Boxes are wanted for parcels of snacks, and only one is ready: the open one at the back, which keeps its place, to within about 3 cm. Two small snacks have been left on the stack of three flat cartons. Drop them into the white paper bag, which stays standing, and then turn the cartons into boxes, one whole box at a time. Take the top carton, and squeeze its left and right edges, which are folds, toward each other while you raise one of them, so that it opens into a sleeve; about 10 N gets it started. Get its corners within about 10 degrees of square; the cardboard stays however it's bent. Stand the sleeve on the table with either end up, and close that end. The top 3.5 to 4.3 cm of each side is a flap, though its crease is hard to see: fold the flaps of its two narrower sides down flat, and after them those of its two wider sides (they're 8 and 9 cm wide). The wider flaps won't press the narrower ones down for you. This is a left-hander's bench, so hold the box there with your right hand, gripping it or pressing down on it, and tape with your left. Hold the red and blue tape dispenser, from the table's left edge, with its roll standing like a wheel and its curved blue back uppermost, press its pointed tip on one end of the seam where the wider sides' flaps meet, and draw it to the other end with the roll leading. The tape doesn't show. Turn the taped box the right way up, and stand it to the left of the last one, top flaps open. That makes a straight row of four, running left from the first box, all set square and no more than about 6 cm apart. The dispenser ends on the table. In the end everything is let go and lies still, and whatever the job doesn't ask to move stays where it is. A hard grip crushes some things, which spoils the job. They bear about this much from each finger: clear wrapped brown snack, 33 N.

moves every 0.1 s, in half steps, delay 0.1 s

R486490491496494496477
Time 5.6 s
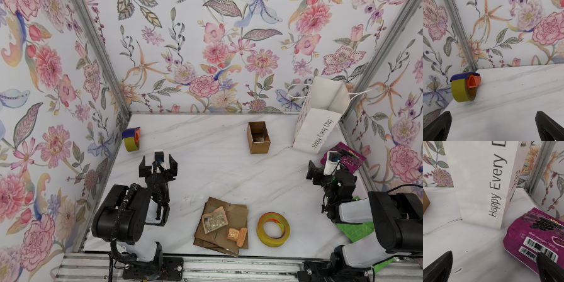C551 R604694378515528595599493487094 L440685382478502598596521521094

R469482480490488495477
R457472472486484493488
R450476469482482491500
R450494467475480489500
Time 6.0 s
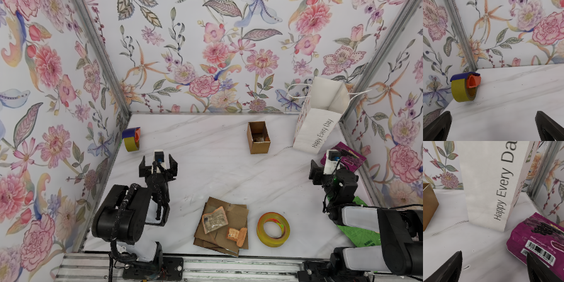C551 R600688376511527596599491492072 L440685382478502598596521521094

R450504467471480487500
R450502467471480487500
R450496465473480487500
R442496459471478485500
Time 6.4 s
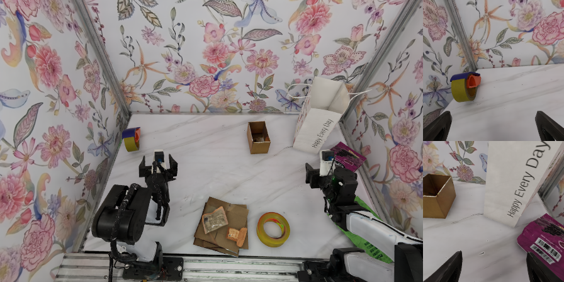C551 R592685371502535594599486503072 L440685382478502598596521521094

R435498451469476484500
R439502451469478486500
R443508449469480484500
R443514445467480482500
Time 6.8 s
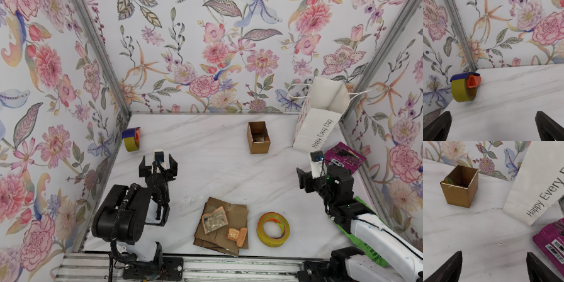C551 R580682364490545589596482520072 L440685382478502598596521521094

R447514449471482481500
R445512447473482481500
R447510447475482481500
R449508449477482483500
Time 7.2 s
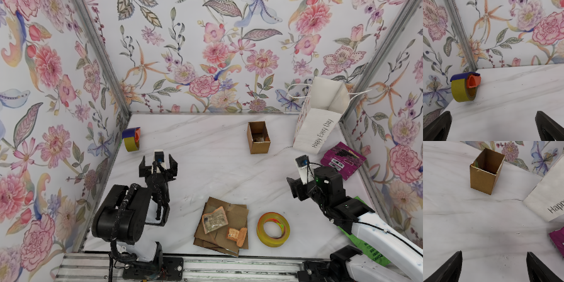C551 R568684356482558580590478536072 L440685382478502598596521521094

R449508451477484485500
R445510451475484485500
R448510453475486485500
R448508453475486485500
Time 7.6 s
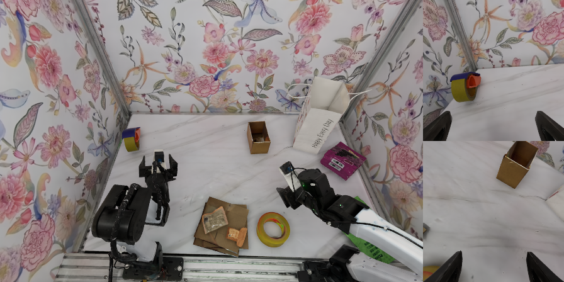C551 R557685348476568570582476552072 L440685382478502598596521521094

R447508451477486485500
R450508453477486485500
R447508451477484485500
R445506451477484483500
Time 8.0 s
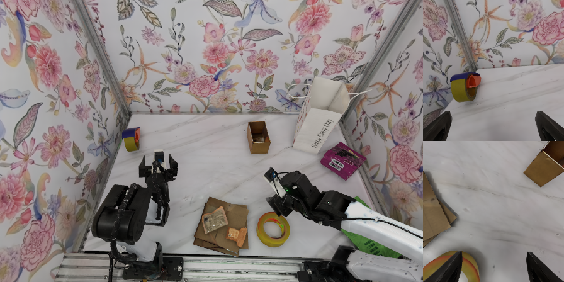C551 R546687340473577558573477564072 L440685382478502598596521521094

R446506453479484485500
R445506449479482485500
R443508447477482485500
R445508449477482487500
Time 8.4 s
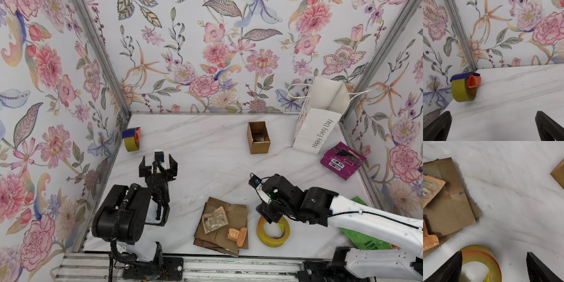C551 R535688332473584547564479574072 L440685382478502598596521521094

R441508447475480485500
R441508443473480485500
R443508445475480485500
R445510443475480485500
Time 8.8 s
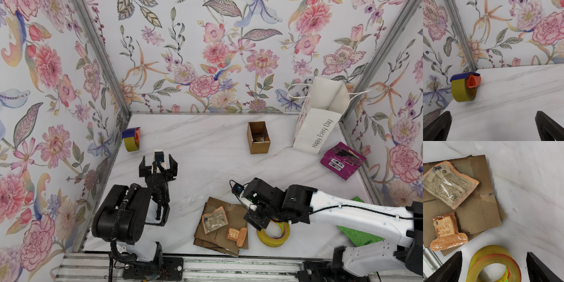C551 R524689325474590534553484583072 L440685382478502598596521521094

R453512446475480485500
R457512450477482485500
R470510457481484487500
R480514465483484487500
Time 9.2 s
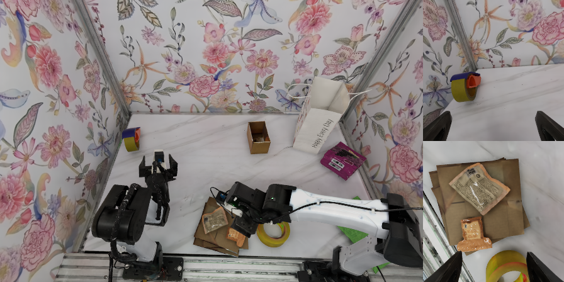C551 R514691318475594522543490590072 L440685382478502598596521521094

R488518471483486487500
R491520474485486487500
R493520476487486489500
R495516478490486491500
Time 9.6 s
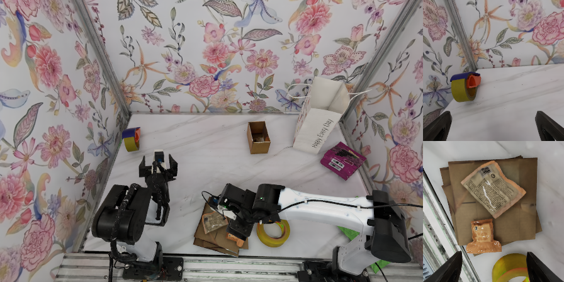C551 R511693316478596515538494592072 L440685382478502598596521521094

R495514478490488491500
R493512480490488491500
R491514480490488491500
R497510482492490492500
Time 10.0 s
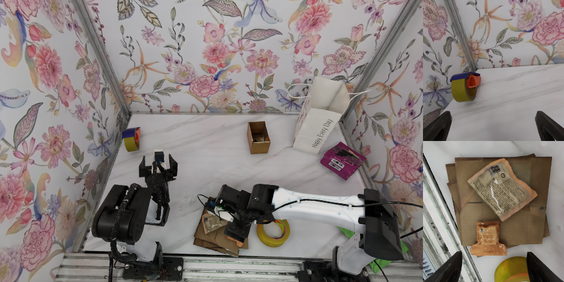C551 R509695314479597511534497594072 L440685382478502598596521521094

R501506484494492492500
R505502486496494494500
R505502488496494494500
R505502490496496494500
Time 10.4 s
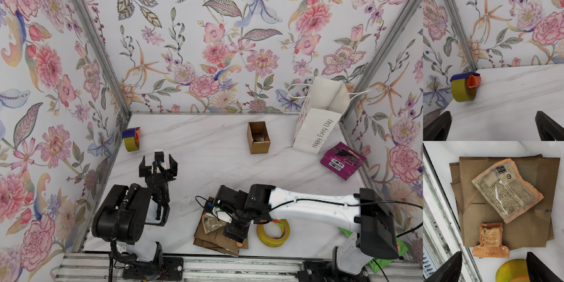C551 R509696313480598509532498595072 L440685382478502598596521521094

R505502490496496494500
R504502492498496494500
R504504494
R504502496
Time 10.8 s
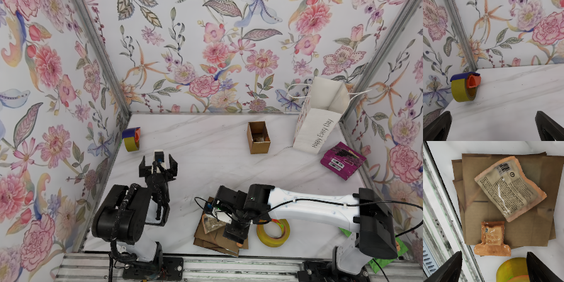C551 R509696312481598507531499595072 L440685382478502598596521521094

hold
hold
hold
hold
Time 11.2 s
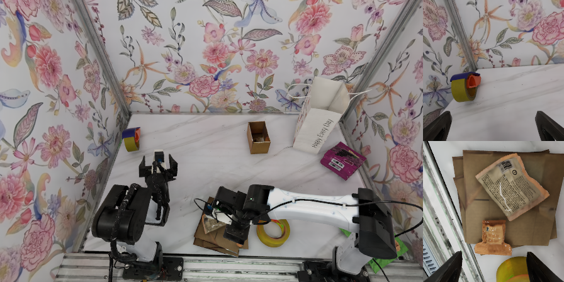C551 R509696312482598507530499595072 L440685382478502598596521521094

hold
R500520500498504494495
R500540500495506488495
R502560500493506482495
R502566500493504480500
R502556500493504484500
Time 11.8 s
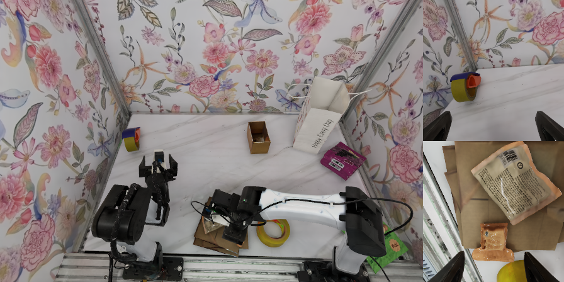C551 R509703312489599504530499595066 L440685382478502598596521521094

R498546500495504488500
R498536500495504490500
R496530500498504492500
R498518500
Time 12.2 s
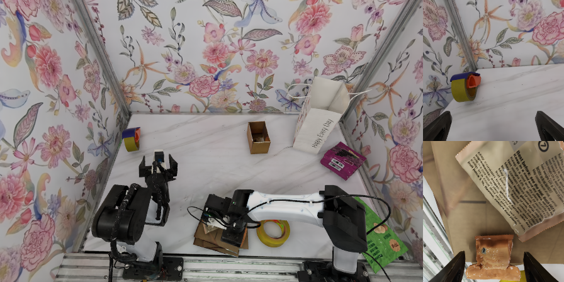C551 R510711311498600501530499595066 L440685382478502598596521521094

R500510500
R500502500500504500495
R500502500500504500495
R500502500500504500494
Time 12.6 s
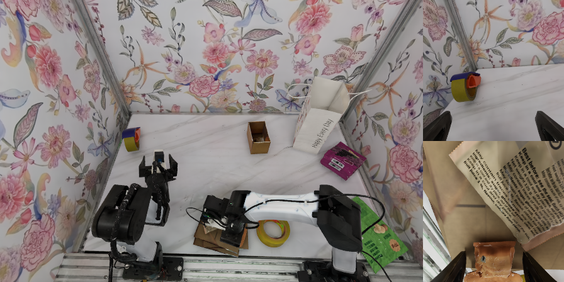C551 R510713311499600501531499595062 L440685382478502598596521521094

R500502500500504500494
R500502500500504500494
R500502500500502500494
R500502500500500500494
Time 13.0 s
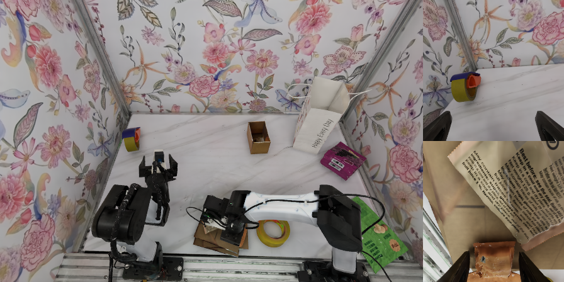C551 R509713312499600501532499595054 L440685382478502598596521521094

R500502500500500500494
R502502500500500500494
R502502500500500500494
R502502500500500500494
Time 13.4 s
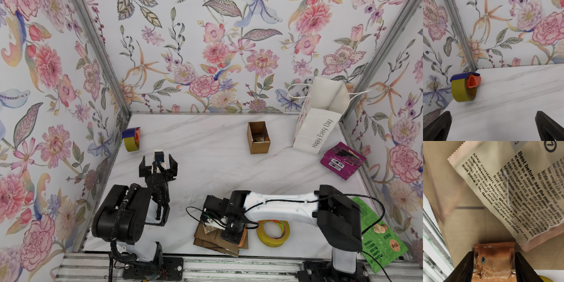C551 R509713312499600501532499595045 L440685382478502598596521521094

R502502500500500498494
R504502500500500498494
R504502500500500498494
R504502500500500498494
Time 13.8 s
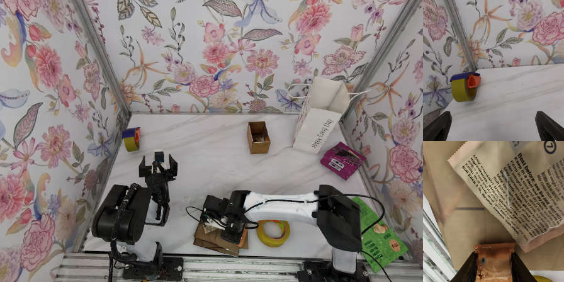C551 R509713312499600501532499595036 L440685382478502598596521521094

R504502500500500498494
R504500500500500498495
R502500500500500498495
R508456504500502498507
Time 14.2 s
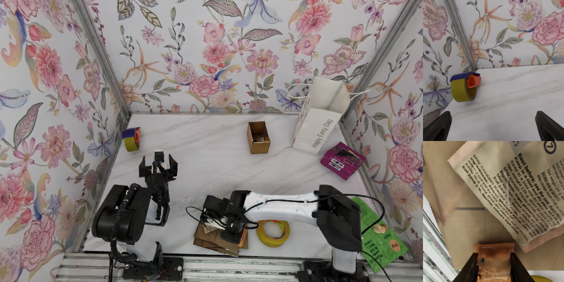C551 R509713312499600501532499595034 L440685382478502598596521521094

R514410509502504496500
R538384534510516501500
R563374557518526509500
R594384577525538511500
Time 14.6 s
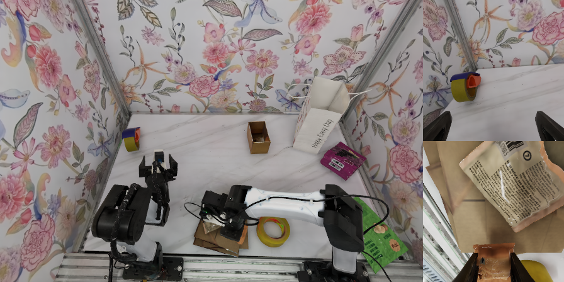C551 R510704313499600502534499594034 L440685382478502598596521521094

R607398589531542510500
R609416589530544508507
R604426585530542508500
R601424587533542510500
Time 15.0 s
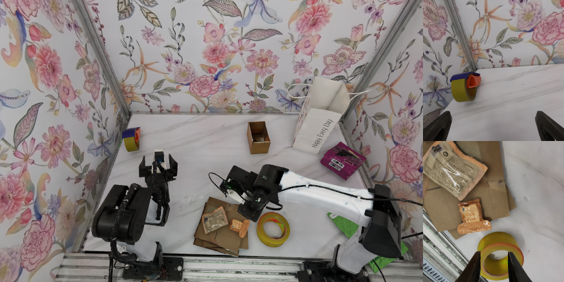C551 R524688327494599516554490584030 L440685382478502598596521521094

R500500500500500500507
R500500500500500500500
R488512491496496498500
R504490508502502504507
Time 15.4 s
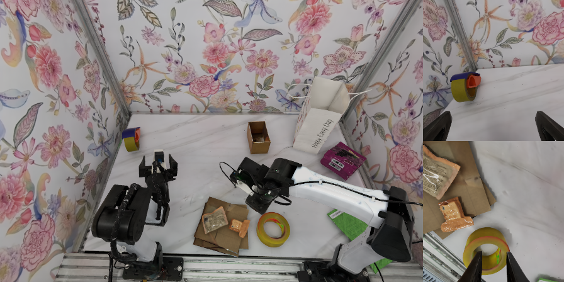C551 R529686331495598520560487579027 L440685382478502598596521521094

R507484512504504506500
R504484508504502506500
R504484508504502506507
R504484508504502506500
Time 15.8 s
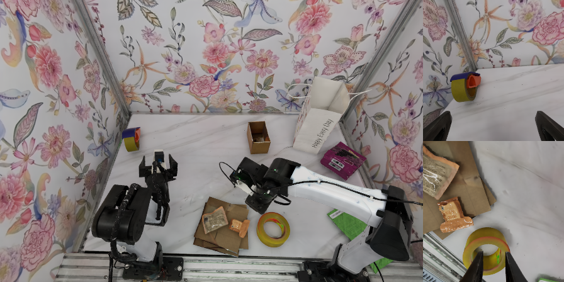C551 R530686331496598519560487579024 L440685382478502598596521521094

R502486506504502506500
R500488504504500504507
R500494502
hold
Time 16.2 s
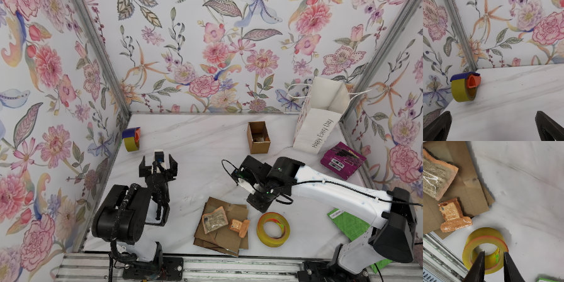C551 R530684332494598521561487578021 L440685382478502598596521521094

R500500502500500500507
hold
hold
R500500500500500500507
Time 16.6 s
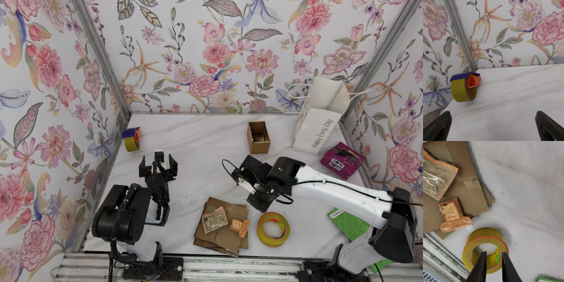C551 R530684332494598521561487578018 L440685382478502598596521521094

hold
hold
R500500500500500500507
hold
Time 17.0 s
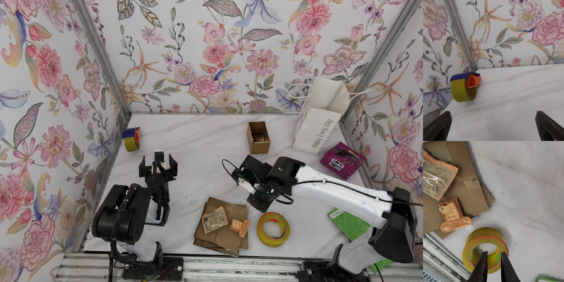C551 R530684332494598521561487578015 L440685382478502598596521521094

hold
R500500500500500500507
hold
hold
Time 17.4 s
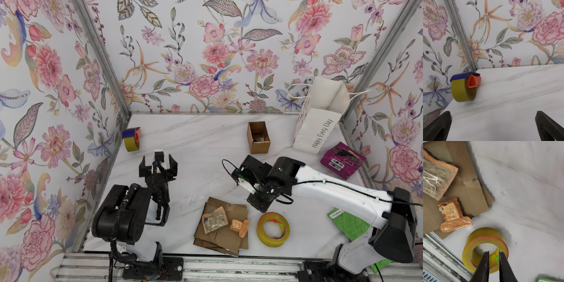C551 R530684332494598521561487578011 L440685382478502598596521521094

R500500500500500500507
hold
hold
R500500500500500500507
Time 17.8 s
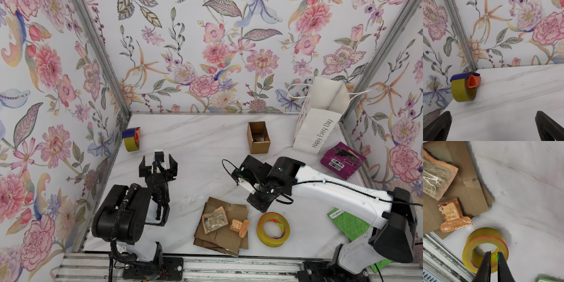C551 R530684332494598521561487578008 L440685382478502598596521521094

hold
hold
R500500500500500500507
hold
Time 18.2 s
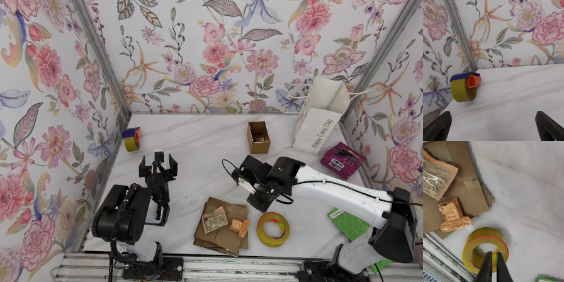C551 R530684332494598521561487578005 L440685382478502598596521521094

hold
R500502500500500500507
hold
hold
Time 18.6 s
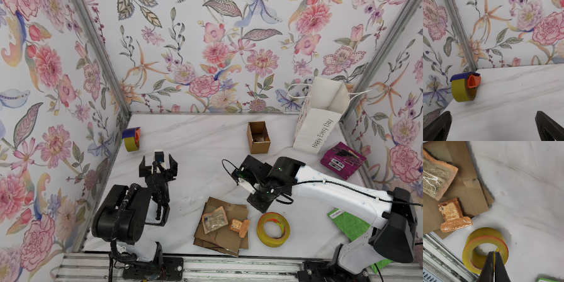C551 R530684332494598521561487578001 L440685382478502598596521521094

R500502500500500500507
hold
hold
hold
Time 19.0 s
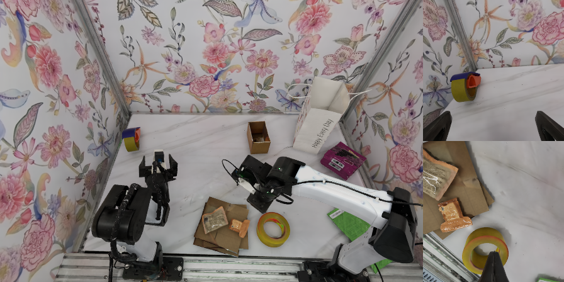C551 R530684332494598521561487578000 L440685382478502598596521521094

R479520489496492500540
R461540476492482502540
R461540476490482503540
R448554467486476501523
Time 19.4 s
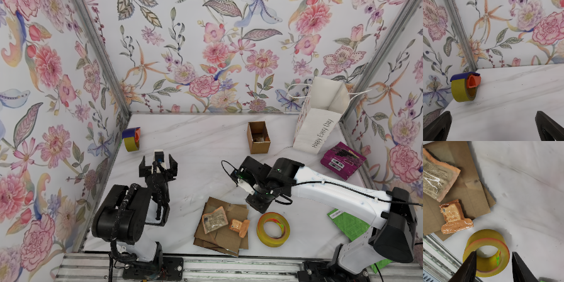C551 R529686331492598520559488580044 L440685382478502598596521521094

R438560463484472501513
R446552467486476501500
R444558463486474503500
R442558461484472505500
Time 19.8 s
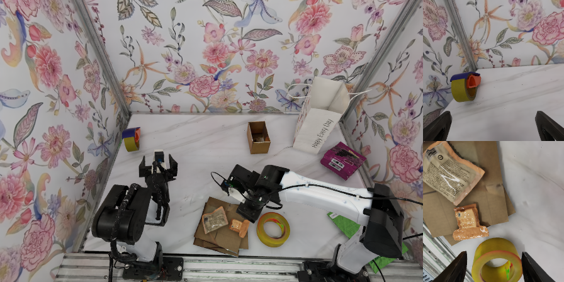C551 R522693327490599514550493586061 L440685382478502598596521521094

R450550465488476503500
R465558474486484495500
R481564483487490489500
R489566487487494485500
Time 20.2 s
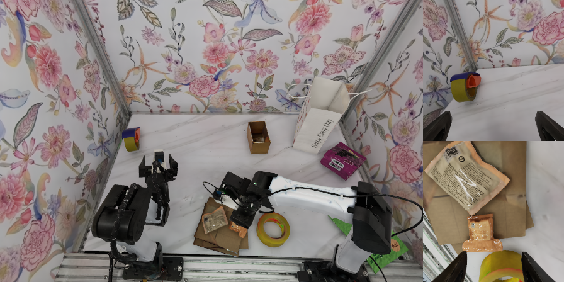C551 R516700323489599508542497591061 L440685382478502598596521521094

R491562488487496485500
R493550488489496489500
R491540488491496490500
R490526491494496494500
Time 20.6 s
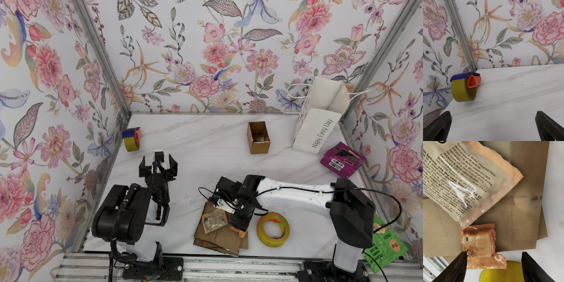C551 R516709323497600504542498591061 L440685382478502598596521521094

R490516491494496496500
R490514491496496496494
R491514490496496496494
R491512490496496496488
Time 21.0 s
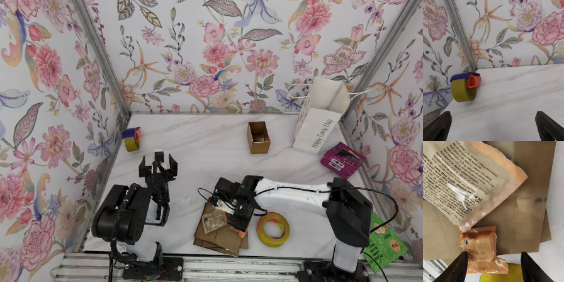C551 R516710323497600503542499591058 L440685382478502598596521521094

R492512492496498496488
R494512496498498496488
R498512498498500496488
R502512500500500498488
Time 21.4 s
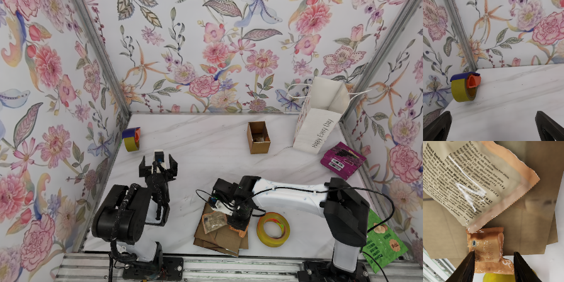C551 R515710321498600500540501592041 L440685382478502598596521521094

R502510506502500498488
R504510508504500498488
R505510510504502498488
R507510510504502498488
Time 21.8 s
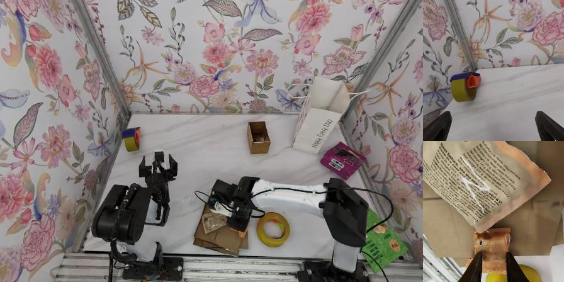C551 R514710320498600499539502592024 L440685382478502598596521521094

R506512508502502498489
R506512506502502498491
R506514506502502498492
R508514506502502496494
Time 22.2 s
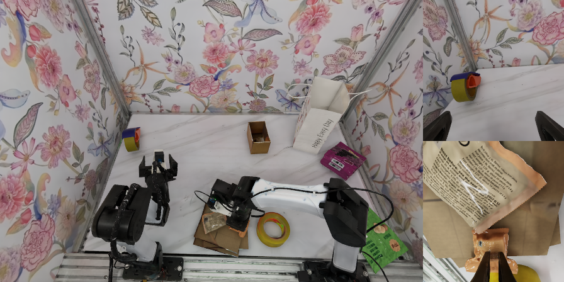C551 R514709320497600500539501592008 L440685382478502598596521521094

R508514506
R510516503
R510514503
R510516503
R510498503504502502500
R510478503506502506500
R514436507506504502500
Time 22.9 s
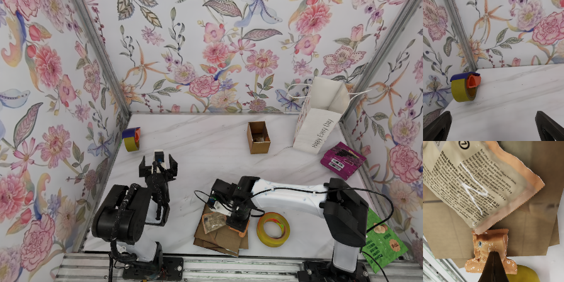C551 R514709321497600500539501592000 L440685382478502598596521521094

R521392513504506498500
R542364534510518501500
R567356551516528507500
R601374557522536509500
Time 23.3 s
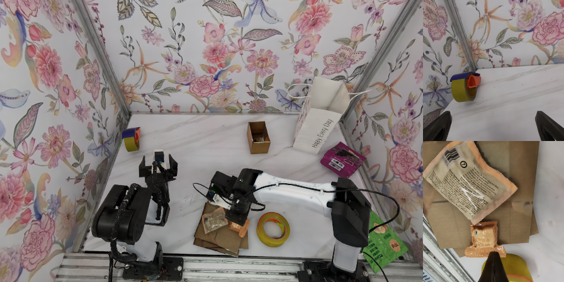C551 R514699325496600505542497591000 L440685382478502598596521521094

R609388558524542509500
R605402561529542513500
R605416559527542511500
R603420561529542513500
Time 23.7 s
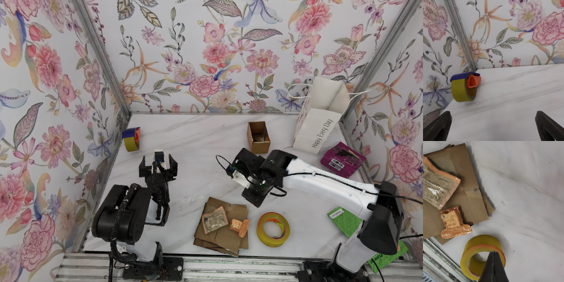C551 R528683338493598520560488579000 L440685382478502598596521521094

R599418563529542515500
R597416561531540514500
R593414563533540516500
R591412565535540518500
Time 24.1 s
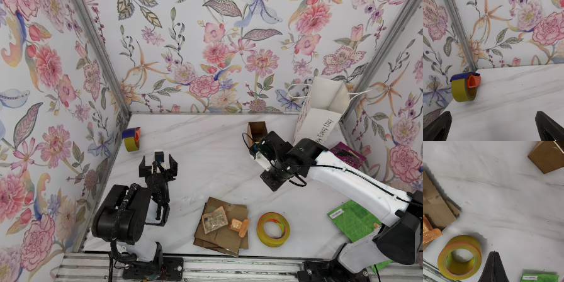C551 R544674350495594534576482563000 L440685382478502598596521521094

R590408568537540518500
R588402570539540520500
R584396570541540520500
R584388572543540522500
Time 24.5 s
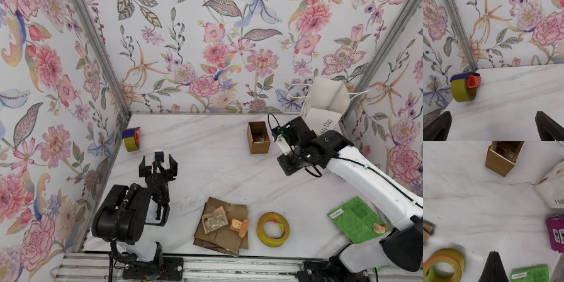C551 R557667360499589545586478546000 L440685382478502598596521521094

R584386572545540522500
R586386570545540522500
R584386570547538522500
R584384570547538522500
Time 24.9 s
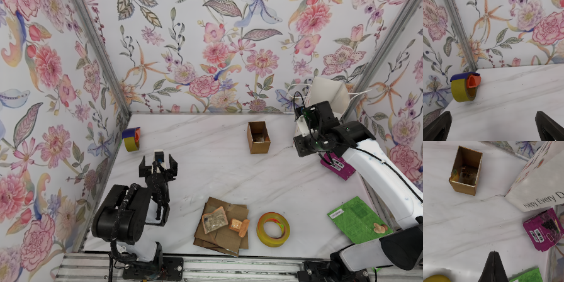C551 R573654375506580559596479520000 L440685382478502598596521521094

R582388572547540520500
R574398570543536518500
R565410565539532516500
R557416557535528516500
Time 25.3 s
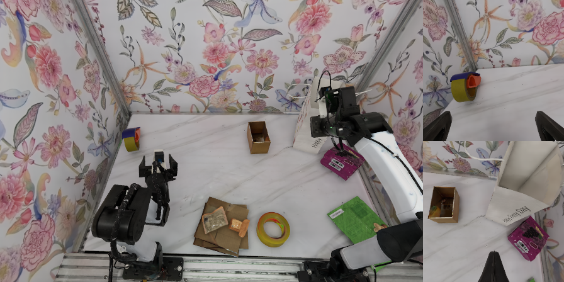C551 R585644385513571569598483500000 L440685382478502598596521521094

R553420559535528516500
R551420565535526514500
R552424569535526514500
R539434548529520511500
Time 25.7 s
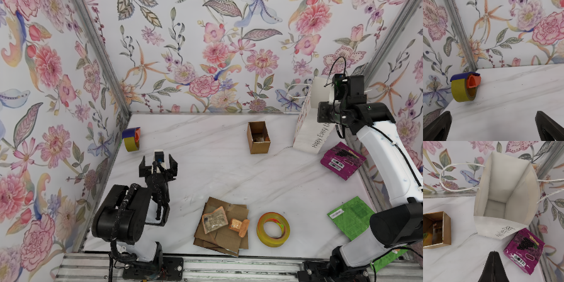C551 R595638397521564574598488483000 L440685382478502598596521521094

R533442550529518511500
R531444556529516511500
R536444574531518510500
R531448556526514509500
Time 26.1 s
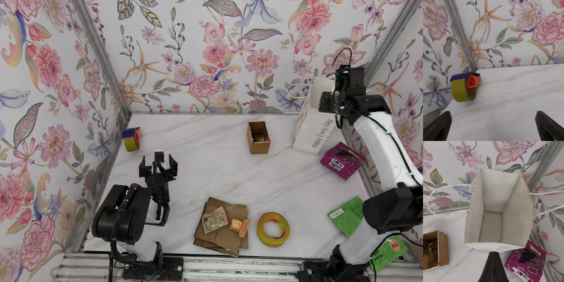C551 R599636406524560576597492475000 L440685382478502598596521521094

R529456555524512507500
R529458557522510507500
R534458568524510507500
R531460554520508507500
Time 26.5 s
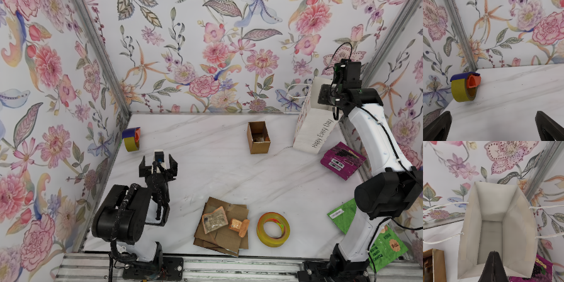C551 R604637418528557577595495469000 L440685382478502598596521521094

R524468543518506505500
R518464533516502505500
R516462531518502505500
R515462527516500505500
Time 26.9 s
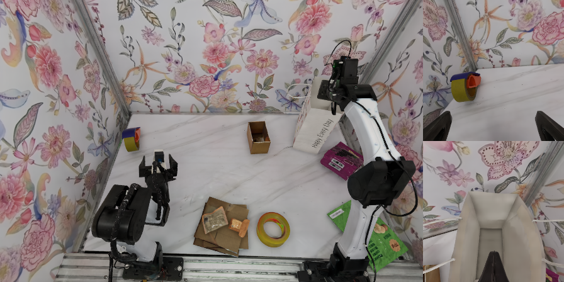C551 R608640426531556577594496466000 L440685382478502598596521521094

R513466523516500505500
R509462520516498505500
R507460516514498505500
R507458516516498503500
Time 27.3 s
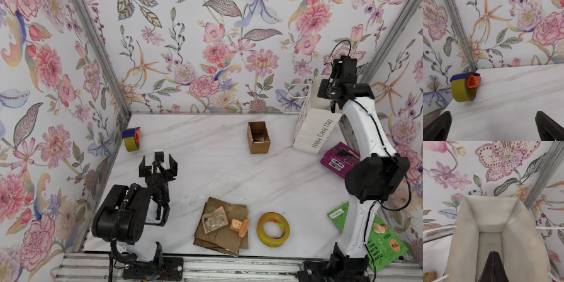C551 R609642430531556577594496465000 L440685382478502598596521521094

R507458516514498503500
R509464514512498503500
R507462512512498503500
R506464502510498503500
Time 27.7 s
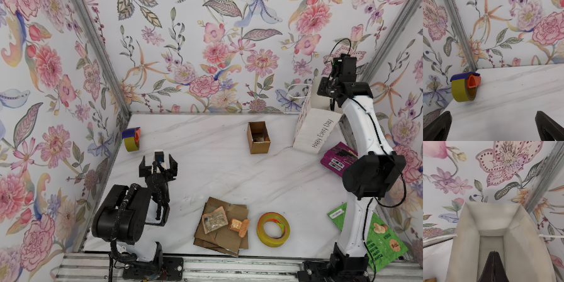C551 R610641434531554578594497465000 L440685382478502598596521521094

R504462496510498503500
R502460494510498503500
R502458494512498503500
R502458494512498503500
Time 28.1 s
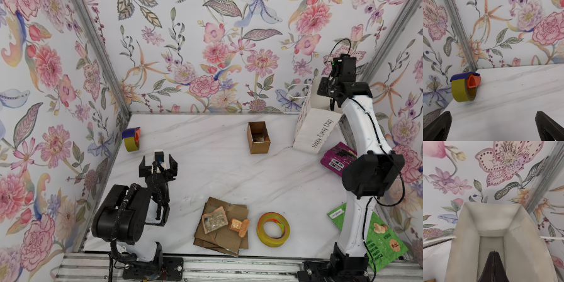C551 R610642434531555578594497465000 L440685382478502598596521521094

R502460494510498503500
R502460494510500501500
R500462494510500501500
R500468494508500500500
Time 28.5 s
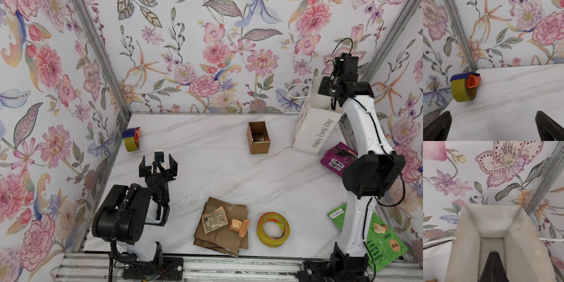C551 R611641434530554579594499466000 L440685382478502598596521521094

R500476494506500500500
R500482496
R500492498
hold
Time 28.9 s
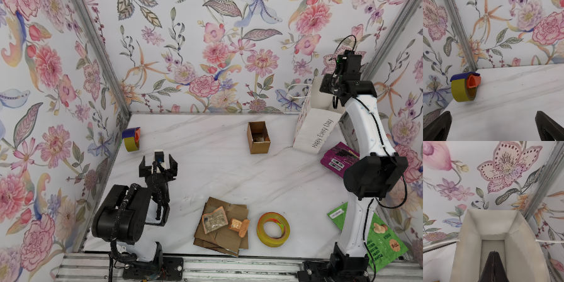C551 R611637433529551581594500466000 L440685382478502598596521521094

R500506502
R500506502
R500506502
R500506502
R500506502
R500506502
R500504502
R500504500
R500504500
R481516481494492498540
R460526460490484497540
R443534441486478495540
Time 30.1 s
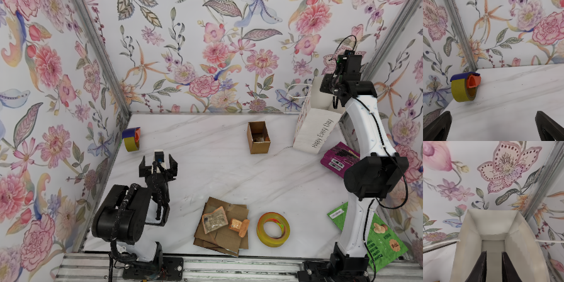C551 R611638432529552580594499466028 L440685382478502598596521521094

R450508455494480494532
R442498459498476494523
R440506455496474494507
R433528441488472493500
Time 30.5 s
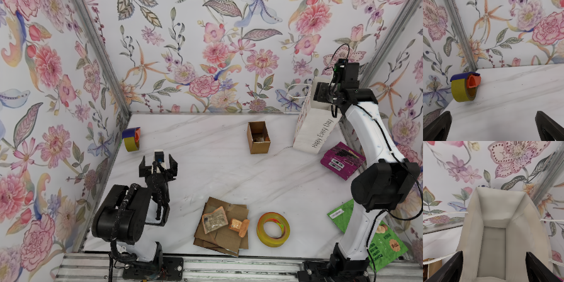C551 R605641425524556579596496473070 L440685382478502598596521521094

R446522457490478495500
R444520457492476494500
R441526451490476493500
R433536437486472493500
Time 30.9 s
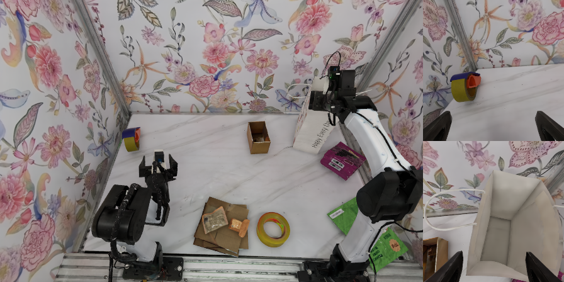C551 R597645416517560578599492485070 L440685382478502598596521521094

R446524455490476495500
R448524453488476495500
R447532445486476493500
R434544431482472491500
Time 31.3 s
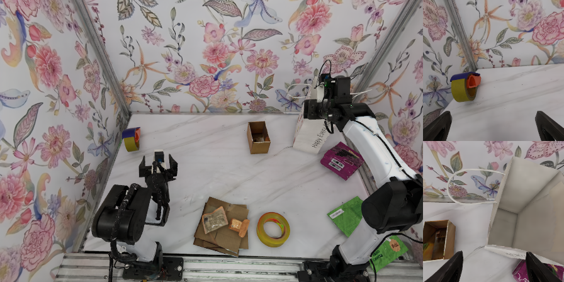C551 R589647409511562578599489495070 L440685382478502598596521521094

R445538445484478493500
R449536445484478493500
R449540441482476493500
R438550425478472491500
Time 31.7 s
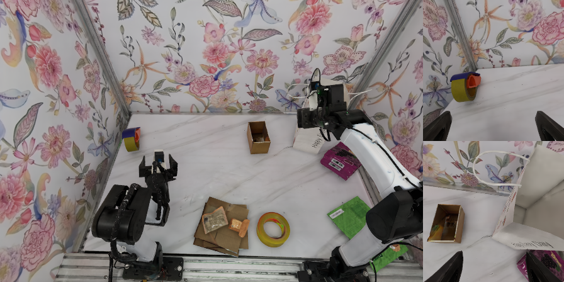C551 R581650401505566575599486506070 L440685382478502598596521521094

R451540440482478493500
R453540438482478493500
R453544434482476493500
R440552423478472491500
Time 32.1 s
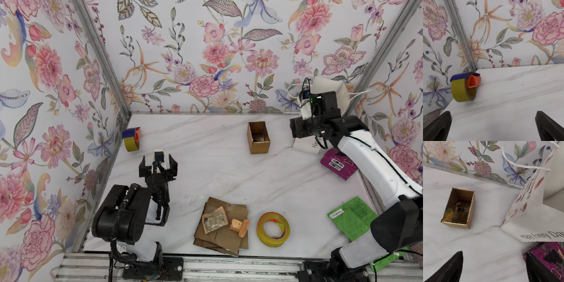C551 R573654393499570571597484517070 L440685382478502598596521521094

R453542438482478493500
R455542438482478493500
R455546434480478491500
R444552421477474489500
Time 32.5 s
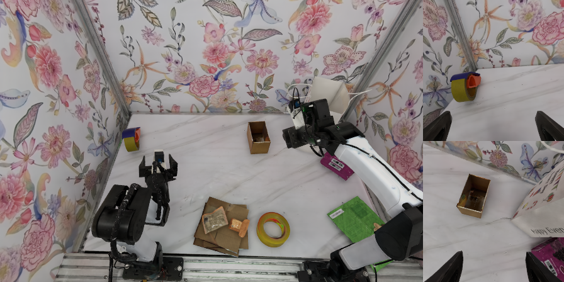C551 R565658385493574567594483529070 L440685382478502598596521521094

R457544436482478491500
R463544436480480491500
R460546432479478489500
R448550421477474489500
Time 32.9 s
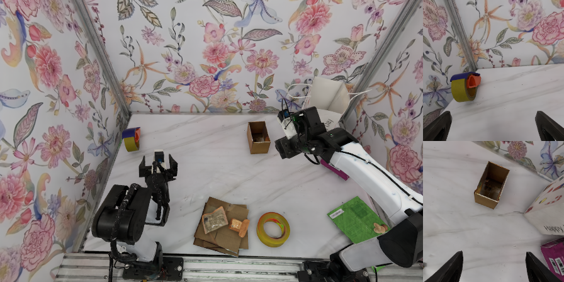C551 R557662377489578562590482540070 L440685382478502598596521521094

R460546432480480491500
R467544434479480489500
R464546430479480489500
R452552416477474487500
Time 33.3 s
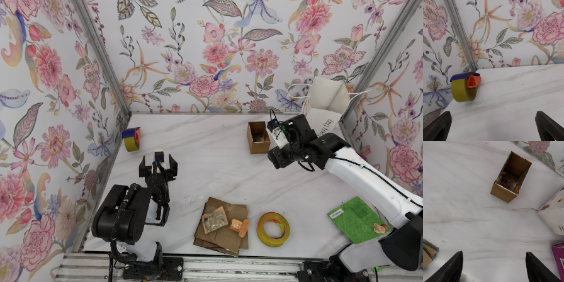C551 R550666369485582555585482550070 L440685382478502598596521521094

R466544432481480489500
R471544433481482489500
R466544430479482489500
R456550418477478489500
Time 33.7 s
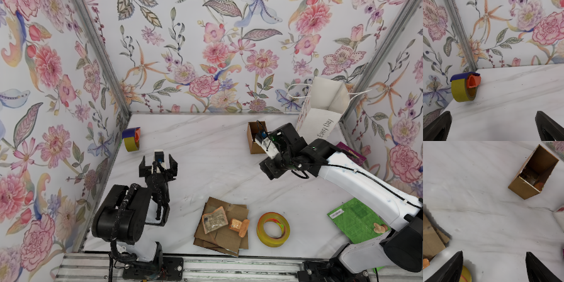C551 R542670360482585549578482560070 L440685382478502598596521521094

R471546433479482489500
R475552433477484487500
R470556429475482485500
R456564418473478485500
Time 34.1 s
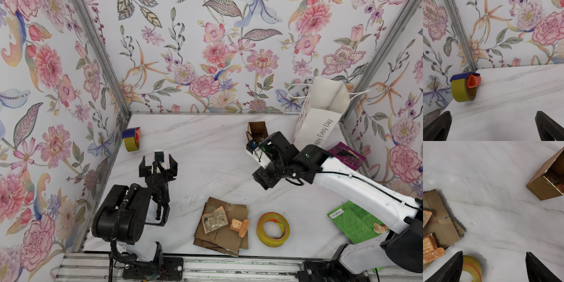C551 R535672352478587543571483569070 L440685382478502598596521521094

R471558433477484485500
R473556435477484485500
R472556431477484483500
R460562420475478483500
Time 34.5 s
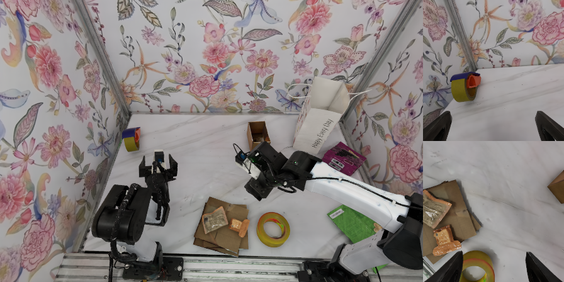C551 R527676343477590536563486577070 L440685382478502598596521521094

R473554435477484485500
R475548437477484485500
R471546435479482485500
R464548430479480485500
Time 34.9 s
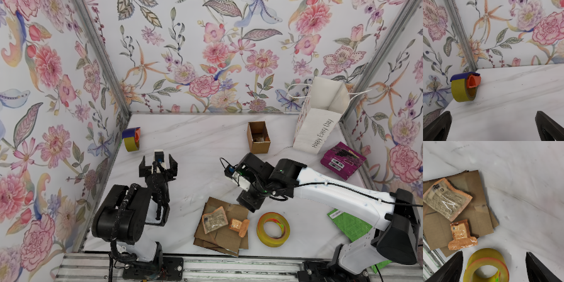C551 R520682335478594527554489584070 L440685382478502598596521521094

R469542438481482487500
R481540451481486487500
R488538461483488487500
R492540462483488487500
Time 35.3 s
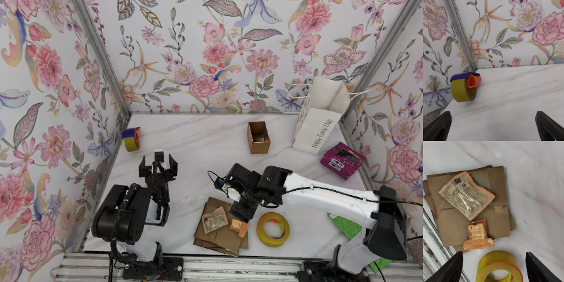C551 R514687327478596520546492589070 L440685382478502598596521521094

R494540462485486487500
R496536466485488489500
R498532470487488489500
R499532472490488491500
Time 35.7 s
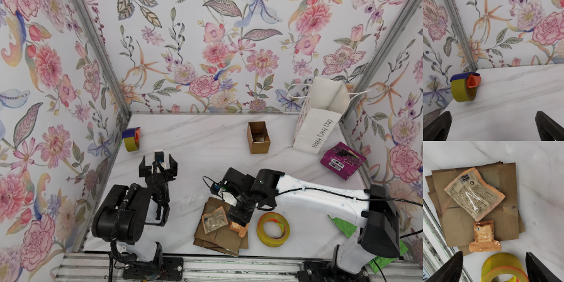C551 R512690324480597515542495591070 L440685382478502598596521521094

R497532472490488491500
R497532472490488491500
R501532472489488489500
R505528476491490488500
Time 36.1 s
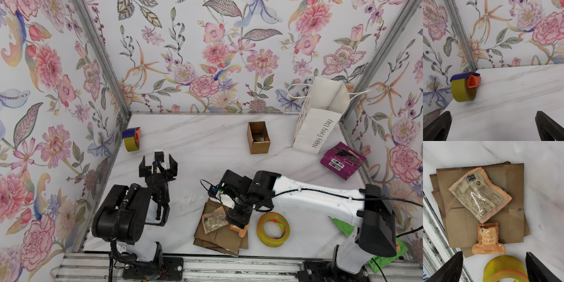C551 R511692323480597513539496592070 L440685382478502598596521521094

R507522480491492490500
R507520482491494490500
R507520482491494490500
R509520482491494490500
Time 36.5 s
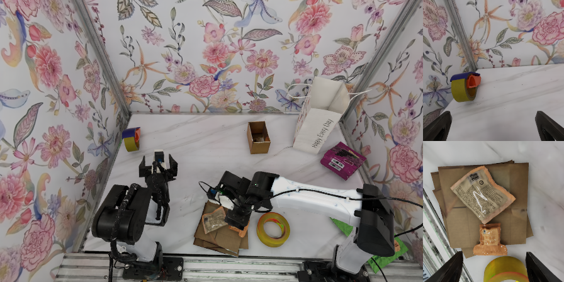C551 R510693322480597512538497593070 L440685382478502598596521521094

R509516484494496492500
R507508488496498494500
R508506492
R506504496
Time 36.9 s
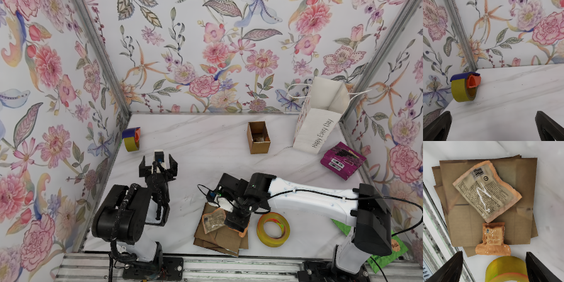C551 R511694320482598509536498593070 L440685382478502598596521521094

R504504498
R504504500
hold
hold
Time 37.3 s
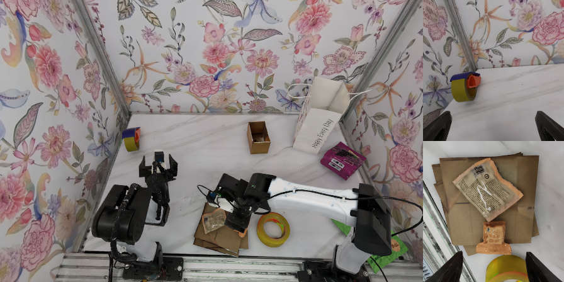C551 R511695320483598509536498593070 L440685382478502598596521521094

R506530500495500490494
R510556499493498482494
R510574499491498478500
R508572500491498478500
R506558500491500482500
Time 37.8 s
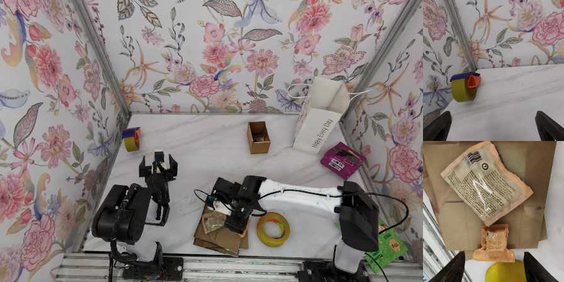C551 R512703320492600504535499594066 L440685382478502598596521521094

R504548502493500486500
R500526504498500492500
R496518504498500496500
R494514506498500498500
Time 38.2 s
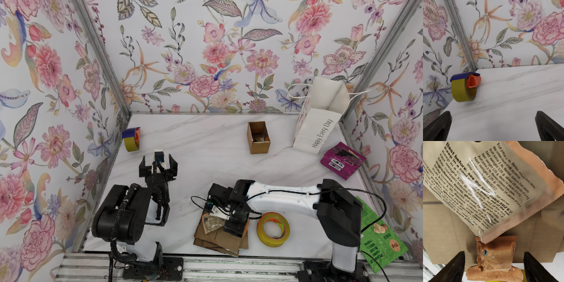C551 R513712319501600500535500594066 L440685382478502598596521521094

R492510506
R492504506
R490496507
R490494509502500504494
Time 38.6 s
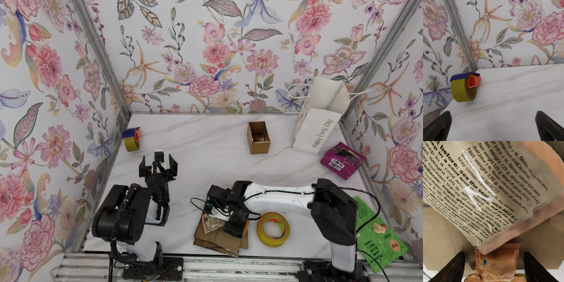C551 R513715319503600499535500594066 L440685382478502598596521521094

R490494509502500504494
R492494508502500502488
R494494506502500502488
R496498504500500502488
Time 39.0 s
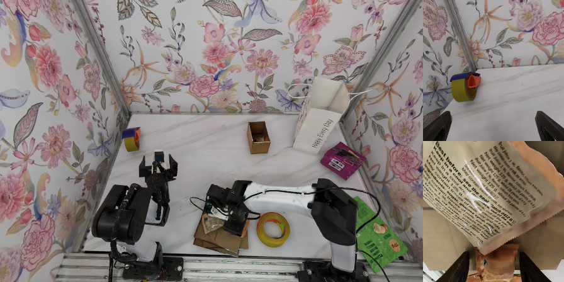C551 R512714319502600499535500594053 L440685382478502598596521521094

R502502502500500500488
R502502502500500498488
R502502500500500498488
R502502500500500498488
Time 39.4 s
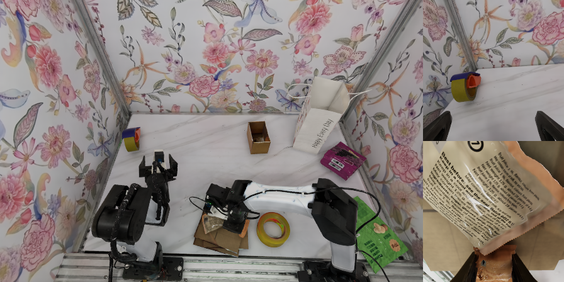C551 R512714320501600500535500594036 L440685382478502598596521521094

R502500500500500500488
R502500500500500500488
R502500500500500500494
R502500500500500500494
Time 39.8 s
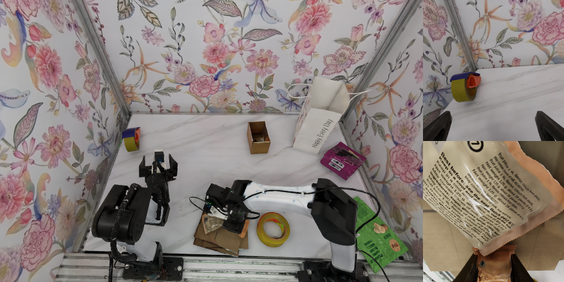C551 R512714320501600500534500594034 L440685382478502598596521521094

R502482500502500504494
R502462500505500510504
R502464500505500510500
R502466500504500508500
R504476498
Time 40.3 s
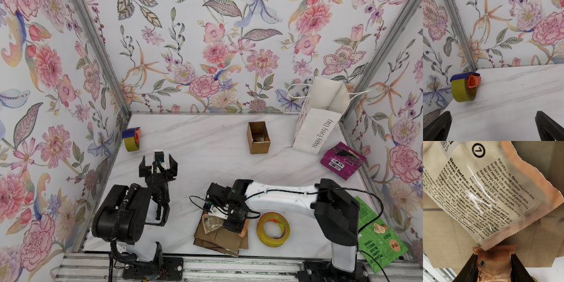C551 R511712320499600501534500594034 L440685382478502598596521521094

R506484498
R506486498
R506486498
R506486498
R504488498
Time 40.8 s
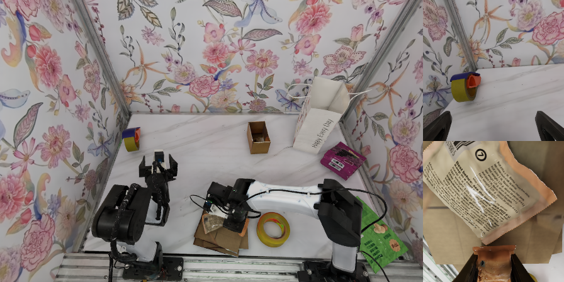C551 R511710320498600501534500594034 L440685382478502598596521521094

R504496498
R504502498
R502504498
hold
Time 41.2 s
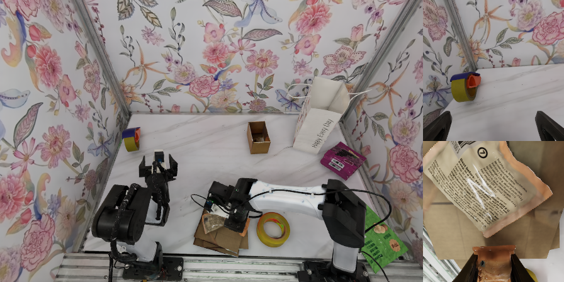C551 R512709319497600501534500594034 L440685382478502598596521521094

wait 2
R504454506500502498500
R510410509500506494500
R532382532508516500500
R557378553516528505500
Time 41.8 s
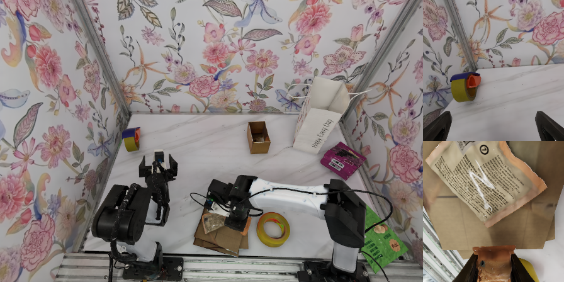C551 R512703320499600501535500594034 L440685382478502598596521521094

R592400567522538505500
R600420575526542505500
R590442570526538503500
R577456562522536503500
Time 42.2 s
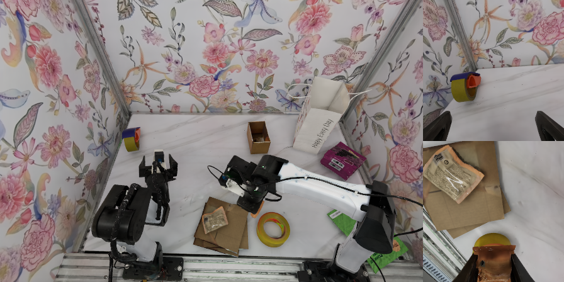C551 R522686329493599511549494587034 L440685382478502598596521521094

R563464557520530503500
R559464557522530505500
R561460557522530507500
R557458557522530507500
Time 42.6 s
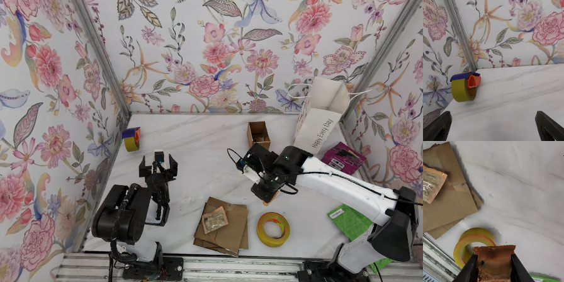C551 R535678339493597523564486576034 L440685382478502598596521521094

R557456559524530509500
R555456561524530509500
R553458561524530509500
R553454565524530509500
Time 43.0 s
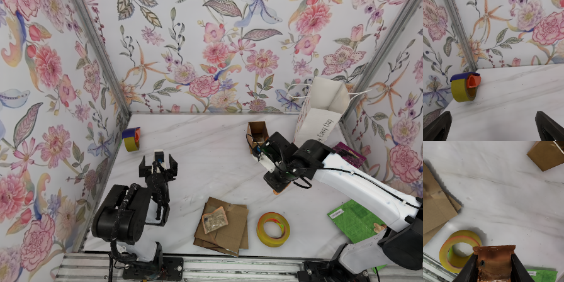C551 R545671347494594533575482564034 L440685382478502598596521521094

R554452567526530509500
R552450567527528511500
R550442570531528512500
R550434572533530512500
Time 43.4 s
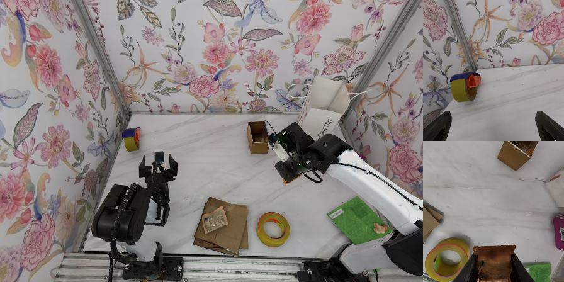C551 R555667354497591541584480551034 L440685382478502598596521521094

R548432572533528512500
R550428576533528512500
R552428575533530514500
R552430573533528512500
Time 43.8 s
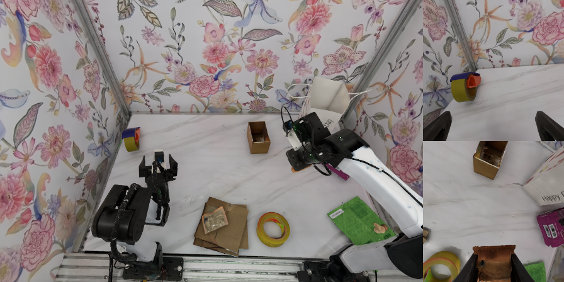C551 R564660363500586550591479536034 L440685382478502598596521521094

R552428573535528512500
R552426573535530512500
R552426573535530512500
R554424577535530512500
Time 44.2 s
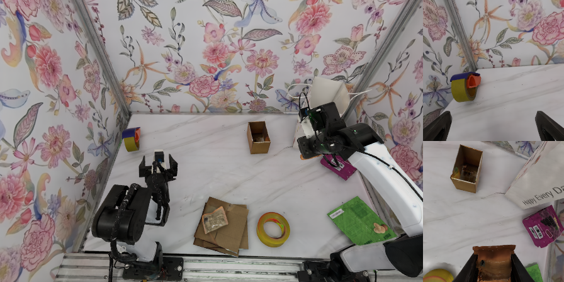C551 R573653371504581559596480521034 L440685382478502598596521521094

R556430579535532512500
R554436579533530510500
R554440581533530510500
R556438585533530510500
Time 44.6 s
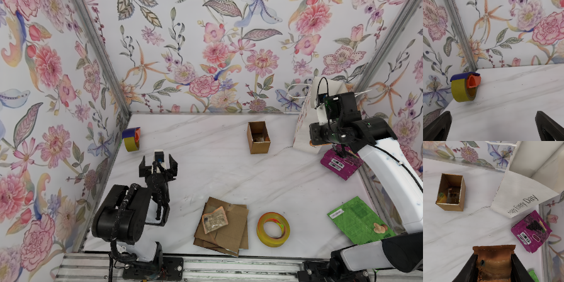C551 R583645379510574567598483505034 L440685382478502598596521521094

R558436585533532510500
R557438591533530510500
R555442597533530510500
R553446601533530510500
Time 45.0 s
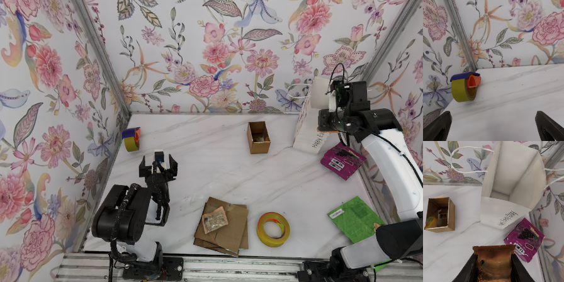C551 R591639387516568571599486491034 L440685382478502598596521521094

R540456580526522509500
R534464582526520507500
R535468590524520507500
R540468608526522507500
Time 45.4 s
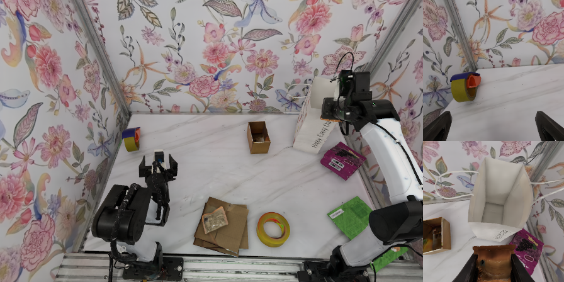C551 R598635398521563575597491479034 L440685382478502598596521521094

R535474590522518505500
R532484586520516505500
R535488588520514503500
R537488598522514503500
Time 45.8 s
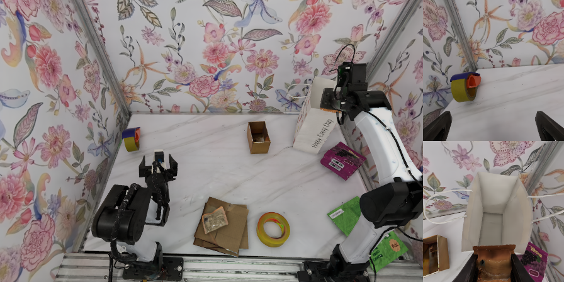C551 R602635410525560576596494473034 L440685382478502598596521521094

R534494584518512503500
R530498575516508501500
R525494565516506501500
R523492563516504501500
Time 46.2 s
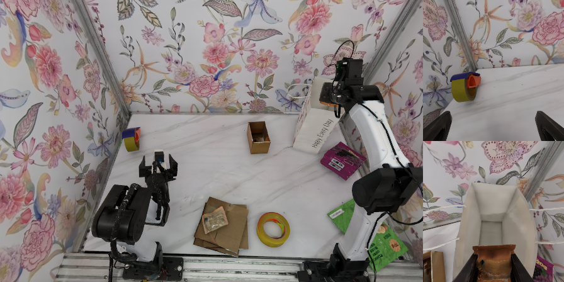C551 R606638420528559576595496469034 L440685382478502598596521521094

R519494561514504501500
R515496555514502501500
R513496549512502501500
R512496543512502501500
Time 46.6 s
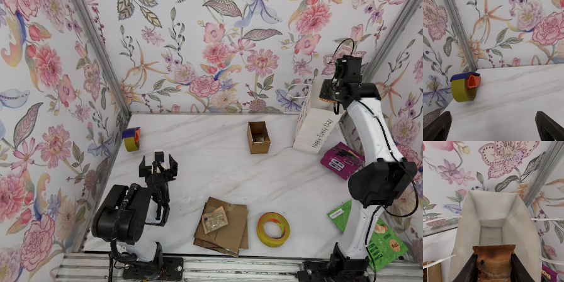C551 R608639425528558577595496468034 L440685382478502598596521521094

R514494543512502499500
R514498541510502499500
R514498543510500499500
R512498539510500501500
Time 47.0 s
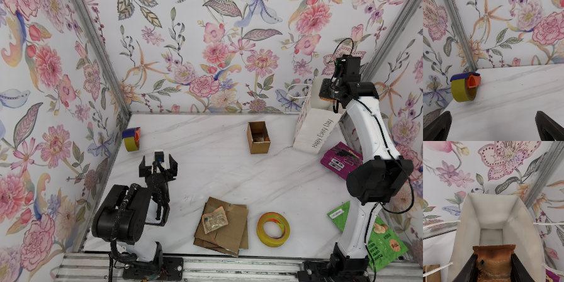C551 R609639428528557577594497467034 L440685382478502598596521521094

R512498531510500499500
R509496528510500499500
R507494526510502499500
R507494526510502499500
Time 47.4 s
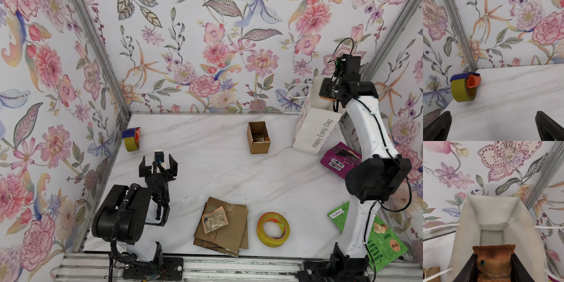C551 R609640429528557577595497468034 L440685382478502598596521521094

R507494526510502499500
R507494524508502500500
R507494518506502500500
R505492510
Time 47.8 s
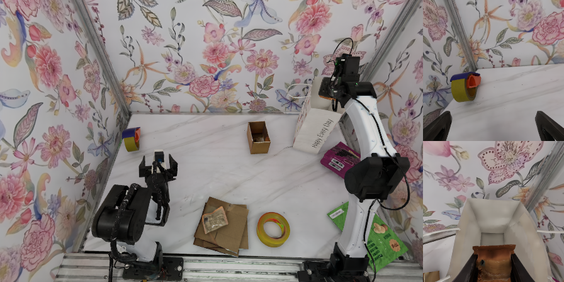C551 R610640431528556578594498467034 L440685382478502598596521521094

R502492502
R500494500
R500496498
R500496498
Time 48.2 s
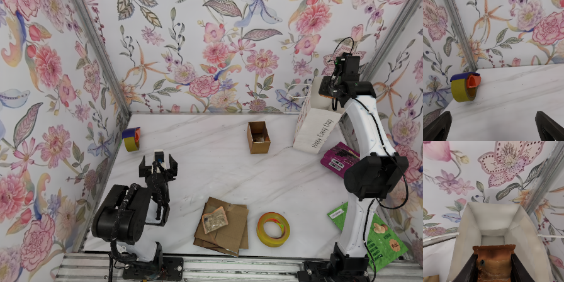C551 R610639432529554579594499467034 L440685382478502598596521521094

hold
hold
R500504498
R500506498
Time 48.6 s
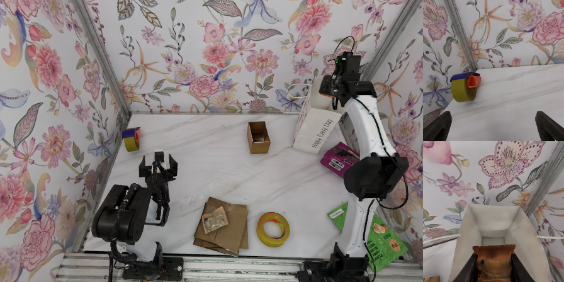C551 R610638432529553580594499467034 L440685382478502598596521521094

R500506498
R500506498498500500532
R500506498498500500532
R500506498498500500519
R500506498
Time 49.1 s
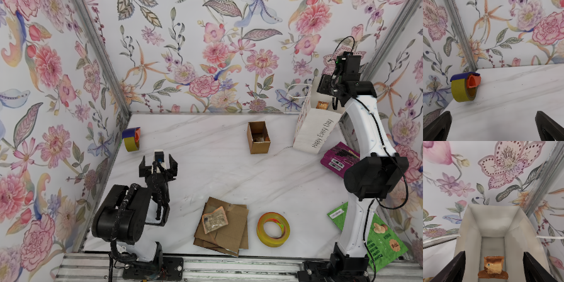C551 R610638432529553580594499467065 L440685382478502598596521521094

R500506498
R500506498
R493504476498500500529
R484504455498500500529
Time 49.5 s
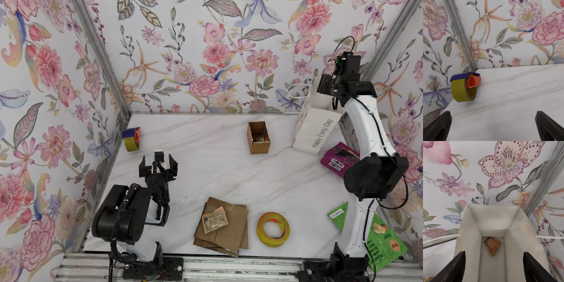C551 R610639432529554579594499467072 L440685382478502598596521521094

R477492435502500500515
R474454429512500499500
R464428426522498501500
R460428422522498501500
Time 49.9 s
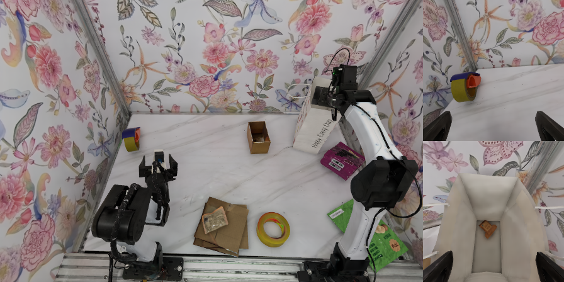C551 R609647422529561574594495467093 L440685382478502598596521521094

R460444418518500501500
R471456445514500501500
R469468448512498501500
R465476442510496499500
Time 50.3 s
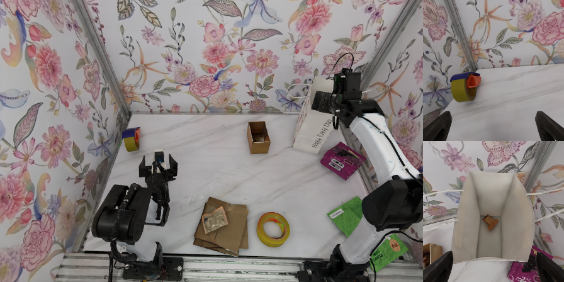C551 R603641410529557577595496468093 L440685382478502598596521521094

R456486422506494500500
R463472442508494500500
R463470446508492498500
R457484442504488496500
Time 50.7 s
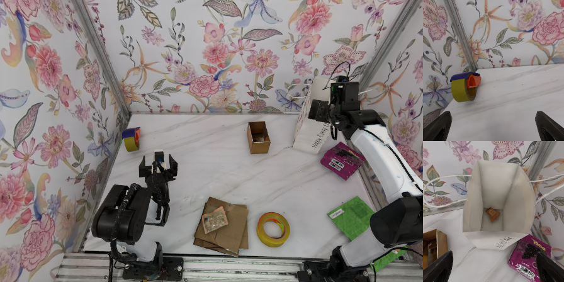C551 R598641401527557578596495471093 L440685382478502598596521521094

R444504429498482494500
R455498446500484496500
R455498450500482492500
R449506451495476490500
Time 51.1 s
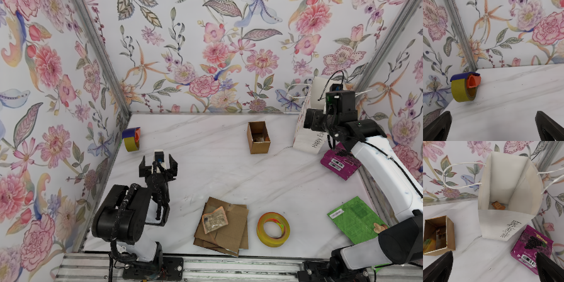C551 R591642392522558579597493478093 L440685382478502598596521521094

R441514447493472488500
R435516445491466486500
R431518445491464486500
R442516457491468488500
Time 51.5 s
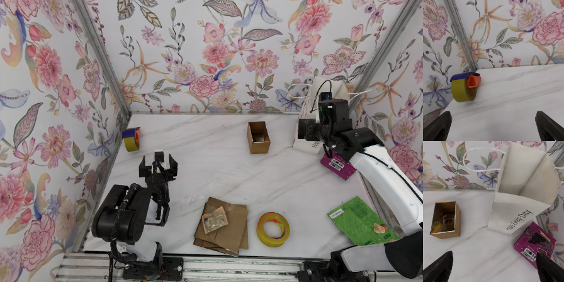C551 R582646385515560579599486492093 L440685382478502598596521521094

R438520457489466489500
R436524455489464487500
R442520457489468489500
R440522453489464489500
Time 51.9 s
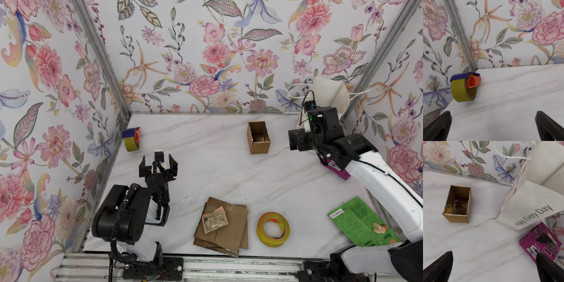C551 R572651379507564577598479508093 L440685382478502598596521521094

R437520451489462489500
R444518455491466490500
R440522453489464489500
R435524451487464489500
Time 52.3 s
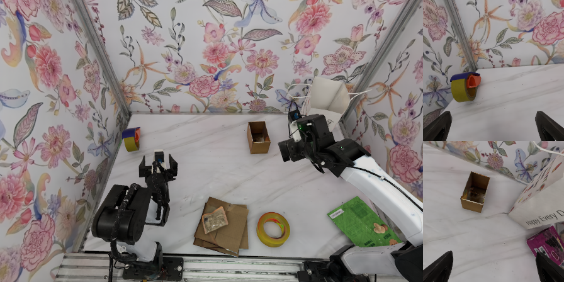C551 R563655373499568573593474525093 L440685382478502598596521521094

R446522455490468491500
R442526453487466489500
R439534451485464487500
R446530457487468489500
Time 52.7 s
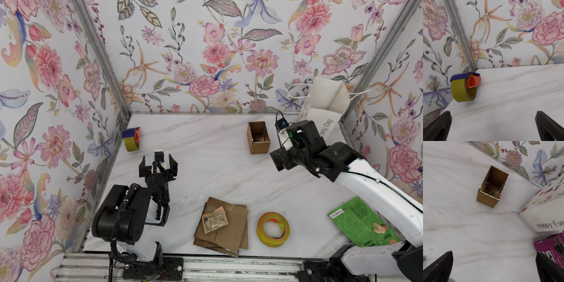C551 R554658367492572569587471540093 L440685382478502598596521521094

R440536455485466487500
R437542451483464485500
R444536457483466489500
R442536455483464489500
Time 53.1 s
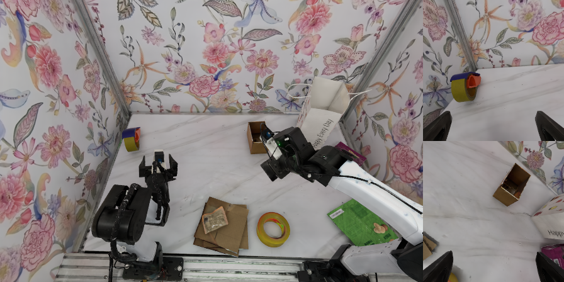C551 R544663360486576563577468556093 L440685382478502598596521521094

R438534453483464487500
R442526457487468489500
R438524453485464489500
R436518453488464491500
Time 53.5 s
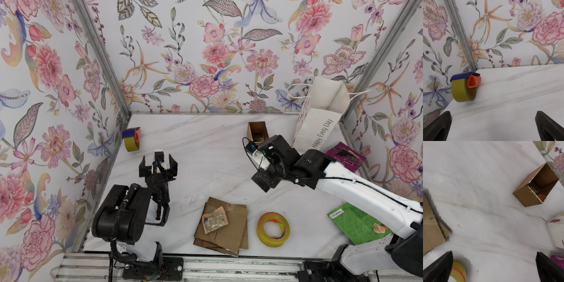C551 R536670354483582554564468569093 L440685382478502598596521521094

R442510461490468493500
R438518455488466491500
R436522453485464489500
R444516457488468493500
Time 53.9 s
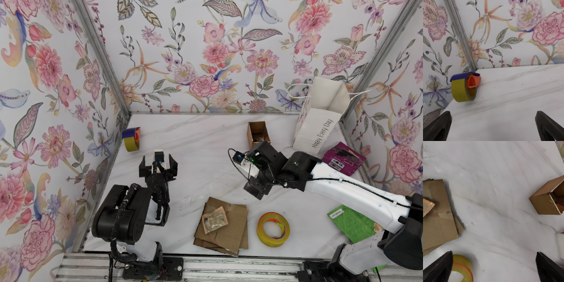C551 R528674348481586547551468580093 L440685382478502598596521521094

R440520453486464491500
R437522451483462489500
R444516457486466491500
R439522451486464491500
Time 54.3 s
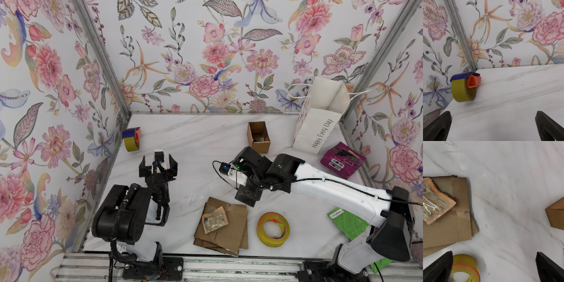C551 R519678342479590538536471589093 L440685382478502598596521521094

R441524447483462489500
R446516453486466491500
R441522449483464489500
R441526445483462487500
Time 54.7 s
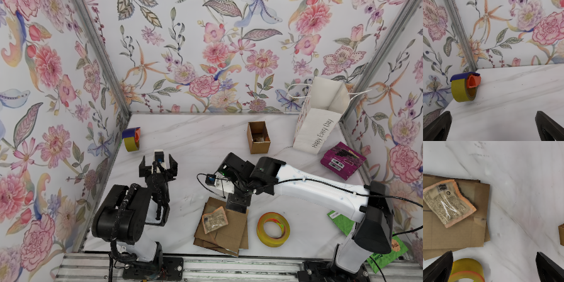C551 R510683336479593530520474595093 L440685382478502598596521521094

R449520451485468489500
R453524448483466489500
R461522452483468487500
R460520454483468489500
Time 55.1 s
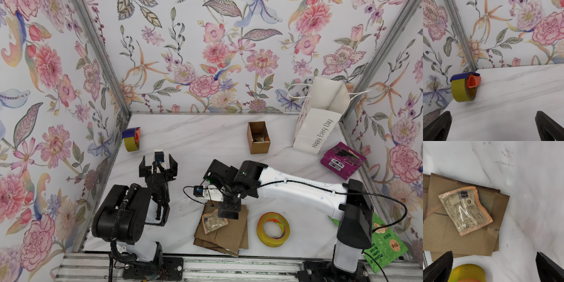C551 R502687331481596522504479598093 L440685382478502598596521521094

R470518459486474491500
R482520461486476491500
R488520467488478491500
R488518471488480493500
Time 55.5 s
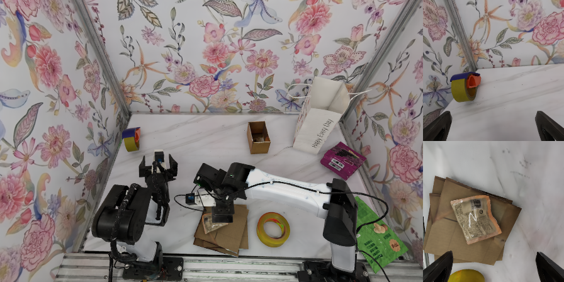C551 R497690328483597516494482598093 L440685382478502598596521521094

R488518471488480493500
R489516473488482495500
R489514473490482495500
R489514473490484495500
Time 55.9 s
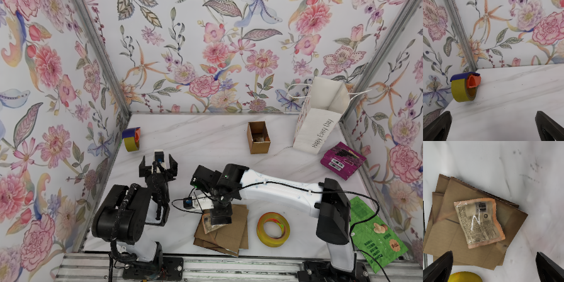C551 R496693326485598512486485598093 L440685382478502598596521521094

R491512472490484495500
R493508474490488497500
R497504476490490497500
R499500476492492498500
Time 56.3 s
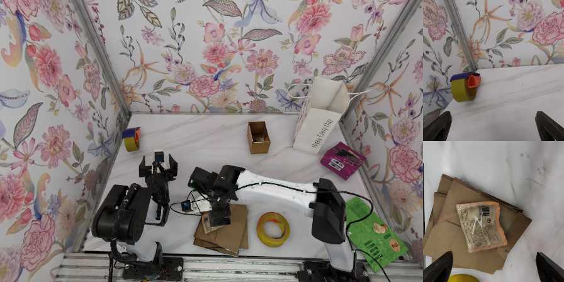C551 R495695326486598510482487597093 L440685382478502598596521521094

R499500478492492498500
R499500478492494498500
R499500478492494498500
R499500482494496498500
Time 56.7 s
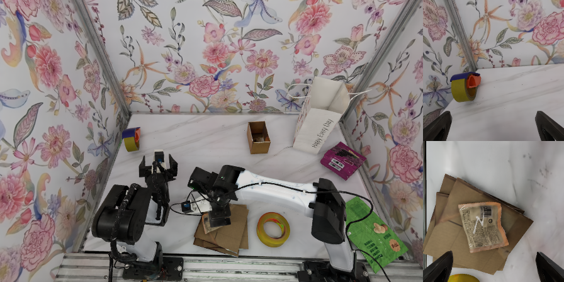C551 R495695325486599509480488597093 L440685382478502598596521521094

R499500488
R500502494
hold
hold
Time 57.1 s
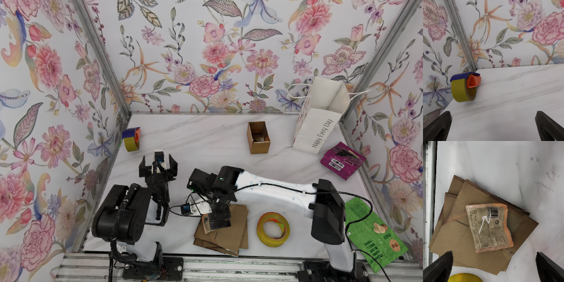C551 R494695323486599507479491597093 L440685382478502598596521521094

hold
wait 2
R502528500498492492500
R502556500497484484500
R504574500495486480500
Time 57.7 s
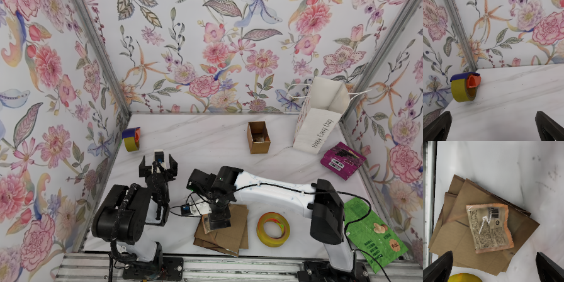C551 R494697323488599506477491597093 L440685382478502598596521521094

R506576498493490480500
R506560498495496484500
R502546500495498490500
R500534500498498492500
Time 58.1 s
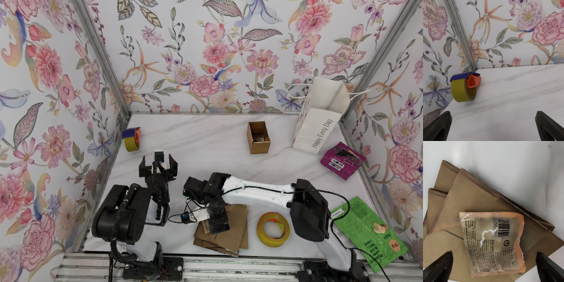C551 R495709322498600502472498596093 L440685382478502598596521521094

R500530500498498494500
R500518502
R500510502
R500502502500500500495
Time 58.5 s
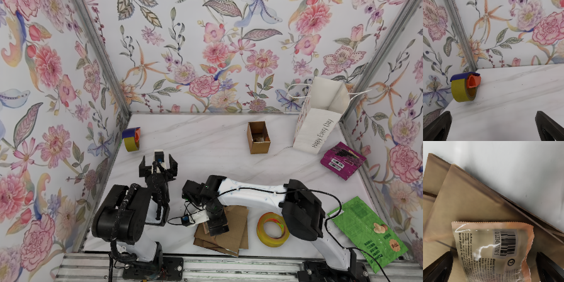C551 R495714322502600500472501596093 L440685382478502598596521521094

R498502502500500500495
R498502502500500500493
R500502500500500500493
R502502500500500498493
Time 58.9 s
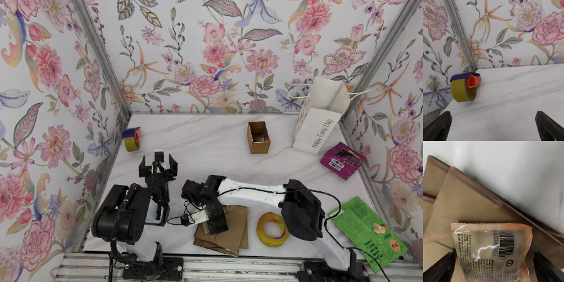C551 R495714322501600500472500596086 L440685382478502598596521521094

R502502500500500498493
R502502500500500500493
R504502500500500500493
R502500500500500500493
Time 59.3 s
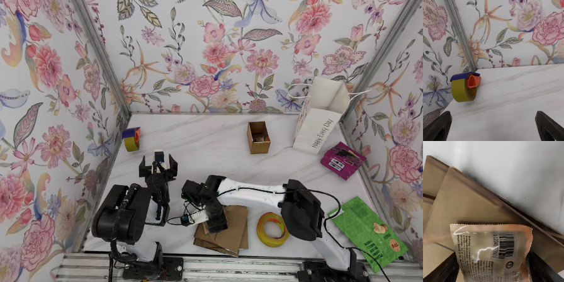C551 R495714322502600500471500596076 L440685382478502598596521521094

R504500500500500500493
R504500500500500500493
R504500500500500500493
R504500500500500498493
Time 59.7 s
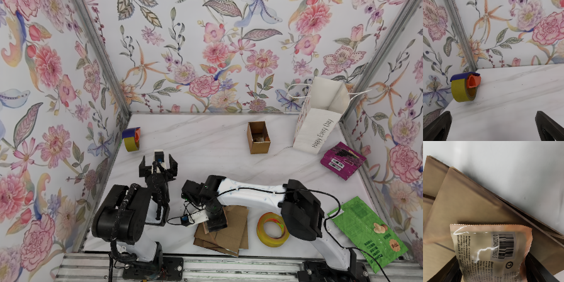C551 R495714322501600500471500596066 L440685382478502598596521521094

R504500500500500498493
R502500500500500500493
R504500500500500498493
R504500498500500498495
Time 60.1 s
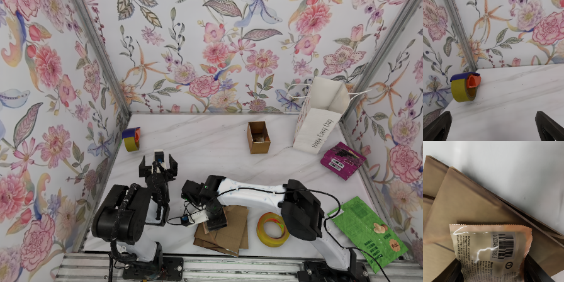C551 R495714322501600500471500596061 L440685382478502598596521521094

R504500498500500498495
R502480500502500504507
R502462500502500508500
R506432502502502506500
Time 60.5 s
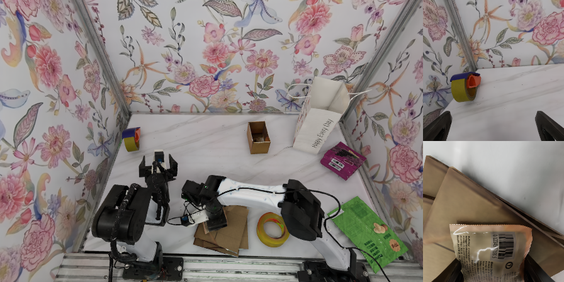C551 R495714322501600500471500596061 L440685382478502598596521521094

R508406506502504504500
R507382510504506504500
R501396510504506506500
R525406519509516510500
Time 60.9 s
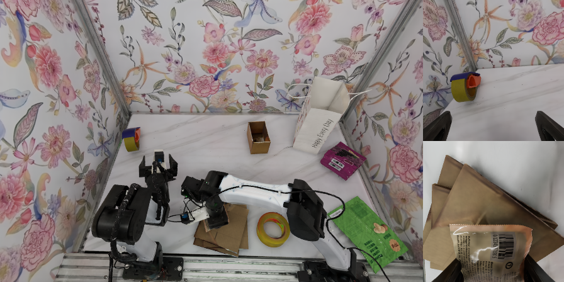C551 R495706322502600500471500596061 L440685382478502598596521521094

R550418530510524509500
R562422541515532511500
R563422553519536515500
R563430555521540519500
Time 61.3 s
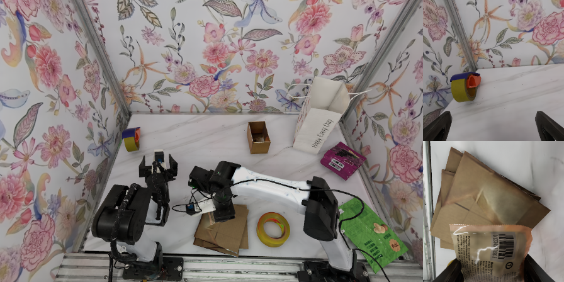C551 R502696325499600503480497598061 L440685382478502598596521521094

R547442550519534517500
R545444552521536521500
R545444556523538523500
R543450550521534519500
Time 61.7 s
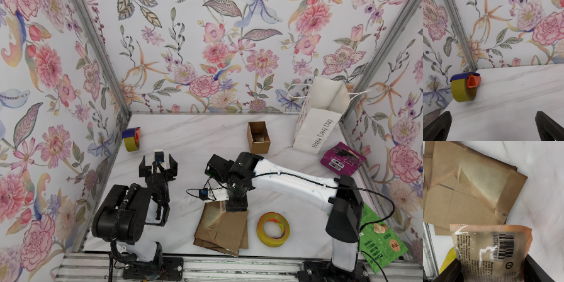C551 R512689331495599510496490599061 L440685382478502598596521521094

R545440556523536521500
R545438560525538523500
R543446552523536521500
R549442556523538521500
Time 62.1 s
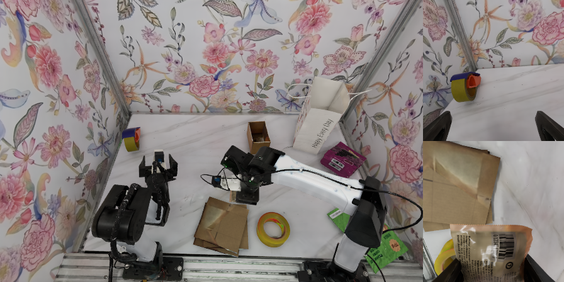C551 R520683337491598518513483598061 L440685382478502598596521521094

R549440558525538523500
R545446554523534521500
R549442556525536521500 L530508502492508494495
R549440558525538523500 L560516505485518487495
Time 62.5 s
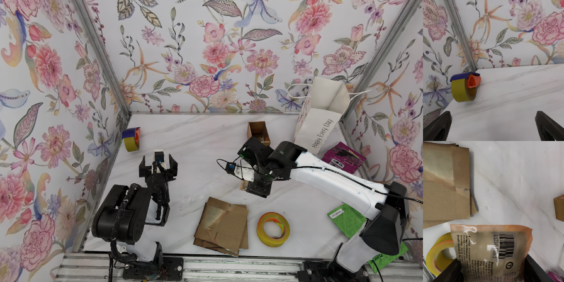C551 R529678344488596527529477593061 L441685382479502598596521521093

R545446554523534521500 L566516507483520485493
R551442555525536521500 L573518508479520481493
R551438557527538521500 L576528506473522481494
R547442554525534521500 L572528504475520481500
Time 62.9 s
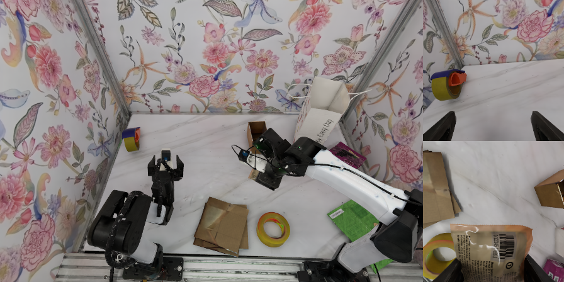C551 R538672350487593536545473585061 L451687382489510599598516509084

R551438555527536521500 L576532498471520481500
R555438557527538521500 L580534494469520482500
R549442554525536519500 L574528492471520483500
R553438555527536521500 L573526484471520483500
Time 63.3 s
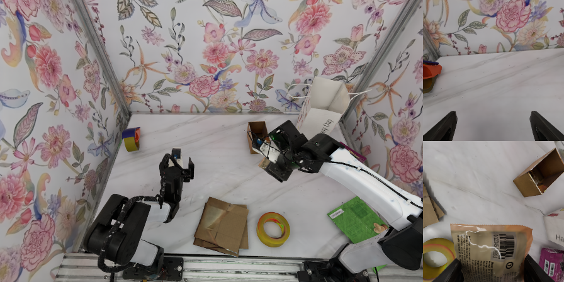C551 R546667357488589544560471575061 L464690382502522597600508496082

R555436557529538521500 L575528478467520484500
R551436555529536521500 L573524476471518483500
R555432555529536521500 L575522472469516484500
R557430557531536520500 L572524464467516486500
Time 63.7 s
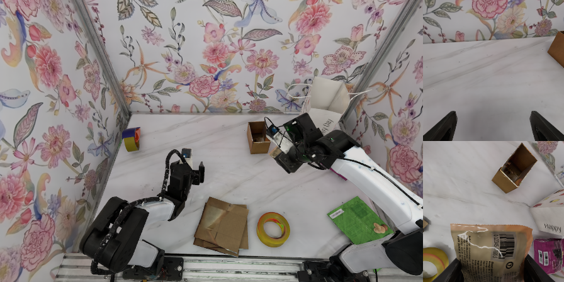C551 R555662363491585552572470562061 L476694379515534593599500485082

R553430555529534521500 L566520465467514488500
R555424557533536522500 L564518457467514488500
R555418559533538522500 L563520449465514490500
R553414557535536522500 L561520449465512490500
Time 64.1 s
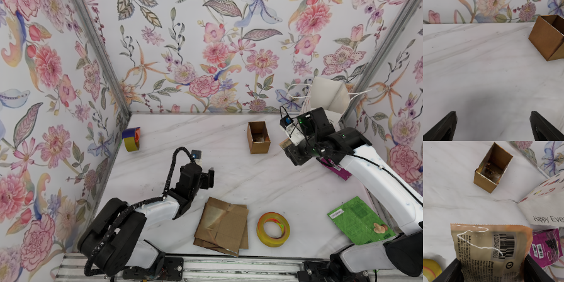C551 R564659369495582557583471548061 L487697374525547585597491476082

R555408559537536522500 L557518441464512492500
R557406561537536520500 L555518437462510494500
R557408559537536520500 L551516435464510494500
R557408561537536520500 L546516428464508496500
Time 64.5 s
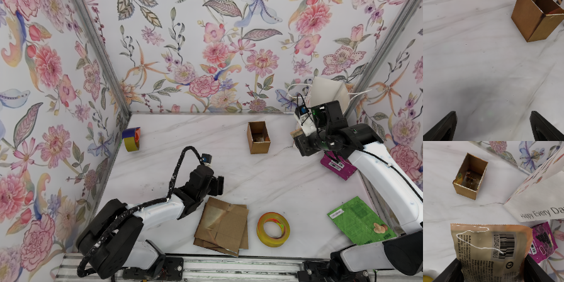C551 R573653375500577563591474532061 L497700365534559574594483470082

R559414561537538518500 L540518422462508498500
R557418561535538518500 L536514422462508500500
R559420565535538518500 L530512418462506502500
R560420567533538518500 L524510413462504504500
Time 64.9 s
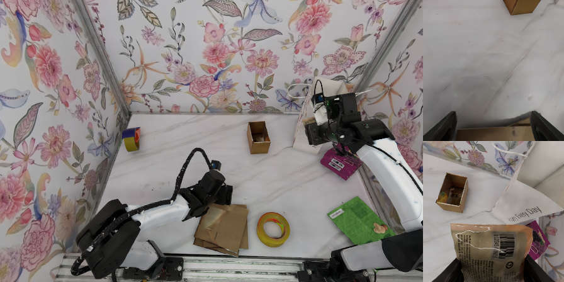C551 R582646381506572570596478515061 L505703353539570560592477468082

R562420567535538516500 L519512409462504506500
R560422575535538516500 L511510407462502510500
R560426579535538516500 L503508406463502512500
R560426585535538516500 L499506404463500514500
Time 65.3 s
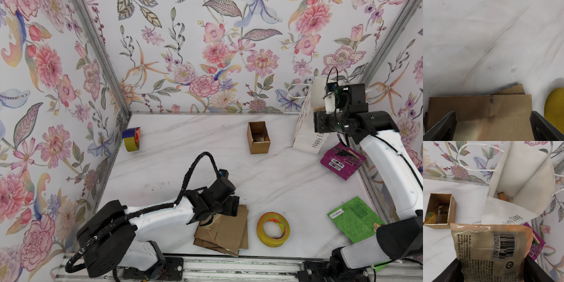C551 R590642388512568572598483500061 L510705342540579547591474467082

R557432591535536514500 L487506403463500516500
R551436598535534514500 L479504403465498518500
R549440602535534512500 L473504403465498520500
R540446580531528510500 L476500427475496517500
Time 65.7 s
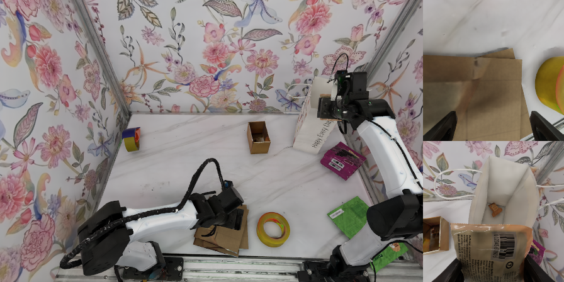C551 R598638402520564575598489483061 L511706325535589530591474468082

R540454578528524509500 L468498430475496519500
R542460580526522507500 L460496424475496523500
R547462592528520507500 L458492416475496525500
R540466578526518505500 L460492432479496523500
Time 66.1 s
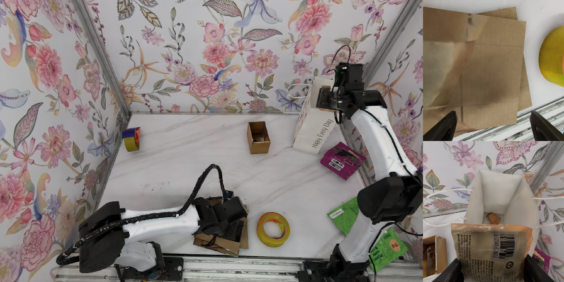C551 R601638412524562575597493475061 L509707316529593520593478470082

R535472566522514503500 L457492442481494521500
R531466558522510503500 L455492450485494521500
R529460557524510501500 L458490454487494521500
R529466551522508501500 L464488458489496517500
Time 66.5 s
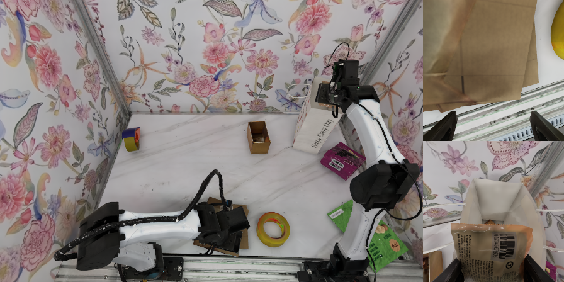C551 R605641422526561575595495471061 L505706305520597511594484471082

R524468545520508501500 L466490468491494514500
R522466541520506501500 L469492472491496514500
R520462539520506501500 L471490475493496514500
R520462535520506501500 L475490477493496512500
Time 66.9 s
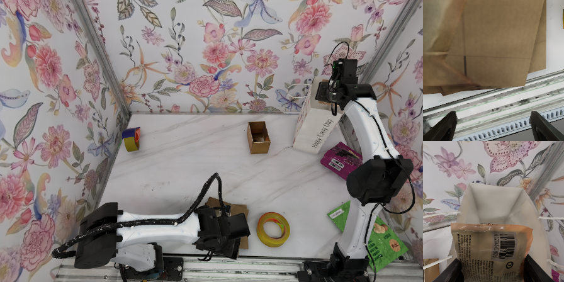C551 R607643426527560575595495469061 L502706300516598507595487472082

R518464535520504501500 L475490479495498512500
R518468533518504501500 L473492479495498512500
R518466531518504501500 L475492483495498512500
R515462527518504501500 L479492489497498510500
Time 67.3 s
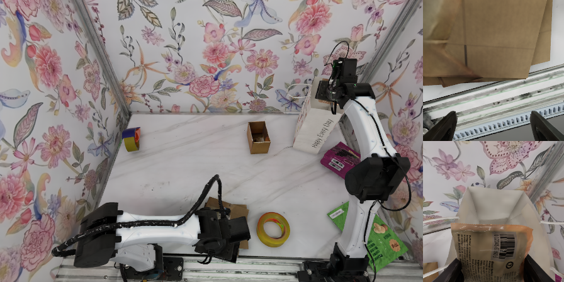C551 R608644429527560575595495469061 L501706297513599505596488473082

R513462521518504501500 L484492493496496508500
R513462517518504501500 L484492495498498508500
R513462517518504501500 L484492495498498508500
R515462517518504501500 L484492495498498508500
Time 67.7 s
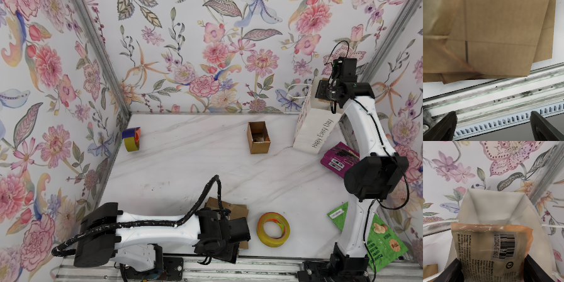C551 R608644430527560576595496469061 L501705297513599504596489473082

R513464515516504501500 L486494497498498506500
R509472514512504501500 L488498497
R503482510508502500500 L492498498
R500498506
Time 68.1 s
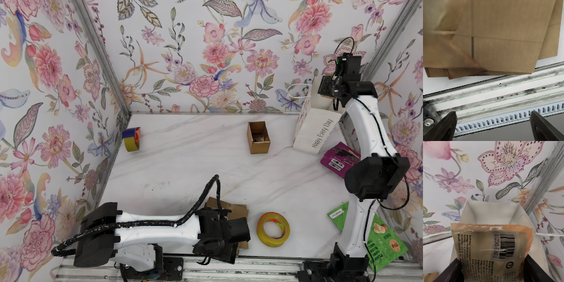C551 R610639431528554579595498468061 L499705296510599504596492474082

R498508502
R500512500
R500512498
R500508498
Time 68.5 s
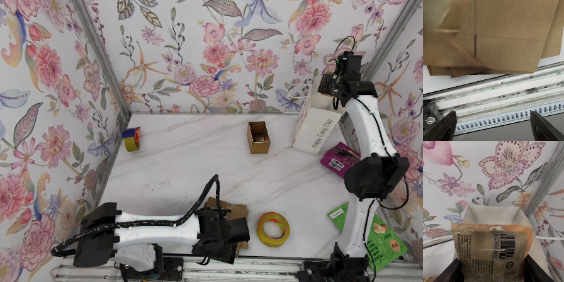C551 R610638432528553580595499468061 L498704296509600504596492474082

R500508496
R500508498
R498506498
hold
hold
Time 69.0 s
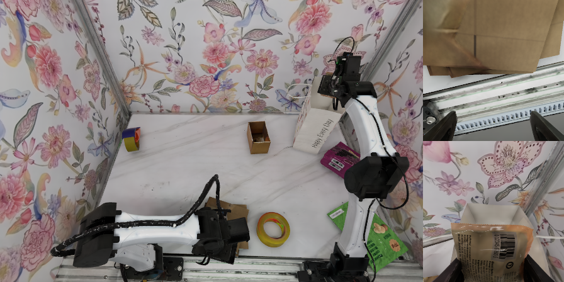C551 R610639432529554579594498467061 L499704296509600503596492474082

R500500498500500500531
R500500498500500500531
R500500498500500500517
hold
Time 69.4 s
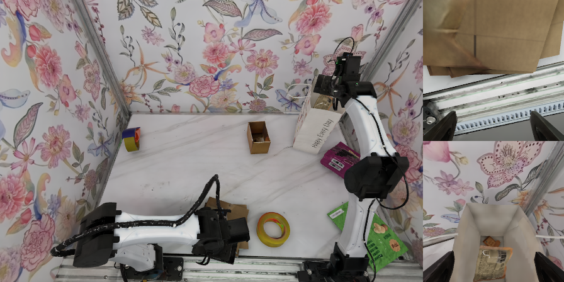C551 R611639432529554579594498467090 L499704296509600503596492474082

hold
hold
R488496471500500502495 L500524508500504502500
R479492443502500500495 L501546516500506504500
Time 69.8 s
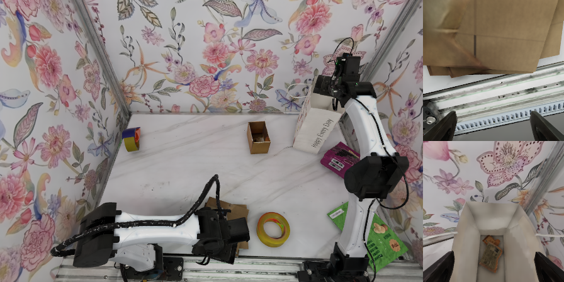C551 R611640432529555579594498467090 L499704296509599504596492474082

R481484443502500500493 L499548514500506506500
R473450435512500499493 L491562510500504508500
R469434434518500501493 L492564504500504506500
R475452441514500501493 L490554503
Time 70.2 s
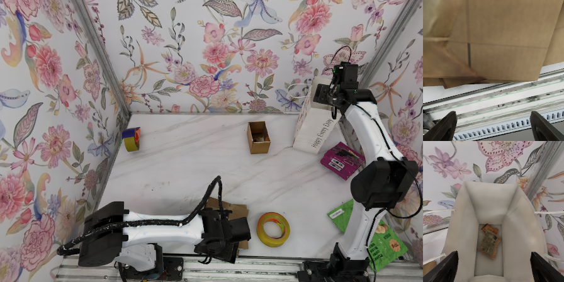C551 R608644423529558576594496467080 L500709298510599504596492473082

R475458439512500501493 L490550503499502512500
R473466435510500499493 L492546502499502516500
R477478445506500500493 L490540503499502516500
R471474439506498502493 L490530505499502514500
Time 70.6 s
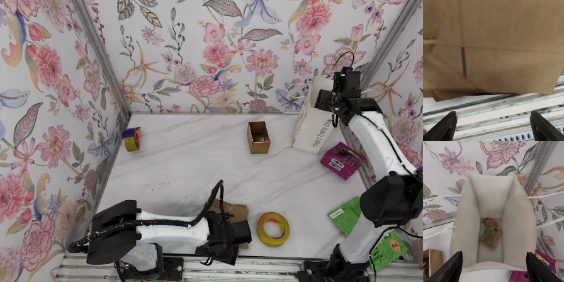C551 R604642413529557577594497467070 L500715298505600503596496472082

R469474434506498504493 L492520506499502510500
R475482443504498504493 L492518506498502508500
R467486440502496508493 L497514512500500506500
R463496436499494512493 L499510518
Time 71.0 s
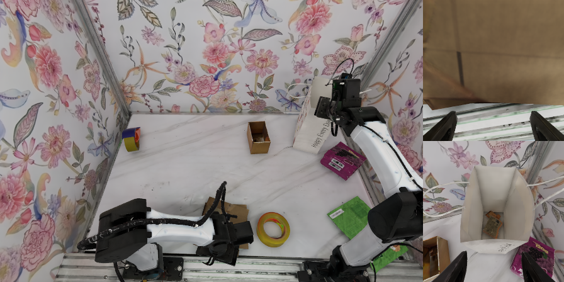C551 R600640404527556578595499468060 L500718298502600502596498472082

R467504446497494510493 L499510516
R457512442493490514493 L501510520500498506500
R449518441491488520493 L501510524500496506500
R455520450491488516493 L501510522500496506500
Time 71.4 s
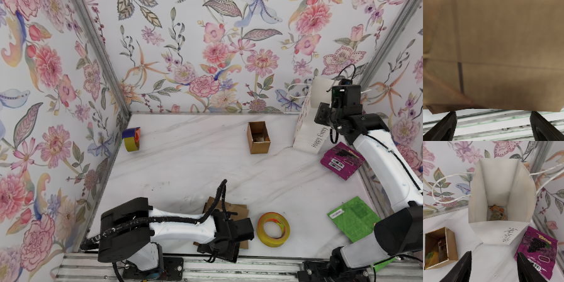C551 R595642396523558578595503470049 L501718300502600502596498474082

R452524452489486521493 L504510532500494506500
R450526455489484525493 L506510540500490506500
R441538451485480529493 L511510552500486506500
R435538451486478531493 L511512554500486504500
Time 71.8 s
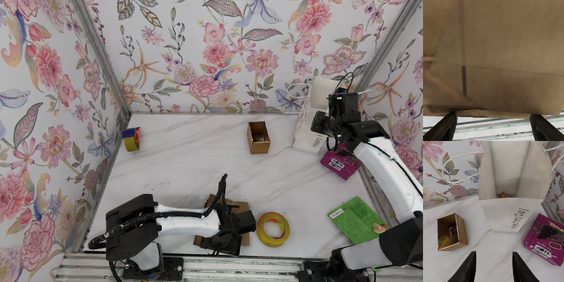C551 R589646390513564576596511475039 L503718305502600502598499479082

R434536457486478531493 L513512553500486504500
R434536459486478531493 L513512553500488506500
R434536459484478533493 L513512553500488506500
R434536459484478533493 L511514552500488506500
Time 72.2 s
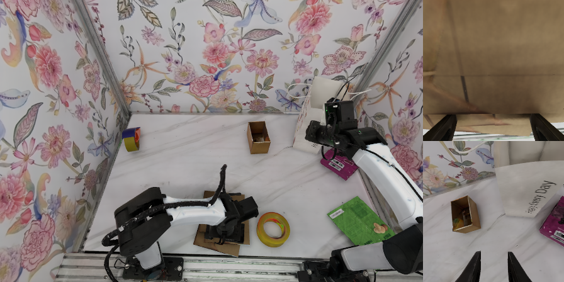C551 R582653385498570571596522481029 L506717313502600502599498488082

R434534459486476533493 L506514546500488506500
R434532457486476533493 L502514542500488506500
R434530459488476533493 L500514532500492506500
R432524463490476535493 L495514524498494506500
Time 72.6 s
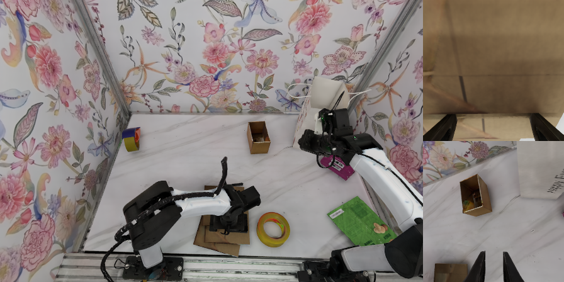C551 R575662380482575563593534486019 L510717320503600502600497495082

R430522466490476535493 L493516514498496508500
R430520466490476535495 L490516509498498508500
R430520466490476535500 L488502497498500508500
R432520463490476535500 L487488487498500508500
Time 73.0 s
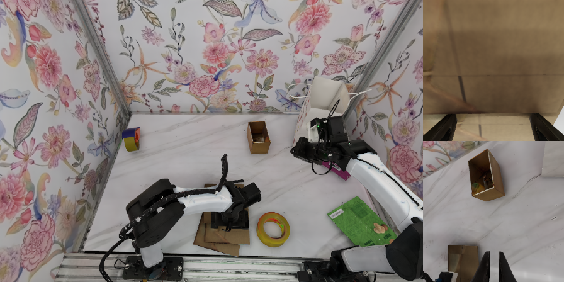C551 R567669375466576555588546490010 L510717322503600503600497497082

R434518465492478534500 L484458493498500494495
R434516467492478534500 L480432499497502480495
R447504475495482528500 L480434499497502478493
R445504475495480528500 L465458512495504472493
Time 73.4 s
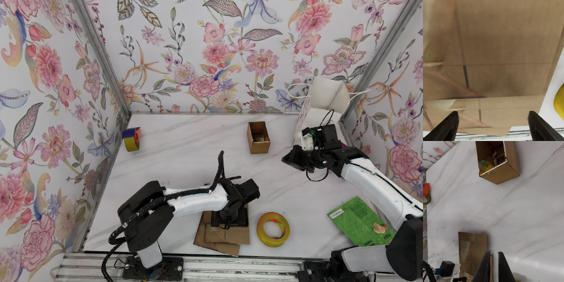C551 R560675371452575546582557493010 L511709323511599504599489497077

R443510473496478530500 L451488517491506472493
R436522465492476532500 L439506529488508467493
R434526463488476535500 L450502537492512458493
R432526465488476535500 L460500542495518450493
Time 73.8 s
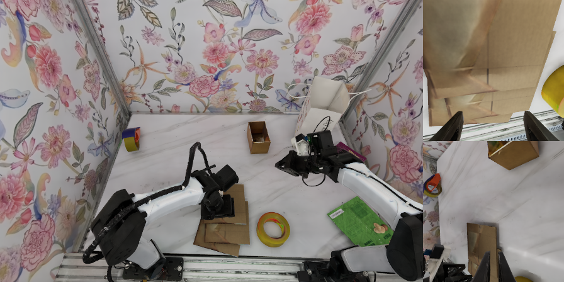C551 R554680367440570540575566496009 L503704328526596502596474501066

R432526467488476535500 L464500540497520448493
R432528463488476535500 L466500540499522446493
R434528463488476537500 L470498538499522444493
R434530459488476537500 L472496537501522442493
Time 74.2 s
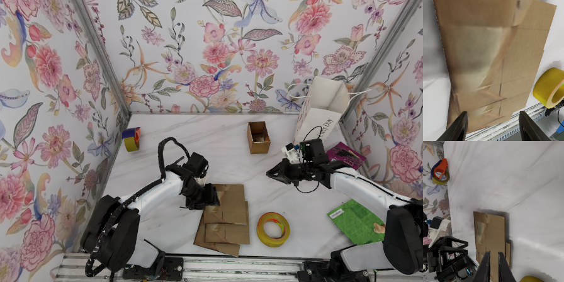C551 R546687362428563529565576496009 L494703337548588500587452502056

R434532459488476537500 L472502533499524442493
R438530457490476535500 L475504527499522444493
R446524459494478532500 L483498523501522448493
R454516464497482528500 L493488518504518452493
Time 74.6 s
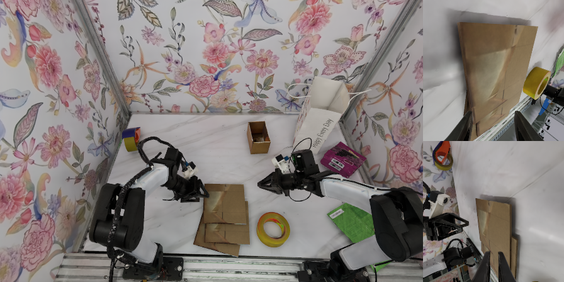C551 R539696356418555518555583494009 L487705345568573497573432501045

R467500478499486522500 L503484510504516464493
R473498481501488518500 L506492502502512470493
R477498481501488516500 L508498498499510472493
R479508473499488514500 L504502502497506474493
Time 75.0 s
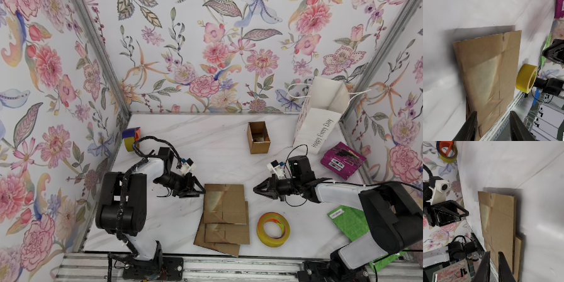C551 R535699353414548514548587495009 L486704349578562494562422494035

R481512473497490512500 L502502502495504476493
R483508477499490510500 L504500502497502478493
R483504481499490510500 L504498500497502480493
R483502481499490510500 L504500500495502480493
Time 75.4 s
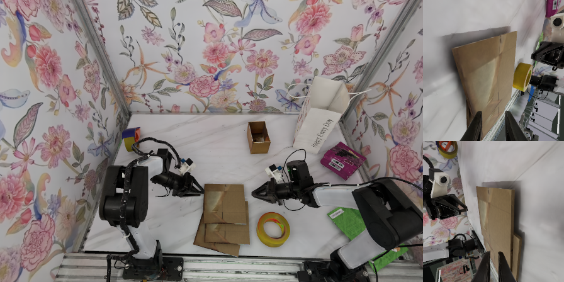C551 R534702351412546512546589494009 L486705350582557493556418494025

R485506479499490510500 L502502502495502480493
R487504479498490508500 L502502500495502482493
R489500483498490508500 L504500496495500486495
R489494487498492506500 L504496494495500488500
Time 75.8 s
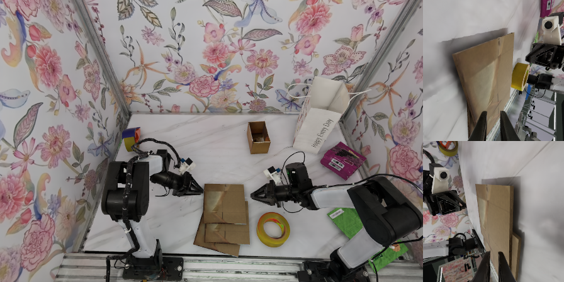C551 R533704349411544511544590495009 L486706351585553492552415493015

R489496487498492506500 L504496494495500488500
R491498484498492504500 L504496494493500490500
R493498484498492504500 L504498494493498490500
R495500486496492502500 L502500494494498492500
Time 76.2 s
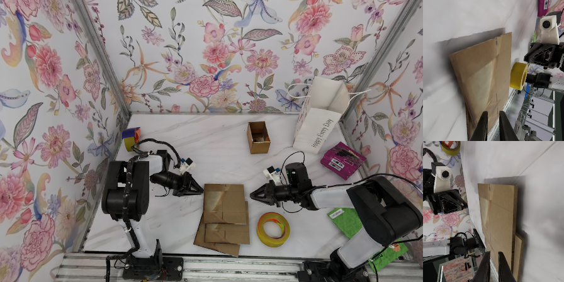C551 R532703349410543511543590495009 L486705351586551492550414493014

R496500492498494502500 L502500494496498494500
R498502494 L500502494
L500502494
L500504494
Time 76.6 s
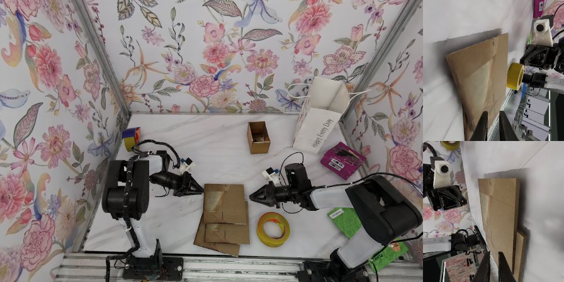C551 R531703348409542508541591495009 L486704351587548492548412494014

L500504494
L500504494
L500504496
hold
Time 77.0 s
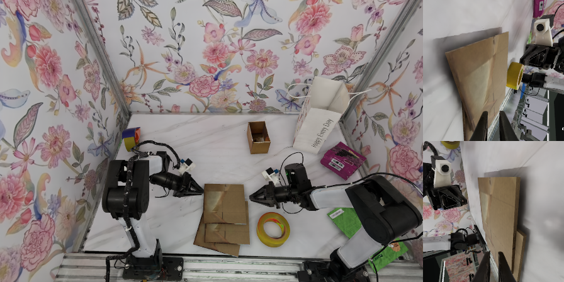C551 R531704347409542507542591495009 L486705350588548492547412495014

R500498504
R500496504
R500496504
R522506499502494500500 L491516484500494502500
R538514496502488500500 L486528471500488502500
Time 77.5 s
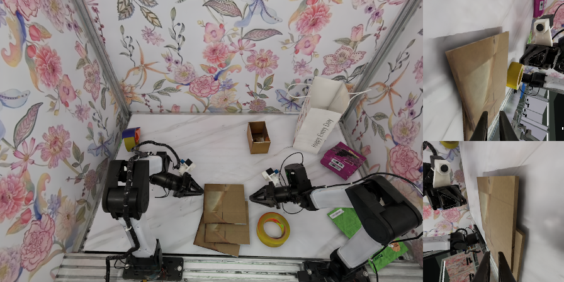C551 R531704347410542506542591496009 L486705350588548491547412495014

R540516496500486500500 L485526473502488502500
R532528494498490500500 L490520497508490502500
R517532489498492502500 L495516520514496501500
R513534489 L497520520512498501500
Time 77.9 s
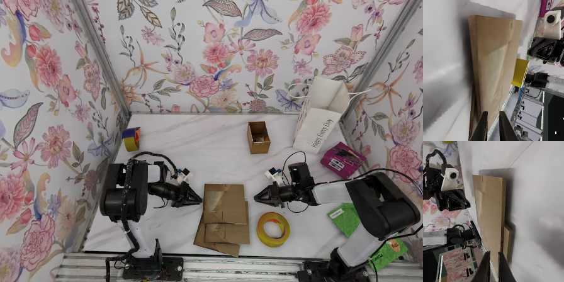C551 R536707347409542502542591498009 L484711344588548493548412501014

R512524493 L499518516508498502500
R508518496502504502500 L499516510504490502500
R506518496502506502500 L500512508504484502500
R506522496500508502500 L501508510504480502500
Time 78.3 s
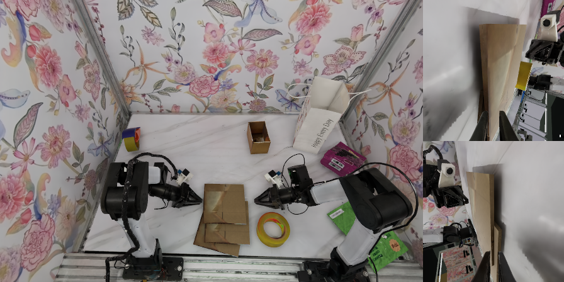C551 R537710346409542501542591499009 L484714344588548496548412501014

R502518500498506500500 L501500520508476502500
R498512502 L501498528510470501500
R500508502 L505498528508478500500
R500508500 L510494530508490500500
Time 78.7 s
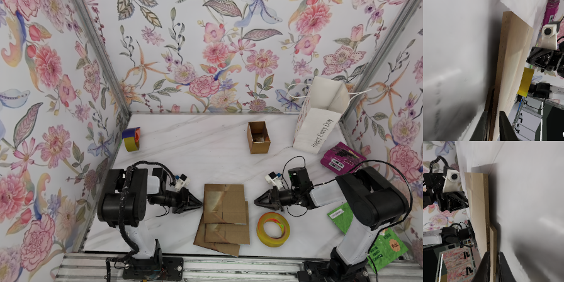C551 R537712346409541503541591499009 L484716342587549504548413509014

R502508500496504498500 L508492534510496499500
R504510498496504498500 L505490528510498501500
R504510498494504496500 L505492524510500501500
R504510498496504498500 L505492520508500502500
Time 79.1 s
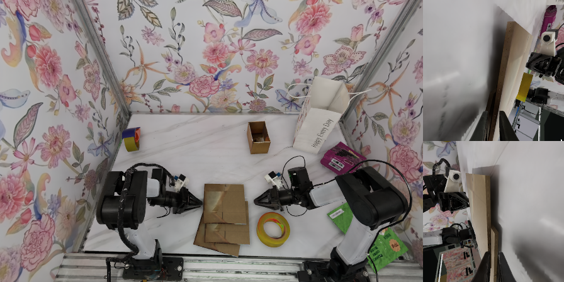C551 R536712347409541503541591499009 L484717344587549508548413511014

R504508496496504498500 L505492520508500502500
R504508496 L505492518508500502500
R502504498 L503492518508502502500
L501492514508500502500
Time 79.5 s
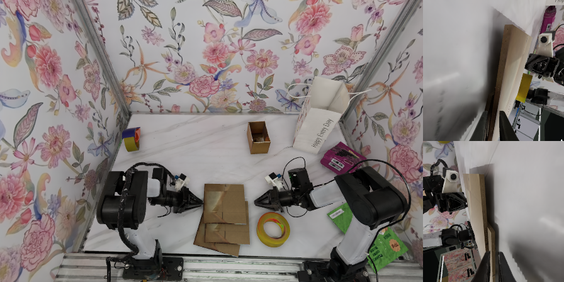C551 R537713346409541503541591497009 L485716344587549508548413511014

L501496510506500502500
hold
hold
hold
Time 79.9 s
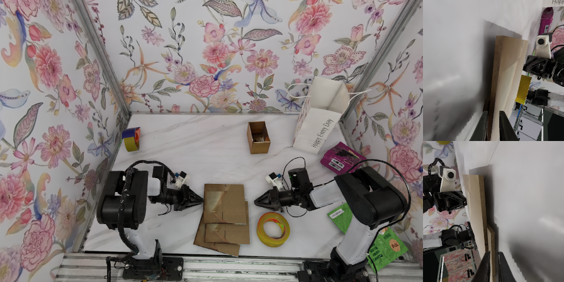C551 R537713347409541504541591497009 L485716346587548509548412508014

hold
hold
hold
L500502496
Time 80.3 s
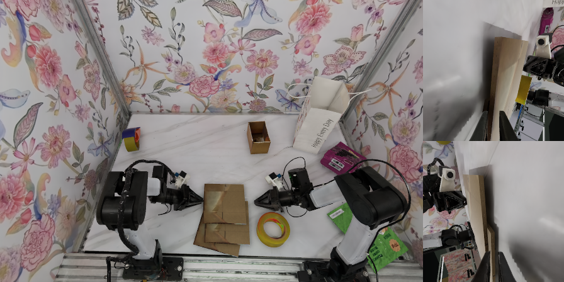C551 R537713347409541504541591497009 L485715346587549510548413507014

L504502496500502500500
L510500495500506500500
L520500497500510500500
L528500499500514500500
L532500502500516498500
L532502504500516498500
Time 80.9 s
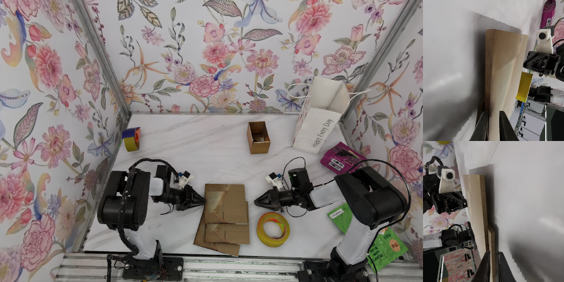C551 R537713347409541504541591497009 L488715345587549506549413504014

L530506502498514498500
L530504500498514498500
L522504501498510498500
L506504502498504500500
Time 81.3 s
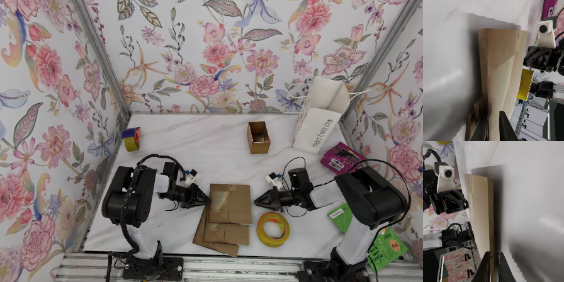C551 R537713347409541504541591497009 L493715346587549499549413499014

L492504502498498500500
L490504503
L492510500494498500500
L492516500492496500500
L492520500490496501500
L492518500490498501500
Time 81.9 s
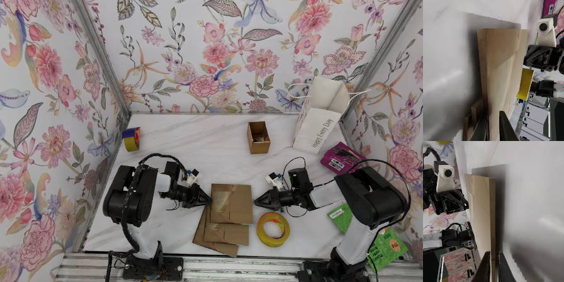C551 R537713347409541504541591497009 L494715345587549498549413498014

L494516500492498500500
L494512502494498500500
L494512502
L494512500
L494512500
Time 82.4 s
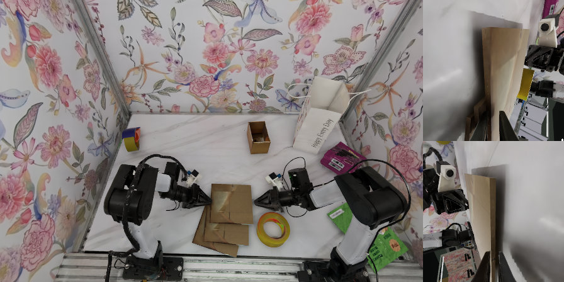C551 R537713347409541504541591497009 L494716345588548498548412500013

L494512500
L494512500
L496512500
L496510500
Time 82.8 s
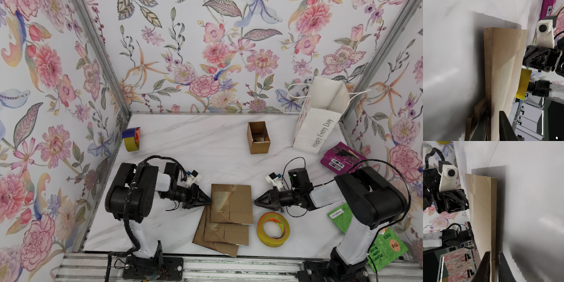C551 R537713347409541504541591497009 L494716345589546497546411502013

L496510500
L496510500
L496510500
L496508500
L496508500
L496508500
L496508500
L496508500
L496508500
L496508500
L496508500
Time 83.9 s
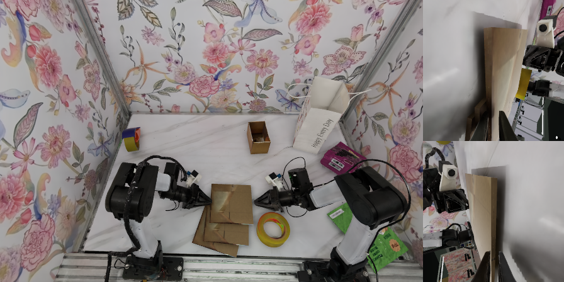C551 R537713347409541504541591497009 L494716345589546497546411502013

L496508500
L496508500
L496508500
L496508500
L496508500
L496508500
L496508500
L496508500
L496508500
L496508500
L496508500
L498508500
L496508500
L496508500
L496508500
L496508500
L498508500
L496508500
R500500500500500500505 L496508500
R500500500500500500505 L498508500
L498506500
L496508500
L496508500
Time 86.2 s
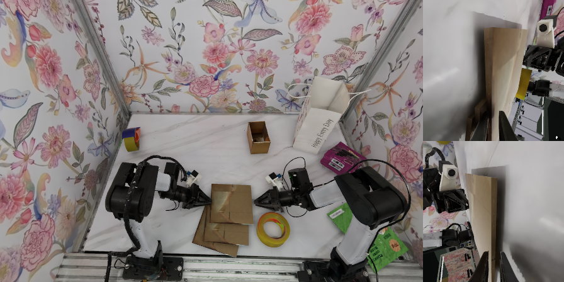C551 R537713347409541504541591497013 L494716345589546497546411502013

L498508500
R500500500500500500494 L498508500
R500500500500500500494 L496508500
L496508500
L496508500
L496508500
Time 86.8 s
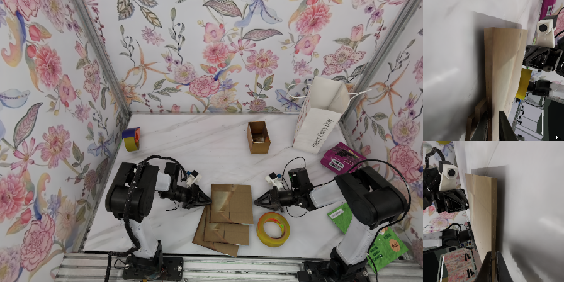C551 R537713347409541504541591497005 L494716345589546497546411502013

L498508500
L498508500
L498508500
L496508500
L496508500
L498508500
L498508500
L496506500
L496506500
L498508500
L498508500
L498508500
L496508500
L496508500
R494500500500498500500 L500508500
R488500501500496500500 L504508500500502504500
R488500501 L502508500
R486500503500496500500 L502508500
R486500507502496500500 L502506502
R486498509 L504506502
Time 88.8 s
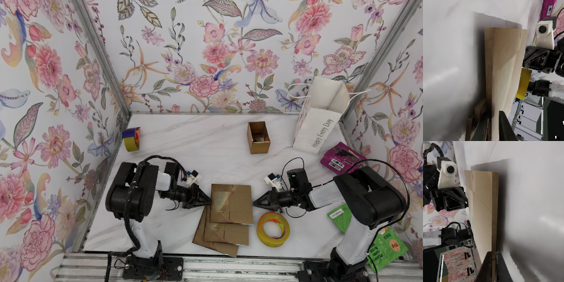C551 R536713345409542502542591497005 L494716345589546496546411503013

R486498509502496500500 L504508502502502504500
R486496509504496500500 L504508502
R486494509 L504506502
R488494509 L504506502
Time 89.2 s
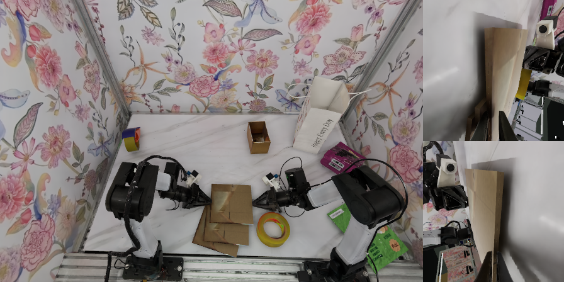C551 R534713345409542501541591499005 L494716345589546496546411503013

R492496508 L504508502
R495496510 L504506502
R495496510 L504506502
R495496510 L504506502
R495496510 L504506502
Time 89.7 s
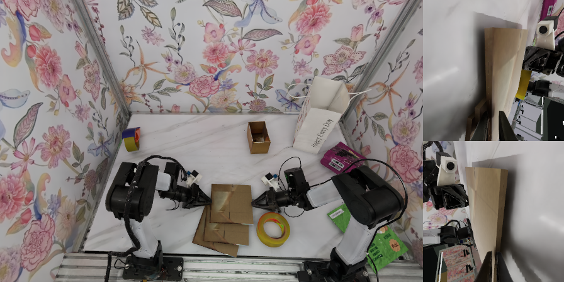C551 R534713345409541500541591499005 L494716345589546496546411503013

R495498510 L504506502
R498500506 L504506502
L504506502
L504508502
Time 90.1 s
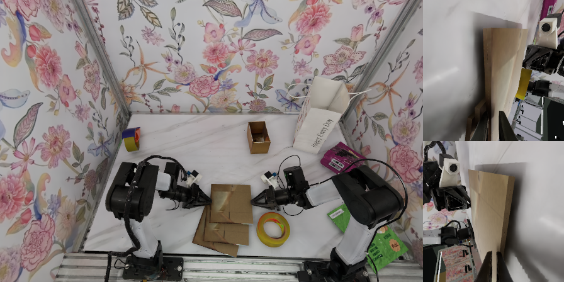C551 R533712346409541500541591501005 L494716345589546496546411503013

L504506502
L504506502
L504508502
L504508502
L504508502
R504502500498502500500 L504508502
R510506499498506500500 L504506502
R510508499498506500500 L504506502
R508510500 L504508502
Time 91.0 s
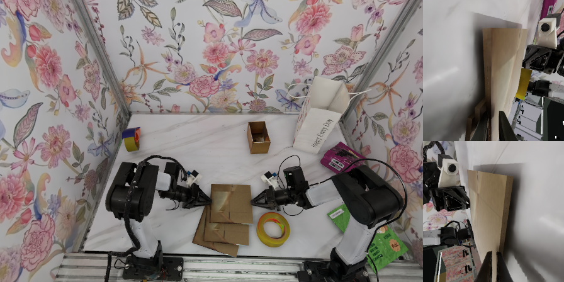C551 R533712346409542501542591500005 L494716345589546496546411503013

R504508498 L504508502
R502506498498502500500 L504506502
R498506496 L504508502
R496504498498500500500 L504506502
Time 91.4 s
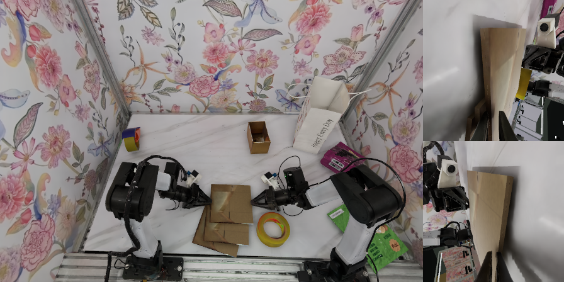C551 R533713347409542501542591500005 L494716345589546496546411503013

R496504500 L504506502
R494504500 L504508502
R492502500500498500500 L504508502
R490500501 L504508502
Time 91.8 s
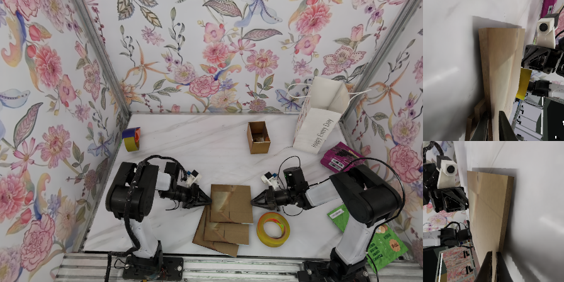C551 R533713347409542501542591499005 L494716345589546496546411503013

R492500498 L504508502
R492500498 L504508502
R492500498 L504508502
R492500498 L504508502
R492500498 L502508502
R492500498 L504508502
R492500498 L504508502
R492500498 L502508502
R492500500 L504508502
R492500498 L504508502
R492500498 L504508502
R492500500 L504508502
R492500498 L504508502
R498500498 L504508502
R504500500502502500500 L504508502
R508500498 L504508502
R512500497500504500500 L504508502
R514502497 L504508502
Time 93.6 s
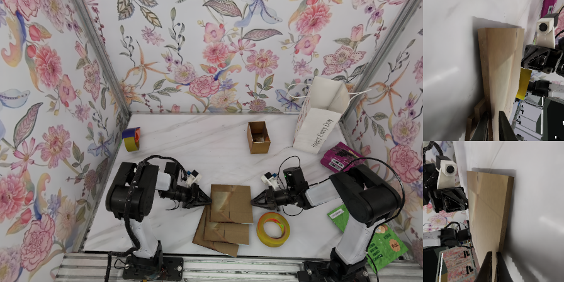C551 R533713347409542501542591498005 L494716346589546496546411503013

R516504495500504500500 L504508502
R514502495 L504506502
R512500497 L504506502
R510498497 L504506502
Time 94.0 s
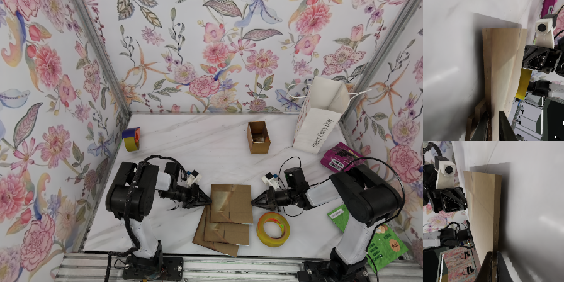C551 R534714346409542501542591497005 L494716345589546496546411503013

R508498498 L504508502
R508498498 L504506502
R508498498 L504506502
R506498500 L504506502
R504494502 L504506502
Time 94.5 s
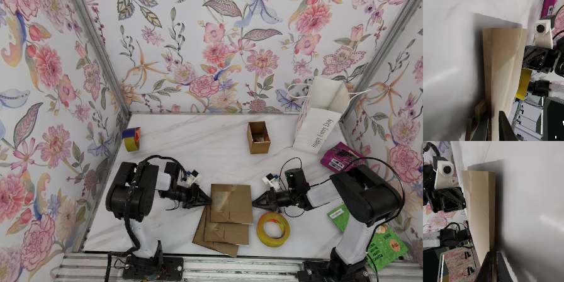C551 R535714346409542501542591496005 L494716345589546496546411503013

R500492504 L504506502
R500492502 L504506502
R498494502 L504506502
L504506502
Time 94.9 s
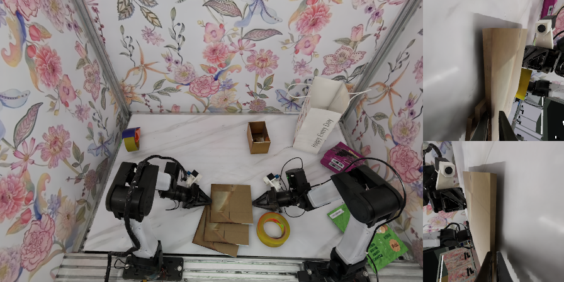C551 R535714346409542502542591497005 L494716345589546496546411503013

L504506502
L504506502
L504506502
R496500498 L504506502
R492500498 L504506502
R490500499500496500500 L504506502
R488502499 L504506502
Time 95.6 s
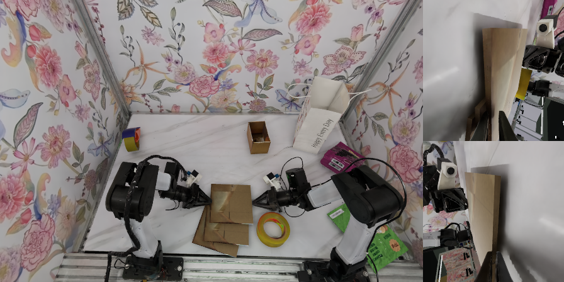C551 R535713347409541503541591498005 L494716345589546496546411503013

R486504499 L504506502
R484502499498494500500 L504506502
R482502501 L504506502
R482502505 L504506502
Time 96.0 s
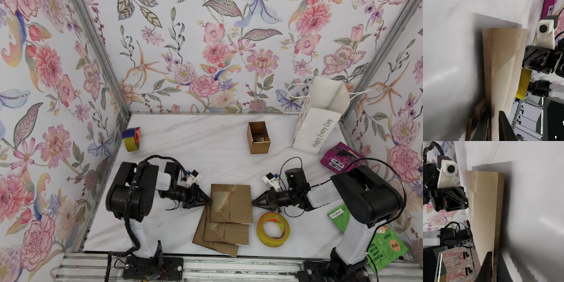C551 R534713346409541502541591500005 L494716345589546496546411503013

R486504501 L504506502
R488506501 L504506502
R490508501 L504506502
R492508500 L504506502
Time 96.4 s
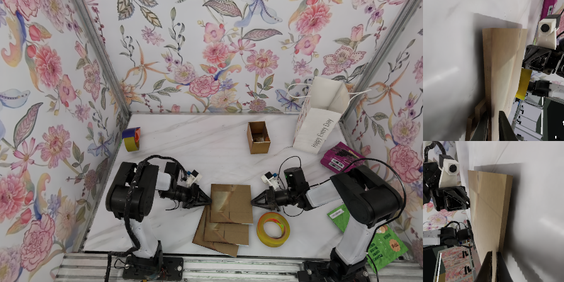C551 R533712346409541502541591501005 L494716345589546496546411503013

R492508500 L502506502
R490508501 L502506502
R492506500 L504506502
R492504500 L504508502
R492504500 L504508502
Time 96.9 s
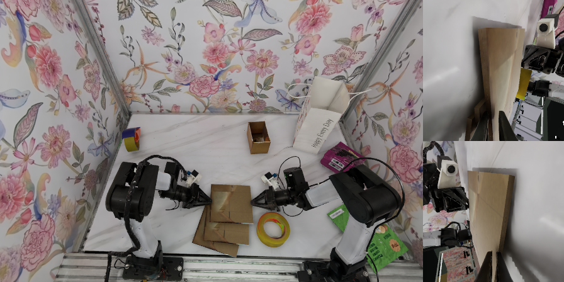C551 R533713347409541501541591499005 L494716346589546496546411503013

R492504500 L504508502
R492502500 L504508502
R492502500 L504508502
R492502500 L504508502
R492502500 L504508502
R492502500 L504508502
R492502500 L504508500
R492502500 L504508502
R492500500 L504508500506502504500
R490496501500502498500 L504508500508502504500
R490486501500502504500 L504508500508502504500
R490478501500500508500 L504508500508502504500
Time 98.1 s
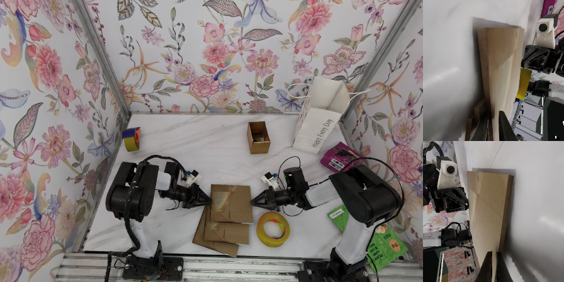C551 R533713347409541501541591497005 L494716346589546496546411503013

R488464501505500516500 L504508500508502504500
R486452499507498522500 L504508500508502504500
R482438499509496522500 L504508500508502504500
R478428499511494519500 L504508500508502502500
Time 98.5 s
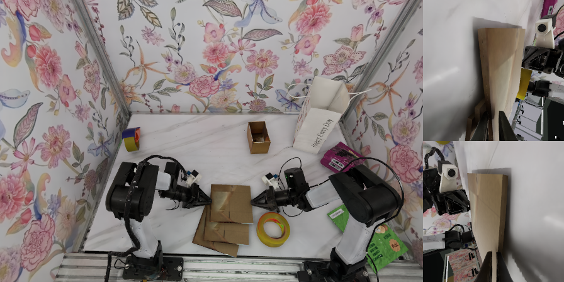C551 R533713347408540503540592492005 L494716346588546496547412503013

R474420499513492517500 L506506500508502502500
R470420498513490517500 L508506500508502502500
R470434496511490513500 L508506500508502502500
R470448494509490512500 L508506500508502502500
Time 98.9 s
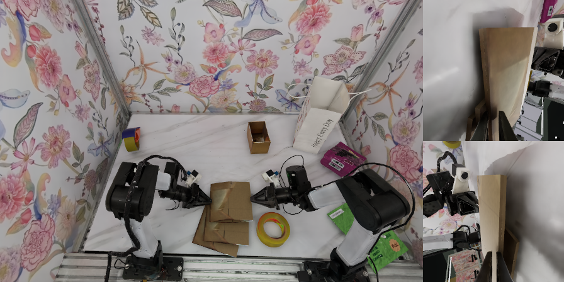C551 R532706348407536505536593494005 L494716346588546496547412503013

R472458493506492508500 L508506500508502502500
R476468493504494506500 L510506499508502502500
R478478493502494504500 L510506499508502502500
R480486493 L512506499508504502500
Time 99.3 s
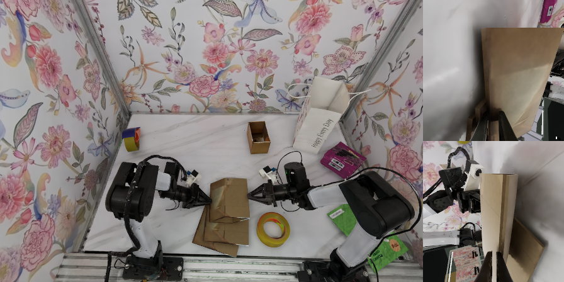C551 R528700348405532503532595498005 L494716346589546497547412503013

R484490493 L512506499508504502500
R484494493 L514506499508504504500
R488498493 L514506499508504504500
R490498493 L512506499508504502500
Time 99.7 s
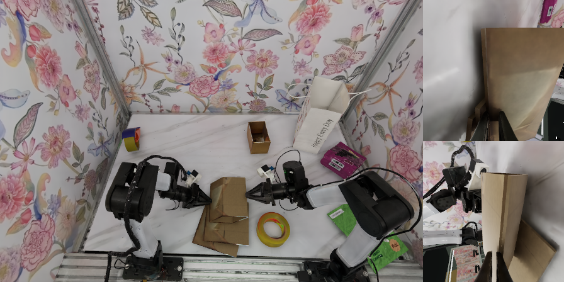C551 R527699348405531502531595498005 L494716346589546497546412503012

R490500493 L512506499508504502500
R490500493 L512506499508504502500
R490500493 L512506499508504502500
R492500492 L512506499508504504500
R492500492 L512506499508504504500
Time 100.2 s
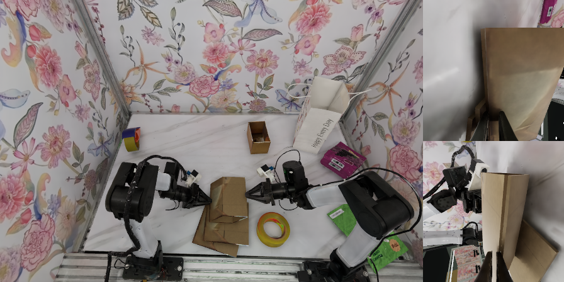C551 R527699348405531502531595498005 L494716346589546497546412503012

R491500490 L512506499508504502500
R491500490 L512508499508504502500
R492500492 L512506499508504502500
R492502492 L512506499508504504500
R491500490 L512508499508504504500
R492500492 L512506499508504502500
R502502492502498496509 L502498500508504502500
R512506491502498494509 L492490500508504502500
R511514489499500490506 L478484499508504504500
R510524491499500488500 L468478500506504502500
R500516496501500490500 L464468498
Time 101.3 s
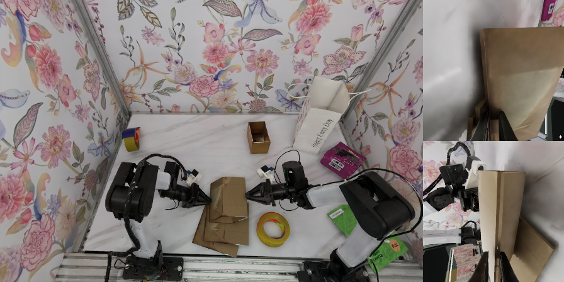C551 R527700347406533501533594497013 L493716346588548496548412499012

R490508499504500492500 L468458496502502494500
R488512501503500490500 L492438492501504480500
R492518504503502488500 L508420496503504472500
R500530506501502486500 L516412499504502470500
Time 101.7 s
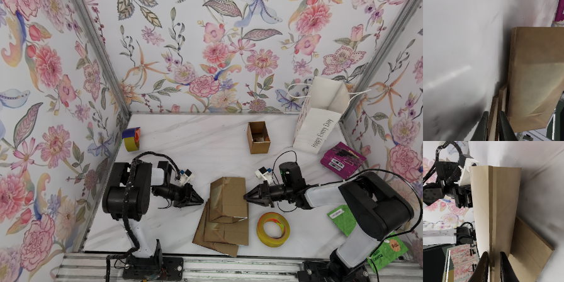C551 R525701346407536500536593498014 L485717346583556496556417500012

R504540506501502484500 L520406501504500468500
R504546502499502482500 L522402505506498466500
R504546500499502482500 L526404507504496464500
R504532500501502486500 L526414507504496464500
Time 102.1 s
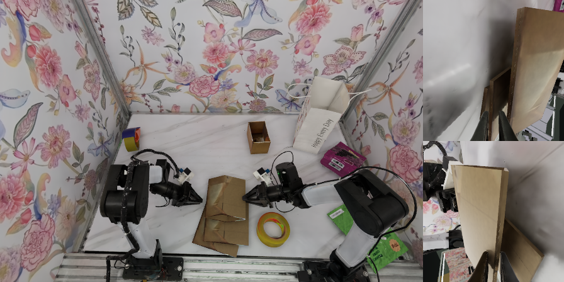C551 R524706347409542501542591498014 L484713345583556494556417499012

R504528502501502488500 L530416506504496464500
R502526502501502490500 L532416508506496462500
R502526502502500492500 L533416510506496462500
R502526502502500494500 L539418510506496462500
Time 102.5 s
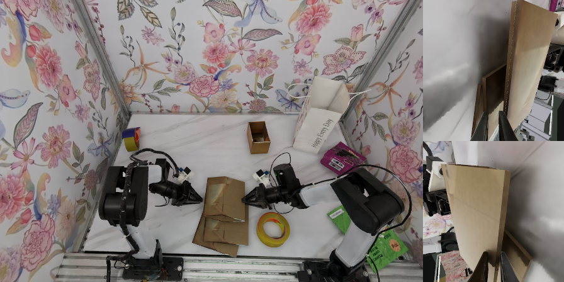C551 R524709346411546501546589497014 L485711345584554494554416500013

R502524504 L543420510504496462500
R502516504 L539424510504496462500
R502512504 L538426508504496464500
R502508504506500500500 L536430508504498464500
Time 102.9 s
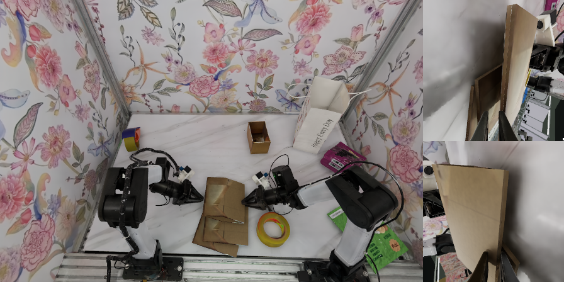C551 R524713346412548500548588496014 L486709345585552495552415501013

R502506504 L534432506506498466500
R502506502 L532432506506498466500
R502506500 L530434506506498466500
R504506500 L530434502504498466500
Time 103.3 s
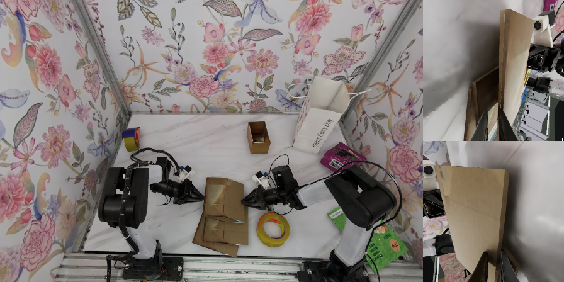C551 R524713347412547501547588497014 L486709346585552495552415501013

R504506500 L530434502504498466500
R504506500 L528438501504498468500
R504506498 L522450499501500472500
R504506498 L518464497499500476500
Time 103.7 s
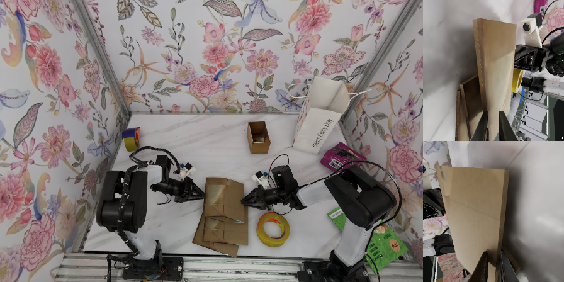C551 R524713347412547501547588498014 L488704347588548498548412498013

R504506498 L514474495497500480500
R504506498 L510480497497500484500
R504506498 L508486498497500488500
R504504498 L504492498498500492500
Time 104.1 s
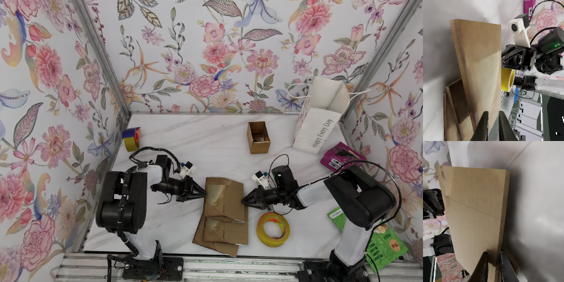C551 R524713347412547502547588499014 L490701347591541498541409498013

R504504498 L502498498
R502504498
R502502498 L500504498
R502502496 L498504498
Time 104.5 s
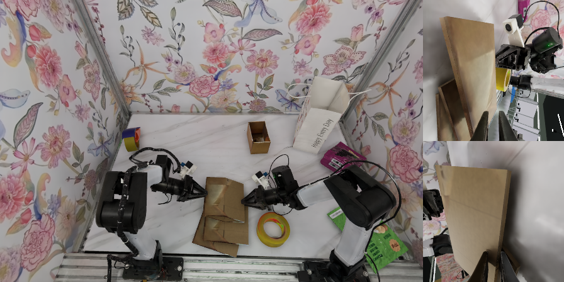C551 R524713347412547502547588499014 L490700346592538498538408499013

R502502498 L498504500
L498504500
L500504500
L500504500
L498504500
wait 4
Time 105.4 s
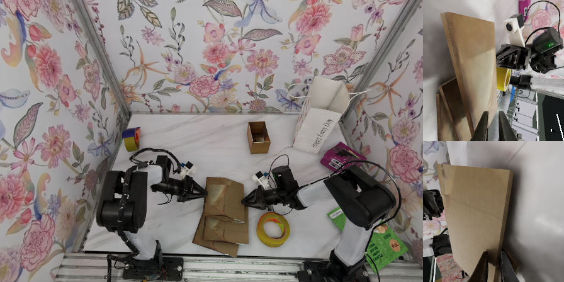C551 R524713347412548502548588499014 L490700346592538497538408500013

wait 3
L486508505502500498494
L474514507500500494494
L474512509500500494500
L481508511504500492500
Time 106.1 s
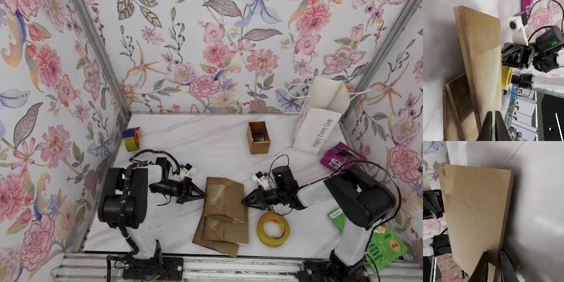C551 R524713347412548501548588499014 L488703346592538496538408501004

L492504508507502490500
L496506508505500488500
L497504510503500488500
L499502510505498490500
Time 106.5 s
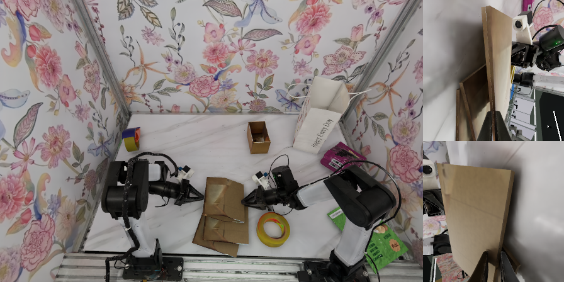C551 R524713347412548501548588499014 L487707346593536495536407501004

L503502512506498492500
L503498512506496494500
L507498510504496494500
L508496508502498494500
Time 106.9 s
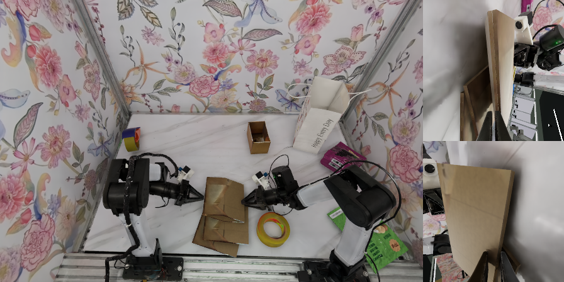C551 R524713347412548501548588499014 L487708346594535495535406499004

L508494504500498494500
L506492506500496494500
L504492504498496494500
L504492502498498494500
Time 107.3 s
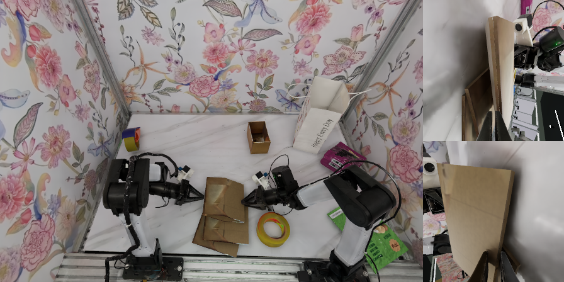C551 R524713347412548501548588499014 L487708347594535496534406498004

L504492502498498494500
L504492502
L504492502
L504494500
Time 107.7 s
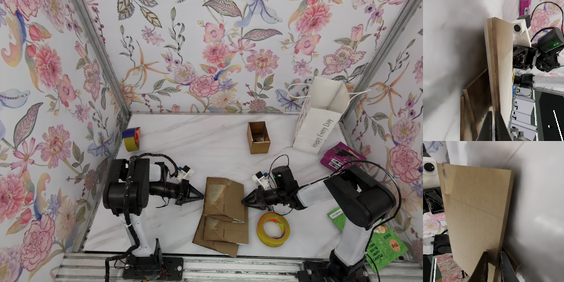C551 R524713347412548501548588499014 L487708347594533497533406499004

hold
hold
hold
hold
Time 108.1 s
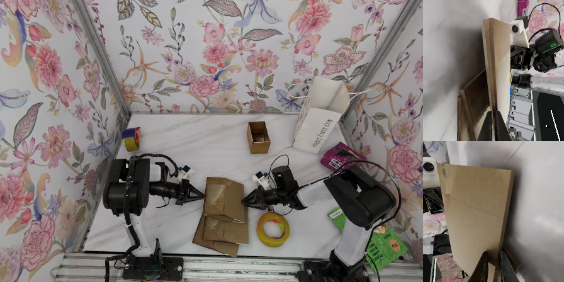C551 R524713347412548501548588499014 L487707347595532497532405500004

R500502498 L506500500
R500504500 L512498499
R500506500 L516494501
R498506500 L520488503
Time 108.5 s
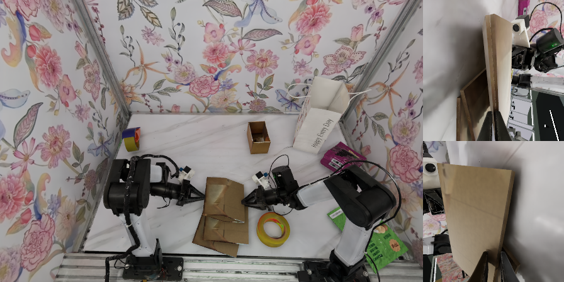C551 R524713347412548501548588498014 L488708347595532497532405501004

R496506500 L524480503504500504500
R496506500 L528476501504502504500
R494506502 L534472500502502508500
R494506500 L536472500503502512500
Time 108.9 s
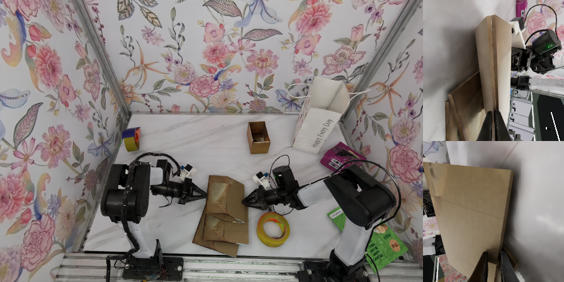C551 R525713347412547501547588497014 L491704347595532498532405500004

R494504502 L532478498501502518509
R496504502 L526486501499500524509
R498504500 L526490505500498530506
R502504500 L527486511504496536500
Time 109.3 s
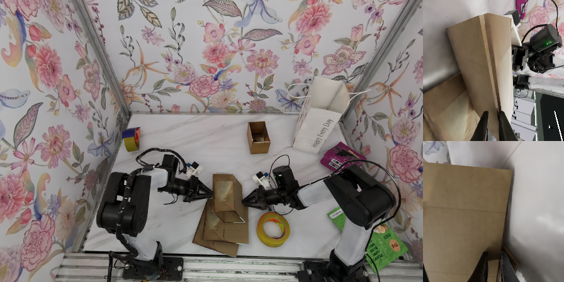C551 R525713347411547501547588497014 L497699345593537495537407500013

R506502500 L533486512506496540500
R508500500 L531490514506494542500
R506498502 L521494519504492536500
R508496502 L513498523504490534500
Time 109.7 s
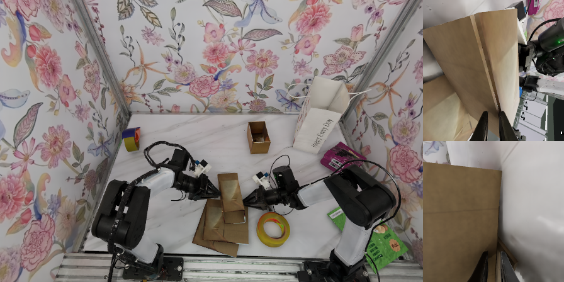C551 R525713347412547501547588497014 L502697344587549493549413497013

R510496501 L509500524506490532500
R512494501 L509500522508492530500
R514494501 L509498520509492528500
R512494499 L503498520509492522500
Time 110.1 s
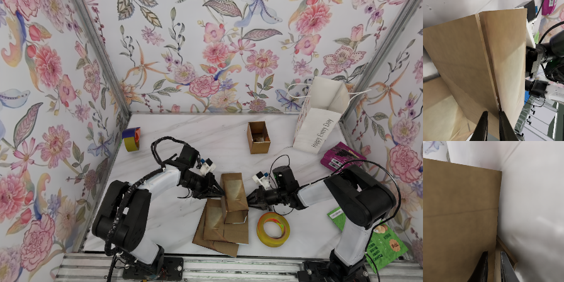C551 R525713347412547501547588499014 L506697344579561493561420498013

R510494499 L503498522509492524500
R510494499 L503496522509494528500
R510494499 L503496522509494528500
R510492499 L499498522509494522500
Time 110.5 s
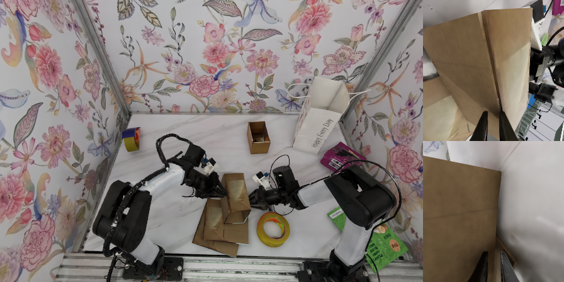C551 R525713346412547500547588499014 L508697344574567493567426498013

R508494502 L493502520507494516500
R506496504 L491504520507494512500
R502496506 L491502520507494512500
R500496506 L493502520509494510500
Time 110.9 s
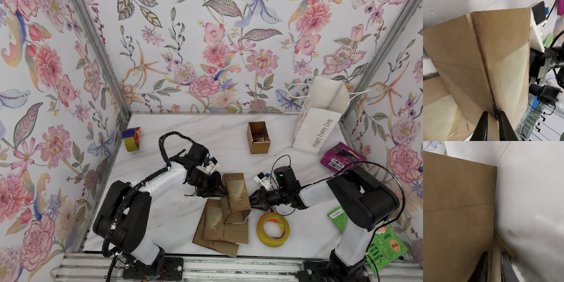C551 R526713346412548500548588497014 L508697344571570494570429498013

R500494506 L493504518507496510500
R498496506 L497500514506498504500
R498496506 L501498510
R498496506 L502498504
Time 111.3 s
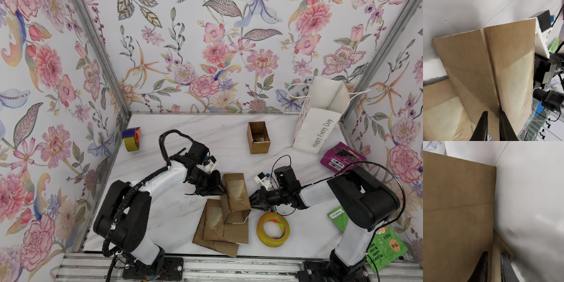C551 R527713346412548500548588497014 L507697346567574497574433498013

R498496506 L502498504
R498496506 L504496502
R498496506 L504496502
R498496504 L504496502
R498496504 L502498502
R498496504
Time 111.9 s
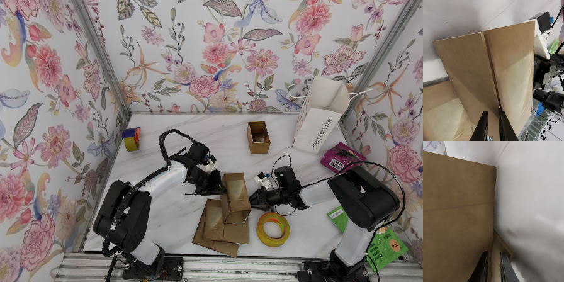C551 R527713346412548500548588497014 L507697347567574498574433497013

R498496504
R498496502
R498496502
R498496500
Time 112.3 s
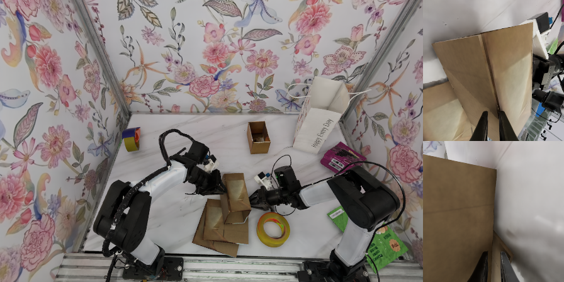C551 R527713346412548501548588498014 L507697347568573498573432497013

R498496500
hold
hold
hold
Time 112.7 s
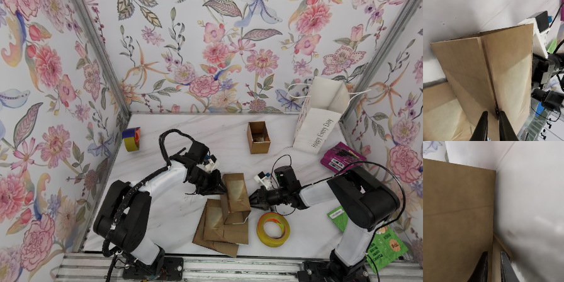C551 R527713346412548501548588498014 L508697347568573498573432496013

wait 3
R514486501502504502500 L488490497
R530474502506510504500 L476476497
R536456502512512505500 L450464493506506508486
R530444502516510507500 L428452494515510513486
R520448503514506507500 L428448494521512515500
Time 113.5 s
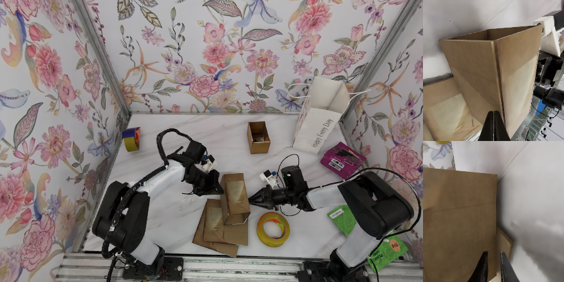C551 R531707347411546508546589501014 L504695346567574497574433495001

R512462501508504496500 L431460489521514517500
R508476498499502486500 L433474483517514519500
R504484494495500476500 L431480484515514521500
R502480500497500472500 L431478486517512521500
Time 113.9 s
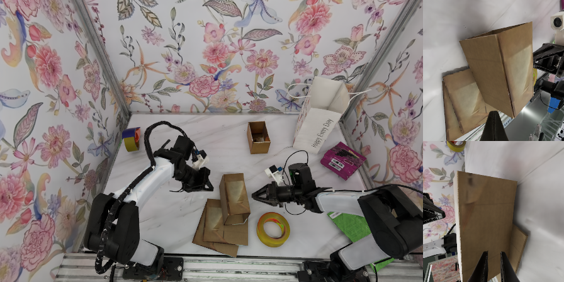C551 R533699347412545513546589505014 L495690346564577501576437484000

R500474498498498466500 L421474482521514523500
R504474492496498460500 L409472479523516525500
R505480490494498460500 L413474478523516523500
R507482488494498458540 L411476477523520525500
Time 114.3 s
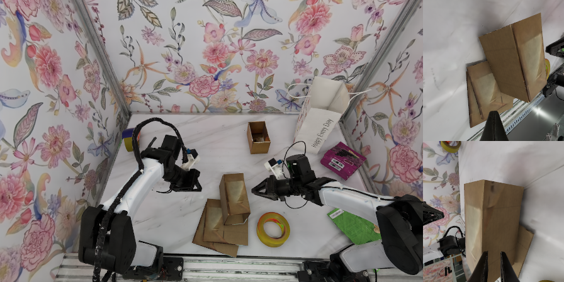C551 R532692349418555515556582507014 L484686344557582506580446474000

R509486486492500454540 L410478473523522527500
R509488486492500458540 L417480474521520525500
R505486488494500456540 L414478472521520525500
R503490488496500454531 L410476471521522525500
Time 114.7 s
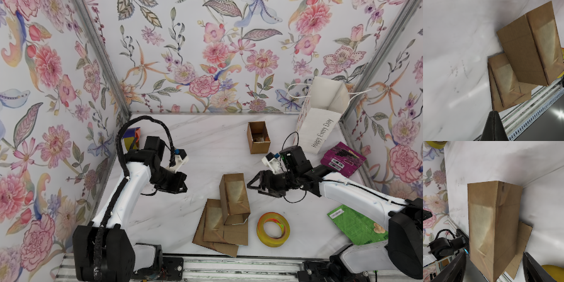C551 R531686349428568514569572507073 L471684342550586512582457462000

R501492490496498458511 L416478472519520525500
R498504492494500456500 L416476470521522525500
R498516492492502452500 L416476468521524525500
R495518490492502454500 L420478470519522523500
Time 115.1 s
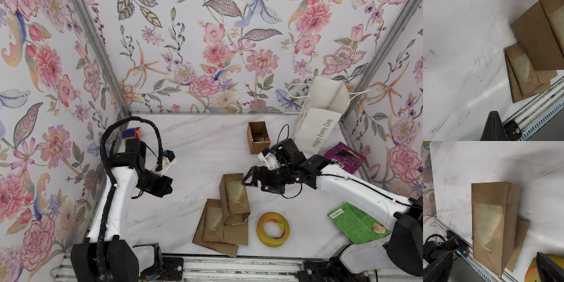C551 R529682348440579514580559509093 L458681340543588519582470452000

R486518493494502452500 L451484474513518517500
R482520493495504448500 L479490479505516512500
R474524495495504446500 L493492484500510508500
R480526493495506448500 L493492486498504506500
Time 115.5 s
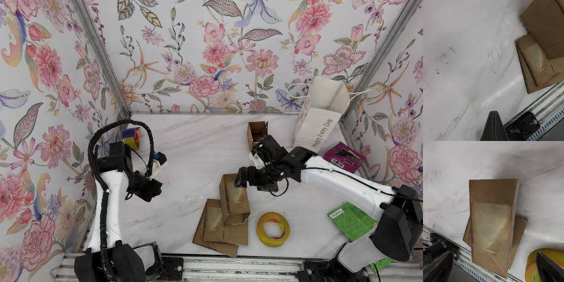C551 R522682347456589512590543511093 L451679339539589523580479444000

R492528494498508452500 L493492490
R506524496496508464500 L493492490
R508522496496506468500 L496492492
R506518496496506470500 L498496492
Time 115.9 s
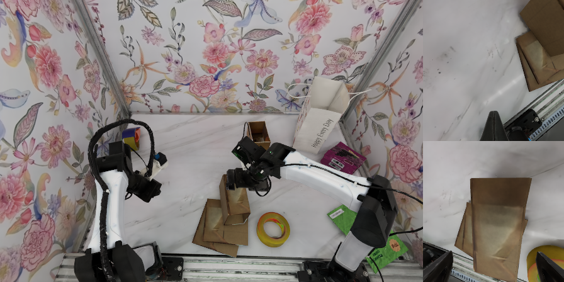C551 R517684347471595513596528510093 L451679338538590522579481442000

R496518496498504470500 L498498496
R494518492499502472500
R496520492498502470500
R498518494499502472500
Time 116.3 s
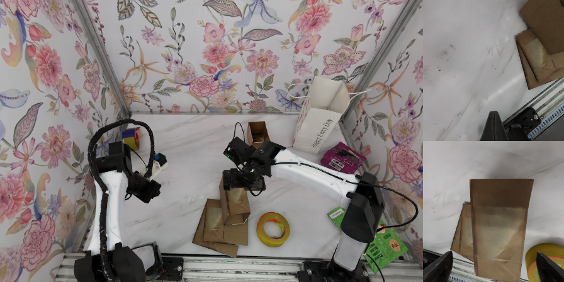C551 R515685347480597513598519510093 L450678337537590522580481442000

R504516496499502476500
R510516493497502480500
R514516493497504484500
R510516495497502486500
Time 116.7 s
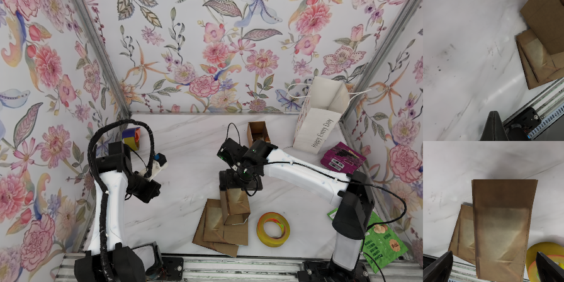C551 R513685347485598513598514510093 L450678337537590522580481443000

R508516496497502486500
R508516496497502488500
R506512496497502490500
R506508496500500494500
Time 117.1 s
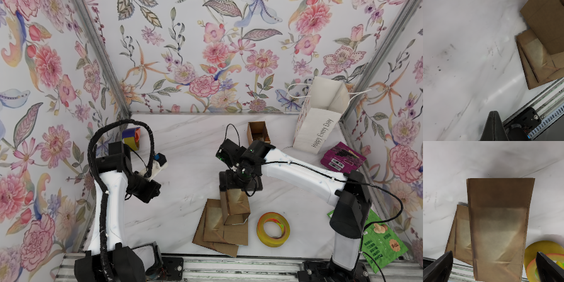C551 R514687347488599513599511509093 L450678337537590522580481443000

hold
hold
hold
hold
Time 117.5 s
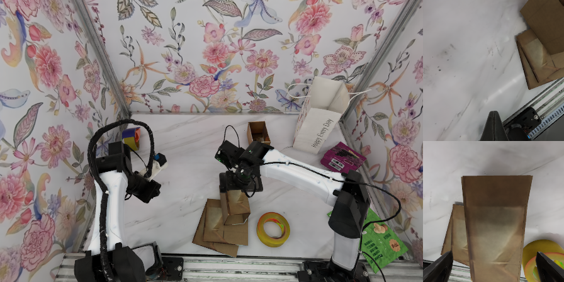C551 R515687347490599513599508509093 L450678337537590522580481443000

R496514496496502496500 L500498500
R494530494494502492500 L500496500
R494544494491502490500 L500494502
R498552496491502488500 L500496502
R500548498491502488500 L500496500
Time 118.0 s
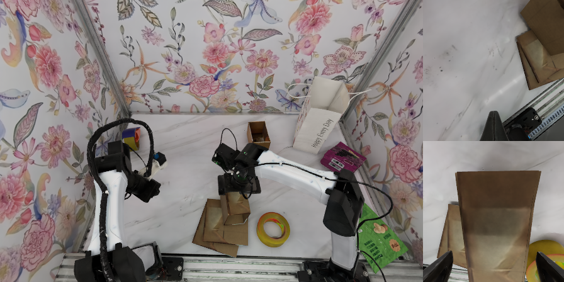C551 R514692346494599510600505508093 L450678338537590522580482443000

R502546498491502490500 L500498500496500500500
R500532498500498492500 L500496500
R500516500508496496500 L498496500
R500506500510496499500 L498496498
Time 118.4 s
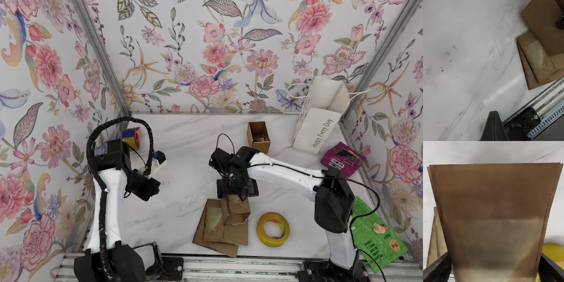C551 R514698346500600507600500508093 L450677338537590522580481443000

R502506500506498500500 L498498498
R504500502504500502493 L498498498496502502500
R502494504504500502493 L498498498
R504502502502500500486 L498498500
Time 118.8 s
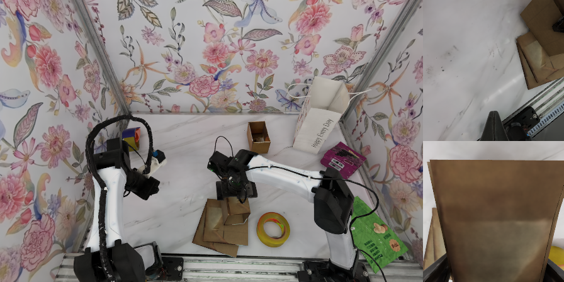C551 R513700346501600510600498509090 L450676339537591522580481443000

R504512500500500498486 L500498498
R504510498498500498486 L500498498
R512512493496500494486 L500498498
R512486493500500502486 L498498498496502504500
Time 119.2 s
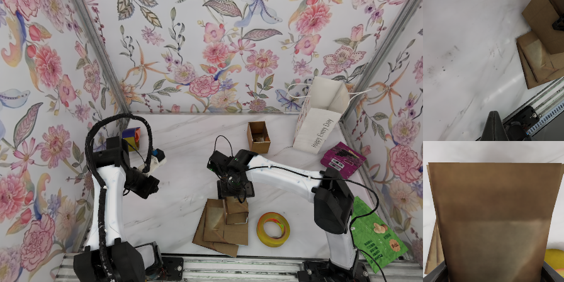C551 R513699347499599511600500509078 L449675339536591521580481443000

R510458493504500508493 L498498498496502504500
R510430495509500514493 L498498498
R508404496515500521493 L500498498
R506412498513500519490
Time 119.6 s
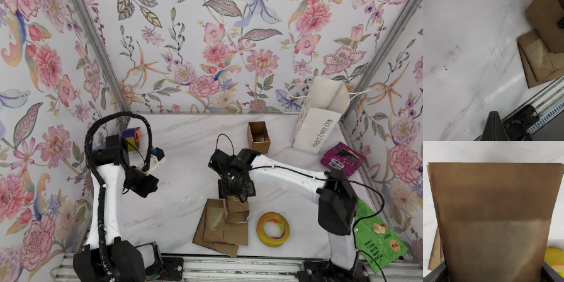C551 R513695346496599513600503509078 L449674339535591521580482443000

R492422504521494519490 L500500498
R479438513529488519490 L500500498496502502500
R465448518537484520490 L500498500
R457450524543480524490 L500498500496504502500
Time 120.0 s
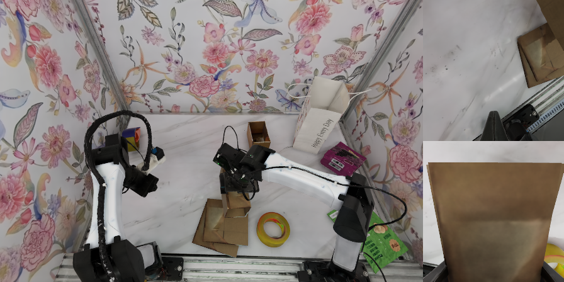C551 R512684346487597523599510512078 L449673339535591521581482444000

R455456528547478526490 L500498498
R452462535549478528490 L500498498496502502500
R448468537552478529490 L500498496
R444466539554478531490 L500498498496502502500
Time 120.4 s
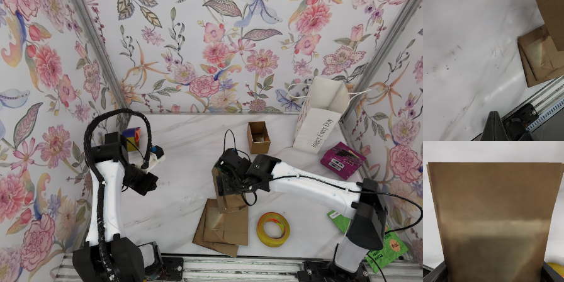C551 R508681347477590538596515524078 L448672340535592520581482444000

R440464539556476533490 L500498498494504502500
R436458539556476535490 L500498498494504502500
R434454539558476537490 L500498498496504502500
R434450539558478537490 L502498496
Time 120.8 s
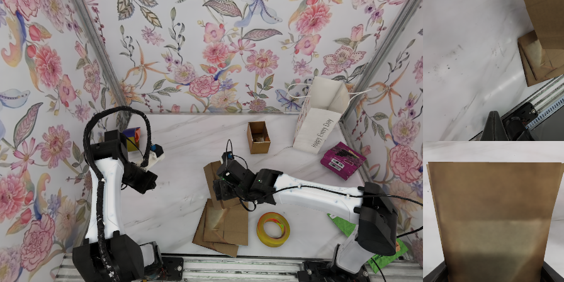C551 R503684349464578551591517538078 L448671340535592519581481444000

R434446537558478539490 L502498496
R434440537558476541490 L500498496496504502500
R434438535558476541490 L504500504
R436440535560476541490 L511502511
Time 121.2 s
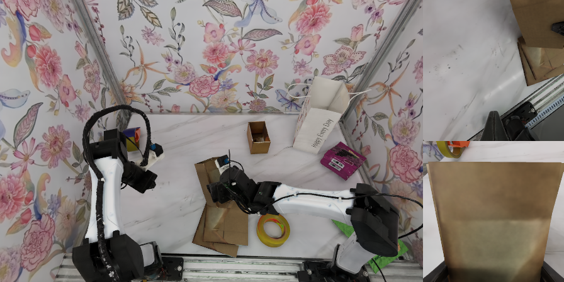C551 R497684352450561561584517551078 L448670340534592519581481444000

R436446533558476539490 L517504517
R438456531558476537490 L519504519
R439458525556474537490 L517504521
R443452523558474539490 L515504525
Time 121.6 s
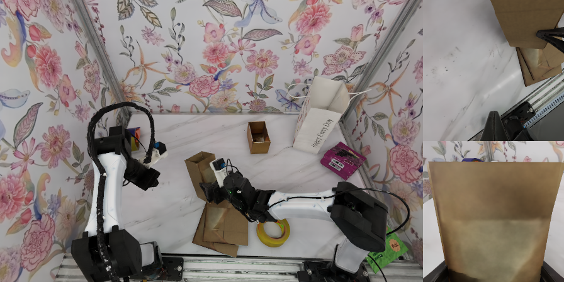C551 R489684354437540567576514564078 L450671342535592516580480443000

R447450525558474539490 L516502529
R451450527558474541490 L516502529
R453460524558474541490 L516502531
R453466522560474541490 L516502529
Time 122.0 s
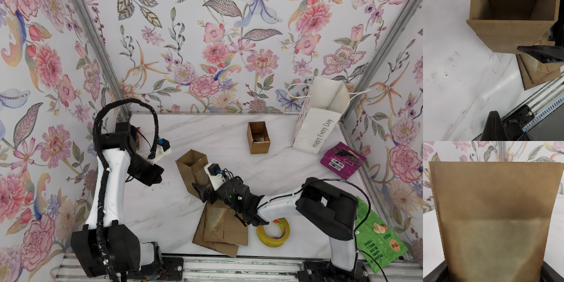C551 R482688357427519565567507574078 L453671345535592515580479443000

R457476518552480537490 L513502527
R467476514542484536490 L511502523
R478480507531488528490 L509502520
R488486507525492523490 L507504518
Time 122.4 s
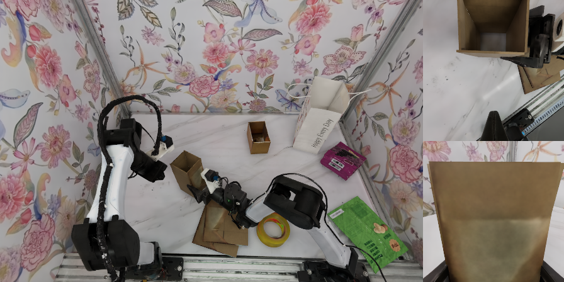C551 R476695360420501561561502580078 L454671348535593515580479444000

R494492506521494519490 L507504516
R498498506515496513490 L509504518
R502502504510496507490 L511502519
R504506504506496504490 L511502519
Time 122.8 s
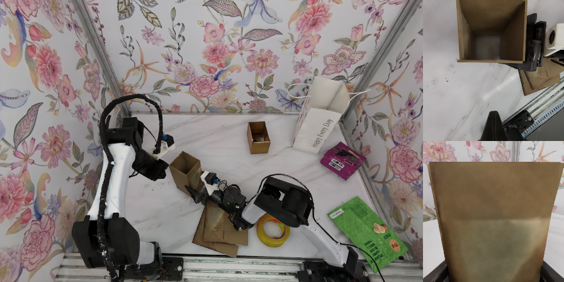C551 R474696360420492559559500581078 L455671350535593515580479444000

R504510504504496502490 L509502518
R504516504 L509502520
R502522504 L511502521
R502526504502498498490 L513504523
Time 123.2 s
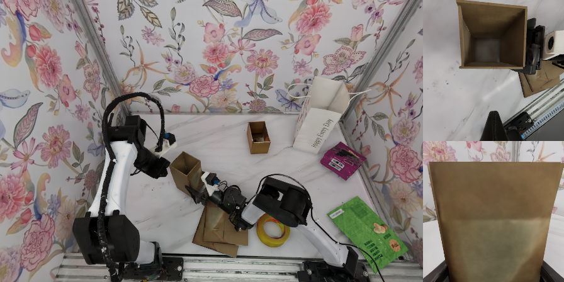C551 R475697360420490559559500581078 L456671351535593515580479444000

R504524504 L509504518
R504524504 L505504514
R504524504 L503502510
R504524504 L503502510
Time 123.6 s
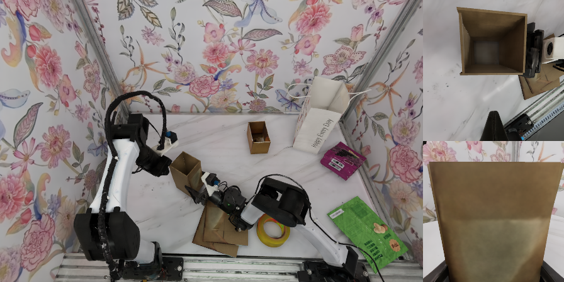C551 R474697360420489559559500581078 L457671353535593515580479444000

R504524504500496496490 L503502510
R504524504500496496490 L504502508
R504522504 L502502508
R502522504498498494490 L502502504
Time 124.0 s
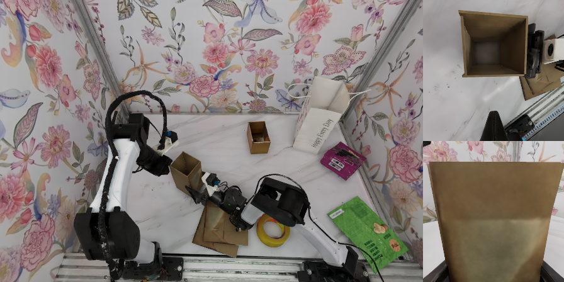C551 R475697360419487558558500581078 L458671353534593516580480443000

R502520502498500494490
R500520502498500494490
R500520502496500494490
R500518502496500494490
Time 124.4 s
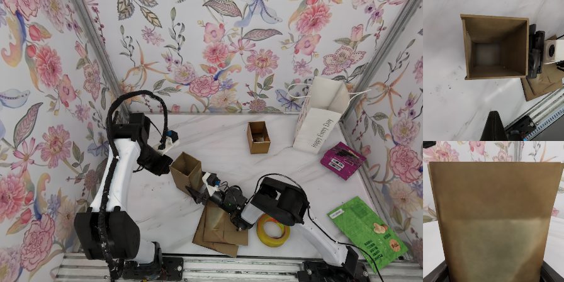C551 R475697360419487557557499582078 L458671354534593516580481443000

R502518502496502494490
R500516500498502494490
R502516500498502494490
R502514500496502494490
R502514500496502494490
R502514500496502494490
R502514500496500494490
R502514500
R500514500
R502514500
R502514500
R500514500 L495502528492500504500
R500514500 L491504557487500511500
R502514500 L488504581483500513500
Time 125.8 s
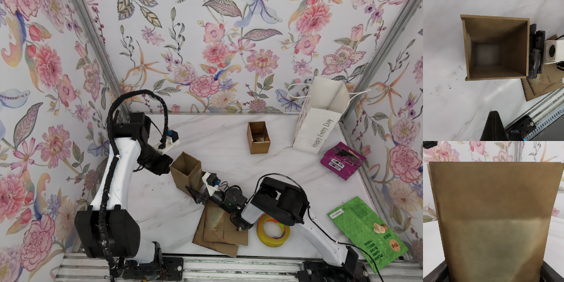C551 R475697360419487557557499582078 L458671356533593515580481443000

R502514500 L486508583487500511500
R502512500 L486510577490498507500
R500510502 L487510567494498504500
R500510502 L495522552
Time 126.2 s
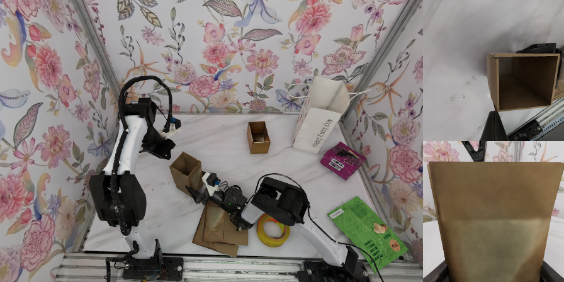C551 R475697360419487557557499582078 L457674372529595510581481444000

R500510502 L500534540
R500512502 L501540522
R500510500 L503544518
R500510500 L518538499
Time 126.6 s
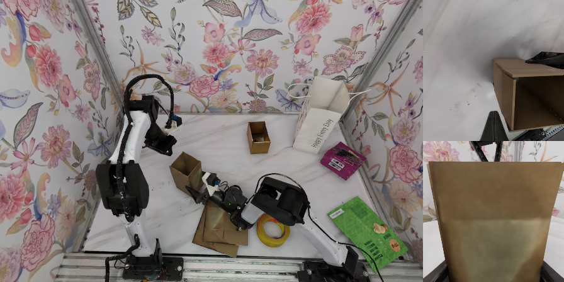C551 R475697360419487557557499582078 L457678377528596508581481445000

R500510502 L531528488
R498508502 L543514482
R500508502 L545502480506498502500
R500510500 L535502482508498500500
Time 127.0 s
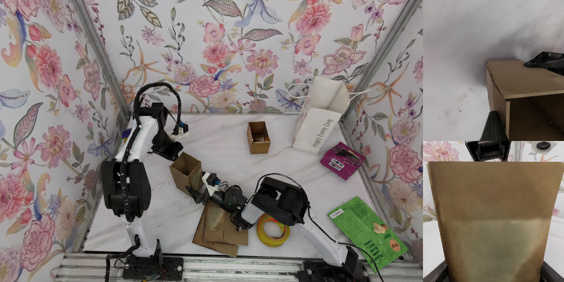C551 R475698360419487557557499582078 L462685375527596505581480444000

R500512500 L533510482506498498500
R498510502 L525518485
R498508502 L521518487
R498508502 L512512493
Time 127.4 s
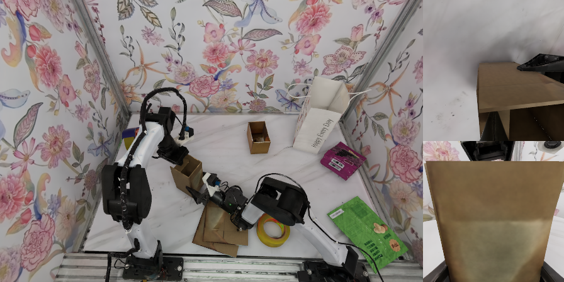C551 R475698360418488557557499582078 L466688372526596507581482444000

R498508502 L508508496
R498508502 L514474491
R498508502 L519440487
R498508502 L540418468
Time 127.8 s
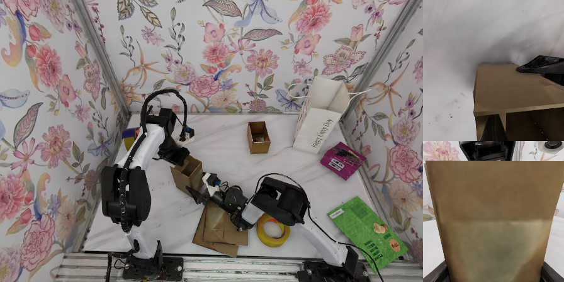C551 R475698360418488557557499582078 L467687372526596508581483444000

R498508502 L554406453
R498508502 L559434431
R498508502 L554454419496496498500
R498508502 L535472436496494500500
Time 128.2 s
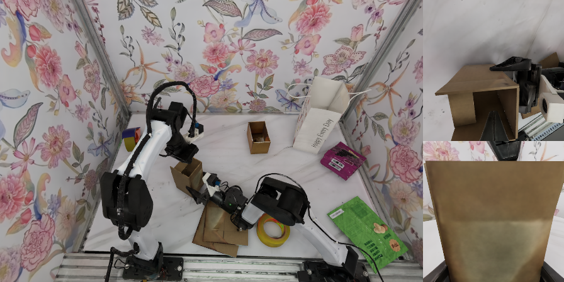C551 R475698360418488557557499582078 L477676366528596509579482442000

R498508500 L522494453496492500500
R498508502 L516508469496492502500
R498510502 L509524480498492502500
R498508502 L504526494
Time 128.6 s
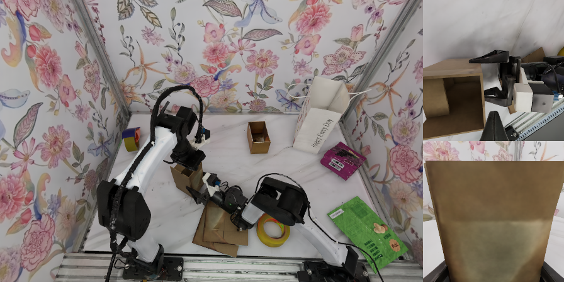C551 R475698360418488557557499582078 L482676358528596506580480443000

R498508502 L498528502506496500500
R498508502 L494530508506496500500
R498508502 L487520521508498500500
R498508502 L480508531508498500500
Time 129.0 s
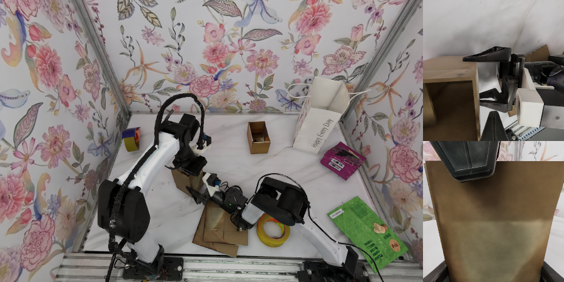C551 R475698360418488557557499582078 L483682357527596504581480445000

R498508502 L476502541508500500500
R498508502 L470506548
R498508502 L472516545
R498508502 L474524541506504500500
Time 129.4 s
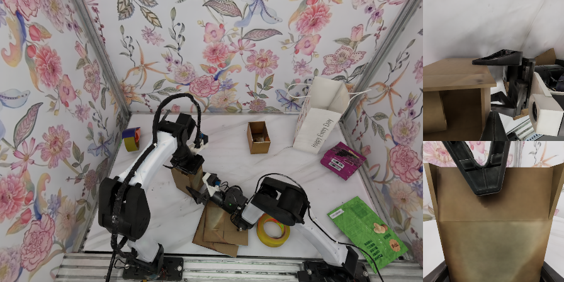C551 R475698360418488557557499582078 L480684360527596506582480446000

R498508502 L480526533508504500500
R498508502 L481530529506504500500
R498508502 L485530521
R498508502 L489524517
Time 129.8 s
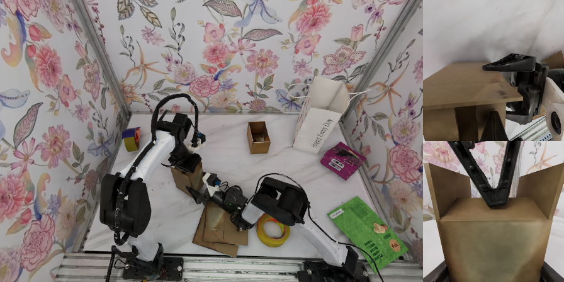C551 R475698360418488557557499582078 L478687364527596507581481445000

R498508502 L491518512
R498508502 L492512508
R498508502 L487476511
R496508500 L483440513
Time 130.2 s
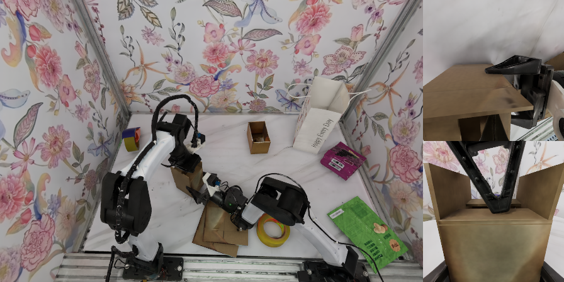C551 R475698360419488557557499582078 L477688364528596507581481444000

R496508500 L468416508
R496508500 L454408496
R498508502 L448442471494502502500
R498508502 L454470456492502502500
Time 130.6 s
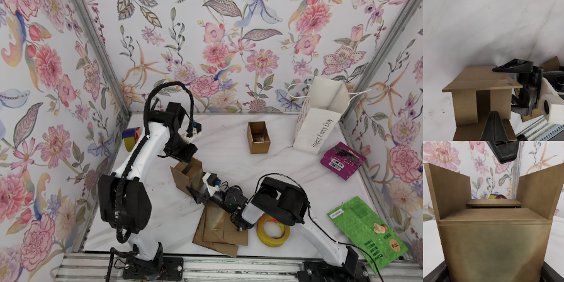C551 R475698360419488557557499582078 L474676368528595512581483445000

R496508500 L465484452492504500500
R496508500 L472484457
R498508502 L476486465
R498508502 L480490471
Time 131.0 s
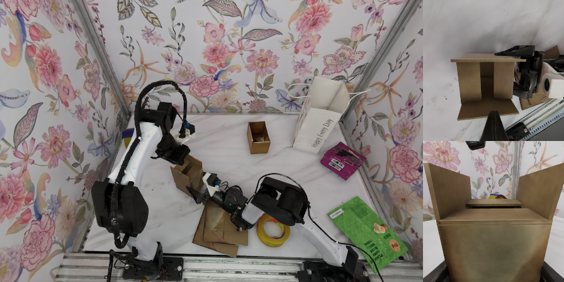C551 R475698360419488557557499582078 L469673363527596509582482445000

R498508502 L483492473
R496508500 L483492473
R496508500 L483490473
R496508500 L487490477
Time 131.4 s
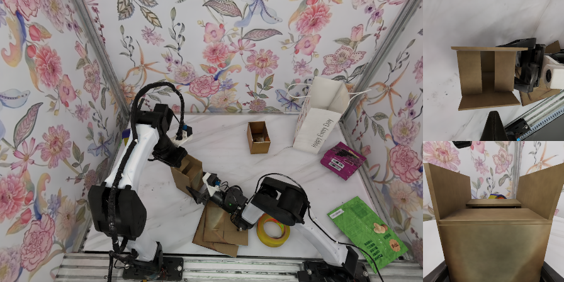C551 R475698360419488557557499582078 L466673361527596508582482445000

R496508500 L491492482
R498508502 L495494486
R498508500 L495496488
R496508500 L495496488
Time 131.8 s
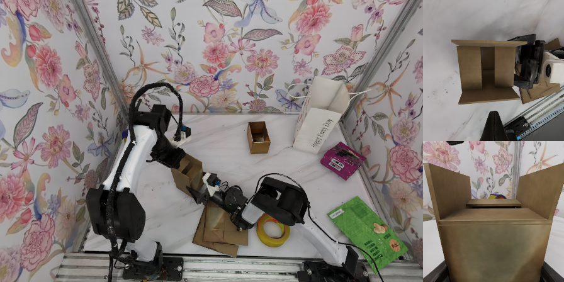C551 R475698360419488557557499582078 L466672360527596508581482445000

R496508500 L495496488
R496508500 L495494490
R496508500 L498496494
R498508500 L500498496
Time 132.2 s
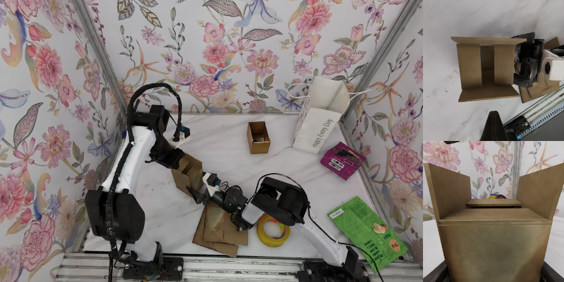C551 R475698360419488557557499582078 L465672359528596508581481444000

R498508502
R496508500
R496508500
R498508500
R496508500
R496508500 L487516483
R496508500 L474532465
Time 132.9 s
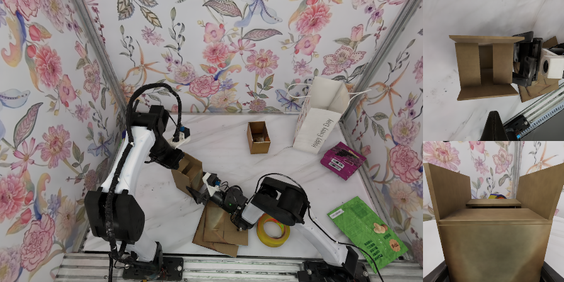C551 R475698360419488557557499582078 L465672358528596507581481444000

R498508502 L479552473
R498508502 L492560498506502500500
R496508500 L516546537510502499500
R496508500 L529528561510502499500
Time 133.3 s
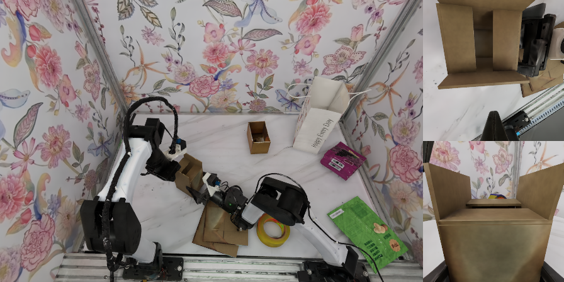C551 R475698360419488557557499582078 L462680351528596504581479446000

R496508500 L538512574510502499500
R498508502 L540510574508500500500
R498508502 L533512566508498500500
R496508500 L529518557508496500500
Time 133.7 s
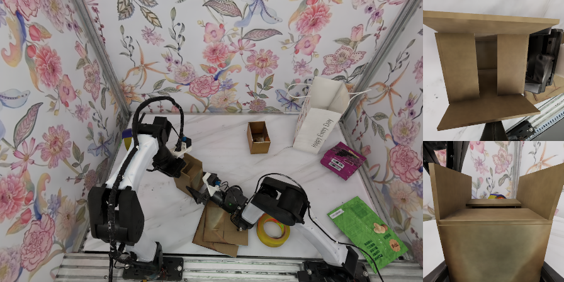C551 R475698360419488557557499582078 L465684357528596504580479444000

R496508498 L522522547508496502500
R494508496 L520524543508496502500
R494508494 L514524535506498502500
R492508492 L510524530
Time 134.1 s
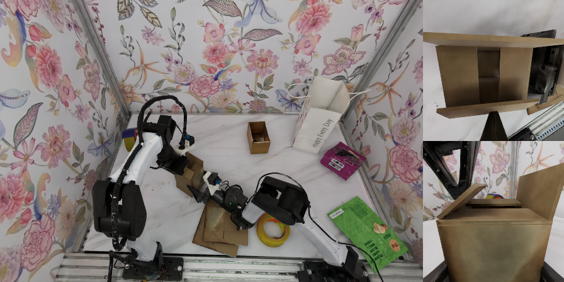C551 R476698361420488559559499581078 L468686361528596506581480444000

R494508492 L514488531
R494508494 L518452537
R496508496 L531426552
R496506496 L537418556
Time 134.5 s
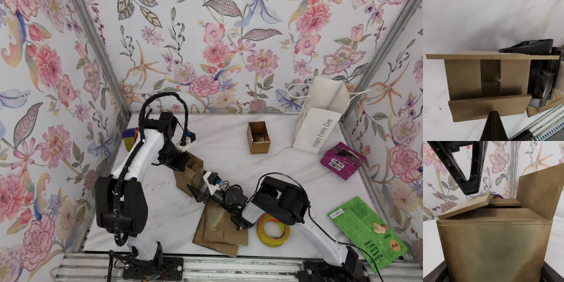C551 R476698362420488559559499581078 L469682365528596508580481444000

R496508496 L543454556
R496508496 L547488558490496505500
R496508496 L534510540488496505500
R496508496 L532520538490496505500
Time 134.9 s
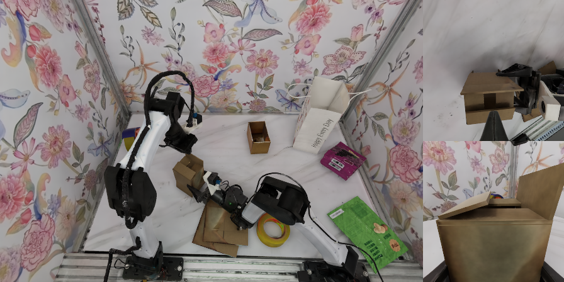C551 R476698361420488559559499581078 L476673376530595510580482442000

R496508496 L530522539494496504500
R496508496 L526542533
R496506496 L517566523
R496506496 L498560496
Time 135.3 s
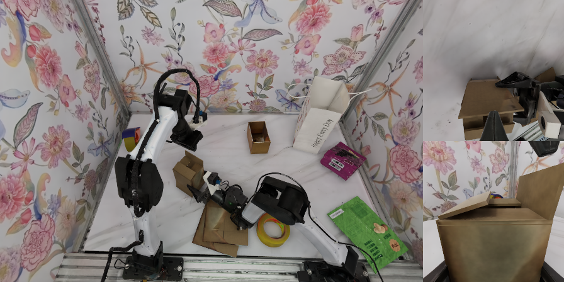C551 R476698362420488559559499581078 L480677380529595507580480443000

R496506496 L483540481
R498506498 L475508473508496502500
R500508500 L472492467510498501500
R500508500 L471494475510498501500
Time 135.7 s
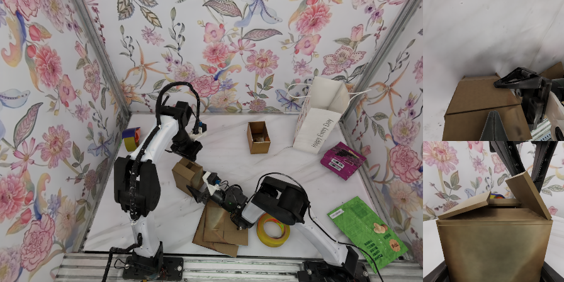C551 R475698361419488557558499582078 L478684374528596504580478445000

R502506502 L473506477508500504500
R502506502 L479518485
R502508502 L484524491
R502506502 L488522501504500504500
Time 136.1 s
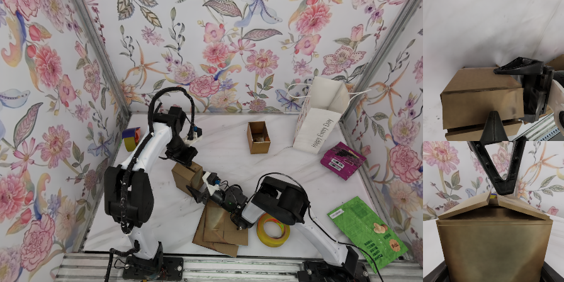C551 R475698361419488557557499582078 L474685369529596505581479445000

R502506502 L490522507506500504500
R504506504 L492518508506500504500
R504506504 L490516509
R502508502 L490516507
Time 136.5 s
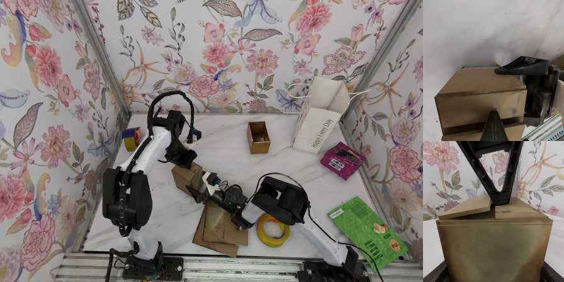C551 R475698361418488557557499582078 L474687368529595507580479444000

R502506502 L490516507
R502506502 L490476507
R502506502 L490436505
R502506502 L490436509
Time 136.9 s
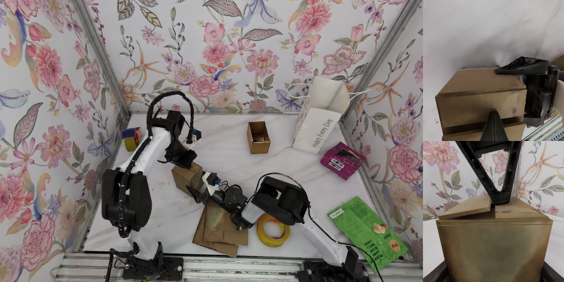C551 R475698361419488557557499582078 L474686368530595508580480444000

R502506502 L492460508
R502506502 L492500498494500506500
R502506502 L492510496492500506500
R502506502 L492510504496500506500
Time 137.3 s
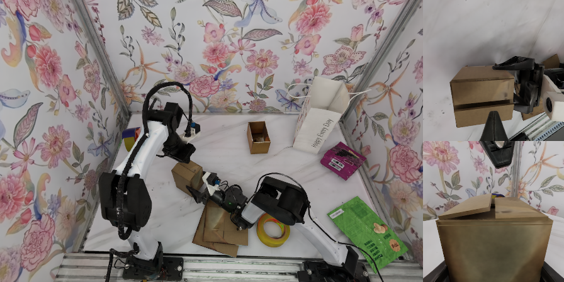C551 R475698361419488557557499582078 L474678368530595509580480444000

R502506502 L494508508
R502506502 L495506510
R502506502 L497502510
R502506502 L498496508
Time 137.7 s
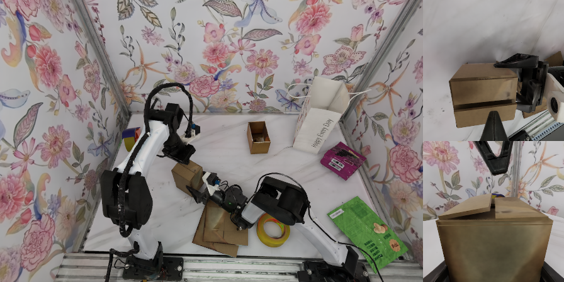C551 R475698361419488557557499582078 L473680368527596507581481444000

R502506502 L500496504
R502506502
R502506502
R502506502
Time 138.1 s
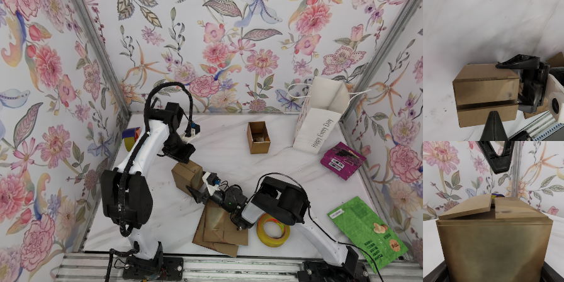C551 R475698361419488557557499582078 L473679369527596508581482444000

R502506502 L493522490
R502506502 L487542479
R502506502 L487554479
R502506502 L491546486
R502506502 L500522502510500495500
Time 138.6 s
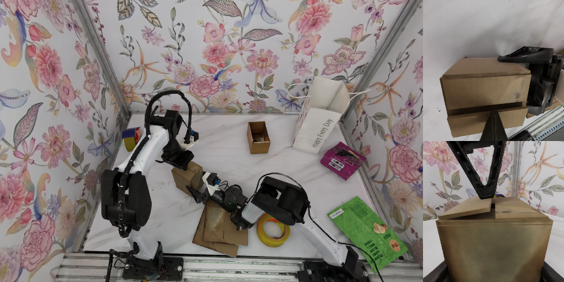C551 R475698361419488557557499582078 L471687366526596504581480445000

R502506502 L502516504510500497500
R502506502 L500514504
R502506502 L500514504
R502506500 L500474502
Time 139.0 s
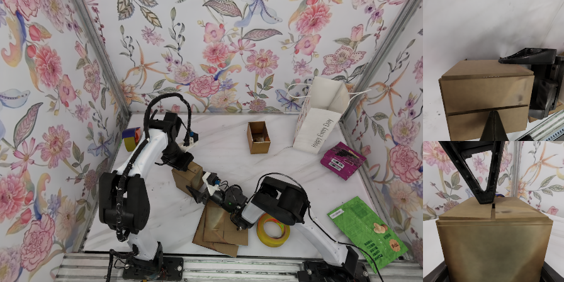C551 R475698361419488557558499582078 L471687366527596507581481444000

R500506500 L500434502
R500506500 L489412515
R500506500 L477410521
R500506500 L463454528494486506540
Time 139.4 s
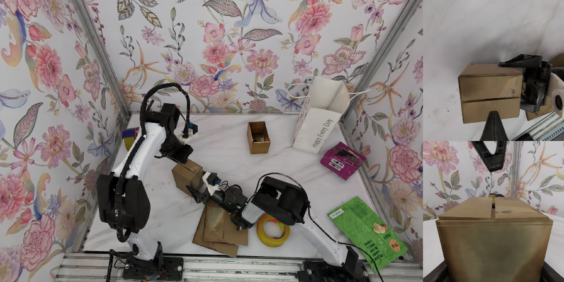C551 R475698361419488557558499582078 L470676370528595513581484443000

R500506500 L460492534493474514540
R500506500 L460510542497464520533
R500506500 L459510554503456522509
R500506500 L455502566509450524500
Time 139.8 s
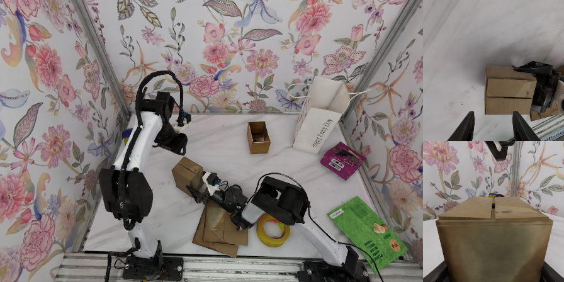C551 R475698361419488557558499582078 L465673377520597515587489452045

R500506500 L454498574515448523500
R500506500 L452498579519446521500
R500506500 L452498577521446521500
R500506500 L452496577523446519500
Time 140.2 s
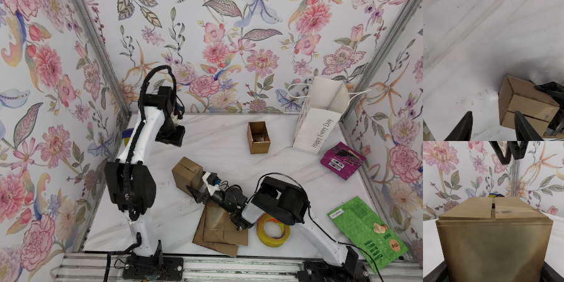C551 R475698361419488557558499582078 L459673387505597523596502472047

R500506500 L452494579525446519500
R500506500 L452494577527446519500
R500506500 L450494575529446517500
R500506500 L450494571531446516500
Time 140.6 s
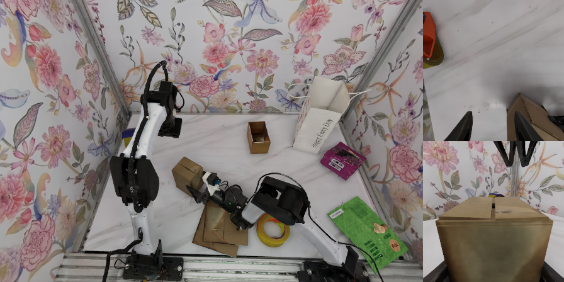C551 R475698361419488557558499582078 L453673397490594532599513495047

R500504500 L450492571533446516500
R500504500 L452492571535446514500
R500504500 L451492569537446514500
R500504500 L451494565539446512500
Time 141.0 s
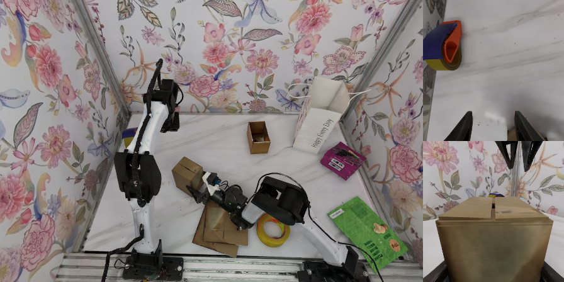C551 R475698361419488557558499582078 L446673406475589539596519519047

L451492563541448512500
R500504500 L451492563543448512500
L453494560543448512500
L455496556545450512500
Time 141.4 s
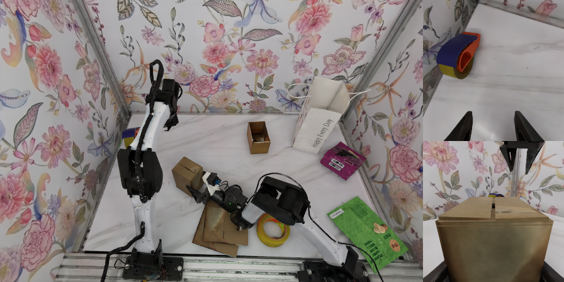C551 R475698361419488557558499582078 L441674414461581544588520543047

L455496552545450512500
L454496548547450512500
L454504544547450510500
L456514538547452510500
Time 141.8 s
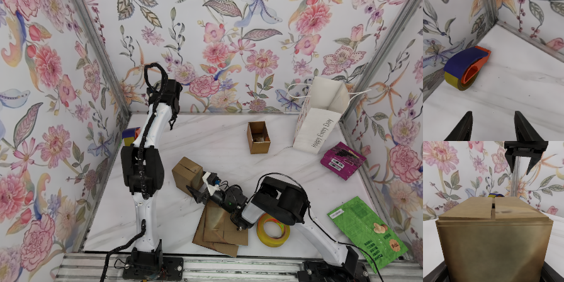C551 R475698361419488557558499582078 L436673420449571548578515561047

L456518534545452510500
L458518532547454510500
L457516530549454510500
L459520524549454510500
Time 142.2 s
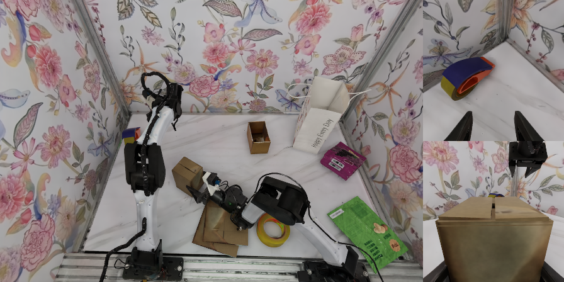C551 R475698361419489557558499582078 L431676425436559549562503578047

L459520522551454509500
L463522518553456509500
L463524512552456507500
L464524508552458507500
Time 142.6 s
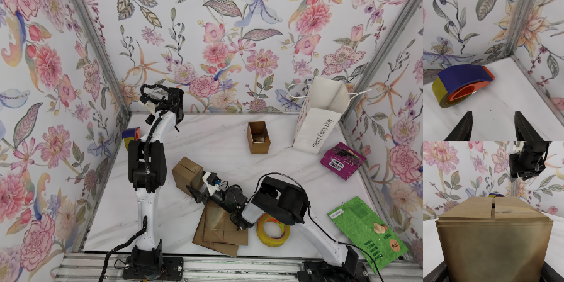C551 R475698361419489557558499582078 L426680429425547547547488587047

L466522508553458509500
L468526502553460509500
L470530500553460509500
L472534493555462509500
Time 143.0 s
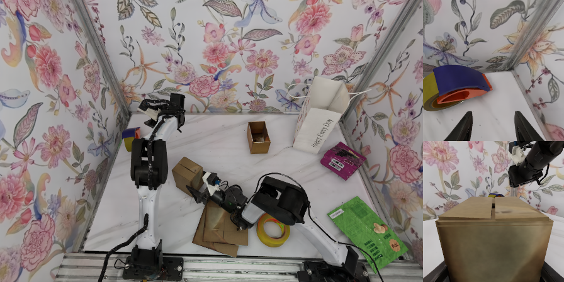C551 R475698361419489557558499582078 L422683430417535542532469589047

L472532491555462509500
L473534487555462511500
L475534485557462511500
L477534481553464511500
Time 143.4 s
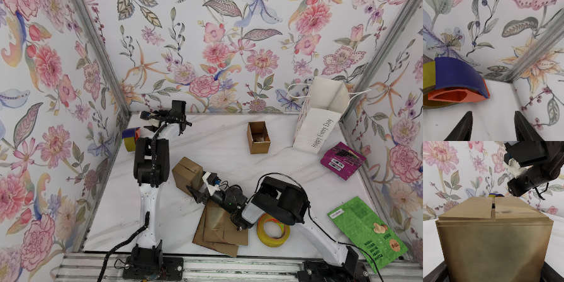C551 R475698361419489557558499582078 L419689431410523536520449584047

L481532479547468510500
L483526479540474508500
L487518481530480506500
L489518483526482507500
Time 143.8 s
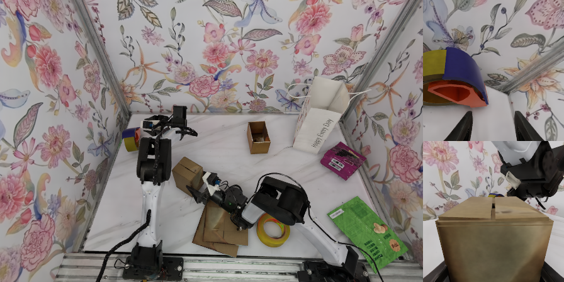C551 R475698361419488557558499582078 L417693430405514528512434574047

L489522483524482507500
L489528483522482507500
L489530483522482507500
L489524483522484507500
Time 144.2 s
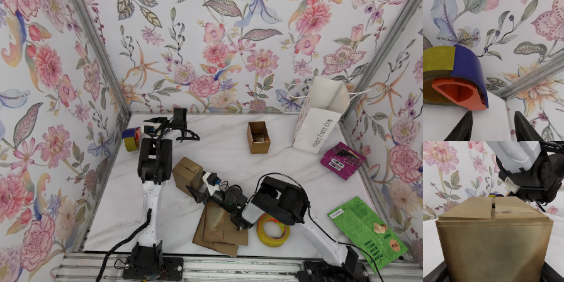C551 R475698361419488557558499582078 L416695429403510524509427567047

L491514486518486505500
L493506486512490505500
L495506488506492504500
L497506488504492504500
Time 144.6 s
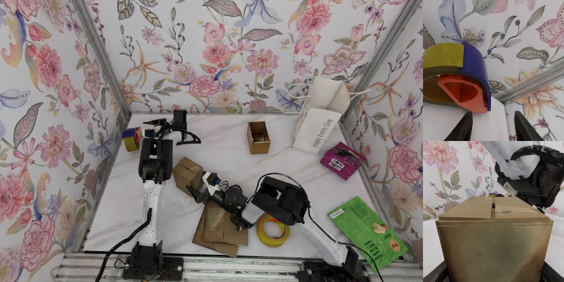C551 R475698361419488557558499582078 L415696428403507521508422562047

L497508488502494504500
R500504502 L497508490500494504500
L498508492
R500504502 L498510494
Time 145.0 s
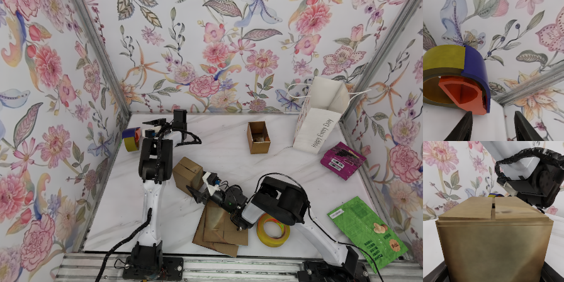C551 R475698361419488557558499582078 L415696428402506519507421561047

R500504500 L500508496
R500504500 L500504498
R500504502
R498504500
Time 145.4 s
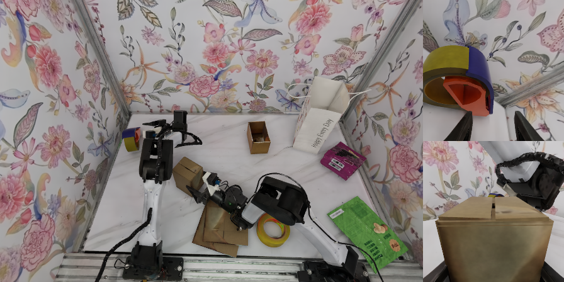C551 R475698361419488557558499582078 L415697427402505518507422562047

R500504500
R500504500 L492506494496500500500
R500504500 L484510491492498500500
L476508493492496500500
L472502499496494500500
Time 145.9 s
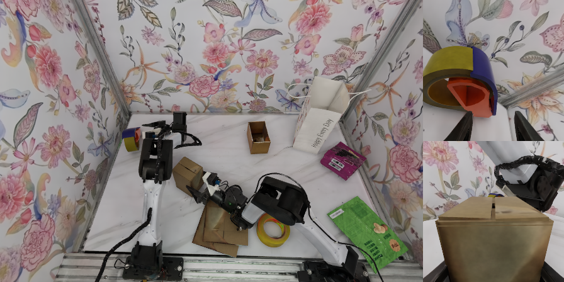C551 R475698361419488557558499582078 L414698426402505517507422562047

L466502502498494500500
L464500506500494500500
L458496508502492500500
L452492510506490500500
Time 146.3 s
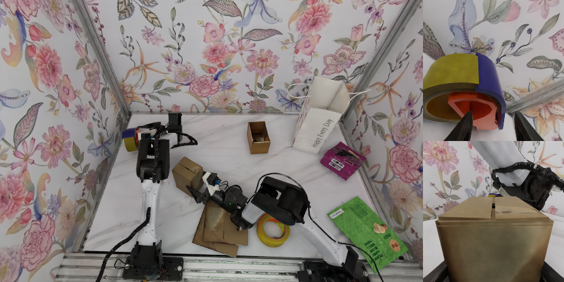C551 R475698361419488557558499582078 L408700425401505513504423564047

L453490512508492500500
R498504502 L458492508506492500500
L470492508504494500500
R500504500 L487490511
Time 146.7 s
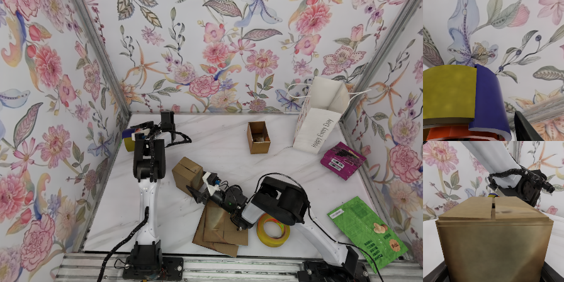C551 R475698361419488557558499582078 L400700426400505507500421561047

R500504500 L496488508
R500504500 L502490506500500500460
R500504502 L502490506500502500460
L502490506500502500472
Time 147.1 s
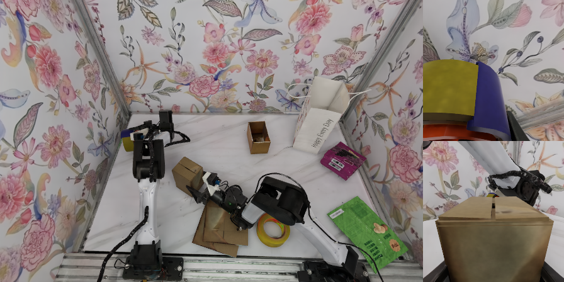C551 R475698361419488557558499582078 L399700426400505506500420559027

R498504500 L502496504496502498475
R500504500 L500494504498502500475
R500504500 L502494504498502500475
R500504500 L508474502502504500490
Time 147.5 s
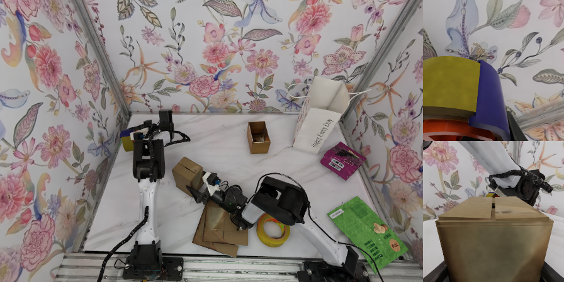C551 R475698361419488557558499582078 L399700426400505506500420560026

R500504502 L514456497506504500490
L512458497506504500490
R498504502 L510458499
R500504500 L506458500
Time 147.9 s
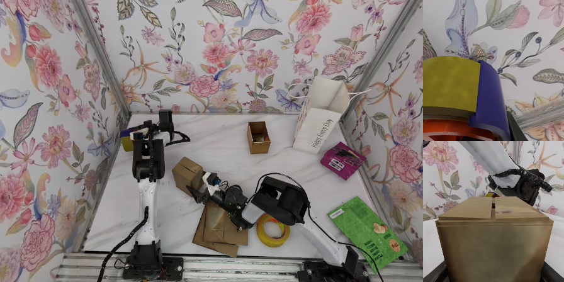C551 R475698361419488557558499581078 L399700426400505506500420561026

R500504500 L508458502506502500490
R500504500 L508458500506502500490
L508458500506502500490
L506460500508500500490
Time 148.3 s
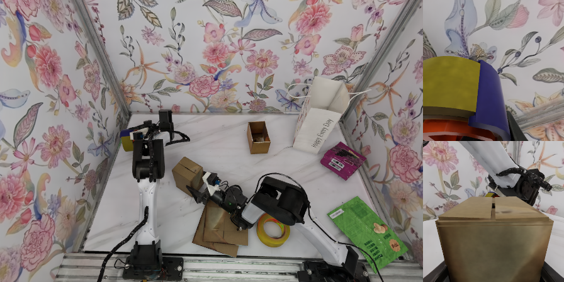C551 R475698361419488557558499581078 L399699426400505507500421562026

L504462502510500499490
L504472502510500499490
L504482504510500499490
L504492504506500500490
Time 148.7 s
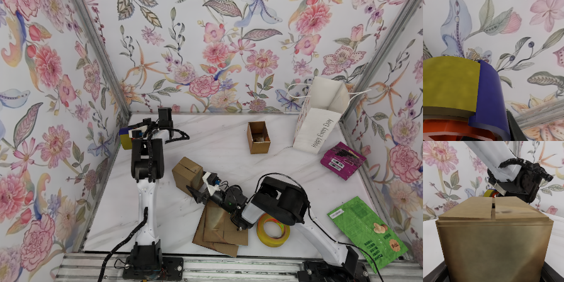C551 R475698361419488558558499581078 L399695426400505507500421561026

L502498504
L500496502
L498498502
R498504502
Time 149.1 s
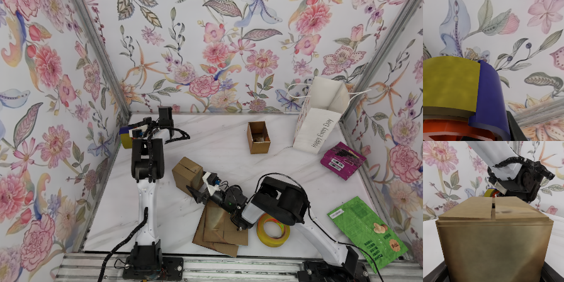C551 R475698361419488558558499581078 L399694426400505508500419559026

hold
R500504502
R500504500
R500504500
R500504502
L528474497502504500490
R498504502 L558444491506512500490
R500504500 L552434497500524494490
R500504500 L534432504493534486490
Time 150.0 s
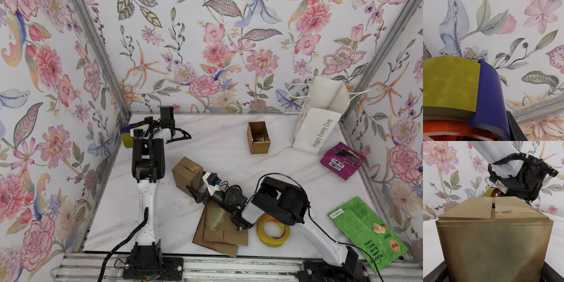C551 R475698361419488558558499581078 L401693426401506509501419559026

R500504500 L505444516487538481490
R498504500 L487466521481542479490
L483486517475546479490
R500504502 L489496515469548482490
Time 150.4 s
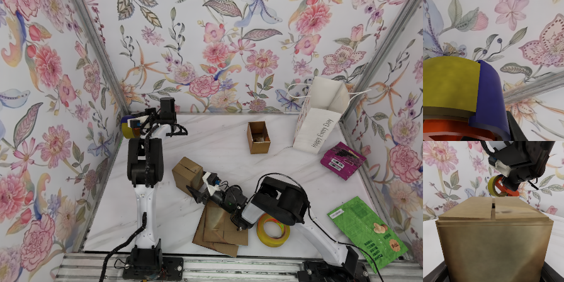C551 R475698361419488558558499581078 L407679428405514529506419558026

R500504502 L499494514471552481490
R500504500 L509488516473554483490
R500506502 L517484511477556483490
R500504502 L520480509479556485490
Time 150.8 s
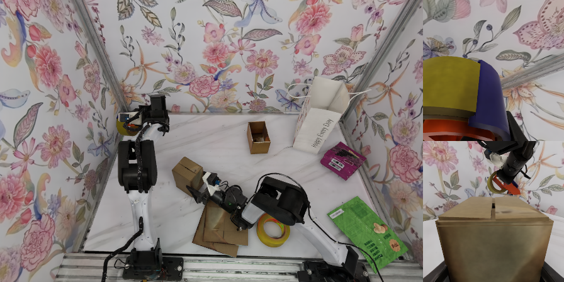C551 R475698361419488558558499581078 L406675430416527547512425565026

R498504500 L524482503481558487490
R500504500 L528484501483558489490
R500504500 L534484496486560491490
R500504500 L540482496488560493490
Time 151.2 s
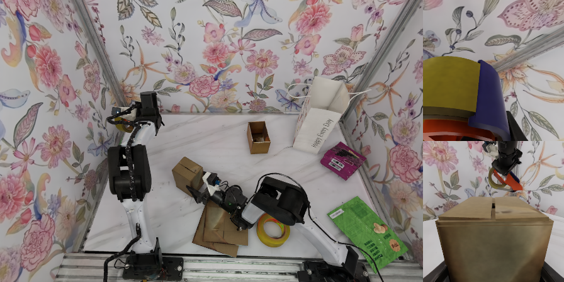C551 R475698361419488558558499581078 L409670429432536563523429566026

L546480492490562495490
L549478487494562494490
R498504502 L553476481496562496490
R498504502 L555474479500562498490
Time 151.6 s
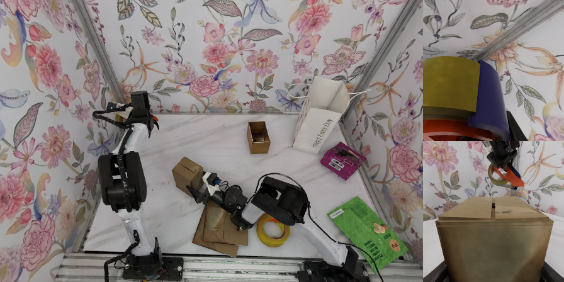C551 R475698361419488558558499581078 L414666427452543577537431562026

R500504502 L559472475502564498490
R500504502 L563472473506564500490
R500504502 L566472467508564500490
R500504502 L568472464510564501490
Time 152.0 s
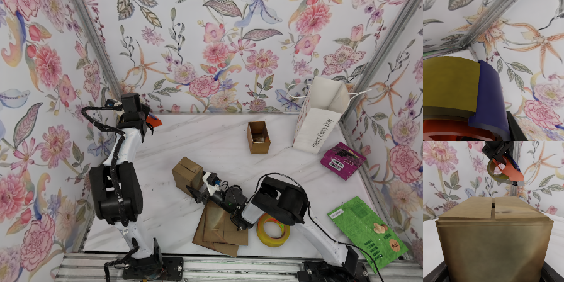C551 R475698361419488558558499581078 L421662422475544586550430551026

R500504502 L572470460512564501490
R500504502 L572468456516564503490
R500504502 L571470448518564503490
R500504502 L573470446520564503490
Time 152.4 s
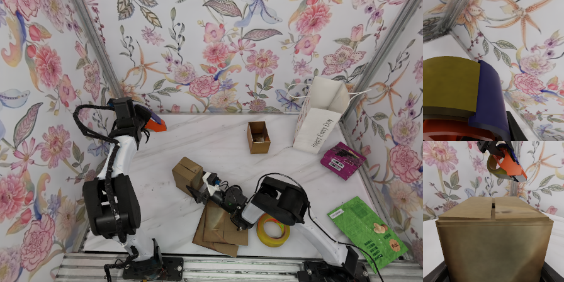C551 R475698361419488558558499581078 L429658414498542591561429535026

R500504502 L575468442524564505490
R500504502 L577468440526564505490
R500504502 L577466434530564504490
R500504502 L575464432532564504490
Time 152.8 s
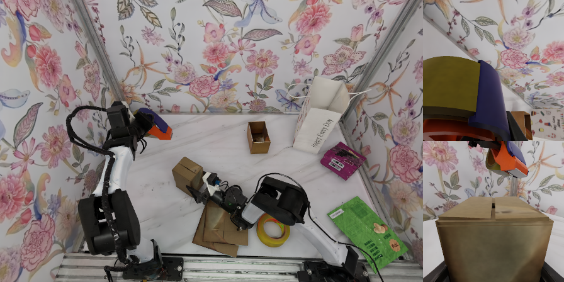C551 R475698361419488558558499581078 L438656404521538590567427515026

R500504502 L572464428536564506490
R500504502 L572464426538564506490
R500504502 L555470447532550504490
R500504502 L555472443532548504490
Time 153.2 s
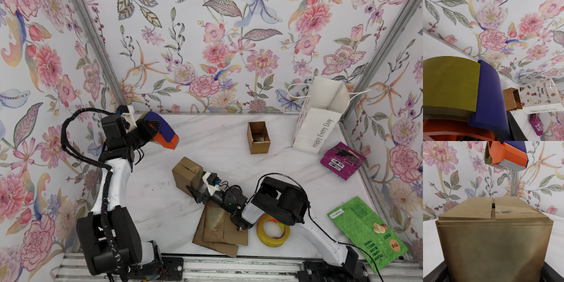C551 R475698361419488558558499581078 L447653393543530586568427491026

R500504502 L555474435534550504490
R500504502 L545482444530544504490
R500504502 L549480437532546504490
R500504502 L553480433534550504490
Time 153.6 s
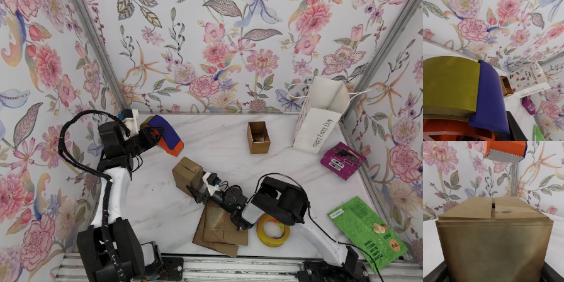C551 R475698361419488558558499581078 L453651385556522580566430473026

R500504502 L545486440528542503490
R500504502 L550496451522532501490
R500504502 L550508463518524501490
R500504502 L552520469514518501490
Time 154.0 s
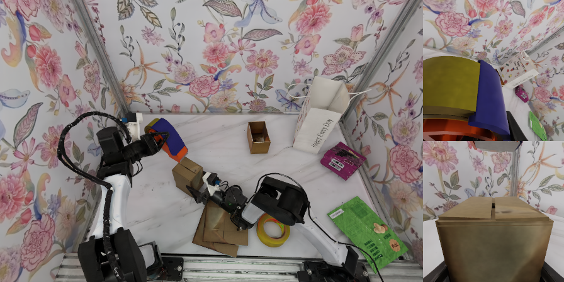C551 R475698361419488558558499581078 L457649379565517574562433460026

R500504502 L549520475512516499490
R500504502 L537512484512510499490
R500504502 L524508491512508499490
R500504502 L518508493512506499490
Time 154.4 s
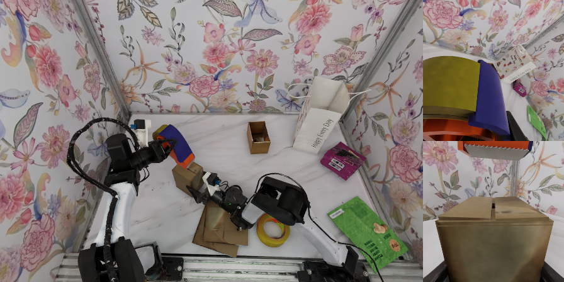C551 R475698361419488558558499581078 L464653374569516571561434456026

R500504502 L516510493510506499490
R500504502 L518512493510506499490
R500504502 L520510493510508499490
R500504502 L518510493510508499490
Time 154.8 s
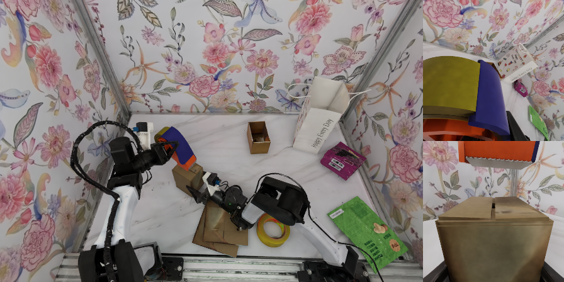C551 R475698361419488558558499581078 L465655374568516571561434456026

R500504502 L516506493510508497490
R500504502 L512502493510508497490
R500504502 L512498495510508499490
R500504502 L510494495510508499490
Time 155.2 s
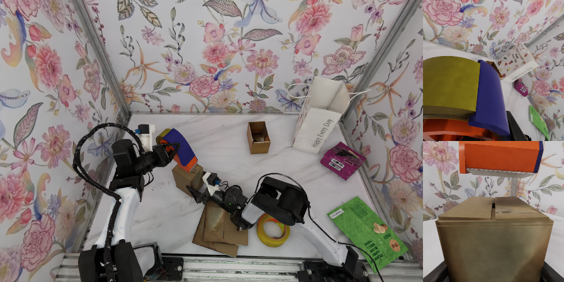C551 R475698361419488558558499581078 L466657373568516571561434456026

R500504502 L512494495510508499490
R500504502 L512494495510508499490
R500504502 L510496493508508500490
R500504502 L508496496506508498490
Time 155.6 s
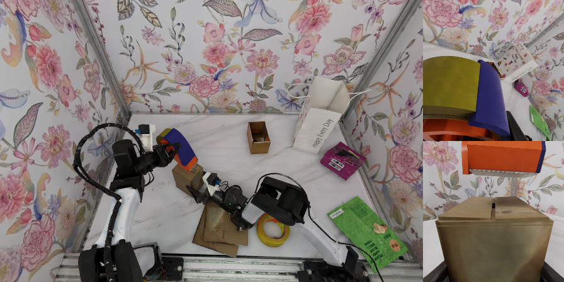C551 R475698361419488558558499581078 L467657373569515571561435455026

R500504502 L506494496506506498490
R500504502 L504496498
R500504502
R500504502
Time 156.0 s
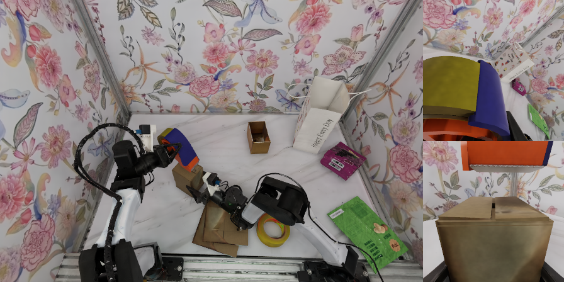C551 R475698361419488558558499581078 L468656373571512570559436451026

R500504502 L498504502
R500504502 L498506502
R500504502 L498504502
R500504502 L498506502
R500504502 L498504502
R500504502 L498504502
R500504502 L498504502
R500504502 L506520502
R500504502 L510530501
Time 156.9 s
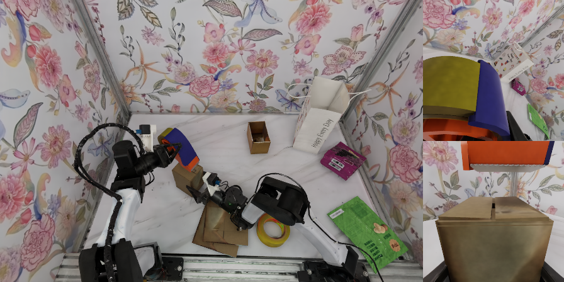C551 R475698361419488558558499581078 L468656373571512569559436451026

R500504502 L512534501
R500504502 L508528504
R500504502 L504516504
R500504502 L500510506506496504490
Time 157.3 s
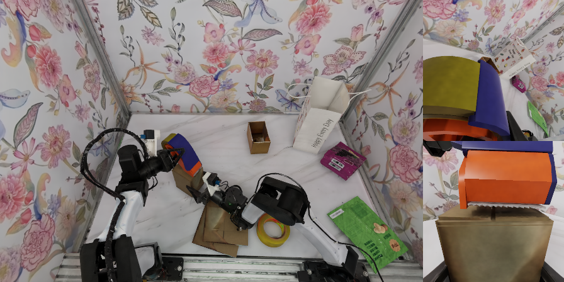C551 R475698361419488558558499581078 L470663372572513568558434452026

R500504502 L500502506506496504490
R500504502 L500508506
R500504502 L498514504
R500506502 L498518504
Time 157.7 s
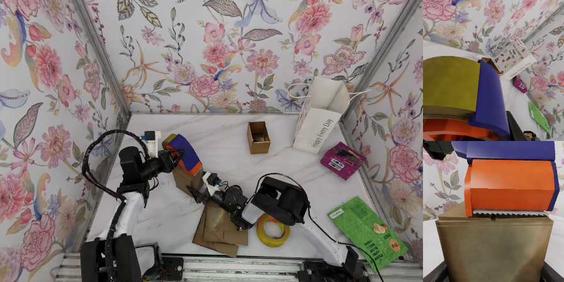C551 R475698361419488558558499581078 L470663372572512569558435451026

R500506502 L498520504
R500504502 L496524504
R500504502 L496522504496496502490
R500504502 L496522504494496502490
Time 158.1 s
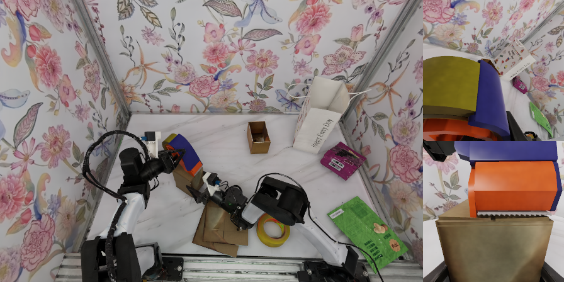C551 R475698361419488558558499581078 L470663372572510569558436449026

R500504502 L496522504494496502490
R500504502 L496522504494496502490
R500504502 L496522504494496502490
R500504502 L496522502494496502490
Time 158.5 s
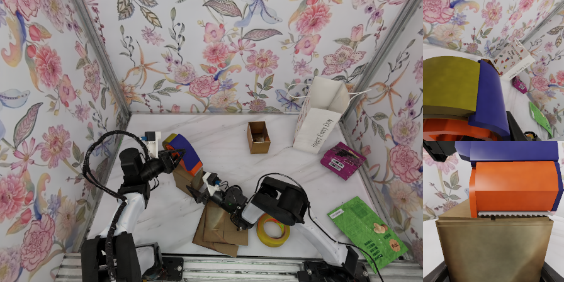C551 R475698361419488558558499581078 L470663372572510568557436449026

R500504502 L496522502494496502490
R500504502 L496522502494496502490
R500504502 L496520502494496502490
R500504502 L496520502492496502490
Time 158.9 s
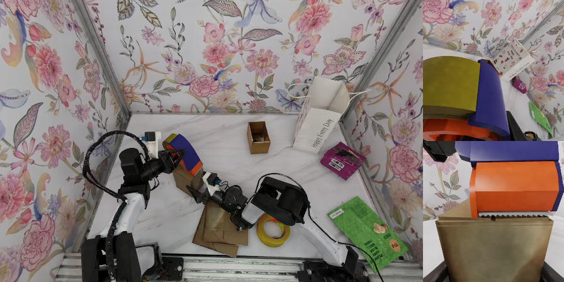C551 R475698361419488558558499581078 L470664372572509568557437448026

R500504502 L496520502492496502490
R500504502 L496520502492496502490
R500504502 L496520502492496502490
R500504502 L496520502492496502490
R500504502 L496520502494498502490
R500504502 L496520502494498502490
R500504502 L486520509492498502490
R500504502 L475520513492496502490
R500504502 L467518520494498502490
R500504502 L459512522
R500504502 L451512529498494504490
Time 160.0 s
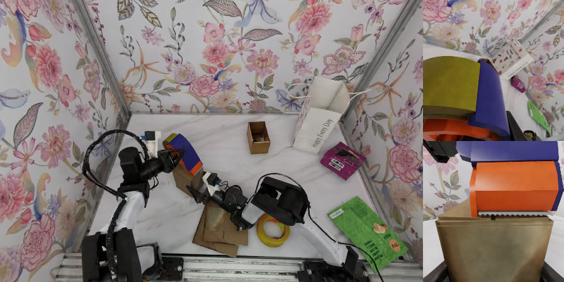C551 R475698361419488558558499581078 L470664373574509566555435447026

R500504502 L444514531498490506490
R500504502 L438516535498486508490
R500504502 L434516539498484508490
R500504502 L432516542501484510490
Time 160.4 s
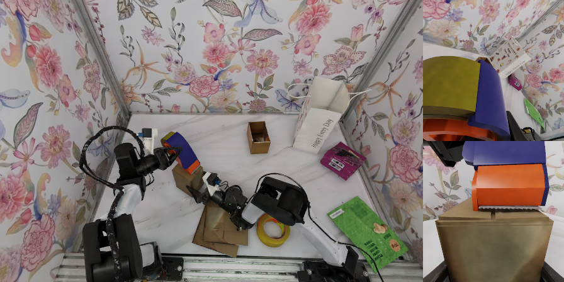C551 R475698361419488558558499581078 L467664375577509563551433446026

R500504502 L432514542501482510490
R500504502 L428514544503482510490
R500504502 L428514544503480512490
R500504502 L426512546503480512490
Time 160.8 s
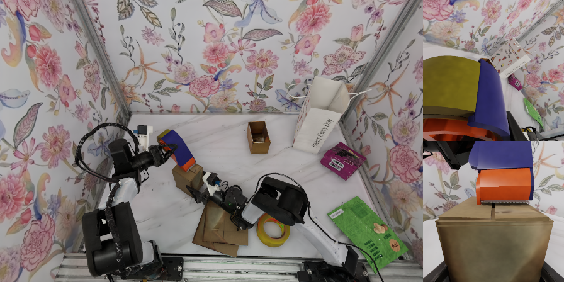C551 R475698361419488558558499581078 L462664378578509561550432446026

R500504502 L426512546503478512490
R500504502 L424512546503478512490
R500504502 L424512546505478512490
R500504502 L426510544505478512490
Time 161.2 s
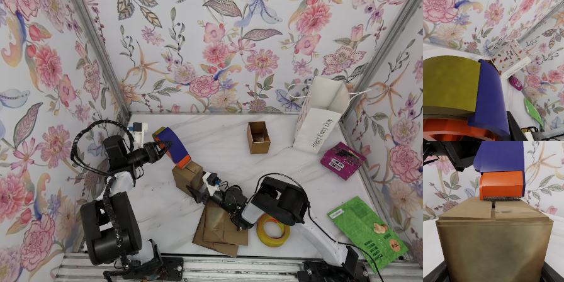C551 R475698361419489558558499581078 L457664382579509561549431447026

R500504502 L430510542505478514490
R500504502 L436500539505478514490
R500504502 L440492537507478516490
R500504502 L442460535509480516490
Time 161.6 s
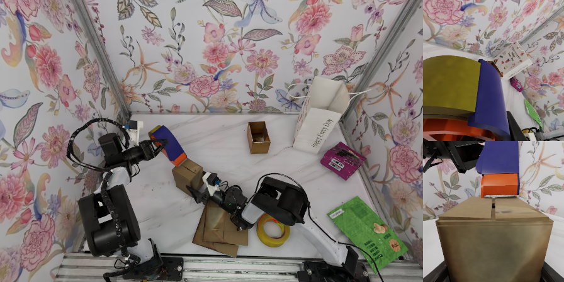C551 R475698361419489558558499581078 L453665384578510562549429449026

R500504502 L444430535511482515490
R500504502 L449436527509488520490
R500504502 L466444510507502520490
R500504502 L486458493503512518490
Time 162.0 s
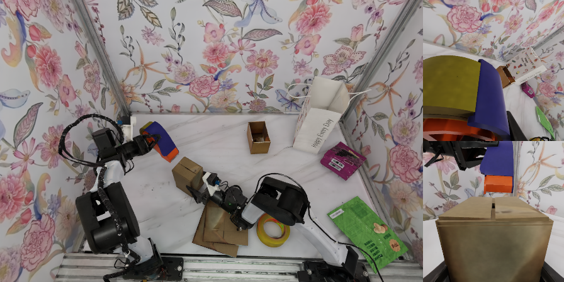C551 R475698361419488558558499581078 L445664390570518569560433457026

R500504502 L493468486499518516490
R500504502 L493470482497518514490
R500504502 L493466482497518514490
R500504502 L493464480499518512490
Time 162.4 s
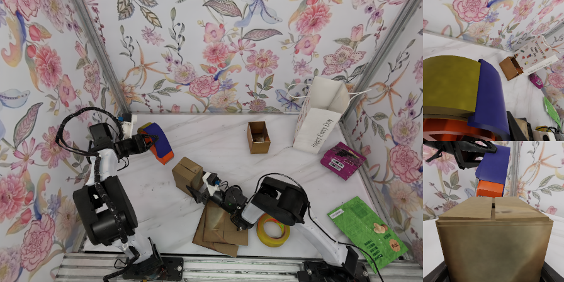C551 R475698361419488558558499581078 L443667390570530565565436459026

R498504500 L495462480499518512490
R498504500 L491470478495520516490
R500504500 L487474479489522521490
R500504502 L485480477485522525490
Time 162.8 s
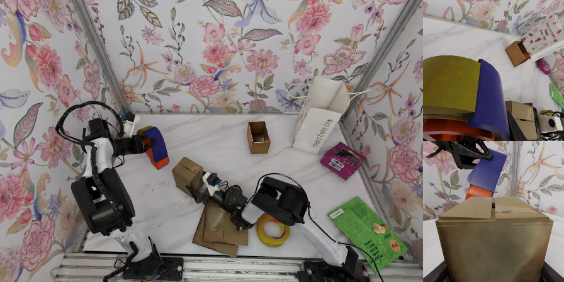C551 R475698361419488558558499581078 L441671387570546554570442459026

R500504502 L485484475481522525490
R500504502 L486488471479520525490
R500504502 L489488475479520525490
R500504502 L489490475477520525490
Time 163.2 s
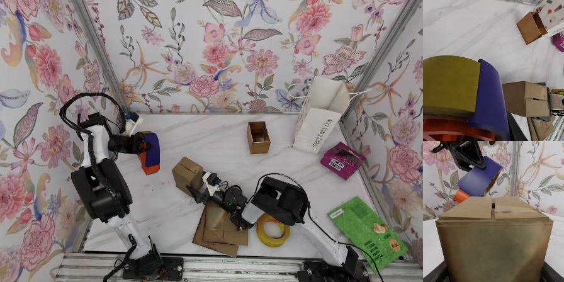C551 R475698361419488558558499581078 L436676385565566538575450457026

R498504500 L491490478477518527490
R498504500 L491492478475518527490
R500504500 L491494478475516527490
R500504502 L485498481475514527490
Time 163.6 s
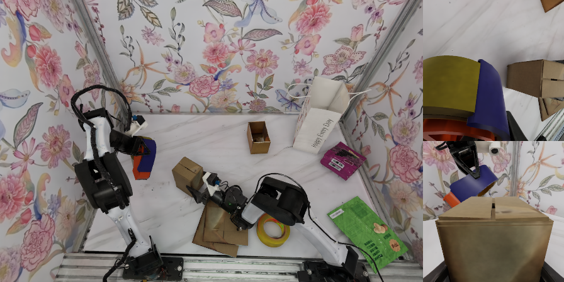C551 R475698361419488558558499581078 L432681382554582519579459454026

R500504502 L483502481475512527490
R500504502 L481506481473512529490
R498504500 L479510481473510529490
R498504500 L475516481474510531490
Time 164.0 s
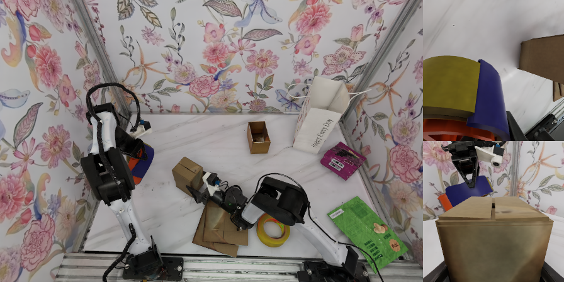C551 R475698361419488558558499581078 L428687379539592500580466450026

R498504500 L473520481474510531490
R500504502 L465530482476508531490
R500504502 L461536484477508529490
R500504502 L467526488483502523490
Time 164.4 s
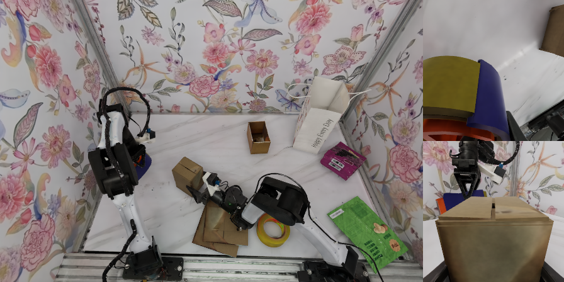C551 R475698361419488558558499581078 L423696376520596482580473446026

R500504502 L467532490487502521490
R500504502 L472534493489500519490
R500504500 L474534497491500516490
R498504500 L478528501493498514490
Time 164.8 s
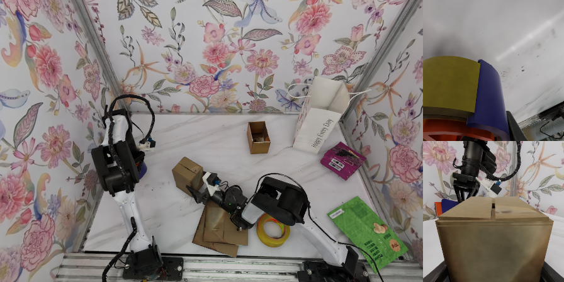C551 R475698361419488558558499581078 L417704373507596471579478443026

R498504500 L484516503497496510490
R500504502 L494508502500494506490
R500504502 L502506504502492502490
R500504502 L506504502502490500490
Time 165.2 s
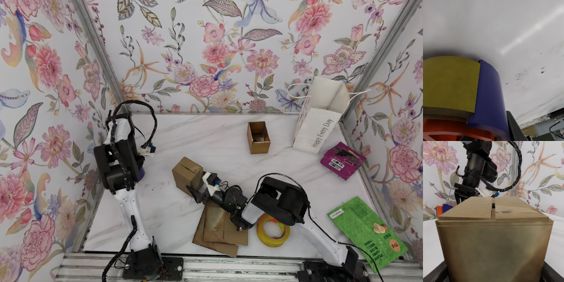C551 R475698361419488558558499581078 L413710373499595467578480441026

R498504500 L508502504504488498490
R498504500 L510506503504488496490
R500504502 L512510503504488494490
R500504502 L512516503504486494490
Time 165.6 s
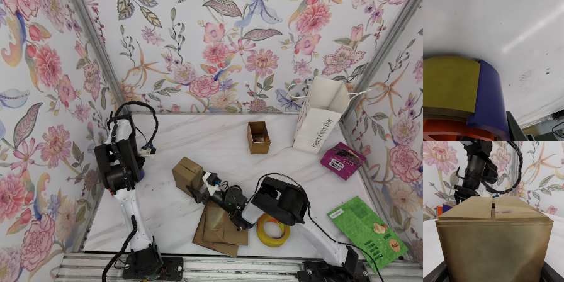C551 R475698361419488558558499581078 L413711373497594467578482440026

R500504502 L512518503504486494490
R498504500 L514516503504486492490
R500504502 L514516505504486492490
R500504502 L514516505502486492490
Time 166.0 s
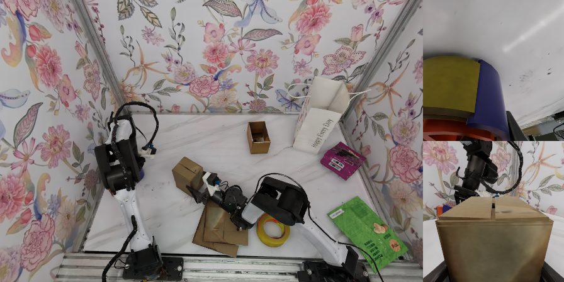C551 R475698361419488558558499581078 L412711373496595468578483439026

R500504502 L514516503502486492490
R498504500 L512516505504486492490
R498504500 L512516503504486492490
R498504500 L514516505502486492490
R500504502 L514516505502488492490
R500504502 L514516505502488492490
R500504502 L514516505502488492490
R498504500 L514516505502488492490
R500504502 L514516505502488492490
R500504502 L514516505502488492490
R500490502502500502490 L508508504502494496490
R498474500502500504490 L500500500500500500490
R498450500506500508490 L500500500500500500519
R500424502509500512490 L500500500500498498519
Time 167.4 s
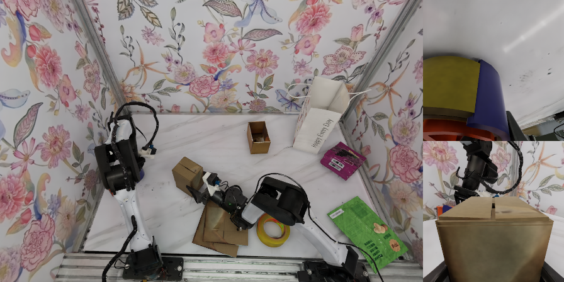C551 R475698361419489558558499581078 L412711373495595468577483439026

R508410498495494514490 L500500500500496498516
R516394491481488517490 L502494504502494498500
R524390491469484522490 L507466512504494498500
R528386497465484526490 L509444518504492498500
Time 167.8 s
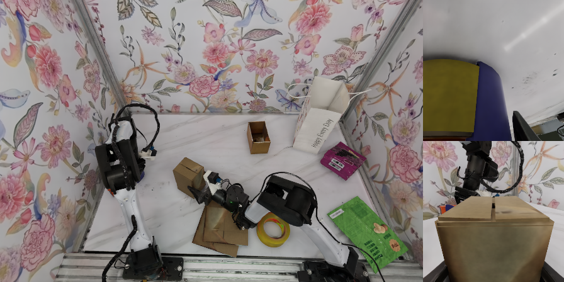C551 R477696359418497557557505582078 L412713373494594467576482437043

R532386504464486532490 L509424524504492498500
R534388508464488534490 L511416519500492498500
R534390508464490534490 L522424505509496490540
R532390508464490534490 L532434494519500481540
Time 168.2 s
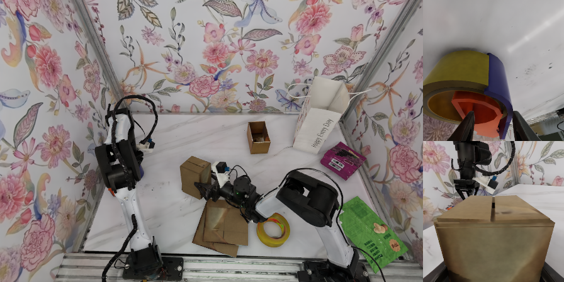C551 R485693361416510553554529579078 L411705378493596471576486437053

R532390508464490534490 L538434490531504472531
R534390508466490534490 L538420498545506472511
R532388508468490536490 L537412512557506471506
R533380512470492538490 L533418518561506471500
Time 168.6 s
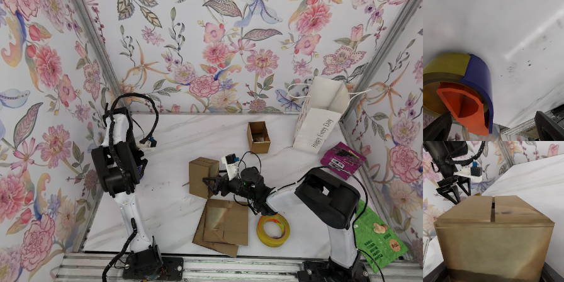C551 R493693363416524548553554566078 L416700375502598479572484432093

R531366516474492539490 L537430520558508469500
R515356517496494540490 L531448522545506476500
R497346518516496539490 L523458525533502482500
R481342517532496540490 L513466525523498489500
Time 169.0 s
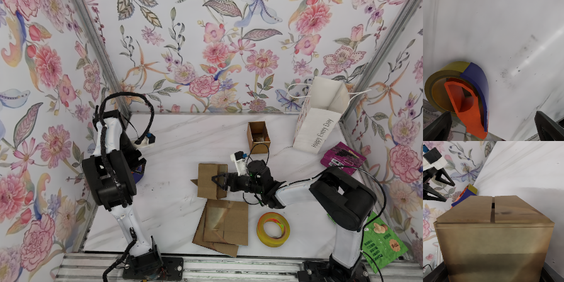C551 R500697364416537540553572545078 L420694375512599498567490427093

R477338519540496540490 L509468518518496491500
R477336521544496540490 L509468512514496493500
R477336521544496538490 L507468510514496493500
R477338523546498538490 L504468508512496495500
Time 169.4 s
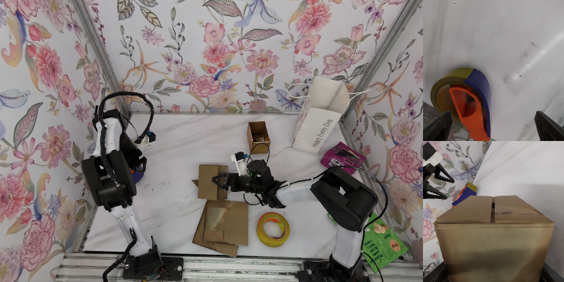C551 R501696363416538538552574542078 L421693377515599502566491426093

R479348525544498536490 L502472506510496497500
R498368530524498535490 L514472505520500491500
R516394529502498532490 L528472503529506484500
R533418526481498527490 L540474498539510480500
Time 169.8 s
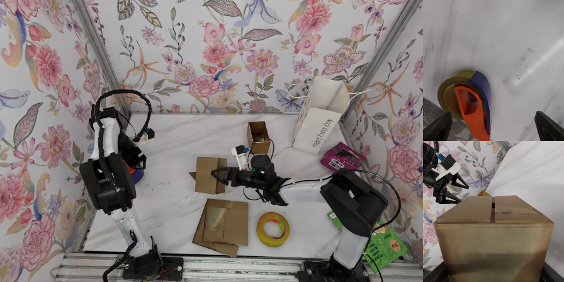C551 R500684365412528539545575548078 L422689377518598510567495426093

R535438518469498524490 L550480497543512476500
R529450511463496520490 L554486503545514476500
R522458505459496520490 L559492509547516476500
R522460505457498518490 L561494511547516476500
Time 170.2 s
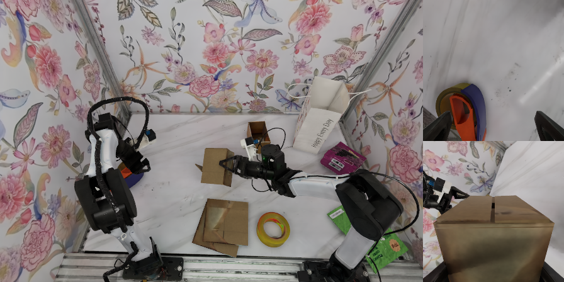C551 R507678369411529534540586532078 L430685374530591527564502423093

R520460507457500518490 L565492513549516475500
R518460507457500516490 L565488513551516475500
R514460507457500516490 L567486513551516475500
R514462505457502514490 L569484514551516475500
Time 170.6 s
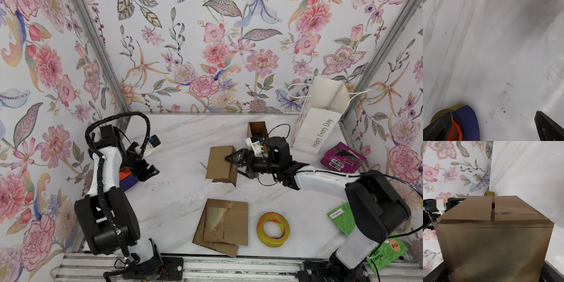C551 R512677370410534527537593506078 L439684371542579544560512421093

R512464505457502514490 L569482514553514473500
R512466505457504512490 L571482512551514473500
R510466507457504512490 L571478512551514473500
R508468508457504512490 L571474512553514473500
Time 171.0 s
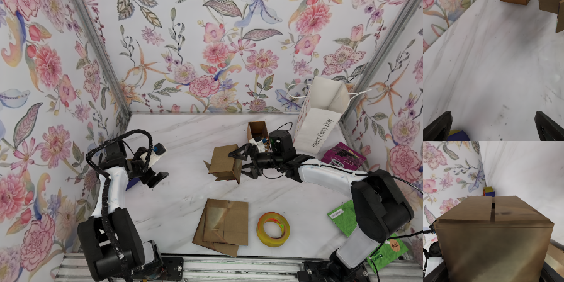C551 R516676371410539520535592480078 L449683370554562558558523422093

R506470506457504512490 L569472512553514473500
R504476506456506510490 L569472511553514473500
R502482506462504508490 L557468513547512476500
R500486508468504508490 L547466514541510480500
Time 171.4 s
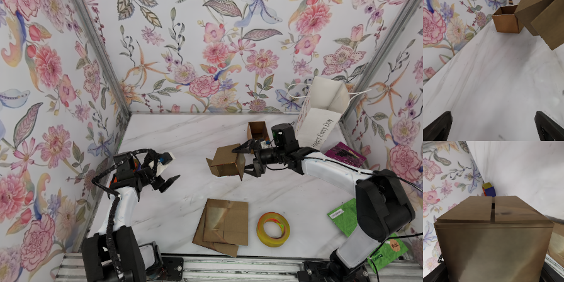C551 R518674371410541513532584457078 L460682368564541565556533424093

R499490512474504507490 L537464514537508484500
R499496514476504507490 L537468510535506486500
R497498516478502507490 L536474504531506486500
R497500518478502505490 L536476502531506486500
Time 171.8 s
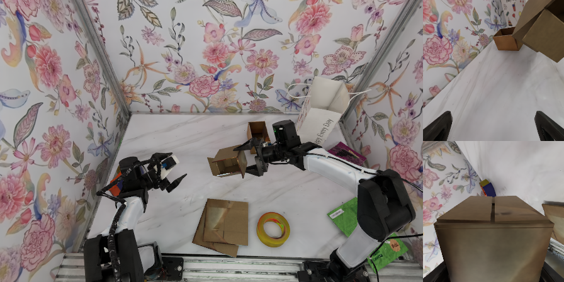C551 R519673370409542508530576442078 L466680368570525567556539427093

R497498518480502505490 L534476504531506486500
R497498516480504505490 L532478504531504484500
R499498516474504507490 L552486503519514489500
R499500516468504508490 L570488502512522491500
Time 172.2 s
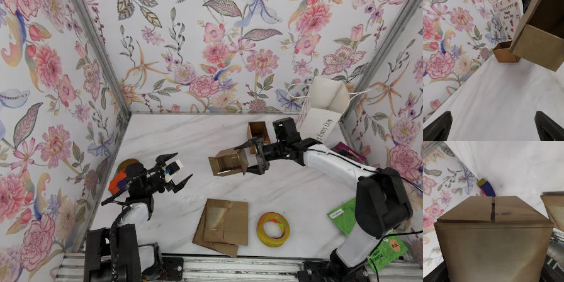C551 R520672370410543504529567432078 L471679367574513566556544429093

R499500518472504507490 L568488505508520496500
R499500516472504505490 L560492507504518496500
R499500514474502505490 L551490511504514498500
R497500516476502505490 L547492514502514498500
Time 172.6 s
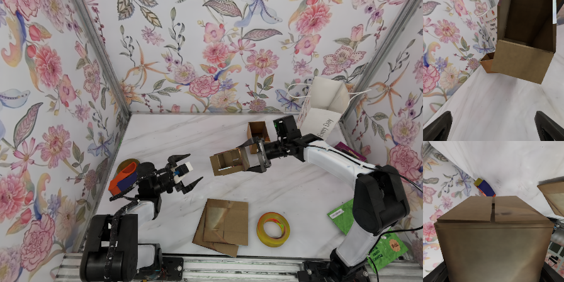C551 R521672370409542500526555421078 L482679366582510556547543423093

R497502516480502507490 L541494512502512498500
R495506514486502507490 L527496513502506498500
R495506516494500506490 L525496511502504498500
R493506518 L523496511502504498500
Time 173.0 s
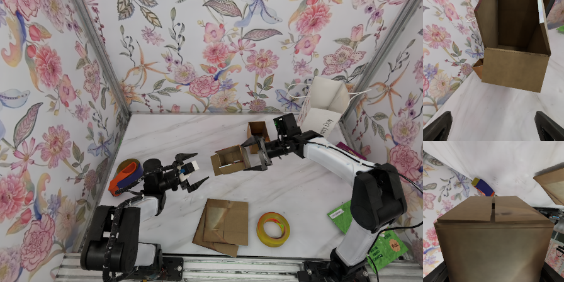C551 R522672370409542496525546415078 L488679366586511550542543420093

R493506520502500506490 L525496511502504500500
R491504520504500506490 L523498513502504500500
R491504520506500506490 L523498511502504500500
R493502520506500506490 L523502511500504500500
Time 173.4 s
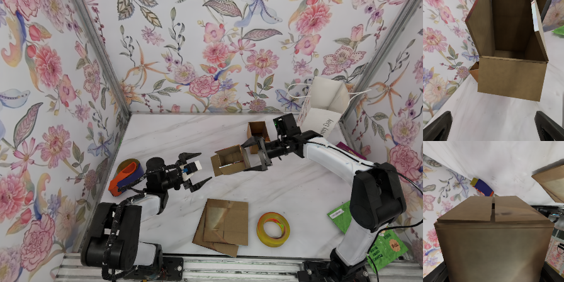C551 R522673370409542495525543413078 L491679366588510547539543418093

R495496516508500506490 L519502511
R495492512508500504490 L515502511
R496492508506500502490 L509502512
R498496504 L507502512
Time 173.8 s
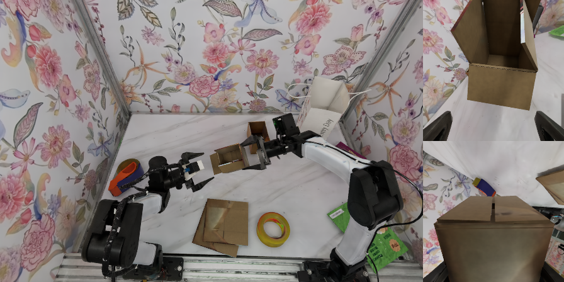C551 R521673372408540496524546414078 L493679366589511545537542417093

L505502512
R500504498 L505502512
R500506498 L505500512
R500504498 L503496510
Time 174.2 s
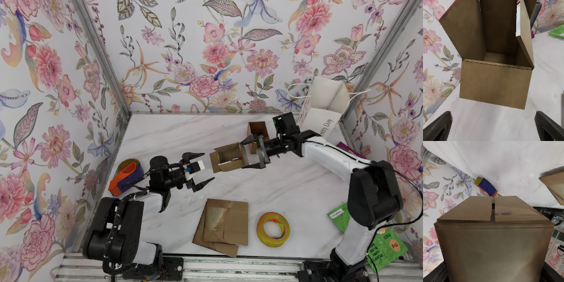C551 R521672373408540497523547415078 L493680366589511544536542417093

R500504498 L500494506
R500504498 L498496504
R500504498
R500502498
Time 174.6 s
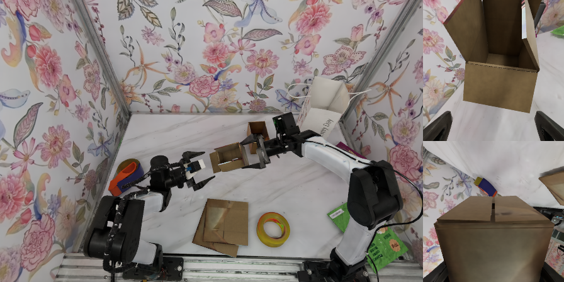C551 R521673373408540497523547415078 L494679367588510545537543418093

R500504498
hold
L486492491
L473484479
L472464465500502500460
L476452453498504500460
L497460450494506500460
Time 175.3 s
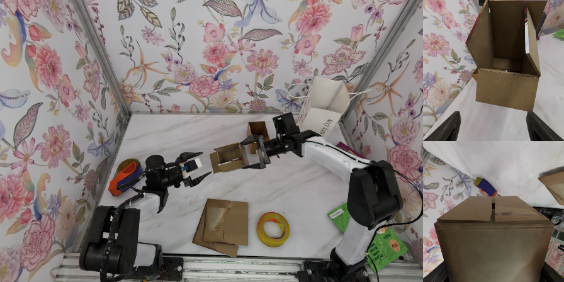C551 R521673373408540496524547415078 L491673365588508547539545420064

L512472455490506503460
L527488473486504503460
L535496484488502503476
L536504492488498503493
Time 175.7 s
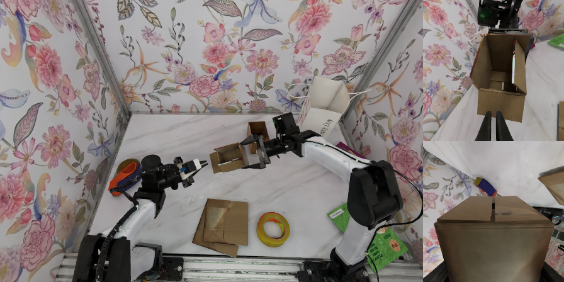C551 R521673373408540496524546415078 L493666360589507545537546419003

L528504499490496503500
L518500503492494502500
L510498505496494500500
L526494503496496500500
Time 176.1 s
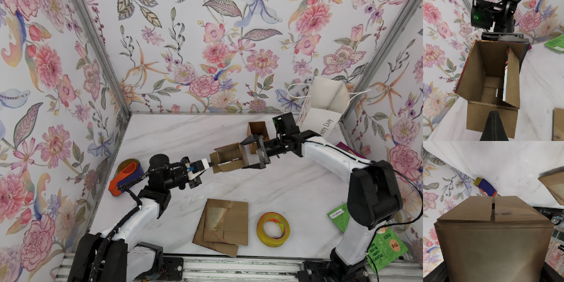C551 R521673373408540496524546415078 L498666359589509544536544418000

L546490502
L544494492
L527504485
L511518473496494502500
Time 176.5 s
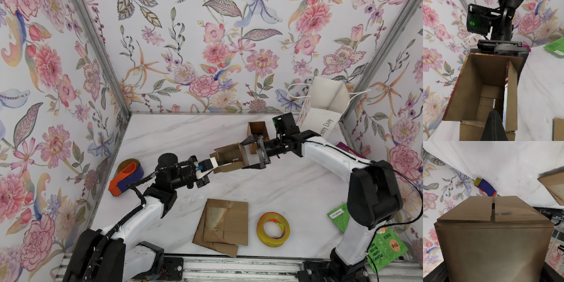C551 R521673373408540496524546415078 L505664358590509544536544417000

L506526464
L500528470
L497528482494498502500
L470530502494498502500
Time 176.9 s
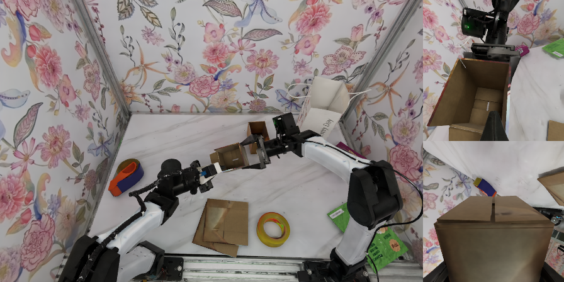C551 R521673372409540496524546415078 L507664354589509545537544418000

L444534507
L425544514
L423546514
L440544505500510502500
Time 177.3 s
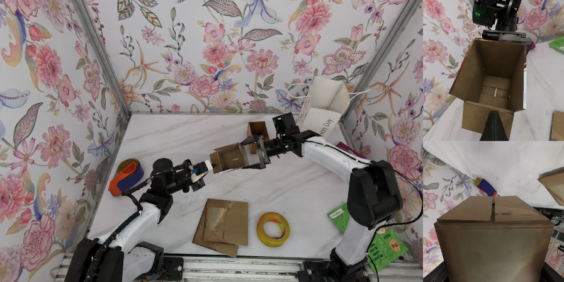C551 R521673373408540497524547415078 L497667358587510549541542419000

L461552514500514502500
L477558523502514502500
L487552521504512502500
L505546522508510500500
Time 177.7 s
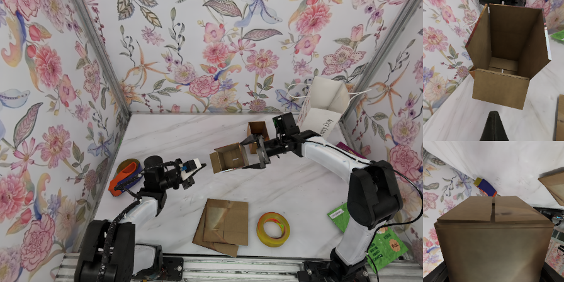C551 R521673373408540497524547415078 L490676364587513548540538417000

L521540525514508499500
L521530519512506499500
L533510512512504499500
L540482508514502499500
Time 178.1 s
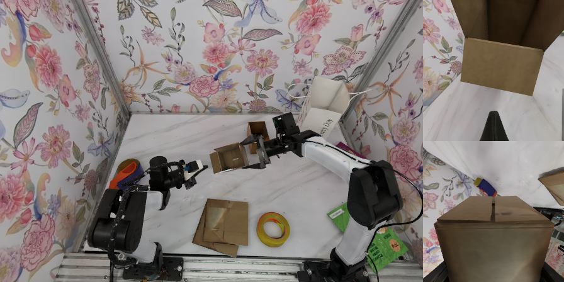C551 R521673373408540497524547415078 L492685368588513545538538415000

L536478504512500499500
L518484503
L500486498
L493478490
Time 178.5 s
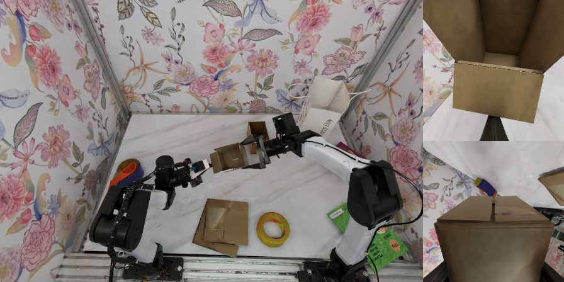C551 R521673373408540497524547415078 L497682369589510545537542417000

L487472483
L481468475
R502504500 L480462469
R504508500 L482458463
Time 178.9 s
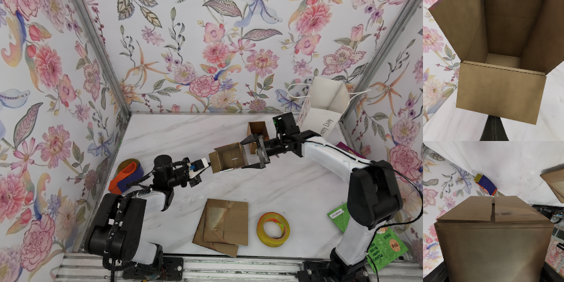C551 R521672372407538495524548415078 L495679368588511547539541418000

R504508500 L494454458504508500500
R502508498 L504452454504510500500
R500504496 L516456459502510500500
R496498494 L522466469498508500500
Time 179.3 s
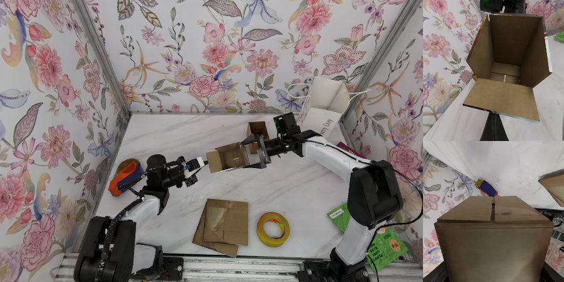C551 R522673373409541498523546414078 L493671364587509548540544419000

R496494496502496504490 L533478480494506502500
R496492498502496504490 L533486488492502502500
R496490500502496506490 L528492493492500502500
R496490498504496506490 L520496497494498500500
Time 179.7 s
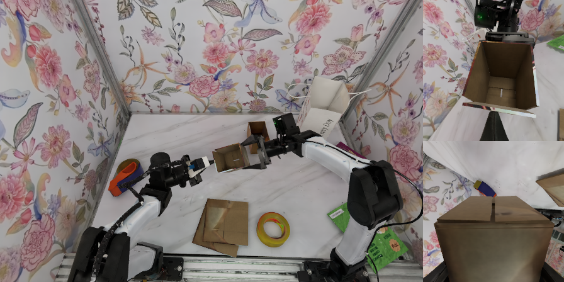C551 R522674373409542497523545414078 L499666361589509544536544418000

R496490500504496504490 L508500500494496500500
R496492500504498504490
R498492500 L482514503498498502540
R498494500 L464526504498500502540
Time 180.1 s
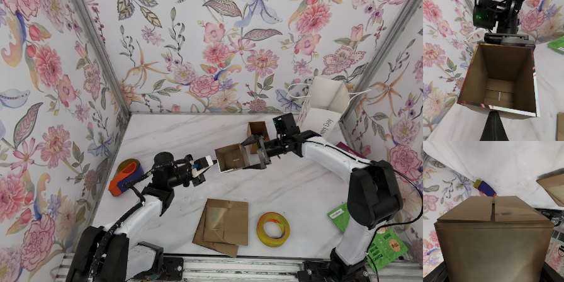C551 R522674373409541497523546414078 L500665361589510545537543418007

R498496500 L466540508498502502540
L475554511498502502540
L490548501498506502540
L492542498502506502528
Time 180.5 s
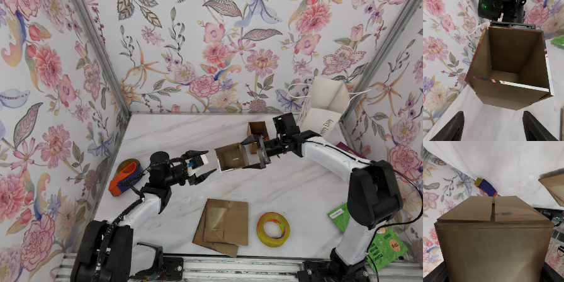C551 R522673373408540497523547415078 L496670364588511546539541417074

L492530500506504500511
L492534502
L492530498
L492524496
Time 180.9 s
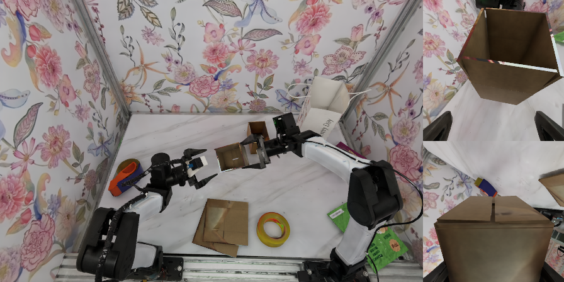C551 R521673373408540497523547415078 L496674366588510546538541417093

L492522496
L492528496
L492532496
L492532496
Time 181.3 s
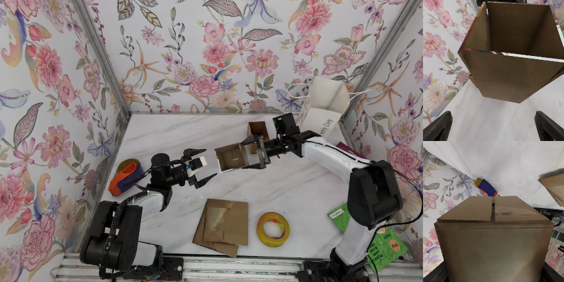C551 R522673373408540497523547415078 L495675367588509546538542418093

L492528496
L494522492
L493518490
L493516488
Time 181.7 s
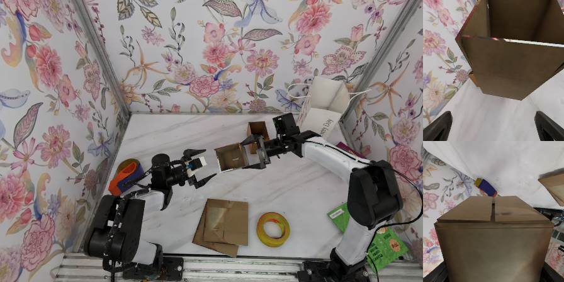C551 R522673373408540497523547415078 L495677368588509546538542418093

L493518488
L493520488
L493520488
L495516490
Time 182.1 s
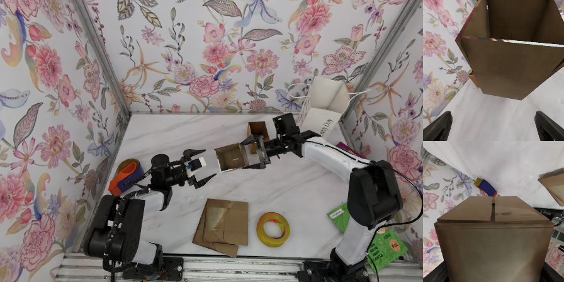C551 R522673373408540497523547415078 L495678368589509546538543418093

L498510494
L500504498
hold
hold
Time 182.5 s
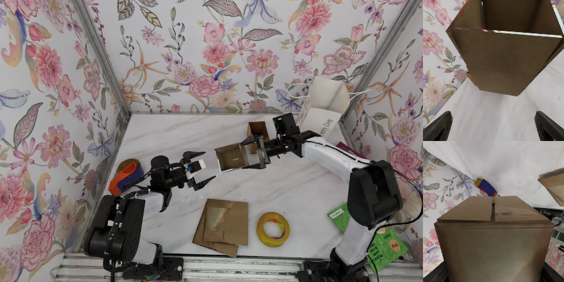C551 R522673373408540497523547415078 L494679367589510545537543417093

hold
L524488501502512498500
L544478502504522498500
L544474504504522498500
L548464506508520498500
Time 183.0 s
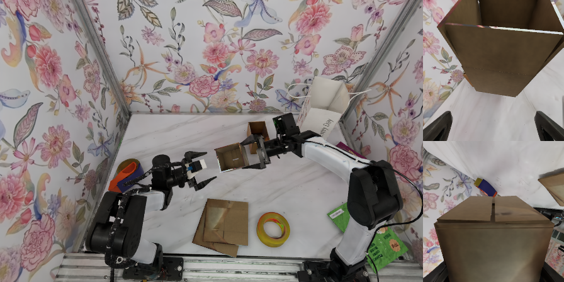C551 R522673373408540497523547415078 L496679367591510541534542416093

L546470502506518498500
L538482500502514498500
L536482502502512498500
L534480502504510498500
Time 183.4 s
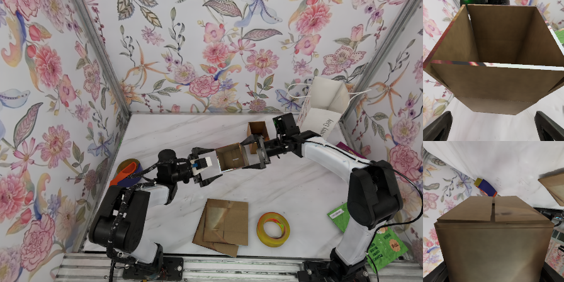C551 R522673373408540497523547415078 L502677367594508534527544414093

L536476504506510498500
L530478504504508498500
L526478505504506498500
L524478505504506498500
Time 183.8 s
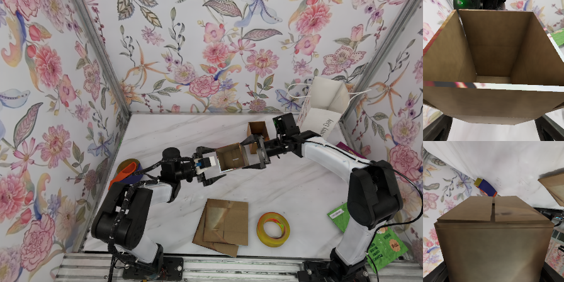C551 R522673373408540497523547415078 L506676367595507530524544414093

L526478505504508498500
L528478507504508498500
L526480505504506498500
L522482503506506498500
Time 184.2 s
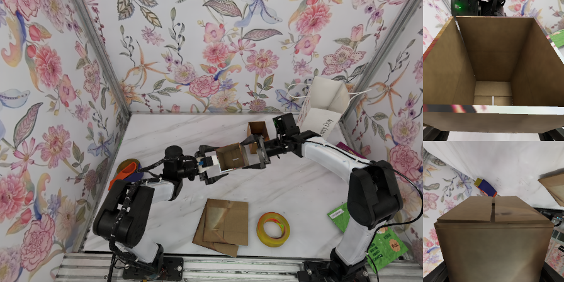C551 R522673373408540497523547415078 L508675368596507527521545413093

L516484503506504498500
L512482505506502498493
L512480503506502498493
L510480503506502498486
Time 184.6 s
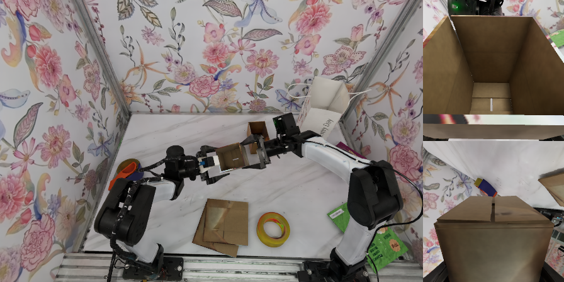C551 R522673373408540497523547415078 L509675367596507526521545413088

L510480503506502498486
L510482503504502498486
L508486502504502498486
L508488502502502498493
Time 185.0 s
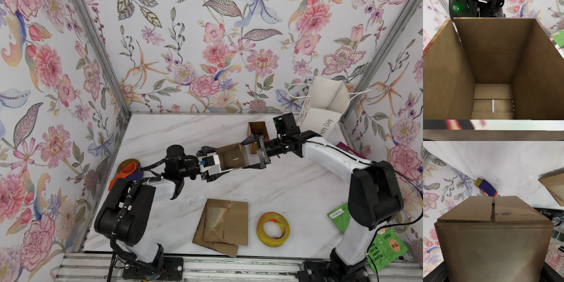C551 R522673373408540497523547415078 L509674368596506526521546414078

L506488500502502500493
L506490500502500500493
L506490498
R496504498 L504490498
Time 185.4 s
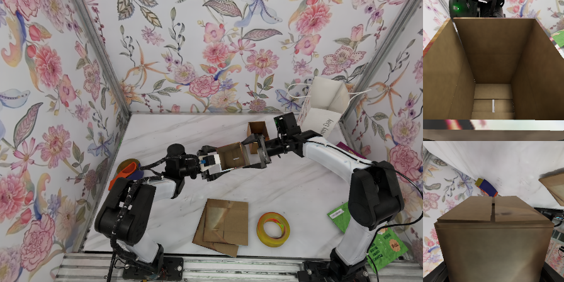C551 R522673373408540498523547415078 L510674368596506526520546414078

R496504498 L504490498
R496502498 L502490498
R496502498 L502492498
R496504498 L502492498
R496504498 L502490498
R496504498 L502490498
R496502498 L502492498
R496502498 L502492498
R496502498 L502492498
R496502498 L502492498
R496502498498498500517 L502492498
R496502498498498500517 L502490498
R496502498498498500512 L500492498
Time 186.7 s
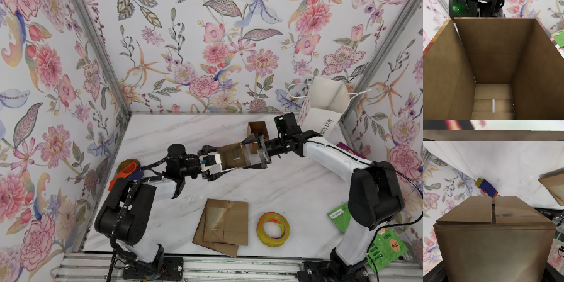C551 R522673373408540497523547415087 L511673368597506525519547414078

R500502504 L486502505
R504502506 L486512507
R504502506 L486514507496496500490
R524494507 L474518503
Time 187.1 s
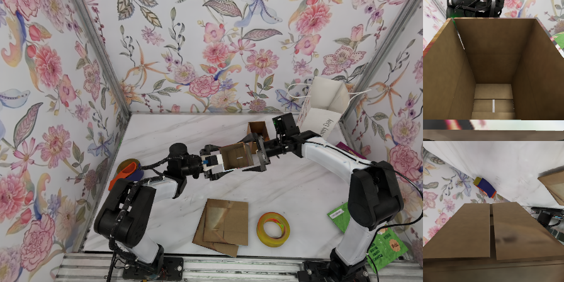C551 R521673372408540496524547415093 L512671367597505524519549415078

R544484506 L464524500
R560476505 L460528496488486499490
R570472502 L460526494484474497490
R556484467506492492493 L472520495480464495490
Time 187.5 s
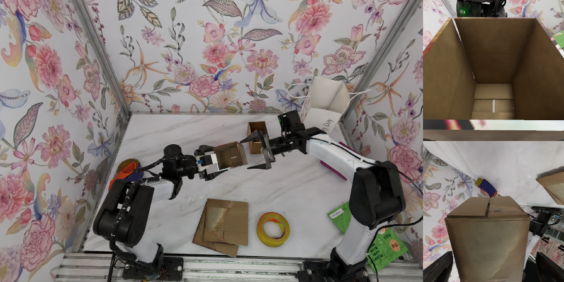C551 R527671374408540497523546414093 L507674368595505529524546415078

R541494434509486484493 L480510507482458493490
R531502408513480477486 L493508520480454493490
R531504398517480471486 L501514526478452493490
R525516393518480467486 L508516530476450493490
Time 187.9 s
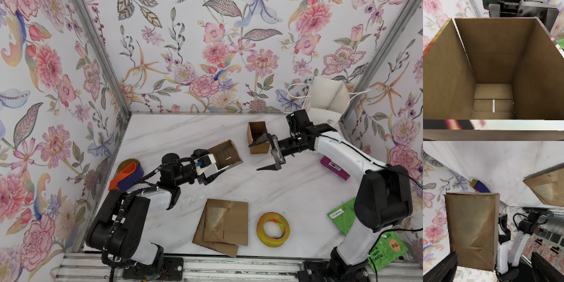C551 R533669368411546494530548418079 L504674369588506547541538417078

R521528393516480465486 L506518534476448493490
R515536397516482465489 L506520536474446493490
R511540403516482463495 L504524538472444493490
R507542406516484463500 L506520540474444493490
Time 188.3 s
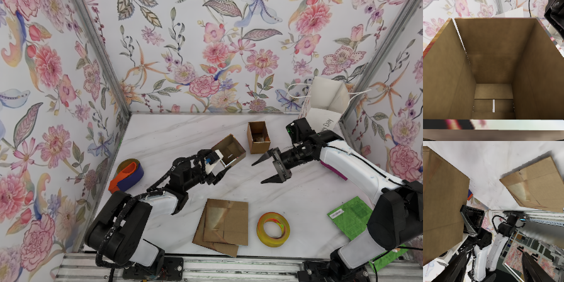C551 R534671352419558489545550426061 L507676372576509564560528425078

R505542410518484463500 L506512546476442493490
R504544414518486465500 L508512548476442493490
R502544418518488465500 L506522548474442495490
R505536448513496473500 L498528536478456499490
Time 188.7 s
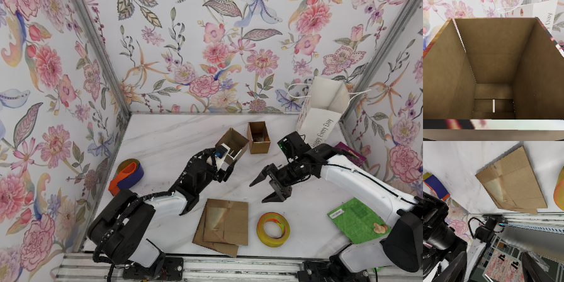C551 R532676336431571485562547437061 L511675377559513579577518439078

R502536454515498473500 L498532534478458499490
R496538452517496471500 L504532536476456499490
R498532460513498477500 L508528530480466501490
R494532456515498477500 L512528529480464499490
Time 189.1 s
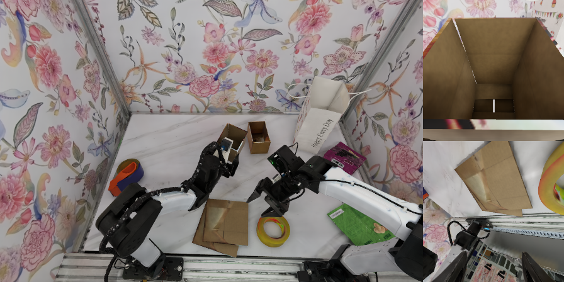C551 R529680326441579484572542445061 L512677382543519588588511455078

R492536456517498475500 L508536534478458499490
R494530466515500477500 L507536528482466501490
R486532465517498477500 L512540533480466501490
R480538469519500475500 L508546542478460501490
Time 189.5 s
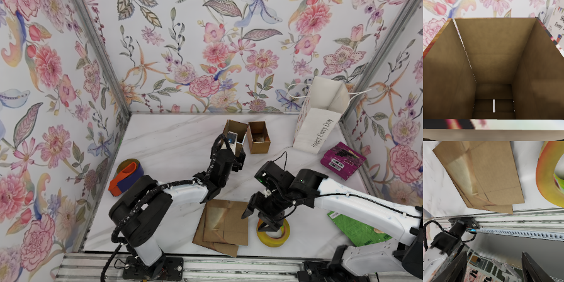C551 R525684317450585485579538453061 L515678387529524593595505469078

R485534475515500477500 L508540538482468503490
R479538479513502477500 L508548544482472505490
R476534491517504479500 L503560552482476505490
R465530488519500481500 L509564566484476505490
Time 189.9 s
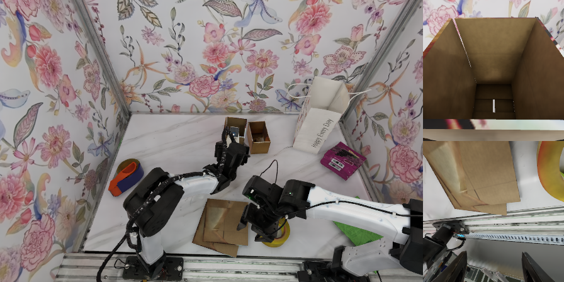C551 R521689310460591486586531459061 L517680394516530594599501483078

R457526486519498483500 L508568572486480505490
R456524494519500483500 L498570574486480507490
R454526496519500483500 L496566578488482507490
R470518504515502487500 L495552552490488507490
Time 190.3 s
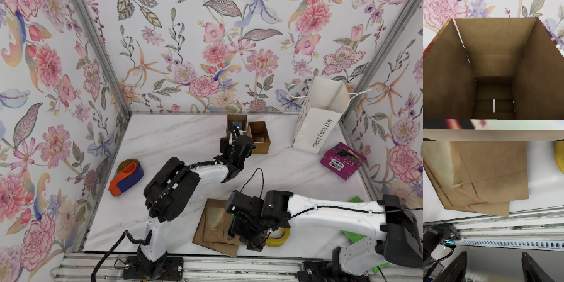C551 R513694304470595489590525466061 L520688406508535593600499492078

R470520502515502487500 L496560546492490506490
R468520502515502487500 L498568546492492506490
R462524496515500485500 L503574556492492506490
R474522497513500485500 L496570546492494506490
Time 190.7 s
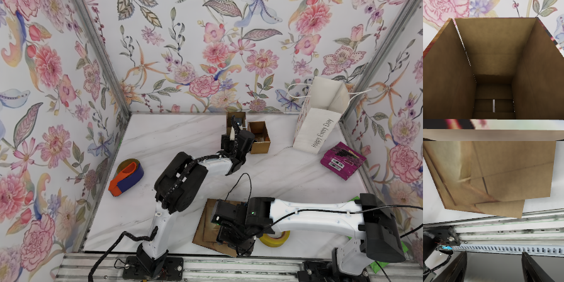C551 R505698302474596493592523469061 L521693415504536593600499496078

R480520501513500483500 L495556524492496506490
R484516503513500483500 L496542508494498506490
R484518501513500485500 L502534502
R490518501513500485500 L504536502
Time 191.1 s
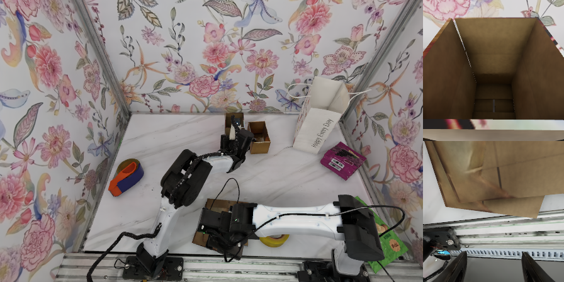C551 R499700301478597495594520472061 L520699419501538593600500499078

R498516502511502485500 L504538502
R498512506511502487500 L504536502
R500512506511502487500 L504532502
R506508508509502490500 L504534502
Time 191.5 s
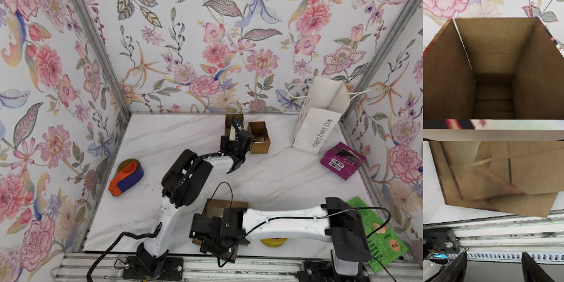C551 R495703299482598497595517475061 L520701419501539592600500499078

R510506507509504490500 L504538502
R514504509508504492500 L504542502
R514504509508504492500 L502540502
R512504509508504492500 L502534500
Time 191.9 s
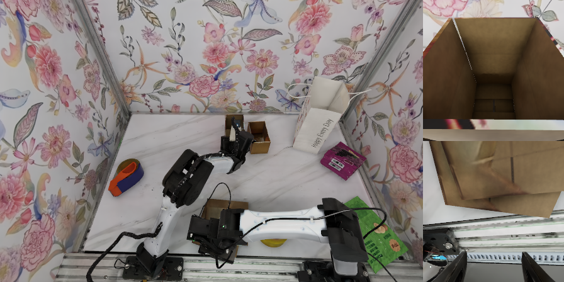C551 R495703299483599497596516476061 L520702419501538592600500499078

R512504509508504492500 L502530500
R510504507508504494500 L502528500
R508504506506502496500 L500530500
R506502504 L500530500
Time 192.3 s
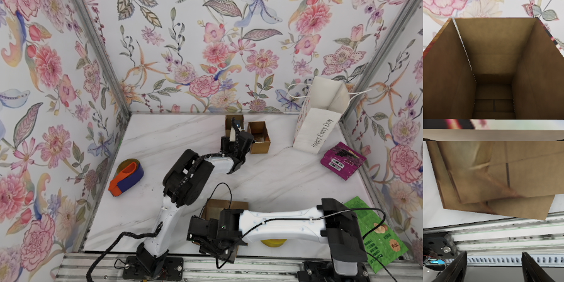C551 R496703299486599500596514475061 L520702419501538592600500499078

R504502502 L500526498
L500516498
L500512498
L500512498
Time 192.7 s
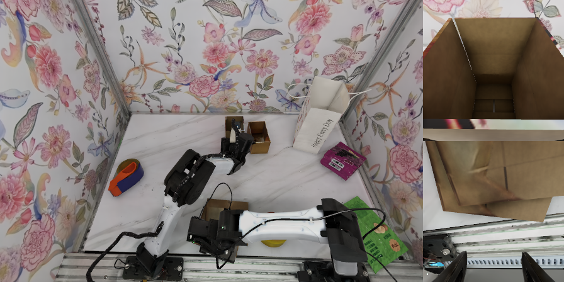C551 R496703300486599502596514474061 L520704419501538592600500499078

L500512498
L500510496
L500510496
L498510496
L498510496
L498510496
L498510496
L496510498
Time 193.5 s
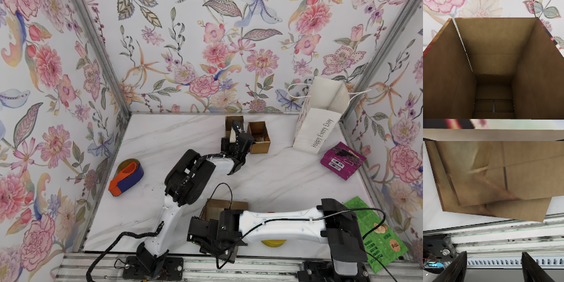C551 R496704300487599502596513474061 L520705420501538593600500499078

L496510496
L498510496
L498510496
L498504496
L496500498
L498500496498500502516
L498500496498500502516
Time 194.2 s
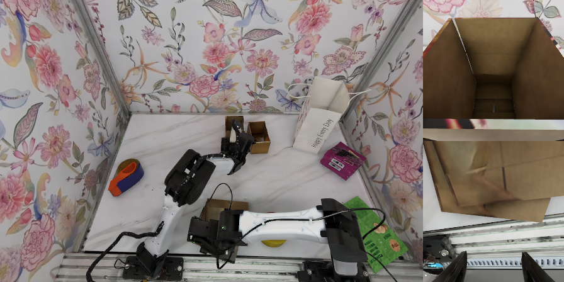C551 R497704300487599502596513474061 L520705420500538592600501499080

L498498498498500500512
L500482502
L504468506510500493500
L508464508512500491500
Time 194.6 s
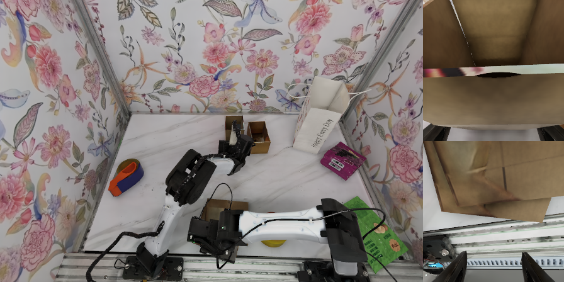C551 R497704300487599502596513474061 L519709418499544590600505499093

L508450494511502489500
L505442480510504491500
L504430454508506492500
L509410437510510491500
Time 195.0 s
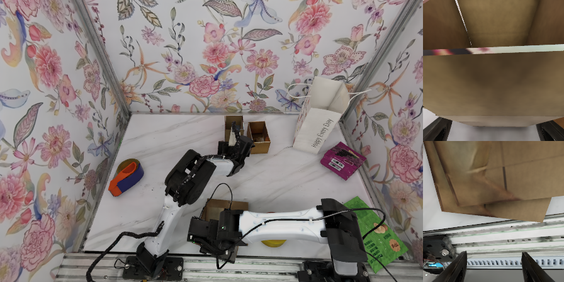C551 R496704300487599501596513474061 L518710416499544590600505499093

L512402429511512489500
L512406427511512489500
L508416427509512490500
L506422426510512491500
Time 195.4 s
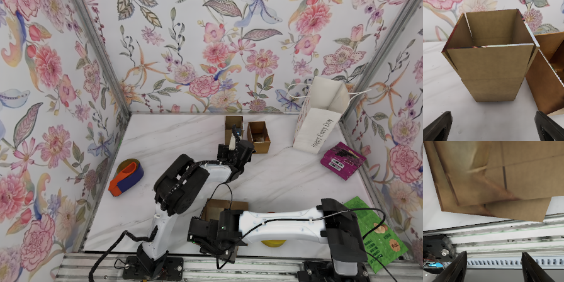C551 R496704300487599501596513474061 L519701404505543590600504493093

L505436448508510492500
R492522506497506490500 L480446461497510482460
R485544513495510482500 L450456469487510473460
R485544513495510482500 L451468472485508475460
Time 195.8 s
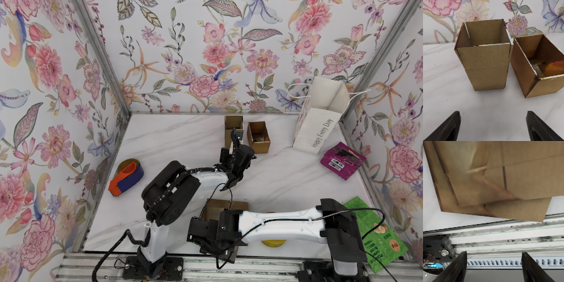C551 R496705300488599501596512474061 L519694395512543590599502486064

R493548510495508482500 L443468473480510471460
R504544508497506482500 L448474467474514467463
R501530510497504488500 L458486466477514473483
R501530510497504488500 L452482462474514469500
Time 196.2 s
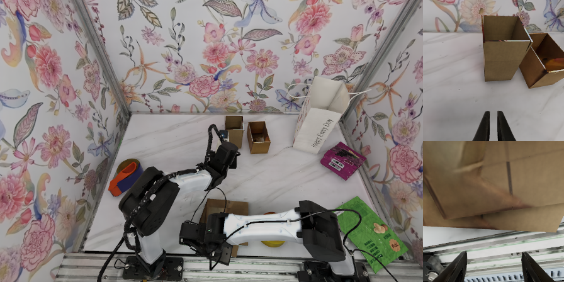C551 R494713300497600499596503472061 L508691391519549585598489484007

R503526510497504490500 L456484458472516467500
R501518510500504492500 L460490460475514473500
R501516510500504492500 L466488462474514471500
R501512510500504494500 L476494459476516471500
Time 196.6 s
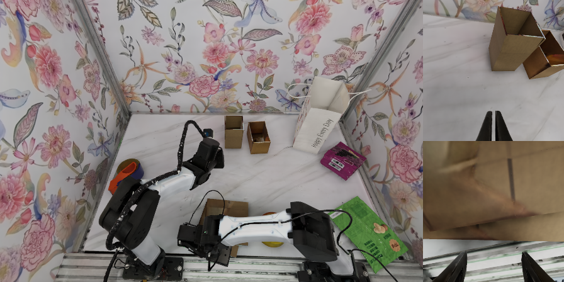C551 R495717300500600498596499472061 L499690387528556578595476483005

R501510510500504494500 L472500457475516473500
R503508510500504494500 L480496465481512479500
R501508510500504494500 L490492468485512479500
R501508510500504494500 L494492468487512481500
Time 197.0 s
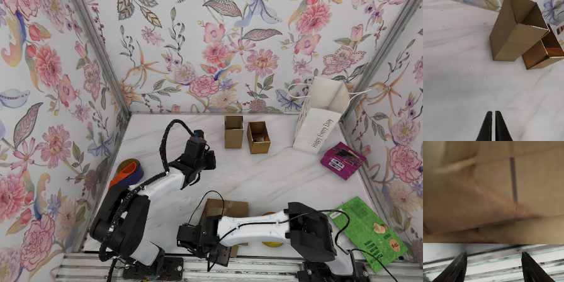C551 R494718300501600498596498472061 L494691384537561570592465482005

R503508510500504494500 L490494470487510481500
R505508510500504494500 L491490474489508483500
R505508510500504496500 L493488476489508483500
R505508510500504494500 L493488476489508483500
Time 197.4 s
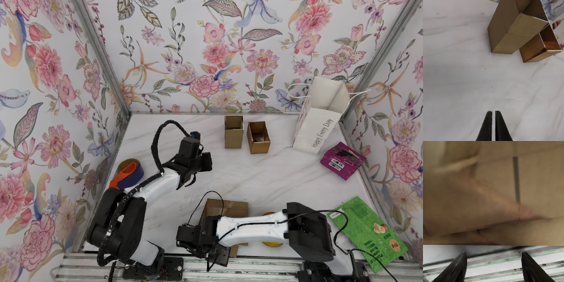C551 R494719300501600498596498472061 L492692381543563565589459482005

R505510510500504494500 L491490476491506482500
R505508510500504494500 L495488478493506486500
R503508510500504494500 L499488482495504488500
R503506510 L503484488499504490500
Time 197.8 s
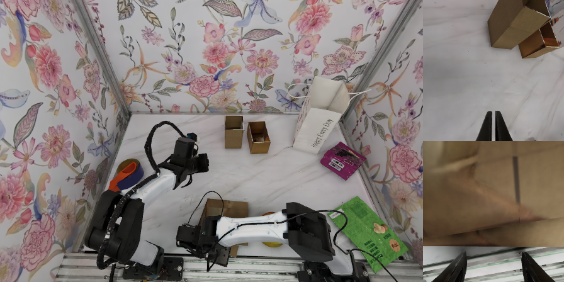C551 R494719300502600498596498472061 L491692379546564561587454482005

R503506510 L502482492500502492500
R505506510 L500482492502502492500
R506506508 L500482494502500494500
R506506506 L500484494502500494500
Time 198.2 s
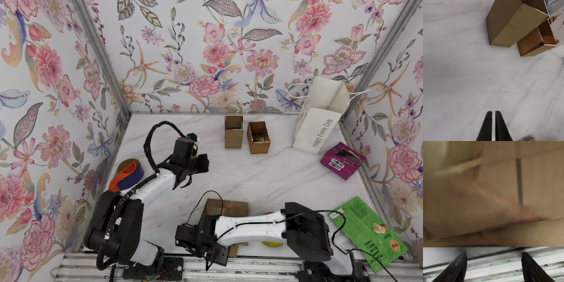C551 R494719300503600498596497471061 L491692378548564560586453482005

R506506504 L502492496
R506506504
R506506504
R506506504
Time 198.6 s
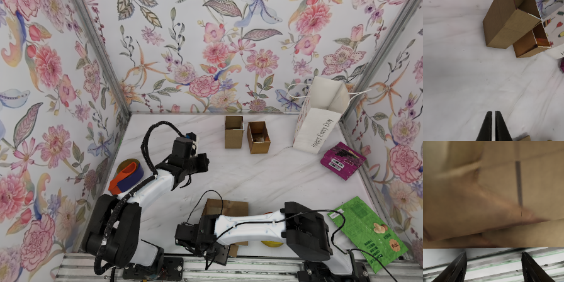C551 R494719301503600498596497471061 L491690378550562561585451481005

R506506504
R506506502
R506506502
R506506502
R506506502
R506506502
R506506502
R508502508 L496504496496502496500
R509500516 L491506490492504494500
R513500523500498498500 L491510484490506491500
R518500529 L493510480487508489500
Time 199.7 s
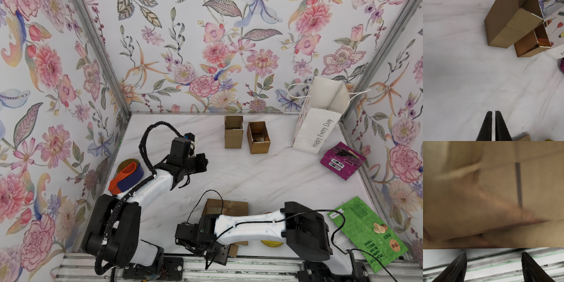C551 R494719301503600497595497470061 L490691377550563560584449483005

R522502535502492500500 L497510476487510489500
R524504537504488500500 L497504478487510487500
R529504549504484500500 L499504476489510487500
R533504560506482500500 L499504476489510487500
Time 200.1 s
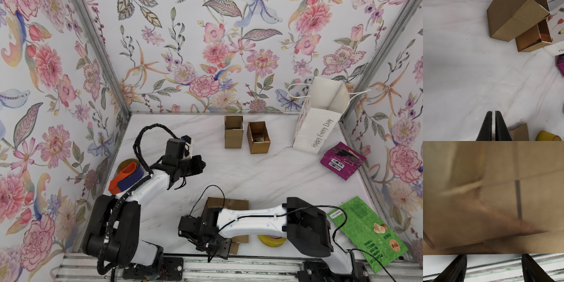C551 R495719305501600496596497472061 L487693375555564554581443485005

R500500500500500500500 L500500500500500500500
R500500500 L500500500500500500500
R496498494 L502498502
R498500494 L502496502
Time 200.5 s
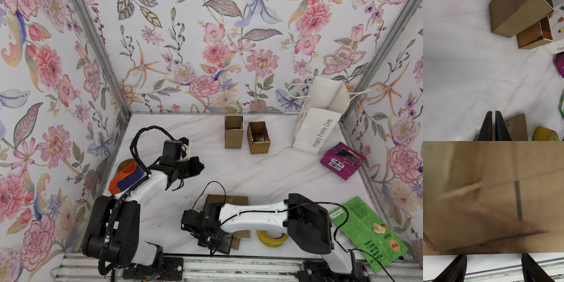C551 R496719308501600495596498472061 L486694374556564552580441487005

R496500492 L504496502
R496500492 L504496502
R502498496506494500500 L504496502
R506496498512490499500 L504496502
R511496511512488501500 L504496502
R517498523510486501500 L504496502
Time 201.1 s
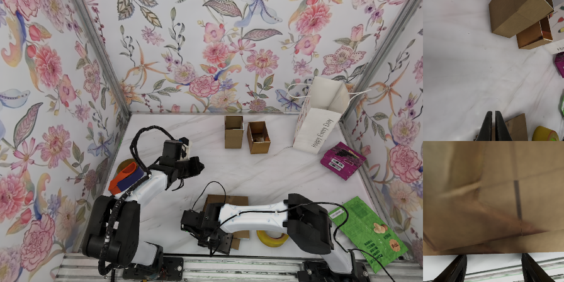C551 R496719308501600495596497472061 L486694374556564552580441487005

R522498539508484502500 L502496502
R527496555508482500500 L502496502
R529496565506482498500 L500496502
R529496567508480498500 L500496502
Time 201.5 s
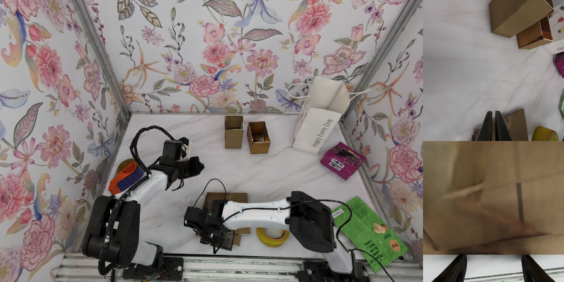C551 R498719312500600496597500477061 L486694374556564552580441487005

R527496563508480498500 L500496504
R525496559506478498500 L500496502
R521496553506478500500 L500496502
R519496551506480500500 L500496502
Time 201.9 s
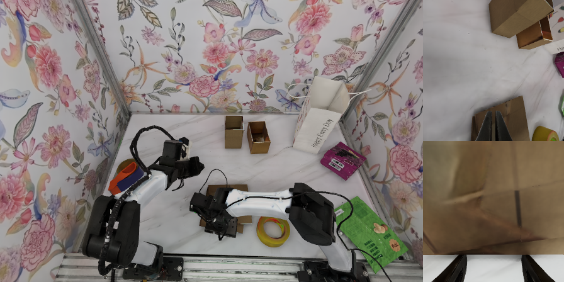C551 R501719321500600497599499483061 L486694374556564552580441487005

R512496543506482500500 L498500496498502494500
R510496536506482500500 L493504488491506490500
R503494526506486500500 L493508480487508485500
R501492518506490500500 L491512474483510483500
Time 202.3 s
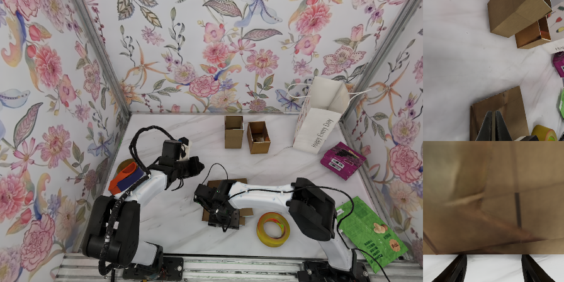C551 R503719327500600497599499489061 L486694374558563551578439487005

R496468506508490506500 L492520466479512483500
R494444498511490511500 L494526460477514483500
R509426516511490523460 L496530458475516483500
R524410535510488538460 L496534456473516483500
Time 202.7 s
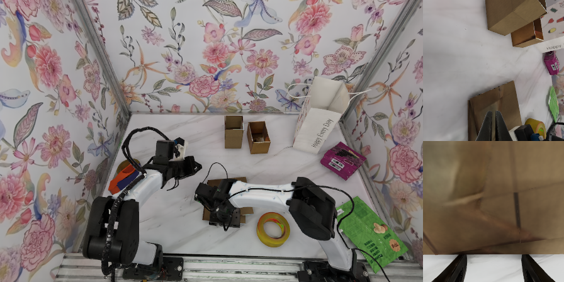C551 R505719327501600497600499491051 L484693372564560547572432488005

R512410537508488542474 L498534462475514485500
R495402550509486556493 L498532460477514485500
R484404549509480564500 L498530460477514483500
R477418529509480556500 L500528464479512487500
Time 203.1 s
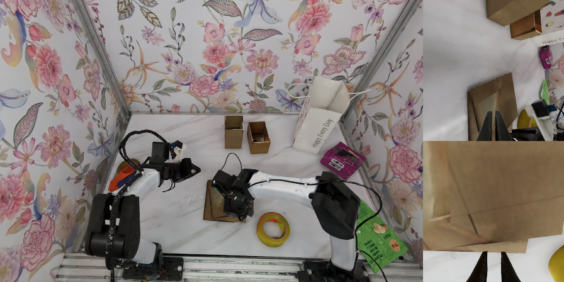C551 R515713334492600498599507489016 L483695369570559540567427490005

R480420537509480560500 L500532460477512485500
R478422543511478566500 L500532458475514483500
R490428547512476571500 L496536454473514481500
R495426558514476575500 L497538450471514479500
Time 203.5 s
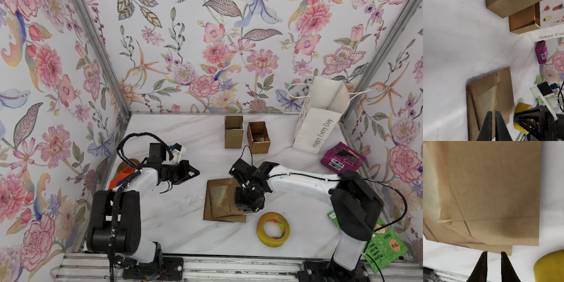C551 R522710340476597495597524490016 L482697367575557534563422492005

R489426561518474579500 L501538450473514479500
R483428561520472581500 L503538448473516477500
R483430559522472581500 L505546444473514477500
R483428559526472579500 L507548442473514475500
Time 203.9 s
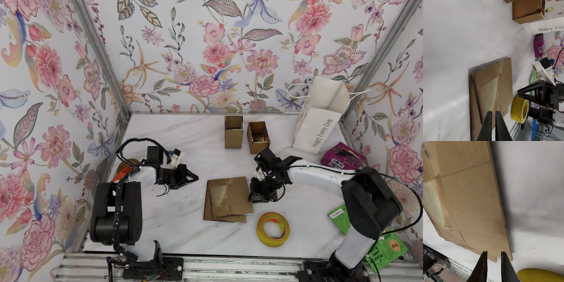C551 R531710348453588493588546488016 L481701363580554526557418497005

R470428544527472565500 L509536449479512479500
R472438537527472561500 L510532455481510481500
R474448533523474557500 L510528459481510481500
R480452533521476555500 L508530460481508481500
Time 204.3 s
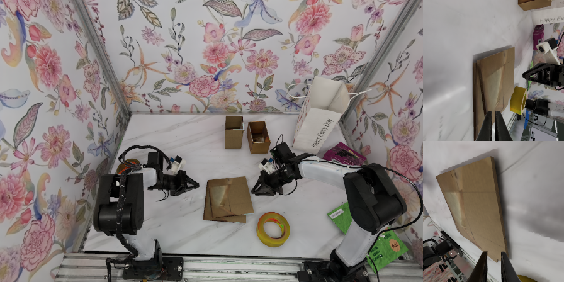C551 R534707355434575492575565492016 L482707358584550518551414500005

R479450527522482545500 L506524464483506483500
R473450519526482543500 L504512468485504487500
R467452516526482541500 L505504476489502489500
R469460516524482539500 L503504478490502491500
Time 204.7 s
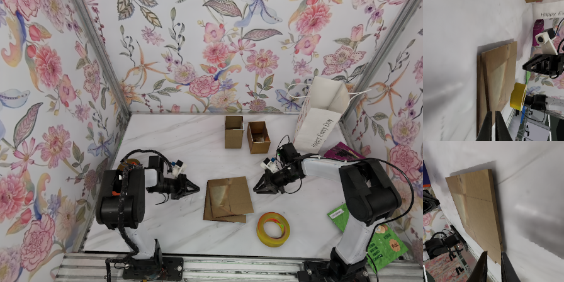C551 R536709357426566490567574493016 L482710356586548515548412502005

R473464519524486537500 L503504478488502491500
R475462519524486535500 L503504480488502491500
R475460519524486535500 L503506480488502493500
R475460521526486535500 L501504484492500494500
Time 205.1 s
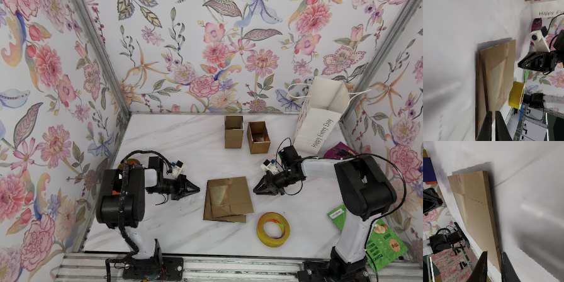C551 R537711358421560489561579493015 L482710355588546513546411503005

R473454517526488531500 L501502490494500496500
R473450515525488527500
R473446513525488525500
R473446515523488523500
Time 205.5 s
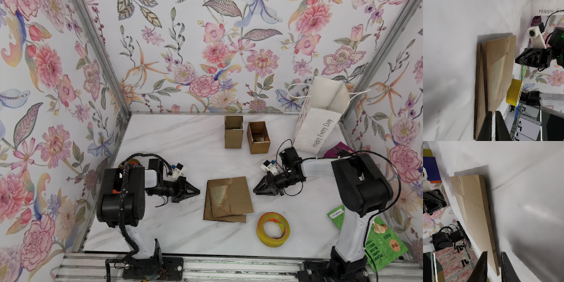C551 R537713358418556489557582494015 L483710353589545512544410506005

R475448515523490523500 L500500504
R475448515521490521500 L500498504
R477452513521492519500 L500498504
R483458511517494513500 L498498504
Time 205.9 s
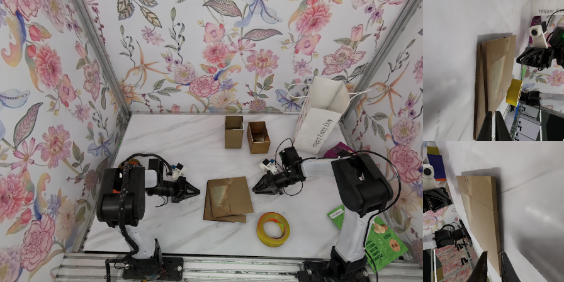C551 R536711359416553489553585498015 L483710353589545512544410506005

R487464511512496509500 L498498504
R492474508508498506500 L498498504
R494486504 L498498504
R496496500 L498498504
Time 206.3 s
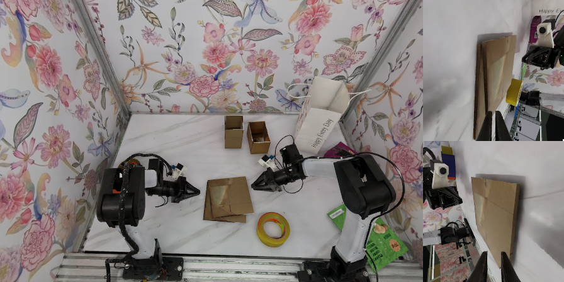C551 R534706360413549491549587505015 L483710353589545512544410506005

hold
hold
hold
hold
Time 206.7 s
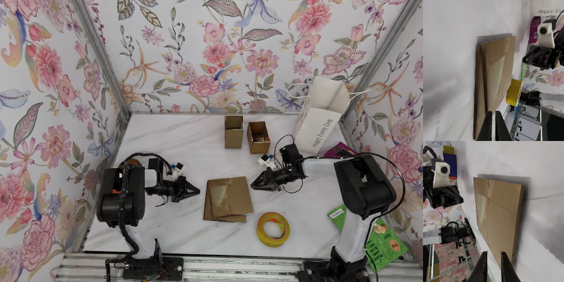C551 R534706360413549491548587505015 L483710354589545512544410506005

hold
R502516492 L500514492
R501526486 L499524486
R501534480 L499532480
R501538476 L499534476
R501536482 L499530480
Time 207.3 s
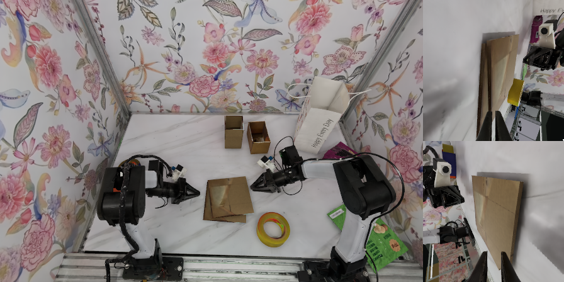C551 R533707359413548491548588506015 L482712352589545511544411507005

R501534490496510496500 L499526488504498502500
R502534494494518496500 L502524492504494502500
R502536494492526494500 L502524494502492500500
R502526502496522496500 L502518498500492500500
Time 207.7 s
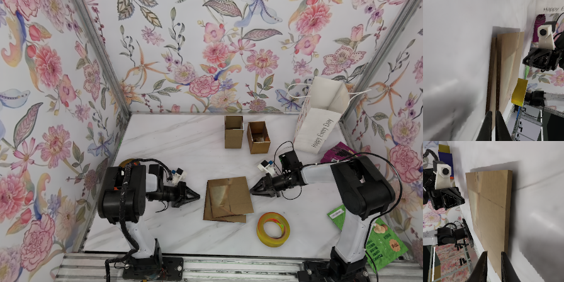C551 R533711356413548493548588502015 L482716350589544513544410506005

R497512510500514496500 L504514502
R493508516504506498500 L508510500498500502500
R496508508 L508510496
R498510506 L506510492
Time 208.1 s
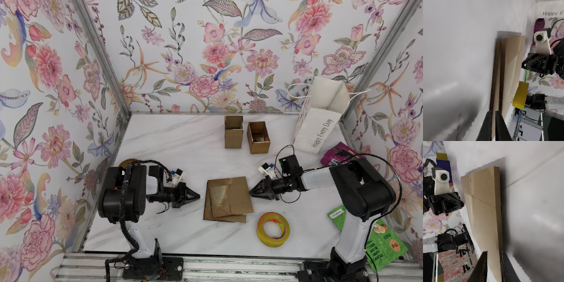C551 R533713356413549497549587498015 L482717351588544515544410506005

R502510506 L506508494
R502510506 L506506494
R502512506 L506506496
R502512506 L504506496
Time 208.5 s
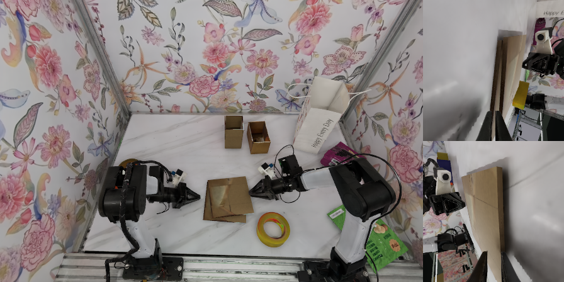C551 R532712356413549497549587498015 L483717351588544515544410507005

R502510504 L502506496
R502510502 L500504498
R502510500 L500504496
R502508500 L500504496
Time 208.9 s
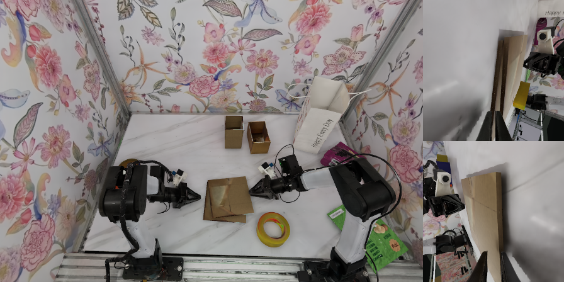C551 R532713357413549499549587499015 L483717351588545515545411507005

R502508498 L500502496
R502506498
R502504498
hold
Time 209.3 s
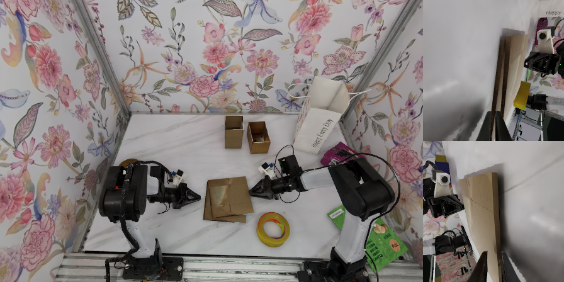C551 R533713357413550498550587499015 L483718351588545515545411507005

hold
R496502498 L500502498
R490500499500498500500
R480500497500494500500
R470498498502490502500
R464498498504490502500
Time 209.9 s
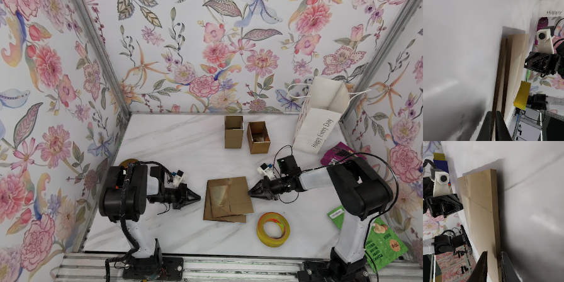C551 R531714356413550497550587499015 L483718350588545514545411508005

R464498496504490502500
R462498496502490502500
R462496500504490502500
R480494503502494502500
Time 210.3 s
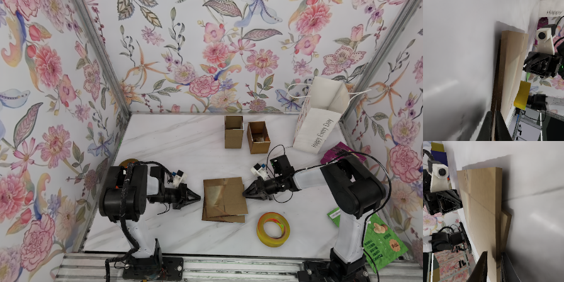C551 R525714355413550492549587503015 L483718350588545514545411508005

R500496502502500500500
R508504502498502500500
R508512502496502498500
R504512500
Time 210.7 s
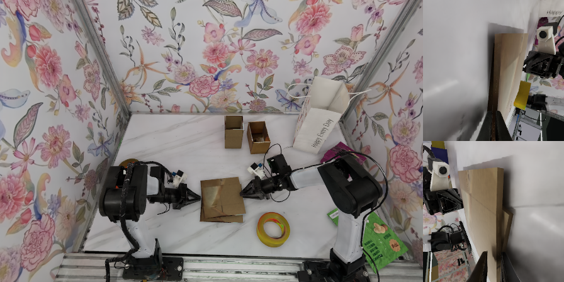C551 R523714356414549491549587504015 L483718350588545514545411508005

R502510500
R500504500498500500500 L506500502500502498500
R496504500 L512500501500504500500
R496504500 L514500503502506500500
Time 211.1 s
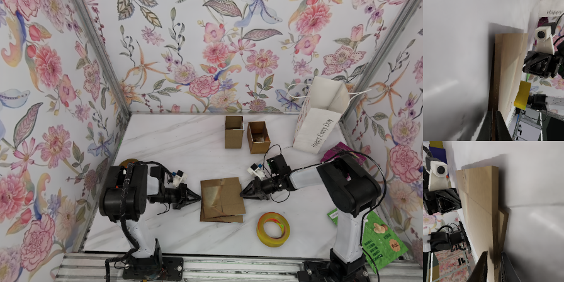C551 R523715355414549491549587504015 L483718350588545514545411508005

R496504502500500500500 L514496505502506500500
R498504502 L512496509
R496504500 L514496509502506500500
R496504500 L516494509504506500500
R496504500 L518492509504508500500
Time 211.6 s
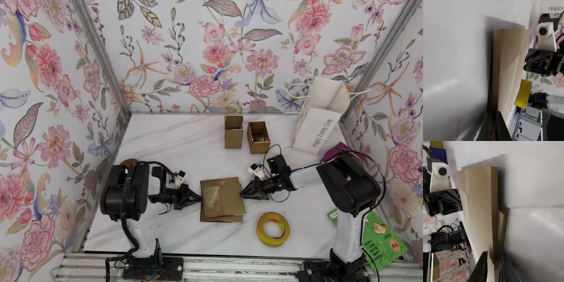C551 R523715356413549491549587503015 L484719350588545512545411507005

R496504500 L516492509506508500500
R496504500 L516492509504506498500
R496504498 L514492507506506498500
R494504498 L514492507506506498500
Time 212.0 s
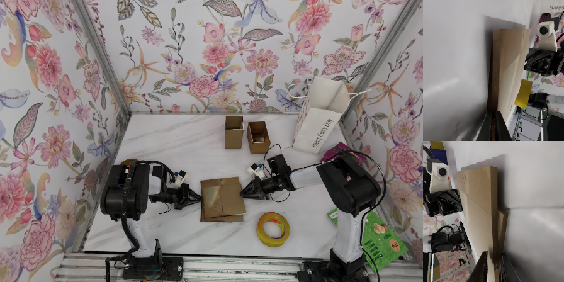C551 R523715356413549491549587503015 L484719350588546512545411507005

R494504498 L514492507506506498500
R496504498 L516492507504506498500
R496504498 L514492507506506498500
R496504498 L514492509506506498500
R496504498 L514492507506506498500
R496504498 L514492507506506498500
R496504498 L514492507506506498500
R496504500 L514492507506506498500
R496504498 L514492507506506498500
R502494500500504500500 L500492506506506498500
R508486502502510500500 L488490505506508498500
R506484500502508500500 L476492503504500498500
R502482500504506500500 L468492500500492498500
R496484498 L470492498498488496500
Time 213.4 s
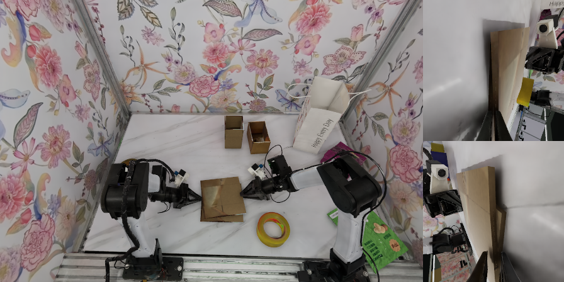C551 R524715356413549493549587501015 L483719351588546511546411503005

R490484497504500500500 L478492493496492496500
R484484495506496502500 L490490495498496496500
R478484495506494502500 L494490496
R478484497506494502500 L498490496
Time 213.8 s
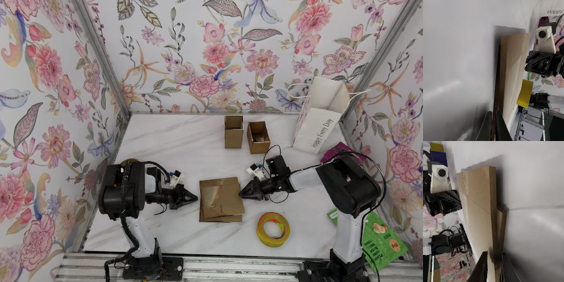C551 R522715355414550492550587502015 L480719350588546514545411506005

R478484501506494502500 L498490496
R490488505 L498490496
R502492506500500502500 L498490496
R508502504498502500500 L498490498
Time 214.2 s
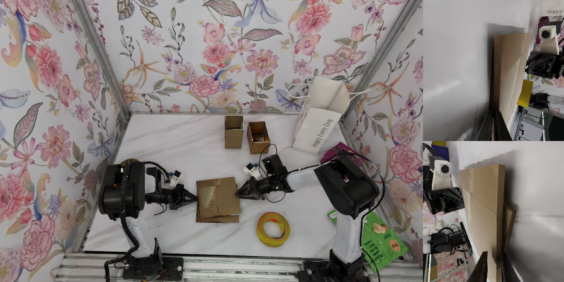C551 R519714355413549491549587506015 L480719350588546514545411506005

R508508502496502498500 L498490500
R506514500 L500492502
R506514500 L500494502
R506508502 L500496502
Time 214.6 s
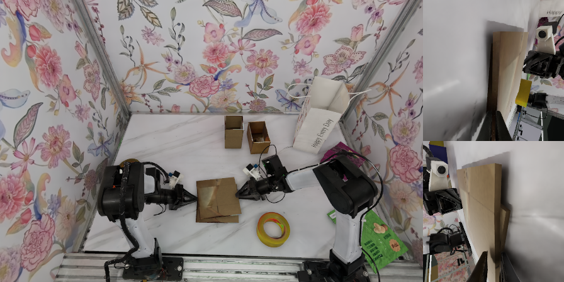C551 R519715355414549491549587505015 L479718350588545515545411507005

R508504504
R508504504
R506504502
R506504502
R506504502
R506504502
R506504502
R506504502
R506504502
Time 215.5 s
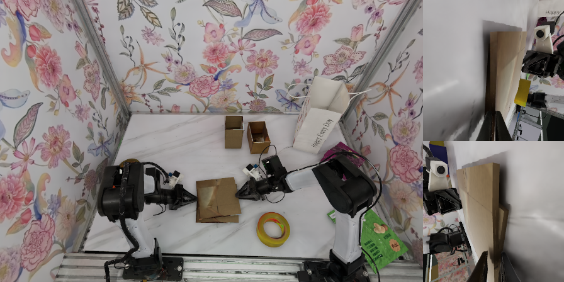C551 R519715355413549490549587505015 L479718350588545515544411507005

R504504500
R504504500
R502504498
R502504498
R502504498
R502504498
R502504498
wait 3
R504494498 L504500502500504500511
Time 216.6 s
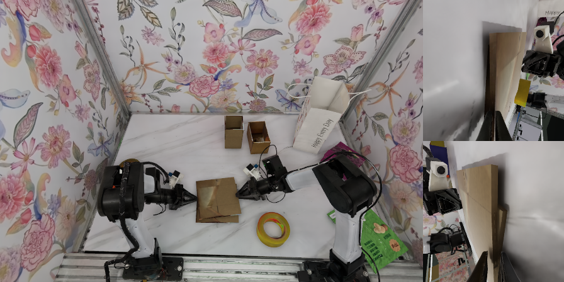C551 R519715355413549491549587505015 L479718350588545515544411507005

R506488498 L506498502500508500511
R506488498 L506498500500508500506
R504484500502502500500 L508510494496506500500
R500482500 L509522486494504500500
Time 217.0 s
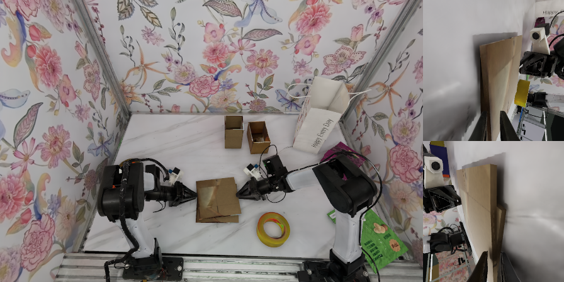C551 R520715355413549490549587505015 L479716352588545515545411503015

R500482500 L509524486492504498500
R496482498502500502500 L511524485492502498500
R492482496 L515520487492502500500
R492482498 L515516487494502500500
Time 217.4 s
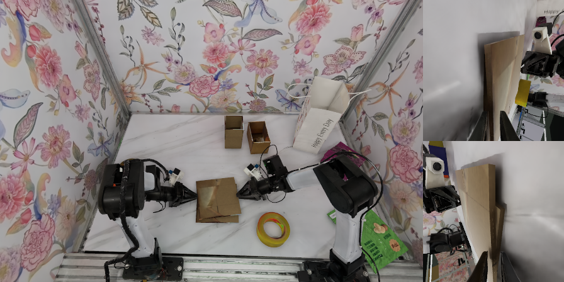C551 R520715355414549491549587504015 L479717352588545514545411503015

R494482498 L513516485492502498500
R494482498 L507516484492500498500
R494482498 L507516484492500498500
R494482498 L507516484490500499500
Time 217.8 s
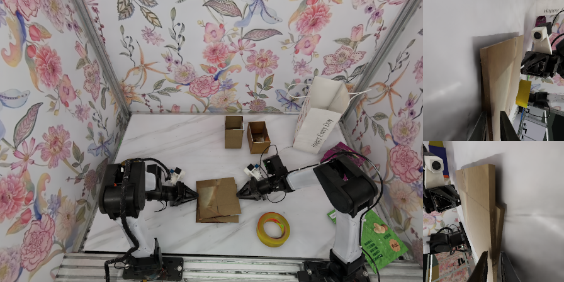C551 R520715355414550491549587504015 L480717353588545514545411502015

R494482498 L507514482490500499500
R494484500 L507512486490500499500
R494484500504498504500 L505510488492502500500
R492484500504496506500 L502508494
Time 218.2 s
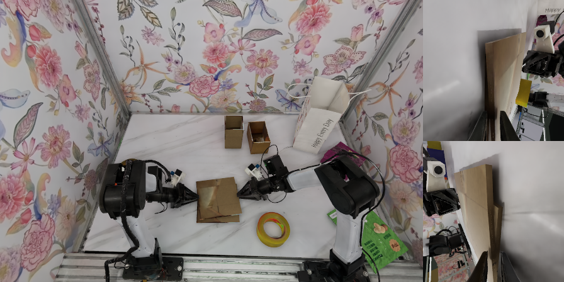C551 R520715355414551492551586503015 L481718351589544513544410505015

R492486500504496506500 L500504498
R494490498502496506500 L498504498
R494492498502496504500 L498504500
R494492500502496504500 L498504500
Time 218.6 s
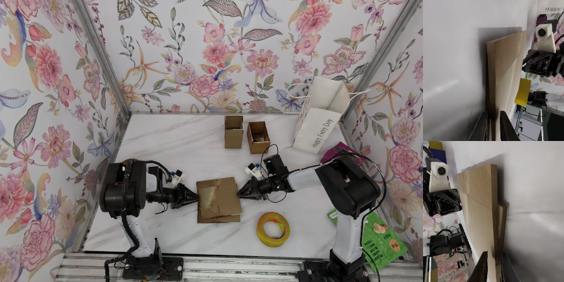C551 R520714355414551492551586503015 L481718351589544512543410505015

R494492500 L498504500
R496492502 L498504500
R496494504 L498504500
R498494504 L498504500
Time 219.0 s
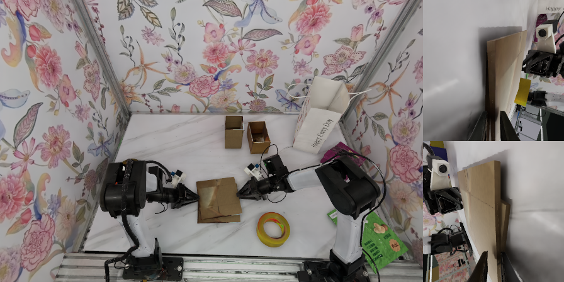C551 R520714355414550491550587504015 L481718351589544512543410506015

R498496504 L498504500
R498496504 L498504500
L498504500
L498504500
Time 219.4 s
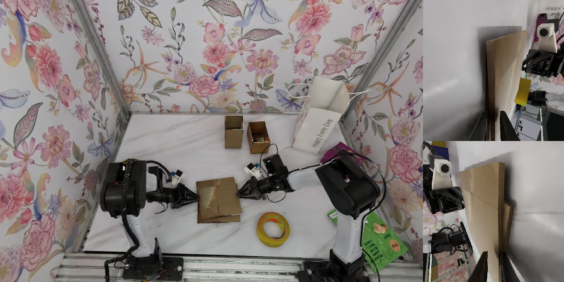C551 R519713355413549491549587505015 L481718351589544512543410505015

L498504500
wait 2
R496500498
R494500498500498500500
R490500499
R488500499502498500500
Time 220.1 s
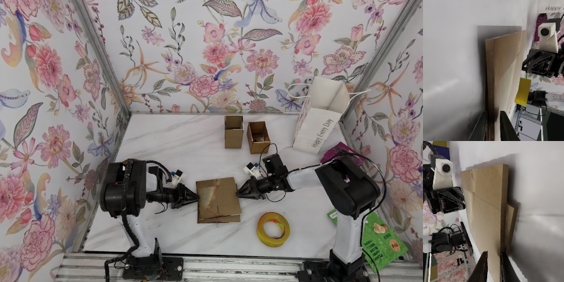C551 R519713355413549491549587506015 L481718351589544512543410505015

R488504499
R488506499500498500500
R492506502
R496506504
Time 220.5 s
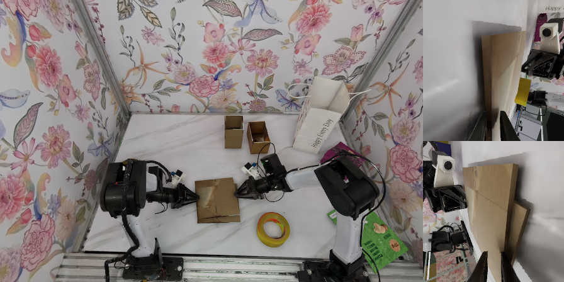C551 R517712354413549490548587508015 L481718351589544512543410505015

R498510502
R500512500
R500512500
R500512500
R500512500
R500512500
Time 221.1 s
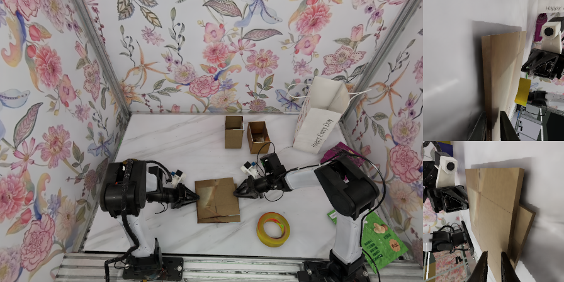C551 R516711355413548490548587509015 L481718351589544512543410505015

R502512500
R502510498
R502506500
R502506500
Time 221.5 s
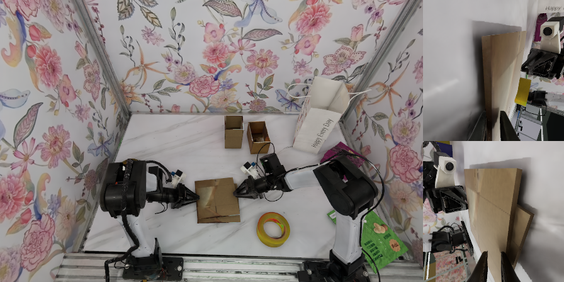C551 R516712355413548490548588508015 L481718351589544512543410505015

R502506500
R502506500
R502506500
R502506500
R502506500
R502506500
R502506500
R502504500
R508504504 L490498499
R514502505498504498500 L480496499
R514502505 L482496497
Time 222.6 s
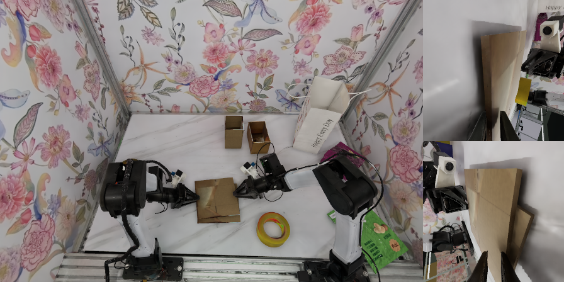C551 R516712355413548490547588508015 L481718350589544511544410504015

R512504503 L478496497498494500500
R514506503 L478496495496490498500
R514506503498504496500 L476496497496486498500
R514512503496504496500 L484496495496490498492
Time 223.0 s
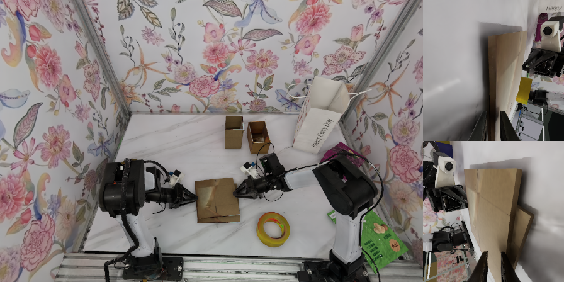C551 R516712355413548490547588508015 L479718350589544512544410505015

R512516503494504496500 L492496496498494500492
R512520503494504496500 L498494496
R512522503494504494500 L502494496500498500500
R510522501496504492500 L502494498
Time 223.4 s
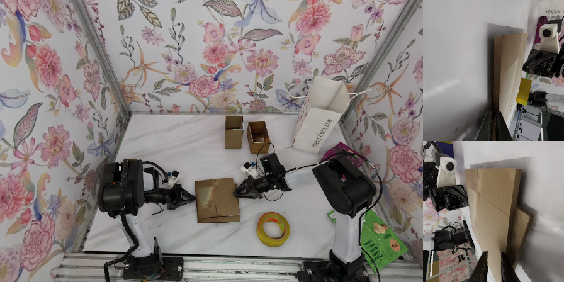C551 R516712355412546488546589507015 L478719350588545514544411506006

R510522501496504492500 L502494498
R512522501496504492500 L500494498
R512522501498504492500 L500494498
R512522501497506490500 L500492498
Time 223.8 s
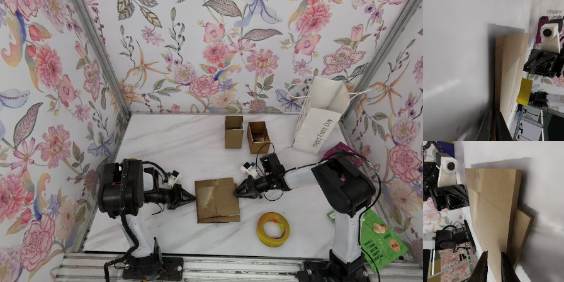C551 R516712355412546488545589507015 L478719350588545514545411506006

R512522501497506490500 L500492496
R512522501497504490500 L500494496
R512520501497504490500 L500494498
R510520501498504492500 L502492500
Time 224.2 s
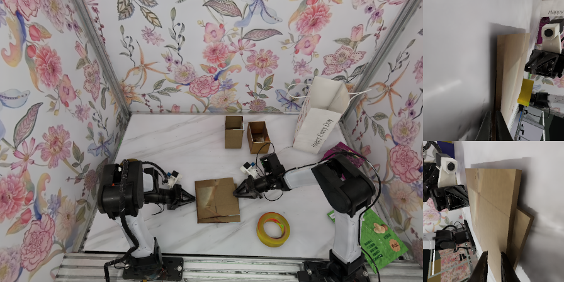C551 R516712355412546488545589507015 L477719350587546514546411506006

R510518501498504492500 L504492500
R510518501498504492500 L504492500
R510518503498504492500 L502492500
R510518503498504492500 L502492502
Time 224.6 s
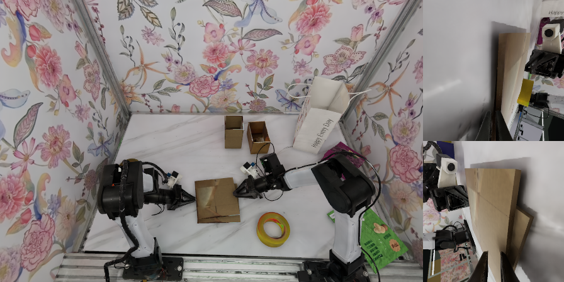C551 R516712355412546488545589506014 L477719350587546514546411507006

R510518501498504492500 L502492502
R510518501500504492500 L504492500
R510518501500504492500 L502492500
R510518501500504492500 L502492502
R510518501500504492500 L502494502
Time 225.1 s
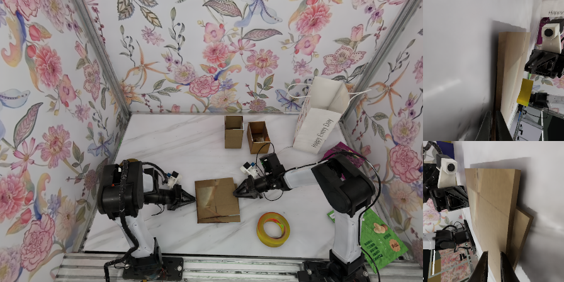C551 R516712355412546487545589506014 L477719350588546514545411508006

R510518501500504492500 L502494504
R510518501500504492500 L500496504
R510518501500504492500 L500498504
R510518501500504492500
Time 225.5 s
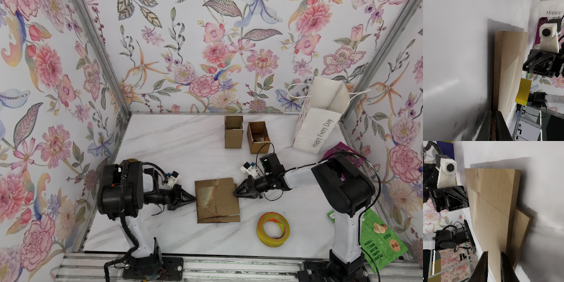C551 R516712355412546487545589506014 L478718350588545514544411508006

R510518501500504492500
R508506502502504494500 L500498504
R506496502504504496500 L500496504
R506494500506504496500 L500496504504502500500
R512492501504504496500 L500496504
R516492501504506496500
R516494501504506494500
R514498501504506494500
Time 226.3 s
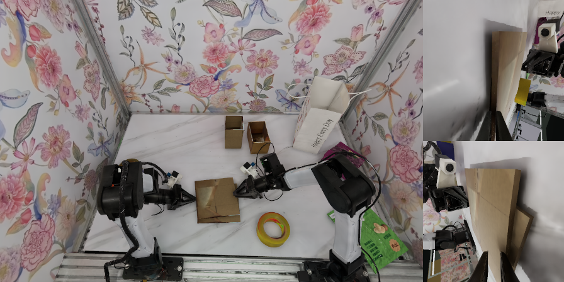C551 R516712355412546488546589507014 L478718350588545514544410507006

R512504501502504494500
R512508501500504494500
R512508501500504494500
R512514501498504494500
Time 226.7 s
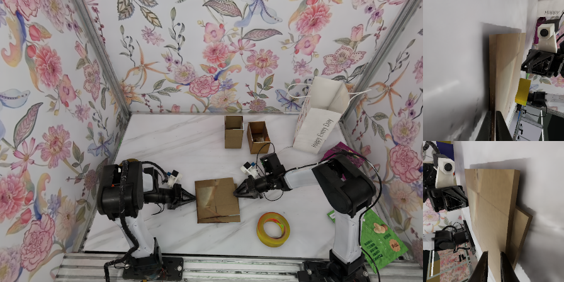C551 R516712355412546488546589507014 L478718350588544514544410506006

R512518501498504494500
R512518501498504494500
R512518501498504494500
R512518501498504492500
R512518501498504492500
R512518501498504492500
R512518501498504494500
R512518501498504494500
R512518501498504494500
R512518501498504492500
R512518501498504492500
R512518501498504492500
R512518501498504492500
R512518501498504492500
R510510503500504494500 L500502498
R510504505500504494500 L500504498498500500500
R510498505500504494500 L498506498496500500500
R510496507502504494500 L498506498
R514494507502504494500 L500506498
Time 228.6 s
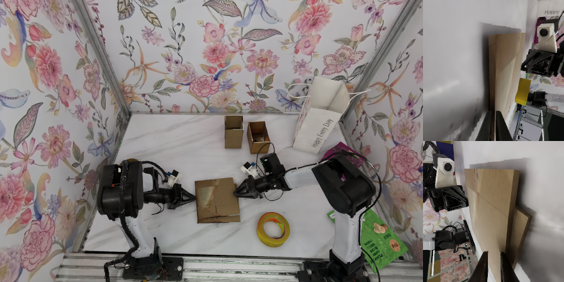C551 R516712355412546488546589506014 L478718350588544514544410506006

R520494507502506496500 L500506496
R520496507502506496500 L500506496
R518498507500506496500 L500506496
R518498507500506496500 L500504496
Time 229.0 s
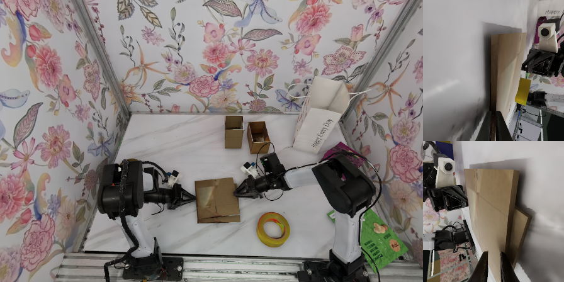C551 R516712355412547488546589506014 L478718350589544514544410507006

R518498507502506496500
R518498507502506496500
R518498507500506496500
R516498505500506496500
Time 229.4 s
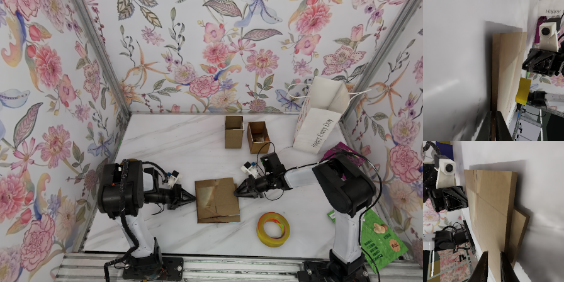C551 R518713356413548489548588505014 L478718350589544513544410507006

R504490498
R492482494504496506500
R486478495504494508500
R486480495504494508500
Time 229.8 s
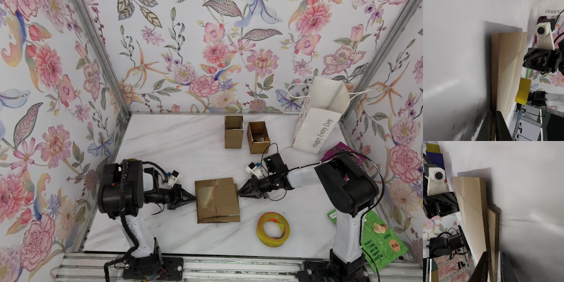C551 R521715357415552492552585502014 L478718350589544513544410507006

R488480497504494508500
R488480499504494508500
R488482499504494508500
R490484499502496506500
R492488500502496506500
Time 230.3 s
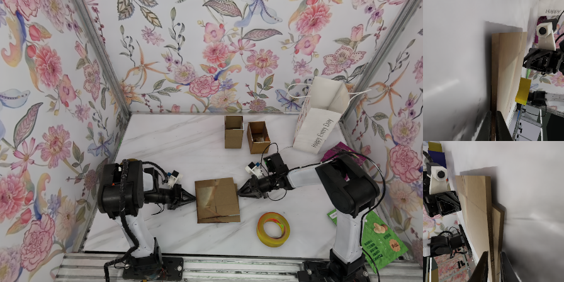C551 R521714357414551492551586503014 L478718350589544513544410507006

R494490502
R496494504
R496496506
R498496506
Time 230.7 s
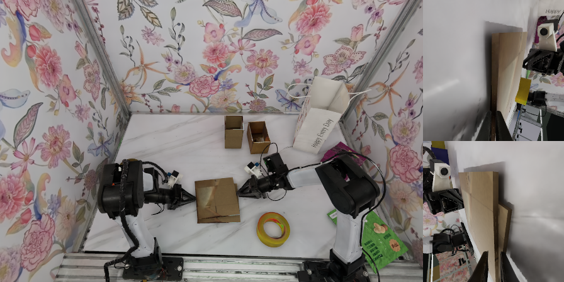C551 R520713356414549490549587504014 L478718350589544513544410507006

R498498506
R498498504
hold
hold
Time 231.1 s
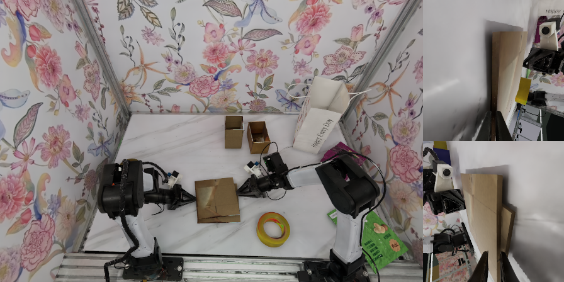C551 R520713357413549491549587505014 L478718350589544513544410507006

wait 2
R496504500 L502500502
R492506500 L504500502500502502500
R490506499500498498500
R490508499
R496514498
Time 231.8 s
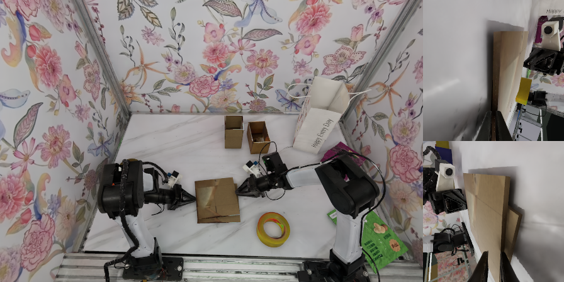C551 R518712357413548491548587507014 L478718350588545513544411507006

R500522498494500496500 L502498504
R502528498492502494500 L502498504
R502534498490502495500 L500498504
R504534496490502495500 L500498504
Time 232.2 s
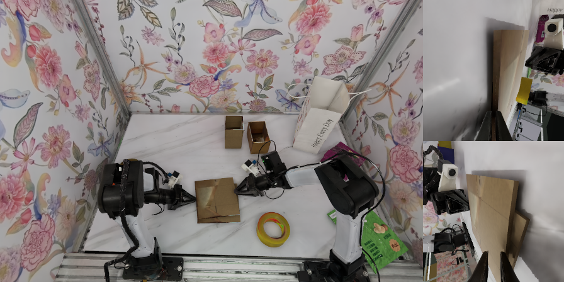C551 R517711357413548491548588508014 L478719349588545513545411507006

R504532494490502495500 L498498504
R504526494492502494500 L498496504
R504524496492502494500 L498498504
R504524496492502494500 L498498504
R504524496492502494500 L500498504
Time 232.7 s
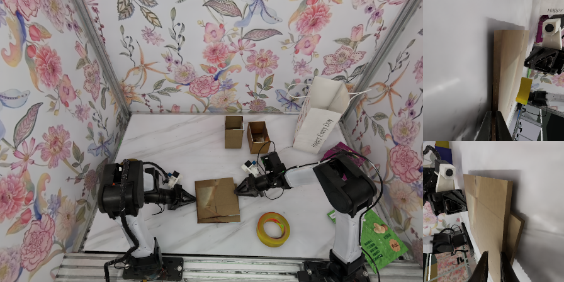C551 R517712357413548490548587507014 L478719350588545513545411507006

R504522494492500494500
R504516496494500496500
R504512496
R504512496
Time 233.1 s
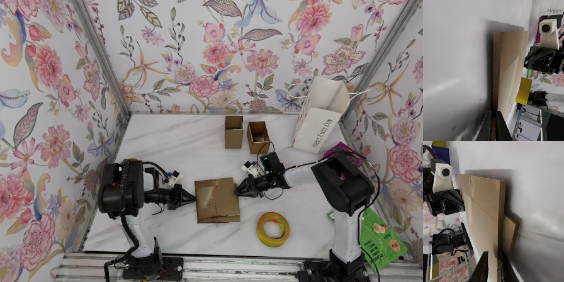C551 R517714357413549489548587505014 L478718350588545513545411507006

R506512496
R506512496
R506512496
R506510496
R506510494
R506510496
R504510496
R504508496
R504508496
R504508496
R504508496
R504508496
R504506496
R504508496
R504506496
R504506496
R504506496
R502510496 L500496500
R502512496 L502496500502502500500
R502512496 L506496502
R502512496 L510498501502504500500
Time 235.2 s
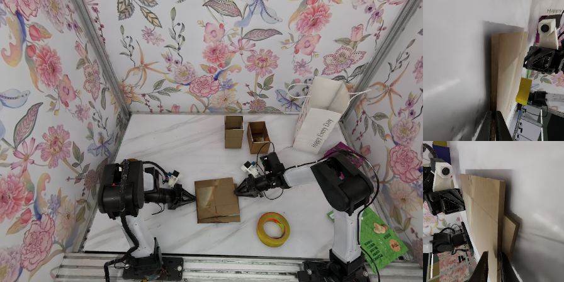C551 R517714357413548488547588506014 L478718350588545513545411507006

R502512496 L510498501502506500500
R502512496 L510498501
R500512496 L512496501504506500500
R500512496 L516494497504508498500
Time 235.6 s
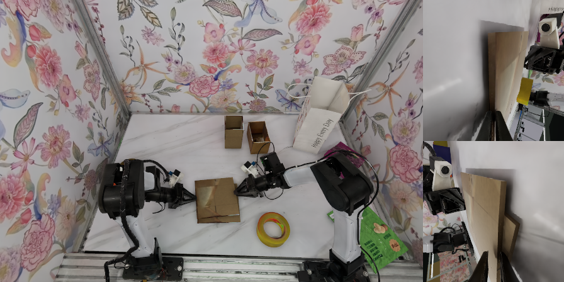C551 R517714357413548488547588506014 L479718351588546512546411505006

R500512496 L516494497502506496500
R500512496 L516494497502506496500
R500512496 L514494497502506496500
R500512496 L514494497502506496500
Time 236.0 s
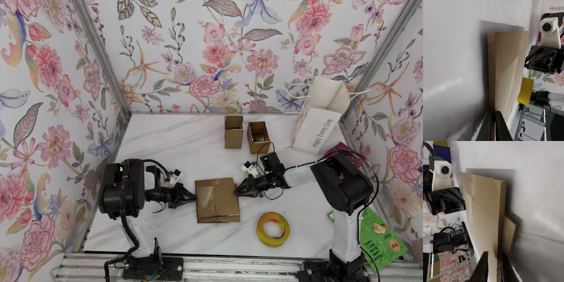C551 R517714357413548488547588506014 L479718351587547512547412505006

R500512496 L516494497502506494500
R500512496 L516494497504506494500
R500512496 L514494495504506494500
R500512496 L514494497504506494500
R500512496 L516494497504506494500
R500512496 L516494495504506494500
R500512496 L514494495504506494500
R500512496 L514494495504506494500
R500512496 L516494497504506494500
R498512496 L512494495500502494500
R498512496500502496500 L510494495498498494500
R498512496 L510484495499498490500
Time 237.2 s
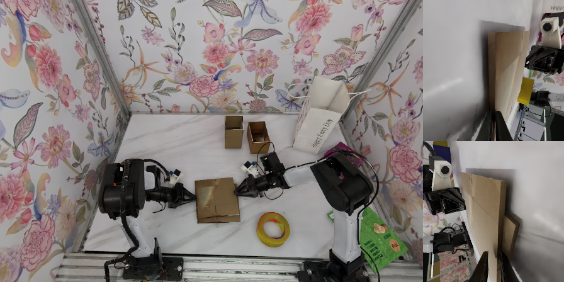C551 R517714357413547488547588506014 L479718351587548511547412506006

R498512496 L512474495499500484500
R498512496 L514462491501502476500
R498512496 L516452491500502468500
R498512496 L520440493502502464500
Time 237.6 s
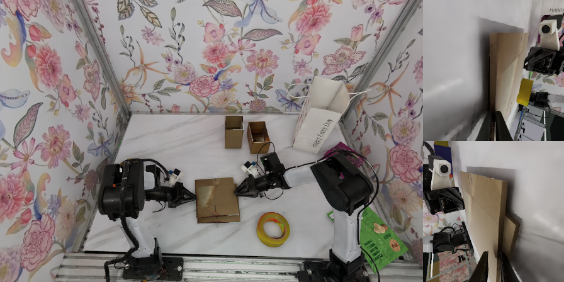C551 R517714357413547489547588506014 L479717351587547512547412506006

R498512496 L522432497504502462500
R496512496 L528428499504502466500
R496512496 L530428498504502470500
R496512496 L532436498503502472500
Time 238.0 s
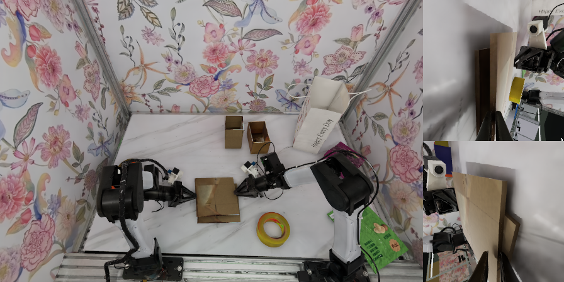C551 R517714357413547489547588506014 L479713351590542514541409506006

R494512496 L534446494499504474500
R494512496 L536458490497506478500
R494512494 L537466488497506480500
R492512494 L539468488497508480500
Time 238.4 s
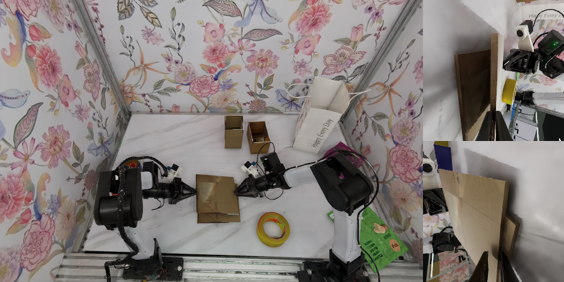C551 R517714357413547489547588506014 L480707353591539516538408505006

R492512494 L543474484497508480500
R490512495 L545482480495510480500
R490512495 L547486474493512482500
R490512495 L544494468491514484500
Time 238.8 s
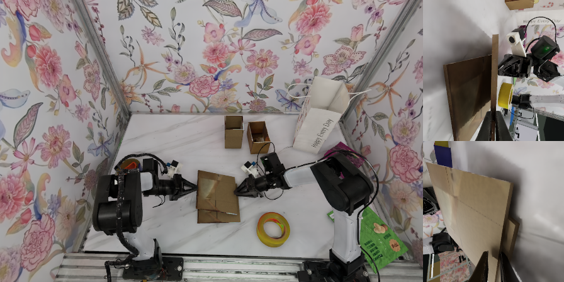C551 R517714357412547489547588506014 L481704356591537520537407503006

R490512495 L542500462489514485500
R490512495 L540506456487516487500
R490512495 L538510454485516487500
R490512495 L538512452483516489500
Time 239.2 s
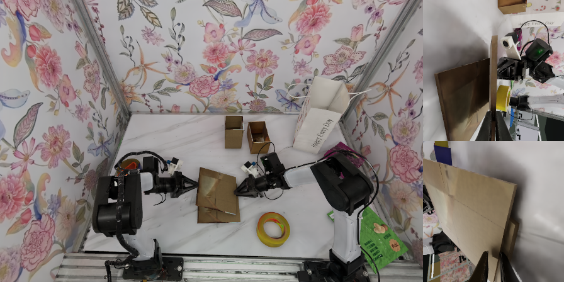C551 R517714357412547489547588505014 L482702357592534522535406500006

R490512495 L538514452483516489500
R490512495 L536514452484514491500
R490512495 L536516452484514491500
R490512495 L536518452482514491500
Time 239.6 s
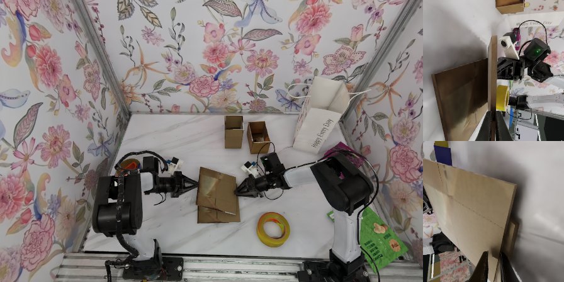C551 R517714357412547489547588505014 L482701357592533521534406500006

R490512495 L535518450482516493500
R490512495 L533520450482514493500
R490512495 L533520450482514493500
R490512495 L534520452482514493500
R500500500500500500500 L500500500500500500500
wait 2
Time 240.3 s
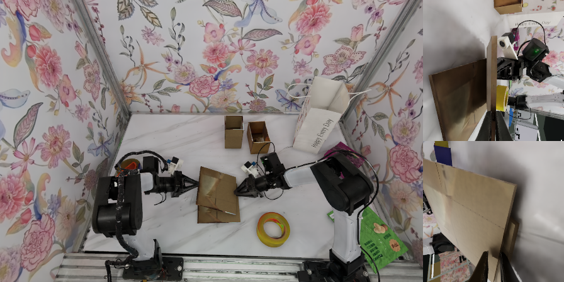C551 R517714357412547489547588505014 L482700358592532522533406499006

L504502498
L502502498
R496506496500500498500 L509510490494502500500
R494512494502500496500 L515516481490504501500
R494510494 L512520469488504501500
R494510494 L510524457484504501500
R494510494 L509528445482504503500
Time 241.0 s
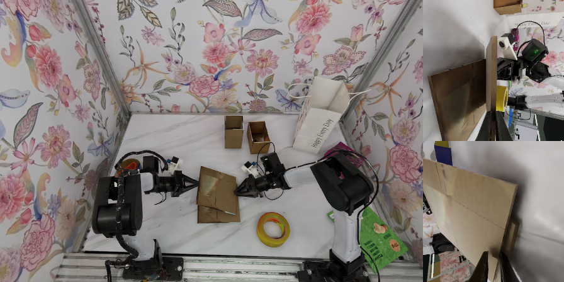C551 R517714357412547489546588506014 L482700358592532522533406500006

R494510494 L507532438480504503500
R492510494 L507536434478502503500
R492510494 L507538436478502503500
R492510494 L507534448482502503500
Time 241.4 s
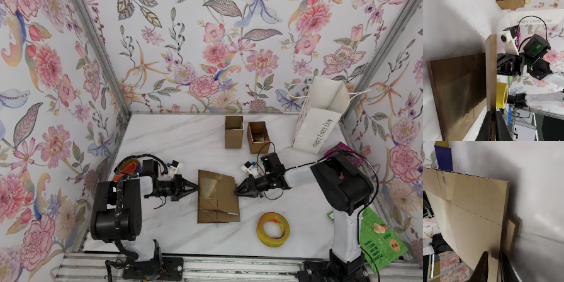C551 R517714357412547489546588506014 L482701353592533521533406503006

R490510495 L510526459486504501500
R488510495 L513516471490506501500
R486510495 L513512475492506498500
R484510493 L513512475492506498500
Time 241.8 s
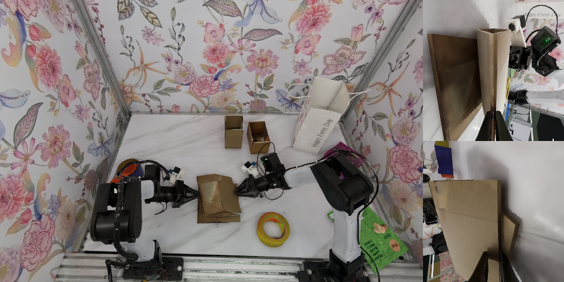C551 R517714357412547489546588506014 L484704348592535517534406508006

R482510493 L509514478492506498500
R480510493 L509514478492504498500
R480510493 L509514478492504498500
R478510493 L509514476490504497500
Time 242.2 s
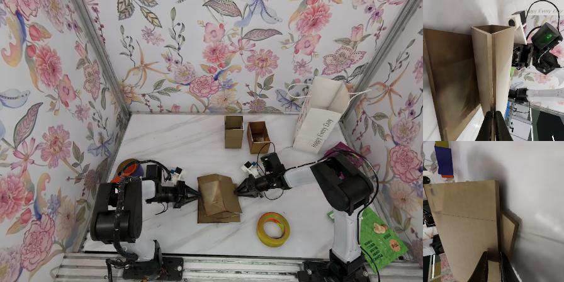C551 R517714357412547489546588505014 L485704347592535515534406507006

R480512493 L509516476490504499500
R480512493 L507516476490504499500
R480512493 L507518478490504499500
R480512491 L505518478490502501500
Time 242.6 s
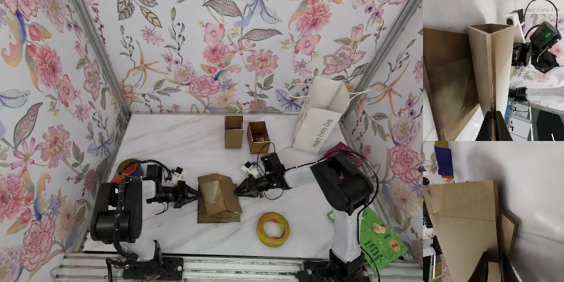C551 R517714357412547489546588504014 L485704347593534515533406506006

R480512493 L505518478490502501500
R480512493 L505518480490502501500
R480512491 L503518480490502501500
R480512493 L503518480490502501500
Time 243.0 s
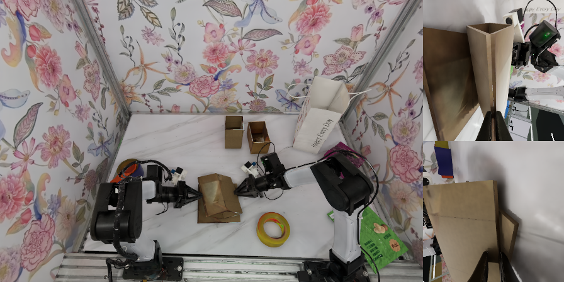C551 R517714357412547489546588504014 L486703347593533515533406506006

R480512493 L503518480490502501500
R480512493 L503518480490502501500
R480512493 L503518480490502501500
R480512493 L503518480490502501500
R480512493 L503518480490502501500
R486510495502496494500 L510508499494494506500
R494508498502492494500 L515498517499484510500
R494504498504492496500 L523490519499486514506
R496502498504494496500 L529488521497490516506
R498502498504496496500 L531490520493492524506
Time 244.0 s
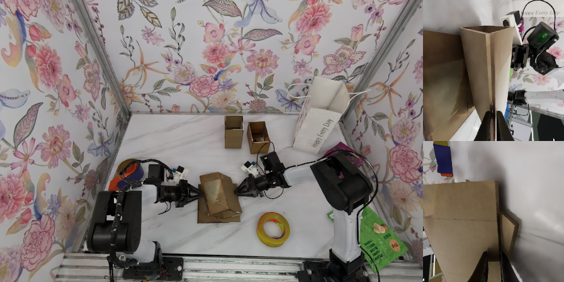C551 R517714357413547487547588505014 L488701347592535518535406507009

R498500498504496496500 L531494520490492535500
R494500498504496496500 L519504517490490533500
R494500496504496496500 L511510515488488533500
R494498496504498496500 L507512514488488531500
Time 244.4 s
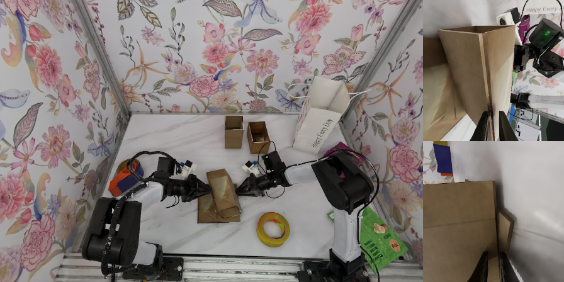C551 R519714358413547487547588505014 L495697349588545516544411507013

R494496496504498496500 L509508514490490533500
R492496496504498496500 L503512512493490526500
R494496496504498496500 L501508512493490524500
R496494498 L501502518497490524500
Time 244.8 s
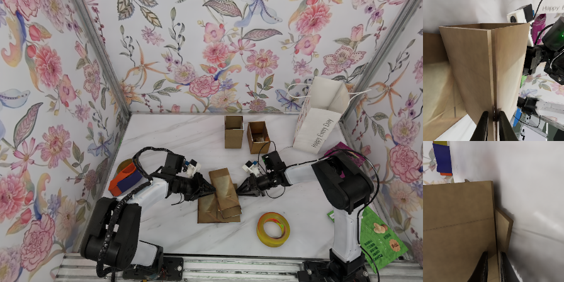C551 R519714358413547486547588505014 L498698348581556514555417511013

R496492498 L503500520497490526500
R498492498 L501502520497492522500
R498492498 L499502520497492526500
R500492498 L499504520496492530500
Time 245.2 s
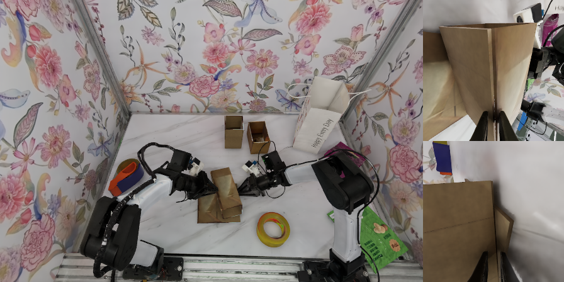C551 R519714358413547486547588506014 L500698349575565513564424513013

R500492498 L497504516497492524500
R498492498 L491506514499492516500
R498492498 L487506515499492510500
R498492498 L489504515500492506500
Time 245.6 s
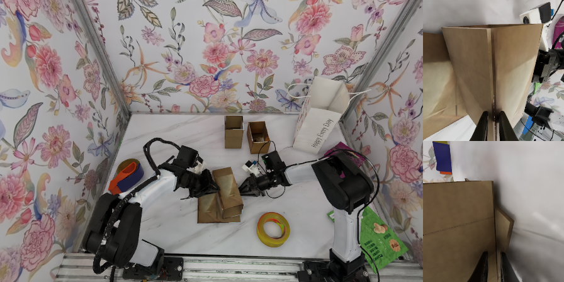C551 R519714358413547486547588507014 L501698349569572512570430514013

R500492498 L489504515500494506500
R500492498 L489504515500494506500
R500492498 L491504512500494506500
R496488502 L493504510502496504500
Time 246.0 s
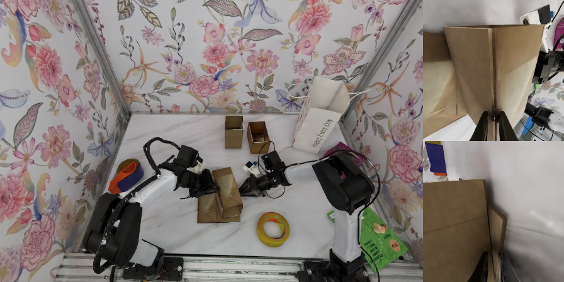C551 R520715357415551486551586505014 L500698349568572512571431515013

R492482508506498508500 L494504508
R492482508509498510500 L494504506
R492482508508498508500 L496504506
R492484508508498508500 L496504506
R492486508506498508500 L496504506
R494486506506498506500 L496504506
R492486506506498506500 L496504506
R494486506506498506500 L496504506
R494486506506498506500 L496504504
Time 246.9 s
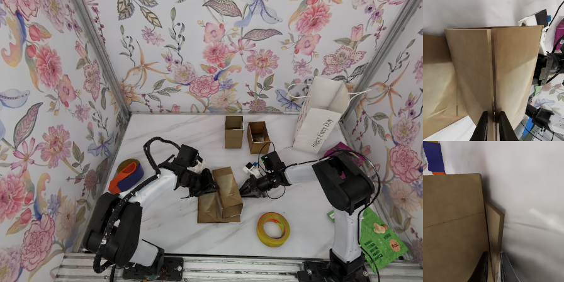C551 R520715356416551485552586504014 L500697350568573513571431515013

R494488508506498506500 L496504502
R496488506504500506500 L496504502
R496488504 L496504500
R498490502 L498504500
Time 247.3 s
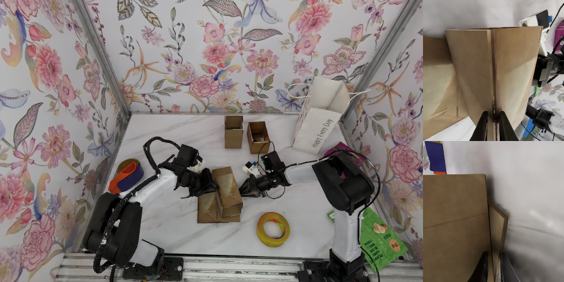C551 R519715357415551486551586506014 L500697350567573514571431514013

R498492502 L498504500
R500496500 L498504498
L498504498
L498504498
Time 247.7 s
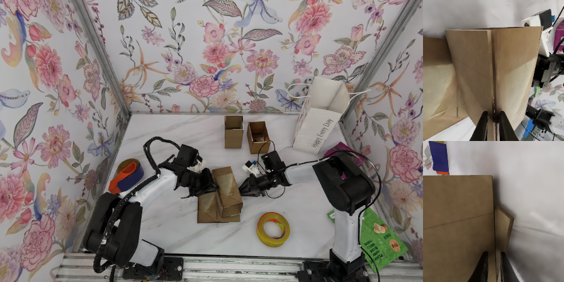C551 R519714357414550487549587507014 L500698351567573514571431514014

L498504498
L498504498
L498504498
R514488503500504502500 L486492497
R530476506504508502500 L474480493
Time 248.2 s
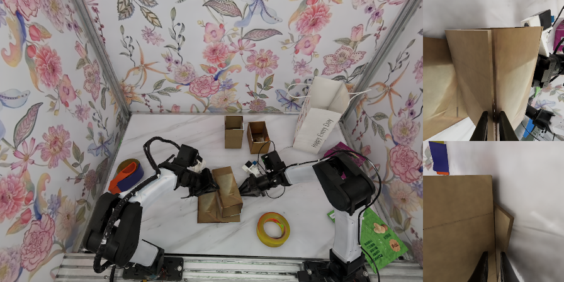C551 R519714357414550487549587507014 L500698351567573514571431515014

R537452510510510503500 L449466487504508508486
R537436516516512505500 L433454479513518515486
R527448513514508503500 L445456475515524513500
R516458505509504488500 L456442464518534509500
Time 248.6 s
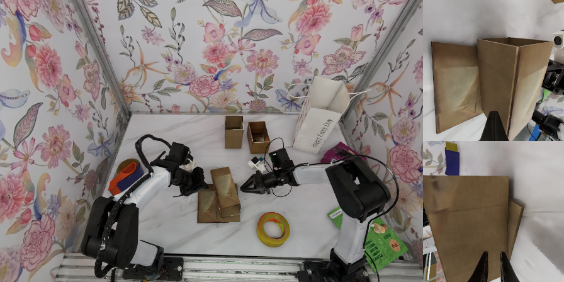C551 R524705358412547493546588510014 L489698352559579517577439517000

R510468503507504472500 L458432460522542507500
R508478504504504468500 L468434466520538501500
R507470510510504463540 L464434464522540501500
R508472504510502457540 L458440460522542503500
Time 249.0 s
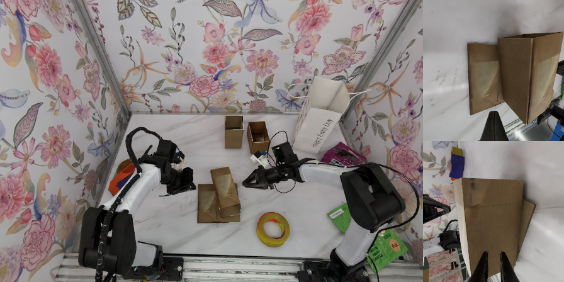C551 R525697359415552497551585513024 L478694350551584516585448505000

R512484501508502460540 L468442464520538499500
R512480501508504456540 L466440464522540501500
R516480501508504452531 L462442464524544503500
R514484501508504458511 L470444469524540499500
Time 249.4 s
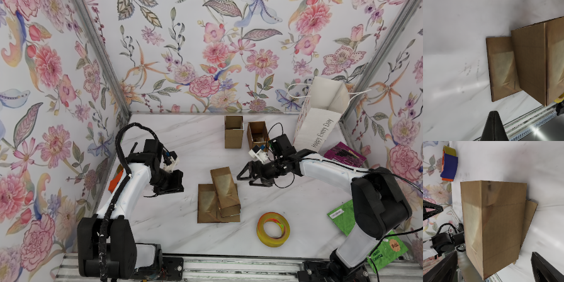C551 R523691359423564499563576516088 L467691346545588515589456492000

R510482501510502455500 L466444470526540501500
R510486497510504451500 L464444468526544503500
R508490500510504457500 L473446473526538501500
R502498498510504455500 L471444473526540501500
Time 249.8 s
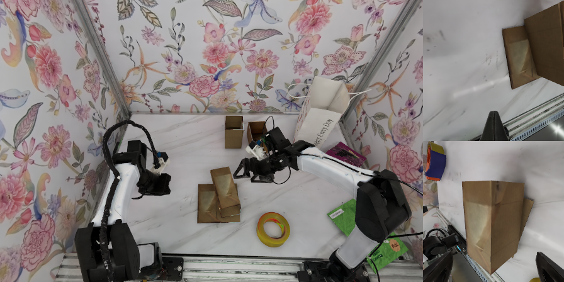C551 R521685358435576502574564520093 L455688343539591516591465478000

R500510498507506450500 L467444474528542503500
R498510500508506456500 L475446479526538501500
R490520503508508454500 L471446479530540502500
R494534500506510452500 L473448479530542502500
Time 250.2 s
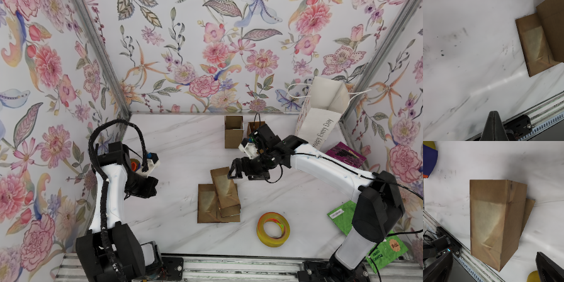C551 R517681356446584506583551525093 L444686340533593517590474465000

R492536502506510454500 L475450483530538500500
R486532501508510452500 L502454492526532497500
R488530503510510453500 L524460499522526491500
R488526505510510455500 L534462502519520489500
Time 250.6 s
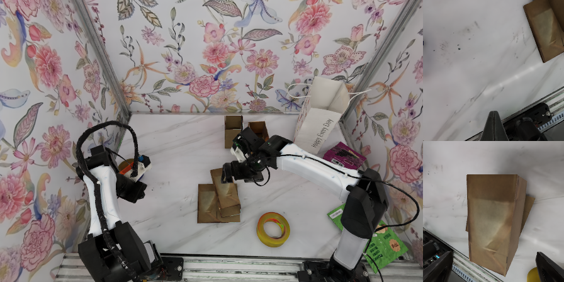C551 R511683354460591509590536526093 L436684337529594519587482454000

R502528506506510464500 L536462506517514487500
R510526507506510466500 L534462506517512487500
R510526509506508468500 L536462508517510485500
R504522508508506468500 L534466508517508485500
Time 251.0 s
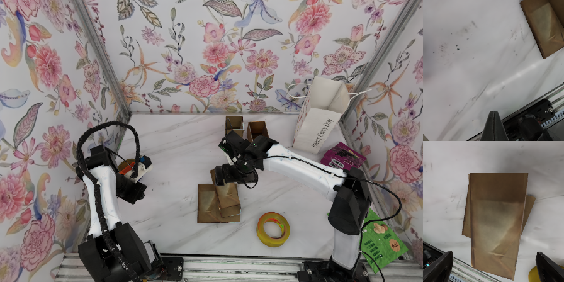C551 R507685353471595511594525525093 L436683337529594519585484450000

R500522506508504470500 L532476508511506483500
R502524504506506470500 L526486507507502486500
R504524506506506470500 L518492509505502488500
R506522508507506472500 L512496507504500492500
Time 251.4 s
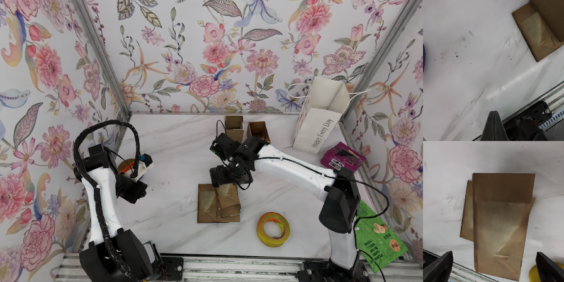C551 R504685352478597513595518525093 L439679337533592523583483447000

R512522507507506476500 L508498506
R516520509505504478500 L504500504
R519520511505504482500
R515518513505504482500
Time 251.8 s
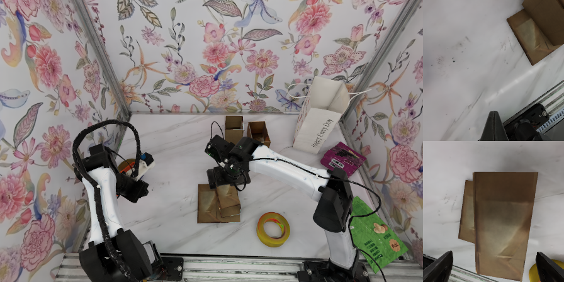C551 R503686351483597514596514525093 L440679338536590524582482446000

R515518511505504484500 L496502500
R515518511505504484500 L496502500
R512518509503502486500 L496502500
R508510506503500490500 L496502500
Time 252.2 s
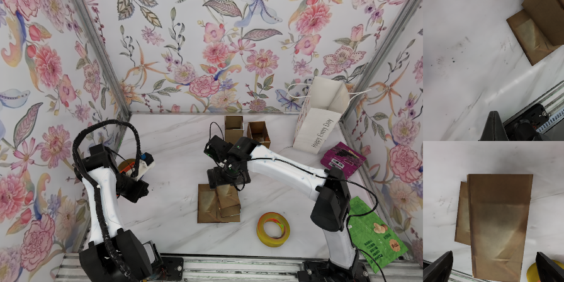C551 R504687352487598515597509523093 L440679338536590524582481446000

R504502504
hold
hold
hold
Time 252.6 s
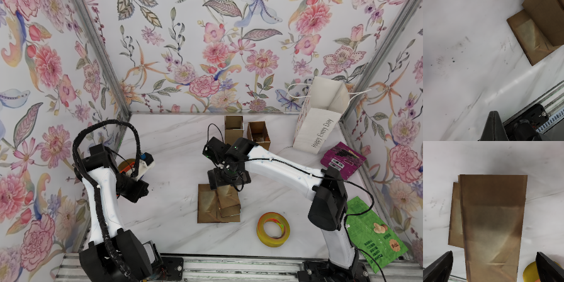C551 R505689353491598517597505523093 L440679338536590524583481447000

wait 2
R492502498500502502500 L498500500
R486504497498504502500
R488510497 L498496500
R492518496496504498500 L498496502498502502500
R498526498496502496500 L496492504
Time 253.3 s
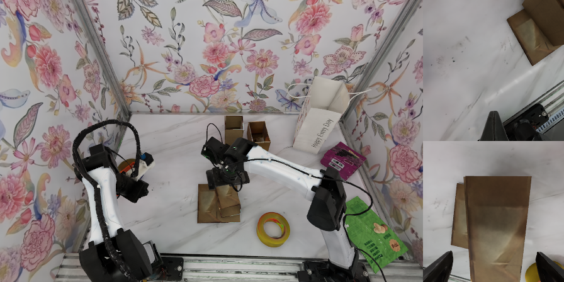C551 R504688353490598517597506523093 L440679338536590524583481447000

R500530498494502496500 L496490504
R500538498494502494500 L498490502
R500548498492502492500 L500492498
R500558496489502489500 L500492498496500500500
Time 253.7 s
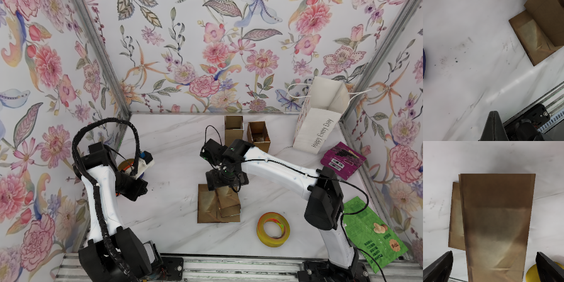C551 R504691353492598516597504522093 L439678339535591524583482447000

R502560496489502489500 L500492498
R500540498494502492500 L500490498
R500518498496502496500 L500490498
R498506498 L500490498496502500500
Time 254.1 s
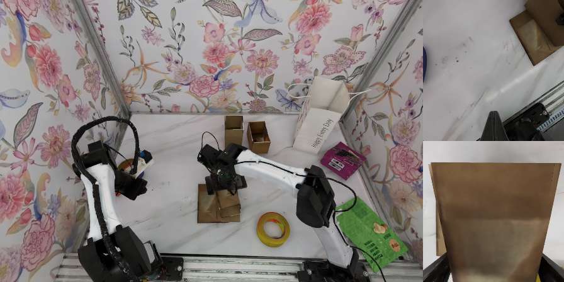C551 R504699353498599512597499522093 L439677339535591524583482447000

R498504498 L500492498
R502508496498502498493 L500492498
R502510496496500496493 L502492498
R502490496500500500486 L502490498496502502500
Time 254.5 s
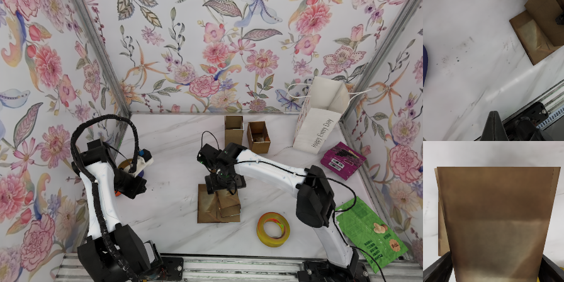C551 R503699353498599512598500522090 L439676340534591523583482447000

R502470498502500506486 L502492498
R500438498509500514486 L502492498
R496410498513500521486 L500492496
R494406498513500523486 L500494498
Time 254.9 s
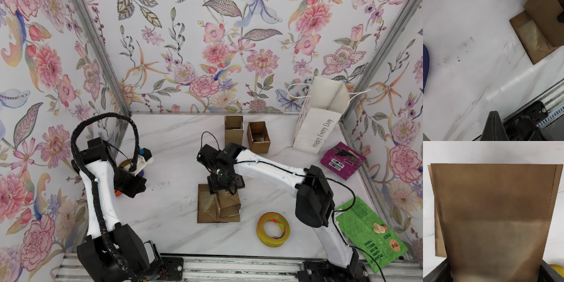C551 R504698353499599512598499522078 L439675340534592522583482447000

R482400505521494527493 L502492498
R468408510529488529493 L502492498
R459422514538484530493 L500492498496502500500
R455432518544480532490 L500492498
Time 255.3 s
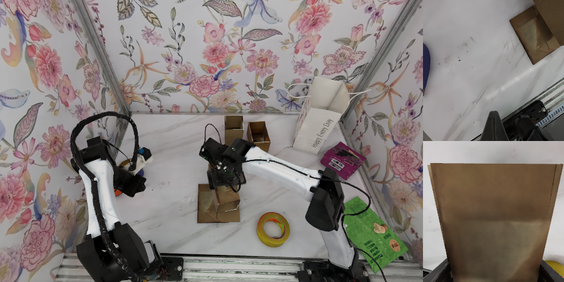C551 R502687353489597520597506524078 L438674340534592522583482447000

R455444522548480534490 L500492498
R451450531552480535490 L502492498
R446452535554480537490 L502490498496502502500
R440448537554480539490 L502492498
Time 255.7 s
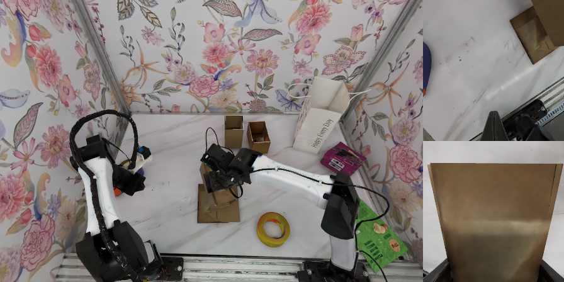C551 R497685352476591534593511535078 L438674340533592521583482447000

R438446539556480541490 L502492498
R438442539556480543490 L500492496
R438438537558480545490 L500492496
R436434535558480545490 L500492498
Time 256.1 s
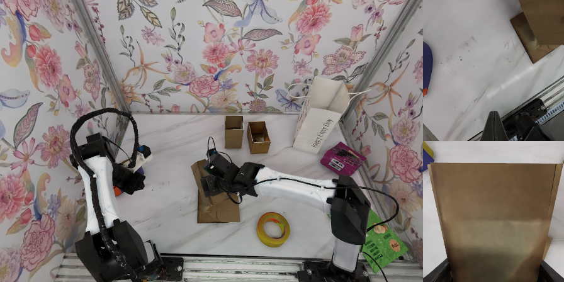C551 R492687354462580547588514546078 L438673341533592520583483447000

R436428533558480547490 L500492498496500500500
R436424533560480547490 L500492498
R438420531561480549490 L506494504
R439420529561480549490 L512496509
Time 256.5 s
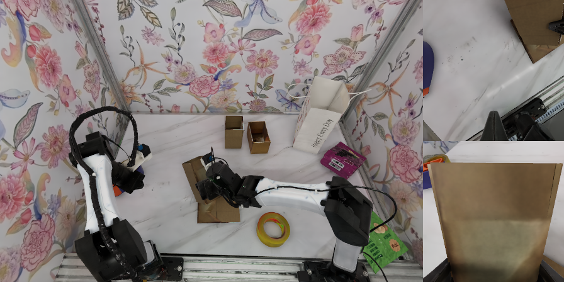C551 R485688356448564557580514558078 L437672341532593520583483447000

R439424527558478547490 L517496515
R439436525558478545490 L515496521
R443448519556478543490 L513496525
R449452517556478543490 L511496525
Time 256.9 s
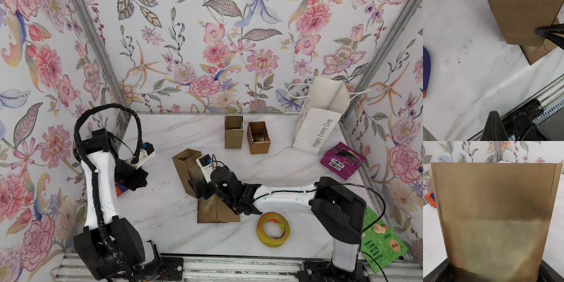C551 R478685358434541563572512568078 L440672343533593518582481446000

R451448517556478543490 L511496527
R453444514556476545490 L512496529
R455452514556476545490 L512496529
R457456518558478547490 L512498529
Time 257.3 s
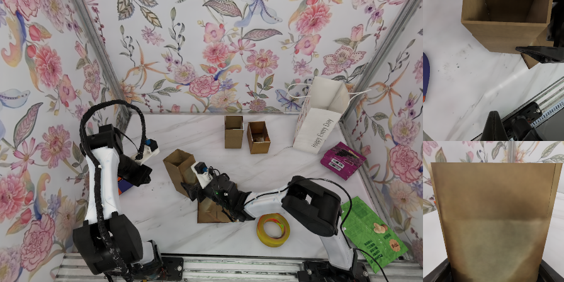C551 R471690359423520561563506577078 L443672346533593517582480446000

R465464520550484543490 L509498528
R477468517540490538490 L507496524
R489478511530492531490 L505496522
R495484510523494523490 L503496518
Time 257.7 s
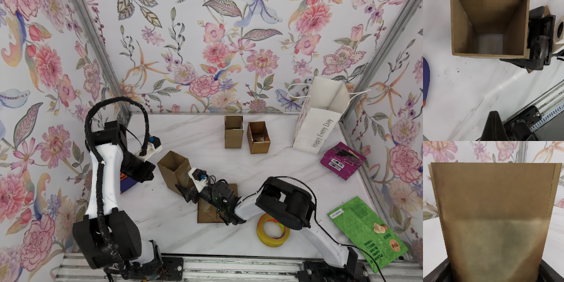C551 R465696361418500557557501582078 L445672349533593517582480447000

R499488510519496519490 L503496516
R504494508513498511490 L505496518
R508498508508498508490 L505496520
R510502507506500504490 L507496520
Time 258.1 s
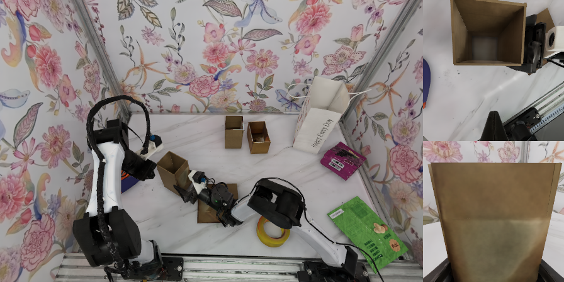C551 R463697361417492555556500583078 L445672350533593517583480447000

R508506506 L505496518
R508512508504500500490 L505496520
R510516507 L507496522
R510522507 L507498524
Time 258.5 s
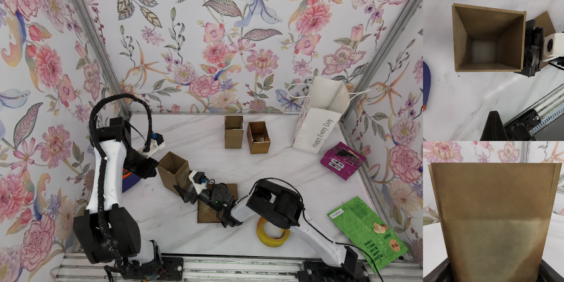C551 R463698361417490555556500583078 L447672352533593517583480447000

R510522507 L505498520
R508520508 L501496514
R508520508 L499496510
R508520508 L499496510
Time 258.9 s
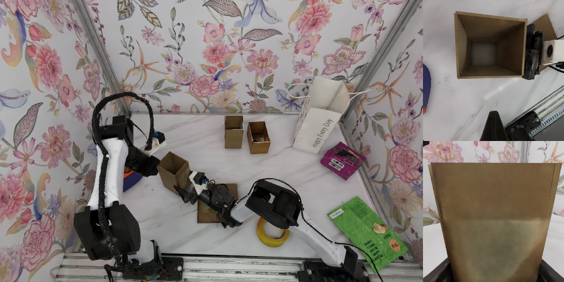C551 R463698361417488555556500583078 L447672354533593517583480447000

R510520507 L499496510
R510520507 L500496508
R508518506 L500496508
R508518506 L500498504
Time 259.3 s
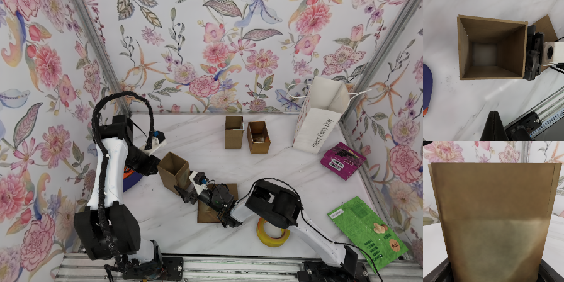C551 R463698361417488555555499583078 L447672354533593518583481447000

R506518504
R504516500
R502516498
R502516496496498494490
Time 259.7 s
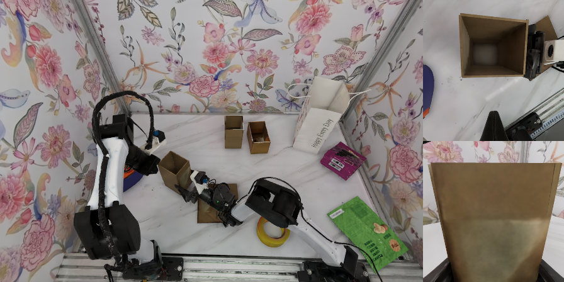C551 R464698362417487555555499583078 L447672355532593518583481447000

R502516496496498496490
R502516498
R502514498
R502514500496500496490
R500514500
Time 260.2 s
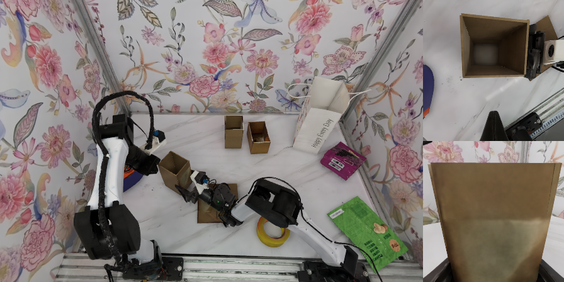C551 R464698362417487554555499583078 L447672355532593518583481447000

R500512500
R500512500
R500512500
R500512500
R500512500
R500510500
R500510500
R500510500
R500510500
R500510500
R500510500 L493504528492502504500
R500510500 L485506557486504509500
R500510500 L480510579481506513500
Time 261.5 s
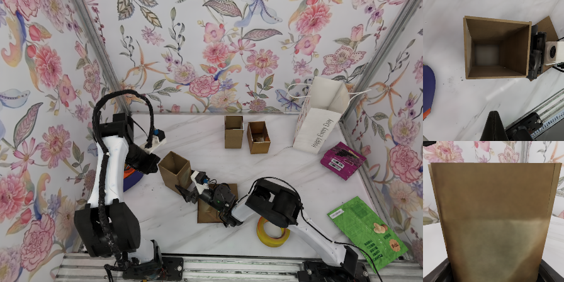C551 R464698362417487554555499584078 L447671358531593517583482447000

R500510500 L484512547483504511500
R500510500 L490514539486502507500
R500510500 L492512538490502503500
R500510500 L493512556494502500500
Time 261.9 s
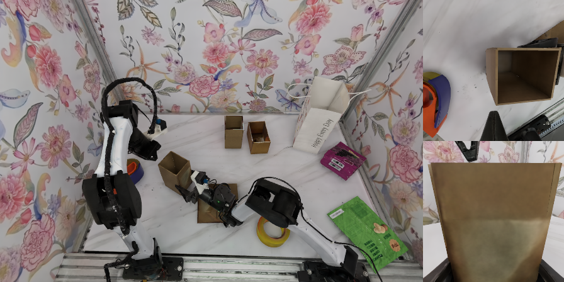C551 R464698362417487554555499584078 L444673370527595511583483446000

R500510498 L501530550494500500500
R500510500 L508542536
R500510500 L511546517
R500510498 L509550512
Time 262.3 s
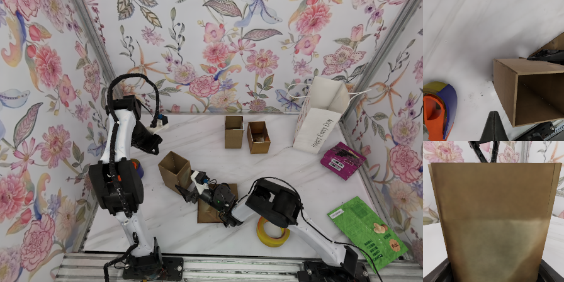C551 R464698362417487554555499584078 L444677378527596510582482446000

R500510498 L520544493
R500510500 L533534480
R498510498 L545520474
R498510498 L549504469
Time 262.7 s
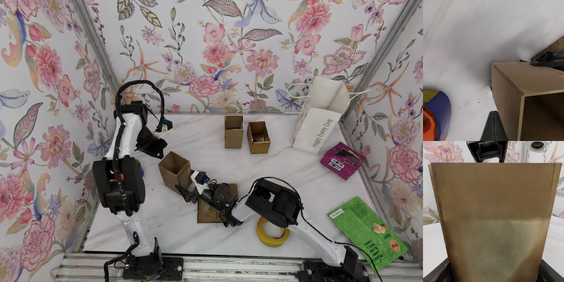C551 R464698362417487554555499584078 L448685378528596506582480446000

R498510498 L539504474506498502500
R498510498 L535514474
R498510498 L533522474
R498510498 L529526474498498494500
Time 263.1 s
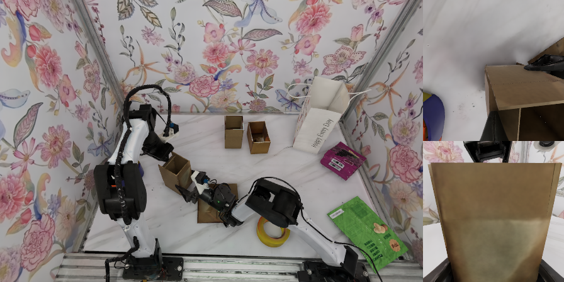C551 R464698362417487554555499584078 L452686376525596510582485446000

R498510498 L523522479496498494500
R498510500 L517518481496498494500
R498510498 L523484477494500494500
R498510498 L529450471492502494500
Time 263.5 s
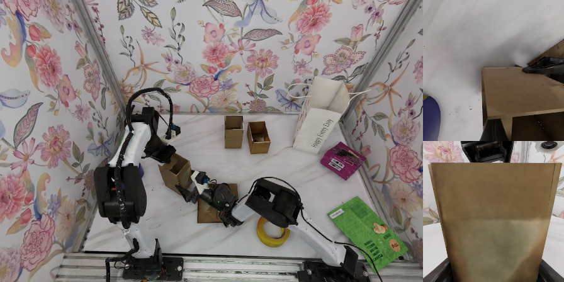C551 R464698362417487554555499584078 L454688375524596512583486446000

R498510498 L550428453492502494500
R498510498 L561414443496500494500
R498510498 L566440421494498494500
R498510498 L565458409494496496500
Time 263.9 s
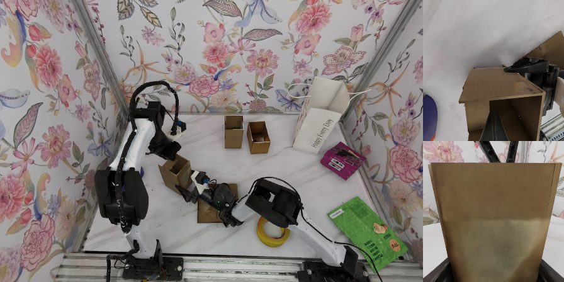C551 R464698362417487554555499584078 L461679372525596511582485444000

R498510498 L546476424494494496500
R498510500 L533500440492494498500
R498510500 L524514459492492498500
R498510498 L515530471492494498500
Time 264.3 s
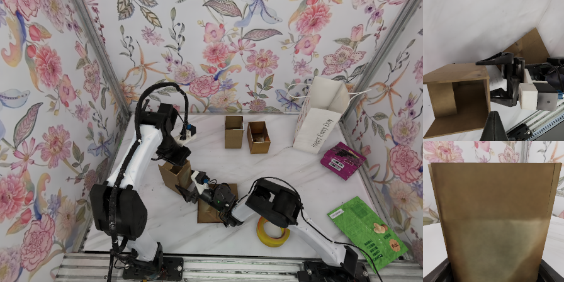C551 R464698362417487554555499584078 L470674362526596510581484444000

R498510498 L507534482
R498510498 L502536492
R498510500 L500538496
R498510498 L490526509
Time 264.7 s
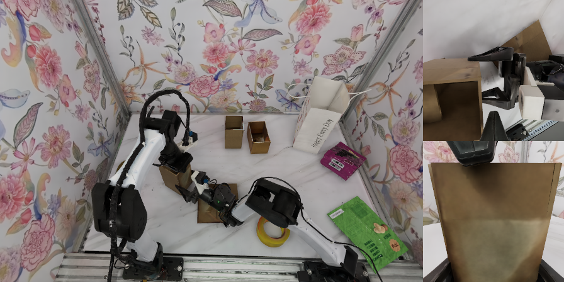C551 R464698362417487554555499584078 L471681360526596506582481446000

R498510498 L481512519506498498500
R498510498 L479506529
R498510500 L474510535
R498510500 L476522535
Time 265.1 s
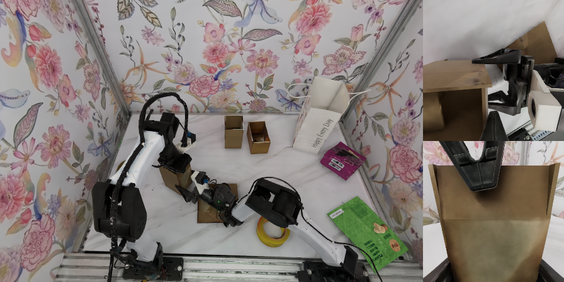C551 R464698362417487554555499584078 L469683362526596508583482447000

R498510498 L476530533
R498510498 L479532525
R498510498 L481534519
R498510498 L488534509
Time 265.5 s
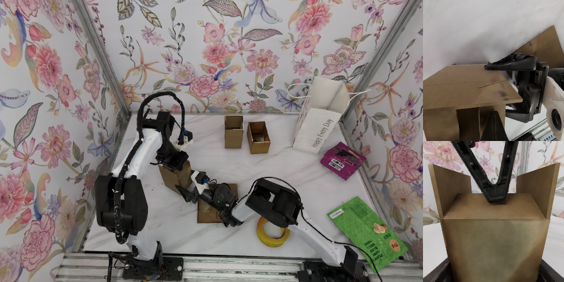C551 R464698362417487554555499584078 L466686366527596509583482447000

R498510500 L490530503
R498510498 L494524500
R498510498 L494518498
R498510500 L488482499
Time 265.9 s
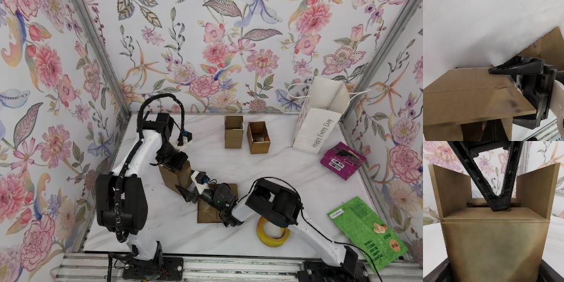C551 R464698362417487554555499584078 L465688367527596510582482446000

R498510498 L484448501
R498510498 L470422496
R498510498 L457414484
R498510498 L454448458490502501500
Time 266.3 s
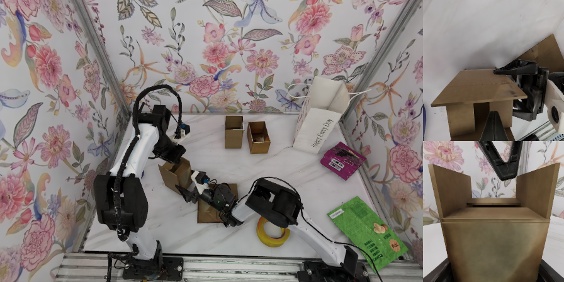C551 R464698362417487554555499584078 L463679371527595514583484446000

R498510498 L461478444486504501500
R498510500 L471496441486504501500
R498510500 L477492449492504498500
R498510498 L482492455496504498500
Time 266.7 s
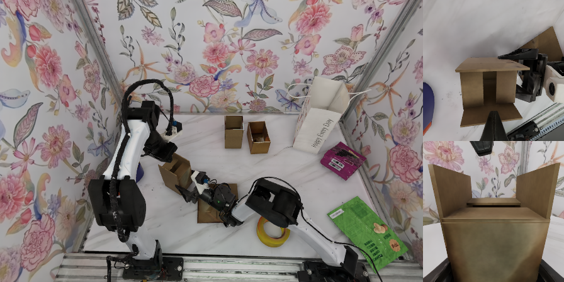C551 R464698362417487554555499584078 L458675368526596511583483447000

R498510498 L484494459
R498510498 L488496463
R498510498 L488498465
R498510500 L486498465
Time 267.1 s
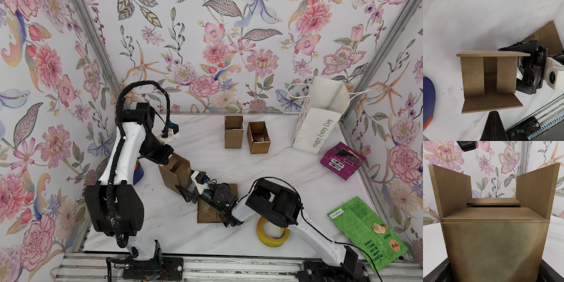C551 R464698362417487554555499584078 L455673364526596511583484446000

R498510498 L490498466
R498510500 L495498472
R498510500 L499498476
R498510498 L499500478
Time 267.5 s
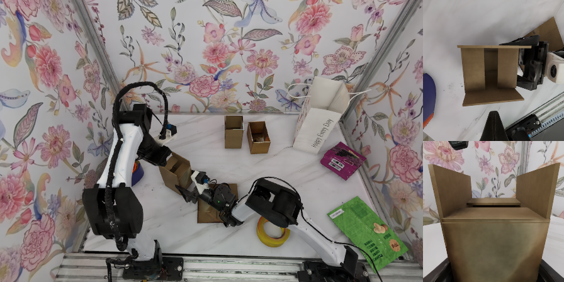C551 R464698362417487554555499584078 L453673362526596511583484446000

R498510498 L499500478
R498510500 L499500478
R498510500 L499500482
R498510498 L501498490
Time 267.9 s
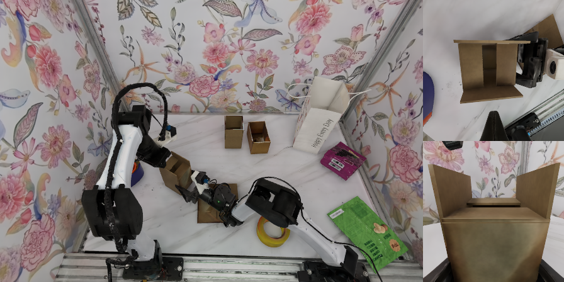C551 R464698362417487554555499584078 L453673361526596510582483446000

R498510498 L502500496
R498510498
R498510498
R498510498
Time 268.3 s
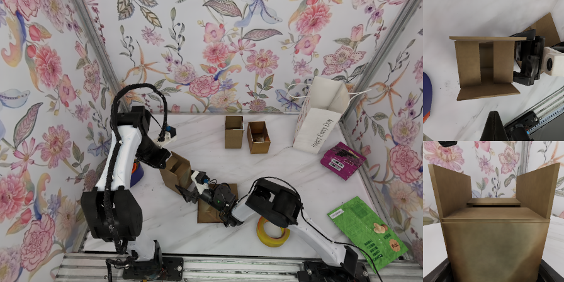C551 R464698362417487554555499584078 L453673360527596509582482446000

R498510500
R498510500
R498510498 L489516485
R498510498 L478528467
R498510500 L481550475
R498510500 L492558496506502502500
R498510498 L512544533508502502500
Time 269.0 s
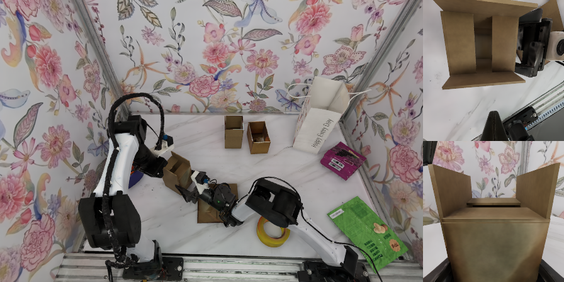C551 R464698362417487554555499584078 L451679353528596505583479448000

R498510498 L523526559510502501500
R498510500 L530510575510500501500
R498510500 L534508574508500502500
R498510498 L529512567508498502500
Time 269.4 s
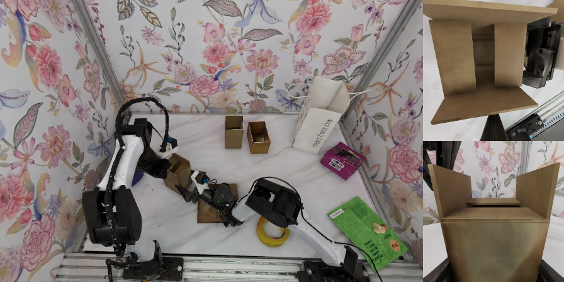C551 R464698362417487554555499584078 L453684357528596505581479446000

R498510498 L525518559508496502500
R498510498 L519524549508496502500
R498510498 L514528545508496502500
R498510498 L510526540508498502500
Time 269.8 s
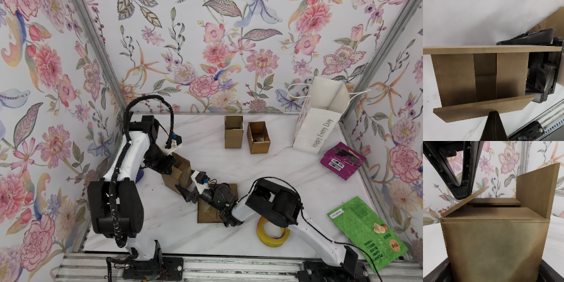C551 R464698362417487554555499584078 L456686362528596506582480446000

R498510498 L508526532506498502500
R498510498 L512488531
R498510498 L516450537
R498510498 L527428555
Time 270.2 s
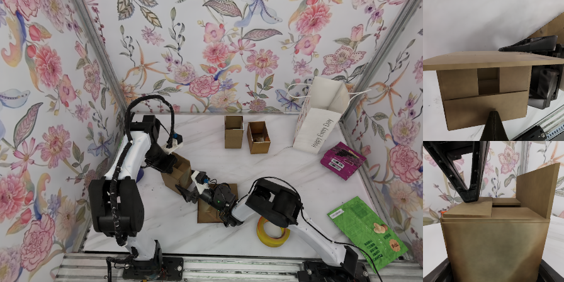C551 R464698362417487554555499584078 L457686364528596507582480446000

R498510498 L533418558
R498510498 L543452558494498502500
R498510498 L549484558488496503500
R498510498 L536508540488496503500
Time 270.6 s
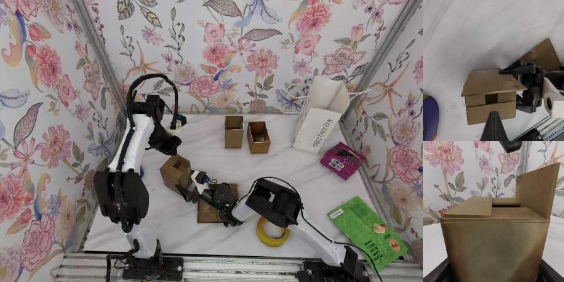C551 R464698362417487554555499584078 L463673376528595513581483444000

R498510498 L532518538490494505500
R498510498 L528520539494494504500
R498510498 L524538537498496504500
R498510498 L515564525
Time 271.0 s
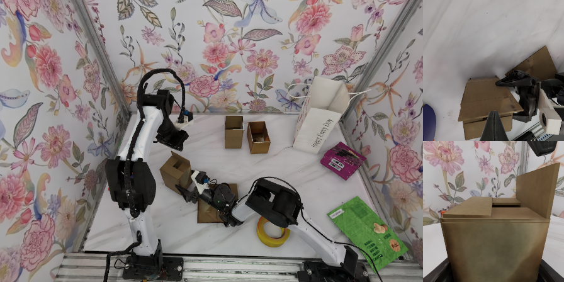C551 R464698362417487554555499584078 L467675381528596508581481445000

R498510498 L496558498
R498510498 L481540481
R498510498 L473506477510496503500
R498510500 L469490472512498503500
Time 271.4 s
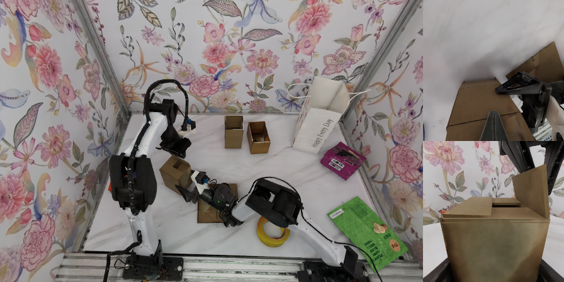C551 R464698362417487554554499584078 L468686378528596503581478446000

R498510500 L465492474512498503500
R498510500 L467502472508500504500
R498510500 L471514473
R498510500 L475518479
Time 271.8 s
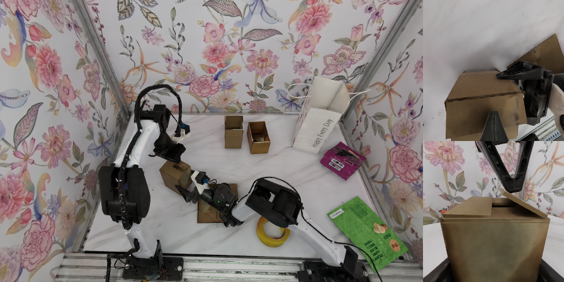C551 R464698362417487554554499584078 L463685372529596507582479447000

R498510500 L484522491504502504500
R498510500 L486524499506502504500
R498510500 L490518507508502504500
R498510500 L492518508506500504500
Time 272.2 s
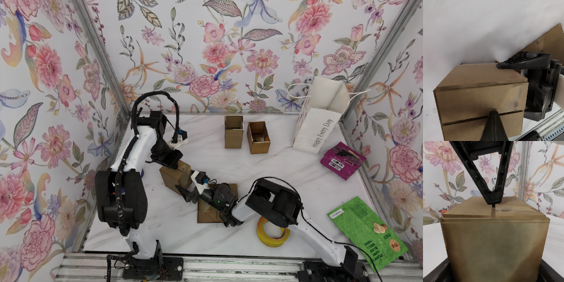C551 R464698362417487554554499584078 L461687368529595507582479447000

R498510500 L493518510502500506500
R498510500 L492518508
R498510500 L492478508500500506500
R498510500 L492438508
R498510500 L463432516501502510540
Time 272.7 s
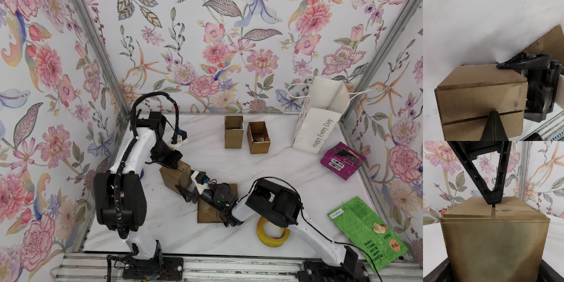C551 R464698362417487554554499584078 L461686368529595508582480446000

R498510500 L435448517501502514540
R498510500 L410480509495502516532
R498510500 L404514503489504519509
R498510500 L408524507493508520505
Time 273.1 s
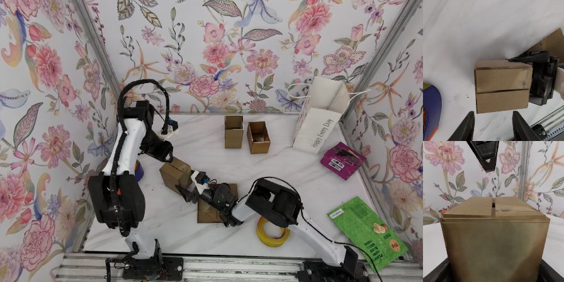C551 R464698362417487554554499584078 L452677371526596512583484447045

R498510500 L411532513497510520500
R498510500 L413538516499512520500
R498510500 L413548518499510520500
R498510500 L413556520499510520500
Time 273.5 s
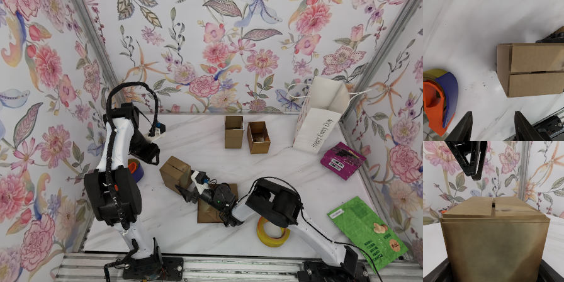C551 R464698362417487554554499584078 L438680371519598509583489446047

R498510500 L439546517499508516500
R498510500 L437546521501508516500
R498510500 L431548522501508516500
R498510500 L421554522501508516500
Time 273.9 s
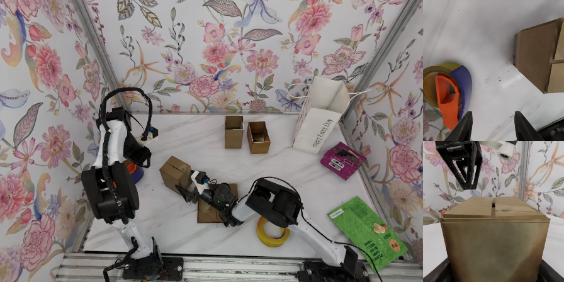C551 R464698362417487554554499584078 L428686372514599509582493443047

R498510500 L435548519499506514500
R498510500 L445542519501506514500
R498510500 L453536518501506514500
R498510500 L455534514501506512500
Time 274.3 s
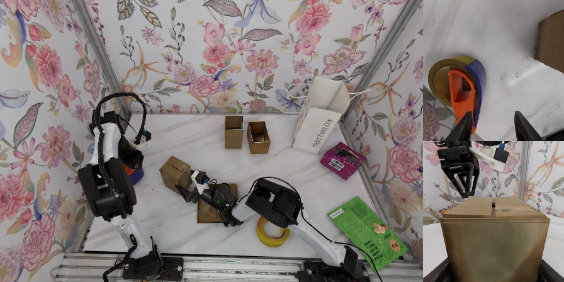C551 R464698362417487554554499584078 L420691373510599509582497442047

R498510500 L457534514499504510500
R498510500 L463532512497504510500
R498510500 L469530512496502508500
R498510500 L471526512498502508500
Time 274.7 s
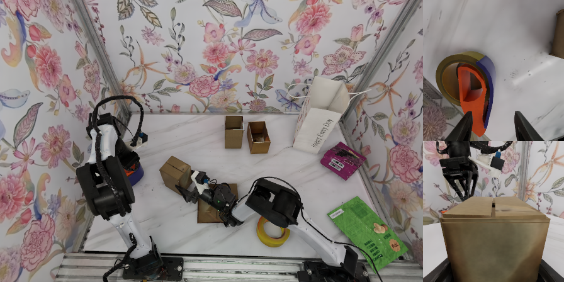C551 R464698362417487554554499584078 L414694374507599509581500441047

R498510500 L473524511498502508500
R498510500 L472524509498502508500
R498510500 L474528509496502508500
R498510500 L478526507496500506500
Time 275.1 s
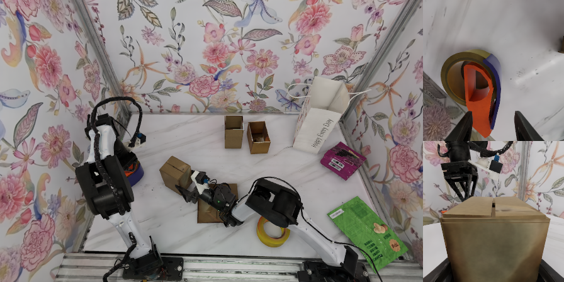C551 R464698362417487554554499584078 L412695375505599510580502440047

R498510500 L484522507496500506500
R498510500 L488520505
R498510500 L490518505
R498510500 L490518505
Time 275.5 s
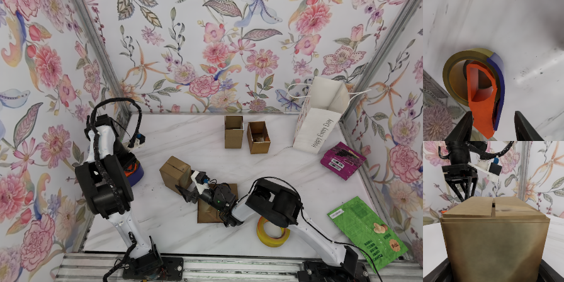C551 R464698362417487554554499584078 L411696375504599510580503440047

R498510500 L490516507
R498510500 L492514504
R498510500 L494510504
R498510500 L496502502
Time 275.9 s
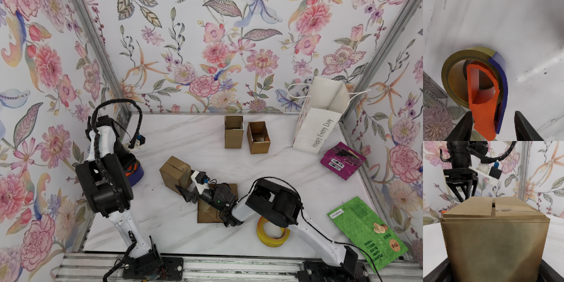C551 R464698362417487554554499584078 L410698375503600509580503440047

R498510500
R498510500
R498510500
R498510500
R498510500 L512516505496504496500
R498510500 L524534509490508495500
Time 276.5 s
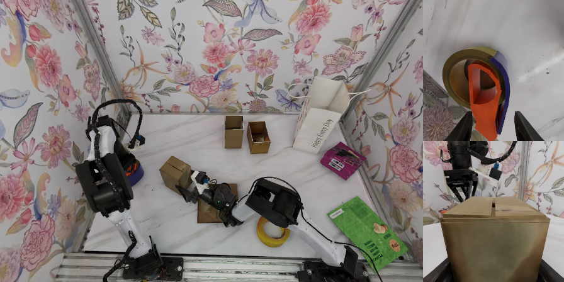C551 R464698362417487554554499584078 L409698375502600508580503440047

R498510500 L524546509488506493500
R498510500 L520544505488506493500
R498510500 L514538503490504495500
R498510500 L510538501490502495500
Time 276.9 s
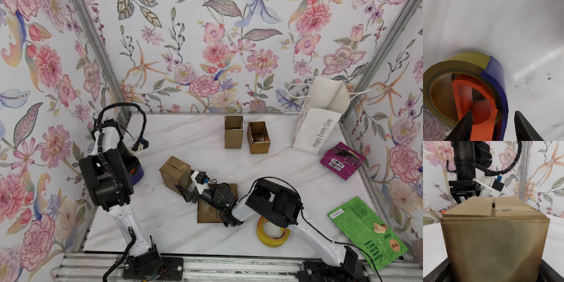C551 R464698362417487554554499584078 L411706376505600501579496438047

R498510500 L510544501488502495500
R498510500 L512546499486502493500
R498510500 L510528501492502494500
R498510500 L508508506
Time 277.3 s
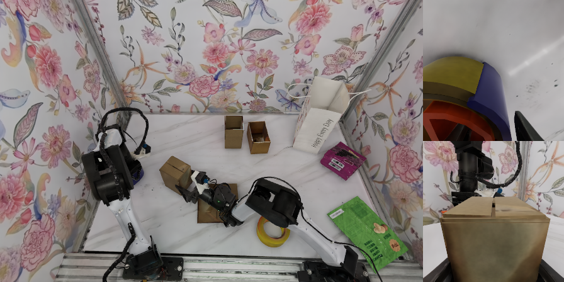C551 R464698362417487554554499584078 L412714374509599493578489439047

R498510500 L506492508502500500460
R498510500 L506490508502500500460
R498510500 L506490508502502500471
R498510500 L506490506502502498472
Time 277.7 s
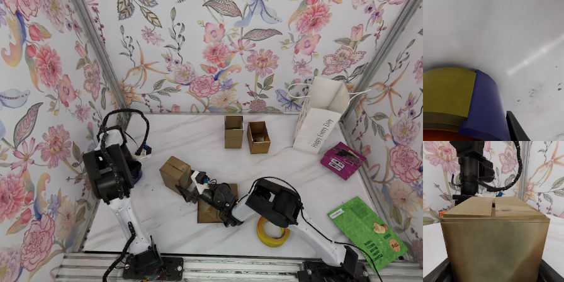C551 R464698362417487554554499584078 L412716374509599492578488439029

R498510500 L504490506502500498471
R498510500 L518450503507496490490
R498510500 L534408500513492483490
R498510500 L542374498523486473490
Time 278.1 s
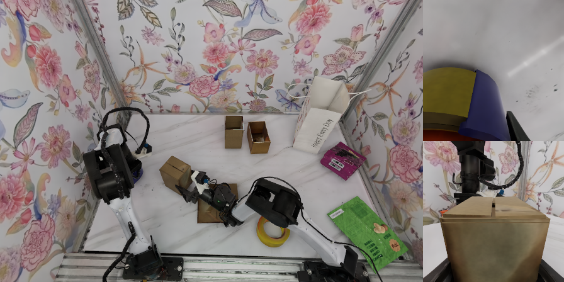C551 R464698362417487554554499584078 L413714376511599493578487439029

R498510500 L544346496530482468490
R498510500 L538340496534480464490
R498510500 L530352494534478462490
R498510500 L522368491532476458490
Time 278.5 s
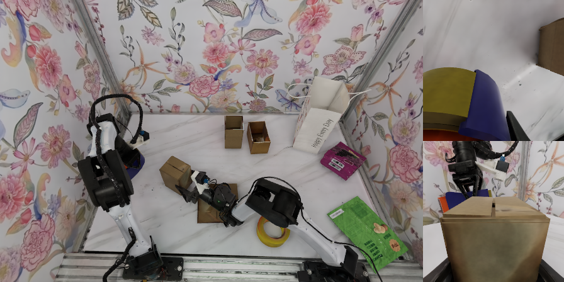C551 R464698362417487554554499584078 L419694377524597508579485440029

R498510500 L521378489532476456490
R498510500 L524374493534478456490
R498510500 L524368497536478456490
R498510498 L526362501540480456490
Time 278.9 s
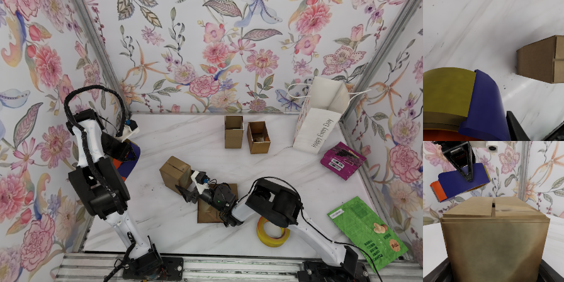C551 R464698362417487554554499584078 L420678377540589524582477447029

R498510500 L528362501540480456490
R498510500 L530368498540480456490
R498510500 L532370500542480456490
R498510500 L536384500542480456490
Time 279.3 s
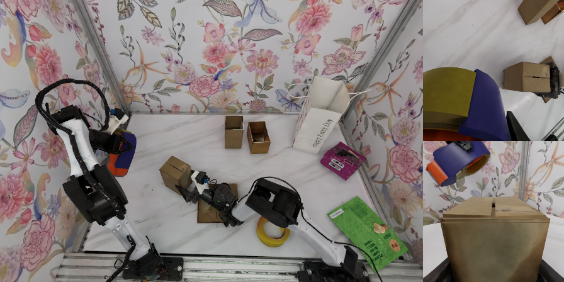C551 R464698362417487554554499584078 L421662377551575541582470452029

R498510500 L538392502544480456490
R498510500 L542412502544480454490
R498510500 L542428504546480454490
R498510500 L533442510542482460490
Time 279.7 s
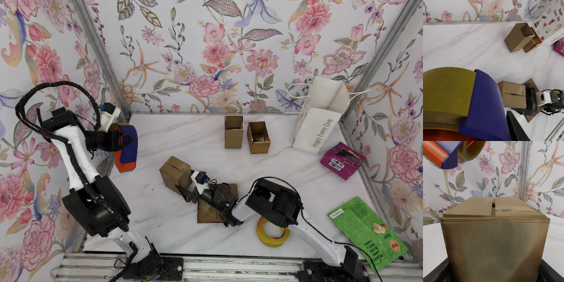C551 R464698362417487554554499584078 L427651375559558556581461456029

R498510500 L525448515540486468490
R498510500 L517448517541488476490
R498510500 L517452515539490478490
R498510500 L521454513539492480490
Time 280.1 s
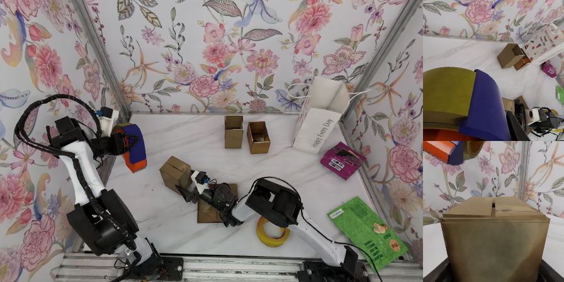C551 R464698362417487554554499584078 L431650375561544566578453460029

R498510500 L525452511539492480490
R498510500 L525454511539494482490
R498510500 L528452509541494484490
R498510500 L533452510541496486490
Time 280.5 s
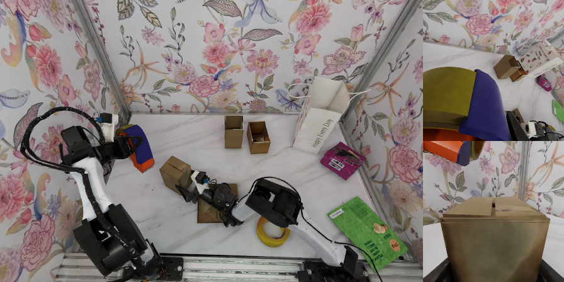C551 R464698362417487554554499584078 L435651376558531575576447463029

R498510500 L536452508541496486490
R498510500 L538450506541496488490
R498510500 L538450504543494488490
R498510500 L550458503542492492490
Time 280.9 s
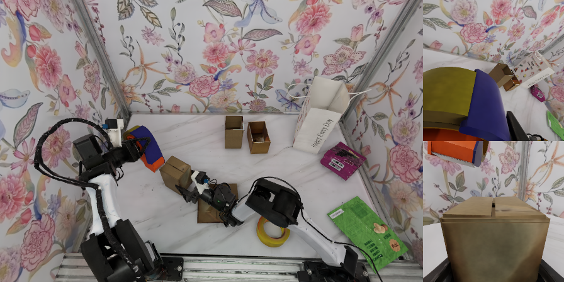C551 R464698362417487554554499584078 L441652376558518579571441461029

R498510500 L556464503540490494490
R498510500 L554464503538488498490
R498510500 L538460504536486500490
R498510500 L516452505534486502490
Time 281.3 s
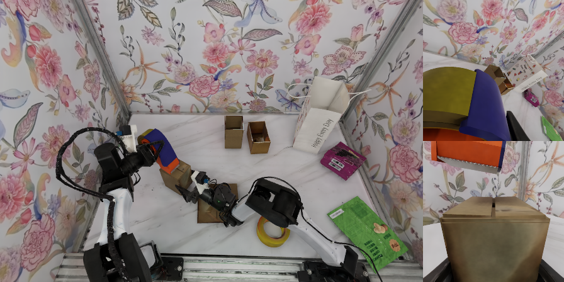C551 R464698362417487554554499584078 L453656375559510580567439458029

R498510500 L506458502532486504490
R498510500 L502466498530488504490
R498510500 L504474494528492505490
R498510500 L504476494526494505490
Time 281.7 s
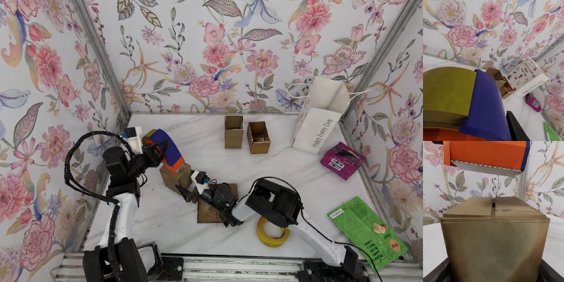C551 R464698362417487554554499584078 L456657376556508582568439459029

R498510500 L502472494526494507490
R498510500 L504470494528494507490
R498510500 L504470494526496507490
R498510500 L504468494528496507490
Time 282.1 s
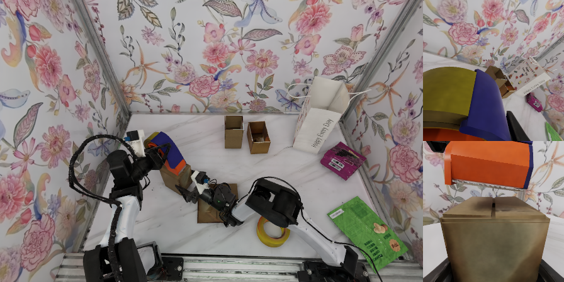C551 R464698362417487554554499584078 L457660375556508583568439460029

R498510500 L500462494528496507490
R498510498 L500460494526496507490
R498510500 L498458496526496505490
R498510500 L498458496526496505490
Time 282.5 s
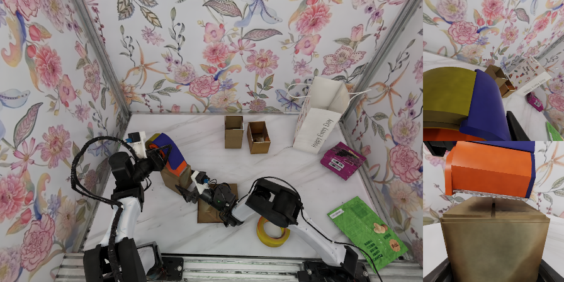C551 R464698362417487554554499584078 L457661375556507583569440459029

R498510500 L498458496526496505490
R498510500 L496460494524496505490
R498510500 L498460496524496505490
R498510498 L498462498520498505490
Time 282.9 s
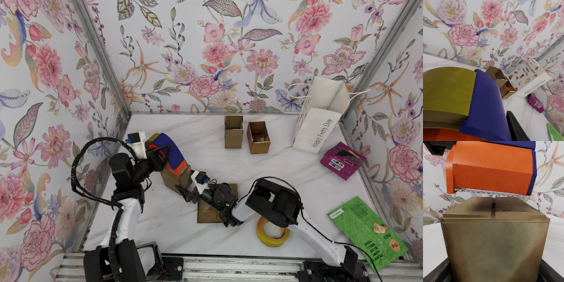C551 R464698362417487554554499584078 L457660375555505584569441458029

R498510500 L498470500516498505490
R498510500 L498480502512500503490
R498510500 L498486500508500504490
R498510500 L500490500506500502490
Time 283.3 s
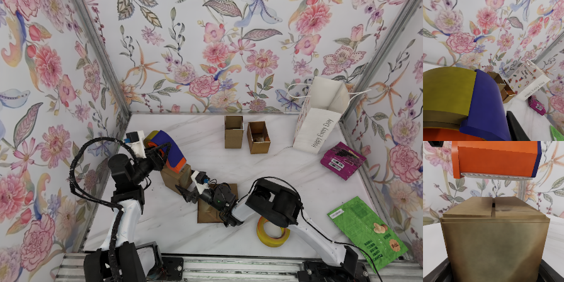C551 R464698362417487554554499584078 L457656375554500584570445455029

R498510500
R498510500
R498510500
R498510500
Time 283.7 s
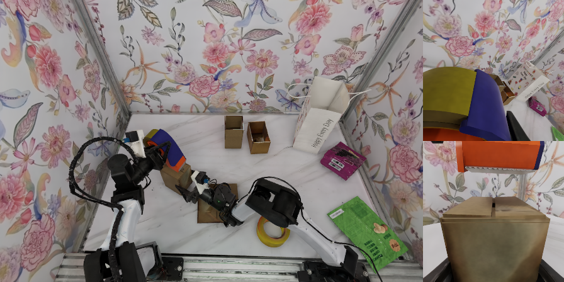C551 R464698362417487554554499584078 L457655375554499584571447453029

R498510500
R498510500
R498510500
R498510500
R498510500
R498510498
R498510500 L508520506
R498510500 L516538509
R498510500 L516544509
R498510498 L508540508
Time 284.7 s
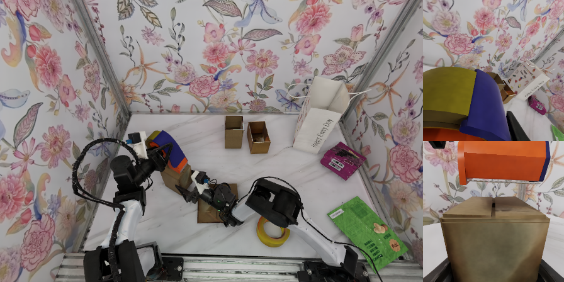C551 R464698362417487554554499584078 L459659375555500583570446453029

R498510500 L498524506
R498510500 L498516504506496502490
R498510500 L498518506
R498510498 L498522506
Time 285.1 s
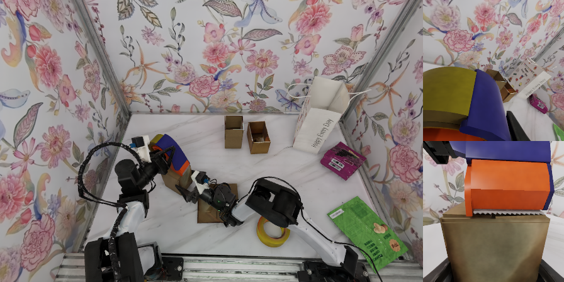C551 R464698362417487554554499584078 L460662375555498583570447452029

R498510498 L487522513
R498510498 L477522519
R498510498 L467522524494498500490
R498510498 L459520530492498502490
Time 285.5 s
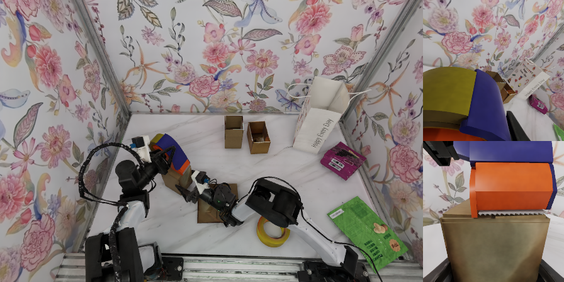C551 R465698362417487554554500584078 L460662375557496582569447450029

R498510498 L452520535492494504490
R498510498 L446520537494490506490
R498510500 L448520535496492506490
R498510500 L450520535496494504490
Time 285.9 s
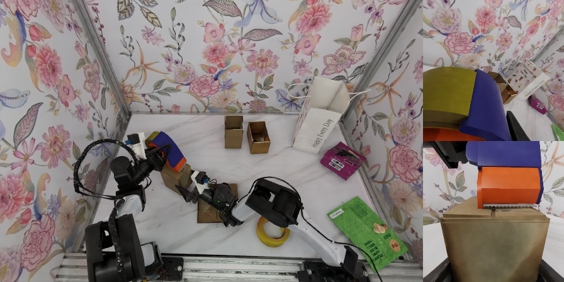C551 R464698362417487554554499584078 L456662379557496582568446450029

R498510500 L450520535496494504490
R498510500 L448520535496492504490
R500510500 L448518533496492506490
R500510498 L448518533496492506490
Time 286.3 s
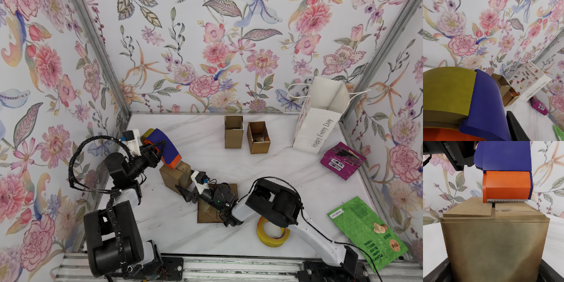C551 R464698362417487554554499584078 L450662382558496582567445450029

R498510498 L448520535496492506490
R500510498 L450520533496494504490
R500510500 L450520533496494504490
R500510500 L448520533496494504490
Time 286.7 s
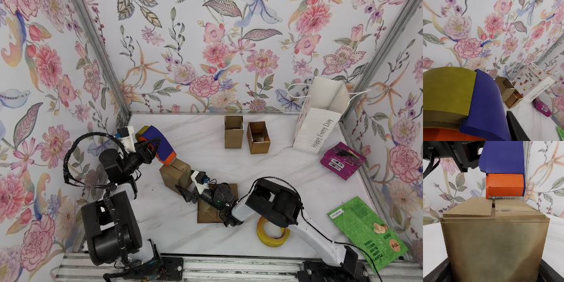C551 R464698362417487554554499584078 L445662386557496582568445450029

R500510498 L450518531496494504490
R500510498 L453518528496494504490
R500510498 L461510524496494504490
R500510500 L469500520496496502490
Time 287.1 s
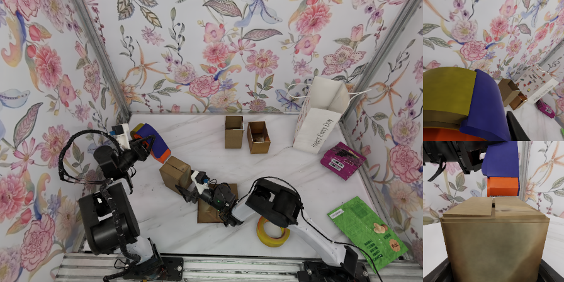C551 R464698362417487554554499584078 L439664389556497583569446452029

R500510500 L475460519
R500510500 L473432519
R500510500 L477448511494502508490
R500510498 L484474499489506513490
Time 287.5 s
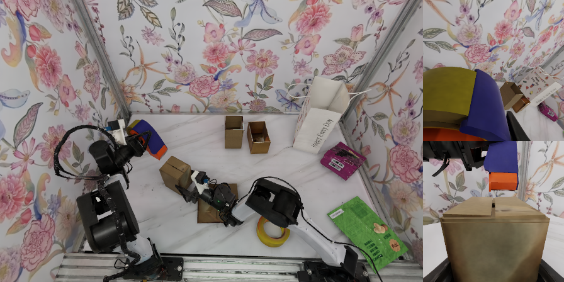C551 R464698362417487554554499584078 L436659392554498584570446453029

R500510498 L491504490483508517490
R500510500 L493524488479510517490
R500510500 L495528486479512517490
R500510500 L495524484479512517490
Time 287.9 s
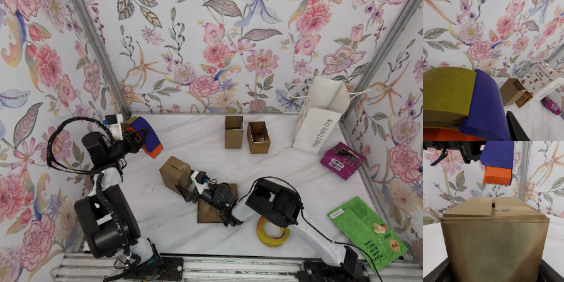C551 R464698362417487554554499584078 L434658393556508582573449455029

R500510498 L497522482481514519490
R500510500 L499522482481514517490
R500510500 L497528480479514517490
R500510500 L497534482477514515490
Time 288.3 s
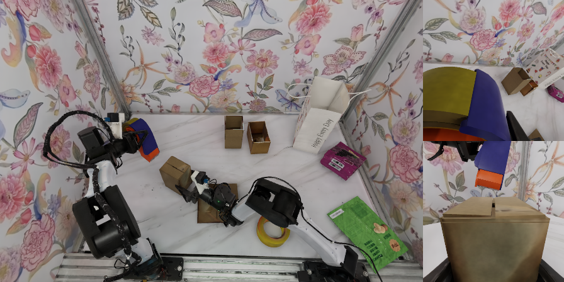C551 R464698362417487554554499584078 L433660391558520579577455455029

R498510498 L495540482475514513490
R500510500 L495540480475512513490
R500510500 L493544476469514520490
R500510500 L493546472465518526490
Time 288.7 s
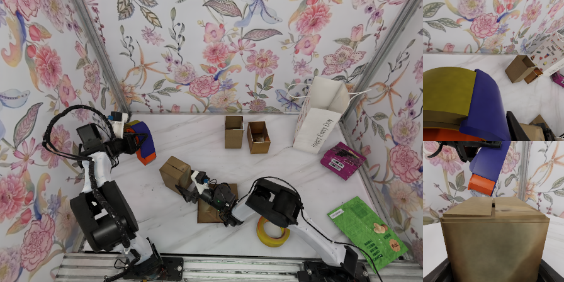C551 R464698362417487554554499584078 L433664390559532574579459454029

R500510500 L492550470461520530490
R500510500 L496558462457522530490
R498510498 L502562456455522530490
R500510500 L502560454453522530490
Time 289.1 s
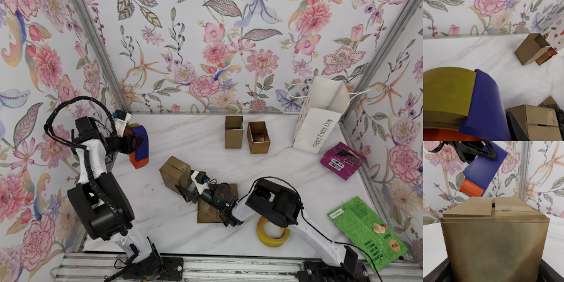C551 R464698362417487554554499584078 L429668390556550566583467454029

R500510498 L504558454453524530490
R500510500 L504554456453524528490
R500510500 L500558454453522528490
R500510498 L498558452451520529490
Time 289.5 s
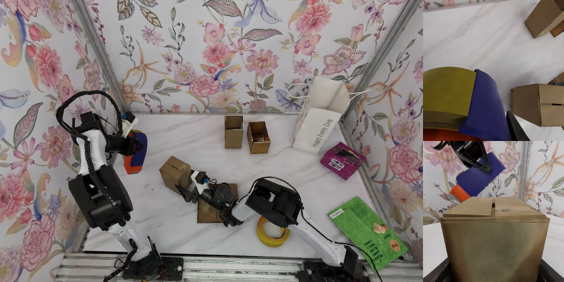C551 R464698362417487554554499584078 L427676387549573549584476451029

R498510498 L493560450451520531490
R500510500 L490560452451520531490
R500510500 L484566453451520531490
R500510500 L479572451450520531490
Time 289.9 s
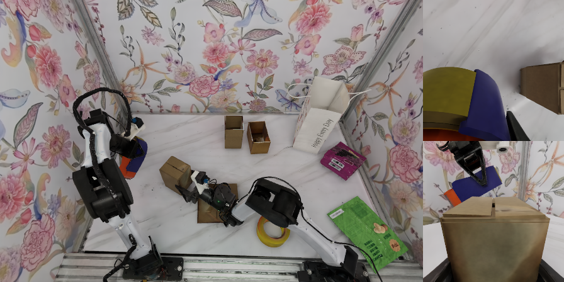C551 R464698362417487554554499584078 L425684384537588531583484447029

R500510500 L471578451451518531490
R500508498 L463582452453518530490
R498510498 L470566457461514522490
R500510500 L468566458463512520490
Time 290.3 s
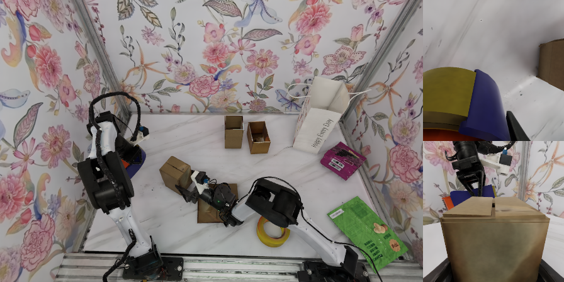C551 R464698362417487554554499584078 L419696381522597513581489443029

R500510500 L472564461467512516490
R500510500 L476562463467512514490
R500510500 L482560461469510512490
R498510498 L488552461470508508490
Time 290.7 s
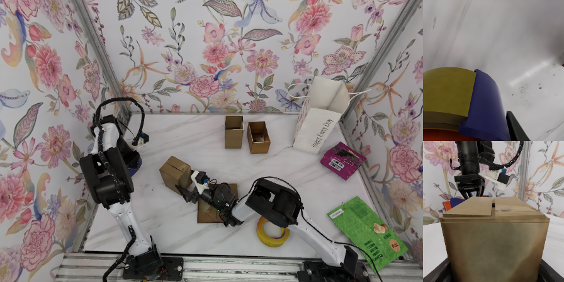C551 R464698362417487554554499584078 L413703380512599505580494440029

R498510498 L498544460474506503490
R500510498 L506542462476504499490
R500510500 L512540461478502495490
R500510500 L514540463478502493490
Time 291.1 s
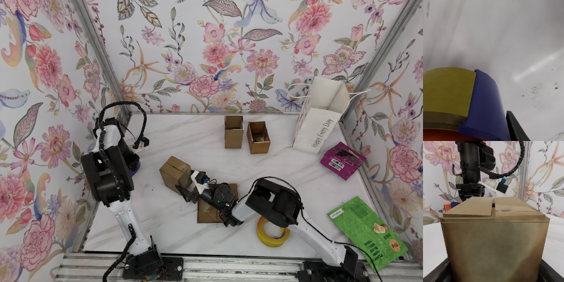C551 R464698362417487554554499584078 L411708380506600502579496439029

R500510500 L514538463478502493490
R500510500 L514538463478502493490
R500510500 L516538461478502493490
R498510498 L516532459478502493490
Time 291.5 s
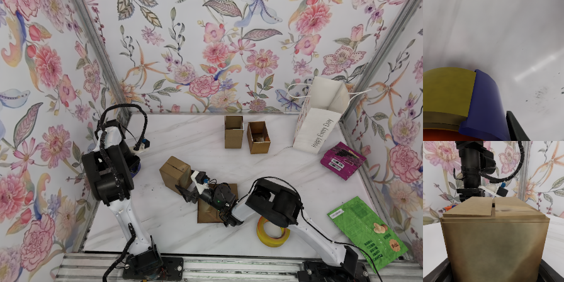C551 R464698362417487554554499584078 L410711380506600502579496438029

R500508500 L516526459478502493490
R500510500 L516522461480502493490
R500510500 L518520461478502491490
R500510498 L518520459478502491490
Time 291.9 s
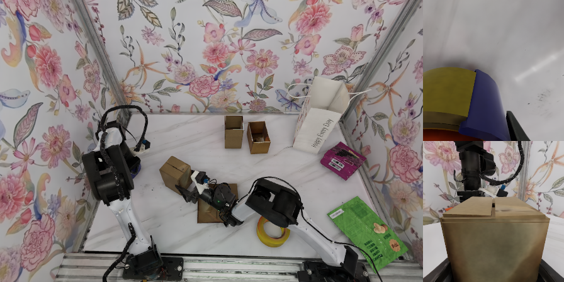C551 R464698362417487554554499584078 L410712380506600502579497438029

R500510500 L516516461480502491490
R500510500 L514508465484500493490
R500510500 L511502473488500495490
R500510500 L507500482492500496490
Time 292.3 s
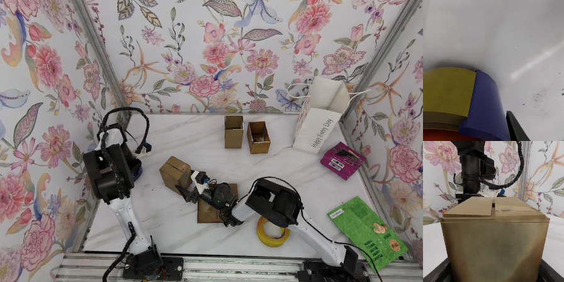C551 R464698362417487554554499584078 L412715377508600496578491438029

R500510500 L505498490
R498510498 L504500494
R500510500 L502500498
R500510500
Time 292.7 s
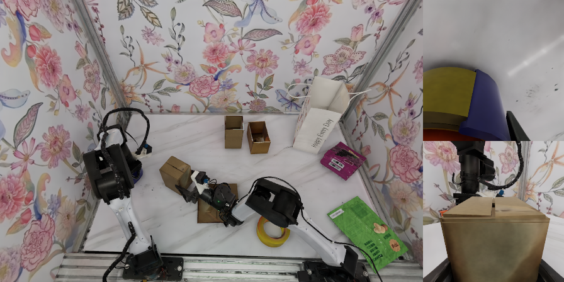C551 R464698362417487554554499584078 L412715375509599493578488438029

R500510500
R500510500
R500494498500502498490 L500498502500500500516
R500478498502502500490 L500498502500500500516
R500454498504502504490 L500498502500500500513
R498430500507502510490
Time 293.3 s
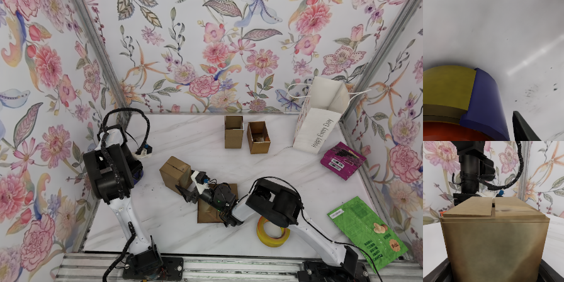C551 R465698362417488554554499584078 L413715375510599492578488438043

R506414496493496510490 L496476506
R514400491479490515490 L494454508
R528394491469486518490 L493434510
R534390496465486524490 L492428508
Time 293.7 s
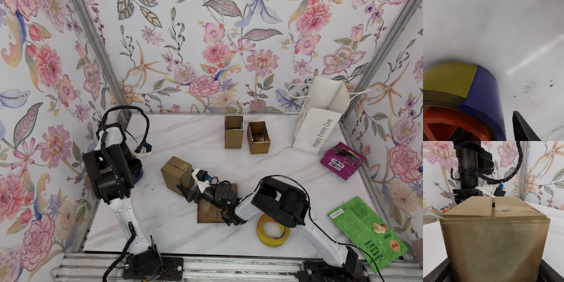C551 R467696361416497554554506584078 L412711376509599492578488438043

R540394500463486528490 L504436500510502495540
R544392502463488530490 L514444493519506489540
R546396504463490530490 L522448493529508484531
R546398504463490530490 L526442499537510482511
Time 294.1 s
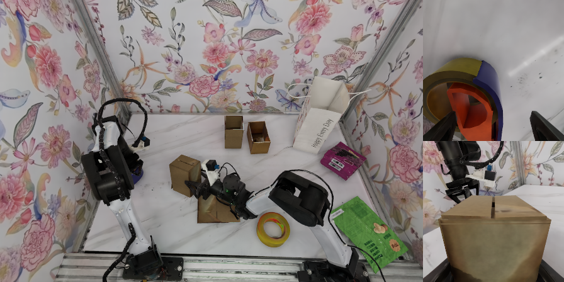C551 R476692362415509551551530580078 L413703376511599496576489436085

R546396504463490530490 L521442511545510482506
R546392506466492532490 L519446515547510482500
R546384508470492534490 L523452517547510482500
R545372510474492537490 L527454519547510482500
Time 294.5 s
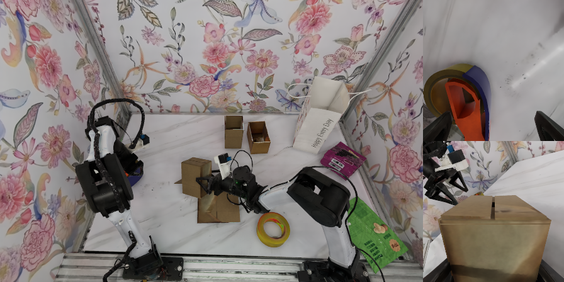C551 R486694364415525546552555565078 L418696375520597511572493431093

R541360512478494539490 L533456518549510481500
R519354511496494538490 L521464519539508486500
R497352510516494537490 L509472522530504490500
R478354509530492537490 L499480524522502495500
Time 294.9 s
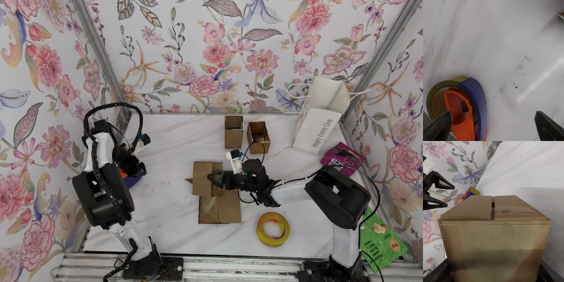C551 R496695366416535540552572546078 L423692374528593524569498427093

R475354511536492536490 L497486518516500497500
R475350513540494536490 L495488514512500497500
R475350513542494536490 L495490512512500497500
R477354515542494534490 L494490508510500499500
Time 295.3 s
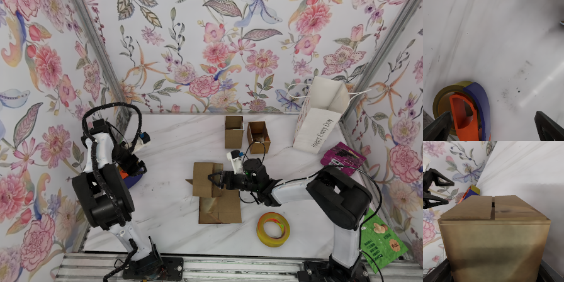C551 R496695365415536538551574544078 L423691376530591528568500427093

R499360520524496535490 L510484503518502495500
R521378525506498534490 L528476499526506491500
R543404526485498529490 L542472498533508486500
R549432524469500524490 L548472502537510484500
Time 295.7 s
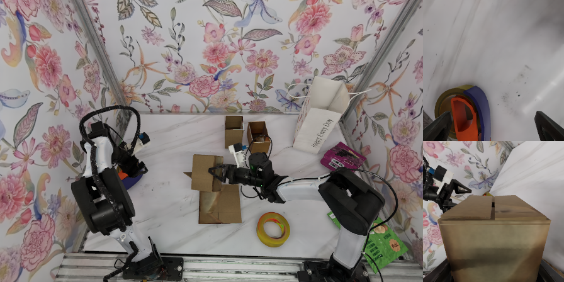C551 R498682366411527537543578546078 L425689375533588535567504426093

R545454514461498520490 L550476505539512484500
R534460506457496518490 L552478505539512482500
R530460506457498516490 L554478507541512484500
R524456507459500516490 L557476509543512484500
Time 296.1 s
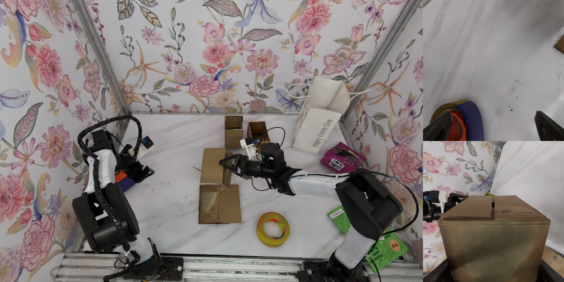C551 R508679369410531532539589525078 L433687373542577548565512425093

R522456507459500516490 L559474509543512484500
R518458507459502516490 L559472511543510482500
R518462509457502514490 L563470511543510480500
R514464509457504512490 L563468511541510480500
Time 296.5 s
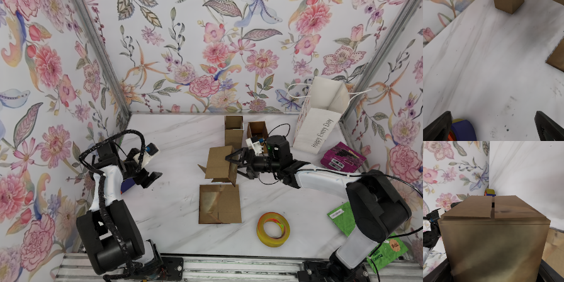C551 R513677370410535524536593499078 L441685371550563560562522425093

R512462509459504512490 L561468511541510480500
R510464509459506512490 L559466511543510480500
R510464509458506510490 L559466509543510480500
R509466510458506510490 L559462509543510482500
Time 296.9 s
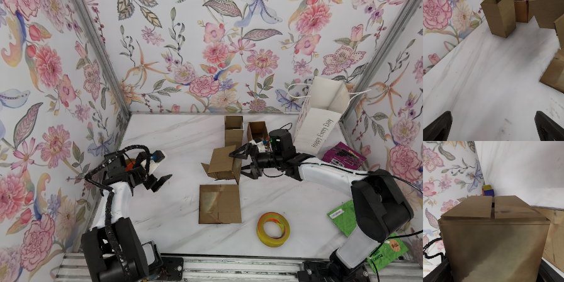C551 R516677371410540517534590473078 L451684369558546567561530426093

R507468510458506510490 L557458509545510482500
R505474510456506510490 L557456509545510482500
R505480510456506508490 L555454509545508482500
R503484512462506508490 L547454510541506484500
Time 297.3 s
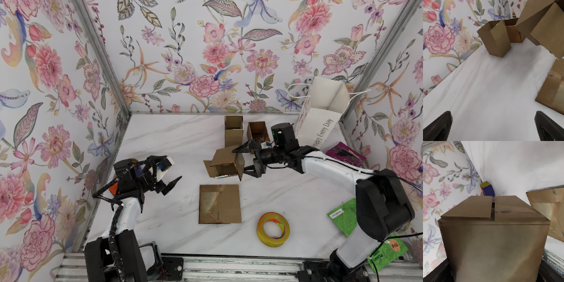C551 R518674370410541511531581450078 L461683367566529570559537429093

R501492514468504506490 L535452512537504486500
R499500516472504505490 L527452513533502488500
R499504518476504505490 L525460511529502488500
R501500518470504506490 L544474508517510489500
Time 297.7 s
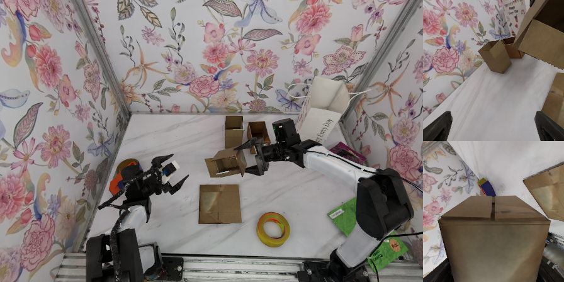C551 R520673370409542505529570435078 L467679367570513570559545433093

R501496520464504506490 L563486509508518492500
R501494520458506506490 L575490508502524494500
R503496518456506506490 L573492510500522496500
R501502514466504506490 L549484516502514498500
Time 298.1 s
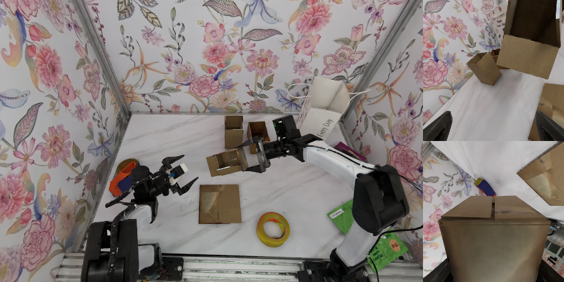C551 R521672370409542500526556421078 L478680365579510560551544426093

R499504514480502505490 L541482520504510498500
R495506514492500504490 L537484520502508498500
R493504516 L541490518500510498500
R491502522504500506490 L533488518500508498500
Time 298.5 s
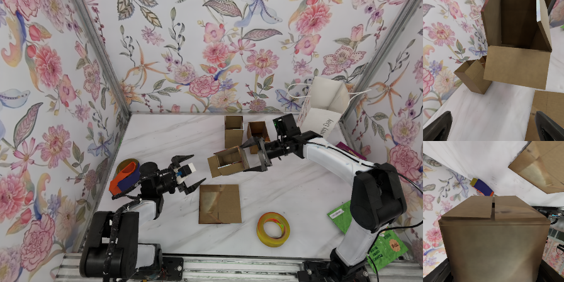C551 R522673369409542495525544414078 L485680365584510553544543421093

R491502522506500506490 L525488519
R493502522508500506490 L523490517502502498500
R495498516508500504490 L523490517500504498500
R497492512508500504490 L521490519
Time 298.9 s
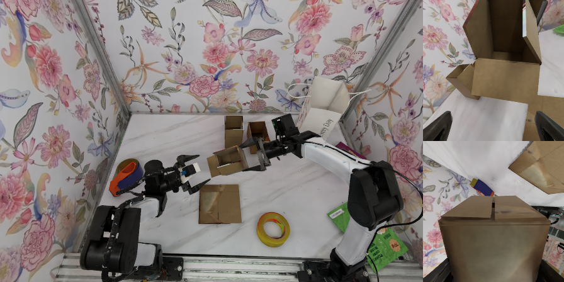C551 R521674371409541495525544414078 L489680364587511548540542418093

R498492506506500502490 L521488521502502498500
R498496502 L523490517500502498500
R500500500 L515490519
L509488520
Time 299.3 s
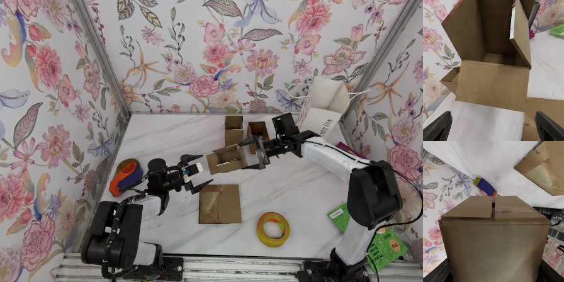C551 R521673372408540496524547415078 L492680364589511545537542417093

L505490520
L505490518
L505490518
L505490518
L505490518
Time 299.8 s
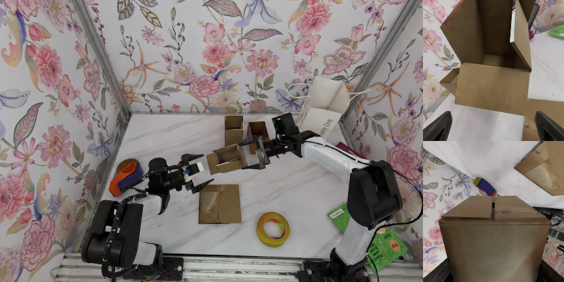C551 R521673372408540496524547415078 L493680365589511545537541417093

L501492514
L498496508
hold
hold
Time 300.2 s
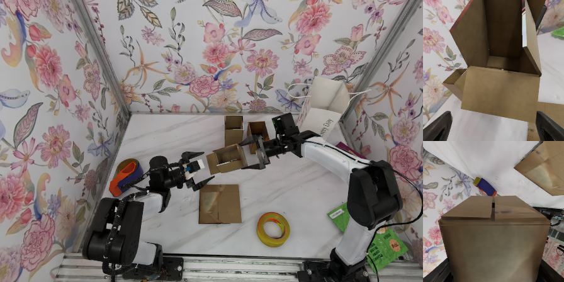C551 R521673372408540496524547415078 L493679367588510546538542418093

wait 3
L483496487
L467490474
L468470460500502500460
L475458447498504500460
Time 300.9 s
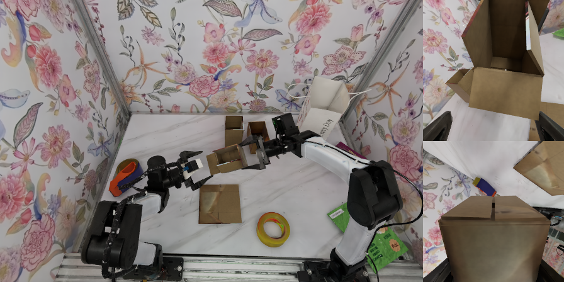C551 R521673372408540496524547415078 L491677366588509546539542418084

R502506496 L494460454498502502460
R503516490492500496490 L504464468496498502460
R503516490492500496490 L517478487496494502460
R503516488492498496490 L524478505500490504475
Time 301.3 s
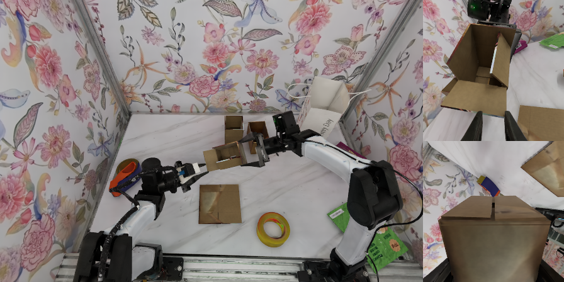C551 R521671374408539499522550416078 L492671356591509540534540415017

R501516486494498498490 L521474519504486502491
R495510484496496500490 L519470521506486502500
R490498491500496504490 L519478513504492500500
R488484497504496506490 L514482509502492500500
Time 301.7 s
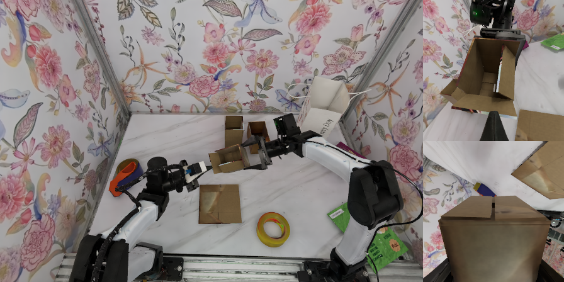C551 R523675373410543498523544413078 L496669357590510543535541416000

R488480501506496508490 L527482511502494500500
R492482504506498508490 L544480508
R501486512506500504490 L542486496
R503490514504502502490 L527496485
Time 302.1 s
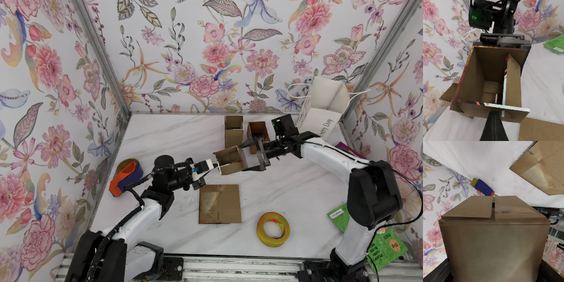C551 R521674371409541495525545414078 L502666358589510544536542417000

R503492514 L513508475
R503492514 L508516468
R503494512 L503520472
R501496510 L499520482
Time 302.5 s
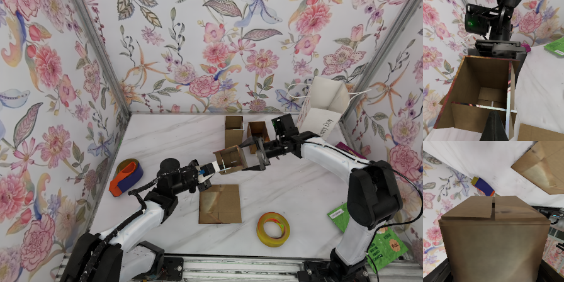C551 R521674371408540495525546415078 L505665355589509545537544418000

R500498506 L470524496
R502502504 L444528503
R502504504 L424540508
R504508502 L420542506
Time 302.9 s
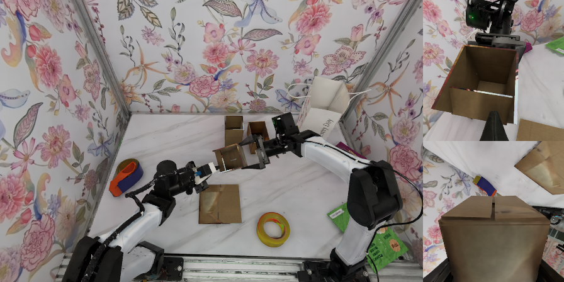C551 R521672372408539496524547415078 L500667357587509548540542419000

R502508500 L436540497500510502500
R504508500 L458548510500512502500
R504508500 L477556523502514502500
R502508500 L489546519504512502500
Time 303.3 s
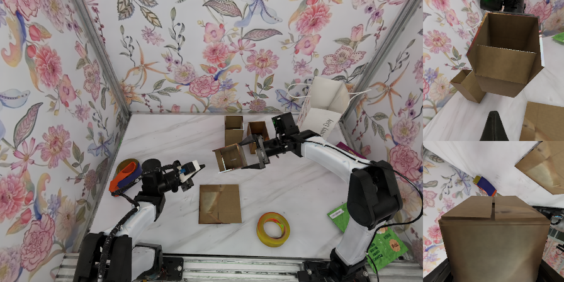C551 R521672372408539496524547415078 L489674362586511549542539418000

R502508500 L507538520508510500500
R502506500 L523526523516508499500
R502506498 L541516520514506499500
R502504498 L551496513512504499500
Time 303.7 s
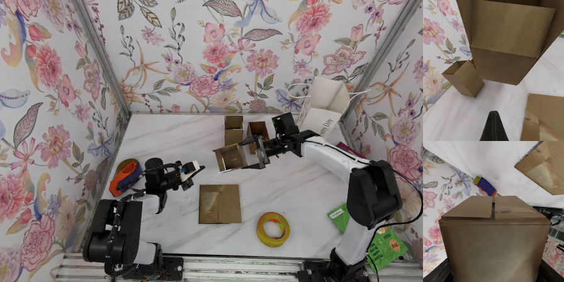C551 R521673372408540496524547415078 L490684366588513546539537416000

R502504498 L536460502514500499500
R502504498 L516448497512498499500
L495452488506496500500
L489458481
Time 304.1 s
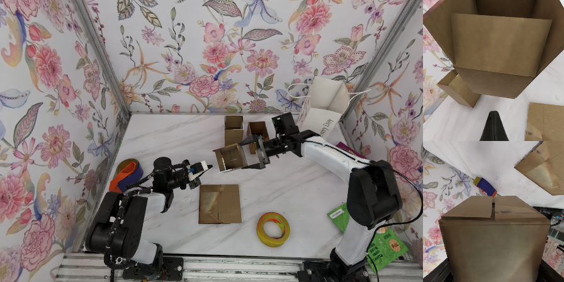C551 R521673372408540496524547415078 L496680366589510545537542417000

L489466477
L491472474492500500500
L497472476492500500500
L501470478492500500500
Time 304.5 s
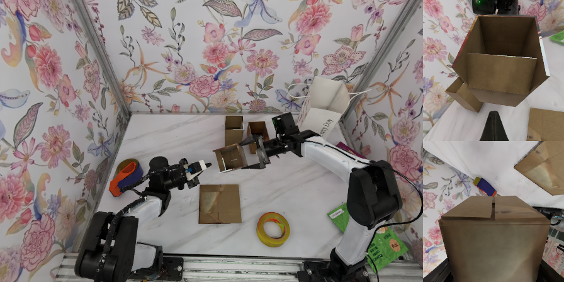C551 R521673372408540496524546415078 L495672363589508546538545419000

L511474481492500502500
L517478485492498502500
L523486489492498502500
L524494495492498502500
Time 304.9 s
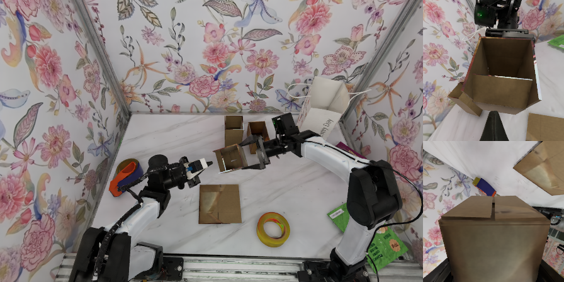C551 R521673372408540496524546415078 L497667360589508545537545419000

L512498499492496500500
L504500502494496500500
L480514505494496500540
L464526506496498500540
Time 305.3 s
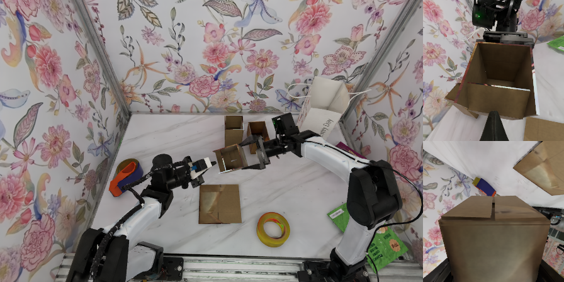C551 R521673372408540496524546415078 L499666360589509546538543418007

L466540510496500500540
L477550511496502502540
L490552507498506502540
L494538504502506502528
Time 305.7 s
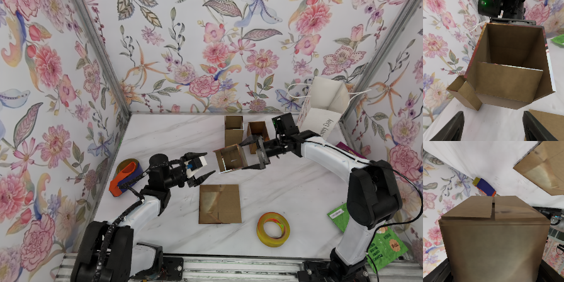C551 R521673372408540496524546415078 L495671364587511547540540417074

L492530504506504500511
L494518498506504500500
L494516496506504500500
L494516496
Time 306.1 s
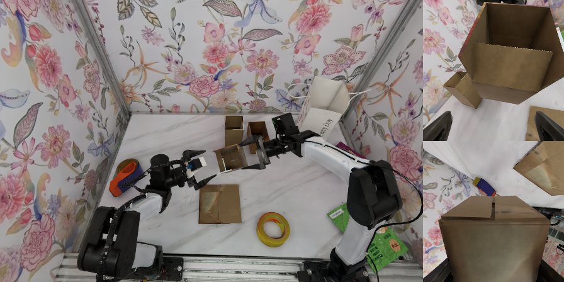C551 R521673372408540496524546415078 L495675366588510547539540417093

L494522498
L492526498
L492526498
L494520494
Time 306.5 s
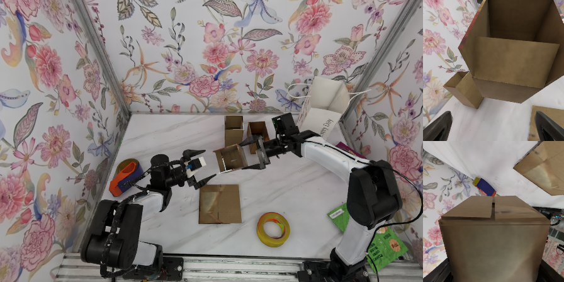C551 R521673372408540496524546415078 L494677367588510546539541417093

L494516492
L495512488
L495514488
L495514488
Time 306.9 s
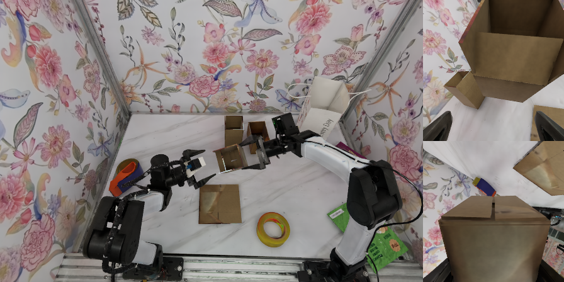C551 R521673372408540496524546415078 L494677368588509546539542418093

L495516488
L495512490
L498506494
L498502498
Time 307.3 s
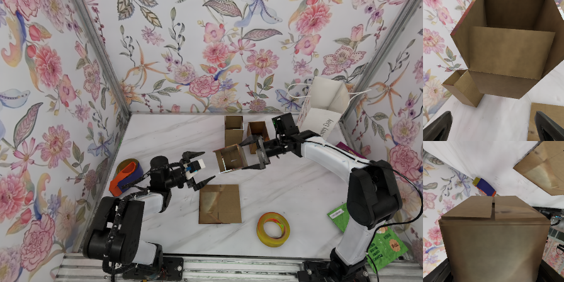C551 R521673372408540496524546415078 L494679367588510546538542417093

hold
hold
hold
hold
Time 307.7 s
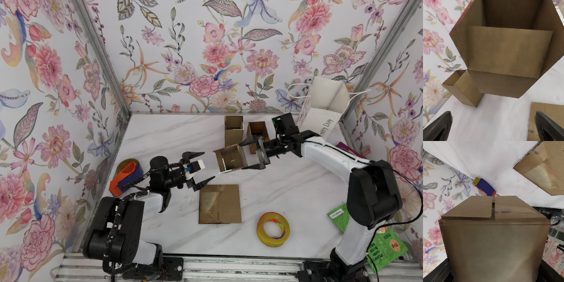C551 R521673372408540496524546415078 L494679366589510545538542417093

L498492492496496508460
L493482484495492514460
L491472478493488518460
L489470479491486522460
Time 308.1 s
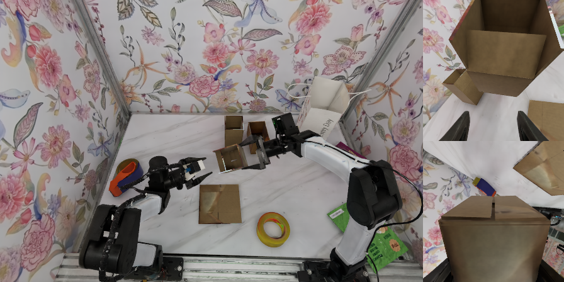C551 R521673372408540496524546415078 L493677364588512547538543418049

L489478483487484525460
L491484480483484527476
L491488478483484527493
L489488479481482527500
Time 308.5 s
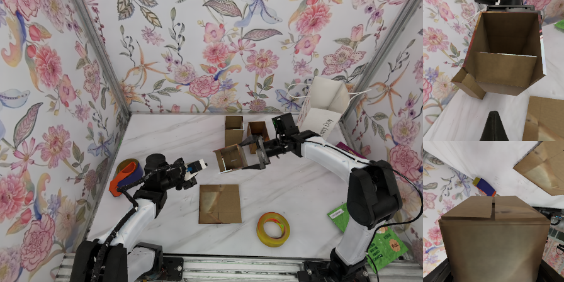C551 R521673372408540496524546415078 L491671361583521552538547420000

L493478474482478533500
L496466470480474541500
L509460472480470547500
L511464475478466549500
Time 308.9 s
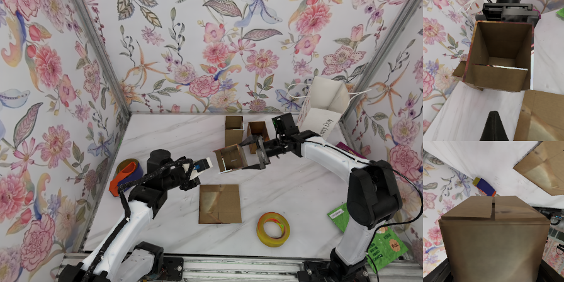C551 R521673372408540496524546415078 L493664357575535556537548420000

L519478485477460553500
L520486495475456553500
L524482503479452553500
L522474505483450553500
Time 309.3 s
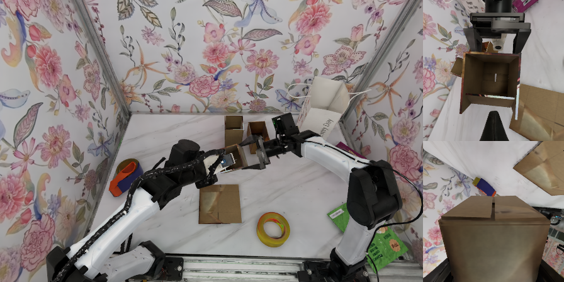C551 R521673372408540496524546415078 L503657353560556558531550419000

L517486513490458539500
L509502520495468524500
L491530526497476514500
L496534532500482508500
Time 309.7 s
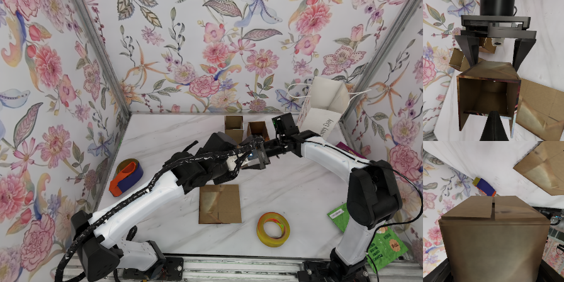C551 R521673372408540496524546415078 L511656355541569560532551420000

L504532534502488502500
L504536538504490498500
L496526530504492498500
L489510519506494496500
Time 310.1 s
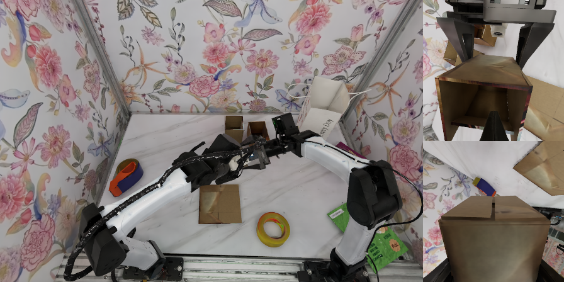C551 R521673372409540496524546415078 L511664358535571560533551420000

L482492505506496496500
R498496498 L470486496504496498500
R498496498 L460484492
R498496498 L455486490
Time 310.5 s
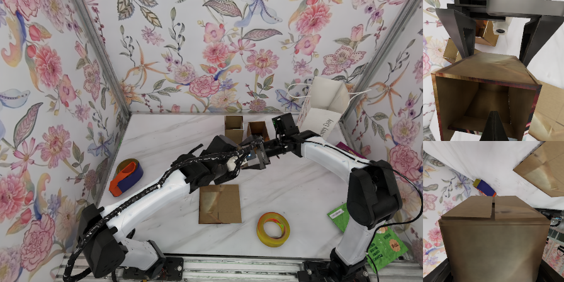C551 R521674372409541496524546415078 L509664359537570561535551421000

R498496498 L457494488
R498496498 L459500486
R498496498 L467502490
L476500491
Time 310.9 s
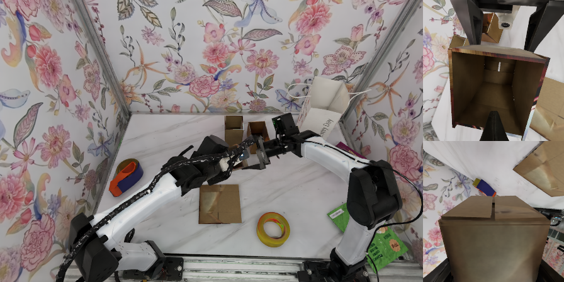C551 R521674372409541496524546415078 L504663358537569563536551422000

L479478479
L478456465
L460464466505506488500
L443472475511512473500
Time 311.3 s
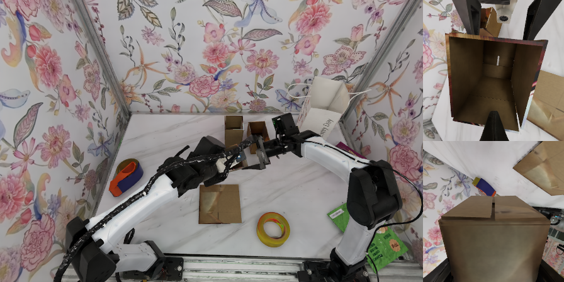C551 R521673372408540495524546415078 L501662356536570562535551421000

L435494481514520461540
L445504491516526457540
L480506499520536455540
L500504506524542453540
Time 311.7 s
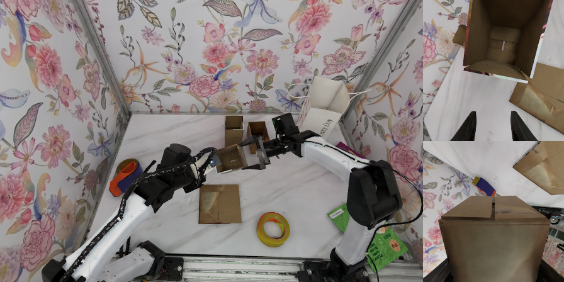C551 R521673372408540495524546415078 L487665354548561563542547422043

L523506519526544451540
L535508528529544448527
L546498530530540454511
L543488528530534460500
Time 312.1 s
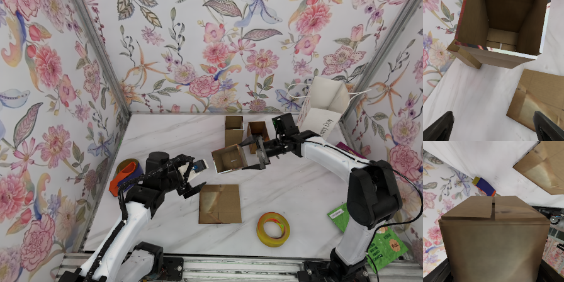C551 R521673372408540495524546415078 L485675357568546557542540419091

L539474528530528464500
L531474528528522467500
L523472519521516475500
L519476517519514477500
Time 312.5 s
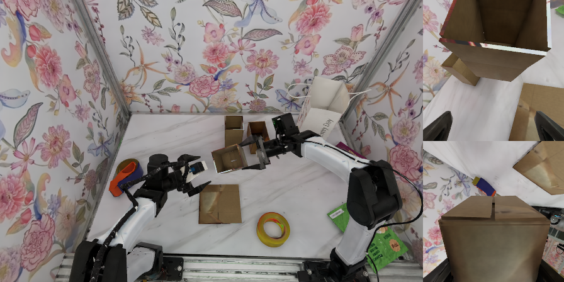C551 R521673372408540495524546415078 L490679361580531552538540417093

L517476517517512479500
L513490517513510479500
L510490509509508484500
L509484510509506486500
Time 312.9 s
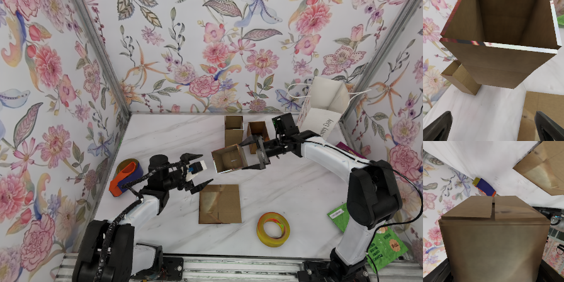C551 R521673372409540496524546415078 L492680364585522549537541417093

L509482510509506488500
L509492512507506488500
L507500512505506488500
L507500510505506488500
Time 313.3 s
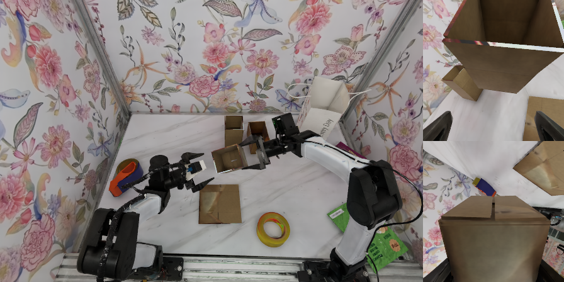C551 R521673372409540496524546415078 L493680365587516547537542417093

L504492508505504490500
L504486502506502492500
L502484500504502494500
L502490500
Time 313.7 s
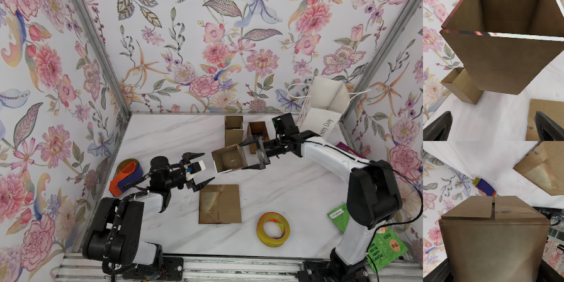C551 R521673372409540496524546415078 L493680366588512546537543417093

L502494502
L500496502
hold
hold
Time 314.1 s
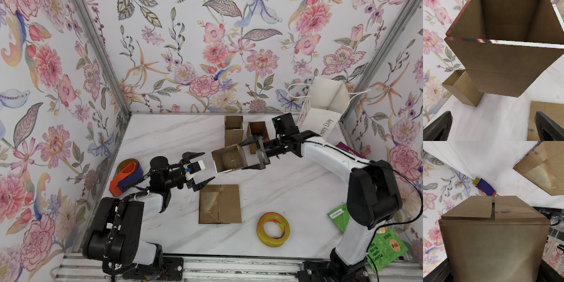C551 R521673372409540496524546415078 L494679366589510545537543417093

hold
hold
hold
hold
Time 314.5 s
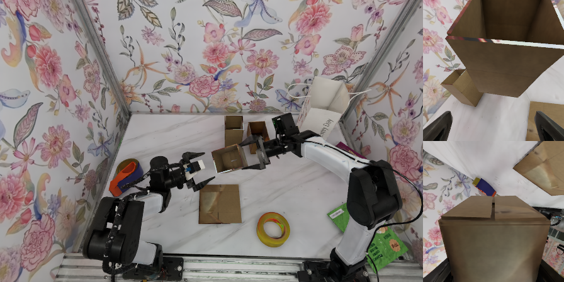C551 R521673372409540496524546415078 L494679366589510545537542417093

hold
L520492501504508496500
L538486498508518492500
L552478499510522491500
L556466499512522491500
L542462500514514493500
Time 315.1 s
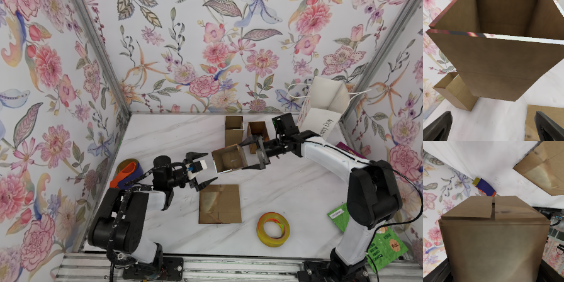C551 R521673372409540496524546415078 L497680367591508540533540415093

L536468500510512495500
L532478500508510498500
L534480502506510498500
L528484501506508500500
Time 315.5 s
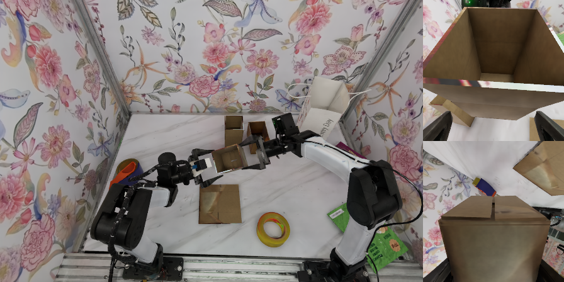C551 R521673372409540496524546415078 L502677367594505534529543415093

L524486501504508500500
L524486501504508500500
L526488501504508500500
L526492499502508500500
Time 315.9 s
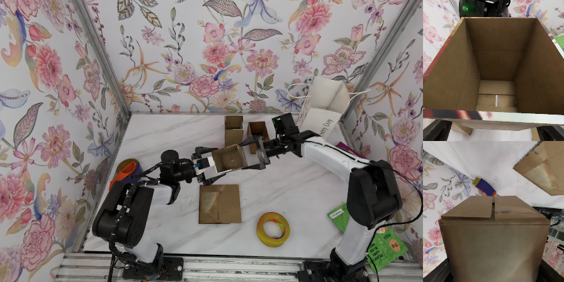C551 R521673372409540496524546415078 L505675367595503532527545415093

L524492499502506500500
L518492499
L514492499
L510494501502502500493
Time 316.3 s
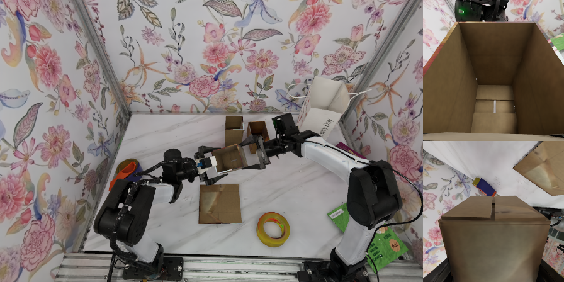C551 R521673372409540496524546415078 L507674367596503529525545414093

L510494501502502500493
L510494501502502500486
L508496500502502500486
L504498500500500500486
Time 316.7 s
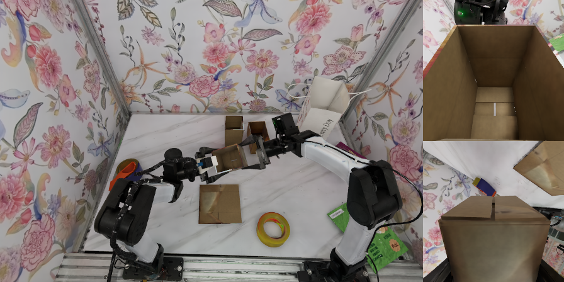C551 R521673372408540496524546415078 L508674367596503528524546414080

L502498502500500500486
L502498502500500500493
L502498502500500500493
L502498502500500500493
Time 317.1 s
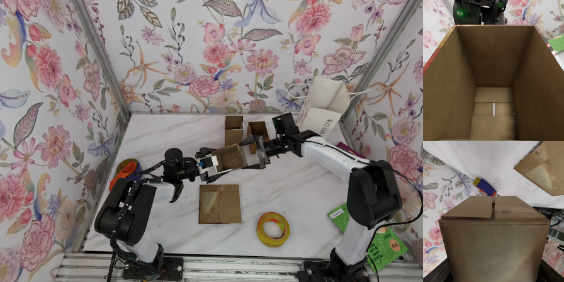C551 R521673372408540496524546415078 L508674367596503528524546414078

hold
hold
hold
hold
R500502500500500500517
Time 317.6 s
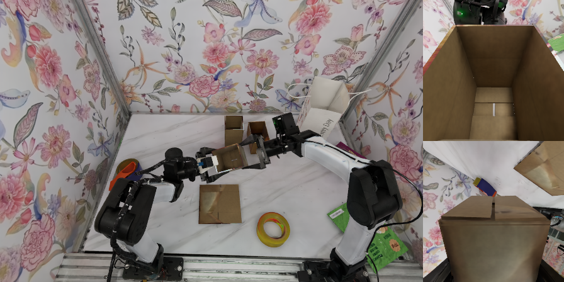C551 R521673373408540496524546415078 L509674367596503528523546414078

R500502500500500500517
R500502500500500500512
L496504500
L496504500
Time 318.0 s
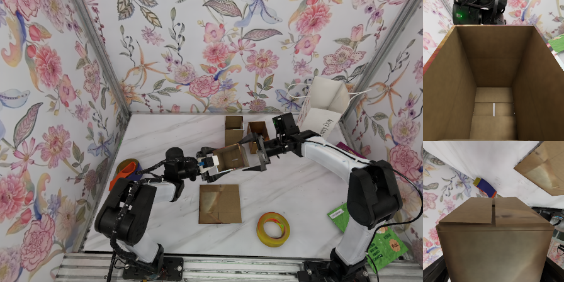C551 R521673373408540496524546415093 L509673367596503527523546414078

L496504500
R522492501 L482510499
R542484500 L468514498
R558474499 L462518496494486498490
R568466499 L460520492486472497490
R545476480514490501500 L466514492484464495490
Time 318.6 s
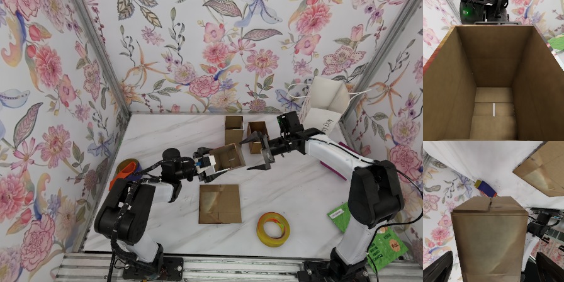C551 R527672374409541498523546414093 L506676367595504531526543414078

R518496461528480501500 L466498502486456493490
R499512450536474498500 L469492516486452493490
R493526446540470498500 L471498520484450493490
R489534448542470496500 L471502524480450493490
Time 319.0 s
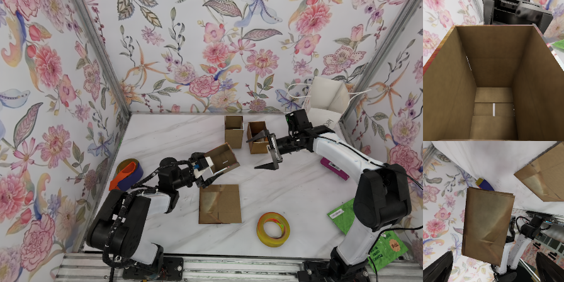C551 R531670372409541498528558423093 L501677367587505549544535417078

R492536452544470496500 L467510526476448493490
R492538454548472496500 L465514530474448493490
R492540456550472495500 L465518530474448493490
R492548454552472495500 L465520530474446493490
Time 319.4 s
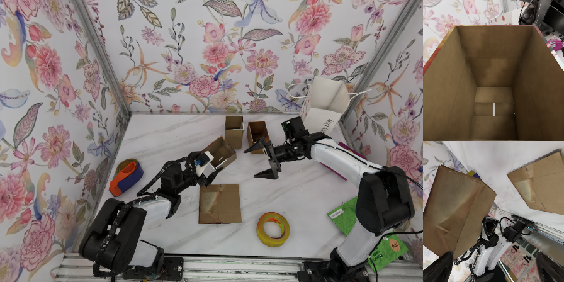C551 R529674365410544493539570441093 L499676371574508567563526427078

R490552454552472495500 L466518532476446493490
R490564452552474495500 L466510532478448493490
R488572453550476495500 L464500536480448493490
R490558466542480496500 L470490532488458495490
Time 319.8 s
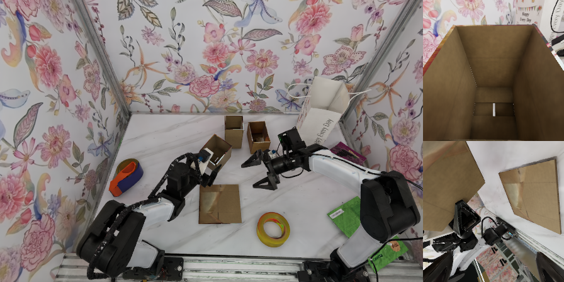C551 R527682357412547491547580463093 L495681375557518580579516441078

R490558470540482498500 L473486529490462495490
R488560471542482498500 L475492527490462495490
R490566464538484498500 L479492525490466495490
R491546476528488499500 L478498533488460495490
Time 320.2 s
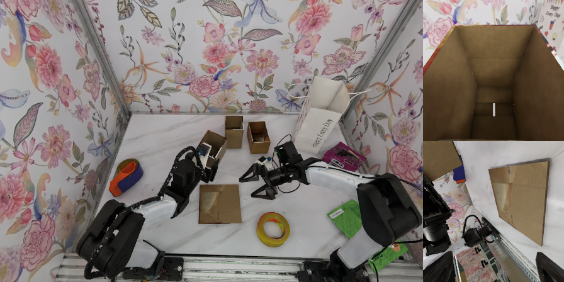C551 R525692350414550491551584481093 L493681379542522588589511455078

R496518494522494501500 L476508541484456495490
R496502506516496501500 L477518553480452495490
R500502500510498501500 L475522561478450493490
R502506496 L480530569482456495490
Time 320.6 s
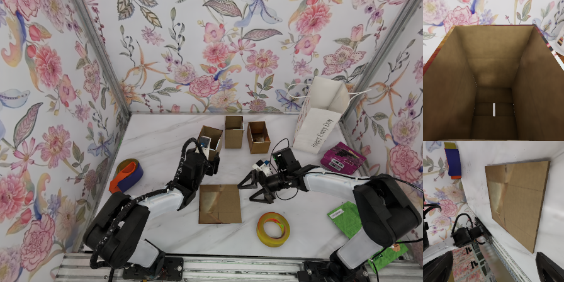C551 R524695348414551492552585490093 L491681384528527592595506470078

R502506494 L486538573486462497490
R502506494 L490542571488470497490
R502504494 L494542572492476498490
R500502496 L496534576494480498490
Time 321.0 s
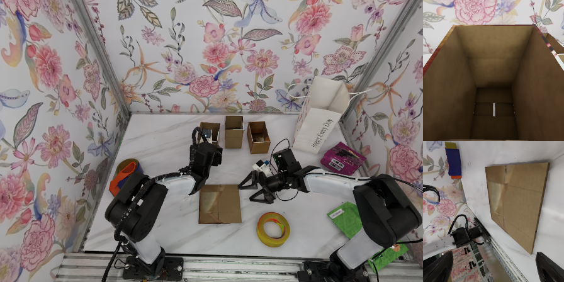C551 R524695348414551493551585492093 L492689397511537592599502488078

L494532582498480498490
L492536575498484498490
L491538563498488498490
L489534551500490500490
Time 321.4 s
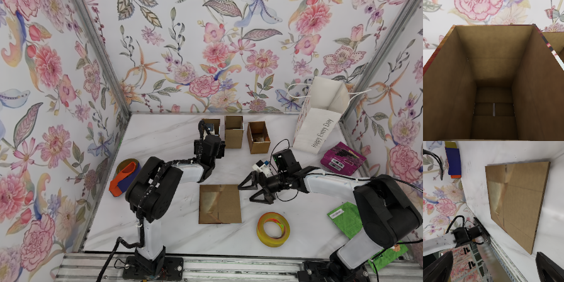C551 R524695348414551493551585493093 L493696409504540592600501495078

L490524545502492498490
L494514538504492498490
L494502530506494498490
L493502522506496498490
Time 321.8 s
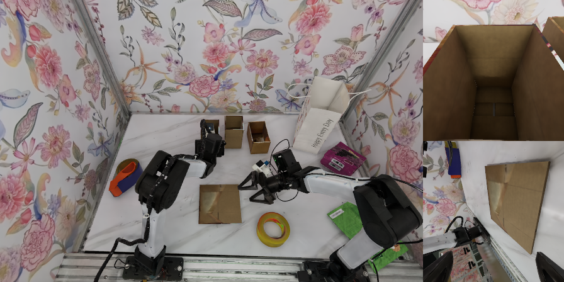C551 R524695348414551493551585493093 L493702414502543591600501498078

L491502514506496498490
L491508514506496498490
L491508512506496500490
L491512510506496500490
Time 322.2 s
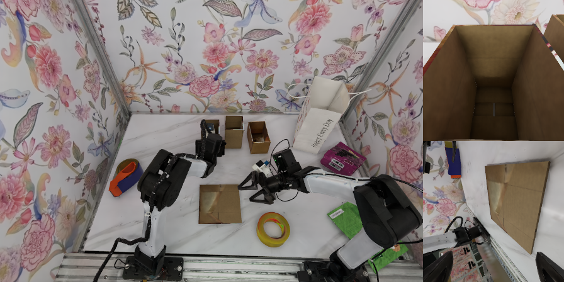C551 R524695348414551493551585493093 L493703415501542591600501498078

L488516509
L488518507
L488518503
L486518501
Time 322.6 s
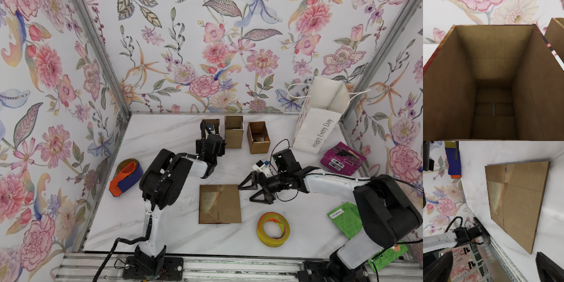C551 R524695348414551493551585493093 L494704416502539592600499499078

L486518501
L488518501
L486518501
L486518499
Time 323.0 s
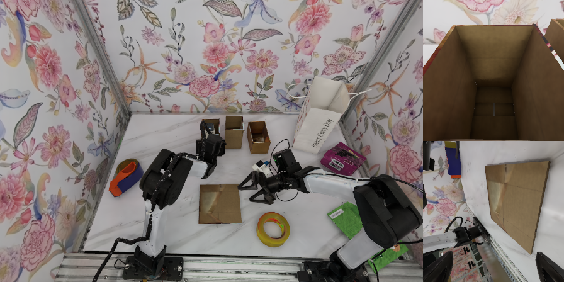C551 R524695348414551493551585493093 L494704417502539592600499499078

L488518499
L488518497
L490520495494498504490
L490518495494500504490
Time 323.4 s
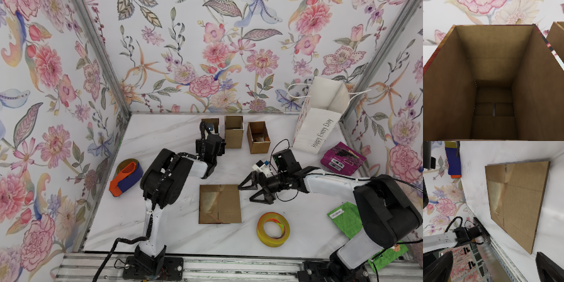C551 R524695348414551493551585493093 L493704417501537593600499499078

L492518494494500504490
L492518494494500504490
L494518494494500504490
L494518494494500504490
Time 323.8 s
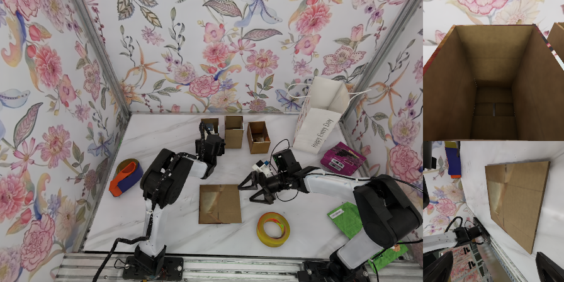C551 R524695348414551493551585493093 L493704417501537593600498500078

L494518494494500504490
L494518494494500504490
L494516494494500504490
L494516494494498504490
L494516494494498502490
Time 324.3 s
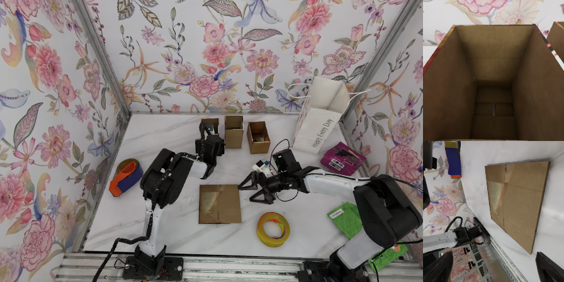C551 R524695348414551493551585493093 L493704417501537593600499499078

L494516494494498502490
L494514494494498502490
L494514496494498502490
L496512496
L496512496
L496512496
L496512496
L496512496
L496512496
L496512496
L496510496
L496510496
L496510496
L496508496
L496504496
L496504496496500502516
L496504496496500502516
L498498498498500500512
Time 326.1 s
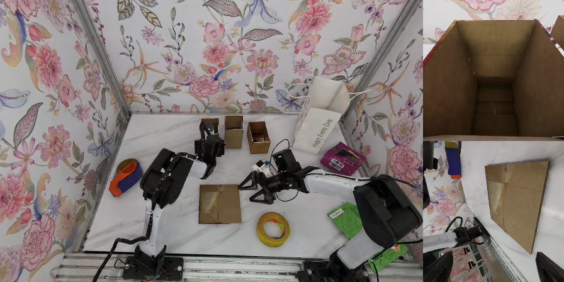C551 R524695348414551493551585493093 L491708416499542591600502500087

L523448517518504491500
L537428524525506487500
L542416530529506482500
R500510502502498500460 L537404518531506482500
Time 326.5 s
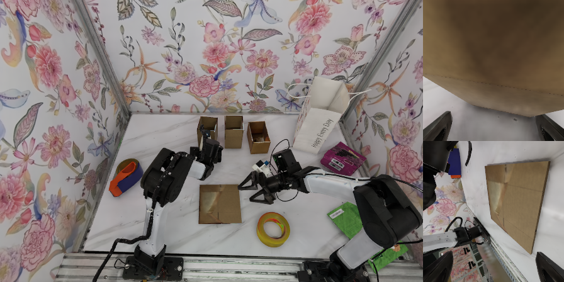C551 R524695348414551493551585493093 L487716413494551586600508502093

R500520502504498498460 L534392504531508482500
R500526502506496498460 L531382476531510482500
R500532504506496500460 L524382453529512482500
R500534506508496500470 L521394445525512485500
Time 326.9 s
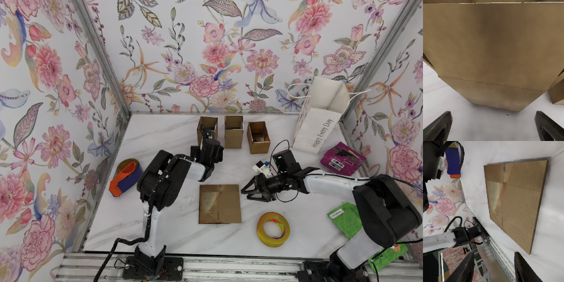C551 R524696347414551493552585493035 L488709409497548588600506500093

R500532506508496500490 L521402443525512485500
R498528508510496499500 L521406441525512483500
R499526510510496499500 L519410435525514483500
R501522510508496500500 L518420459523510485500
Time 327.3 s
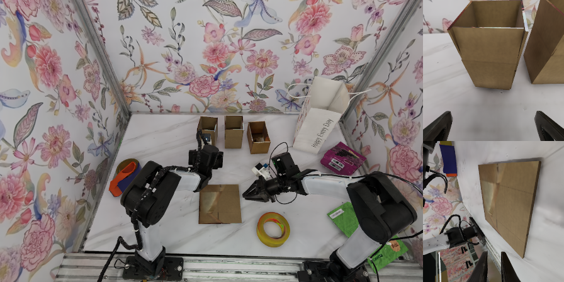C551 R524700347415552493552585495015 L489701397503545589600504494093

R500528508508496500500 L503428476511512475460
R500532508510496499500 L489440483496514468460
R502538508510496499500 L477452473482518463460
R503540510510494497500 L466460468474518461460
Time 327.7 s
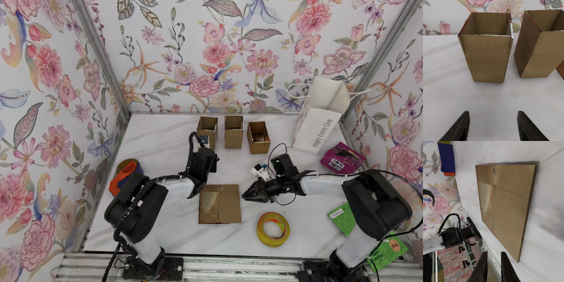C551 R524703347415552492552585498015 L488694391511545588599497489049

R501530512510496499500 L472474461470522461463
R501518512508498500500 L480484457466526462483
R501510512508498500500 L488488453466526462500
R503510510506500500500 L494484452466528460500
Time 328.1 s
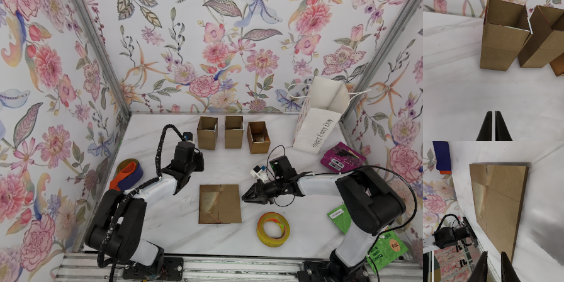C551 R524706347415552492552585501015 L479693385523558578597479487005

R502510508 L502480454470528457500
R502510508 L506474456474528457500
R502510506 L512476455476528457500
R502508502 L514478453476528459500
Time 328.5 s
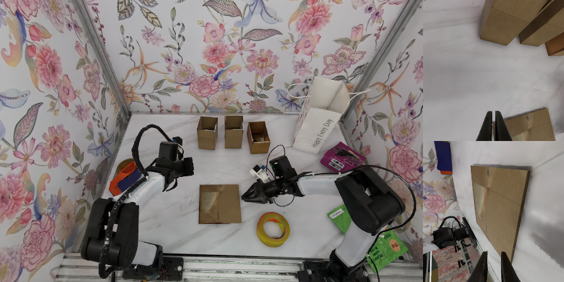C551 R524707348415552492552585503015 L474697377538570561591460488005

R502504500 L518482453478528459500
L520488453480528461500
L524500451478528461500
L523510449478528461500
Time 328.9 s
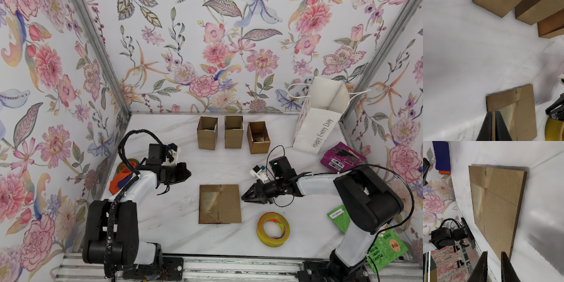C551 R524707348415552493552585503015 L473700367555572543582443491005

L523518447476528461500
L523520445478528461500
L523522445478526461500
L521516449482522465500
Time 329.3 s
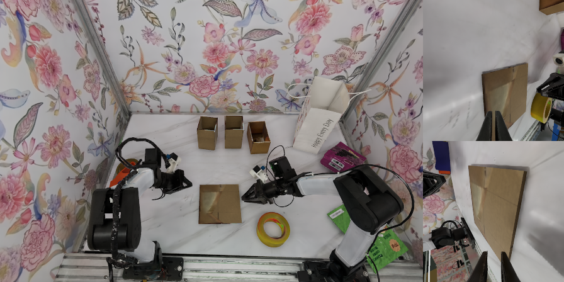C551 R524708348415553493552585503015 L474706358569569524571430497005

L520510457488518469500
L517500473497514474500
L515498479499512476500
L513498485501510478500
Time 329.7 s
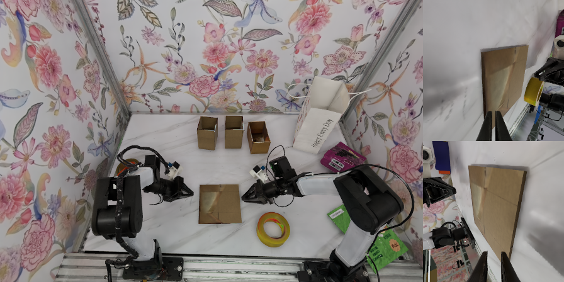C551 R524708348415553493552585503015 L476710351577563511563423501005

L511500485499508480500
L509498488499506482500
L509496490501506482500
L509496490501506482500
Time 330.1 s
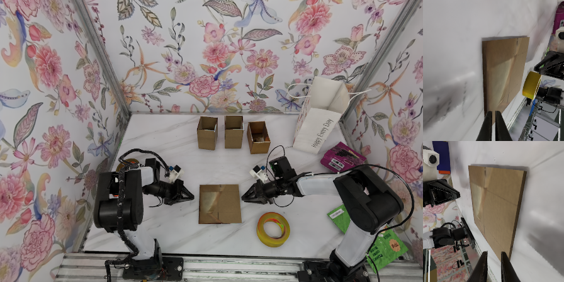C551 R524708348415553493552585503015 L477712348580560505560420503005

L510498491499504482500
L508496494501504484500
L508492500503502486500
L506488504507500486500
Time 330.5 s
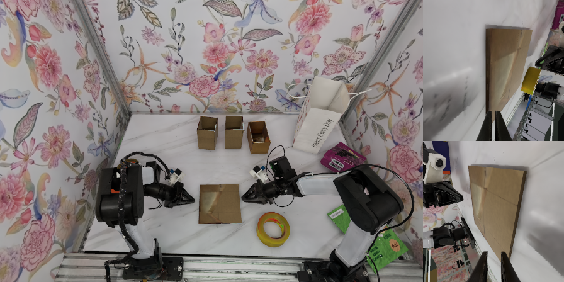C551 R524708348415553493552585503015 L477714346582557501557418505005

L506486508507500488500
L506486508507498488500
L506488508507498490500
L507488510507498490500
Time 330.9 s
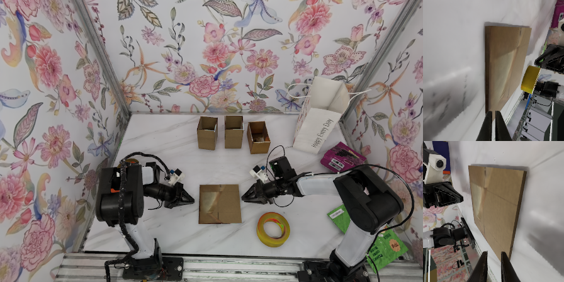C551 R524708348415553493552585503015 L477714345583556500556417504005

L504490508506500492500
L504494506506500494500
L502498506
L500500504
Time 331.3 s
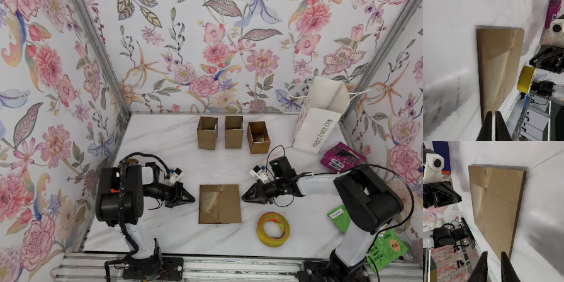C551 R524708348415553493552585503015 L478712346585553502553415503005

hold
hold
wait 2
R500516502 L502516500
R500528502 L504530500
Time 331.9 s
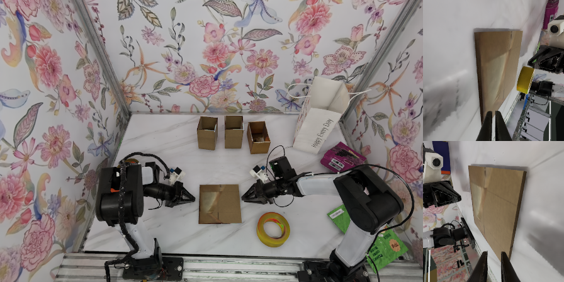C551 R524708348415553493552585503015 L478712347585552503552415502005

R500536502 L506536500
R498534502 L508530500
R496526504502502500500 L506520504
R494520506502504500500 L506514506500494500500
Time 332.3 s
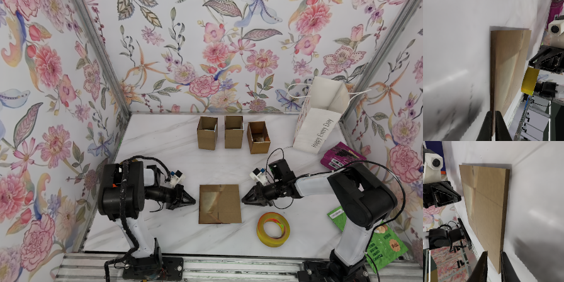C551 R524712348416553492553585502015 L478717346585552503552415502005

R494522504 L506514504500492500500
R494524504498504500500 L506514502498492500500
R494520502 L506508504500494500500
R490516501 L508502508
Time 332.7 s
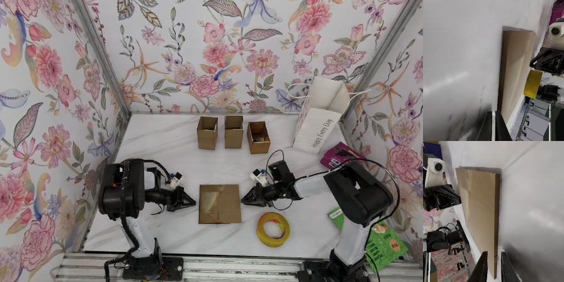C551 R524715348415553494553585501015 L478720346585552505552415504005

R486512501 L510502503498500502500
R488512501 L508504502
R490512499 L506502502
R492512496 L504502502
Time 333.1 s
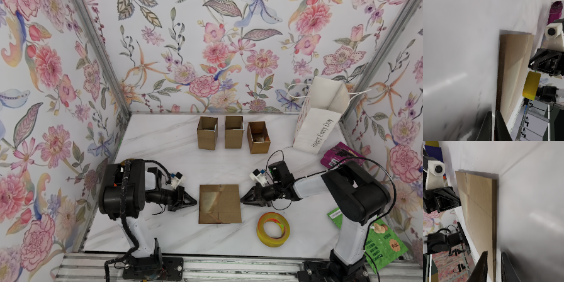C551 R524715349415552495552585501015 L479720346586551506551414504005

R492512494 L504502502
R494512494 L504502502
R496512494
R498512494496498494500 L498504502
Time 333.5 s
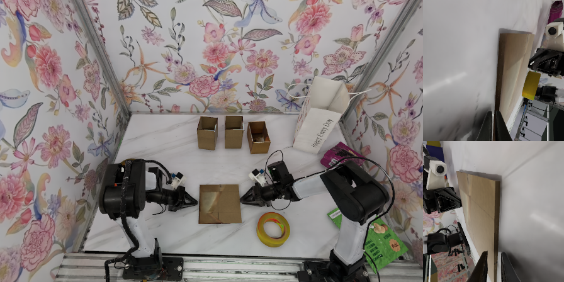C551 R523715349414551495551586502015 L480720346586551506551414505005

R500510496496500494500 L498504502
R502510496496500494500 L498502502
R506510496496500494500 L498502502
R506510496 L498504502
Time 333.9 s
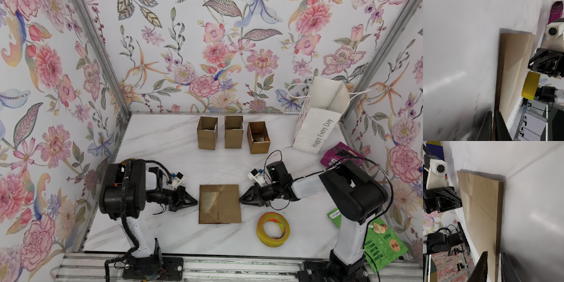C551 R522715349414551495551586502015 L480720346586551505551414506005

R504508496 L496502502
R504508496 L496502502
R504508496 L496502502
R504508496 L496502502
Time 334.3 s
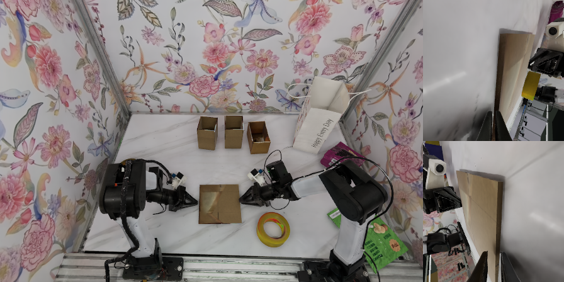C551 R522715349415552494552586502015 L480720346586551505551414506005

R504508496
R504508496
R504506496
R504506496
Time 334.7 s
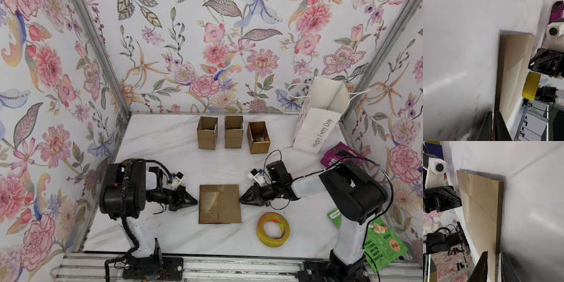C551 R522715349415552494552586503015 L480720347585552505552414505005

R504506496
R504506496
R500506496 L504500500502504500500
R496504496498500498500 L510498499504506500500
R494508496 L514498499504508500500
R492510496498498498500 L516498499502508500500
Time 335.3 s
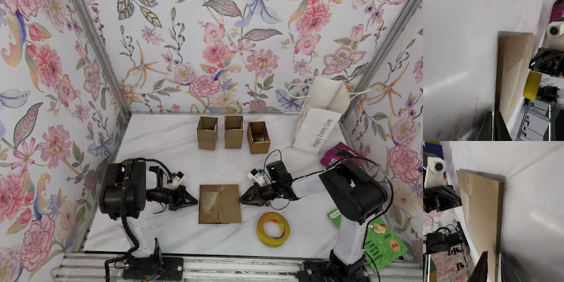C551 R522715349415552494552586503015 L480720347585553505552415503005

R494510496 L518498497502508498500
R496510496 L516498495500506498500
R498510496 L516496495500506496500
R498510496 L518494495500506496500
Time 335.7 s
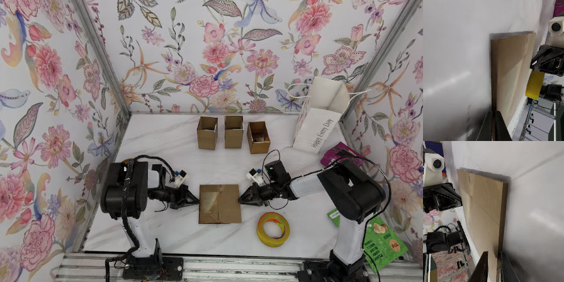C551 R521715349414551493551586503014 L481720347584554503554416500004

R498510496 L516494493500504496500
R500510496 L512494493498502494500
R500510496 L512496493498502494500
R500510496 L512496493498502494500
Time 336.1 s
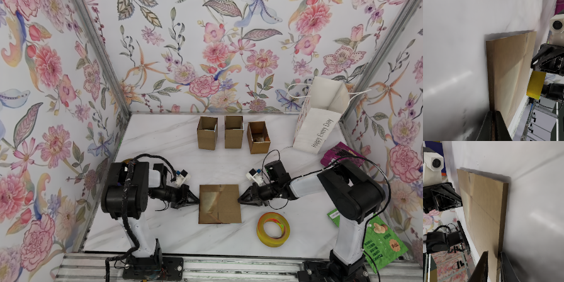C551 R521715349414551493551586503014 L482720347584555502555417498004

R500510496 L512496493498502492500
R500510496 L512496493498502492500
R500510496 L510496493498502494500
R500510496 L510496491498502494500
R500510496 L510496493498502494500
R500510496 L510496491498502494500
R500510496 L510496493498502494500
R500510496 L510496493498502494500
R500510496 L510496493498502494500
R496510496 L510492493493498490500
R494510496502500498500 L510490493491496486500
R494510496 L509480490491494480500
R494510496 L511472485491494476500
R494510496 L513460481492492468500
R496510496 L515448477492490462500
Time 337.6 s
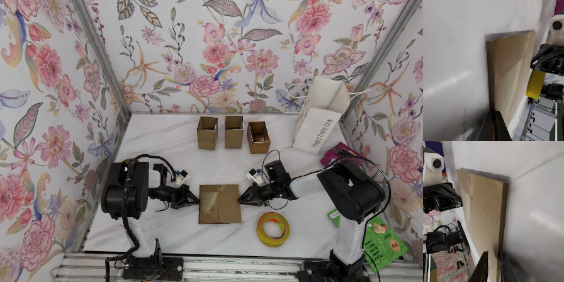C551 R521715349414551493551586503014 L482720347584554502554416499004

R494510496 L517436477494488458500
R494510496 L521426481498488456500
R492510496 L525424485498488460500
R492510496 L527428487498490464500
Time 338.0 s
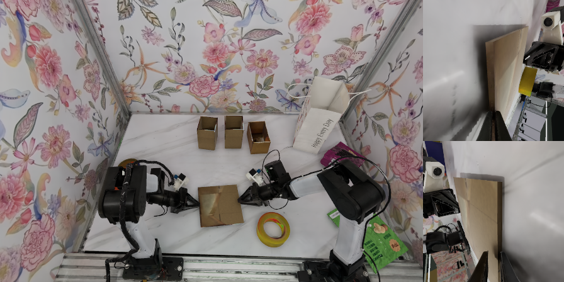C551 R521715349414551493551586503014 L482717343587549504549413504004

R492510496 L528434491498494466500
R490510495 L530440490496496468500
R488512495 L531446486495500472500
R488512495 L533450482495502472500
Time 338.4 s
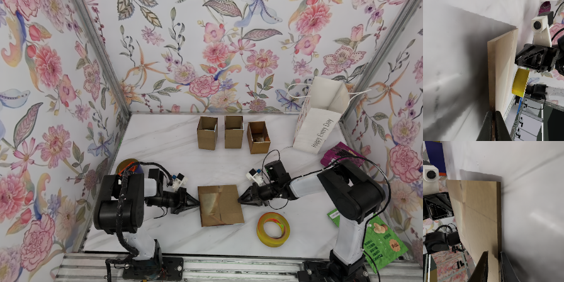C551 R521715349414551493551586503014 L483713342588547508546412506004

R486510495 L535454480495506474500
R484510495 L537460476495508474500
R484512495 L537464474493510474500
R482512495 L539466472493510474500
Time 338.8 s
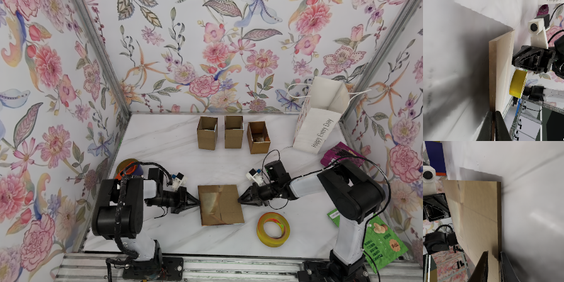C551 R521715349414551493551586503014 L483712342588547510546412508005

R482510495 L539466470493512472500
R480510495 L541466470493512472500
R480510495 L539464470494512470500
R480512495 L533464474494510470500
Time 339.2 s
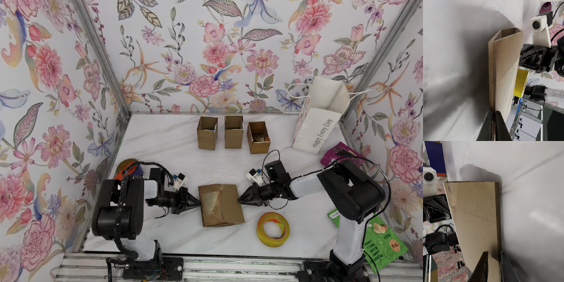C551 R521715349414551493551586503014 L484712342587548508547412508005

R480512495 L533466474495510472500
R480510495 L533466474495510472500
R480510495 L531468474495510472500
R480510495 L531468474495508472500
R480512495 L531468474495510472500
R480510495 L531468474495510472500
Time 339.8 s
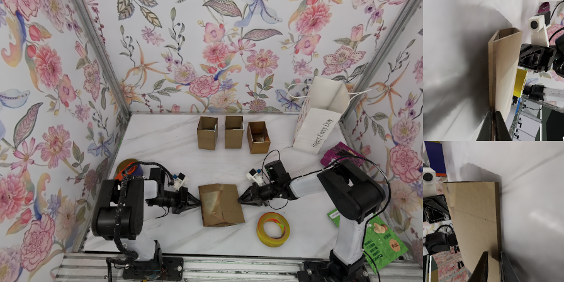C551 R521715349414551493551586502014 L484711342588547508546412508005

R480510495 L531470474495510474500
R480512495 L531470474495510474500
R480512495 L531470474495508474500
R480510495 L531470474495508474500
R480510495 L531472474493510474500
R480510495 L529474474493510476500
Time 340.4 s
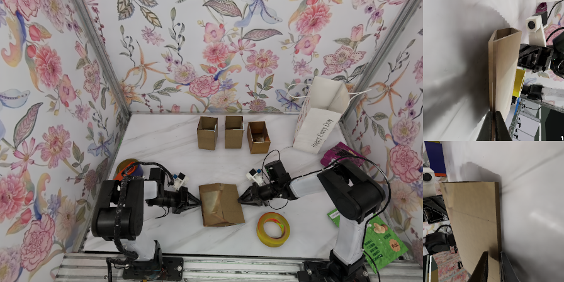C551 R521715349414551493551586502014 L485711342589545509545411507005

R480512495 L527476475493510478500
R480512495 L527480475493510480500
R480510495 L525484475493508482500
R480510495 L521488475493508486500
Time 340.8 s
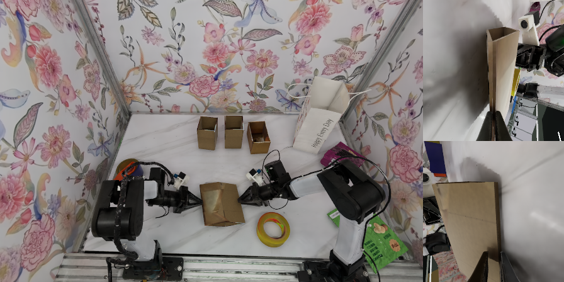C551 R521715349414551493551586502014 L486708342591541508541409506005

R480512495 L519494475491508488500
R480510495 L517498475492506492500
R480512495 L515500475490506495500
R482512495 L513502475490506497500
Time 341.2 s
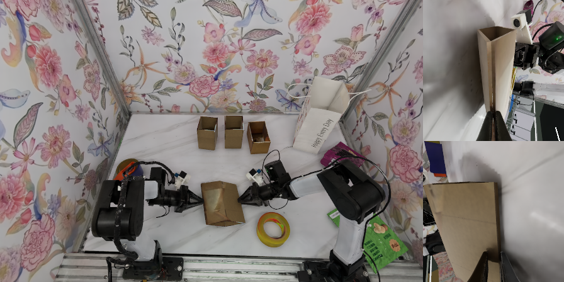C551 R521715349414551493551586502014 L487707342593537508537407504005

R482512495 L509506476488506497500
R482512495 L509508476488504499500
R482510495 L509508476488504499500
R482510495 L507510476488504499500
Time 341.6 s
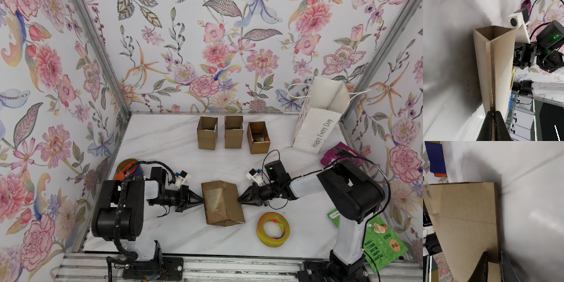C551 R521715349414551493551586502014 L488706342593536508536407503005

R482512495 L507510476488504499500
R482510495 L507510476488504499500
R482510495 L507510476488504499500
R484510495 L509506482490496501500
R488510495 L511502487492490502500
R490508495 L512498493494482504500
R492508494 L512496503496480504500
R494506494 L522490505494484506507
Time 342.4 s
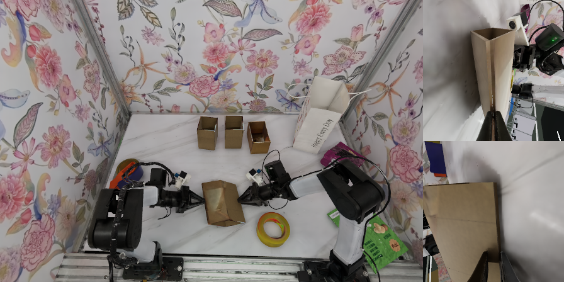C551 R521715349414551493551586502014 L488705342592537513537407504005

R498504494 L530484508490490509507
R500500496 L538482508489492521506
R500500496 L540486508488492531500
R498500494 L526498507487492527500
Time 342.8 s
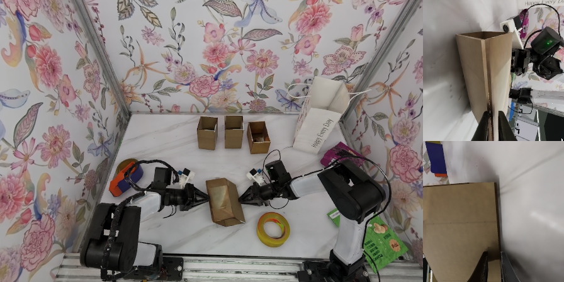C551 R522715350414551493551586501014 L494700342590541516541409503012

R496500494 L516506505483490529500
R496498494506498498500 L512508503483490527500
R496498494506498498500 L514506503485490529500
R494498492506498500500 L504510504487490523500
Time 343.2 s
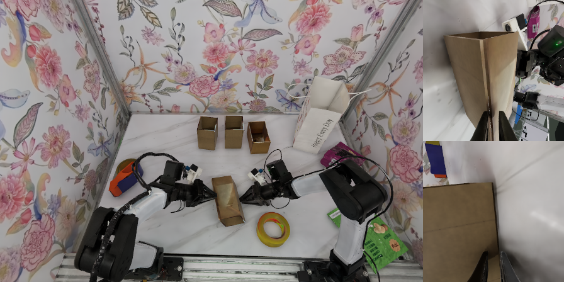C551 R523715350414551493551586500014 L499698343584552514552415505013

R494496492506498500500 L500512502487490523500
R494494492506496500500 L500514502487490523500
R495492490506496500500 L502512504487492527500
R496492492506496500500 L500514504487492525500
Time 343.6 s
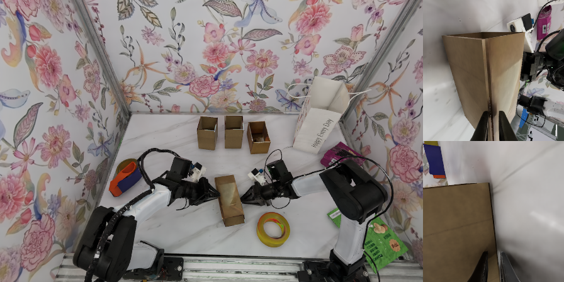C551 R523715350415552493552585501014 L502698344578561514560420507013

R498492492 L498512504489492527500
R500492494 L499504510491492528500
R500492494 L497502510493492522500
R500492494 L493504510495492514500
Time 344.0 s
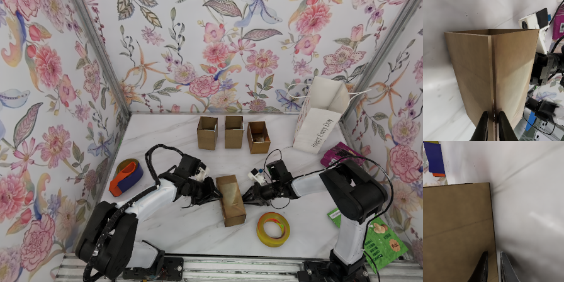C551 R523715350415552493552585502014 L503699343571569512569428509013

R500492494 L486504509496490508500
R500492494 L486504509496492504500
R500492494 L488502507496492504500
R500492494 L488502507496492504500
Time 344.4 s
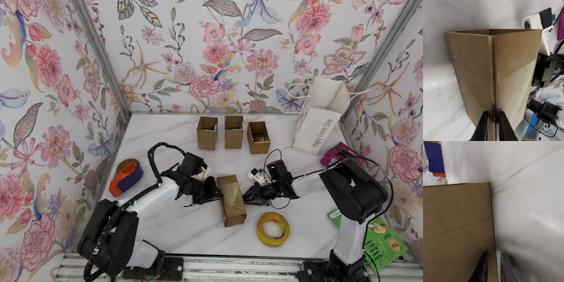C551 R523715350415552493552585503014 L504699343568572511572431510013

R500490494 L490502507496494504500
R500492494 L492502504498496504500
R500492494 L494502504
R500492496 L496502504
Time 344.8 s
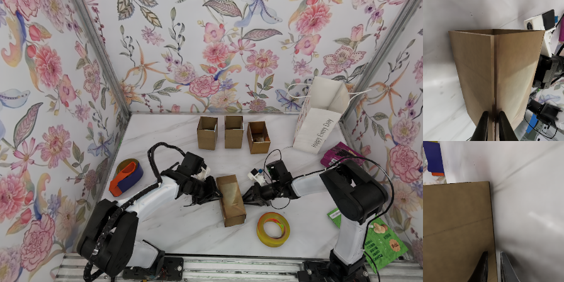C551 R523715349415553493553585503014 L503699343567574511573432512013

R500492498 L496502504
R498492500 L496502504
R498492502 L496502504
R498494504 L496502504
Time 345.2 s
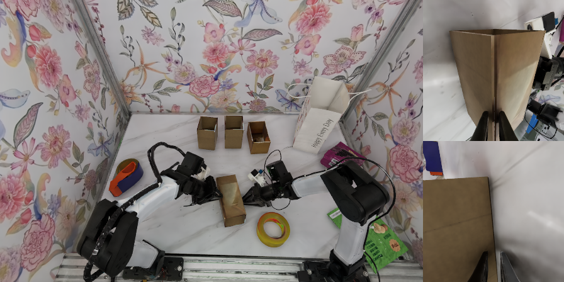C551 R523715348416554493553584503014 L503699343567574511573432512013

R498494504 L498502504
R498494504 L498502504
R498494504 L498502504
R498494504 L498502504
R498494504
R498494504
R498496502
R498496502
R498496504
R498496502
R498496502
R498496502
R498496502
R514484505504506504500 L488490499
R528472509508510506500 L476478497
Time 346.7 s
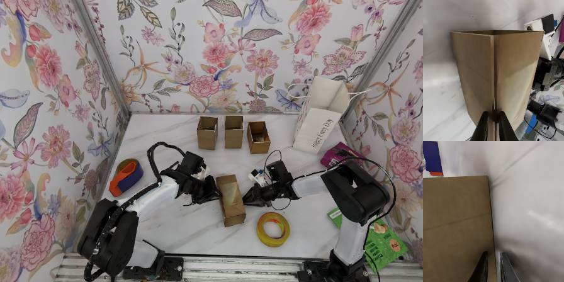C551 R523715348416554493554584502014 L503699343567574511573432513013

R535444510516512509500 L449466491508508508486
R531420524525512513500 L433454483517518515486
R517430525523508511500 L451458478515522511500
R507446520516504499500 L471456471512526505500
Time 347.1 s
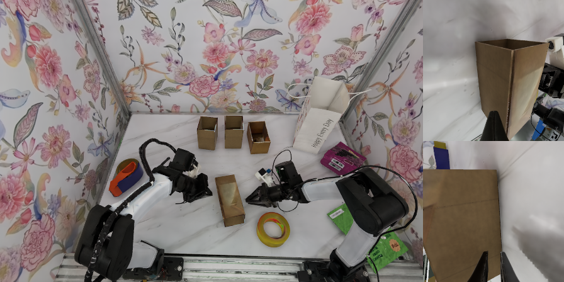C551 R528708348414551500551586504014 L493697345560579515578438511000

R503466510509502488500 L480458469512528501500
R503466510507500480500 L476454471514528501500
R499456516511500475500 L477448475516528501500
R497442514514498467540 L463442476520534503500
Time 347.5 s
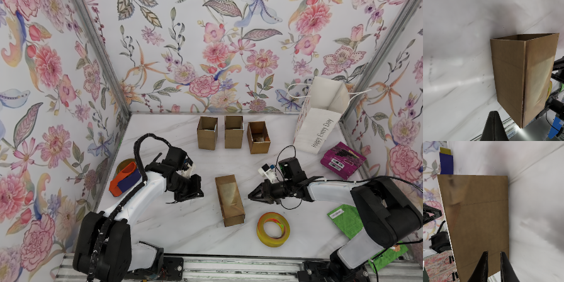C551 R530702348417555504555583505014 L486696344554583513583445502000

R500438508514498457540 L449440473522538507500
R506454506510498463540 L465448472518532503500
R508460504508500460540 L462450468520536505500
R510466497506502454531 L456452466522540507500
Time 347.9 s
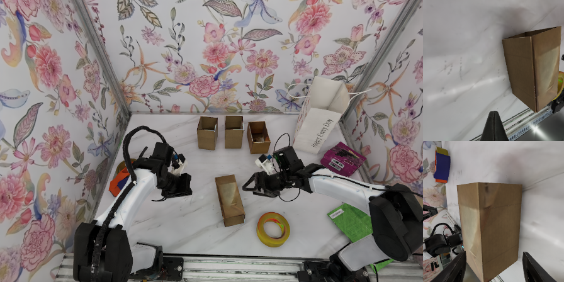C551 R528693350426567506567573511073 L476691343549586514587453489000

R504472498506500462511 L467456474518532503500
R494468502510500461500 L465452474522536505500
R492478500510502455500 L459452472522540507500
R490482503508500464500 L469456478520532503500
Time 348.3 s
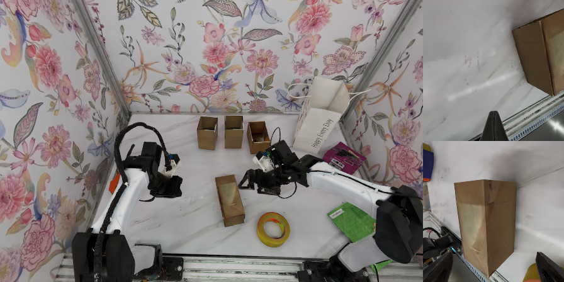C551 R526688348440580508580559513093 L466689341543589515589462475000

R478494503508502460500 L467454478522534505500
R474508501506506454500 L463454474524538507500
R476510503506506462500 L471456479522532503500
R472506501506506464500 L475454481524532503500
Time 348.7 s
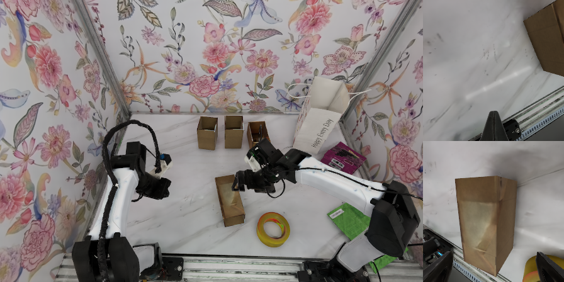C551 R520687346456589509589542518093 L455686340536592517588472463000

R478508505508508466500 L481458481522534501500
R472506509508508466500 L479458483522530501500
R476506505509506472500 L489460489520528499500
R484506507507506474500 L510466491518522495500
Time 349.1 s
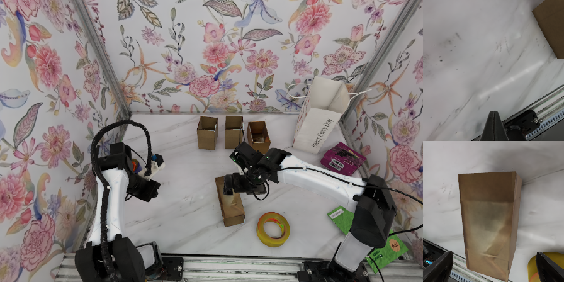C551 R514688345470595511594528519093 L447683338532593519586480452000

R488504509507508476500 L522470493514516491500
R484504509507506478500 L528472495511512489500
R484504507507504482500 L528472497511508489500
R486504507505504482500 L528472499511506487500
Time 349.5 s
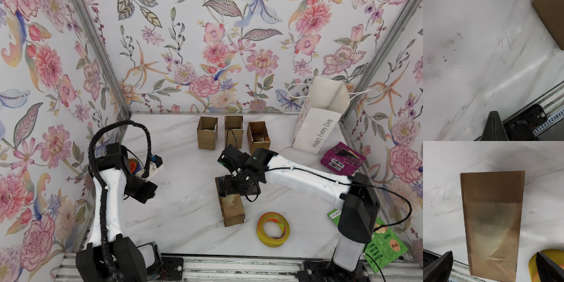C551 R510689344479597513597518518093 L445682337531593518583483446000

R488504507505504482500 L528472499511506487500
R486502509505504484500 L528474501511504487500
R490504507505504486500 L526482501507504488500
R496504506505504488500 L520490503503502490500
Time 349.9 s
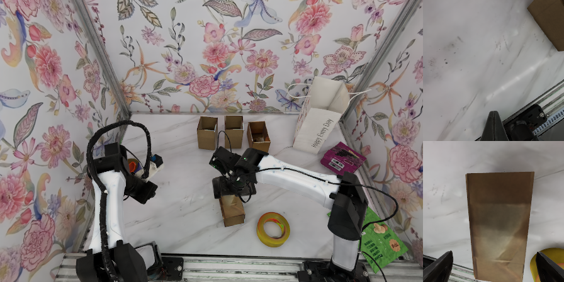C551 R508689344485598515598512518093 L446680337532592522582484445000

R498502508504502492500 L512496503502502492500
R499502510504502494500 L506498504
R497500510504502496500
R497502510504502496500
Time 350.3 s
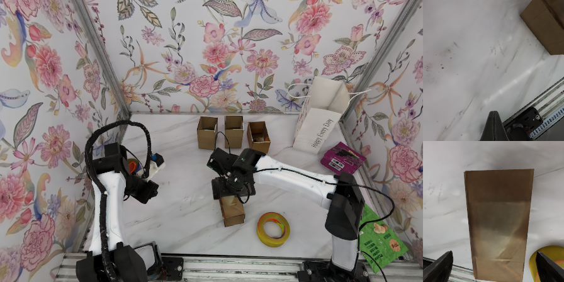C551 R508689343488598515598510517093 L448679337537590523581482444000

R497502510504502496500
R497502510
R498500506
hold
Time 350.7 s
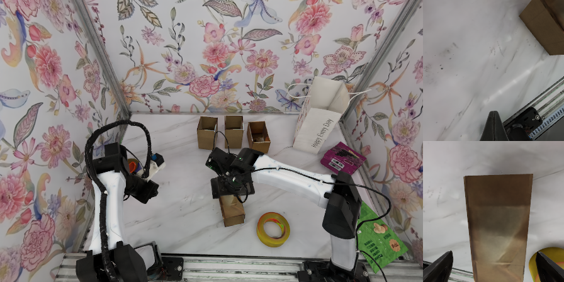C551 R507690345489598516598508517093 L449679337537590523580481444000

hold
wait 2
R500516498498498496500 L498500500
R502532496496496492500 L498498500498500502500
R502546496493496488500 L498496500
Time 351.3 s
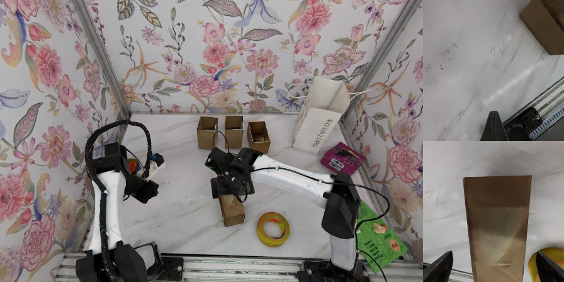C551 R507690345491598516598507517093 L448679337537590523580481443000

R502552496491496488500 L498494500
R504552498491498488500 L496496498
R504548498493498488500 L496496498496498502500
R502532498496498492500 L496496498494498504500
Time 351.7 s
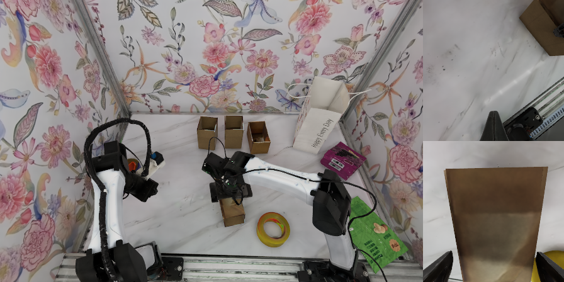C551 R508698345497599512599501517093 L448677338537590523580482443000

R502516498 L496496498496500504500
R500504500 L498496498
L498498496
R500500500500498500493 L498498496494498502500
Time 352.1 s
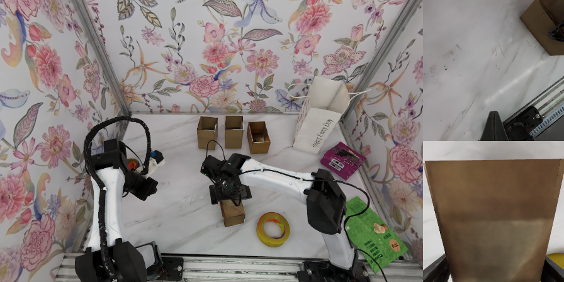C551 R508702344500599511599498517093 L448676339536590523580482443000

R500500500500498502493 L496498498494498502500
R500482500502498506486 L496496498494498502500
R500464500505498510486 L498496496494498502500
R500434500509498516486 L498496496
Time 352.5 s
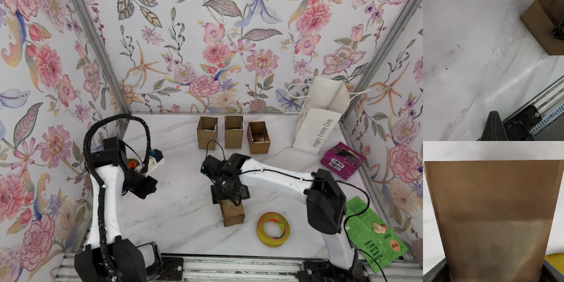C551 R508702344500599511599499517081 L447675339536591522580482443000

R498406500513498523486 L498498496
R500408500513498523493 L498500496
R488410507521492525493 L498500496
R479422513529488523493 L498498496496498504500
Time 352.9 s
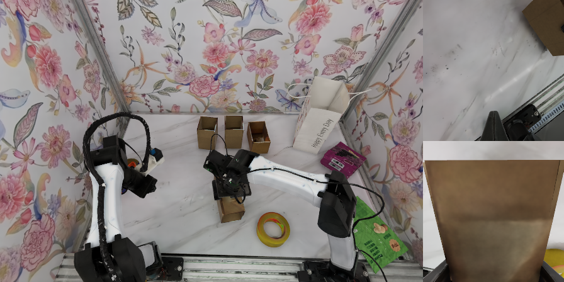C551 R507691345492598516598506518078 L447675339536591521580482443000

R469438520537484524490 L496496498496498504500
R463446522543482526490 L496496498494498504500
R463456526545482528490 L496498498494498502500
R460458534548482530490 L498498496494498502500
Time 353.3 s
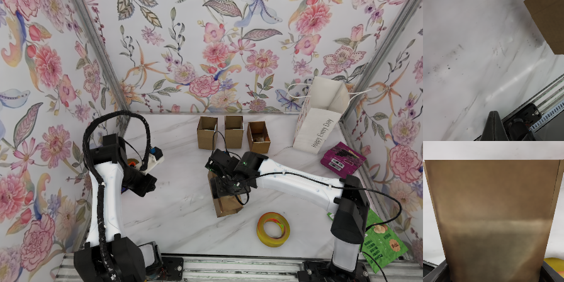C551 R504684345481594529596511526078 L447673340535591521580482443000

R456460536550482533490 L498498494494498502500
R452460539552480535490 L498496496494498502500
R448458537552480537490 L498496496494498502500
R444454539554480539490 L498498496494498502500
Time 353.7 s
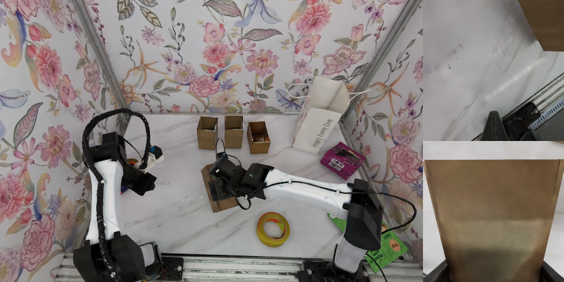C551 R500685347470585544592513538078 L447673340534592520580482443000

R442448539554480541490 L498498496494498502500
R442446537556480541490 L498498496494498502500
R442440535556480543490 L496496496494498502500
R442436535556480543490 L496498496494498502500
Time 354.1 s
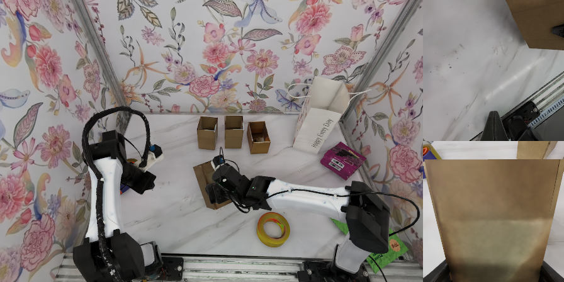C551 R495687350456571555586514550078 L447672340534592519580482443000

R442432533556480545490 L502500502
R444432533556480545490 L508502508
R446440531556480543490 L513502513
R450452531554480541490 L513502519
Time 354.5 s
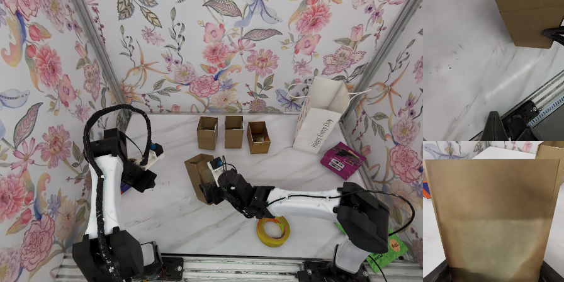C551 R489684353441550564578514561078 L448671341534592517579481442000

R451458527554478539490 L511502521498494502500
R453454524554476541490 L511502523500494502500
R457450526554478543490 L509502526500494504500
R459448526556478545490 L509502528500494504500
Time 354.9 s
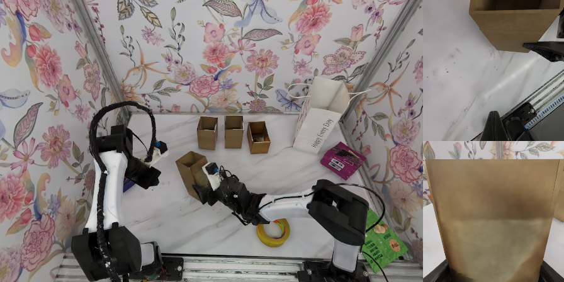C551 R482687355430530565570509571078 L450671343535593515579480442000

R461458524556478545490 L510502530500494504500
R463464520556476543490 L510502530502494502500
R467472518548482540490 L509502528502494502500
R475470513540486538490 L505502524502494502500
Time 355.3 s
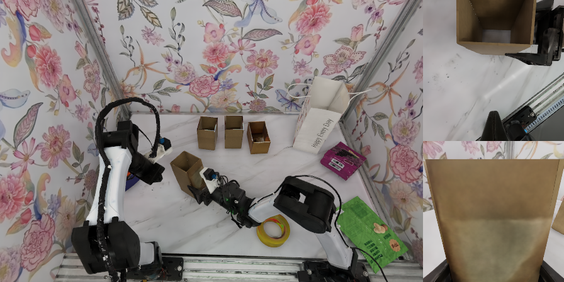C551 R477694359423510562563502578078 L453671347534593515579480442000

R482472509530490533490 L505502520502494502500
R490480507523492527490 L503502518502494504500
R498482506519494521490 L501502514500494504500
R502488506513496515490 L503502518500494504500
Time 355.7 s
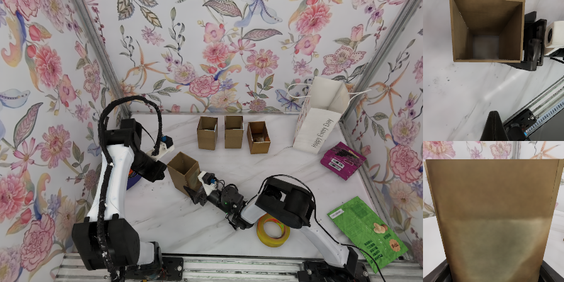C551 R473697360420495560560500580078 L454671349534593515579480442000

R506494504509496510490 L503502518
R508498504506496506490 L505502518
R508502504504496504490 L503502518
R508508504504496504490 L503502520
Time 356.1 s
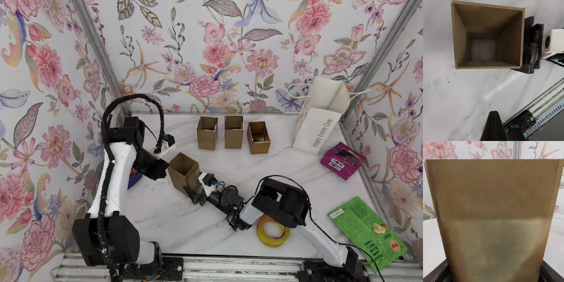C551 R473698360420492559559499581078 L455671350534593515580480443000

R506512504 L505502522
R506518504502498502490 L507502522
R506516504 L503502518
R508514504 L499502514
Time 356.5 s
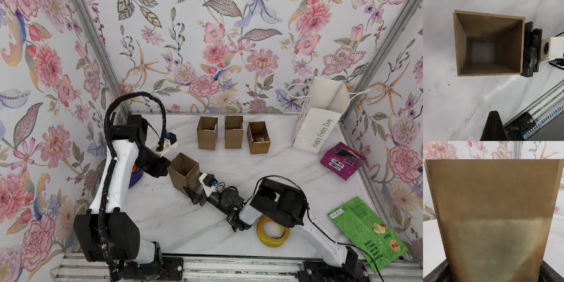C551 R472698360420489559559499581078 L457671352534593515580480443000

R508514504 L497502510
R508514504 L496502508
R508514504 L496502508
R508514504 L496502508
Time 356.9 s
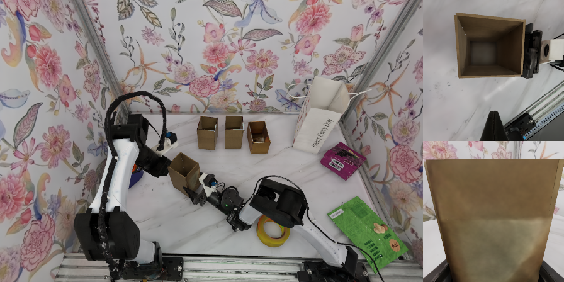C551 R473698360420489559559499581078 L457671353533593515580480443000

R508514504 L498502508
R506514504 L498502506
R504512502
R504512502
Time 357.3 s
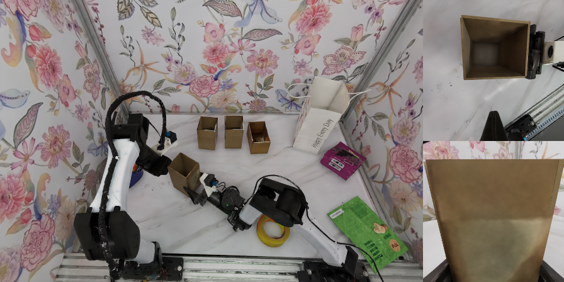C551 R473698360419488557558499582078 L456672354532593516581482444000

R504512502
R504512502
R504512502
R504512502
R504512502
R504512502
R502512502
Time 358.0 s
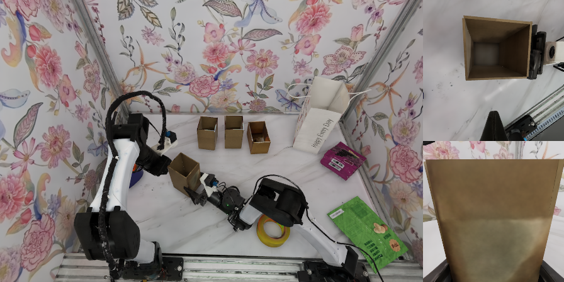C551 R473698360419488557557499582078 L456672354532593516581482445000

R502512502
R502512502
R502510502
R502510502
R502512502
R500510502
R500508500
R500508500
R500508500
R500508500
R500508500
R500508500
R500508500
R500506500
R500506500
R500506500
R500506500 L495502526494502504500
R500506500 L489506557486504509500
R500506500 L484510573483506513500
R500506500 L486518573485506511500
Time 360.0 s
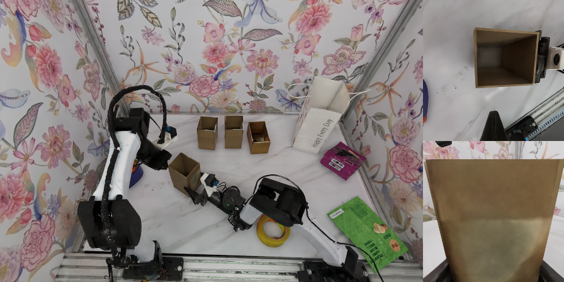C551 R473698360419488557557499582078 L455671361531594514581481445000

R500506500 L489518565490504509500
R500506500 L491516559494504504500
R500506500 L498526546496504504500
R500506500 L504540534496504502500
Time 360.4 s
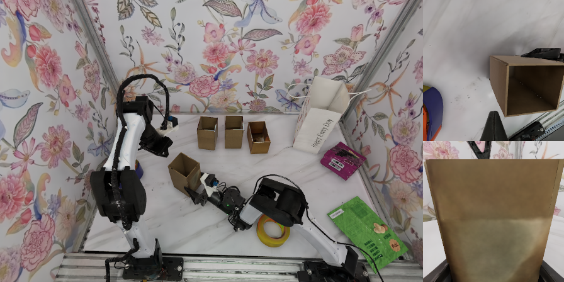C551 R473698360419488557557499582078 L454674374528595510582482445000

R500506500 L505548518
R500506500 L507550512
R500506500 L520544493
R500506500 L533536480
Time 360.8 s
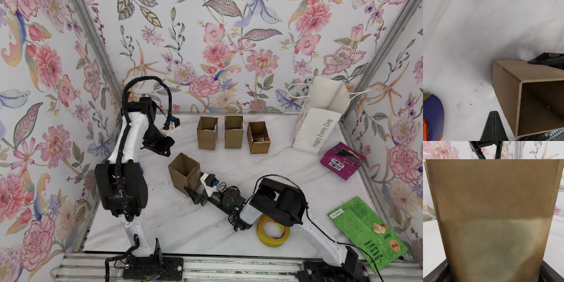C551 R473698360419488557558499582078 L455680377528596508581481445000

R500506500 L545522474
R500506500 L547510472
R500506500 L537506474506496502500
R498506498 L535516472
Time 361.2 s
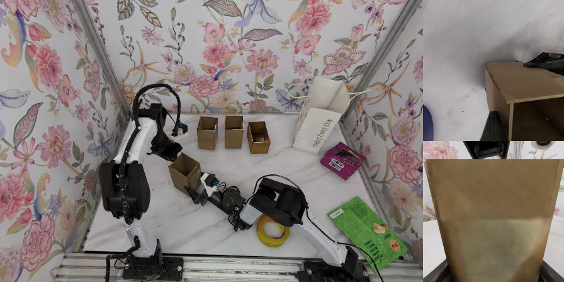C551 R474698360419488558558499581078 L461685375527596507580482443000

R498506498 L531522472
R498506496 L527526475
R498506496 L519520479
R498506498 L511518483
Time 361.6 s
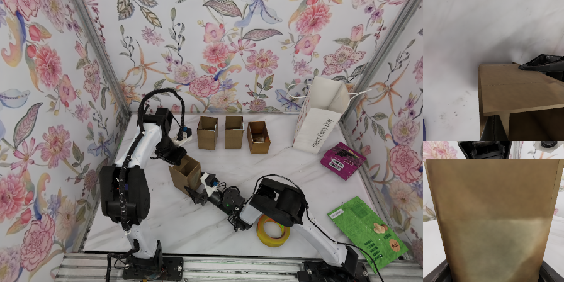C551 R474698360420488558559499581078 L464688373526596509581484444000

R498504498 L517484479
R498504498 L523448475
R498506498 L544426456
R498506498 L557414443
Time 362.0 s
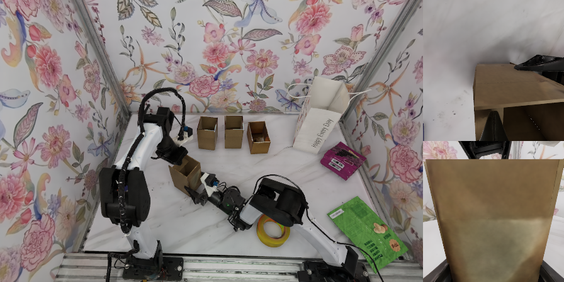C551 R474698360420488558559499581078 L466684372526596509581484444000

R498504496 L562440421
R498506496 L558460411494498498500
R498506498 L538478426496494500500
R498504498 L525502445494492500500
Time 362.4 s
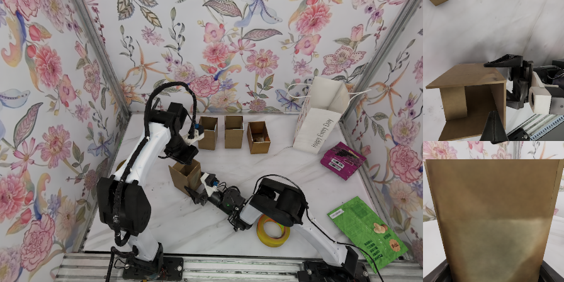C551 R474698360420488558559499581078 L477675363528596509579483441000

R498506498 L518516459494492502500
R498506498 L509530474494494502500
R498506498 L503534486
R498506496 L498538496
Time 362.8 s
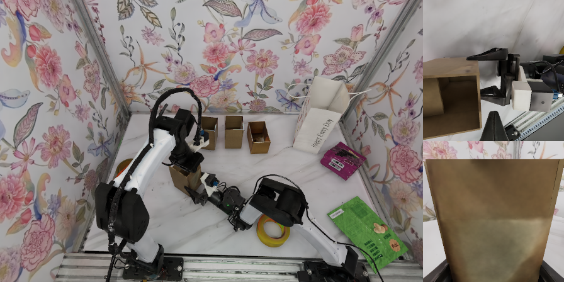C551 R474698360420488558559499581078 L480677357527596506580481443000

R498504498 L496538500506496502500
R498506498 L487526511506498502500
R498506498 L479514523508498500500
R498506498 L476508533508498500500
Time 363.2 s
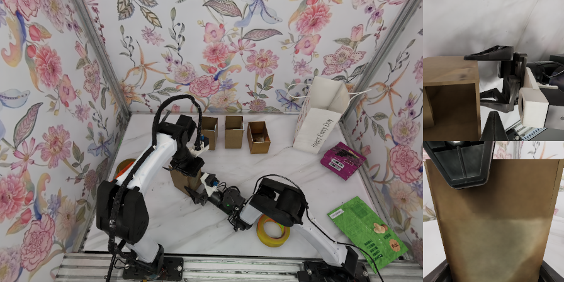C551 R474698360420488558559499581078 L480683357527596504581480444000

R498504498 L472512539
R498504498 L474524537
R498506498 L476532535
R498506498 L479534527504504502500
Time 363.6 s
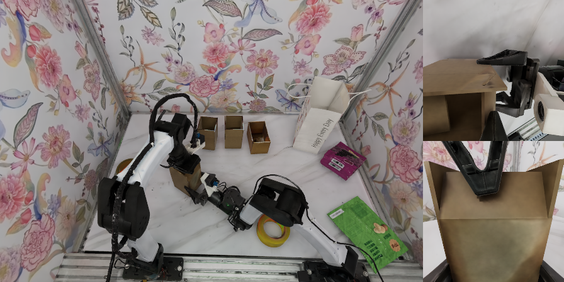C551 R474698360420488558559499581078 L477684361527596506582480446000

R498506498 L481536521504504502500
R498504498 L487534513
R498506498 L488532507
R498506498 L490524505
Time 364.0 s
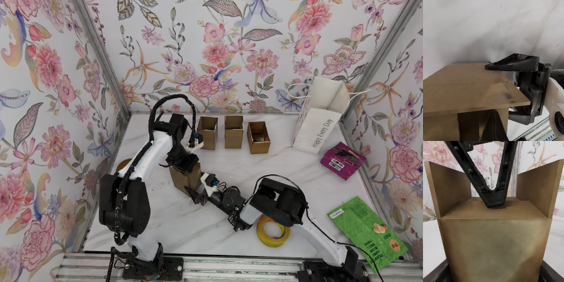C551 R474698360420488558559499581078 L475687364527596507581481444000

R498504498 L490520501
R498504496 L486482503
R498506496 L482448503
R498506498 L466422500
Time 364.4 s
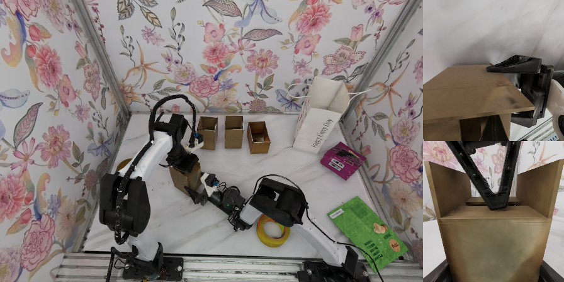C551 R474698360420488558559499581078 L475687365528596508581481444000

R498506498 L453414488
R498504498 L448450463492502502500
R498506496 L455480448490504503500
R498506498 L467494446490504503500
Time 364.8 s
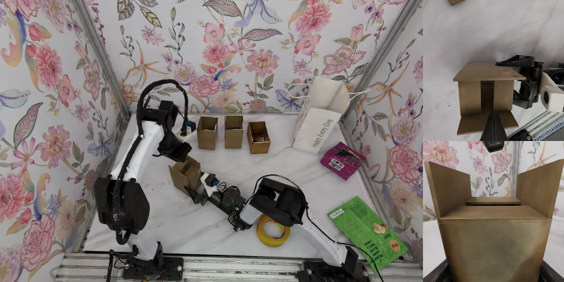C551 R474698360420488558559499581078 L469675367527596511582483445000

R498506498 L473494451494504500500
R498504498 L478494459
R498506498 L480498463
R498506498 L484498465
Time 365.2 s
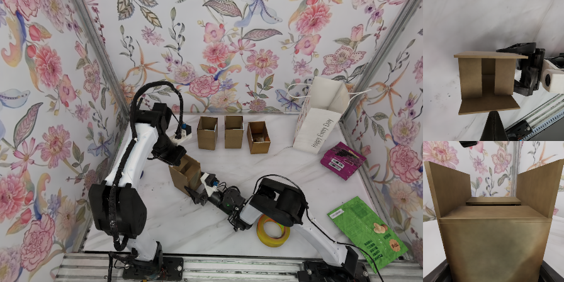C551 R474698360420488558559499581078 L466673362527596509582483445000

R498506498 L484498467
R498504498 L484498467
R498504498 L486498471
R498506498 L491500474
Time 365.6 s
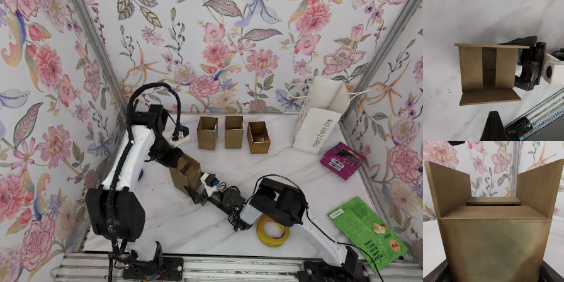C551 R474698360420488558559499581078 L464673360527596509581483445000

R498506498 L495500480
R498506496 L497502482
R498506498 L497502482
R498506498 L497502482
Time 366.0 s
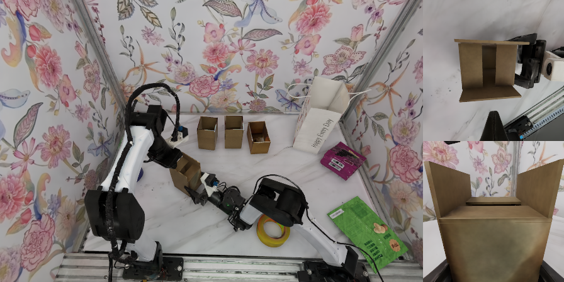C551 R474698360420488558559499581078 L463673359527596509581483444000

R498504498 L497500486
R498506498 L500498492
R498506498 L500500496
R498504498
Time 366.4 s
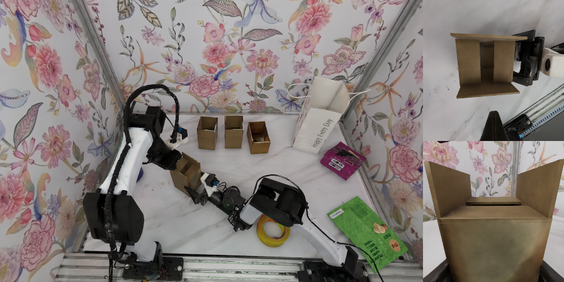C551 R474698360420488558559499581078 L463672358527596508581482444000

R498506498
R498506498
R498506498
R498506498
R498504498 L487514483
R498506498 L476528467
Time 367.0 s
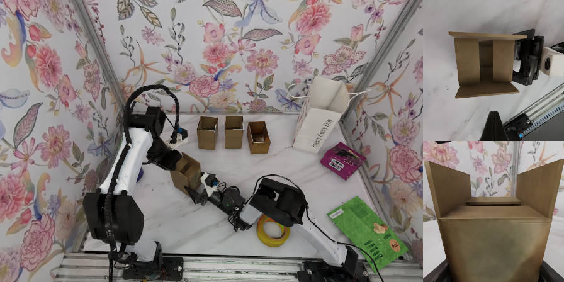C551 R474698360420488558559499581078 L463673357527596508581481444000

R498506498 L481550475
R498504498 L494560498506502502500
R498506498 L516548535508504500500
R498506498 L529528559510504499500
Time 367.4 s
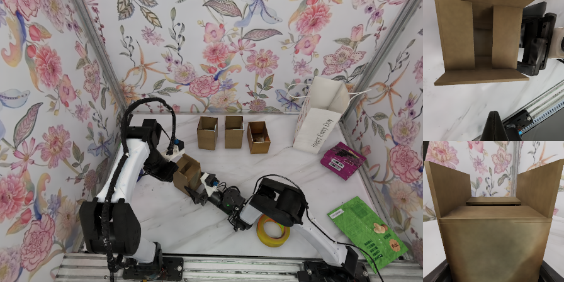C551 R474698360420488558559499581078 L460681350527596504581479446000

R498506496 L536512572510502499500
R498506498 L540508574508500500500
R498506498 L535512566508498500500
R498506498 L529518557506496500500
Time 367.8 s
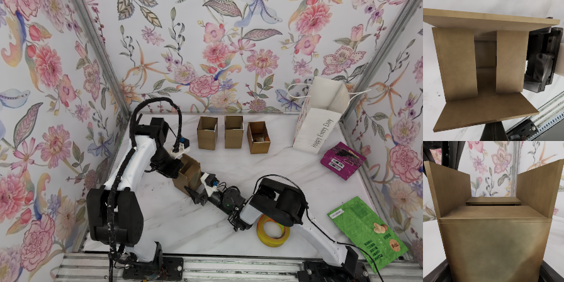C551 R474698360420488558559499581078 L464684357527596505580480443000

R498504496 L522526547506496502500
R498506496 L520528543508496502500
R498504496 L516526539508498502500
R498504496 L512526533506498502500
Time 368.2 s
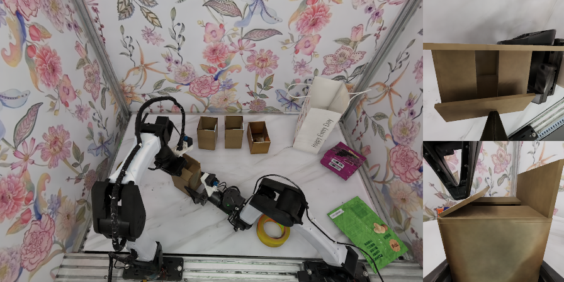C551 R474698360420488558559499581078 L466687360527596505580480444000

R498504496 L514488535
R498504496 L518450537
R498506496 L529426555
R498504496 L537420556
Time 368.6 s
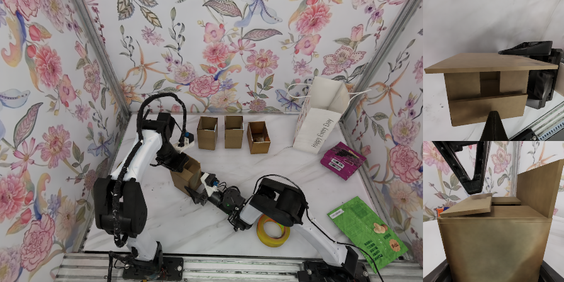C551 R474698360420488558559499581078 L467683365528596508580481443000

R498504496 L545454556
R498504496 L549488556490498505500
R498506496 L536510538488496505500
R498504496 L530520537490496505500
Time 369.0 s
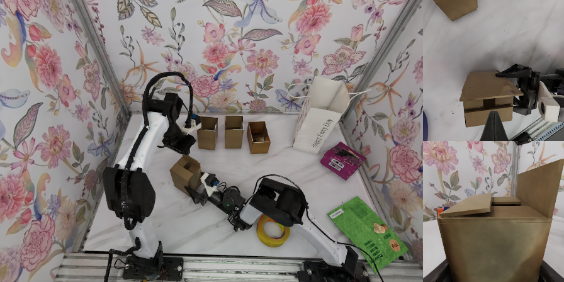C551 R474698360420488558559499581078 L475673375529595510579482442000

R498504496 L530522539494496504500
R498506496 L526542535
R498504496 L519568525
R498506496 L496562498
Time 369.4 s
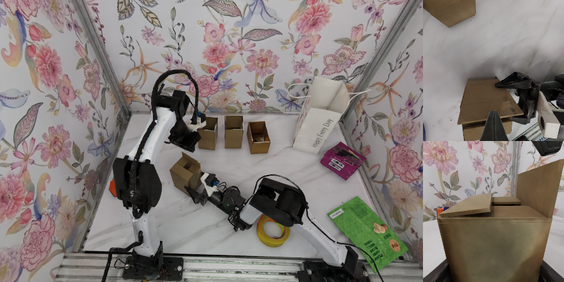C551 R474698360420488558559499581078 L478677379528596507580480443000

R498504496 L483542483
R498504496 L475510475510496501500
R498504496 L471492471512498501500
R498504496 L467492474510498501500
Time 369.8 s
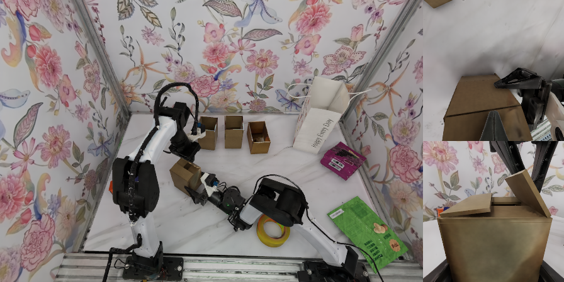C551 R474698360420488558559499581078 L476685374528596504580479444000

R498504496 L467504472506500504500
R498504496 L473518475
R498504496 L477522481
R498504496 L484524493
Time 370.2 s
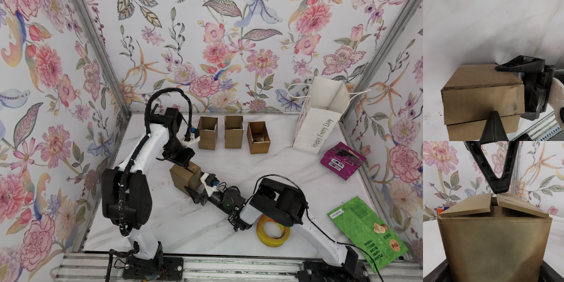C551 R474698360420488558559499581078 L472685367528596505580479444000

R498504496 L488524503506500504500
R498504496 L492522508506500504500
R498504496 L494520508
R498504496 L494518508
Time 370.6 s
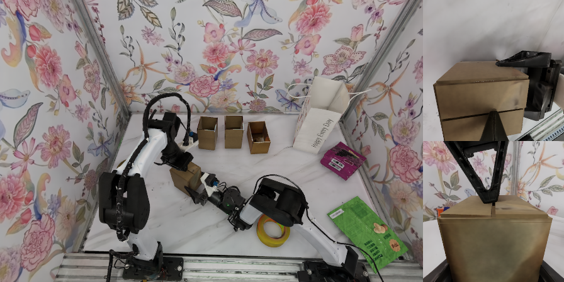C551 R474698360420488558559499581078 L471687366529596507580480444000

R498504496 L494518508
R498504496 L494478508
R498504498 L494438508
R498504498 L465432516500500508540
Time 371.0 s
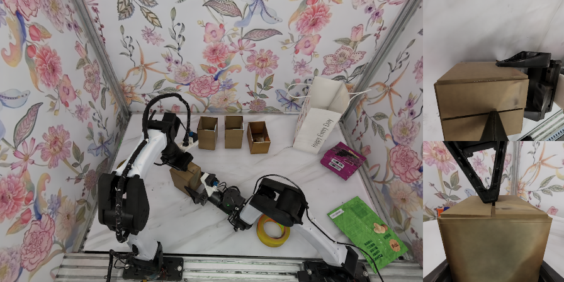C551 R474698360420488558559499581078 L471686366529596507580480444000

R498504496 L437448519501500510540
R498504496 L414482508495502514533
R498504496 L408510505491504518509
R498504496 L410516509493508518500
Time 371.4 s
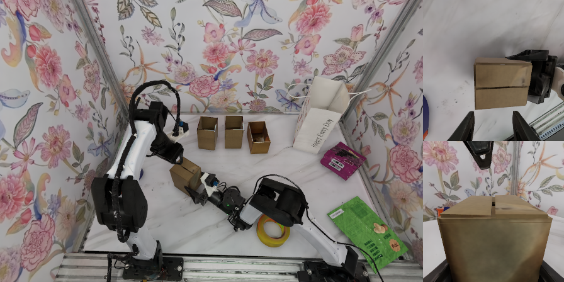C551 R474698360420488558559499581078 L461676368526596511582483445045

R498504496 L413518514497508518500
R498504496 L413526520499508518500
R498504496 L415534520501508518500
R498504496 L417540522501508516500
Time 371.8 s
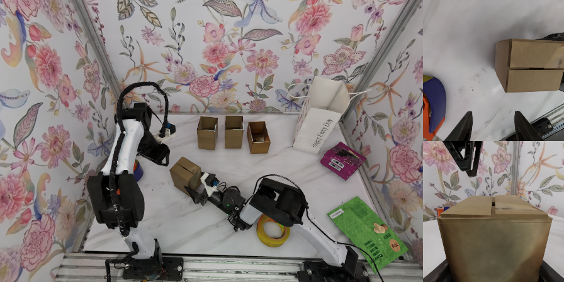C551 R474698360420488558559499581078 L448679369521597509582488445047

R498504496 L415548522501508516500
R498504496 L413554524499508516500
R498506496 L415556524499508516500
R498504498 L415556524499508516500
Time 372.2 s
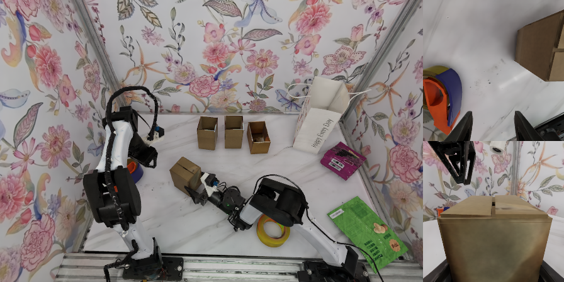C551 R474698360420488558559499581078 L435683370516598509582492444047

R498504496 L415554524501508518500
R498504496 L419552522501508516500
R498504496 L439542521501508514500
R498504496 L449538519499508512500
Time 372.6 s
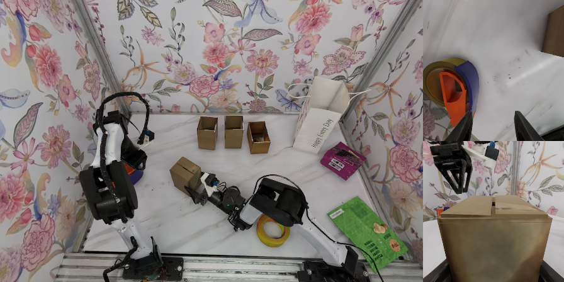C551 R474698360420488558559499581078 L423689372510599509582497443047

R498504496 L455536518499506510500
R498504496 L457536516499504510500
R498504496 L459534514499502510500
R498504496 L465530512498502508500
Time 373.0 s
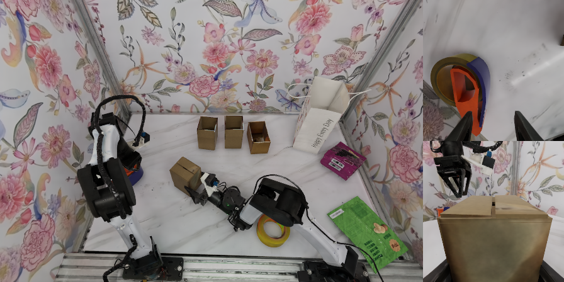C551 R474698360420488558559499581078 L417693373507599510581500441047

R498506496 L469528512496502508500
R498504496 L472528509496502506500
R498504496 L474528509496502506500
R498504496 L473524511496502506500
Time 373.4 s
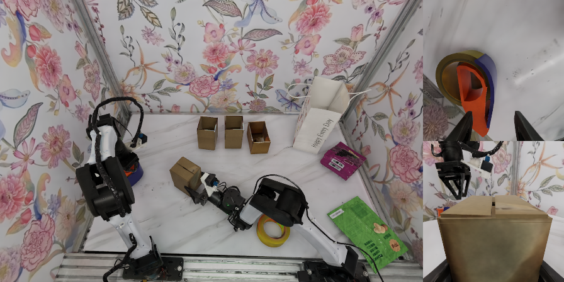C551 R474698360420488558559499581078 L413694374506599510580502440047

R498504496 L474524509496502506500
R498504496 L478524509496500506500
R498504496 L485518511
R498506496 L489516511
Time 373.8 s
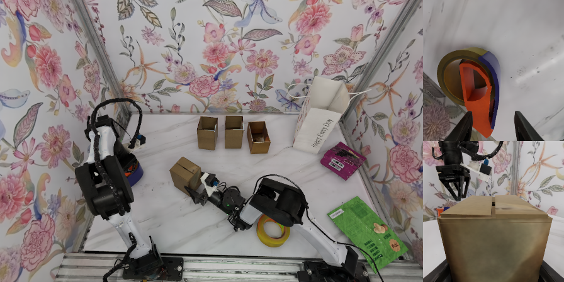C551 R474698360420488558559499581078 L411696374505599510580502440047

R498504496 L490516509
R498504496 L490516509
R498504496 L490516509
R498504496 L492514506
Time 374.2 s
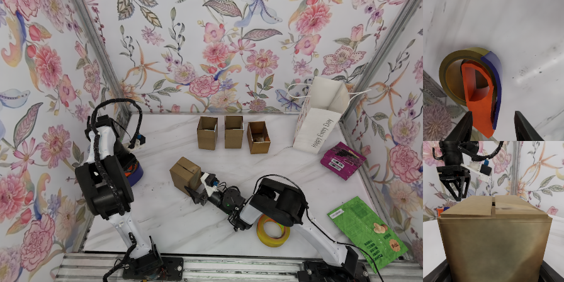C551 R474698360420488558559499581078 L411696374504599510580503440047

R498504496 L494506506
R498504496 L496498506
R498504496 L500496504
R498504496 L500496504
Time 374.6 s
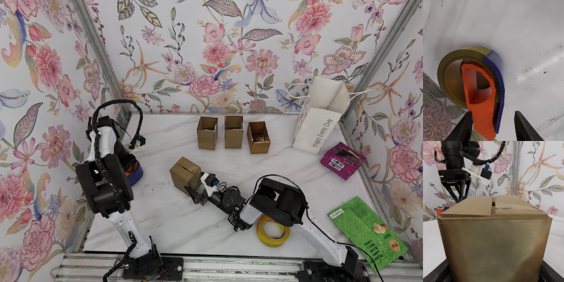C551 R474698360420488558559499581078 L410698375503600508580503440047

R498504496 L500496504
R498504496 L500496504
R498504496 L500498504
R498506496 L502498502
R498506496
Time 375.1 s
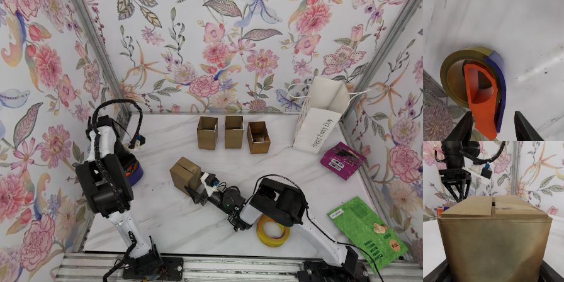C551 R474698360420488558559499581078 L410698375502600509580503440047

R498506496
R498504496
R498504496 L508518508496500496500
R498504496 L517536515490498495500
R498504496 L517548511488498493500
R498504496 L516550503486498493500
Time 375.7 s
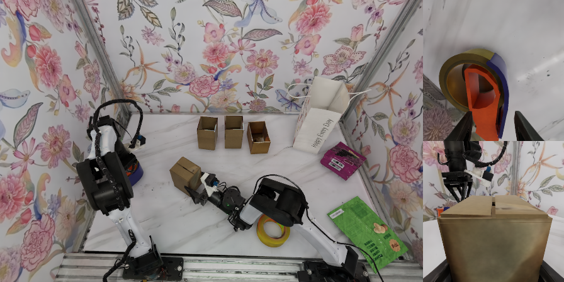C551 R474698360420488558559499581078 L410701377503600506580501440047

R498504496 L512546495488498493500
R498506496 L510546493488498493500
R498504496 L510550493486498493500
R498504496 L512552493484500493500
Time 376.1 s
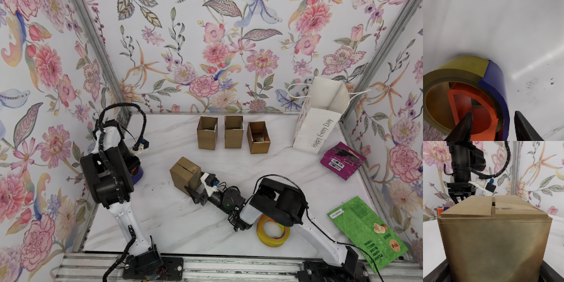C551 R474698360420488558559499581078 L411709376506600499580494440047

R498504496 L510536495490500495500
R498504496 L508516498494498496500
R498504496 L508500500498498498460
R498504496 L508498500500498498460
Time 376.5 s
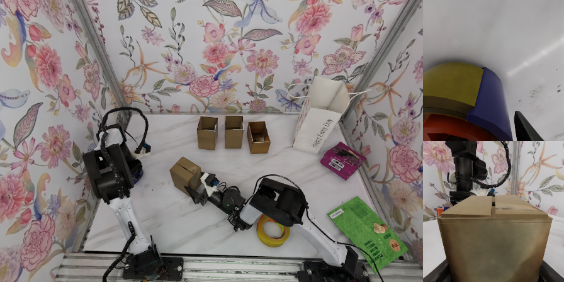C551 R474698360420488558559499581078 L411714376509599493580489441038

R498504496 L508500498498500498472
R498504496 L508498496498500498473
R498504496 L508498496500500498473
R498504496 L506498496
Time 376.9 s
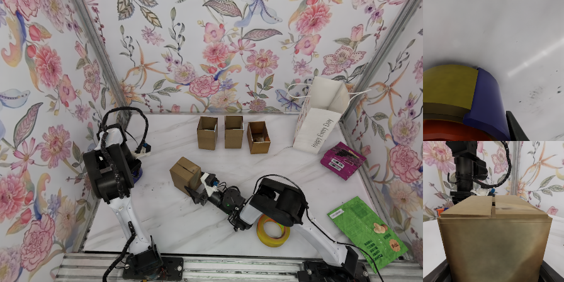C551 R474698360420488558559499581078 L412715376508599493580489441028

R498504496 L520456495505496490490
R498504496 L536412496513492481490
R498504496 L546372498523488471490
R498504496 L546340502532484468490
R498506496 L540334502538482466490
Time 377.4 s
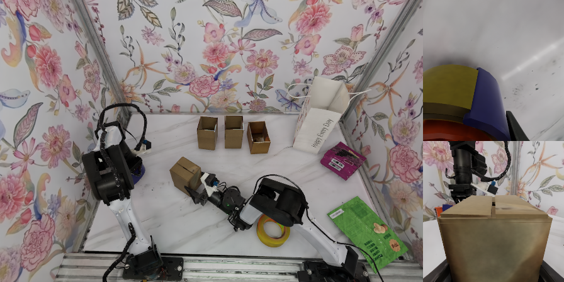C551 R474698360420488558559499581078 L417707376518598497581484443028

R498504496 L534346496536482462490
R498504496 L528364493534482460490
R498506496 L526372495534482458490
R498504496 L530370496536482458490
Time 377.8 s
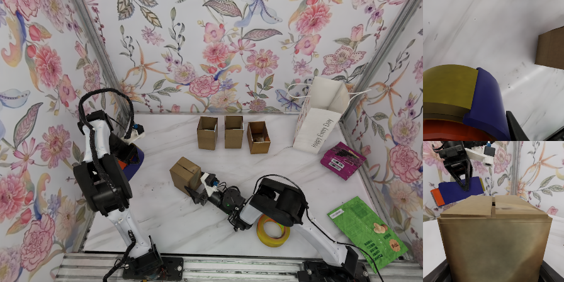C551 R474698360420488558559499581078 L421686377533593516583480448028

R498504496 L530364498540484460490
R498504496 L530358500542484460490
R498504496 L530356500544484460490
R498504496 L534362502544484458490
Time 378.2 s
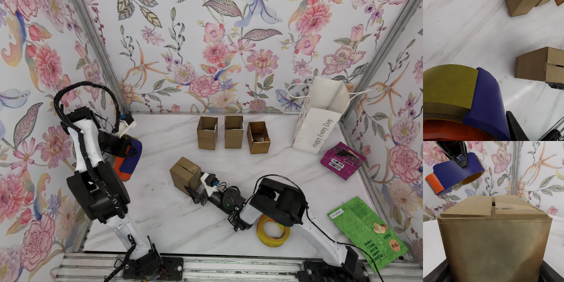C551 R474698360420488558559499581078 L423671377546583532583472452028

R498504496 L536366500544484458490
R498506496 L544380500546484458490
R498506496 L548390502548484457490
R498504496 L554410501548484457490
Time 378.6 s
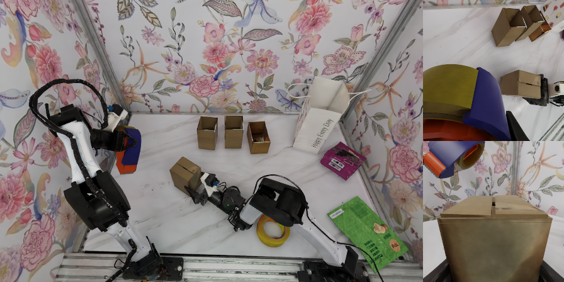C551 R474698360420488558559499581078 L428656376556567548582463456028

R498504496 L552422507548482457490
R498504496 L543436514546486466490
R498506496 L535442518545490474490
R498506496 L529444521545492480490
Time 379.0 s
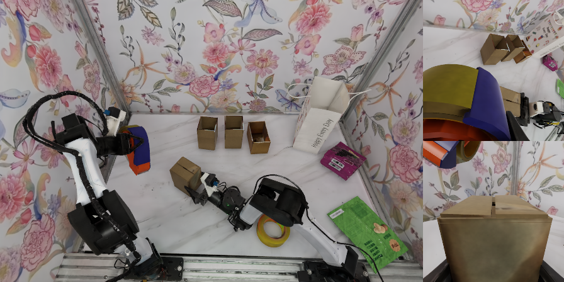C551 R474698360420488558559499581078 L436651374561549562579452461028

R498504496 L531446518543494482490
R498504496 L533448514543494482490
R498504496 L533444514543496484490
R498506496 L535444512543496486490
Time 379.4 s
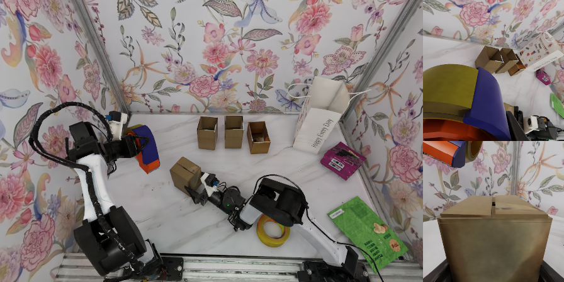C551 R474698360420488558559499581078 L441651375561537570576447462028

R498504496 L535442512545496488490
R498504496 L539444510545496488490
R498504496 L540446508546494490490
R498504496 L540444508546492492490
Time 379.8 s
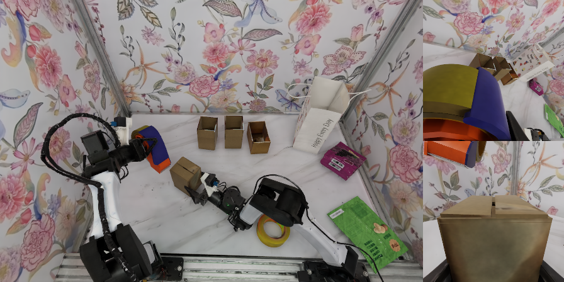C551 R474698360420488558559499581078 L448652375561525575571442461028

R498504496 L538444508546488492490
R498506496 L546450508546488494490
R498506496 L550454507544486496490
R498504496 L546454508544486498490
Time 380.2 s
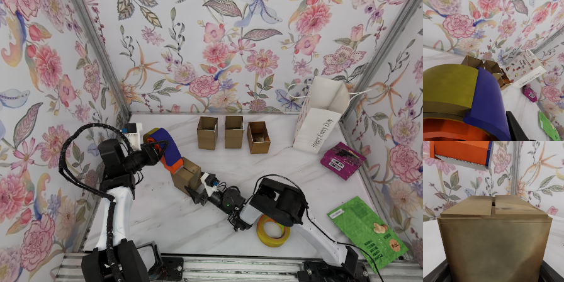C551 R474698360420488558559499581078 L458655374562515577567438459028

R498504496 L534450508542484500490
R498504496 L512442509542484502490
R498504496 L502446506538486504490
R498504496 L496452502536488504490
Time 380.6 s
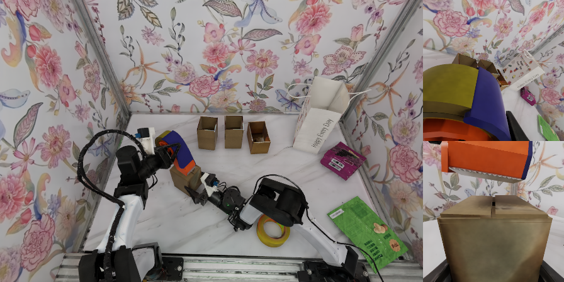C551 R474698360420488558559499581078 L466658374560511579566438458028

R498504496 L500458498534490504490
R498504496 L502460496534492504490
R498504496 L500456498534492504490
R498504496 L500452498534494504490
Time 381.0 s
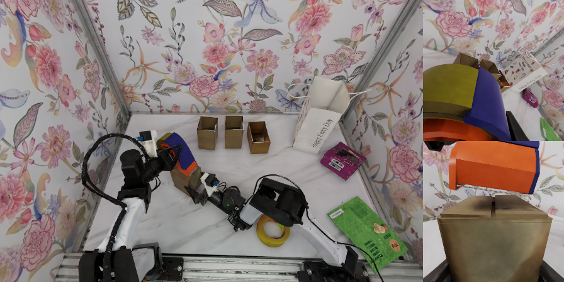C551 R474698360420488558559499581078 L467661374559510580567438459028

R498504496 L500452498534494506490
R498504496 L500452496534494506490
R498504496 L498450498532494504490
R498504496 L494446498532494504490
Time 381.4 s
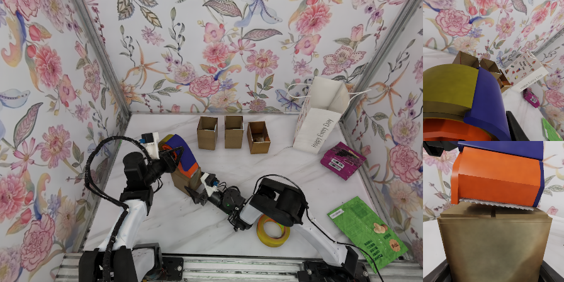C551 R474698360420488558559499581078 L468663374558510581567439459028

R498504496 L494446500532496504490
R498504496 L494446498530496504490
R498504496 L494446498530496504490
R498504496 L494448498530496504490
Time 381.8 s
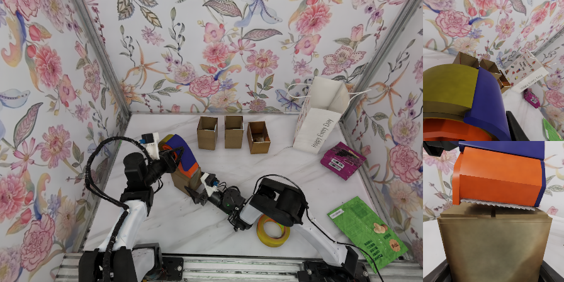C551 R474698360420488558559499581078 L468662374558509581568439458028

R498504496 L494450500530496504490
R498504496 L494456502526496505490
R498506496 L496464502520498503490
R498504496 L496472500516498503490
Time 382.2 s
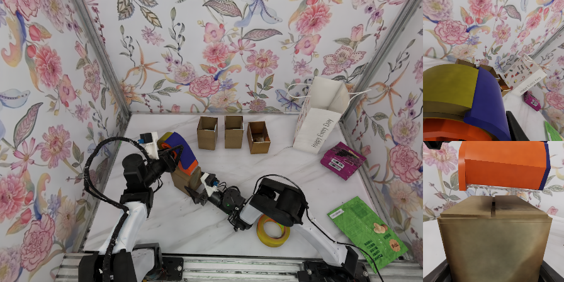C551 R474698360420488558559499581078 L468659373557503582568443455028

R498504496 L498482500510500501490
R498504496 L500490500506500502490
R498504496
R498504496
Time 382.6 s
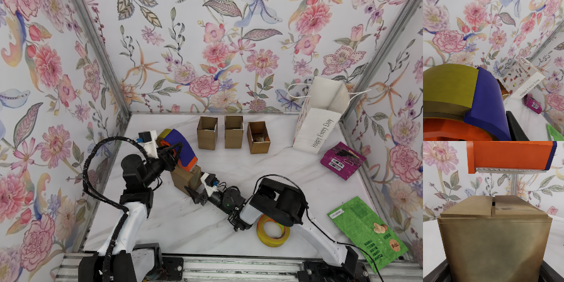C551 R474698360420488558559499581078 L468655373557499582569447451028

R498504496 L500504500
R498504496 L500504502
R498504496 L500504500
R498504496 L500504500
R498504496 L500504500
R498504496 L500504500
R498506496 L500504500
R498504496 L500504500
R498504496 L506522496
R498504496 L510538491
R498504496 L510544491
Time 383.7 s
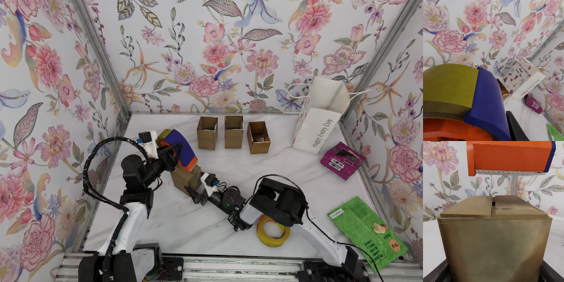C551 R474698360420488558559499581078 L468657373557500582569446452028

R498504496 L510532493
R498504496 L504516500506498500490
R498504496 L502520502
R498504496 L502522502
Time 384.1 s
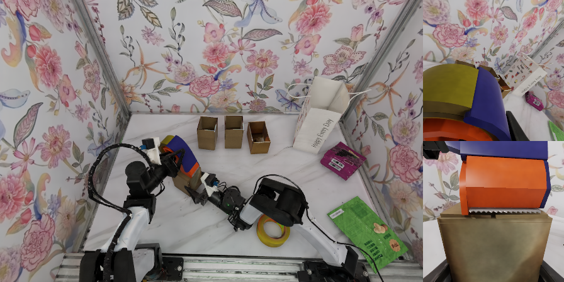C551 R474698360420488558559499581078 L469662372557499582569447451028

R496504496 L500524504
R496504494 L491524510
R496504494 L479524519494498500490
R496504494 L471524524492500500490
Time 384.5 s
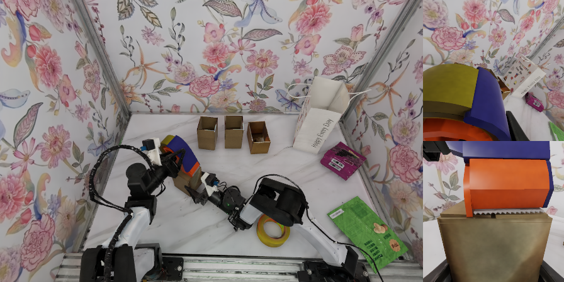C551 R474698361420488558559499581078 L469662372558496582568448449028

R496504494 L463524528492498502490
R496504494 L454522534492494504490
R496504494 L446522537494490506490
R496504494 L446522539496490508490
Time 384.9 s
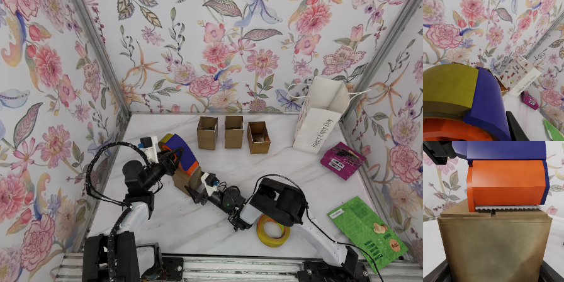C551 R474699361420488558559499581078 L467662374561496579565445448028

R496504494 L452522535496492508490
R496504494 L454522534496494508490
R496504494 L450522535496492508490
R496504494 L450522537496492506490
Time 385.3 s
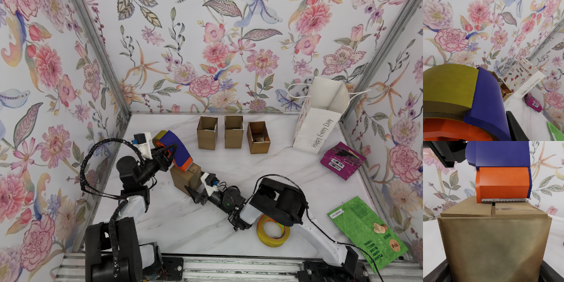C551 R474699361420488558559499581078 L461662378560496580565445448028

R498504494 L450522535496492506490
R498504494 L450522535496492506490
R498504494 L450522535496492508490
R498504494 L448522535496492508490
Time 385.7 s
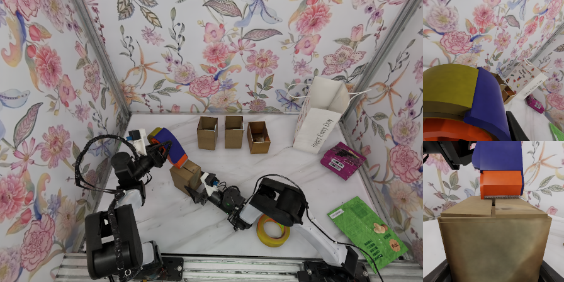C551 R474699361420488558559499581078 L456662382560496580565445448028

R498504494 L448522535496492506490
R498504494 L454522532496492506490
R498504494 L457520528496494506490
R498504494 L461514526496492506490
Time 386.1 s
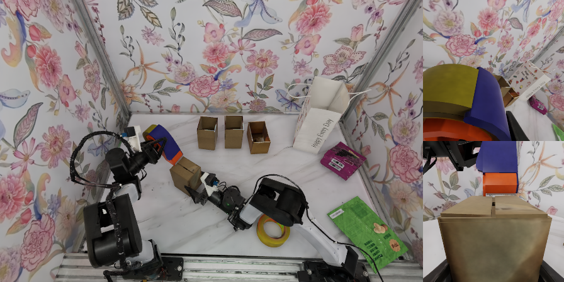C551 R474699361420488558559499581078 L451662385560496580566445448028

R498504494 L463508524496492504490
R498504494 L473466521
R498504494 L477428519
R498504494 L477442513496502506490
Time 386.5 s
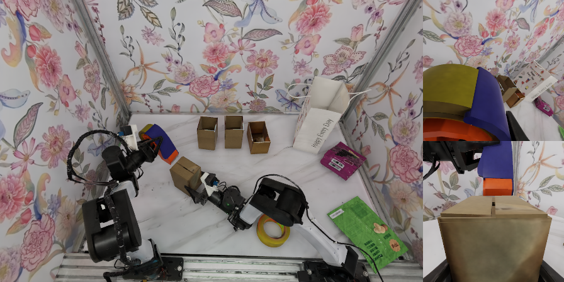C551 R474699361420488558559499581078 L447662388557499582569446452028

R498504494 L482468501491506512490
R498504494 L488504493483508515490
R498504494 L491524490477510515490
R498504494 L491528488477512515490
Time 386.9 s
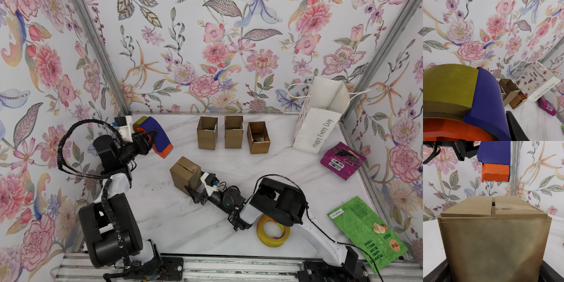C551 R474699361420488558559499581078 L443657390557504582572449452028

R498504494 L491522486479512517490
R498504494 L491518484481514517490
R498504494 L493522484479514517490
R496504494 L495528482477516515490
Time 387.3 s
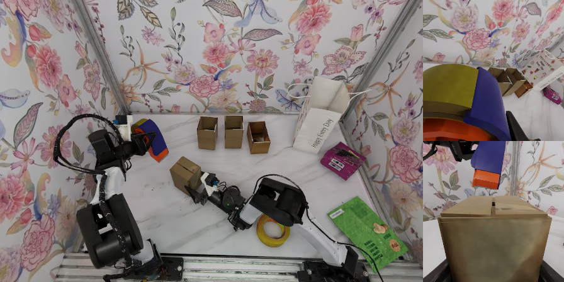C551 R474699361420488558559499581078 L441660390558516580575452455028

R496504494 L495532482477516513490
R498504494 L495536482475514513490
R498504494 L495534480475514513490
R498504494 L489538479471516520490
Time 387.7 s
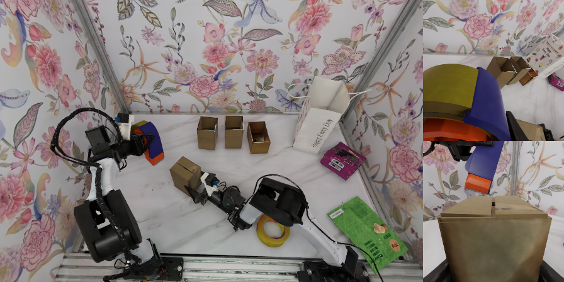C551 R474699361420488558559499581078 L440663389560530574578457454028

R498504494 L485542477465518524490
R496504494 L481550473461518528490
R498504494 L484556465457518528490
R498504494 L486558459455520528490
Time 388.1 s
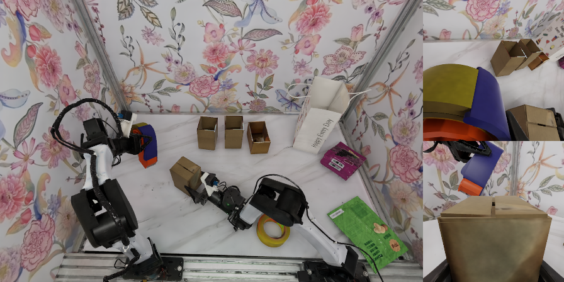C551 R474699361420488558559499581078 L436667389558547566581465453028

R498504494 L486556457453520528490
R498504494 L486554457453520528490
R498504494 L488554457453520528490
R498504494 L488554455451518529490
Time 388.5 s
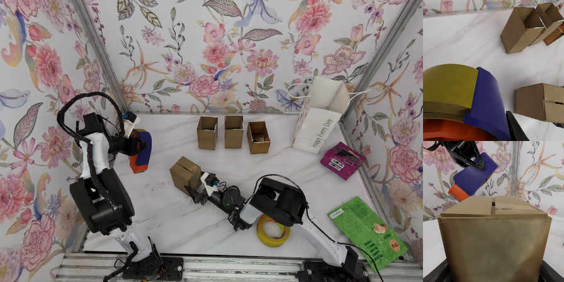C551 R474699361420488558559499581078 L430674387551568552584473453028

R498504494 L490556456451520529490
R498504494 L488558455451518529490
R498504494 L484560453451518529490
R498504494 L478564453451516531490
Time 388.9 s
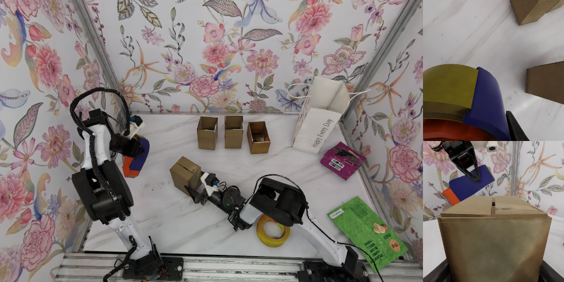C551 R474699361420488558559499581078 L426682384540584535584481450028

R498504494 L474568453451516531490
R498504494 L468576456451516529490
R498504494 L464580456453516528490
R498504494 L470566457459512522490
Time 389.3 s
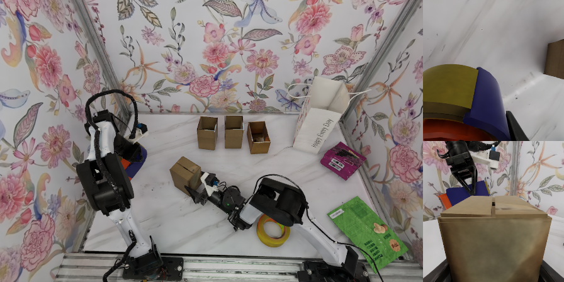C551 R474699361420488558559499581078 L421693382526595517583487446028

R498504494 L472562459465510520490
R498504494 L474558463467510516490
R498504494 L476560465469508514490
R498504494 L482560463468506510490
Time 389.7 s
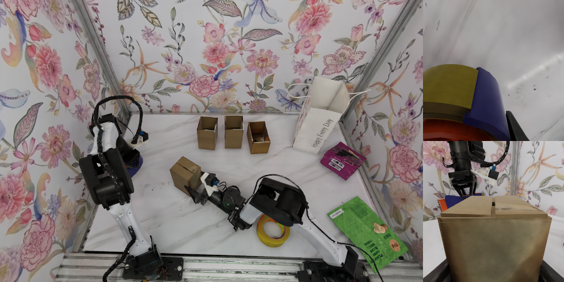C551 R474699361420488558559499581078 L414702380514599506582492443028

R498504494 L490548462472506507490
R498504494 L500540462476504501490
R498504494 L508538462478502497490
R498504494 L512540463478500495490
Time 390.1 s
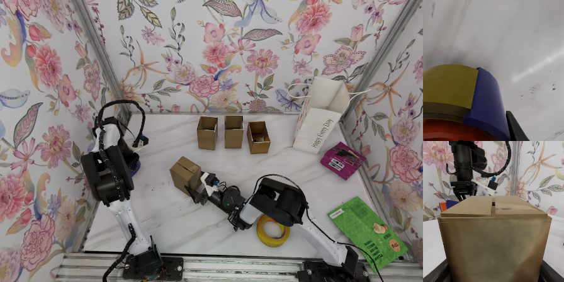C551 R474699361420488558559499581078 L411707380507600502581496441028

R498504494 L514540463478500493490
R498504494 L516538463480500493490
R498504494 L516536463480500493490
R498504494 L518536461480498493490
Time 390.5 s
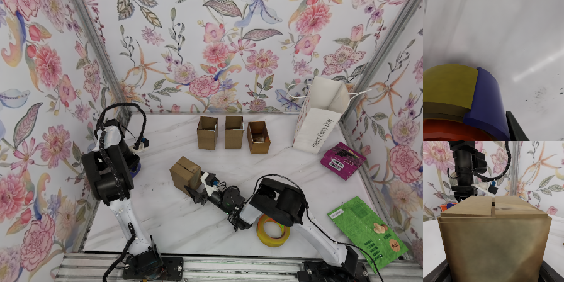C551 R474699361420488558559499581078 L410710380506600502580496441028

R498504494 L516528463480498493490
R498504494 L518524463480498493490
R498504494 L516520463480498493490
R498504494 L518520461478498491490
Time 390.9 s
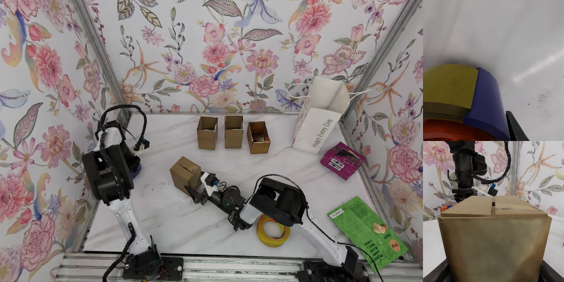C551 R474699361420488558559499581078 L410712381506600502580497440028

R498504494 L518520459478498491490
R498504494 L520518459478498491490
R498504494 L518514461480498491490
R498504494 L516508465484498493490
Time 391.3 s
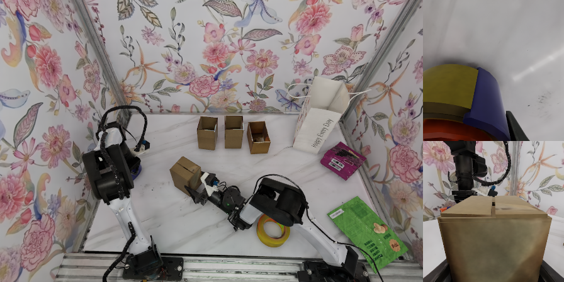C551 R474699361420488558559499581078 L410714380507600500580494440028

R498504494 L515506473486498495490
R498504494 L511504481490498495490
R498504494 L507502490496498496490
R498504494 L504500496
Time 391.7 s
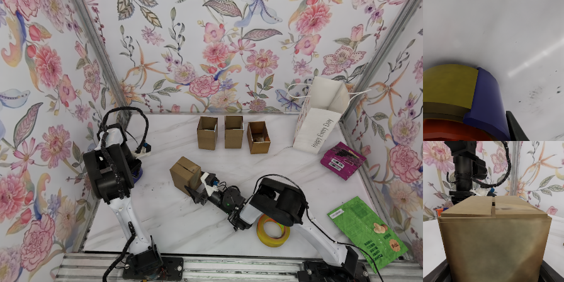C551 R474699361420488558559499581078 L412714376508599493580489441028

R498504494
R498504494
R498488494500496500490 L502500500500500498517
R498474494502496504490 L502500500500500498517
R498444494504496508490 L502500500500500498515
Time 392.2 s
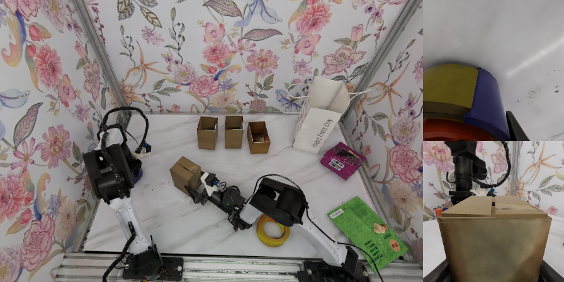C551 R474699361420488558559499581078 L412714376509599493580488441036

R496414494509496514490
R496406494509498516490
R496366496515498523490 L496478504
R496326494522496533490 L494456506
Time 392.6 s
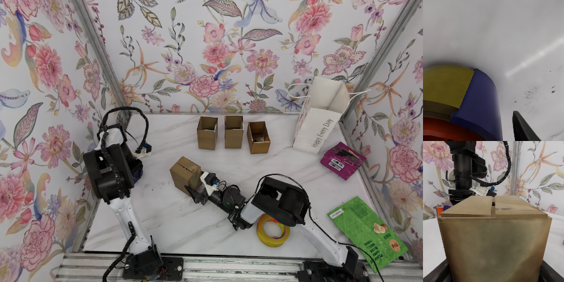C551 R474698361419491559559499581078 L413714375510599493580487442043

R496330494524496535490 L492458506
R498336492526496539490 L492468508
R500338492528496541490 L496484502
R500338492528498543490 L496488502
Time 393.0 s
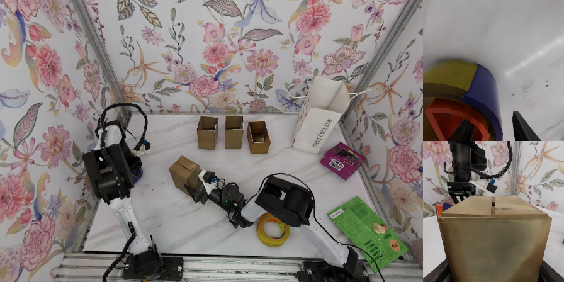C551 R473697361419496559559499581078 L413710376511599492580487442043

R500338492528498543490 L494488506
R500338492528496543490 L494488506
R500340492528496543490 L494488508
R502348492528498541490 L494492506
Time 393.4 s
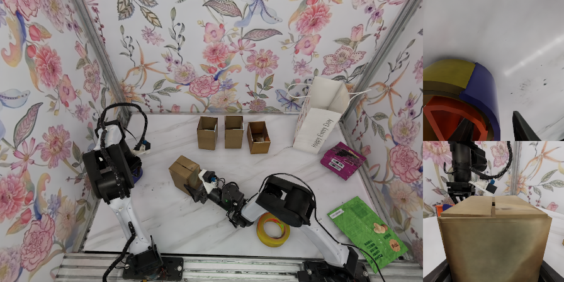C551 R473695361419495559559499581078 L413710376511599492580486442043

R504330492530498545490 L494470506
R506324492530498547490 L492452504
R515356485510492542490 L500446504510504497540
R525392481490486535490 L510452497518506493540
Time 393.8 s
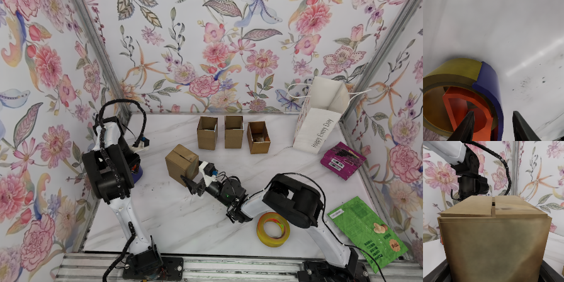C551 R472677361420480557558500581078 L412705378510599494580489441053

R531428476471480528490 L522458491525510487530
R535458480461478522490 L524452493533512484511
R536480490455478518490 L520452503539512484506
R536492494451480517490 L521454511541512484500
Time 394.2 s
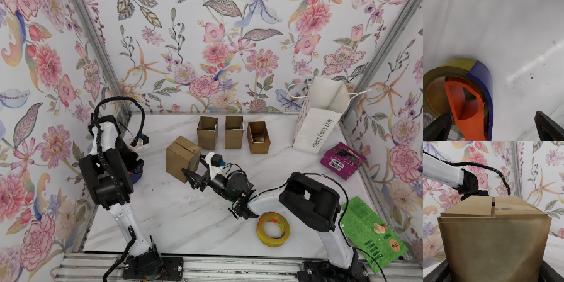C551 R476664359418478553551517584078 L415699376515599503578490438093

R536498498449482515490 L525460513541514484500
R536498500447482515490 L527464513541514484500
R536498502447484517490 L531464512541514484500
R538500504447484515490 L533464512543514484500
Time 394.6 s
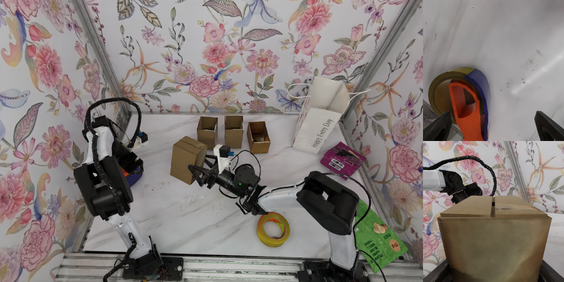C551 R482663360415489552544541580078 L418694376523596517574494433093

R538504504447484515490 L535466512545514486500
R536506504447484515490 L537466510545512486500
R536506504447486515490 L539468510545512486500
R536508502447486513490 L541468512547512486500
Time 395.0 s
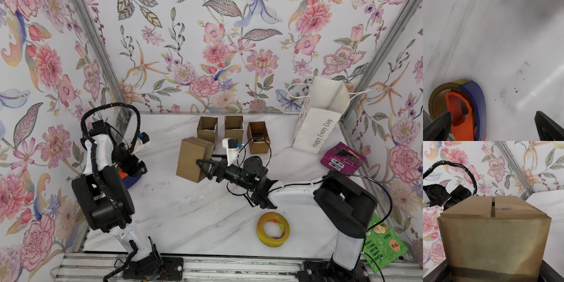C551 R488663364413499549537564567078 L424690374531590531571500430093

R536508502449486513490 L545470512547514486500
R536506502449486513490 L547470512547514484500
R534506502449486513490 L547470512547514486500
R532506502447486513490 L549472512549514485500
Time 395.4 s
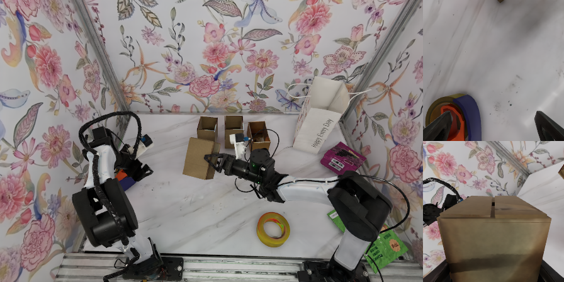C551 R495664367411509544533581548078 L431688373539581543568506427093

R530502502449486513490 L553472509549514485500
R528496503449488513490 L555468511549514485500
R526488503451490515490 L555466511549514485500
R524478503453490514490 L557466511549514483500
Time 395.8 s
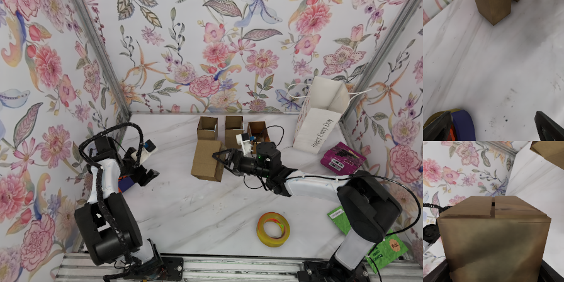C551 R501669369409521537530593522078 L438686371546570555566515426093

R522476503455492514490 L557466509549514483500
R522478505455492514490 L557464509549514483500
R522480505453494512490 L557462509549512483500
R520482503452494510490 L556460507549514483500
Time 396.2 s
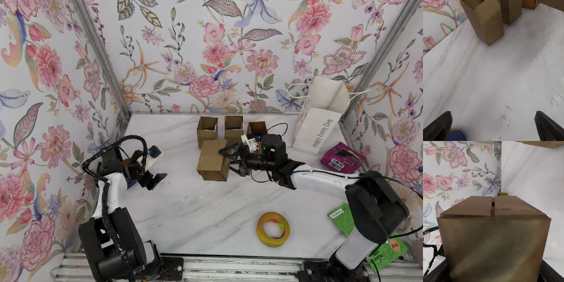C551 R506670371408527529527596496078 L446685370553557563564522426093

R520482503452494510490 L556460505549514483500
R520482501454496510490 L554458505551514483500
R520484501454496508490 L554456503551512483500
R520486501452498506490 L554452501551512485500
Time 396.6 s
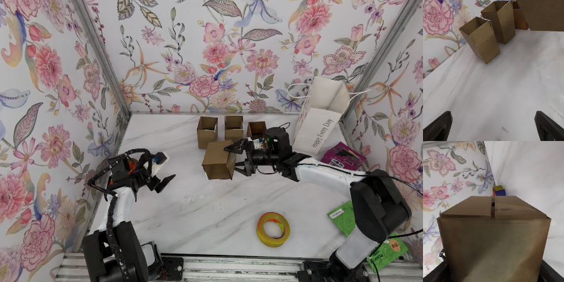C551 R511671372408533521526591469078 L454684369560541569562529428093

R518486501452498506490 L554448501553512485500
R518490501452498504490 L552446499553512485500
R518498499450498505490 L552448497553512485500
R518504501450500503490 L552444495553512485500
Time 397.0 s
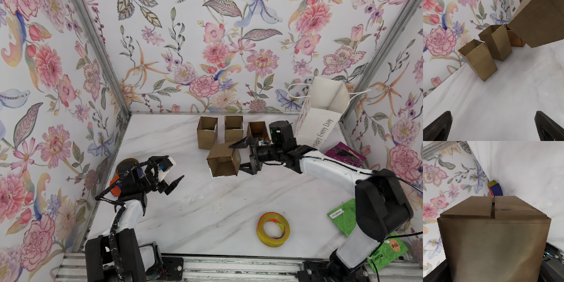C551 R515670372408537513525580446078 L462683368566525571562536430093

R518512501448500503490 L562452497542518490500
R518518503446500501490 L572460496530524492500
R518522505444498501490 L578466498522528495500
R516520505446498501490 L574476498514528497500
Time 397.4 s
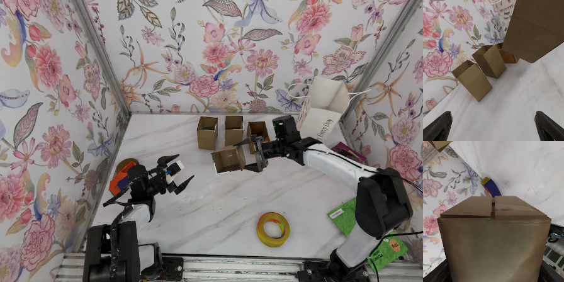C551 R519670372409540505524563426078 L473681367575513565556541428093

R510518503460498502490 L550474501514518497500
R502516502476498503490 L542470504516516497500
R496516502488496505490 L540474502514514497500
R492512508494496504490 L542478502512514497500
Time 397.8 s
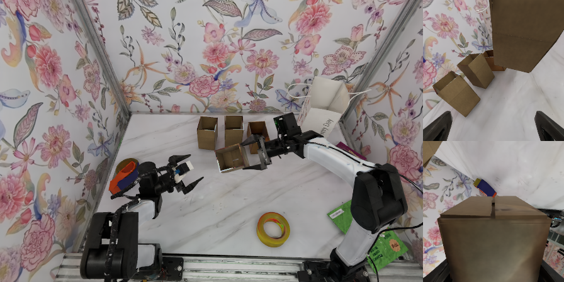C551 R522672371409542498524547415078 L482681366582513556548539422093

R493510512498496506490 L534476500512512497500
R493510514500498506490 L526476503512510497500
R495510512 L522476503512508497500
R497504510 L522478503512508497500
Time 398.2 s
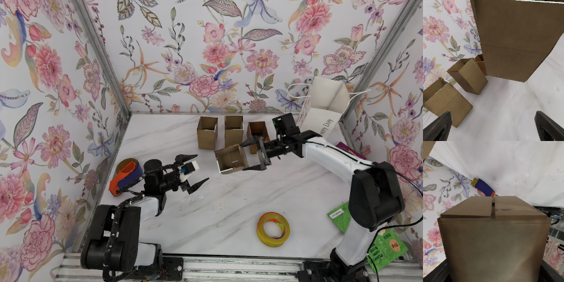C551 R521673371409541496524545414078 L488682366585513551543538418093

R498500506 L522478501512508497500
R498502504 L522480501512508497500
R500504502 L520478503512508497500
R500506500 L514478503514506497500
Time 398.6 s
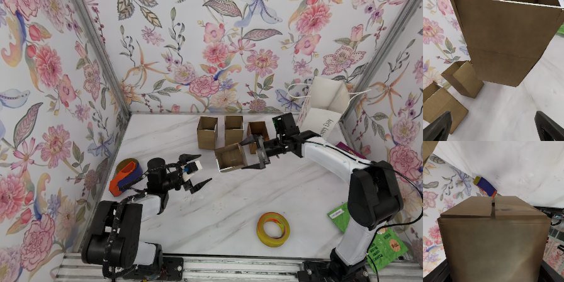C551 R521672372408539496524547415078 L491682366587513547540538416093

R502506498 L508476504514504497500
R502504498 L506476500514502497500
R502504498 L506476500514502497500
R502504498 L506476500514502497500
R502504498 L504476502514502497500
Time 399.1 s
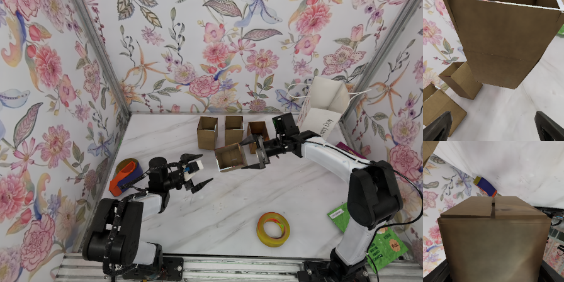C551 R521673372408539496524547415078 L492682366588513546539538416093

R502504498 L504478502512502497500
L502482500510502497500
L502488500506502500500
L502492500
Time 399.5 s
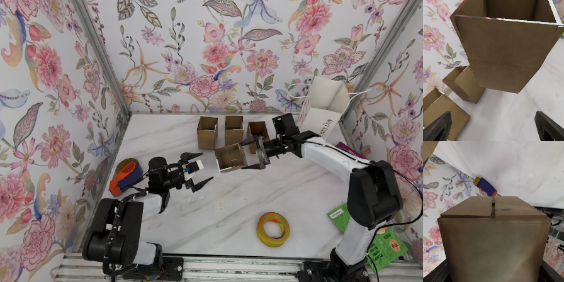C551 R521673372408539496524547415078 L492680366588511547539541417093

hold
hold
hold
hold
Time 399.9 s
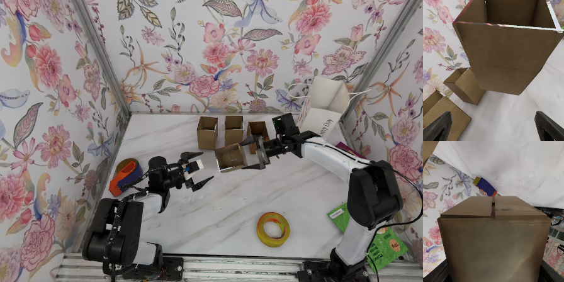C551 R521673372408539496524547415078 L492679366588510546538542418093

hold
hold
L500504498
L500504498
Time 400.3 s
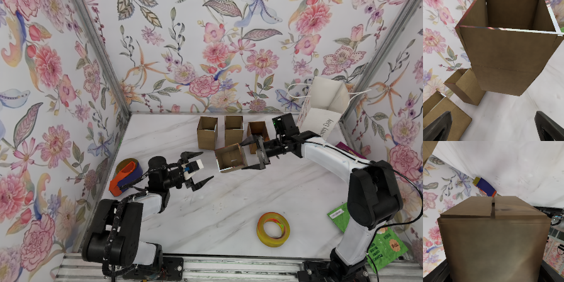C551 R521673372408540496524546415078 L492679366588510546538542418093

hold
hold
hold
L526490499504508500500
L548480498508516500500
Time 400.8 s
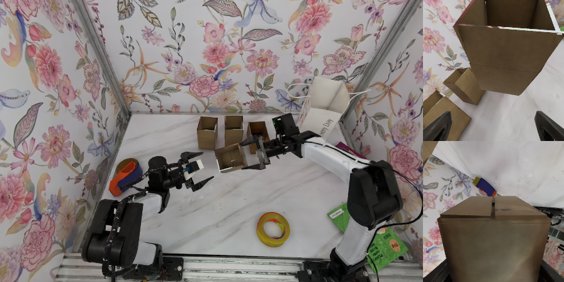C551 R521673372408540496524546415078 L493679366588510546538542417093

L546480500510514499500
L538490506506512500500
L534498506502510500500
L526498507502508500500
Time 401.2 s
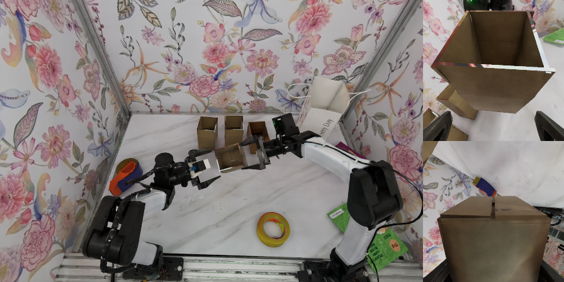C551 R521673372408540496524546415078 L500675365592508538531545416093

L524494507504508500500
L522496509502506500500
L526498507502506500500
L520502505
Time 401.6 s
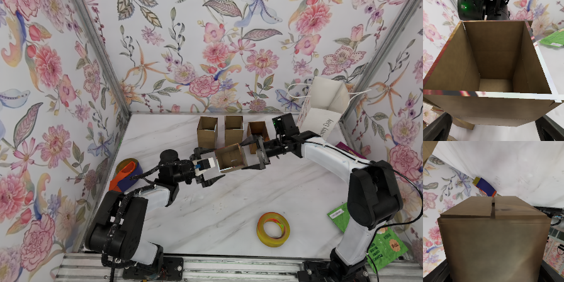C551 R521673372408540496524546415078 L505674366594507534527547416093

L514504507500504500500
L512504509
L517502511500504500500
L518502507
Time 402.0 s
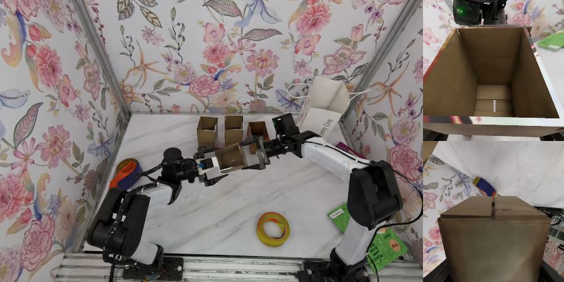C551 R521673372408540496524546415078 L507673366595507531524547415093

L516504507500504500500
L510506505496502500500
L504508508494502500500
L502508506494502500493
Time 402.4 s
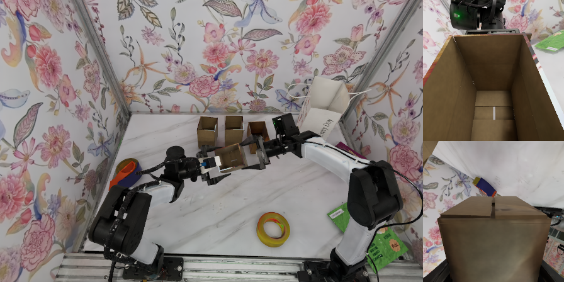C551 R521673372408540496524546415078 L510672366596507529522548415093

L500510506494500500493
L500514506494500502486
L498514506494500502486
L498512504494500500486
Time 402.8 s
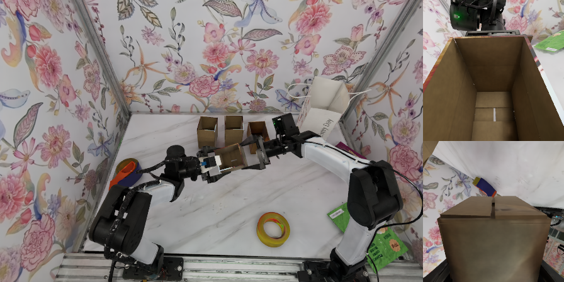C551 R521673372408540496524546415078 L510672366596507528522548415080

L498510502496500500486
L500510500496500500493
L500508500496500500493
R498498498 L500508500496500502493
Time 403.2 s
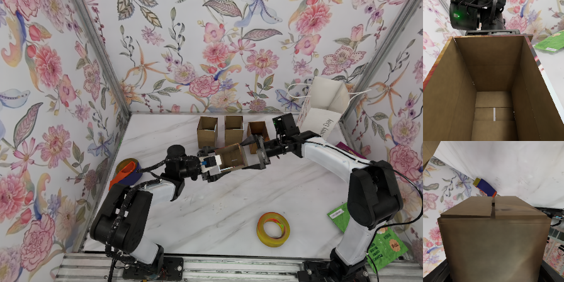C551 R521673372408540497523546414078 L510672366596507527521547415078

R496498498 L498508500
R498498498 L500508498
R498498498 L500508498
L500508498
L498508500
L500508498
L500508498
L500508498
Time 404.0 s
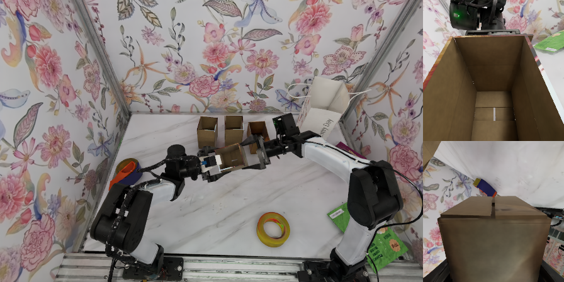C551 R521674372408540497523546414078 L510672366596507527521547414079

L498506498
L498506498
L500504498
L500504498
L500504498
L498504498
L498504498
L500504498
L500504498
L500504498
R498498500502498500517 L500504498
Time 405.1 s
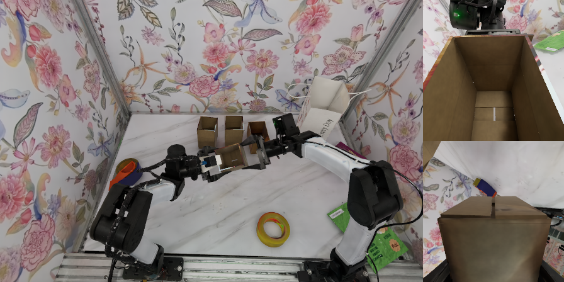C551 R521674372408540497523546414078 L510672366596507528521547414079

R498498500502498500517 L500504498
R498496502502500500512
R500496504 L502482502510500495490
R500496504 L502480502510500493490
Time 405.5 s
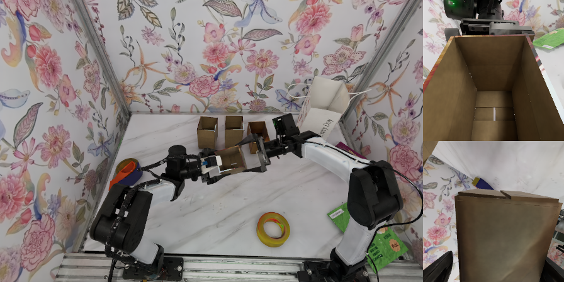C551 R521674372408540496525547415093 L510675366596511527520542412078

R498496504 L502480502510500493490
R520488505 L486486503510500495490
R540478506 L472490501508500496490
R558472503 L456496500502486494490
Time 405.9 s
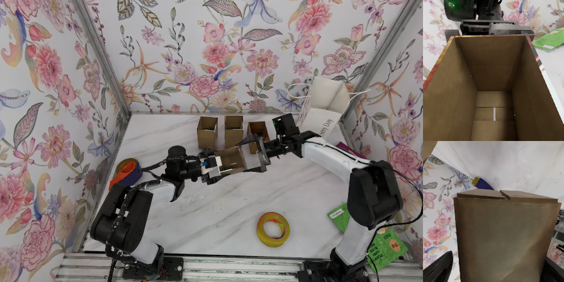C551 R522673372408540496525547415093 L509676366596510527521543412078

R570466502 L446498501496472492490
R557478487514496497500 L444488509493462490490
R541492470526488495500 L439470527495454488490
R528502461536484494500 L436464541497448488490
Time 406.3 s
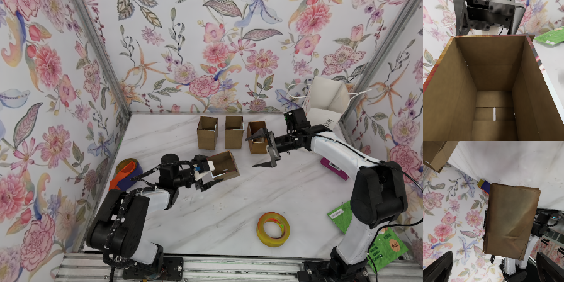C551 R531670375408540499523551417093 L502681364592513536530536412078

R528514461542484492500 L434470543493446488490
R530524464544486490500 L432472544491446488490
R533524472545488488500 L430474546489444489490
R533524476549490487500 L428478546487444489490
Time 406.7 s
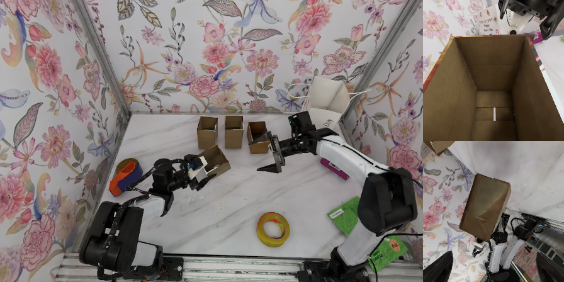C551 R533669370409542499531566431093 L493680368582513556551529419078

R533522480551490487500 L428484544485444489490
R533524480551490487500 L424488544484442491490
R533522484553488487500 L424490542484442491490
R531524482553488487500 L422490542484442491490
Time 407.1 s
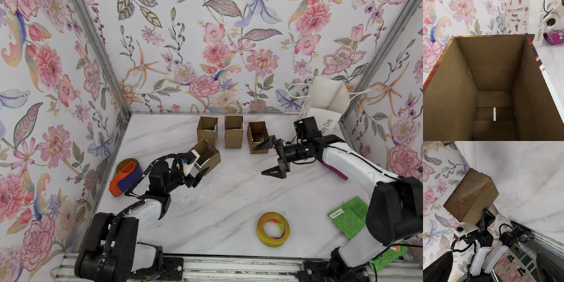C551 R537670366410544504537579451093 L484680373567516573570521431078

R531524482553488487500 L420490542483442489490
R531524482553490487500 L420486542483442489490
R531522484553490487500 L420478544485442489490
R531522484553490487500 L422470550490442491490
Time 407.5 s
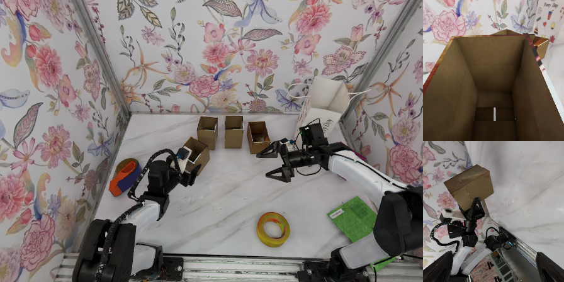C551 R540671363411545509542587474093 L475684376548526584585511448078

R531522484553490487500 L423466554491440490490
R531524484553488487500 L425474566491440490490
R529524484553488487500 L428486576491440490490
R527522489550490489500 L446500587494450492490
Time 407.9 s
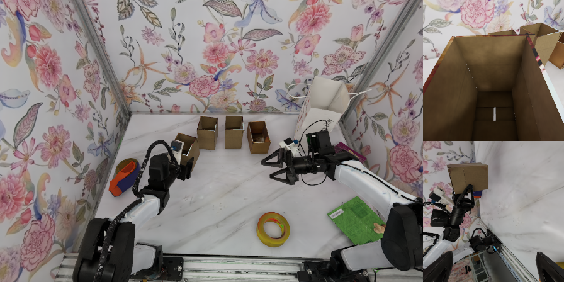C551 R543672359412545515546589499093 L466685383527534590595505469078

R525520489544492490500 L463502592498458492490
R524518491540492490500 L477496595504464494490
R522516491538494490500 L487488599510470493490
R521518489538494490500 L495480602516474495490
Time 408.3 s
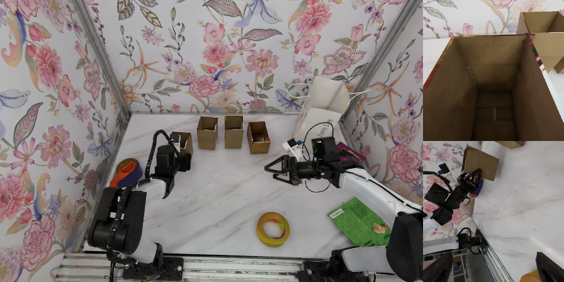C551 R546673356412544520547586520093 L461695394511545588599502487078

R521520487536494490500 L501478604518478495490
R518518491526496493500 L501482598520480495490
R514516495516498493500 L500482586520484495490
R510514497508500496500 L498482574520486495490
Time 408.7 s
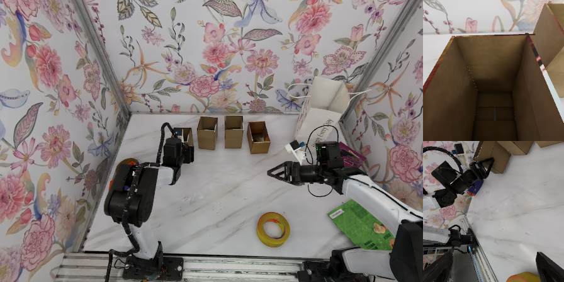C551 R548674354413542523548580535093 L462701406505547588600501494078

R508512498 L497488560516488495490
R508514496 L497492550512488497490
R508514496 L496492536510490497490
R508512496 L495500524508492498490
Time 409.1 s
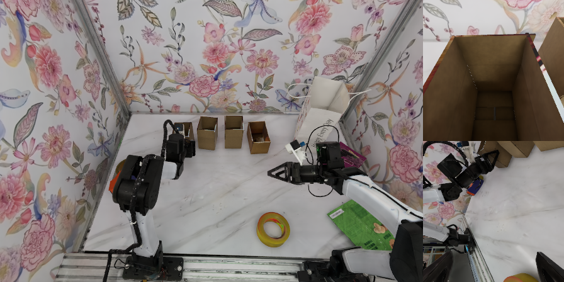C551 R548674354413542524549579538093 L462702414503542591600501497078

R504506498 L495506516506492498490
R504504500 L495510512504492498490
L497514510502494498490
L496520508
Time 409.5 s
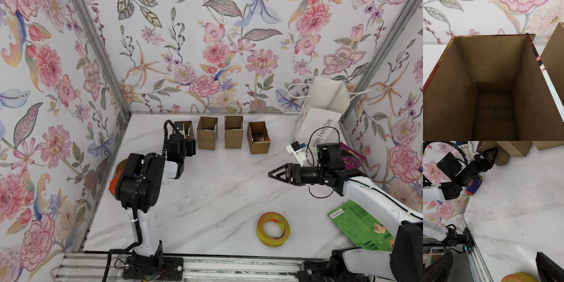C551 R549675354413543524549578538093 L462702416502540592600500498078

L496528506
L496532504
L496532502496494500490
L496532500494496500490
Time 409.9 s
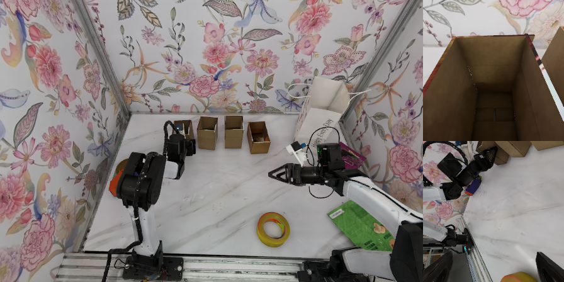C551 R549675354413543525550578537093 L462702417501537593600500499078

L496532498492496500490
L496532496492496500490
L496530496492496500490
L496530496492496500490
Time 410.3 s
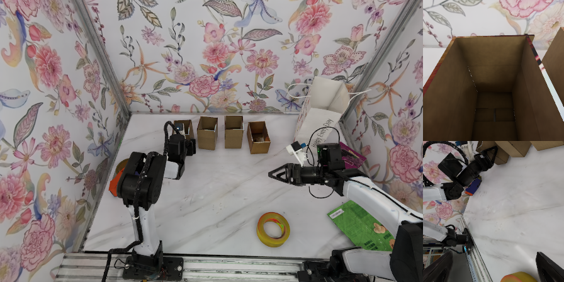C551 R549675354413543525550578537093 L462702417501536593600500499078

L496530496492496500490
L496530496492496500490
L496530494490498501490
L496528494490498501490
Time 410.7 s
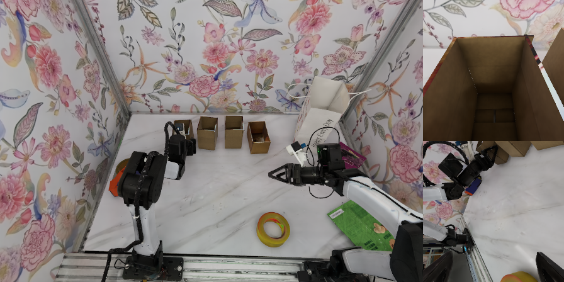C551 R549675354413543525550578537093 L462702418500535594600500500078

L496530494490498501490
L498528492490498501490
L496528494490498501490
L496528492490498501490
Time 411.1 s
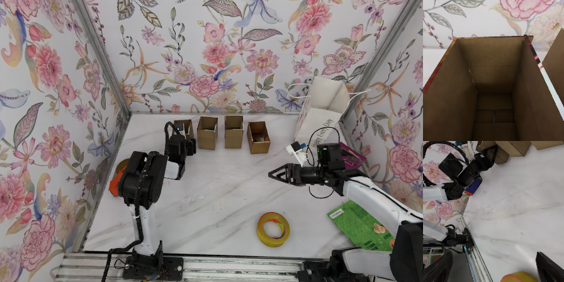C551 R549675354413543525550578537093 L462702418500535594600500500078

L496528492490498501490
L496528492490498501490
L496520502488498501490
L497512510488498501490
L497512510490498501516
L498514504492498498516
L500508500494500498512
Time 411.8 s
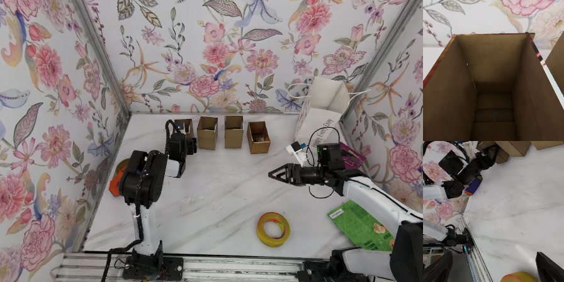C551 R549675354413543525550578537093 L462705418500540592600501500087

L500474508506500498500
L501454514514500497500
L503448516516500497500
L503424516522500497500
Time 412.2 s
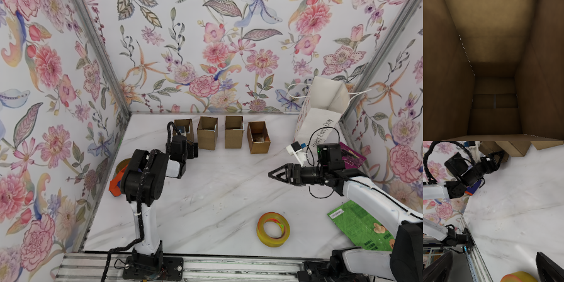C551 R549675354413543525550578537093 L462710417500546589600501500093

L503402512526500495500
L502390500528500495500
L501394486526500495500
L500416466520502497500
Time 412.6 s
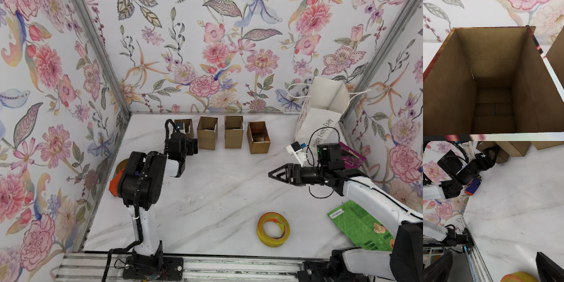C551 R549675354413543525550578537093 L462701417500540592600500500093

L498438454514502497500
L497450446512502499500
L501450444512502499500
L503478444506504500500
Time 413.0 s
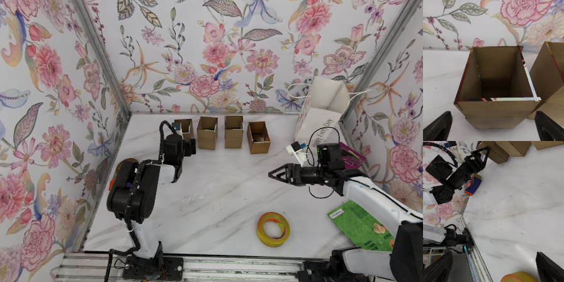C551 R549675354413543525550578537093 L461694410501535594600499500093

L505506448498504502500
L532516464496508502500
L563512479496512502500
L566498491500510500500
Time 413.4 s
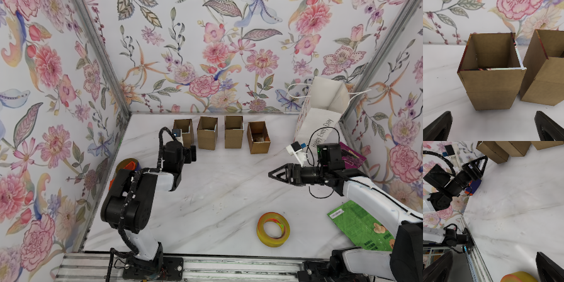C551 R549675354413543525550578537093 L464695402504537593600499496093

L566502499498508502500
L557504509498506502500
L555506515496504502500
L537504512
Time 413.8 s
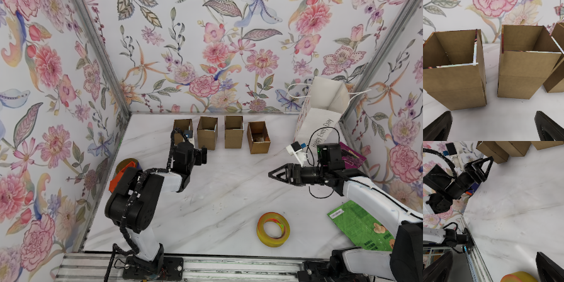C551 R549675354413543525550578537093 L476696402511538592599499488093

L529504511498500502500
L523504511498500502500
L527504513
L527502513500502502500
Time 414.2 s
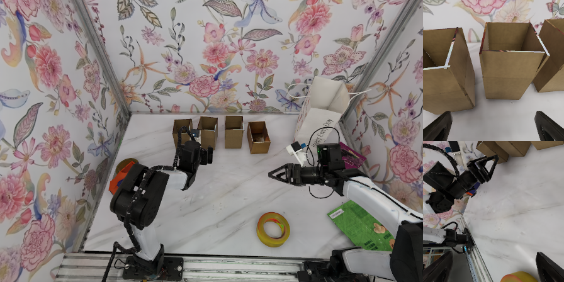C551 R549675354413543525550578537093 L482697403514540591599499485093

L521500513
L517500511500500502500
L517500511
L517498511500500502500
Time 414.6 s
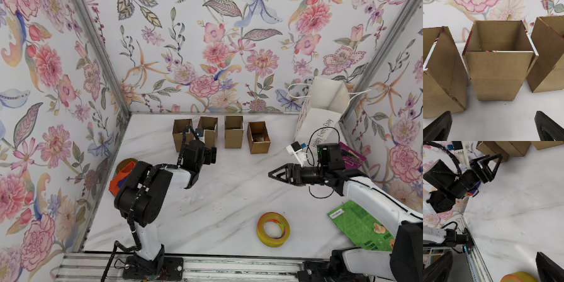C551 R549675354413543525550578537093 L485698404516541590599499483093

L517500511
L510500509
L504500506
L500498506
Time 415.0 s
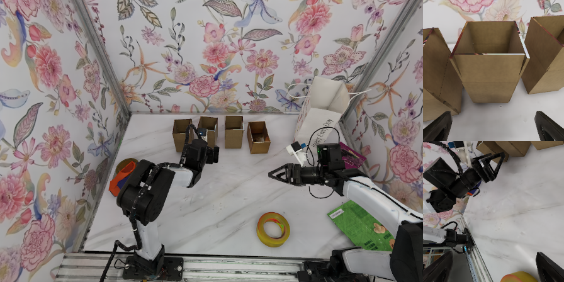C551 R549675354413543525550578537093 L488698404517541590598499482093

L498496506
L500496506
L500496506
L500496506
hold
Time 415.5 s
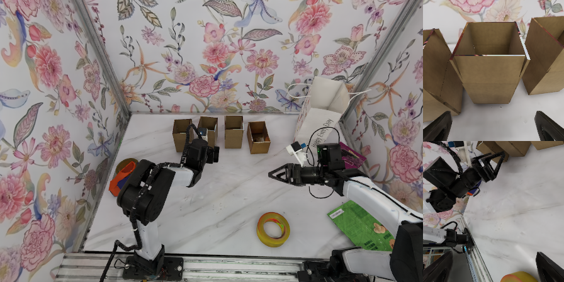C551 R549675354413543525550578537093 L488698405516541590599500483093

hold
hold
hold
hold
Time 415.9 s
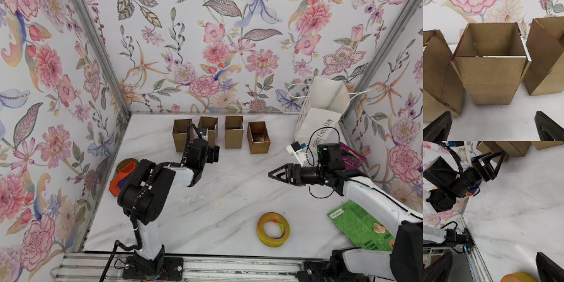C551 R549675354413543525550578537093 L488698405515541590599500484093

hold
L499502512500496500500
L499506526498492500500
L500512538498492500500
L500518542498492500500
L496524540498494500500
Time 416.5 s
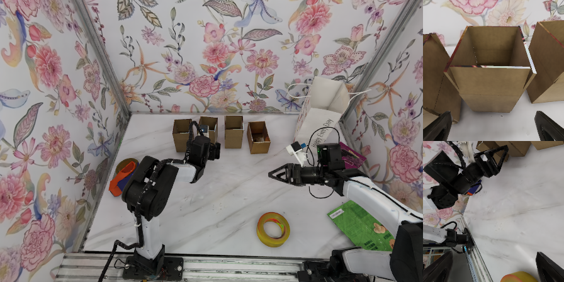C551 R549675354413543525550578537093 L489699410513541590599500486093

L496524540
L496522538
L492516536500494500500
L489510529
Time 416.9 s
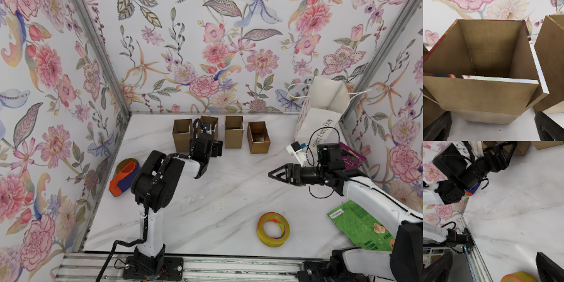C551 R549675354413543525550578537093 L491703416512542590599500487093

L489508525
L487508521
L485508519
L485506511500496500493
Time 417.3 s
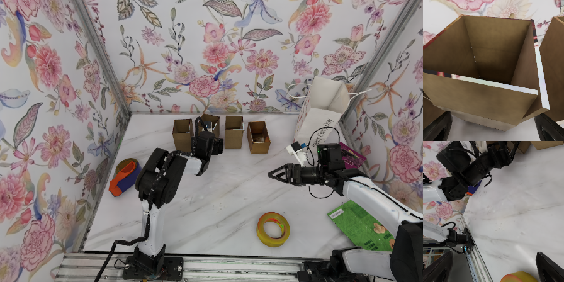C551 R549675354413543525550578537093 L491704419511542590599500488093

L484504507500498500493
L486502505500498500486
L486502505500498500486
L488502505500498500486
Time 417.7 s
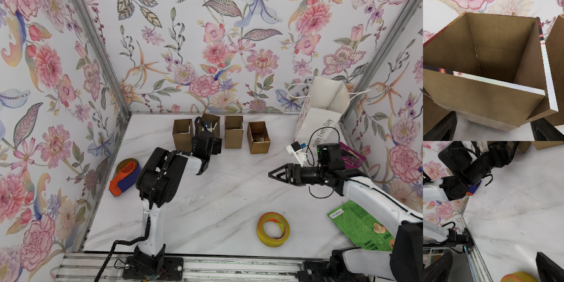C551 R549675354413543525550578537093 L491704420510542590599500488078

L490502505500498500486
L494502502500500500486
L498500502500500500486
L500500500500500500486
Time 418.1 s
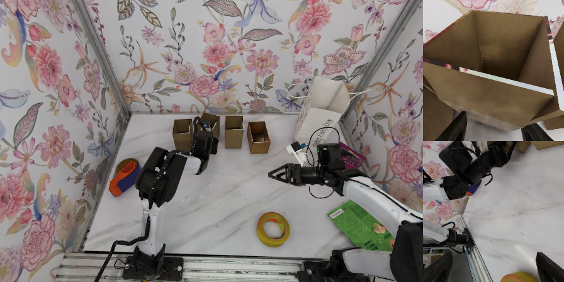C551 R549675354413543525550578537093 L489705420509542590599500489057

L500500500500500500486
L500500500500500500486
L500500500500500500486
L500500500500500500486
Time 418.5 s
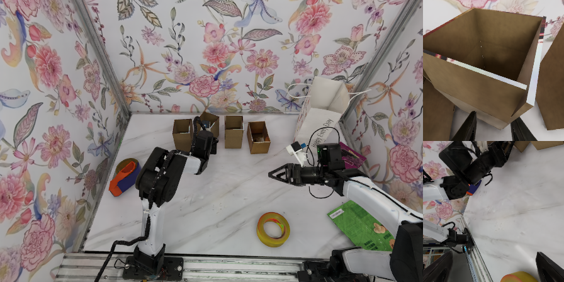C551 R549675354413543525550578537093 L489705420509542590599500490035

L500500500500500500486
L500500500500500500486
L500498500500500500487
L500500500500500500490
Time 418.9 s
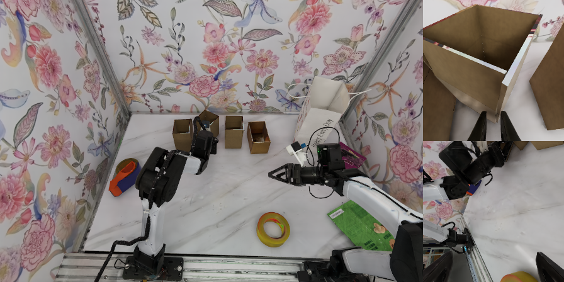C551 R549675354413543525550578537093 L489705420509542590599500490014

L500500500500500500492
L500500500500500500495
hold
hold
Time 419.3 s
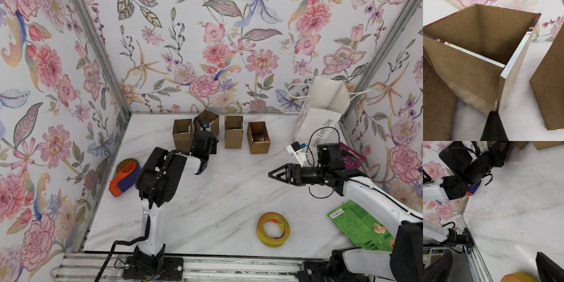C551 R549675354413543525550578537093 L489705420509542590599500490000

hold
L504496498500496500500
L508492498500490500500
L512494495500484500500
L514500493500480500500
L513506489498486500500
L507510490498490500500
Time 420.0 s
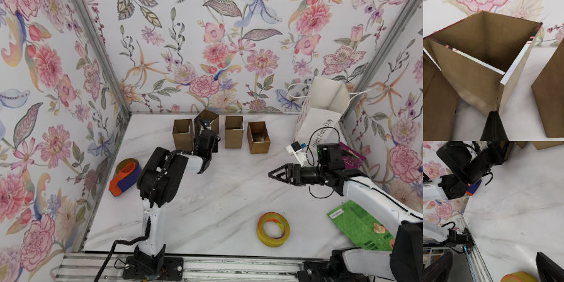C551 R549675354413543525550578537093 L489703421504541591600500495000

L500508492498494500500
L502506494
L502506494
L504506494
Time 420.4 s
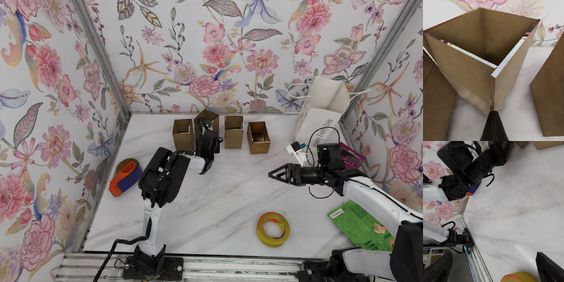C551 R549675354413543525550578537093 L491704420502541591600500498000

L502506496
L500506496
L502506496
L502504496
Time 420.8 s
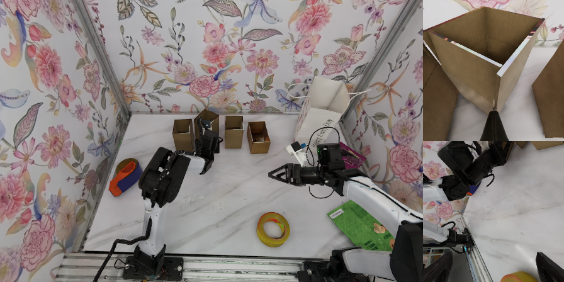C551 R549675354413543525550578537093 L490704420500541591600500500000

L504502496
L502502498
hold
hold
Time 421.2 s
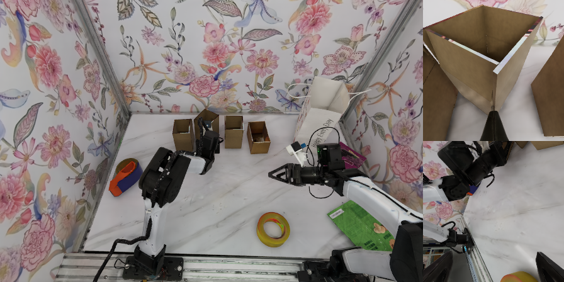C551 R549675354413543525550578537093 L491704420500541591600500499000

hold
L499480490502500500500
L499460482504502498500
L497446480498502498532
L497428486492504498532
L498414494488506497519
L502412500486508497500
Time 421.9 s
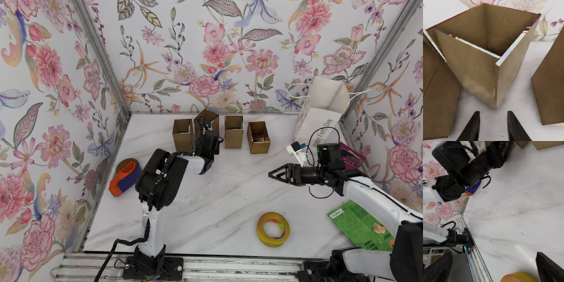C551 R549675354413543525550578537093 L490702417500546589600502499031

L504410498478516499500
L498410498470522502500
L492416498468530504500
L492422496468538506500
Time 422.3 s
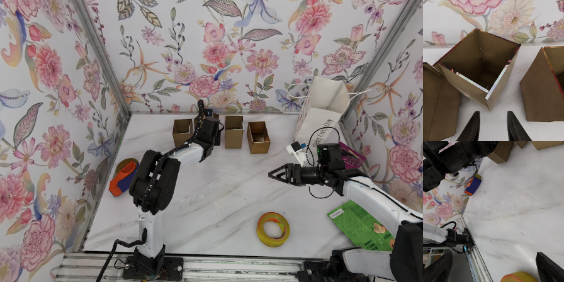C551 R549675354413543525550578537093 L492690419506554584600500492031

L498442494470546508500
L504454496472550507500
L512478505474554507500
L519506513474552507500
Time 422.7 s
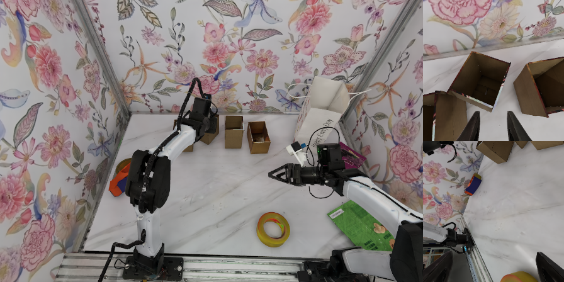C551 R549675354413543525550578537093 L491678422519563575597500475031

L516526505476542507500
L516530499480536507500
L514518499486530505500
L510502509494524502500
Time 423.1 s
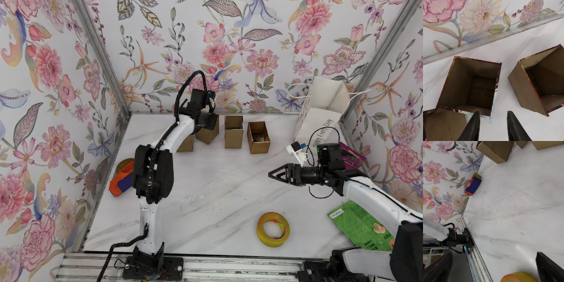C551 R549675354413543525550578537093 L494682425529571563591500458031

L507498514496520500500
L503500512496518500500
L505500512498518500500
L505502512498518500500
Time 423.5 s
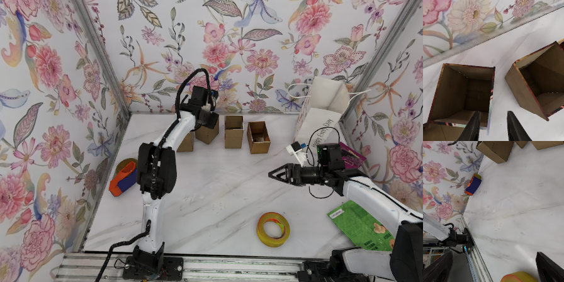C551 R549675354413543525550578537093 L496683427533573559587500451031

L503500510498514500500
L500494508500512498500
L496492502500508498500
L494490502500506498500
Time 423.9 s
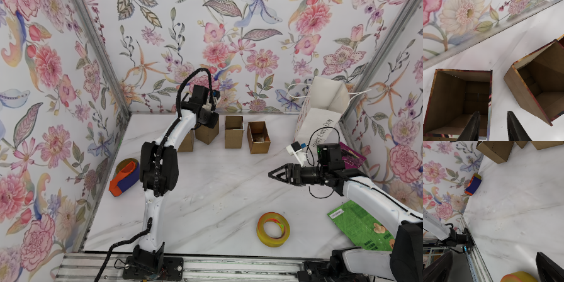C551 R549675354413543525550578537093 L497684428536575556585500447031

L496488504502506498500
L496488504502504498500
L496490504
L498496502
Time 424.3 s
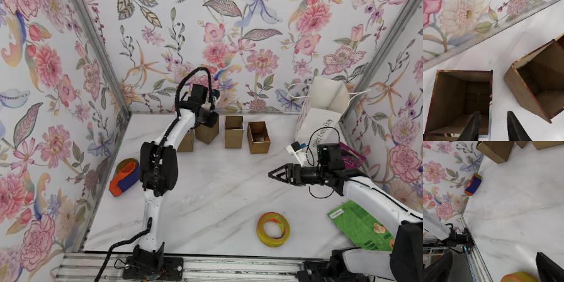C551 R549675354413543525550578537093 L496683428537575556584499446031

hold
hold
hold
hold
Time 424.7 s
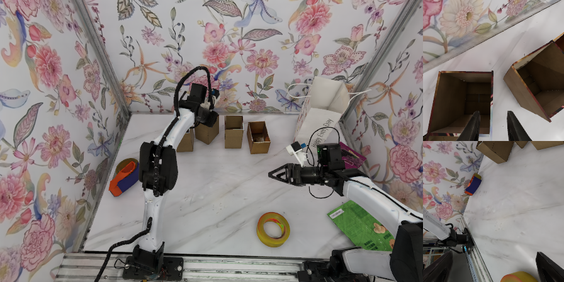C551 R549675354413543525550578537093 L496683428537574556583499445031

hold
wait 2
L503512512
L505526522502498498500
L505526520
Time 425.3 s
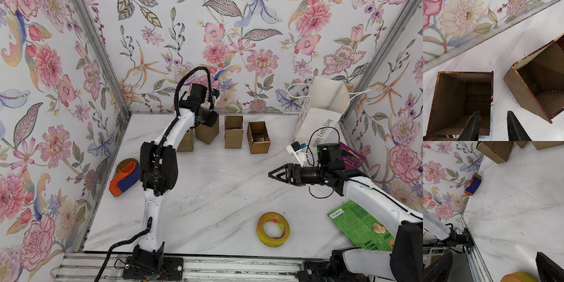C551 R549675354413543525550578537093 L497684429537574555583499445031

L509528522
L511520523502500498500
L513514525
L513510521
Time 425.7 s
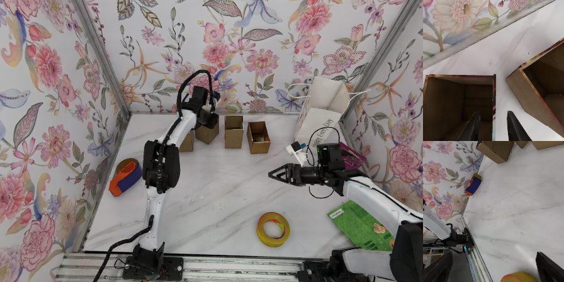C551 R549675354413543525550578537093 L497689432537575554583499445031

L513508515
L513506513
L515506515
L515506515
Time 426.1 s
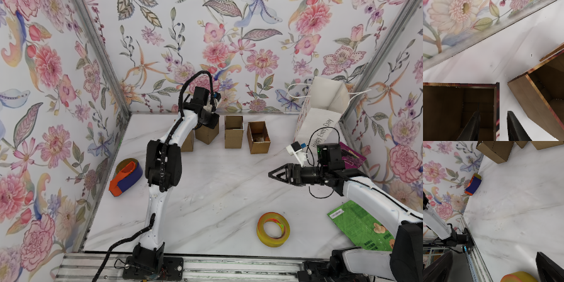C551 R549675354413543525550578537093 L498692434537575554583499445031

L517508515
L515504511
L512500507
L510498503502500498495
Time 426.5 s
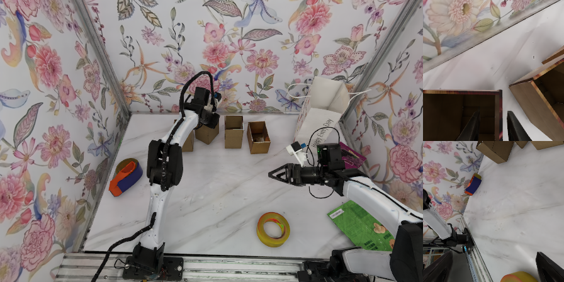C551 R549675354413543525550578537093 L499693435537575555583499445031

L510500503502500498495
L510498501502500498490
L510498501502500498490
L508498504502500498490
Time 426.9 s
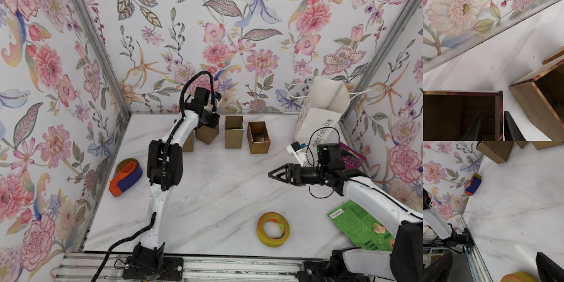C551 R549675354413543525550578537093 L499693436537575555583499445021

L506498504502500498491
L504500504502500498492
L504498502502500498494
L502500500500500498495
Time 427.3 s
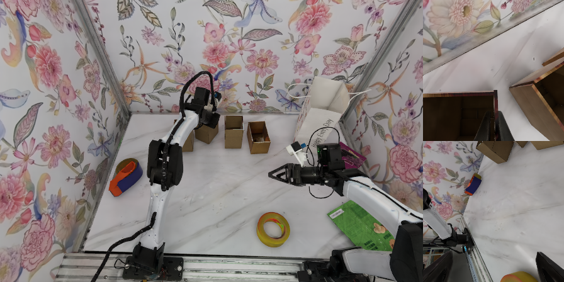C551 R549675354413543525550578537093 L499693436538574556583499445006

L502502498500500500495
hold
hold
L500502498498500500505
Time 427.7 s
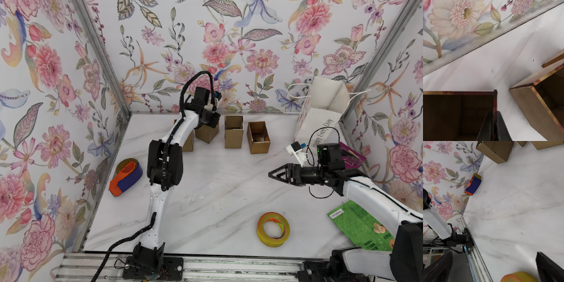C551 R549675354413543525550578537093 L499693437538574556584499445005

L500504496
L500504496
L500504496
L500504496
L500504496
L500504496
L498504496
L498504498
L500502498
L500502498
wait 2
L500498498500494500500
L500494496500490500500
L500494494500480502500
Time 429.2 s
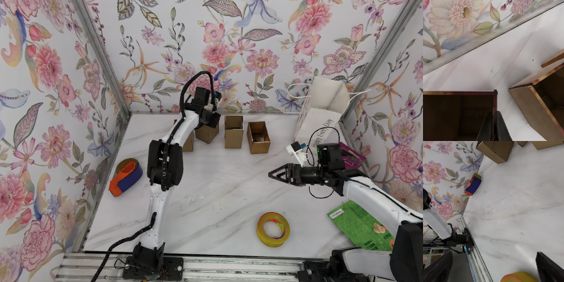C551 R549675354413543525550578537093 L499693436538574556584498445005

L497492490500470502500
L497492488500462502500
L495492486500456502500
L493492486500454500500
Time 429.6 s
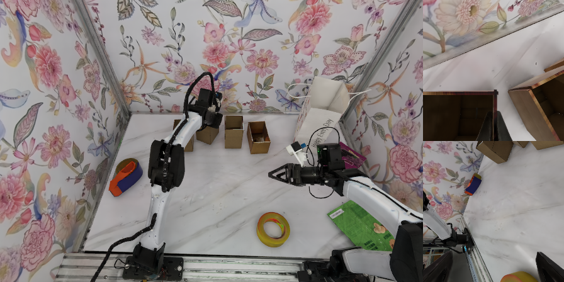C551 R549675354413543525550578537093 L500693436531574560590499456005

L489492487500452500500
L487492485500450500500
L485492485500450500500
L485494483500452502500
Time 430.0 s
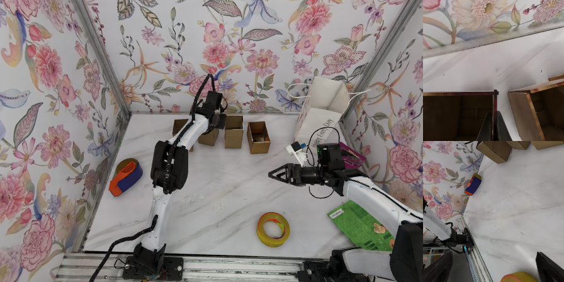C551 R549675354413543525550578537093 L501693434518574565597500474005

L485494481498454500500
L487498483498462500500
L487500483496470500500
L489500489496478502500
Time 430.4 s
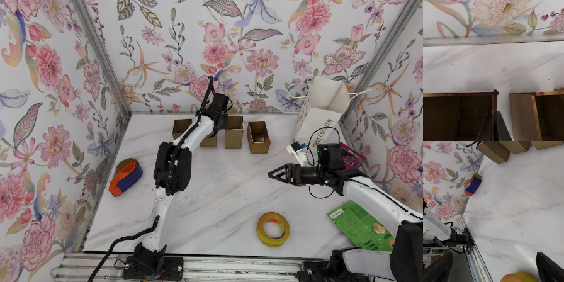C551 R549675354413543525550578537093 L501693433505573568600499493005

L490500491496486502500
L490500497500490504500
L488498499500494504500
L488500499500494504500
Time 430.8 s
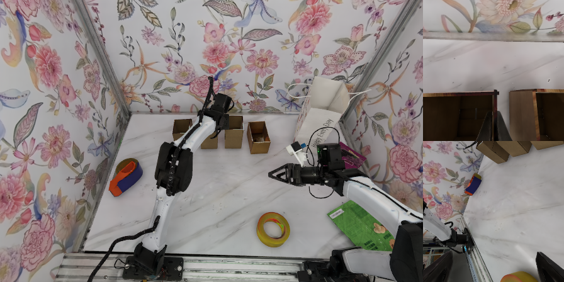C551 R549675354413543525550578537093 L501693431502574567600498499005

L490498501500496504500
L490498501
L492498500
L494498500
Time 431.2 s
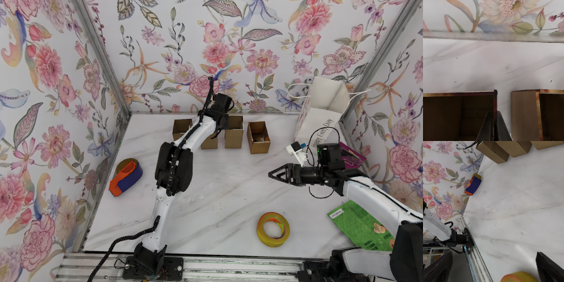C551 R549675354413543525550578537093 L500693431500574567600499500005

L496498500
hold
hold
hold
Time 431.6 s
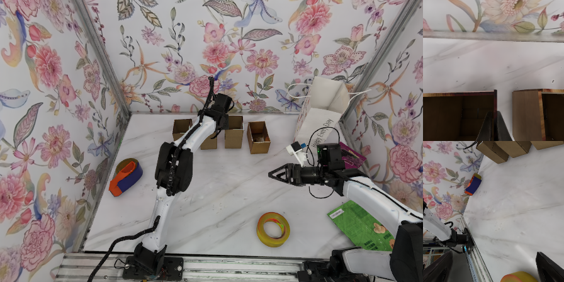C551 R549675354413543525550578537093 L500693431499574567600500501005

hold
hold
L502498502502500500523
L502500502502500500523
L502498502502500500514
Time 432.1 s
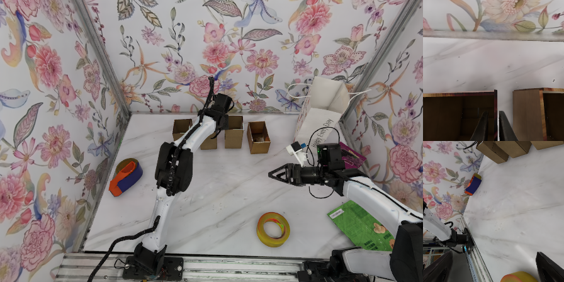C551 R549675354413543525550578537093 L500693431499575567600501501020

L502498504
L502498504
L500498504
L500472504506500496500
L502446502512500493500
L504402498520502491500
L504358492525502487500
L501318484533502484500
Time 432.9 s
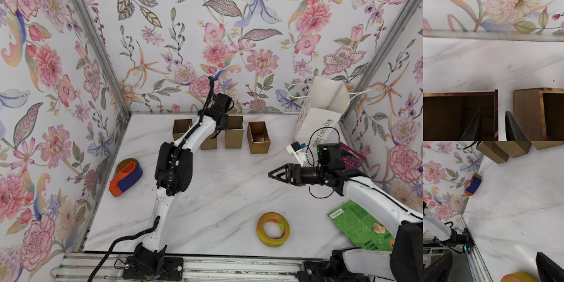C551 R549675354413543525550578537093 L500691431499574568600500501027

L501342486529502484500
L501342480529502484500
L504364464523504489500
L505368450521506489500
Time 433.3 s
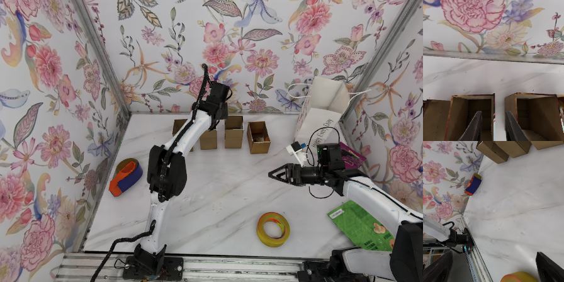C551 R549675354413543525550578537093 L499670430504564576600494500027

L483386435516508493540
L460406428510510495540
L453432438506510500540
L445450445504512500528
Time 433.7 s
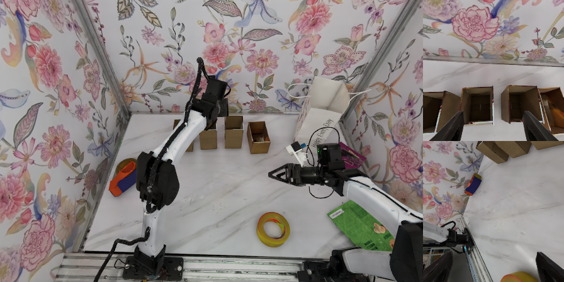C551 R549675354413543525550578537093 L497657421507560580600492497071

L435464449502514502517
L440470453502514502500
L440466455504514502500
L438466453506516500500
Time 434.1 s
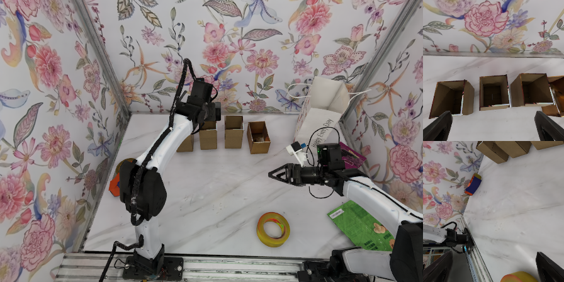C551 R549675354413543525550578537093 L487656413508563578600495494093

L444472457506516500500
L438476461506516500500
L438476463508518500500
L444482465506518500500
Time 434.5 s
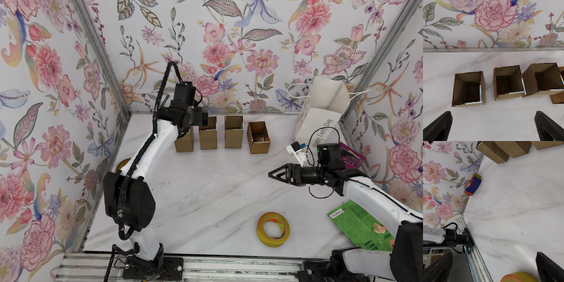C551 R549675354413543525550578537093 L476655407509564576600496491093

L442482463506520502500
L446480465508520502500
L450484465508520502500
L471482473508516500500
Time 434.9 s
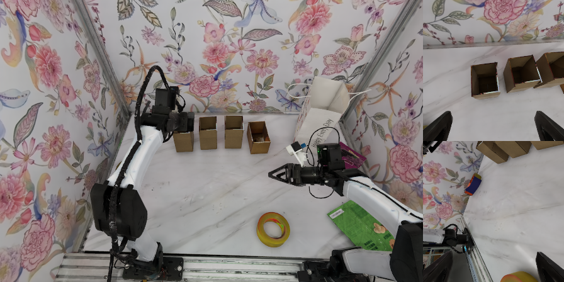C551 R549675354413543525550578537093 L464657402511566575599498487093

L481480479508516500500
L485482481508516498500
L479484479508514498500
L479482479508512498500
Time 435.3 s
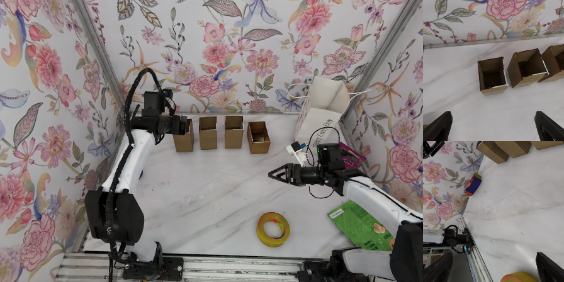C551 R549675354413543525550578537093 L458658400513566574599499484093

L487478481508512500500
L491478482508512500500
L493482480508510498500
L491486480506510498500
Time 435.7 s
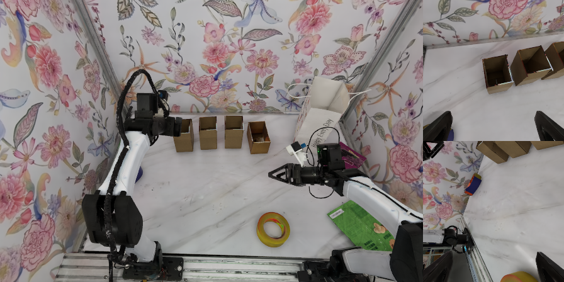C551 R549675354413543525550578537093 L455657399514566574598499481093

L489486481506510498500
L493482484506508498500
L499482484506508498500
L507482484506508498500
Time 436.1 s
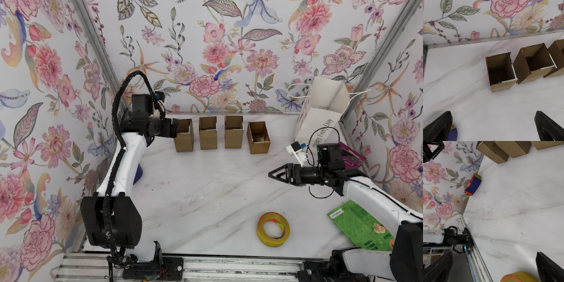C551 R549675354413543525550578537093 L452658398515566574598500481093

L507482484506508498500
L505484484506506498500
L505484486506506498500
L505484488506504498500
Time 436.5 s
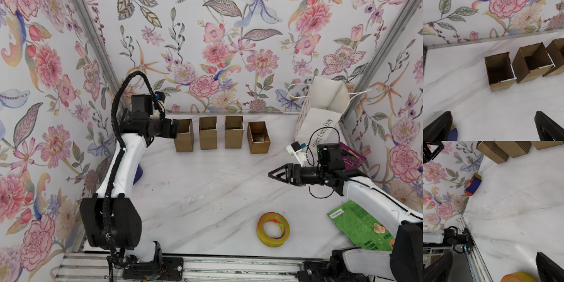C551 R549675354413543525550578537093 L453657397516566574598500479093

L504488496
hold
hold
L498502504
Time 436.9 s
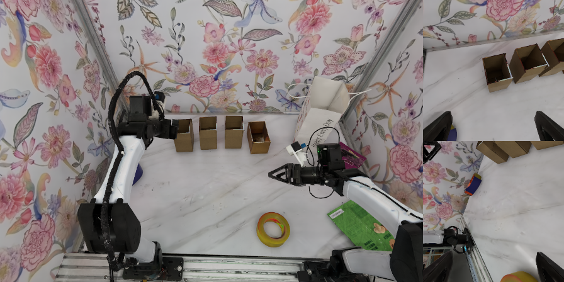C551 R549675354413543525550578537093 L453655395518564575597499477093

L498500504
L498500504
hold
hold
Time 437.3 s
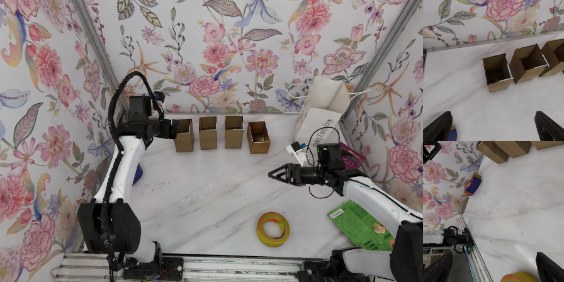C551 R549675354413543525550578537093 L453655396518564575597499477093

hold
hold
hold
hold
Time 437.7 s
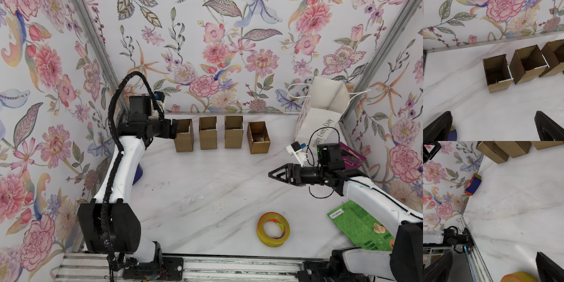C551 R549675354413543525550578537093 L453655396518563575597499477093

hold
hold
hold
hold
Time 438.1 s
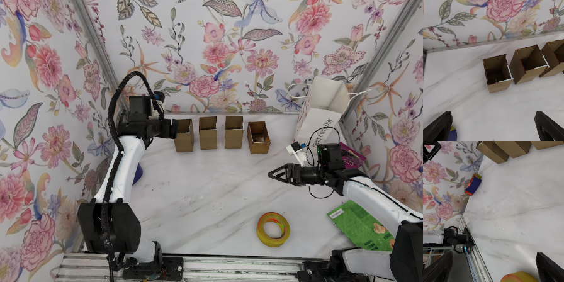C551 R549675354413543525550578537093 L453655396518563575597499477093

hold
hold
hold
hold
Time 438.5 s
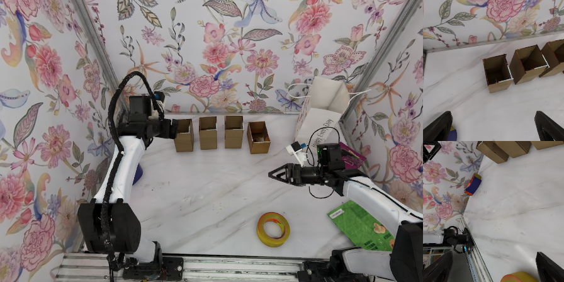C551 R549675354413543525550578537093 L453655396518563575597499477093

done
